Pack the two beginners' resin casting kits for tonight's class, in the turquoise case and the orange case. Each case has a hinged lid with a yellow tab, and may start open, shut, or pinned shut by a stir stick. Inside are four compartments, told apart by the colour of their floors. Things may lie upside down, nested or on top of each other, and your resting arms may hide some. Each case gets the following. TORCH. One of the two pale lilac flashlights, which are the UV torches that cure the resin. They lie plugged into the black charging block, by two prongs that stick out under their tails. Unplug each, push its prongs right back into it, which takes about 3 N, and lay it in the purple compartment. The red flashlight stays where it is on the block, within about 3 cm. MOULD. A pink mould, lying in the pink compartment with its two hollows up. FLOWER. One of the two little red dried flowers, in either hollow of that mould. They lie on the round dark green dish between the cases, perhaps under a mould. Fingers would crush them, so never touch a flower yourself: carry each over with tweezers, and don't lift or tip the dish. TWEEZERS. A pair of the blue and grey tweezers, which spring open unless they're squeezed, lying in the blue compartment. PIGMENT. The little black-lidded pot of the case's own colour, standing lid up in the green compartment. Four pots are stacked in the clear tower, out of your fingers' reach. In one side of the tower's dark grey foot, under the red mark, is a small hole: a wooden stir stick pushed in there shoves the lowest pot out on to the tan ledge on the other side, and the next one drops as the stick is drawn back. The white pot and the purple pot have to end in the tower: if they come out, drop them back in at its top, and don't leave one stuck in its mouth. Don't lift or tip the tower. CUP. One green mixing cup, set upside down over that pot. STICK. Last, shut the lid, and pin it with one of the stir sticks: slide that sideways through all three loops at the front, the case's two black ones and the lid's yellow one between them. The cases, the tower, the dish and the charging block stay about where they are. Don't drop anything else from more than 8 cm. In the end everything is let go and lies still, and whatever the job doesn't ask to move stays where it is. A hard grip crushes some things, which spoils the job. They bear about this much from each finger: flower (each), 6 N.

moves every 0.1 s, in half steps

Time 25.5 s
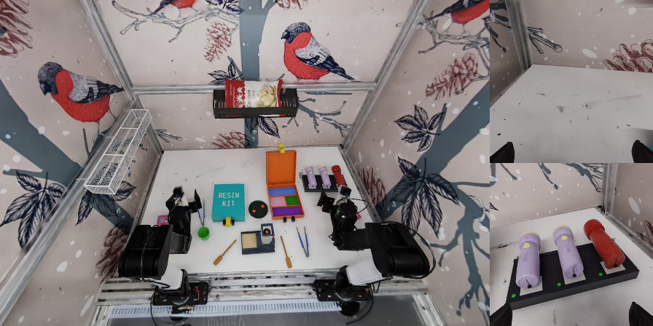C550 R601702371520523595597507478092 L430693370481512597598500520092

R481476480486494498500 L517480480485506501500
R463452461472486498500 L536458460469510500500
R446428444462480496500 L548438443458514501500
R439442436451478495500 L555454439445516501500
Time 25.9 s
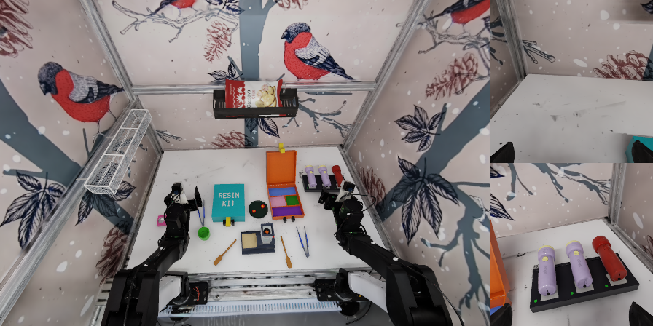C550 R596685367514523596598507484092 L435677365486512598599500514092

R442500428431478492500 L549512433425516502500
R447538419421480490500 L546548426414514502500
R465550430433484491500 L532556433429510502500
R466532427439484490500 L531538431436510502500
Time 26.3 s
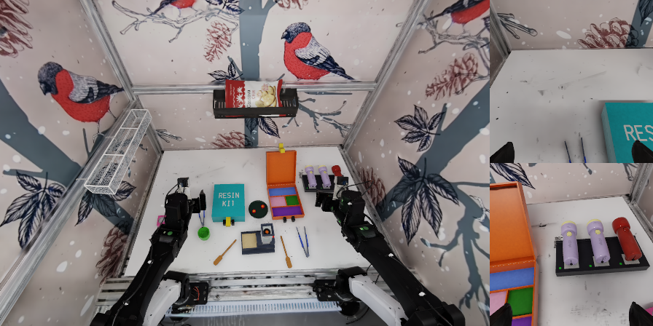C550 R587682359504548588600501495092 L443675358494541591600504505092

R463510425445484492500 L535520427441510503500
R466496441459486494500 L529502441456508502500
R465488439462488495500 L531492440458508501500
R466498432454488494500 L531502431452508502500
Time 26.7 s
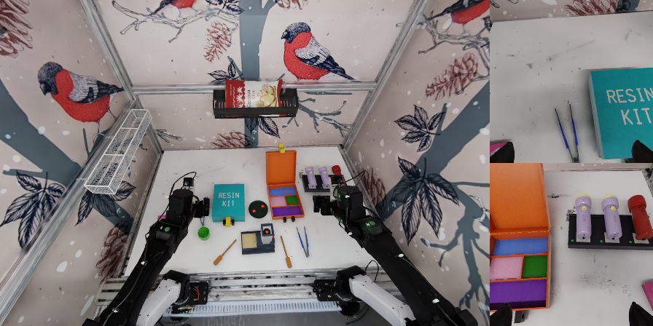C550 R580680352498564577600498505092 L449675351500559580600505497092

R474500444464492495500 L523502444461506502500
R475494445466492495500 L523496444462506501500
R480500443466494495500 L519502444462504501500
R476492447466492495500 L524496446462506501500
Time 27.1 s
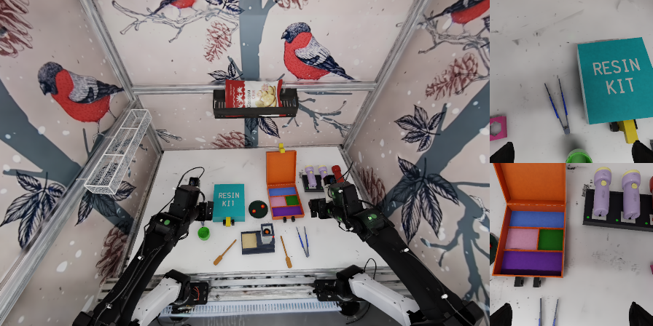C550 R574677345493576565599497513092 L454674345503573568599504491092

R487492460476496496500 L520494459473504500500
R493498463479498497500 L514496462478504500500
R491500464480498496500 L512498465479504499500
R487494469481496498500 L515492468481504498500
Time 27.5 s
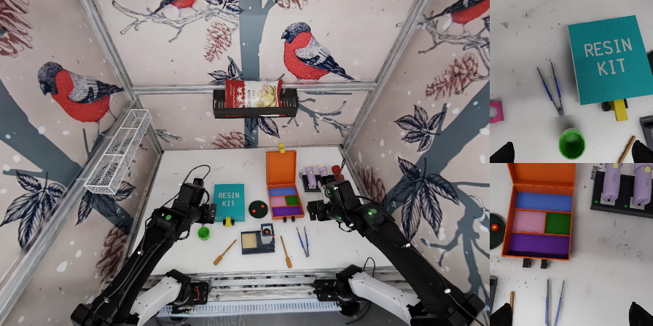C550 R571677340493582557599497517092 L457673340504580560599504488092

R487490473486496498500 L515490472483504497500
R492492475487498500500 L513490473486504498500
R490492476487496500500 L510492475486502498500
R491492478487498500500 L511490477487502497500
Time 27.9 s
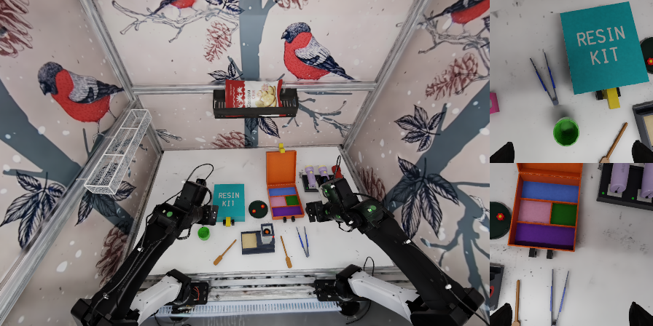C550 R570675338493585552598497519092 L459673338505584554599503485092

R489492479489496501500 L512490479487502497500
R493494481492498502500 L509490482490502498500
R497496486494500501500 L506492486493502499500
R497494490 L502492490
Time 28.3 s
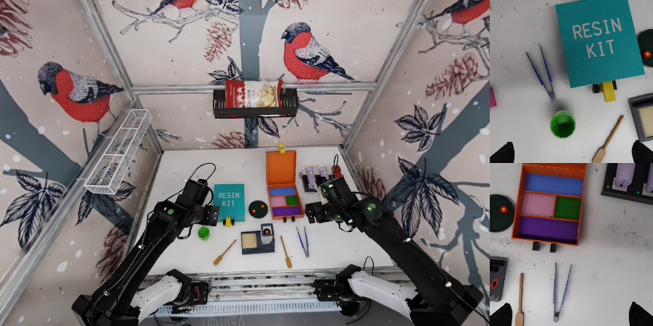C550 R569675336492587548598497521092 L460673336506586550599502484092

R497494495 L503492492
R497494495 L502490495
R500494496 L503490496
R500494496 L503492496
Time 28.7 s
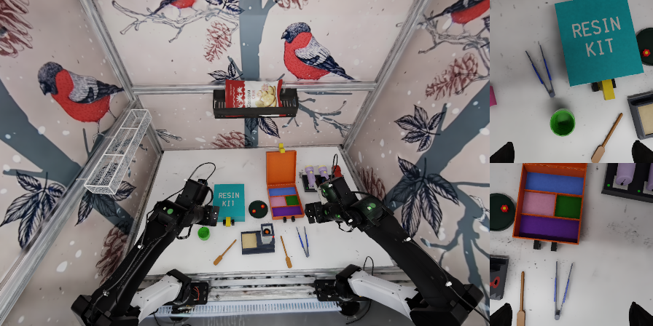C550 R568675336492587548598498520092 L460672336506586550599502484092

R501496497 L503496496
hold
hold
hold
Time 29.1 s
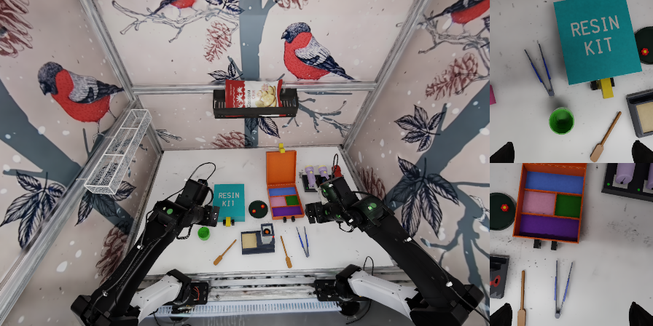C550 R568674335492588547598498520092 L460672335507587549599502484092

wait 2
L503504501508498498500
L504506500514496497500
L514526497526492498495
L521544496533488499495
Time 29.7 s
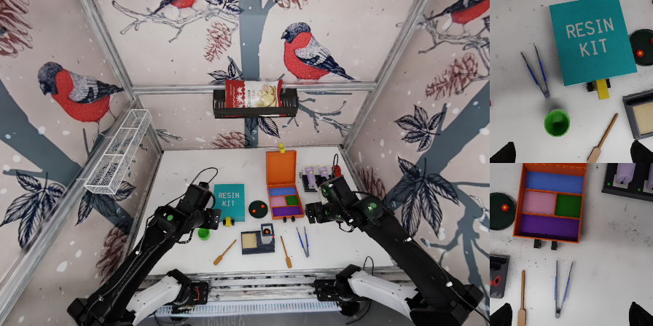C550 R568674335492588547598498520092 L463674333508584554598501483088

L529562499537484497465
L530564507540478496468
L529560514541476493483
L531558518541476493470
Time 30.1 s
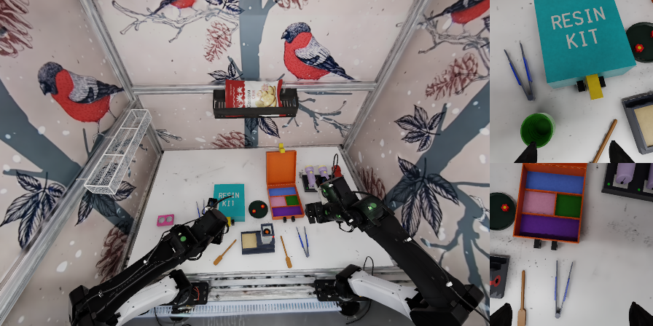C550 R568674335492588547598498520092 L469687329507577564599505484049

L530556521542474490470
L530556521541476488484
L527560522541476488480
L526560525541476488480
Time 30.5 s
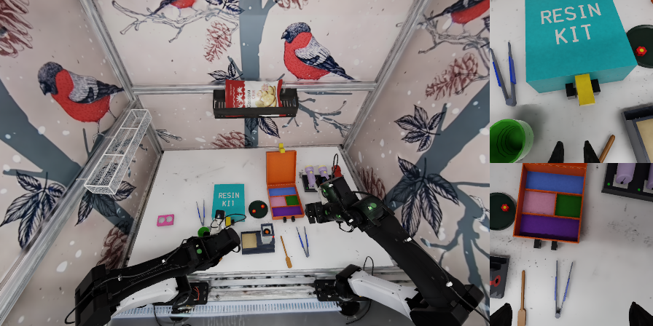C550 R568674335492588547598498520092 L475700328503567574599507489010

L524554526538478488491
L519530524533482486500
L512518528532484484500
L507514528531486487500
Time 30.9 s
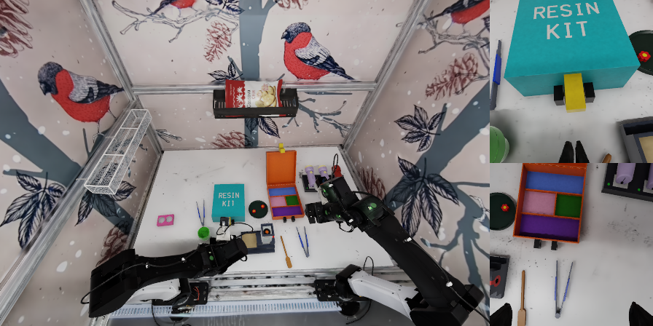C550 R568674335492588547598498520092 L479708330501558582600505495003

L501522524528486493500
L499520521524488495500
L500512518521490494500
L496508515519492493500
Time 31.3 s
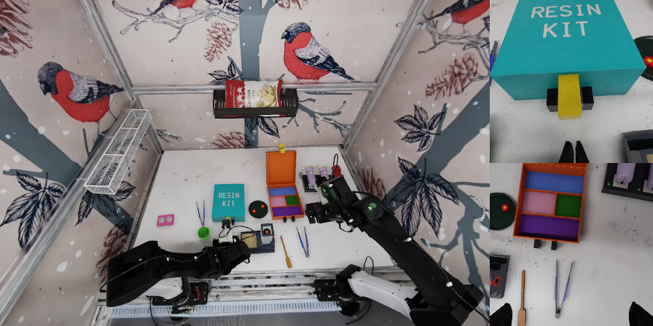C550 R568674335492588547598498520092 L480712332499551586600504499003

L493508513518492496500
L490510512516494496500
L489512510515494499500
L488510508513494500500
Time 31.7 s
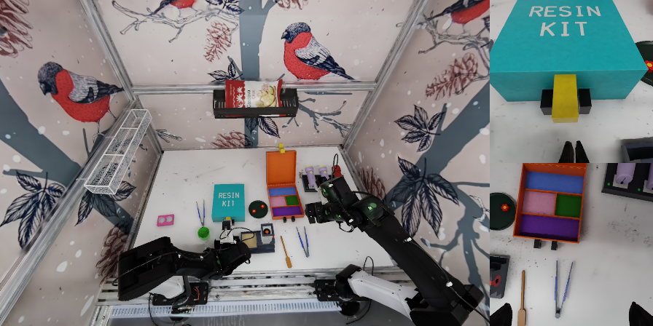C550 R568674335492588547598498520092 L481715333499547588600500501003

L487504506513494503500
L486498503511496504500
L482498500507496505500
L479500499505496506500
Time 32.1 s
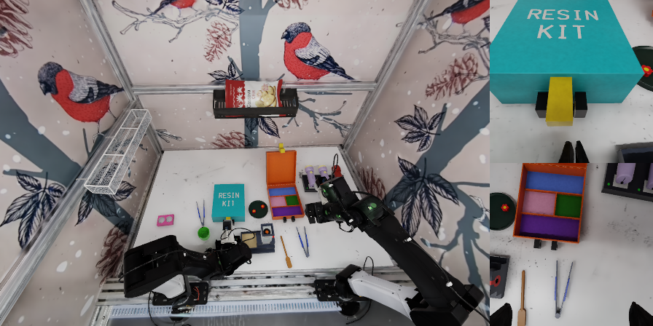C550 R568674335492588547598498520092 L482714334499545589600499501003

L478502500505496506500
L482502500505498506500
L488500499
L496498502
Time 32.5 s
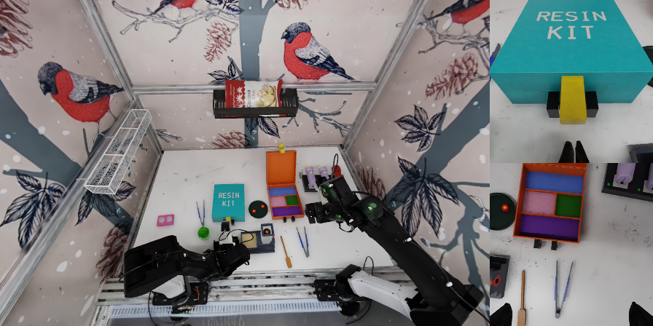C550 R568674335492588547598498520092 L480715334497543590600501503003

hold
hold
hold
hold
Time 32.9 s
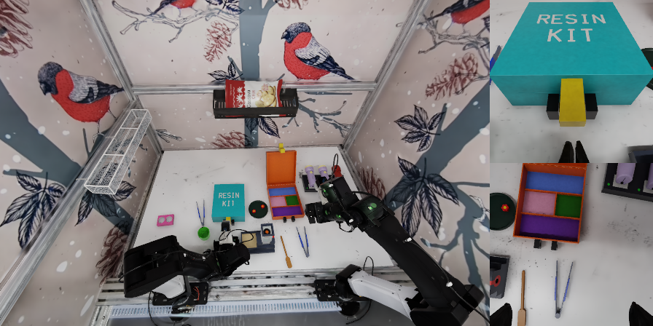C550 R568674335492588547598498520092 L480714334497542591600501502003

hold
L497510504
L498516510
L500522518
L504522527
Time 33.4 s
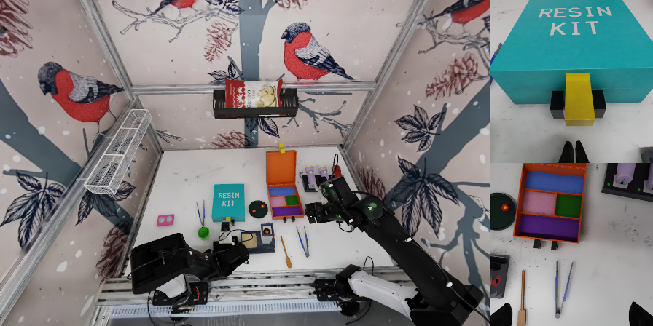C550 R568674335492588547598498520092 L478717335495542590600505503003

L511514530497502495500
L514508529498504492500
L517496521498506492500
L518492513499506494500
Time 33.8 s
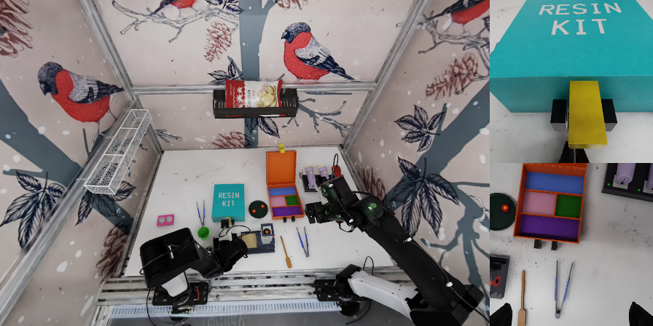C550 R568674335492588547598498520092 L478719339494543590600505504003

L517482507499506494500
L514472506499504494500
L513454509499502494500
L511444508
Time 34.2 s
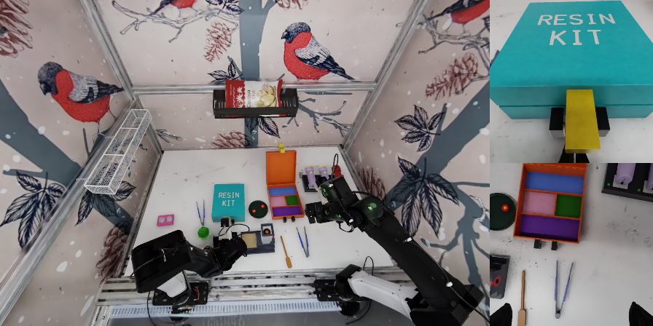C550 R568674335492588547598498520092 L478715339496542591600503503003

L511434513495502498500
L509428513493504499500
L504422518487504502500
L502420521484506504500
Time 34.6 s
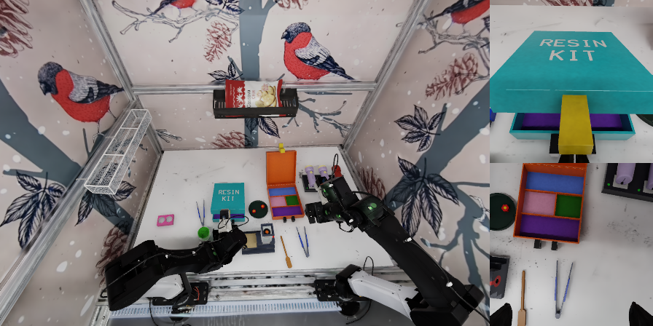C550 R568674335492588547598498520092 L479702342497542591600500504003

L501420529479508504500
L502422530478510504500
L502426535476510505500
L503428538476512505500
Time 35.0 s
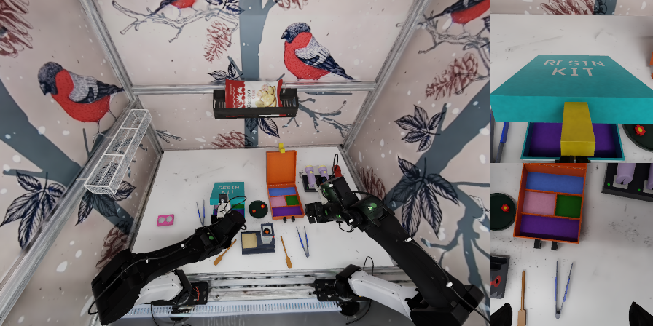C550 R568674335492588547598498520092 L479688350496548588600500504003

L503430543478512504500
L506434548477512503500
L507444555475514504500
L509446558476514501500
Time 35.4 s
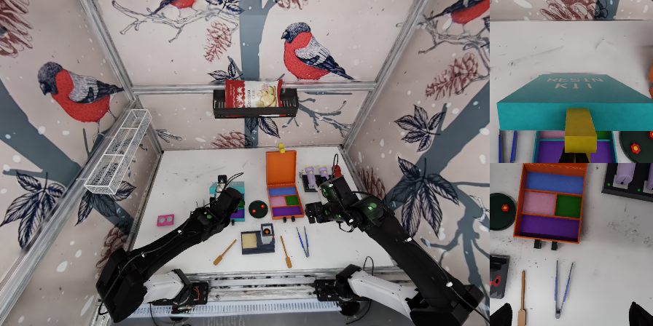C550 R568674335492588547598498520092 L478677360496555583600502503003

L509450563478514500500
L510452564478514500500
L510458569477514498500
L510462569479512497500
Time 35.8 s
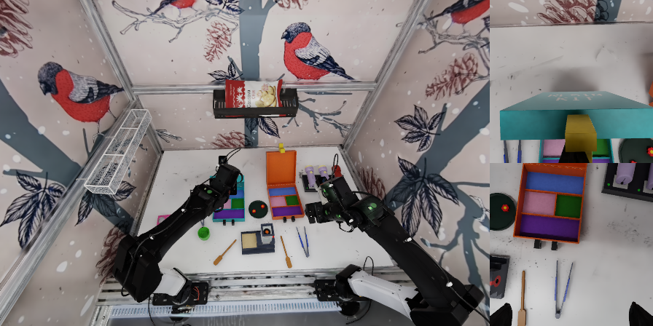C550 R568674335492588547598498520092 L477669373497562578600503501003

L511476544483512497500
L509482545483510497500
L508482552481510498500
L508484547485508496500
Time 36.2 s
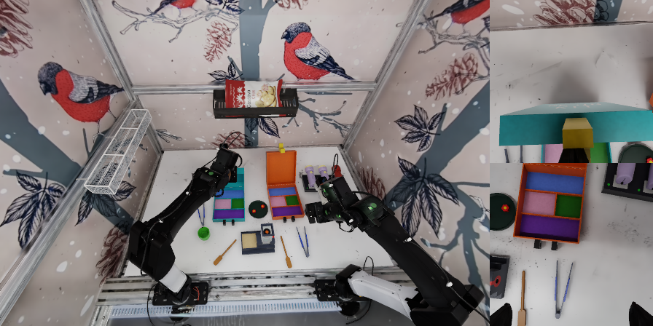C550 R568674335492588547598498520092 L478666384498568574600504500003

L506488553487508495500
L506492553487508495500
L505492547489506496500
L505496555494506496500
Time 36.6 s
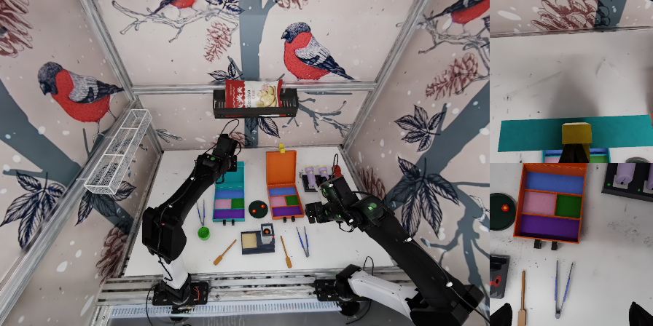C550 R568674335492588547598498520092 L478665393498570571600503499003

L504500558498506496500
L504500549498506496500
L504504558500506496500
L504510567502506495500
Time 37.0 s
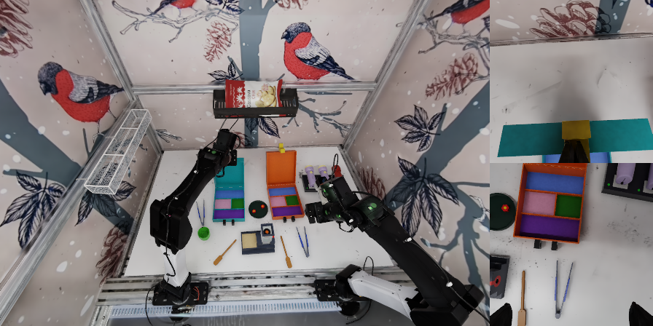C550 R568674335492588547598498520092 L477666402499570572600504498003

L505508555502504495500
L506514557502504495500
L505514551502506495500
L505516555502506495500
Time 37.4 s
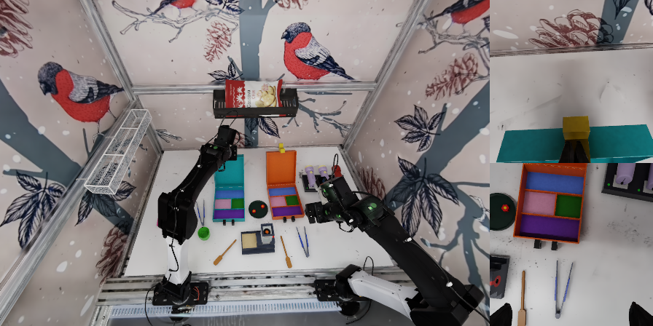C550 R568674335492588547598498520092 L477668411499568573600504499003

L504512540500504496500
L505510533500504496500
L507510528500504496500
L506510526500506496500
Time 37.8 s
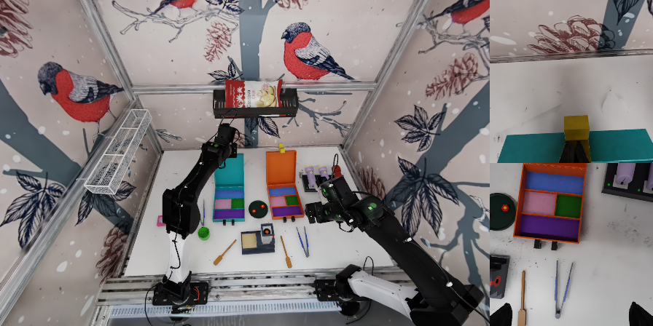C550 R568674335492588547598498520092 L477670417499567574600504499003

L506510526500506496500
L505510524500504496500
L505510524500504496500
L506510521500504496500
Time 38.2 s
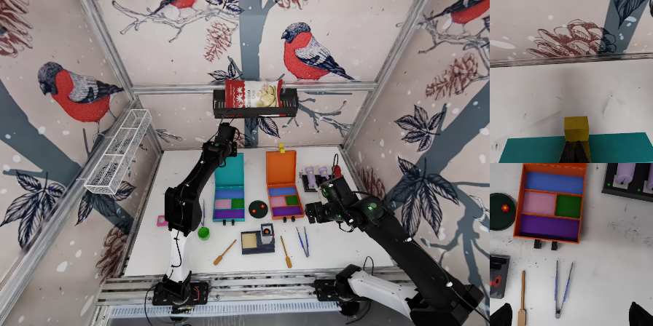C550 R568674335492588547598498520092 L477671420498566575600504499003

L506510521500504496500
L506508517497504495500
L506506513497504495500
L506504508497504495500
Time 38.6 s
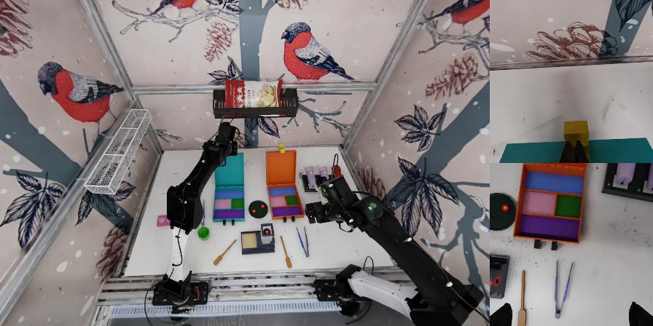C550 R568674335492588547598498520092 L477672422498566575600504499003

L504502503497504495500
L504502503497504495500
L505502502497504495500
L504502503
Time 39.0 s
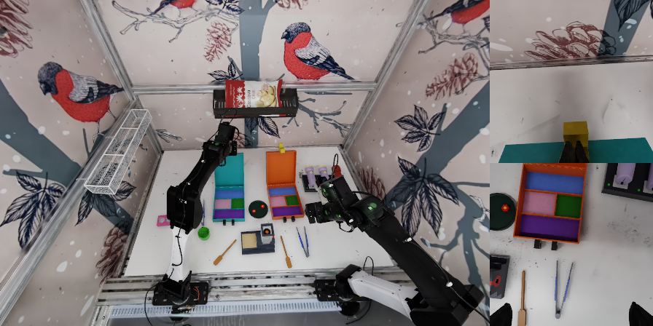C550 R568674335492588547598498520092 L477672422500566575600503498003

hold
hold
hold
hold
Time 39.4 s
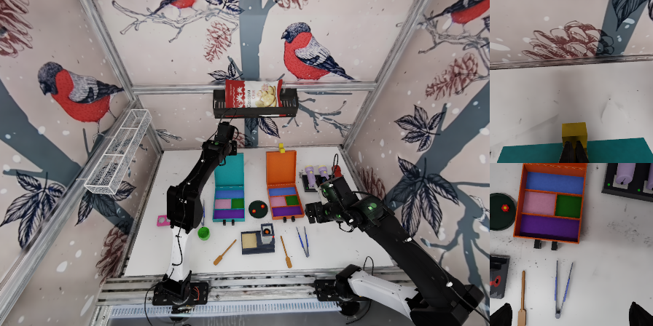C550 R568674335492588547598498520092 L477672422501567575600502497003

hold
R514510506 L502496495
R530520512 L502492490
R550536520492498497500 L502482481
R562552521484494495500 L501474470
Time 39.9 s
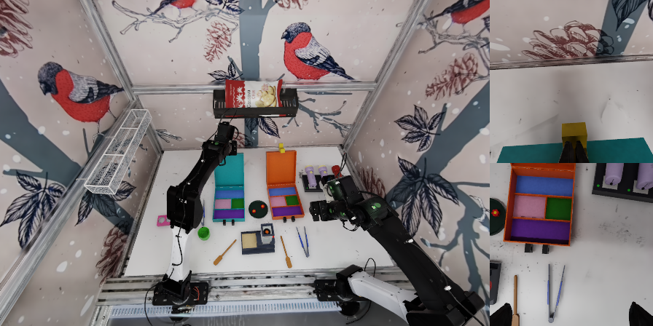C550 R575676338494588548599498516092 L477672422501567575600502497003

R546548515482490495500 L498472470
R541554515479486495494 L497472470
R544558516479484497494 L496474473
R551562517479486497500 L498474479
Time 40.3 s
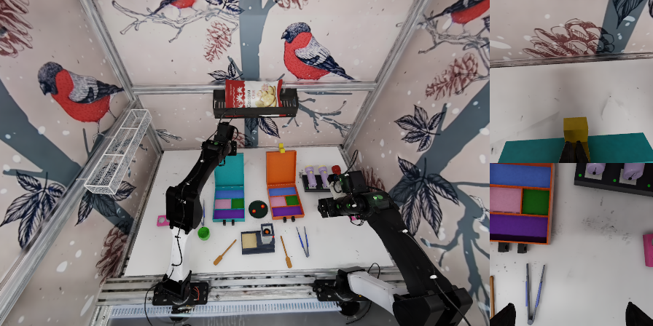C550 R585681342496591541599497516086 L477672421501567574600502497003

R558566518479486497495 L498476479
R554564518479484497495 L499476480
R554562518479484499500 L499476480
R554562520479486499500 L501478484
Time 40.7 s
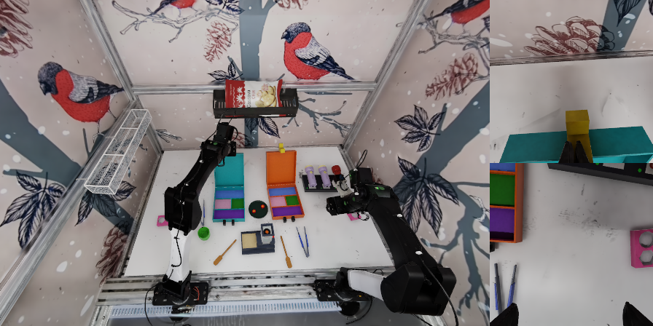C550 R596689346498595531598497517082 L476671419501568573600502497003

R557560521481486498500 L503480492
R555554522484486499500 L504486498
R559550524484488499492 L501492502
R561546528484488499492 L500494504
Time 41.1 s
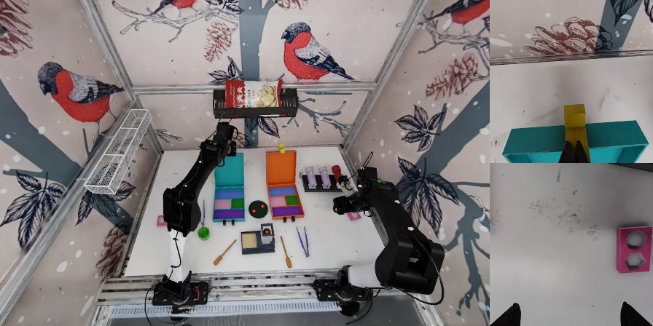C550 R607698349499597522598497519077 L477669418501568573600502497003

R558544527484490499495 L500494504
R561548523482490500495 L501494506
R561550519481490498500 L500494504
R560548517481490498500 L500494504
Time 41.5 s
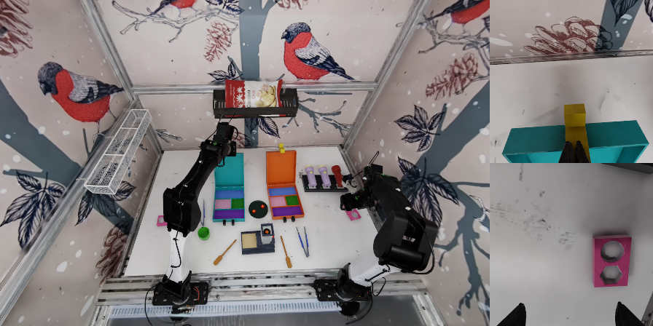C550 R617704355499599515598498521070 L477669418501568573600502497003

R540538509484492499500 L500494504
R533532504484492499500 L500494504
R529528499484494499500 L500496504
R530530497482496500500 L499496503
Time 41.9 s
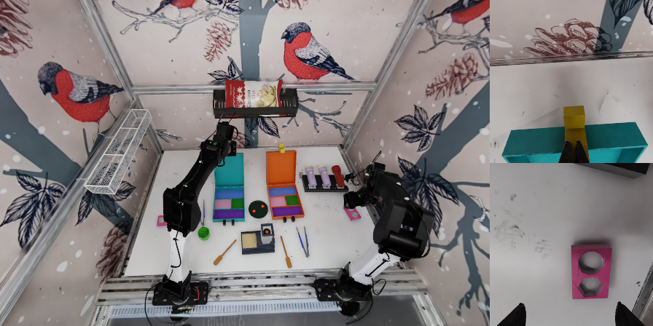C550 R623707359501599512597497523070 L477669418501567574600501497003

R524532490480496501500
R518530487480496501500
R514526484480496501500
R512524483481498503500
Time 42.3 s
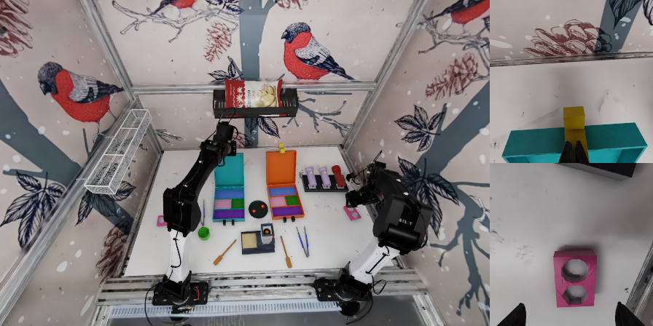C550 R627710361502600510597495524070 L477669418501567574600501497003

R511524481481498503500
R510526479481498503500
R506524477482498504500
R504522476482498504500
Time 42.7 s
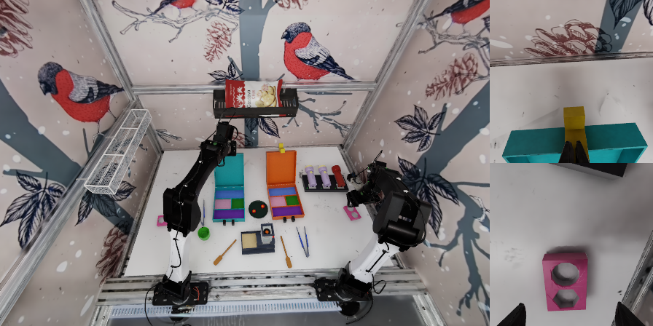C550 R630711362503600508597495524070 L477669418501567574600501497003

R499518476485498505500
R496516475485498505500
R494516474485498505500
R494518474485498505500
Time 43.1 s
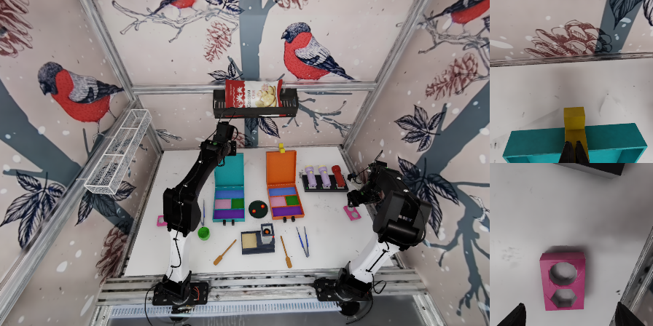C550 R630711362503600507597495525070 L477669418501567574600501497003

R494518474485498505500
R494516479487500504500
R496510484491500504500
R497502490
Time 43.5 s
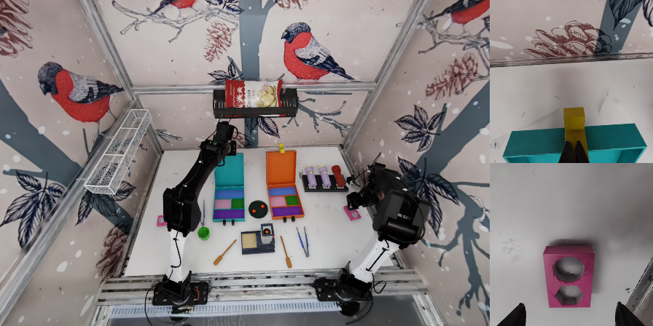C550 R630713359501600501597499525070 L477668419501567574600501497003

R498500496
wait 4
R499498503
hold
hold
hold
R498508501
R498516501
R498528501
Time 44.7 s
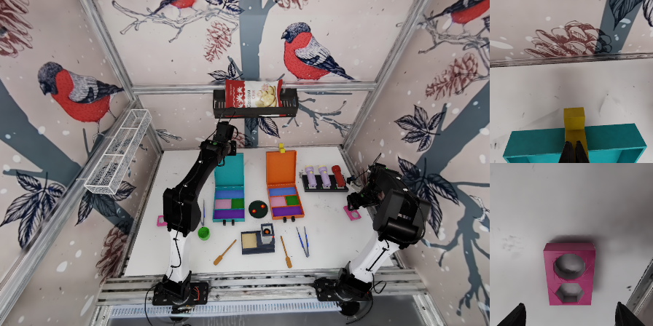C550 R630713359501600500597499525070 L477668419501567574600501497003

R497540499
R496548496
R496548496
R497542499
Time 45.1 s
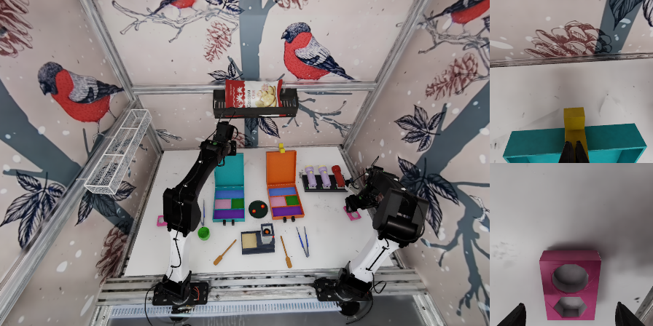C550 R630718358501600500597499525070 L477668419501567574600501497003

R497536499
R497530499
R496526497
R496520496
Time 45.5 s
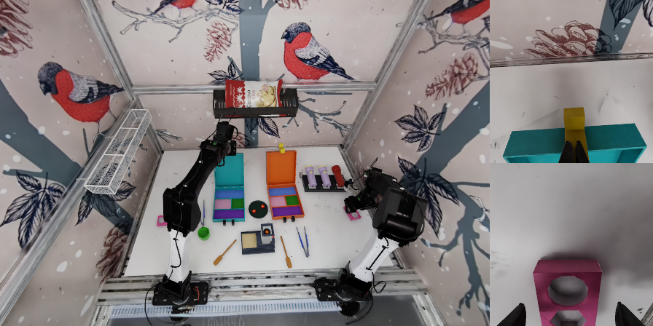C550 R630721359501600501597499525070 L477668419501567574600501497003

R495518494
R495516494
R494516492
R494516492
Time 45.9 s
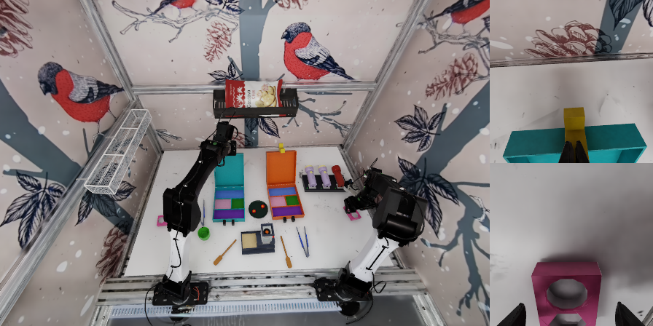C550 R630722359501600501597499525070 L477668419501567574600501497003

R496514493
R498508496500500500494
R500502500500500500494
R498500501500498500488
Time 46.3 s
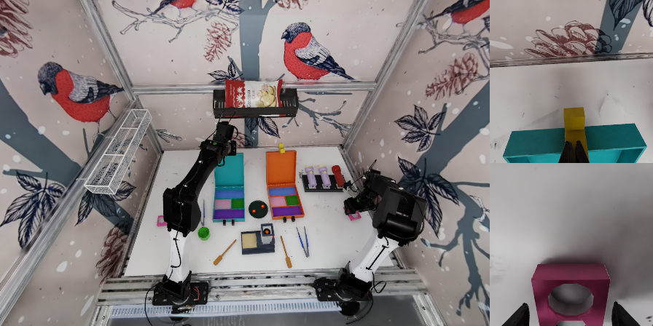C550 R629723358501600500597499525063 L477668419501567574600501497003

R501498502500500500488
R501498502500500500488
R501498502502500499488
R501498502502500499488
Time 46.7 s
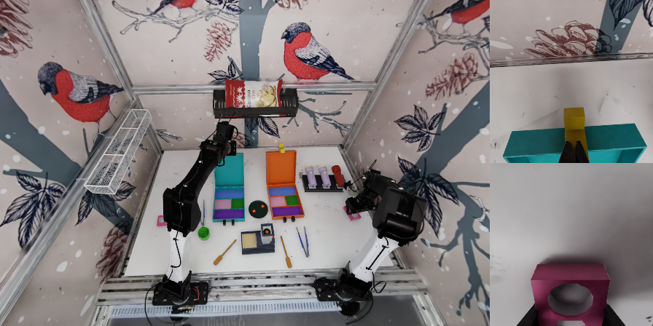C550 R629723358501600500597499525048 L477668419501567574600501497003

R501498502500500500488
R500498500500500500494
R500498500500500500494
R501498502502500499494
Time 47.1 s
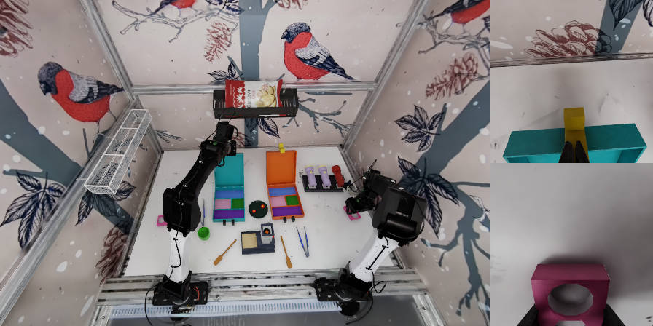C550 R629723358501600500597499525047 L477668419501567574600501497003

R501498502502500499504
R501494502
R500490500
R500478500
R501468502
R501444502
R501420502
R501430502
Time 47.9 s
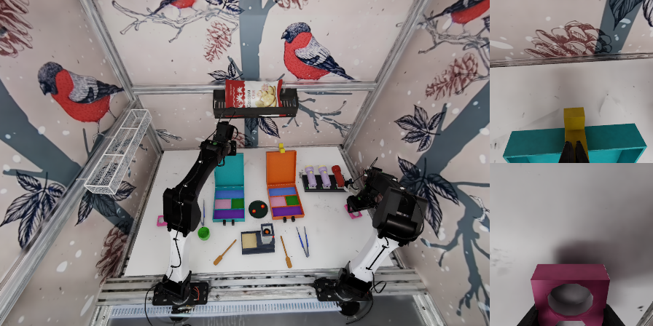C550 R630719359501600500597499525047 L477668419501567574600501497003

R499444498
R496464493
R496476493
R498476496
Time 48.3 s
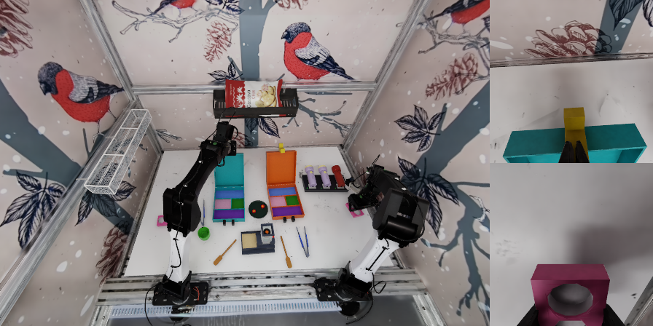C550 R630716358500600499597500525047 L477668419501567574600501497003

R499476498
R500476500
R502482504
R502490504
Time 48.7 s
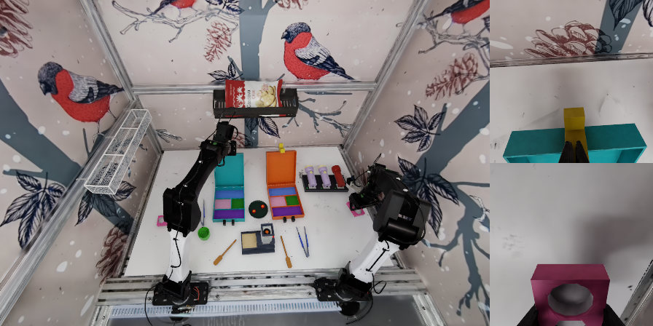C550 R630713358501600501597499525047 L477668419501567574600501497003

hold
hold
hold
R496502502500492500500
R492502502500484500500
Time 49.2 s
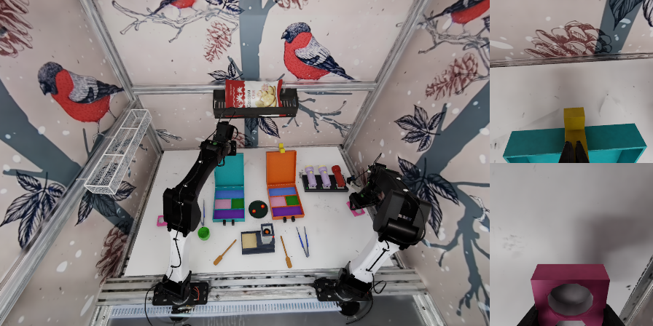C550 R630713358501600501596499526047 L477668419501567574600501497003

R481500503500472500500
R469500504502464499500
R442498509500454500500
R422498510500450500500
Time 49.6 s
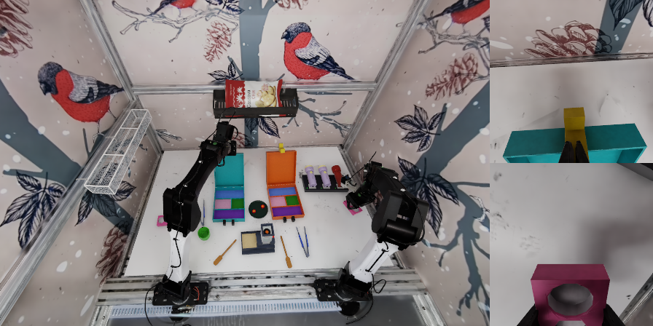C550 R624712361501600502590498543047 L477668419501567574600501497003

R437504504498462501500
R435506499496466500500
R430506499496468500500
R421506499496466500500
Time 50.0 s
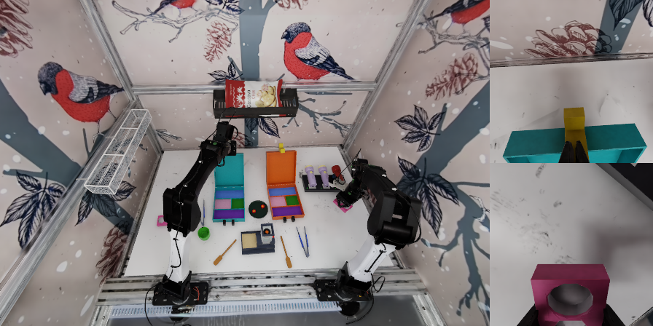C550 R613711364501600503581497559047 L477668419501567574600501497003

R410504502496464500500
R411506502496468500500
R415506500495470498500
R441504498495480498500
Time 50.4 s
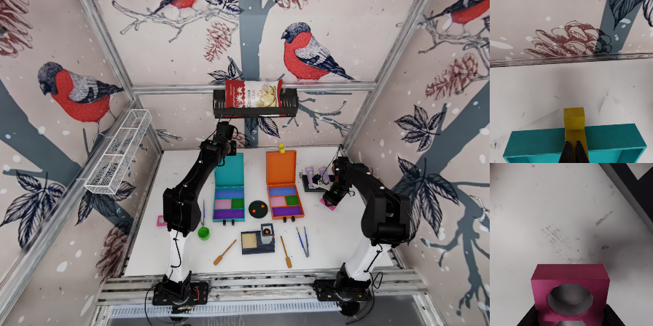C550 R598710366500600503568498573047 L477668419501567574600501497003

R440504501496480497500
R436502507497480499500
R424502513499476498500
R438504511496480497500
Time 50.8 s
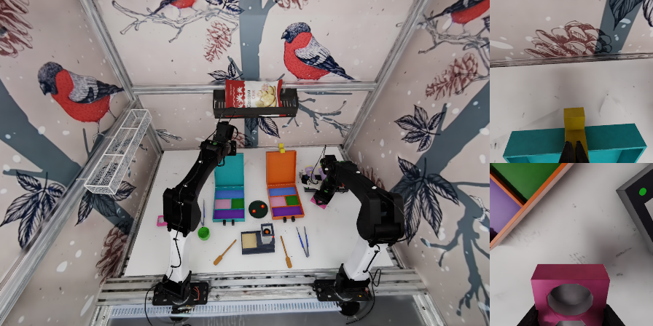C550 R586708368499600504558497582047 L477668419501567574600501497003

R439512508495482498500
R436520507492480497500
R424522509491478496500
R438520506491482496500
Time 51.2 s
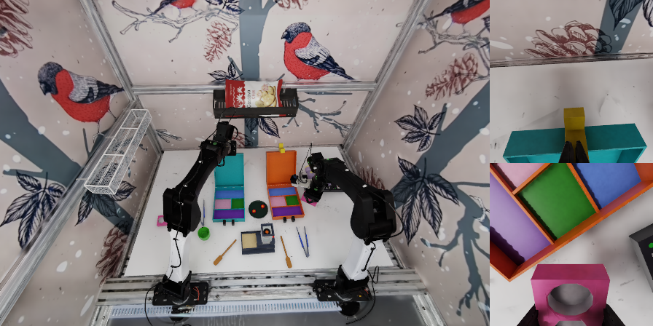C550 R574707370499600504547497588047 L477668419501567574600501497003

R438520506493480495500
R438522506493480495500
R427522510493474495500
R441524507493478495500
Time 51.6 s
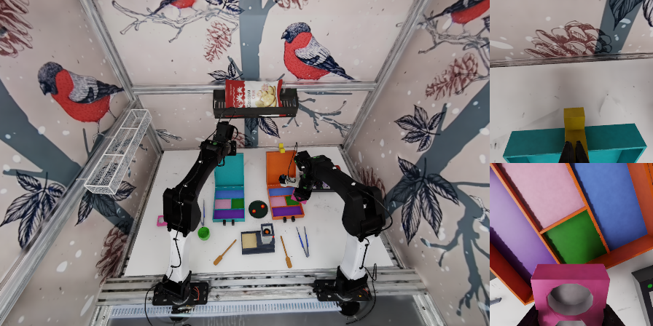C550 R562707373498600504536497593047 L477668419501567574600501497003

R440526505493476495500
R443526506492474493500
R437526509493470495500
R453528503493476495500
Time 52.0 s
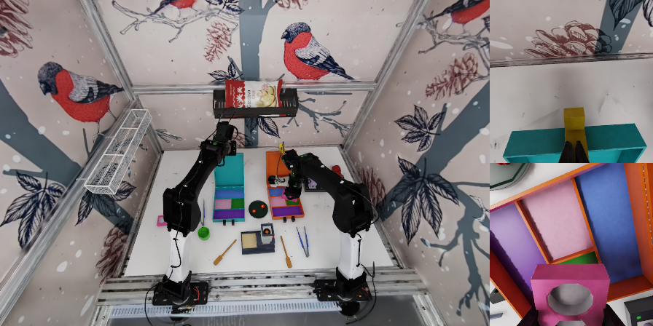C550 R551707375498600504523496597047 L477668419501567574600501497003

R463530498492476493500
R470532499492476493500
R469532504492476493500
R470532502495478494500
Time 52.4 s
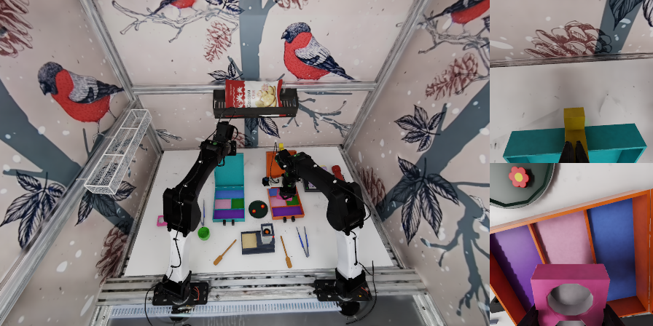C550 R545708376498600504512497599047 L477668419501567574600501497003

R475532499494480492500
R487530497495486494500
R491532500495484494500
R493534499495480494500
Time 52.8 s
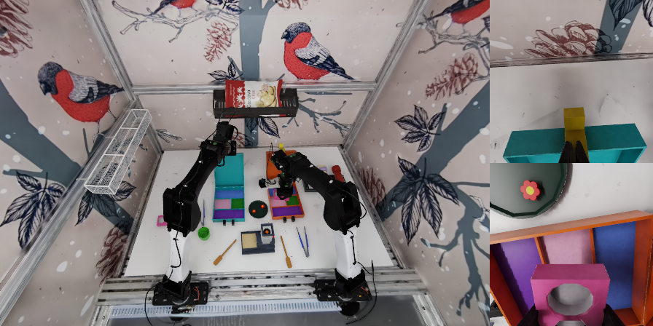C550 R542708376498600503504497600047 L477668419501567574600501497003

R489538501494476492500
R485538501495474494500
R487538502495476494500
R495534498495484494500
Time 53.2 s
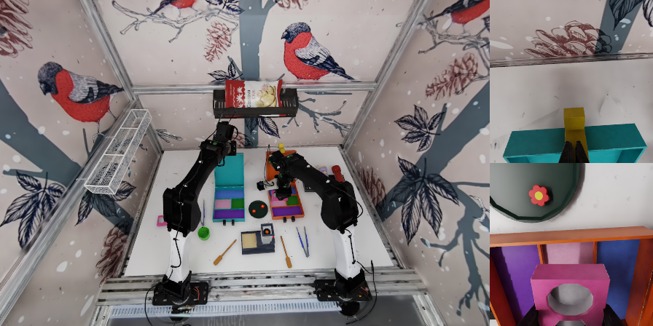C550 R540710376498600503494497600047 L477668419501567574600501497003

R498530501495490494500
R500528500495494494500
R500528500495496494500
R501530497495498494500
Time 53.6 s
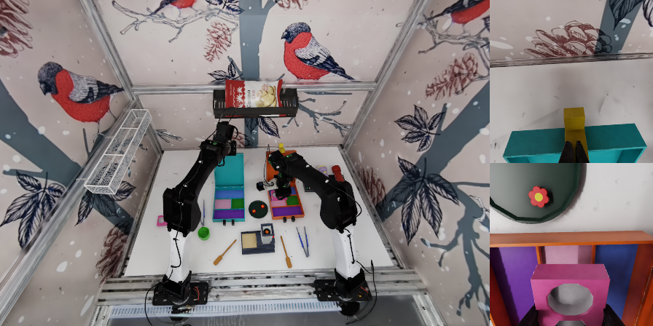C550 R540711377498600502491498600047 L477668419501567574600501497003

R503526496495498494500
R501516497
R502506499
hold
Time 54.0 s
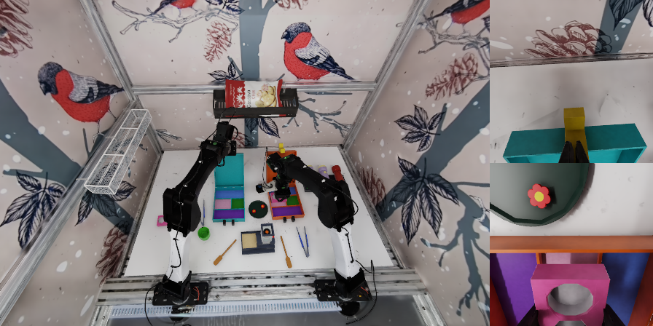C550 R540714376500600500490500600047 L477668419501567574600501497003

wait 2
R500506500
R499512498502500499500
R499524498
R499532498
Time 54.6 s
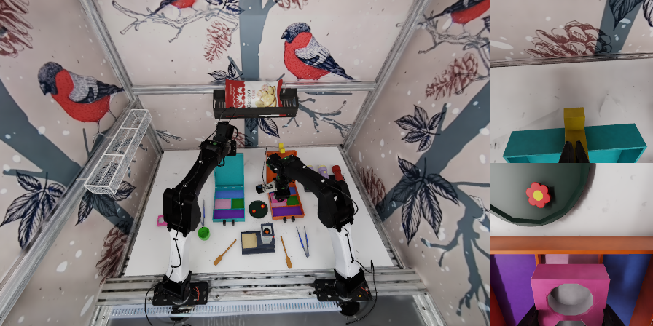C550 R540715376501600500490500599047 L477668419501567574600501497003

R499528498
R499526503
R497526504
R499528503
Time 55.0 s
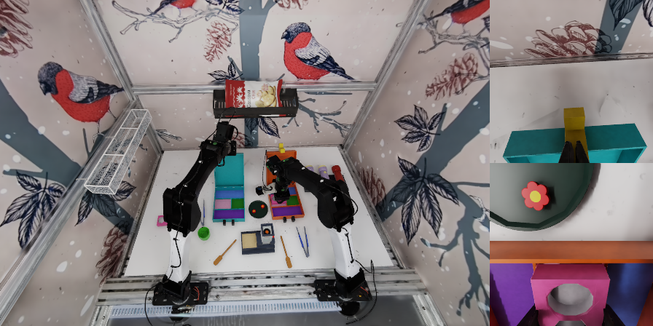C550 R540718376501600501490499599047 L477668419501567574600501497003

R498524501
R500526500
R500528500
R500528500
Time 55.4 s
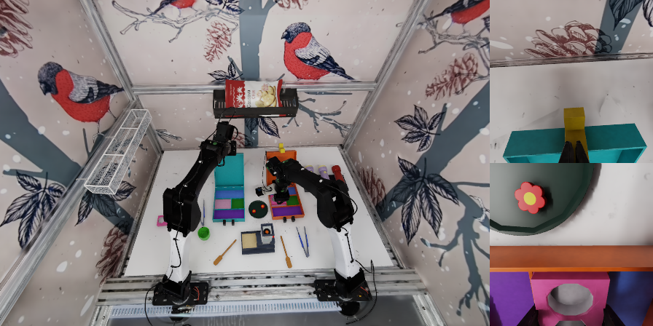C550 R540720376501600501490499599047 L477668419501567574600501497003

R500524500
R500518500
R501514497
R501512497
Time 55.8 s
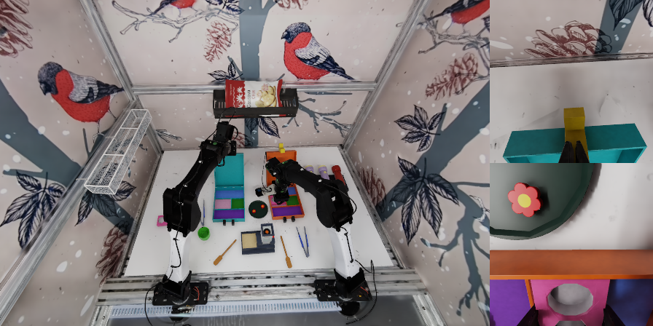C550 R540721376501600501490499599047 L477668419501567574600501497003

R503512496
R502508499
hold
hold
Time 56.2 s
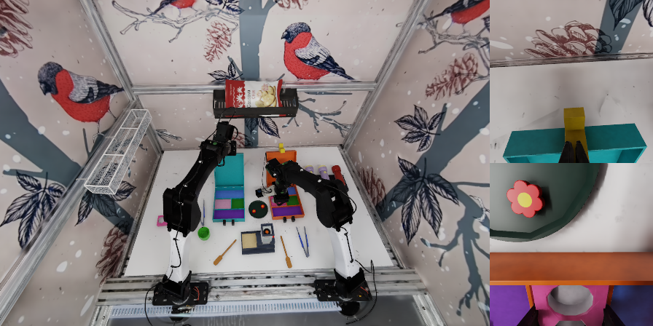C550 R540722376501600501490499599047 L477668419501567574600501497003

hold
R500500500500500500514 L496480496
R500500500500500500512 L492460493
R500496500500500500508 L475446477497506504500
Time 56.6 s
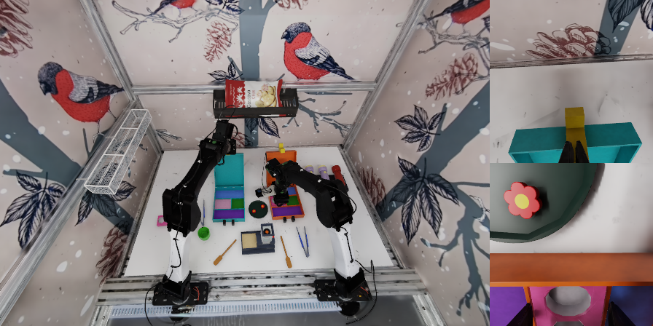C550 R540722376501600502490499599059 L477664418502566575600501497003

R501494497 L460448460494512505500
R501492497 L458474456490514507500
R501484497 L448482445486524512500
R501476497 L447494437483536515500
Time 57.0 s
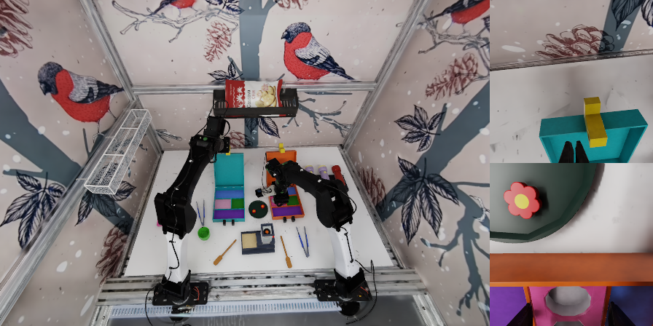C550 R540722376501600501490499599059 L469659413503569573599505491003

R501464497 L443514430478544520508
R502452499 L439528427477546521508
R499452503 L459526440481540516505
R500460500 L465528439483540515510
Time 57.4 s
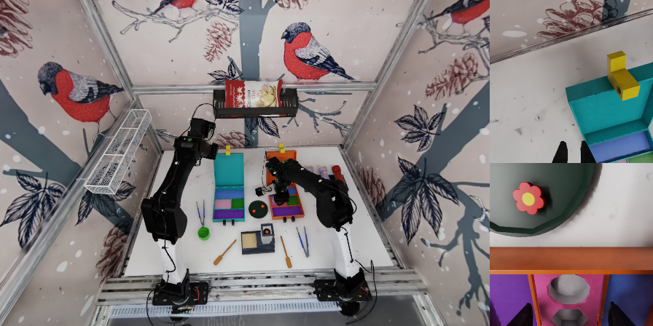C550 R540720376501600501490499599059 L459662405508577564596512474013

R501468497 L464530437485540514510
R501472497 L462532436484540512505
R498472501 L453532436486538512509
R499472503 L453534436486538512509
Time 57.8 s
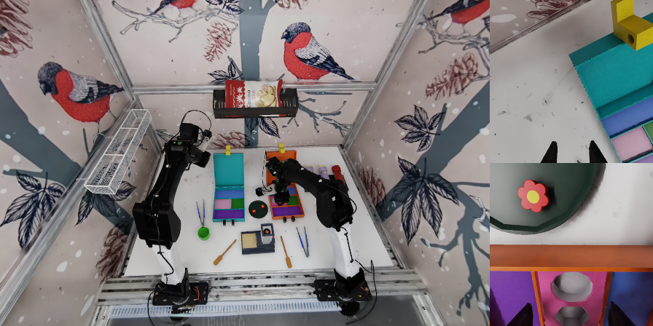C550 R540720376502600500490500599059 L451668397511582556590515459027

R499472503 L455540433486540512505
R497474504 L455542433486540512510
R499478503 L455544433486540512509
R499482503 L455544431485540510505
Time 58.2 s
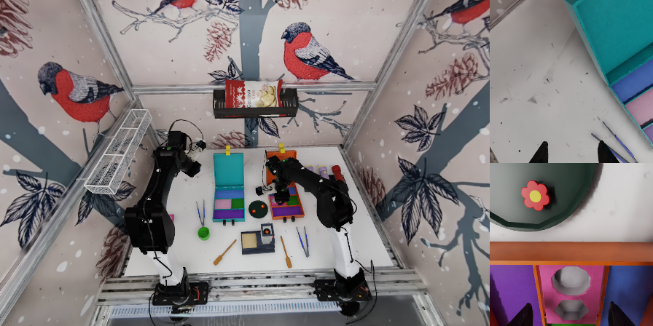C550 R540718376502600500490500599059 L442675388513587547581518444038

R499486503 L473532446489532505500
R498492501 L473534446489532505509
L472536443489534505509
L461546435486536507505
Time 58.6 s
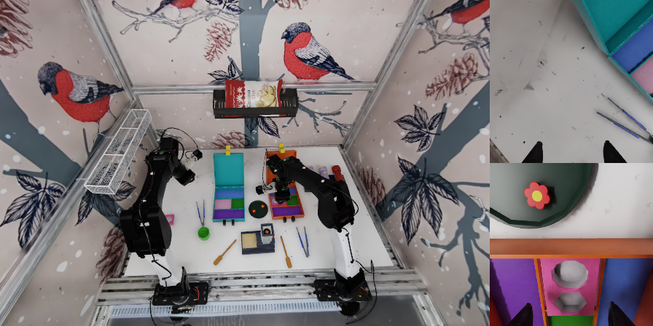C550 R540716376501600501490499599059 L435681381514591540572518433046

L469534446489528505500
L472536447487530506510
L472538443487532506510
L463548434486536507505
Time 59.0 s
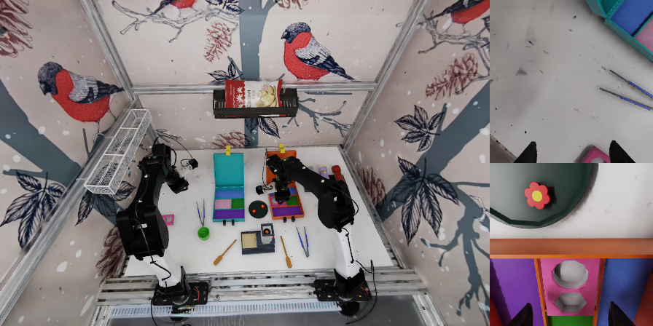C550 R540716376501600501490499599059 L428687375514594532562517424056

L472538443488528504500
L474538444487530504509
L472538444487532506509
L466546436484534508505
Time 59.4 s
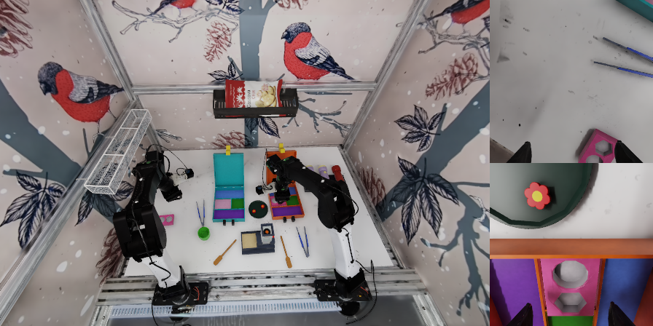C550 R540716376501600501490499599059 L422694368513596525552515416065

L456552430481536512500
L455554431479540512500
L463548438481536512500
L466550441479538511505
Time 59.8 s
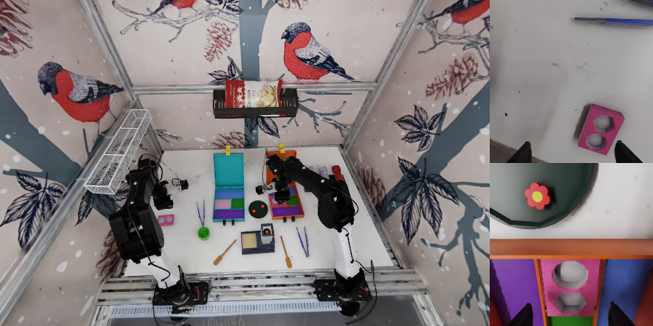C550 R540716376501600501490499599059 L414700361509598517537513408066

L470552444479538511505
L472552449478536509500
L483544457480526505500
L488542462483520502500
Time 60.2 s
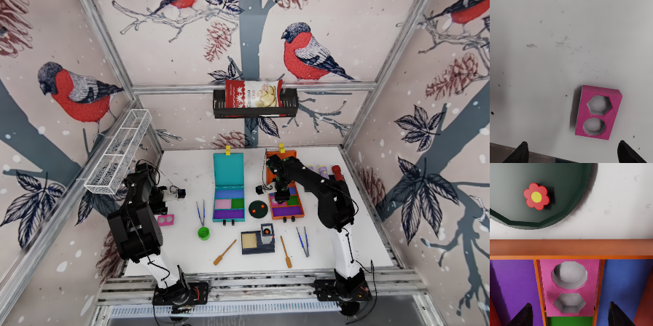C550 R540716376501600501490499599059 L409704356504599511522509403069

L490538462485518501500
L490540462485514501500
L491536464484512499500
L495536467486512498500
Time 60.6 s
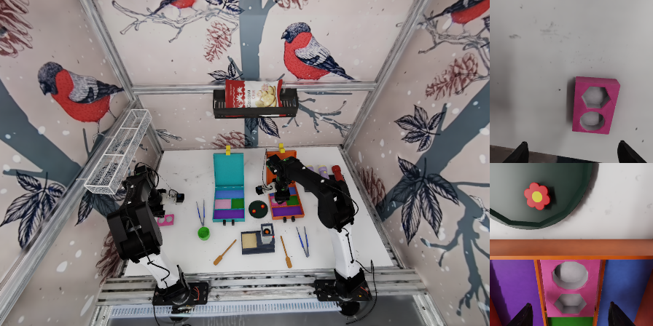C550 R540716376501600501490499599059 L406707354502600508516508402069

L496534469486510498500
L498534465486510498500
L498534465485510496500
L500532469487508495500
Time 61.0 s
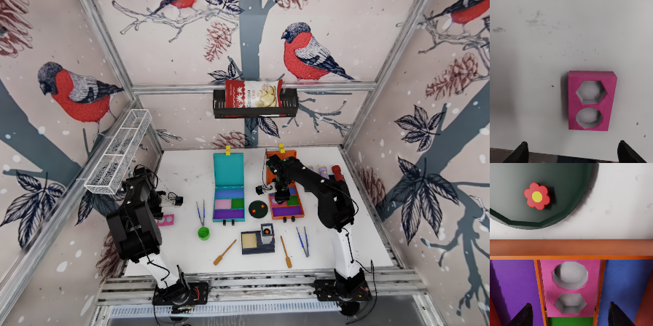C550 R540716376501600501490499599059 L404709352500600506511506401069

L504528471487504495500
L510524475488504495500
L512524474487502493500
L513524476487502493500
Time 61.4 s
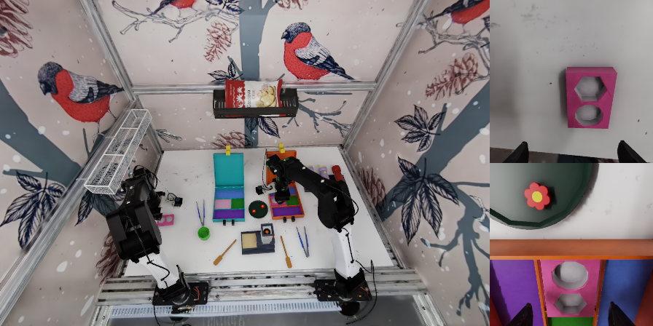C550 R540716376501600501490499599059 L404709352499600506510506401069

L513524476487502493500
L511520477489500492500
L509510482493500495500
L505502488496500496500
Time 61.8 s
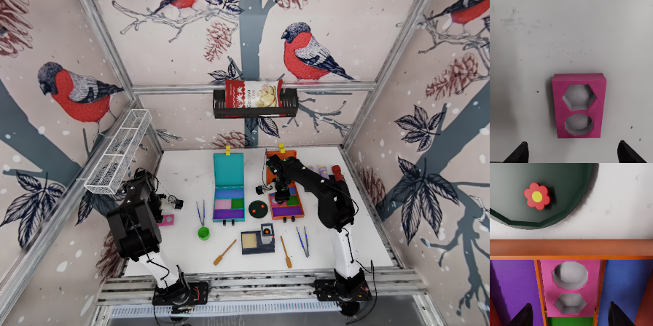C550 R540716376501600501490499599059 L405712350501600501510501400069

L505500493
L504498496
L504498498
L503498501
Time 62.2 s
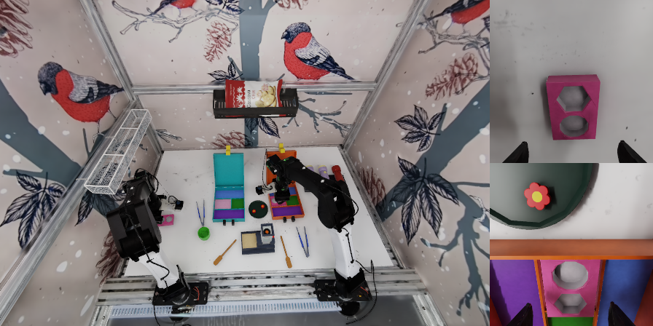C550 R540716376501600501490499599059 L405712349502600500510500400069

hold
hold
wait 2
L501508502
L503516501500498500500
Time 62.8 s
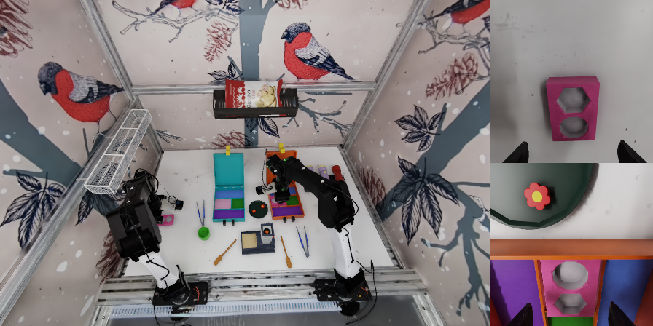C550 R540716376501600501490499599059 L405712348502600500510500400069

L503528501
L502536504
L499540507
L498538510
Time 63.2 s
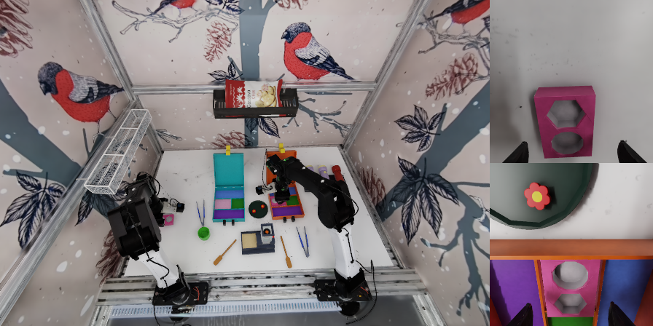C550 R540716376501600501490499599059 L406717347503600498510498400069

L497532513505498502500
L497528513506498504500
L497522513505498502500
L496518511
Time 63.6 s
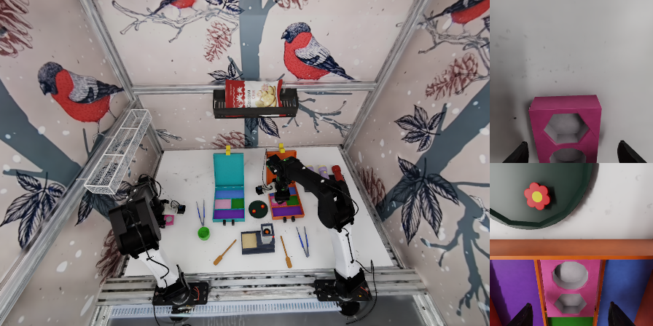C550 R540716376501600501490499599059 L406720347503600499510499400069

L496512511
L497508508
L499506507
L498506505
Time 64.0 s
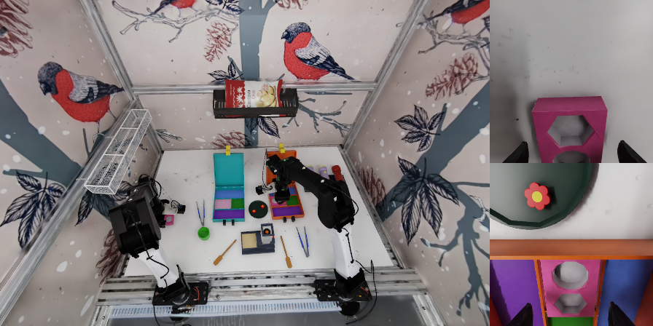C550 R540716376501600501490499599059 L406721348503600500510499400069

L498506505
L500506504
L499504503501498502494
L501502502501498502494
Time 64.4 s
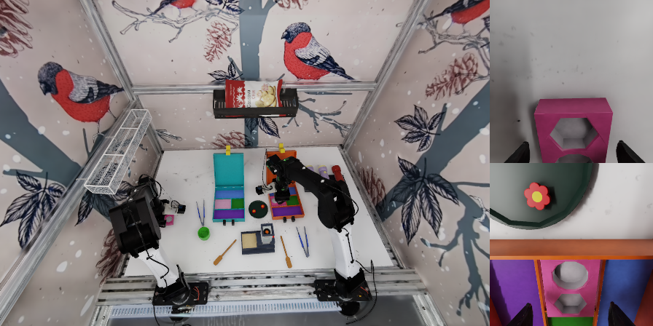C550 R540716376501600501490499599059 L405722349503600500510500401066

L501500502501500502488
L500500500500500500488
L500500500500500500488
L500498500500500500488
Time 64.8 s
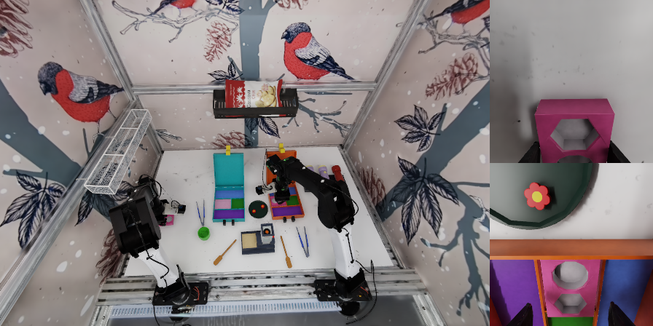C550 R540716376501600501490499599059 L405722349503600501511500401049

L500498500500502500488
L500498500500500500488
L500498500500500500494
L500498500500502500494
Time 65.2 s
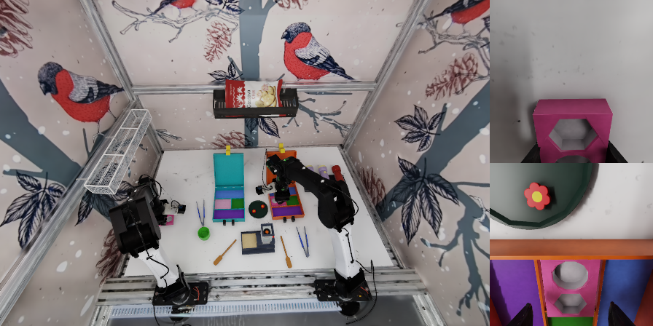C550 R540716376501600501490499599059 L405722349503600501511500401048

L500498500500500500494
L500500500500500500504
L500494500
L500490500
L500480500
L500470500
L500444500
L497422504
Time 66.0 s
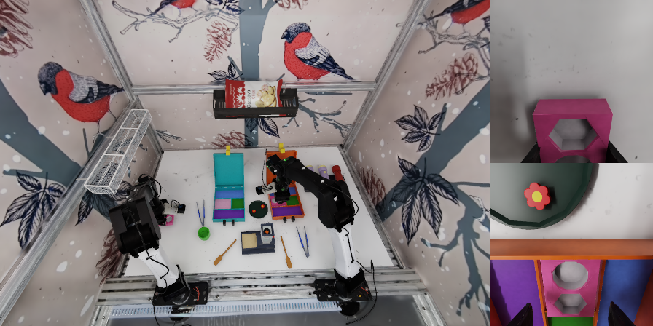C550 R540716376501600501490499599059 L406720348504600499511498401048

L498430505
L500446500
L503468496
L503478496
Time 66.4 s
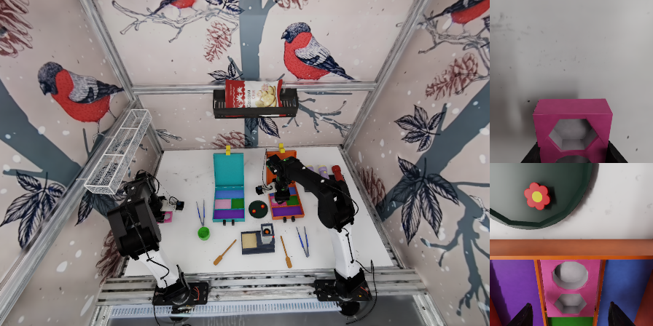C550 R540716376501600501490499599059 L406715348503600499511499401048

L501478502
L499478503
L498478505
L496482506
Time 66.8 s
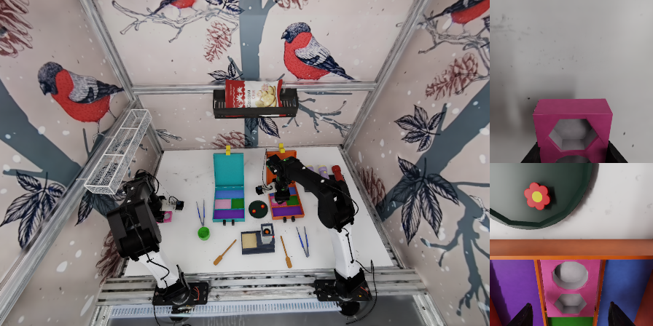C550 R540716376501600501490499599059 L406712348503600500511499401048

L498490505
hold
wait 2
R502492499501506502500 L519500506500502500500
R505484497502512504500 L538498513500504500500
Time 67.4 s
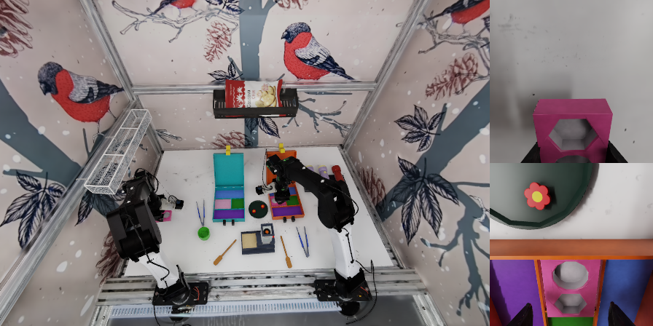C550 R540716376501600501490499599059 L406712349503600501510500401048

R514474493503520505500 L563496520
R523464488506526508500 L580494523500504500500
R521464492508526507500 L570494519
R529468490509528509500 L569496517
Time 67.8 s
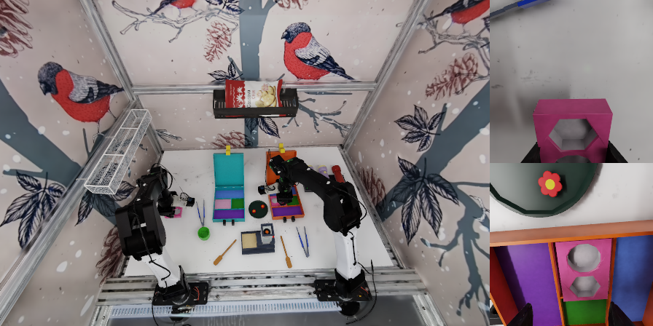C550 R543712372500600503498497600059 L418711353503600501505501400048

R536476491507532510500 L570496519499494498500
R543482483507534510500 L577494524
R529484495507526510500 L557494521
R524484495508524512500 L557498521500494500500
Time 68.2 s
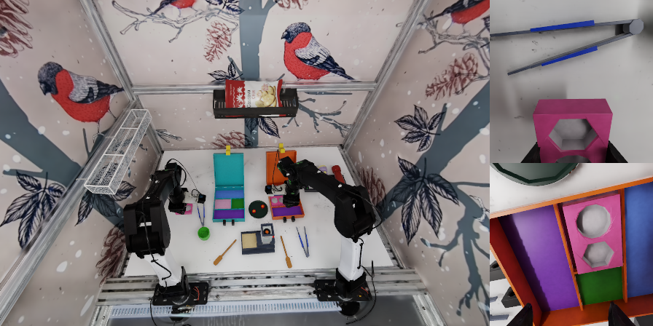C550 R550710368499600504511496599059 L430709356503600502503502400048

R524486495509526513500 L563502520497494499500
R536490487509530513500 L575502525
R524488495508524512500 L559508520
R510488506508522512500 L557516516493494499500
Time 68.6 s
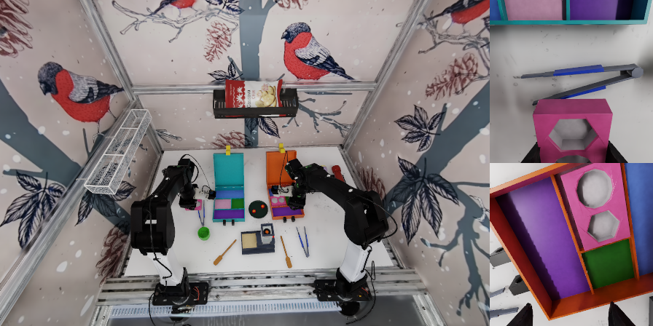C550 R556709365498600507523494597059 L441707360503600504502504400048

R499492512508518512500 L562518516493494499500
R503498505505520511500 L574516523494496501500
R504496503504516509500 L561516519
R501492506506514508500 L558518518496496500500
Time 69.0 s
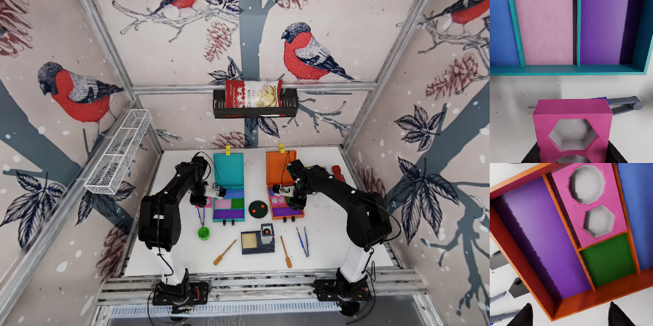C550 R557709364497600509529493595059 L452706363504600503501503400048

R500490509506512508500 L559520520494494501500
R501492506504512509500 L568520524494496501500
R501494506504512507500 L559520520
R501494506504510507500 L548524512496496500500
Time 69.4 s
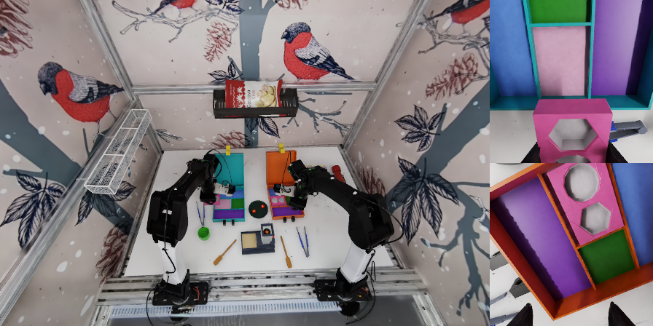C550 R557709364496599510532492594059 L461707367504600503500503400048

R499494507504508507500 L536528509494496501500
R499494507504508507500 L533530513494496501500
R500492509504506507500 L535532512
R499494507504506507500 L531530509
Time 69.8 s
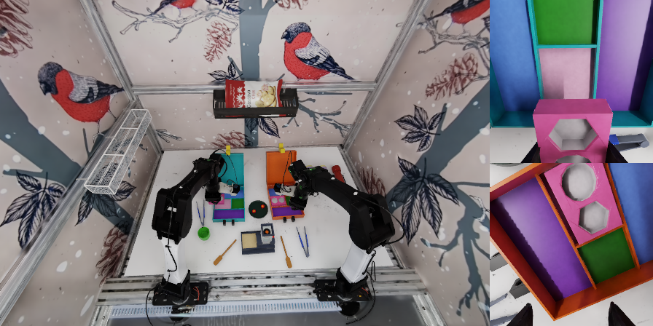C550 R557709364495599511534492594059 L466708369504600502501502400048

R499494507503506505500 L524526508
R497496504 L520526508498498501500
L520526508
L521526507
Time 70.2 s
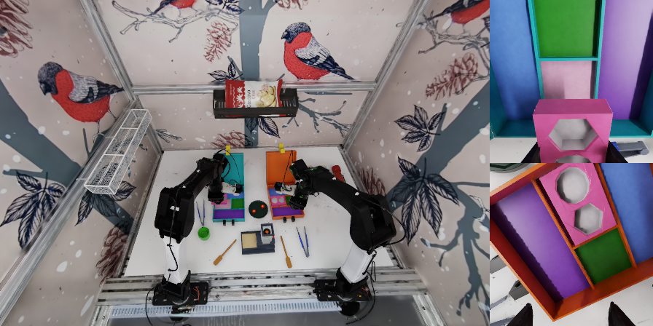C550 R557708365493599512537491593059 L469709369504600502501502400048

L521528510
L515526513
L510524511
L507522510
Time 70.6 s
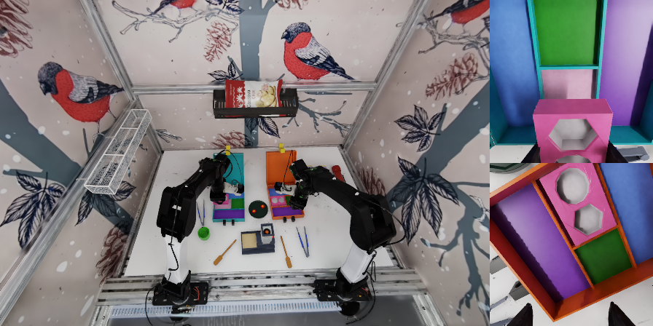C550 R557708365493599512537492593059 L470709369504600502501502400048

L506522508
L506522508
L506522508
L505518506
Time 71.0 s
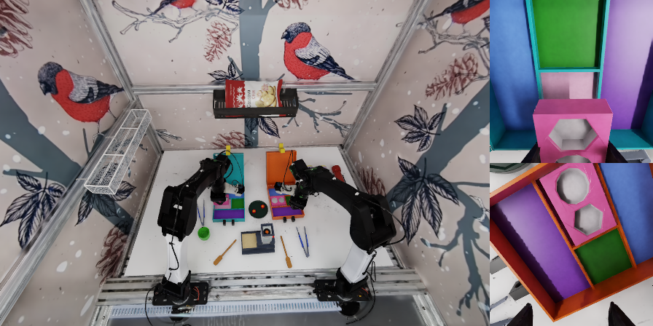C550 R557708365493599512537492593059 L471711369503600501501501400048

L504512507
L501502506
hold
hold
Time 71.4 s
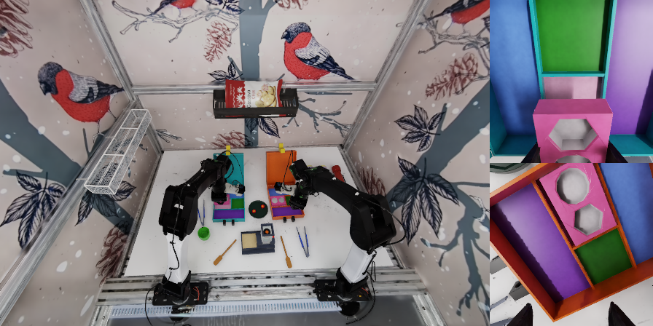C550 R557708365493599512537492593059 L471712370504600501501501400048

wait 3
L499508498
L501516497501502502500
L501526497
L500534496
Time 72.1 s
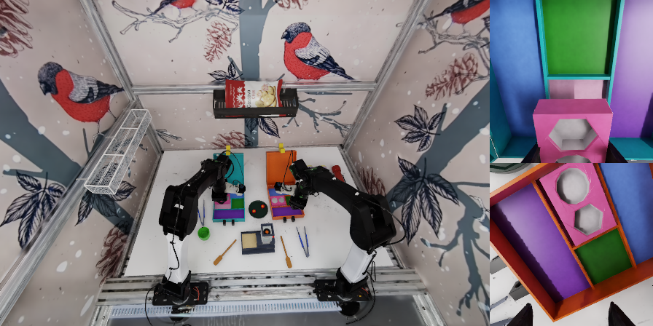C550 R557708365493599512537492593059 L472713371504600503501503400048

L497534490
L496532491
L496530491
L496530491
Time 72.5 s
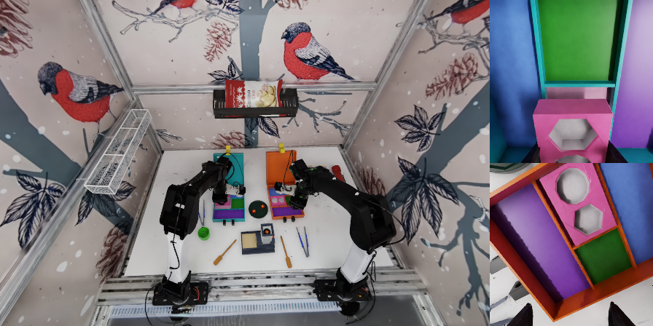C550 R557708365493599512537492593059 L472716372504600503501503400048

L495528489
L495528489
L495526489
L495528489
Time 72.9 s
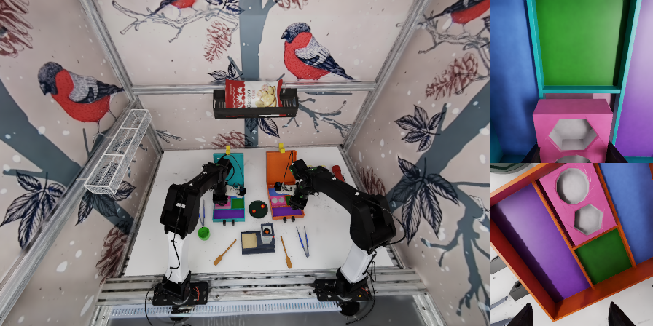C550 R557708365493599512537491593059 L472718372504600504501503400048

L494524487
L494518487
L494514487
L494514487
L494514487
L494514487
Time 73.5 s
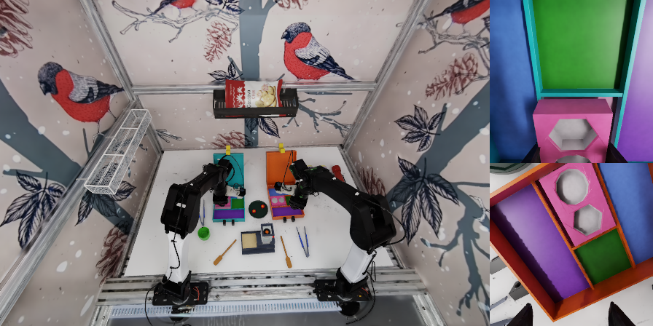C550 R557708365493599512537491593059 L472719372504600504501504400048

L494514487
L493512486
L494512487
L496512488
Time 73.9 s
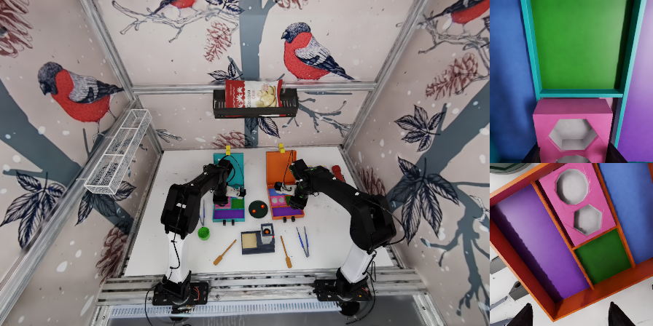C550 R557708365493599512537491593059 L472720372503600504500504400048

L496512488
L496512488493500499500
L496512488
L496512488
L498512487
L498510487
L498512487
L498512487
L498510487
L498504487
L498498487
L498488487
L498480487
L498480487
L498480487
L500480496
L504480503
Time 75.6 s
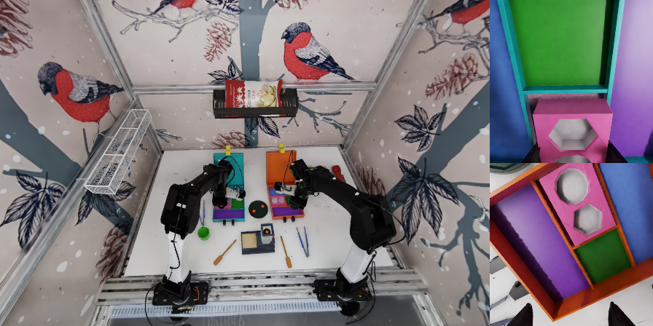C550 R557708365493599512537491593059 L471719369502600500500500400048

L504480509
L504484507
L501490506
L500494504
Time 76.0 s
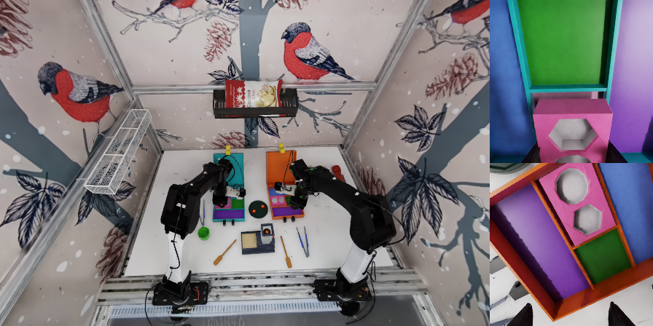C550 R557708365493599512537491593059 L472718369503600500500500400048

L500494504
L500494504
L500496504
L500496504
L500496504
L500496504
L502496504
L501496502
L501496502
hold
L501496502
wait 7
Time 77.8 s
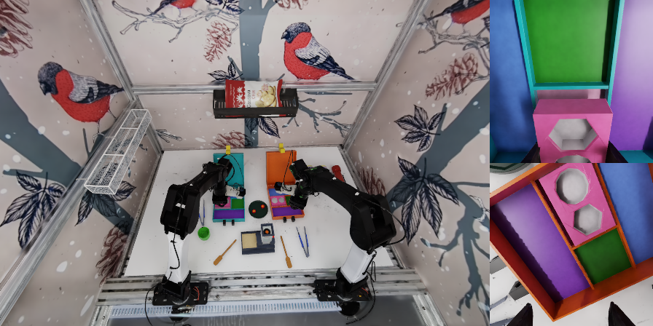C550 R557708365493599512537491593059 L472717370503600501500501400048

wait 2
L498502501
L496502502503498501500
L496504502
L497508499
L496516496
L494524492
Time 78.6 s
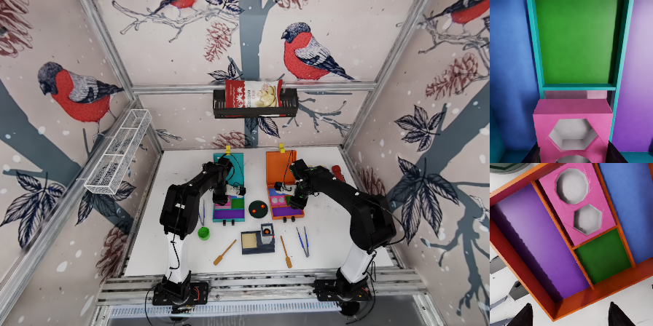C550 R557708365493599512537491593059 L472717371504600504500504400048

L494524492
L494524492
L494526492
L493526490495500503500
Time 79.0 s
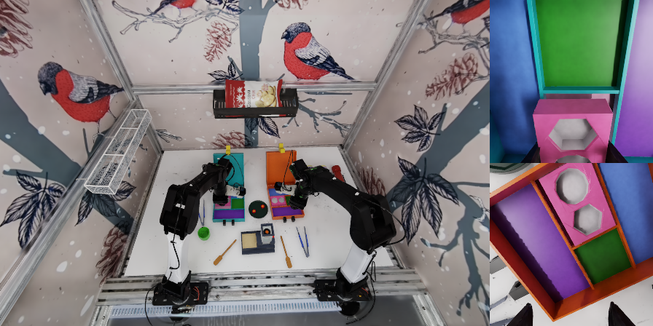C550 R557708365493599512537491593059 L472718372505600504500504400048

L493524490495500503500
L493522490495498503500
L492522488493498504500
L494522487493498504500
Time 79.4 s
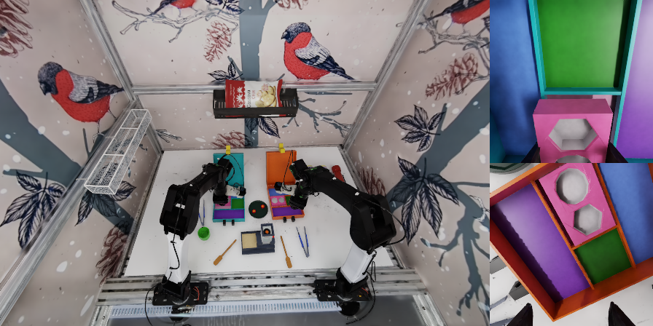C550 R557708365493599512537491593059 L473718372505600505500505400048

L493522486493498504500
L492520488493500504500
L493518490495500503500
L496512496
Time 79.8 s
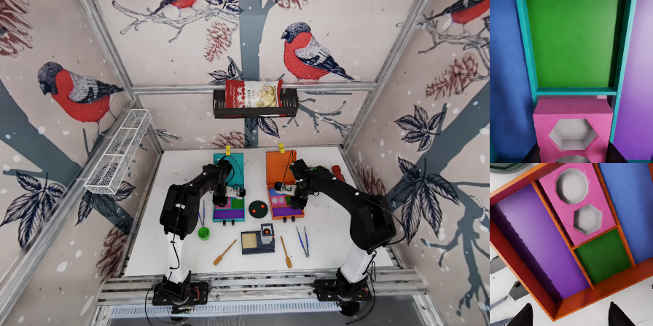C550 R557708365493599512537491593059 L472719371504600503501503400048

L496512497
L499510498
L498508501
L500502500
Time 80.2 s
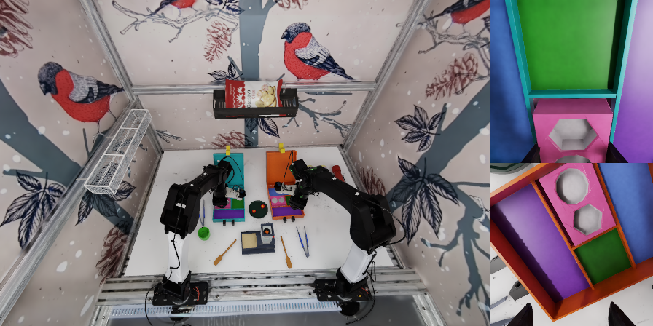C550 R557708365493599512537491593059 L472721370503600502501502400048

hold
hold
hold
R501500497503506501500 L501498502500500500514
R502500495504514504500 L501498502500500500512
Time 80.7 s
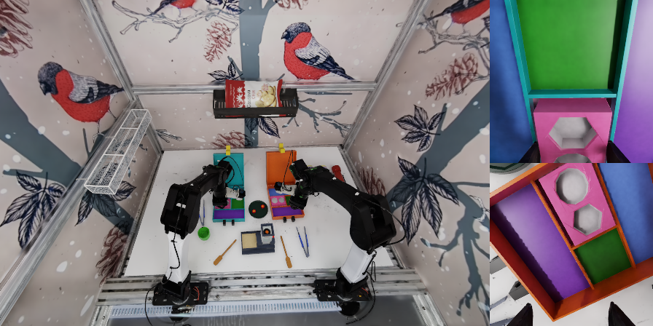C550 R557708365493599512537491592059 L472721370503600502501502400055

R503500487505526506500 L501494502500500500508
R504502480509534509500 L501490502
R505500466511544513500 L501482502
R506502454513550513500 L500474500
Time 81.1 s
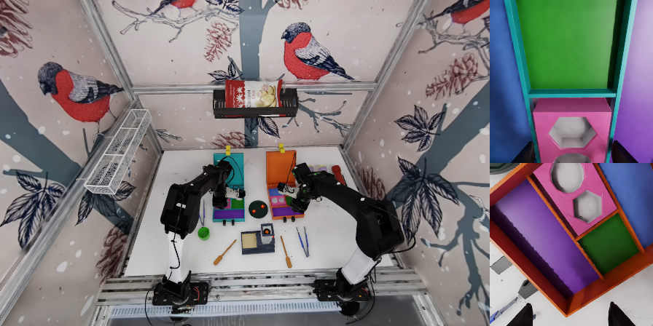C550 R559709360493599516552490585059 L472720370503600502501502400059

R507502443514554515500 L501462502
R504502436514554515500 L500452500
R506504430514556515494 L500456500
R506506428514558515494 L499466498
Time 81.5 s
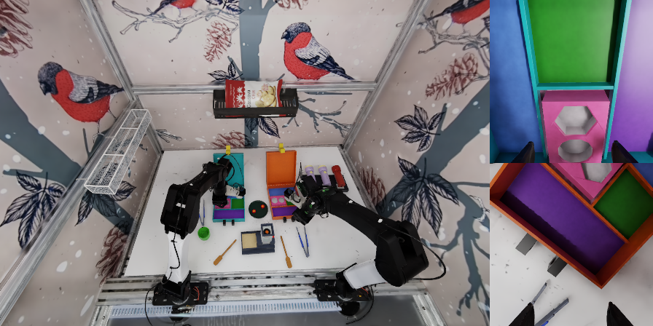C550 R561709347491597523571490570055 L472717371503600501501501400059

R504508454512544512500 L498474496
R506510454512544512500 L499476498
R507512452512548512500 L501476502
R507514456510538511500 L501476502
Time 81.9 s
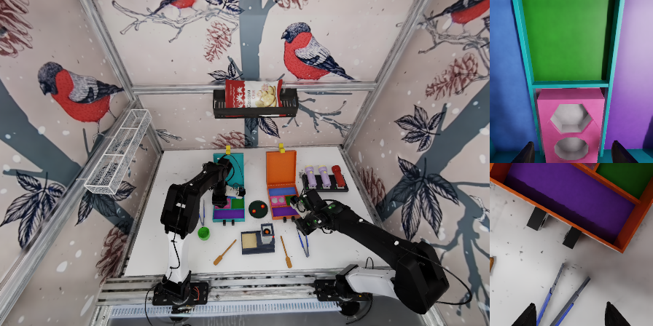C550 R563709336492595529583491554054 L472717370503600500501500400059

R508512458510540511494 L501476502
R509514464510542511494 L501480502
R509518460508538507500 L501484502
R508518467509538509500 L501492502
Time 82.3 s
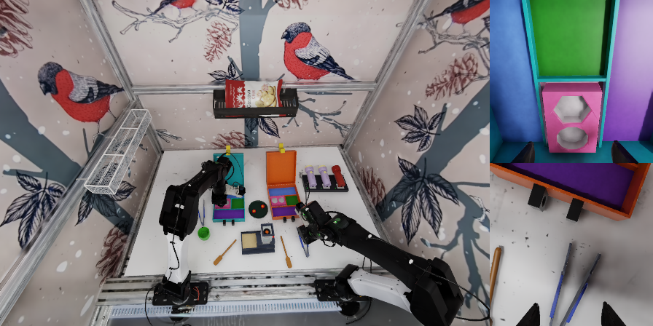C550 R563710329492594534591493540048 L472714370503600502501502400059

R510516475508538507500
R512520479507536505500
R512518483507532505500
R511516490506526504500
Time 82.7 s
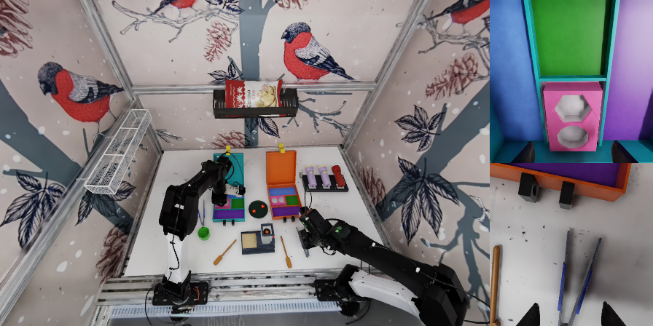C550 R564712324494593537596495527048 L472714370503600502501502400059

R510516493506528504500
R508518494508528503500
R508522494509532504500
R507522496510530506500
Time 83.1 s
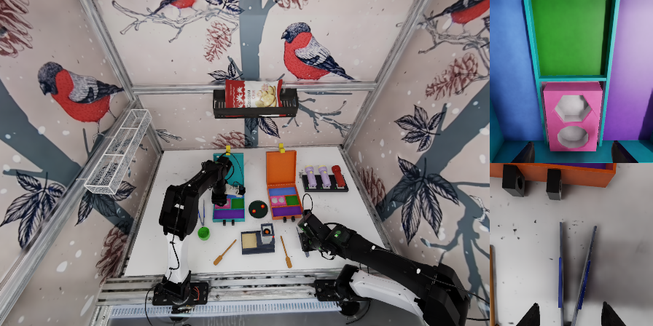C550 R565714322497592539599496516048 L472714370503600502501502400059

R506514504509524504500
R504508507509516504500
R503504510508510503500
R502506508507506501500
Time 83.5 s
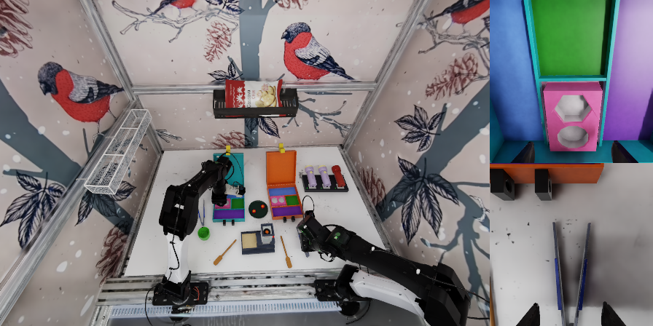C550 R565715322498592540600498510048 L472714370503600502501502400059

R501506506506504499500
R503506505504504500500
R502506504
R502504504
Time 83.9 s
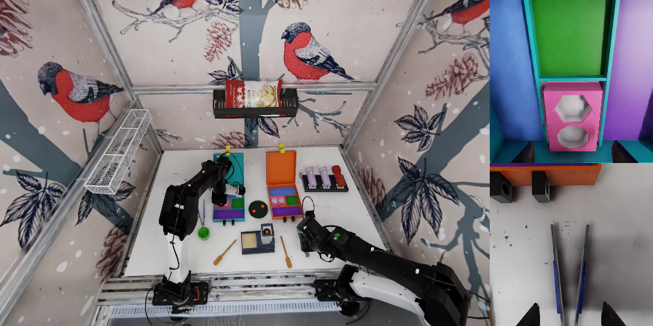C550 R565716322499591542600498508048 L472714370503600502501502400059

hold
hold
hold
hold
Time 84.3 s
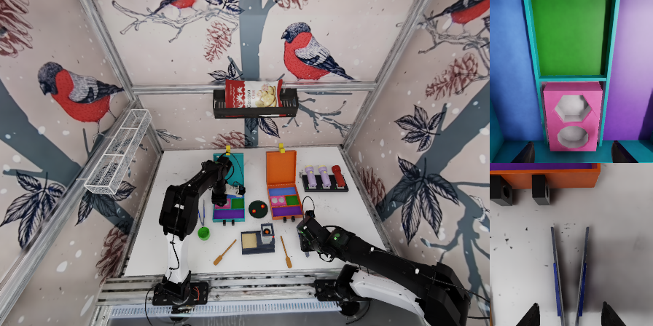C550 R565716323499591542600498508048 L472714370503600502501502400059

hold
R500510500
R499518503
R498528505
R497534508
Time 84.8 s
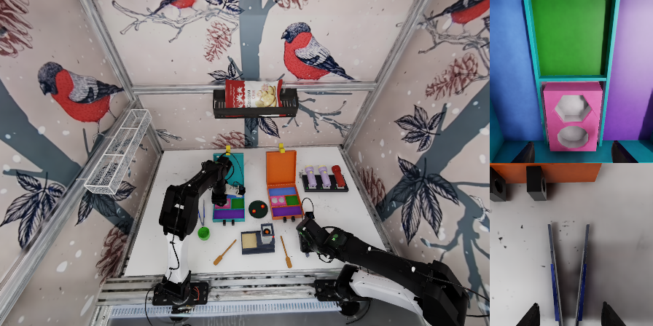C550 R565719322500591542600497507048 L472714370503600502501502400059

R496532511
R493530513
R490522512
R490518512
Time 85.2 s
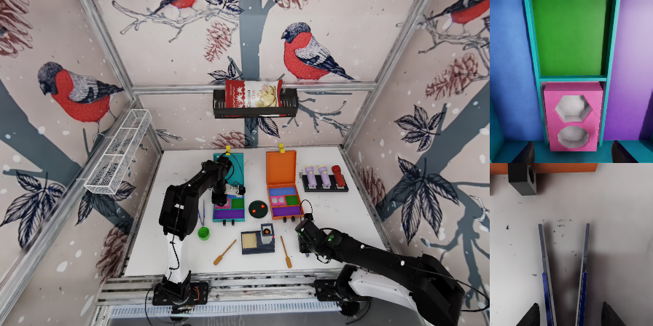C550 R566724323500591542600497506048 L472714370503600502501502400059

R491514509
R493510508
R493508504
R495504503
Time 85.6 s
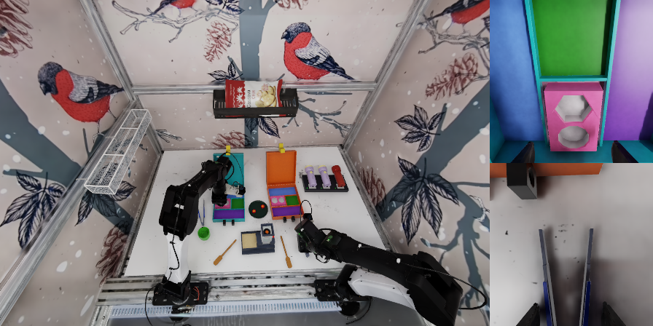C550 R565725324500590543600498506048 L472714370503600502501502400059

R496502500
R497504499
R497504499497496499495
R496504497498498501495
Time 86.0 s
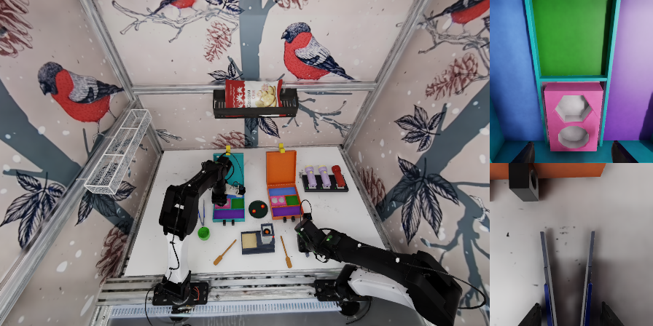C550 R565725325500590543600497507045 L472714370503600502501502400059

R496502497498498501495
R496500497498498501495
R497500499500498500495
R499500498500500500495
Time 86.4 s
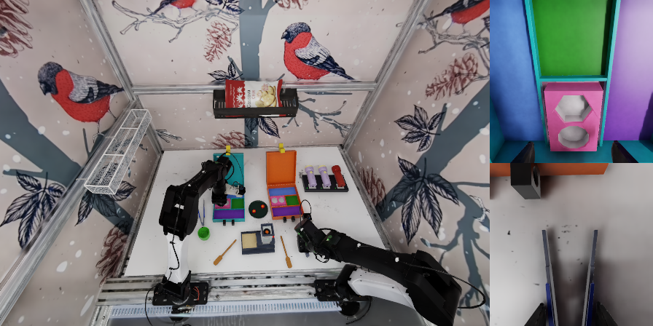C550 R565726325499591542600498508038 L472714370503600502501502400059

R499500498500500500495
R500500500500500500495
R500500500500500500495
R500500500500500500495
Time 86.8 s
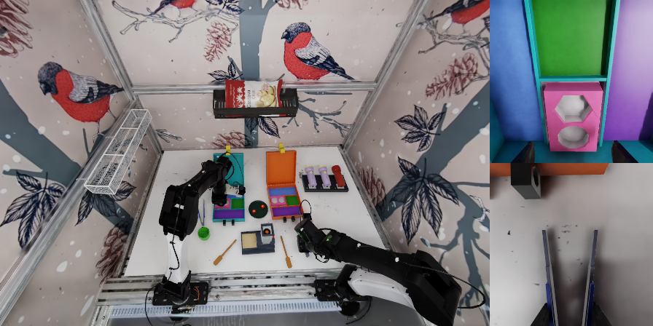C550 R565726325499591542600498508031 L472714370503600502501502400059

R500500500500500500495
R500500500500500500495
R500500500500500500495
R500500500500500500495
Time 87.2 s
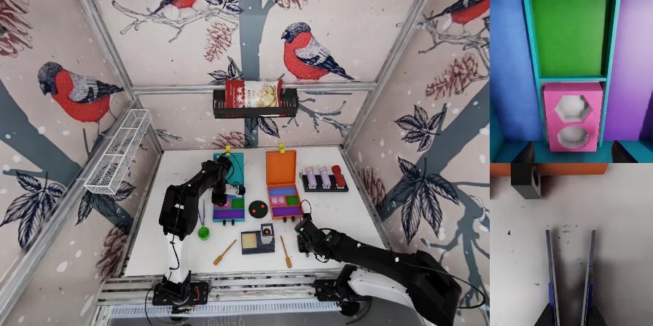C550 R565726325499591542600498508027 L472714370503600502501502400059

R500500500500500500495
R500500500500500500495
hold
hold
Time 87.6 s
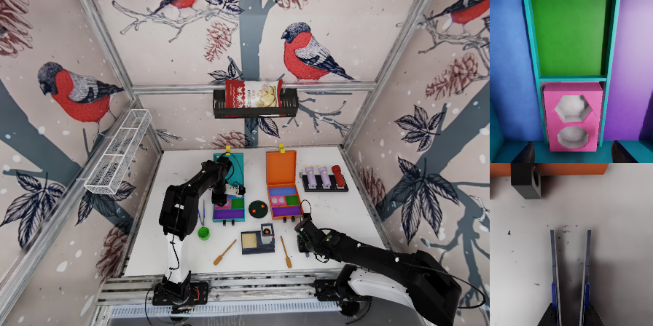C550 R565726325499591542600498508024 L472714370503600502501502400059

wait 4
R502496499
R500492500
R502480499
R500470500
R500446500
R496426504
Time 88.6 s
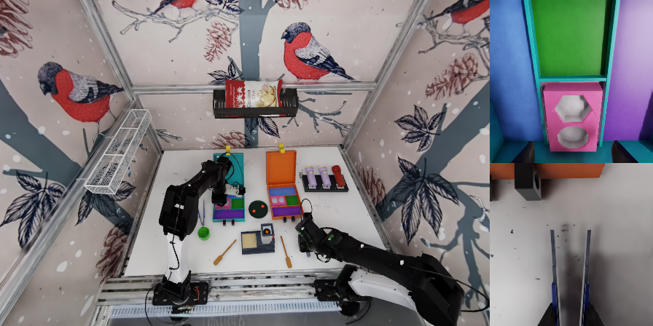C550 R565722324499591542600498508024 L472714370503600502501502400059

R497438504
R504464498
R509490491
R507494492
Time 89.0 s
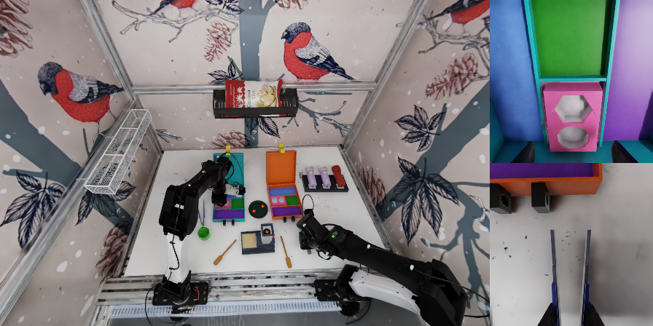C550 R565717325499591542600498508024 L472714370503600502501502400059

R501492497
R500490500
R497488504
R496488504
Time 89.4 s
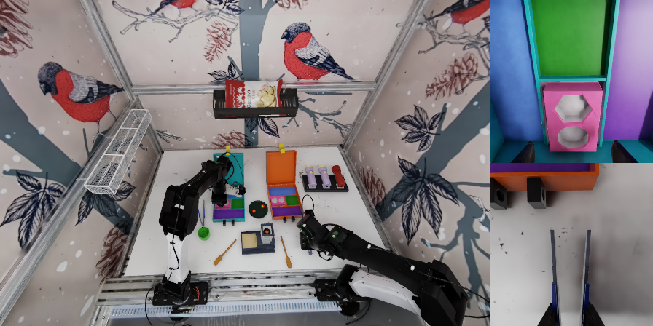C550 R565716324500591542600497508024 L472714370503600502501502400059

R496492504
R498496501
hold
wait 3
R497492508496500500500 L497492499502494499500
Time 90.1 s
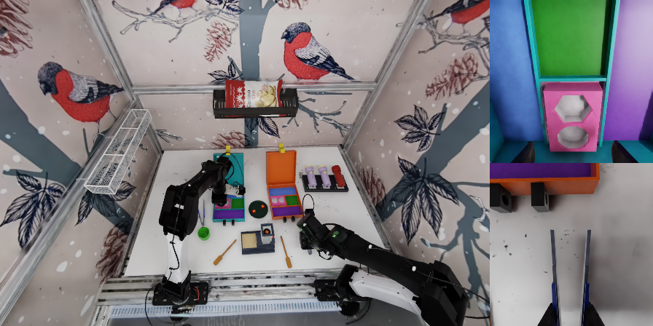C550 R565715324499591542600498508024 L472714370503600502501502400059

R495482518488498499500 L496484497504488498500
R487472542481496498500 L489474492504480496500
R482472558473494495500 L483462488508474494500
R484486544478492495500 L485458492510476493500
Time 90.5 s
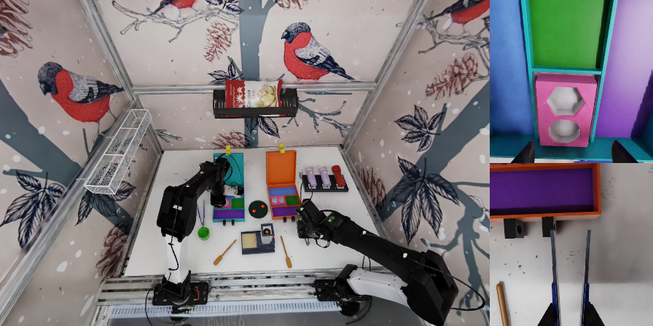C550 R562709333500593536600498506024 L469713368503600502508501400059

R478492540478490495500 L483458488512474492500
R475496539476488496500 L480466483511472490500
R471492550476490496500 L476472478509472491500
R461494553477492498500 L475472481511470490500
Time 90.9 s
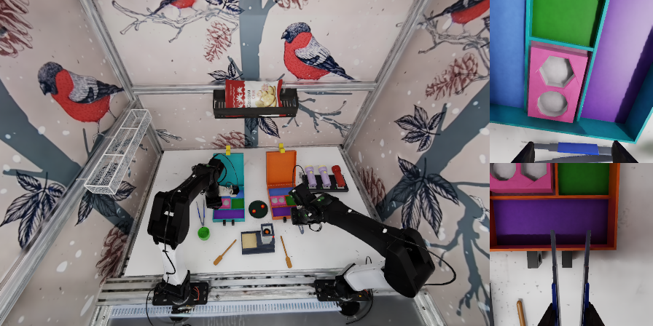C550 R557706343499596528600498509024 L465710364505600504521503402059

R452496544474492497500 L476474483513468489500
R452500537474492497500 L479478484513470489500
R444506526473492495500 L486480494513474489500
R438510515472494494500 L494482501511478490500
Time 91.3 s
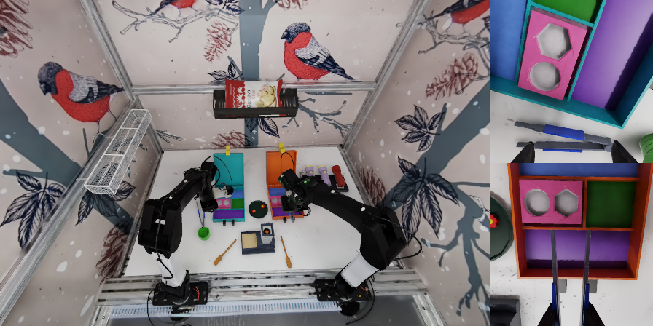C550 R547703353499598520599499512024 L460709360506599508534505406059

R438512506472494494500 L501484506511480490500
R430520494471496495500 L502486504510484493500
R437524485471498495500 L500484504508486494500
R439528481471500495500 L501484506508488494500
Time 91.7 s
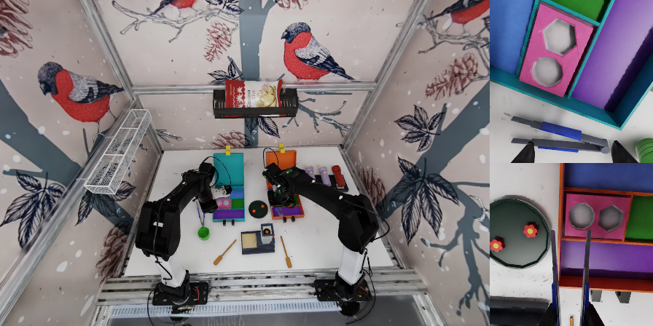C550 R534704356499599512599499517024 L460709360507599510541506409059

R461526479474502493500 L502484508508490494500
R475534477474502493500 L503484505508492494500
R484538477476502492500 L503484505507494496500
R485540478477502494500 L503484505507494496500
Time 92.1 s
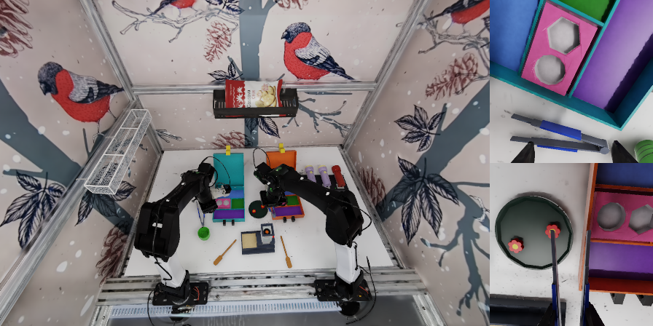C550 R528706356500600505598499518024 L459708360508599511543507410059

R486540480479500495500 L504484507507496496500
R487534482479500495500 L503486505507496496500
R489532483482500495500 L502492504
R490530485484500495500
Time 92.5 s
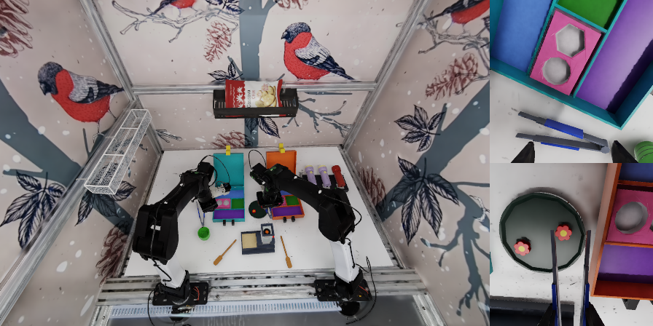C550 R525708355500600500598500519024 L460706361509599515545509411059

R493532481484500495500
R491532482484502495500
R495528485484502495500
R499526485487502495500
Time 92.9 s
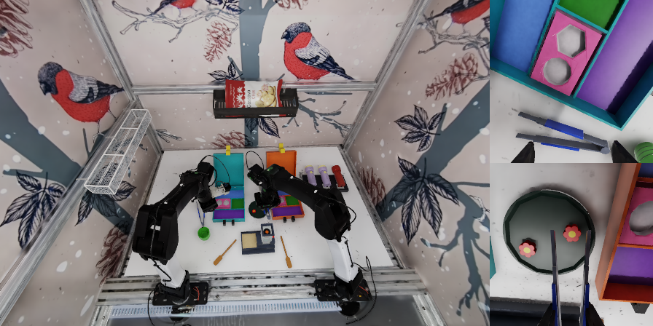C550 R523710355501600497598500519024 L460706361509598515545509411059

R504522485488502495500
R507520483488502495500
R508520485488502495500
R506520486488502495500
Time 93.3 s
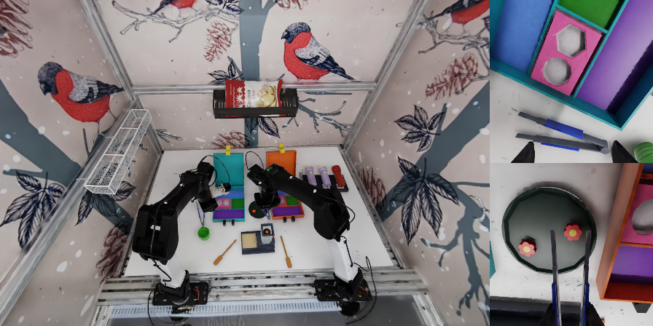C550 R523711354501600495598500519024 L460706361509598515545509411059

R505518488491502496500
R504512491494502496500
R503504496
hold
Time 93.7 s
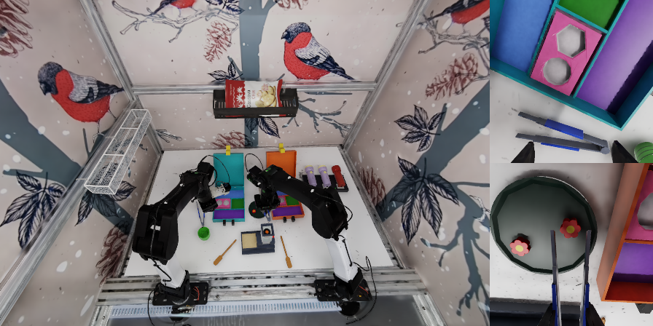C550 R523713353503600492598499518024 L460706361509598515545509411059

hold
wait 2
R499508503
R499512503
R499514503
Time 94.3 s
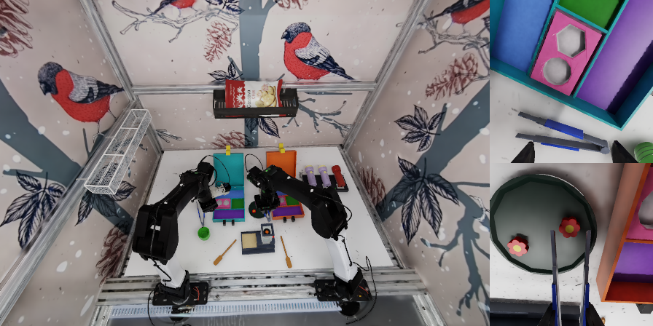C550 R524713353503600491598498518024 L460706361509598515545509411059

R499518503
R499520503
R501522502
R501522502
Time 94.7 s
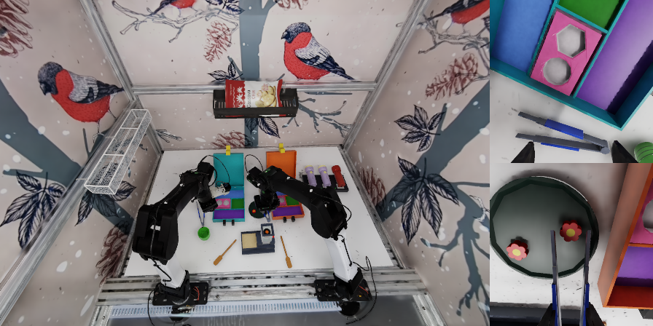C550 R523714353503600491598499518024 L460706361509598515545509411059

R501520502
R501516502
R503514501
R502512499
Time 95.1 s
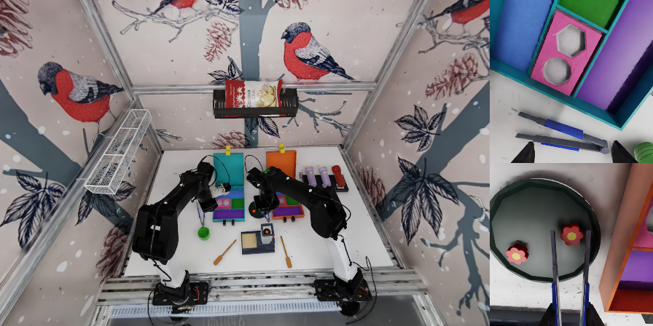C550 R523715353503600491598499518024 L460706361509598515545509411059

R502512499
R504512498
R502510499
R501506502
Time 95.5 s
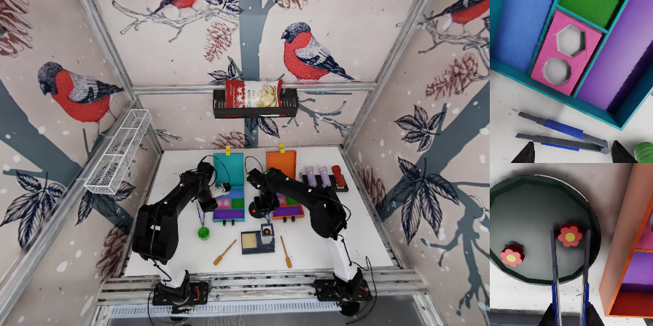C550 R523717353503600491598499518024 L460706361509598515545509411059

hold
hold
R501500502503500501495
R502500499500500500509
R502500499500498500495
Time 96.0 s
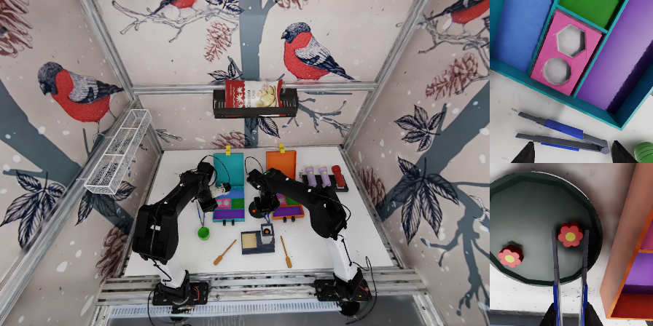C550 R523717353503600491598499518022 L460706361509598515545509411059

R499496503501500502495
R500496500500498500495
R500496500500498500495
R502496499500498500495
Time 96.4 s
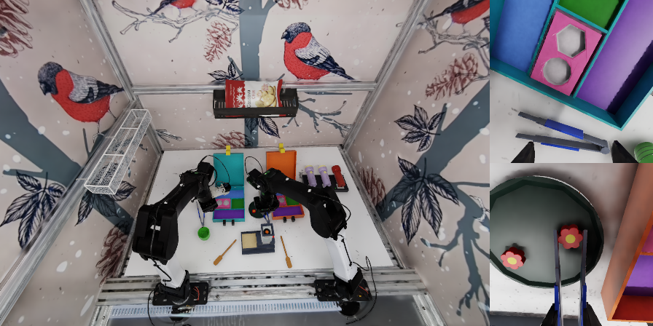C550 R523717353502600491598499518020 L460706361509598515545509411059

R502496499500500500495
R502496499500500500509
R499496498
R500496500
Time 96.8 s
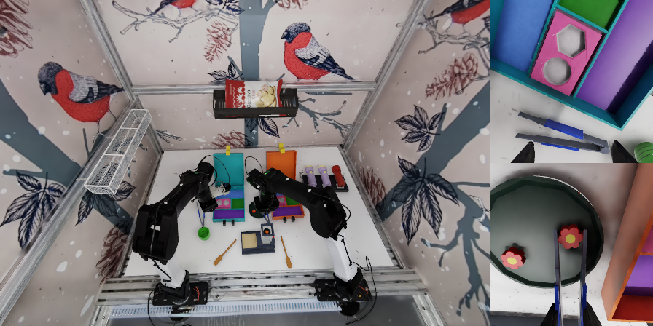C550 R523717353502600491598499518020 L460706361509598515545509411059

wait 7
R500496500500500500504
hold
hold
R497498504
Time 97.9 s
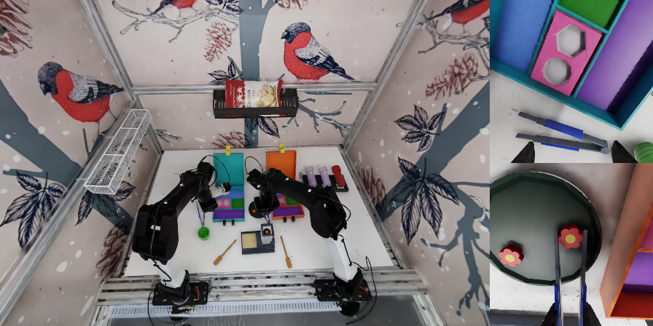C550 R523717352503600491598499518020 L460706361509598515545509411059

hold
R498496501
R500494500
R500486500
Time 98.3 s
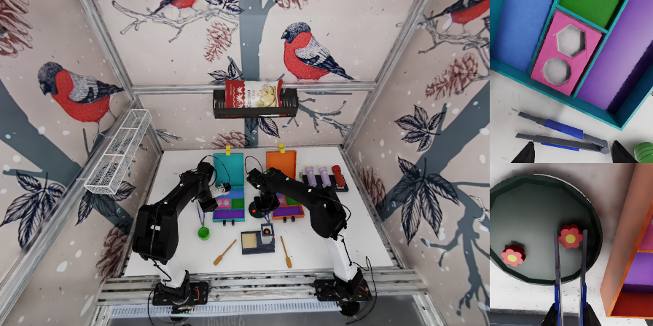C550 R523717353503600491598499518020 L460706361509598515545509411059

R500480500
R500464500
R502450499
R503460496
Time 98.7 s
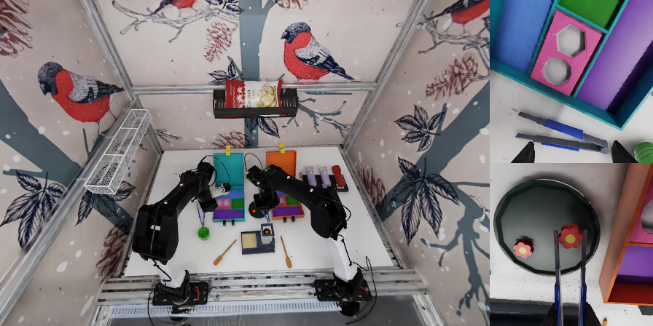C550 R522712354502600492598500518020 L460706361509598515545509411059

R504474494
R509490491
R505492493
R503492496
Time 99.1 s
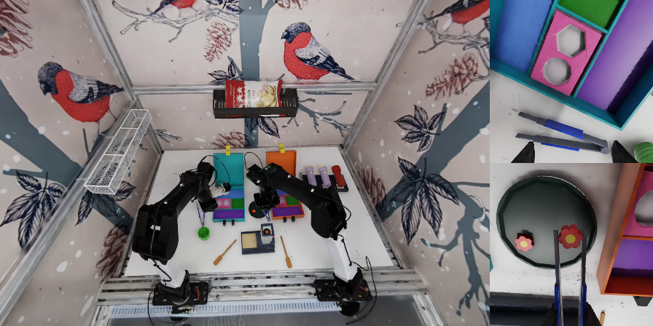C550 R523710353503600490598499518020 L460706361509598515545509411059

R501492497
R502494499
R502494499
R502494499
R502494499
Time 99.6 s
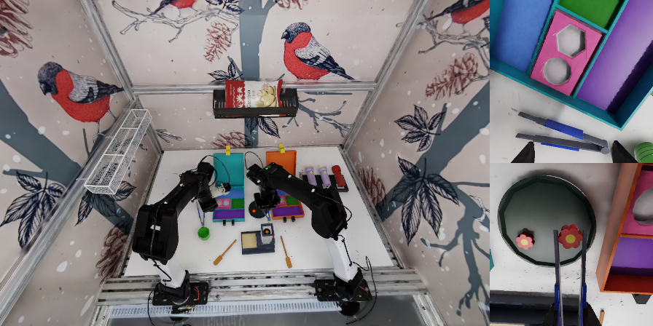C550 R523709353502600491598499518020 L460706361509598515545509411059

hold
hold
R501506497
R501506497
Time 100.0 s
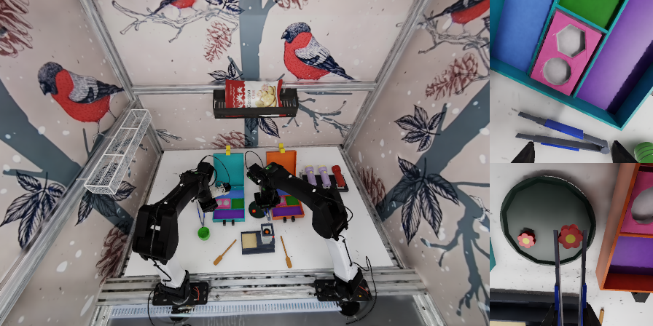C550 R523709353502600491598499518020 L460706361509598515545509411059

R502504499
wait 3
R503484501505500502500
R505468502510502502500
R525444510520504504500
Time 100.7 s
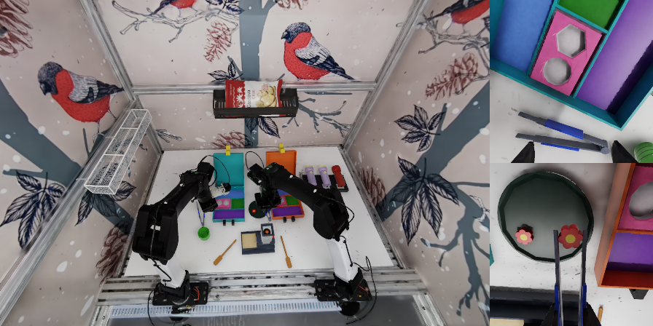C550 R524707352502600492598499518020 L460706361509598515545509411059

R543426519529504504500
R566444525535506503500
R580468536538508504500
R576492540534506501500
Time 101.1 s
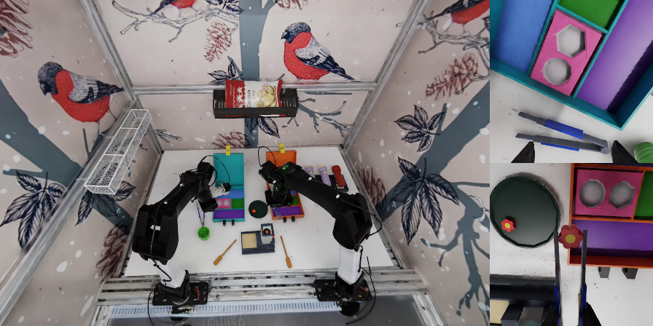C550 R535699351501600504599499514020 L460706361509598515545509411059

R559522547534504501500
R540542549535500503500
R534550546533500504500
R516530546528500506500
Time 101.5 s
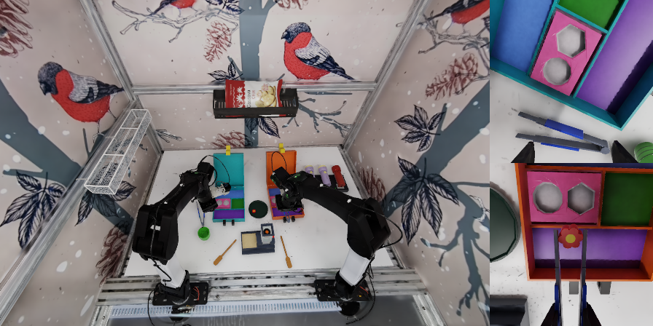C550 R545707352502599513599496512020 L460706361509598515545509411059

R503520550528500506500
R494518546526500507500
R495524534522500505500
R497524530520500504500
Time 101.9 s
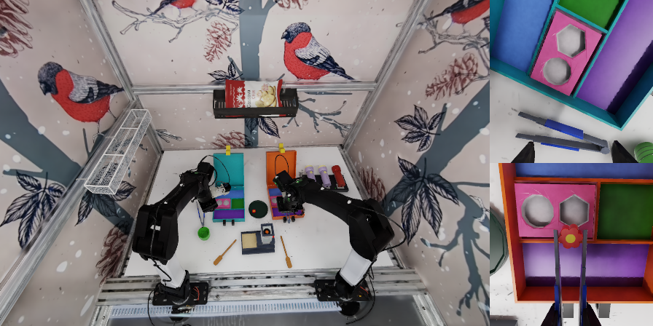C550 R546712355500598519599497512020 L460706361509598515545509411059

R495516531520500504500
R495510531518500505500
R495506531517500503500
R496506529515500504500
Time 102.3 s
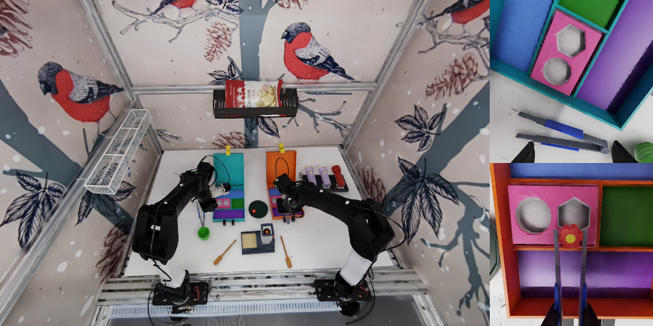C550 R546715355499597522599498512020 L460706361509598515545509411059

R498508528514502502500
R499506525514502502500
R498502523513502503500
R498498523512500501500
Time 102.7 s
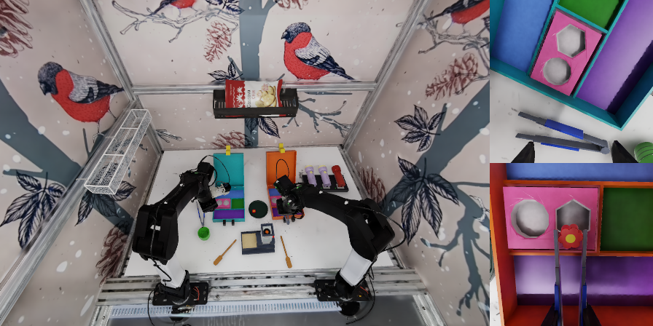C550 R546717356499597524599498511020 L460706361509598515545509411059

R497494521510500502500
R497492521510500502500
R499494521510502502500
R498494519509500500500
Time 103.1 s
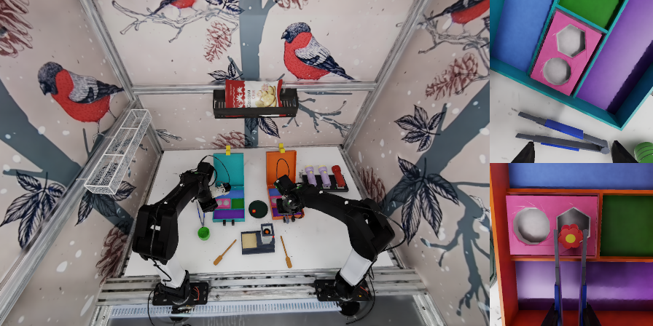C550 R546717358498596527599499511020 L460706361509598515545509411059

R499496512506500499500
R499498507
R499498503
hold
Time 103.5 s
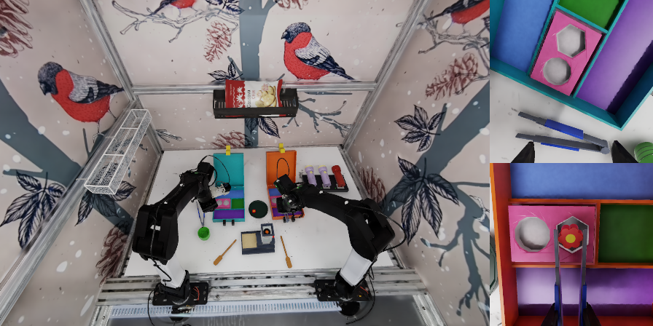C550 R546717359499596529599498511020 L460706361509598515545509411059

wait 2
R499506498
R499512498
R499516498
R499520498
R501520497
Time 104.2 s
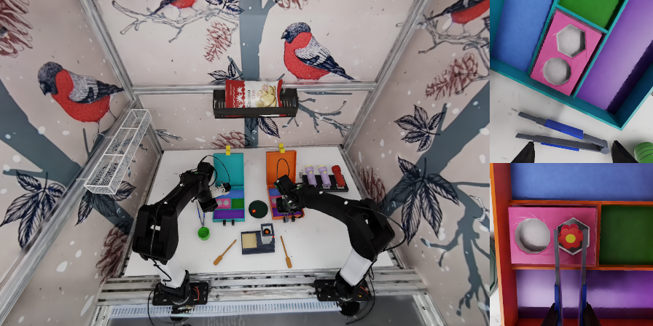C550 R546717359498595530599498511020 L460706361509598515545509411059

R501518497
R500518496
R502518495
R502516495
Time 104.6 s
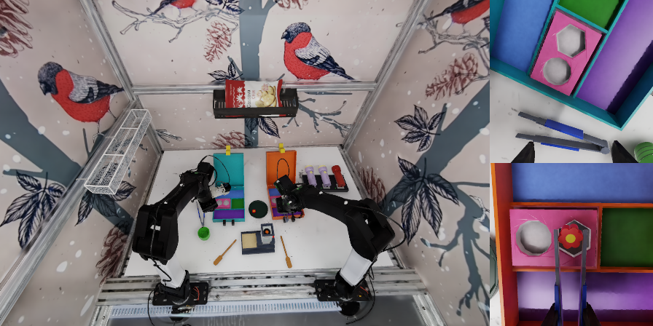C550 R546717359498595531599499511020 L460706361509598515545509411059

R502516495
R502516495
R502516495
R502514495495500498514
R503512496
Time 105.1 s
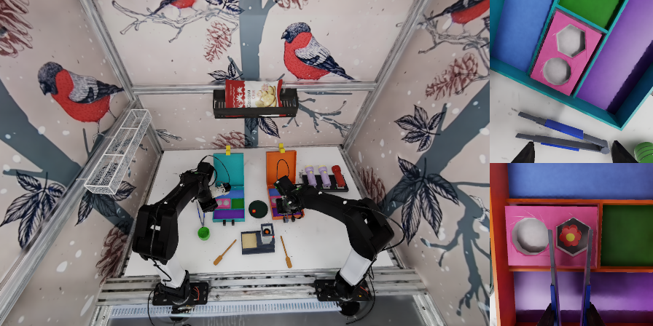C550 R546719359498596529599498511029 L460706361509598515545509411059

R501508497497500499496
R499502498498500501489
R499500498498500501494
hold
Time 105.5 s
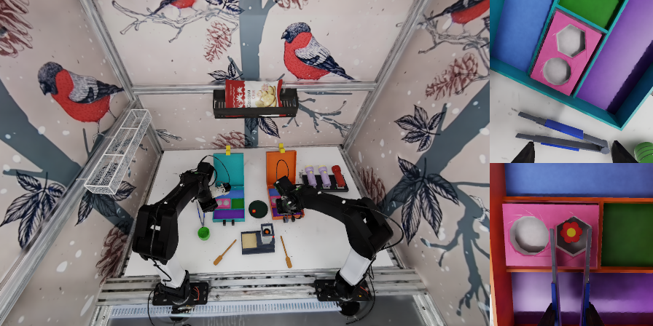C550 R546719359499596529599498511024 L460706361509598515545509411059

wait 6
R500494500
R500488500
R500470500
R500452500
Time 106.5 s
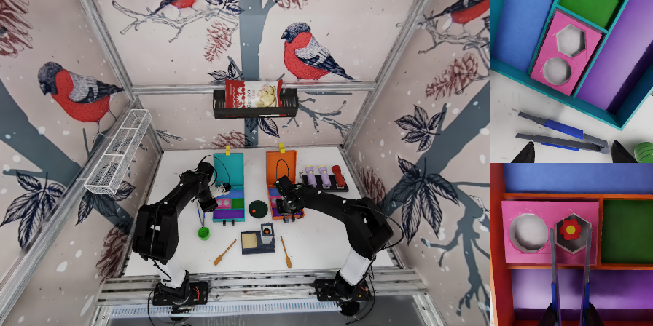C550 R546718358499596527599498511024 L460706361509598515545509411059

R499454503
R499462503
R501472502
R499474503505500502500
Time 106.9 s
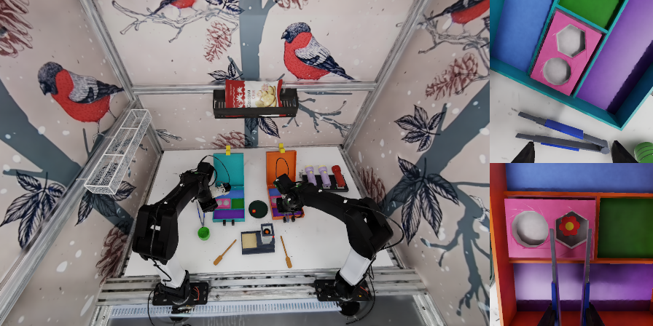C550 R546717358500597525599497511024 L460706361509598515545509411059

R496472506508500503500
R496472509509500504500
R496474509509500504500
R496480509506500504500
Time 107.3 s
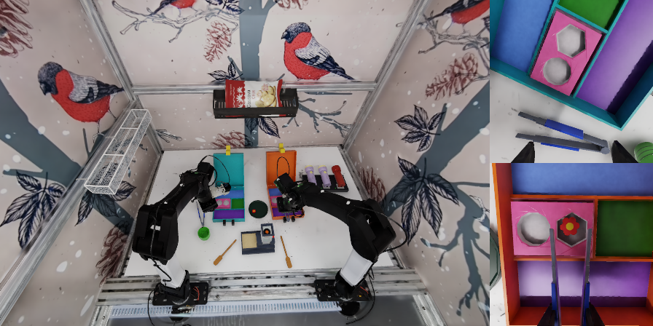C550 R546714358499596527599498511024 L460706361509598515545509411059

R496490506
R498496505
hold
hold
R501502502499494498500
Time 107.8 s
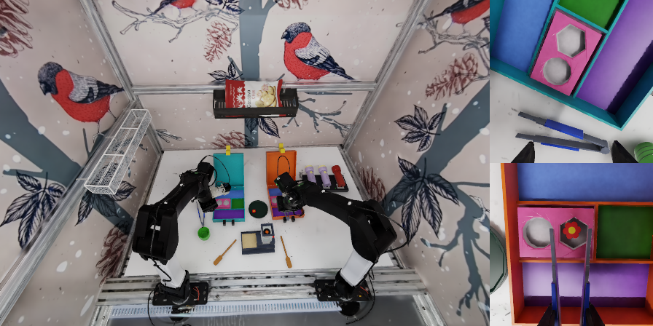C550 R546713359498596528599499511024 L460706361509598515545509411059

R501502502499486498500
R501500506498474496500
R500500509498466496500
R498498514496456496500
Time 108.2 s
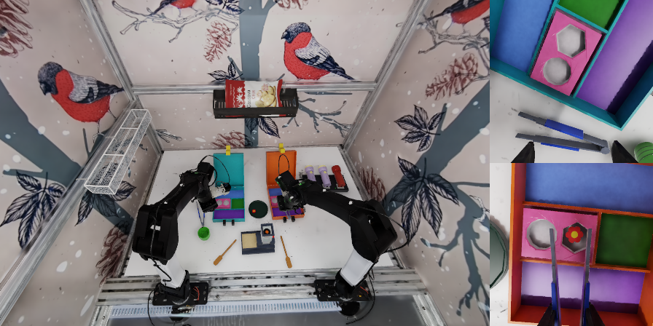C550 R546712360496596529597497522024 L460706361509598515545509411059

R497500517495448494500
R497502521493444495500
R497512521489442492500
R499518521487440491500
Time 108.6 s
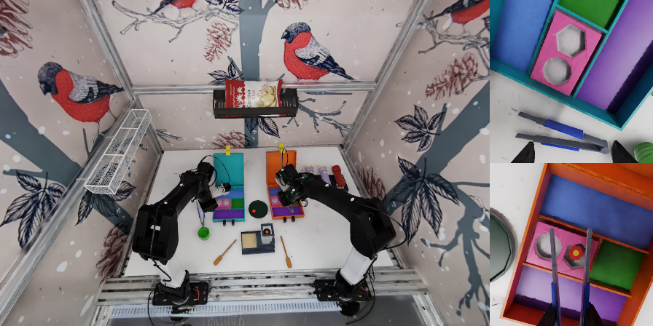C550 R547708367492596528589494545024 L460706361509598515545509411059

R498518523487438491500
R499514525487438491500
R497514526487438491500
R497516526487438491500
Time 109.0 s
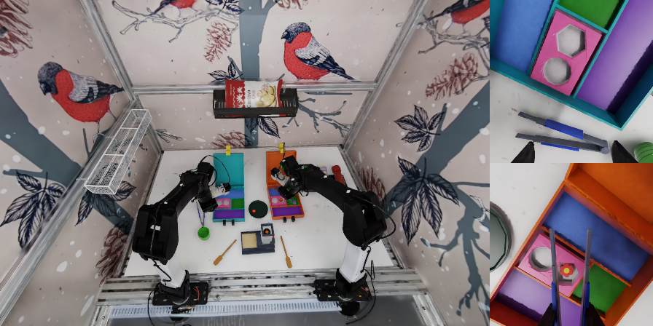C550 R546707375489596525574491567024 L460706361509598515545509411059

R498518523485438492500
R500522522485438492500
R499522521483438493500
R500526518483438493500
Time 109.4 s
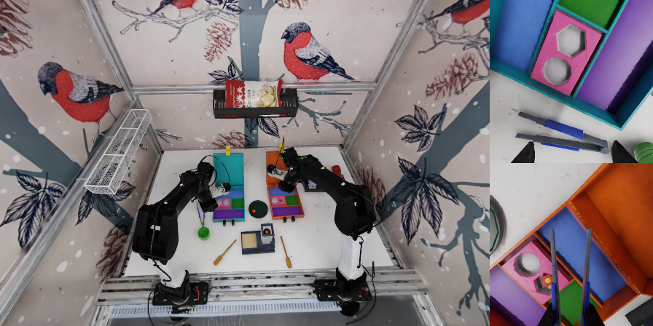C550 R546705383487597520552489585024 L460706361509598515545509411059

R500528513481438494500
R499530498482454495500
R500534496482454495500
R499534494482456495500
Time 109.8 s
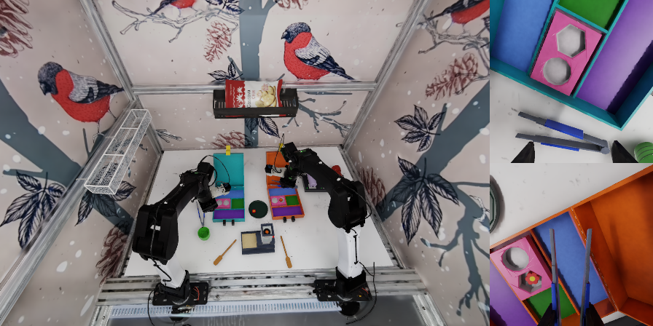C550 R546705388486598515530490595024 L460706361509598515545509411059

R498532496483462497500
R499538494482462495500
R501540488482460495500
R500540491482462495500
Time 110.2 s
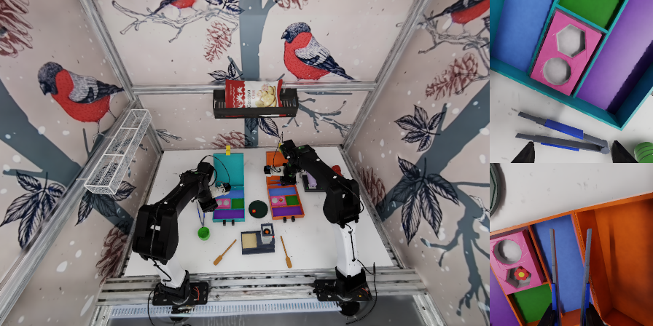C550 R546705391487598512513490599024 L460706361509598515545509411059

R501544488482458495500
R500546487480456496500
R500544482480462496500
R499540480481474498500
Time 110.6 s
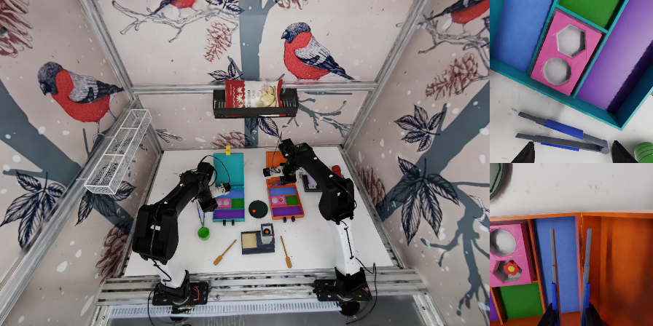C550 R545707393488599508494491599024 L460706361509598515545509411059

R500536478482484500500
R500532478485492501500
R499532480486496503500
R499532480486498503500
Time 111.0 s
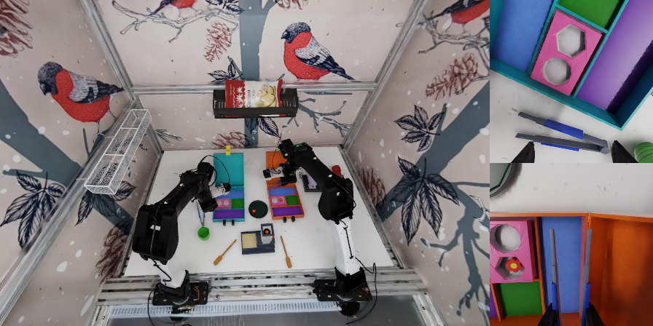C550 R545708393487599506489492599024 L460706361509598515545509411059

R500532482485498501500
R501528484487500500500
R501518488491500500500
R499502494
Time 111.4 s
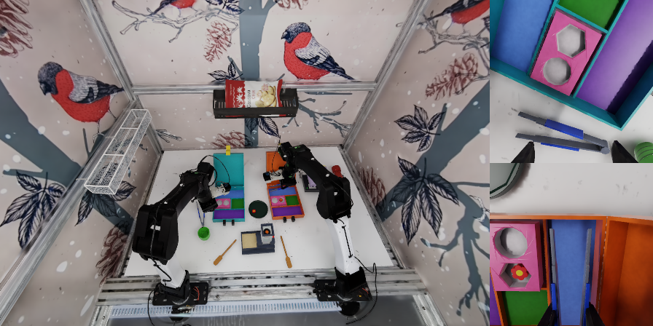C550 R545712390487599500489499599024 L460706361509598515545509411059

R499494498
R500494500
R501492502
R501494502
R501494502
R501494502
R501494502
R501494502
R501494502
R501498502
R503502501504502503500
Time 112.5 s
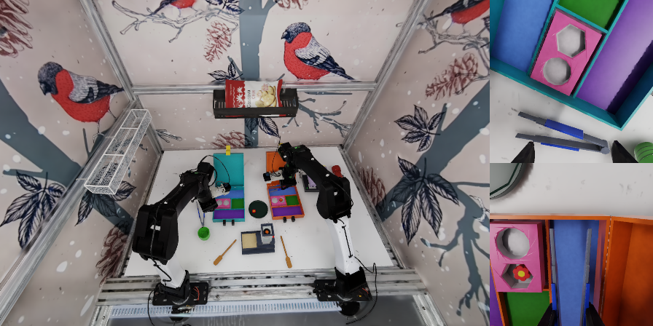C550 R545713390487599499489500599024 L460706361509598515545509411059

R502512504
R499516507
R494504514507500505500
R492504515509500504500
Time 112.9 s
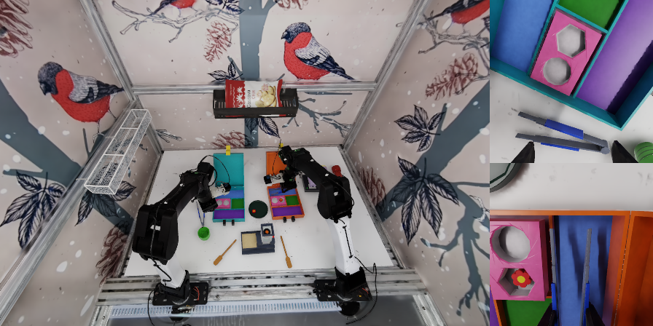C550 R546717389488599497489502599024 L460706361509598515545509411059

R492502515509500504500
R495506512506500504500
R495500512506500504500
R493502513506500504500
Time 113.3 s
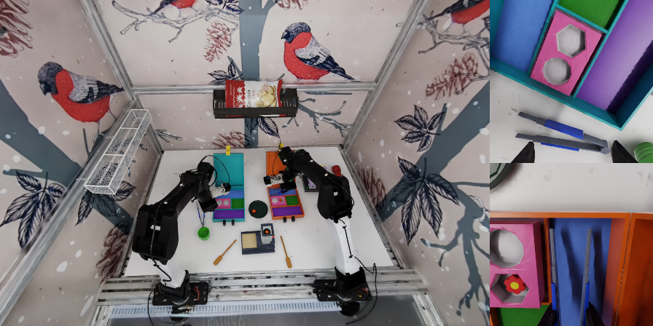C550 R546719389487599498490501599024 L460706361509598515545509411059

R494506510506500504500
R496508509
R494504510
R493496513506500504500
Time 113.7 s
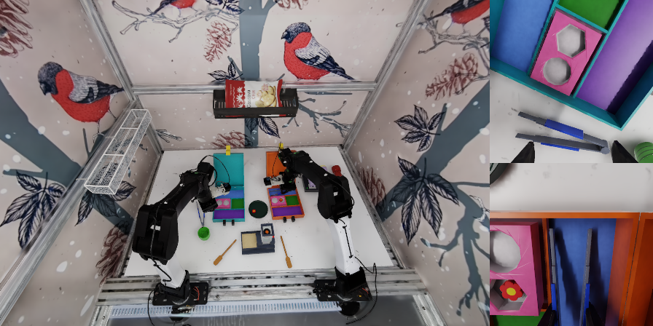C550 R546721389487599498490501599024 L460706361509598515545509411059

R494494510505500502500
R494494510
R494494510
R494494510505500502500
R496494509
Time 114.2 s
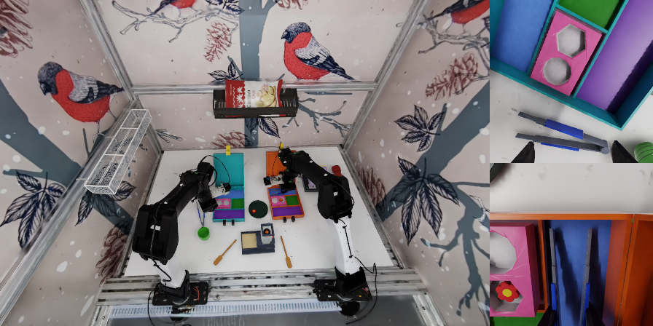C550 R546721390486599499490500599024 L460706361509598515545509411059

R496494506
R497494504
R497494504
R497494504
R499494503
R499496503
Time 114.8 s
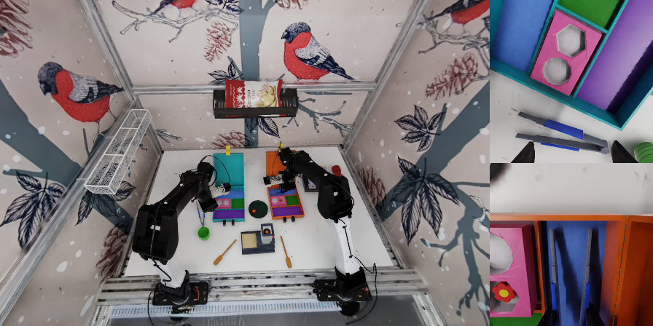C550 R546721390486599500490499599024 L460706361509598515545509411059

hold
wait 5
R500498500500500500511 L499500498501492497500
R500498500500500500511 L497500499503486496500
R500494500500500500505 L497500499504472496500
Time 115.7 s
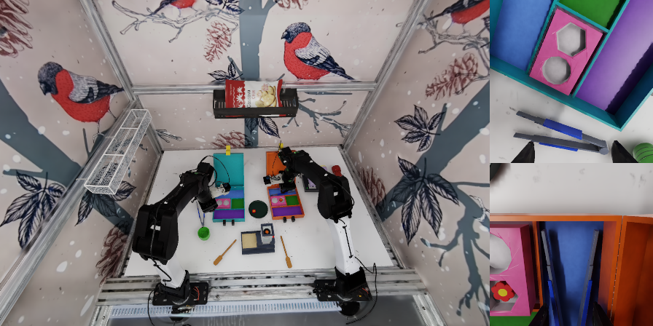C550 R546720391486599500490498599034 L459707360509599514548508413059

R502492499 L496498500508464494500
R501486497 L493492504513454491500
R502480495 L489486505518448491500
R503470492 L484482508520442490500
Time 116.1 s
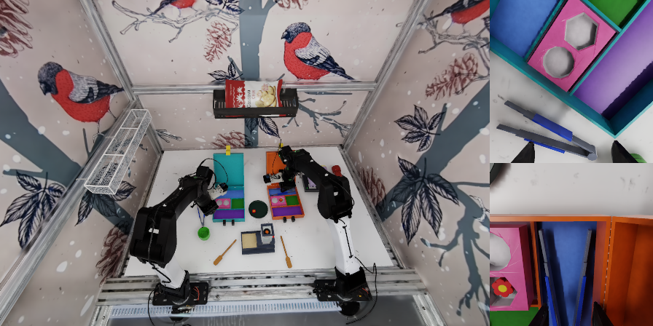C550 R545718391485599501490497599034 L458709359509598517564508424059

R504462491 L480482510521440489500
R504470489 L476484510521438489495
R503484487 L473486509522438491495
R505496487 L474488511522440491495
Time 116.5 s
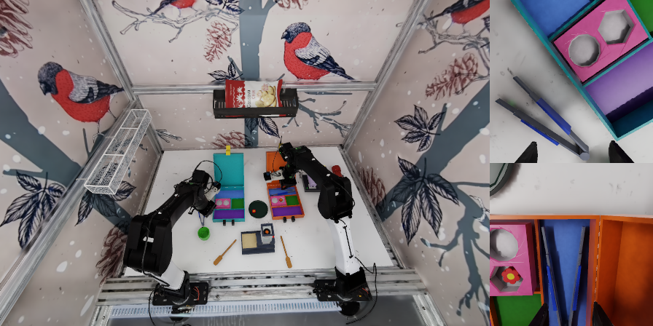C550 R545714392485599502490496599034 L455709358506597525583509445054

R504502489 L473488513522440491500
R504502491 L473490513522438491500
R503502492 L471492514522438491500
R502502495 L473494513522438491495
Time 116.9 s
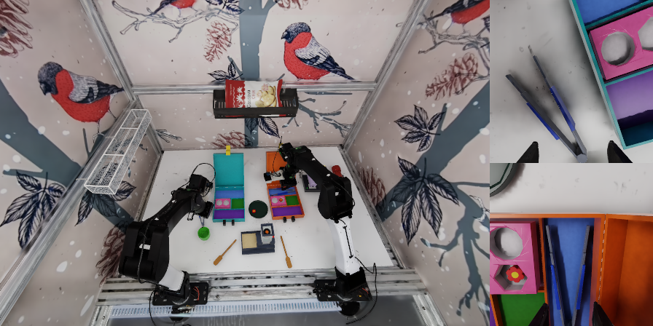C550 R545714391486599501490498599034 L451711357502595531595507470052

R502502495 L474494515522438491495
L476496519522440491500
L478494520523446493500
L481494521521454494500
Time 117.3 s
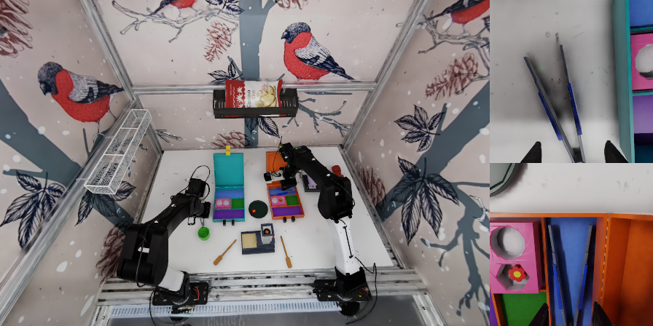C550 R546714391486599500490498599034 L448713357497594534600505496048

L484492521522456496500
L487494522522456496500
L488496521521456496500
L492492520519468497500
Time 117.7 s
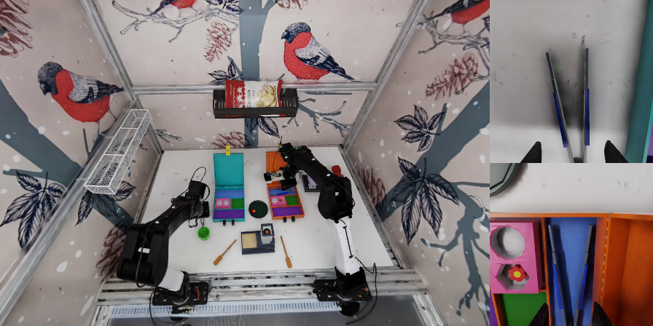C550 R546714391486599500490498599034 L445715358492592538599502516048

L495488518515480499500
L498488514512490501500
L497488513510494502500
L498488510510496502500
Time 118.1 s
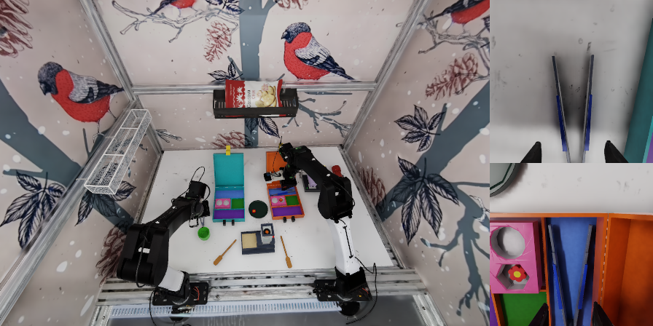C550 R546714391486599500490498599034 L445715358490591539598501521048

L498488510510496502500
L500490509508498503500
L499490507505498502500
L500492504
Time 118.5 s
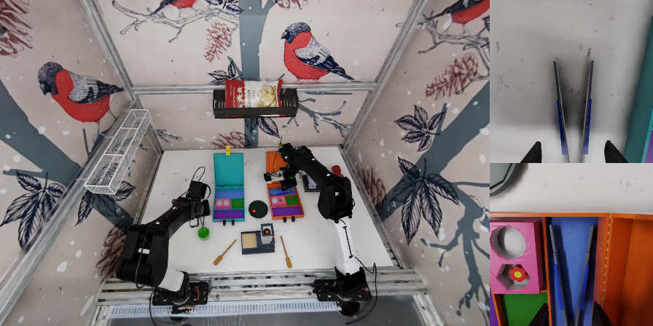C550 R546714390486599500490499599034 L445714359489590542597502522048

L499494503
L501496502
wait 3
L502506504
L501514506
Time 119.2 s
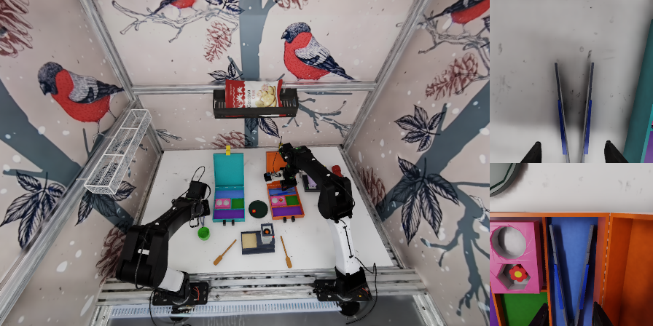C550 R546714390486599500490499599034 L445713359489590543597502523048

L502526508
L499538507
L497550504
L496552502
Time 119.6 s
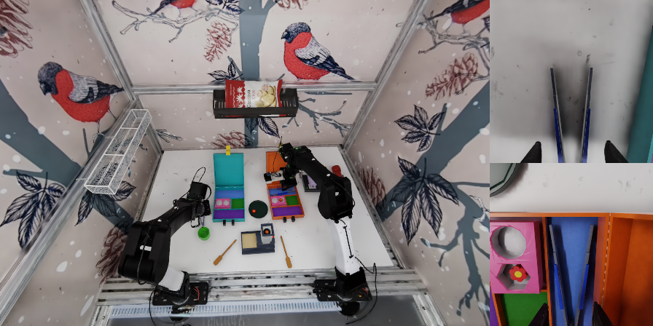C550 R546714390486599500490499599034 L445717361489589544597501523048

L497544504
L497536504
L497530504
L496528500
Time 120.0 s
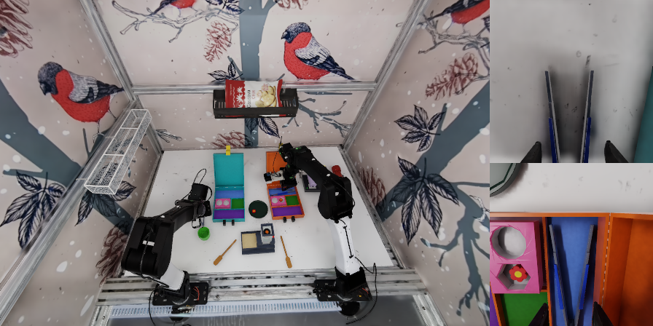C550 R546714390486599500490499599034 L445720362489589544597501523048

L496524497
L496524493
L496522493
L496522491
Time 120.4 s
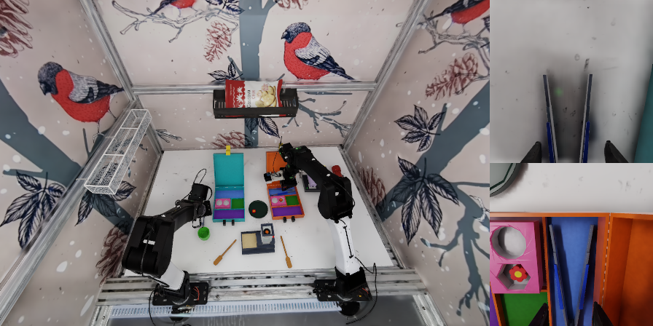C550 R546714390486599500490499599034 L445720363489589545597500523048

L496522491494502501495
L497522490494502501495
L496518491496502500495
L497510495497502499495
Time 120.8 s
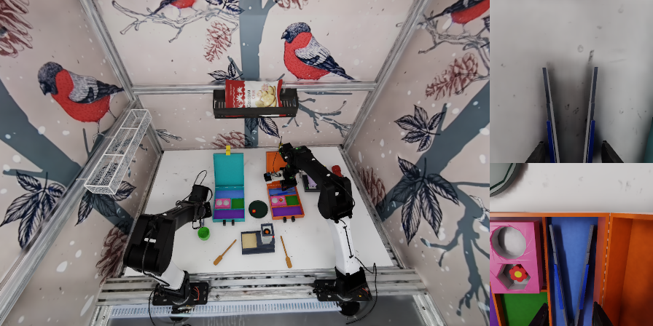C550 R546714390486599500490499599034 L445723362489590543597501523042

L500502500499502498495
L501500502500500500495
L503500501500500500495
L503500501500500500495
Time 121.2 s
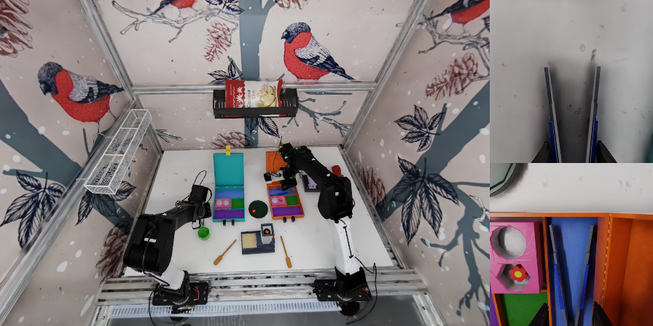C550 R546714390486599500490499599034 L444723362489590543597501522034

L503500501500500500495
L503500501500500500495
L502500499500500500495
L500500500500500500495
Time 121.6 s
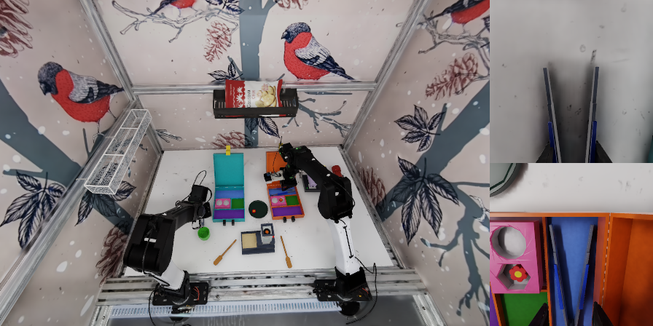C550 R546714390486599500490499599034 L444723362489590543597501522029

L500500500500500500495
L500500500500500500495
L500500500499500498495
L500500500499500498495
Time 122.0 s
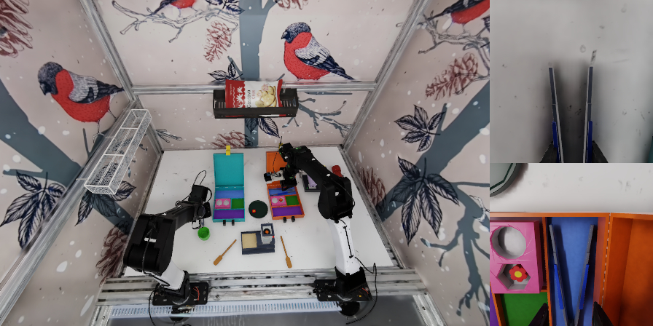C550 R546714390486599500490499599034 L444723362489589543597502522025

hold
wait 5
L500496500
L500492500
L500480500
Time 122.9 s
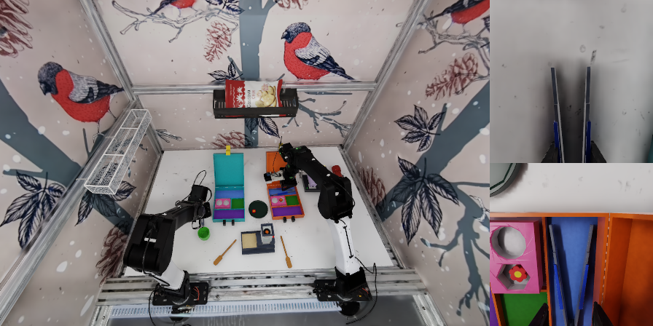C550 R546714390486599500490498599034 L445723362489590543597501522023

L500470500
L498446501
L496422502
L497430504505500502500
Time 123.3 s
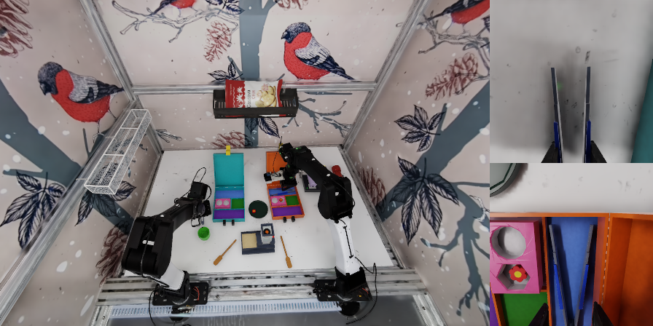C550 R546714390486599500490498599034 L445717362490590542598500522023

L496452502
L495480494
L494490492
L496488497
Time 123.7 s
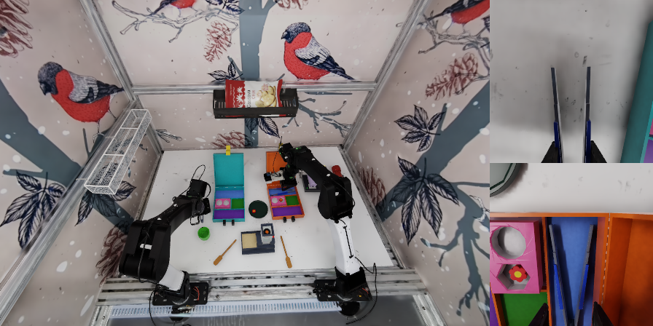C550 R546714390486599500490498599034 L445715361490591541598501522023

L496486500
L496486502
L497486504
L497492504
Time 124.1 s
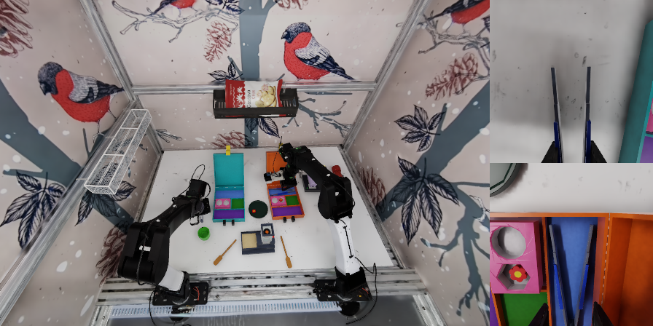C550 R546714390486599500490498599034 L445713361490590542598500522023

L496496502
hold
hold
hold
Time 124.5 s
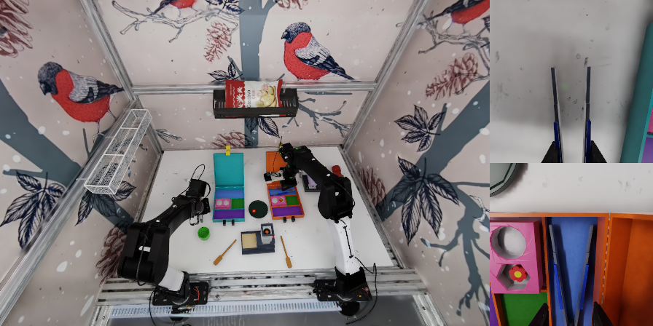C550 R546714390486599500490498599034 L445713361489590542598501522023

hold
hold
R504484498501506502500 L515486499
R507468496501512502500 L531474496498500501500
R516456488504520503500 L555464490491506500500
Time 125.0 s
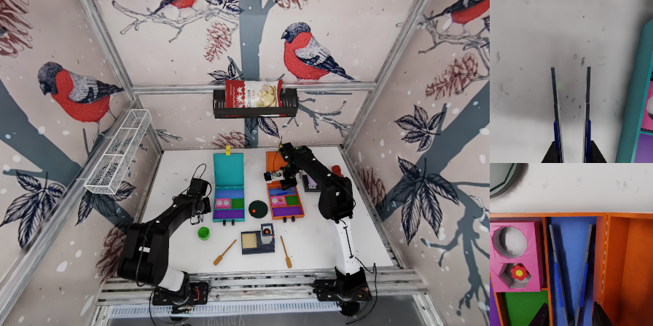C550 R546712390486599501492498600034 L447711361489590543598502520023

R523450479504526504500 L575464485483512497500
R525458479502526504500 L562478481481508498500
R529472481504528504500 L561496470473508500500
R531488478503530505500 L567512460467508501500
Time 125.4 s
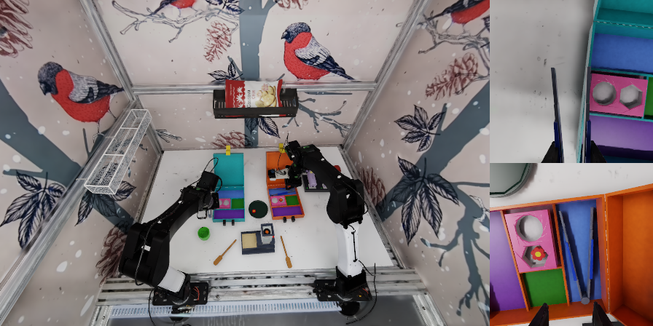C550 R550705385485599504503496600034 L458703362493591540599502513023

R538498468501532506500 L581512460462512501500
R537498475505532506500 L588508461466512499500
R533498481509534509500 L586508462466510499500
R530504483511532508500 L583514456464510500500
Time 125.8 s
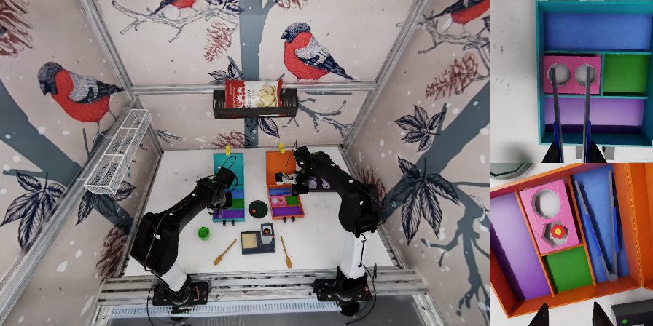C550 R558706377484599506518497598034 L473701360496595530600503503023

R521504492509530509500 L585518456464510500500
R511504504508526507500 L585520456465510502500
R504502512508522507500 L585520456465510502500
R503504510507518505500 L583524456463512503500
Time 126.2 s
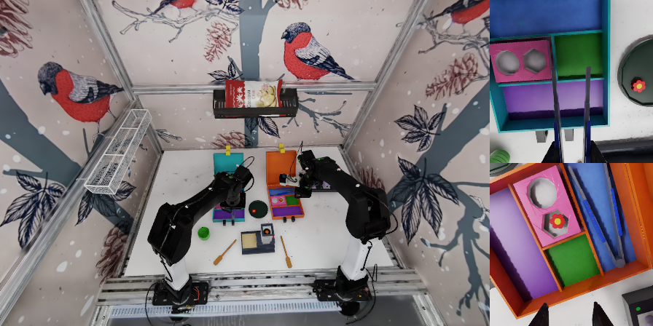C550 R561706375483598510528495596034 L488700357499598520600502494023

R504502507504516504500 L579530456462512503500
R502500508504514504500 L570534456462512503500
R503498510504512504500 L551532459466508503500
R502500508504510503500 L534538461469506504500
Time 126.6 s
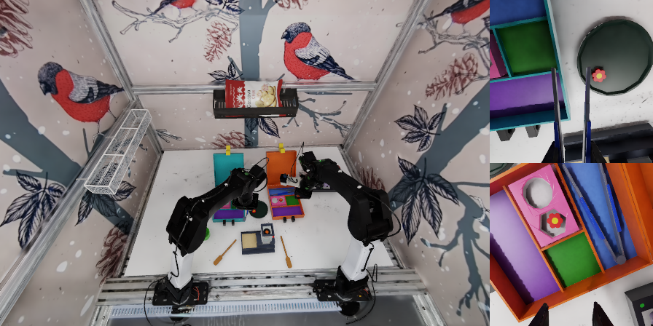C550 R561707374483598512533494594034 L500702355501600509599500486023

R502500508504508503500 L524540463473504504500
R502500508504506503500 L522544469476504505500
R501500506502506504500 L522542471478504504500
R501500506 L521538474480504505500
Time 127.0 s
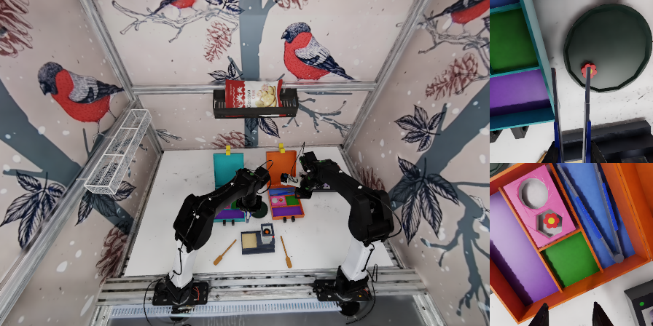C550 R562707375483598514536493593034 L504706354500600503599500484023

R500500504 L517534476482504504500
L515534477482504504500
L514534475482504504500
L514536475482504504500
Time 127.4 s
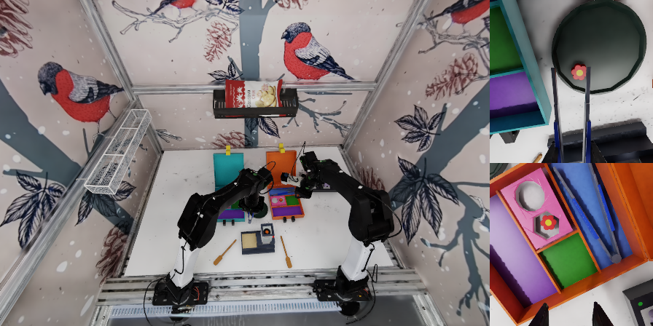C550 R562707375482597514537493593034 L506708353500600501598500482023

L510532475484504504500
L506528477487504504500
L503524479487502504500
L501524479487502504500
L501524479487502504500
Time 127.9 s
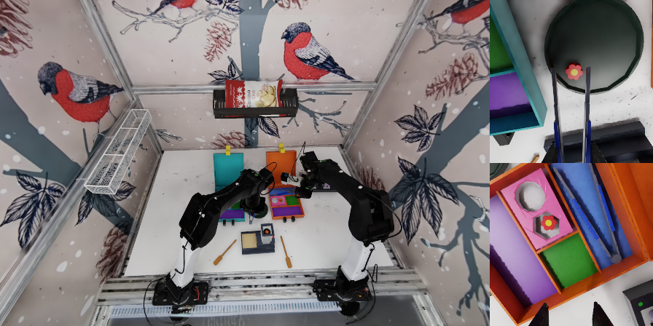C550 R562707375482597514537493593034 L507709353501600499598499481023

L501524479487502504500
L500522482488500504500
L500512487493500504500
L499504494
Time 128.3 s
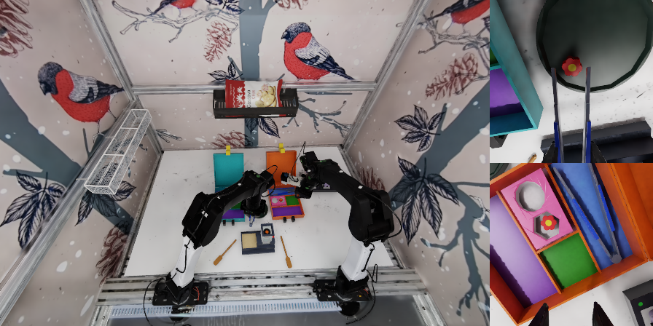C550 R562707375482597514537493593034 L507712351499600494598500481023

hold
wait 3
L499506503
L499512503
L501516502
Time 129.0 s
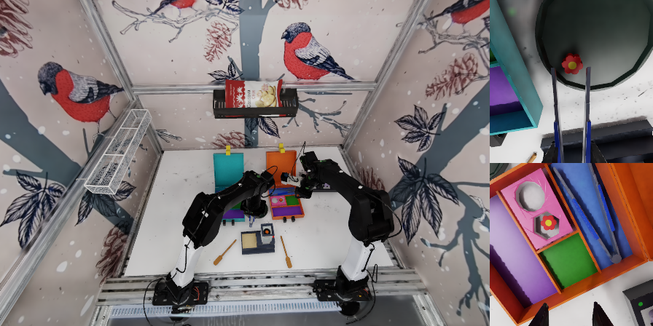C550 R562707375482597514537493593034 L507712350498600493598500480023

L501518502
L501522502
L498522501
L497524499
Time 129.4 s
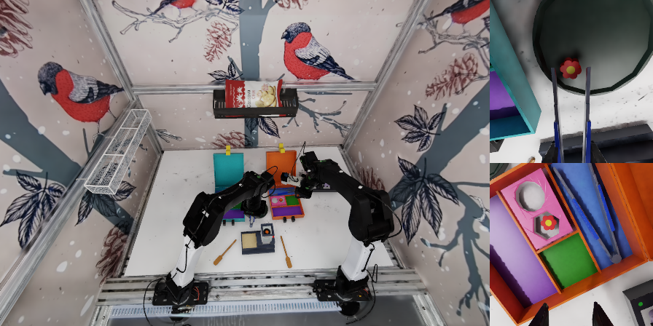C550 R562707375482597514537493593034 L508713351499600494598500480023

L497522499
L497518499
L497516499
L497514499
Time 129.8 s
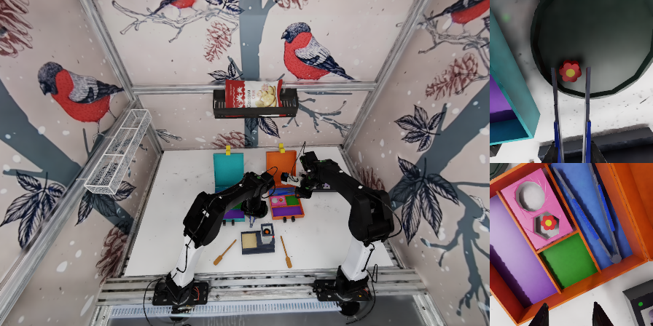C550 R562707375482597514537493593034 L508714351499600494598500480023

L496514497
L496514497
L496510497
L498504501
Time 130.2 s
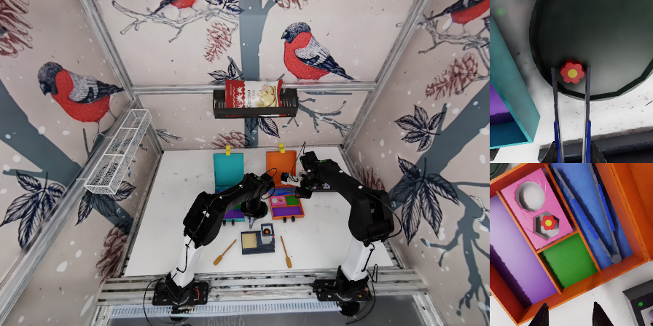C550 R562707375482597514537493593034 L507716350498600494598500480023

hold
hold
L498500501500498500495
L497500499500498500509
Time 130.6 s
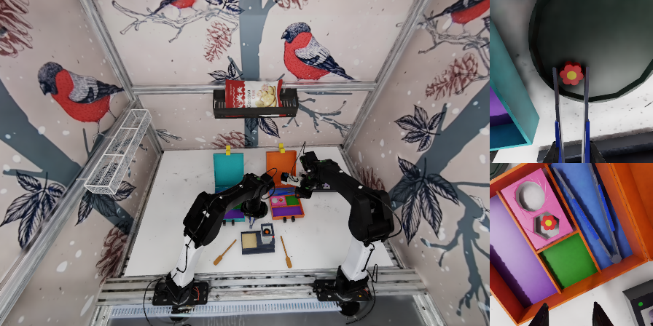C550 R562707375482597514537493593034 L507716350499600494598500481022

L498500501500500500495
L498498501500500500495
L500498500500500500495
L500498500500500500495
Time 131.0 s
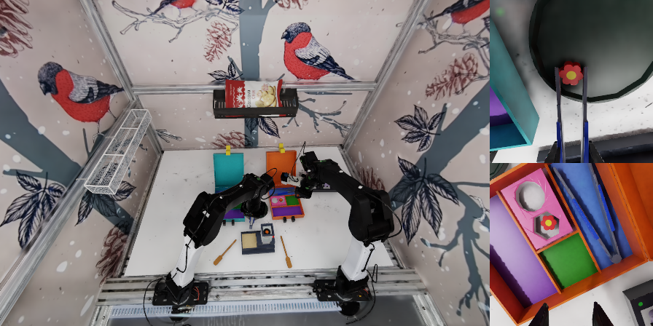C550 R562707375482597514537493593034 L507716350499600494598500481020

L500498500500500500495
L500498500500500500495
L500498500500500500509
L500498500500500500505
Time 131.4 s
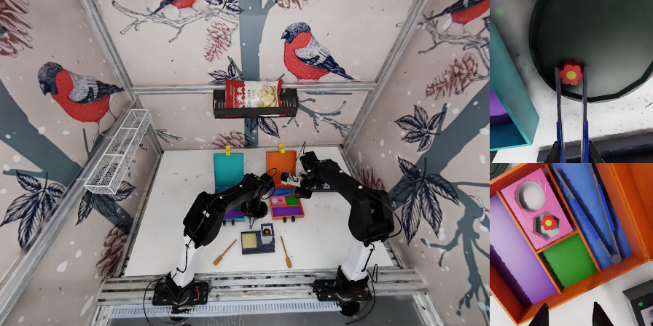C550 R562707375482597514537493593034 L507716350499600494598500481020

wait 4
L500496500
L500492500
L500484500
L500476500
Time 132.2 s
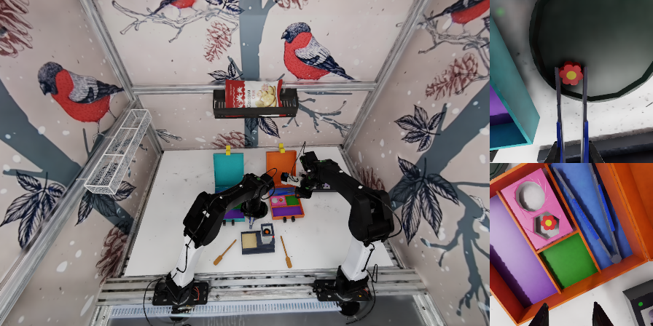C550 R562707375482597514537493593034 L507716350498600493598501481020

L500458500
L501442502
L501450502
L500464500
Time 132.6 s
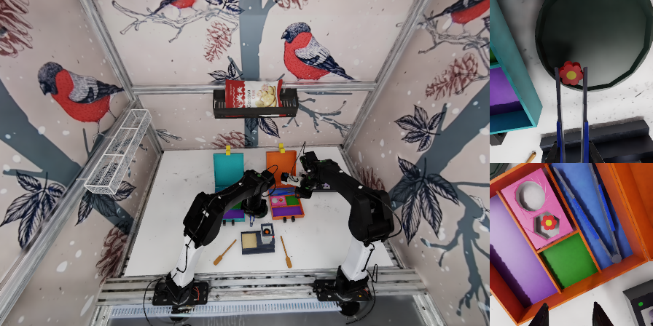C550 R562707375482597514537493593034 L508711351498600493598501481020

L496478497
L499482498
L501482502
L501482502
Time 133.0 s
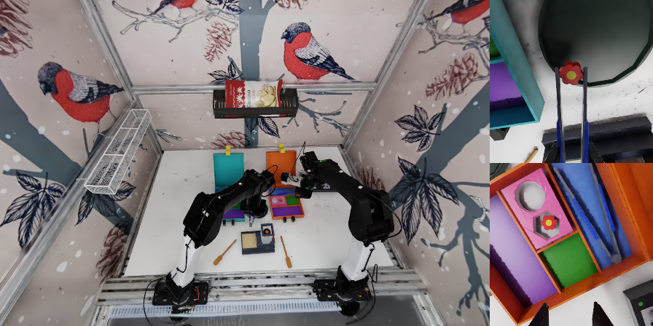C550 R562707375482597514537493593034 L507711350497600492598501481020

L502482504
L504484503
L504486503
L501488502
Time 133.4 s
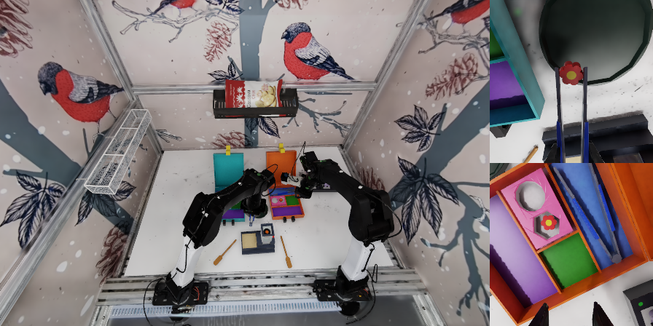C550 R562707375482597514537493593034 L507709350498600493598501481020

L501494502
hold
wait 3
L498484501504498500500
L494464501506496499500
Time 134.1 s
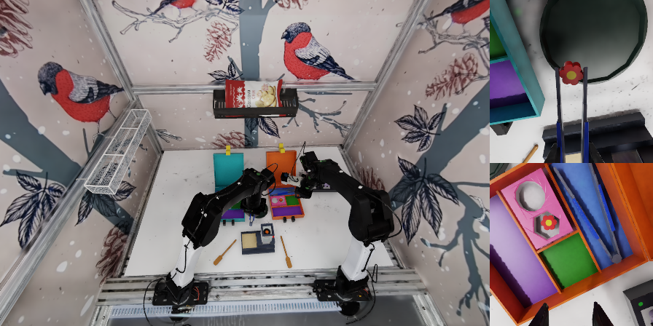C550 R562707375482597514537493593034 L507708350499600494598500481020

L470440508517492498500
L449424514525488496500
L425452519527486500500
L408494526526484503500
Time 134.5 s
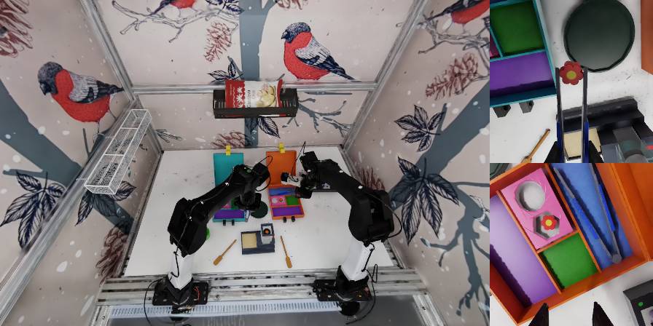C550 R562707375482597514537493593034 L500696351502600505599498485020

L407530533522484505500
L418554536522488505500
L432556543527490500500
L443552542528494497500
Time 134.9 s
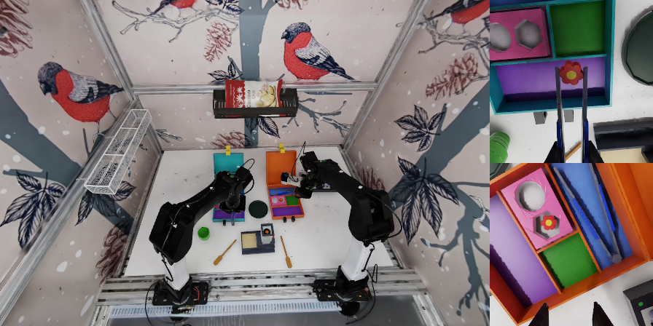C550 R562707375482597514537493593034 L485702352498599511600502494020

L461538539525496496500
L475534539525498496500
L482534536523498497500
L483536529521496498500
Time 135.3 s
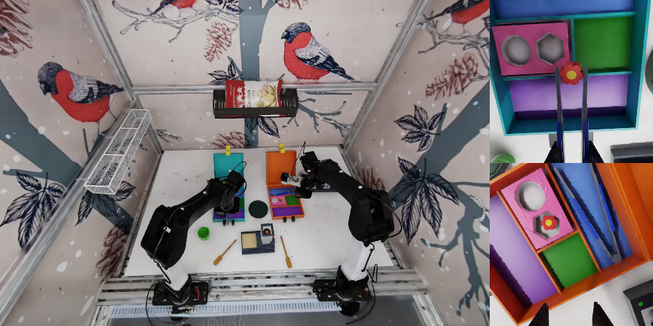C550 R562707375482597514537493593034 L480707354499598519600501497020

L482534527520496499500
L486526525518496500500
L487522524517496498500
L488520521515498499500
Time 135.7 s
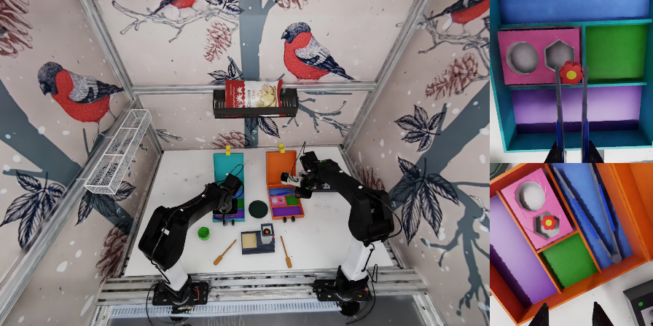C550 R562707375482597514537493593034 L477711356499597525600501499020

L487520518513498500500
L487520518513498500500
L488518517512498501500
L489514514509498500500
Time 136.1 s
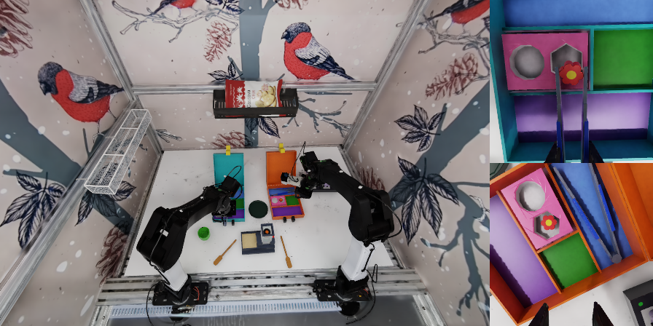C550 R562707375482597514537493593034 L476713357500596528600500500020

L494510514509498500500
L494510510507500501500
L493510508505500502500
L493508508
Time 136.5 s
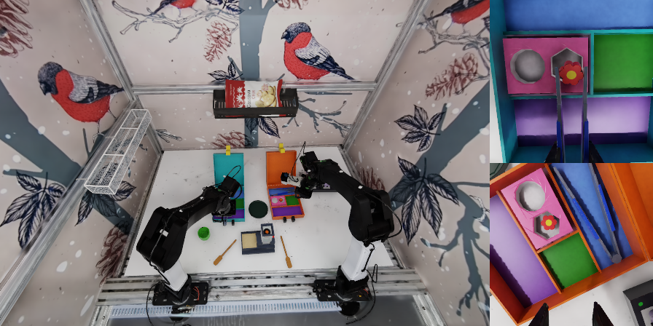C550 R562707375482597514537493593034 L476713357500596529600500500020

L495508507
L494508505
L496506504
L497502504
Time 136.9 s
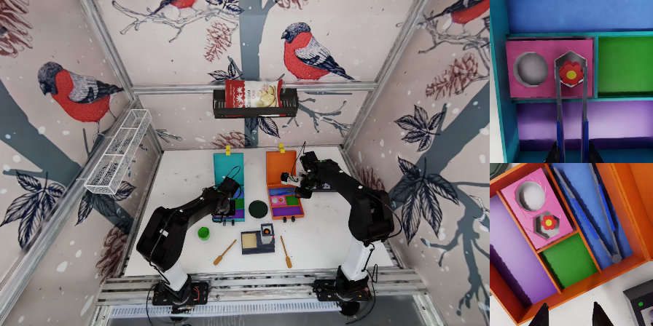C550 R562707375482597514537493593034 L475714358499595531600501500020

hold
hold
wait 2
L501506497
L502512499
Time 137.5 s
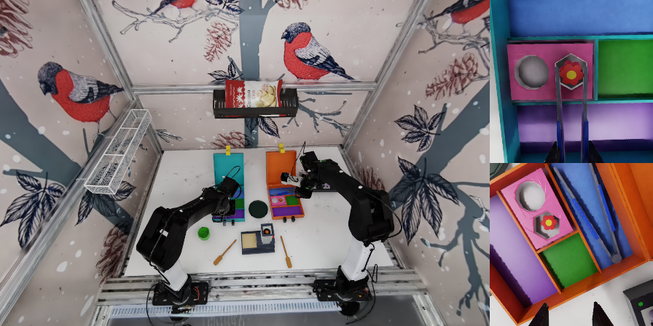C550 R562707375482597514537493593034 L475714358499595531600501500020

L501516497
L502518499
L502518499
L502518499
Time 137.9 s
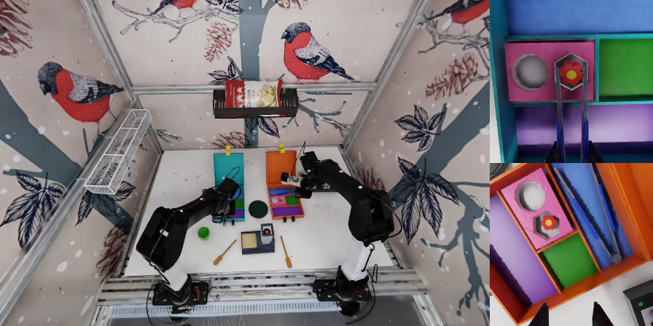C550 R562707375482597514537493593034 L475715358500595532600500500020

L502516499
L501514497
L501514497
L499514498
L501514497
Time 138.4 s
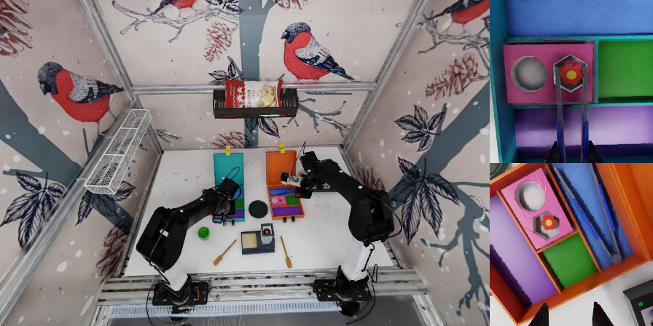C550 R562707375482597514537493593034 L475715359500595532600500500020

L498514496
L498510496496500502514
L501506497
L500502500500500500496
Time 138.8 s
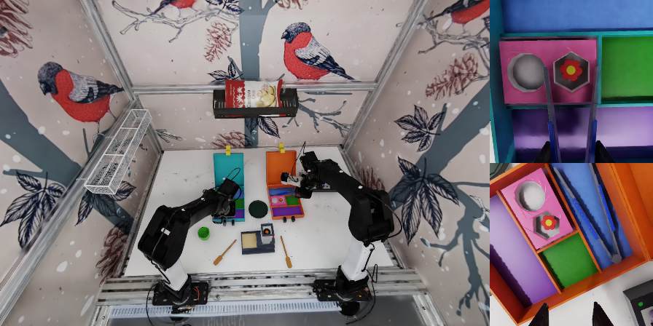C550 R562707375482597514537493593034 L475717358499595531600501500031

L500500500500500500489
L502500499500500500494
hold
hold
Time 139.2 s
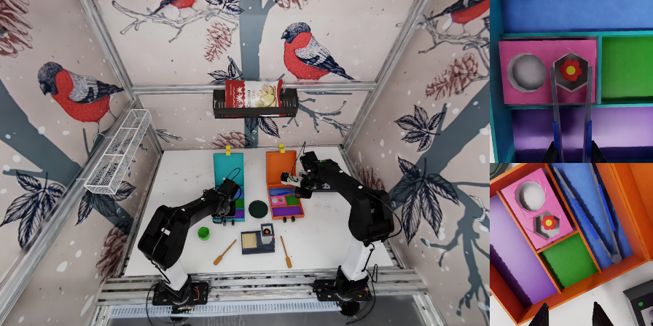C550 R562707375482597514537493593034 L475717358499595531600501500024

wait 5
L498494501
L498488501
L500468500
L500450500
L501450502
L502458504
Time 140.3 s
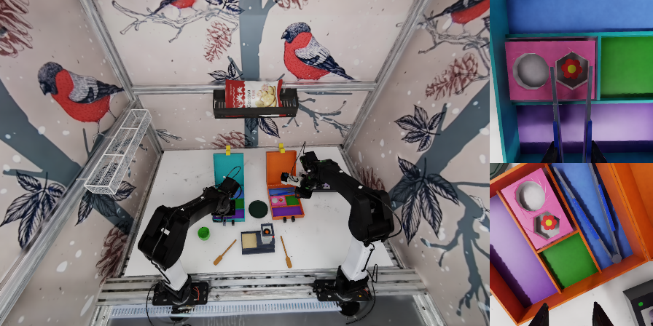C550 R562707375482597514537493593034 L475715358498596529600502500024

L501468502
L501472502
L502470504505500497500
L504470504505500497500
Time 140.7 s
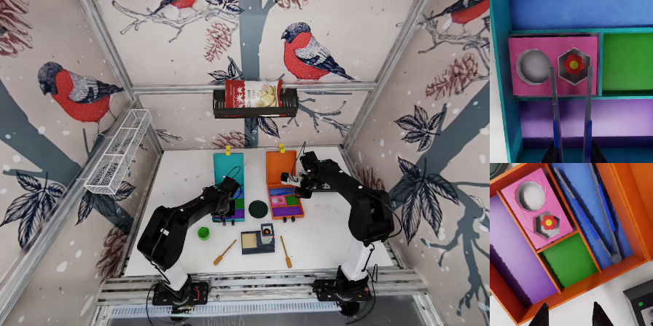C550 R562707375482597514537493593034 L475714357498596529600502500024

L505472506507500496500
L504482507
L501494502
L500500500
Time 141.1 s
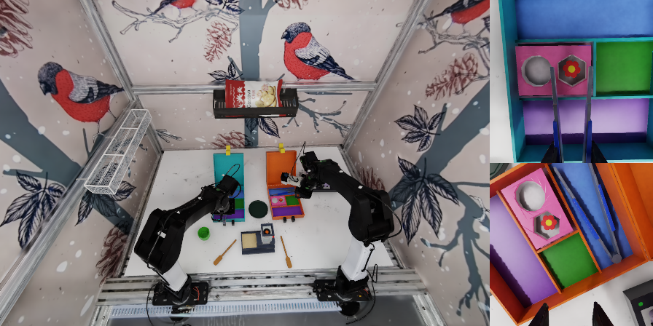C550 R562707375482597514537493593034 L475711358499595531600501500024

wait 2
L501502502498508501500
L501502502498514501500
L503500505496526502500
L504500509496536502500
L505498515495546503500
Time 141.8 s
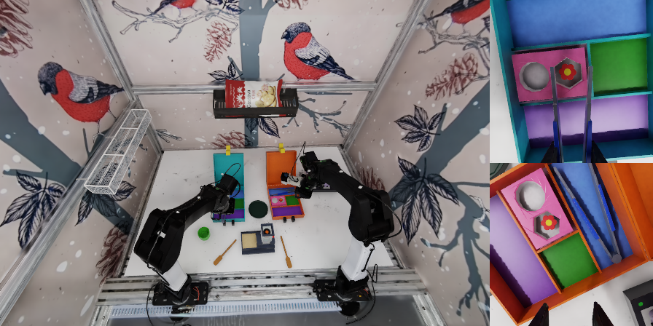C550 R562707375482597514537493593034 L475710359501595532599502490024

L507500519493552504500
L509502522491558504500
L512508523489560505500
L511512526489562505500
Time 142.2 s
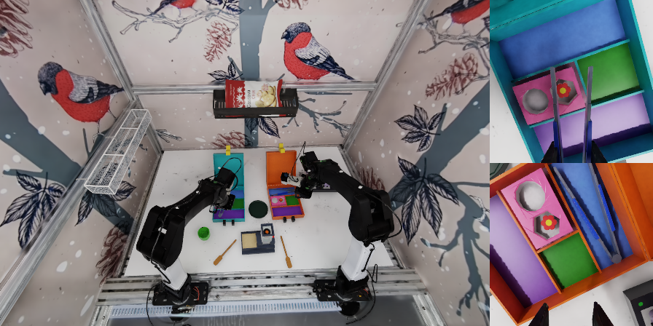C550 R562707375482597514537493593034 L476707364506595531594505466024

L513512527489562505500
L513510531488562504500
L513510531487562504500
L513510531487564504500
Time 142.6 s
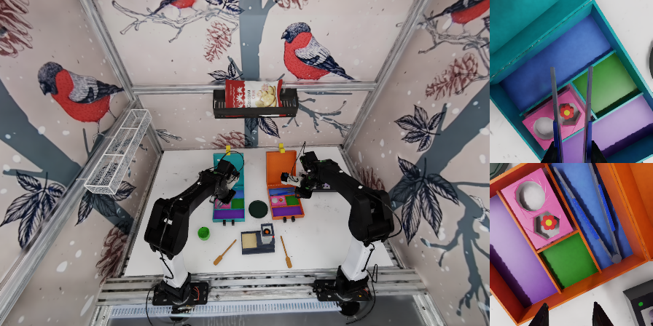C550 R562707375482597514537493593034 L478705371510596527581507442024

L512514530487564504500
L512516528487564504500
L511518526487562504500
L512520523484562504500
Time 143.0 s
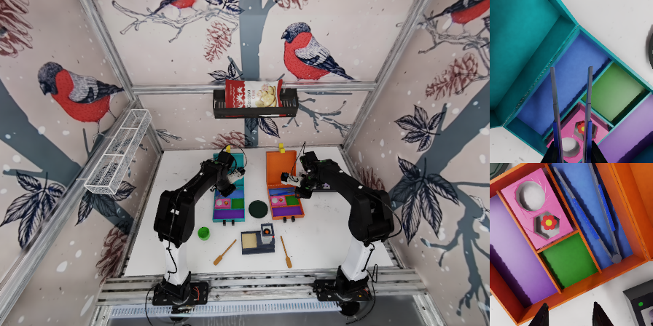C550 R562707375482597514537493593034 L479704378513597522561509422024

L512522519484562504500
L510524506485546501500
L507528501485546501500
L506530499483544502500
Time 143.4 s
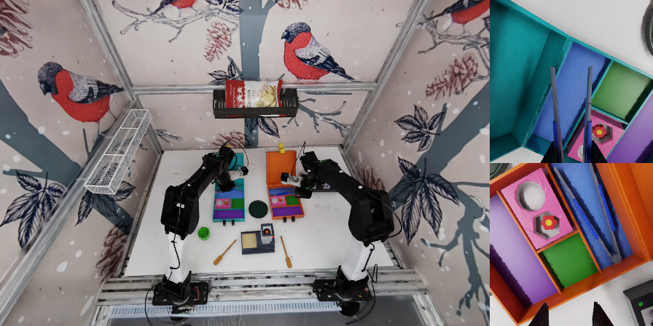C550 R562707375482597514537493593034 L480704382515598516541509409024

L508528503487540500500
L507532501484540499500
L506532495484540499500
L507532496484538499500
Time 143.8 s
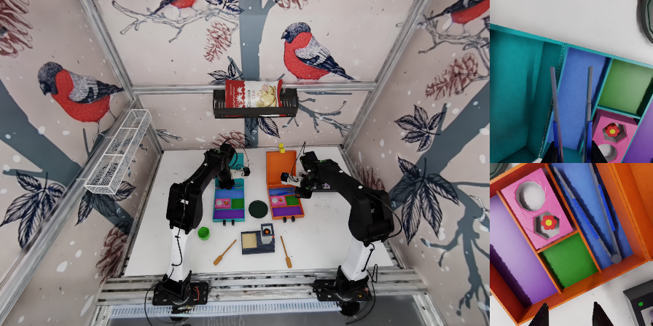C550 R562707375482597514537493593034 L481705385515598512524508403024

L505538493484542499500
L506540490484546499500
L505540488484540499500
L505534487486528498500
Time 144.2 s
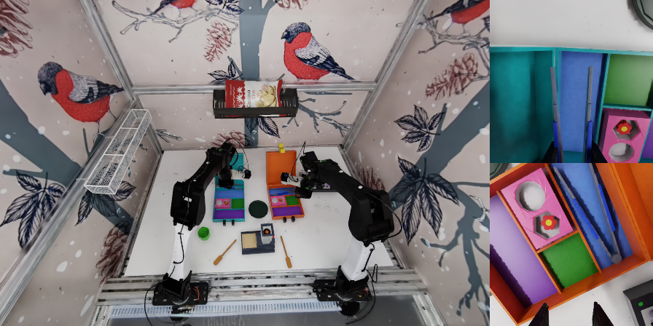C550 R562707375482597514537493593034 L481707386514599508506507400024

L505530484487516495500
L506524486488508495500
L507524487488504495500
L505524488488504495500
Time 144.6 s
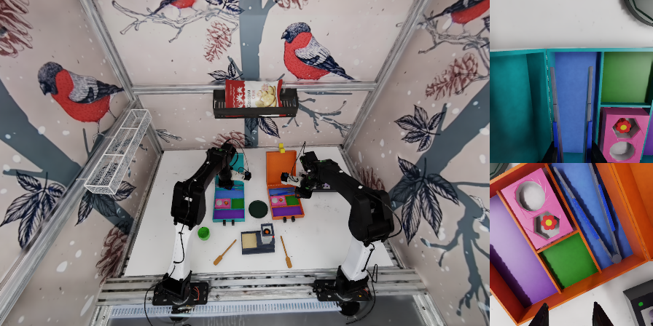C550 R562707375482597514537493593034 L481708385514599505501505400024

L504522491489502496500
L504516494492502497500
L503506496
hold
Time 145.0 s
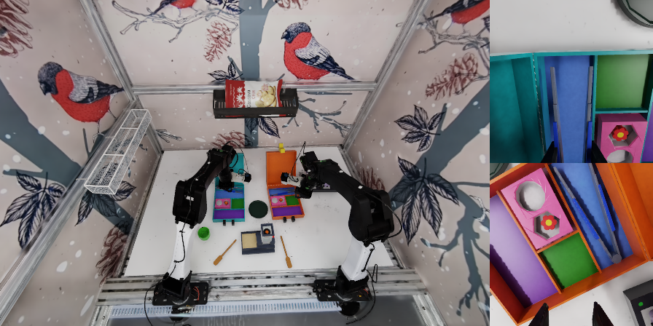C550 R562707375482597514537493593034 L481711384516599501500501400024

hold
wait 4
L498506501504498498500
L498512501
L498522501
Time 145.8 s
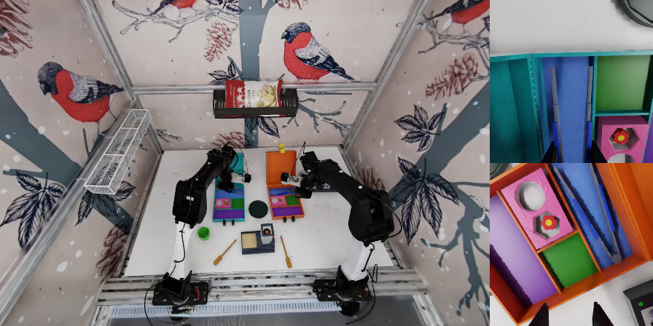C550 R562707375482597514537493593034 L481712384516599500500500400024

L499522503
L501514506505498497500
L501514506505498497500
L501514506505498497500
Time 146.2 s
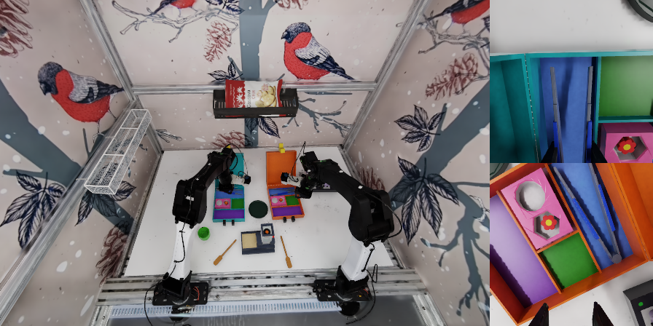C550 R562707375482597514537493593034 L481715384516599501500501400024

L501516502
L501512502
L501512502
L502512504
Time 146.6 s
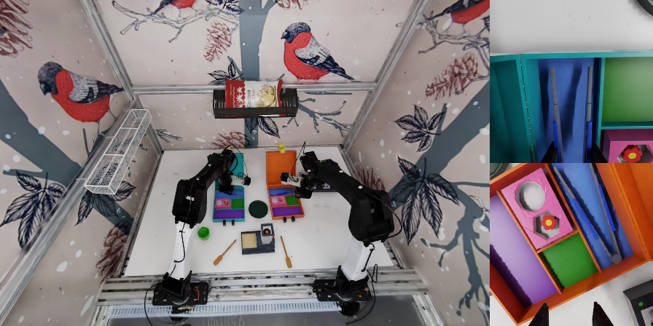C550 R562707375482597514537493593034 L481718384516599501500501400024

L501514502
L500510500
L500508500
L502506499
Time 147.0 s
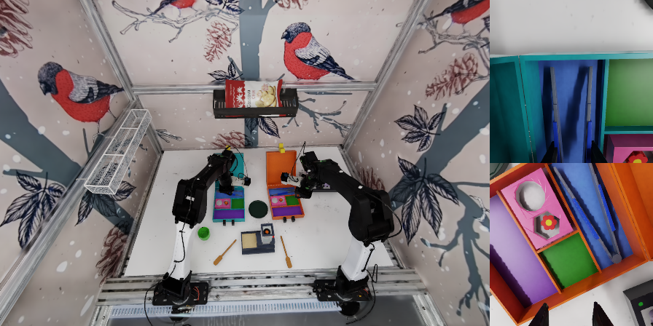C550 R562707375482597514537493593034 L481719384517599502500502400024

hold
hold
L501504497
hold
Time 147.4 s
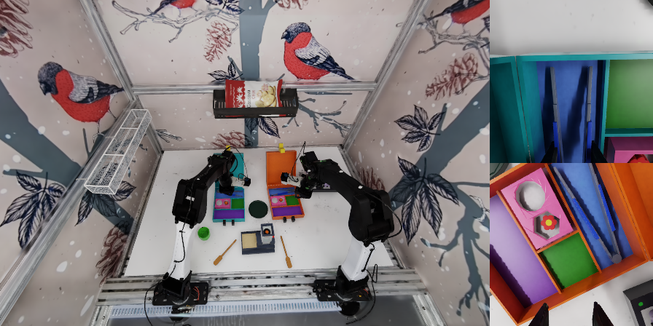C550 R562707375482597514537493593034 L481720384517599502500502400024

hold
L502496499
L501494497
L502494499
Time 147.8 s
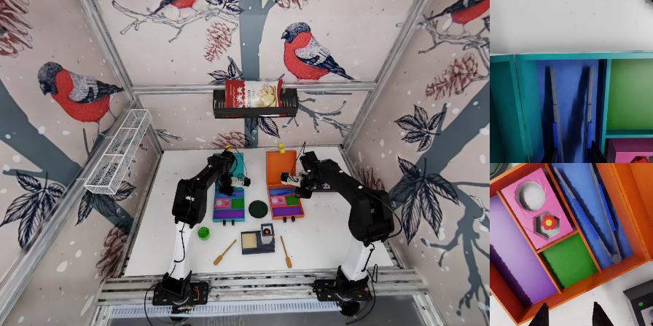C550 R562707375482597514537493593034 L481720384517599502501502400024

L502494499
L500494500
L500494500
R500496496504506503500 L500496500
R498492492507512505500 L500500500
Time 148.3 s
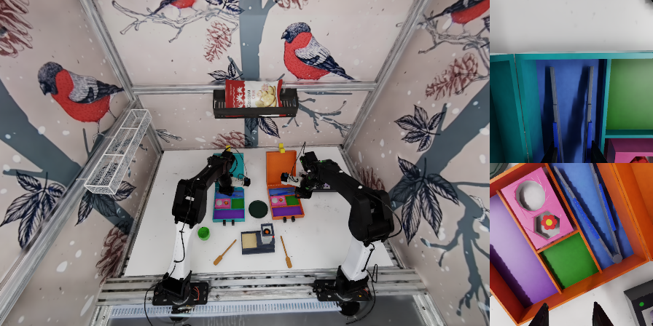C550 R562708374482597514538494593034 L481720384517598502501502400024

R495484476512522510500 L498500501501502502511
R489468470519530515500 L499500503501502502511
R482460455525534519500 L498496501501502502506
R475460445529536522500 L498494501
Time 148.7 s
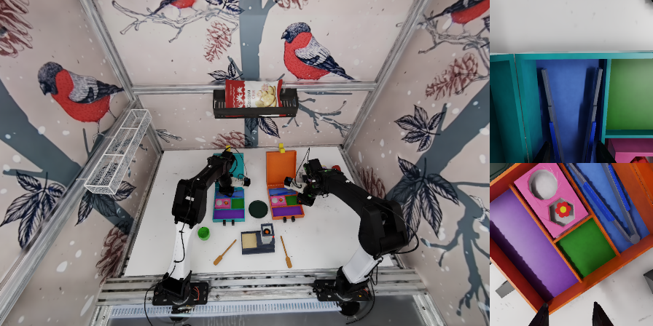C550 R563707365480596520550492587034 L481720384517598502501502400035

R472470452525532519500 L498492501
R472474452525532519500 L498486501
R475478454524532517500 L498480501
R478484442523532515500 L498476501
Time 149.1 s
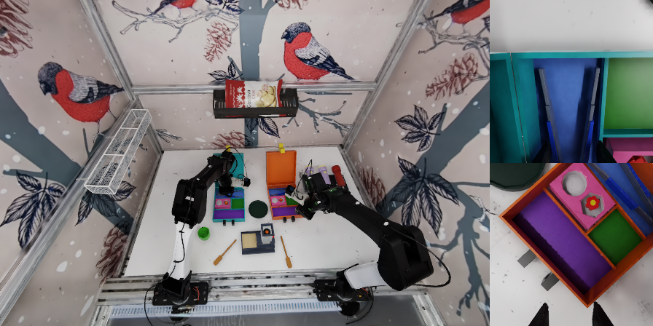C550 R559705352476592530560490579034 L481720384517599501501501400035

R479482439523532515500 L500468504
R478484442521534516500 L499460507
R480486441521534516500 L499454507
R481488440520536517500 L498464505
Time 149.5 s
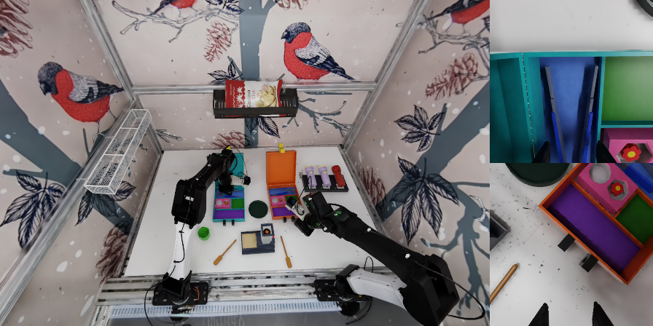C550 R555705338475589539568488572034 L481716384517599502501502400035

R483492439520536517500 L499474503
R486492440520538517500 L498484501
R488496439520540517500 L499488503
R492498439520542517500 L500486504
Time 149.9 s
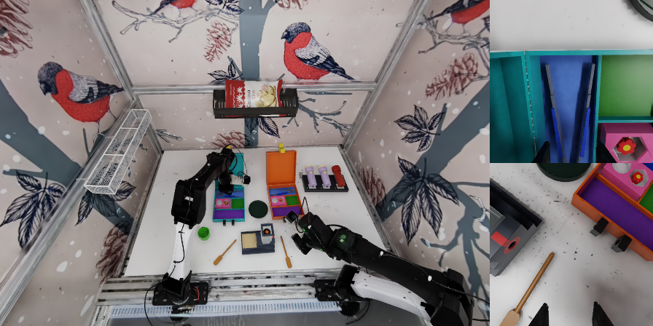C550 R551706323472584547574488566034 L481715384517599502501501400035

R496504437517546516500 L500486504
R508500467512542512500 L500490504
R510502471515546513505 L499494503
R510506466519548515505 L498496501
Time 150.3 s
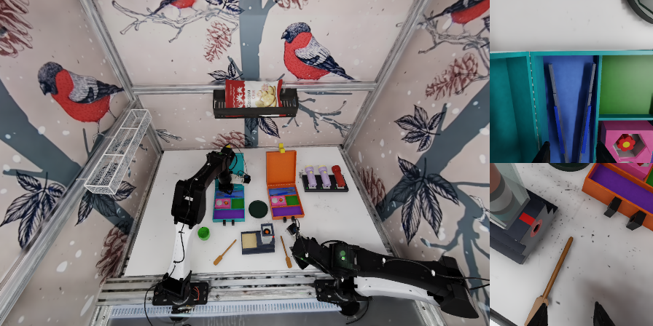C550 R548707312474580553582489556037 L481714384517599502501502400035

R499512445521542516500 L499498503
R507506470519540515500
R512504488521546519500
R508500494521546523500
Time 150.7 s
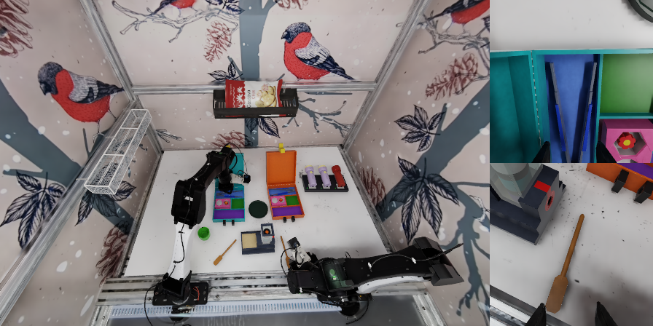C550 R548711303480578560588487546039 L481713384517599502501502400035

R499500485522538522500
R496498487520534522500
R491486496518530522500
R487484502517526525500
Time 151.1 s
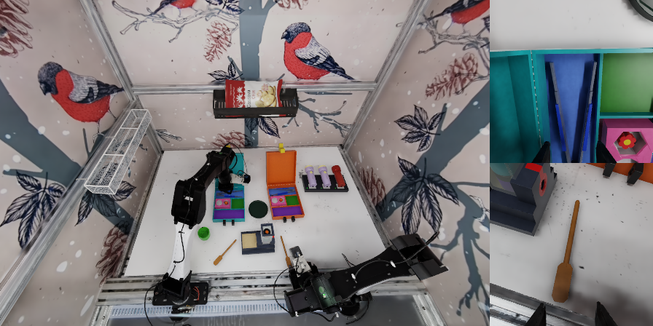C550 R548715298485574566593489534039 L481713384516599502501502400035

R487488506518524522500
R490492507519520520500
R490494507518518518500
R487492504519516520500
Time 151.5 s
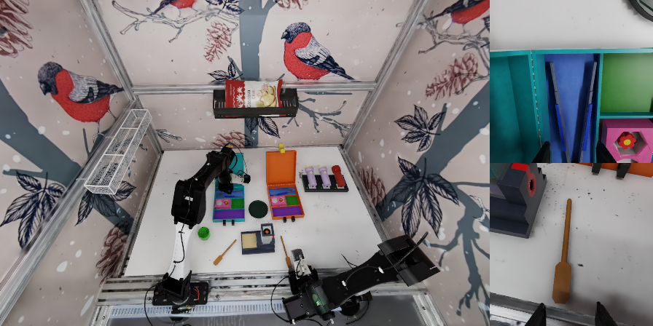C550 R548717297489570570597491524039 L481713384516599502501502400035

R484492504519516520500
R482488504515512517500
R484484508512508516500
R486480507512502514500
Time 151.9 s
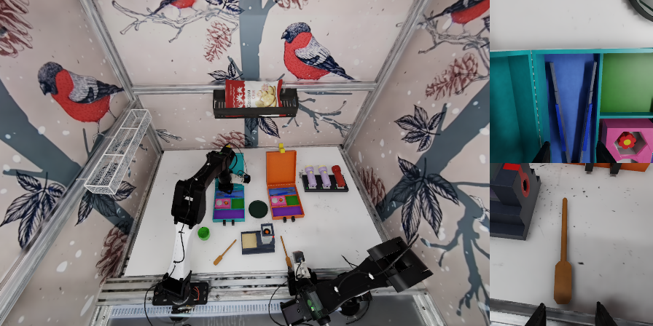C550 R548719297491568573598494518039 L481713384516599502501502400035

R487480509510500511500
R488480508512500510500
R488482508511498508500
R489482505510498506500
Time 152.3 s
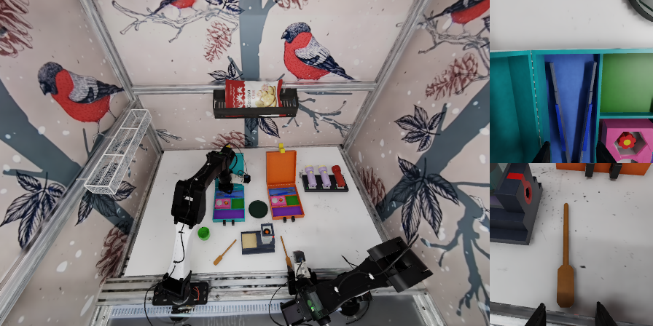C550 R547718297489566575598496518039 L481713384516599502501502400035

R493488504506498504500
R496492502
R501496502
hold
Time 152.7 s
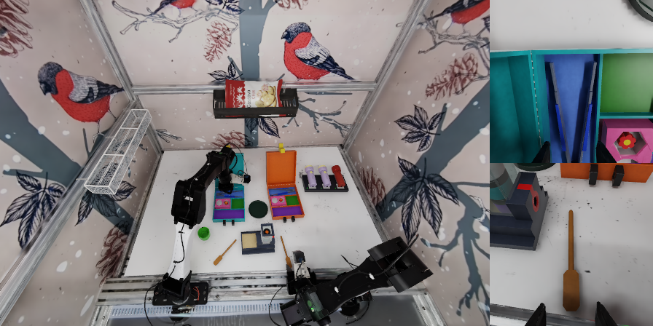C550 R546717298487564576598498518039 L481713384516599502501502400035

hold
hold
hold
hold
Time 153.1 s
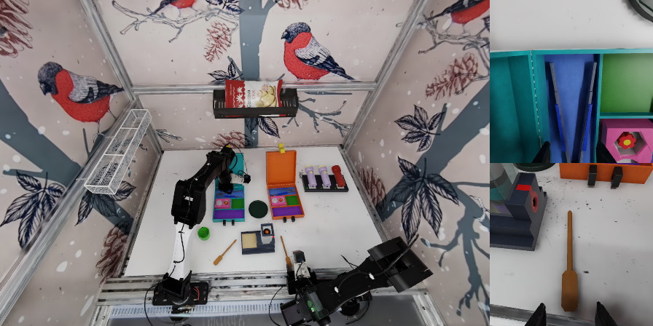C550 R546716298488563576598497518039 L481713384516599502501502400035

hold
R499510503
R499518507
R497528513
R499538516
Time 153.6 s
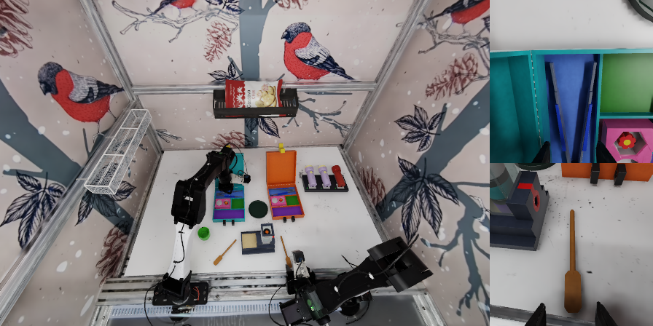C550 R545718298487564576598499518039 L481713384516599502501502400035

R500542518
R499542516
R495538513
R497532513
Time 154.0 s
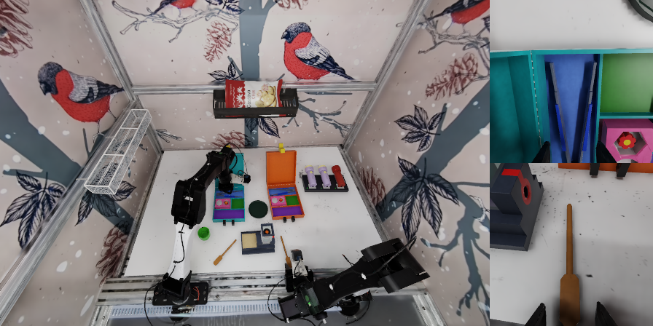C550 R545722300488564576598498518039 L481713384516599502501502400035

R496526511
R498522510
R502518508
R504514507
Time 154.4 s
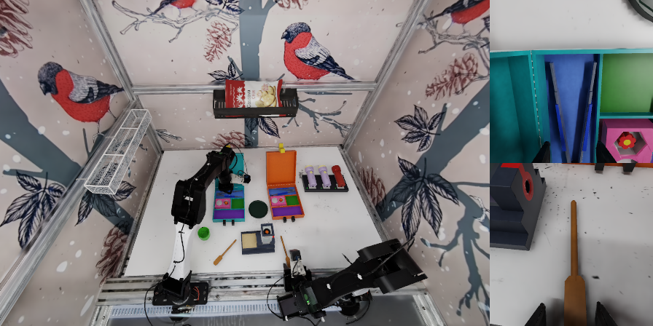C550 R544724301486565575598499518039 L481713384516599502501502400035

R506512508
R508510507
R508510507
R507508505
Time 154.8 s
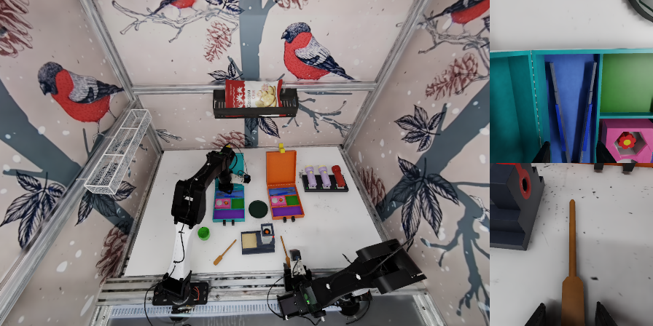C550 R545725301487564576598498519039 L481713384516599502501502400035

R504506503
hold
R501500502500500500461
R500500500500500500461
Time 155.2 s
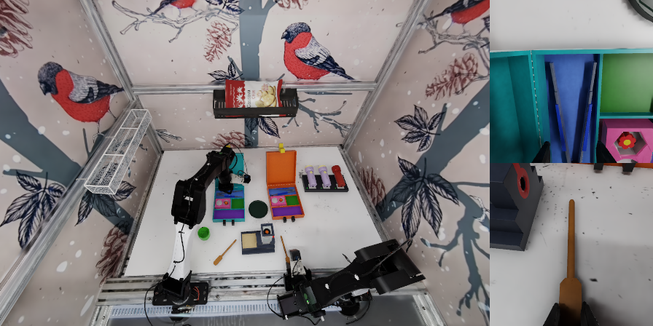C550 R545726302487564576598498519017 L481713384516599502501502400035

R502500499500500500482
R502500499500500500484
R502500499500500500484
R502500499500502500484
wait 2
R500496500
R500492500
R500482500
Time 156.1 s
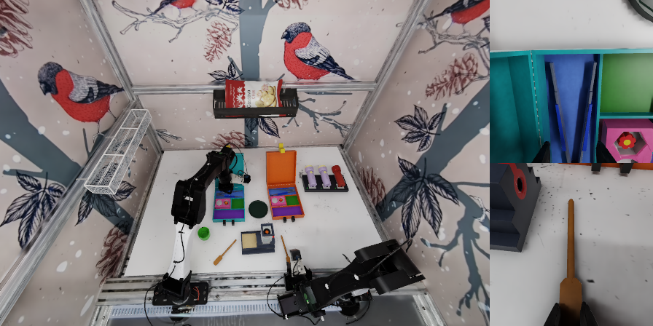C550 R546725302488563576598496518017 L481713384516599502501502400035

R497472499
R494446496
R491428496498500505490
R495442498
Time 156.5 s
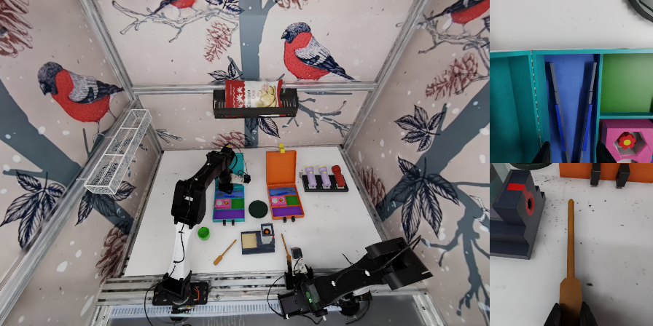C550 R545719302487563576598498518017 L481713384516599502501502400035

R502466499
R507486501
R502492499
R496492497
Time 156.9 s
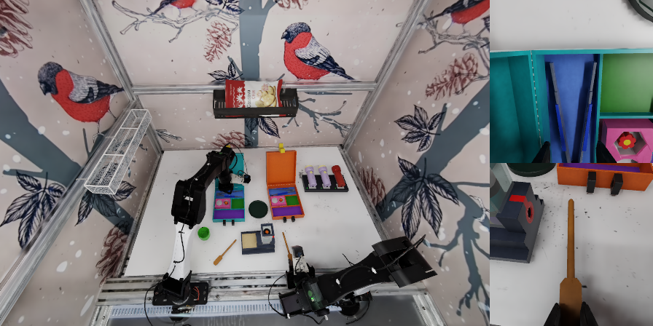C550 R546717302488563577598496518017 L481713384516599502501502400035

R495492498
R492492497
R492494497
R495496498
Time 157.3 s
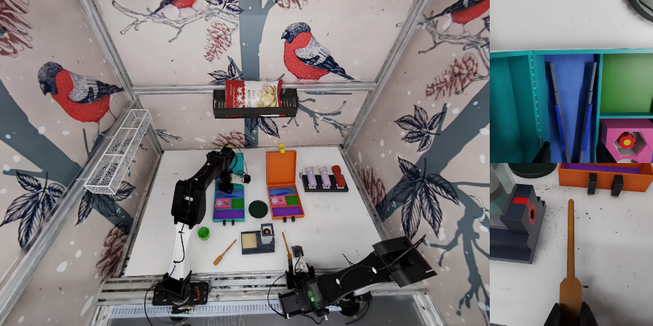C550 R545716302488563576598497518017 L481713384516599502501502400035

hold
hold
hold
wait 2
R501488502498492501490 L502482490
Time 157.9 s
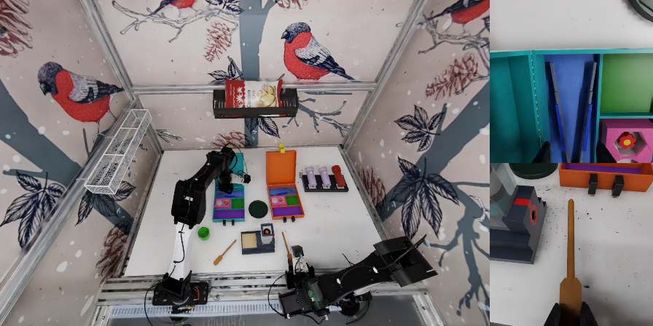C550 R545715302487563576598498518017 L481713384516599502501502400035

R499478503498486501490 L505466478499498498500
R500466509499476498490 L514456453501498488500
R508466516503468492490 L520446428499498480500
R513478518505470487490 L520454428498498479500
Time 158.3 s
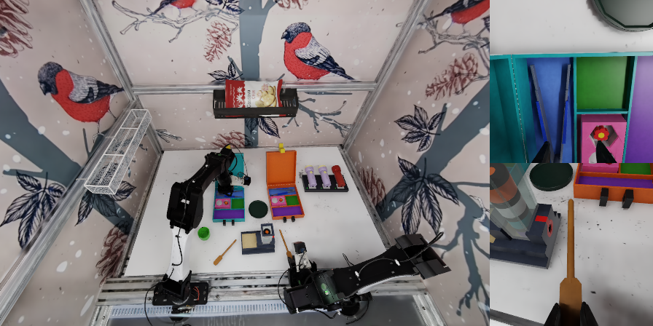C550 R544708303476563574596505527017 L482708377520598502500502400035

R511484521505466487490 L527466433501496475515
R506488526505462484490 L532482429501496470515
R503486530505458487490 L535492413500496469508
R494492514501464488490 L531488442501496475500
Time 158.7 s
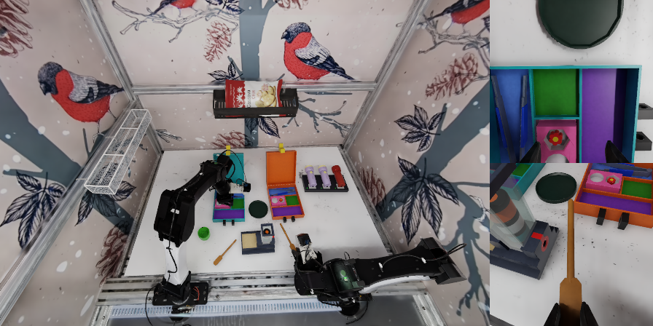C550 R548703309468562572592503538017 L484705364530595501501500400049

R489498514501460488490 L535486449505496473513
R487502520501456488490 L536490446504496471513
R492500529501454493490 L533498419500496469507
R480494514501458497490 L530494443499498476500
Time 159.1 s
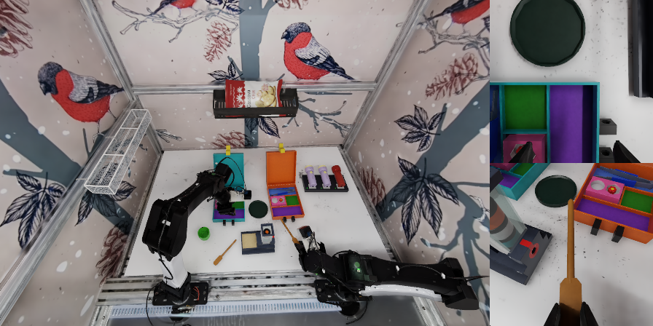C550 R551702316464563569588499547017 L488705353540592502502501400062

R474496511504450498490 L534492447503496474513
R477502512503446496490 L535496445504496471513
R486498525503446501490 L533506419500496469507
R474490511504450504490 L530498443501496475500
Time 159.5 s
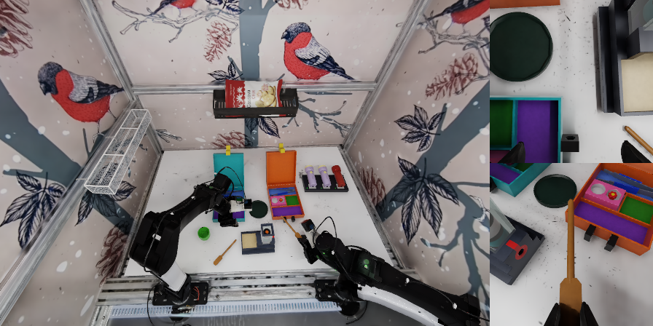C550 R555702321459566564583497556017 L491705342549587503503501400075

R467494505505442506490 L533498450502496472512
R471496505505436506490 L536502446502496468512
R487496520506440508490 L535512422498496465507
R478494509509446509490 L528504444499496471500
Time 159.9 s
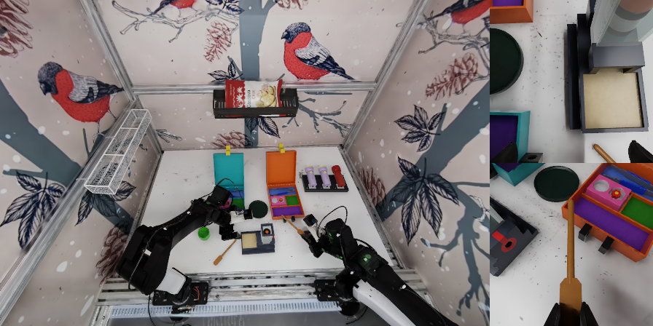C550 R559705325453569555575498566017 L494707332559581503504501400086

R479492506510432511490 L530504461502496472500
R491490513513424513490 L530508470504496471500
R516496523513424513490 L526516463502498472500
R516494514518414518490 L523514466501498475500
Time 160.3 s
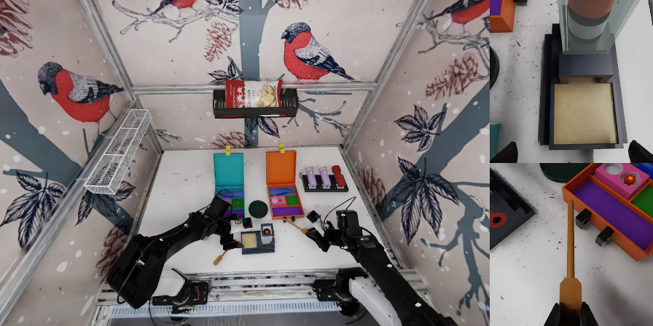C550 R566710329444573539560504580017 L496710325566575504506500400087

R504492500523408520490 L522502482503498479500
R502494495527412522490 L521498488504498480500
R491490491528432520490 L514494493504498485500
R486494489526438521490 L509496496501498488500
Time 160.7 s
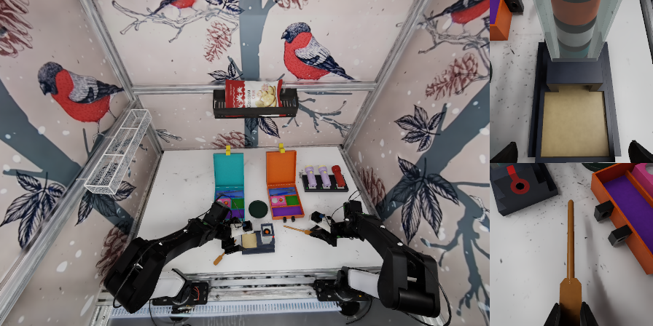C550 R569713330432571518529504596017 L498711323571570506507501400087

R483500488521444519490 L507496496500500491500
R483502493513454518490 L505498497501500493500
R479500493512464519490 L504500494
R474496493511472517490 L502500495
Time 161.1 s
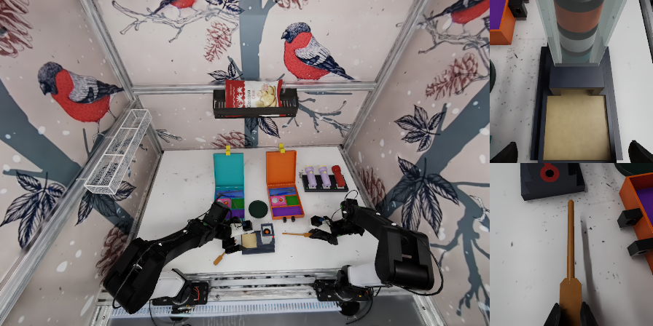C550 R568716330428569505507501600017 L499710323572569507507502400087

R471496495506476517490 L502500495
R470498497504478518490 L503498496
R470500497504480516490
R471500496502482517490
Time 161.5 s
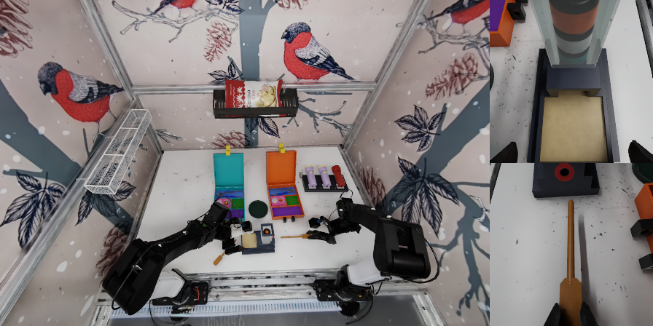C550 R566718329427569497496500600017 L499710323573568506507502400087

R474496497501488515490
R480492501503492514490
R484490499503496514490
R485490501501498515490
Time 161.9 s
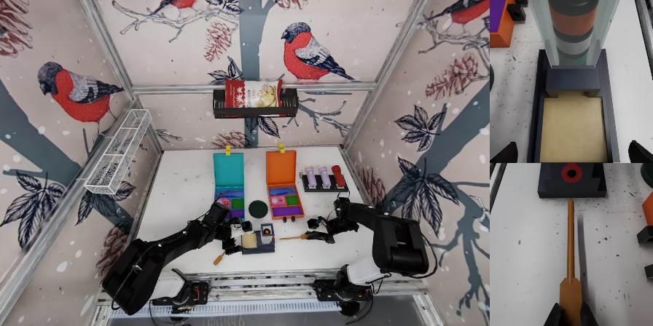C550 R565718329427569495492499600017 L499710322573568506507502400087

R485490501501498515490
R485490501501500515490
R487490500500500513490
R488490499501500511490
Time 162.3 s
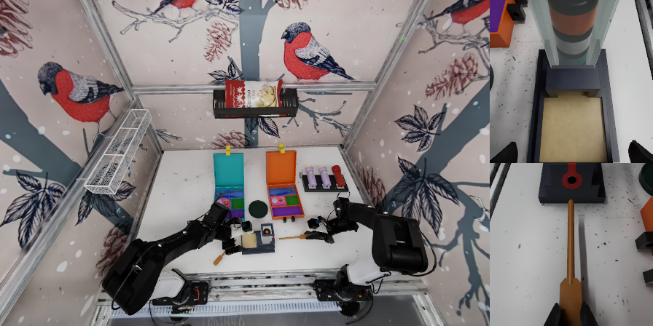C550 R563717329425566495492498600017 L499710322573568506507502400087

R493494499499500507490
R496496497
hold
hold
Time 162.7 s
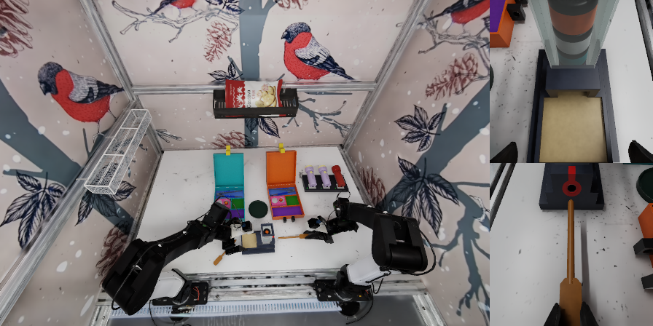C550 R562717329423564495491498600017 L499710322573568506507502400087

hold
hold
hold
hold
R500500500 L498516501
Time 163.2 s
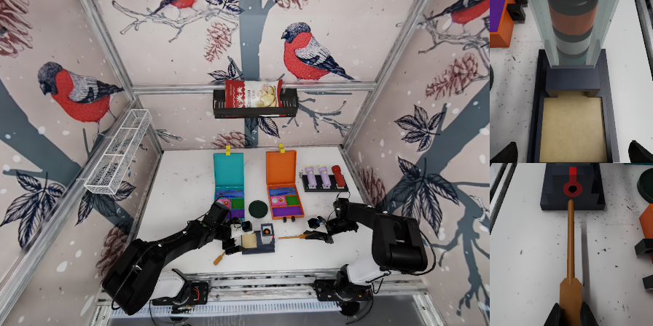C550 R562717329423563494491499600017 L499710322573568506507502400087

R498500501501502502490 L498528501
L499528503
R496500502 L503528505
R494500501 L504522509
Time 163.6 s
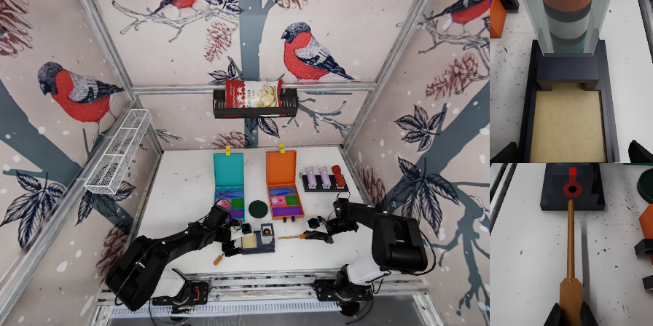C550 R562717329423563494492498600017 L499714322573568506507500400087

R494500501 L504522509
R489500501 L504520507
R487500502 L504518507
R485500501 L504512507
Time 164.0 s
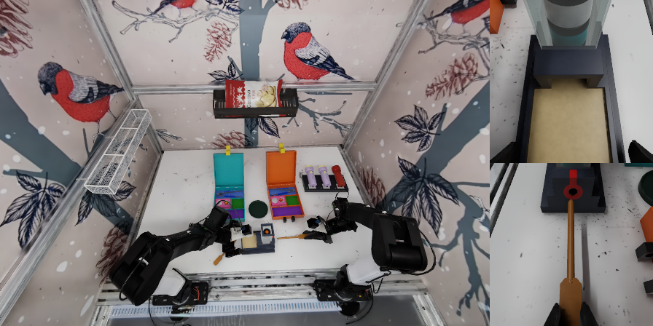C550 R561717329423563494491499600017 L499717322573568506507501400087

R485500501 L502510508
R485500501 L502506508
R486500503 L501506506
R490500503 L500506504
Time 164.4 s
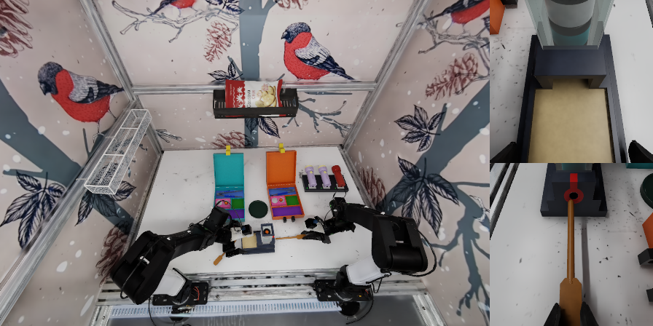C550 R559717329423563493491499600017 L499717322573568506507501400087

R492500502 L500506504
R495500503 L500506504
R496500502 L500502504
L501500502500500500468
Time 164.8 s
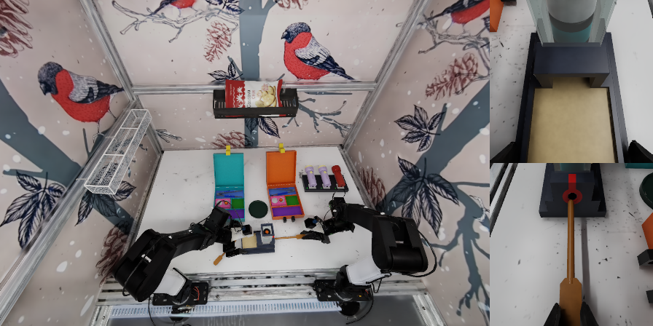C550 R559717329423563494491499600017 L499718322573568506507501400080

L501498502500500500468
L501498502500500500482
L500498500500500500486
L500498500500500500486
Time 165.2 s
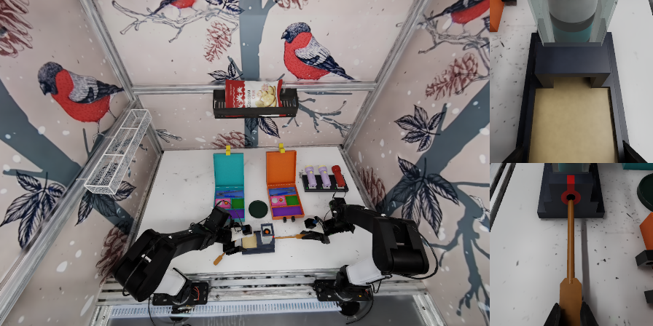C550 R559717329422563495492498600017 L499718322573568506507501400070

L500498500500500500486
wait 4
R499498498
hold
R497498499
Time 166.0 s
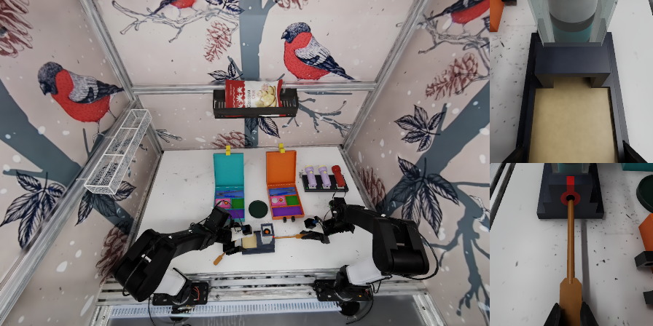C550 R559717329422563496492497600017 L499718322573568506507501400070

R497500499
R495500498
R493500499
R492500502
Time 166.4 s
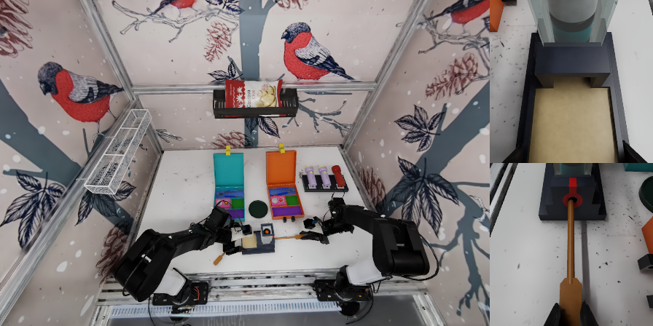C550 R558717329422563495492498600017 L499718322573568506507501400070

R492500502
R491500504
R491500504
R490498503
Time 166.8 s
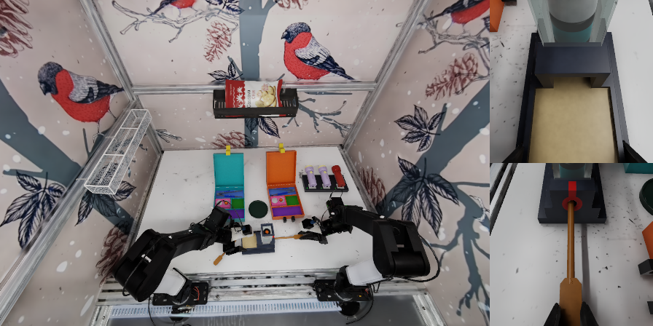C550 R556717329423563495492498600017 L499718322573568506507501400070

R492498502
R489498501
R485500501
R479500502
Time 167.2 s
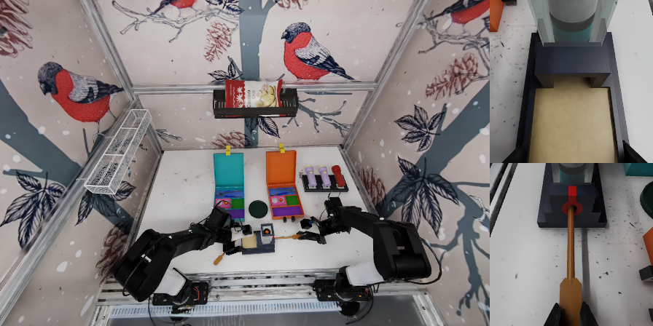C550 R554716328423563495492498600017 L499718322573568506507501400070

R476500501
R474500502
R474500502
R474500502
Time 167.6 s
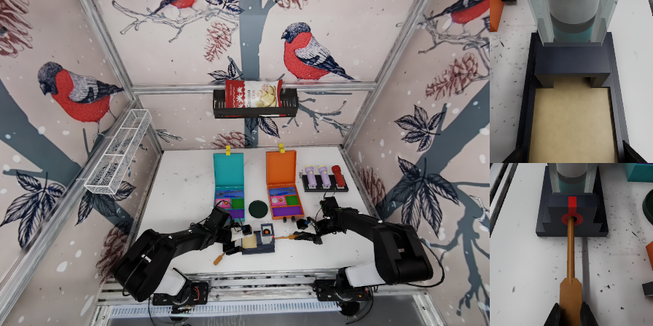C550 R550716328423563495492498600017 L499718322573568506507501400070

R471500501
R472500503
R472500503
R472500503
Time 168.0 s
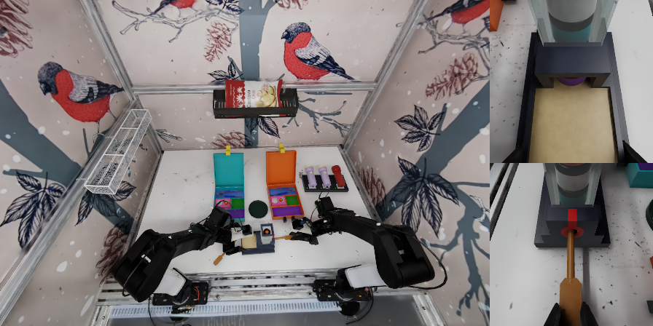C550 R546716328423563495492498600017 L499718322573568506507501400070

R472500503
R472500503
R470500503
R480500505
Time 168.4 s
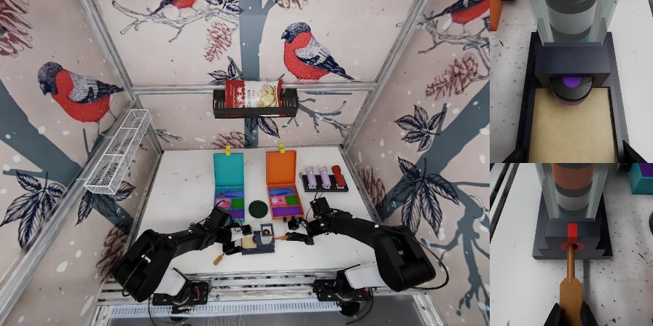C550 R542716327423563494492499600017 L499718322573568506507501400070

R482502504
R482502504
R481502503
R479502504
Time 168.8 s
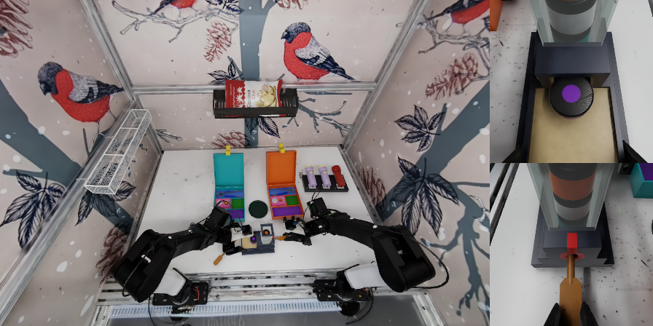C550 R540717327423563494492499600017 L499718322573568506507501400070

R481502503
R479502504
R487502504
R491502504
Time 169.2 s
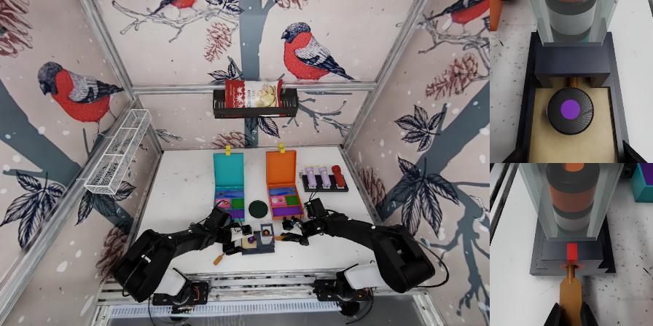C550 R537717327423563494493500600017 L499718322573568506507501400070

R496502504
R496502504
R496502504
R496502506
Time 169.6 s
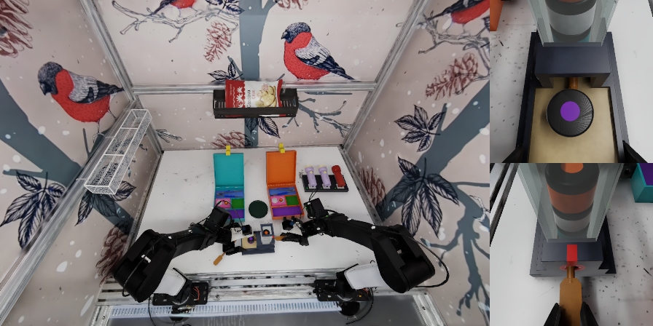C550 R537717327423563495493500600017 L499718322573568506507501400070

R498502505
R500502504
R500502504
R500502504
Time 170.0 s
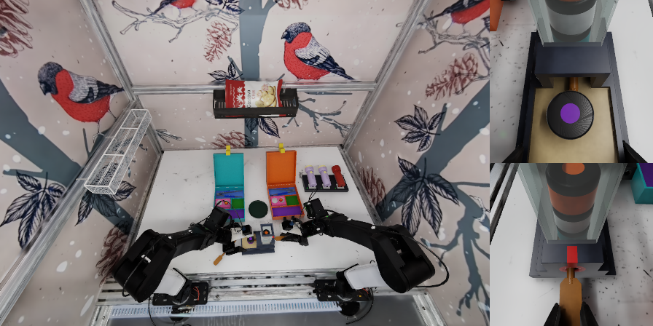C550 R537717327422563495492499600017 L499718322573568506507501400070

R500502504
R500502504
R502502504
hold
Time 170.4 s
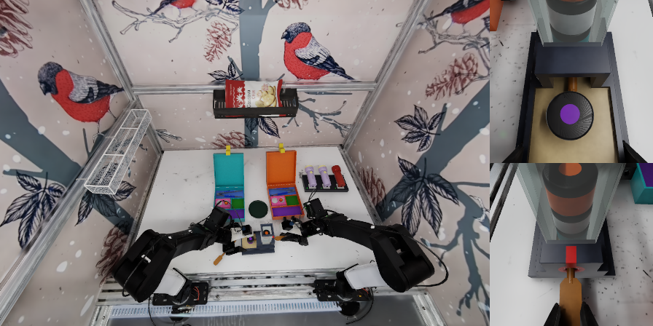C550 R537717327422563495492499600017 L499718322573568506507501400070

hold
R504504503
R506506504
R513506503
R517504503
R525504501
R531506500
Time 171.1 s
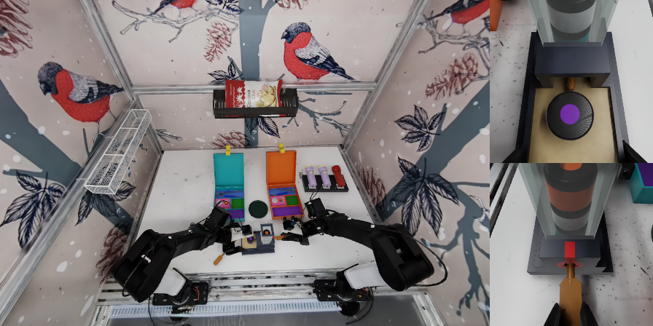C550 R538717328422562495492498600017 L499718322573568506507501400070

R533504499
R536504500
R536504500
R536502500
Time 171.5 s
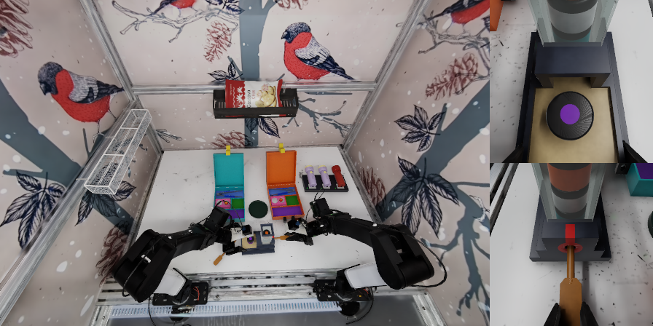C550 R542717328421561495492498600017 L499718322573568506507501400070

R536502500
R536500500499498494490
R536500500499498494490
R534500501499498494490
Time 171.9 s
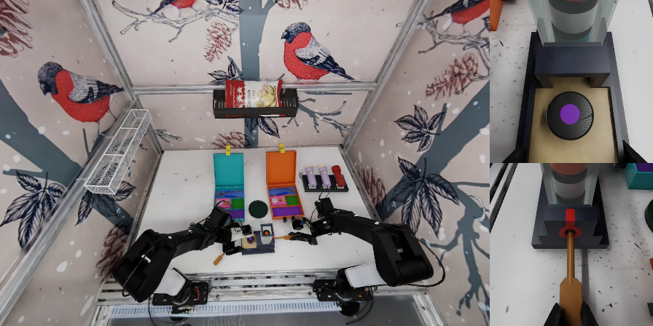C550 R547717328421562495492497600017 L499718322573568506507501400070

R535498503
R535498503
R537496502
R537496502
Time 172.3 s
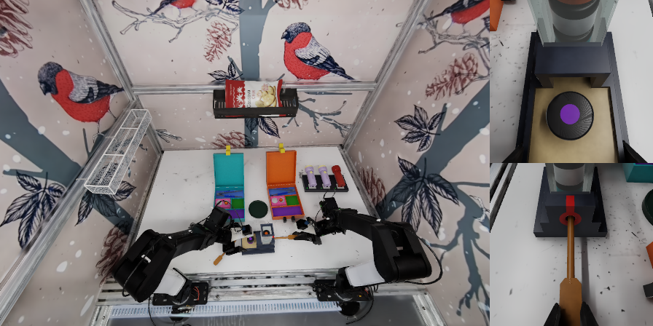C550 R551717328422562495492498600017 L499718322573568506507501400070

R536494500
R534494501
R525494501 L503500501500500500514
R515496499 L503500501500500500511
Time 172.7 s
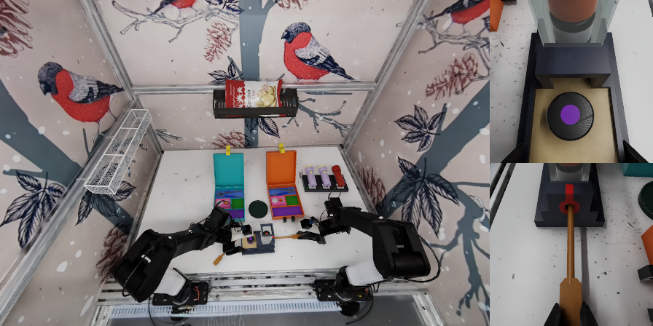C550 R555717329422562496492497600017 L499717323573568507507502400076

R511496499 L501500502500500500509
R508496498 L494510492
R507496496 L491514491496500504500
R507496496 L491514491496500504500
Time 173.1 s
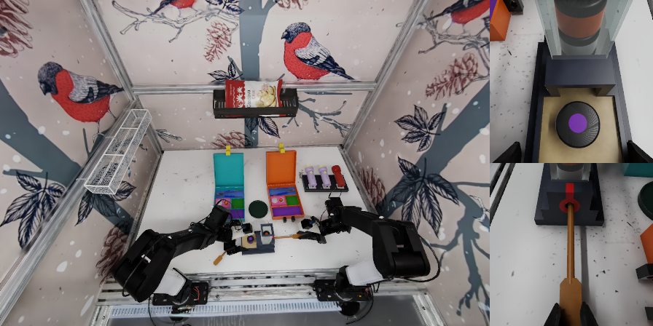C550 R555717329422563496491496600017 L500716324574566507507503400081

R504496496 L491508491496500504500
R504498496 L493504490496502504500
R503498496 L493490490496502504500
L494480492
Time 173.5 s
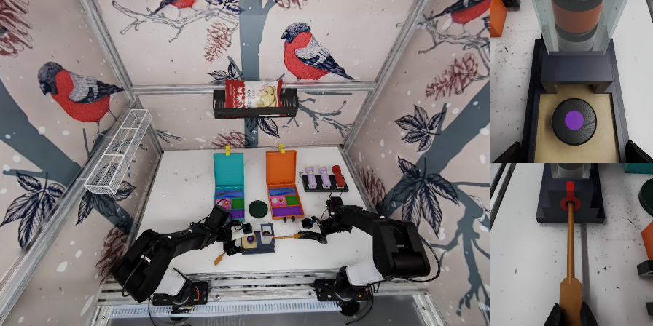C550 R556716329423563495492498600017 L500716323574567506507501400081

L495474494
L503476496
L506486495498502501500
L511490495497500499500
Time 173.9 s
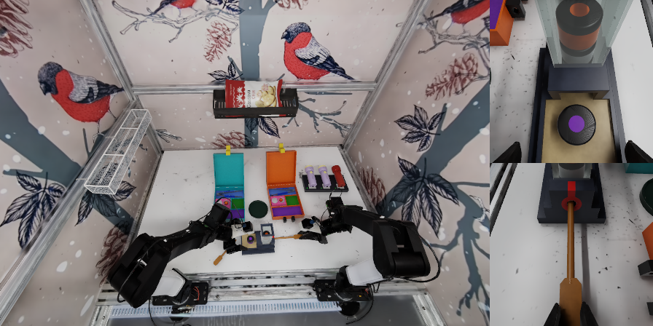C550 R556716329423563495491498600017 L500713323574567506507502400081

L513490496499500498500
L514490497498500496500
L514486502
L512486505
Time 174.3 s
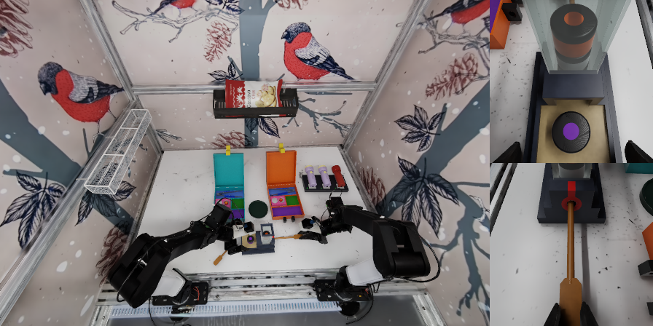C550 R556716329423563495491498600017 L501712323575566505507500400081

L511488504
L506492504
L505494502
L505494502
L504494503
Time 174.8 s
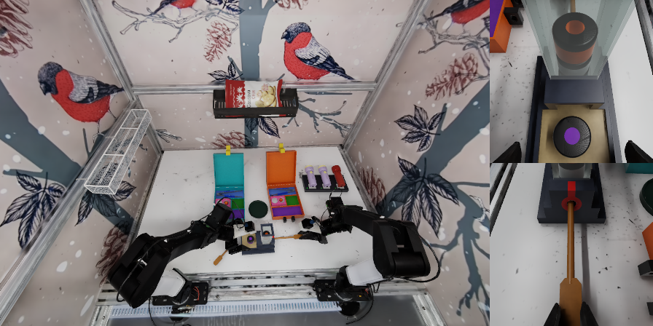C550 R556716329423563495491498600017 L502711323575566506507500400081

L504496503
L503496501
L501498502
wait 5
L503502501502500499495
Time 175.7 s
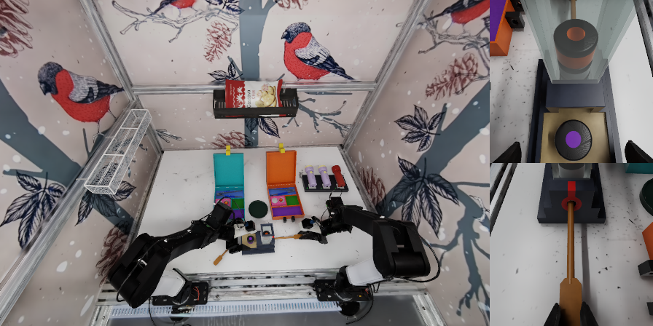C550 R556716329423563495491498600017 L503711323575566506507501400080

L507504501502500499495
L512506501502500499494
L515508499500500500494
L516512501499500503494
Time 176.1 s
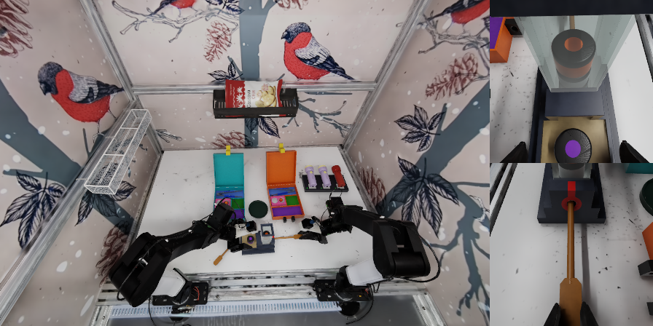C550 R556716329423563495491498600017 L505710323576564505506502400071

L513512503499498503494
L509510504501496502494
L503508505501496502494
L500508504499496503494
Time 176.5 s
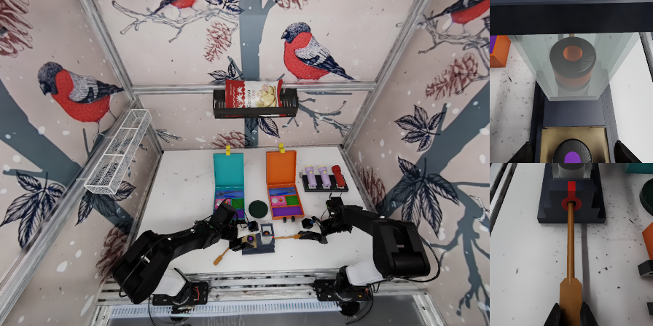C550 R556716329423563495491498600017 L506710323577564506506502400062

L497510504500498504494
L496510502500498504494
L498508501499498503494
L498506501499498503494
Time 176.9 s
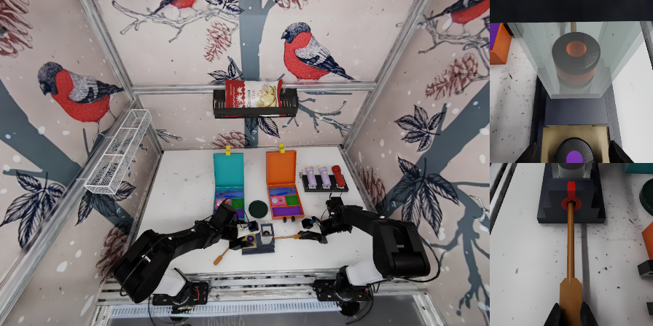C550 R556716329423563495491498600017 L506711323576565506507502400054

L500504500498500501494
L500502500500500500494
L500500500500500500494
L500498500500500500494
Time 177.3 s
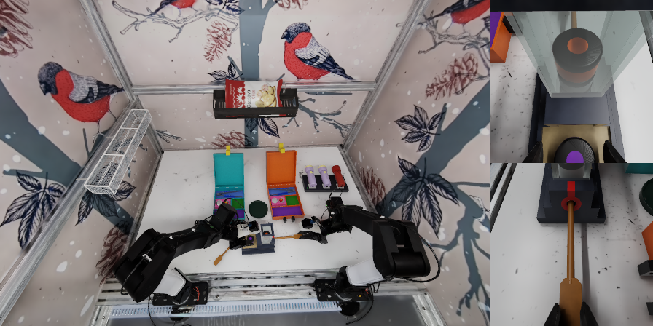C550 R556716329423563495491498600017 L506712323575565506507501400045

L500500500500500500494
L500500500500500500494
L500500500500500500494
L500500500500500500494
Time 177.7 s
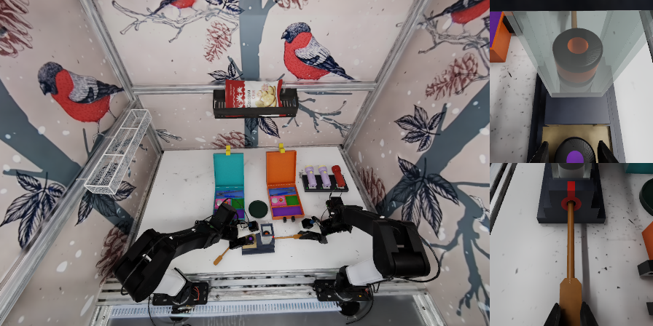C550 R556716329423563495491498600017 L506712323575565506507501400036

L500500500500500500494
L500500500500500500494
L500500500500500500494
L500498500500500500494
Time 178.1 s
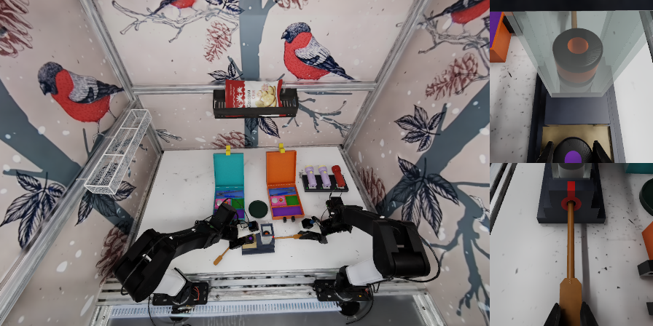C550 R556716329423563495491498600017 L506712324575565506507501400029

L500500500500500500494
L500500500500500500495
L500500500500500500495
L500500500500500500507
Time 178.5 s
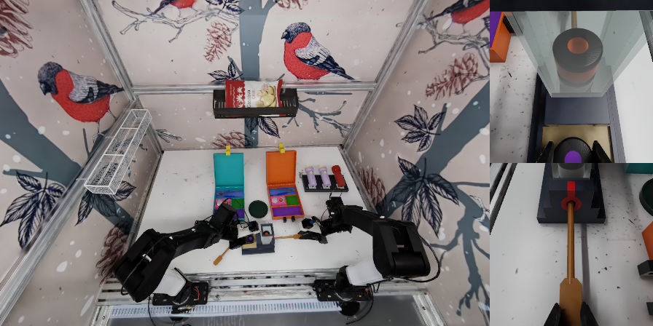C550 R556716329423563495491498600017 L506712324575565506507501400029

L500500500
L499496498
L497492499
L497480499
L497470499
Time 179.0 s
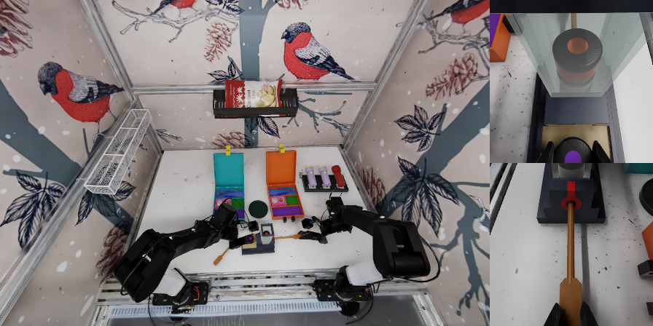C550 R556716329423563495491498600017 L506711324575565506507501400029

L497446499
L496430497
L495448494
L491474491
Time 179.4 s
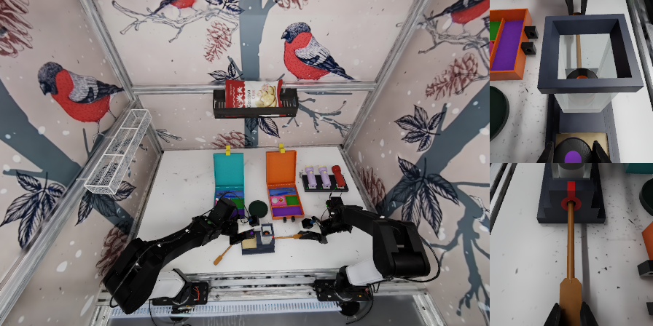C550 R556716329423563495491498600017 L507701325577563508507504400029

L488502486494500505500
L489508487494500505500
L494504492
L495502494
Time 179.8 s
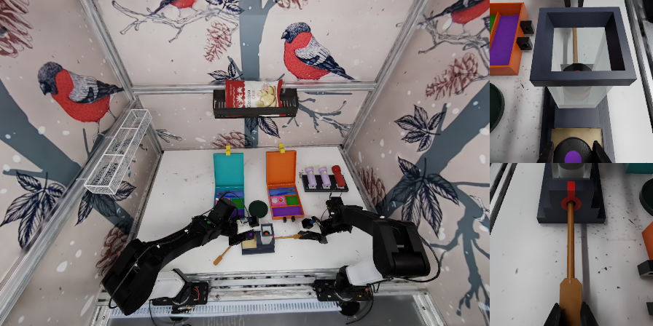C550 R556716329423563495491498600017 L506702324576565507507502400029

L496500496
hold
hold
hold
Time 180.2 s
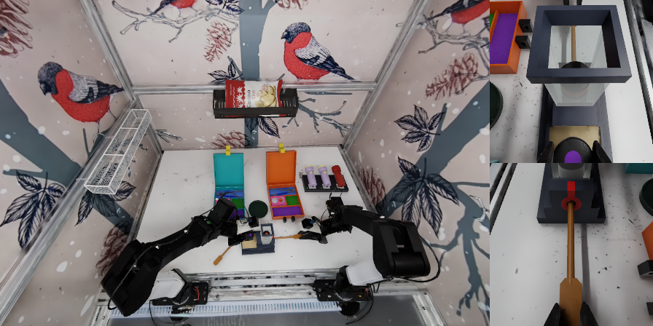C550 R556716329423563495491498600017 L506702323575565506507502400029

hold
hold
L505494484502500495500
L508486467504500491500
L514476442508498485500
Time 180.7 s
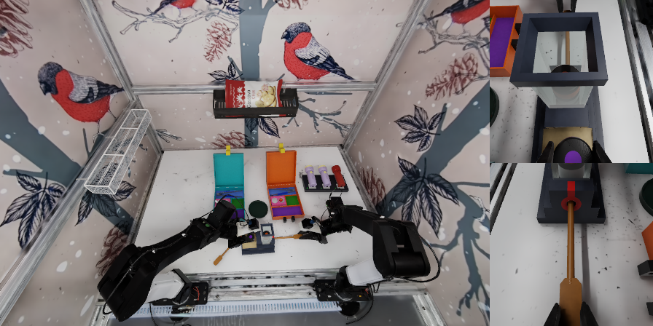C550 R556716329423563495491498600017 L506700320577564507506503400029

L520470432511496481500
L518474451510494484500
L520470459509492482500
L522468458509490482500
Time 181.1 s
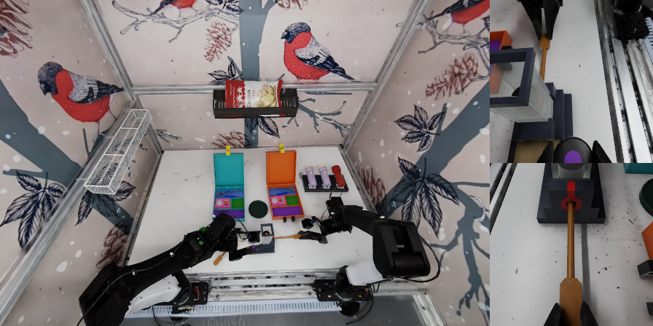C550 R556716329423563495491498600017 L509695308582557509505508400029

L523466448510490479500
L533442450510490479500
L543426461508484480500
L547418514501482493500
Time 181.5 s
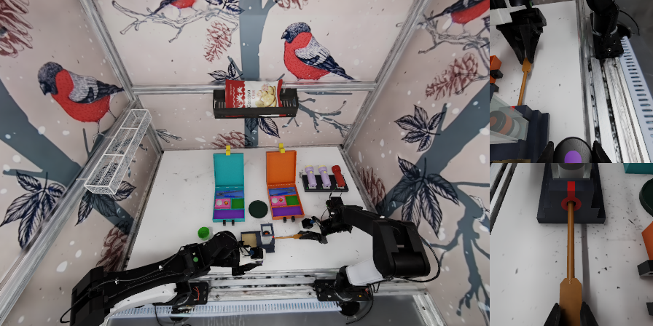C550 R556716329423563495491498600017 L513689296586550509503512401029

L549410567495482503500
L540426607490480512500
L525464599487490518500
L511500566484500521500
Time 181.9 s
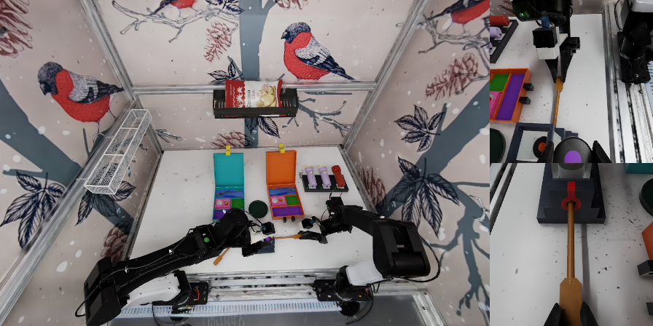C550 R556716329423563495491498600017 L520676312583554517514509401029

L504506536488506517500
L506510526491508513500
L507512523492508511500
L508512530493506508500
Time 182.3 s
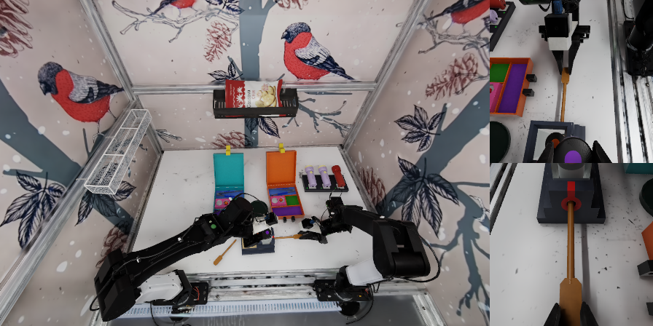C550 R556716329423563495491498600017 L520678317578561513513505401029

L509512527494504505500
L508506521497504504500
L510504520497504504500
L510502520
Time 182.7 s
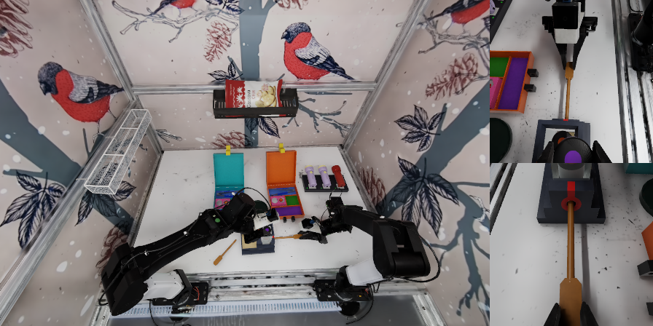C550 R556716329423563495491498600017 L521680320576564512513503401029

L509502522496504502500
L508504521
L509502518
L508500512
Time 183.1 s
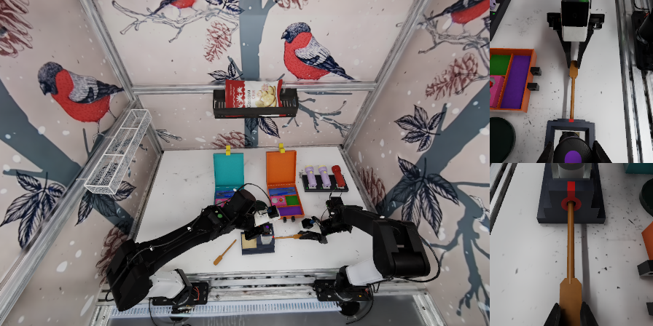C550 R556716329423563495491498600017 L521681323575565511513502401029

L508498507
L507496505
L508494507
L508496507
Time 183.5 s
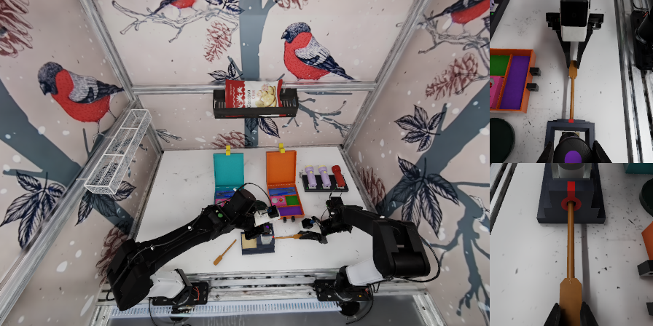C550 R556716329423563495491498600017 L521681323575565510512502401029

L507496505
L504498503
hold
hold
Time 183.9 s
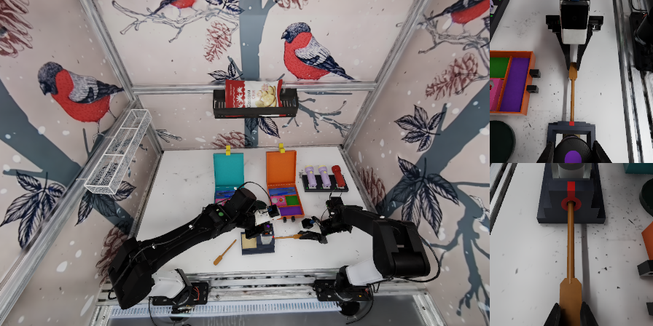C550 R556716329423563495491498600017 L522681324576565509511501401029

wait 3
L502504504501498502500
L502508504
L502514504
L502518504
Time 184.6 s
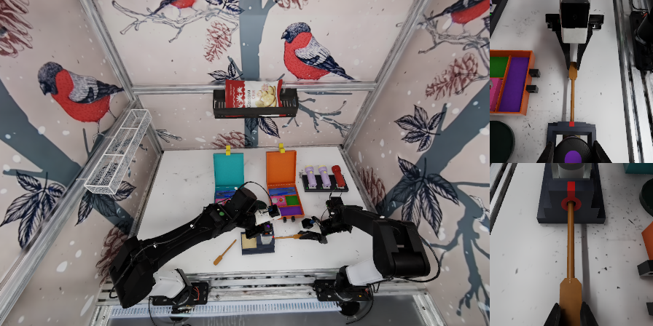C550 R556716329423563495491498600017 L522681324575565509511501401029

L501514502
L500520500
L497528499
L496534497
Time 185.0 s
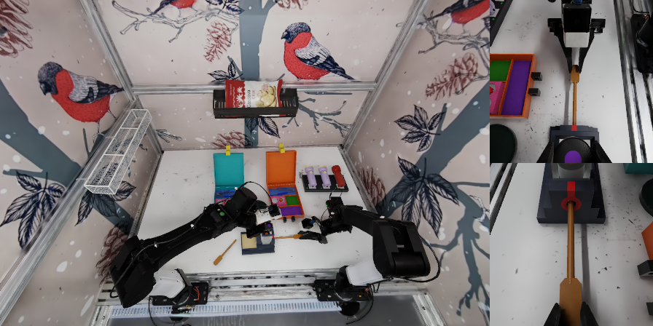C550 R556716329423563495491498600017 L523681324576564510511502401029

L496536497
L496530497
L496524497
L494520496
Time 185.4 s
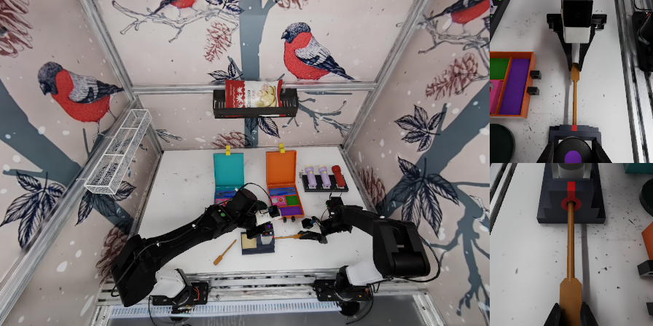C550 R556716329423563495491498600017 L523683325576564510511502401029

L494520496
L494520496
L494520496
L494516496
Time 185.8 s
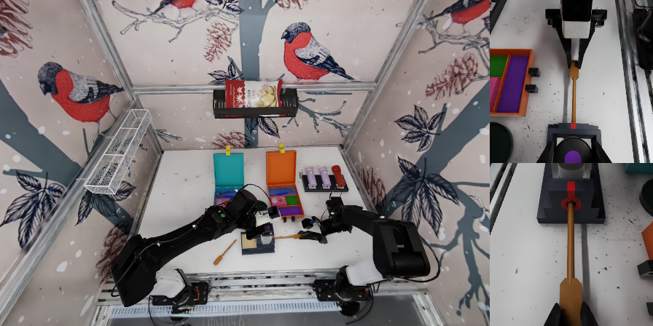C550 R556716329423563495491498600017 L522685324576565509511501401029

L497510499
hold
hold
hold
hold
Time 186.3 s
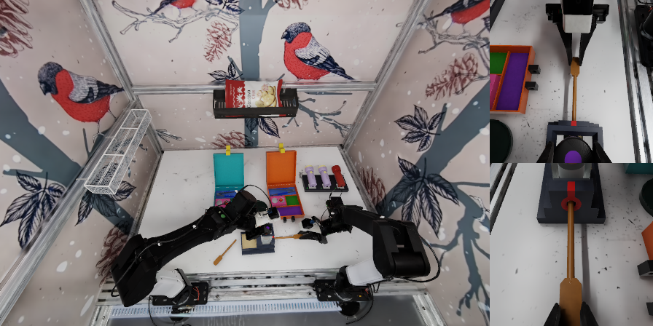C550 R556716329423563495491498600017 L522686324575565510512502401029

L500500500500500500514
L500500500500500500512
L500500500500500500507
hold
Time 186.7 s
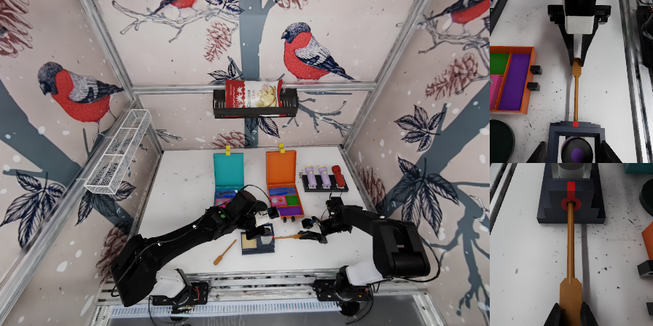C550 R556716329423563495491498600017 L522686325575565511512503401041

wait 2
L498496496
L499492498
L498484496
L498476496
L499462498
L502446499
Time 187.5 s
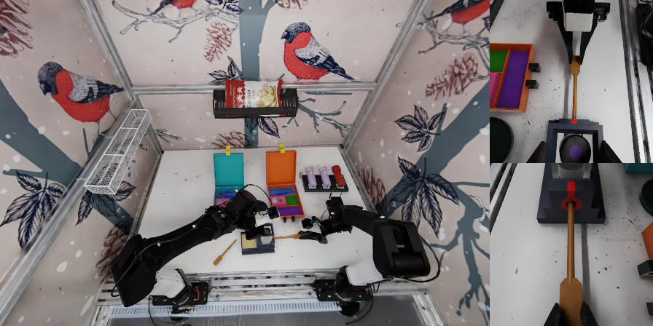C550 R556716329423563495491498600017 L522685324574566510512502401041

L503450501
L499464498
L497478495
L497480495
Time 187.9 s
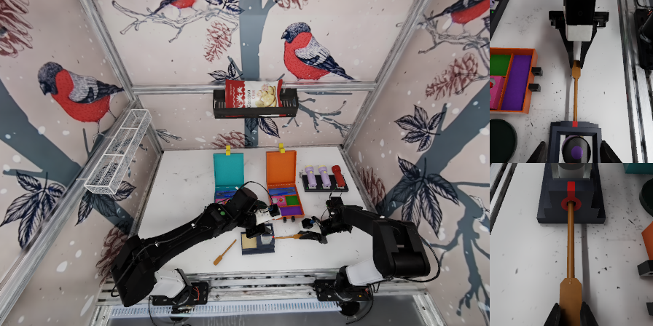C550 R556716329423563495491498600017 L522682325574566510512502401041

L498476496
L499476498
L502476499
L502482499
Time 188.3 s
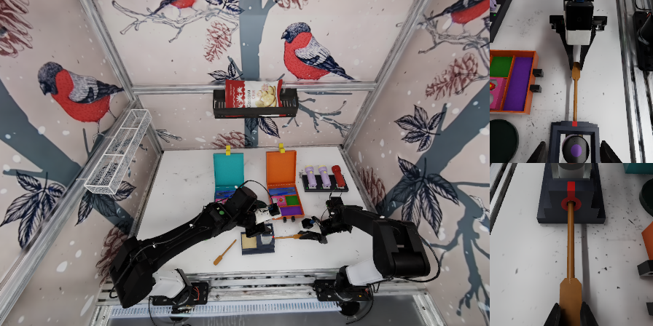C550 R556716329423563495491498600017 L522680325575566511512502401041

L501492497
hold
hold
hold
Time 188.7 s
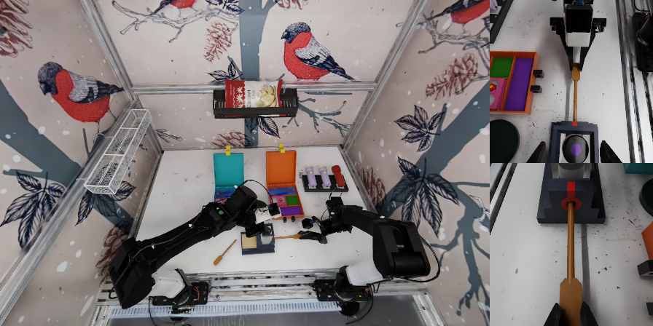C550 R556716329423563495491498600017 L522679324575566510512502401041

hold
L488486499
L474472497501504502500
L446482495501504502524
L426500494501506502524
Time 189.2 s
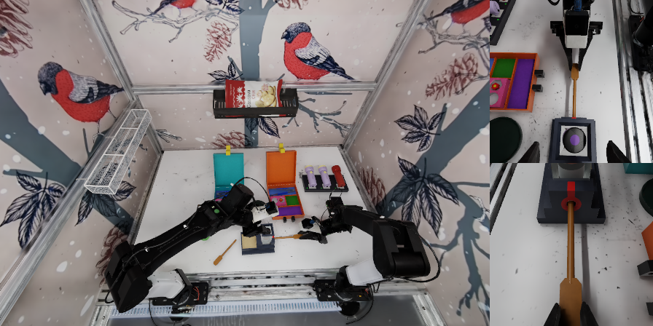C550 R556716329423563495491498600017 L518675324576564511512503401058

L427520492498506505514
L432560485496508509520
L440584483494510510520
L438600484494508510511
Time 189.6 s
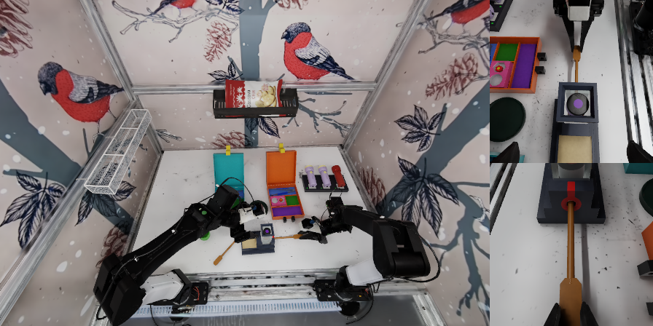C550 R556716329423563495491498600017 L507681324574566509511502401084

L457572490498508505500
L472566494503508501500
L480570496505508497500
L477588498504506498500
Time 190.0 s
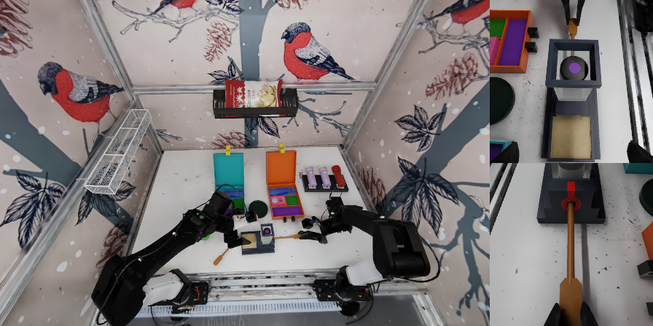C550 R556716329423563495491498600017 L502692322573568507509500400084

L482570500504506498500
L491568504505506497500
L498570505505506497500
L496584502
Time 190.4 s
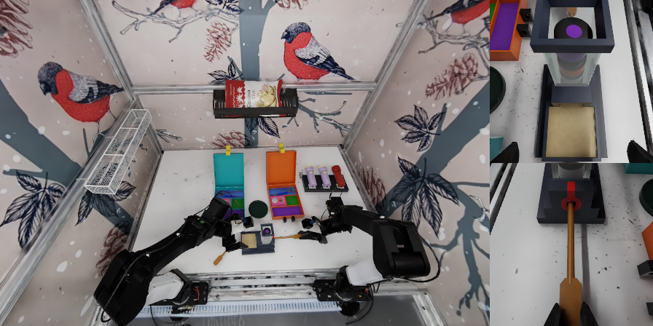C550 R556716329423563495491498600017 L500702322573568506508501400084

L495578503
L496552506
L498540505504502496500
L499538503
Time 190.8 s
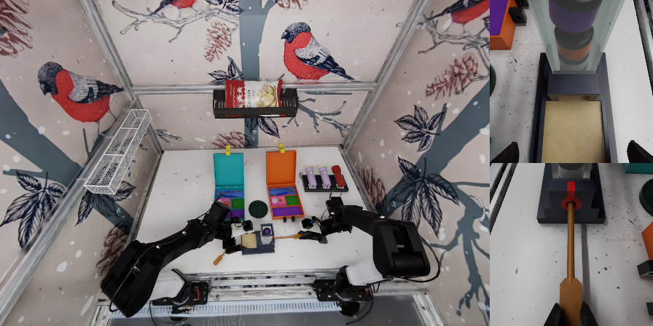C550 R556716329423563495491498600017 L500709323573568507508502400084

L497542499
L496542496
L494538496
L494536496
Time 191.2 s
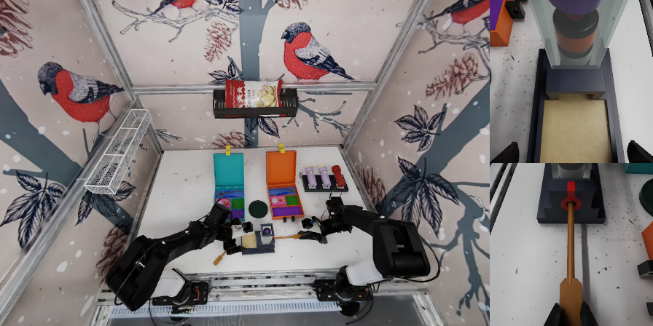C550 R556716329423563495491498600017 L500712323574567507507502400084

L493534495
L493534495
L492534493
L491532491
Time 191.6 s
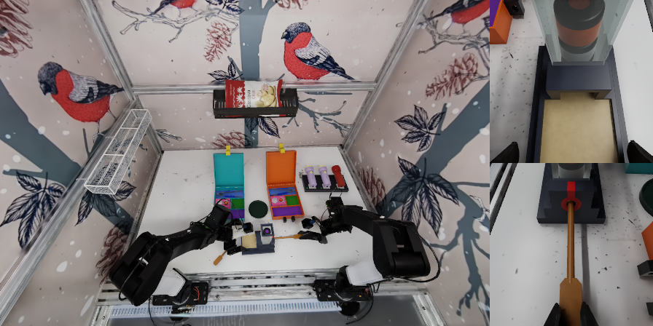C550 R556716329423563495491498600017 L500714323574567507507503400084

L491528491
L491522491
L490522489
L490522489
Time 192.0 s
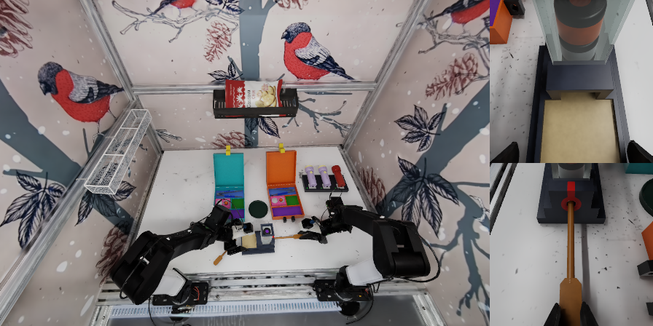C550 R556716329423563495491498600017 L500715323574567508507503400084

L490522489
L491520491
L495510494
L498504496
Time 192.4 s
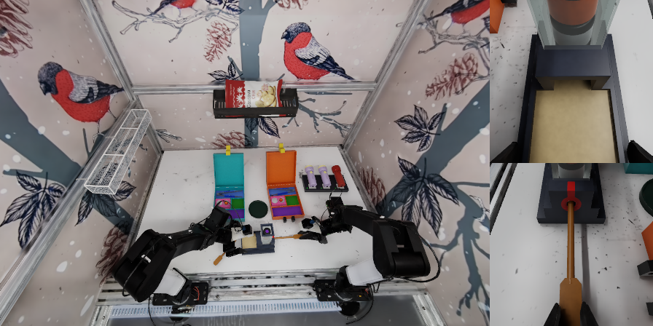C550 R556716329423563495491498600017 L499718322573568506507501400084

hold
hold
L500500500498500501470
L500500500498500501470
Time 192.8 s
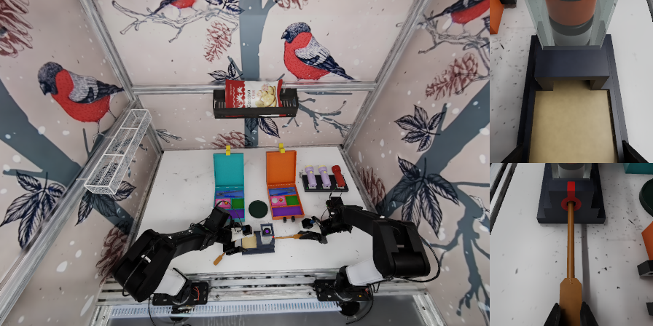C550 R556716329423563495491498600017 L499717322574567506507502400070

L500500500498500501484
L500500500498500501486
L500500500498500501486
L500500500498500501486
R496500500
R494498501499500498490
R487498502
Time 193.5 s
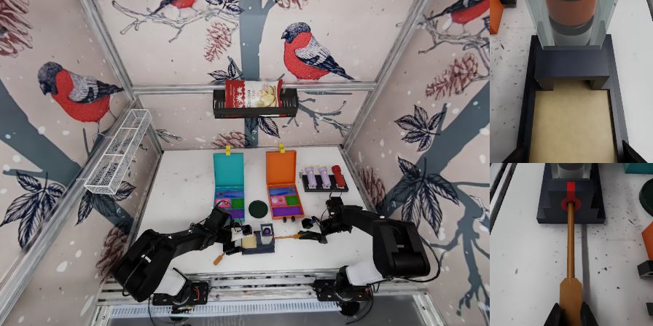C550 R556716329423563494491498600017 L499717322574567506507502400070

R483498502
R479498502
R476498501
R473498500
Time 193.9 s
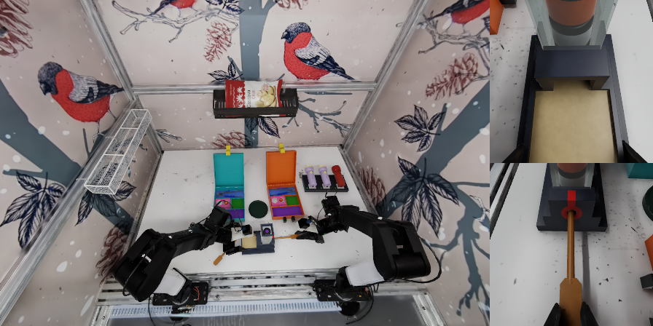C550 R552716329423564493490499600017 L499717322574567506506502400070

R473498500
R473500500
R473500500
R473500500
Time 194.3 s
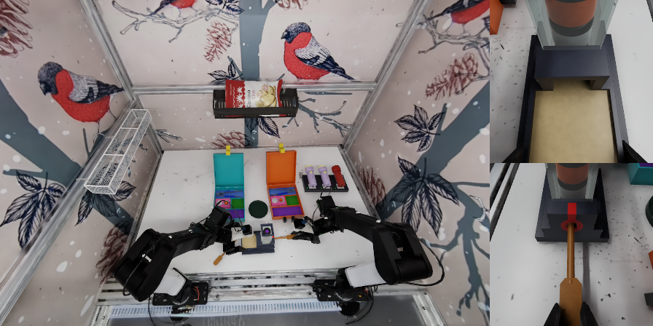C550 R548716328423564493490499600017 L499717322574568506506502400070

R474500502
R474500502
R471500501
R472500503
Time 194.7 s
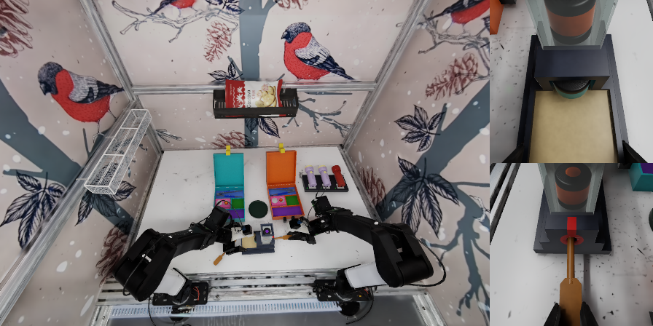C550 R544716328423564493490500600017 L499717322573568506506502400070

R472500503
R481500503
R483500502
R485500501
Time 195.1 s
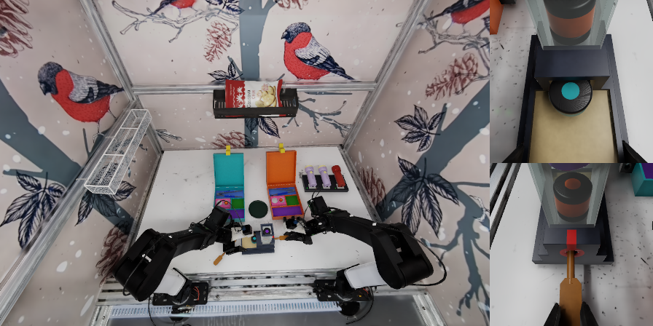C550 R540716327423564492491501600017 L499717322573568506506502400070

R483500502504504500490
R483502502504504500490
R481502503
R481500503
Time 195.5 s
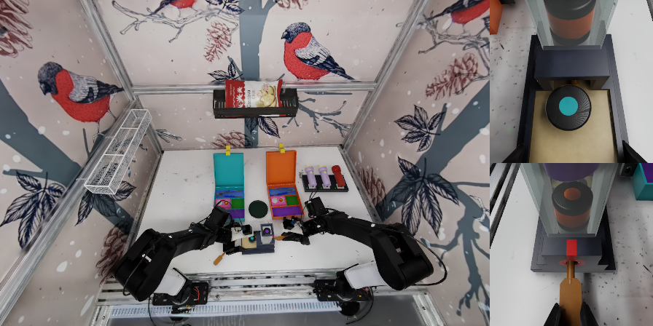C550 R538717327423563493491501600017 L499717322573568506506502400070

R487500504
R493500504
R497500504
R497500504505502497490
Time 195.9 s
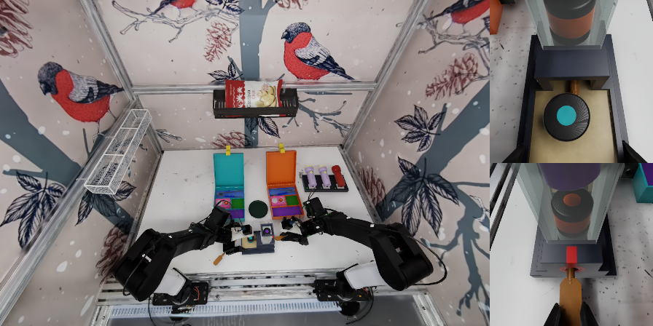C550 R537717327423563493492501600017 L499717322573568506506502400070

R498500505506502499490
R498500505506502499490
R500500504
R500500504
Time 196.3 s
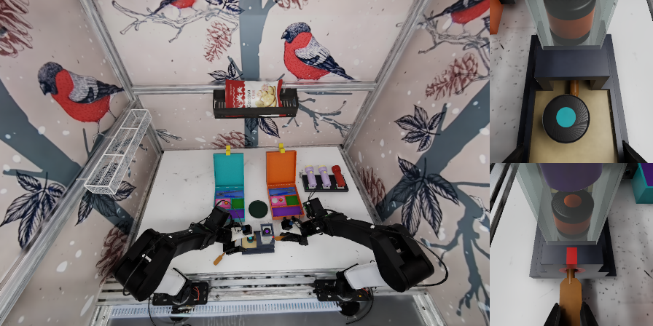C550 R536717327423563494492500600017 L499717322573568506506502400070

R500500504
R500500504
hold
hold
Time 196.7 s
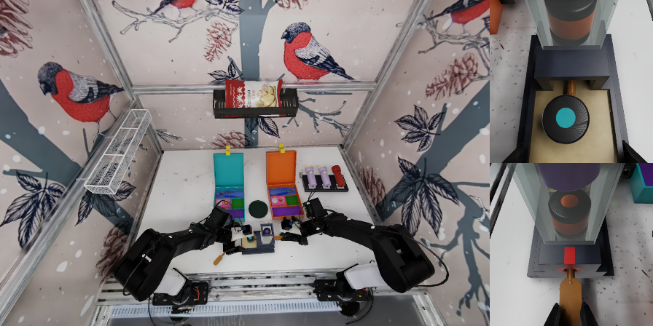C550 R537717327423564495493499600017 L499717322573568506506502400070

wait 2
R503502501
R507506501
R513506503
R518506500
R525506501
R531506500
R533506499
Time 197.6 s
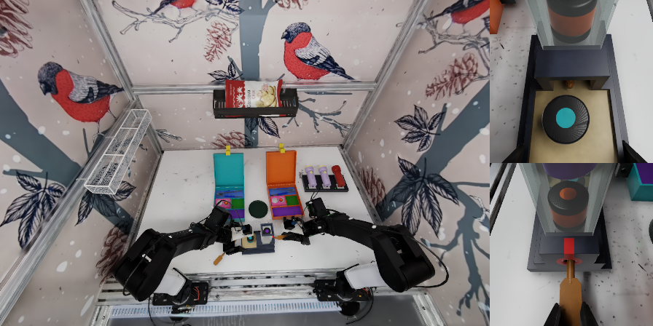C550 R539717328422563496493498600017 L499717322573568506507501400070

R535506498
R535504498
R536504500
R534504501
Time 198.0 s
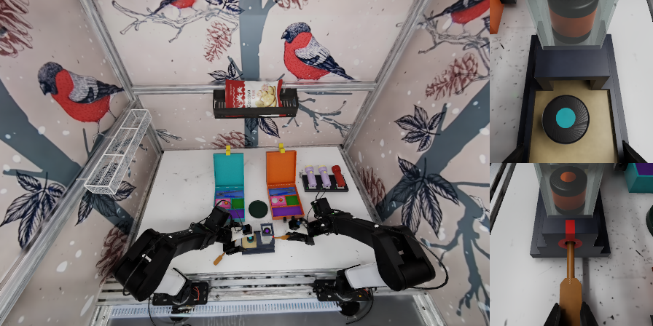C550 R544717328422562496493498600017 L499717322573568506507501400070

R534502501
R532502502
R532502502498496496490
R532502502496496497490
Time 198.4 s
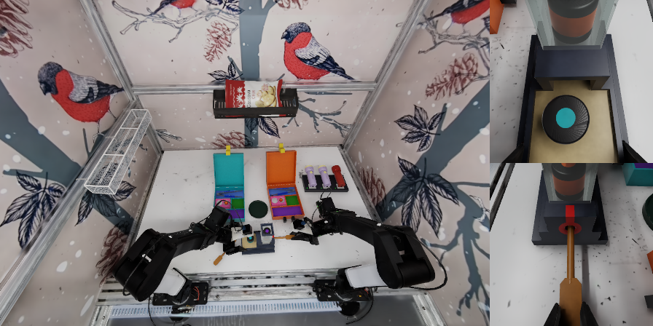C550 R548717328422563496493497600017 L499717322573568506507501400070

R534500501
R534500501
R534498501
R532498502
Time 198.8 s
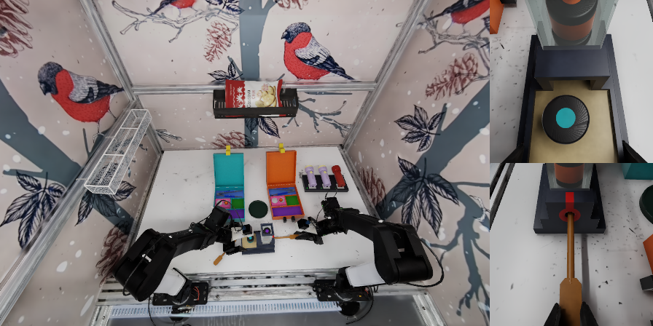C550 R553717329422563496493497600017 L499717322573568506507501400070

R532496502
R522498500 L499500498503500501514
R515498499 L499500498503500501511
R507498501 L498500501503502501509
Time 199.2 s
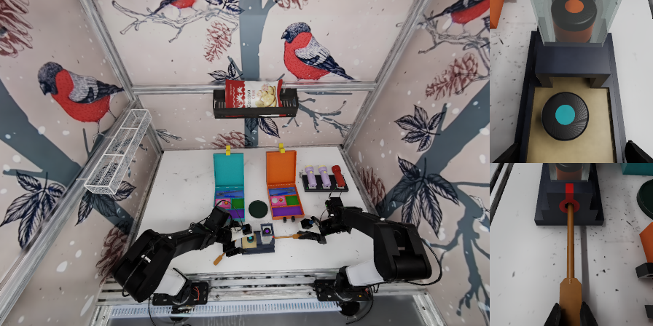C550 R555716329423563497493496600016 L499718322573569505509499400081

R506498499 L502500504506504499500
R505498497 L502498504508504498500
R505498497 L504498504508506498500
R504500498 L503494505508504498500
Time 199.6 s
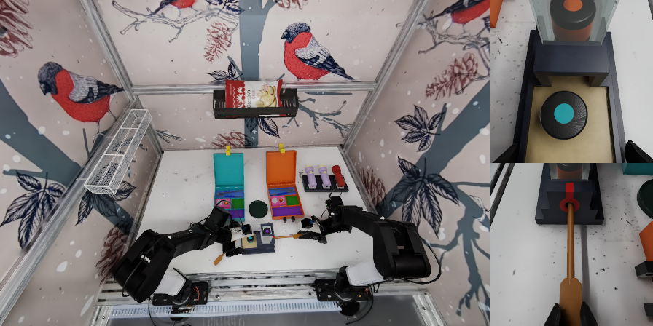C550 R556716329423564496492497600016 L499718322572569505508499400081

L503488505505504497500
L504476503
L504468503
L504466504
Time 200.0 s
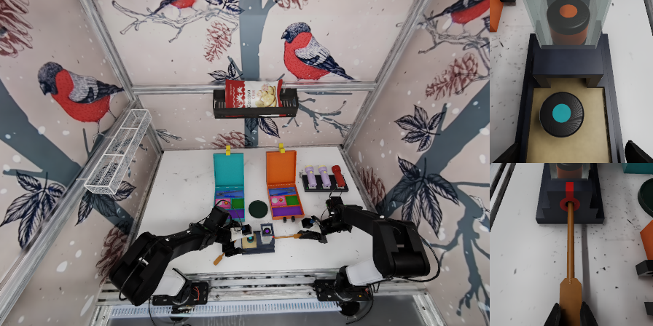C550 R556716329423563495492498600017 L499716322573568506507501400081

L511470508
L514478506500502496500
L519480506
L520482508501502493500
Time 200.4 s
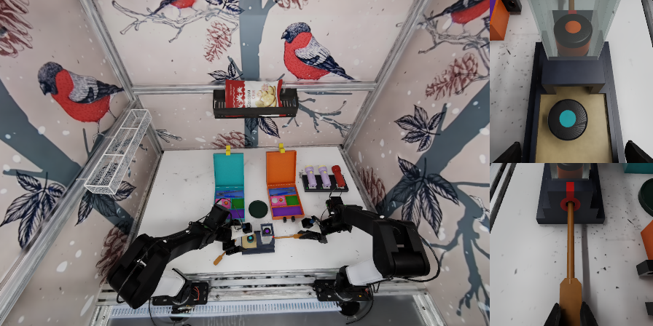C550 R556716329423563495492498600017 L499714323573568506507502400081

L522480509501502493500
L524480508501502493500
L522482509501502493500
L520484508499502494500
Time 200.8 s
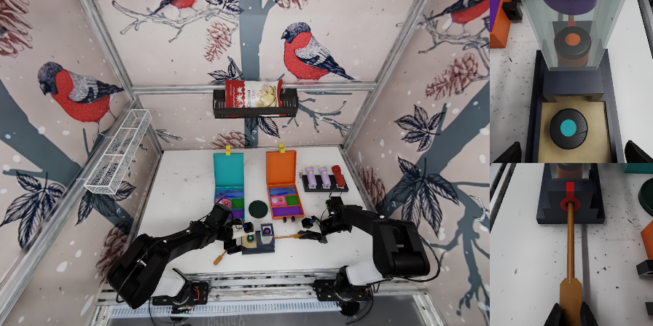C550 R556716329423563495492498600017 L501712323574567506506502400081

L515488508
L514488506
L513490505
L513490505
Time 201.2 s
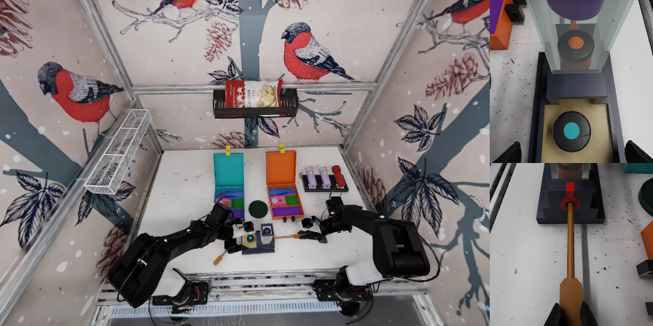C550 R556716329423563495492498600017 L501712323574567506506502400081

L511490504
L508492503
L504496500
hold
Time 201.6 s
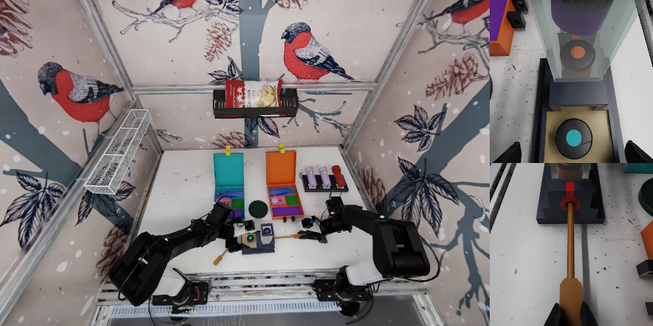C550 R556716329423563495492498600017 L502711324575566505506501400081

hold
hold
hold
L502502499500500500495
L506504499500500500495
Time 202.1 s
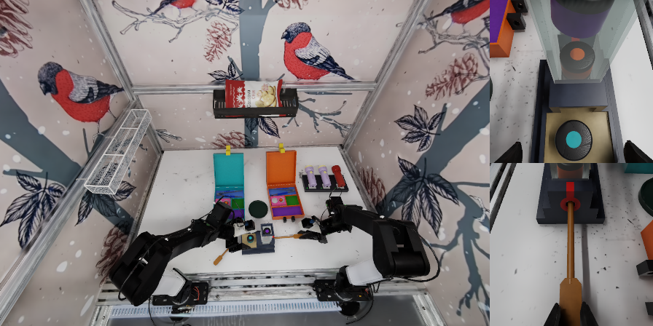C550 R556716329423563495492498600017 L503711324576565505506501400078

L513506500500498500494
L516506501500496500494
L513506505503496501494
L511506508504496503494
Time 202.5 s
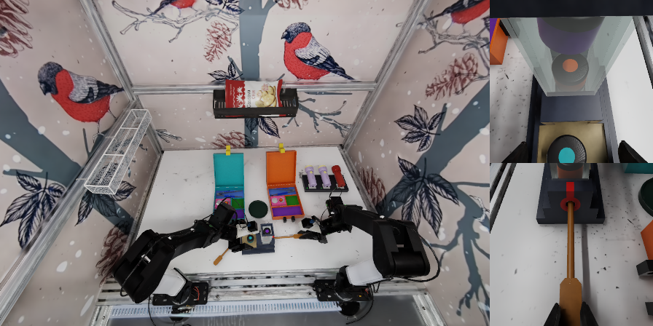C550 R556716329423563495492498600017 L506711323577564504504500400069

L504506512504494503494
L500506509502494504494
L496502511504494503494
L496504511504496503494
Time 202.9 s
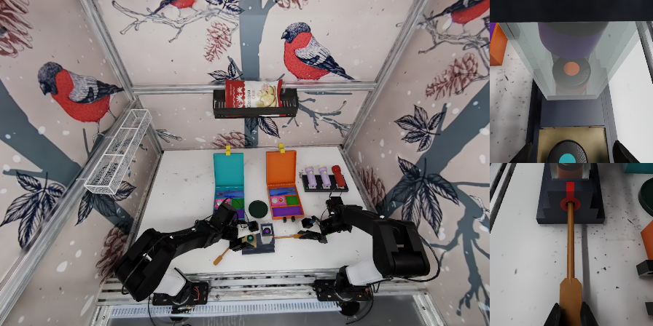C550 R556716329423563495492498600017 L506711323577564504505500400060

L496504509504496503494
L496504509504496503494
L495504507502496504494
L496504504502498504494
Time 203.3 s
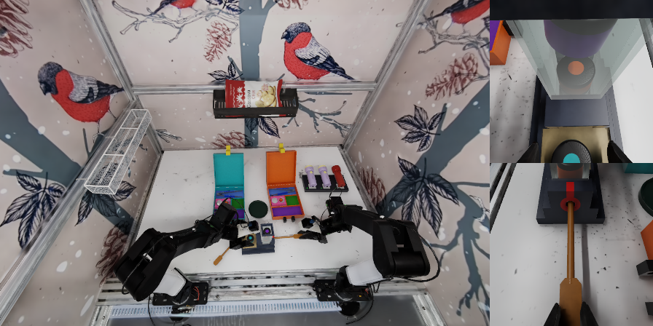C550 R556716329423563495492498600017 L506712324576565506506501400052

L496502502501498502494
L498500501501500502494
L498500501500500500494
L499500498500500500494
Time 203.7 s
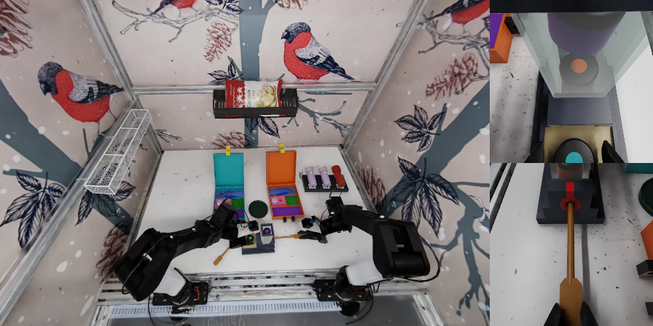C550 R556716329423563495492498600017 L506712324576565507507502400043

L499500498500500500494
L501500497500500500494
L499500498500500500494
L499500498500500500494
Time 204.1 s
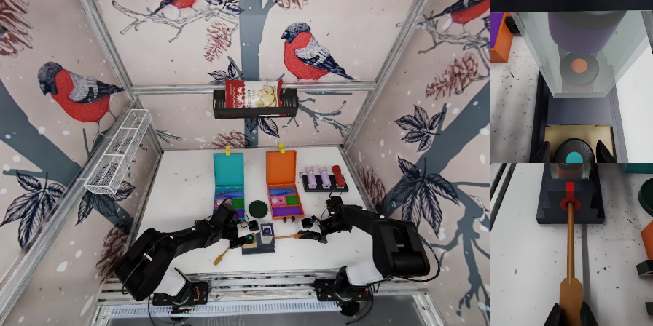C550 R556716329423563495492498600017 L506712324576565507507502400034

L499500498500500500494
L499500498500500500494
L499500498500500500494
L499500498500500500494
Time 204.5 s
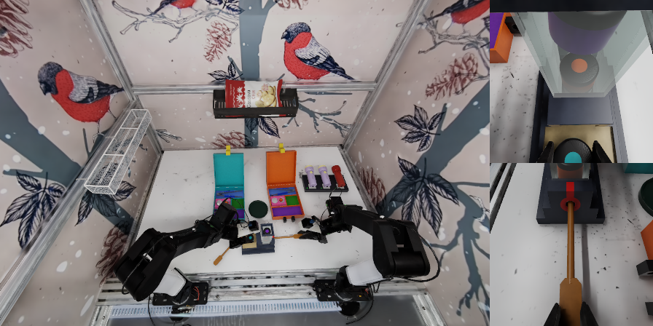C550 R556716329423563495492498600017 L506712324576565507507502400029

L499500498500500500495
L499500498500500500495
L499500498500500500507
hold
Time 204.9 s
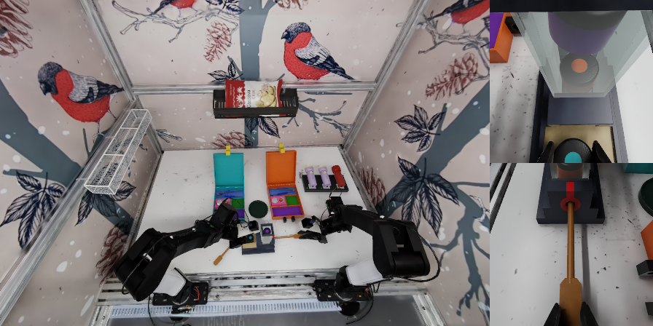C550 R556716329423563495492498600017 L506712324575565507507502400029

L499496498
L499492498
L499482498
L499474498
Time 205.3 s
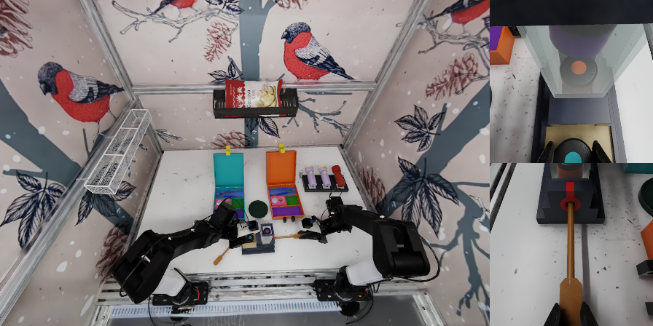C550 R556716329423563495492498600017 L506711324576565507507503400029

L499452498
L502432504
L504442504
L503466501
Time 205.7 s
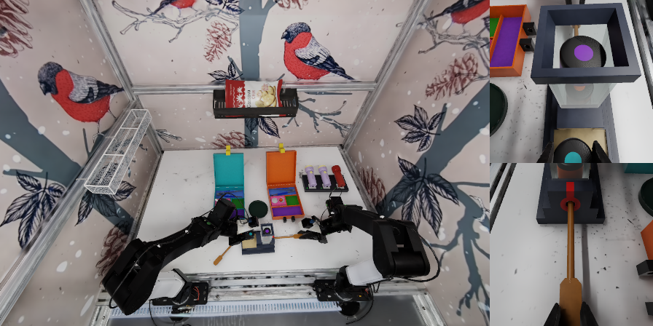C550 R556716329423563495492498600017 L506702324577564508507505400029

L497496495493502504500
L498502496493502504500
hold
L504494503
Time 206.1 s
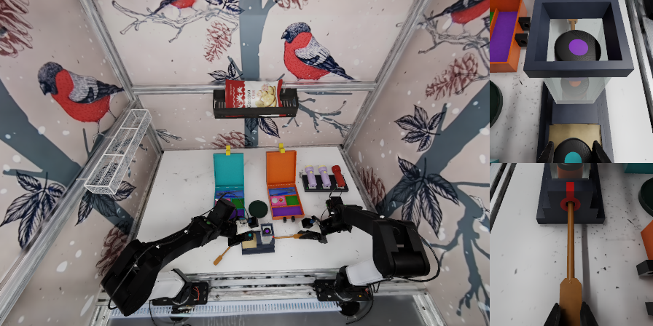C550 R556716329423563495492498600017 L505702324575566507507502400029

L504494504
L504498503
L504500498
hold
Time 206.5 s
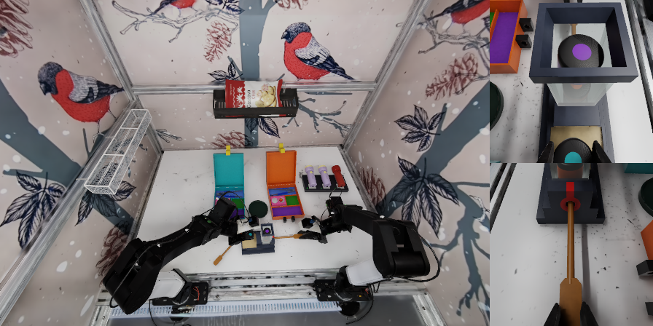C550 R556716329423563495492498600017 L506702324575566506507501400029

hold
hold
hold
hold
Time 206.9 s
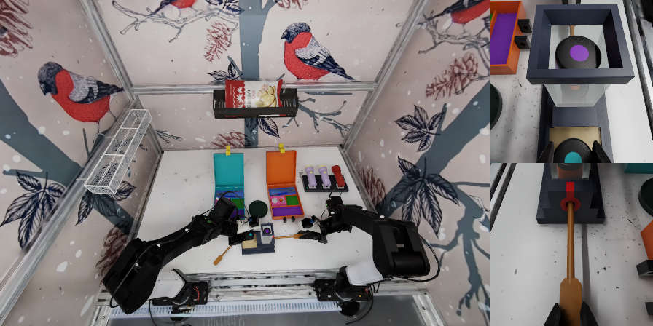C550 R556716329423563495492498600017 L506702324575565505506501400029

L496486515
L490472529
L482466554
L473472567
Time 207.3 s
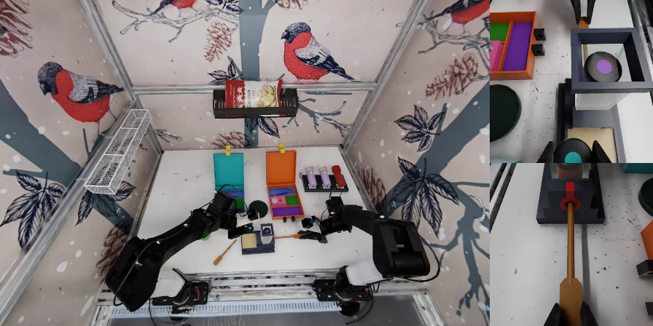C550 R556716329423563495492498600017 L505697331576564508507503400029

L474488555
L472498552496504504500
L472502552496506502500
L470502566496504502500
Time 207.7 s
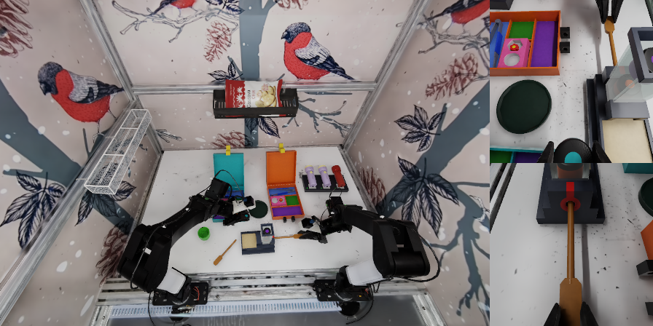C550 R556716329423563495492498600017 L501695343576565508508503400029

L478504545
L478508542496506502500
L478514545496506502500
L472518565496504500500
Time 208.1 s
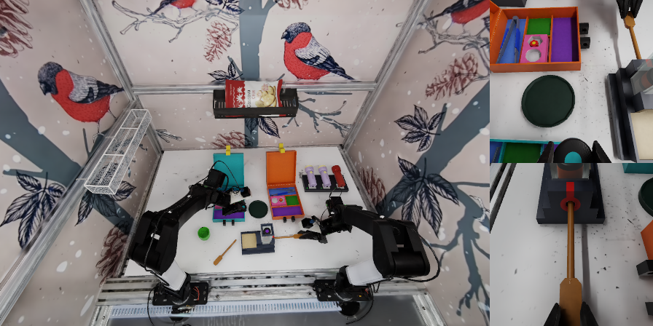C550 R556716329423563495492498600017 L498695353576565508507503400029

L476516546
L479526539
L481534538496506500500
L481542552496504500500
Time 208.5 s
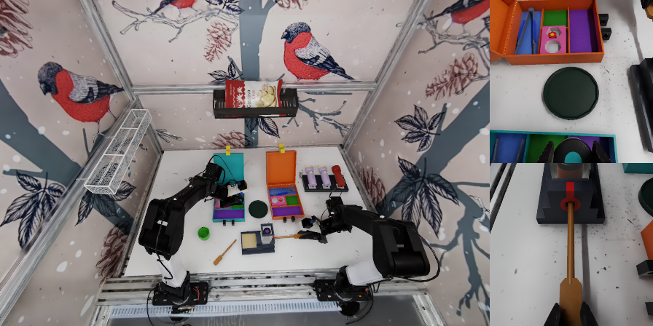C550 R556716329423563495492498600017 L495699363575565507507503400029

L478538542
L484538521
L493536508
L496540506
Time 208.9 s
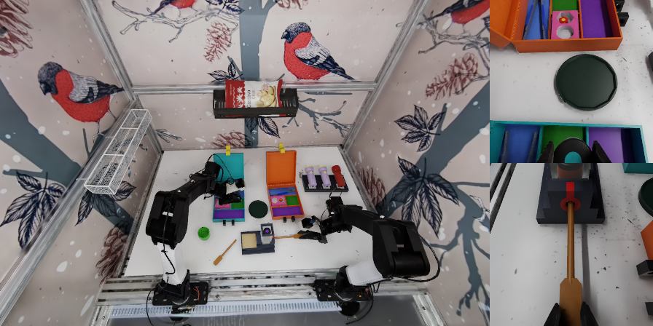C550 R556716329423563495492498600017 L492705368575566506506502400029

L496538509
L494532510
L494526510
L495524507
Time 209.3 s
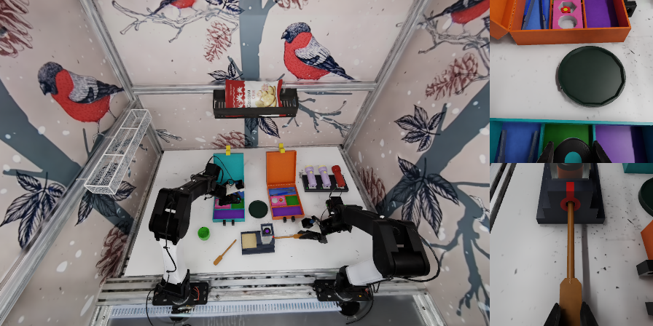C550 R556716329423563495492498600017 L492709369575566506506502400029

L496524506
L496524506
L496524504
L496518504
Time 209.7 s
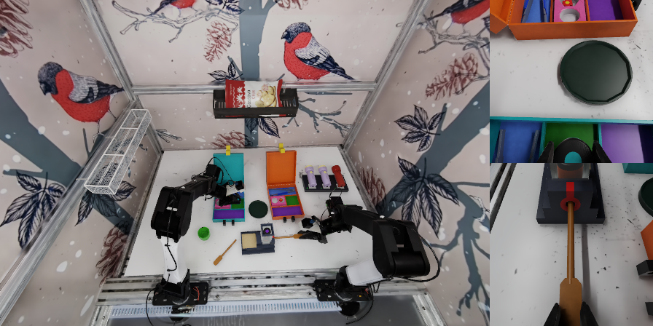C550 R556716329423563495492498600017 L492712370575566506506502400029

L496512502
L497506499
L497506499
L497506499
L497506499
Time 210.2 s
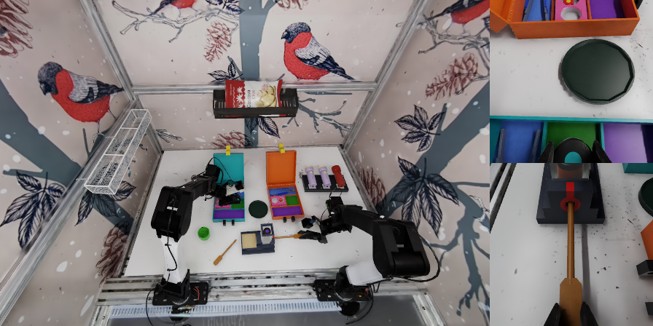C550 R556716329423563495492498600017 L492713371575566506506502400029

L497506499
L497504499
hold
hold
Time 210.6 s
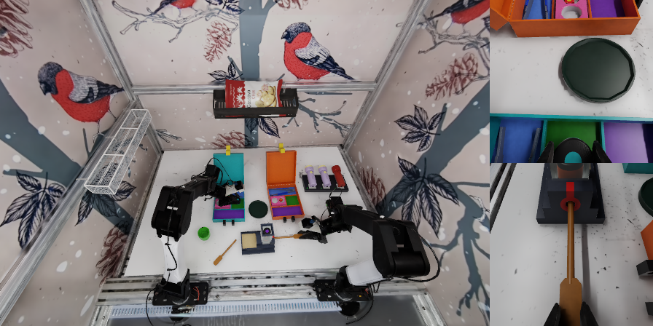C550 R556716329423563495492498600017 L491713371576565506506502400029

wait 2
L499506498
L500510500
L500514500
L500518500
L499514498
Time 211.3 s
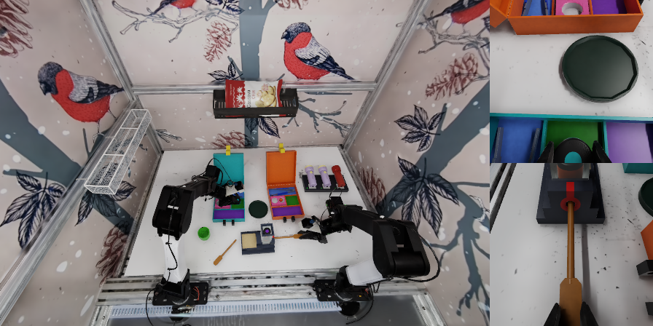C550 R556716329423563495492498600017 L491715371576565505506502400029

L499516498
L498518496
L499522494
L498524492
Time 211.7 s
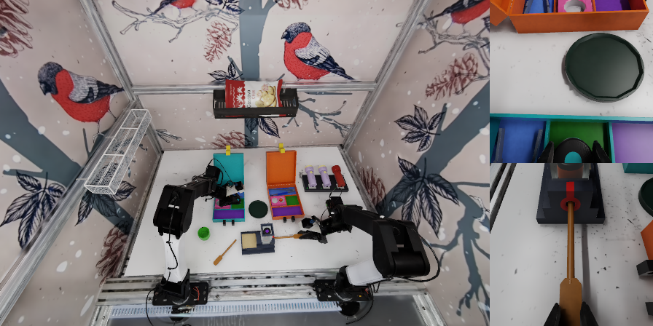C550 R556716329423563495492498600017 L491716372576565506506503400029

L497520490
L497516490
L497512490
L497510490
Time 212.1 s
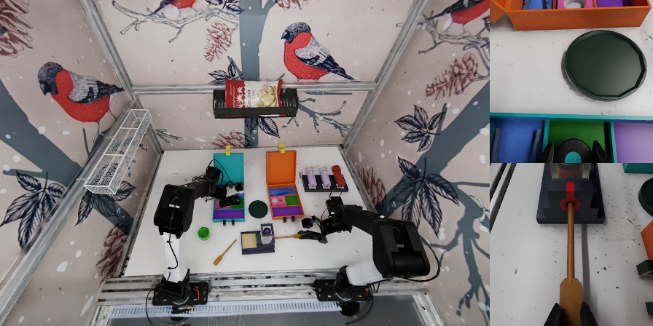C550 R556716329423563495492498600017 L491717372576565506506502400029

L497508490
L499506494
L498502496
hold
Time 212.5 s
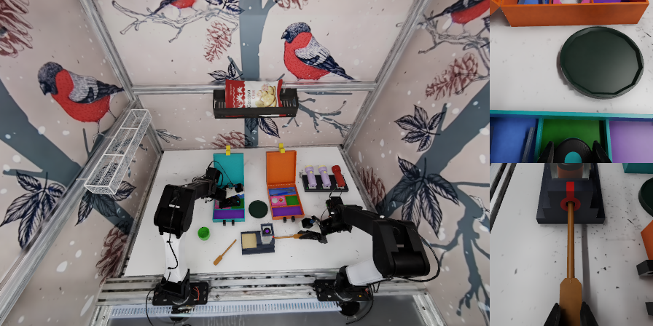C550 R556716329423563495492498600017 L491718371576565505506501400029

hold
hold
L500500500500500500514
L500500500500500500512
L500500500500500500507
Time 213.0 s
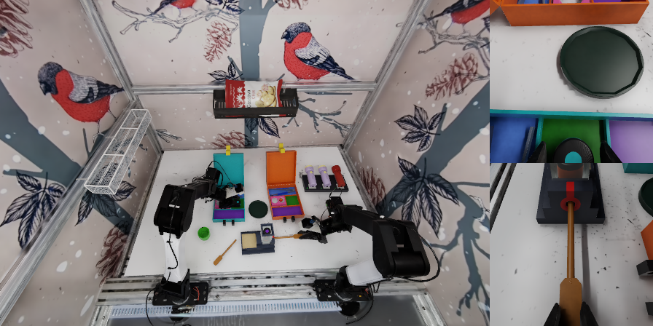C550 R556716329423563495492498600017 L491718371576565505506501400041

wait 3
L500496500
L500492500
L500484500
L500476500
L500458500
L501440502
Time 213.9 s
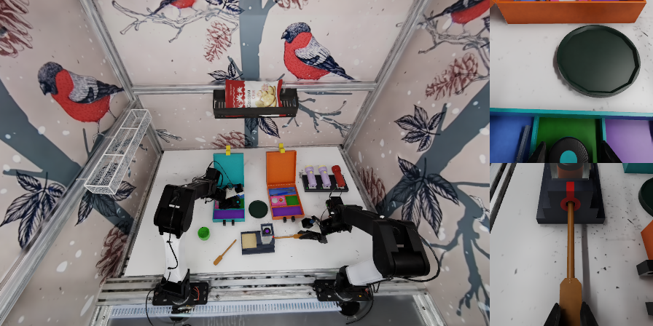C550 R556716329423563495492498600017 L491718370575566504506499400041

L503422496
L504410494509500500500
L508412467507500501500
L514422442
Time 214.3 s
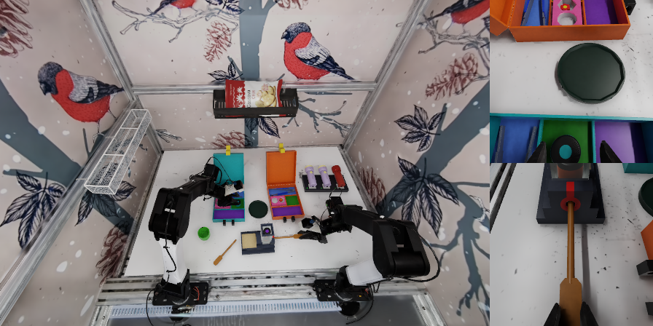C550 R556716329423563495492498600017 L491708368576565506506502400041

L511446441
L514468428497498504517
L515482426497498504517
L514486420498496505510
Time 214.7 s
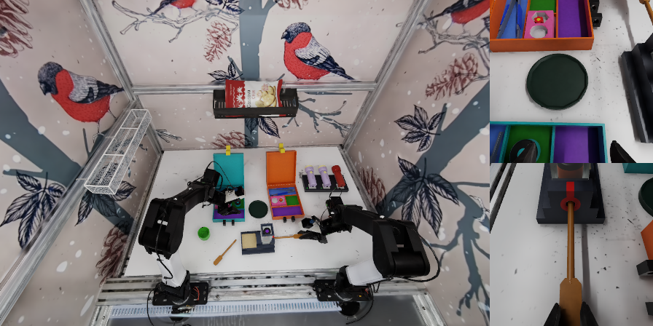C550 R556716329423563495492498600017 L493705355576565503505499400057

L516482425503496505514
L516482429507496505514
L515490435507494505507
L514498433506494504514
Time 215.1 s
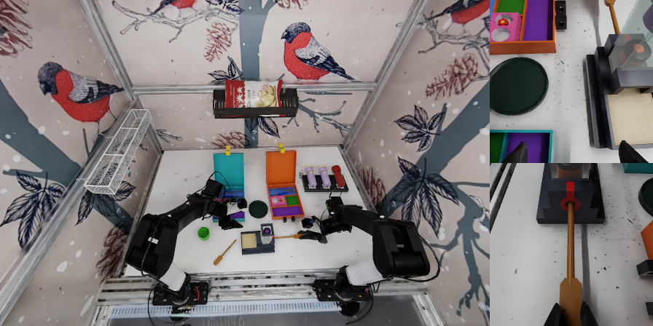C550 R556716329423563495492498600017 L495704340575566501503498400074

L515502435506492504514
L514504439508492503508
L515512445508492503500
L514518457508492503500
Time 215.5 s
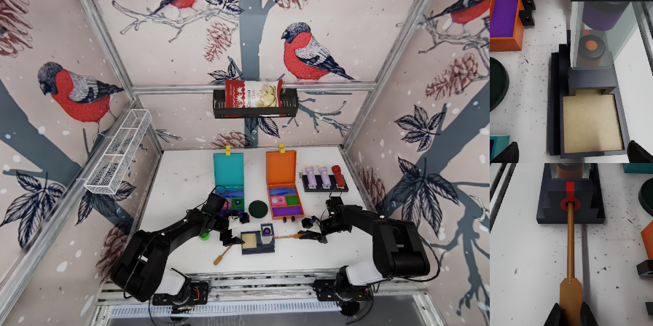C550 R556716329423563495492498600017 L497707327574567500503498400085

L514522466508490503500
L512516479510490502500
L511514499512490501500
L508512516512492501500
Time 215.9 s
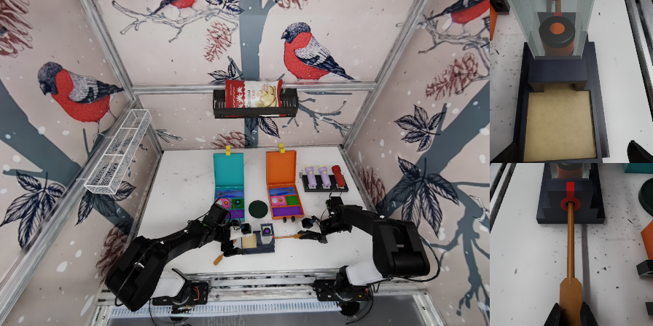C550 R556716329423563495492498600017 L498712320573568501504497400085

L507510523511492499500
L505514520509494500500
L503516514507494501500
L503514514507494501500
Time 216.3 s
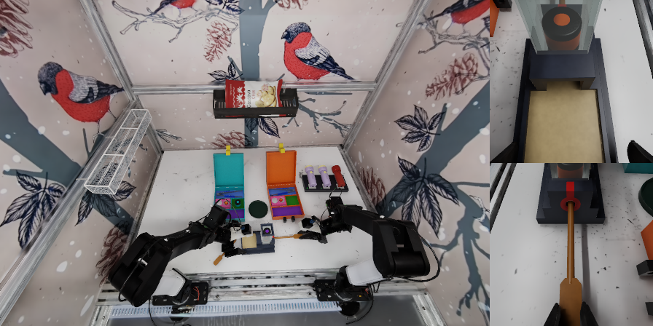C550 R556716329423563495492498600017 L498715321574568502505498400085

L504512516507494501500
L504510516507496501500
L504512516507496501500
L503506514507496501500
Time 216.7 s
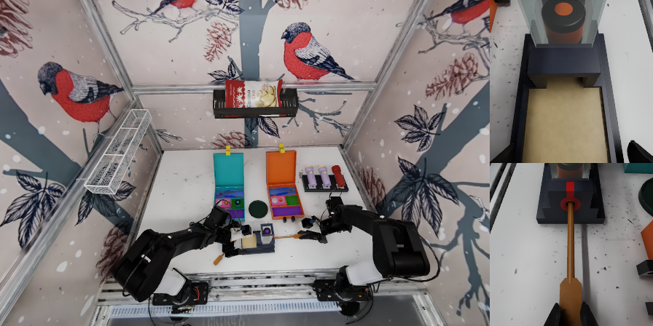C550 R556716329423563495492498600017 L499717321574567503505498400085

L504502512507496501500
L504498512507496501500
L502498513507496501500
L502498513505496502500
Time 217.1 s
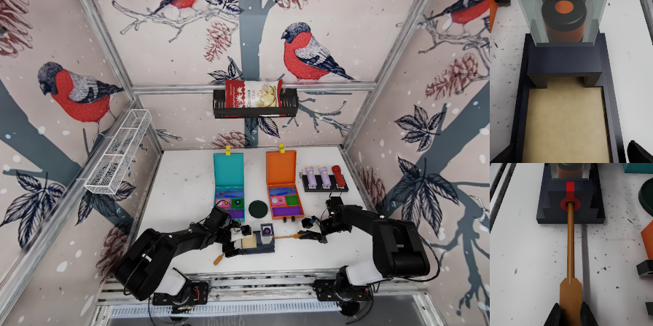C550 R556716329423563495492498600017 L499718321574567503505499400085

L501498511506496504500
L503498510505496502500
L502498508
L503496505
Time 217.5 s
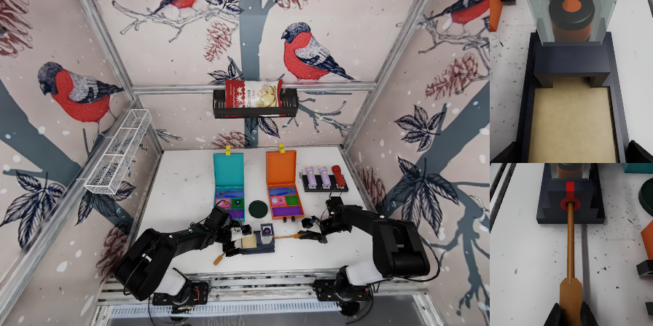C550 R556716329423563495492498600017 L499718322573568506507501400085

hold
hold
L502498499500500500470
L502498499500500500470
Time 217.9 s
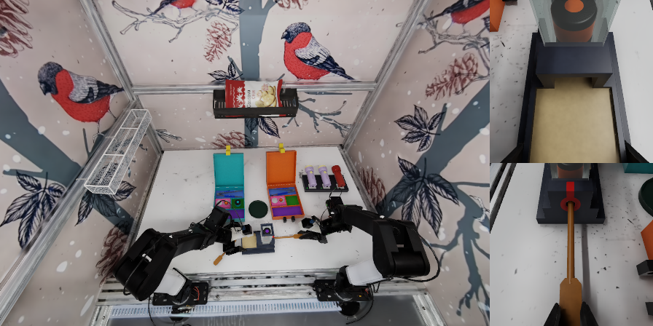C550 R556716329423563495492498600017 L499718322573568506507501400071

L500498500500500500483
L500498500502500499486
L500498500502500499485
L500498500502500499485
R497498499
R493496499
R488496499
R484496499
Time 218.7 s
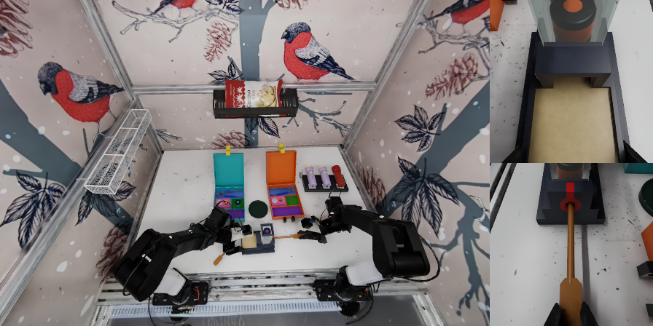C550 R555717329423564494491499600017 L499718322573568506507501400070

R477496498
R473496500
R471494501
R471496501
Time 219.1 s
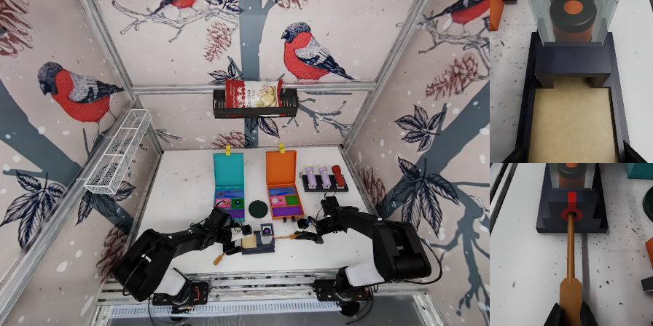C550 R552717329423564494491498600017 L499718322573568506508501400070

R471496501
R471496501
R471496501
R472496503
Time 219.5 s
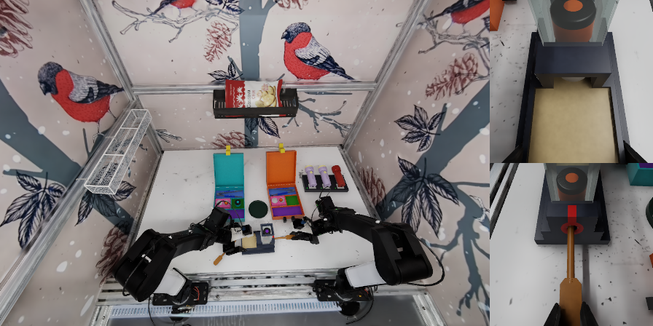C550 R547717328423563494491499600017 L499718322573568506508501400070

R472496503
R472496503
R472496503
R472496503
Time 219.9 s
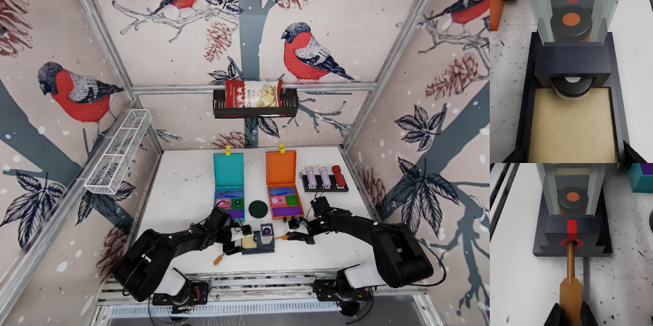C550 R543717328423563493491500600017 L499718322573568506508501400070

R481496503
R483496502
R483498502
R480498501
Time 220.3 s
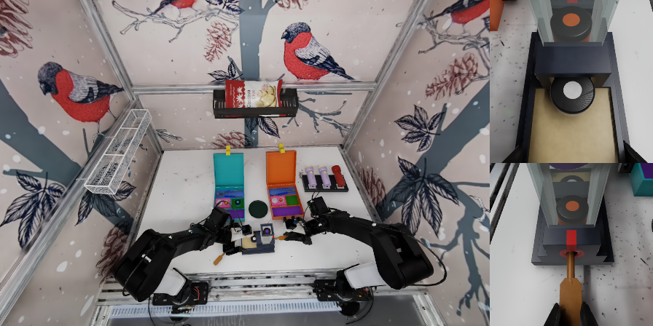C550 R540717327423563493492500600017 L499718322573568506508501400070

R480498501
R480498501
R480498501
R485498501
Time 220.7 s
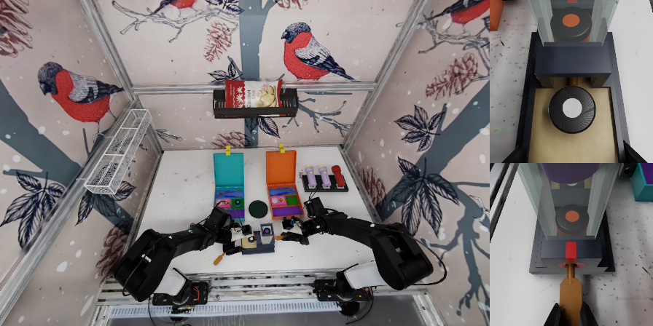C550 R537717327423563494492500600017 L499718322573568506508501400070

R492498502
R496498502
hold
hold
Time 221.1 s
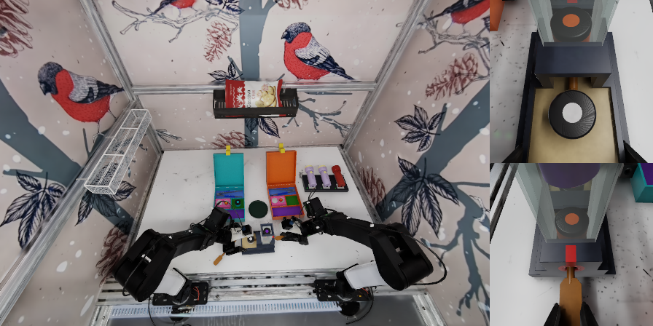C550 R537717327423563494492500600017 L499718322573568506508501400070

hold
hold
hold
hold
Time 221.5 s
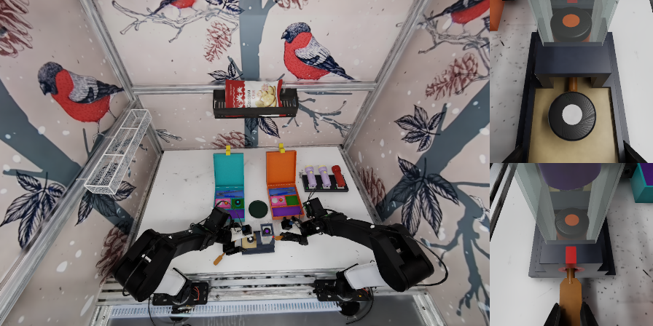C550 R537717327423564494492500600017 L499718322573568506508501400070

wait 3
R504502503
R506504504
R513504503
R517504503
R523504502
R530504501
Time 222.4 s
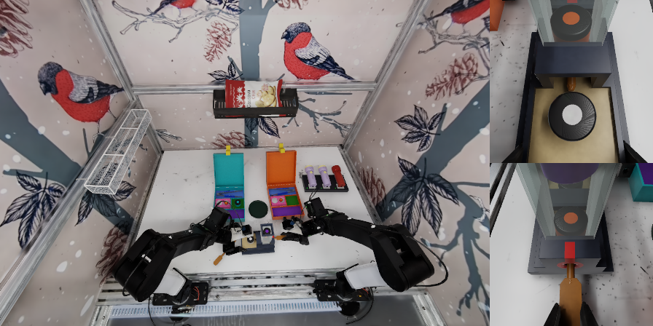C550 R538717328423563495492499600017 L499718322573568506508501400070

R534504501
R536504500
R536502500
R534502501
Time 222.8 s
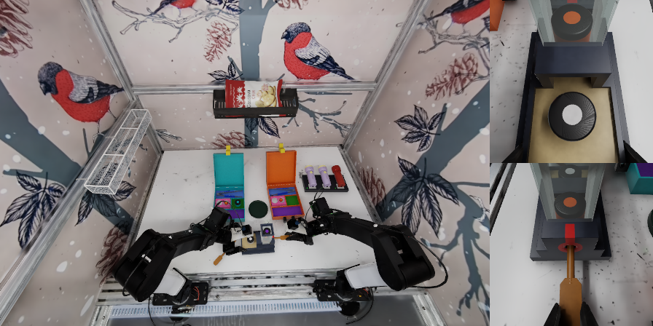C550 R543717328422563495493498600017 L499718322573568506508501400070

R534502501
R533500504
R533500504
R533500504
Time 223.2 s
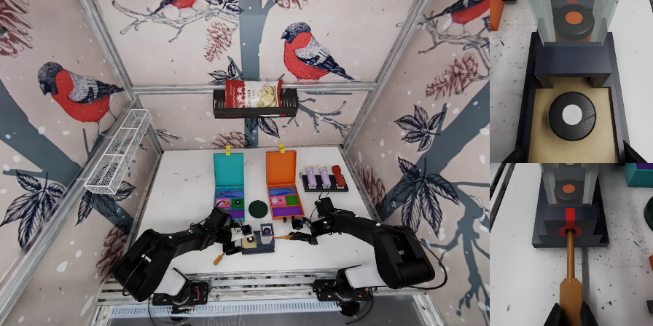C550 R547717328422563496493498600017 L499718322573568506508501400070

R533500504
R533498504
R533498504
R533496504
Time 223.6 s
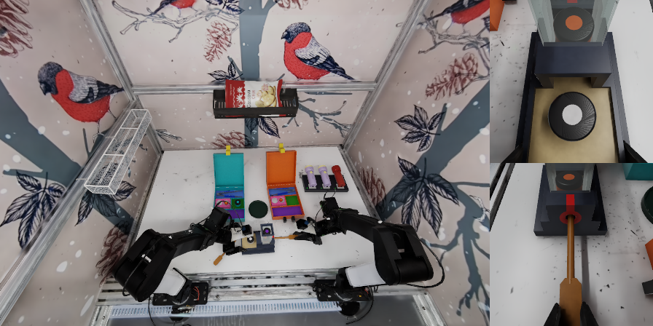C550 R551717328422563496493498600017 L499718322573568506507502400070

R531496505
R536494505
R529496505 L498500501496498502514
R516496505 L498500501496498502511
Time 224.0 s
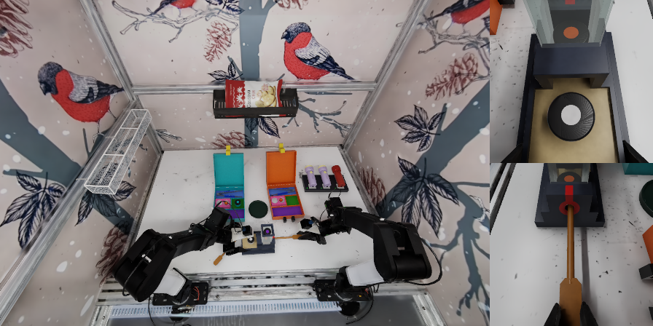C550 R555717329423563496493498600016 L499718322574567506505504400076

R509498504 L498500501496498500509
R506496504 L497504499492494502500
R505498502 L495506498490494503500
R505498502 L495508498493494504500
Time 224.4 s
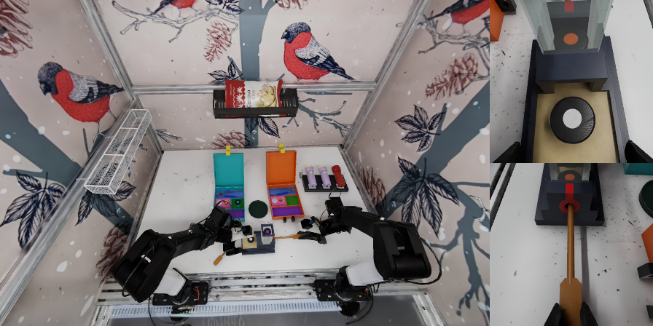C550 R556716329423564495492497600016 L500717322574567506504505400081

R505498502 L495502498493494504500
L496498496493496504500
L496486497495496503500
L496476497
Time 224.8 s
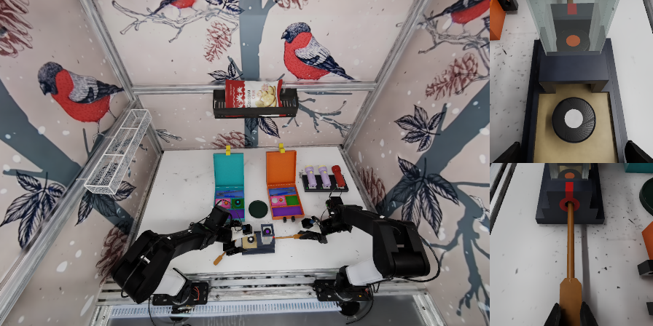C550 R556716329423564494492499600016 L500715323574567506506503400081

L496476497
L500486496
L505496493495500503500
L508498494
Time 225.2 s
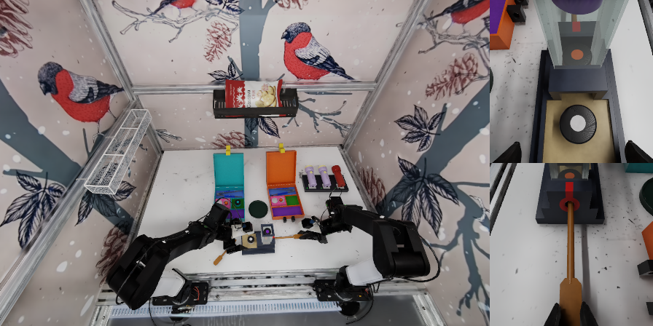C550 R556716329423564494492499600016 L500712323575566507506503400081

L512496496496500500500
L511500495
L511500495
L513500494497500499500
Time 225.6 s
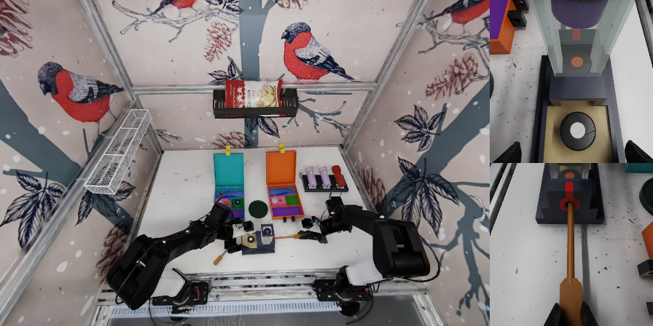C550 R556716329423564494492499600017 L502711323575565507507502400081

L512500496
L507502496
L506504499
L506504499
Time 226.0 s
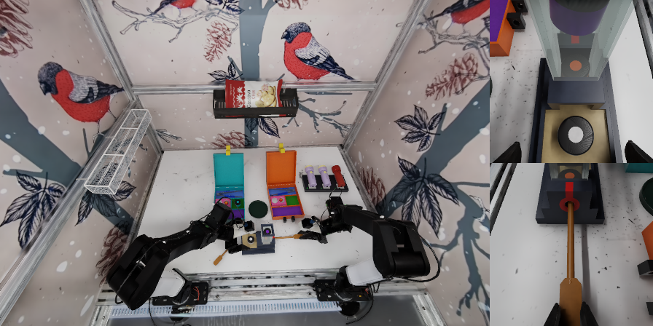C550 R556716329423564494492499600017 L502710323576565506507502400081

L504504498
L504504498
L502504499
L502506499
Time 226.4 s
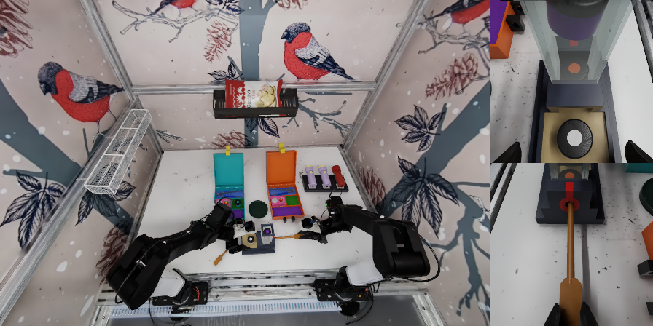C550 R556716329423564494492499600017 L503710323576565506506502400081

L500506500
L498504501
hold
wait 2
L503504501500500500495
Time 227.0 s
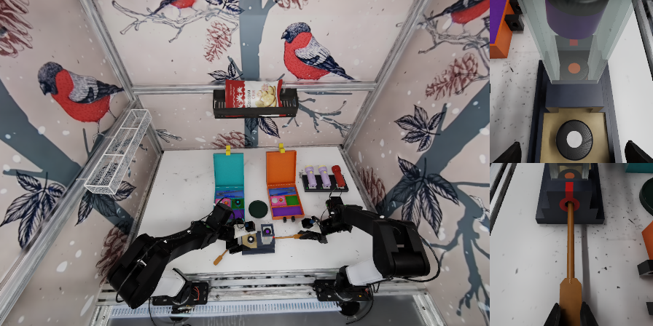C550 R556716329423564494492499600017 L503711323576565506506502400080

L507504501500500500495
L513506500500500500494
L518504500500502500494
L518502500500500500494
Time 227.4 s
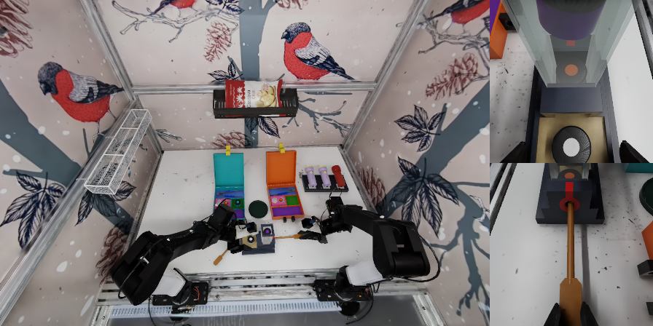C550 R556716329423564494492499600017 L504712322575566505505501400071

L516500505502500499494
L513496507504500498494
L509494509504500498494
L505494506502500499494
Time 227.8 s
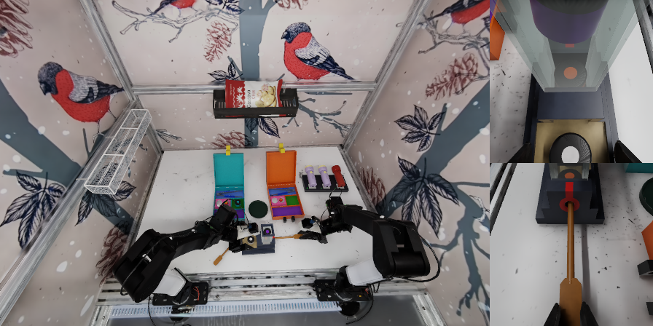C550 R556716329423564494492499600017 L506713322575566505505501400062

L505492506502500499494
L506494504502500499494
L504496503502500499494
L503498501500500500494
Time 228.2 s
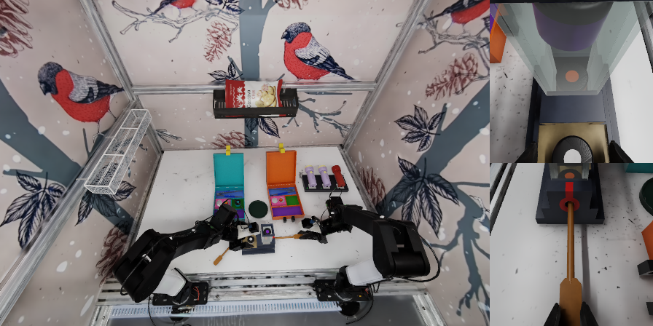C550 R556716329423564494492499600017 L506712323575566505505502400054

L501498502500500500494
L501498502500500500494
L500500500500500500494
L500500500500500500494
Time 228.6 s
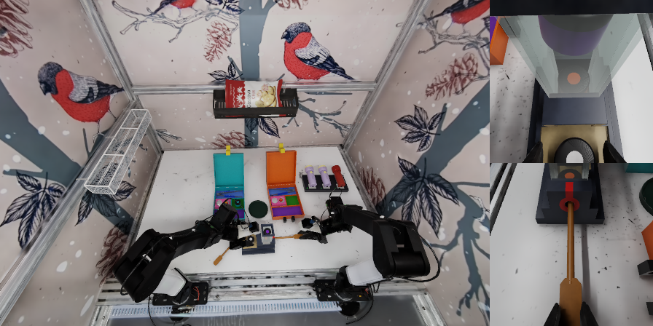C550 R556716329423564494492499600017 L506712323575565506505502400045

L499502498500500500494
L499500498500500500494
L499502498500500500494
L500500500500500500494
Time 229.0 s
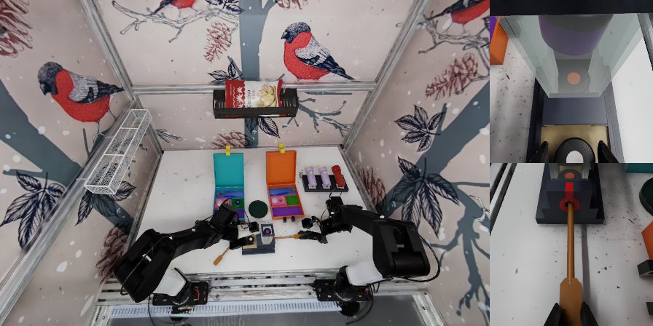C550 R556716329423564494492499600017 L506712323575565506505502400036

L499502498500500500494
L499500498500500500494
L500500500500500500494
L499502498500500500494
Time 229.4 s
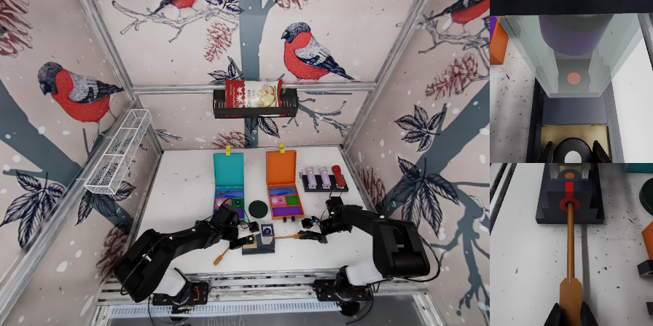C550 R556716329423564494492499600017 L506712323575565506505502400029

L499500498500500500494
L499502498500500500495
L499500498500500500495
L499500498500500500507
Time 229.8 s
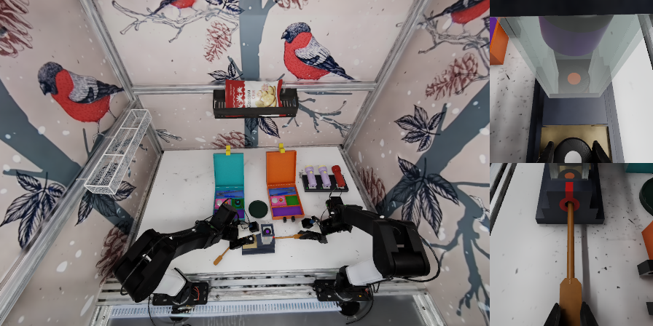C550 R556716329423564494492499600017 L506712323575565506505502400029

hold
L497498499
L496492500
L496482500
L495472498
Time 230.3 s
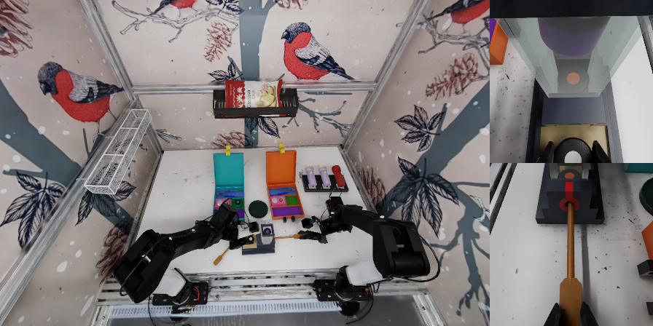C550 R556716329423564494492499600017 L506711323575565506505502400029

L497448499
L498428501
L500440504
L497466499
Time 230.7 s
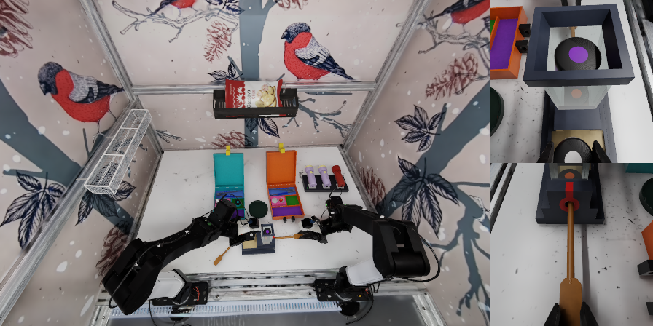C550 R556716329423564494492499600017 L507702324577564507506505400029

L493496495493500504500
L492502493493500504500
L496498497
L499496498
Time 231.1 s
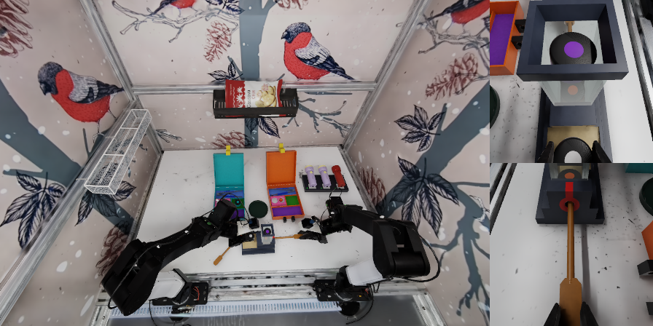C550 R556716329423564494492499600017 L506703322575565506506502400029

L500494500
L501492502
L503492501
L503494501
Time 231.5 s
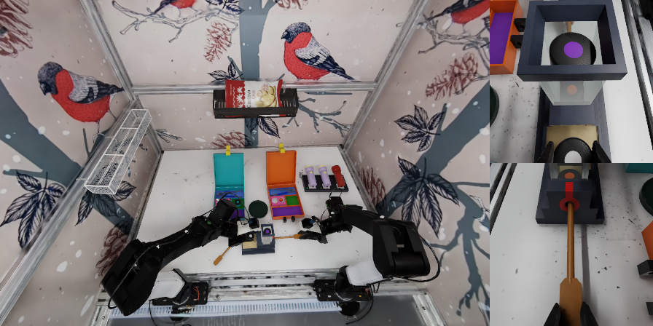C550 R556716329423564494492499600017 L506702322575566505506502400029

L502496499
hold
hold
hold
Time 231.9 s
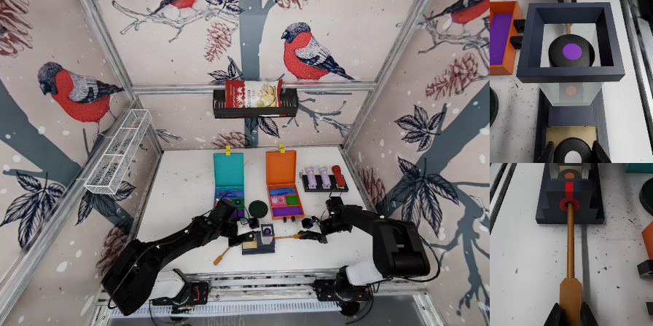C550 R556716329423564494492499600017 L506702322575566505505501400029

L505490484504500496500
L509484469506498490500
L513476445511496486500
L515478428510496484500
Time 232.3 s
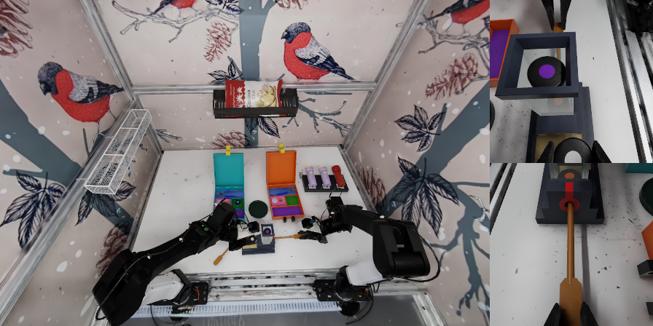C550 R556716329423564494492498600017 L508698316580560505503505400029

L512488447508492489500
L514482457509490487500
L517480458509486487500
L519478448510488484500
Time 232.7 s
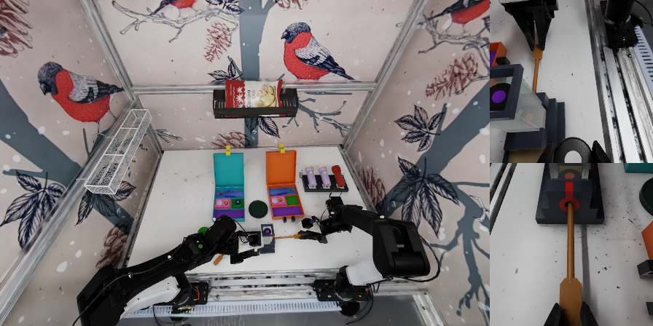C550 R556716329423564494492498600017 L511693304584553506502509400029

L530456452510486484500
L537438462510482484500
L541430515503480496500
L544420570498478505500
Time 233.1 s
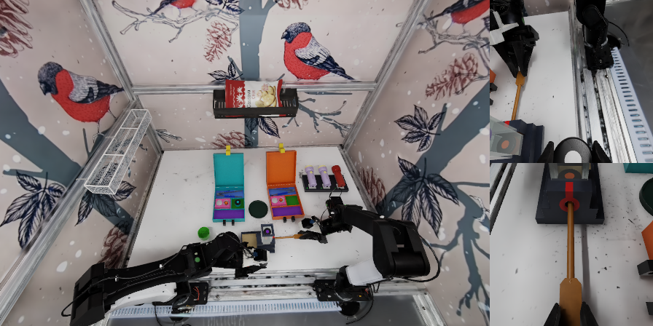C550 R556716329423564494492498600017 L517683296588548507502512401029

L535438612494476514500
L518476600489486523500
L503512570487496527500
L497518539488502521500
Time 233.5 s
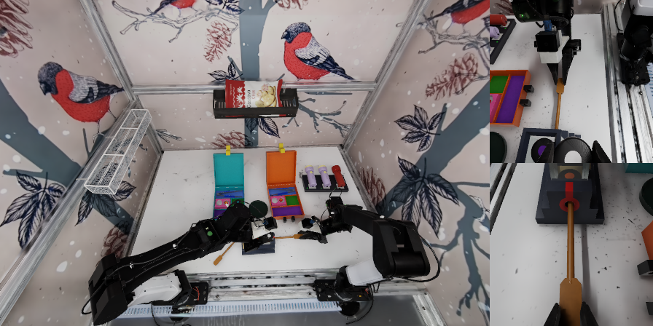C550 R556716329423564494492498600017 L522675314582555514512507401029

L498522528493504517500
L499526525494504514500
L501526529495502513500
L503524528496502511500
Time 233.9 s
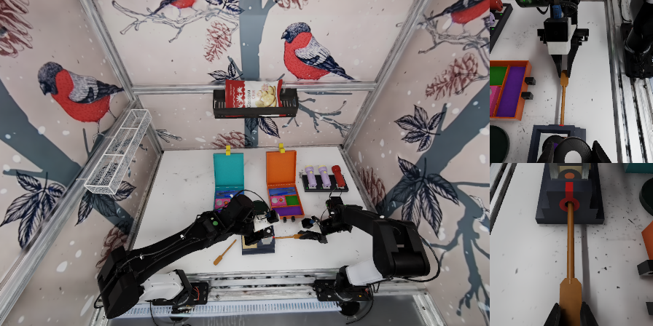C550 R556716329423564494492498600017 L522677318579561511511503401029

L503518523498502510500
L504516521499502507500
L504514521499502507500
L504516521499500507500
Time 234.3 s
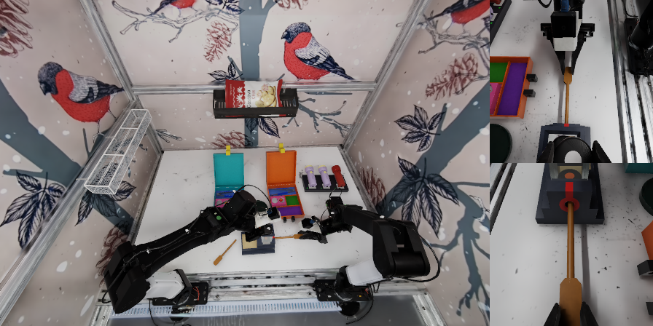C550 R556716329423564494492498600017 L522679321577563509511502401029

L504516521499500507500
L502514517
L501512511
L499510507
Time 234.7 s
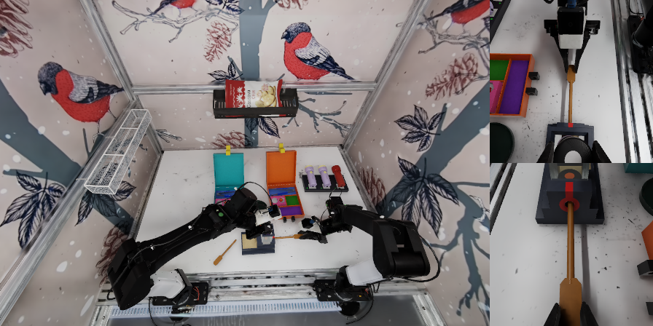C550 R556716329423564494492498600017 L522679323576564509511501401029

L501508506
L501508506
L501508506
L501508506
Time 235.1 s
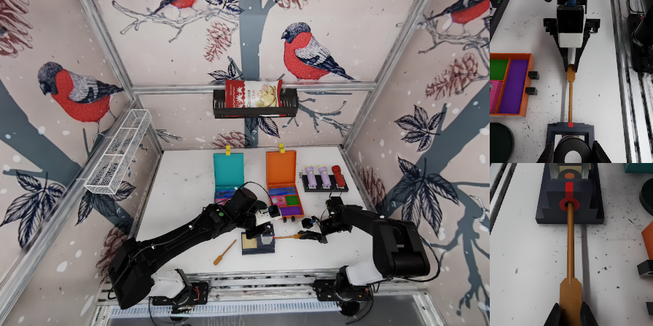C550 R556716329423564494492498600017 L522680323576565509510501401029

L502504504
L502502504
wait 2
L500504504
L500508504
L500514504
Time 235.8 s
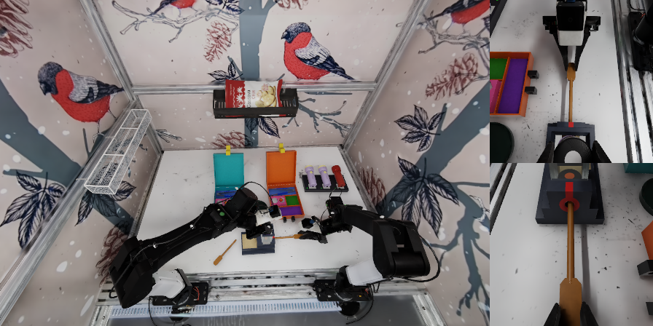C550 R556716329423564494492498600017 L523681323575565508510501401029

L500520504
L500518504
L496524502
L496530500
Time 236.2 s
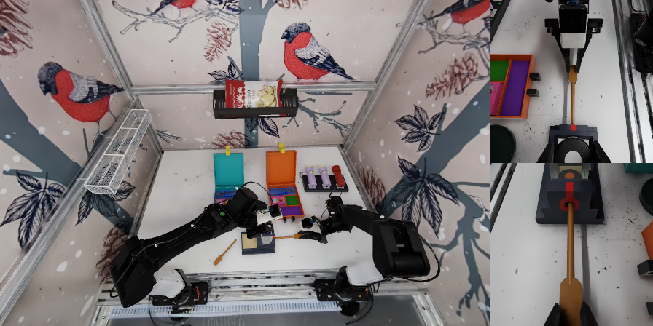C550 R556716329423564494492498600017 L523681324576564509510502401029

L495534498
L496534500
L496526500
L496520500
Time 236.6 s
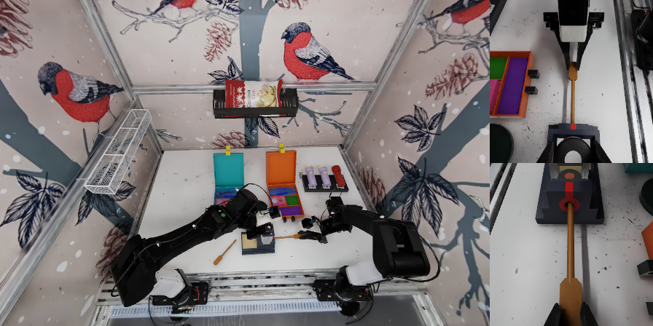C550 R556716329423564494492498600017 L523683324576565509510502401029

L496518500
L495518498
L495518498
L495516498
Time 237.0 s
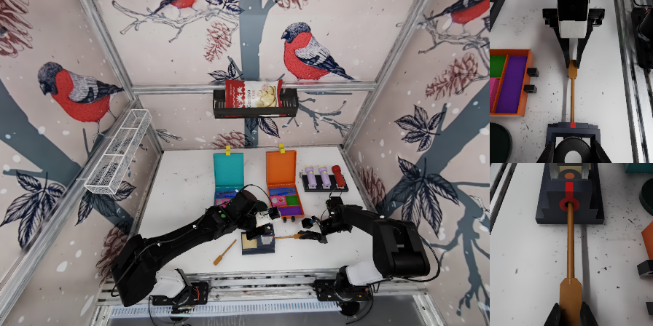C550 R556716329423564494492498600017 L523685324575565509510502401029

L497508499
hold
hold
hold
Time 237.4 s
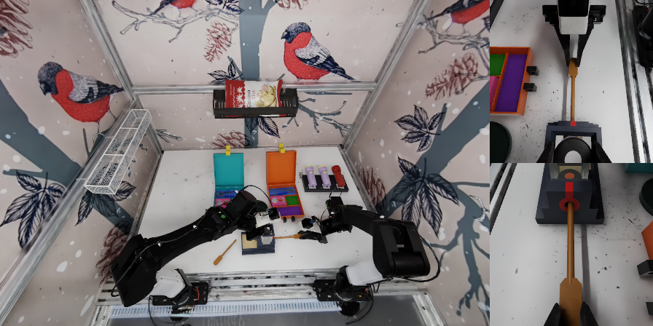C550 R556716329423564494492498600017 L522686324575565509510502401029

hold
L500500500500500500514
L500500500500500500512
L500500500500500500507
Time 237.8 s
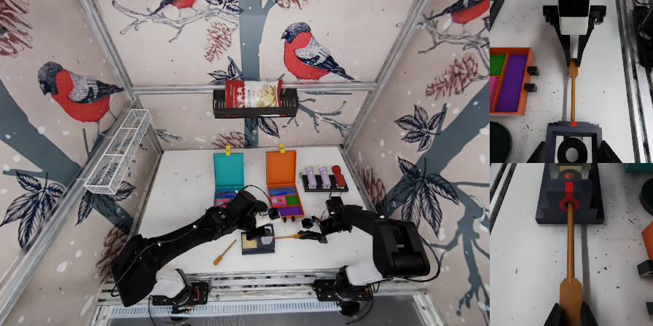C550 R556716329423564494492498600017 L522686324575565509511502401041

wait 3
L500496500
L500492500
L500484500
L499476498
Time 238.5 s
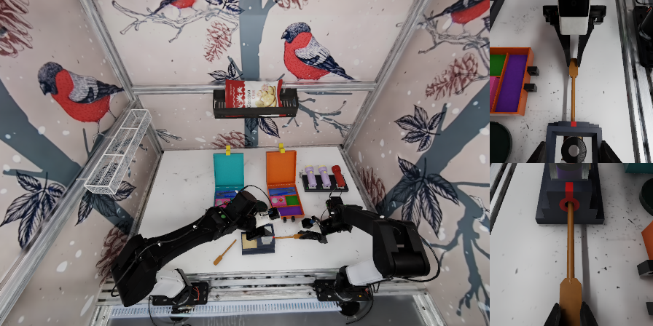C550 R556716329423564494492498600017 L522686324575565509511502401041

L499462498
L502446499
L503450501
L499462498
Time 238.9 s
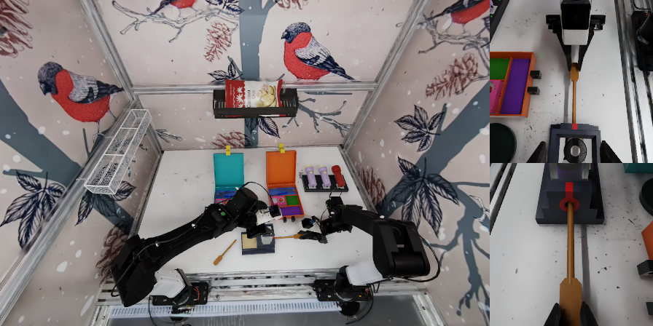C550 R556716329423564494492498600017 L523682324575565509511502401041

L497478495
L497480495
L498478496
L499476498
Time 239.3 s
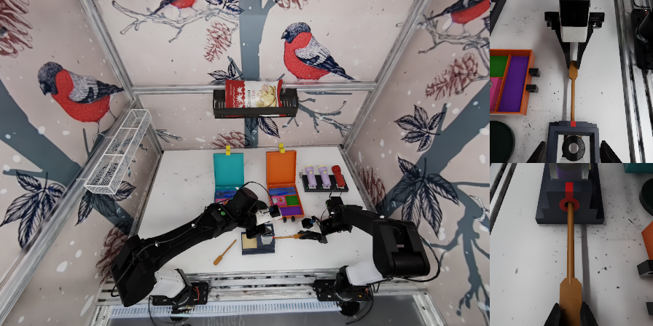C550 R556716329423564494492498600017 L522682324575566509511501401041

L501478497
L502482499
L502492499
L500500500
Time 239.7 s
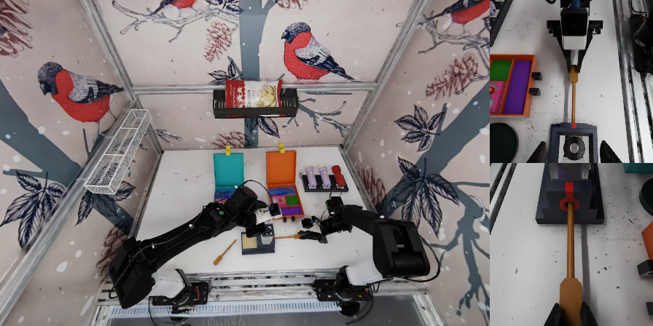C550 R556716329423564494492498600017 L522679324575565510511502401041

hold
hold
L487488500499502503500
L472474498
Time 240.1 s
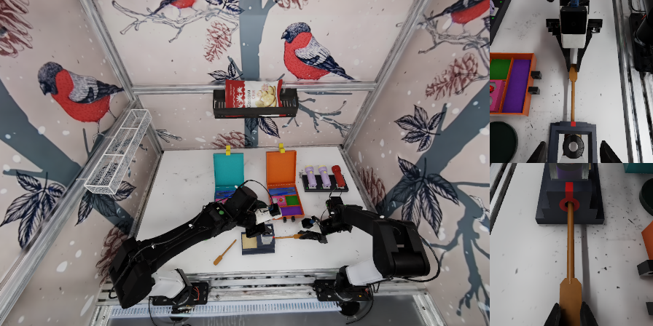C550 R556716329423564494492498600017 L522678324575566509511502401041

L446484495499504503524
L426500490499506503524
L430518485497508504514
L437558477494512505521
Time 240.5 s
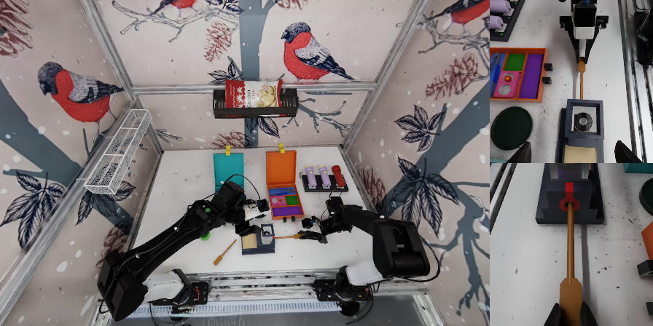C550 R556716329423564494492498600017 L512674326575565513513505401069

L445582474492512506520
L444596477492512506510
L462566483496510502500
L479560488501512497500
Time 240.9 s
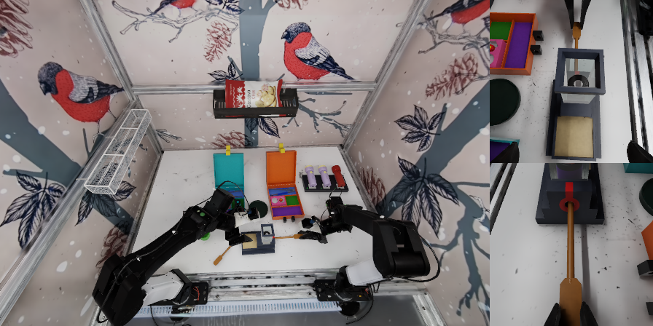C550 R556716329423564494492498600017 L503687323571569509511501401084

L487566491502512495500
L482584491502510495500
L487566493500508496500
L496568496502508495500
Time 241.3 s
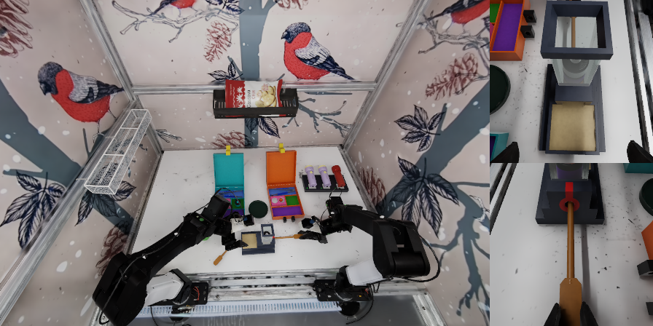C550 R556716329423564494492498600017 L500697323571570507509502400084

L504568498502508495500
L500580496500506496500
L500574496498506496500
L502546499501506493500
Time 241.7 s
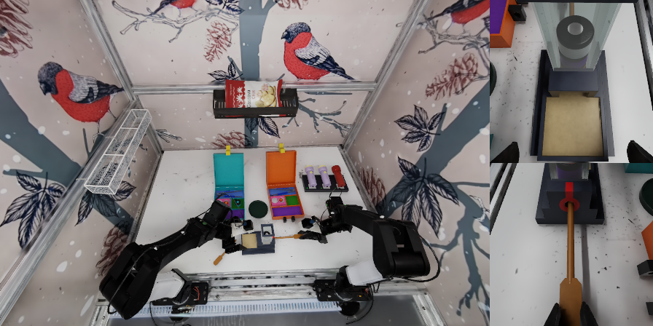C550 R556716329423564494492498600017 L499708322571570506507501400084

L504536500501506493500
L504534496501504493500
L503538492498504496500
L501538488496504497500
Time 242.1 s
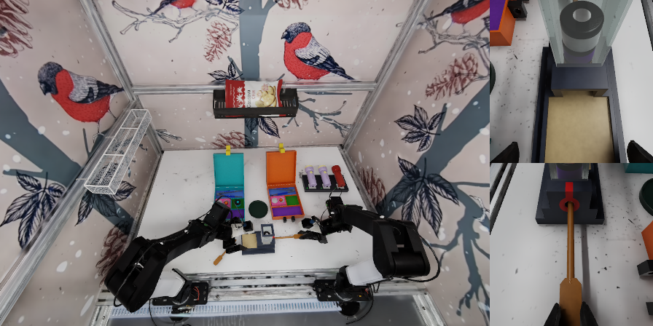C550 R556716329423564494492498600017 L499711324572569507507503400084

L501534488
L498534487
L497534486496504497500
L497532486496504497500
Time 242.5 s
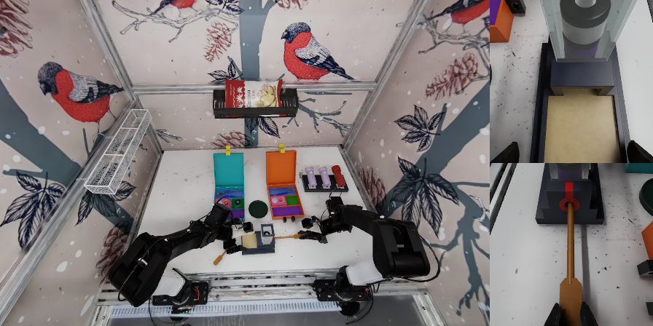C550 R556716329423564494492498600017 L500714324572568508507504400084

L497532486495504498500
L497528486495504498500
L497522486495504498500
L497518486
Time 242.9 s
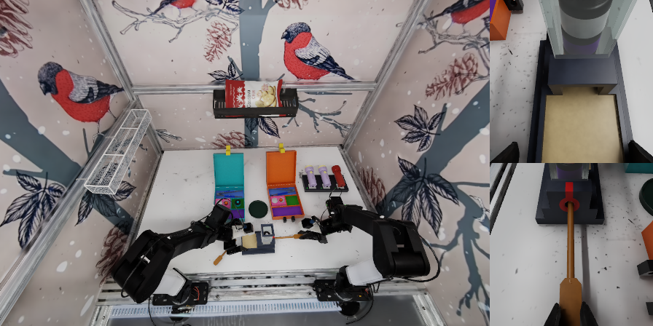C550 R556716329423564494492498600017 L500715324573568507507503400084

L496518487
L496516487
L496518487
L496514487
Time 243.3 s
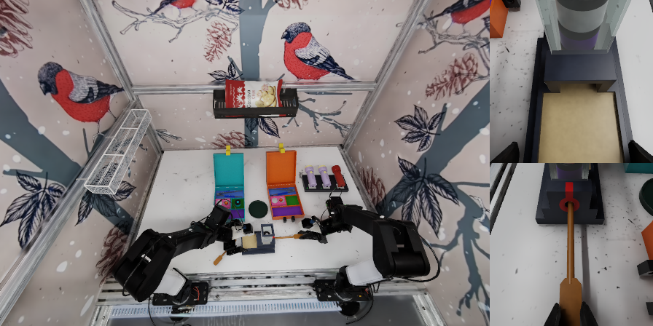C550 R556716329423564494492498600017 L500717323573568506506503400084

L497508490
L499502494
hold
hold
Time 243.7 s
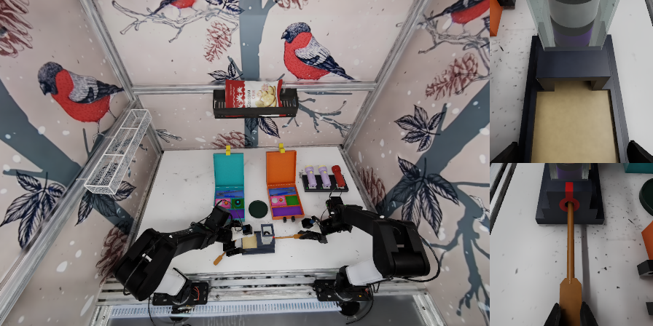C550 R556716329423564494492498600017 L499717322574568505505502400084

L499502498498500501470
L499502498500500500470
L500502500500500500484
L500502500501498502485
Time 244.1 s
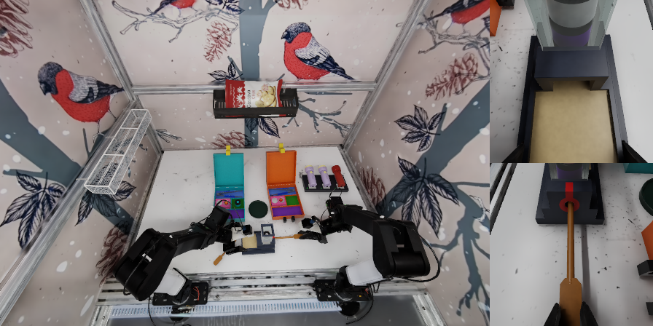C550 R556716329423564494492499600017 L499717322574568505505502400070

L500502500501498502485
L500502500501498502485
R496498500
R493496499
R486496498
R483496497
R477496498
R474498497
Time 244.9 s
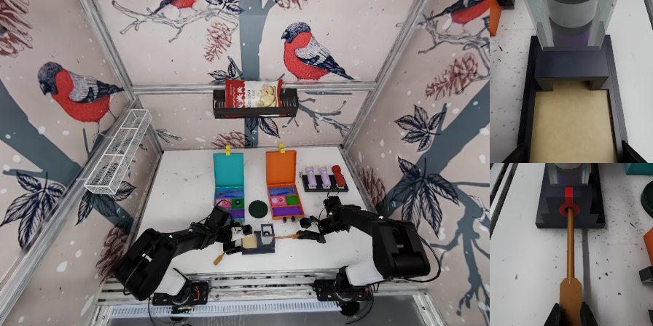C550 R554716329423564494491500600017 L499717322574567505505502400070

R471498496
R470498497
R471498496
R471498496
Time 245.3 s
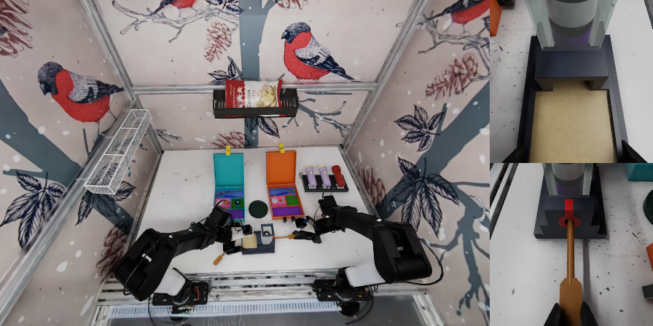C550 R550716329423564493491500600017 L499717322574567505505502400070

R471498496
R470498497
R470500497
R470500497
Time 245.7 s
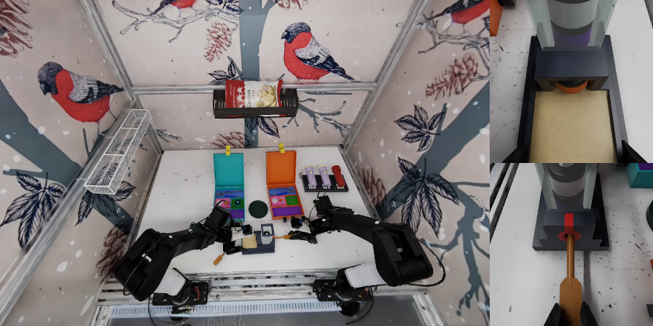C550 R545716328423564493492500600017 L499717322574567505506501400070

R471500496
R472500498
R474500497
R477500498
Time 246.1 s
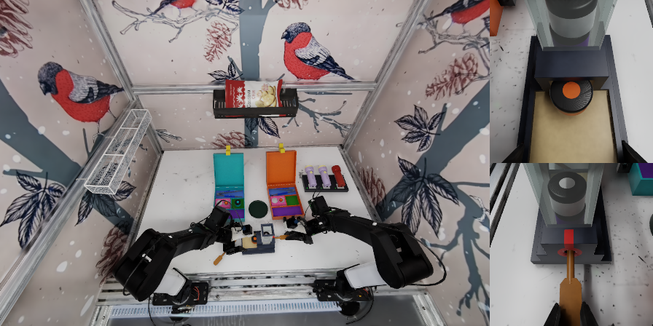C550 R541716328423563493492501600017 L499717322574567505506501400070

R481502498505502497490
R484502499505502497490
R484502499505502497490
R484502499507502496490
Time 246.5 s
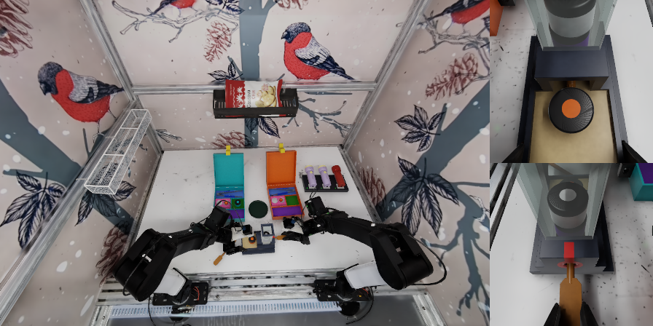C550 R538716327423563493492502600017 L499717322574567505506502400070

R489502501507502496490
R494504501507502496490
R498502501507502496490
R501502502507500496490
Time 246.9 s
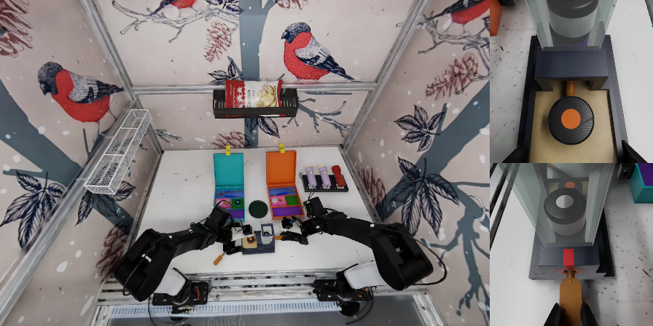C550 R537716327422563493493502600017 L499717322574567505506502400070

R501502502507500496490
R501502502507500496490
R504506503508498498490
R506510504506498499490
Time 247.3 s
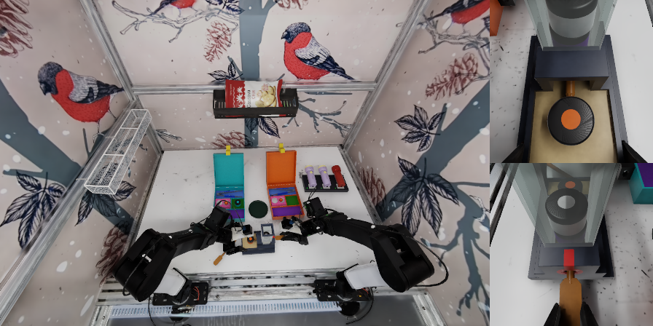C550 R537716327423563494493500600017 L499717322574567505506502400070

R513510503
R517508503
R524508499
R530508498
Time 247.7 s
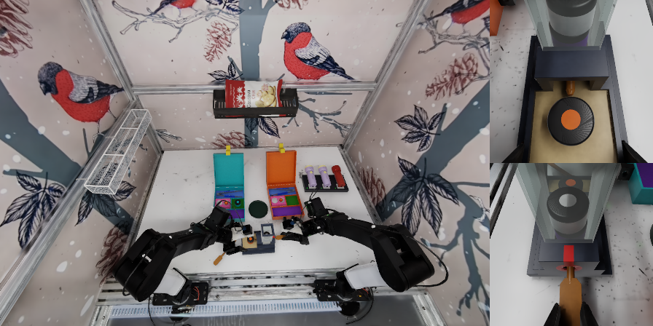C550 R538716328422563495492498600017 L500717322574568506506502400070

R533508499
R535506498
R535506498
R535506498
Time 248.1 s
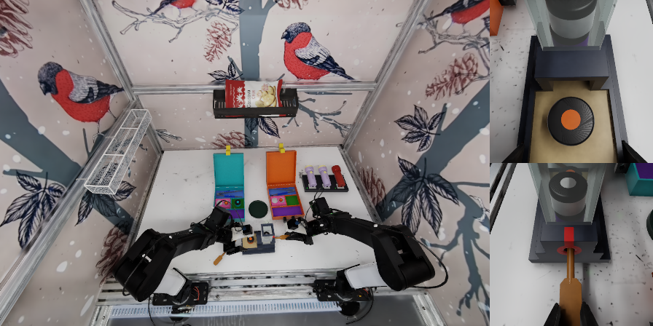C550 R542717328422563496492498600017 L500717322574568506506502400070

R533504499
R533504499
R533502499
R531502500496498496490
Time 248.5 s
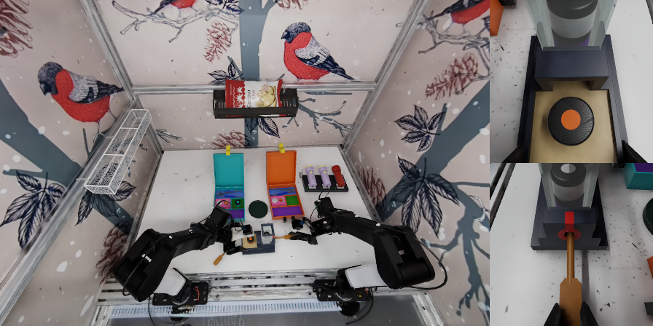C550 R547717328422563496493497600017 L500717322573568506506502400070

R530502498496498496490
R531502500496498496490
R533502499495498498490
R533502499495498498490
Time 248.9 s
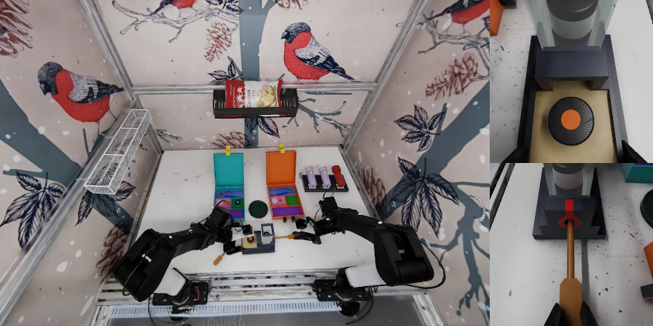C550 R551716329422563496493497600016 L500717322573568506506502400070

R533500499
R533498499
R534498501
R533498499495498498490
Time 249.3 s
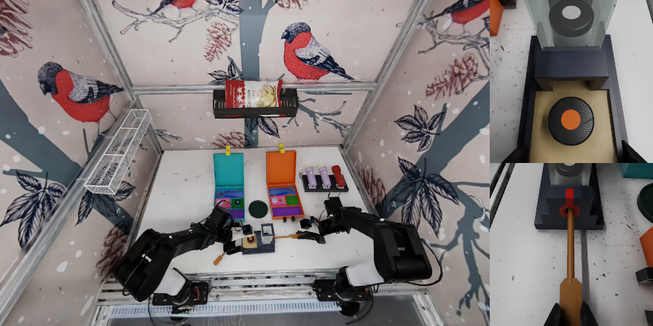C550 R555716329422563496492496600017 L500717322573568506506502400070

R533500499495498498490
R533500499495500498490
R533500499495500498490
R533500499494498496490
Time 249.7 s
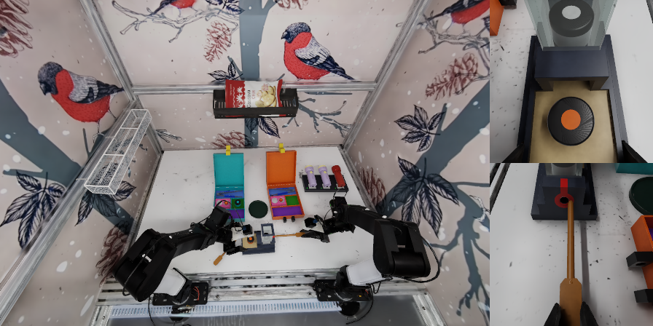C550 R559716331422563499494494600017 L500717322573568506506502400070

R522502491492496497490 L499500498500502500514
R513506480487494497490 L500500500500502500511
R507506474486496498490 L500500500500502500509
R505506475485496496490 L508492503497498495500
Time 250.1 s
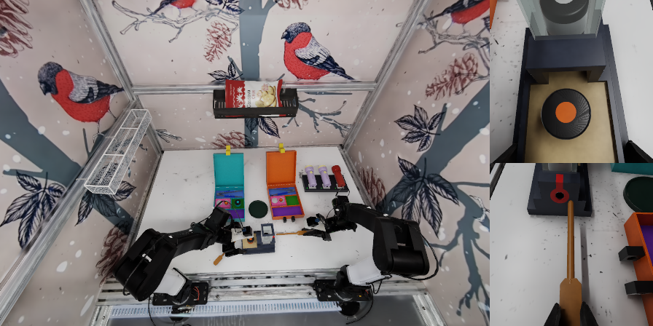C550 R561715332422563500493492599017 L498719322571570505504503400081

R506506477485498496490 L508490503496498493500
R506506477485498496490 L508490503496498493500
R505504479486498498490 L508486503497498495500
R504502485488498499490 L508482503497498495500
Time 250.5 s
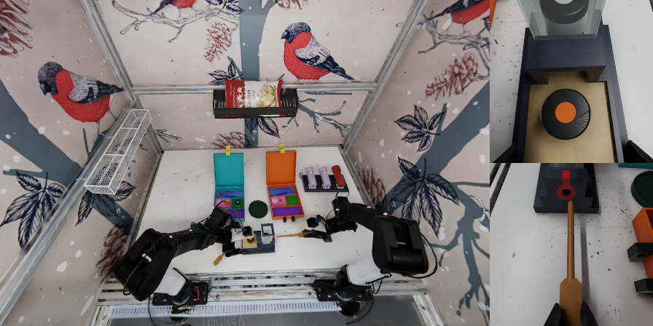C550 R561716330423564496492496600017 L499719322571570505505502400081

R502500490493500499490 L506470504499498494500
R500498496 L506460504
L505458502499500494500
L513462503501500493500
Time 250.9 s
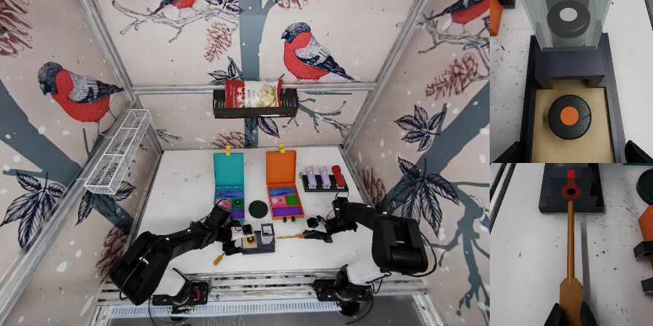C550 R562716329423564494492499600017 L499715322572569505505503400081

L516472501498498492500
L518476500498498492500
L521474501500498491500
L523472502502498490500
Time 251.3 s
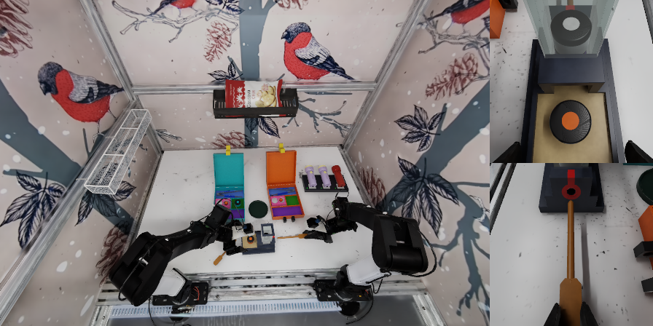C550 R562716329423564494492499600017 L500715322572569505506500400081

L525470505503498487500
L522470509504498489500
L519472511506500490500
L518474509506500490500
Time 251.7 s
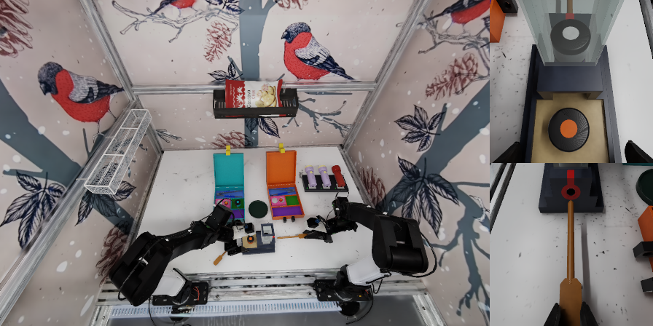C550 R562716329423564495492499600017 L501714322573568505507499400081

L515476508506500490500
L514476506504500491500
L513478505505500493500
L511480504505502493500
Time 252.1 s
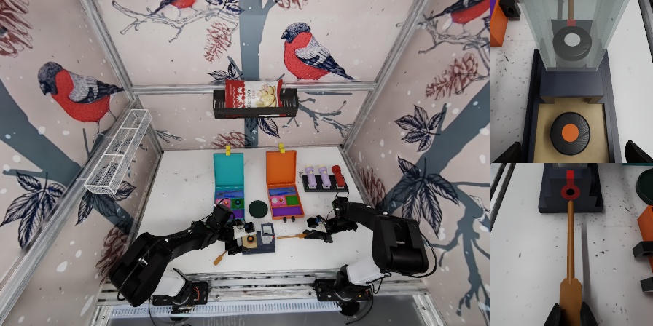C550 R562716329423564495492499600017 L502713322574567506507500400081

L509482504504502494500
L504490504
L502496504
hold
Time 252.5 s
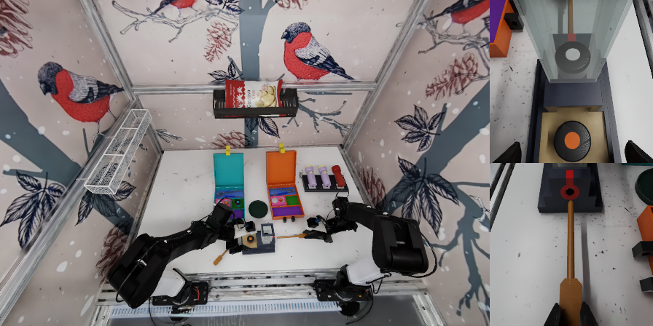C550 R562716330423564495492498600017 L503711323576565506506502400081

hold
hold
L503504501500500500495
L507504501500500500495
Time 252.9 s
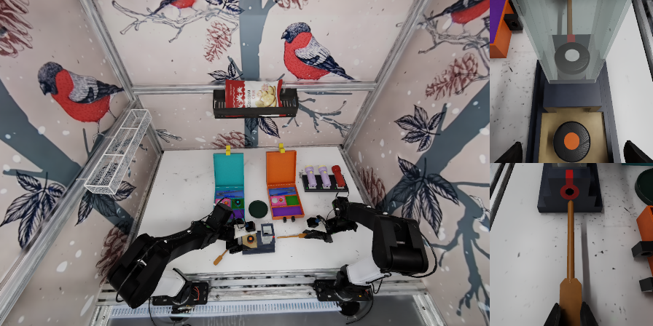C550 R562716330423564495492498600017 L503711323576565506506502400077

L512506501500500500494
L515508504499498503494
L515512504499498503494
L513512505499498503494
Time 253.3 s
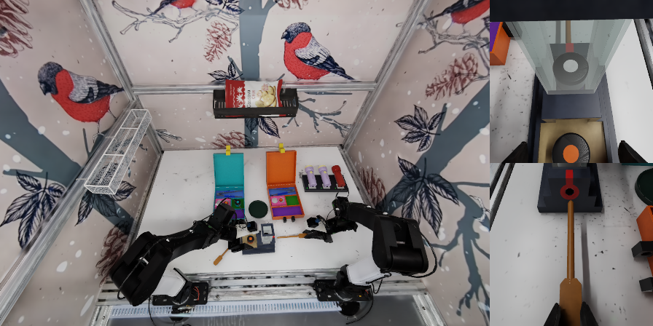C550 R562716330423564495492498600017 L505710323577564505505502400069

L505514506500496504494
L503512505500496504494
L498510505500496504494
L498510505500496504494
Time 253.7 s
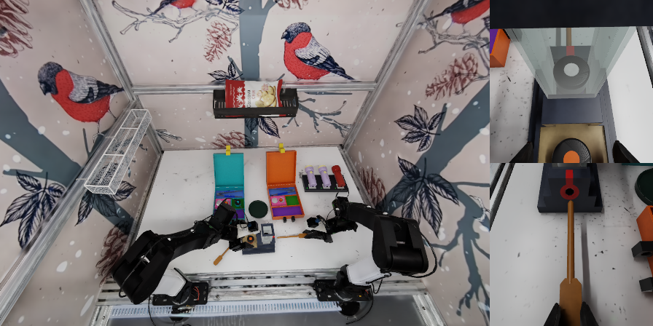C550 R562716330423564495492498600017 L506710323577564505506501400060

L498512505500496504494
L498512505500496504494
L497510504500498504494
L498506501502498504494
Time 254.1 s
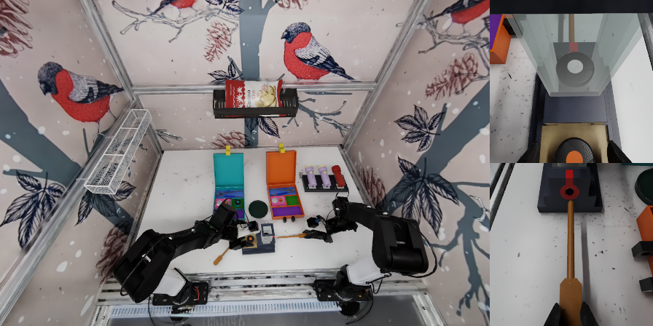C550 R562716330423564495492498600017 L506712323576565506507501400051

L498504501501500502494
L500502500501500502494
L498502501500500500494
L500500500500500500494
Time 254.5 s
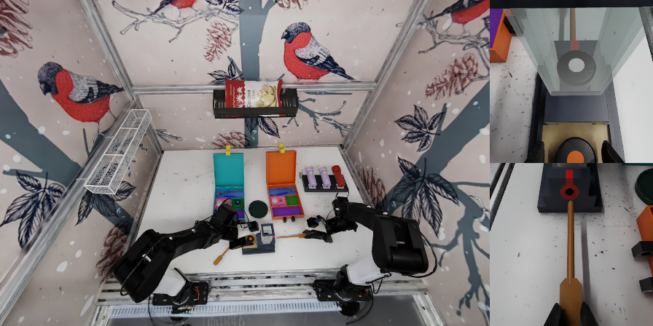C550 R562716330423564495492498600017 L506712324575565507507502400043

L499500498500500500494
L499500498500500500494
L499500498500500500494
L499500498500500500494
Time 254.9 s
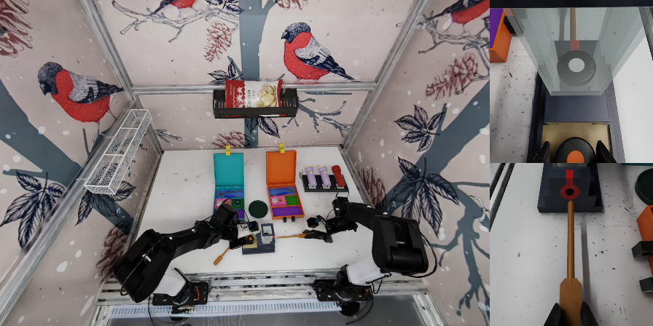C550 R562716330423564495492498600017 L506712324575565507507502400034

L499500498500500500494
L499500498500500500494
L499500498500500500494
L499500498500500500494
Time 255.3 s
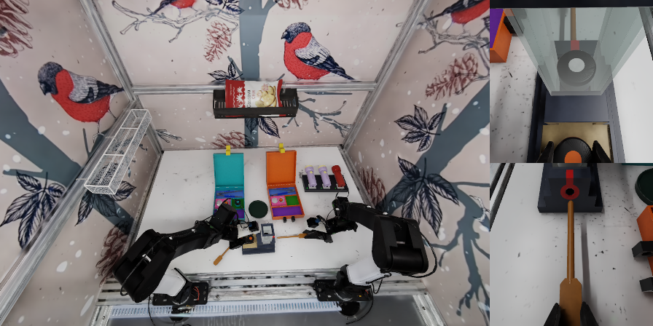C550 R562716330423564495492498600017 L506712324575565507507502400029

L499500498500500500495
L499500498500500500495
L499500498500500500507
hold
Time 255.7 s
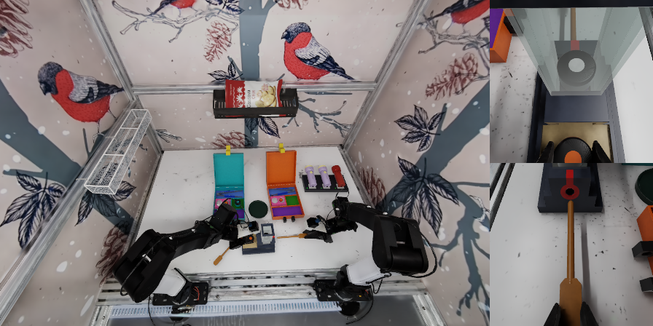C550 R562716330423564495492498600017 L506712324575565507507502400029

L499496498
L497492499
L497482499
L497472499
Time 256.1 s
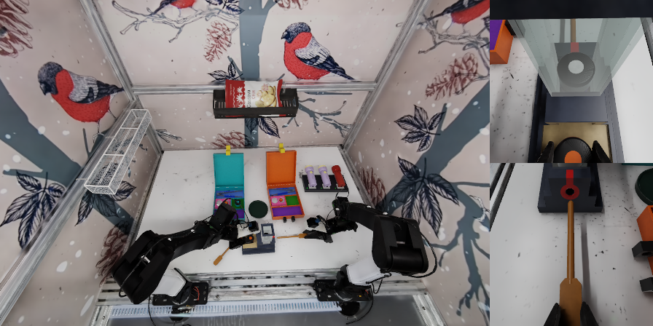C550 R562716330423564495492498600017 L506711323576565507507502400029

L499452498
L500432500
L500446500
L496472496
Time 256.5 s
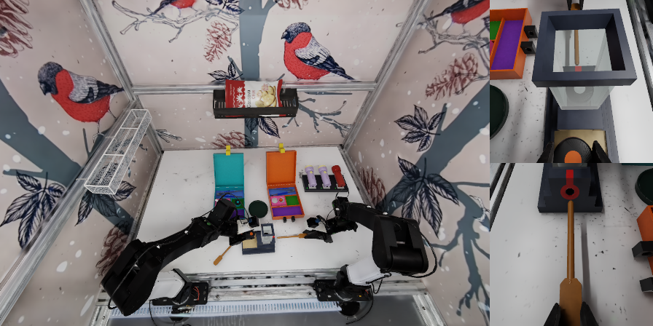C550 R562716330423564495492498600017 L507701324577563509507505400029

L493502490492500506500
L494508492492500506500
L496502496495500503500
hold
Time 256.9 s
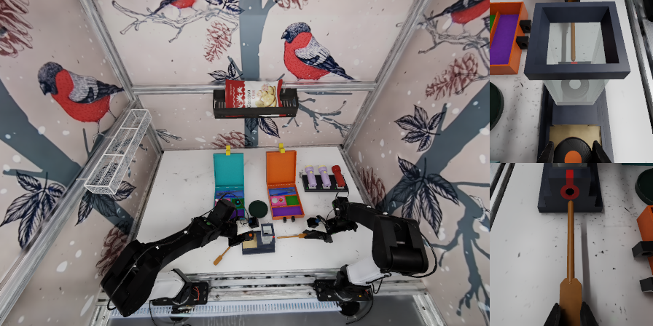C550 R562716330423564495492498600017 L506702323576565507507503400029

hold
L501496502
L502496504
hold
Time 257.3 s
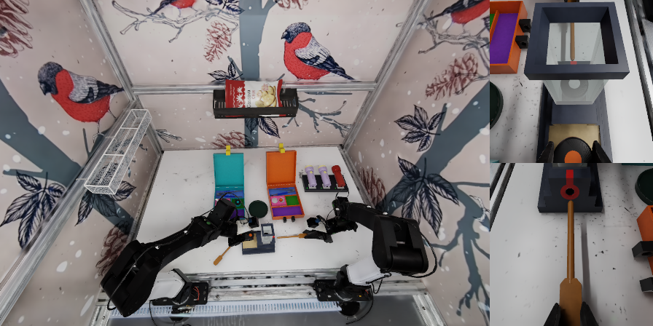C550 R562716330423564495492498600017 L506702323575565507507502400029

hold
hold
L500492518
L499484538
L498480563
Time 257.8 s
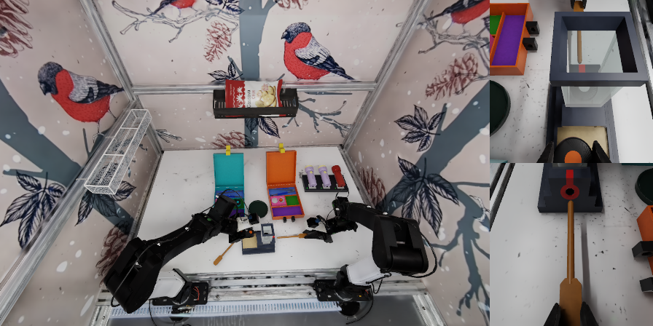C550 R562716330423564495492498600017 L506700328575565508509502400029

L495484576500500500500
L495494563
L497500562
L501502564498506501500
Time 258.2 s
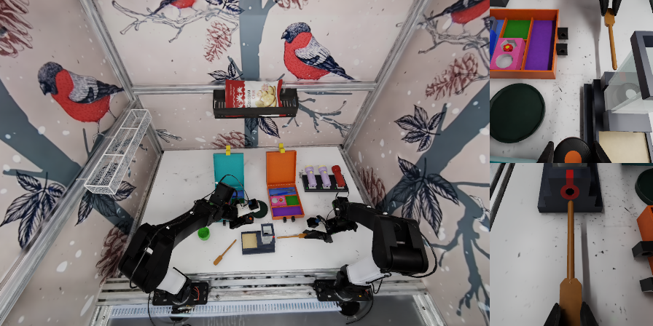C550 R562716330423564495492498600017 L506698341575565509511502401029

L504502576
L502502553
L509504549
L517506552
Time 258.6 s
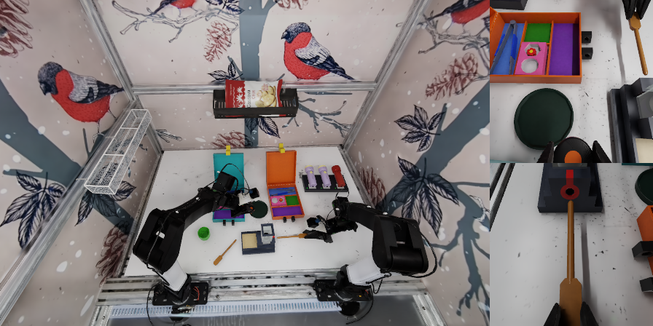C550 R562716330423564495492498600017 L508697352575565509510502401029

L524508571497504499500
L515508553
L522510545
L535512543498502501500
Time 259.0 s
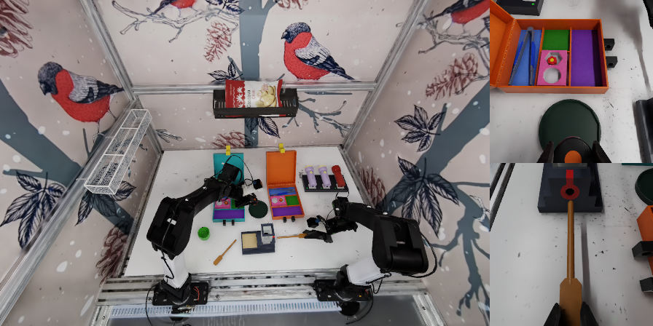C550 R562716330423564495492498600017 L511697363575565510510503401029

L551514557
L538516541
L550518529
L558522523495498503500
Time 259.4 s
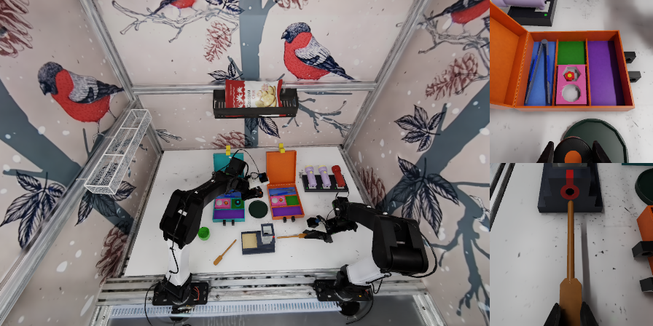C550 R562716330423564495492498600017 L519698372576564509509504400029

L575524530495496503500
L555524522495496503500
L558526518497494504500
L564524517499494503500
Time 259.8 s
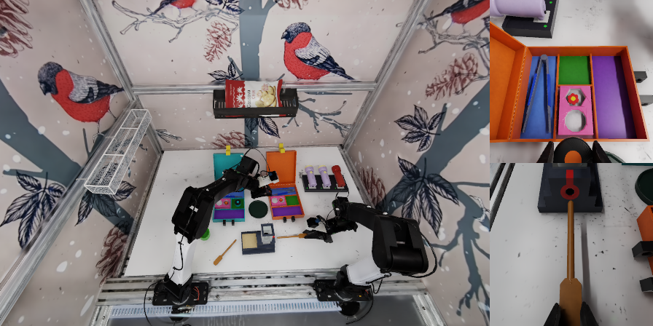C550 R562716330423564495492498600017 L529700374576564508509502400029

L580526521499494503500
L567524514
L564528508499494503500
L566530507501492502500
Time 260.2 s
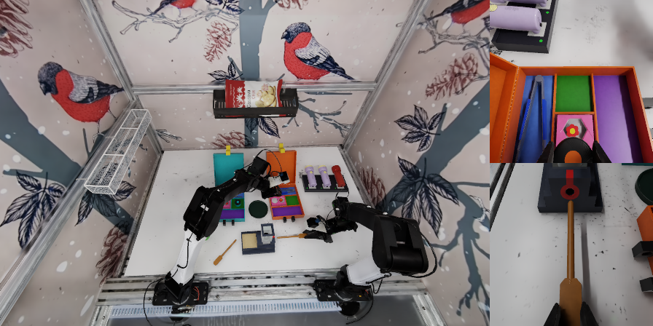C550 R562716330423564495492498600017 L541702375576565507509501400029

L575532512503492501500
L564530508503494501500
L555534506501494502500
L542532508501494502500
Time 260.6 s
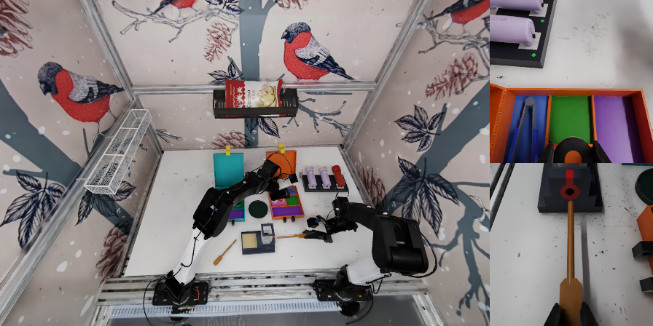C550 R562716330423564495492498600017 L551706375576565508510501400029

L537532511503492501500
L531534509503494501500
L528530506503494501500
L526526507
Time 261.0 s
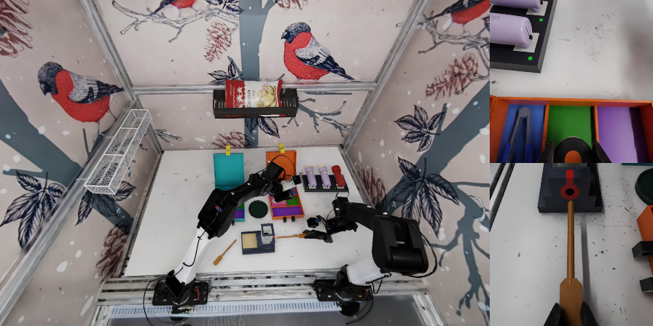C550 R562716330423564495492498600017 L555709375575565508511500401029

L522522509504496500500
L522520509504496500500
L522520509
L521522507
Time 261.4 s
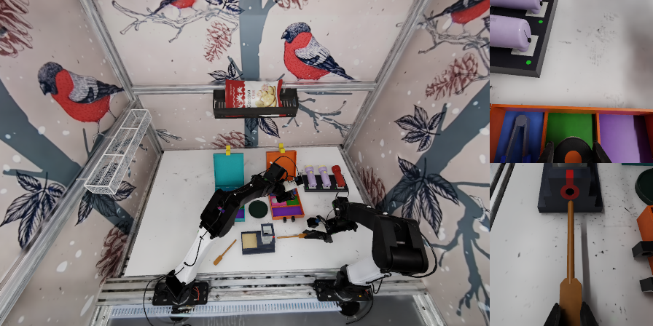C550 R562716330423564495492498600017 L558711375575565509512500401029

L516520505
L512518505
L508514507
L508514507
L508514507
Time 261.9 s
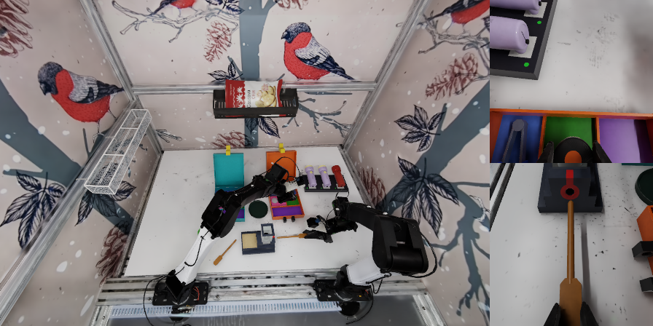C550 R562716330423564495492498600017 L559711375575565509512500401029

L505514506
L504514504
L504508503
L501504502
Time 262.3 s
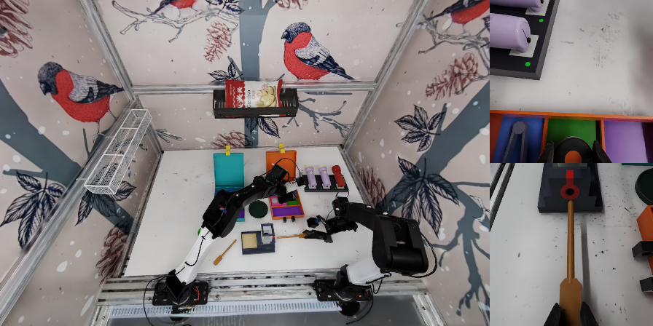C550 R562716330423564495492498600017 L560713376575565511513502401029

hold
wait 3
L499508498
L501512497
L501518497
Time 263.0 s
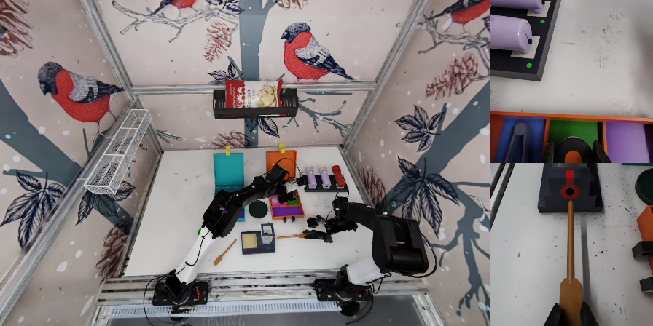C550 R562716330423564495492498600017 L560713376575565512513502401029

L501524497
L498520496
L498522496
L496524496
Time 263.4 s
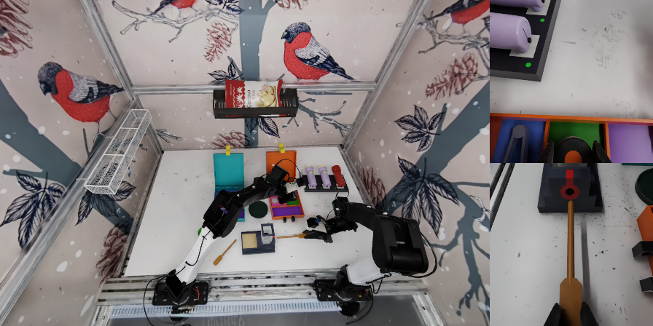C550 R562716330423564495492498600017 L561714376576564512513503401029

L496528496
L495530494
L495526494
L495520494
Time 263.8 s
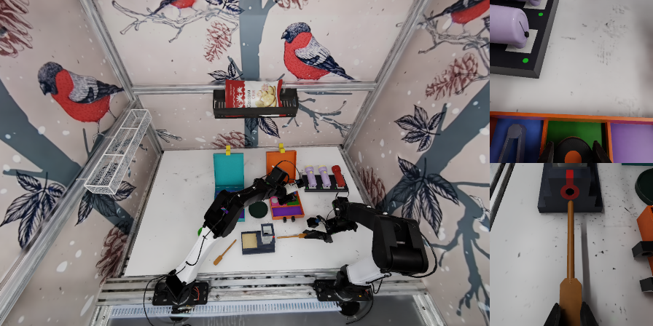C550 R562716330423564495492498600017 L560717376576564512513503401029

L496514496
L496514496
L496514496
L496512496
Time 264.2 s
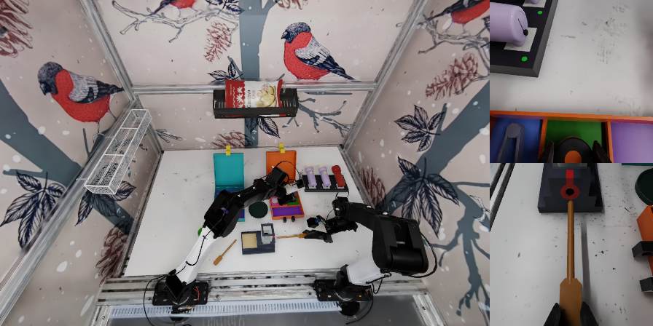C550 R562716330423564495492498600017 L560717376575565512513503401029

L496510496
L498504496
hold
hold
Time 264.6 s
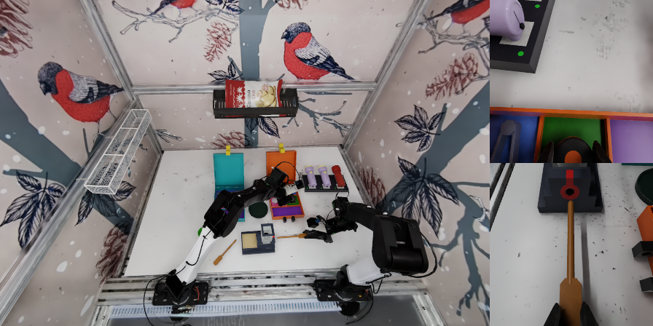C550 R562716330423564495492498600017 L560719376575565511513502401029

hold
R504510503501500502490 L500498500500500500514
R509520504 L500498500500500500512
R514534506500498504490 L500496500500500500507
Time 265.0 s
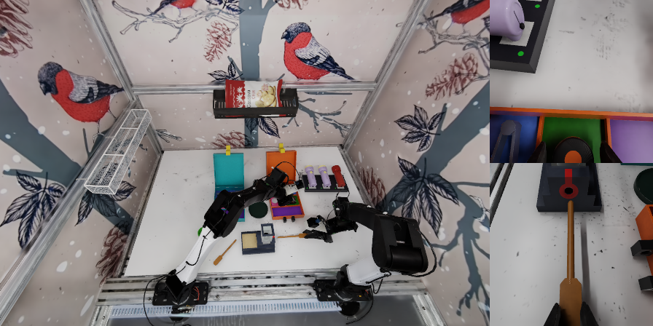C550 R562717330423564495493498600017 L560719376575565511513502401041

R518544509 L500492500
R515540508 L500492500
R508532507 L500484500
R505528506 L500476500
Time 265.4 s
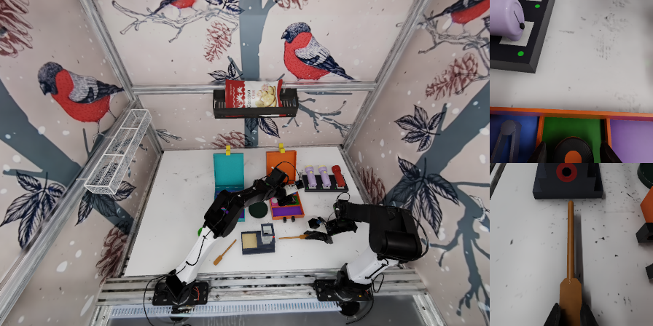C550 R564722331422562494492499600017 L560719376575565511513502401041

R502524504 L500468500
R503520501 L500462500
R503516501 L502454504
R502514499 L504446504
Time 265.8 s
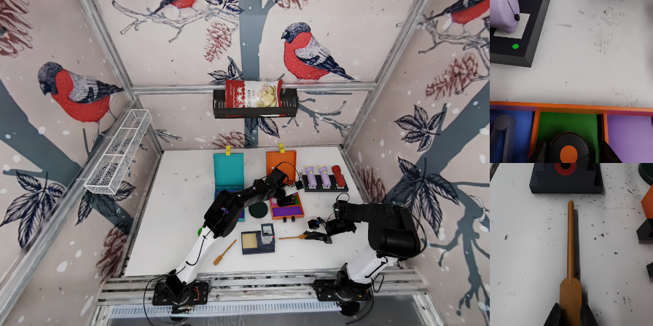C550 R564724331422563495491498600017 L559719375574567510513500401041

R502514499 L507438505
R501514497 L505436506504500496500
R501512497 L505440506504500496500
R501510497 L505442506506500495500
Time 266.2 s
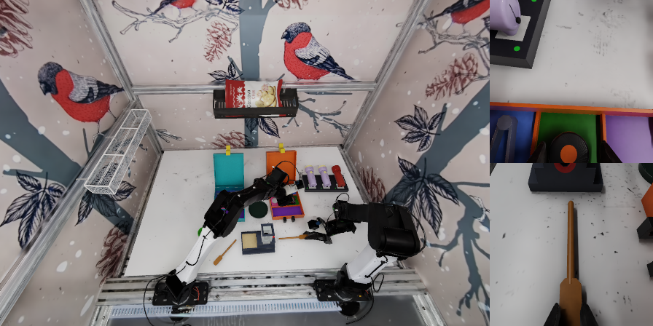C550 R564724331422563495491497600017 L559718375573567509513499401041

R501510497 L505444506506500495500
R501510497 L505444506506500495500
R501508497 L505444506506500495500
R501504497 L506444508506500495500
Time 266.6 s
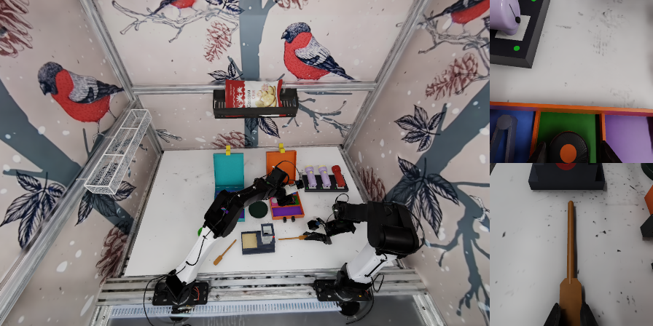C550 R564725331422562494491498600017 L559718375573568509513499401041

L508444507508500494500
L505452506506500495500
L504470503
L501492502
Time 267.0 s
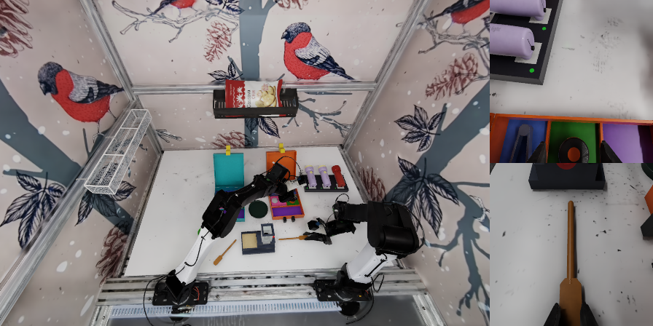C550 R564725331422562494491498600017 L560710376575565512513503401041

L499510498
L498516496
L499516498
L499514498
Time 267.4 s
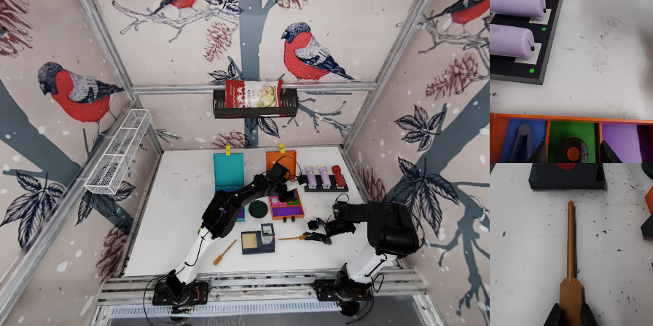C550 R564725331422562494491498600017 L560710376575565511513502401041

L499512498
L499512498
L500512500
L500512500
L499512498
R500500500498500501514 L491494496
R500500500498500501512 L480474492
R500496500500500500510 L457460481500504504500
R501492502 L437444471502506508500
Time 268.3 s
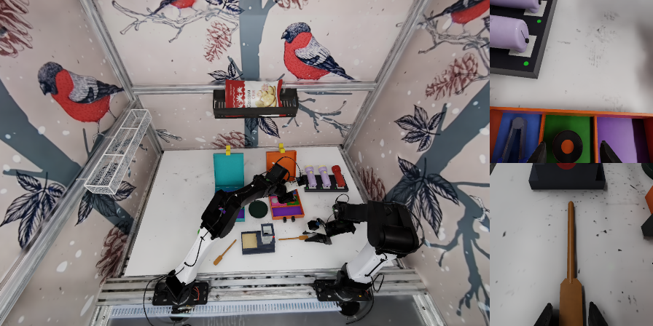C550 R564726331422562494491498600028 L558710373573567509512500401041

R501492502 L437430473503506505500
R501486502 L429430477506510508500
R501482502 L417448476507514514500
R501478502 L404470463504518522500
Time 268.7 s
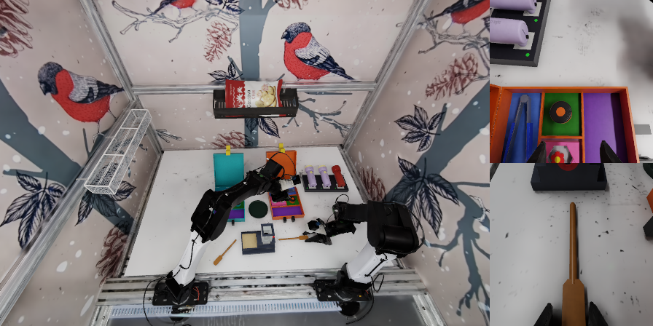C550 R564725330422562493491500600028 L549701370570571508508504400041

R502478504 L420482466503516519500
R501472506 L420484464503516519506
R502466508 L414486462505516520506
R502462508 L402486459504516522500
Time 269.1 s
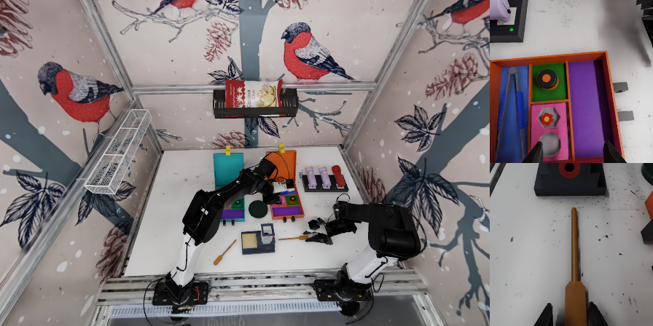C550 R564723330422562494491499600028 L538700364564577504500505400046

R502466508 L420482468504512518500
R502476504 L420482470506512517505
R502484504 L415490464504514518505
R502486504 L400496456504514521500
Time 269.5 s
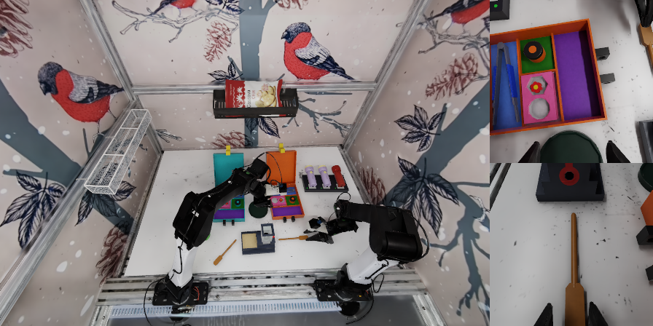C550 R564721330422562493491500600028 L527699360557582502494507400051

R501486506 L417492468504512516500
R502488508 L417492468504512516505
R502490508 L417494463504514516505
R502494504 L404498454503514519500
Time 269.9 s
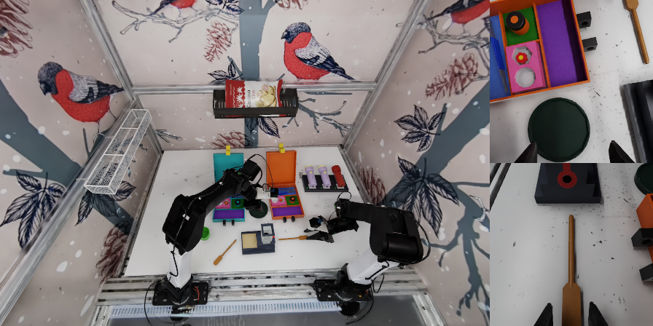C550 R564719331422562494491498600028 L516699355551586500488508401055

L419496462502512517500
L420494464504512516505
L416498461502514517505
L400504451501514520500
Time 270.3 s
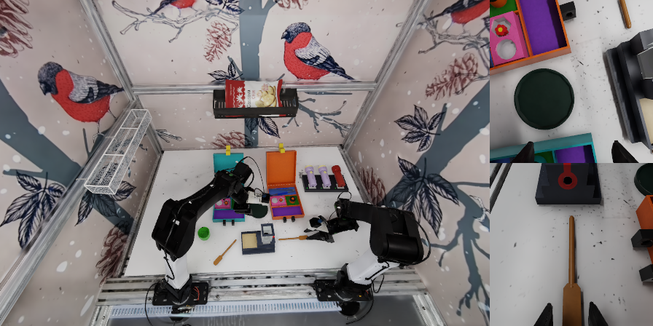C550 R564719331422562494491498600028 L505699351544590500482509402060

L418500460500512518500
L420500460500514518505
L417504459500516518505
L401508449499516521500
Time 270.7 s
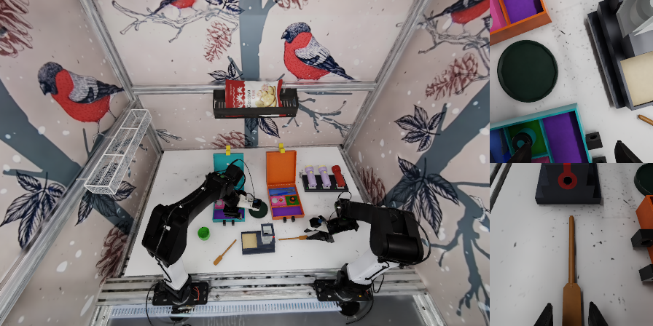C550 R564719331422562494491498600028 L495699347537593500476509403064

L418504456500512518500
L420502455500514518505
L417506454499516521505
L403510448498516523500
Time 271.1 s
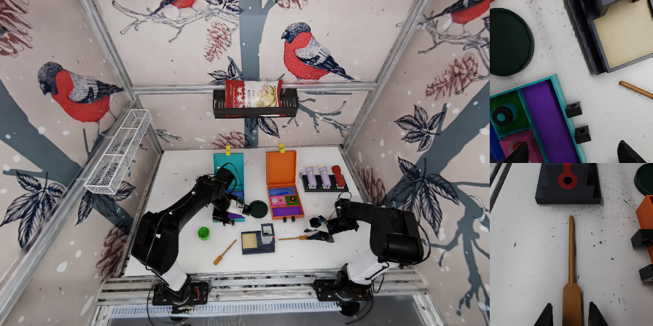C550 R564719331422562494491498600028 L483700342530596500470509405069

L420508455498514519500
L419508453499516521500
L416508452498518523500
L409512447497518526500
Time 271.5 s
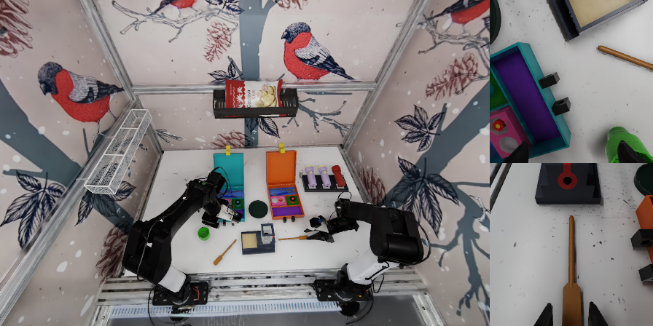C550 R564719331422562494491498600028 L472701338521598501463509408069

L420508451496516524500
L430508454495516522500
L439508459496514520500
L445508460495512518500
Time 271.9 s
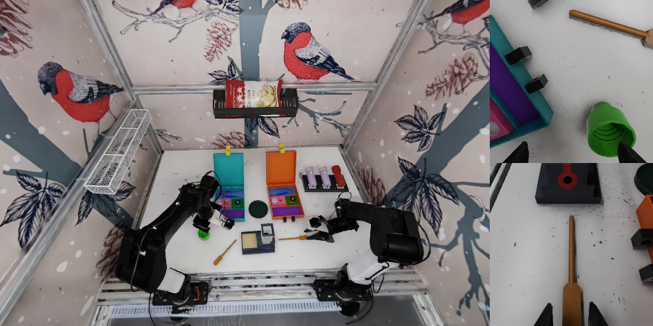C550 R564719331422562494491498600028 L464702334512599502456507410069

L450506462494510514500
L458506465493508513500
L463506467492506511500
L467506465492506511500
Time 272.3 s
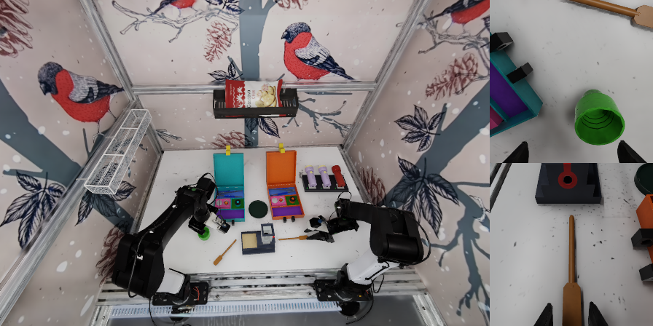C550 R564719331422562494491498600028 L460703333507600503453505412069

L467504465492506511500
L467506465494504510500
L470506466493504508500
L476504470492502506500
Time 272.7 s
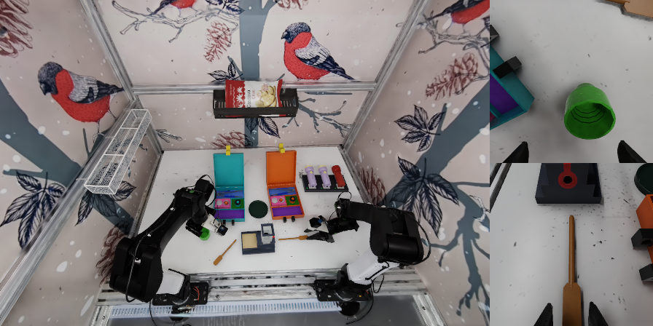C550 R564719331422562494491498600028 L457703331504600503451505413069

L480502474491502504500
L485504474491500504500
L485504474490500503500
L488504475490500503500
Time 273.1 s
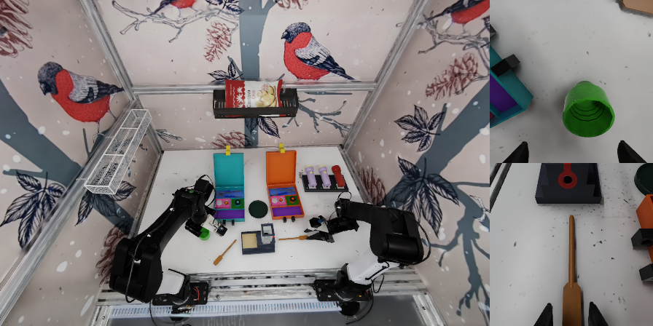C550 R564719331422562494491498600028 L456703331503600503450504413069

L488504475490500503500
L490502476492500502500
L491502482494500501500
L495500489
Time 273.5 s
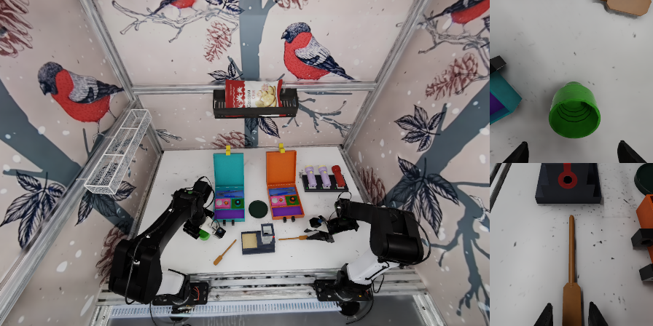C550 R564719331422562494491498600028 L455703328502600500450501413069

hold
hold
hold
hold
L503510501
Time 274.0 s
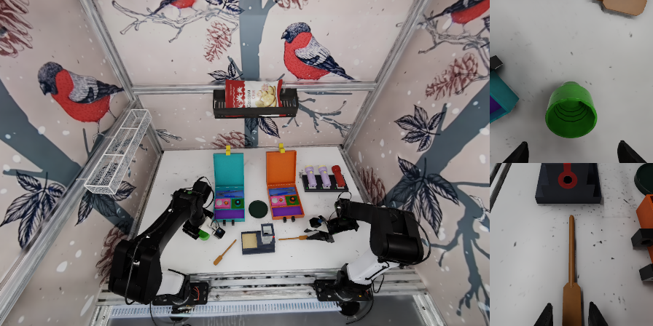C550 R564719331422562494491498600028 L454703328502600499450500413069

L504518503
L504528504
L505534511
L506536513
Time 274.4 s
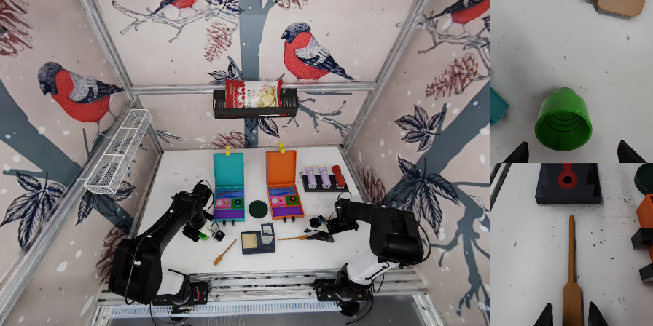C550 R564719331422562494491498600028 L454707326501600497450498413069

L507536514
L506532517
L506528517
L506522517
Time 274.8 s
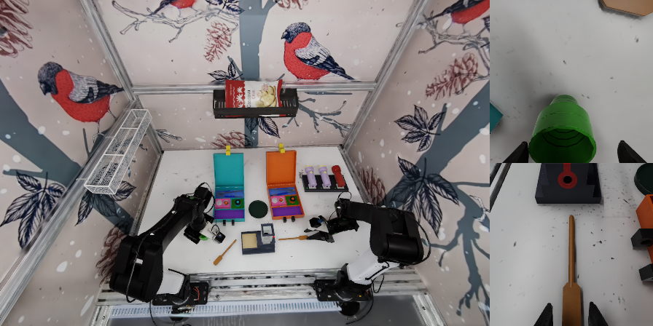C550 R564719331422562494491498600028 L454711326502600498450499413069

L507518514
L507512514
L505510511
L505508511
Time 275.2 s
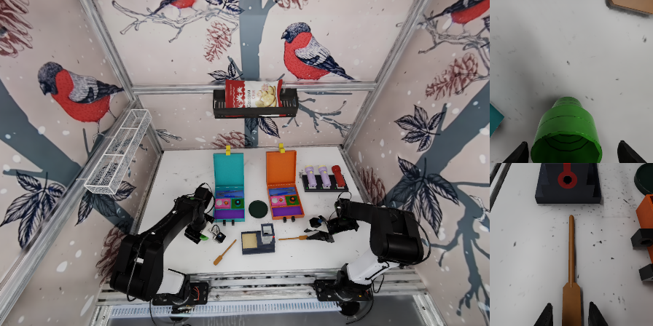C550 R564719331422562494491498600028 L454712327502600499450500413069

L504508509
L504506509500500500495
L504506507500500500495
L504506507500500500494
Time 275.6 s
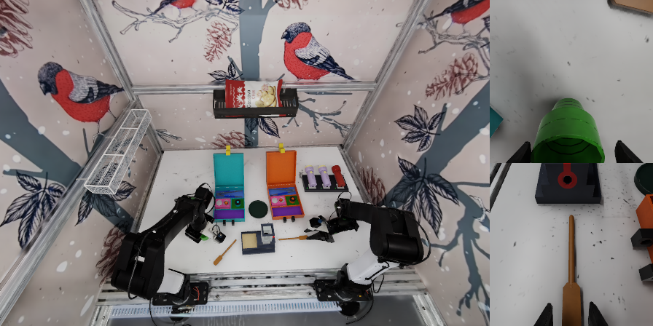C550 R564719331422562494491498600028 L454713327502600498450499413064

L504502507502500499494
L503500505502500499494
L502498504502500499494
L501498502500500500494
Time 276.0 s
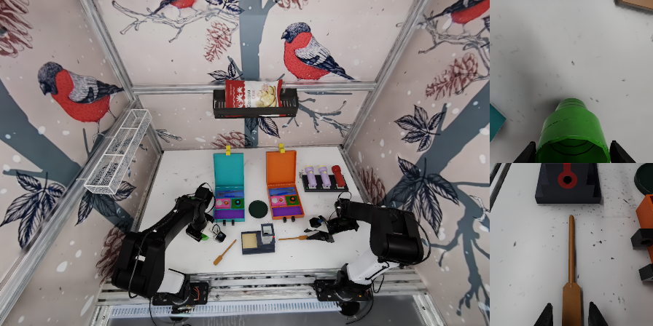C550 R564719331422562494491498600028 L454714328502600499450500413056

L500498500500500500494
L500498500500500500494
L500498500500500500494
L500498500500500500494
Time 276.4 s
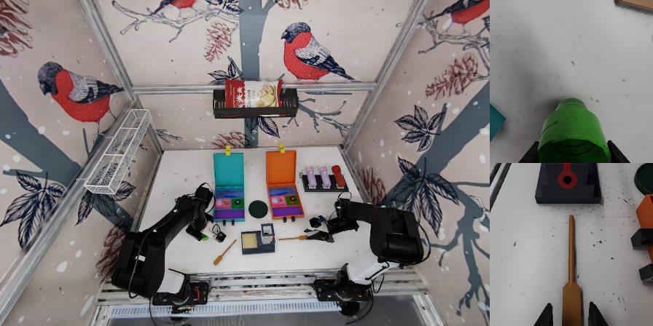C550 R564719331422562494491498600028 L454714328502600499450500413050

L500498500500500500495
L500498500500500500495
L500498500500500500507
hold
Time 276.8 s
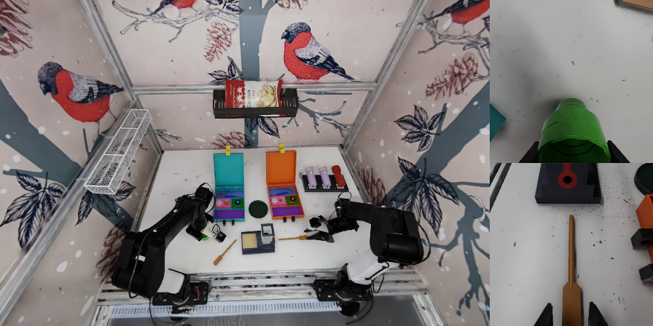C550 R564719331422562494491498600028 L454714328502600499450500413050

L500494500
L500490500
L500480500
L500470500
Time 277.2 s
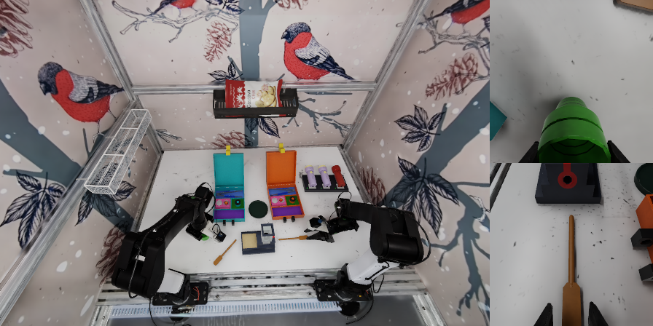C550 R564719331422562494491498600028 L455713328502600499450500413050

L500448500
L500432496
L499444494
L496466488
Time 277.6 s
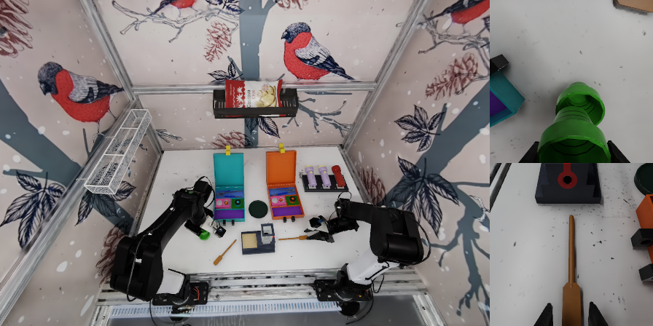C550 R564719331422562494491498600028 L455705330502600501450502413050

L496488484
L498494487
L499494494
L500494496
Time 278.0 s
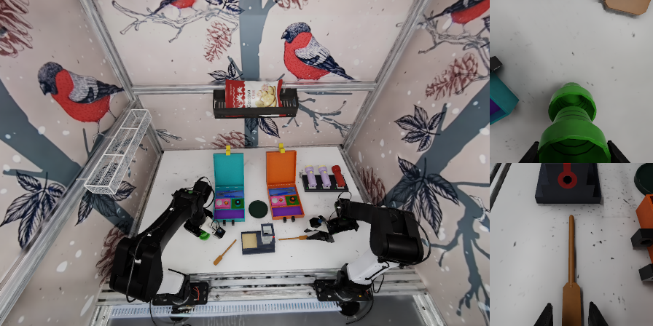C550 R564719331422562494491498600028 L455704328502600498450499413050

L499494498
L500494500
L501496502
hold
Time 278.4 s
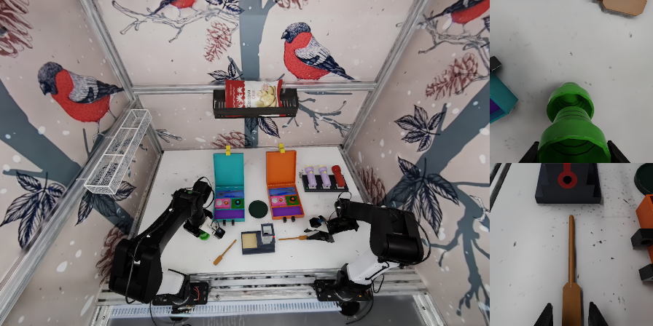C550 R564719331422562494491498600028 L454704328502600499450500413050

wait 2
R496484502493502504500 L502492504505498493500
R493470504485502505500 L504486503510498488500
R484444508474504511500 L507474505515498477500
R473426504461506515500 L511470508519498471500
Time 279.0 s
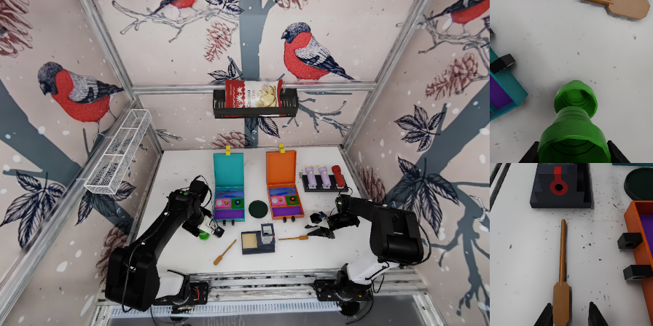C550 R565714334422562494492499600028 L455700329508600505452508413050

R457418503452508520500 L516472510517498467500
R445418501444508521500 L521474512517500467500
R442424500442508522500 L524480513515502468500
R438428506444510521507 L528480515517502467500
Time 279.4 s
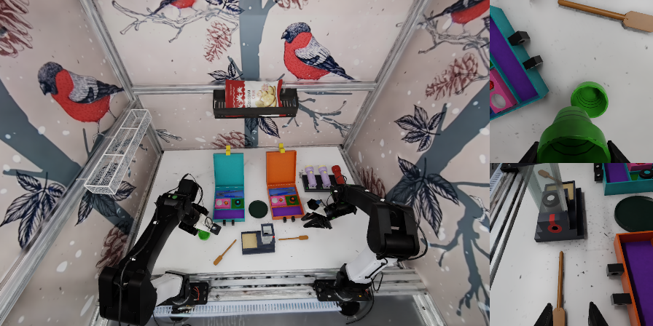C550 R558703338418555486492514599029 L456694330522596514456523413050

R435430512445510520507 L529480519518502469500
R431430519446510518500 L532480520518502469500
R446448513454510516500 L524488517514502475500
R445452516454512516507 L525486519513500473500
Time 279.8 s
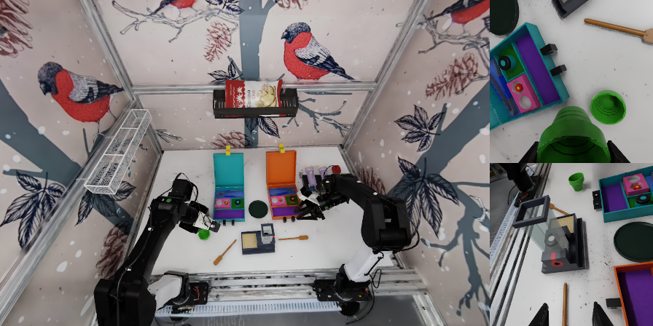C550 R550694342414547479492529595036 L459689332534591522461536415050

R442454518453510514507 L529484522515500472500
R429446528453510517500 L533478526518500469500
R442458522460508513500 L527484522514500475500
R442458522458510514507 L528484524513498473500
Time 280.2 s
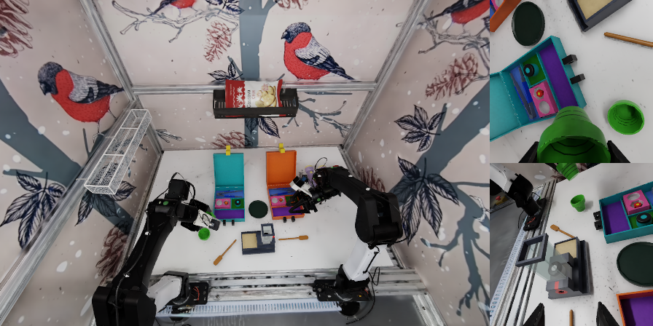C550 R541688346412540475493541591042 L462685334544585529465546418050

R439458526457508512507 L529482528515496472500
R427452534456508515500 L533476531518496469500
R441464525462506512500 L527480527516496474500
R441466525460508513507 L529478530517496471500
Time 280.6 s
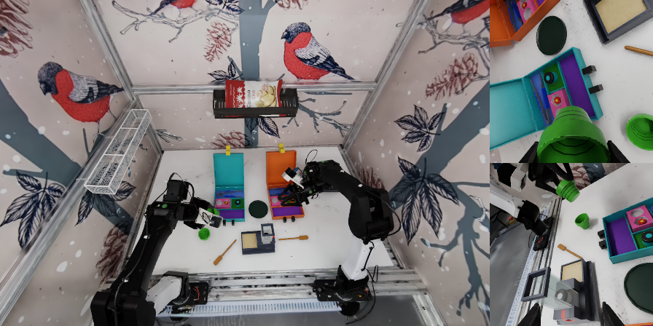C550 R532682350410532472492552585049 L466682336553577535471555422050

R436466532460508513507 L529478532516496470500
R422460541459506516500 L534474537519496466500
R436470534467506514500 L527478531516498474500
R436470534465506515505 L528474533519498471500
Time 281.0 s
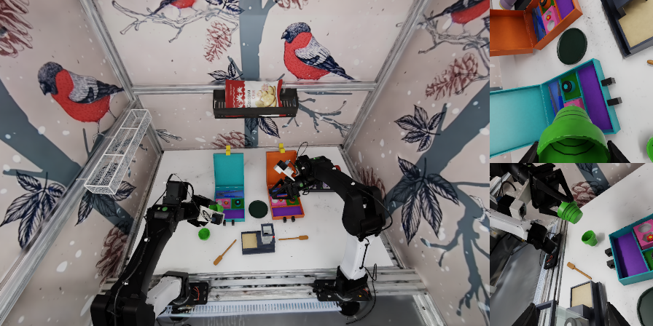C550 R523677354408525470492563577055 L469679339561568540479563425050

R430470535461506517505 L530470534521496470500
R419464540460504518500 L536468536523496466500
R409462536457504521500 L540462540526496463500
R412458535457504521500 L541458542527498460500
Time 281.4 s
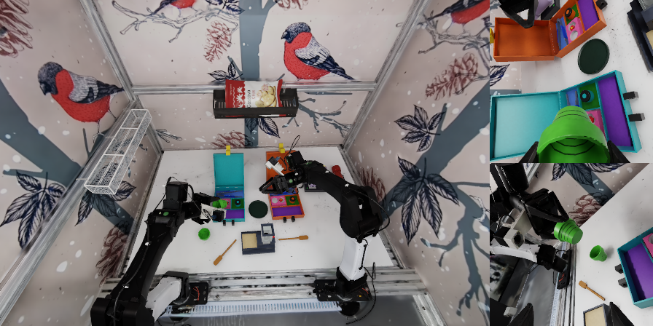C550 R513676358406515470493578563058 L473676343568556547491571430050

R422448532464504522500 L539460539526498463500
R425436524470502526500 L540454540530498461500
R425430511471502528500 L539450539533498459500
R434434497475498526500 L532454533530498465500
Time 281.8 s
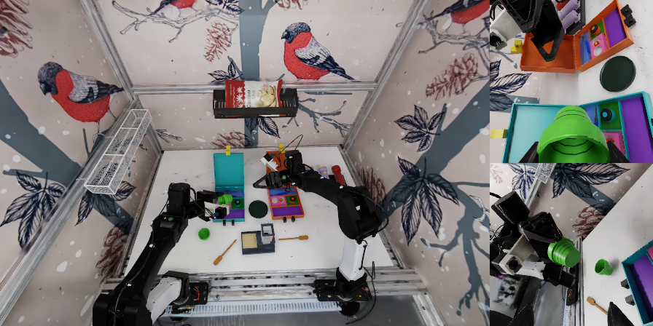C550 R506674363404508473492584554058 L478674347575540553504577436050

R441446489476498523500 L529452530531498464500
R448460486475498521500 L526450530531498464500
R457474486478498518500 L524458526530498465500
R469480486483500515500 L520462522524498472500
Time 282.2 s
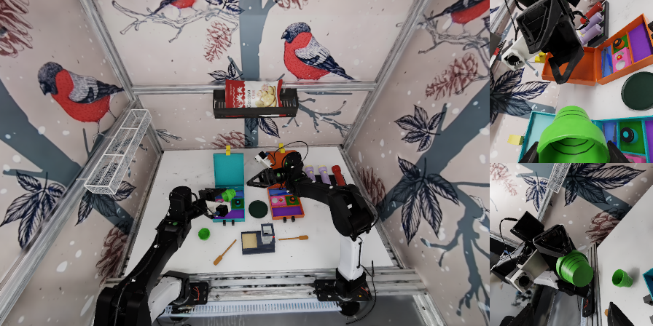C550 R500670362404500471486588545058 L481670350578524557516581444050

R479480490491502513500 L516462519526498471500
R487484495496504511500 L515464517528498471500
R489492501497506508500 L513470518529496468500
R487502502496504506500 L512468516532496462500
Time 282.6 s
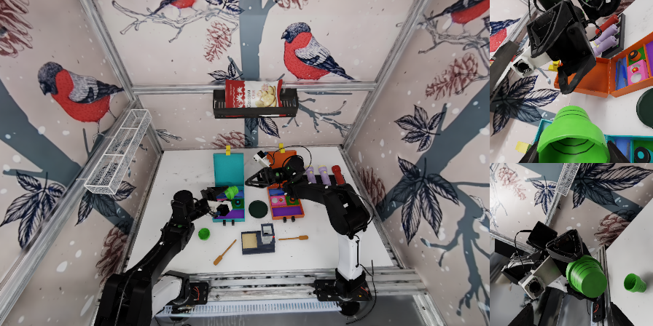C550 R499666361405496471483589542058 L484670352580510559526582450050

R487508502498504505500 L509460513538494454500
R488512504500504504500 L502456508535492463500
R488512504500504504500 L496448502531494473500
R488512504500504504500 L495440498529494481500
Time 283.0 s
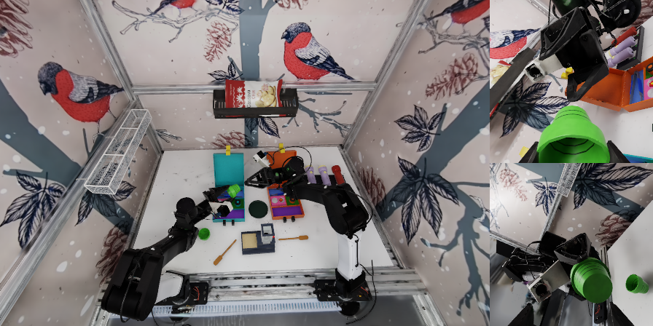C550 R498667361404495471483590541058 L485669353580495560538582457050

R490510503 L495456498521494488500
R496506502 L495474498513494491500
L495484498508496494500
L495490498506496495500
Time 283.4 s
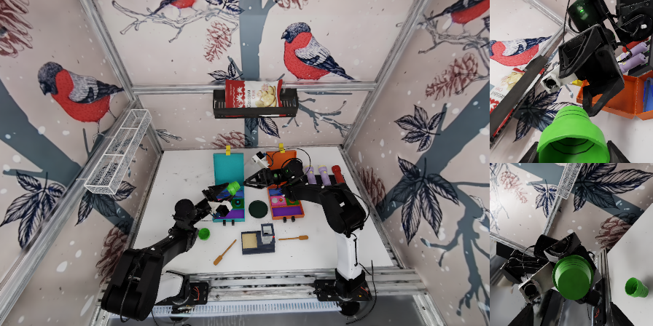C550 R497667361404493472482589541058 L485665353579488560541583462050

L496494500505498497500
L497496499
hold
hold
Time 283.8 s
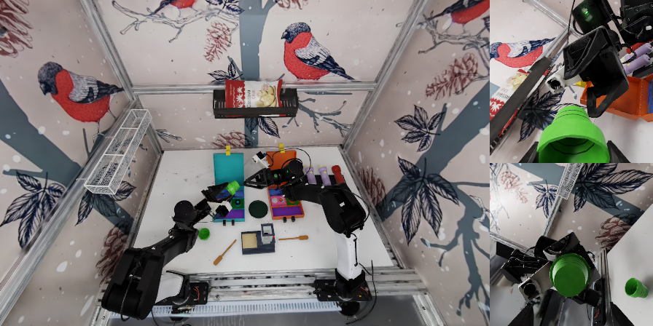C550 R497667361404493472482589542058 L484664353579486560542583464050

hold
hold
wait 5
R486498494500502500500
R471494487502504499500
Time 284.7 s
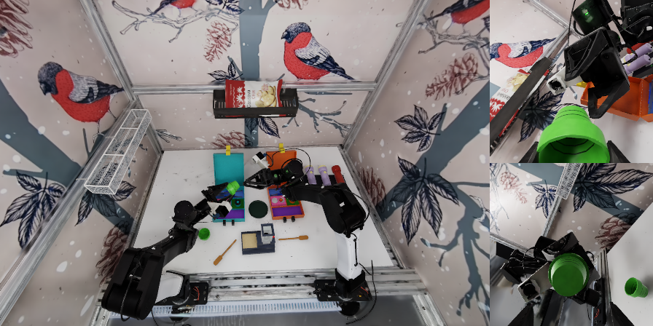C550 R497668361404493473482590541058 L484664353579486560542583464050

R473494491
R470486488505502502500
R472476489509502504500
R473472491509502504500
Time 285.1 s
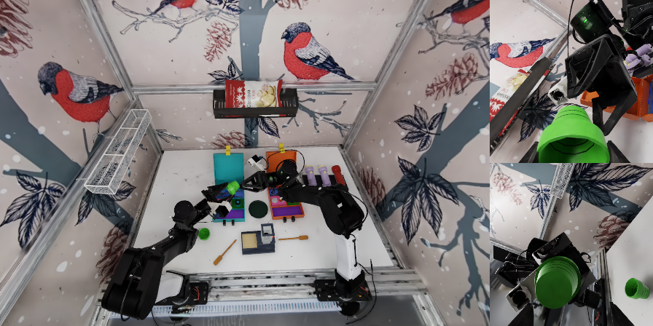C550 R492671359404495473484591538058 L484664353579486560542583464050

R480470492510502506500
R482466495510502506500
R483464497512502505500
R480464496512502505500
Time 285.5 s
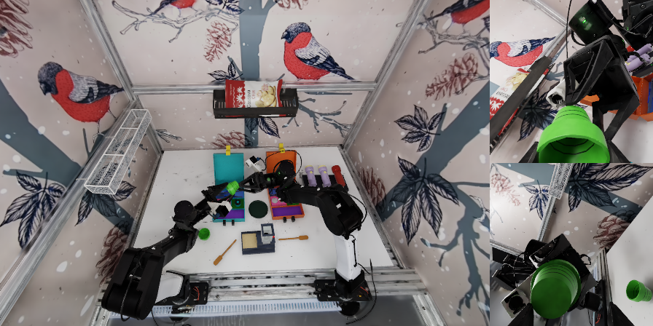C550 R490671359404495474485591538058 L484665353578486561543583464050

R481464494512502505500
R479464493513500507500
R477462489513500507500
R479462488513498507500 L504498498
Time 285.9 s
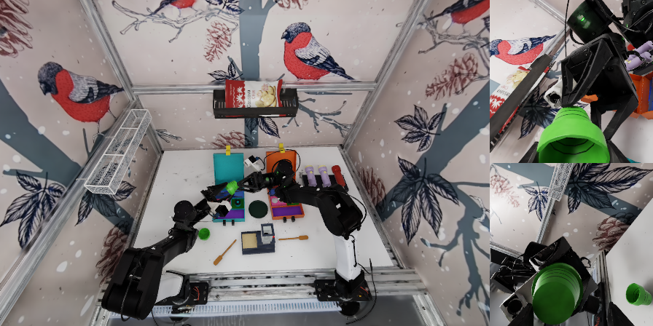C550 R488671358404495474485591539058 L484665353578487562543583464050

R484466490510498506500 L504498498
R492468497510500506500
R496468502510502506500
R496468502510502506495
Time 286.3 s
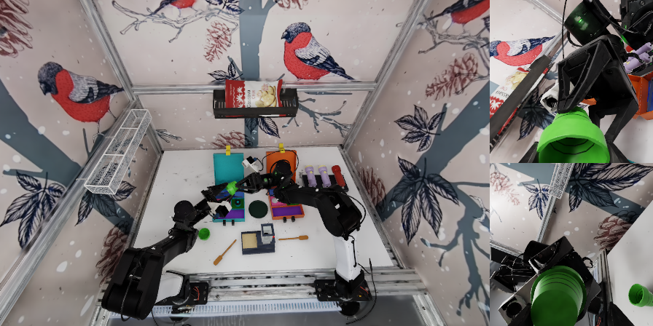C550 R487670358404495473484591539057 L484665353578487561542583464050

R496468502510502506495
R497472499509500504494
R498478496506500504494 L498496501
R499484494505500502494 L498496501
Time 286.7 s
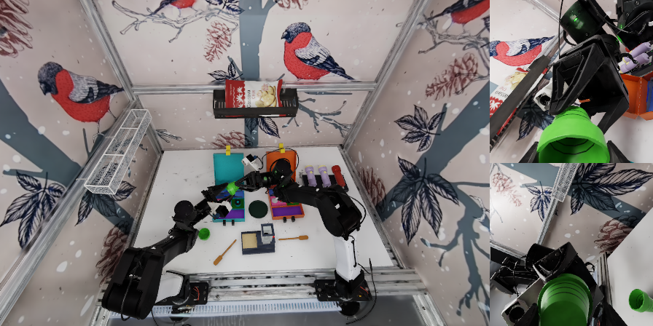C550 R486668358404494474483590541049 L484665353578487561542583463050

R500486496504500503494 L498496501
R502486495504500503494 L498496501
R503488496503500501494 L498496501
R501492497503500501494 L498496501
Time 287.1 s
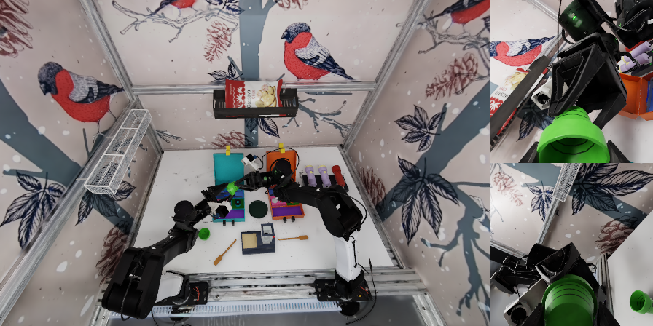C550 R486667358404494474483589542040 L484665353578487561542583464050

R501494497501500502494
R500500500500500500494
R500500500500500500494
R500500500500500500495
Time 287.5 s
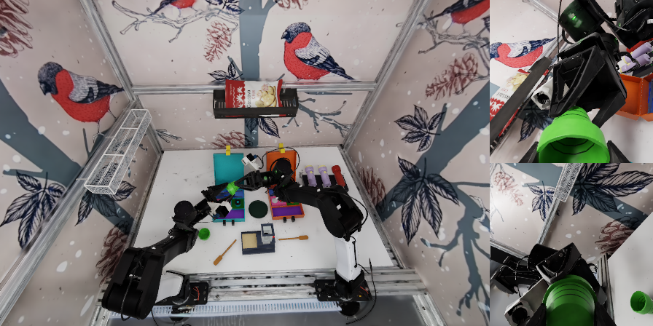C550 R486667358404494474483589543037 L484665353578486560542583464050

R500500500500500500495
R500502500500500500507
hold
hold
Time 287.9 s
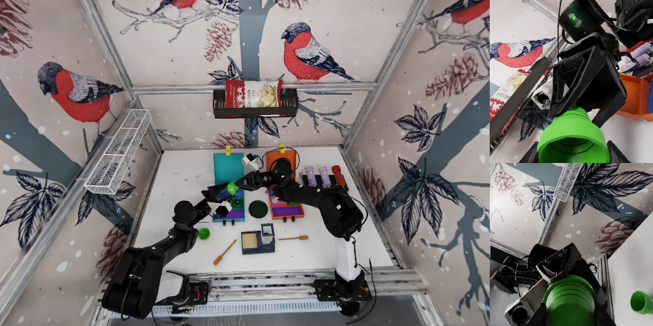C550 R486667358404494474483589543037 L484665353578486560542583464050

hold
L501500502497500499518
L501500502497500499518
L501500502497500499511
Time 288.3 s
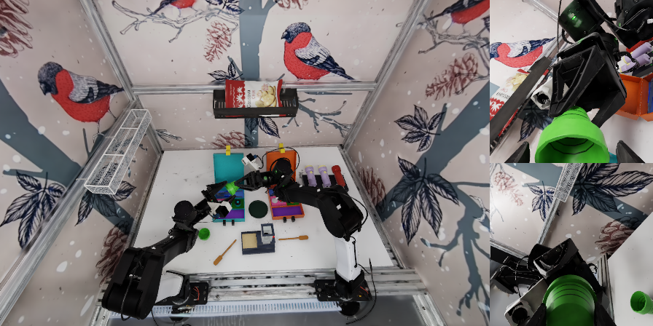C550 R486667358404494474483589543037 L484665353578486560542583464067

hold
hold
hold
L493500495
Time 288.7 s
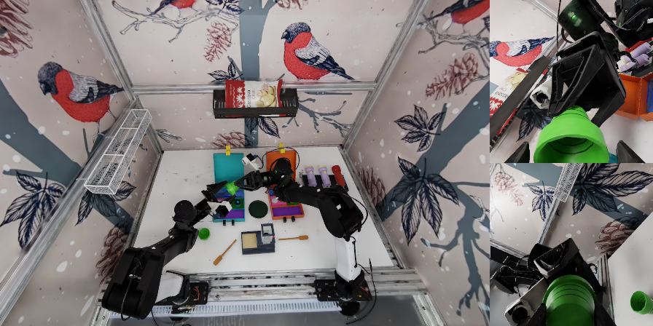C550 R486667358404494474483589543037 L484665353578487561542583463067

L485502487
L476504478
L467508469
R500504500504498496500 L472514467
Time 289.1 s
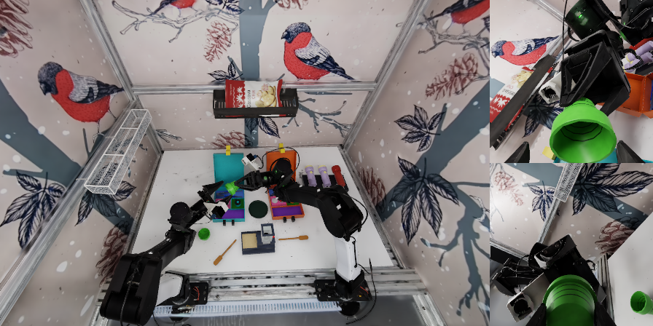C550 R486667358404494474483589543037 L480664351577485562544583465067

R500504500510498488500 L480518470
R501510502517498480500 L488518475
R501508502522496473500 L489520479
R504520503529494468500 L494516483
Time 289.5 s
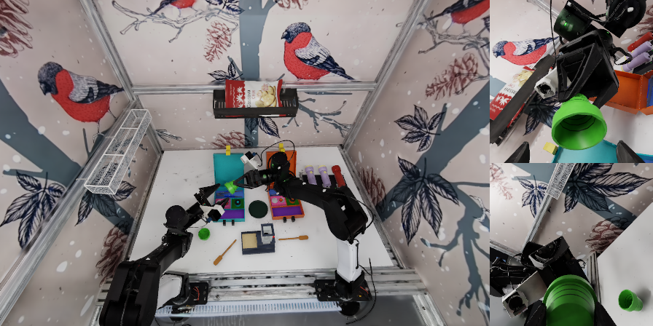C550 R486666360403503474489585552037 L478664349578485561543583465067

R506544504530494461500 L497514486
R508574503528494453500 L499514489
R510592502526496449500 L497516490
R511612504524494446500 L498516492
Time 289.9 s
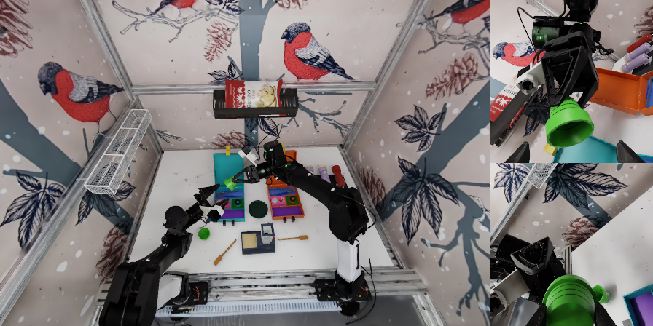C550 R485665363405523479502571570037 L478664348578485560543583465067

R512634505521494443500 L498516492
R513646507518496442500 L498512492
R515640508519496444500 L498506496
R513626509523496448500
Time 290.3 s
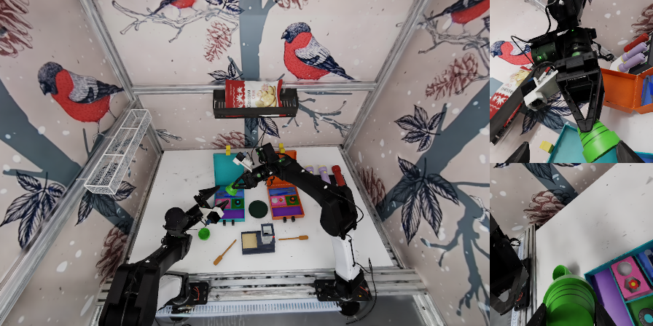C550 R486680366414548484517558580037 L478665347578486561543583463067

R512616514527494451500
R510612515527494451500
R511612517527496451500
R512610516525496452500
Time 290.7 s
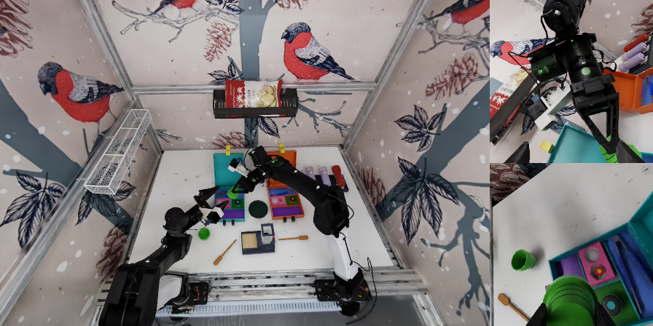C550 R486691370426567494526537589037 L478665347578486560543583463067

R513602513524498454500
R512582512517498462500
R513574509514498466500
R513566507512498470500
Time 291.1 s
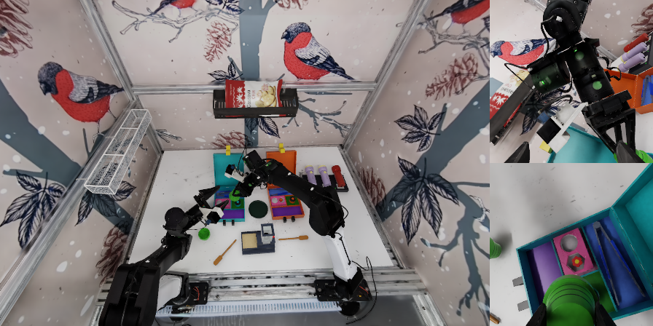C550 R487699372438579504530519593037 L478665347578486560543583463067

R512564505510498471500
R510562502507500474500
R509558500507500474500
R511556499507500474500
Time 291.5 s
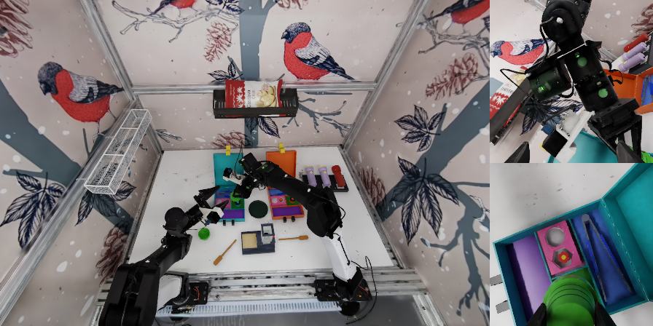C550 R487702373447584511532507595037 L478666347578486560543583463067

R511558499507498474500
R511560499506498472500
R510556497502498477500
R509548496498500483500
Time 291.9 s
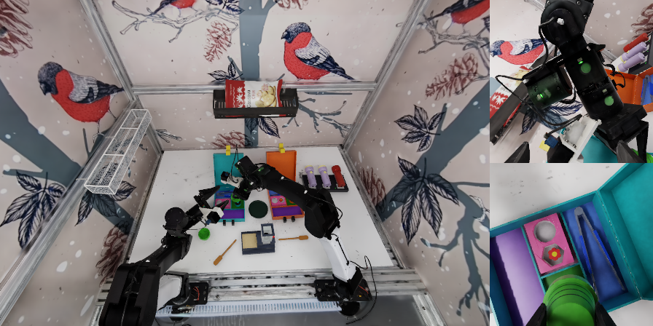C550 R488705374454587518531497595037 L478666348578486561543583463067

R511540495494500487500
R510536493491500491500
R507534492489500492500
R506534490490498494500
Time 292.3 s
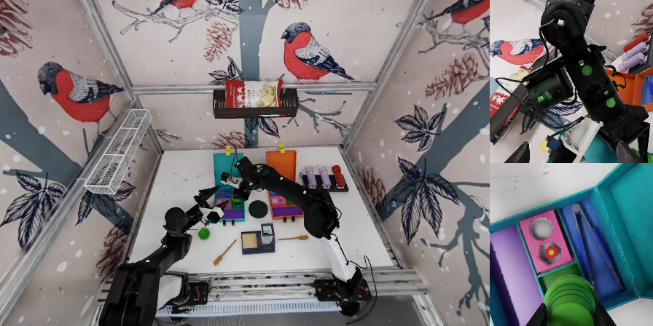C550 R488706374456588518532496595037 L478666348578486561543583463067

R506532490490498494500
R506522490491498496500
R504512494
R501502497
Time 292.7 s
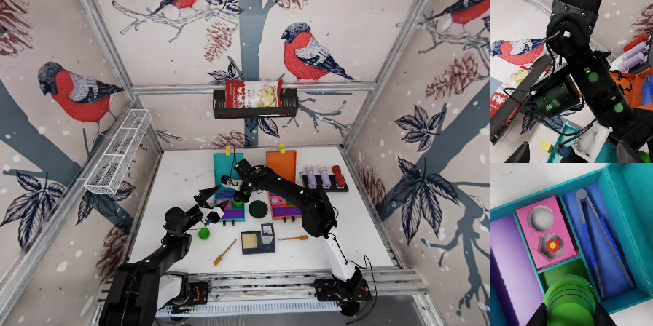C550 R489710373459590515531498595037 L478666348578486561543583463067

R497496499
R496494500
R497496499
R498496501
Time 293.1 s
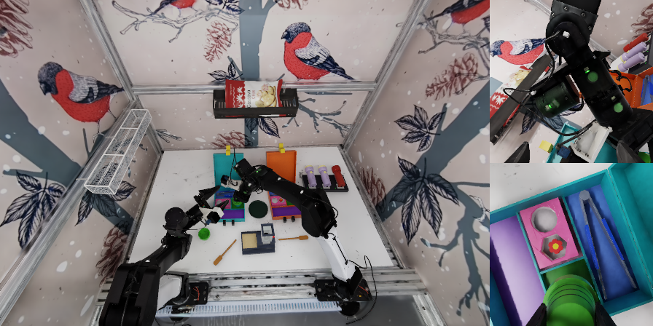C550 R489710372459590514531499595037 L478666348578486561543583463067

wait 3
R499504503504502498500
R499512503
R500522504
R503530505
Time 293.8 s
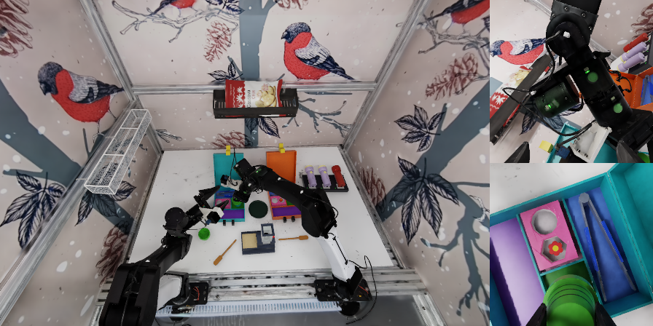C550 R488710373458590514530499595037 L478666348578486561543583463067

R504532504
R504532503
R503530505
R504536503
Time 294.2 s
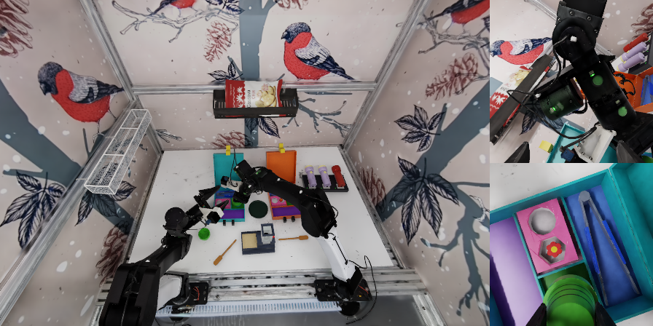C550 R488712373457589515530499595037 L478666348578486561543583463067

R505534502
R505534502
R505536502
R505536502
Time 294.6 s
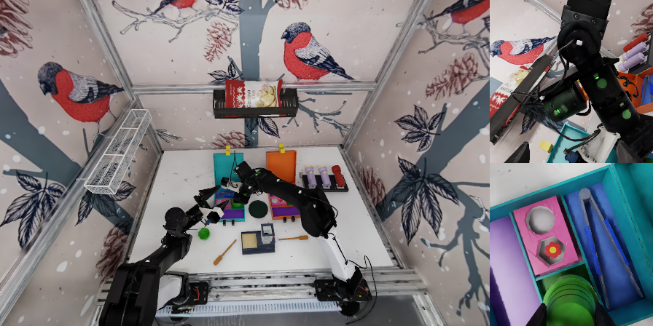C550 R488714373457589515530499595037 L478666348578486561543583463067

R507532501
R505528502
R505522502
R507522501
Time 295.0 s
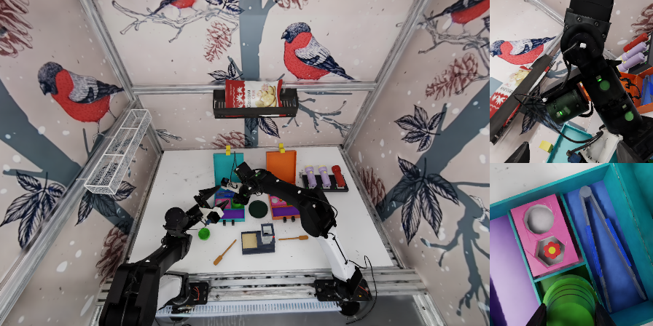C550 R488715373457589515530499595037 L478666348578486561543583463067

R507522501
R507520501
R505514502
R503506501
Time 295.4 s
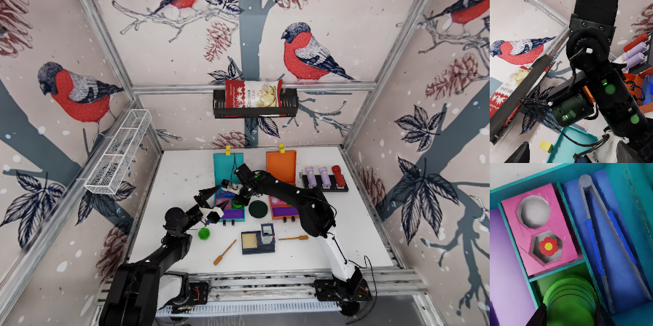C550 R489718373459590515531498595037 L478666348578486561543583463067

hold
hold
hold
hold
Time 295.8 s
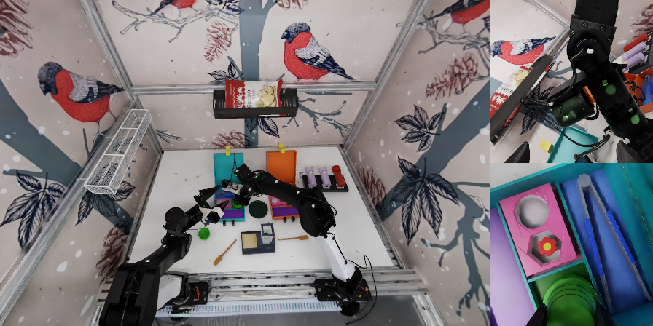C550 R489718373459590515531498595037 L478666348578486561543583463067

R500498500500500500514 L499502498495500503500
R500498500500500500512 L498506496487500506500
R500494500500500500507 L493512495476500510500
R499490498 L490518494467500514500
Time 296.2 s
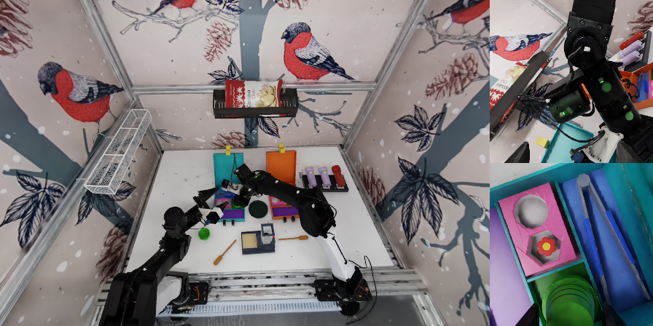C550 R489718373459590516531498595049 L477666347578491562541581459067

R499482498 L484532490455502518500
R499474498 L479554486447502520500
R499456498 L471578474439504521500
R499438498 L469592464436506520500
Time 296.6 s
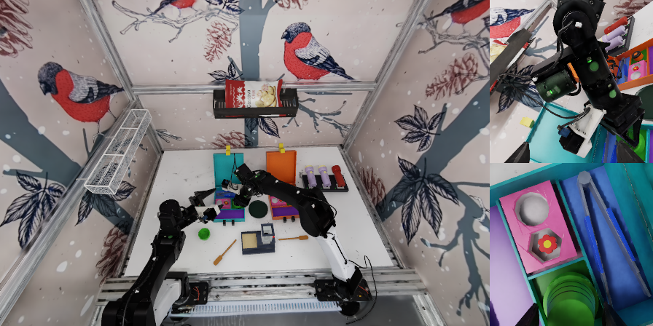C550 R489717373460590515531498595049 L472671346576511564536575444067

R498442501 L464596455436508520500
R499456498 L465592448440510519500
R502470495 L480568452455510513500
R501470497 L483566448456512511500
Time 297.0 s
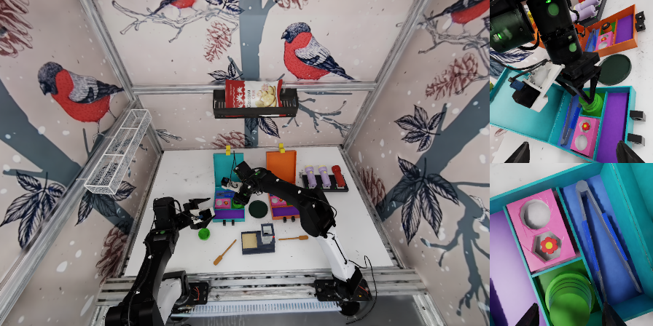C550 R489714373460591515531498595049 L465683342573535558530560426067

R499468498 L480566445456512511500
R497468499 L479550457464510509500
R496470502 L479550453462510510500
R497476499 L480552450462512510500
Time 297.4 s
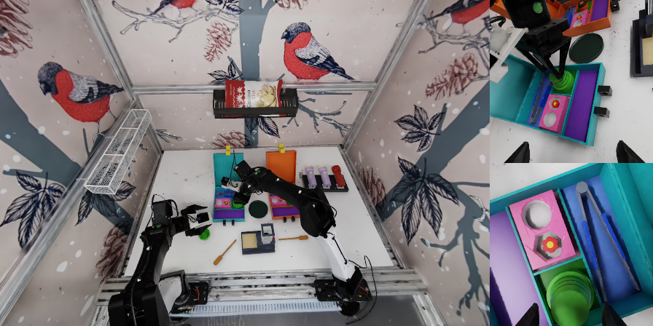C550 R489713373460591515531498595049 L460692338572550549527546415067

R497480499 L482540460468510507500
R499484498 L482540460467508510500
R497486499 L485534461469508509500
R497488499 L482530464469506509500
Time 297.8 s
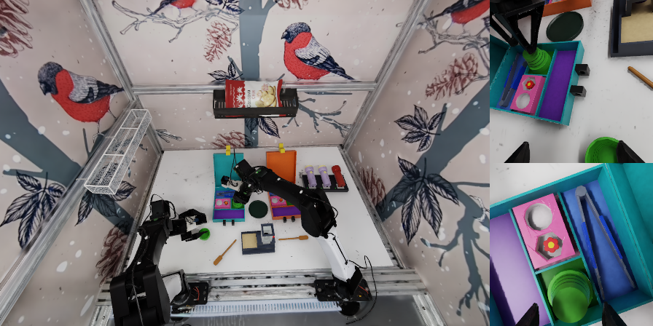C550 R489711373460590515531498595049 L456700334570560539523533408067

R497494499 L488520470475506508500
L491514473477506507500
L494512474477506507500
L493512477474504506500
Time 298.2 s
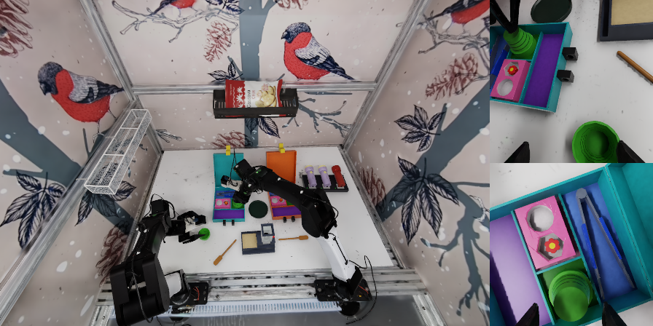C550 R489711373460590516531498595049 L454704332567567532521524405067

L493510477476502505500
L494506479477502503500
L496506478470502506500
L496506478462502508500
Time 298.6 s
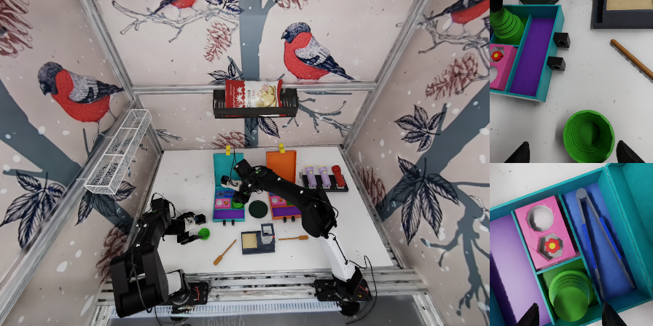C550 R489711373460590516531498595049 L452706332564573525520515403067

L498504479462504508500
L504500476470502503500
L507498474479502502500
L508494476486500498500
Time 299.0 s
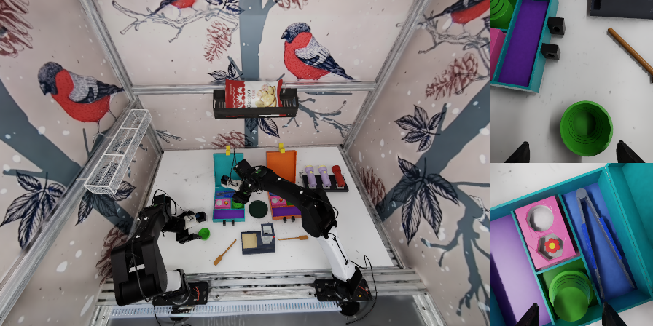C550 R489711373460590516531498595049 L451708331560578517519507402067

L510492479487502497500
L511490481489502496500
L511490481488502495500
L511490486491502496500
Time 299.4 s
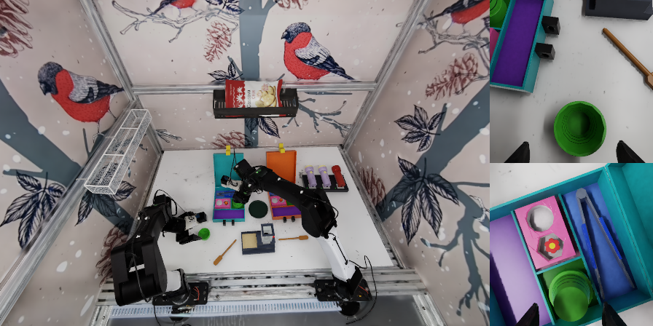C550 R489711373460590516531498595049 L451707330561578515519504402067

L506490490494500496500
L505494493
L503496496
hold
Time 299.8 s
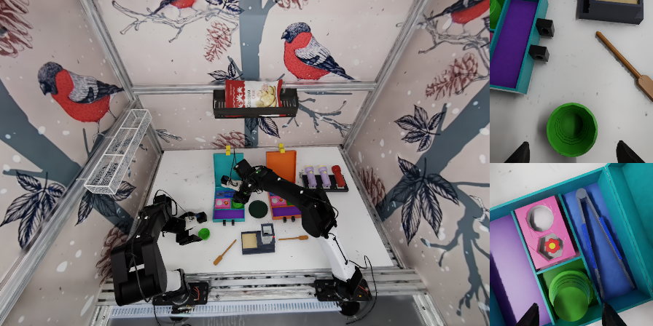C550 R489711373460590516531498595049 L452707329561578512519501402067

hold
L502498504
L502498504
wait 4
L504508504
L509516504
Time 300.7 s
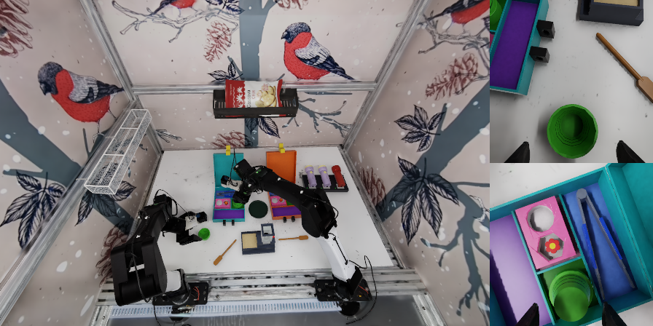C550 R489711373459590515531498595049 L452707329562578513519501402067

L511528504
L513538500
L512544496
L511544499
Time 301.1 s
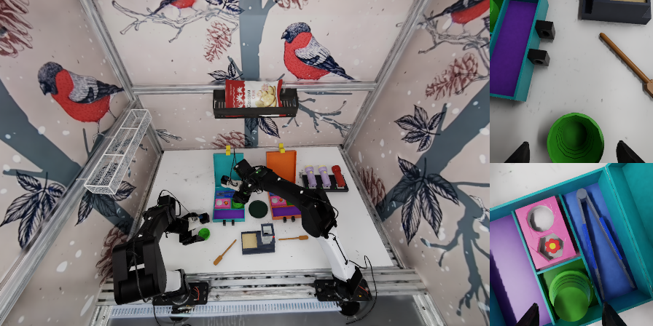C550 R489711373459590515531498595049 L454710330562578514518503402067

L507540501
L506536499
L504530498
L504528496
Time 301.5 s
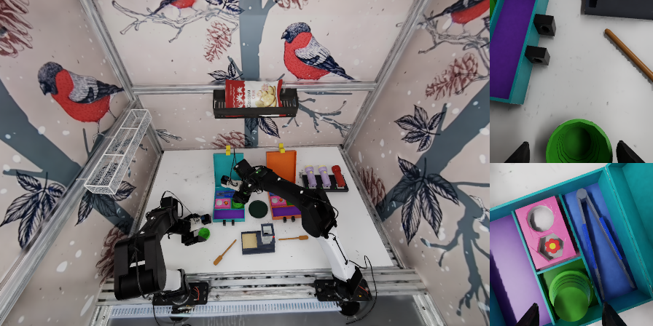C550 R489711373459590515531498595049 L455713331561578514519503402067

L504522494
L503518492
L502516490
L502516490
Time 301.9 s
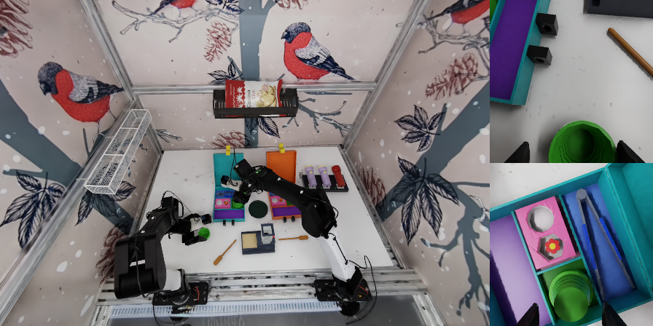C550 R489711373459590516531498595049 L455714331561578515519504402067

L503516487495500498495
L502514490495500498495
L501508493497500499494
L500502500500500500494
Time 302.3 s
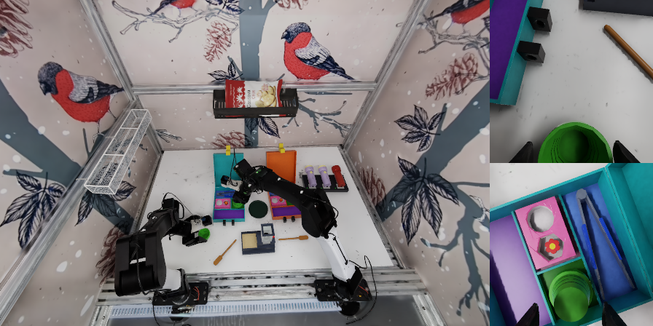C550 R489711373459590516531498595049 L456716330562578513519501402060

L500500500502500499494
L500500500500500500494
L499500498500500500494
L500500500500500500494
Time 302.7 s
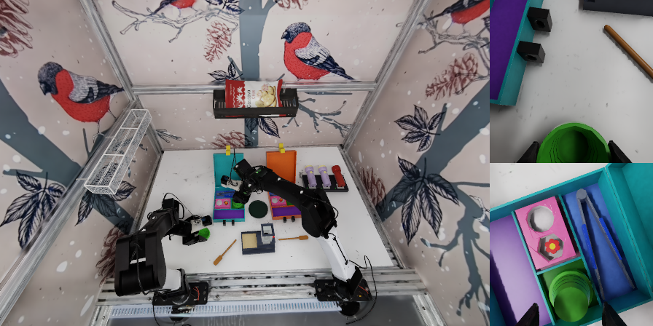C550 R489711373459590516531498595049 L456716330562577513519502402052

L500500500500500500494
L500500500500500500494
L499500498500500500495
L499500498500500500495
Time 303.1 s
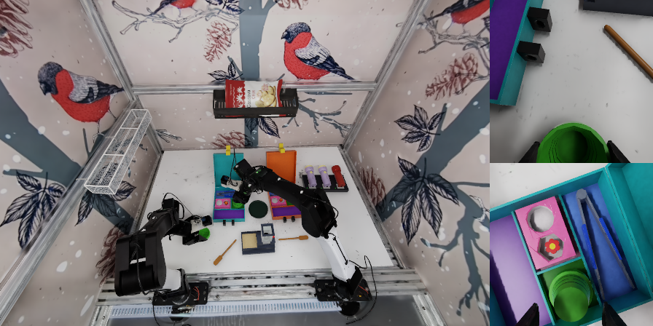C550 R489711373459590516531498595049 L456716330562577513519502402050

L500500500500500500507
hold
L500496500
L499492498
L499480498
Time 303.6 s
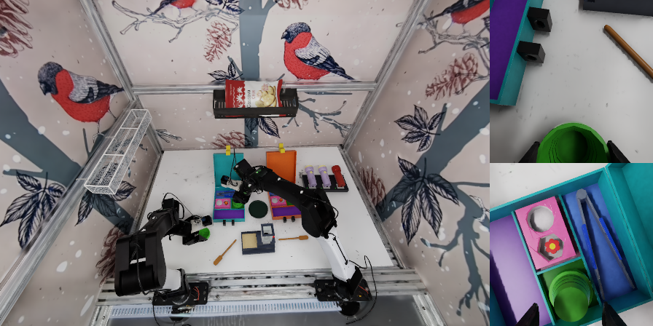C550 R489711373459590516531498595049 L456716330562577513519501402050

L499470498
L500446500
L500424504
L499436507
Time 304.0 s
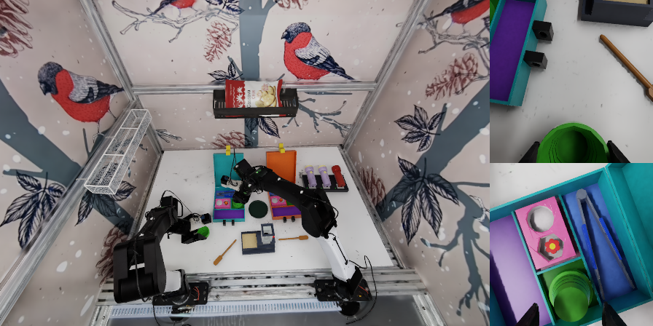C550 R489710373459590516531498595049 L456709330562577514519502402050

L500460500
L501482493
L502488495
L500488500
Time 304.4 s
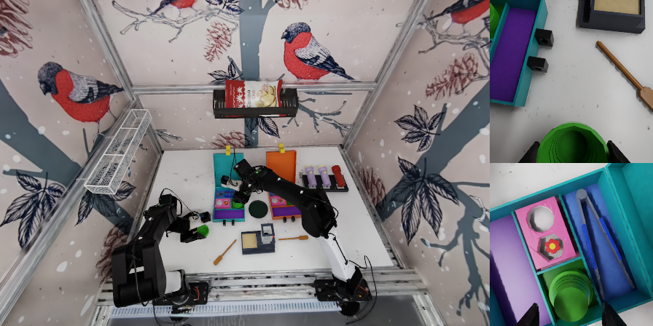C550 R489710373459590516531498595049 L456707329562577513519501402051

L499488503
L498488505
L498490505
L500494504
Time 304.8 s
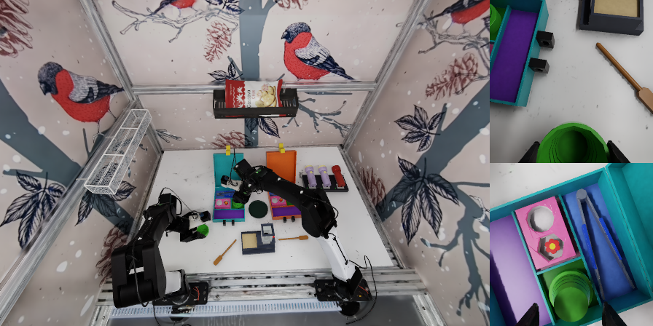C550 R489710373459590516531498595049 L456706330562577513519501402051

hold
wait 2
R503482501504500503500 L501498502495498498500
R503462501508502507500 L504496503490498494500
R507432496511502513500 L511494504480494487500
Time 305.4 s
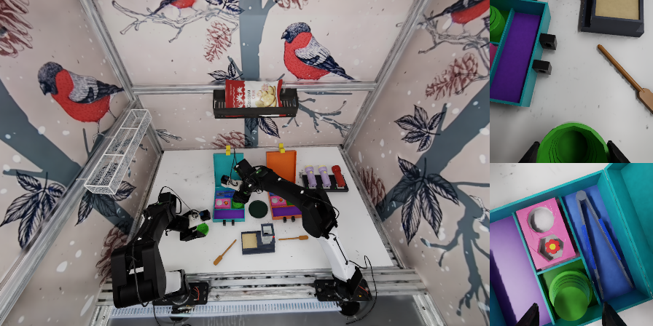C550 R489709373458589516531497595049 L456705331563577513519500402051

R509408496515504517500 L517496503471492483500
R506412499515504517500 L517500498472492485500
R513414498517504521500 L524492499471492483500
R520422495517504521500 L534488501469492482500
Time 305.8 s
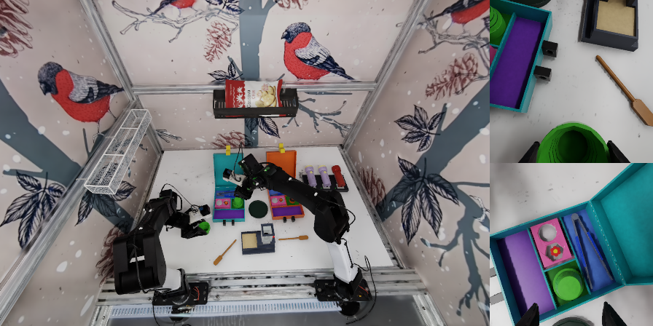C550 R490695372451584524533492594049 L458703332567574507522489403051

R527426491517506521500 L540484505465492479500
R530414492521506525500 L548478507462490478500
R535410494524506530500 L555474508460488478500
R538418495524506530500 L555474508462488478500
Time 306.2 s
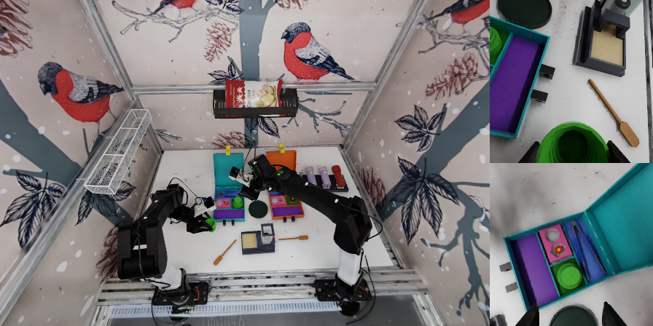C550 R496683367442575532535488593049 L464699336574568499523474406051

R545426496527508531500 L562468512460486478500
R547432492528508533500 L568466515455484478500
R543444492524508530500 L563468515461486479500
R544446494527506531505 L567466518459486480500
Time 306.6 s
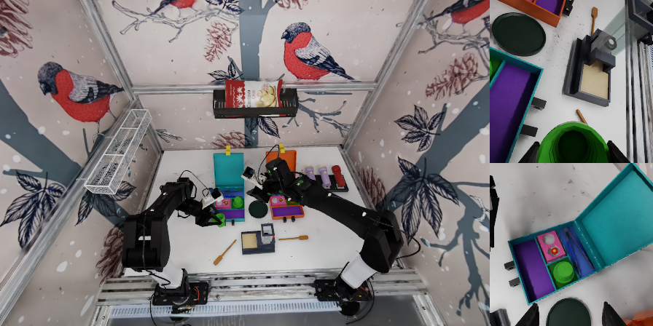C550 R505675363434563542540483590050 L474694339580560493523458412051

R546448493528506533505 L568464520458486478500
R548458489526506530500 L569466522459486480500
R548458489527506531500 L571464525459486480500
R549458491528506533500 L573462526459486480500
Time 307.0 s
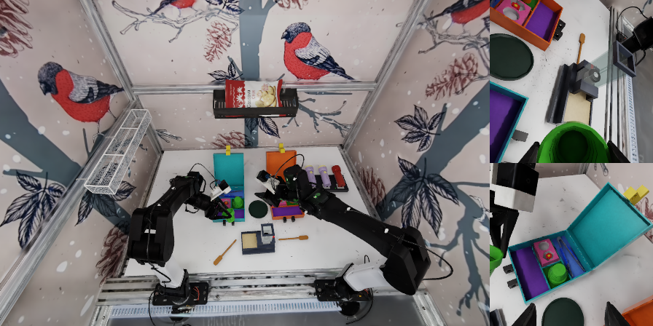C550 R513671359428549550545478587054 L484687343585551488523442422051

R550466489527506531500 L571462532463488480500
R550470489527506531500 L575462534462488478500
R549470487529506532500 L576462536462488478500
R547472488529506532500 L574464537465488479500
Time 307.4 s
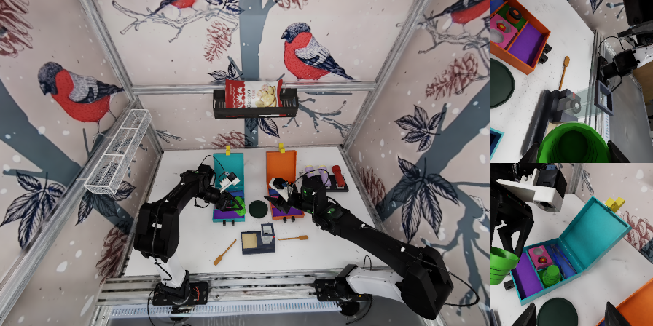C550 R523670355424534556551476583054 L495681347590541484521428434051

R547474488529506532506 L575462539465488479500
R546472489530506534506 L577460542464488478500
R539474489529504532500 L571464543467488478500
R538474490530506534500 L574462546466488477500
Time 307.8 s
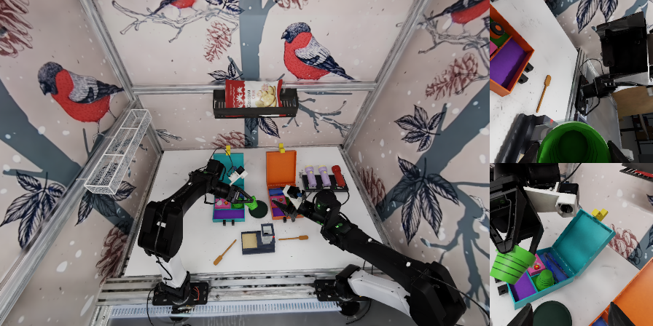C550 R530670352423517561557474578059 L505675352594530484517416448051

R537472488534506537500 L575460548464488478500
R531472491529506532500 L562470540470490479500
R522468496528504529500 L558474536470492479500
R513460500527504527500 L551476535472490480500
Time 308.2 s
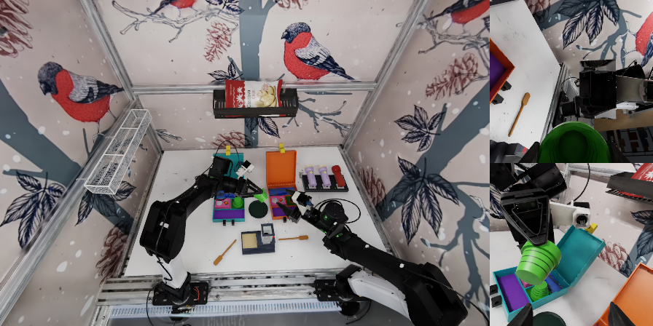C550 R534669350423500563561473574059 L514669356597518485511408463051

R512470501522504522500 L547478532475492481500
R511484504514506515500 L537484526484494486500
R513486503511506513500 L532484524486494485500
R512488505510506511500 L528488520486492485500
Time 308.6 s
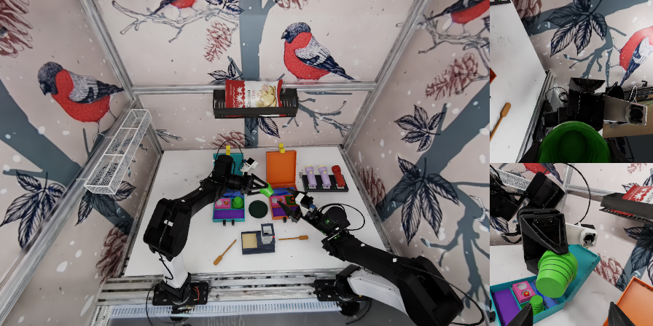C550 R534666350423489563563472572059 L519666360599509486506403475051

R512500505506506508500 L527492518486492485500
R510506506504506507500 L524494517487492487500
R512504505504506507500 L522492518491490487500
R512504505504506507500 L521492519486486485500
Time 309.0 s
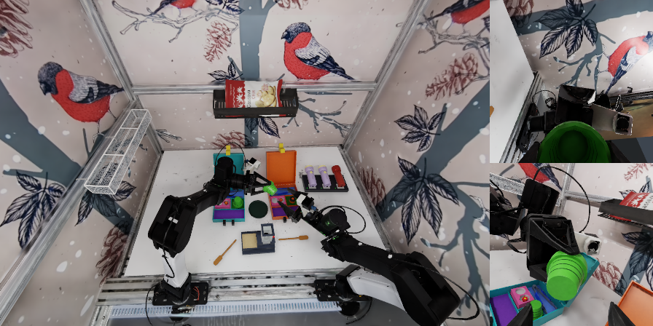C550 R535666350423485562564472572059 L522664361599503486501401484051

R512504505504506507500 L521496519479484481500
R513506507501506506500 L518498518477484480500
R511506508500506504500 L512498516485486483500
R511506508499506503500 L506492513496488487500
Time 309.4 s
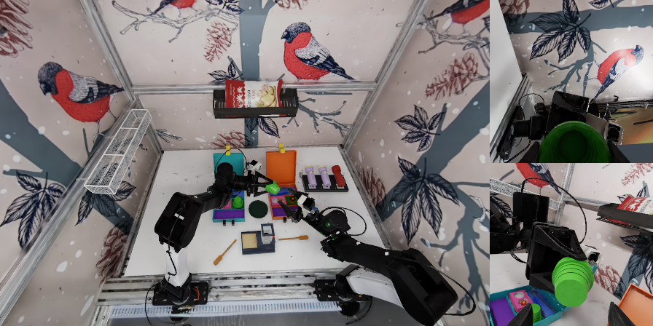C550 R535666349424482562565472571059 L524665362599497489496400496051

R510508506499506503500 L503492510502488490500
R508510507498506501500 L503500510503490492500
R505506506 L504504509504490494500
R505502506 L504506509504490494500
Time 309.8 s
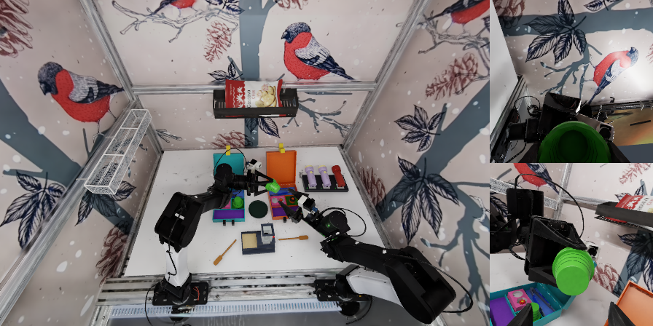C550 R536667350425482563566473570059 L524664362599494490494400496051

R504500504 L504508507504492496500
L503506505503494496500
L500500504
hold
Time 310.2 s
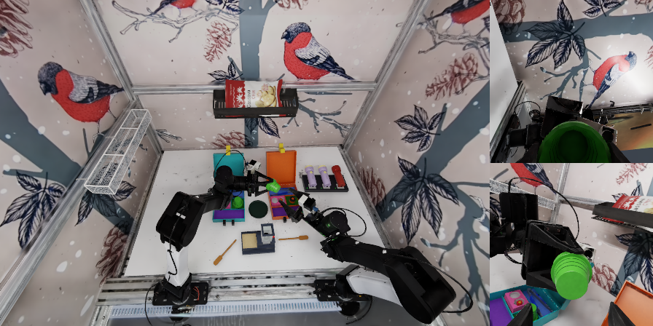C550 R536666350426482564567473569059 L524665363600493494493400495051

hold
hold
hold
hold
R489498510
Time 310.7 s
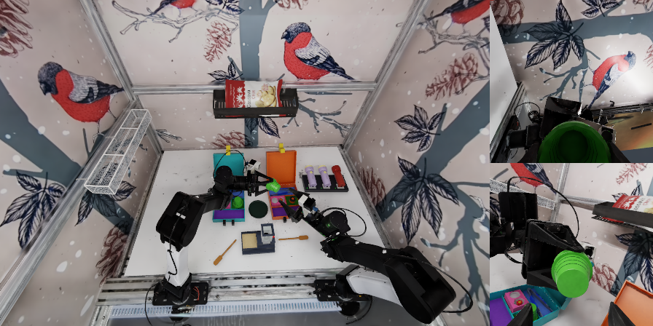C550 R536667350426482564567473569059 L524664363600493494492400495051

R482496522
R474490529
R474474529
R474464520508498503500
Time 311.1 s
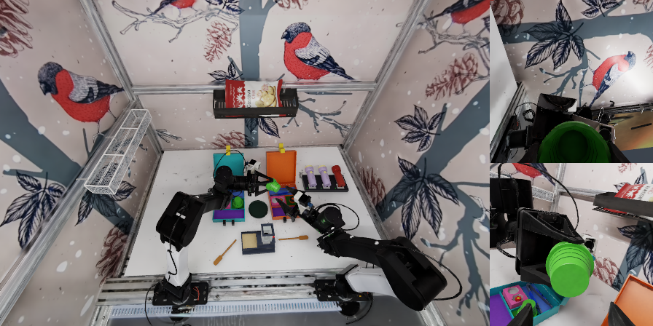C550 R534669355426486566567474570059 L524664363600493494492400495051

R481468512508498503500
R483472511508498503500
R481478512
R479476512505498502500
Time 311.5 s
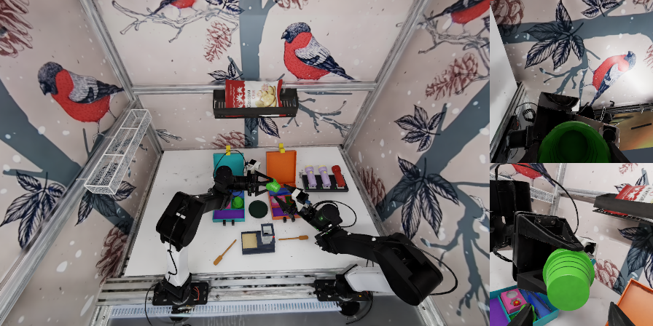C550 R532668356426486565566474570059 L524664363600493494492400495051

R480472510508498503500
R482472509508500503500
R482478509505500502500
R486476507507500501500
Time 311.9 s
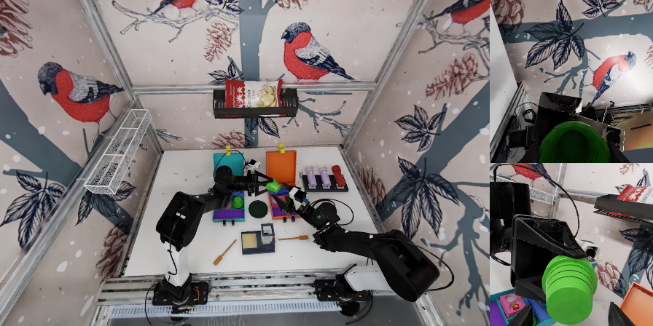C550 R530668358426485565567475570059 L524664363600493494492400495051

R489476505507500501500
R491480504507500501500
R490482503505498502500
R490482503505498502495
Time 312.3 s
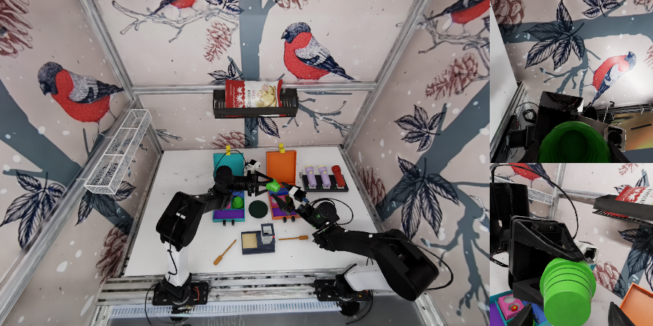C550 R530667358426485565567475570058 L524664363600493494492400495051

R491480500507498501495
R494480501507498501494
R496488500504500500494
R497494499503500501494
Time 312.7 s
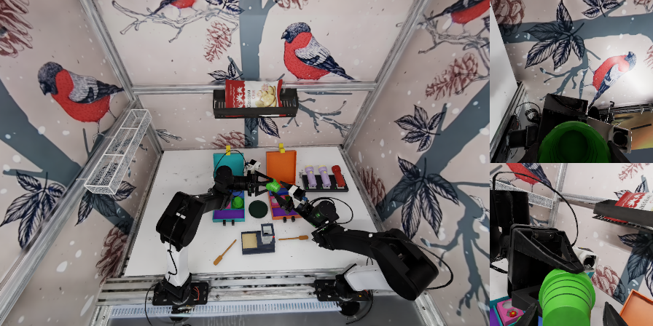C550 R529665358426483565567474570050 L524664363600493494492400495051

R499498498502500499494
R500498500502500499494
R501498502500500500494
R501498502500500500494
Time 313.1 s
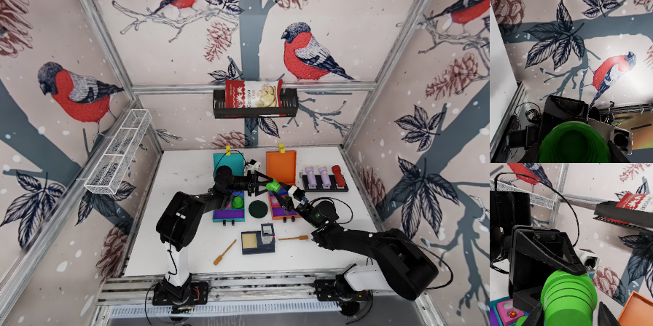C550 R529665358425483564566473570042 L524664363600493494492400495051

R501500502500500500494
R503500501500500500494
R503500501500500500494
R501500502500500500495
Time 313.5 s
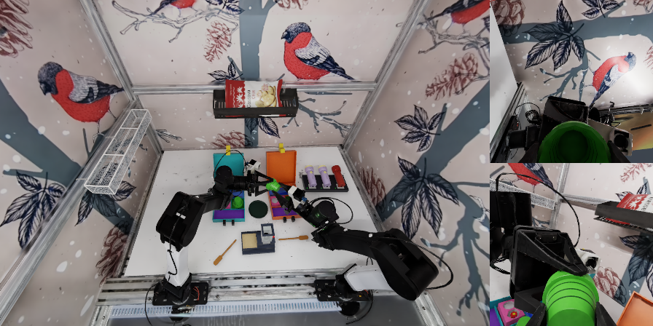C550 R528665358425483564566473570038 L524664363600493494492400495051

R500500500500500500495
R500500500500500500507
hold
hold
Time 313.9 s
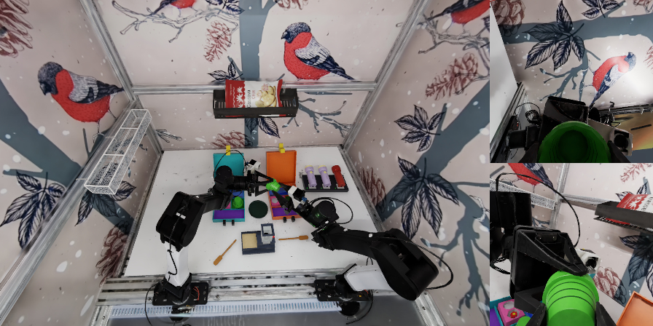C550 R528665358425483564566473570038 L524664363600493494492400495050

hold
L500500500502500499518
L500500500502500499518
L500500500502500499511
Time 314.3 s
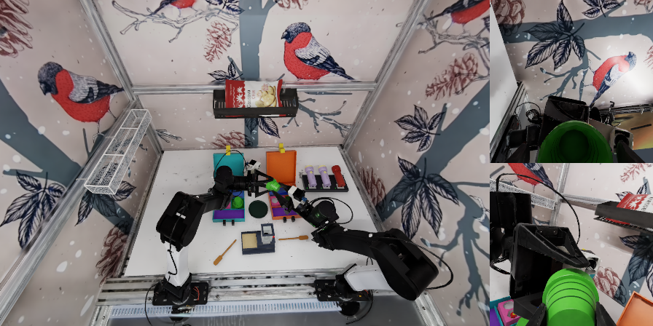C550 R528665358425483564566473570038 L524665363600493494493400495067

hold
hold
hold
L489498501
L481500503
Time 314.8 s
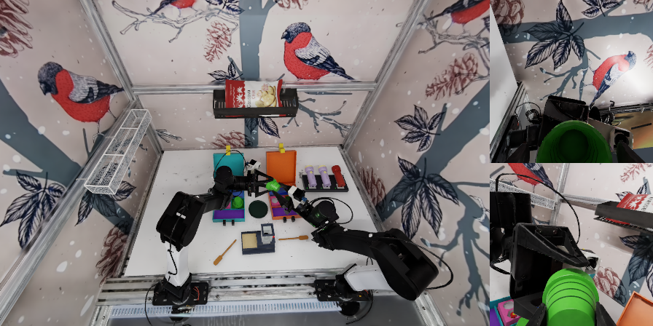C550 R528665358425483564566473570038 L524664363600492493492400494067

L470502502
L460506504
R500502500496500496500 L459508503
R501504502490500489500 L465508497
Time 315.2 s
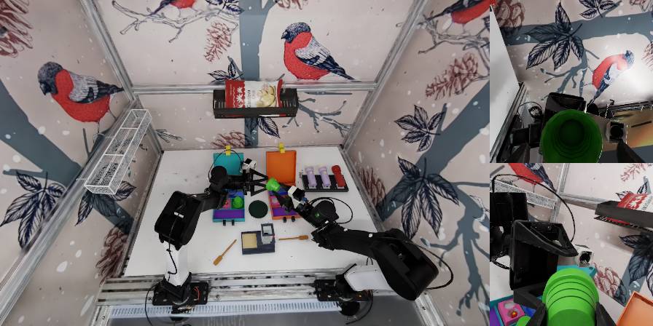C550 R528665358425484564566473570038 L519664364600492494492401493067

R504508504484500481500 L475506495
R509512504478498473500 L481504494
R515530508470498466500 L487504495
R517554512462496459500 L491504496
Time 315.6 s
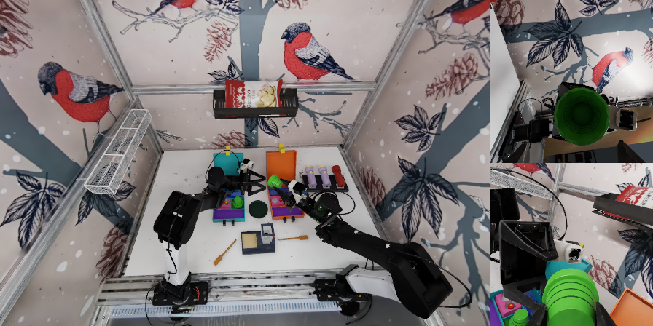C550 R530662360425494566565471571038 L517664364599492493491401492067

R522578513455496455500 L494506496495500503500
R526590512452494452500 L494506496495500503500
R532596511450494453500 L494506496495500503500
R535594507453492454500 L495504498495500503500
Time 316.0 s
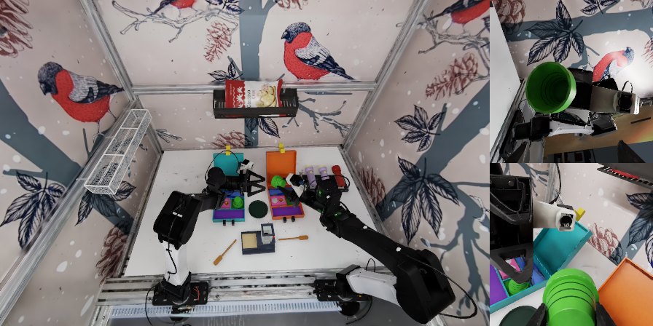C550 R536669365428521566560472575038 L517665363599493492492401493067

R538600508453492454500
R542608508451490455500 L497496499
R543608505451490455500 L499494498
R545602505453490459500 L499492498
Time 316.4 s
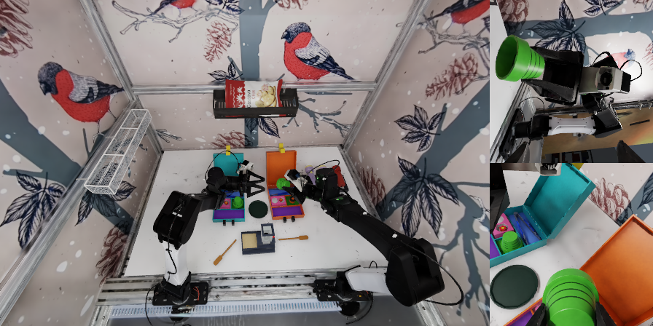C550 R543680371436548560555474580038 L516666364599493492493400496067

R543596501453490459500 L499492498
R545594500454490461500 L499492498
R546592497455492460500 L499494498
R549592496455494458500 L500496500
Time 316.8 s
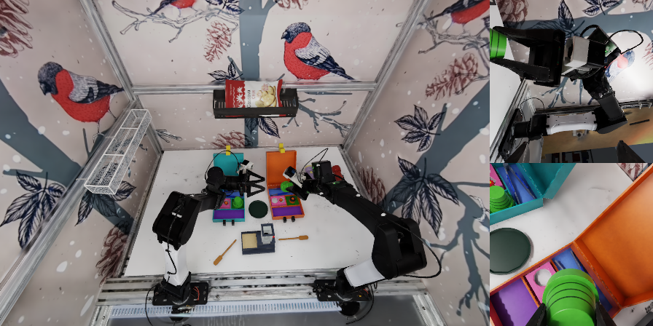C550 R549691376446570547548480585038 L516666363599493492493400495067

R538570486464494469500
R535564485465496470500
R533558481466496472500
R529550486469498473500
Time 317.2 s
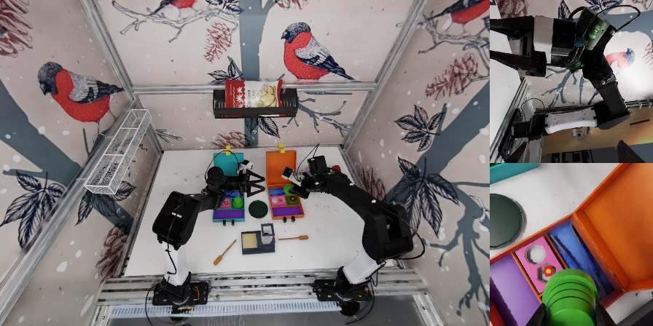C550 R553699378456582537545484588038 L516666363599493492493400495067

R528550484467498474500
R527548478468498476500
R523542479471498477500
R521540474471498478500
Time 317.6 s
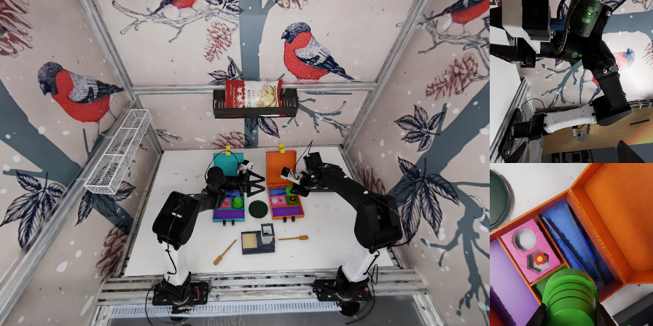C550 R556703380466589529543487589038 L516666363599493492493400495067

R515532472477498485500
R513530473475498486500
R511530472473498482500
R510532475470498479500
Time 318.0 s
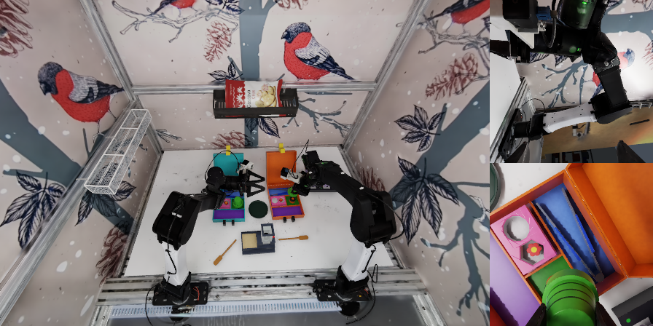C550 R558706381473593524543490590038 L516666363599493492493400495067

R510534471470498479500
R507530465474498484500
R508524462479498488500
R505516464481498494500
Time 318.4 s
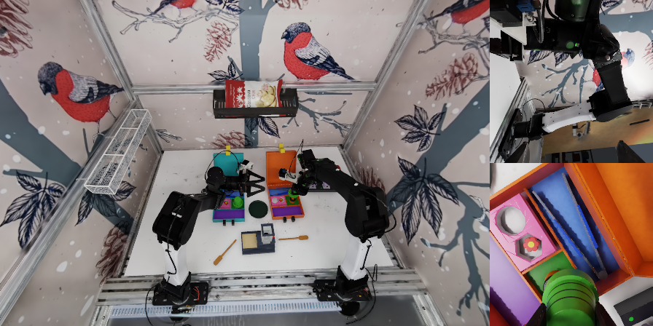C550 R559708381479596518542492590038 L516666363599493492493400495067

R503514470485498496500
R502512472486498498500
R502514472486498498500
R499514476487498497500
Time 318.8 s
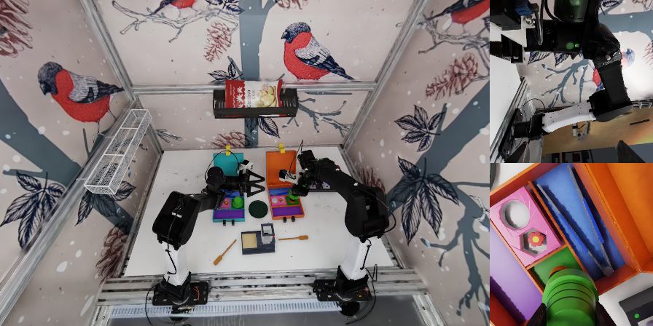C550 R559709379480597515542495590038 L516666363599493492493400495067

R498510483491498500500
R497506490
R498500496
hold
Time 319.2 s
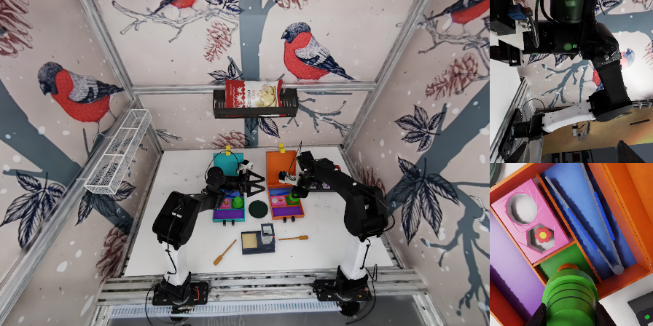C550 R559710377481598512542497591038 L516666363599493492493400495067

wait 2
R496506500
R496512500500500500500
R496524500
R496532500
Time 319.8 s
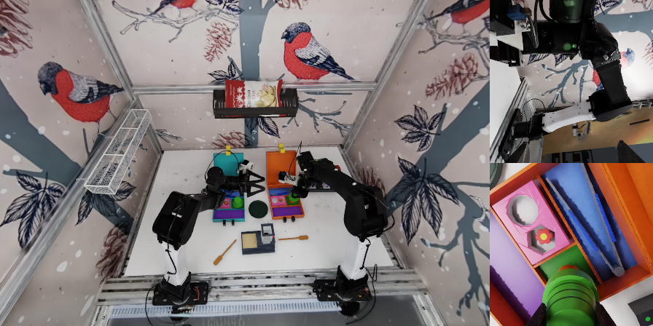C550 R559710377481597512541497591038 L516665363599493492493400495067

R497532499
R498530501
R499526503
R499526503
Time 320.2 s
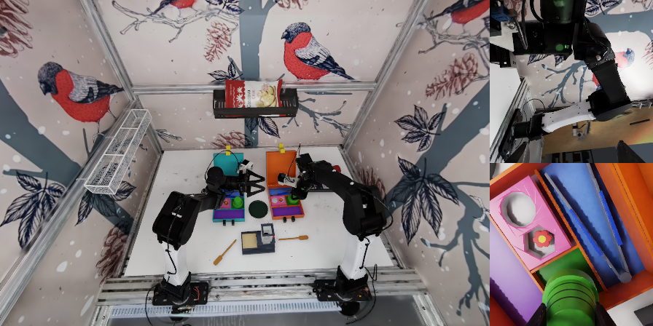C550 R559714377481597511541498591038 L516665363599493492493400495067

R498524501
R498524501
R498524501
R500524500
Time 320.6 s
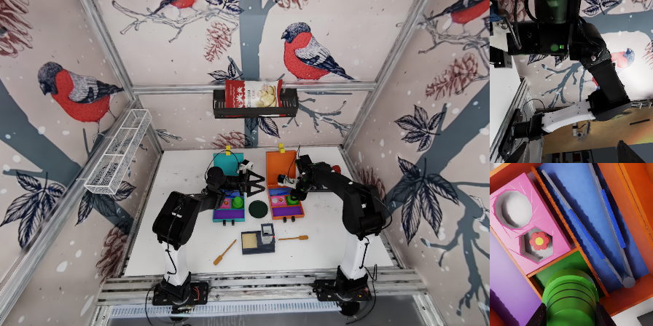C550 R559716377481597511541498591038 L516665363599493492493400495067

R500520500
R499516498
R499512498
R499512498
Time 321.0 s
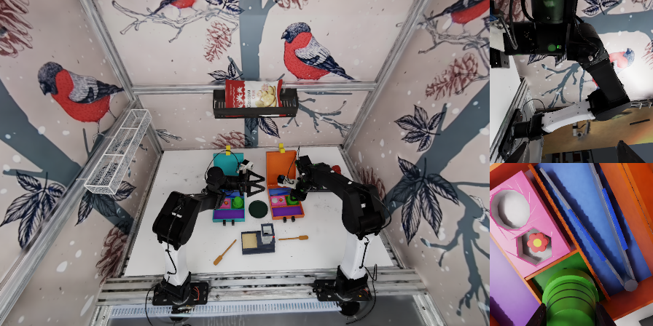C550 R559717377481597511541497591038 L516665363599493492493400495067

R499510498
R499510498
R499510498
R499506498
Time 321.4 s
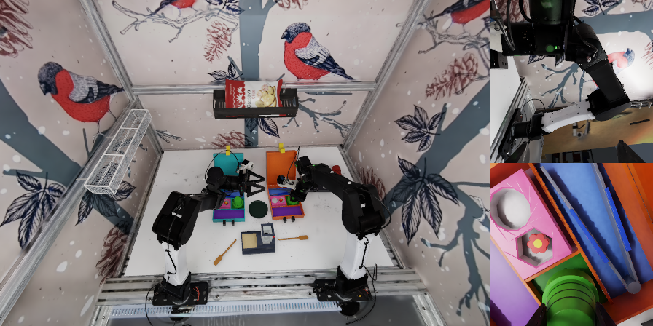C550 R559718377481597511541497591038 L516665363599493492493400495067

hold
hold
hold
hold
hold
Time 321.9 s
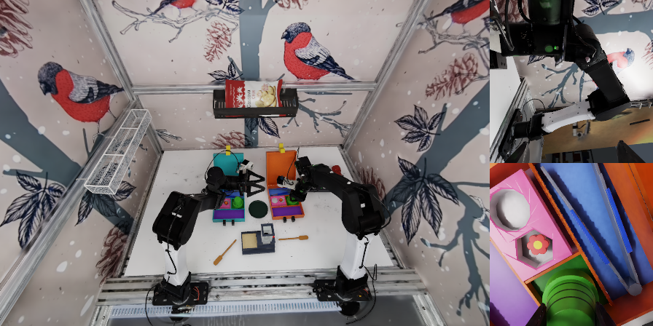C550 R558718377481597512541497591038 L516665363599493492493400495067

R502500499500500500514
R502500499500500500512
R502500499500500500507
hold
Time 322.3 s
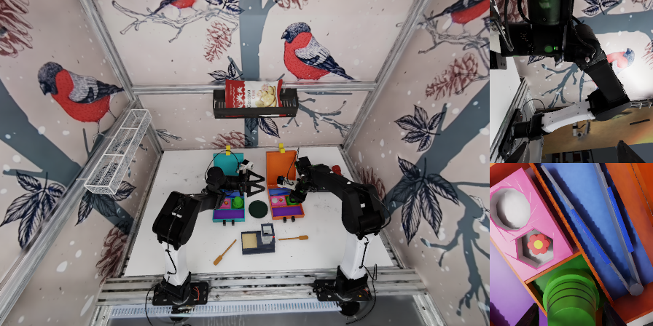C550 R558718377481597511541497591050 L516665363599493492493400495067

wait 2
R501496502
R501492502
R501482502
R501474502
R501458502
R502440504
R501440506503508501500
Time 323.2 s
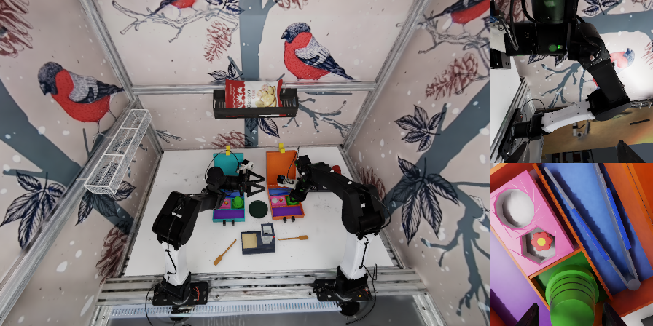C550 R558716377481598510541498591050 L516665363599493492493400495067

R504446504505514502500
R512450505506526504500
R517446512510534506500
R529444519513544507500
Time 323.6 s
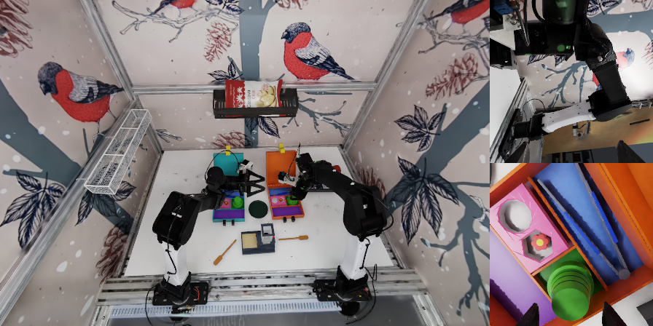C550 R559712377481597513550499587050 L516665363599493492493400495067

R539446525514550506500
R554452536514556506500
R560456544516558505500
R567460549517558507500
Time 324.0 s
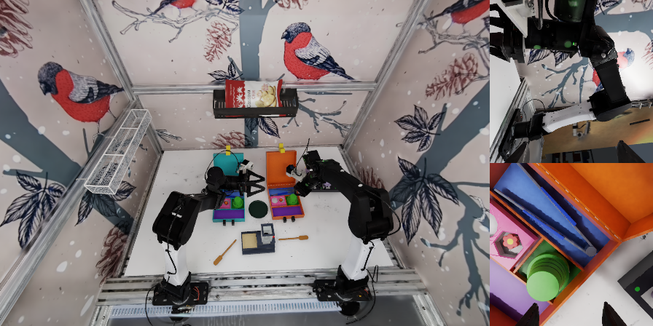C550 R566708381483596521571497571050 L516665363599493492493400495067

R568460551519558506500
R569462553519556506506
R570464555519556506506
R565468555521554505505
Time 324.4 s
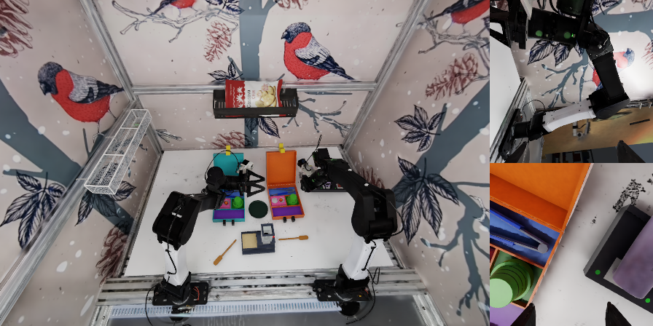C550 R577707386487595529587497549055 L516665363599493492493400495067

R558472554521552505500
R543474546518542505500
R536482540517538503500
R533488535515536504500
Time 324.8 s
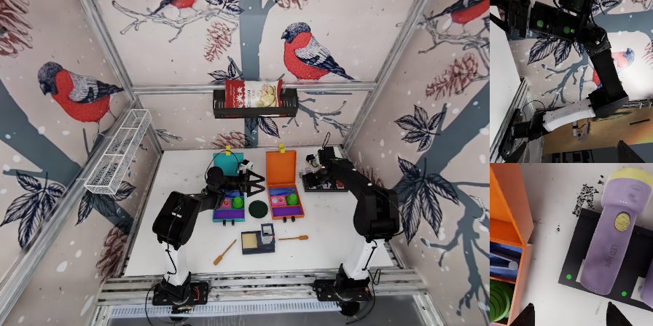C550 R582706390492593536595497530056 L516665363599493492493400495067

R532492533514534502500
R532494529513530503500
R527496527512530501500
R524502526510530502500
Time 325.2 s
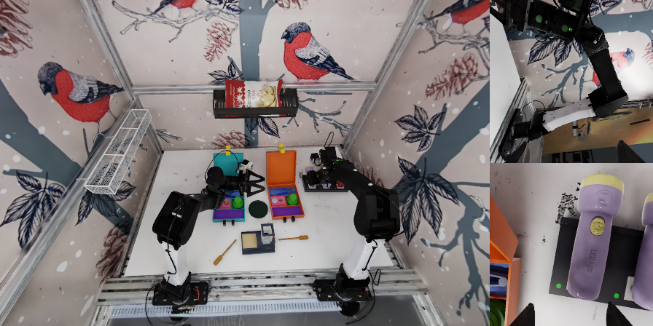C550 R585706392495591540598498517056 L516665363599493492493400495067

R521506523510532502500
R521508523510532502500
R518506518509524500500
R513500518508516498500
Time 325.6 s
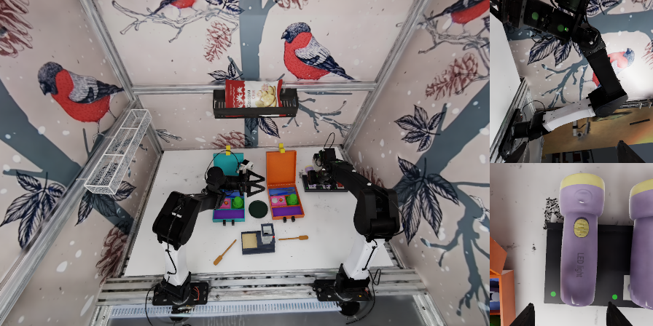C550 R586708393498591542600500505056 L516665363599493492493400495067

R512496516508510498500
R510494515506506499500
R509496513505504497500
R508496512505504497500
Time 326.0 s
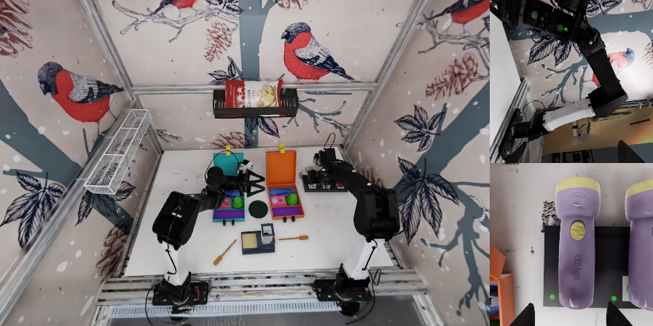C550 R587708394499590543600500503056 L516665363599493492493400495067

R508496512505504497500
R506496508
R504498504
hold
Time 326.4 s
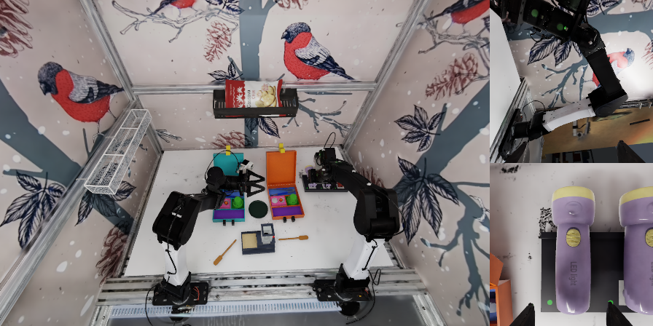C550 R587707395500589545600499502056 L516665363599493492493400495067

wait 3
R503510501
R504520503
R503530505
R501534506
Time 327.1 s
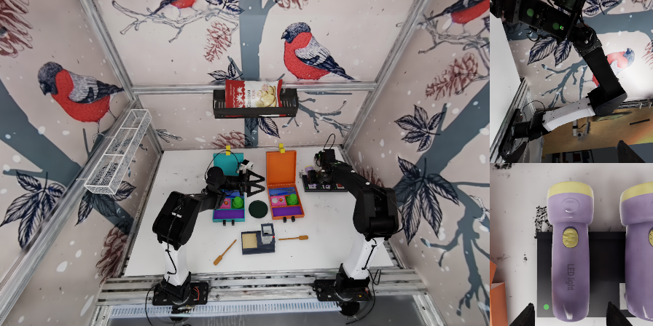C550 R588711395501590544600498501056 L516665363599493492493400495067

R499522507
R497516508
R498512510
R500514509
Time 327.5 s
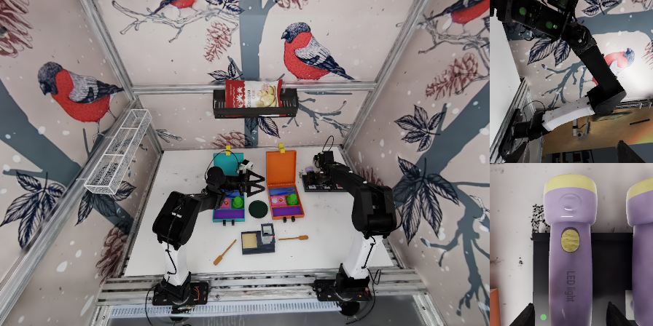C550 R588714396501589545600498501056 L516665363599493492493400495067

R498514505
R500514504
R500512504
R498512505
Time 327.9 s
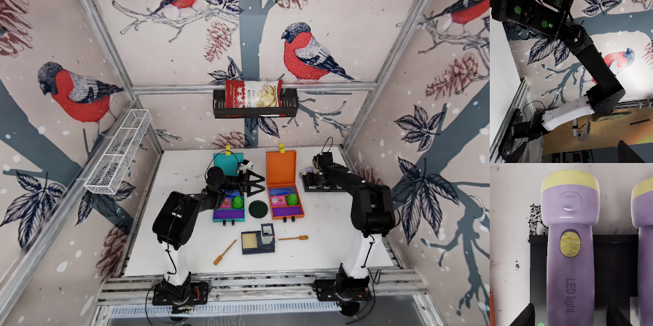C550 R588716397501589545600498501056 L516665363599493492493400495067

R500512504
R499508503
R498504501
hold
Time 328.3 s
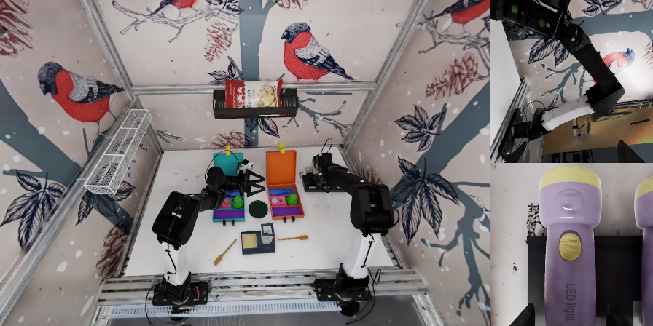C550 R588717397501589545600498501056 L516665363599493492493400495067

hold
R500500500498500501460
R500500500498500501460
R500500500498500501462
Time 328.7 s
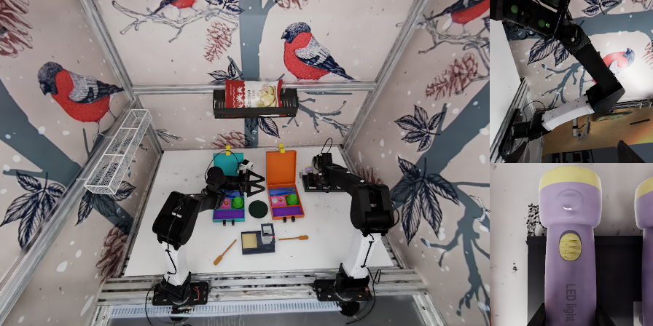C550 R588717397501589545600498501036 L516665363599493492493400495067

R500500500500500500464
R500500500500500500464
R500500500498500501464
hold
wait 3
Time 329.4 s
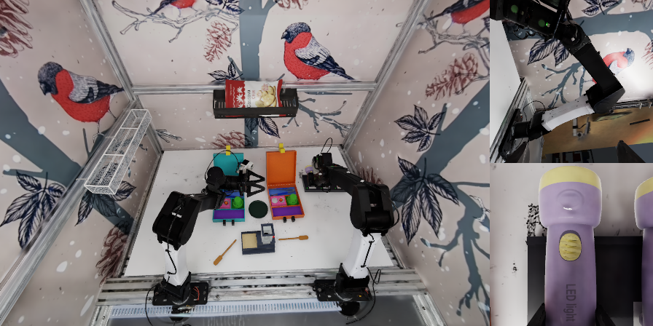C550 R588717397501589545600498501036 L516665363599493492493400495067

R500494500
R500490500
R500484500
R499476503
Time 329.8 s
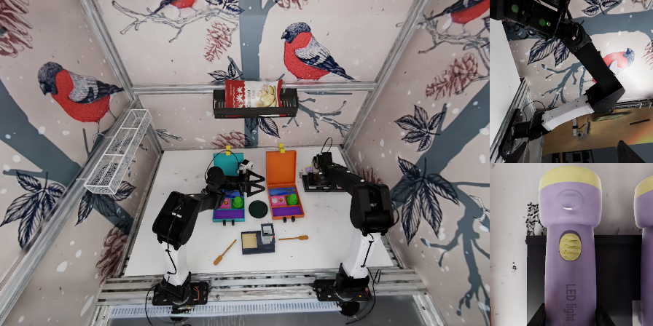C550 R588717397501590543600498501036 L516665363599493492493400495067

R500468509
R497460513
R497452517
R497448517
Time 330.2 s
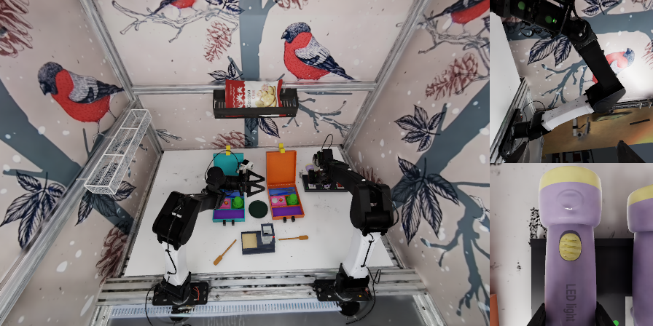C550 R588713398501591542600498501036 L516665363599493492493400495067

R497442517
R497440513
R498456505
R498472501
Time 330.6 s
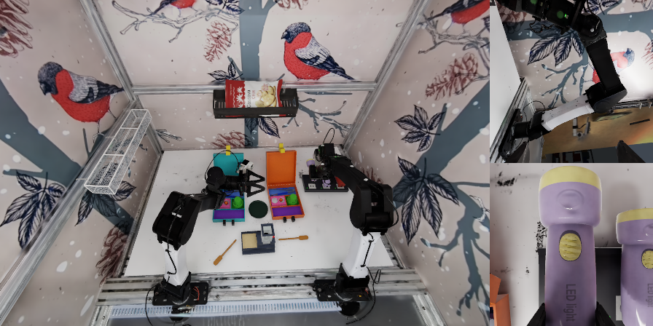C550 R588707400501590543600498501036 L516665363599493492493400495067

R497482499
R498482501
R498480505506500499490
R497480508506500499490
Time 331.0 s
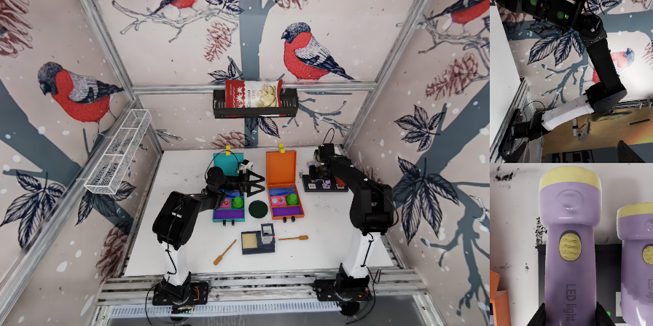C550 R588707399501591542600498501036 L516665363599493492493400495067

R497480508506500499490
R496480506507498501490
R496482506507498501490
R498484505506500499490
R498484505506500499490
R498484505506500499490
R500486504
R502488504
R503496501
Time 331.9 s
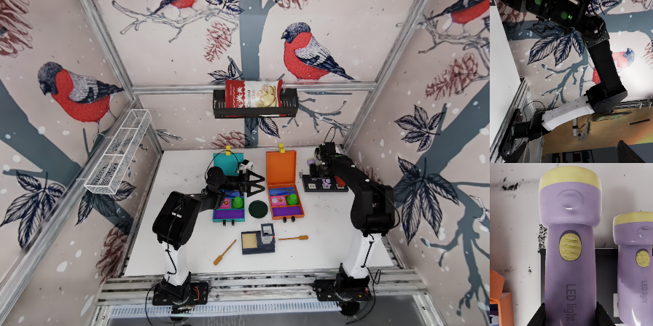C550 R588705400501589545600499501036 L516665363599493492493400495068

R502504499
R501506497
R501506497
R501506497
R501506497
R501506497
R499506498
R499506498
R499506498
R498490492498492501490 L497502499501498506500
R496476488500486500490 L495502498502496513500
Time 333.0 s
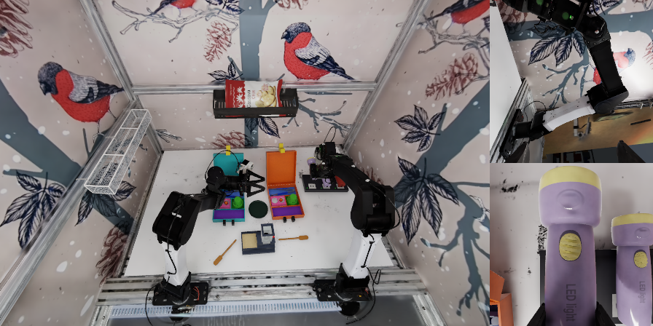C550 R588704400501589545600498501036 L516666364600494493494400494068

R488454475500474500490 L484504495504492522500
R480430463502464499490 L476504492506490530500
R470424444501456502490 L463514489507488537500
R462430432498454501490 L456530488503488538500
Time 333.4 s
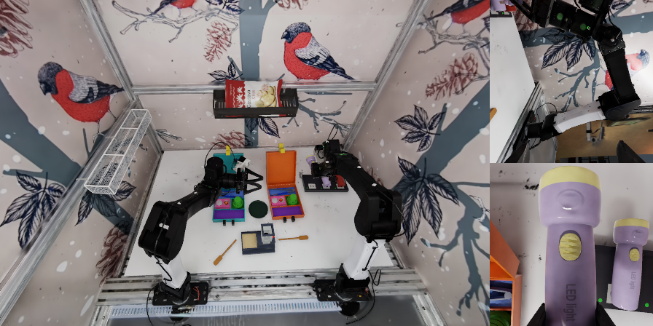C550 R586695397496588547599496514036 L513662363600506499506401487068

R460448428495456503490 L454544483497490539500
R455472418491458500490 L446554476495490538500
R449486411489458501490 L439550472495492538500
R439490405487458502490 L434542466498492537500
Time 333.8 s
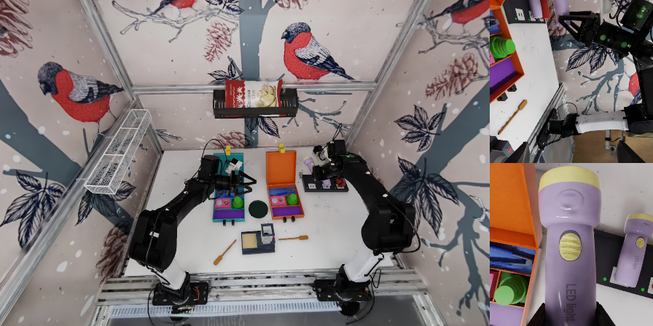C550 R582688386489588546595496531036 L504667362597524506524404487068

R434486408490458503490 L427534465501492538500
R433486410493460504490 L423534458503494537500
R433492410493462504490 L421532457502494535500
R430498414492462502490 L418532456502494535500
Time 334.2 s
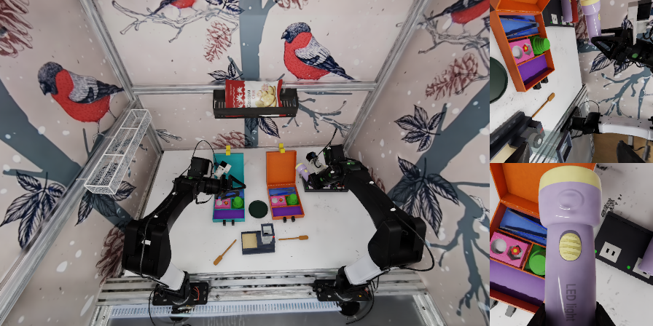C550 R573684375482589543589496546036 L492671359591540513541410486068

R428502417492464502490 L418532456500494536500
R427504420492464502490 L417530454502496535500
R424508424493466504490 L417528454502496535500
R422508429493466504490 L417528454502496535500
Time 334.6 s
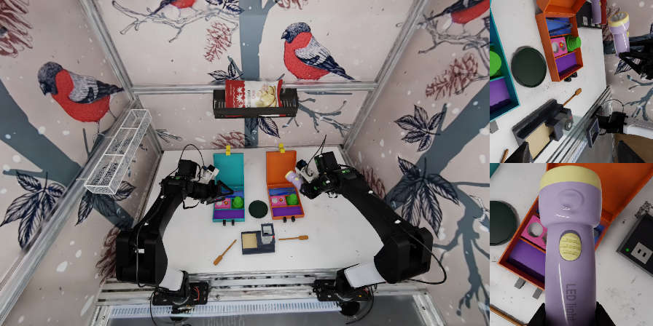C550 R562684364476589539580496560036 L479674356582554519557419485068

R420510433493466504490 L419528453499496534500
R415512442493466504490 L423528453499496534500
R413516447493468504490 L425532452497496535500
R413516451495470503490 L427532451496494533500
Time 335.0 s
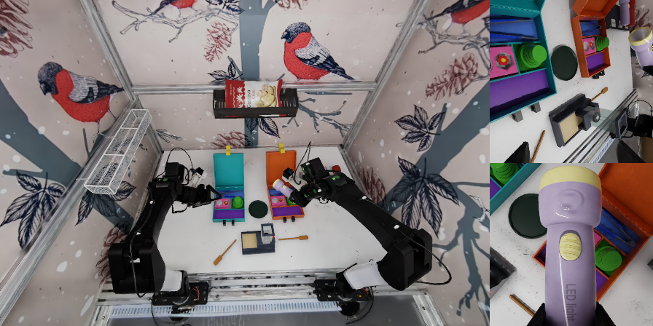C550 R549685356470589534569496573036 L466676353570566526571431485068

R412520461495470503490 L429534452496494533500
R409524474496472504490 L434536452495494531500
R409528483495474503490 L439536454494494532500
R404532492495474503490 L447534457494494532500
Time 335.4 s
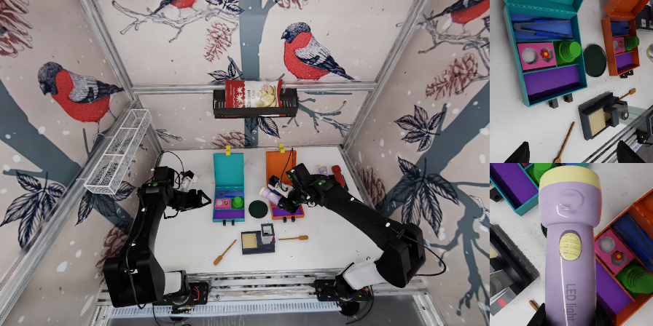C550 R535688351465590528557497582036 L455679349557576532582444486068

R400528496496474504490 L453532459494494532500
R397518504499474507490 L456532461495492531500
R397518509500472509490 L465528466494492528500
R395520510500470509490 L475524472494492523500
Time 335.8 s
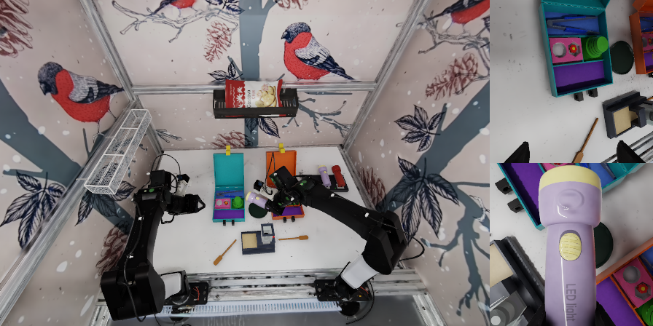C550 R522693352462590523547497588036 L449680346543583536590458488068

R396524511499468507490 L483522479494494519500
R396528511499466507490 L490522480494494514500
R399532512499464507490 L496520482493494513500
R401534511499462507490 L498516483494494510500
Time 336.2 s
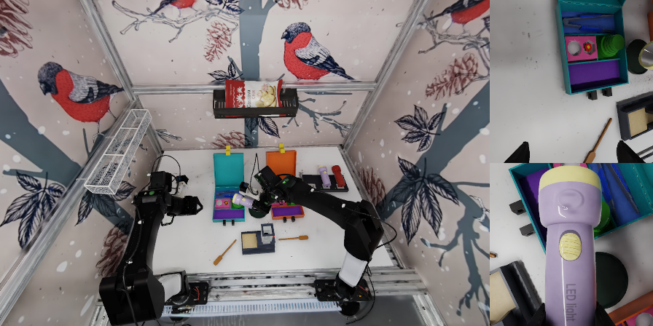C550 R508698355459589518535497594036 L447681345535586538594467490068

R407540510499460507490 L499514485495494507500
R416542506499460507490 L499516485494496505500
R428540502499462507490 L502516486493496504500
R439536499498466505490 L504516485494496501500
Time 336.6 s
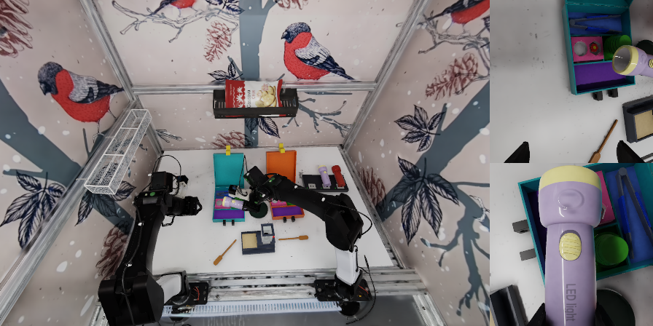C550 R497704358456589512521497598036 L446681345531587539595471491068

R450532498496468506490 L504514485493498499500
R460530495496470506490 L505514484492498497500
R467530492496472506490 L505510488495498498500
R471528492496474506490 L505508488495498498500
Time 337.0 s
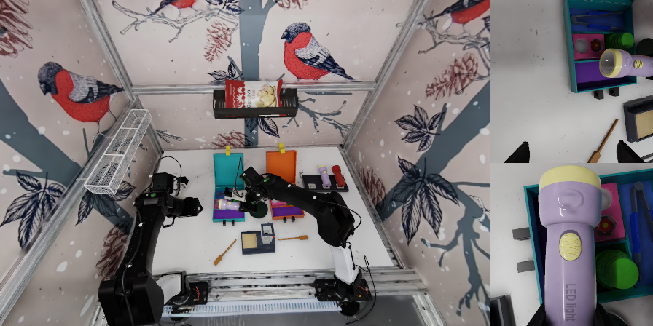C550 R493708358454588508510496599036 L446683344530587538595470492068

R472526494496476506490 L503506492
R472524494496478506490 L500502496
R475524495496480504490
R477524494494480505490
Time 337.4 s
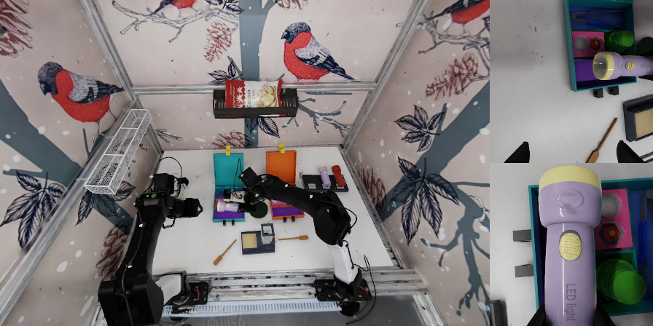C550 R491710359453588506504495600036 L447683344531588537595470493068

R479520495494484505490
R482518491493486504490
R487514491493490504490
R487512491493490504490
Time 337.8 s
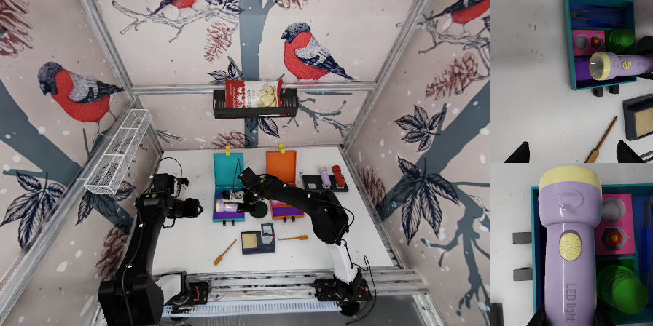C550 R490711359452588504501495600036 L447683343531588537595470493068

R488512490493492504490
R488514490493492504490
R491512491494494501490
R495508494496496500490
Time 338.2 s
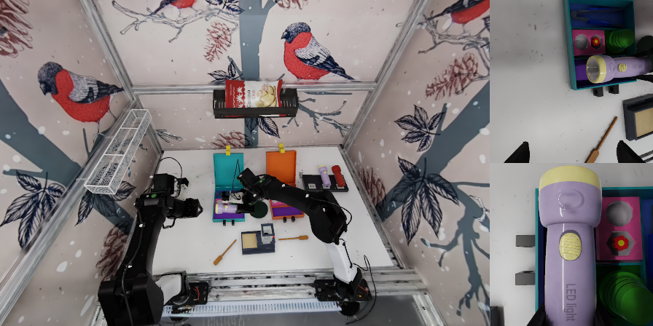C550 R489712358451587501498497600036 L447683343531588537595470493068

R496502497
hold
R503502496
R504504496
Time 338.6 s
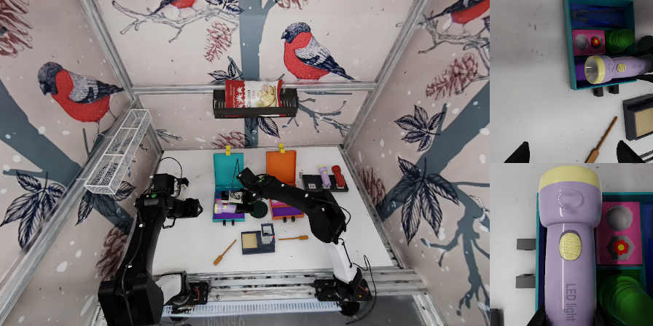C550 R488712358450587501497498600036 L447683343531588537595470493068

R505504497
R504504498
R504504498
R502502499
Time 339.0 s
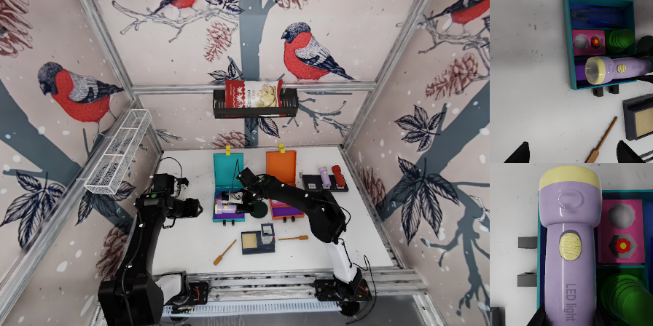C550 R488712358451587500497498600036 L447683343531588537595470493068

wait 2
R500512500500500500490
R500522500
R500536500
R500546500
R498538501
R497532504
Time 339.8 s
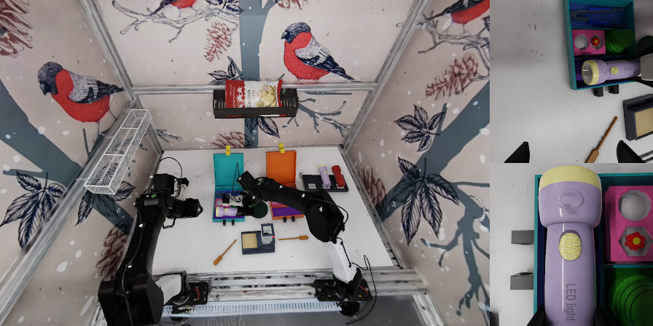C550 R489718357452588499497500600036 L447683343531588537595470493068

R494524505
R496524504
R499526503
R502532499
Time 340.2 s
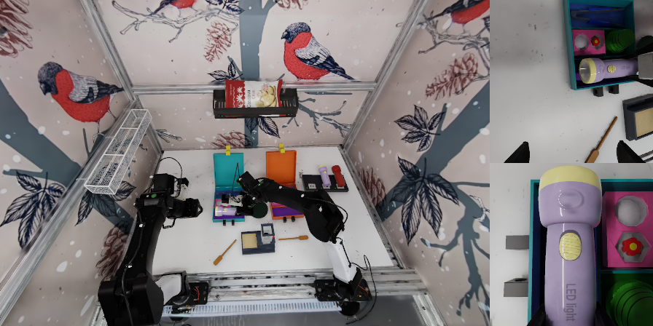C550 R488718358450586500497498600036 L447683343531588537595470493068

R504538498
R505544497
R508544498
R510542497497500495490
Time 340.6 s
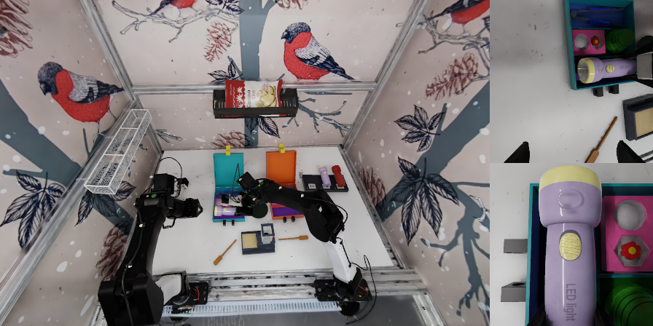C550 R487718358448585501497497600036 L447683343531588537595470493068

R510542497496500493490
R511542495496500493490
R511542495496500493490
R511540495496500493490
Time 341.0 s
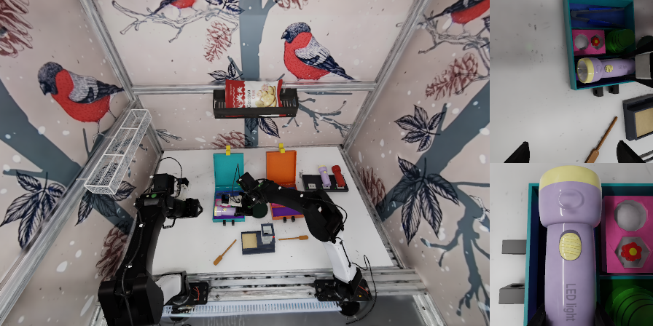C550 R487720358448585501496497600036 L447683343531588537595470493068

R511538495496500493490
R511530495496500493490
R513520494497500495490
R513514494499500494490
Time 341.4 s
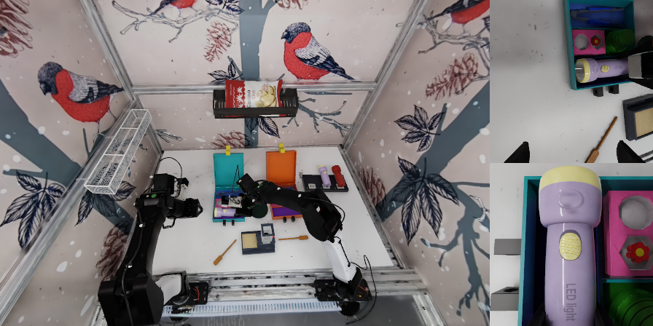C550 R486722359447585500496498600036 L447683343531588537595470493068

R513514494497500495490
R513514496498500492490
R513514496498500492490
R513514496498500492490
R513516496498502492490
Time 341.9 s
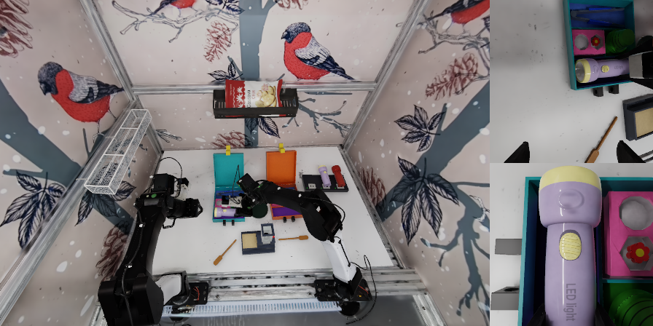C550 R486722358447585499496498600036 L447683343531588537595470493068

R513514496498502492490
R513514494498502492490
R513514494498502492490
R513514494498502492490
R507508496498502492490
R502500499498502492490
R502500499498502492514
R500500500499502494509
R502500499499502494508
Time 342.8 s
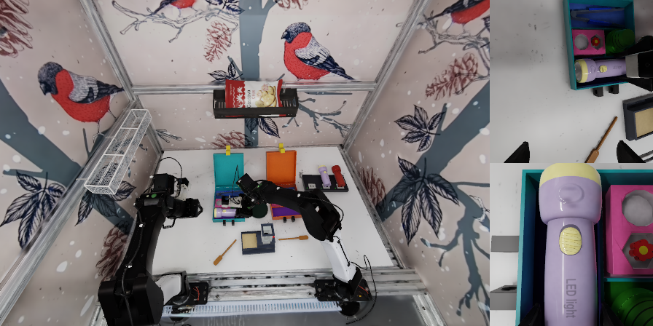C550 R487723359449586499496498600046 L447683343531588537595470493068

R499494498
R497494499
R497492499
R497494499
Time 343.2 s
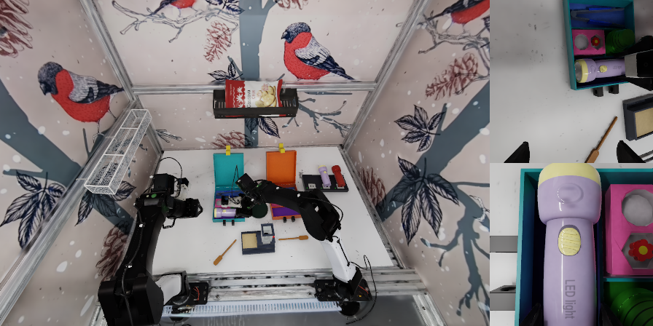C550 R487723359450587499496498600045 L447683343531588537595470493068

R499490498
R500486500
R498478501
R498470501
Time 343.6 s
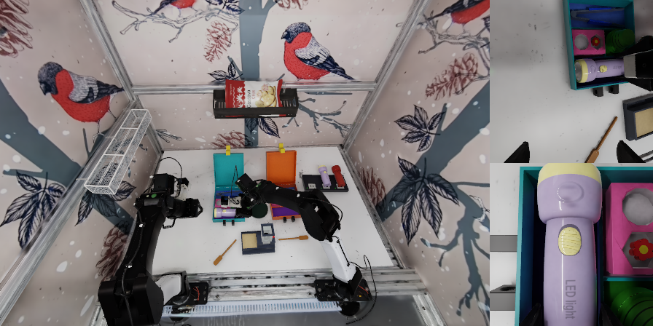C550 R487723359452588499496498600045 L447683343531588537595470493068

R498452501
R495434503
R496426504502508508500
R496418509503514510500
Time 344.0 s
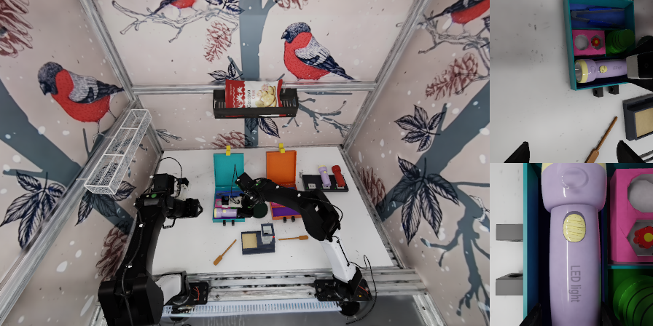C550 R489722358457590498498502600045 L447683343531588537595470493068

R504406516505526511500
R514388520506534513500
R533374526507540514500
R551370535511544517500
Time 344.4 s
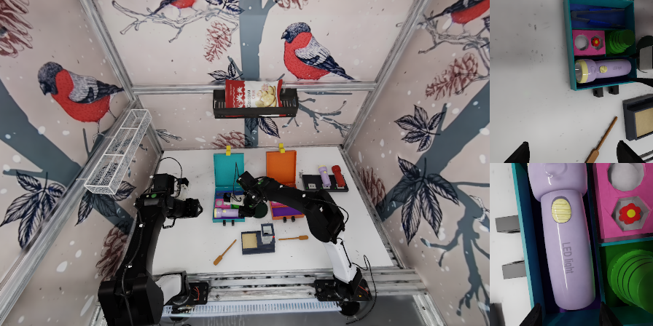C550 R494717357460592502511503599045 L447683343531588537595470493068

R546384535511540517500
R556400541510540515500
R561410541510538515500
R570414541509536513500
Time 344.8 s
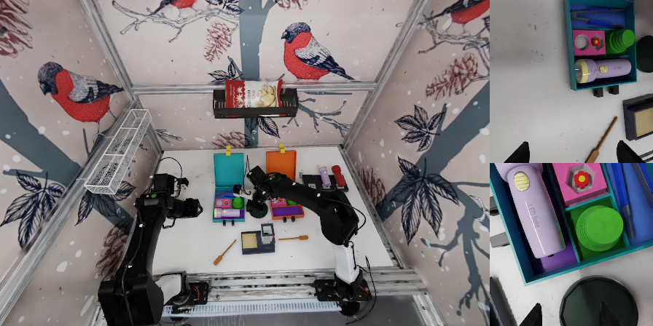C550 R506711361463592509530503595045 L447683343531588537595470493068

R546416535512526516500
R546414538515526517500
R553420534514524515500
R565422537514528515500
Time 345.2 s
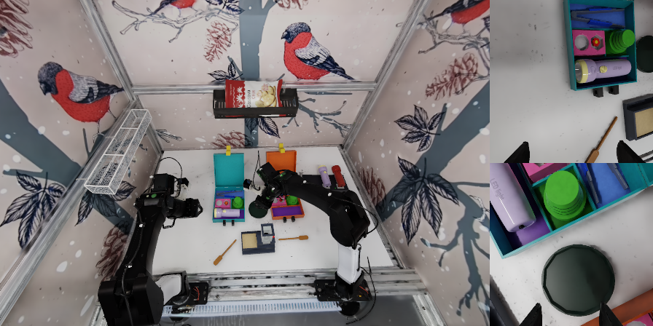C550 R516708364466593513542502591045 L447683343531588537595470493068

R546422535515522517500
R552424537517522516500
R554426538517522516500
R568428538516524514500
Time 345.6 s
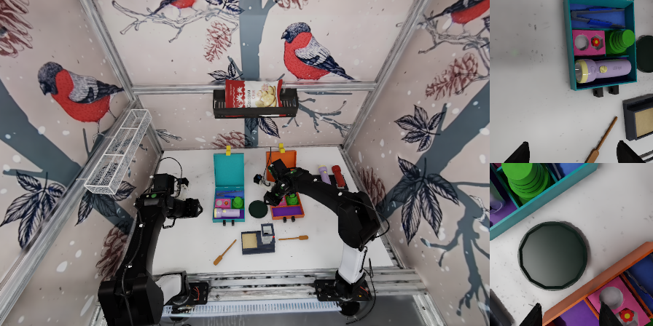C550 R527706367468593517552502585045 L447683343531588537595470493068

R549430536516520514500
R551430535516520514505
R555434535516520514505
R569436535518522513500
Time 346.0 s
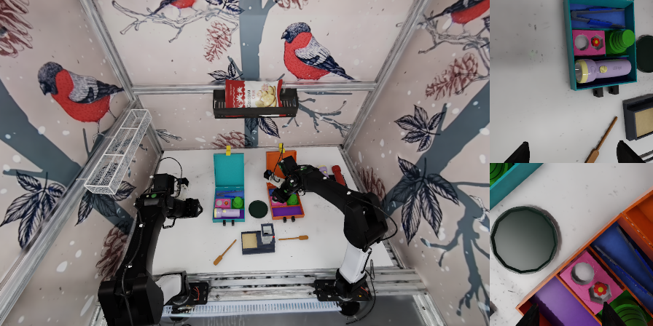C550 R538705371471594520561502579049 L447683343531588537595470493068

R552434532518518513500
R551434535520518513500
R554436538520518513500
R569438540520522513500
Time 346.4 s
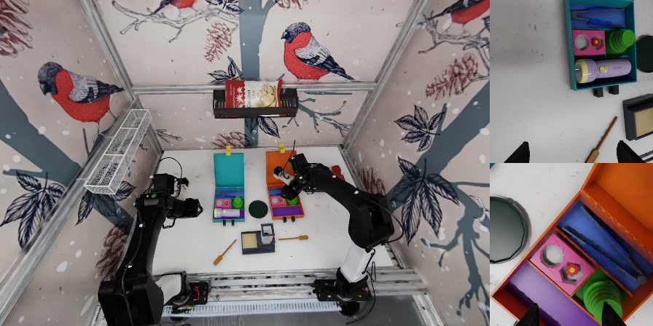C550 R549704374474594523569502572049 L447683343531588537595470493068

R554438533520516513500
R553438534520516513500
R555440535521516510500
R566440539521520510500
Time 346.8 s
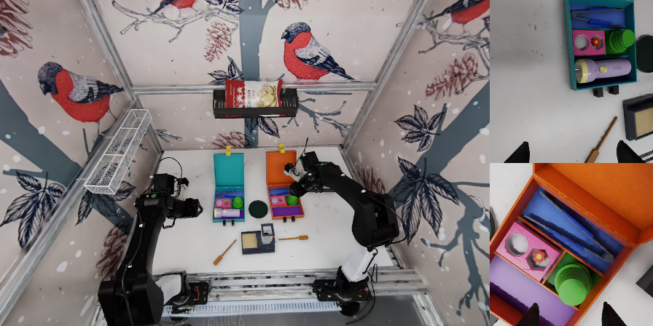C550 R560704378477594525577502564049 L447683343531588537595470493068

R551440535521514510500
R554442536522516509506
R554444538522516509506
R569446544521520507500
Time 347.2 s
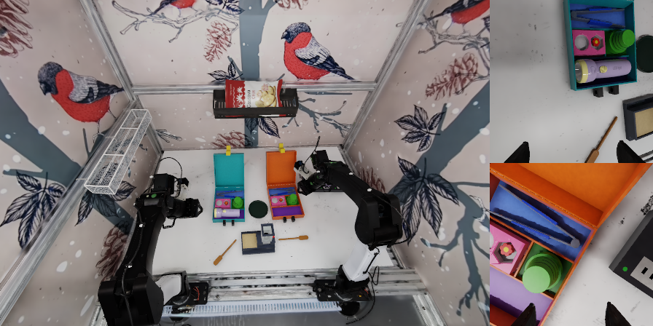C550 R571704380480594527583502555054 L447683343531588537595470493068

R554446540523516506500
R554450545523516506500
R558454549523518506500
R570456557523522506500
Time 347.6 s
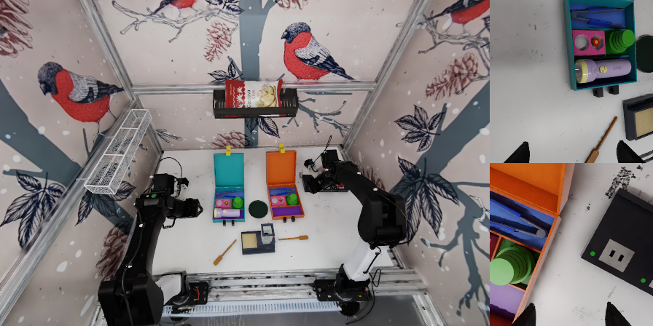C550 R581705382483594529588502547054 L447683343531588537595470493068

R556456555524518504500
R556456559524522504500
R561458564526526503500
R570460568526530503500
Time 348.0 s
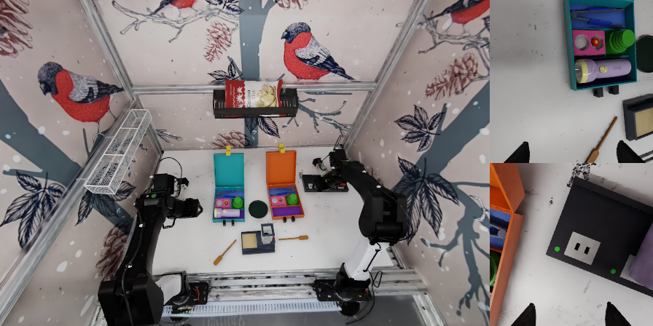C550 R591707384486594530593502537054 L447683343531588537595470493068

R559458560526526503500
R552458559528526502500
R542458557528526502500
R541460560527526500500
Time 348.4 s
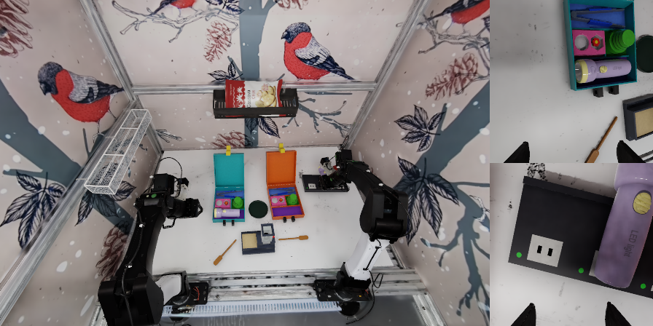C550 R598709387491594532597501525054 L447683343531588537595470493068

R540460558527526500500
R534454555527520500500
R528452553529520499500
R524452553529520499500
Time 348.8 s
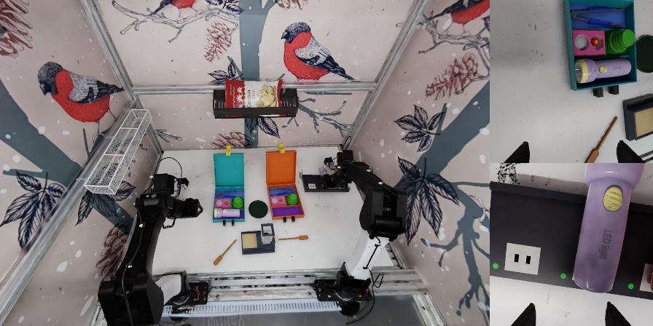C550 R602711388495594532599500516054 L447683343531588537595470493068

R521456552527520500500
R522460549527522500500
R521462547525522501500
R522462549525522501500
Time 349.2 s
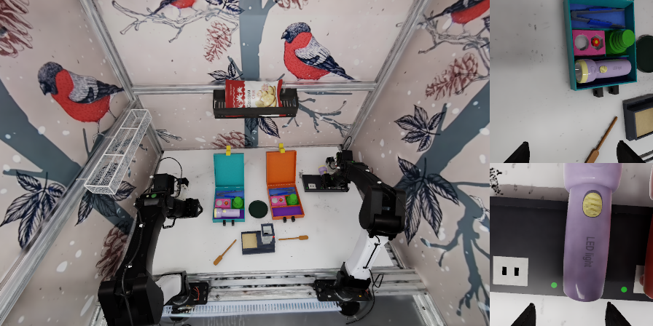C550 R604713390499594534600499507054 L447683343531588537595470493068

R520460544525516501500
R516458541525512501500
R513452540525508501500
R511450539525506501500
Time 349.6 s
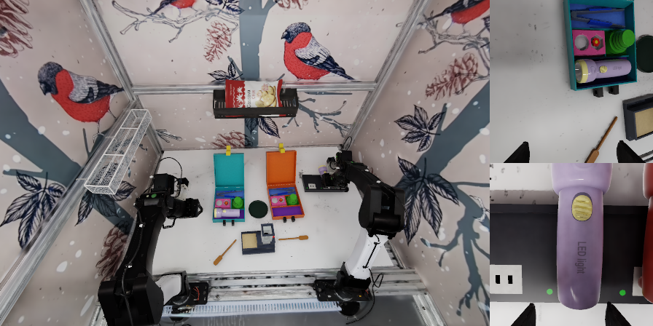C550 R605714390500594534600499503054 L447683343531588537595470493068

R510452538525504501500
R510452538525504501500
R507454532522504500500
R505458524518502500500
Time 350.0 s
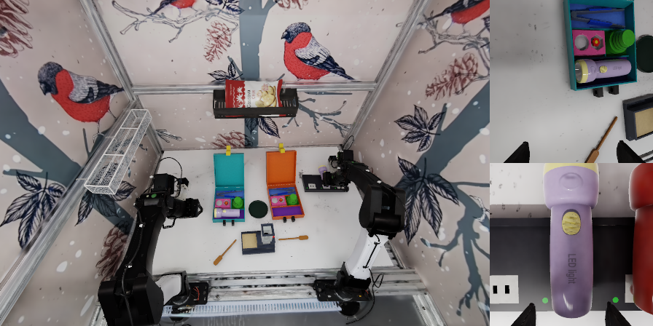C550 R606712393501592539600498501054 L447683343531588537595470493068

R500462518513500500500
R499468512511500499500
R499478507506500499500
R499488503
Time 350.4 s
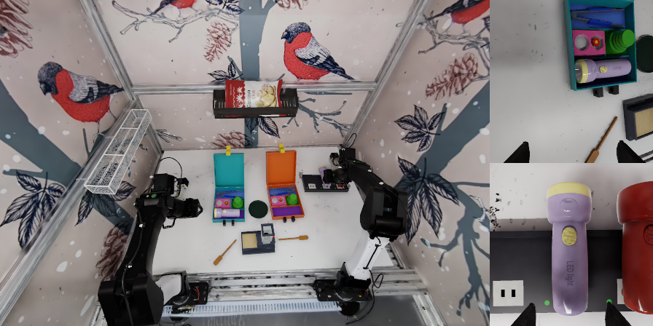C550 R606708395502590544600498500054 L447683343531588537595470493068

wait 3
R498510501
R499518503
R500530504
R499538507
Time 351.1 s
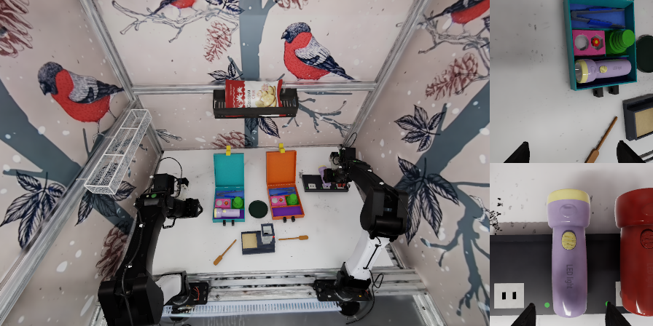C550 R606707396502589545600498500054 L447683343531588537595470493068

R498542505
R498552501494498501500
R498560496492498502500
R497566495490498503500
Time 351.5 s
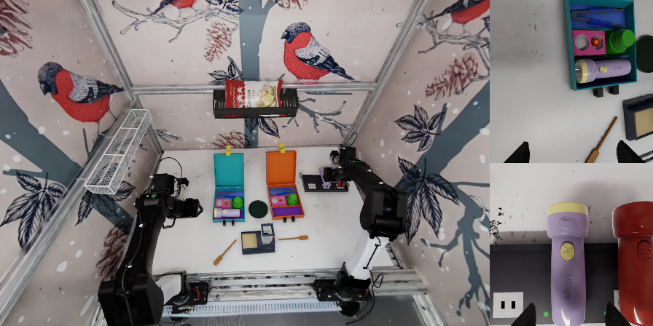C550 R607707398502588548600497500054 L447683343531588537595470493068

R496564491490498503500
R496564491488498504500
R496564491488498504500
R496562491489498501500
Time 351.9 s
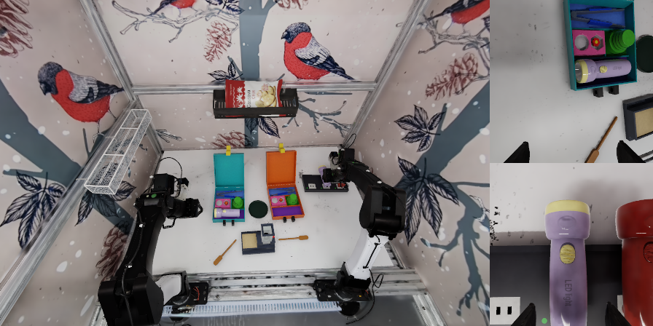C550 R607710399502588548600497500054 L447683343531588537595470493068

R496560488489498501500
R496556488489498501500
R496554488489498501500
R496554487487498502500
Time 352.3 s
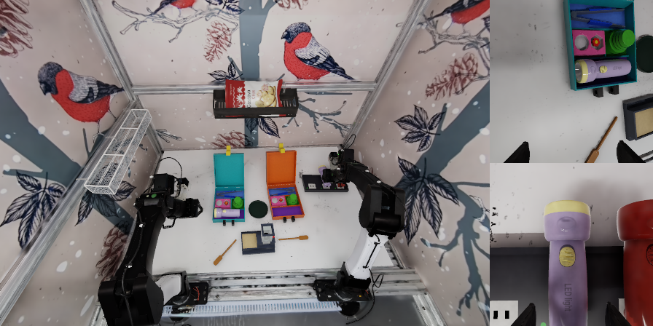C550 R607711399502588548600497500054 L447683343531588537595470493068

R496554487487498502500
R495552485487498502500
R495550485487498502500
R495544485489498501500
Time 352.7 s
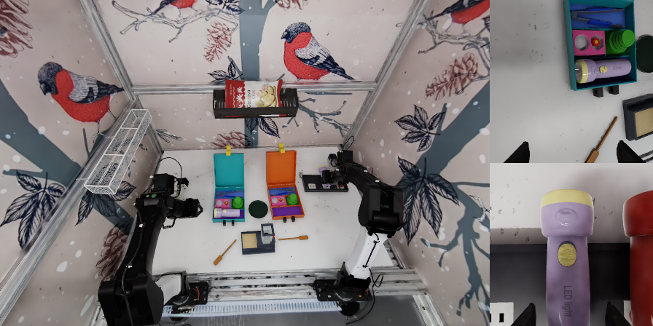C550 R607715398502589545600498500054 L447683343531588537595470493068

R497528490494498501500
R498510496
hold
R499496503
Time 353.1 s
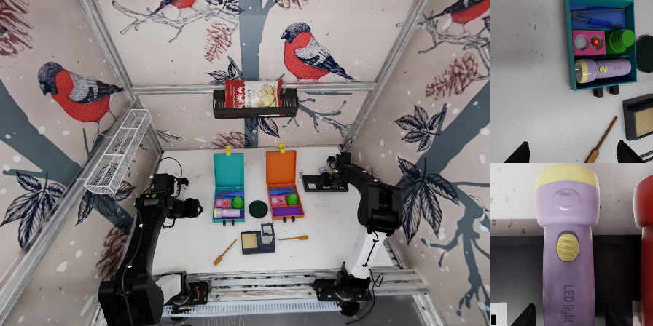C550 R606717397502590544600498500054 L447683343531588537595470493068

hold
hold
hold
R499498498500500500460
R500498500500500500460
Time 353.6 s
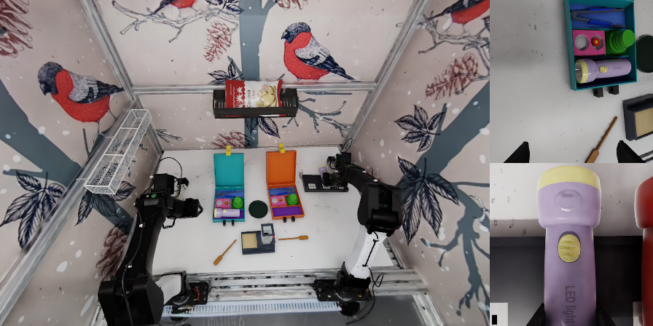C550 R606717397501590544600498501037 L447683343531588537595470493068

R500498500500500500463
R500500500500500500464
R500498500500500500464
R500498500500500500464
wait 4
R500494500
R500488500
R500482500
R501474502
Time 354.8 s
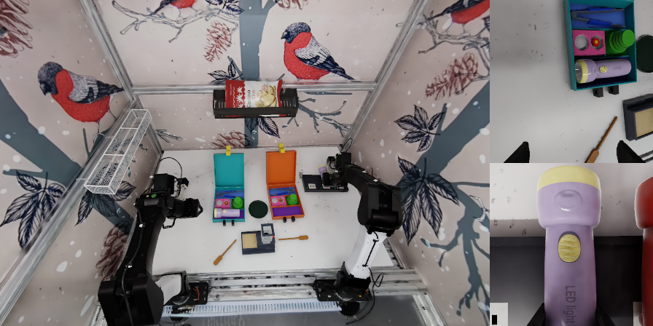C550 R606717397501590544600498501036 L447683343531588537595470493068

R501466506
R501456511
R502446517
R504440521
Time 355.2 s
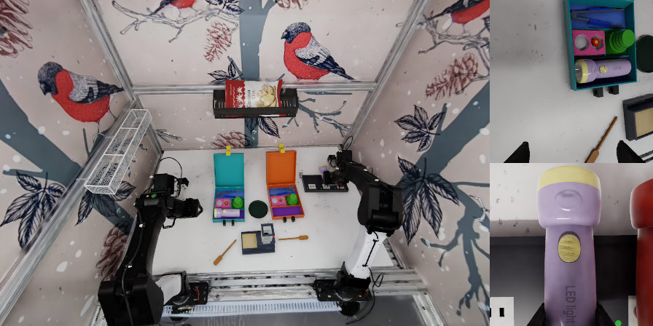C550 R606714397501591541600499501036 L447683343531588537595470493068

R503434523
R502432521
R501448515
R501464511
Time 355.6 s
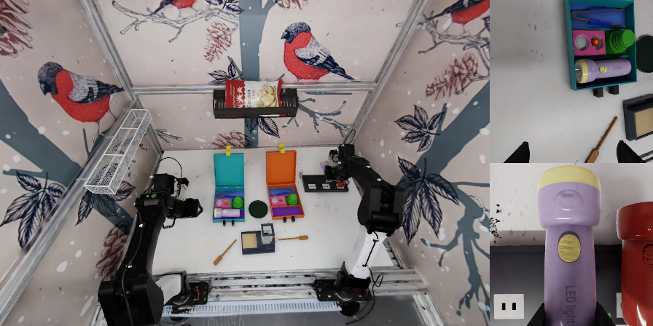C550 R606708399501591542600499501036 L447683343531588537595470493068

R502476508
R504476512
R504472516508500498490
R502474517508500498490
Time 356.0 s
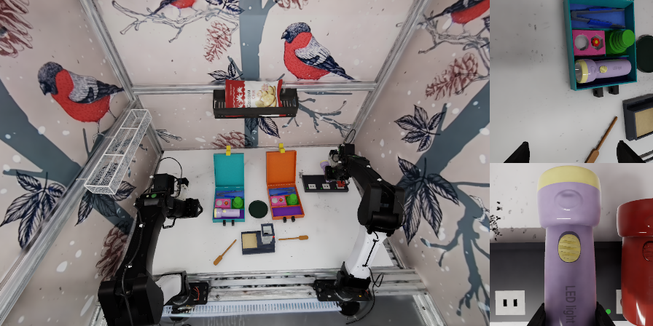C550 R606707399501591541600499501036 L447683343531588537595470493068

R502480513506500499490
R501488506
R501494502
R501496502
R501496502
R501496502
R501496502
R501496502
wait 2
R497494499502494499490
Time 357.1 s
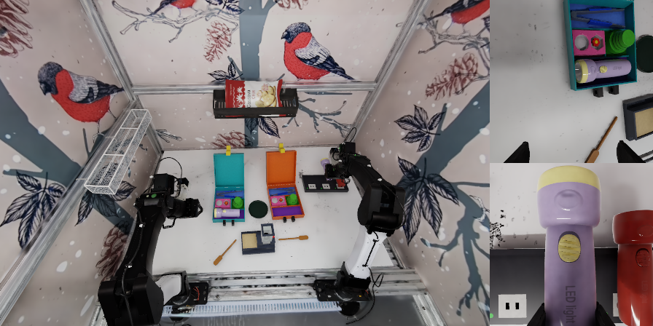C550 R607705400501590543600498501036 L447683343531588537595470493068

R496492497502486499490
R490486494503474501490
R486480489501466502490
R477474480501458502490
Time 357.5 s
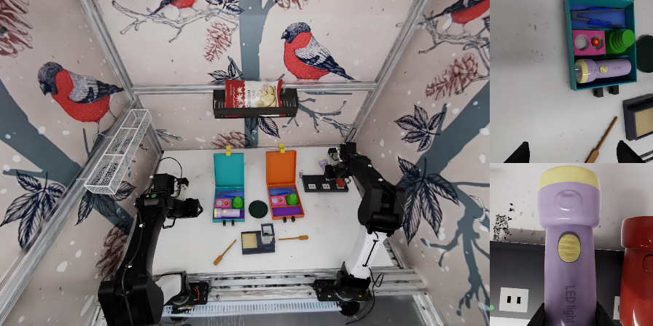C550 R606705400496590543599498512036 L447683343531588537595470493068

R469468473503452501490
R456466461504446503490
R447466452502444504490
R438476442500442504490
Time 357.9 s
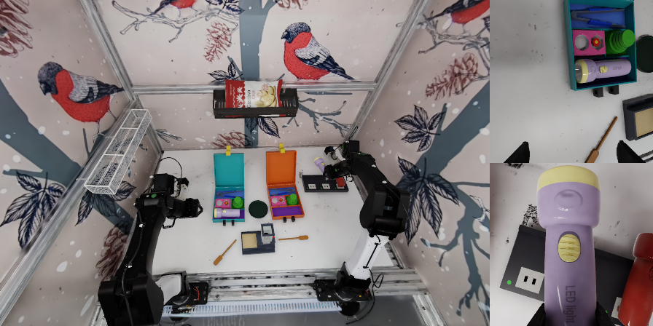C550 R601699398487589544594496535036 L447683343531588537595470493068

R430490432496442504490
R422500423494442505490
R413504420494440505490
R410504417495440507490
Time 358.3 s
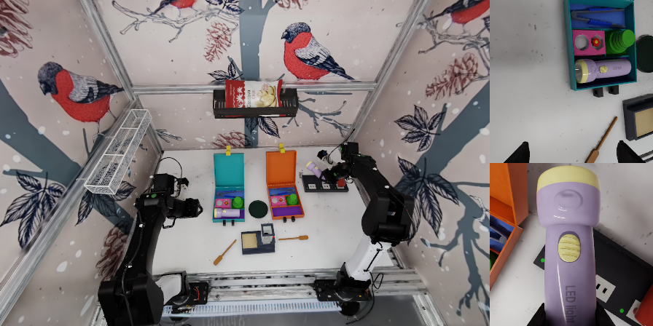C550 R592696390477589539581496558036 L447683343531588537595470493068

R410504417495442507490
R412508417495442507490
R413512414493442508490
R414518413493442508490
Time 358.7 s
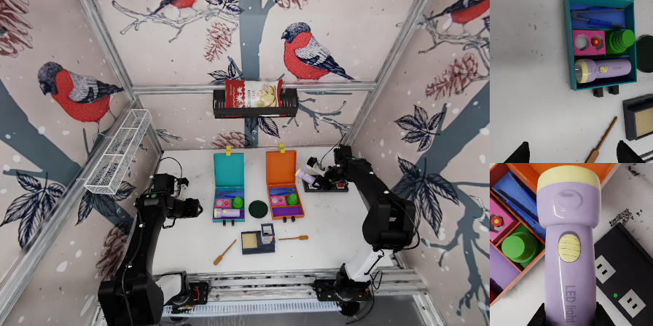C550 R580696382467589532562495578036 L447683343531588537595470493068

R417522414493444508490
R422528416491444509490
R426532418491444509490
R432540422490444507490
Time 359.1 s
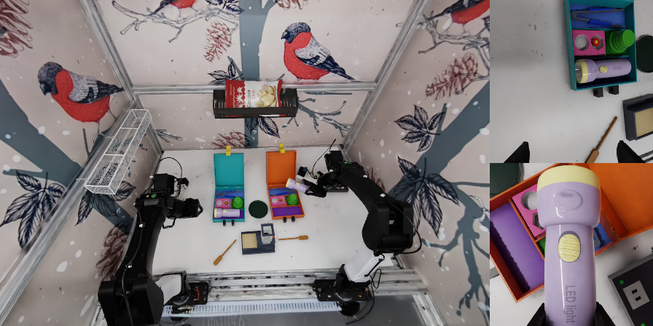C550 R570698374460589522539495592036 L447683343531588537595470493068

R438544424490444507490
R454534438490460507490
R462538445488462508490
R469544451488464508490
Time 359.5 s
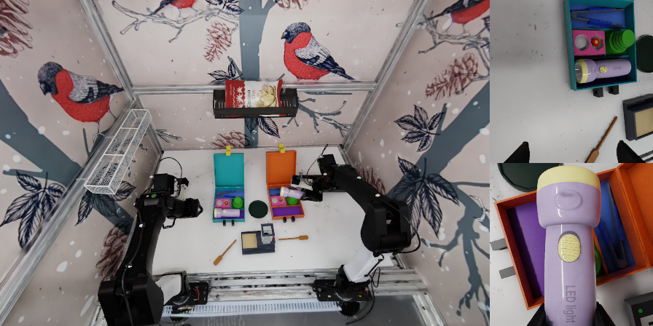C550 R563701370457589516519492598036 L447683343531588537595470493068

R470550448487464509490
R473548451482472509490
R478550455481476507490
R480548461481480507490
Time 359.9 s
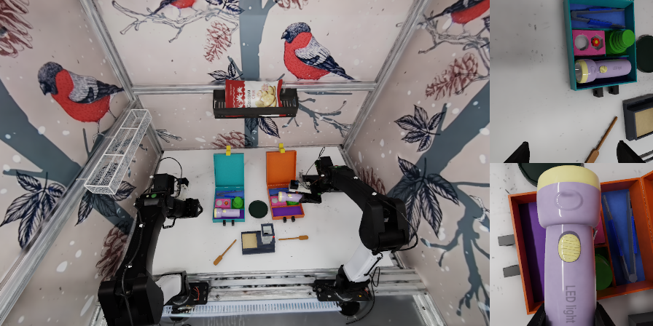C550 R561704368455589511506491599036 L447683343531588537595470493068

R482548460481480507490
R482548460481480507490
R482548460481482507490
R482546460482482509490
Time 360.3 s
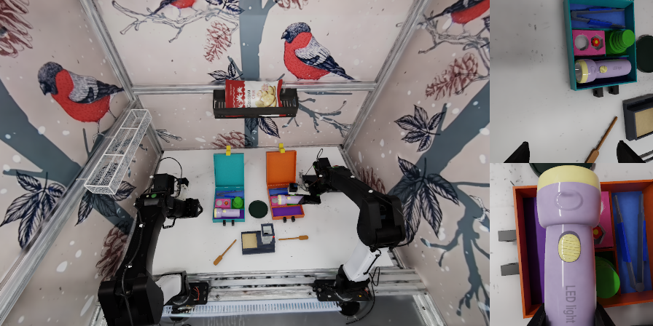C550 R561707368455589507498491600036 L447683343531588537595470493068

R482544460482482509490
R482538460479488508490
R484534459479492508490
R484530459479494508490
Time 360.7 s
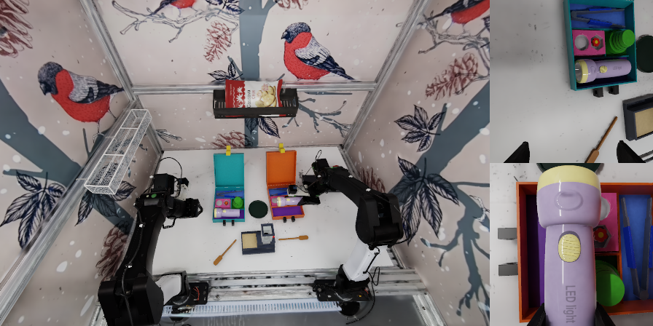C550 R560709368455589506493490599036 L447683343531588537595470493068

R485528461479496508490
R487528460479496508490
R487528460479496508490
R488524463481498507490
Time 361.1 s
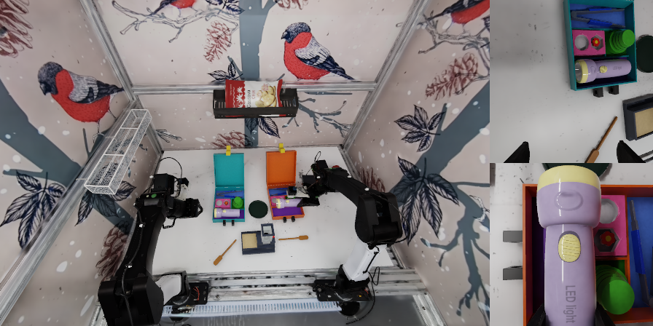C550 R559711366453588502492494599036 L447683343531588537595470493068

R492516475487498504490
R495504485492500502490
R498500492
R502500495
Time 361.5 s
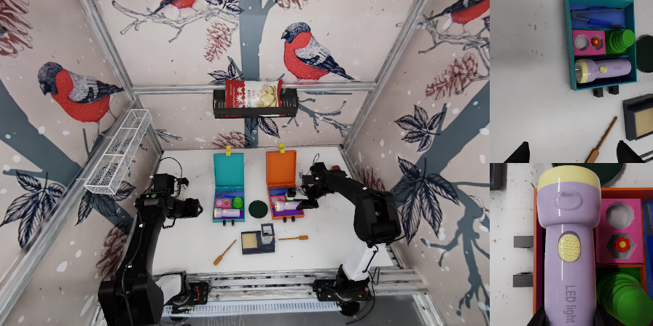C550 R558713363452588498491497600036 L447683343531588537595470493068

R503500496
hold
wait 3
R500508500
R499518498498500501490
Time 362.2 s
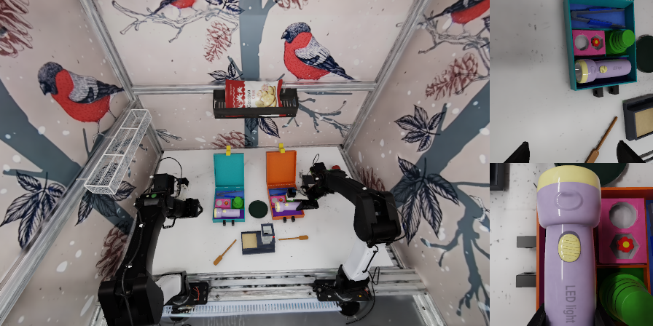C550 R558713362452588497491499600036 L447683343531588537595470493068

R500530500
R498536505
R498530510
R497526513
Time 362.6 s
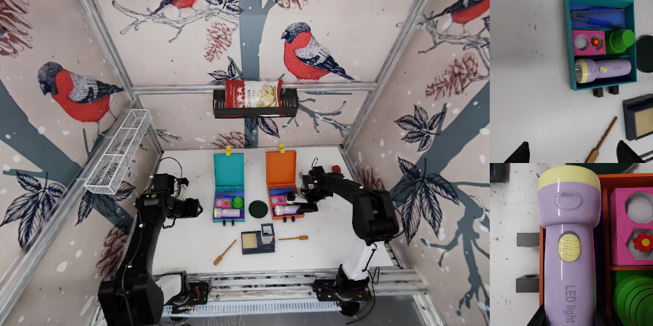C550 R558718361452588494491502600036 L447683343531588537595470493068

R496520515507500501490
R498524514507500501490
R499526512
R501528511
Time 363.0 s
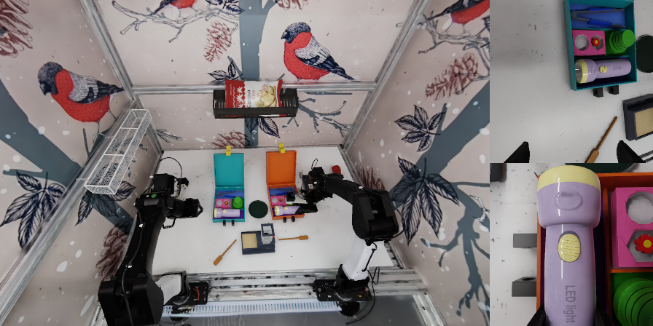C550 R558719361451587495491501600036 L447683343531588537595470493068

R499532512
R501534511
R501532511
R501528511
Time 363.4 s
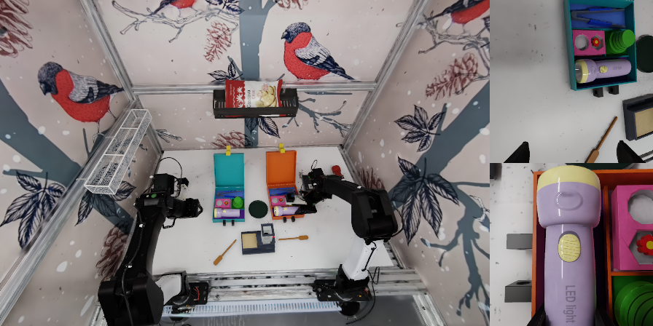C550 R557721361450587496491500600036 L447683343531588537595470493068

R503524510
R504522509
R504520509
R504520509
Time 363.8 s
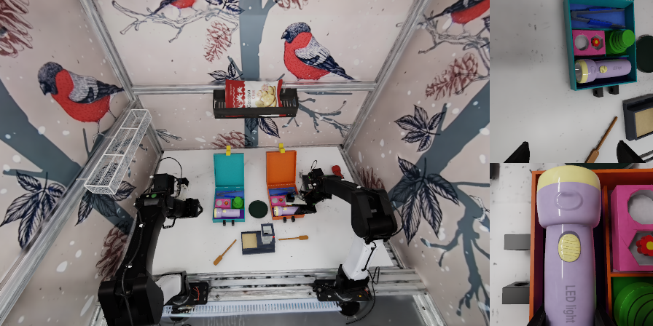C550 R557722362450587496491500600036 L447683343531588537595470493068

R504520507
R505518506
R505516506
R505516506
R505516506
R505516506
R505516506
R505516506
R505516506
R505516506
R505516506
R504508503 L500498504504504496500
R500500500 L502498508509508491500
R500500500502500495514 L504496525519512484500
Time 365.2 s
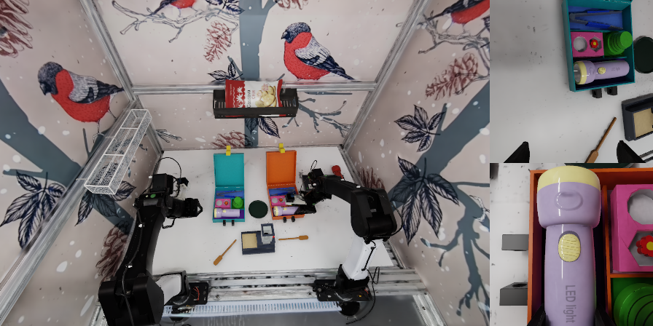C550 R557722362450586496491500600036 L446683344533586538594468492068

R502500499500500496509 L505496538525518479500
R502498499502500495508 L509492563530522476500
R505494493 L513490585534526474500
R506492495 L513490581530524476500
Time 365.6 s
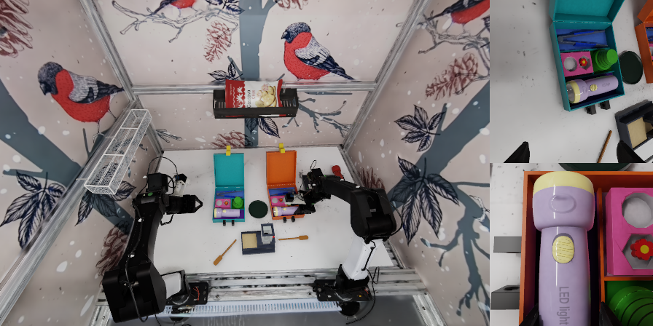C550 R556722363450586498491497600045 L446684351545578544589459482068

R506486495 L512482588531522478500
R505480493 L511472595534520479500
R505476493 L510468606537520480500
R506476495 L509470581530516485500
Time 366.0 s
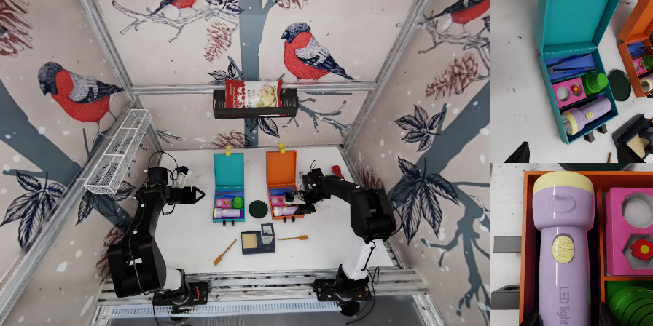C550 R556722363450586498491497600045 L447684364556568548583452471068

R505464493 L506472580530514485500
R505452493 L509470585530516483500
R506442495 L508474601531516482500
R507446496 L506478580526514485500
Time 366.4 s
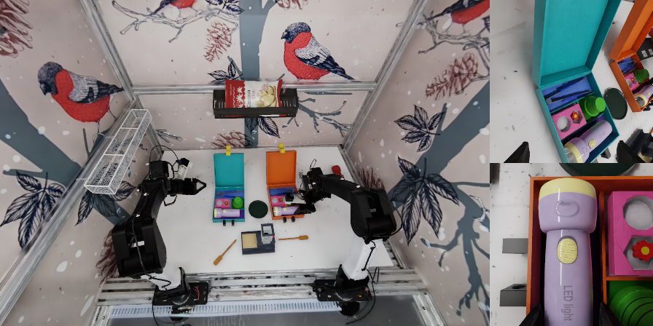C550 R556720362450586496491500600045 L448683375563559551578450462068

R507448501500504500500 L509478576526514485500
R507452501500506504500 L511474581528514484500
R507452505499508507500 L511476599530516480500
R504454504501508506500 L511482575523512484500
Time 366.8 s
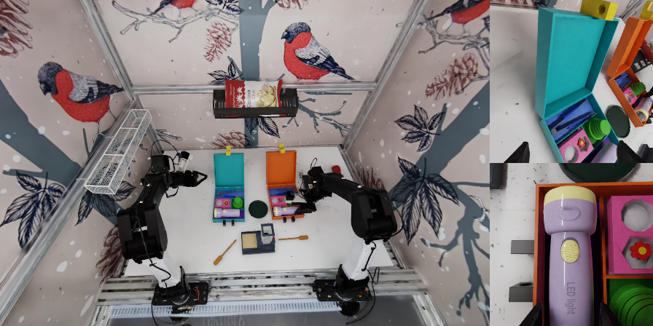C550 R556718362449586495491501600045 L448682387569549553572449454068

R505448511502510513500 L512484574523514484500
R505444515499514516500 L519480578526516480500
R508436521497516521500 L521482597530518479500
R504442518500514518500 L519488571523516484500
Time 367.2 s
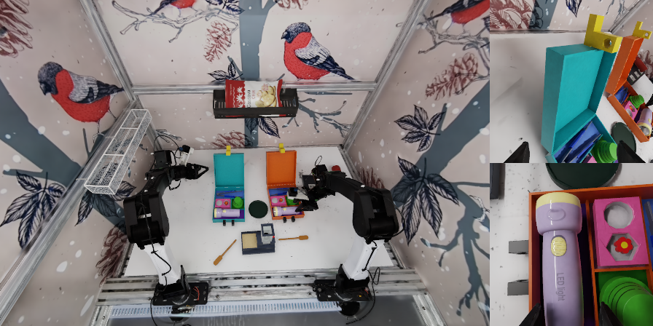C550 R558715364443582497497502600045 L449682399575539554566448446068

R506436526495516522500 L522492567526516480500
R510432533491518527500 L527488572531518478500
R512430538492518529500 L527490576531518478500
R516432546488520530504 L528498560528518480500
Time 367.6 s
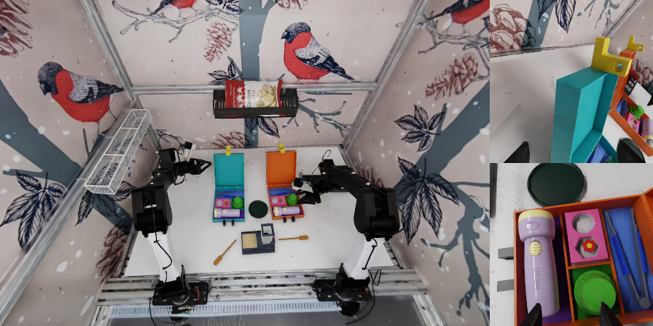C550 R560708371434575502505502600045 L451684409581526553558448437068

R515432544485520532500 L526494543527518482500
R511432546485518532500 L522488531526516485500
R513428549485518532506 L518488527523514488500
R514426551485518532506 L517490521520512490500
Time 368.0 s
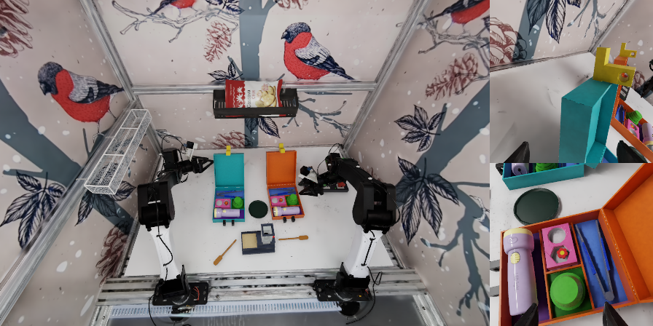C550 R563702381425566505513507599052 L453685413585516550551449430068

R515428553485520532500 L516492519519510493500
R517428556483520533507 L514494515515508495500
R515428557482520536507 L512498514513508496500
R514430560482520536500 L511500513511508495500
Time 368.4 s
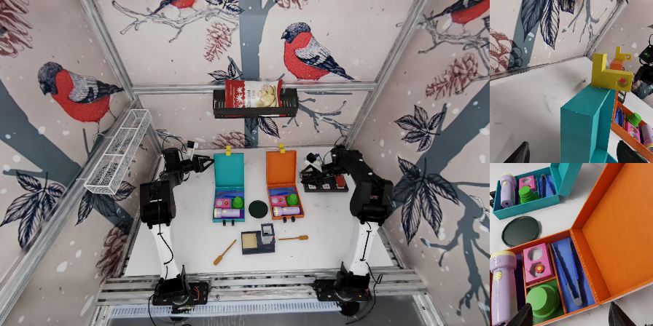C550 R566695393417555511521513597060 L454685414586511549548451427068

R511434559482520536506 L508500512510506497500
R511434564480522537506 L508502507508504498500
R509438558481520534500 L507500505506504499500
R506444562481522538500 L507500505506504499500
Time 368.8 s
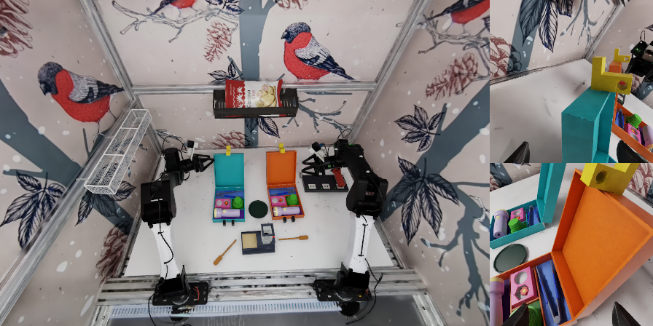C550 R568690404411542517528521594065 L455684415587509549547453425068

R503448565480524541500 L506504504
R503454555486520534500 L506504504
R498462559490520534500 L504504503
R495466558494518532500
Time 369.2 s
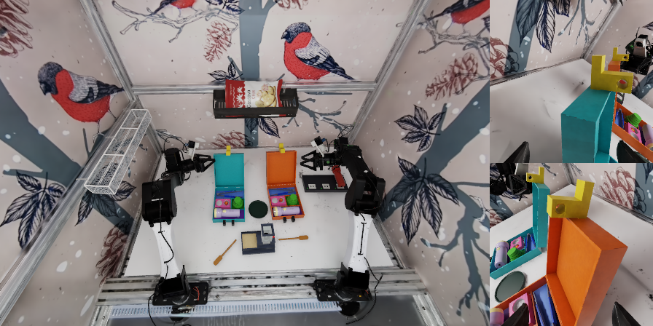C550 R567690412407530522533536587065 L456685415588508547545453424068

R494474556495518529500
R497452544504514521500
R495440536511512517500
R490432529514510515500
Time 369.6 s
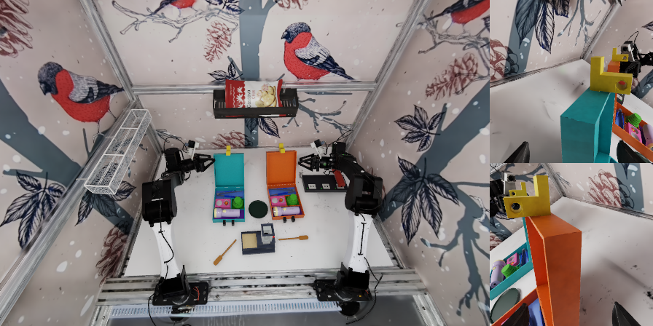C550 R567697417407522529536548580065 L456685415588508547545454424068

R486430525516508514500
R486428525517508512500
R487428522518506509500
R490428521518508509500
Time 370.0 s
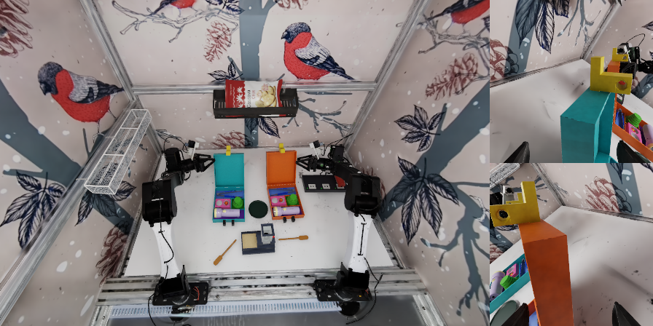C550 R565698419407517532536552578065 L456685415588508547545454424068

R490428521518508509500
R491432518517508507500
R495430516520506504500
R498432514518504500500
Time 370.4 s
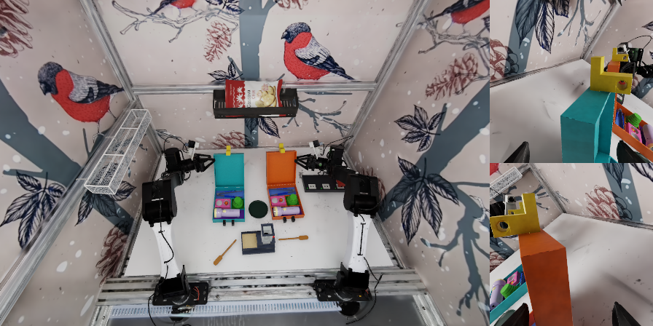C550 R563697421407512534535553577065 L456685415588508547545454424068

R501438511517504498500
R502444508514504497500
R502444508514504497500
R502444508514504497500
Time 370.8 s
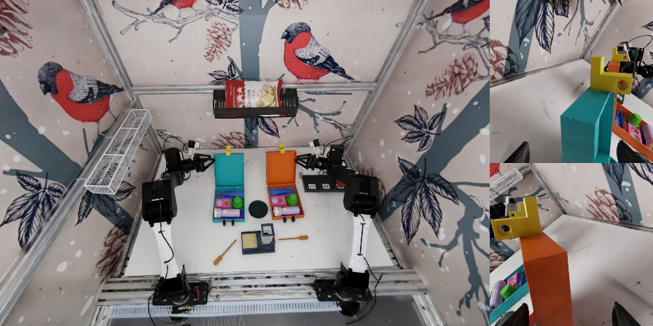C550 R563696421407512534535552578065 L456685415588508547545454424068

R502446508514504497500
R502452508513504498500
R502470508510502497500
R501490506
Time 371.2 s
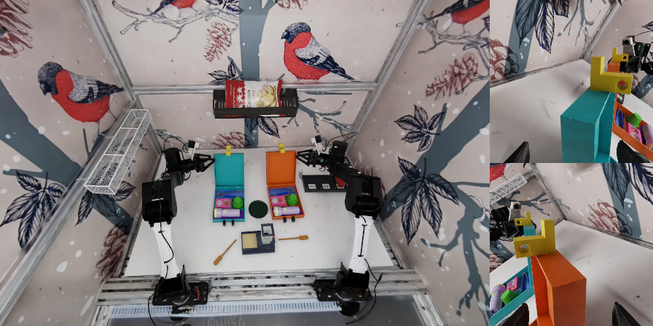C550 R564689422407510536536547581065 L456685415588508547545454424068

R500504504
R500510500
R500512500
R500510500
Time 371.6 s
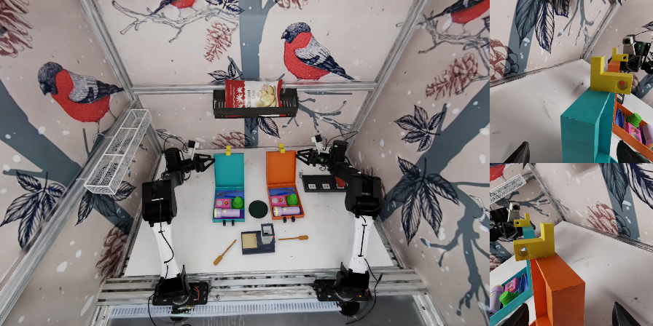C550 R564688422407510536537546581065 L456685415588508547545454424068

R500510500
R500508500
R500506500
R500506500
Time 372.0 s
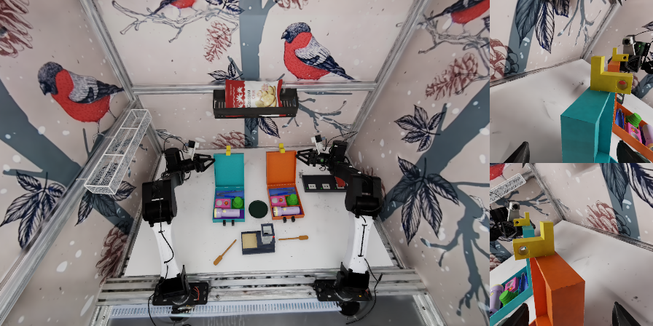C550 R564689422407511536537546581065 L456685415588508547545454424068

R500506500
R500506500
R486506498 L513498500
R472506498 L529498499
R460504495 L541498497
R454504492 L549496496
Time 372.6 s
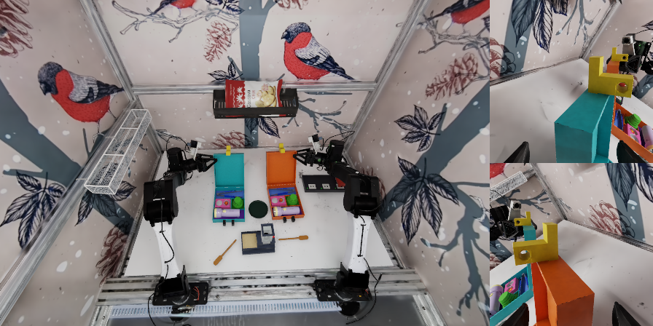C550 R559689422407511535536546581065 L459685415588509546545453424068

R467498487 L540488491
R483486484 L525476488
R497466481 L508460485
R505452479504506503500 L501446479507496501500
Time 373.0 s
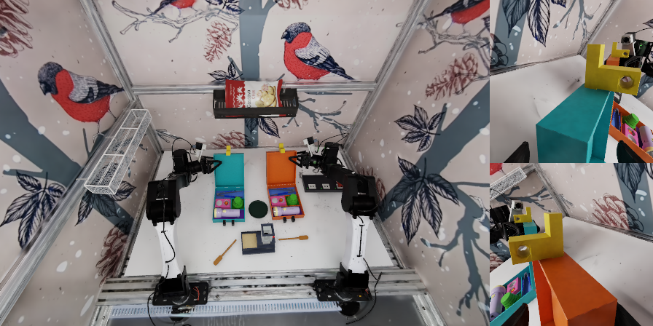C550 R555690420407512534536548580065 L464688414588510546544450426068

R506440472505504502500 L501428470509498500500
R508438467 L500418464509498500500
R509442455503502496500 L503424452507498505500
R510446444501502493500 L503432443505498511500
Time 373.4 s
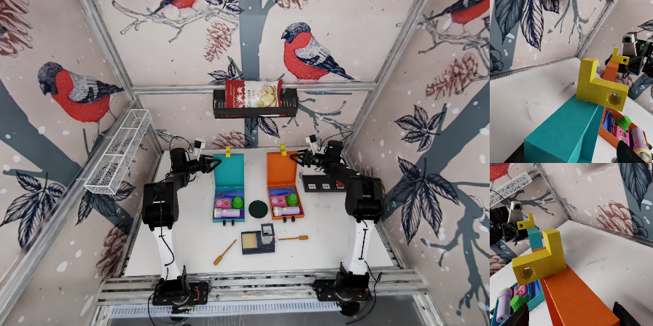C550 R555683415407512535537547581065 L464680410588510546545451425068

R508456431501504484500 L506440430504498518500
R506468423500504478500 L505448424505496524500
R507482416499504471500 L507464414503496530500
R509496411498504470500 L507478410501496533500
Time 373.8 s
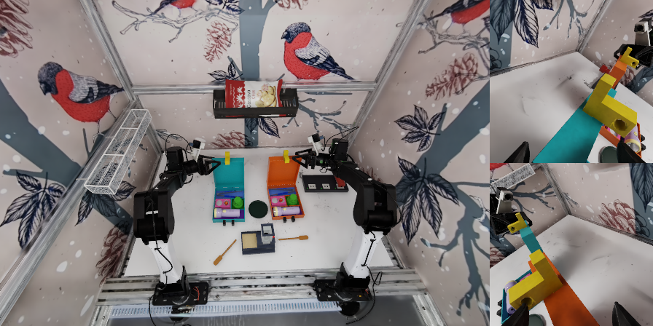C550 R556674405409520537542540581065 L464673399586519548551458425068

R509516406495506467500 L509496406500496536500
R510530403495506467500 L510510403498498537500
R508542404494506465500 L510524403496498538500
R507548405494504465500 L510532403496498538500
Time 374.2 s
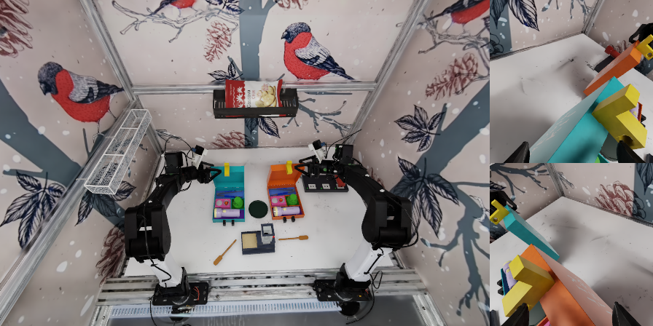C550 R557675392415534540551532580065 L466672387581533549559466426068

R505554411496504464500 L508540404496496538500
R506556412496504464500 L506544408498496537500
R507562416497504466500 L503548416498496537500
R510566421498504465500 L499552422500496536500
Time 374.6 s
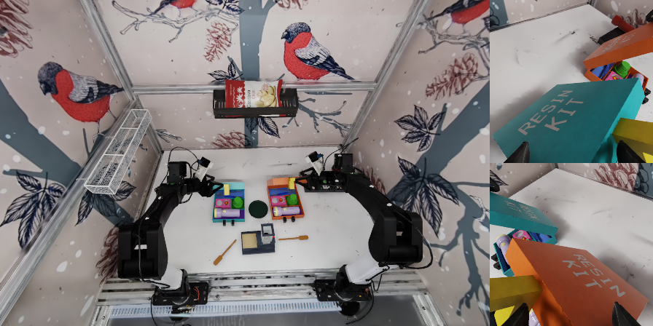C550 R557682379423548541556523579065 L469679373573547549564474428068

R510570426498506465500 L498556428501496538500
R510574430498506465500 L496560428501496538500
R512576434500506464500 L494562434503494537500
R514576439501506466500 L493562436503494537500
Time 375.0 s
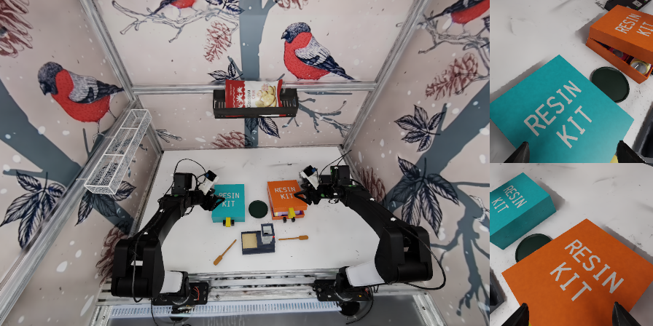C550 R558692367432561541560514579065 L470689362564560548568484429068

R517574449501506466500 L490562445503494537500
R517572458504508467500 L489558456506494535500
R517568467505506471500 L487558464507494532500
R516566470506506472500 L488556470508494530500
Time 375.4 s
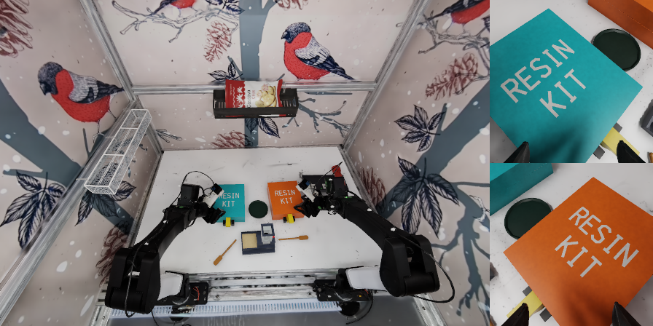C550 R559703359443572540562505578065 L470701353553571546571493430068

R514556479506506481500 L488544481511496521500
R511546486508506489500 L490530489512496512500
R508532494509504496500 L492516497513496507500
R505520497508504498500 L496506502513498503500
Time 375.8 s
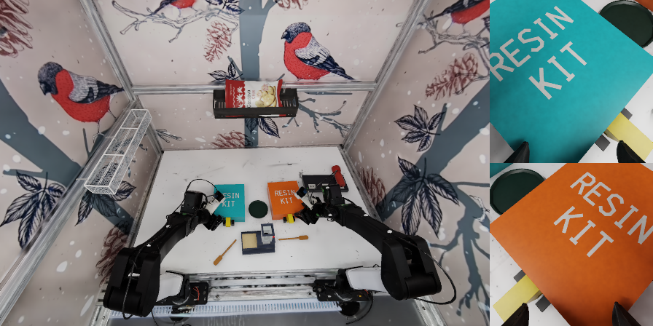C550 R561710356449575541564501577065 L469707350547574547572498430068

R504508503507502501500 L498502501510498502500
R501506502 L497502499507498501500
R502496499 L498494496
R502490495 L497484495
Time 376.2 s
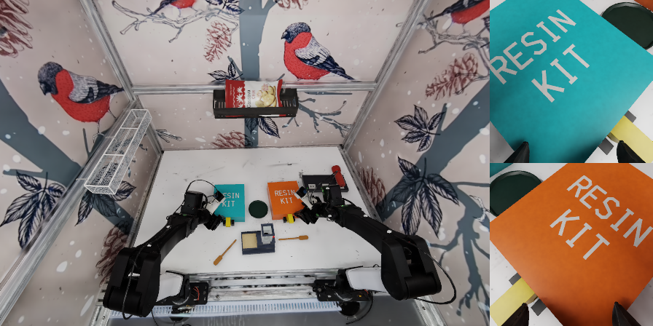C550 R561710357449574543564499577065 L469707351547573549572500431068

R502468495 L497462495
R501448493 L497440495
R500454496 L499442498
R502472495 L500458500
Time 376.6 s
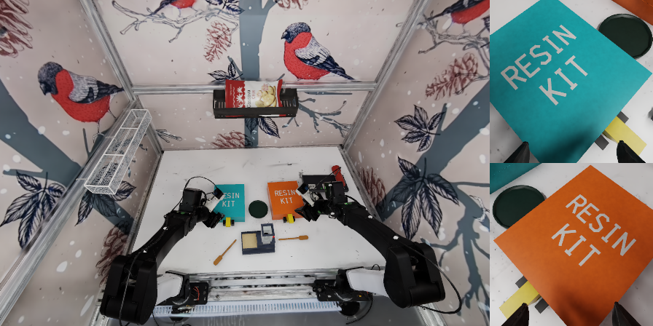C550 R561703357449573546564497577065 L469701351547573550572501431068

R503500487 L498486492
R503508487494502501500 L498494492
R501504493 L500490496
R502502495 L499490498
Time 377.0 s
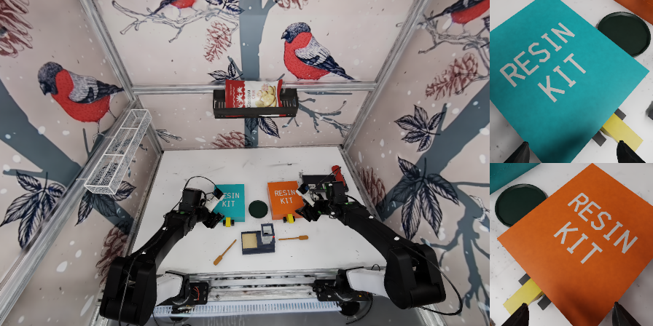C550 R561703356449574544564498577065 L469701350547574549572500431068

R502502495 L500488500
R502502495 L500490500
R500502496 L500496500
R500504496
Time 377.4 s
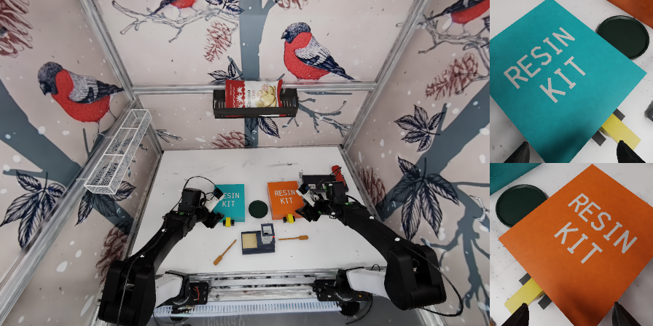C550 R561702356449574545564498577065 L469700350546573550572502431068

R500506496
R501506497
hold
hold
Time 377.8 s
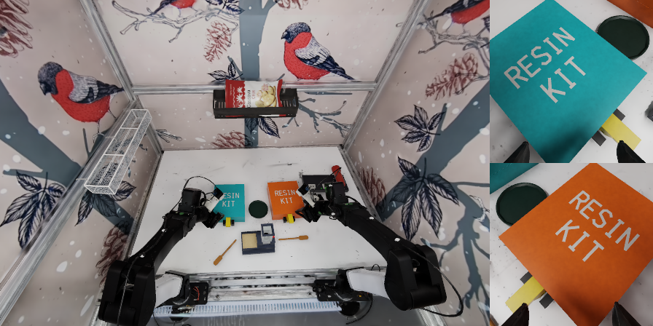C550 R561703356449574544564499577065 L469700350546573550572502431068

hold
R501500497499492498500
R501500497501486497500
R505500487500474496500
R506498481500466496500
R513496467499456494500
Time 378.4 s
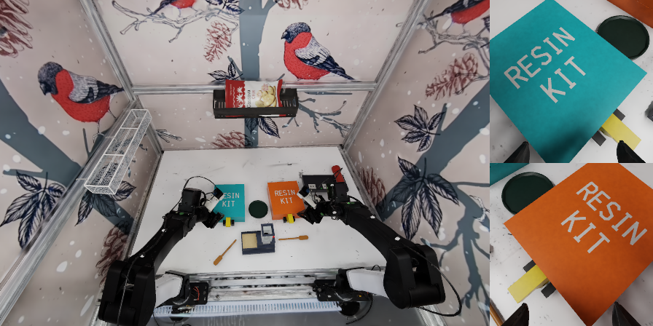C550 R563704354448576539558498582065 L469700350546573550572502431068

R516496452499448494500
R522502436497444495488
R522508422496440496488
R519514417496438496483
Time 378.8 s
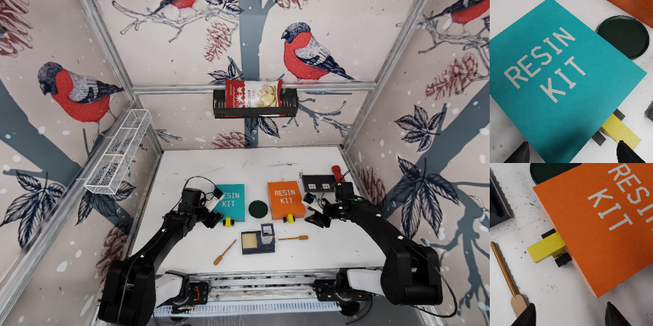C550 R568705346444579527539496592052 L469700350546573550572502431068

R516516416496438496489
R506510437497452499494
R504514445496456500495
R500518451496458502500
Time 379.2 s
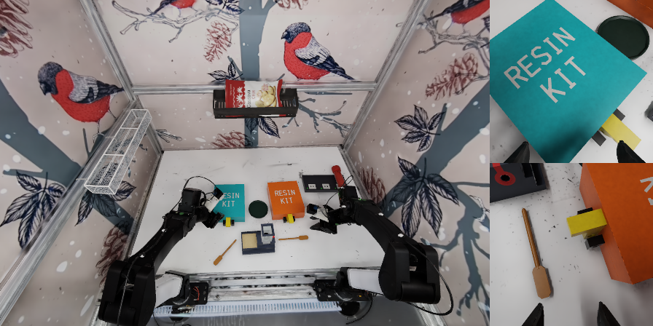C550 R570708339443581514518495598041 L469700350546573550572502431068

R501524453494462501500
R499516462495472503500
R495518467495476503500
R494522470492478502500
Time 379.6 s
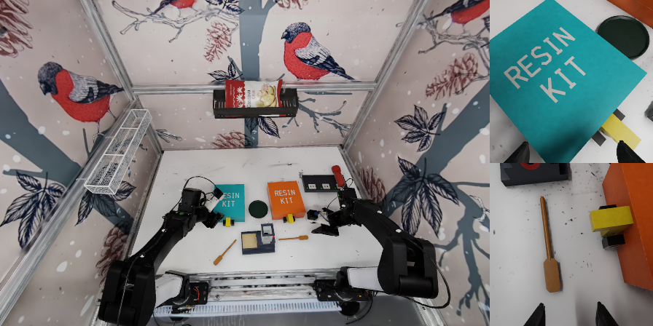C550 R570710336442581508505494600040 L469700350546573550572502431068

R493524472492480502500
R494524474491480500500
R495522476491482500500
R494524479493482499500
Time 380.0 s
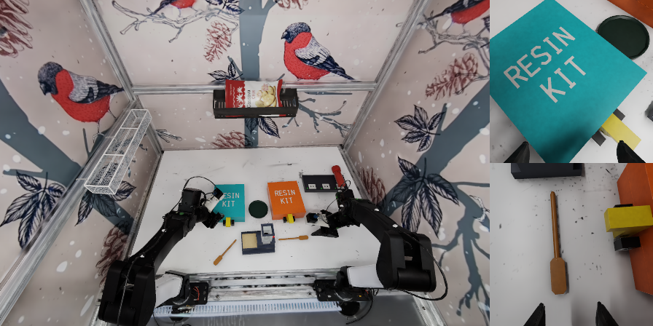C550 R570713334442581503499495600040 L469700350546573550572502431068

R496524478493482499500
R496520479493484499500
R498514483493488499500
R497510486494492501500
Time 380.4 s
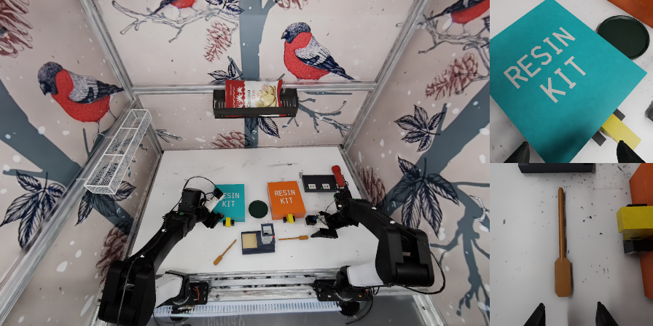C550 R569715333442582500494496600040 L469700350546573550572502431068

R497508486496494500500
R497508486494494501500
R497506486493494499500
R498504487493494499500
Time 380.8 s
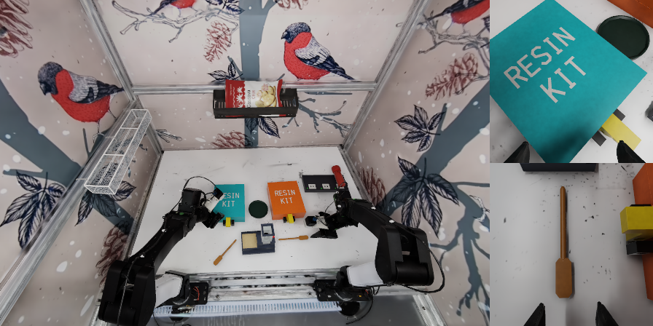C550 R569716333442582499493496600040 L469700350546573550572502431068

R499502489494496501500
R501498493
R500498496
hold
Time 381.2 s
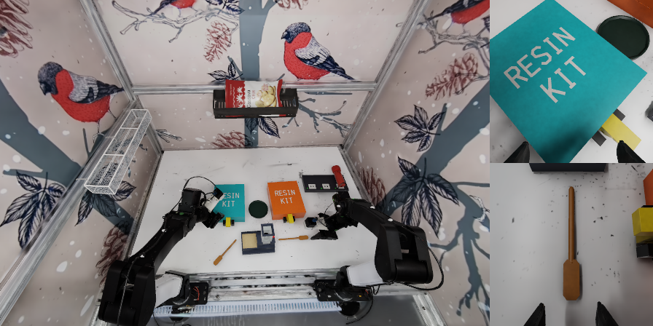C550 R569716331442581496491499600040 L469700350546573550572502431068

hold
R502496504
R500498504
R500498504
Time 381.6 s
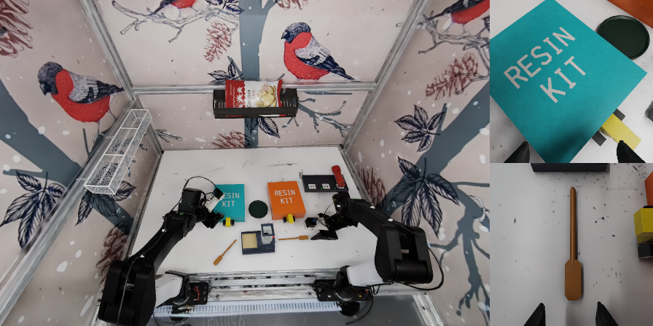C550 R569716331442581495491499600040 L469700350546573550572502431068

R500498504
R500498504
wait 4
R496508500
R494518501
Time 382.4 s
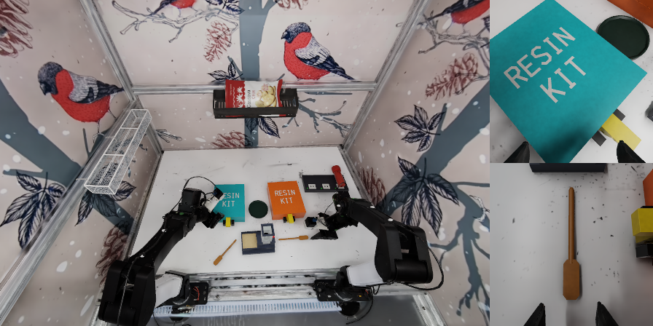C550 R569716331442581496491499600040 L469700350546573550572502431068

R491528500
R487538497
R487540495
R487538497
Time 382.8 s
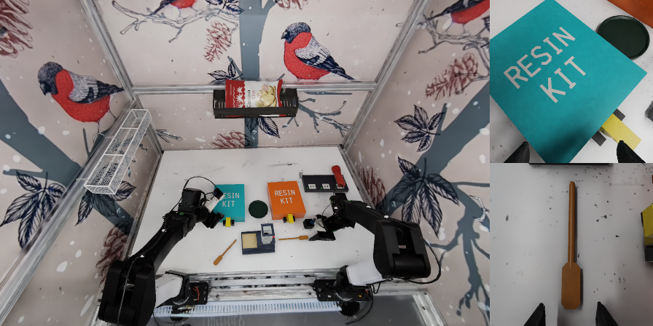C550 R567721331442582495489499599040 L469700350546573550572502431068

R489532501
R490528498
R490522498
R492520497
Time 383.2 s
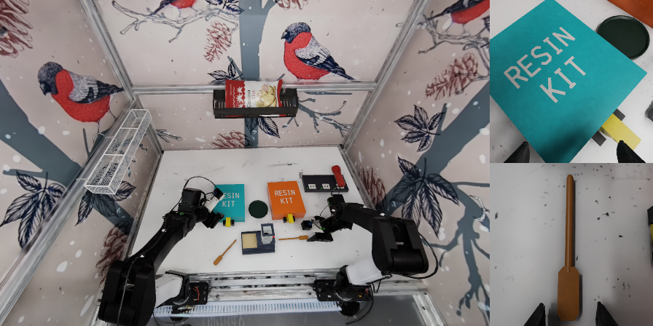C550 R567724332443582496490498599040 L469700350546573550572502431068

R494514496
R496512496
R496508493
R496508491
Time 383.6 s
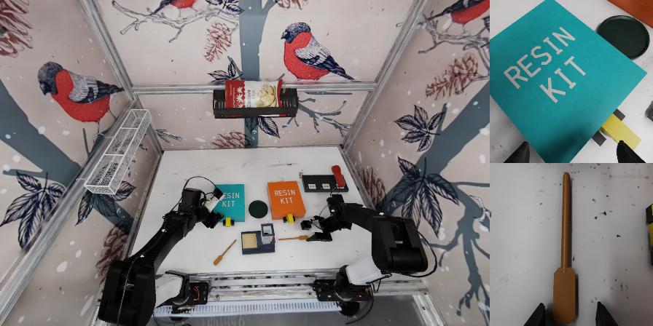C550 R566725332443582497490497599040 L469700350546573550572502431068

R496508491498504501495
R496508491498504501495
R496504493498502501495
R497500499500502500495
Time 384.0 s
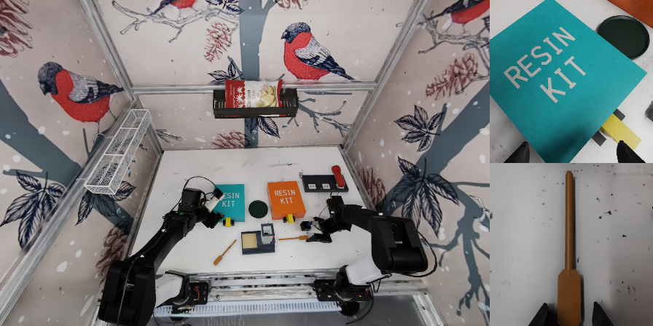C550 R566726331442582496491498600033 L469700350546573550572502431068

R497500499500500500495
R499500498500500500495
R501500497500500500495
R501500497500500500495
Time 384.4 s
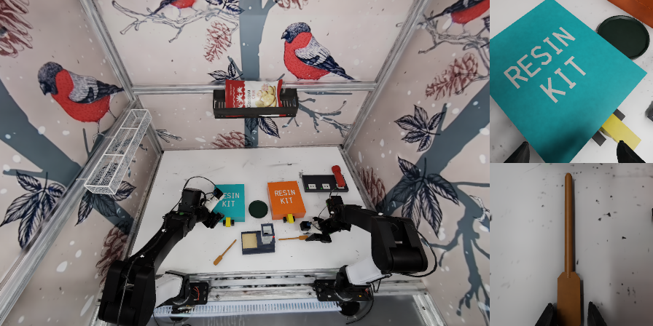C550 R566726331442581496491498600026 L469700350546573550572502431068

R502500499500500500495
R502500499499500498495
R503500501501500497495
R503500501501500497495
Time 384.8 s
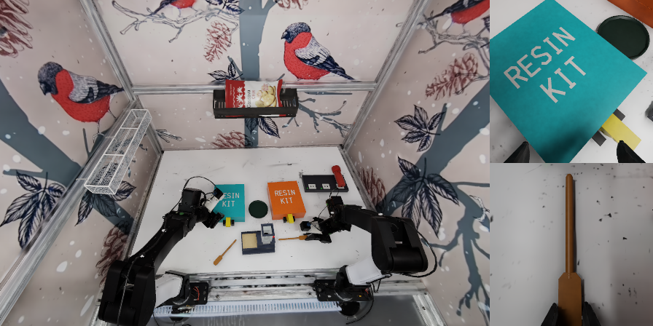C550 R566726331442581496492499600019 L469700350546573550572502431068

R503500501501500497495
R503500501501500497495
R503500501501500497495
R503500501500500500495
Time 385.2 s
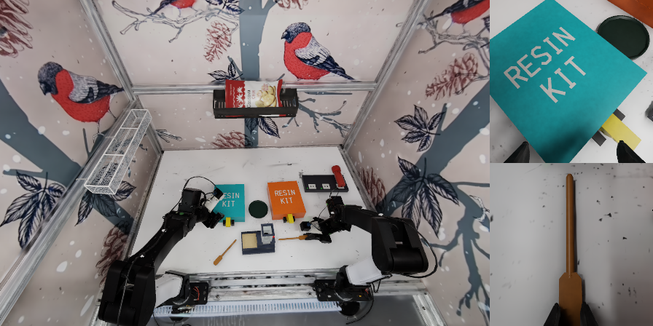C550 R566726331442581496491498600017 L469700350546573550572502431068

R503500501500500500509
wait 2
R500496500
R500492500
R500482500
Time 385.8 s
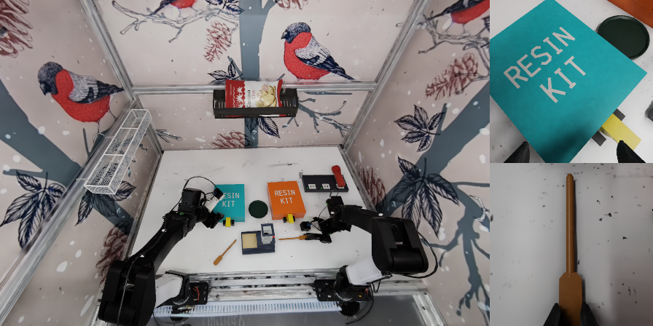C550 R566725331442582496491498600017 L469700350546573550572502431068

R500470500
R499446503
R498428505
R499442503
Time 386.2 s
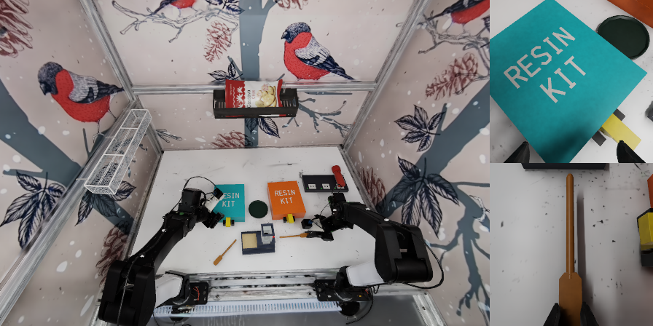C550 R566718332443582498491496600017 L469700350546573550572502431068

R498466496
R497488490494500501500
R497492495
R497492499
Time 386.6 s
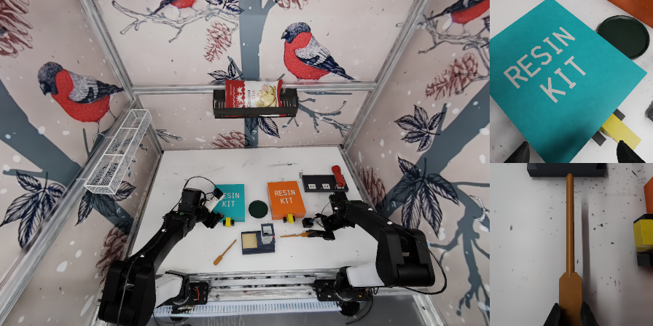C550 R566716331443582496491498600017 L469700350546573550572502431068

R496492502
R497492504
R498494505
R497496504
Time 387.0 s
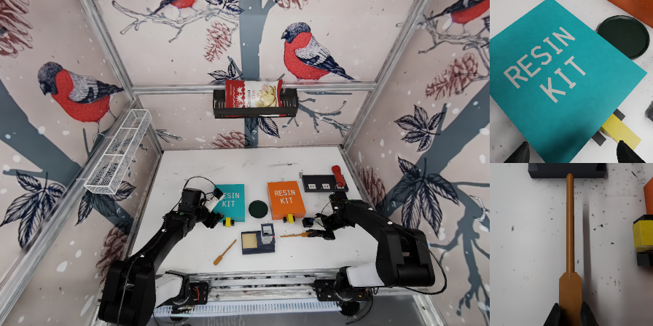C550 R566716331443582496491499600017 L469700350546573550572502431068

R497498504
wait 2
R518498500501502502500 L522498500500502500500
R538498499501504502500 L544496503500504500500
R563498500501508502500 L568494506499512503500
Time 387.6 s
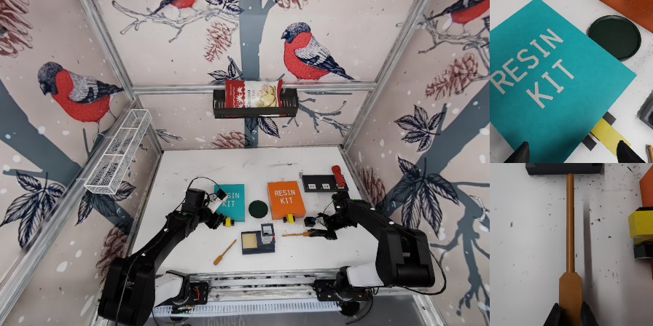C550 R569715332443582498495498600017 L474701349548574547570500428068

R575498498501508502500 L577490515500516504500
R567502496499504503500 L569478526504514504500
R564508495496502502500 L572472529506514504495
R568510498496502502500 L575474525507514505495
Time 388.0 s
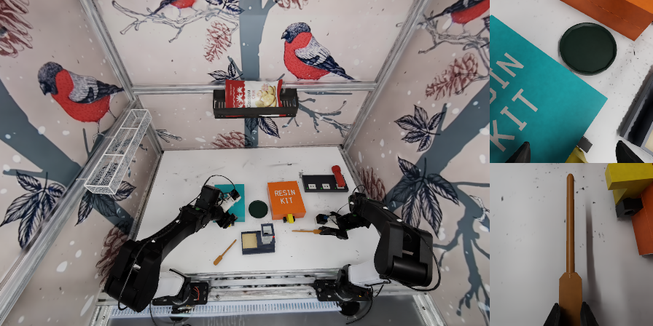C550 R581715333442581504503497600017 L486702349552576540561500421065

R579512501497504499500 L584478525504516504494
R559510497 L562480521504512504494
R540518509497500499500 L560482522504510504494
R528524524496500500500 L564484517503512505494
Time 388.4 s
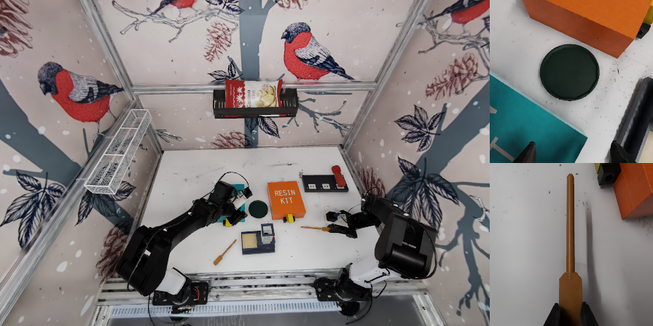C550 R591715336442581508508497600017 L498701351554577535553501415056

R532532542494504501500 L584486516503516505494
R527528536 L562488512500512504494
R516522532499500498500 L559490511500510504494
R504518525499496498500 L563490511499512507494
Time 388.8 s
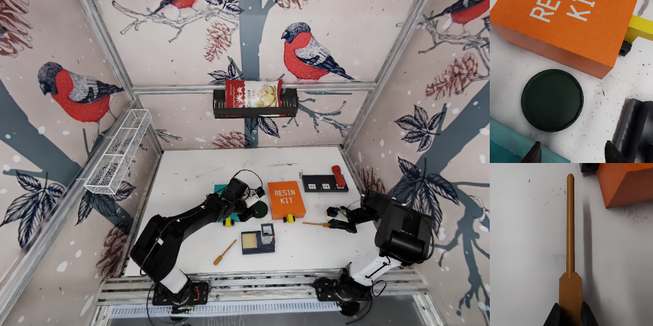C550 R594718342442581507509497600017 L510700352556578530545502411047

R498518528497492499500 L581490515499514507494
R497518521497492499500 L563492509501512506494
R495520521497492499500 L557496507499514507494
R495520521497492499500 L560498508500516509494
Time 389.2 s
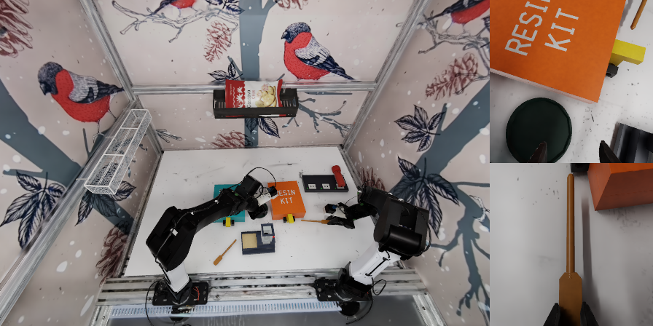C550 R593719347442581505505497600017 L522700354556579525538502408039

R494520523496490500500 L572498511500520509494
R496518520496492500500 L563498505499518507494
R499518512496494500500 L547504499499518507494
R498516505496494500500 L536508500497516508494
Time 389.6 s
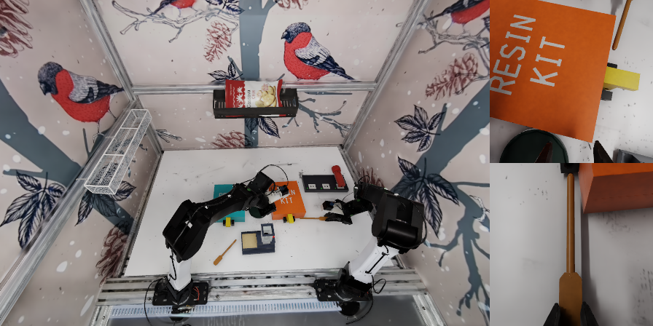C550 R592720351442581503501496600017 L532701355556580520530502405030

R498516501496494500500 L535510498499516507494
R498516501496494500500 L534508497498516505494
R499516498496494500500 L527504496497514504494
R499516498496496500500 L523500497499512503494
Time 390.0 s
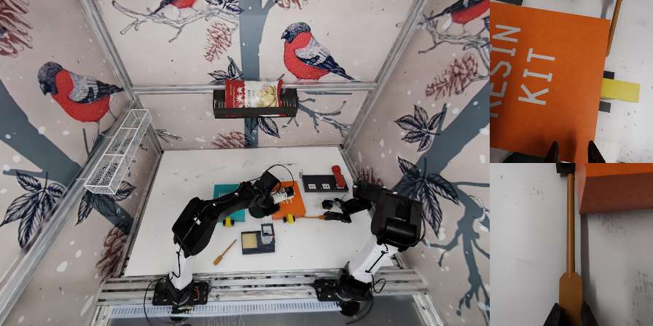C550 R591720352442581503500496600017 L537703356556582516525502403021

R498516496494496501500 L521500498499512503494
R498516496496496500500 L521500496499512503494
R499516498496494500500 L522502496499512503494
R498514496496494500500 L520500495499510503494
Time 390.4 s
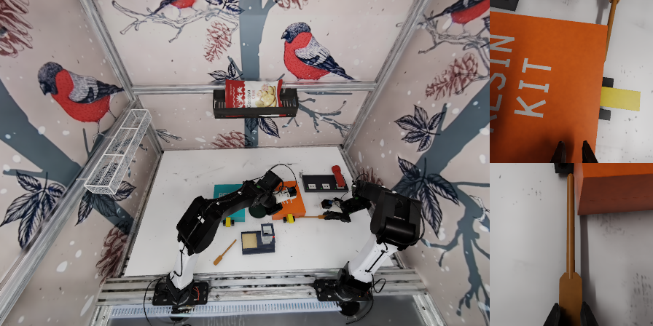C550 R591720353442581502499496600017 L539704356555582514522502402012

R500514496496496500500 L513498496499508503495
R500514491494496501500 L509496496498506501495
R500516491494496501500 L505496497
R500516491494496501500 L505496497
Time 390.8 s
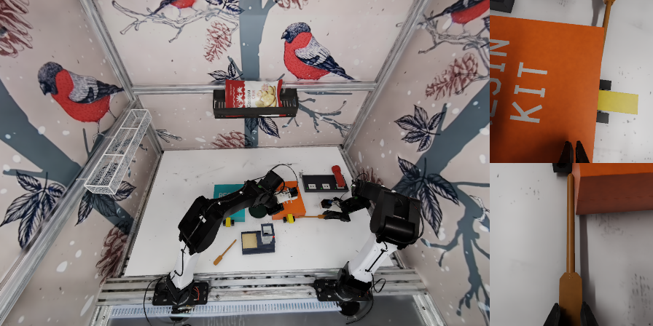C550 R591721354442581502498497600017 L540704356555582513520502402003

R500512491 L505496497
R501506493 L504496498
R501502493
R500502496
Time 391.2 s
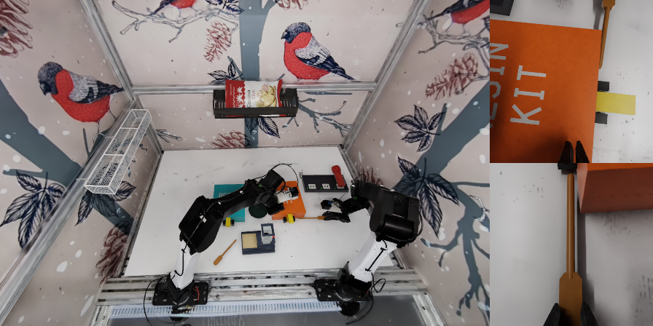C550 R591722353442581500497498600017 L541704355555582512519501402003

hold
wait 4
R499500498 L501508502
R498498496499498498500 L501516502
R495498498 L501522502
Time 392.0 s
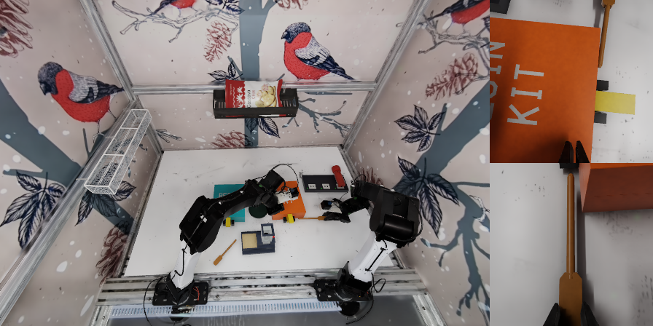C550 R591722352442581499496499600017 L541705355555583511519501402003

R492498497 L501526502
R489498501 L500530500
R489498501 L496532497
R489498501502500499500 L496534497
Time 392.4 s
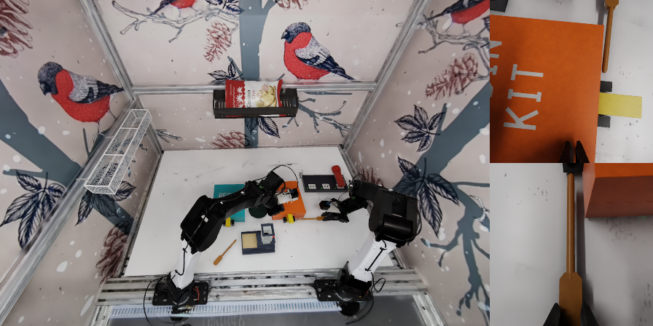C550 R589722352442581497494499600017 L541707356555582512518501402003

R487498502 L496532497
R487498502 L499524498
R486498503502502499500 L497518499
R491498504 L496520497
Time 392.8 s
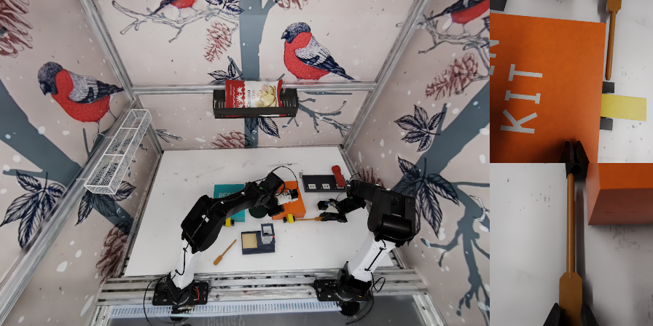C550 R587722352442581495492500600017 L541708356556582512518502402003

R496496504 L496520496
R500496504 L494520496
R500496504 L493520495
R500496504 L493518495
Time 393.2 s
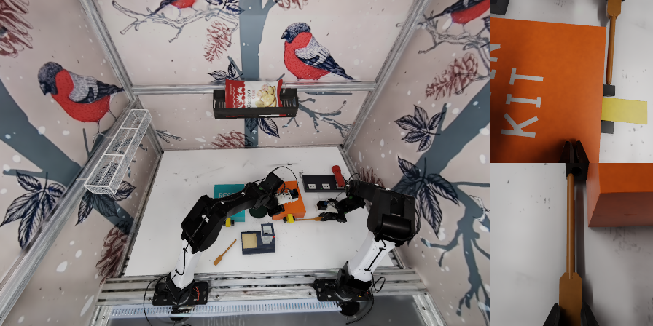C550 R587722352442581495492500600017 L542708356558581513518502402003

R500496504 L490518494
R500494504 L487518493496498506500
R501494506 L487518493497498508500
R501494506 L487518493497498508500
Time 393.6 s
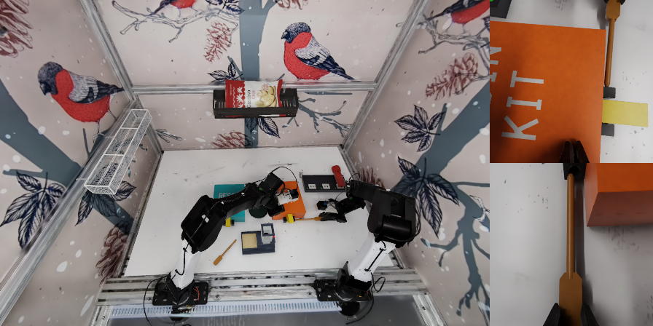C550 R587722352443582497494499600017 L542708356558580513518503402003

R500496504 L487518493496498509500
L487518493496498509500
L487518493496498509500
L486518494496498509500
L487518493496498509500
L487518493496498509500
R496498500 L487518493496498509500
R496498500 L487518493496498509500
R494498501 L487518493496498509500
R491498500 L487518493496498509500
R489500501 L487518493496498509500
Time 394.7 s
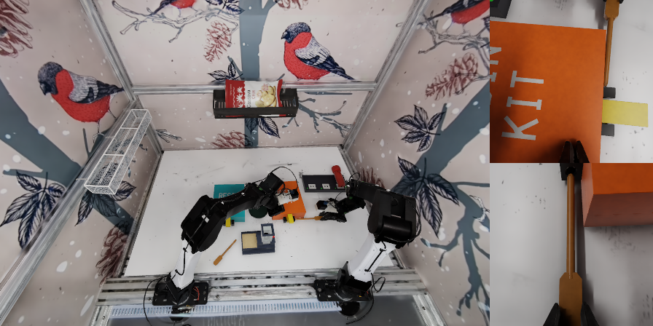C550 R587722353443582498494499600017 L542708356558580513518503402003

R487500500501498502500 L487518493496498509500
R487500502 L487518493496498509500
R487500502 L488516495496500506500
R487498502 L490514494496500506500
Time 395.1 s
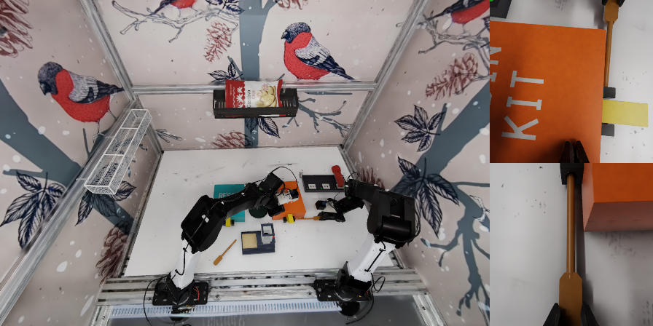C550 R586722353443582497493499600017 L542708356558580513518503402003

R487498502 L490514494496500506500
R483500502501498502500 L490514494496500506500
R480500501 L490514494496500506500
R476500501501496502500 L490514494496500506500
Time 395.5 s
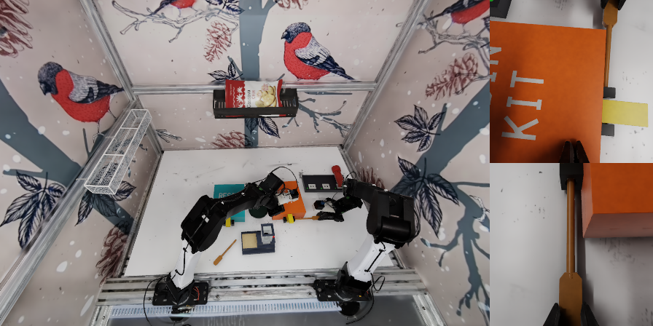C550 R584722353443582497493498600017 L542708356558580513518503402003

R476500501 L490514494496500506500
R479500502 L490514494496500506500
R479500502499498503500 L490514494496500506500
R479500502 L490514494496500506500
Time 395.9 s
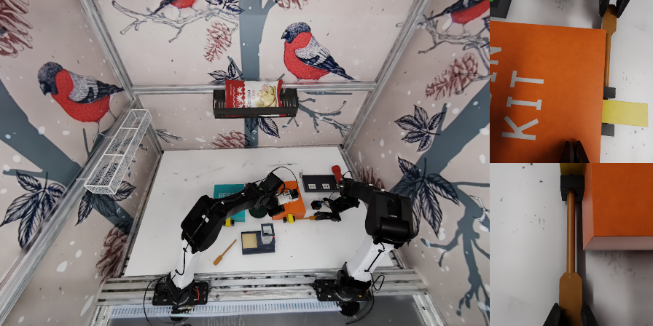C550 R581722353443582496491498600017 L542708356558580513518503402003

R478500500 L490514494496500506500
R478500500 L490514494496500506500
R479500499 L490514494496500506500
R478498500 L490514494496500506500
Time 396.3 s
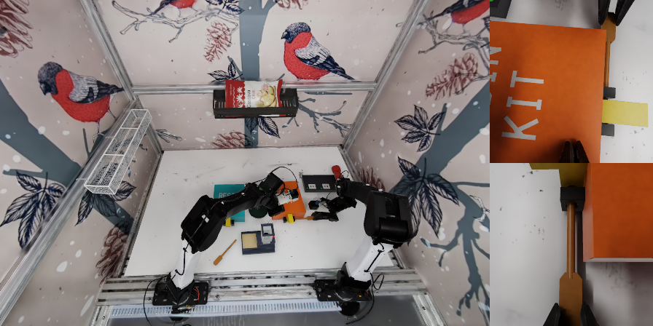C550 R578722353443582496490499600017 L542708356558580513518503402003

R478498500 L490514494496500506500
R478500500 L490514494496500506500
R478500500 L490514494496500506500
R478500500 L490514494496500506500
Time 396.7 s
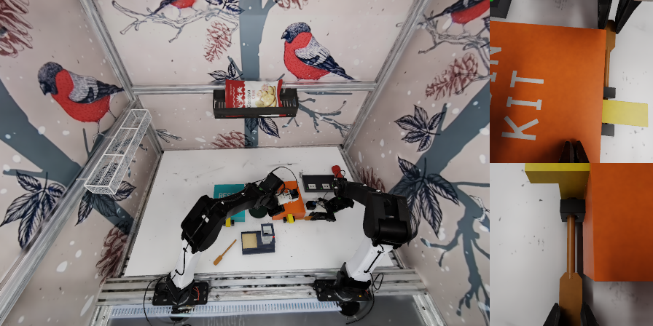C550 R575722353443582495490499600017 L542708356558580513518503402003

R478500500 L490514494496500506500
R478498500 L490514494496500506500
R478500500 L490514494496500506500
R482498500 L490514494496500506500
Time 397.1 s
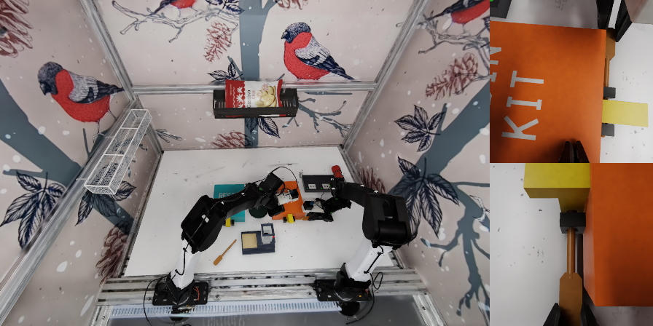C550 R572722352443582496490499600017 L542708356558580513518503402003

R489500501 L490514494496500506500
R494500501 L490514494496500506500
R496500502 L490514494496500506500
R496500502 L490514494496500506500
R496500502 L490514494496500506500
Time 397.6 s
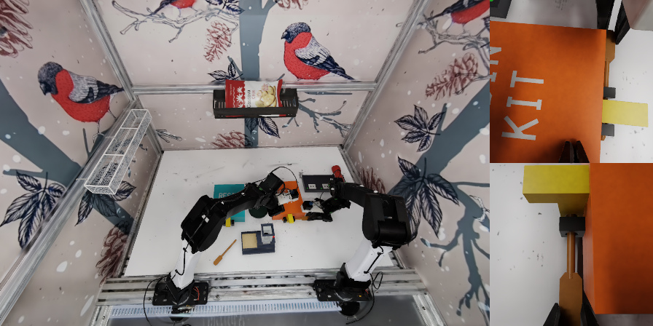C550 R571722352443582496491499600017 L542708356558580513518503402003

R496500502 L490514494496500506500
L490514494496500506500
L490514494496500506500
L490514494496500506500
L490514494496500506500
L490514494496500506500
L490514494496500506500
R499500498500500500514 L490514494496500506500
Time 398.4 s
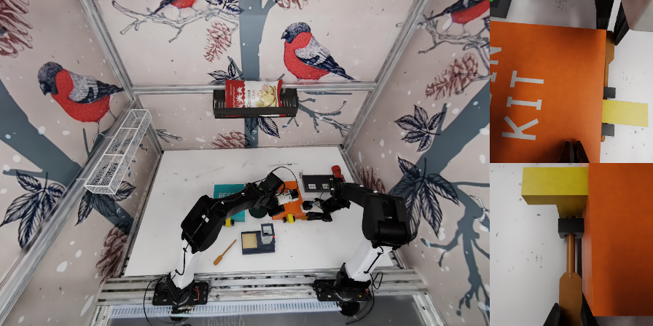C550 R571722353442582496491498600020 L542708356558580513518503402003

R499500498500500500514 L490514494496500506500
R500500500500500500508 L490514494496500506500
L490514494496500506500
L490514494496500506500
L490514494496500506500
R503496501 L489506492496500506500
R504492500 L487498493496500506500
R507484501 L487488493496500506500
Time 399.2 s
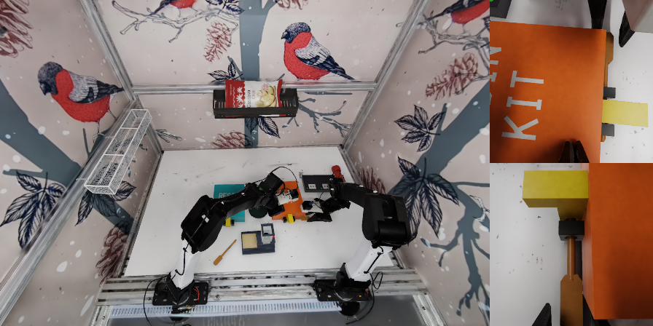C550 R571722352442581496491498600030 L542708356558580513518503402003

R509478500 L489478492496500506500
R512466501 L489462492496500504500
R514458502 L490446494
R514464502 L495426498
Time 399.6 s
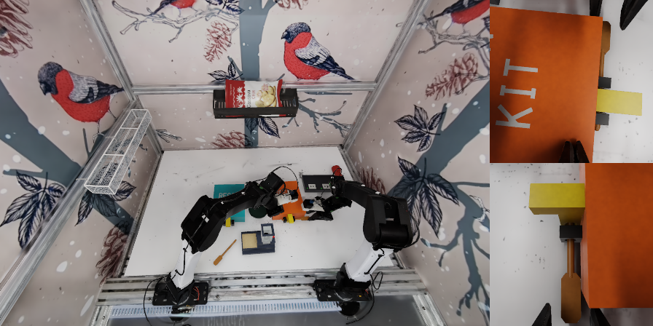C550 R571718353442581497491498600030 L540708354553584510518500402003

R513478498 L502408504
R507490496 L490402507508500489500
R507494496 L483398511513500485500
R507494501 L460402509517500480500
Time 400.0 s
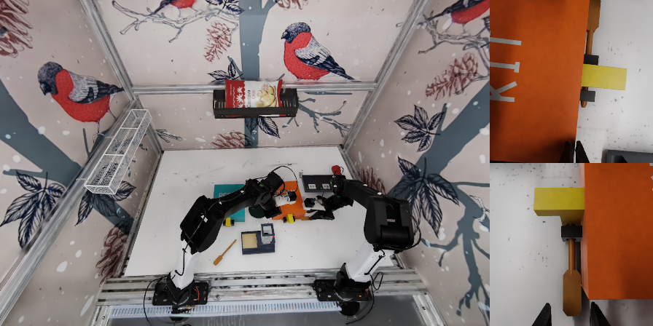C550 R572716352442581496491499600030 L535707350546589504518495402003

R507494501 L444404508518500478500
R506496504 L449410514519500475500
R505498502 L454416516519498475506
L457424508518496478506
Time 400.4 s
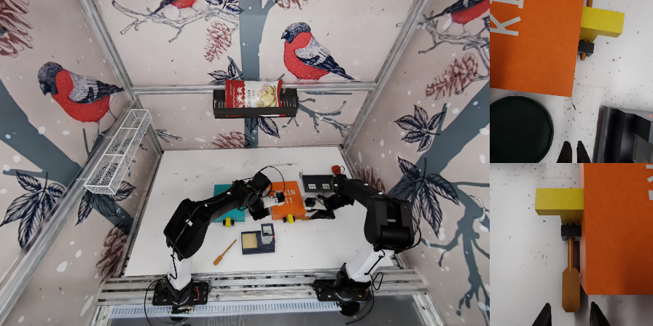C550 R572715353442581496490498600030 L521706347543590505521495402007

L452428502518494478500
L476422514521496474500
L476426514520490477507
L471432510520484481507
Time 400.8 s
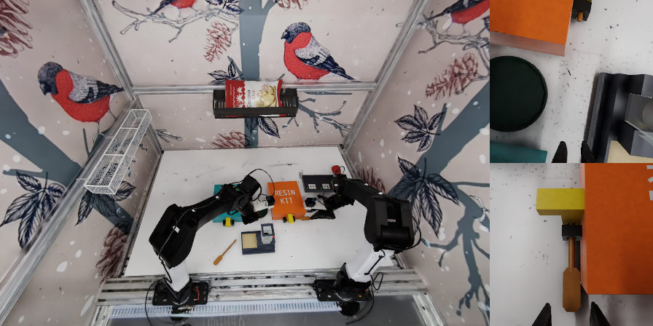C550 R572715352442581496490498600030 L511706343542591505525494403013

L455440500517478485500
L470436512519480484500
L470440512519478484507
L466448503516476488507
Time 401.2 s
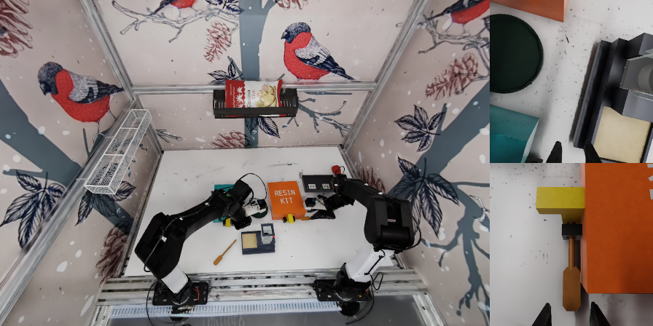C550 R572715352442581496490498600030 L502706338538592507533494406020

L451456491515472490500
L471450505516476488500
L472452503517476489507
L471458495515474490507
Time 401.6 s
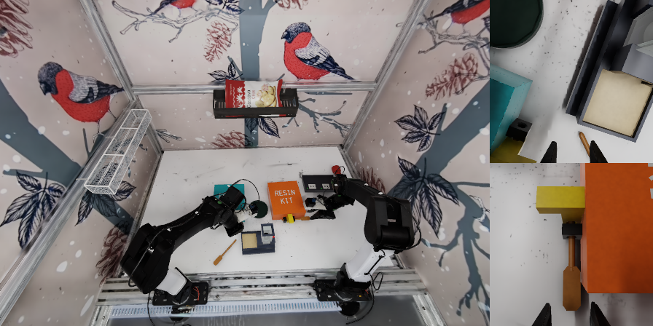C550 R572715352442581496490498600030 L493707332532594510543495410026

L456466479514470493500
L472460494515474490500
L478464491515474490507
L478470487513472491507
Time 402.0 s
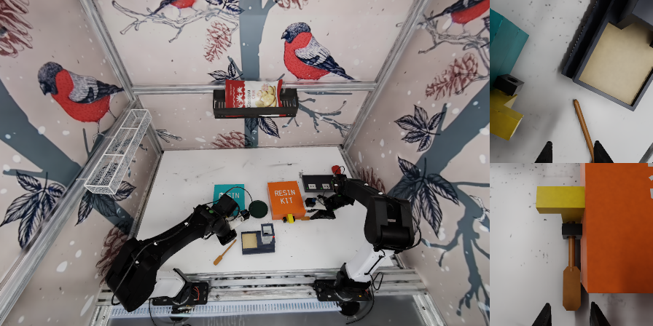C550 R572715352442581496490498600030 L484709325526596512553496415033

L467478469513468494500
L483470484513474491500
L487472482513472491500
L485478478513470494500
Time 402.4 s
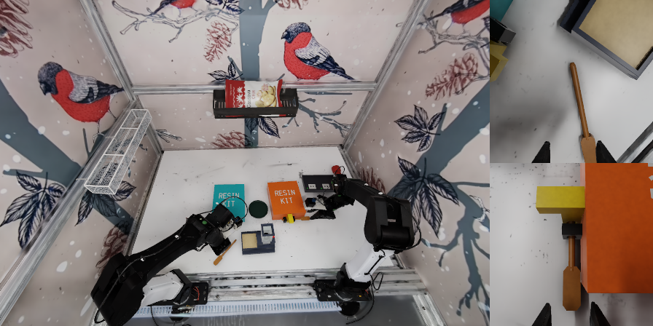C550 R572715352442581496490498600030 L477710317519597513562499422035

L479484466511468495500
L487480478512472492500
L494484487513476489500
L501488493513480487500
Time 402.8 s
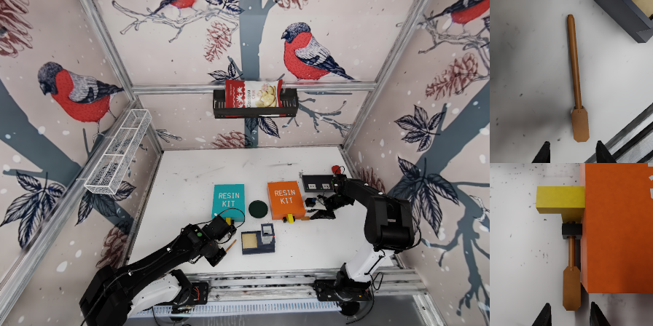C550 R572715352442581496490498600030 L471713309512598513569501428035

L504490494513484485500
L511484499513488482500
L516480505515490481500
L521480510515492481500
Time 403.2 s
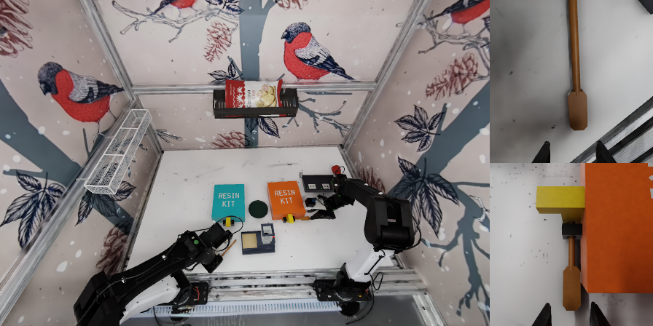C550 R572715352442581496490498600030 L468715304510599514571502430035

L521480510515492481500
L521480512513492482500
L521480512513492482500
L521480512513492480500
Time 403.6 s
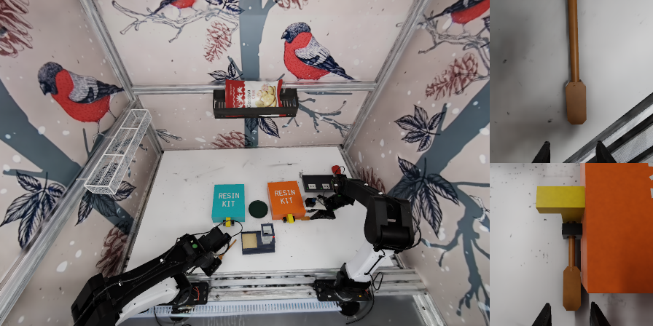C550 R572716352442581496490498600030 L466717302509599514572503431035

L524478517514492479500
L528476520514494479500
L531474522514496479500
L532474524514496479500
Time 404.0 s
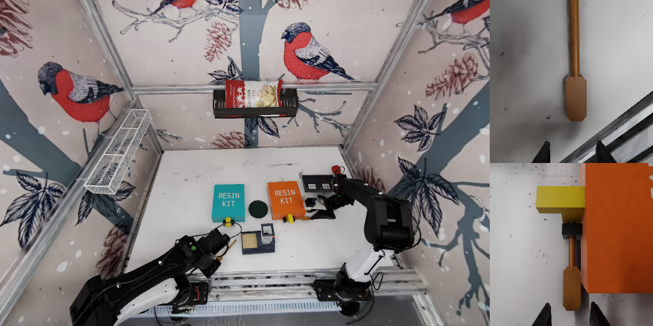C550 R572716352442581496490498600030 L466717301509599514573503432035

L530472525514496479500
L532472524514496479500
L529474523513496482500
L526480521509498487500
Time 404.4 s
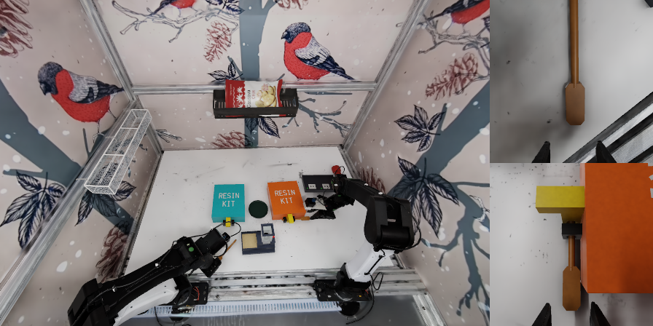C550 R572716353442581496490498600030 L467716303513598518574502433035

L521484514506498490500
L515486513505500493500
L510490506
L504496503
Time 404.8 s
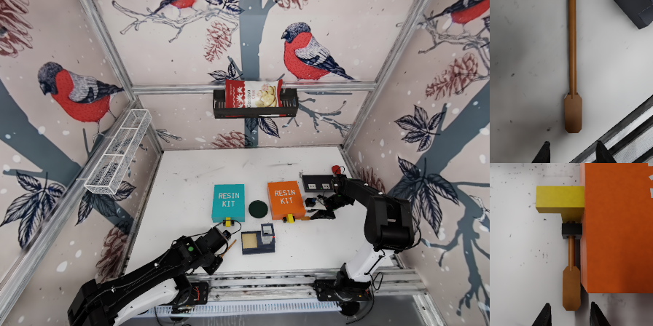C550 R572716353442581496490498600030 L469714304516597520575501433035

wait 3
L500510500
L501518502
L501530502
L500542500
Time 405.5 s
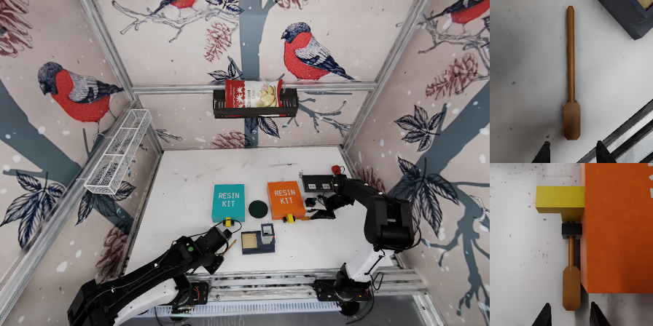C550 R572716353442581496490498600030 L471714306519596522575501434035

L496550497
L496550497
L497542499
L497536499
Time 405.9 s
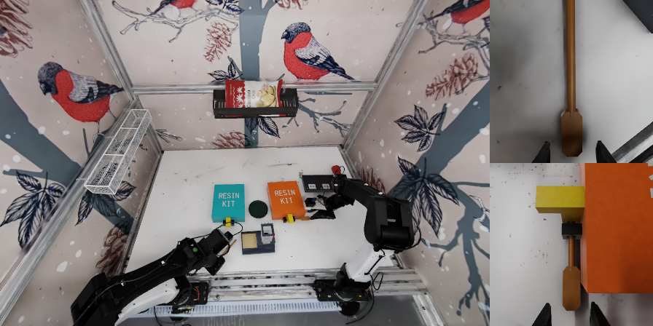C550 R572716353442581496490498600030 L471720306517596521575501433035

L497528499
L494526496
L491522496
L489520492
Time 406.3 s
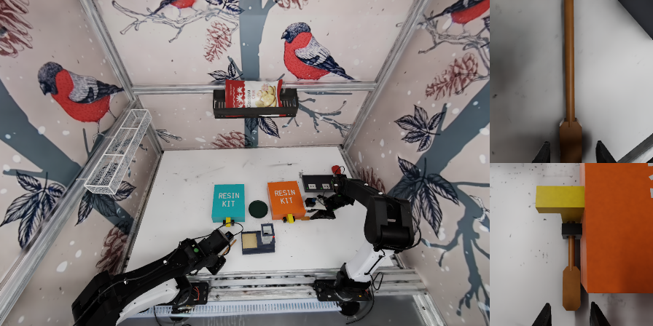C550 R572716353442581496490498600030 L472721306519596522575501433035

L489518492
L488518490496500504500
L487520491496500504495
L488516490496500504495
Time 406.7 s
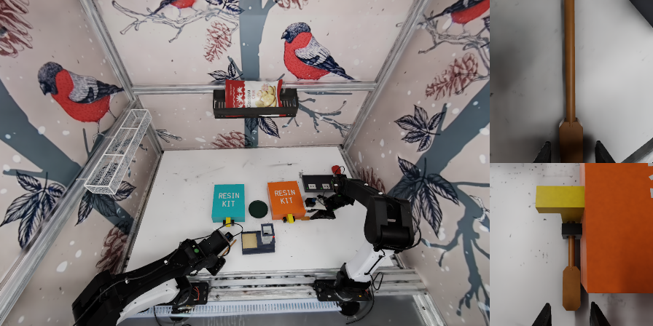C550 R572716353442581496490498600030 L471723306517596521575501433032

L493510495497500504495
L497502499500500500495
L498500501500500500495
L498500501500502500495
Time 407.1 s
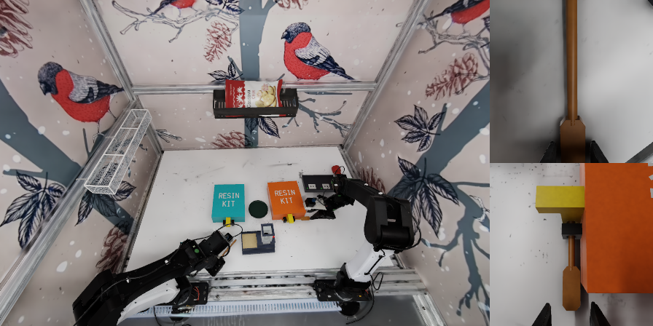C550 R572716353442581496490498600030 L470724305517596521575501433025

L500500500500502500495
L500500500500500500495
L501500497500500500495
L499500498500500500495
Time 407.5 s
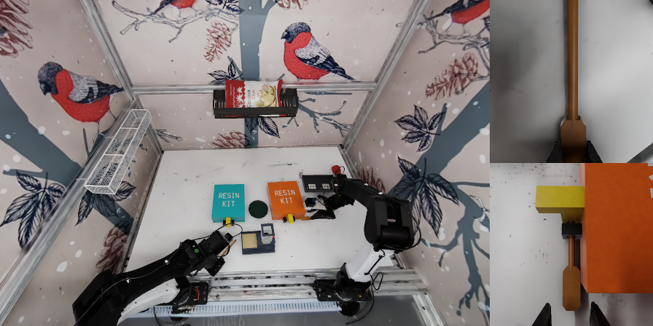C550 R572716353442581496490498600030 L470724306517596521574502433018

L499500498500500500495
L500500500500500500495
L500500500500500500495
L500500500500500500495
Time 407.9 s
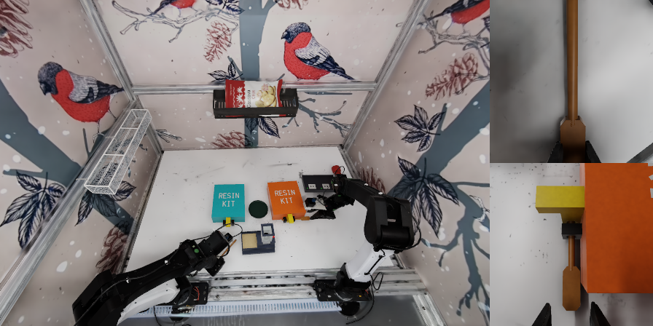C550 R572716353442581496490498600030 L470724306517596521574502433017

L500500500500500500508
hold
L500496500
L500492500
L500480500
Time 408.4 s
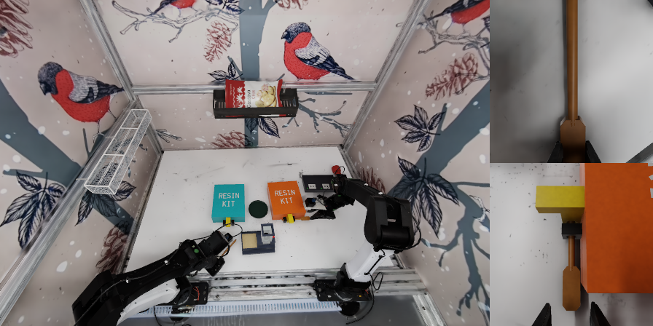C550 R572716353442581496490498600030 L470723305517596521574502433017

L499470498
L500466500
L504466503
L504476503
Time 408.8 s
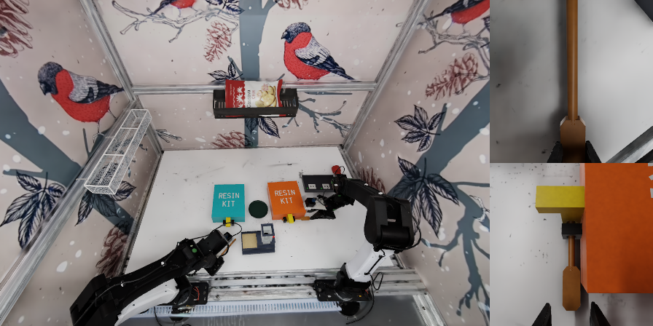C550 R572716353442581496490498600030 L470720305517596521574502433017

L501484502
L504486503
L504486504
L507486505
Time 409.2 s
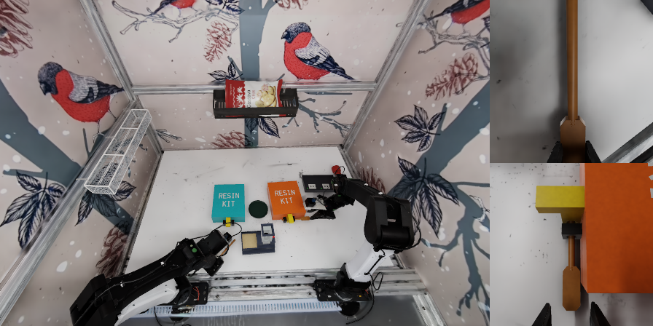C550 R572716353442581496490498600030 L469720305516597520574502433017

L507486505
L507488505
L503494501
hold
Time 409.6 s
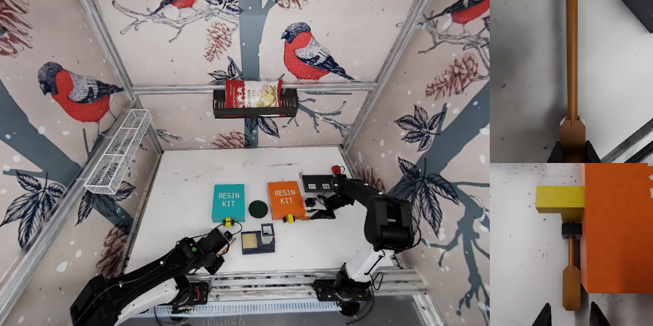C550 R572716353442581496490498600030 L470719306517596521574502433017

hold
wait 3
L496500506500504500500
L494500510500510500500
L478502529498520501500
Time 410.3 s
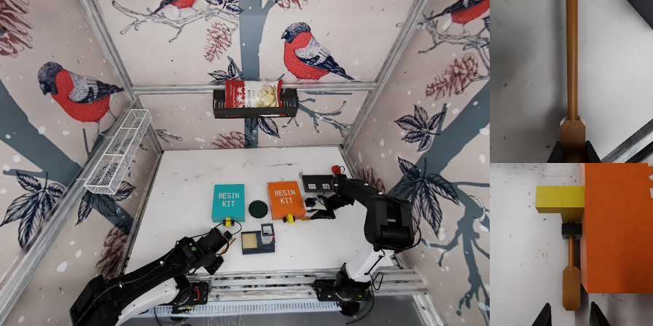C550 R572716353442581496490498600030 L469719306517596520574502432017

L466502544498528501500
L457502557500536500500
L463504556500544500500
L474502551504546498500
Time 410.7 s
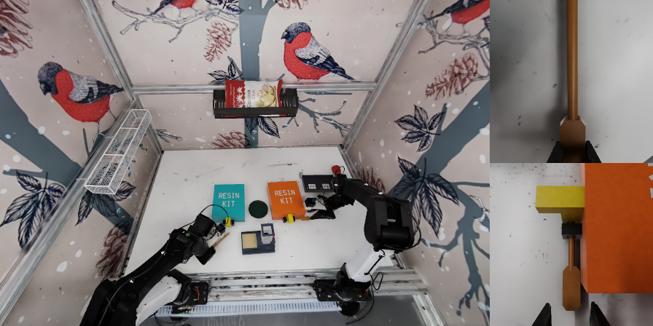C550 R572716353442581496490498600030 L460720314515598515569501428017

L492500538504540496500
L495496534506538495500
L495498529504534496500
L490500529504530496500
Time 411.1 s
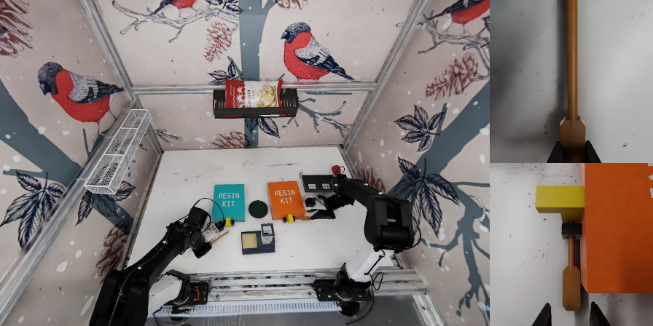C550 R572716353442581496490498600030 L458720319517598513558501419017

L493500526504528496500
L496500520504524494500
L503506514502518495500
L506512508502512495500
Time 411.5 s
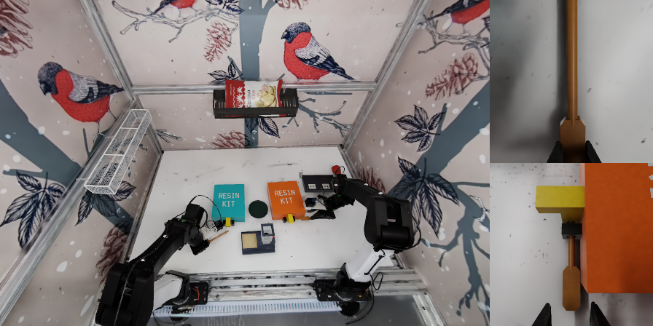C550 R572716353442581496490498600030 L456720321518598512551501414017

L507514505502508495500
L506516504502506495500
L506518499500504496500
L504518494499504494500
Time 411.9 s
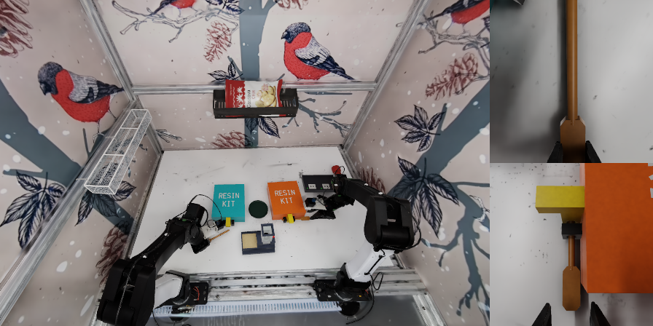C550 R572716353442581496490498600030 L457721323518597514549503413017

L504516489497504495500
L503514487497502495500
L504514489
L504512489
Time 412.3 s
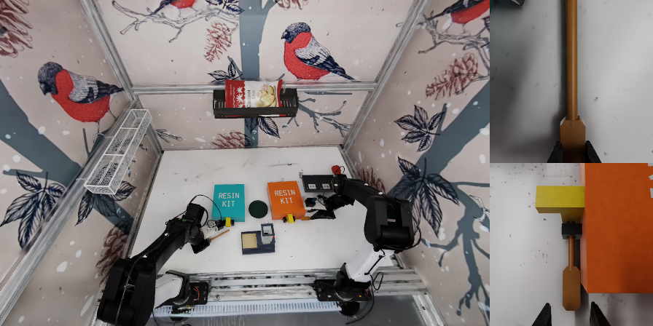C550 R572716353442581496490498600030 L457722323519597514549503413017

L503512487
L502510490
L502506495
hold
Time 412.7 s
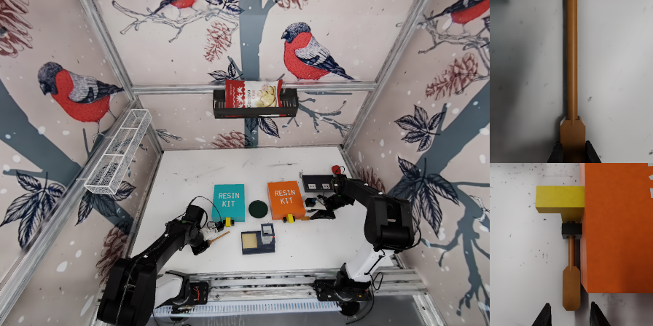C550 R572716353442581496490498600030 L457723321520597513549501413017

hold
hold
hold
hold
L499500498498500501514
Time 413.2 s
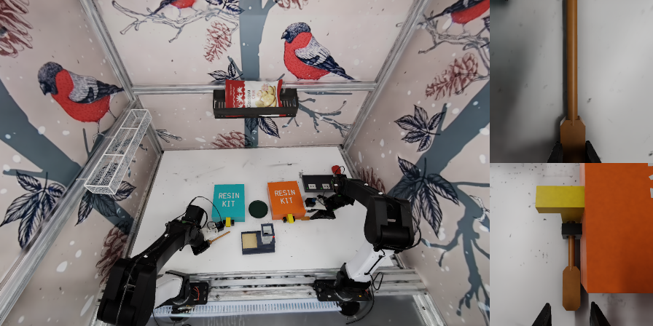C550 R572716353442581496490498600030 L457723322521597513549501413019

L499500498498500501512
L499500498498500501507
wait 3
L500496500
L500490500
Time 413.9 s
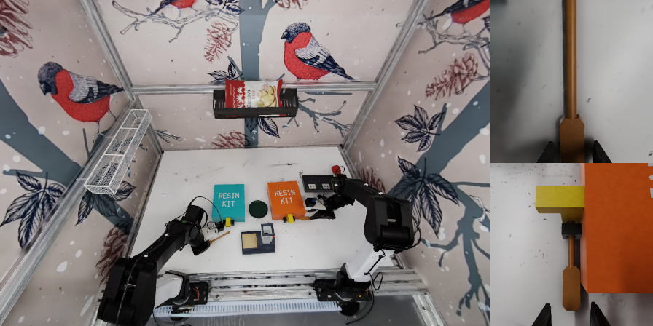C550 R572716353442581496490498600030 L457723321521597512549500413029

L498482501
L499474503
L501462506
L502450508
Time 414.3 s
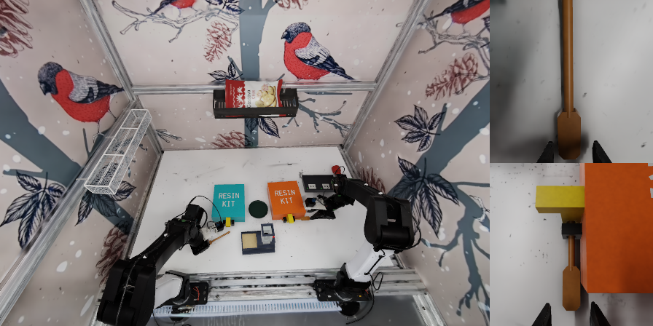C550 R572716353442581496490498600030 L457721321521597511549500413029

L500458509508500494500
L500472504510500488500
L495482498513502480500
L494486492514504475500
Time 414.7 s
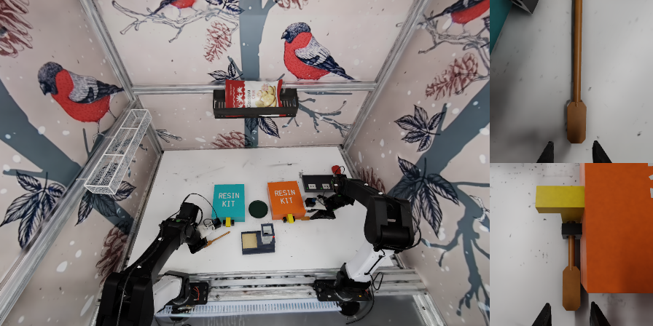C550 R572716353442581496490498600030 L455716322526595516551501414029

L494490487515504472509
L498490487515508472509
L501488488515510472505
L504488489513510478500
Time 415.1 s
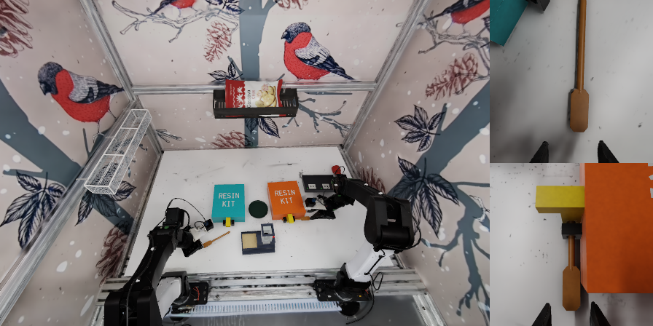C550 R572716353442581496490498600030 L452715321536590523553501415037

L506488490515510472500
L507488487520512468500
L508492489515510472500
L514492493513512480500
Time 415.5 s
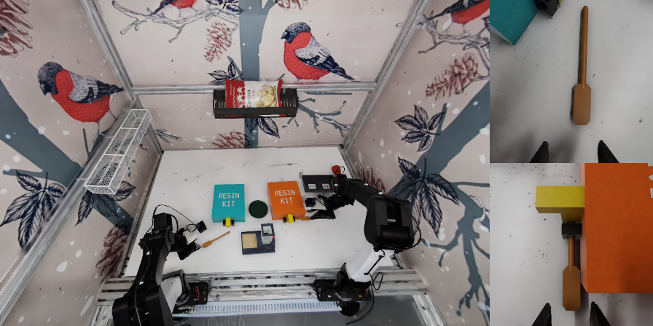C550 R572716353442581496490498600030 L450714320546584530553501415037

L521490496508512489500
L516494496505508493500
L513496496502506495500
L511496495502504495500
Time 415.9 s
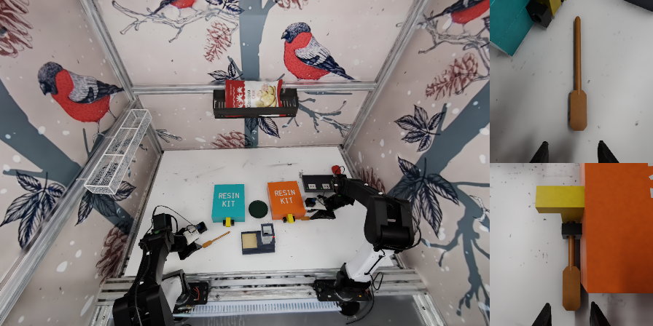C550 R572716353442581496490498600030 L451713320549581530550502413037

L509498496
L505498497
L504500498
hold
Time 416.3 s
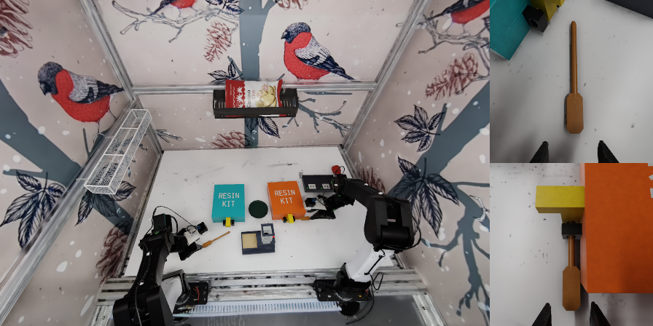C550 R572716353442581496490498600030 L452713319551580530549502413037

hold
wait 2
L505510502
L511518504
L511528508
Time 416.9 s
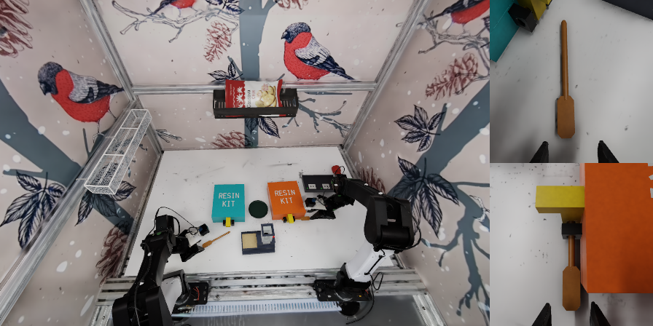C550 R572716353442581496490498600030 L454715318553581528547500412037

L506530517
L502530521504494503500
L500530522504494503500
L495526522504494504500
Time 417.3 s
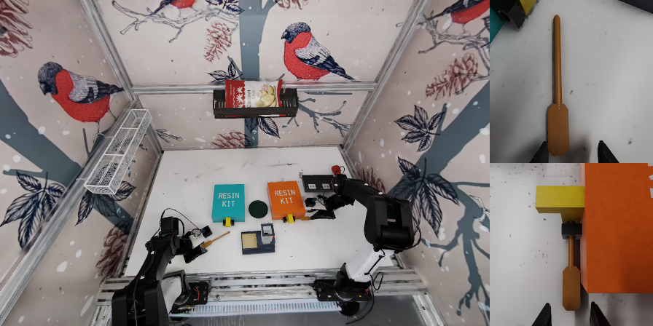C550 R572716353442581496490498600030 L456720318554580526547498412037

L494520523506494504500
L493516521505496506500
L495516516503496505500
L494510514503496505500
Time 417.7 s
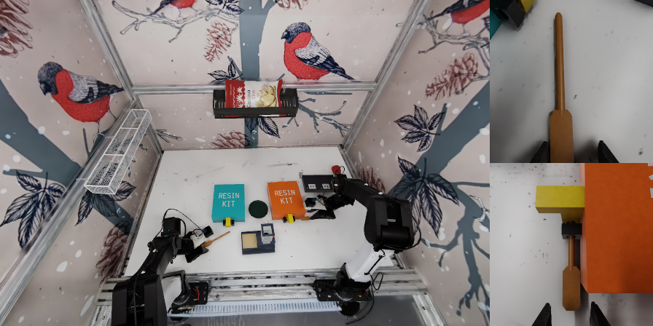C550 R572716353442581496490498600030 L457722319554580527547499412037

L489506514503494505500
L490504512503496505500
L489506510503496505500
L489506510501496506495
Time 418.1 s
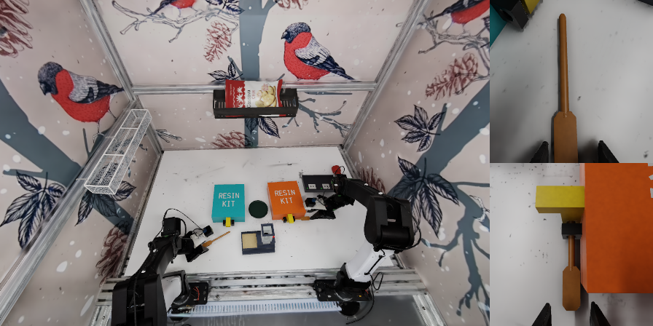C550 R572716353442581496490498600030 L457722320553580529547500412037

L490504507500496504495
L494502505500496504495
L495502503499498503495
L495502503499498503495
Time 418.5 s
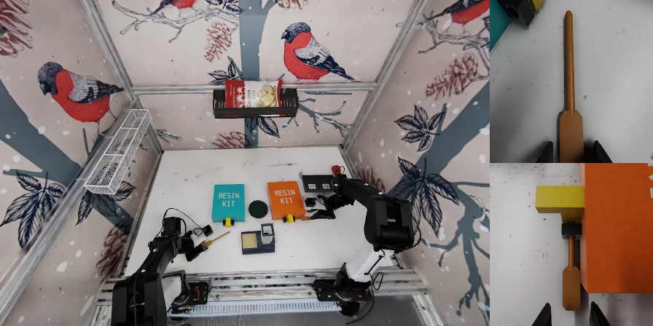C550 R572716353442581496490498600030 L456722321552580530549501413029

L496502500499500503495
L499502498498500501495
L498502496498500501495
L500500496498500501495
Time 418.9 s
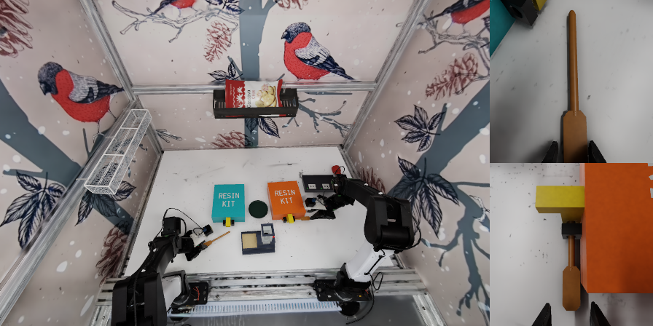C550 R572716353442581496490498600030 L456723321551580531549502413022

L500500496498500501495
L500500496498500501495
L499500498500500500495
L501500497500500500495
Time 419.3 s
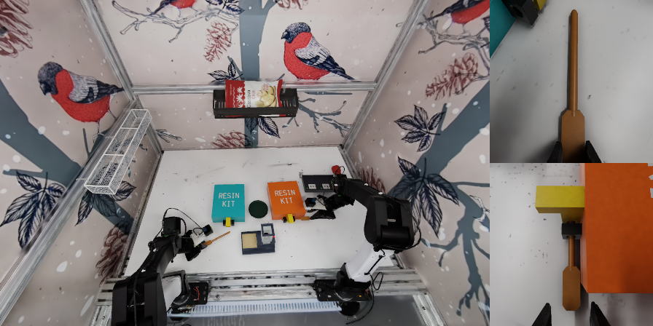C550 R572716353442581496490498600030 L456723321551580531549502413017

L501500497500500500495
L501500497500500500495
L501500497500500500509
hold
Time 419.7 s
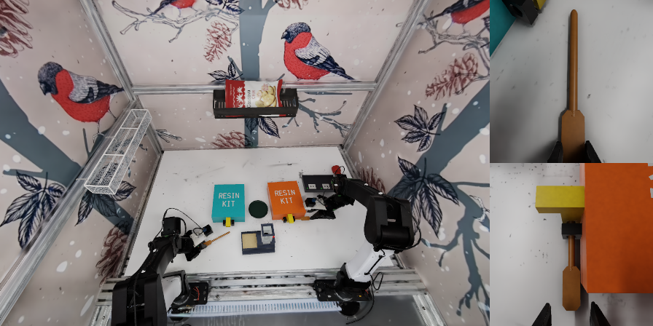C550 R572716353442581496490498600030 L455722321551581531549502413017

L502496499
L500492500
L501482502
L502470504
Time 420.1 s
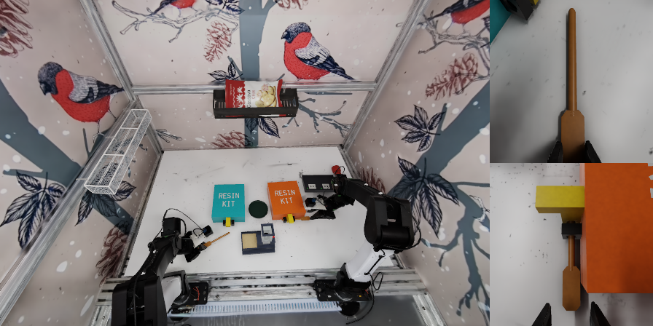C550 R572716353442581496490498600030 L455722319550582529549501413017

L504446507
L502424513
L503436514504502496500
L505460506
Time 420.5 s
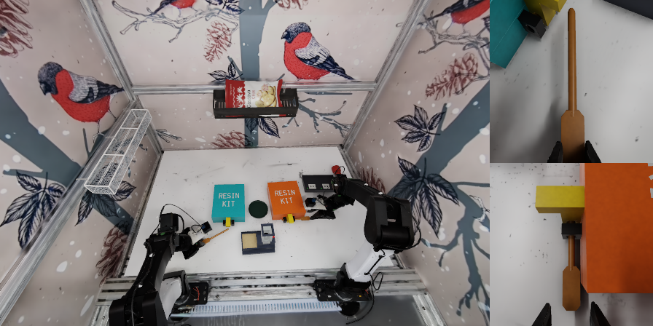C550 R572716353442581496490498600030 L455714321549582530549503413017

L508484498
L507488501
L504486509504502496500
L504486513507502496500
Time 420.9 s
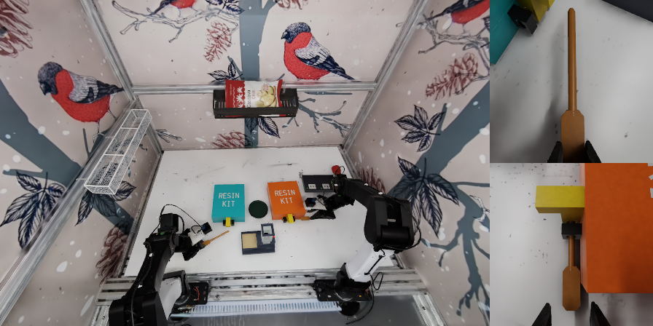C550 R572716353442581496490498600030 L455714319550582527549499413017

L505486515507502496500
L504488513507502496500
L505490511505502497500
L504494507
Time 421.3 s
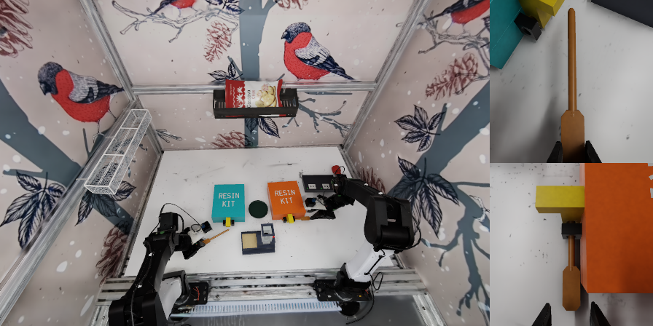C550 R572716353442581496490498600030 L455713320551581529549500413017

L503496505
L500498504
hold
hold
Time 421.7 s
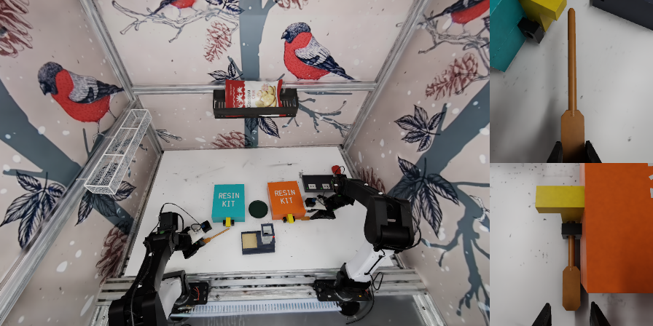C550 R572716353442581496490498600030 L456713320551581529549501413017

hold
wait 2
R493480499501504497500 L500480500500502500500
R487462500500508496500 L497460499500506500500
R461438502499514494500 L491430500500512500500
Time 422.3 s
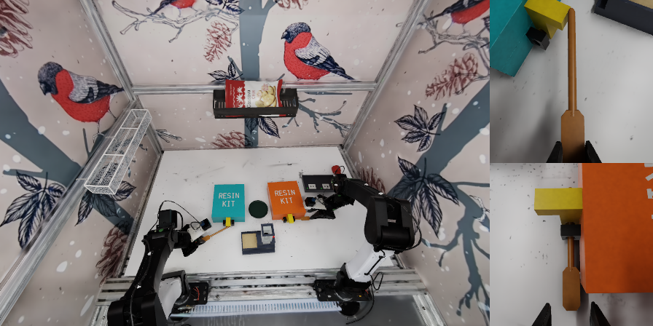C550 R572714353442582496492499600030 L455708322551580531547504412017

R438418502501518493500 L486412494496518500500
R421426499501520493500 L470442493491524500500
R419442498496524493500 L458478492488530499500
R420458502496526491500 L450510489486534498500
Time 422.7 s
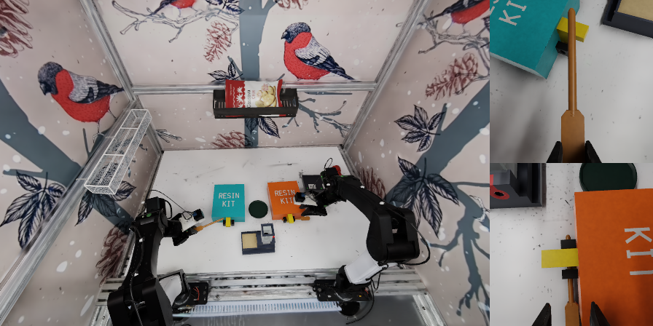C550 R559704351444583499497499600030 L448698327552581528540506408017

R449474510499522494500 L469514482487530497500
R446474518504522494495 L475526490495530498500
R438472519506522495495 L474542497497530499500
R421470521509520496495 L463562507495528498500
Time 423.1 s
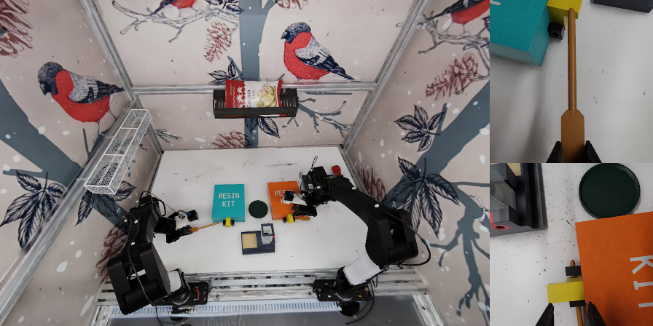C550 R549703350448585498503504600026 L442703328556581517527501404017

R437470522510516497500 L471548505497522499500
R439472526511520499495 L477546516502524504500
R433476527510520497495 L480550523503528505500
R417478526510520497495 L478564531498530505500
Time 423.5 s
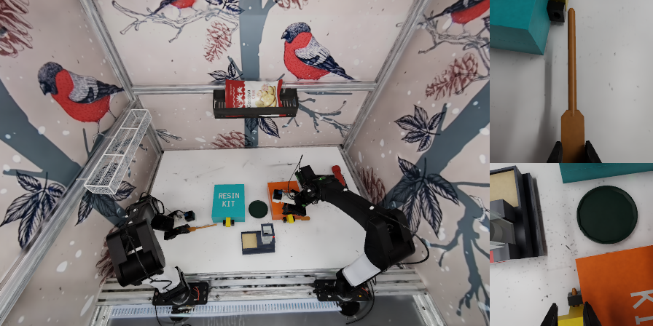C550 R538701350450586501508503600020 L438711333559580512517502401017

R433480522509516500500 L482552518496524504500
R436490528508518498495 L494532510498518505500
R430496526505520497495 L504514507498512505500
R411494528508520498500 L509512509495510503500
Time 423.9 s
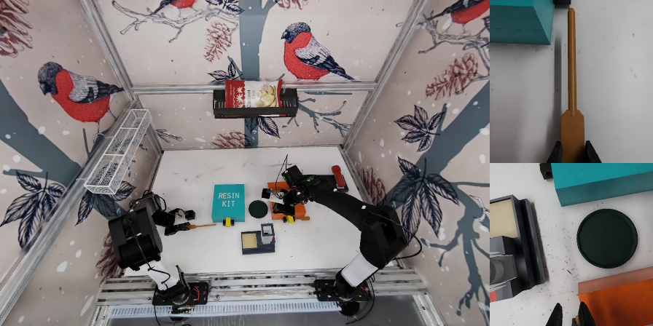C550 R528700350452588503513504599014 L436716338558581509508506400017

R427492525509514500500 L507514501490508503500
R431492528509518500495 L506516499489506501500
R425492528509520500495 L509514500489506501500
R410494529509520500500 L511516504489506501500
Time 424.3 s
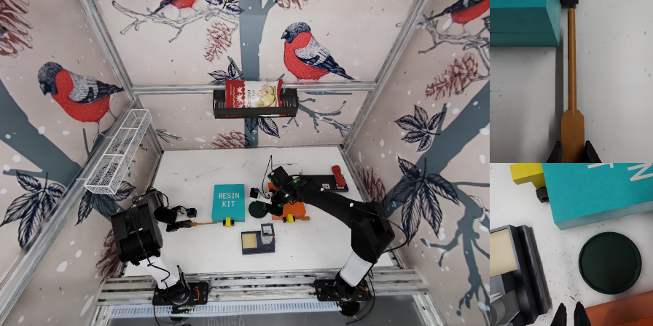C550 R517701351454589505518503598009 L437717341558581508504507400017

R426494521510514502500 L508514498489504501500
R428496522510518502500 L509514496487504502500
R426498526510520502500 L508512494487502500500
R414498529510520502500 L509512496487504500500
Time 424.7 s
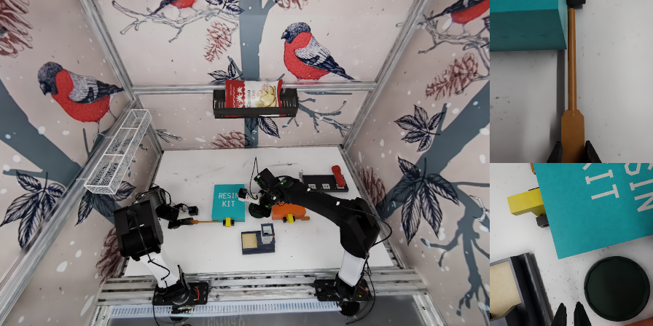C550 R506703351457590508523503597009 L438718344558581507501507400017

R422498523510516502500 L507512492487502500500
R439500521510518502500 L506510486487500500500
R451500522510520502500 L505510482487500502500
R453502523510520502500 L505508482487500502500
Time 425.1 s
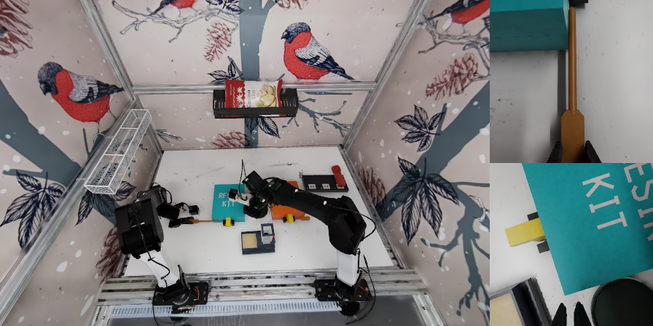C550 R499705351459591510529502596009 L438718345558581506500507400017

R453502521508518503500 L505508482487498502500
R457498521508514503500 L504508480487498502500
R461496521509512504500 L502508481489498501500
R467494519509512504500 L503506483491500500500
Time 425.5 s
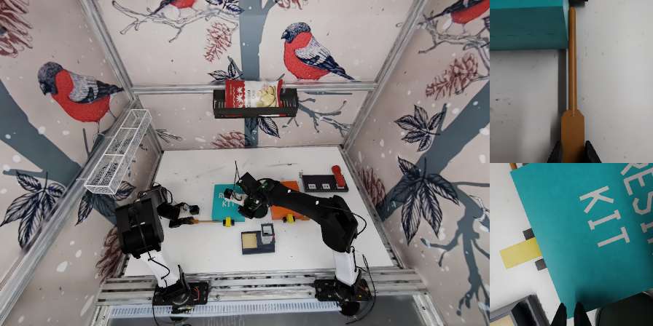C550 R494707352461591512533502594009 L438718345558582505501505400017

R470496515508512503500 L504506485490500498500
R468498516510510502500 L504504485492500497500
R470496515508508503500 L504502489
R478496513508508503500 L502498495
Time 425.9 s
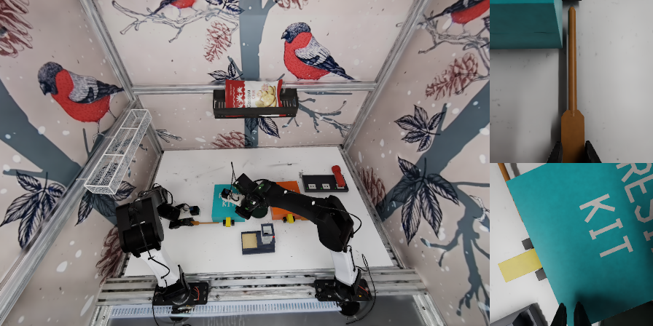C550 R492707352462592514536501593009 L439719344558581502501502400017

R482492513508506503500
R484492512508504503500
R484492512509504504500
R485492510508504503500
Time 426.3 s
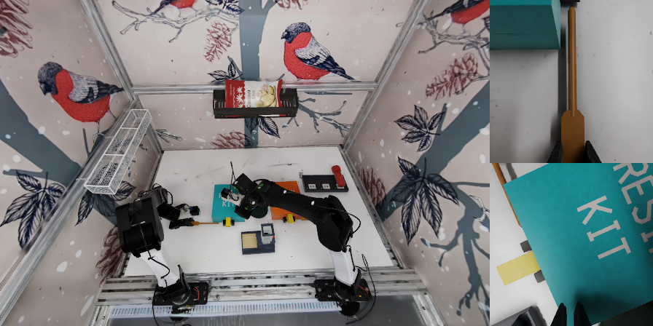C550 R492707352463592515537501593009 L439719343558581501501501400017

R485494510506504504500
R485494510506502504500
R487494511506502504500
R491494509504500504500
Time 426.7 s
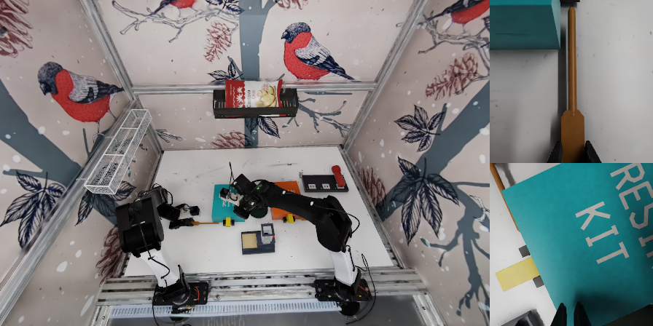C550 R490707353463591517538499592009 L439719343558581501501501400017

R494494505
R497496504
hold
hold
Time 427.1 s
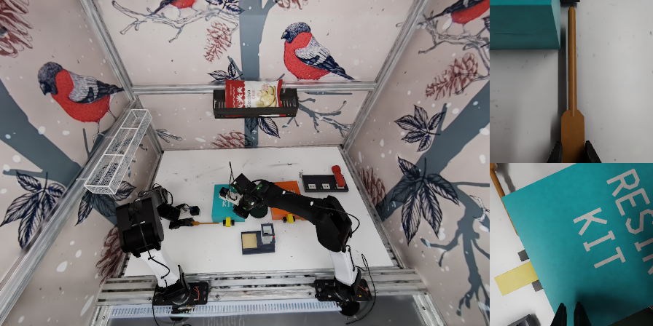C550 R490707354461591518539498592009 L439719343558581501501501400017

hold
R502506499 L503500501501500502500
R502514499
R502522499 L504500500
R504530498 L507500501
R506538495 L510498502
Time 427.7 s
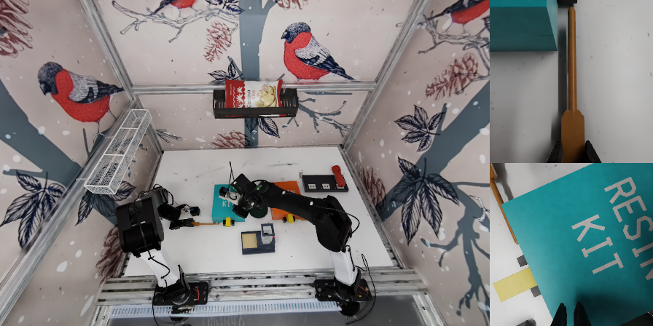C550 R489707354460589519539498592009 L439719342559581500500500400017

R508540494 L512498505
R508540494 L513496507
R508536494 L511496508504498504500
R510530493 L511494508506496504500
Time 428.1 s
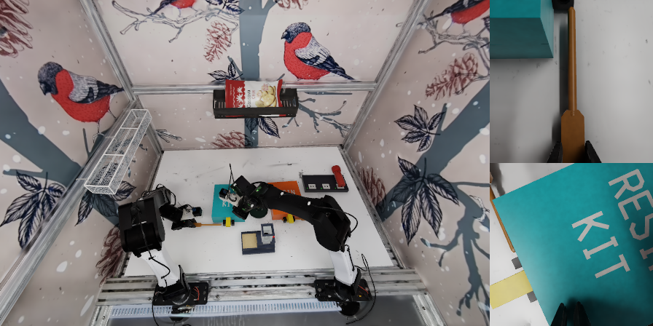C550 R488710354460590519539498592009 L442720342558581499500499400017

R510526493 L510492511506496504500
R510522493 L505492511506498504500
R509520491 L502492513505498502500
R511522490 L499494512505498502500
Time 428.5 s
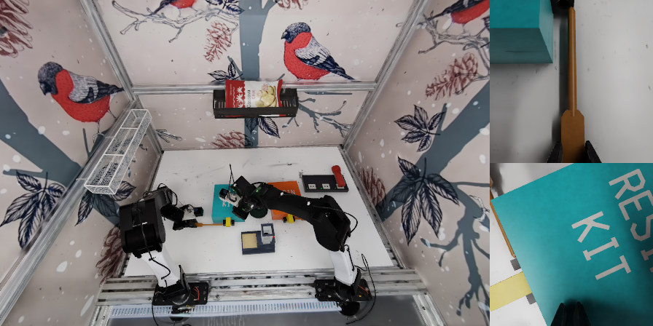C550 R488711354460589519539498592009 L443720342558581499500499400017

R511522490496500496500 L499494512505498502500
R510518493 L499494512505498502500
R509516491496500496500 L499494512505498502500
R511516490496500496500 L499494512507498501500
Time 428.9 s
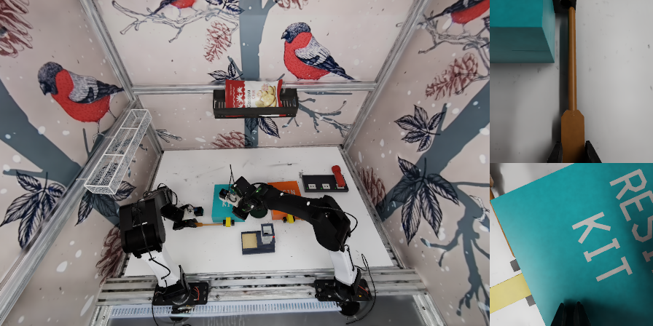C550 R488711355459589520539498592009 L443720342558582500501499400017

R511516490496500496500 L500494509505500502500
R512516492495500494500 L501494506
R512516492495500494500
R512516492496500493500
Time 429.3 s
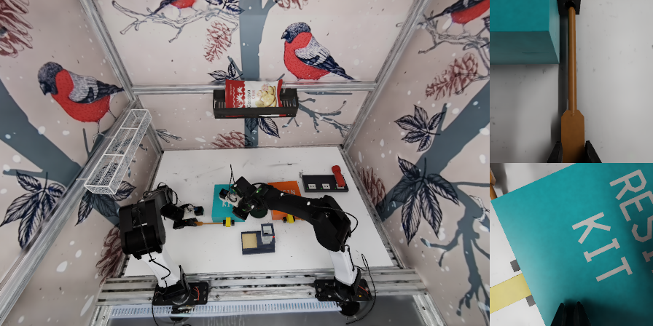C550 R488711355458589520539498592009 L443719343557582501501501400017

R511516490496500493500
R511516490495500494500
R512516492495500494500
R512516492496500493500
R512516492496500493500 L501500502
R512516492496500493500 L504500503
R510514493496500493500 L505500502
R510514493497500495500 L508500503
R511514495497500495500 L508500503
R511514495497500495500 L509500500
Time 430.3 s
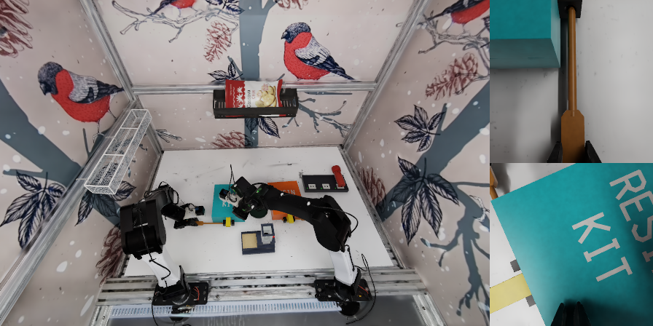C550 R488711355458589520539498592009 L444719343557582501500501400017

R510514493497500495500 L509500500
R510514493496500493500 L510502497
R510514493496500493500 L510502497
R510514493496500493500 L513504496
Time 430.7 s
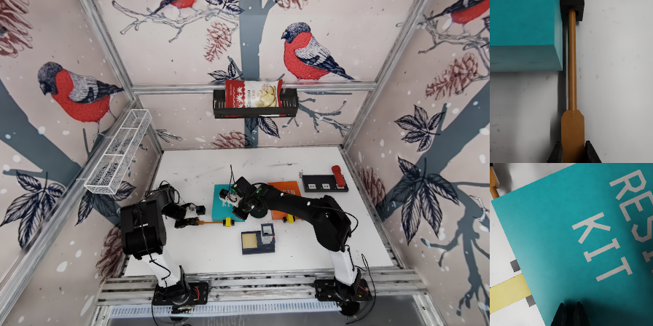C550 R488711355458589520539498592009 L445719344557582501500502400017

R509514496497500495500 L521504496
R509514496497500495500 L525504496
R509514496497500495500 L525504496
R511514495497500495500 L521504494
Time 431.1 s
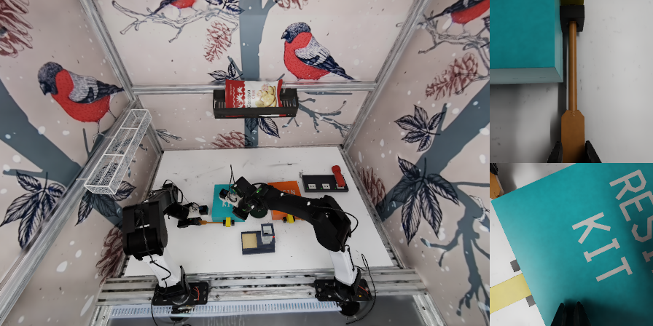C550 R488711355458589520539498592009 L448718344556583501500502400017

R510514493497500495500 L520504495
R511514495496500493500 L520504495
R510514493496500493500 L521504496
R510514493496500493500 L521506496
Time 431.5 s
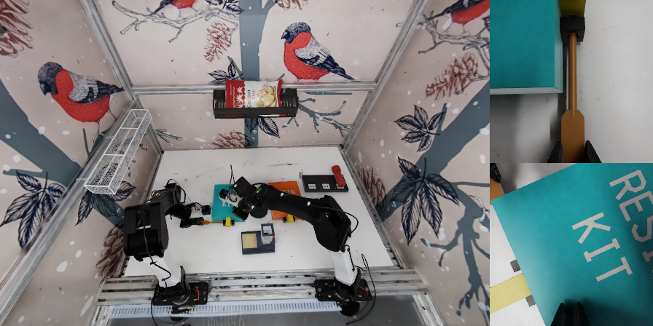C550 R488711355458589520539498592009 L450718344556583501500502400017

R509512496497500495500 L522506496
R509512496497500495500 L522506496
R509514496497500495500 L521504496
R509514496497500495500 L521504496
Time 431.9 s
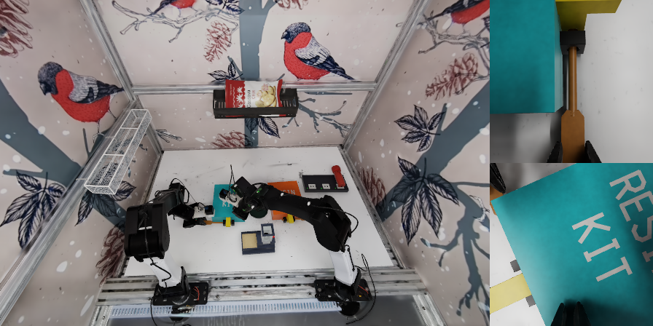C550 R488711355458589520539498592009 L454718344556583501500502400017

R511514495497500495500 L520504495
R511514495496500493500 L521504496
R510514493496500493500 L521504496
R510514493496500493500 L521506496
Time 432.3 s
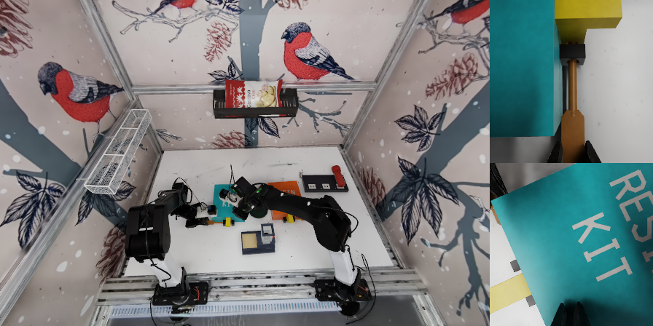C550 R488711355458589520539498592009 L456718344556583501500501400017

R509512496497500495500 L521506496
R509514496497500495500 L514504497
R509512496497500495500 L508504498
R511514495497500495500 L504504498
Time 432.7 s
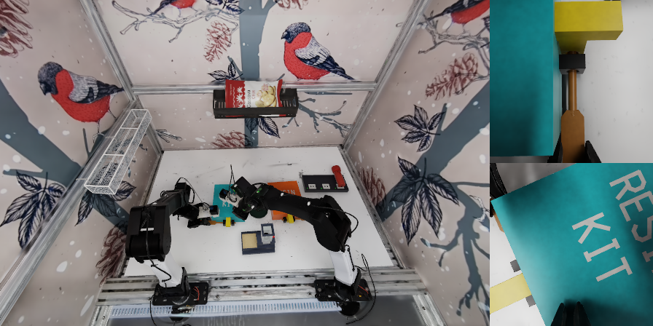C550 R488711355458589520539498592009 L458718344556583501500501400017

R511514495497500495500 L504504498
R511514495496500493500 L504504498
R510514493496500493500 L504504498
R510514493496500493500 L502504499
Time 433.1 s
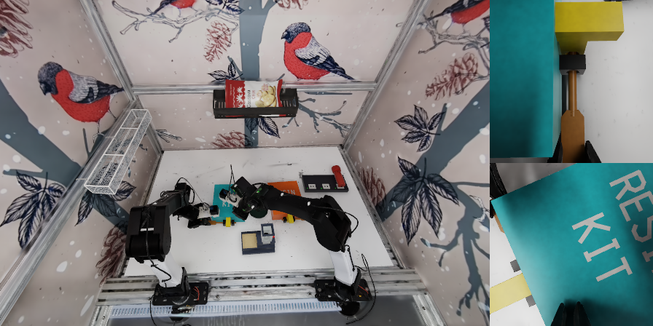C550 R488711355458589520539498592009 L458719344557582501501501400017

R509514496497500495500
R509514496497500495500
R509514496497500495500
R511514495496500493500
R510514493496500493500
R511514495496500493500
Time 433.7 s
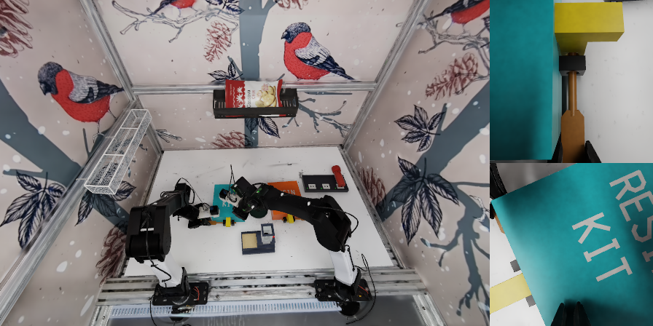C550 R488711355458589520539498592009 L459719344557582502501501400017

R509514496497500495500 L499502498502500499514
R509512496497500495500 L499502498500500500514
R509512496497500495500 L499500498500500500509
R511514495496500493500
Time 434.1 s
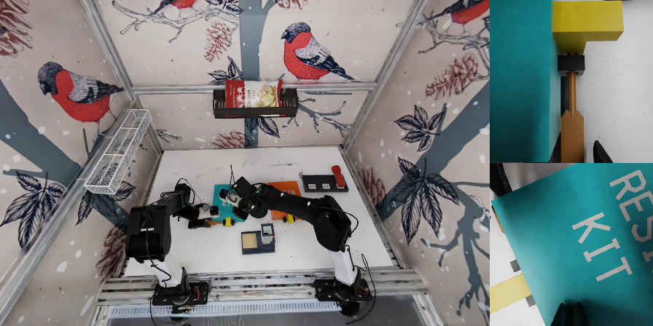C550 R488711355458589520539498592009 L459719344557582502501502400031

R511514495497500495500
R509512496497500495500
R511506495497500495500 L498494501
R510498493496500493500 L497490499
R510488493497500495500 L496484500
R510478493497500495500 L493478499
R511462495497500495500 L491466500
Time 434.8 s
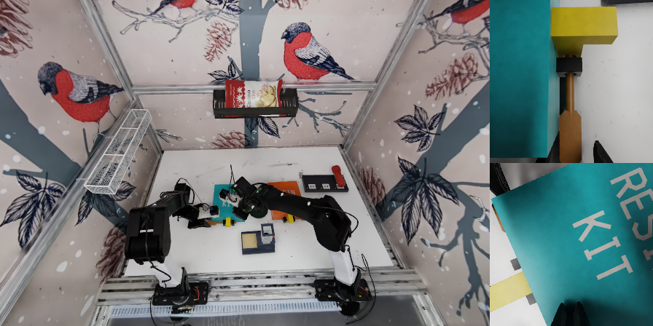C550 R489711354459589519539498592009 L459718343557582502501501400031

R509444496 L487458502
R504426498 L482446500500500500522
R494406505 L479438497498502501522
R488390512509500509500 L477430494497502499528
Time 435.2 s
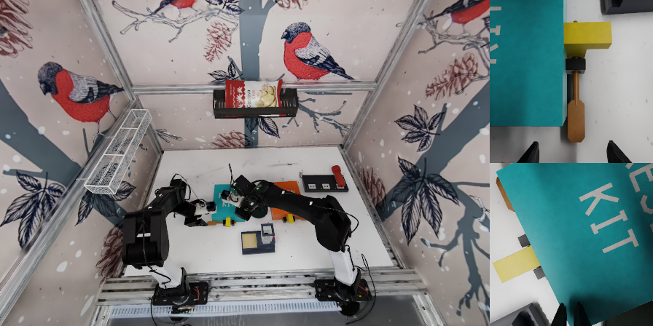C550 R493708351467593513538501592009 L456710345557582504502503400056

R488380512511500513500 L478424491496502500517
R492384511511500513540 L484442486496502500509
R494388510512500514540 L489462483493502499500
R494392510512500516540 L494480483493504499500
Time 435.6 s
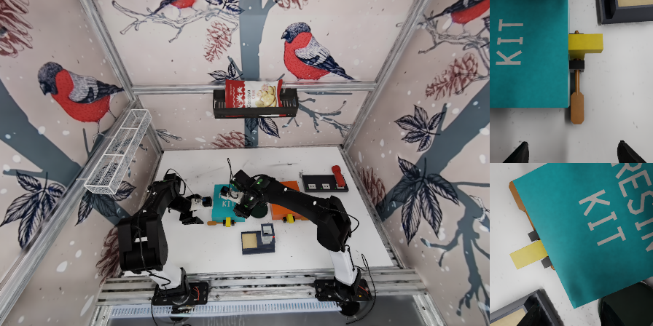C550 R494702350469594512538501592052 L454701344557582504502504400069

R490394512513500518522 L494486487493502499500
R488392512516500519513 L496486496
R485390514517500521500 L495488498
R486392516518500522500 L495488498
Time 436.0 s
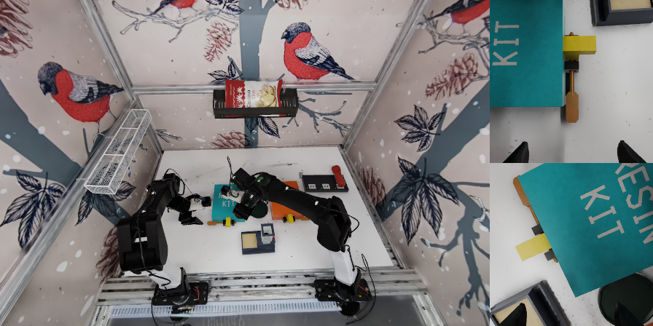C550 R495699350470595510538502592069 L454700344557582502501502400069

R486392516518500522500 L493488499
R486390516518500522500 L493488499
R481394516518500522500 L494488501
R481400516518500522500 L496492500
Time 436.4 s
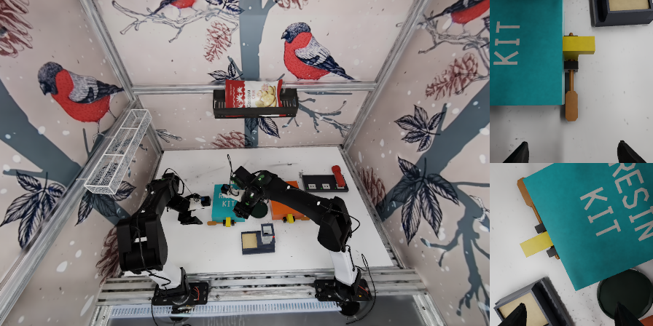C550 R495696349470595510538502592069 L453699343558582502501501400069

R481408516518500522500 L496492500
R482412518518500522500 L496494500
R480410519518500522500 L496494500
R480410519518500522500 L496496502
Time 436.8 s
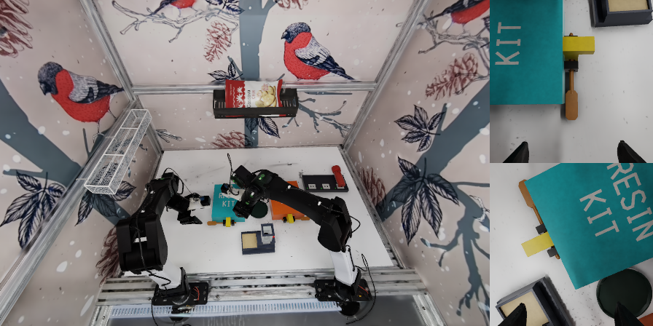C550 R494694350469594511538501592069 L453698343558582502501502400069

R483418515517500521500
R489442510512500516500
R492476506506500508500
R492502506
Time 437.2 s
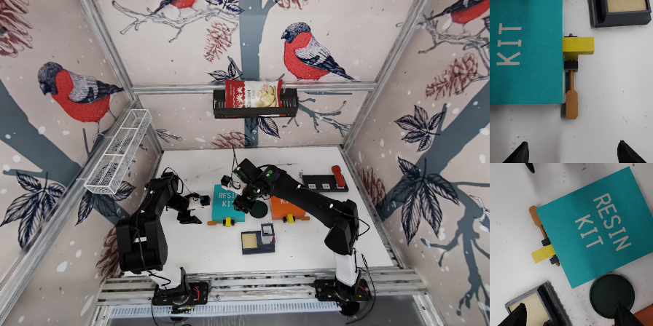C550 R493683351461590518539499592069 L453698343558582502501502400069

R494514505
R496514504
R496514504
R496516502
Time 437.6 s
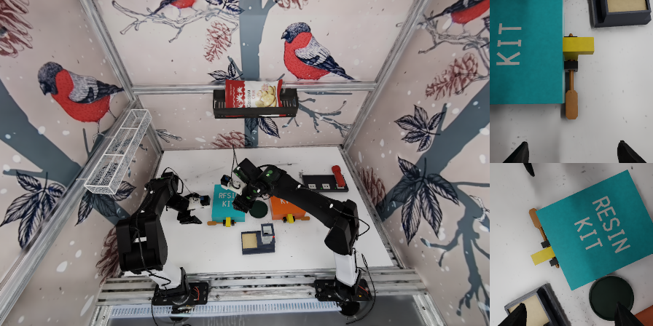C550 R493683351460590518539498592069 L453698343558582502501502400069

R498516501
R498514501
R500508500
R502504499
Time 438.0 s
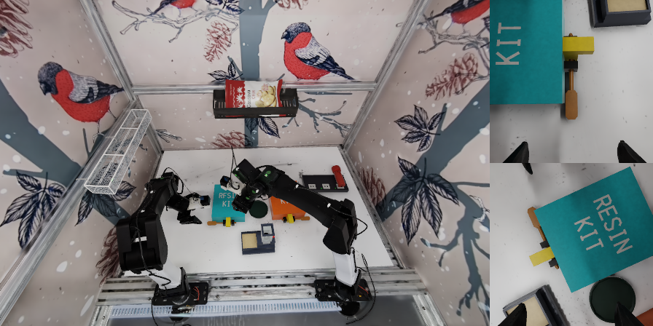C550 R492685352461590517538499592069 L453698343558582501501501400069

hold
hold
hold
hold
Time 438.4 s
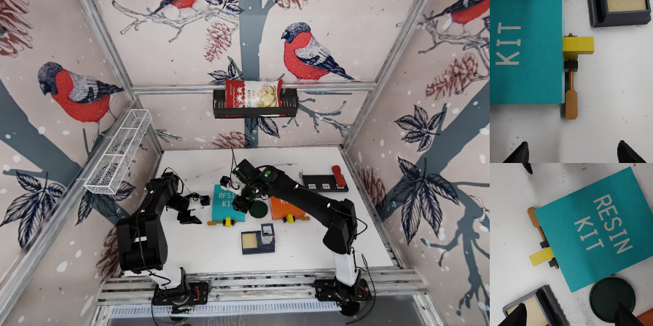C550 R492685352461590517538499592069 L453698343558582501501501400069

hold
hold
hold
hold
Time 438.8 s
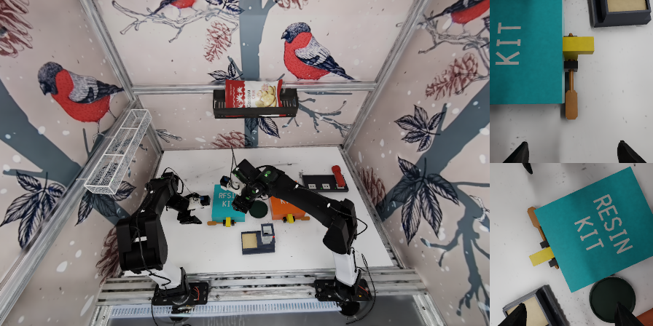C550 R492685352461590517538499592069 L453698343558582501501501400069

hold
hold
hold
hold
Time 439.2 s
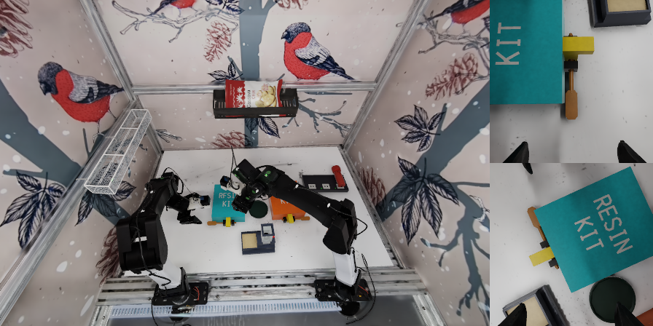C550 R492685352461590517538499592069 L453698343558582501501501400069

done
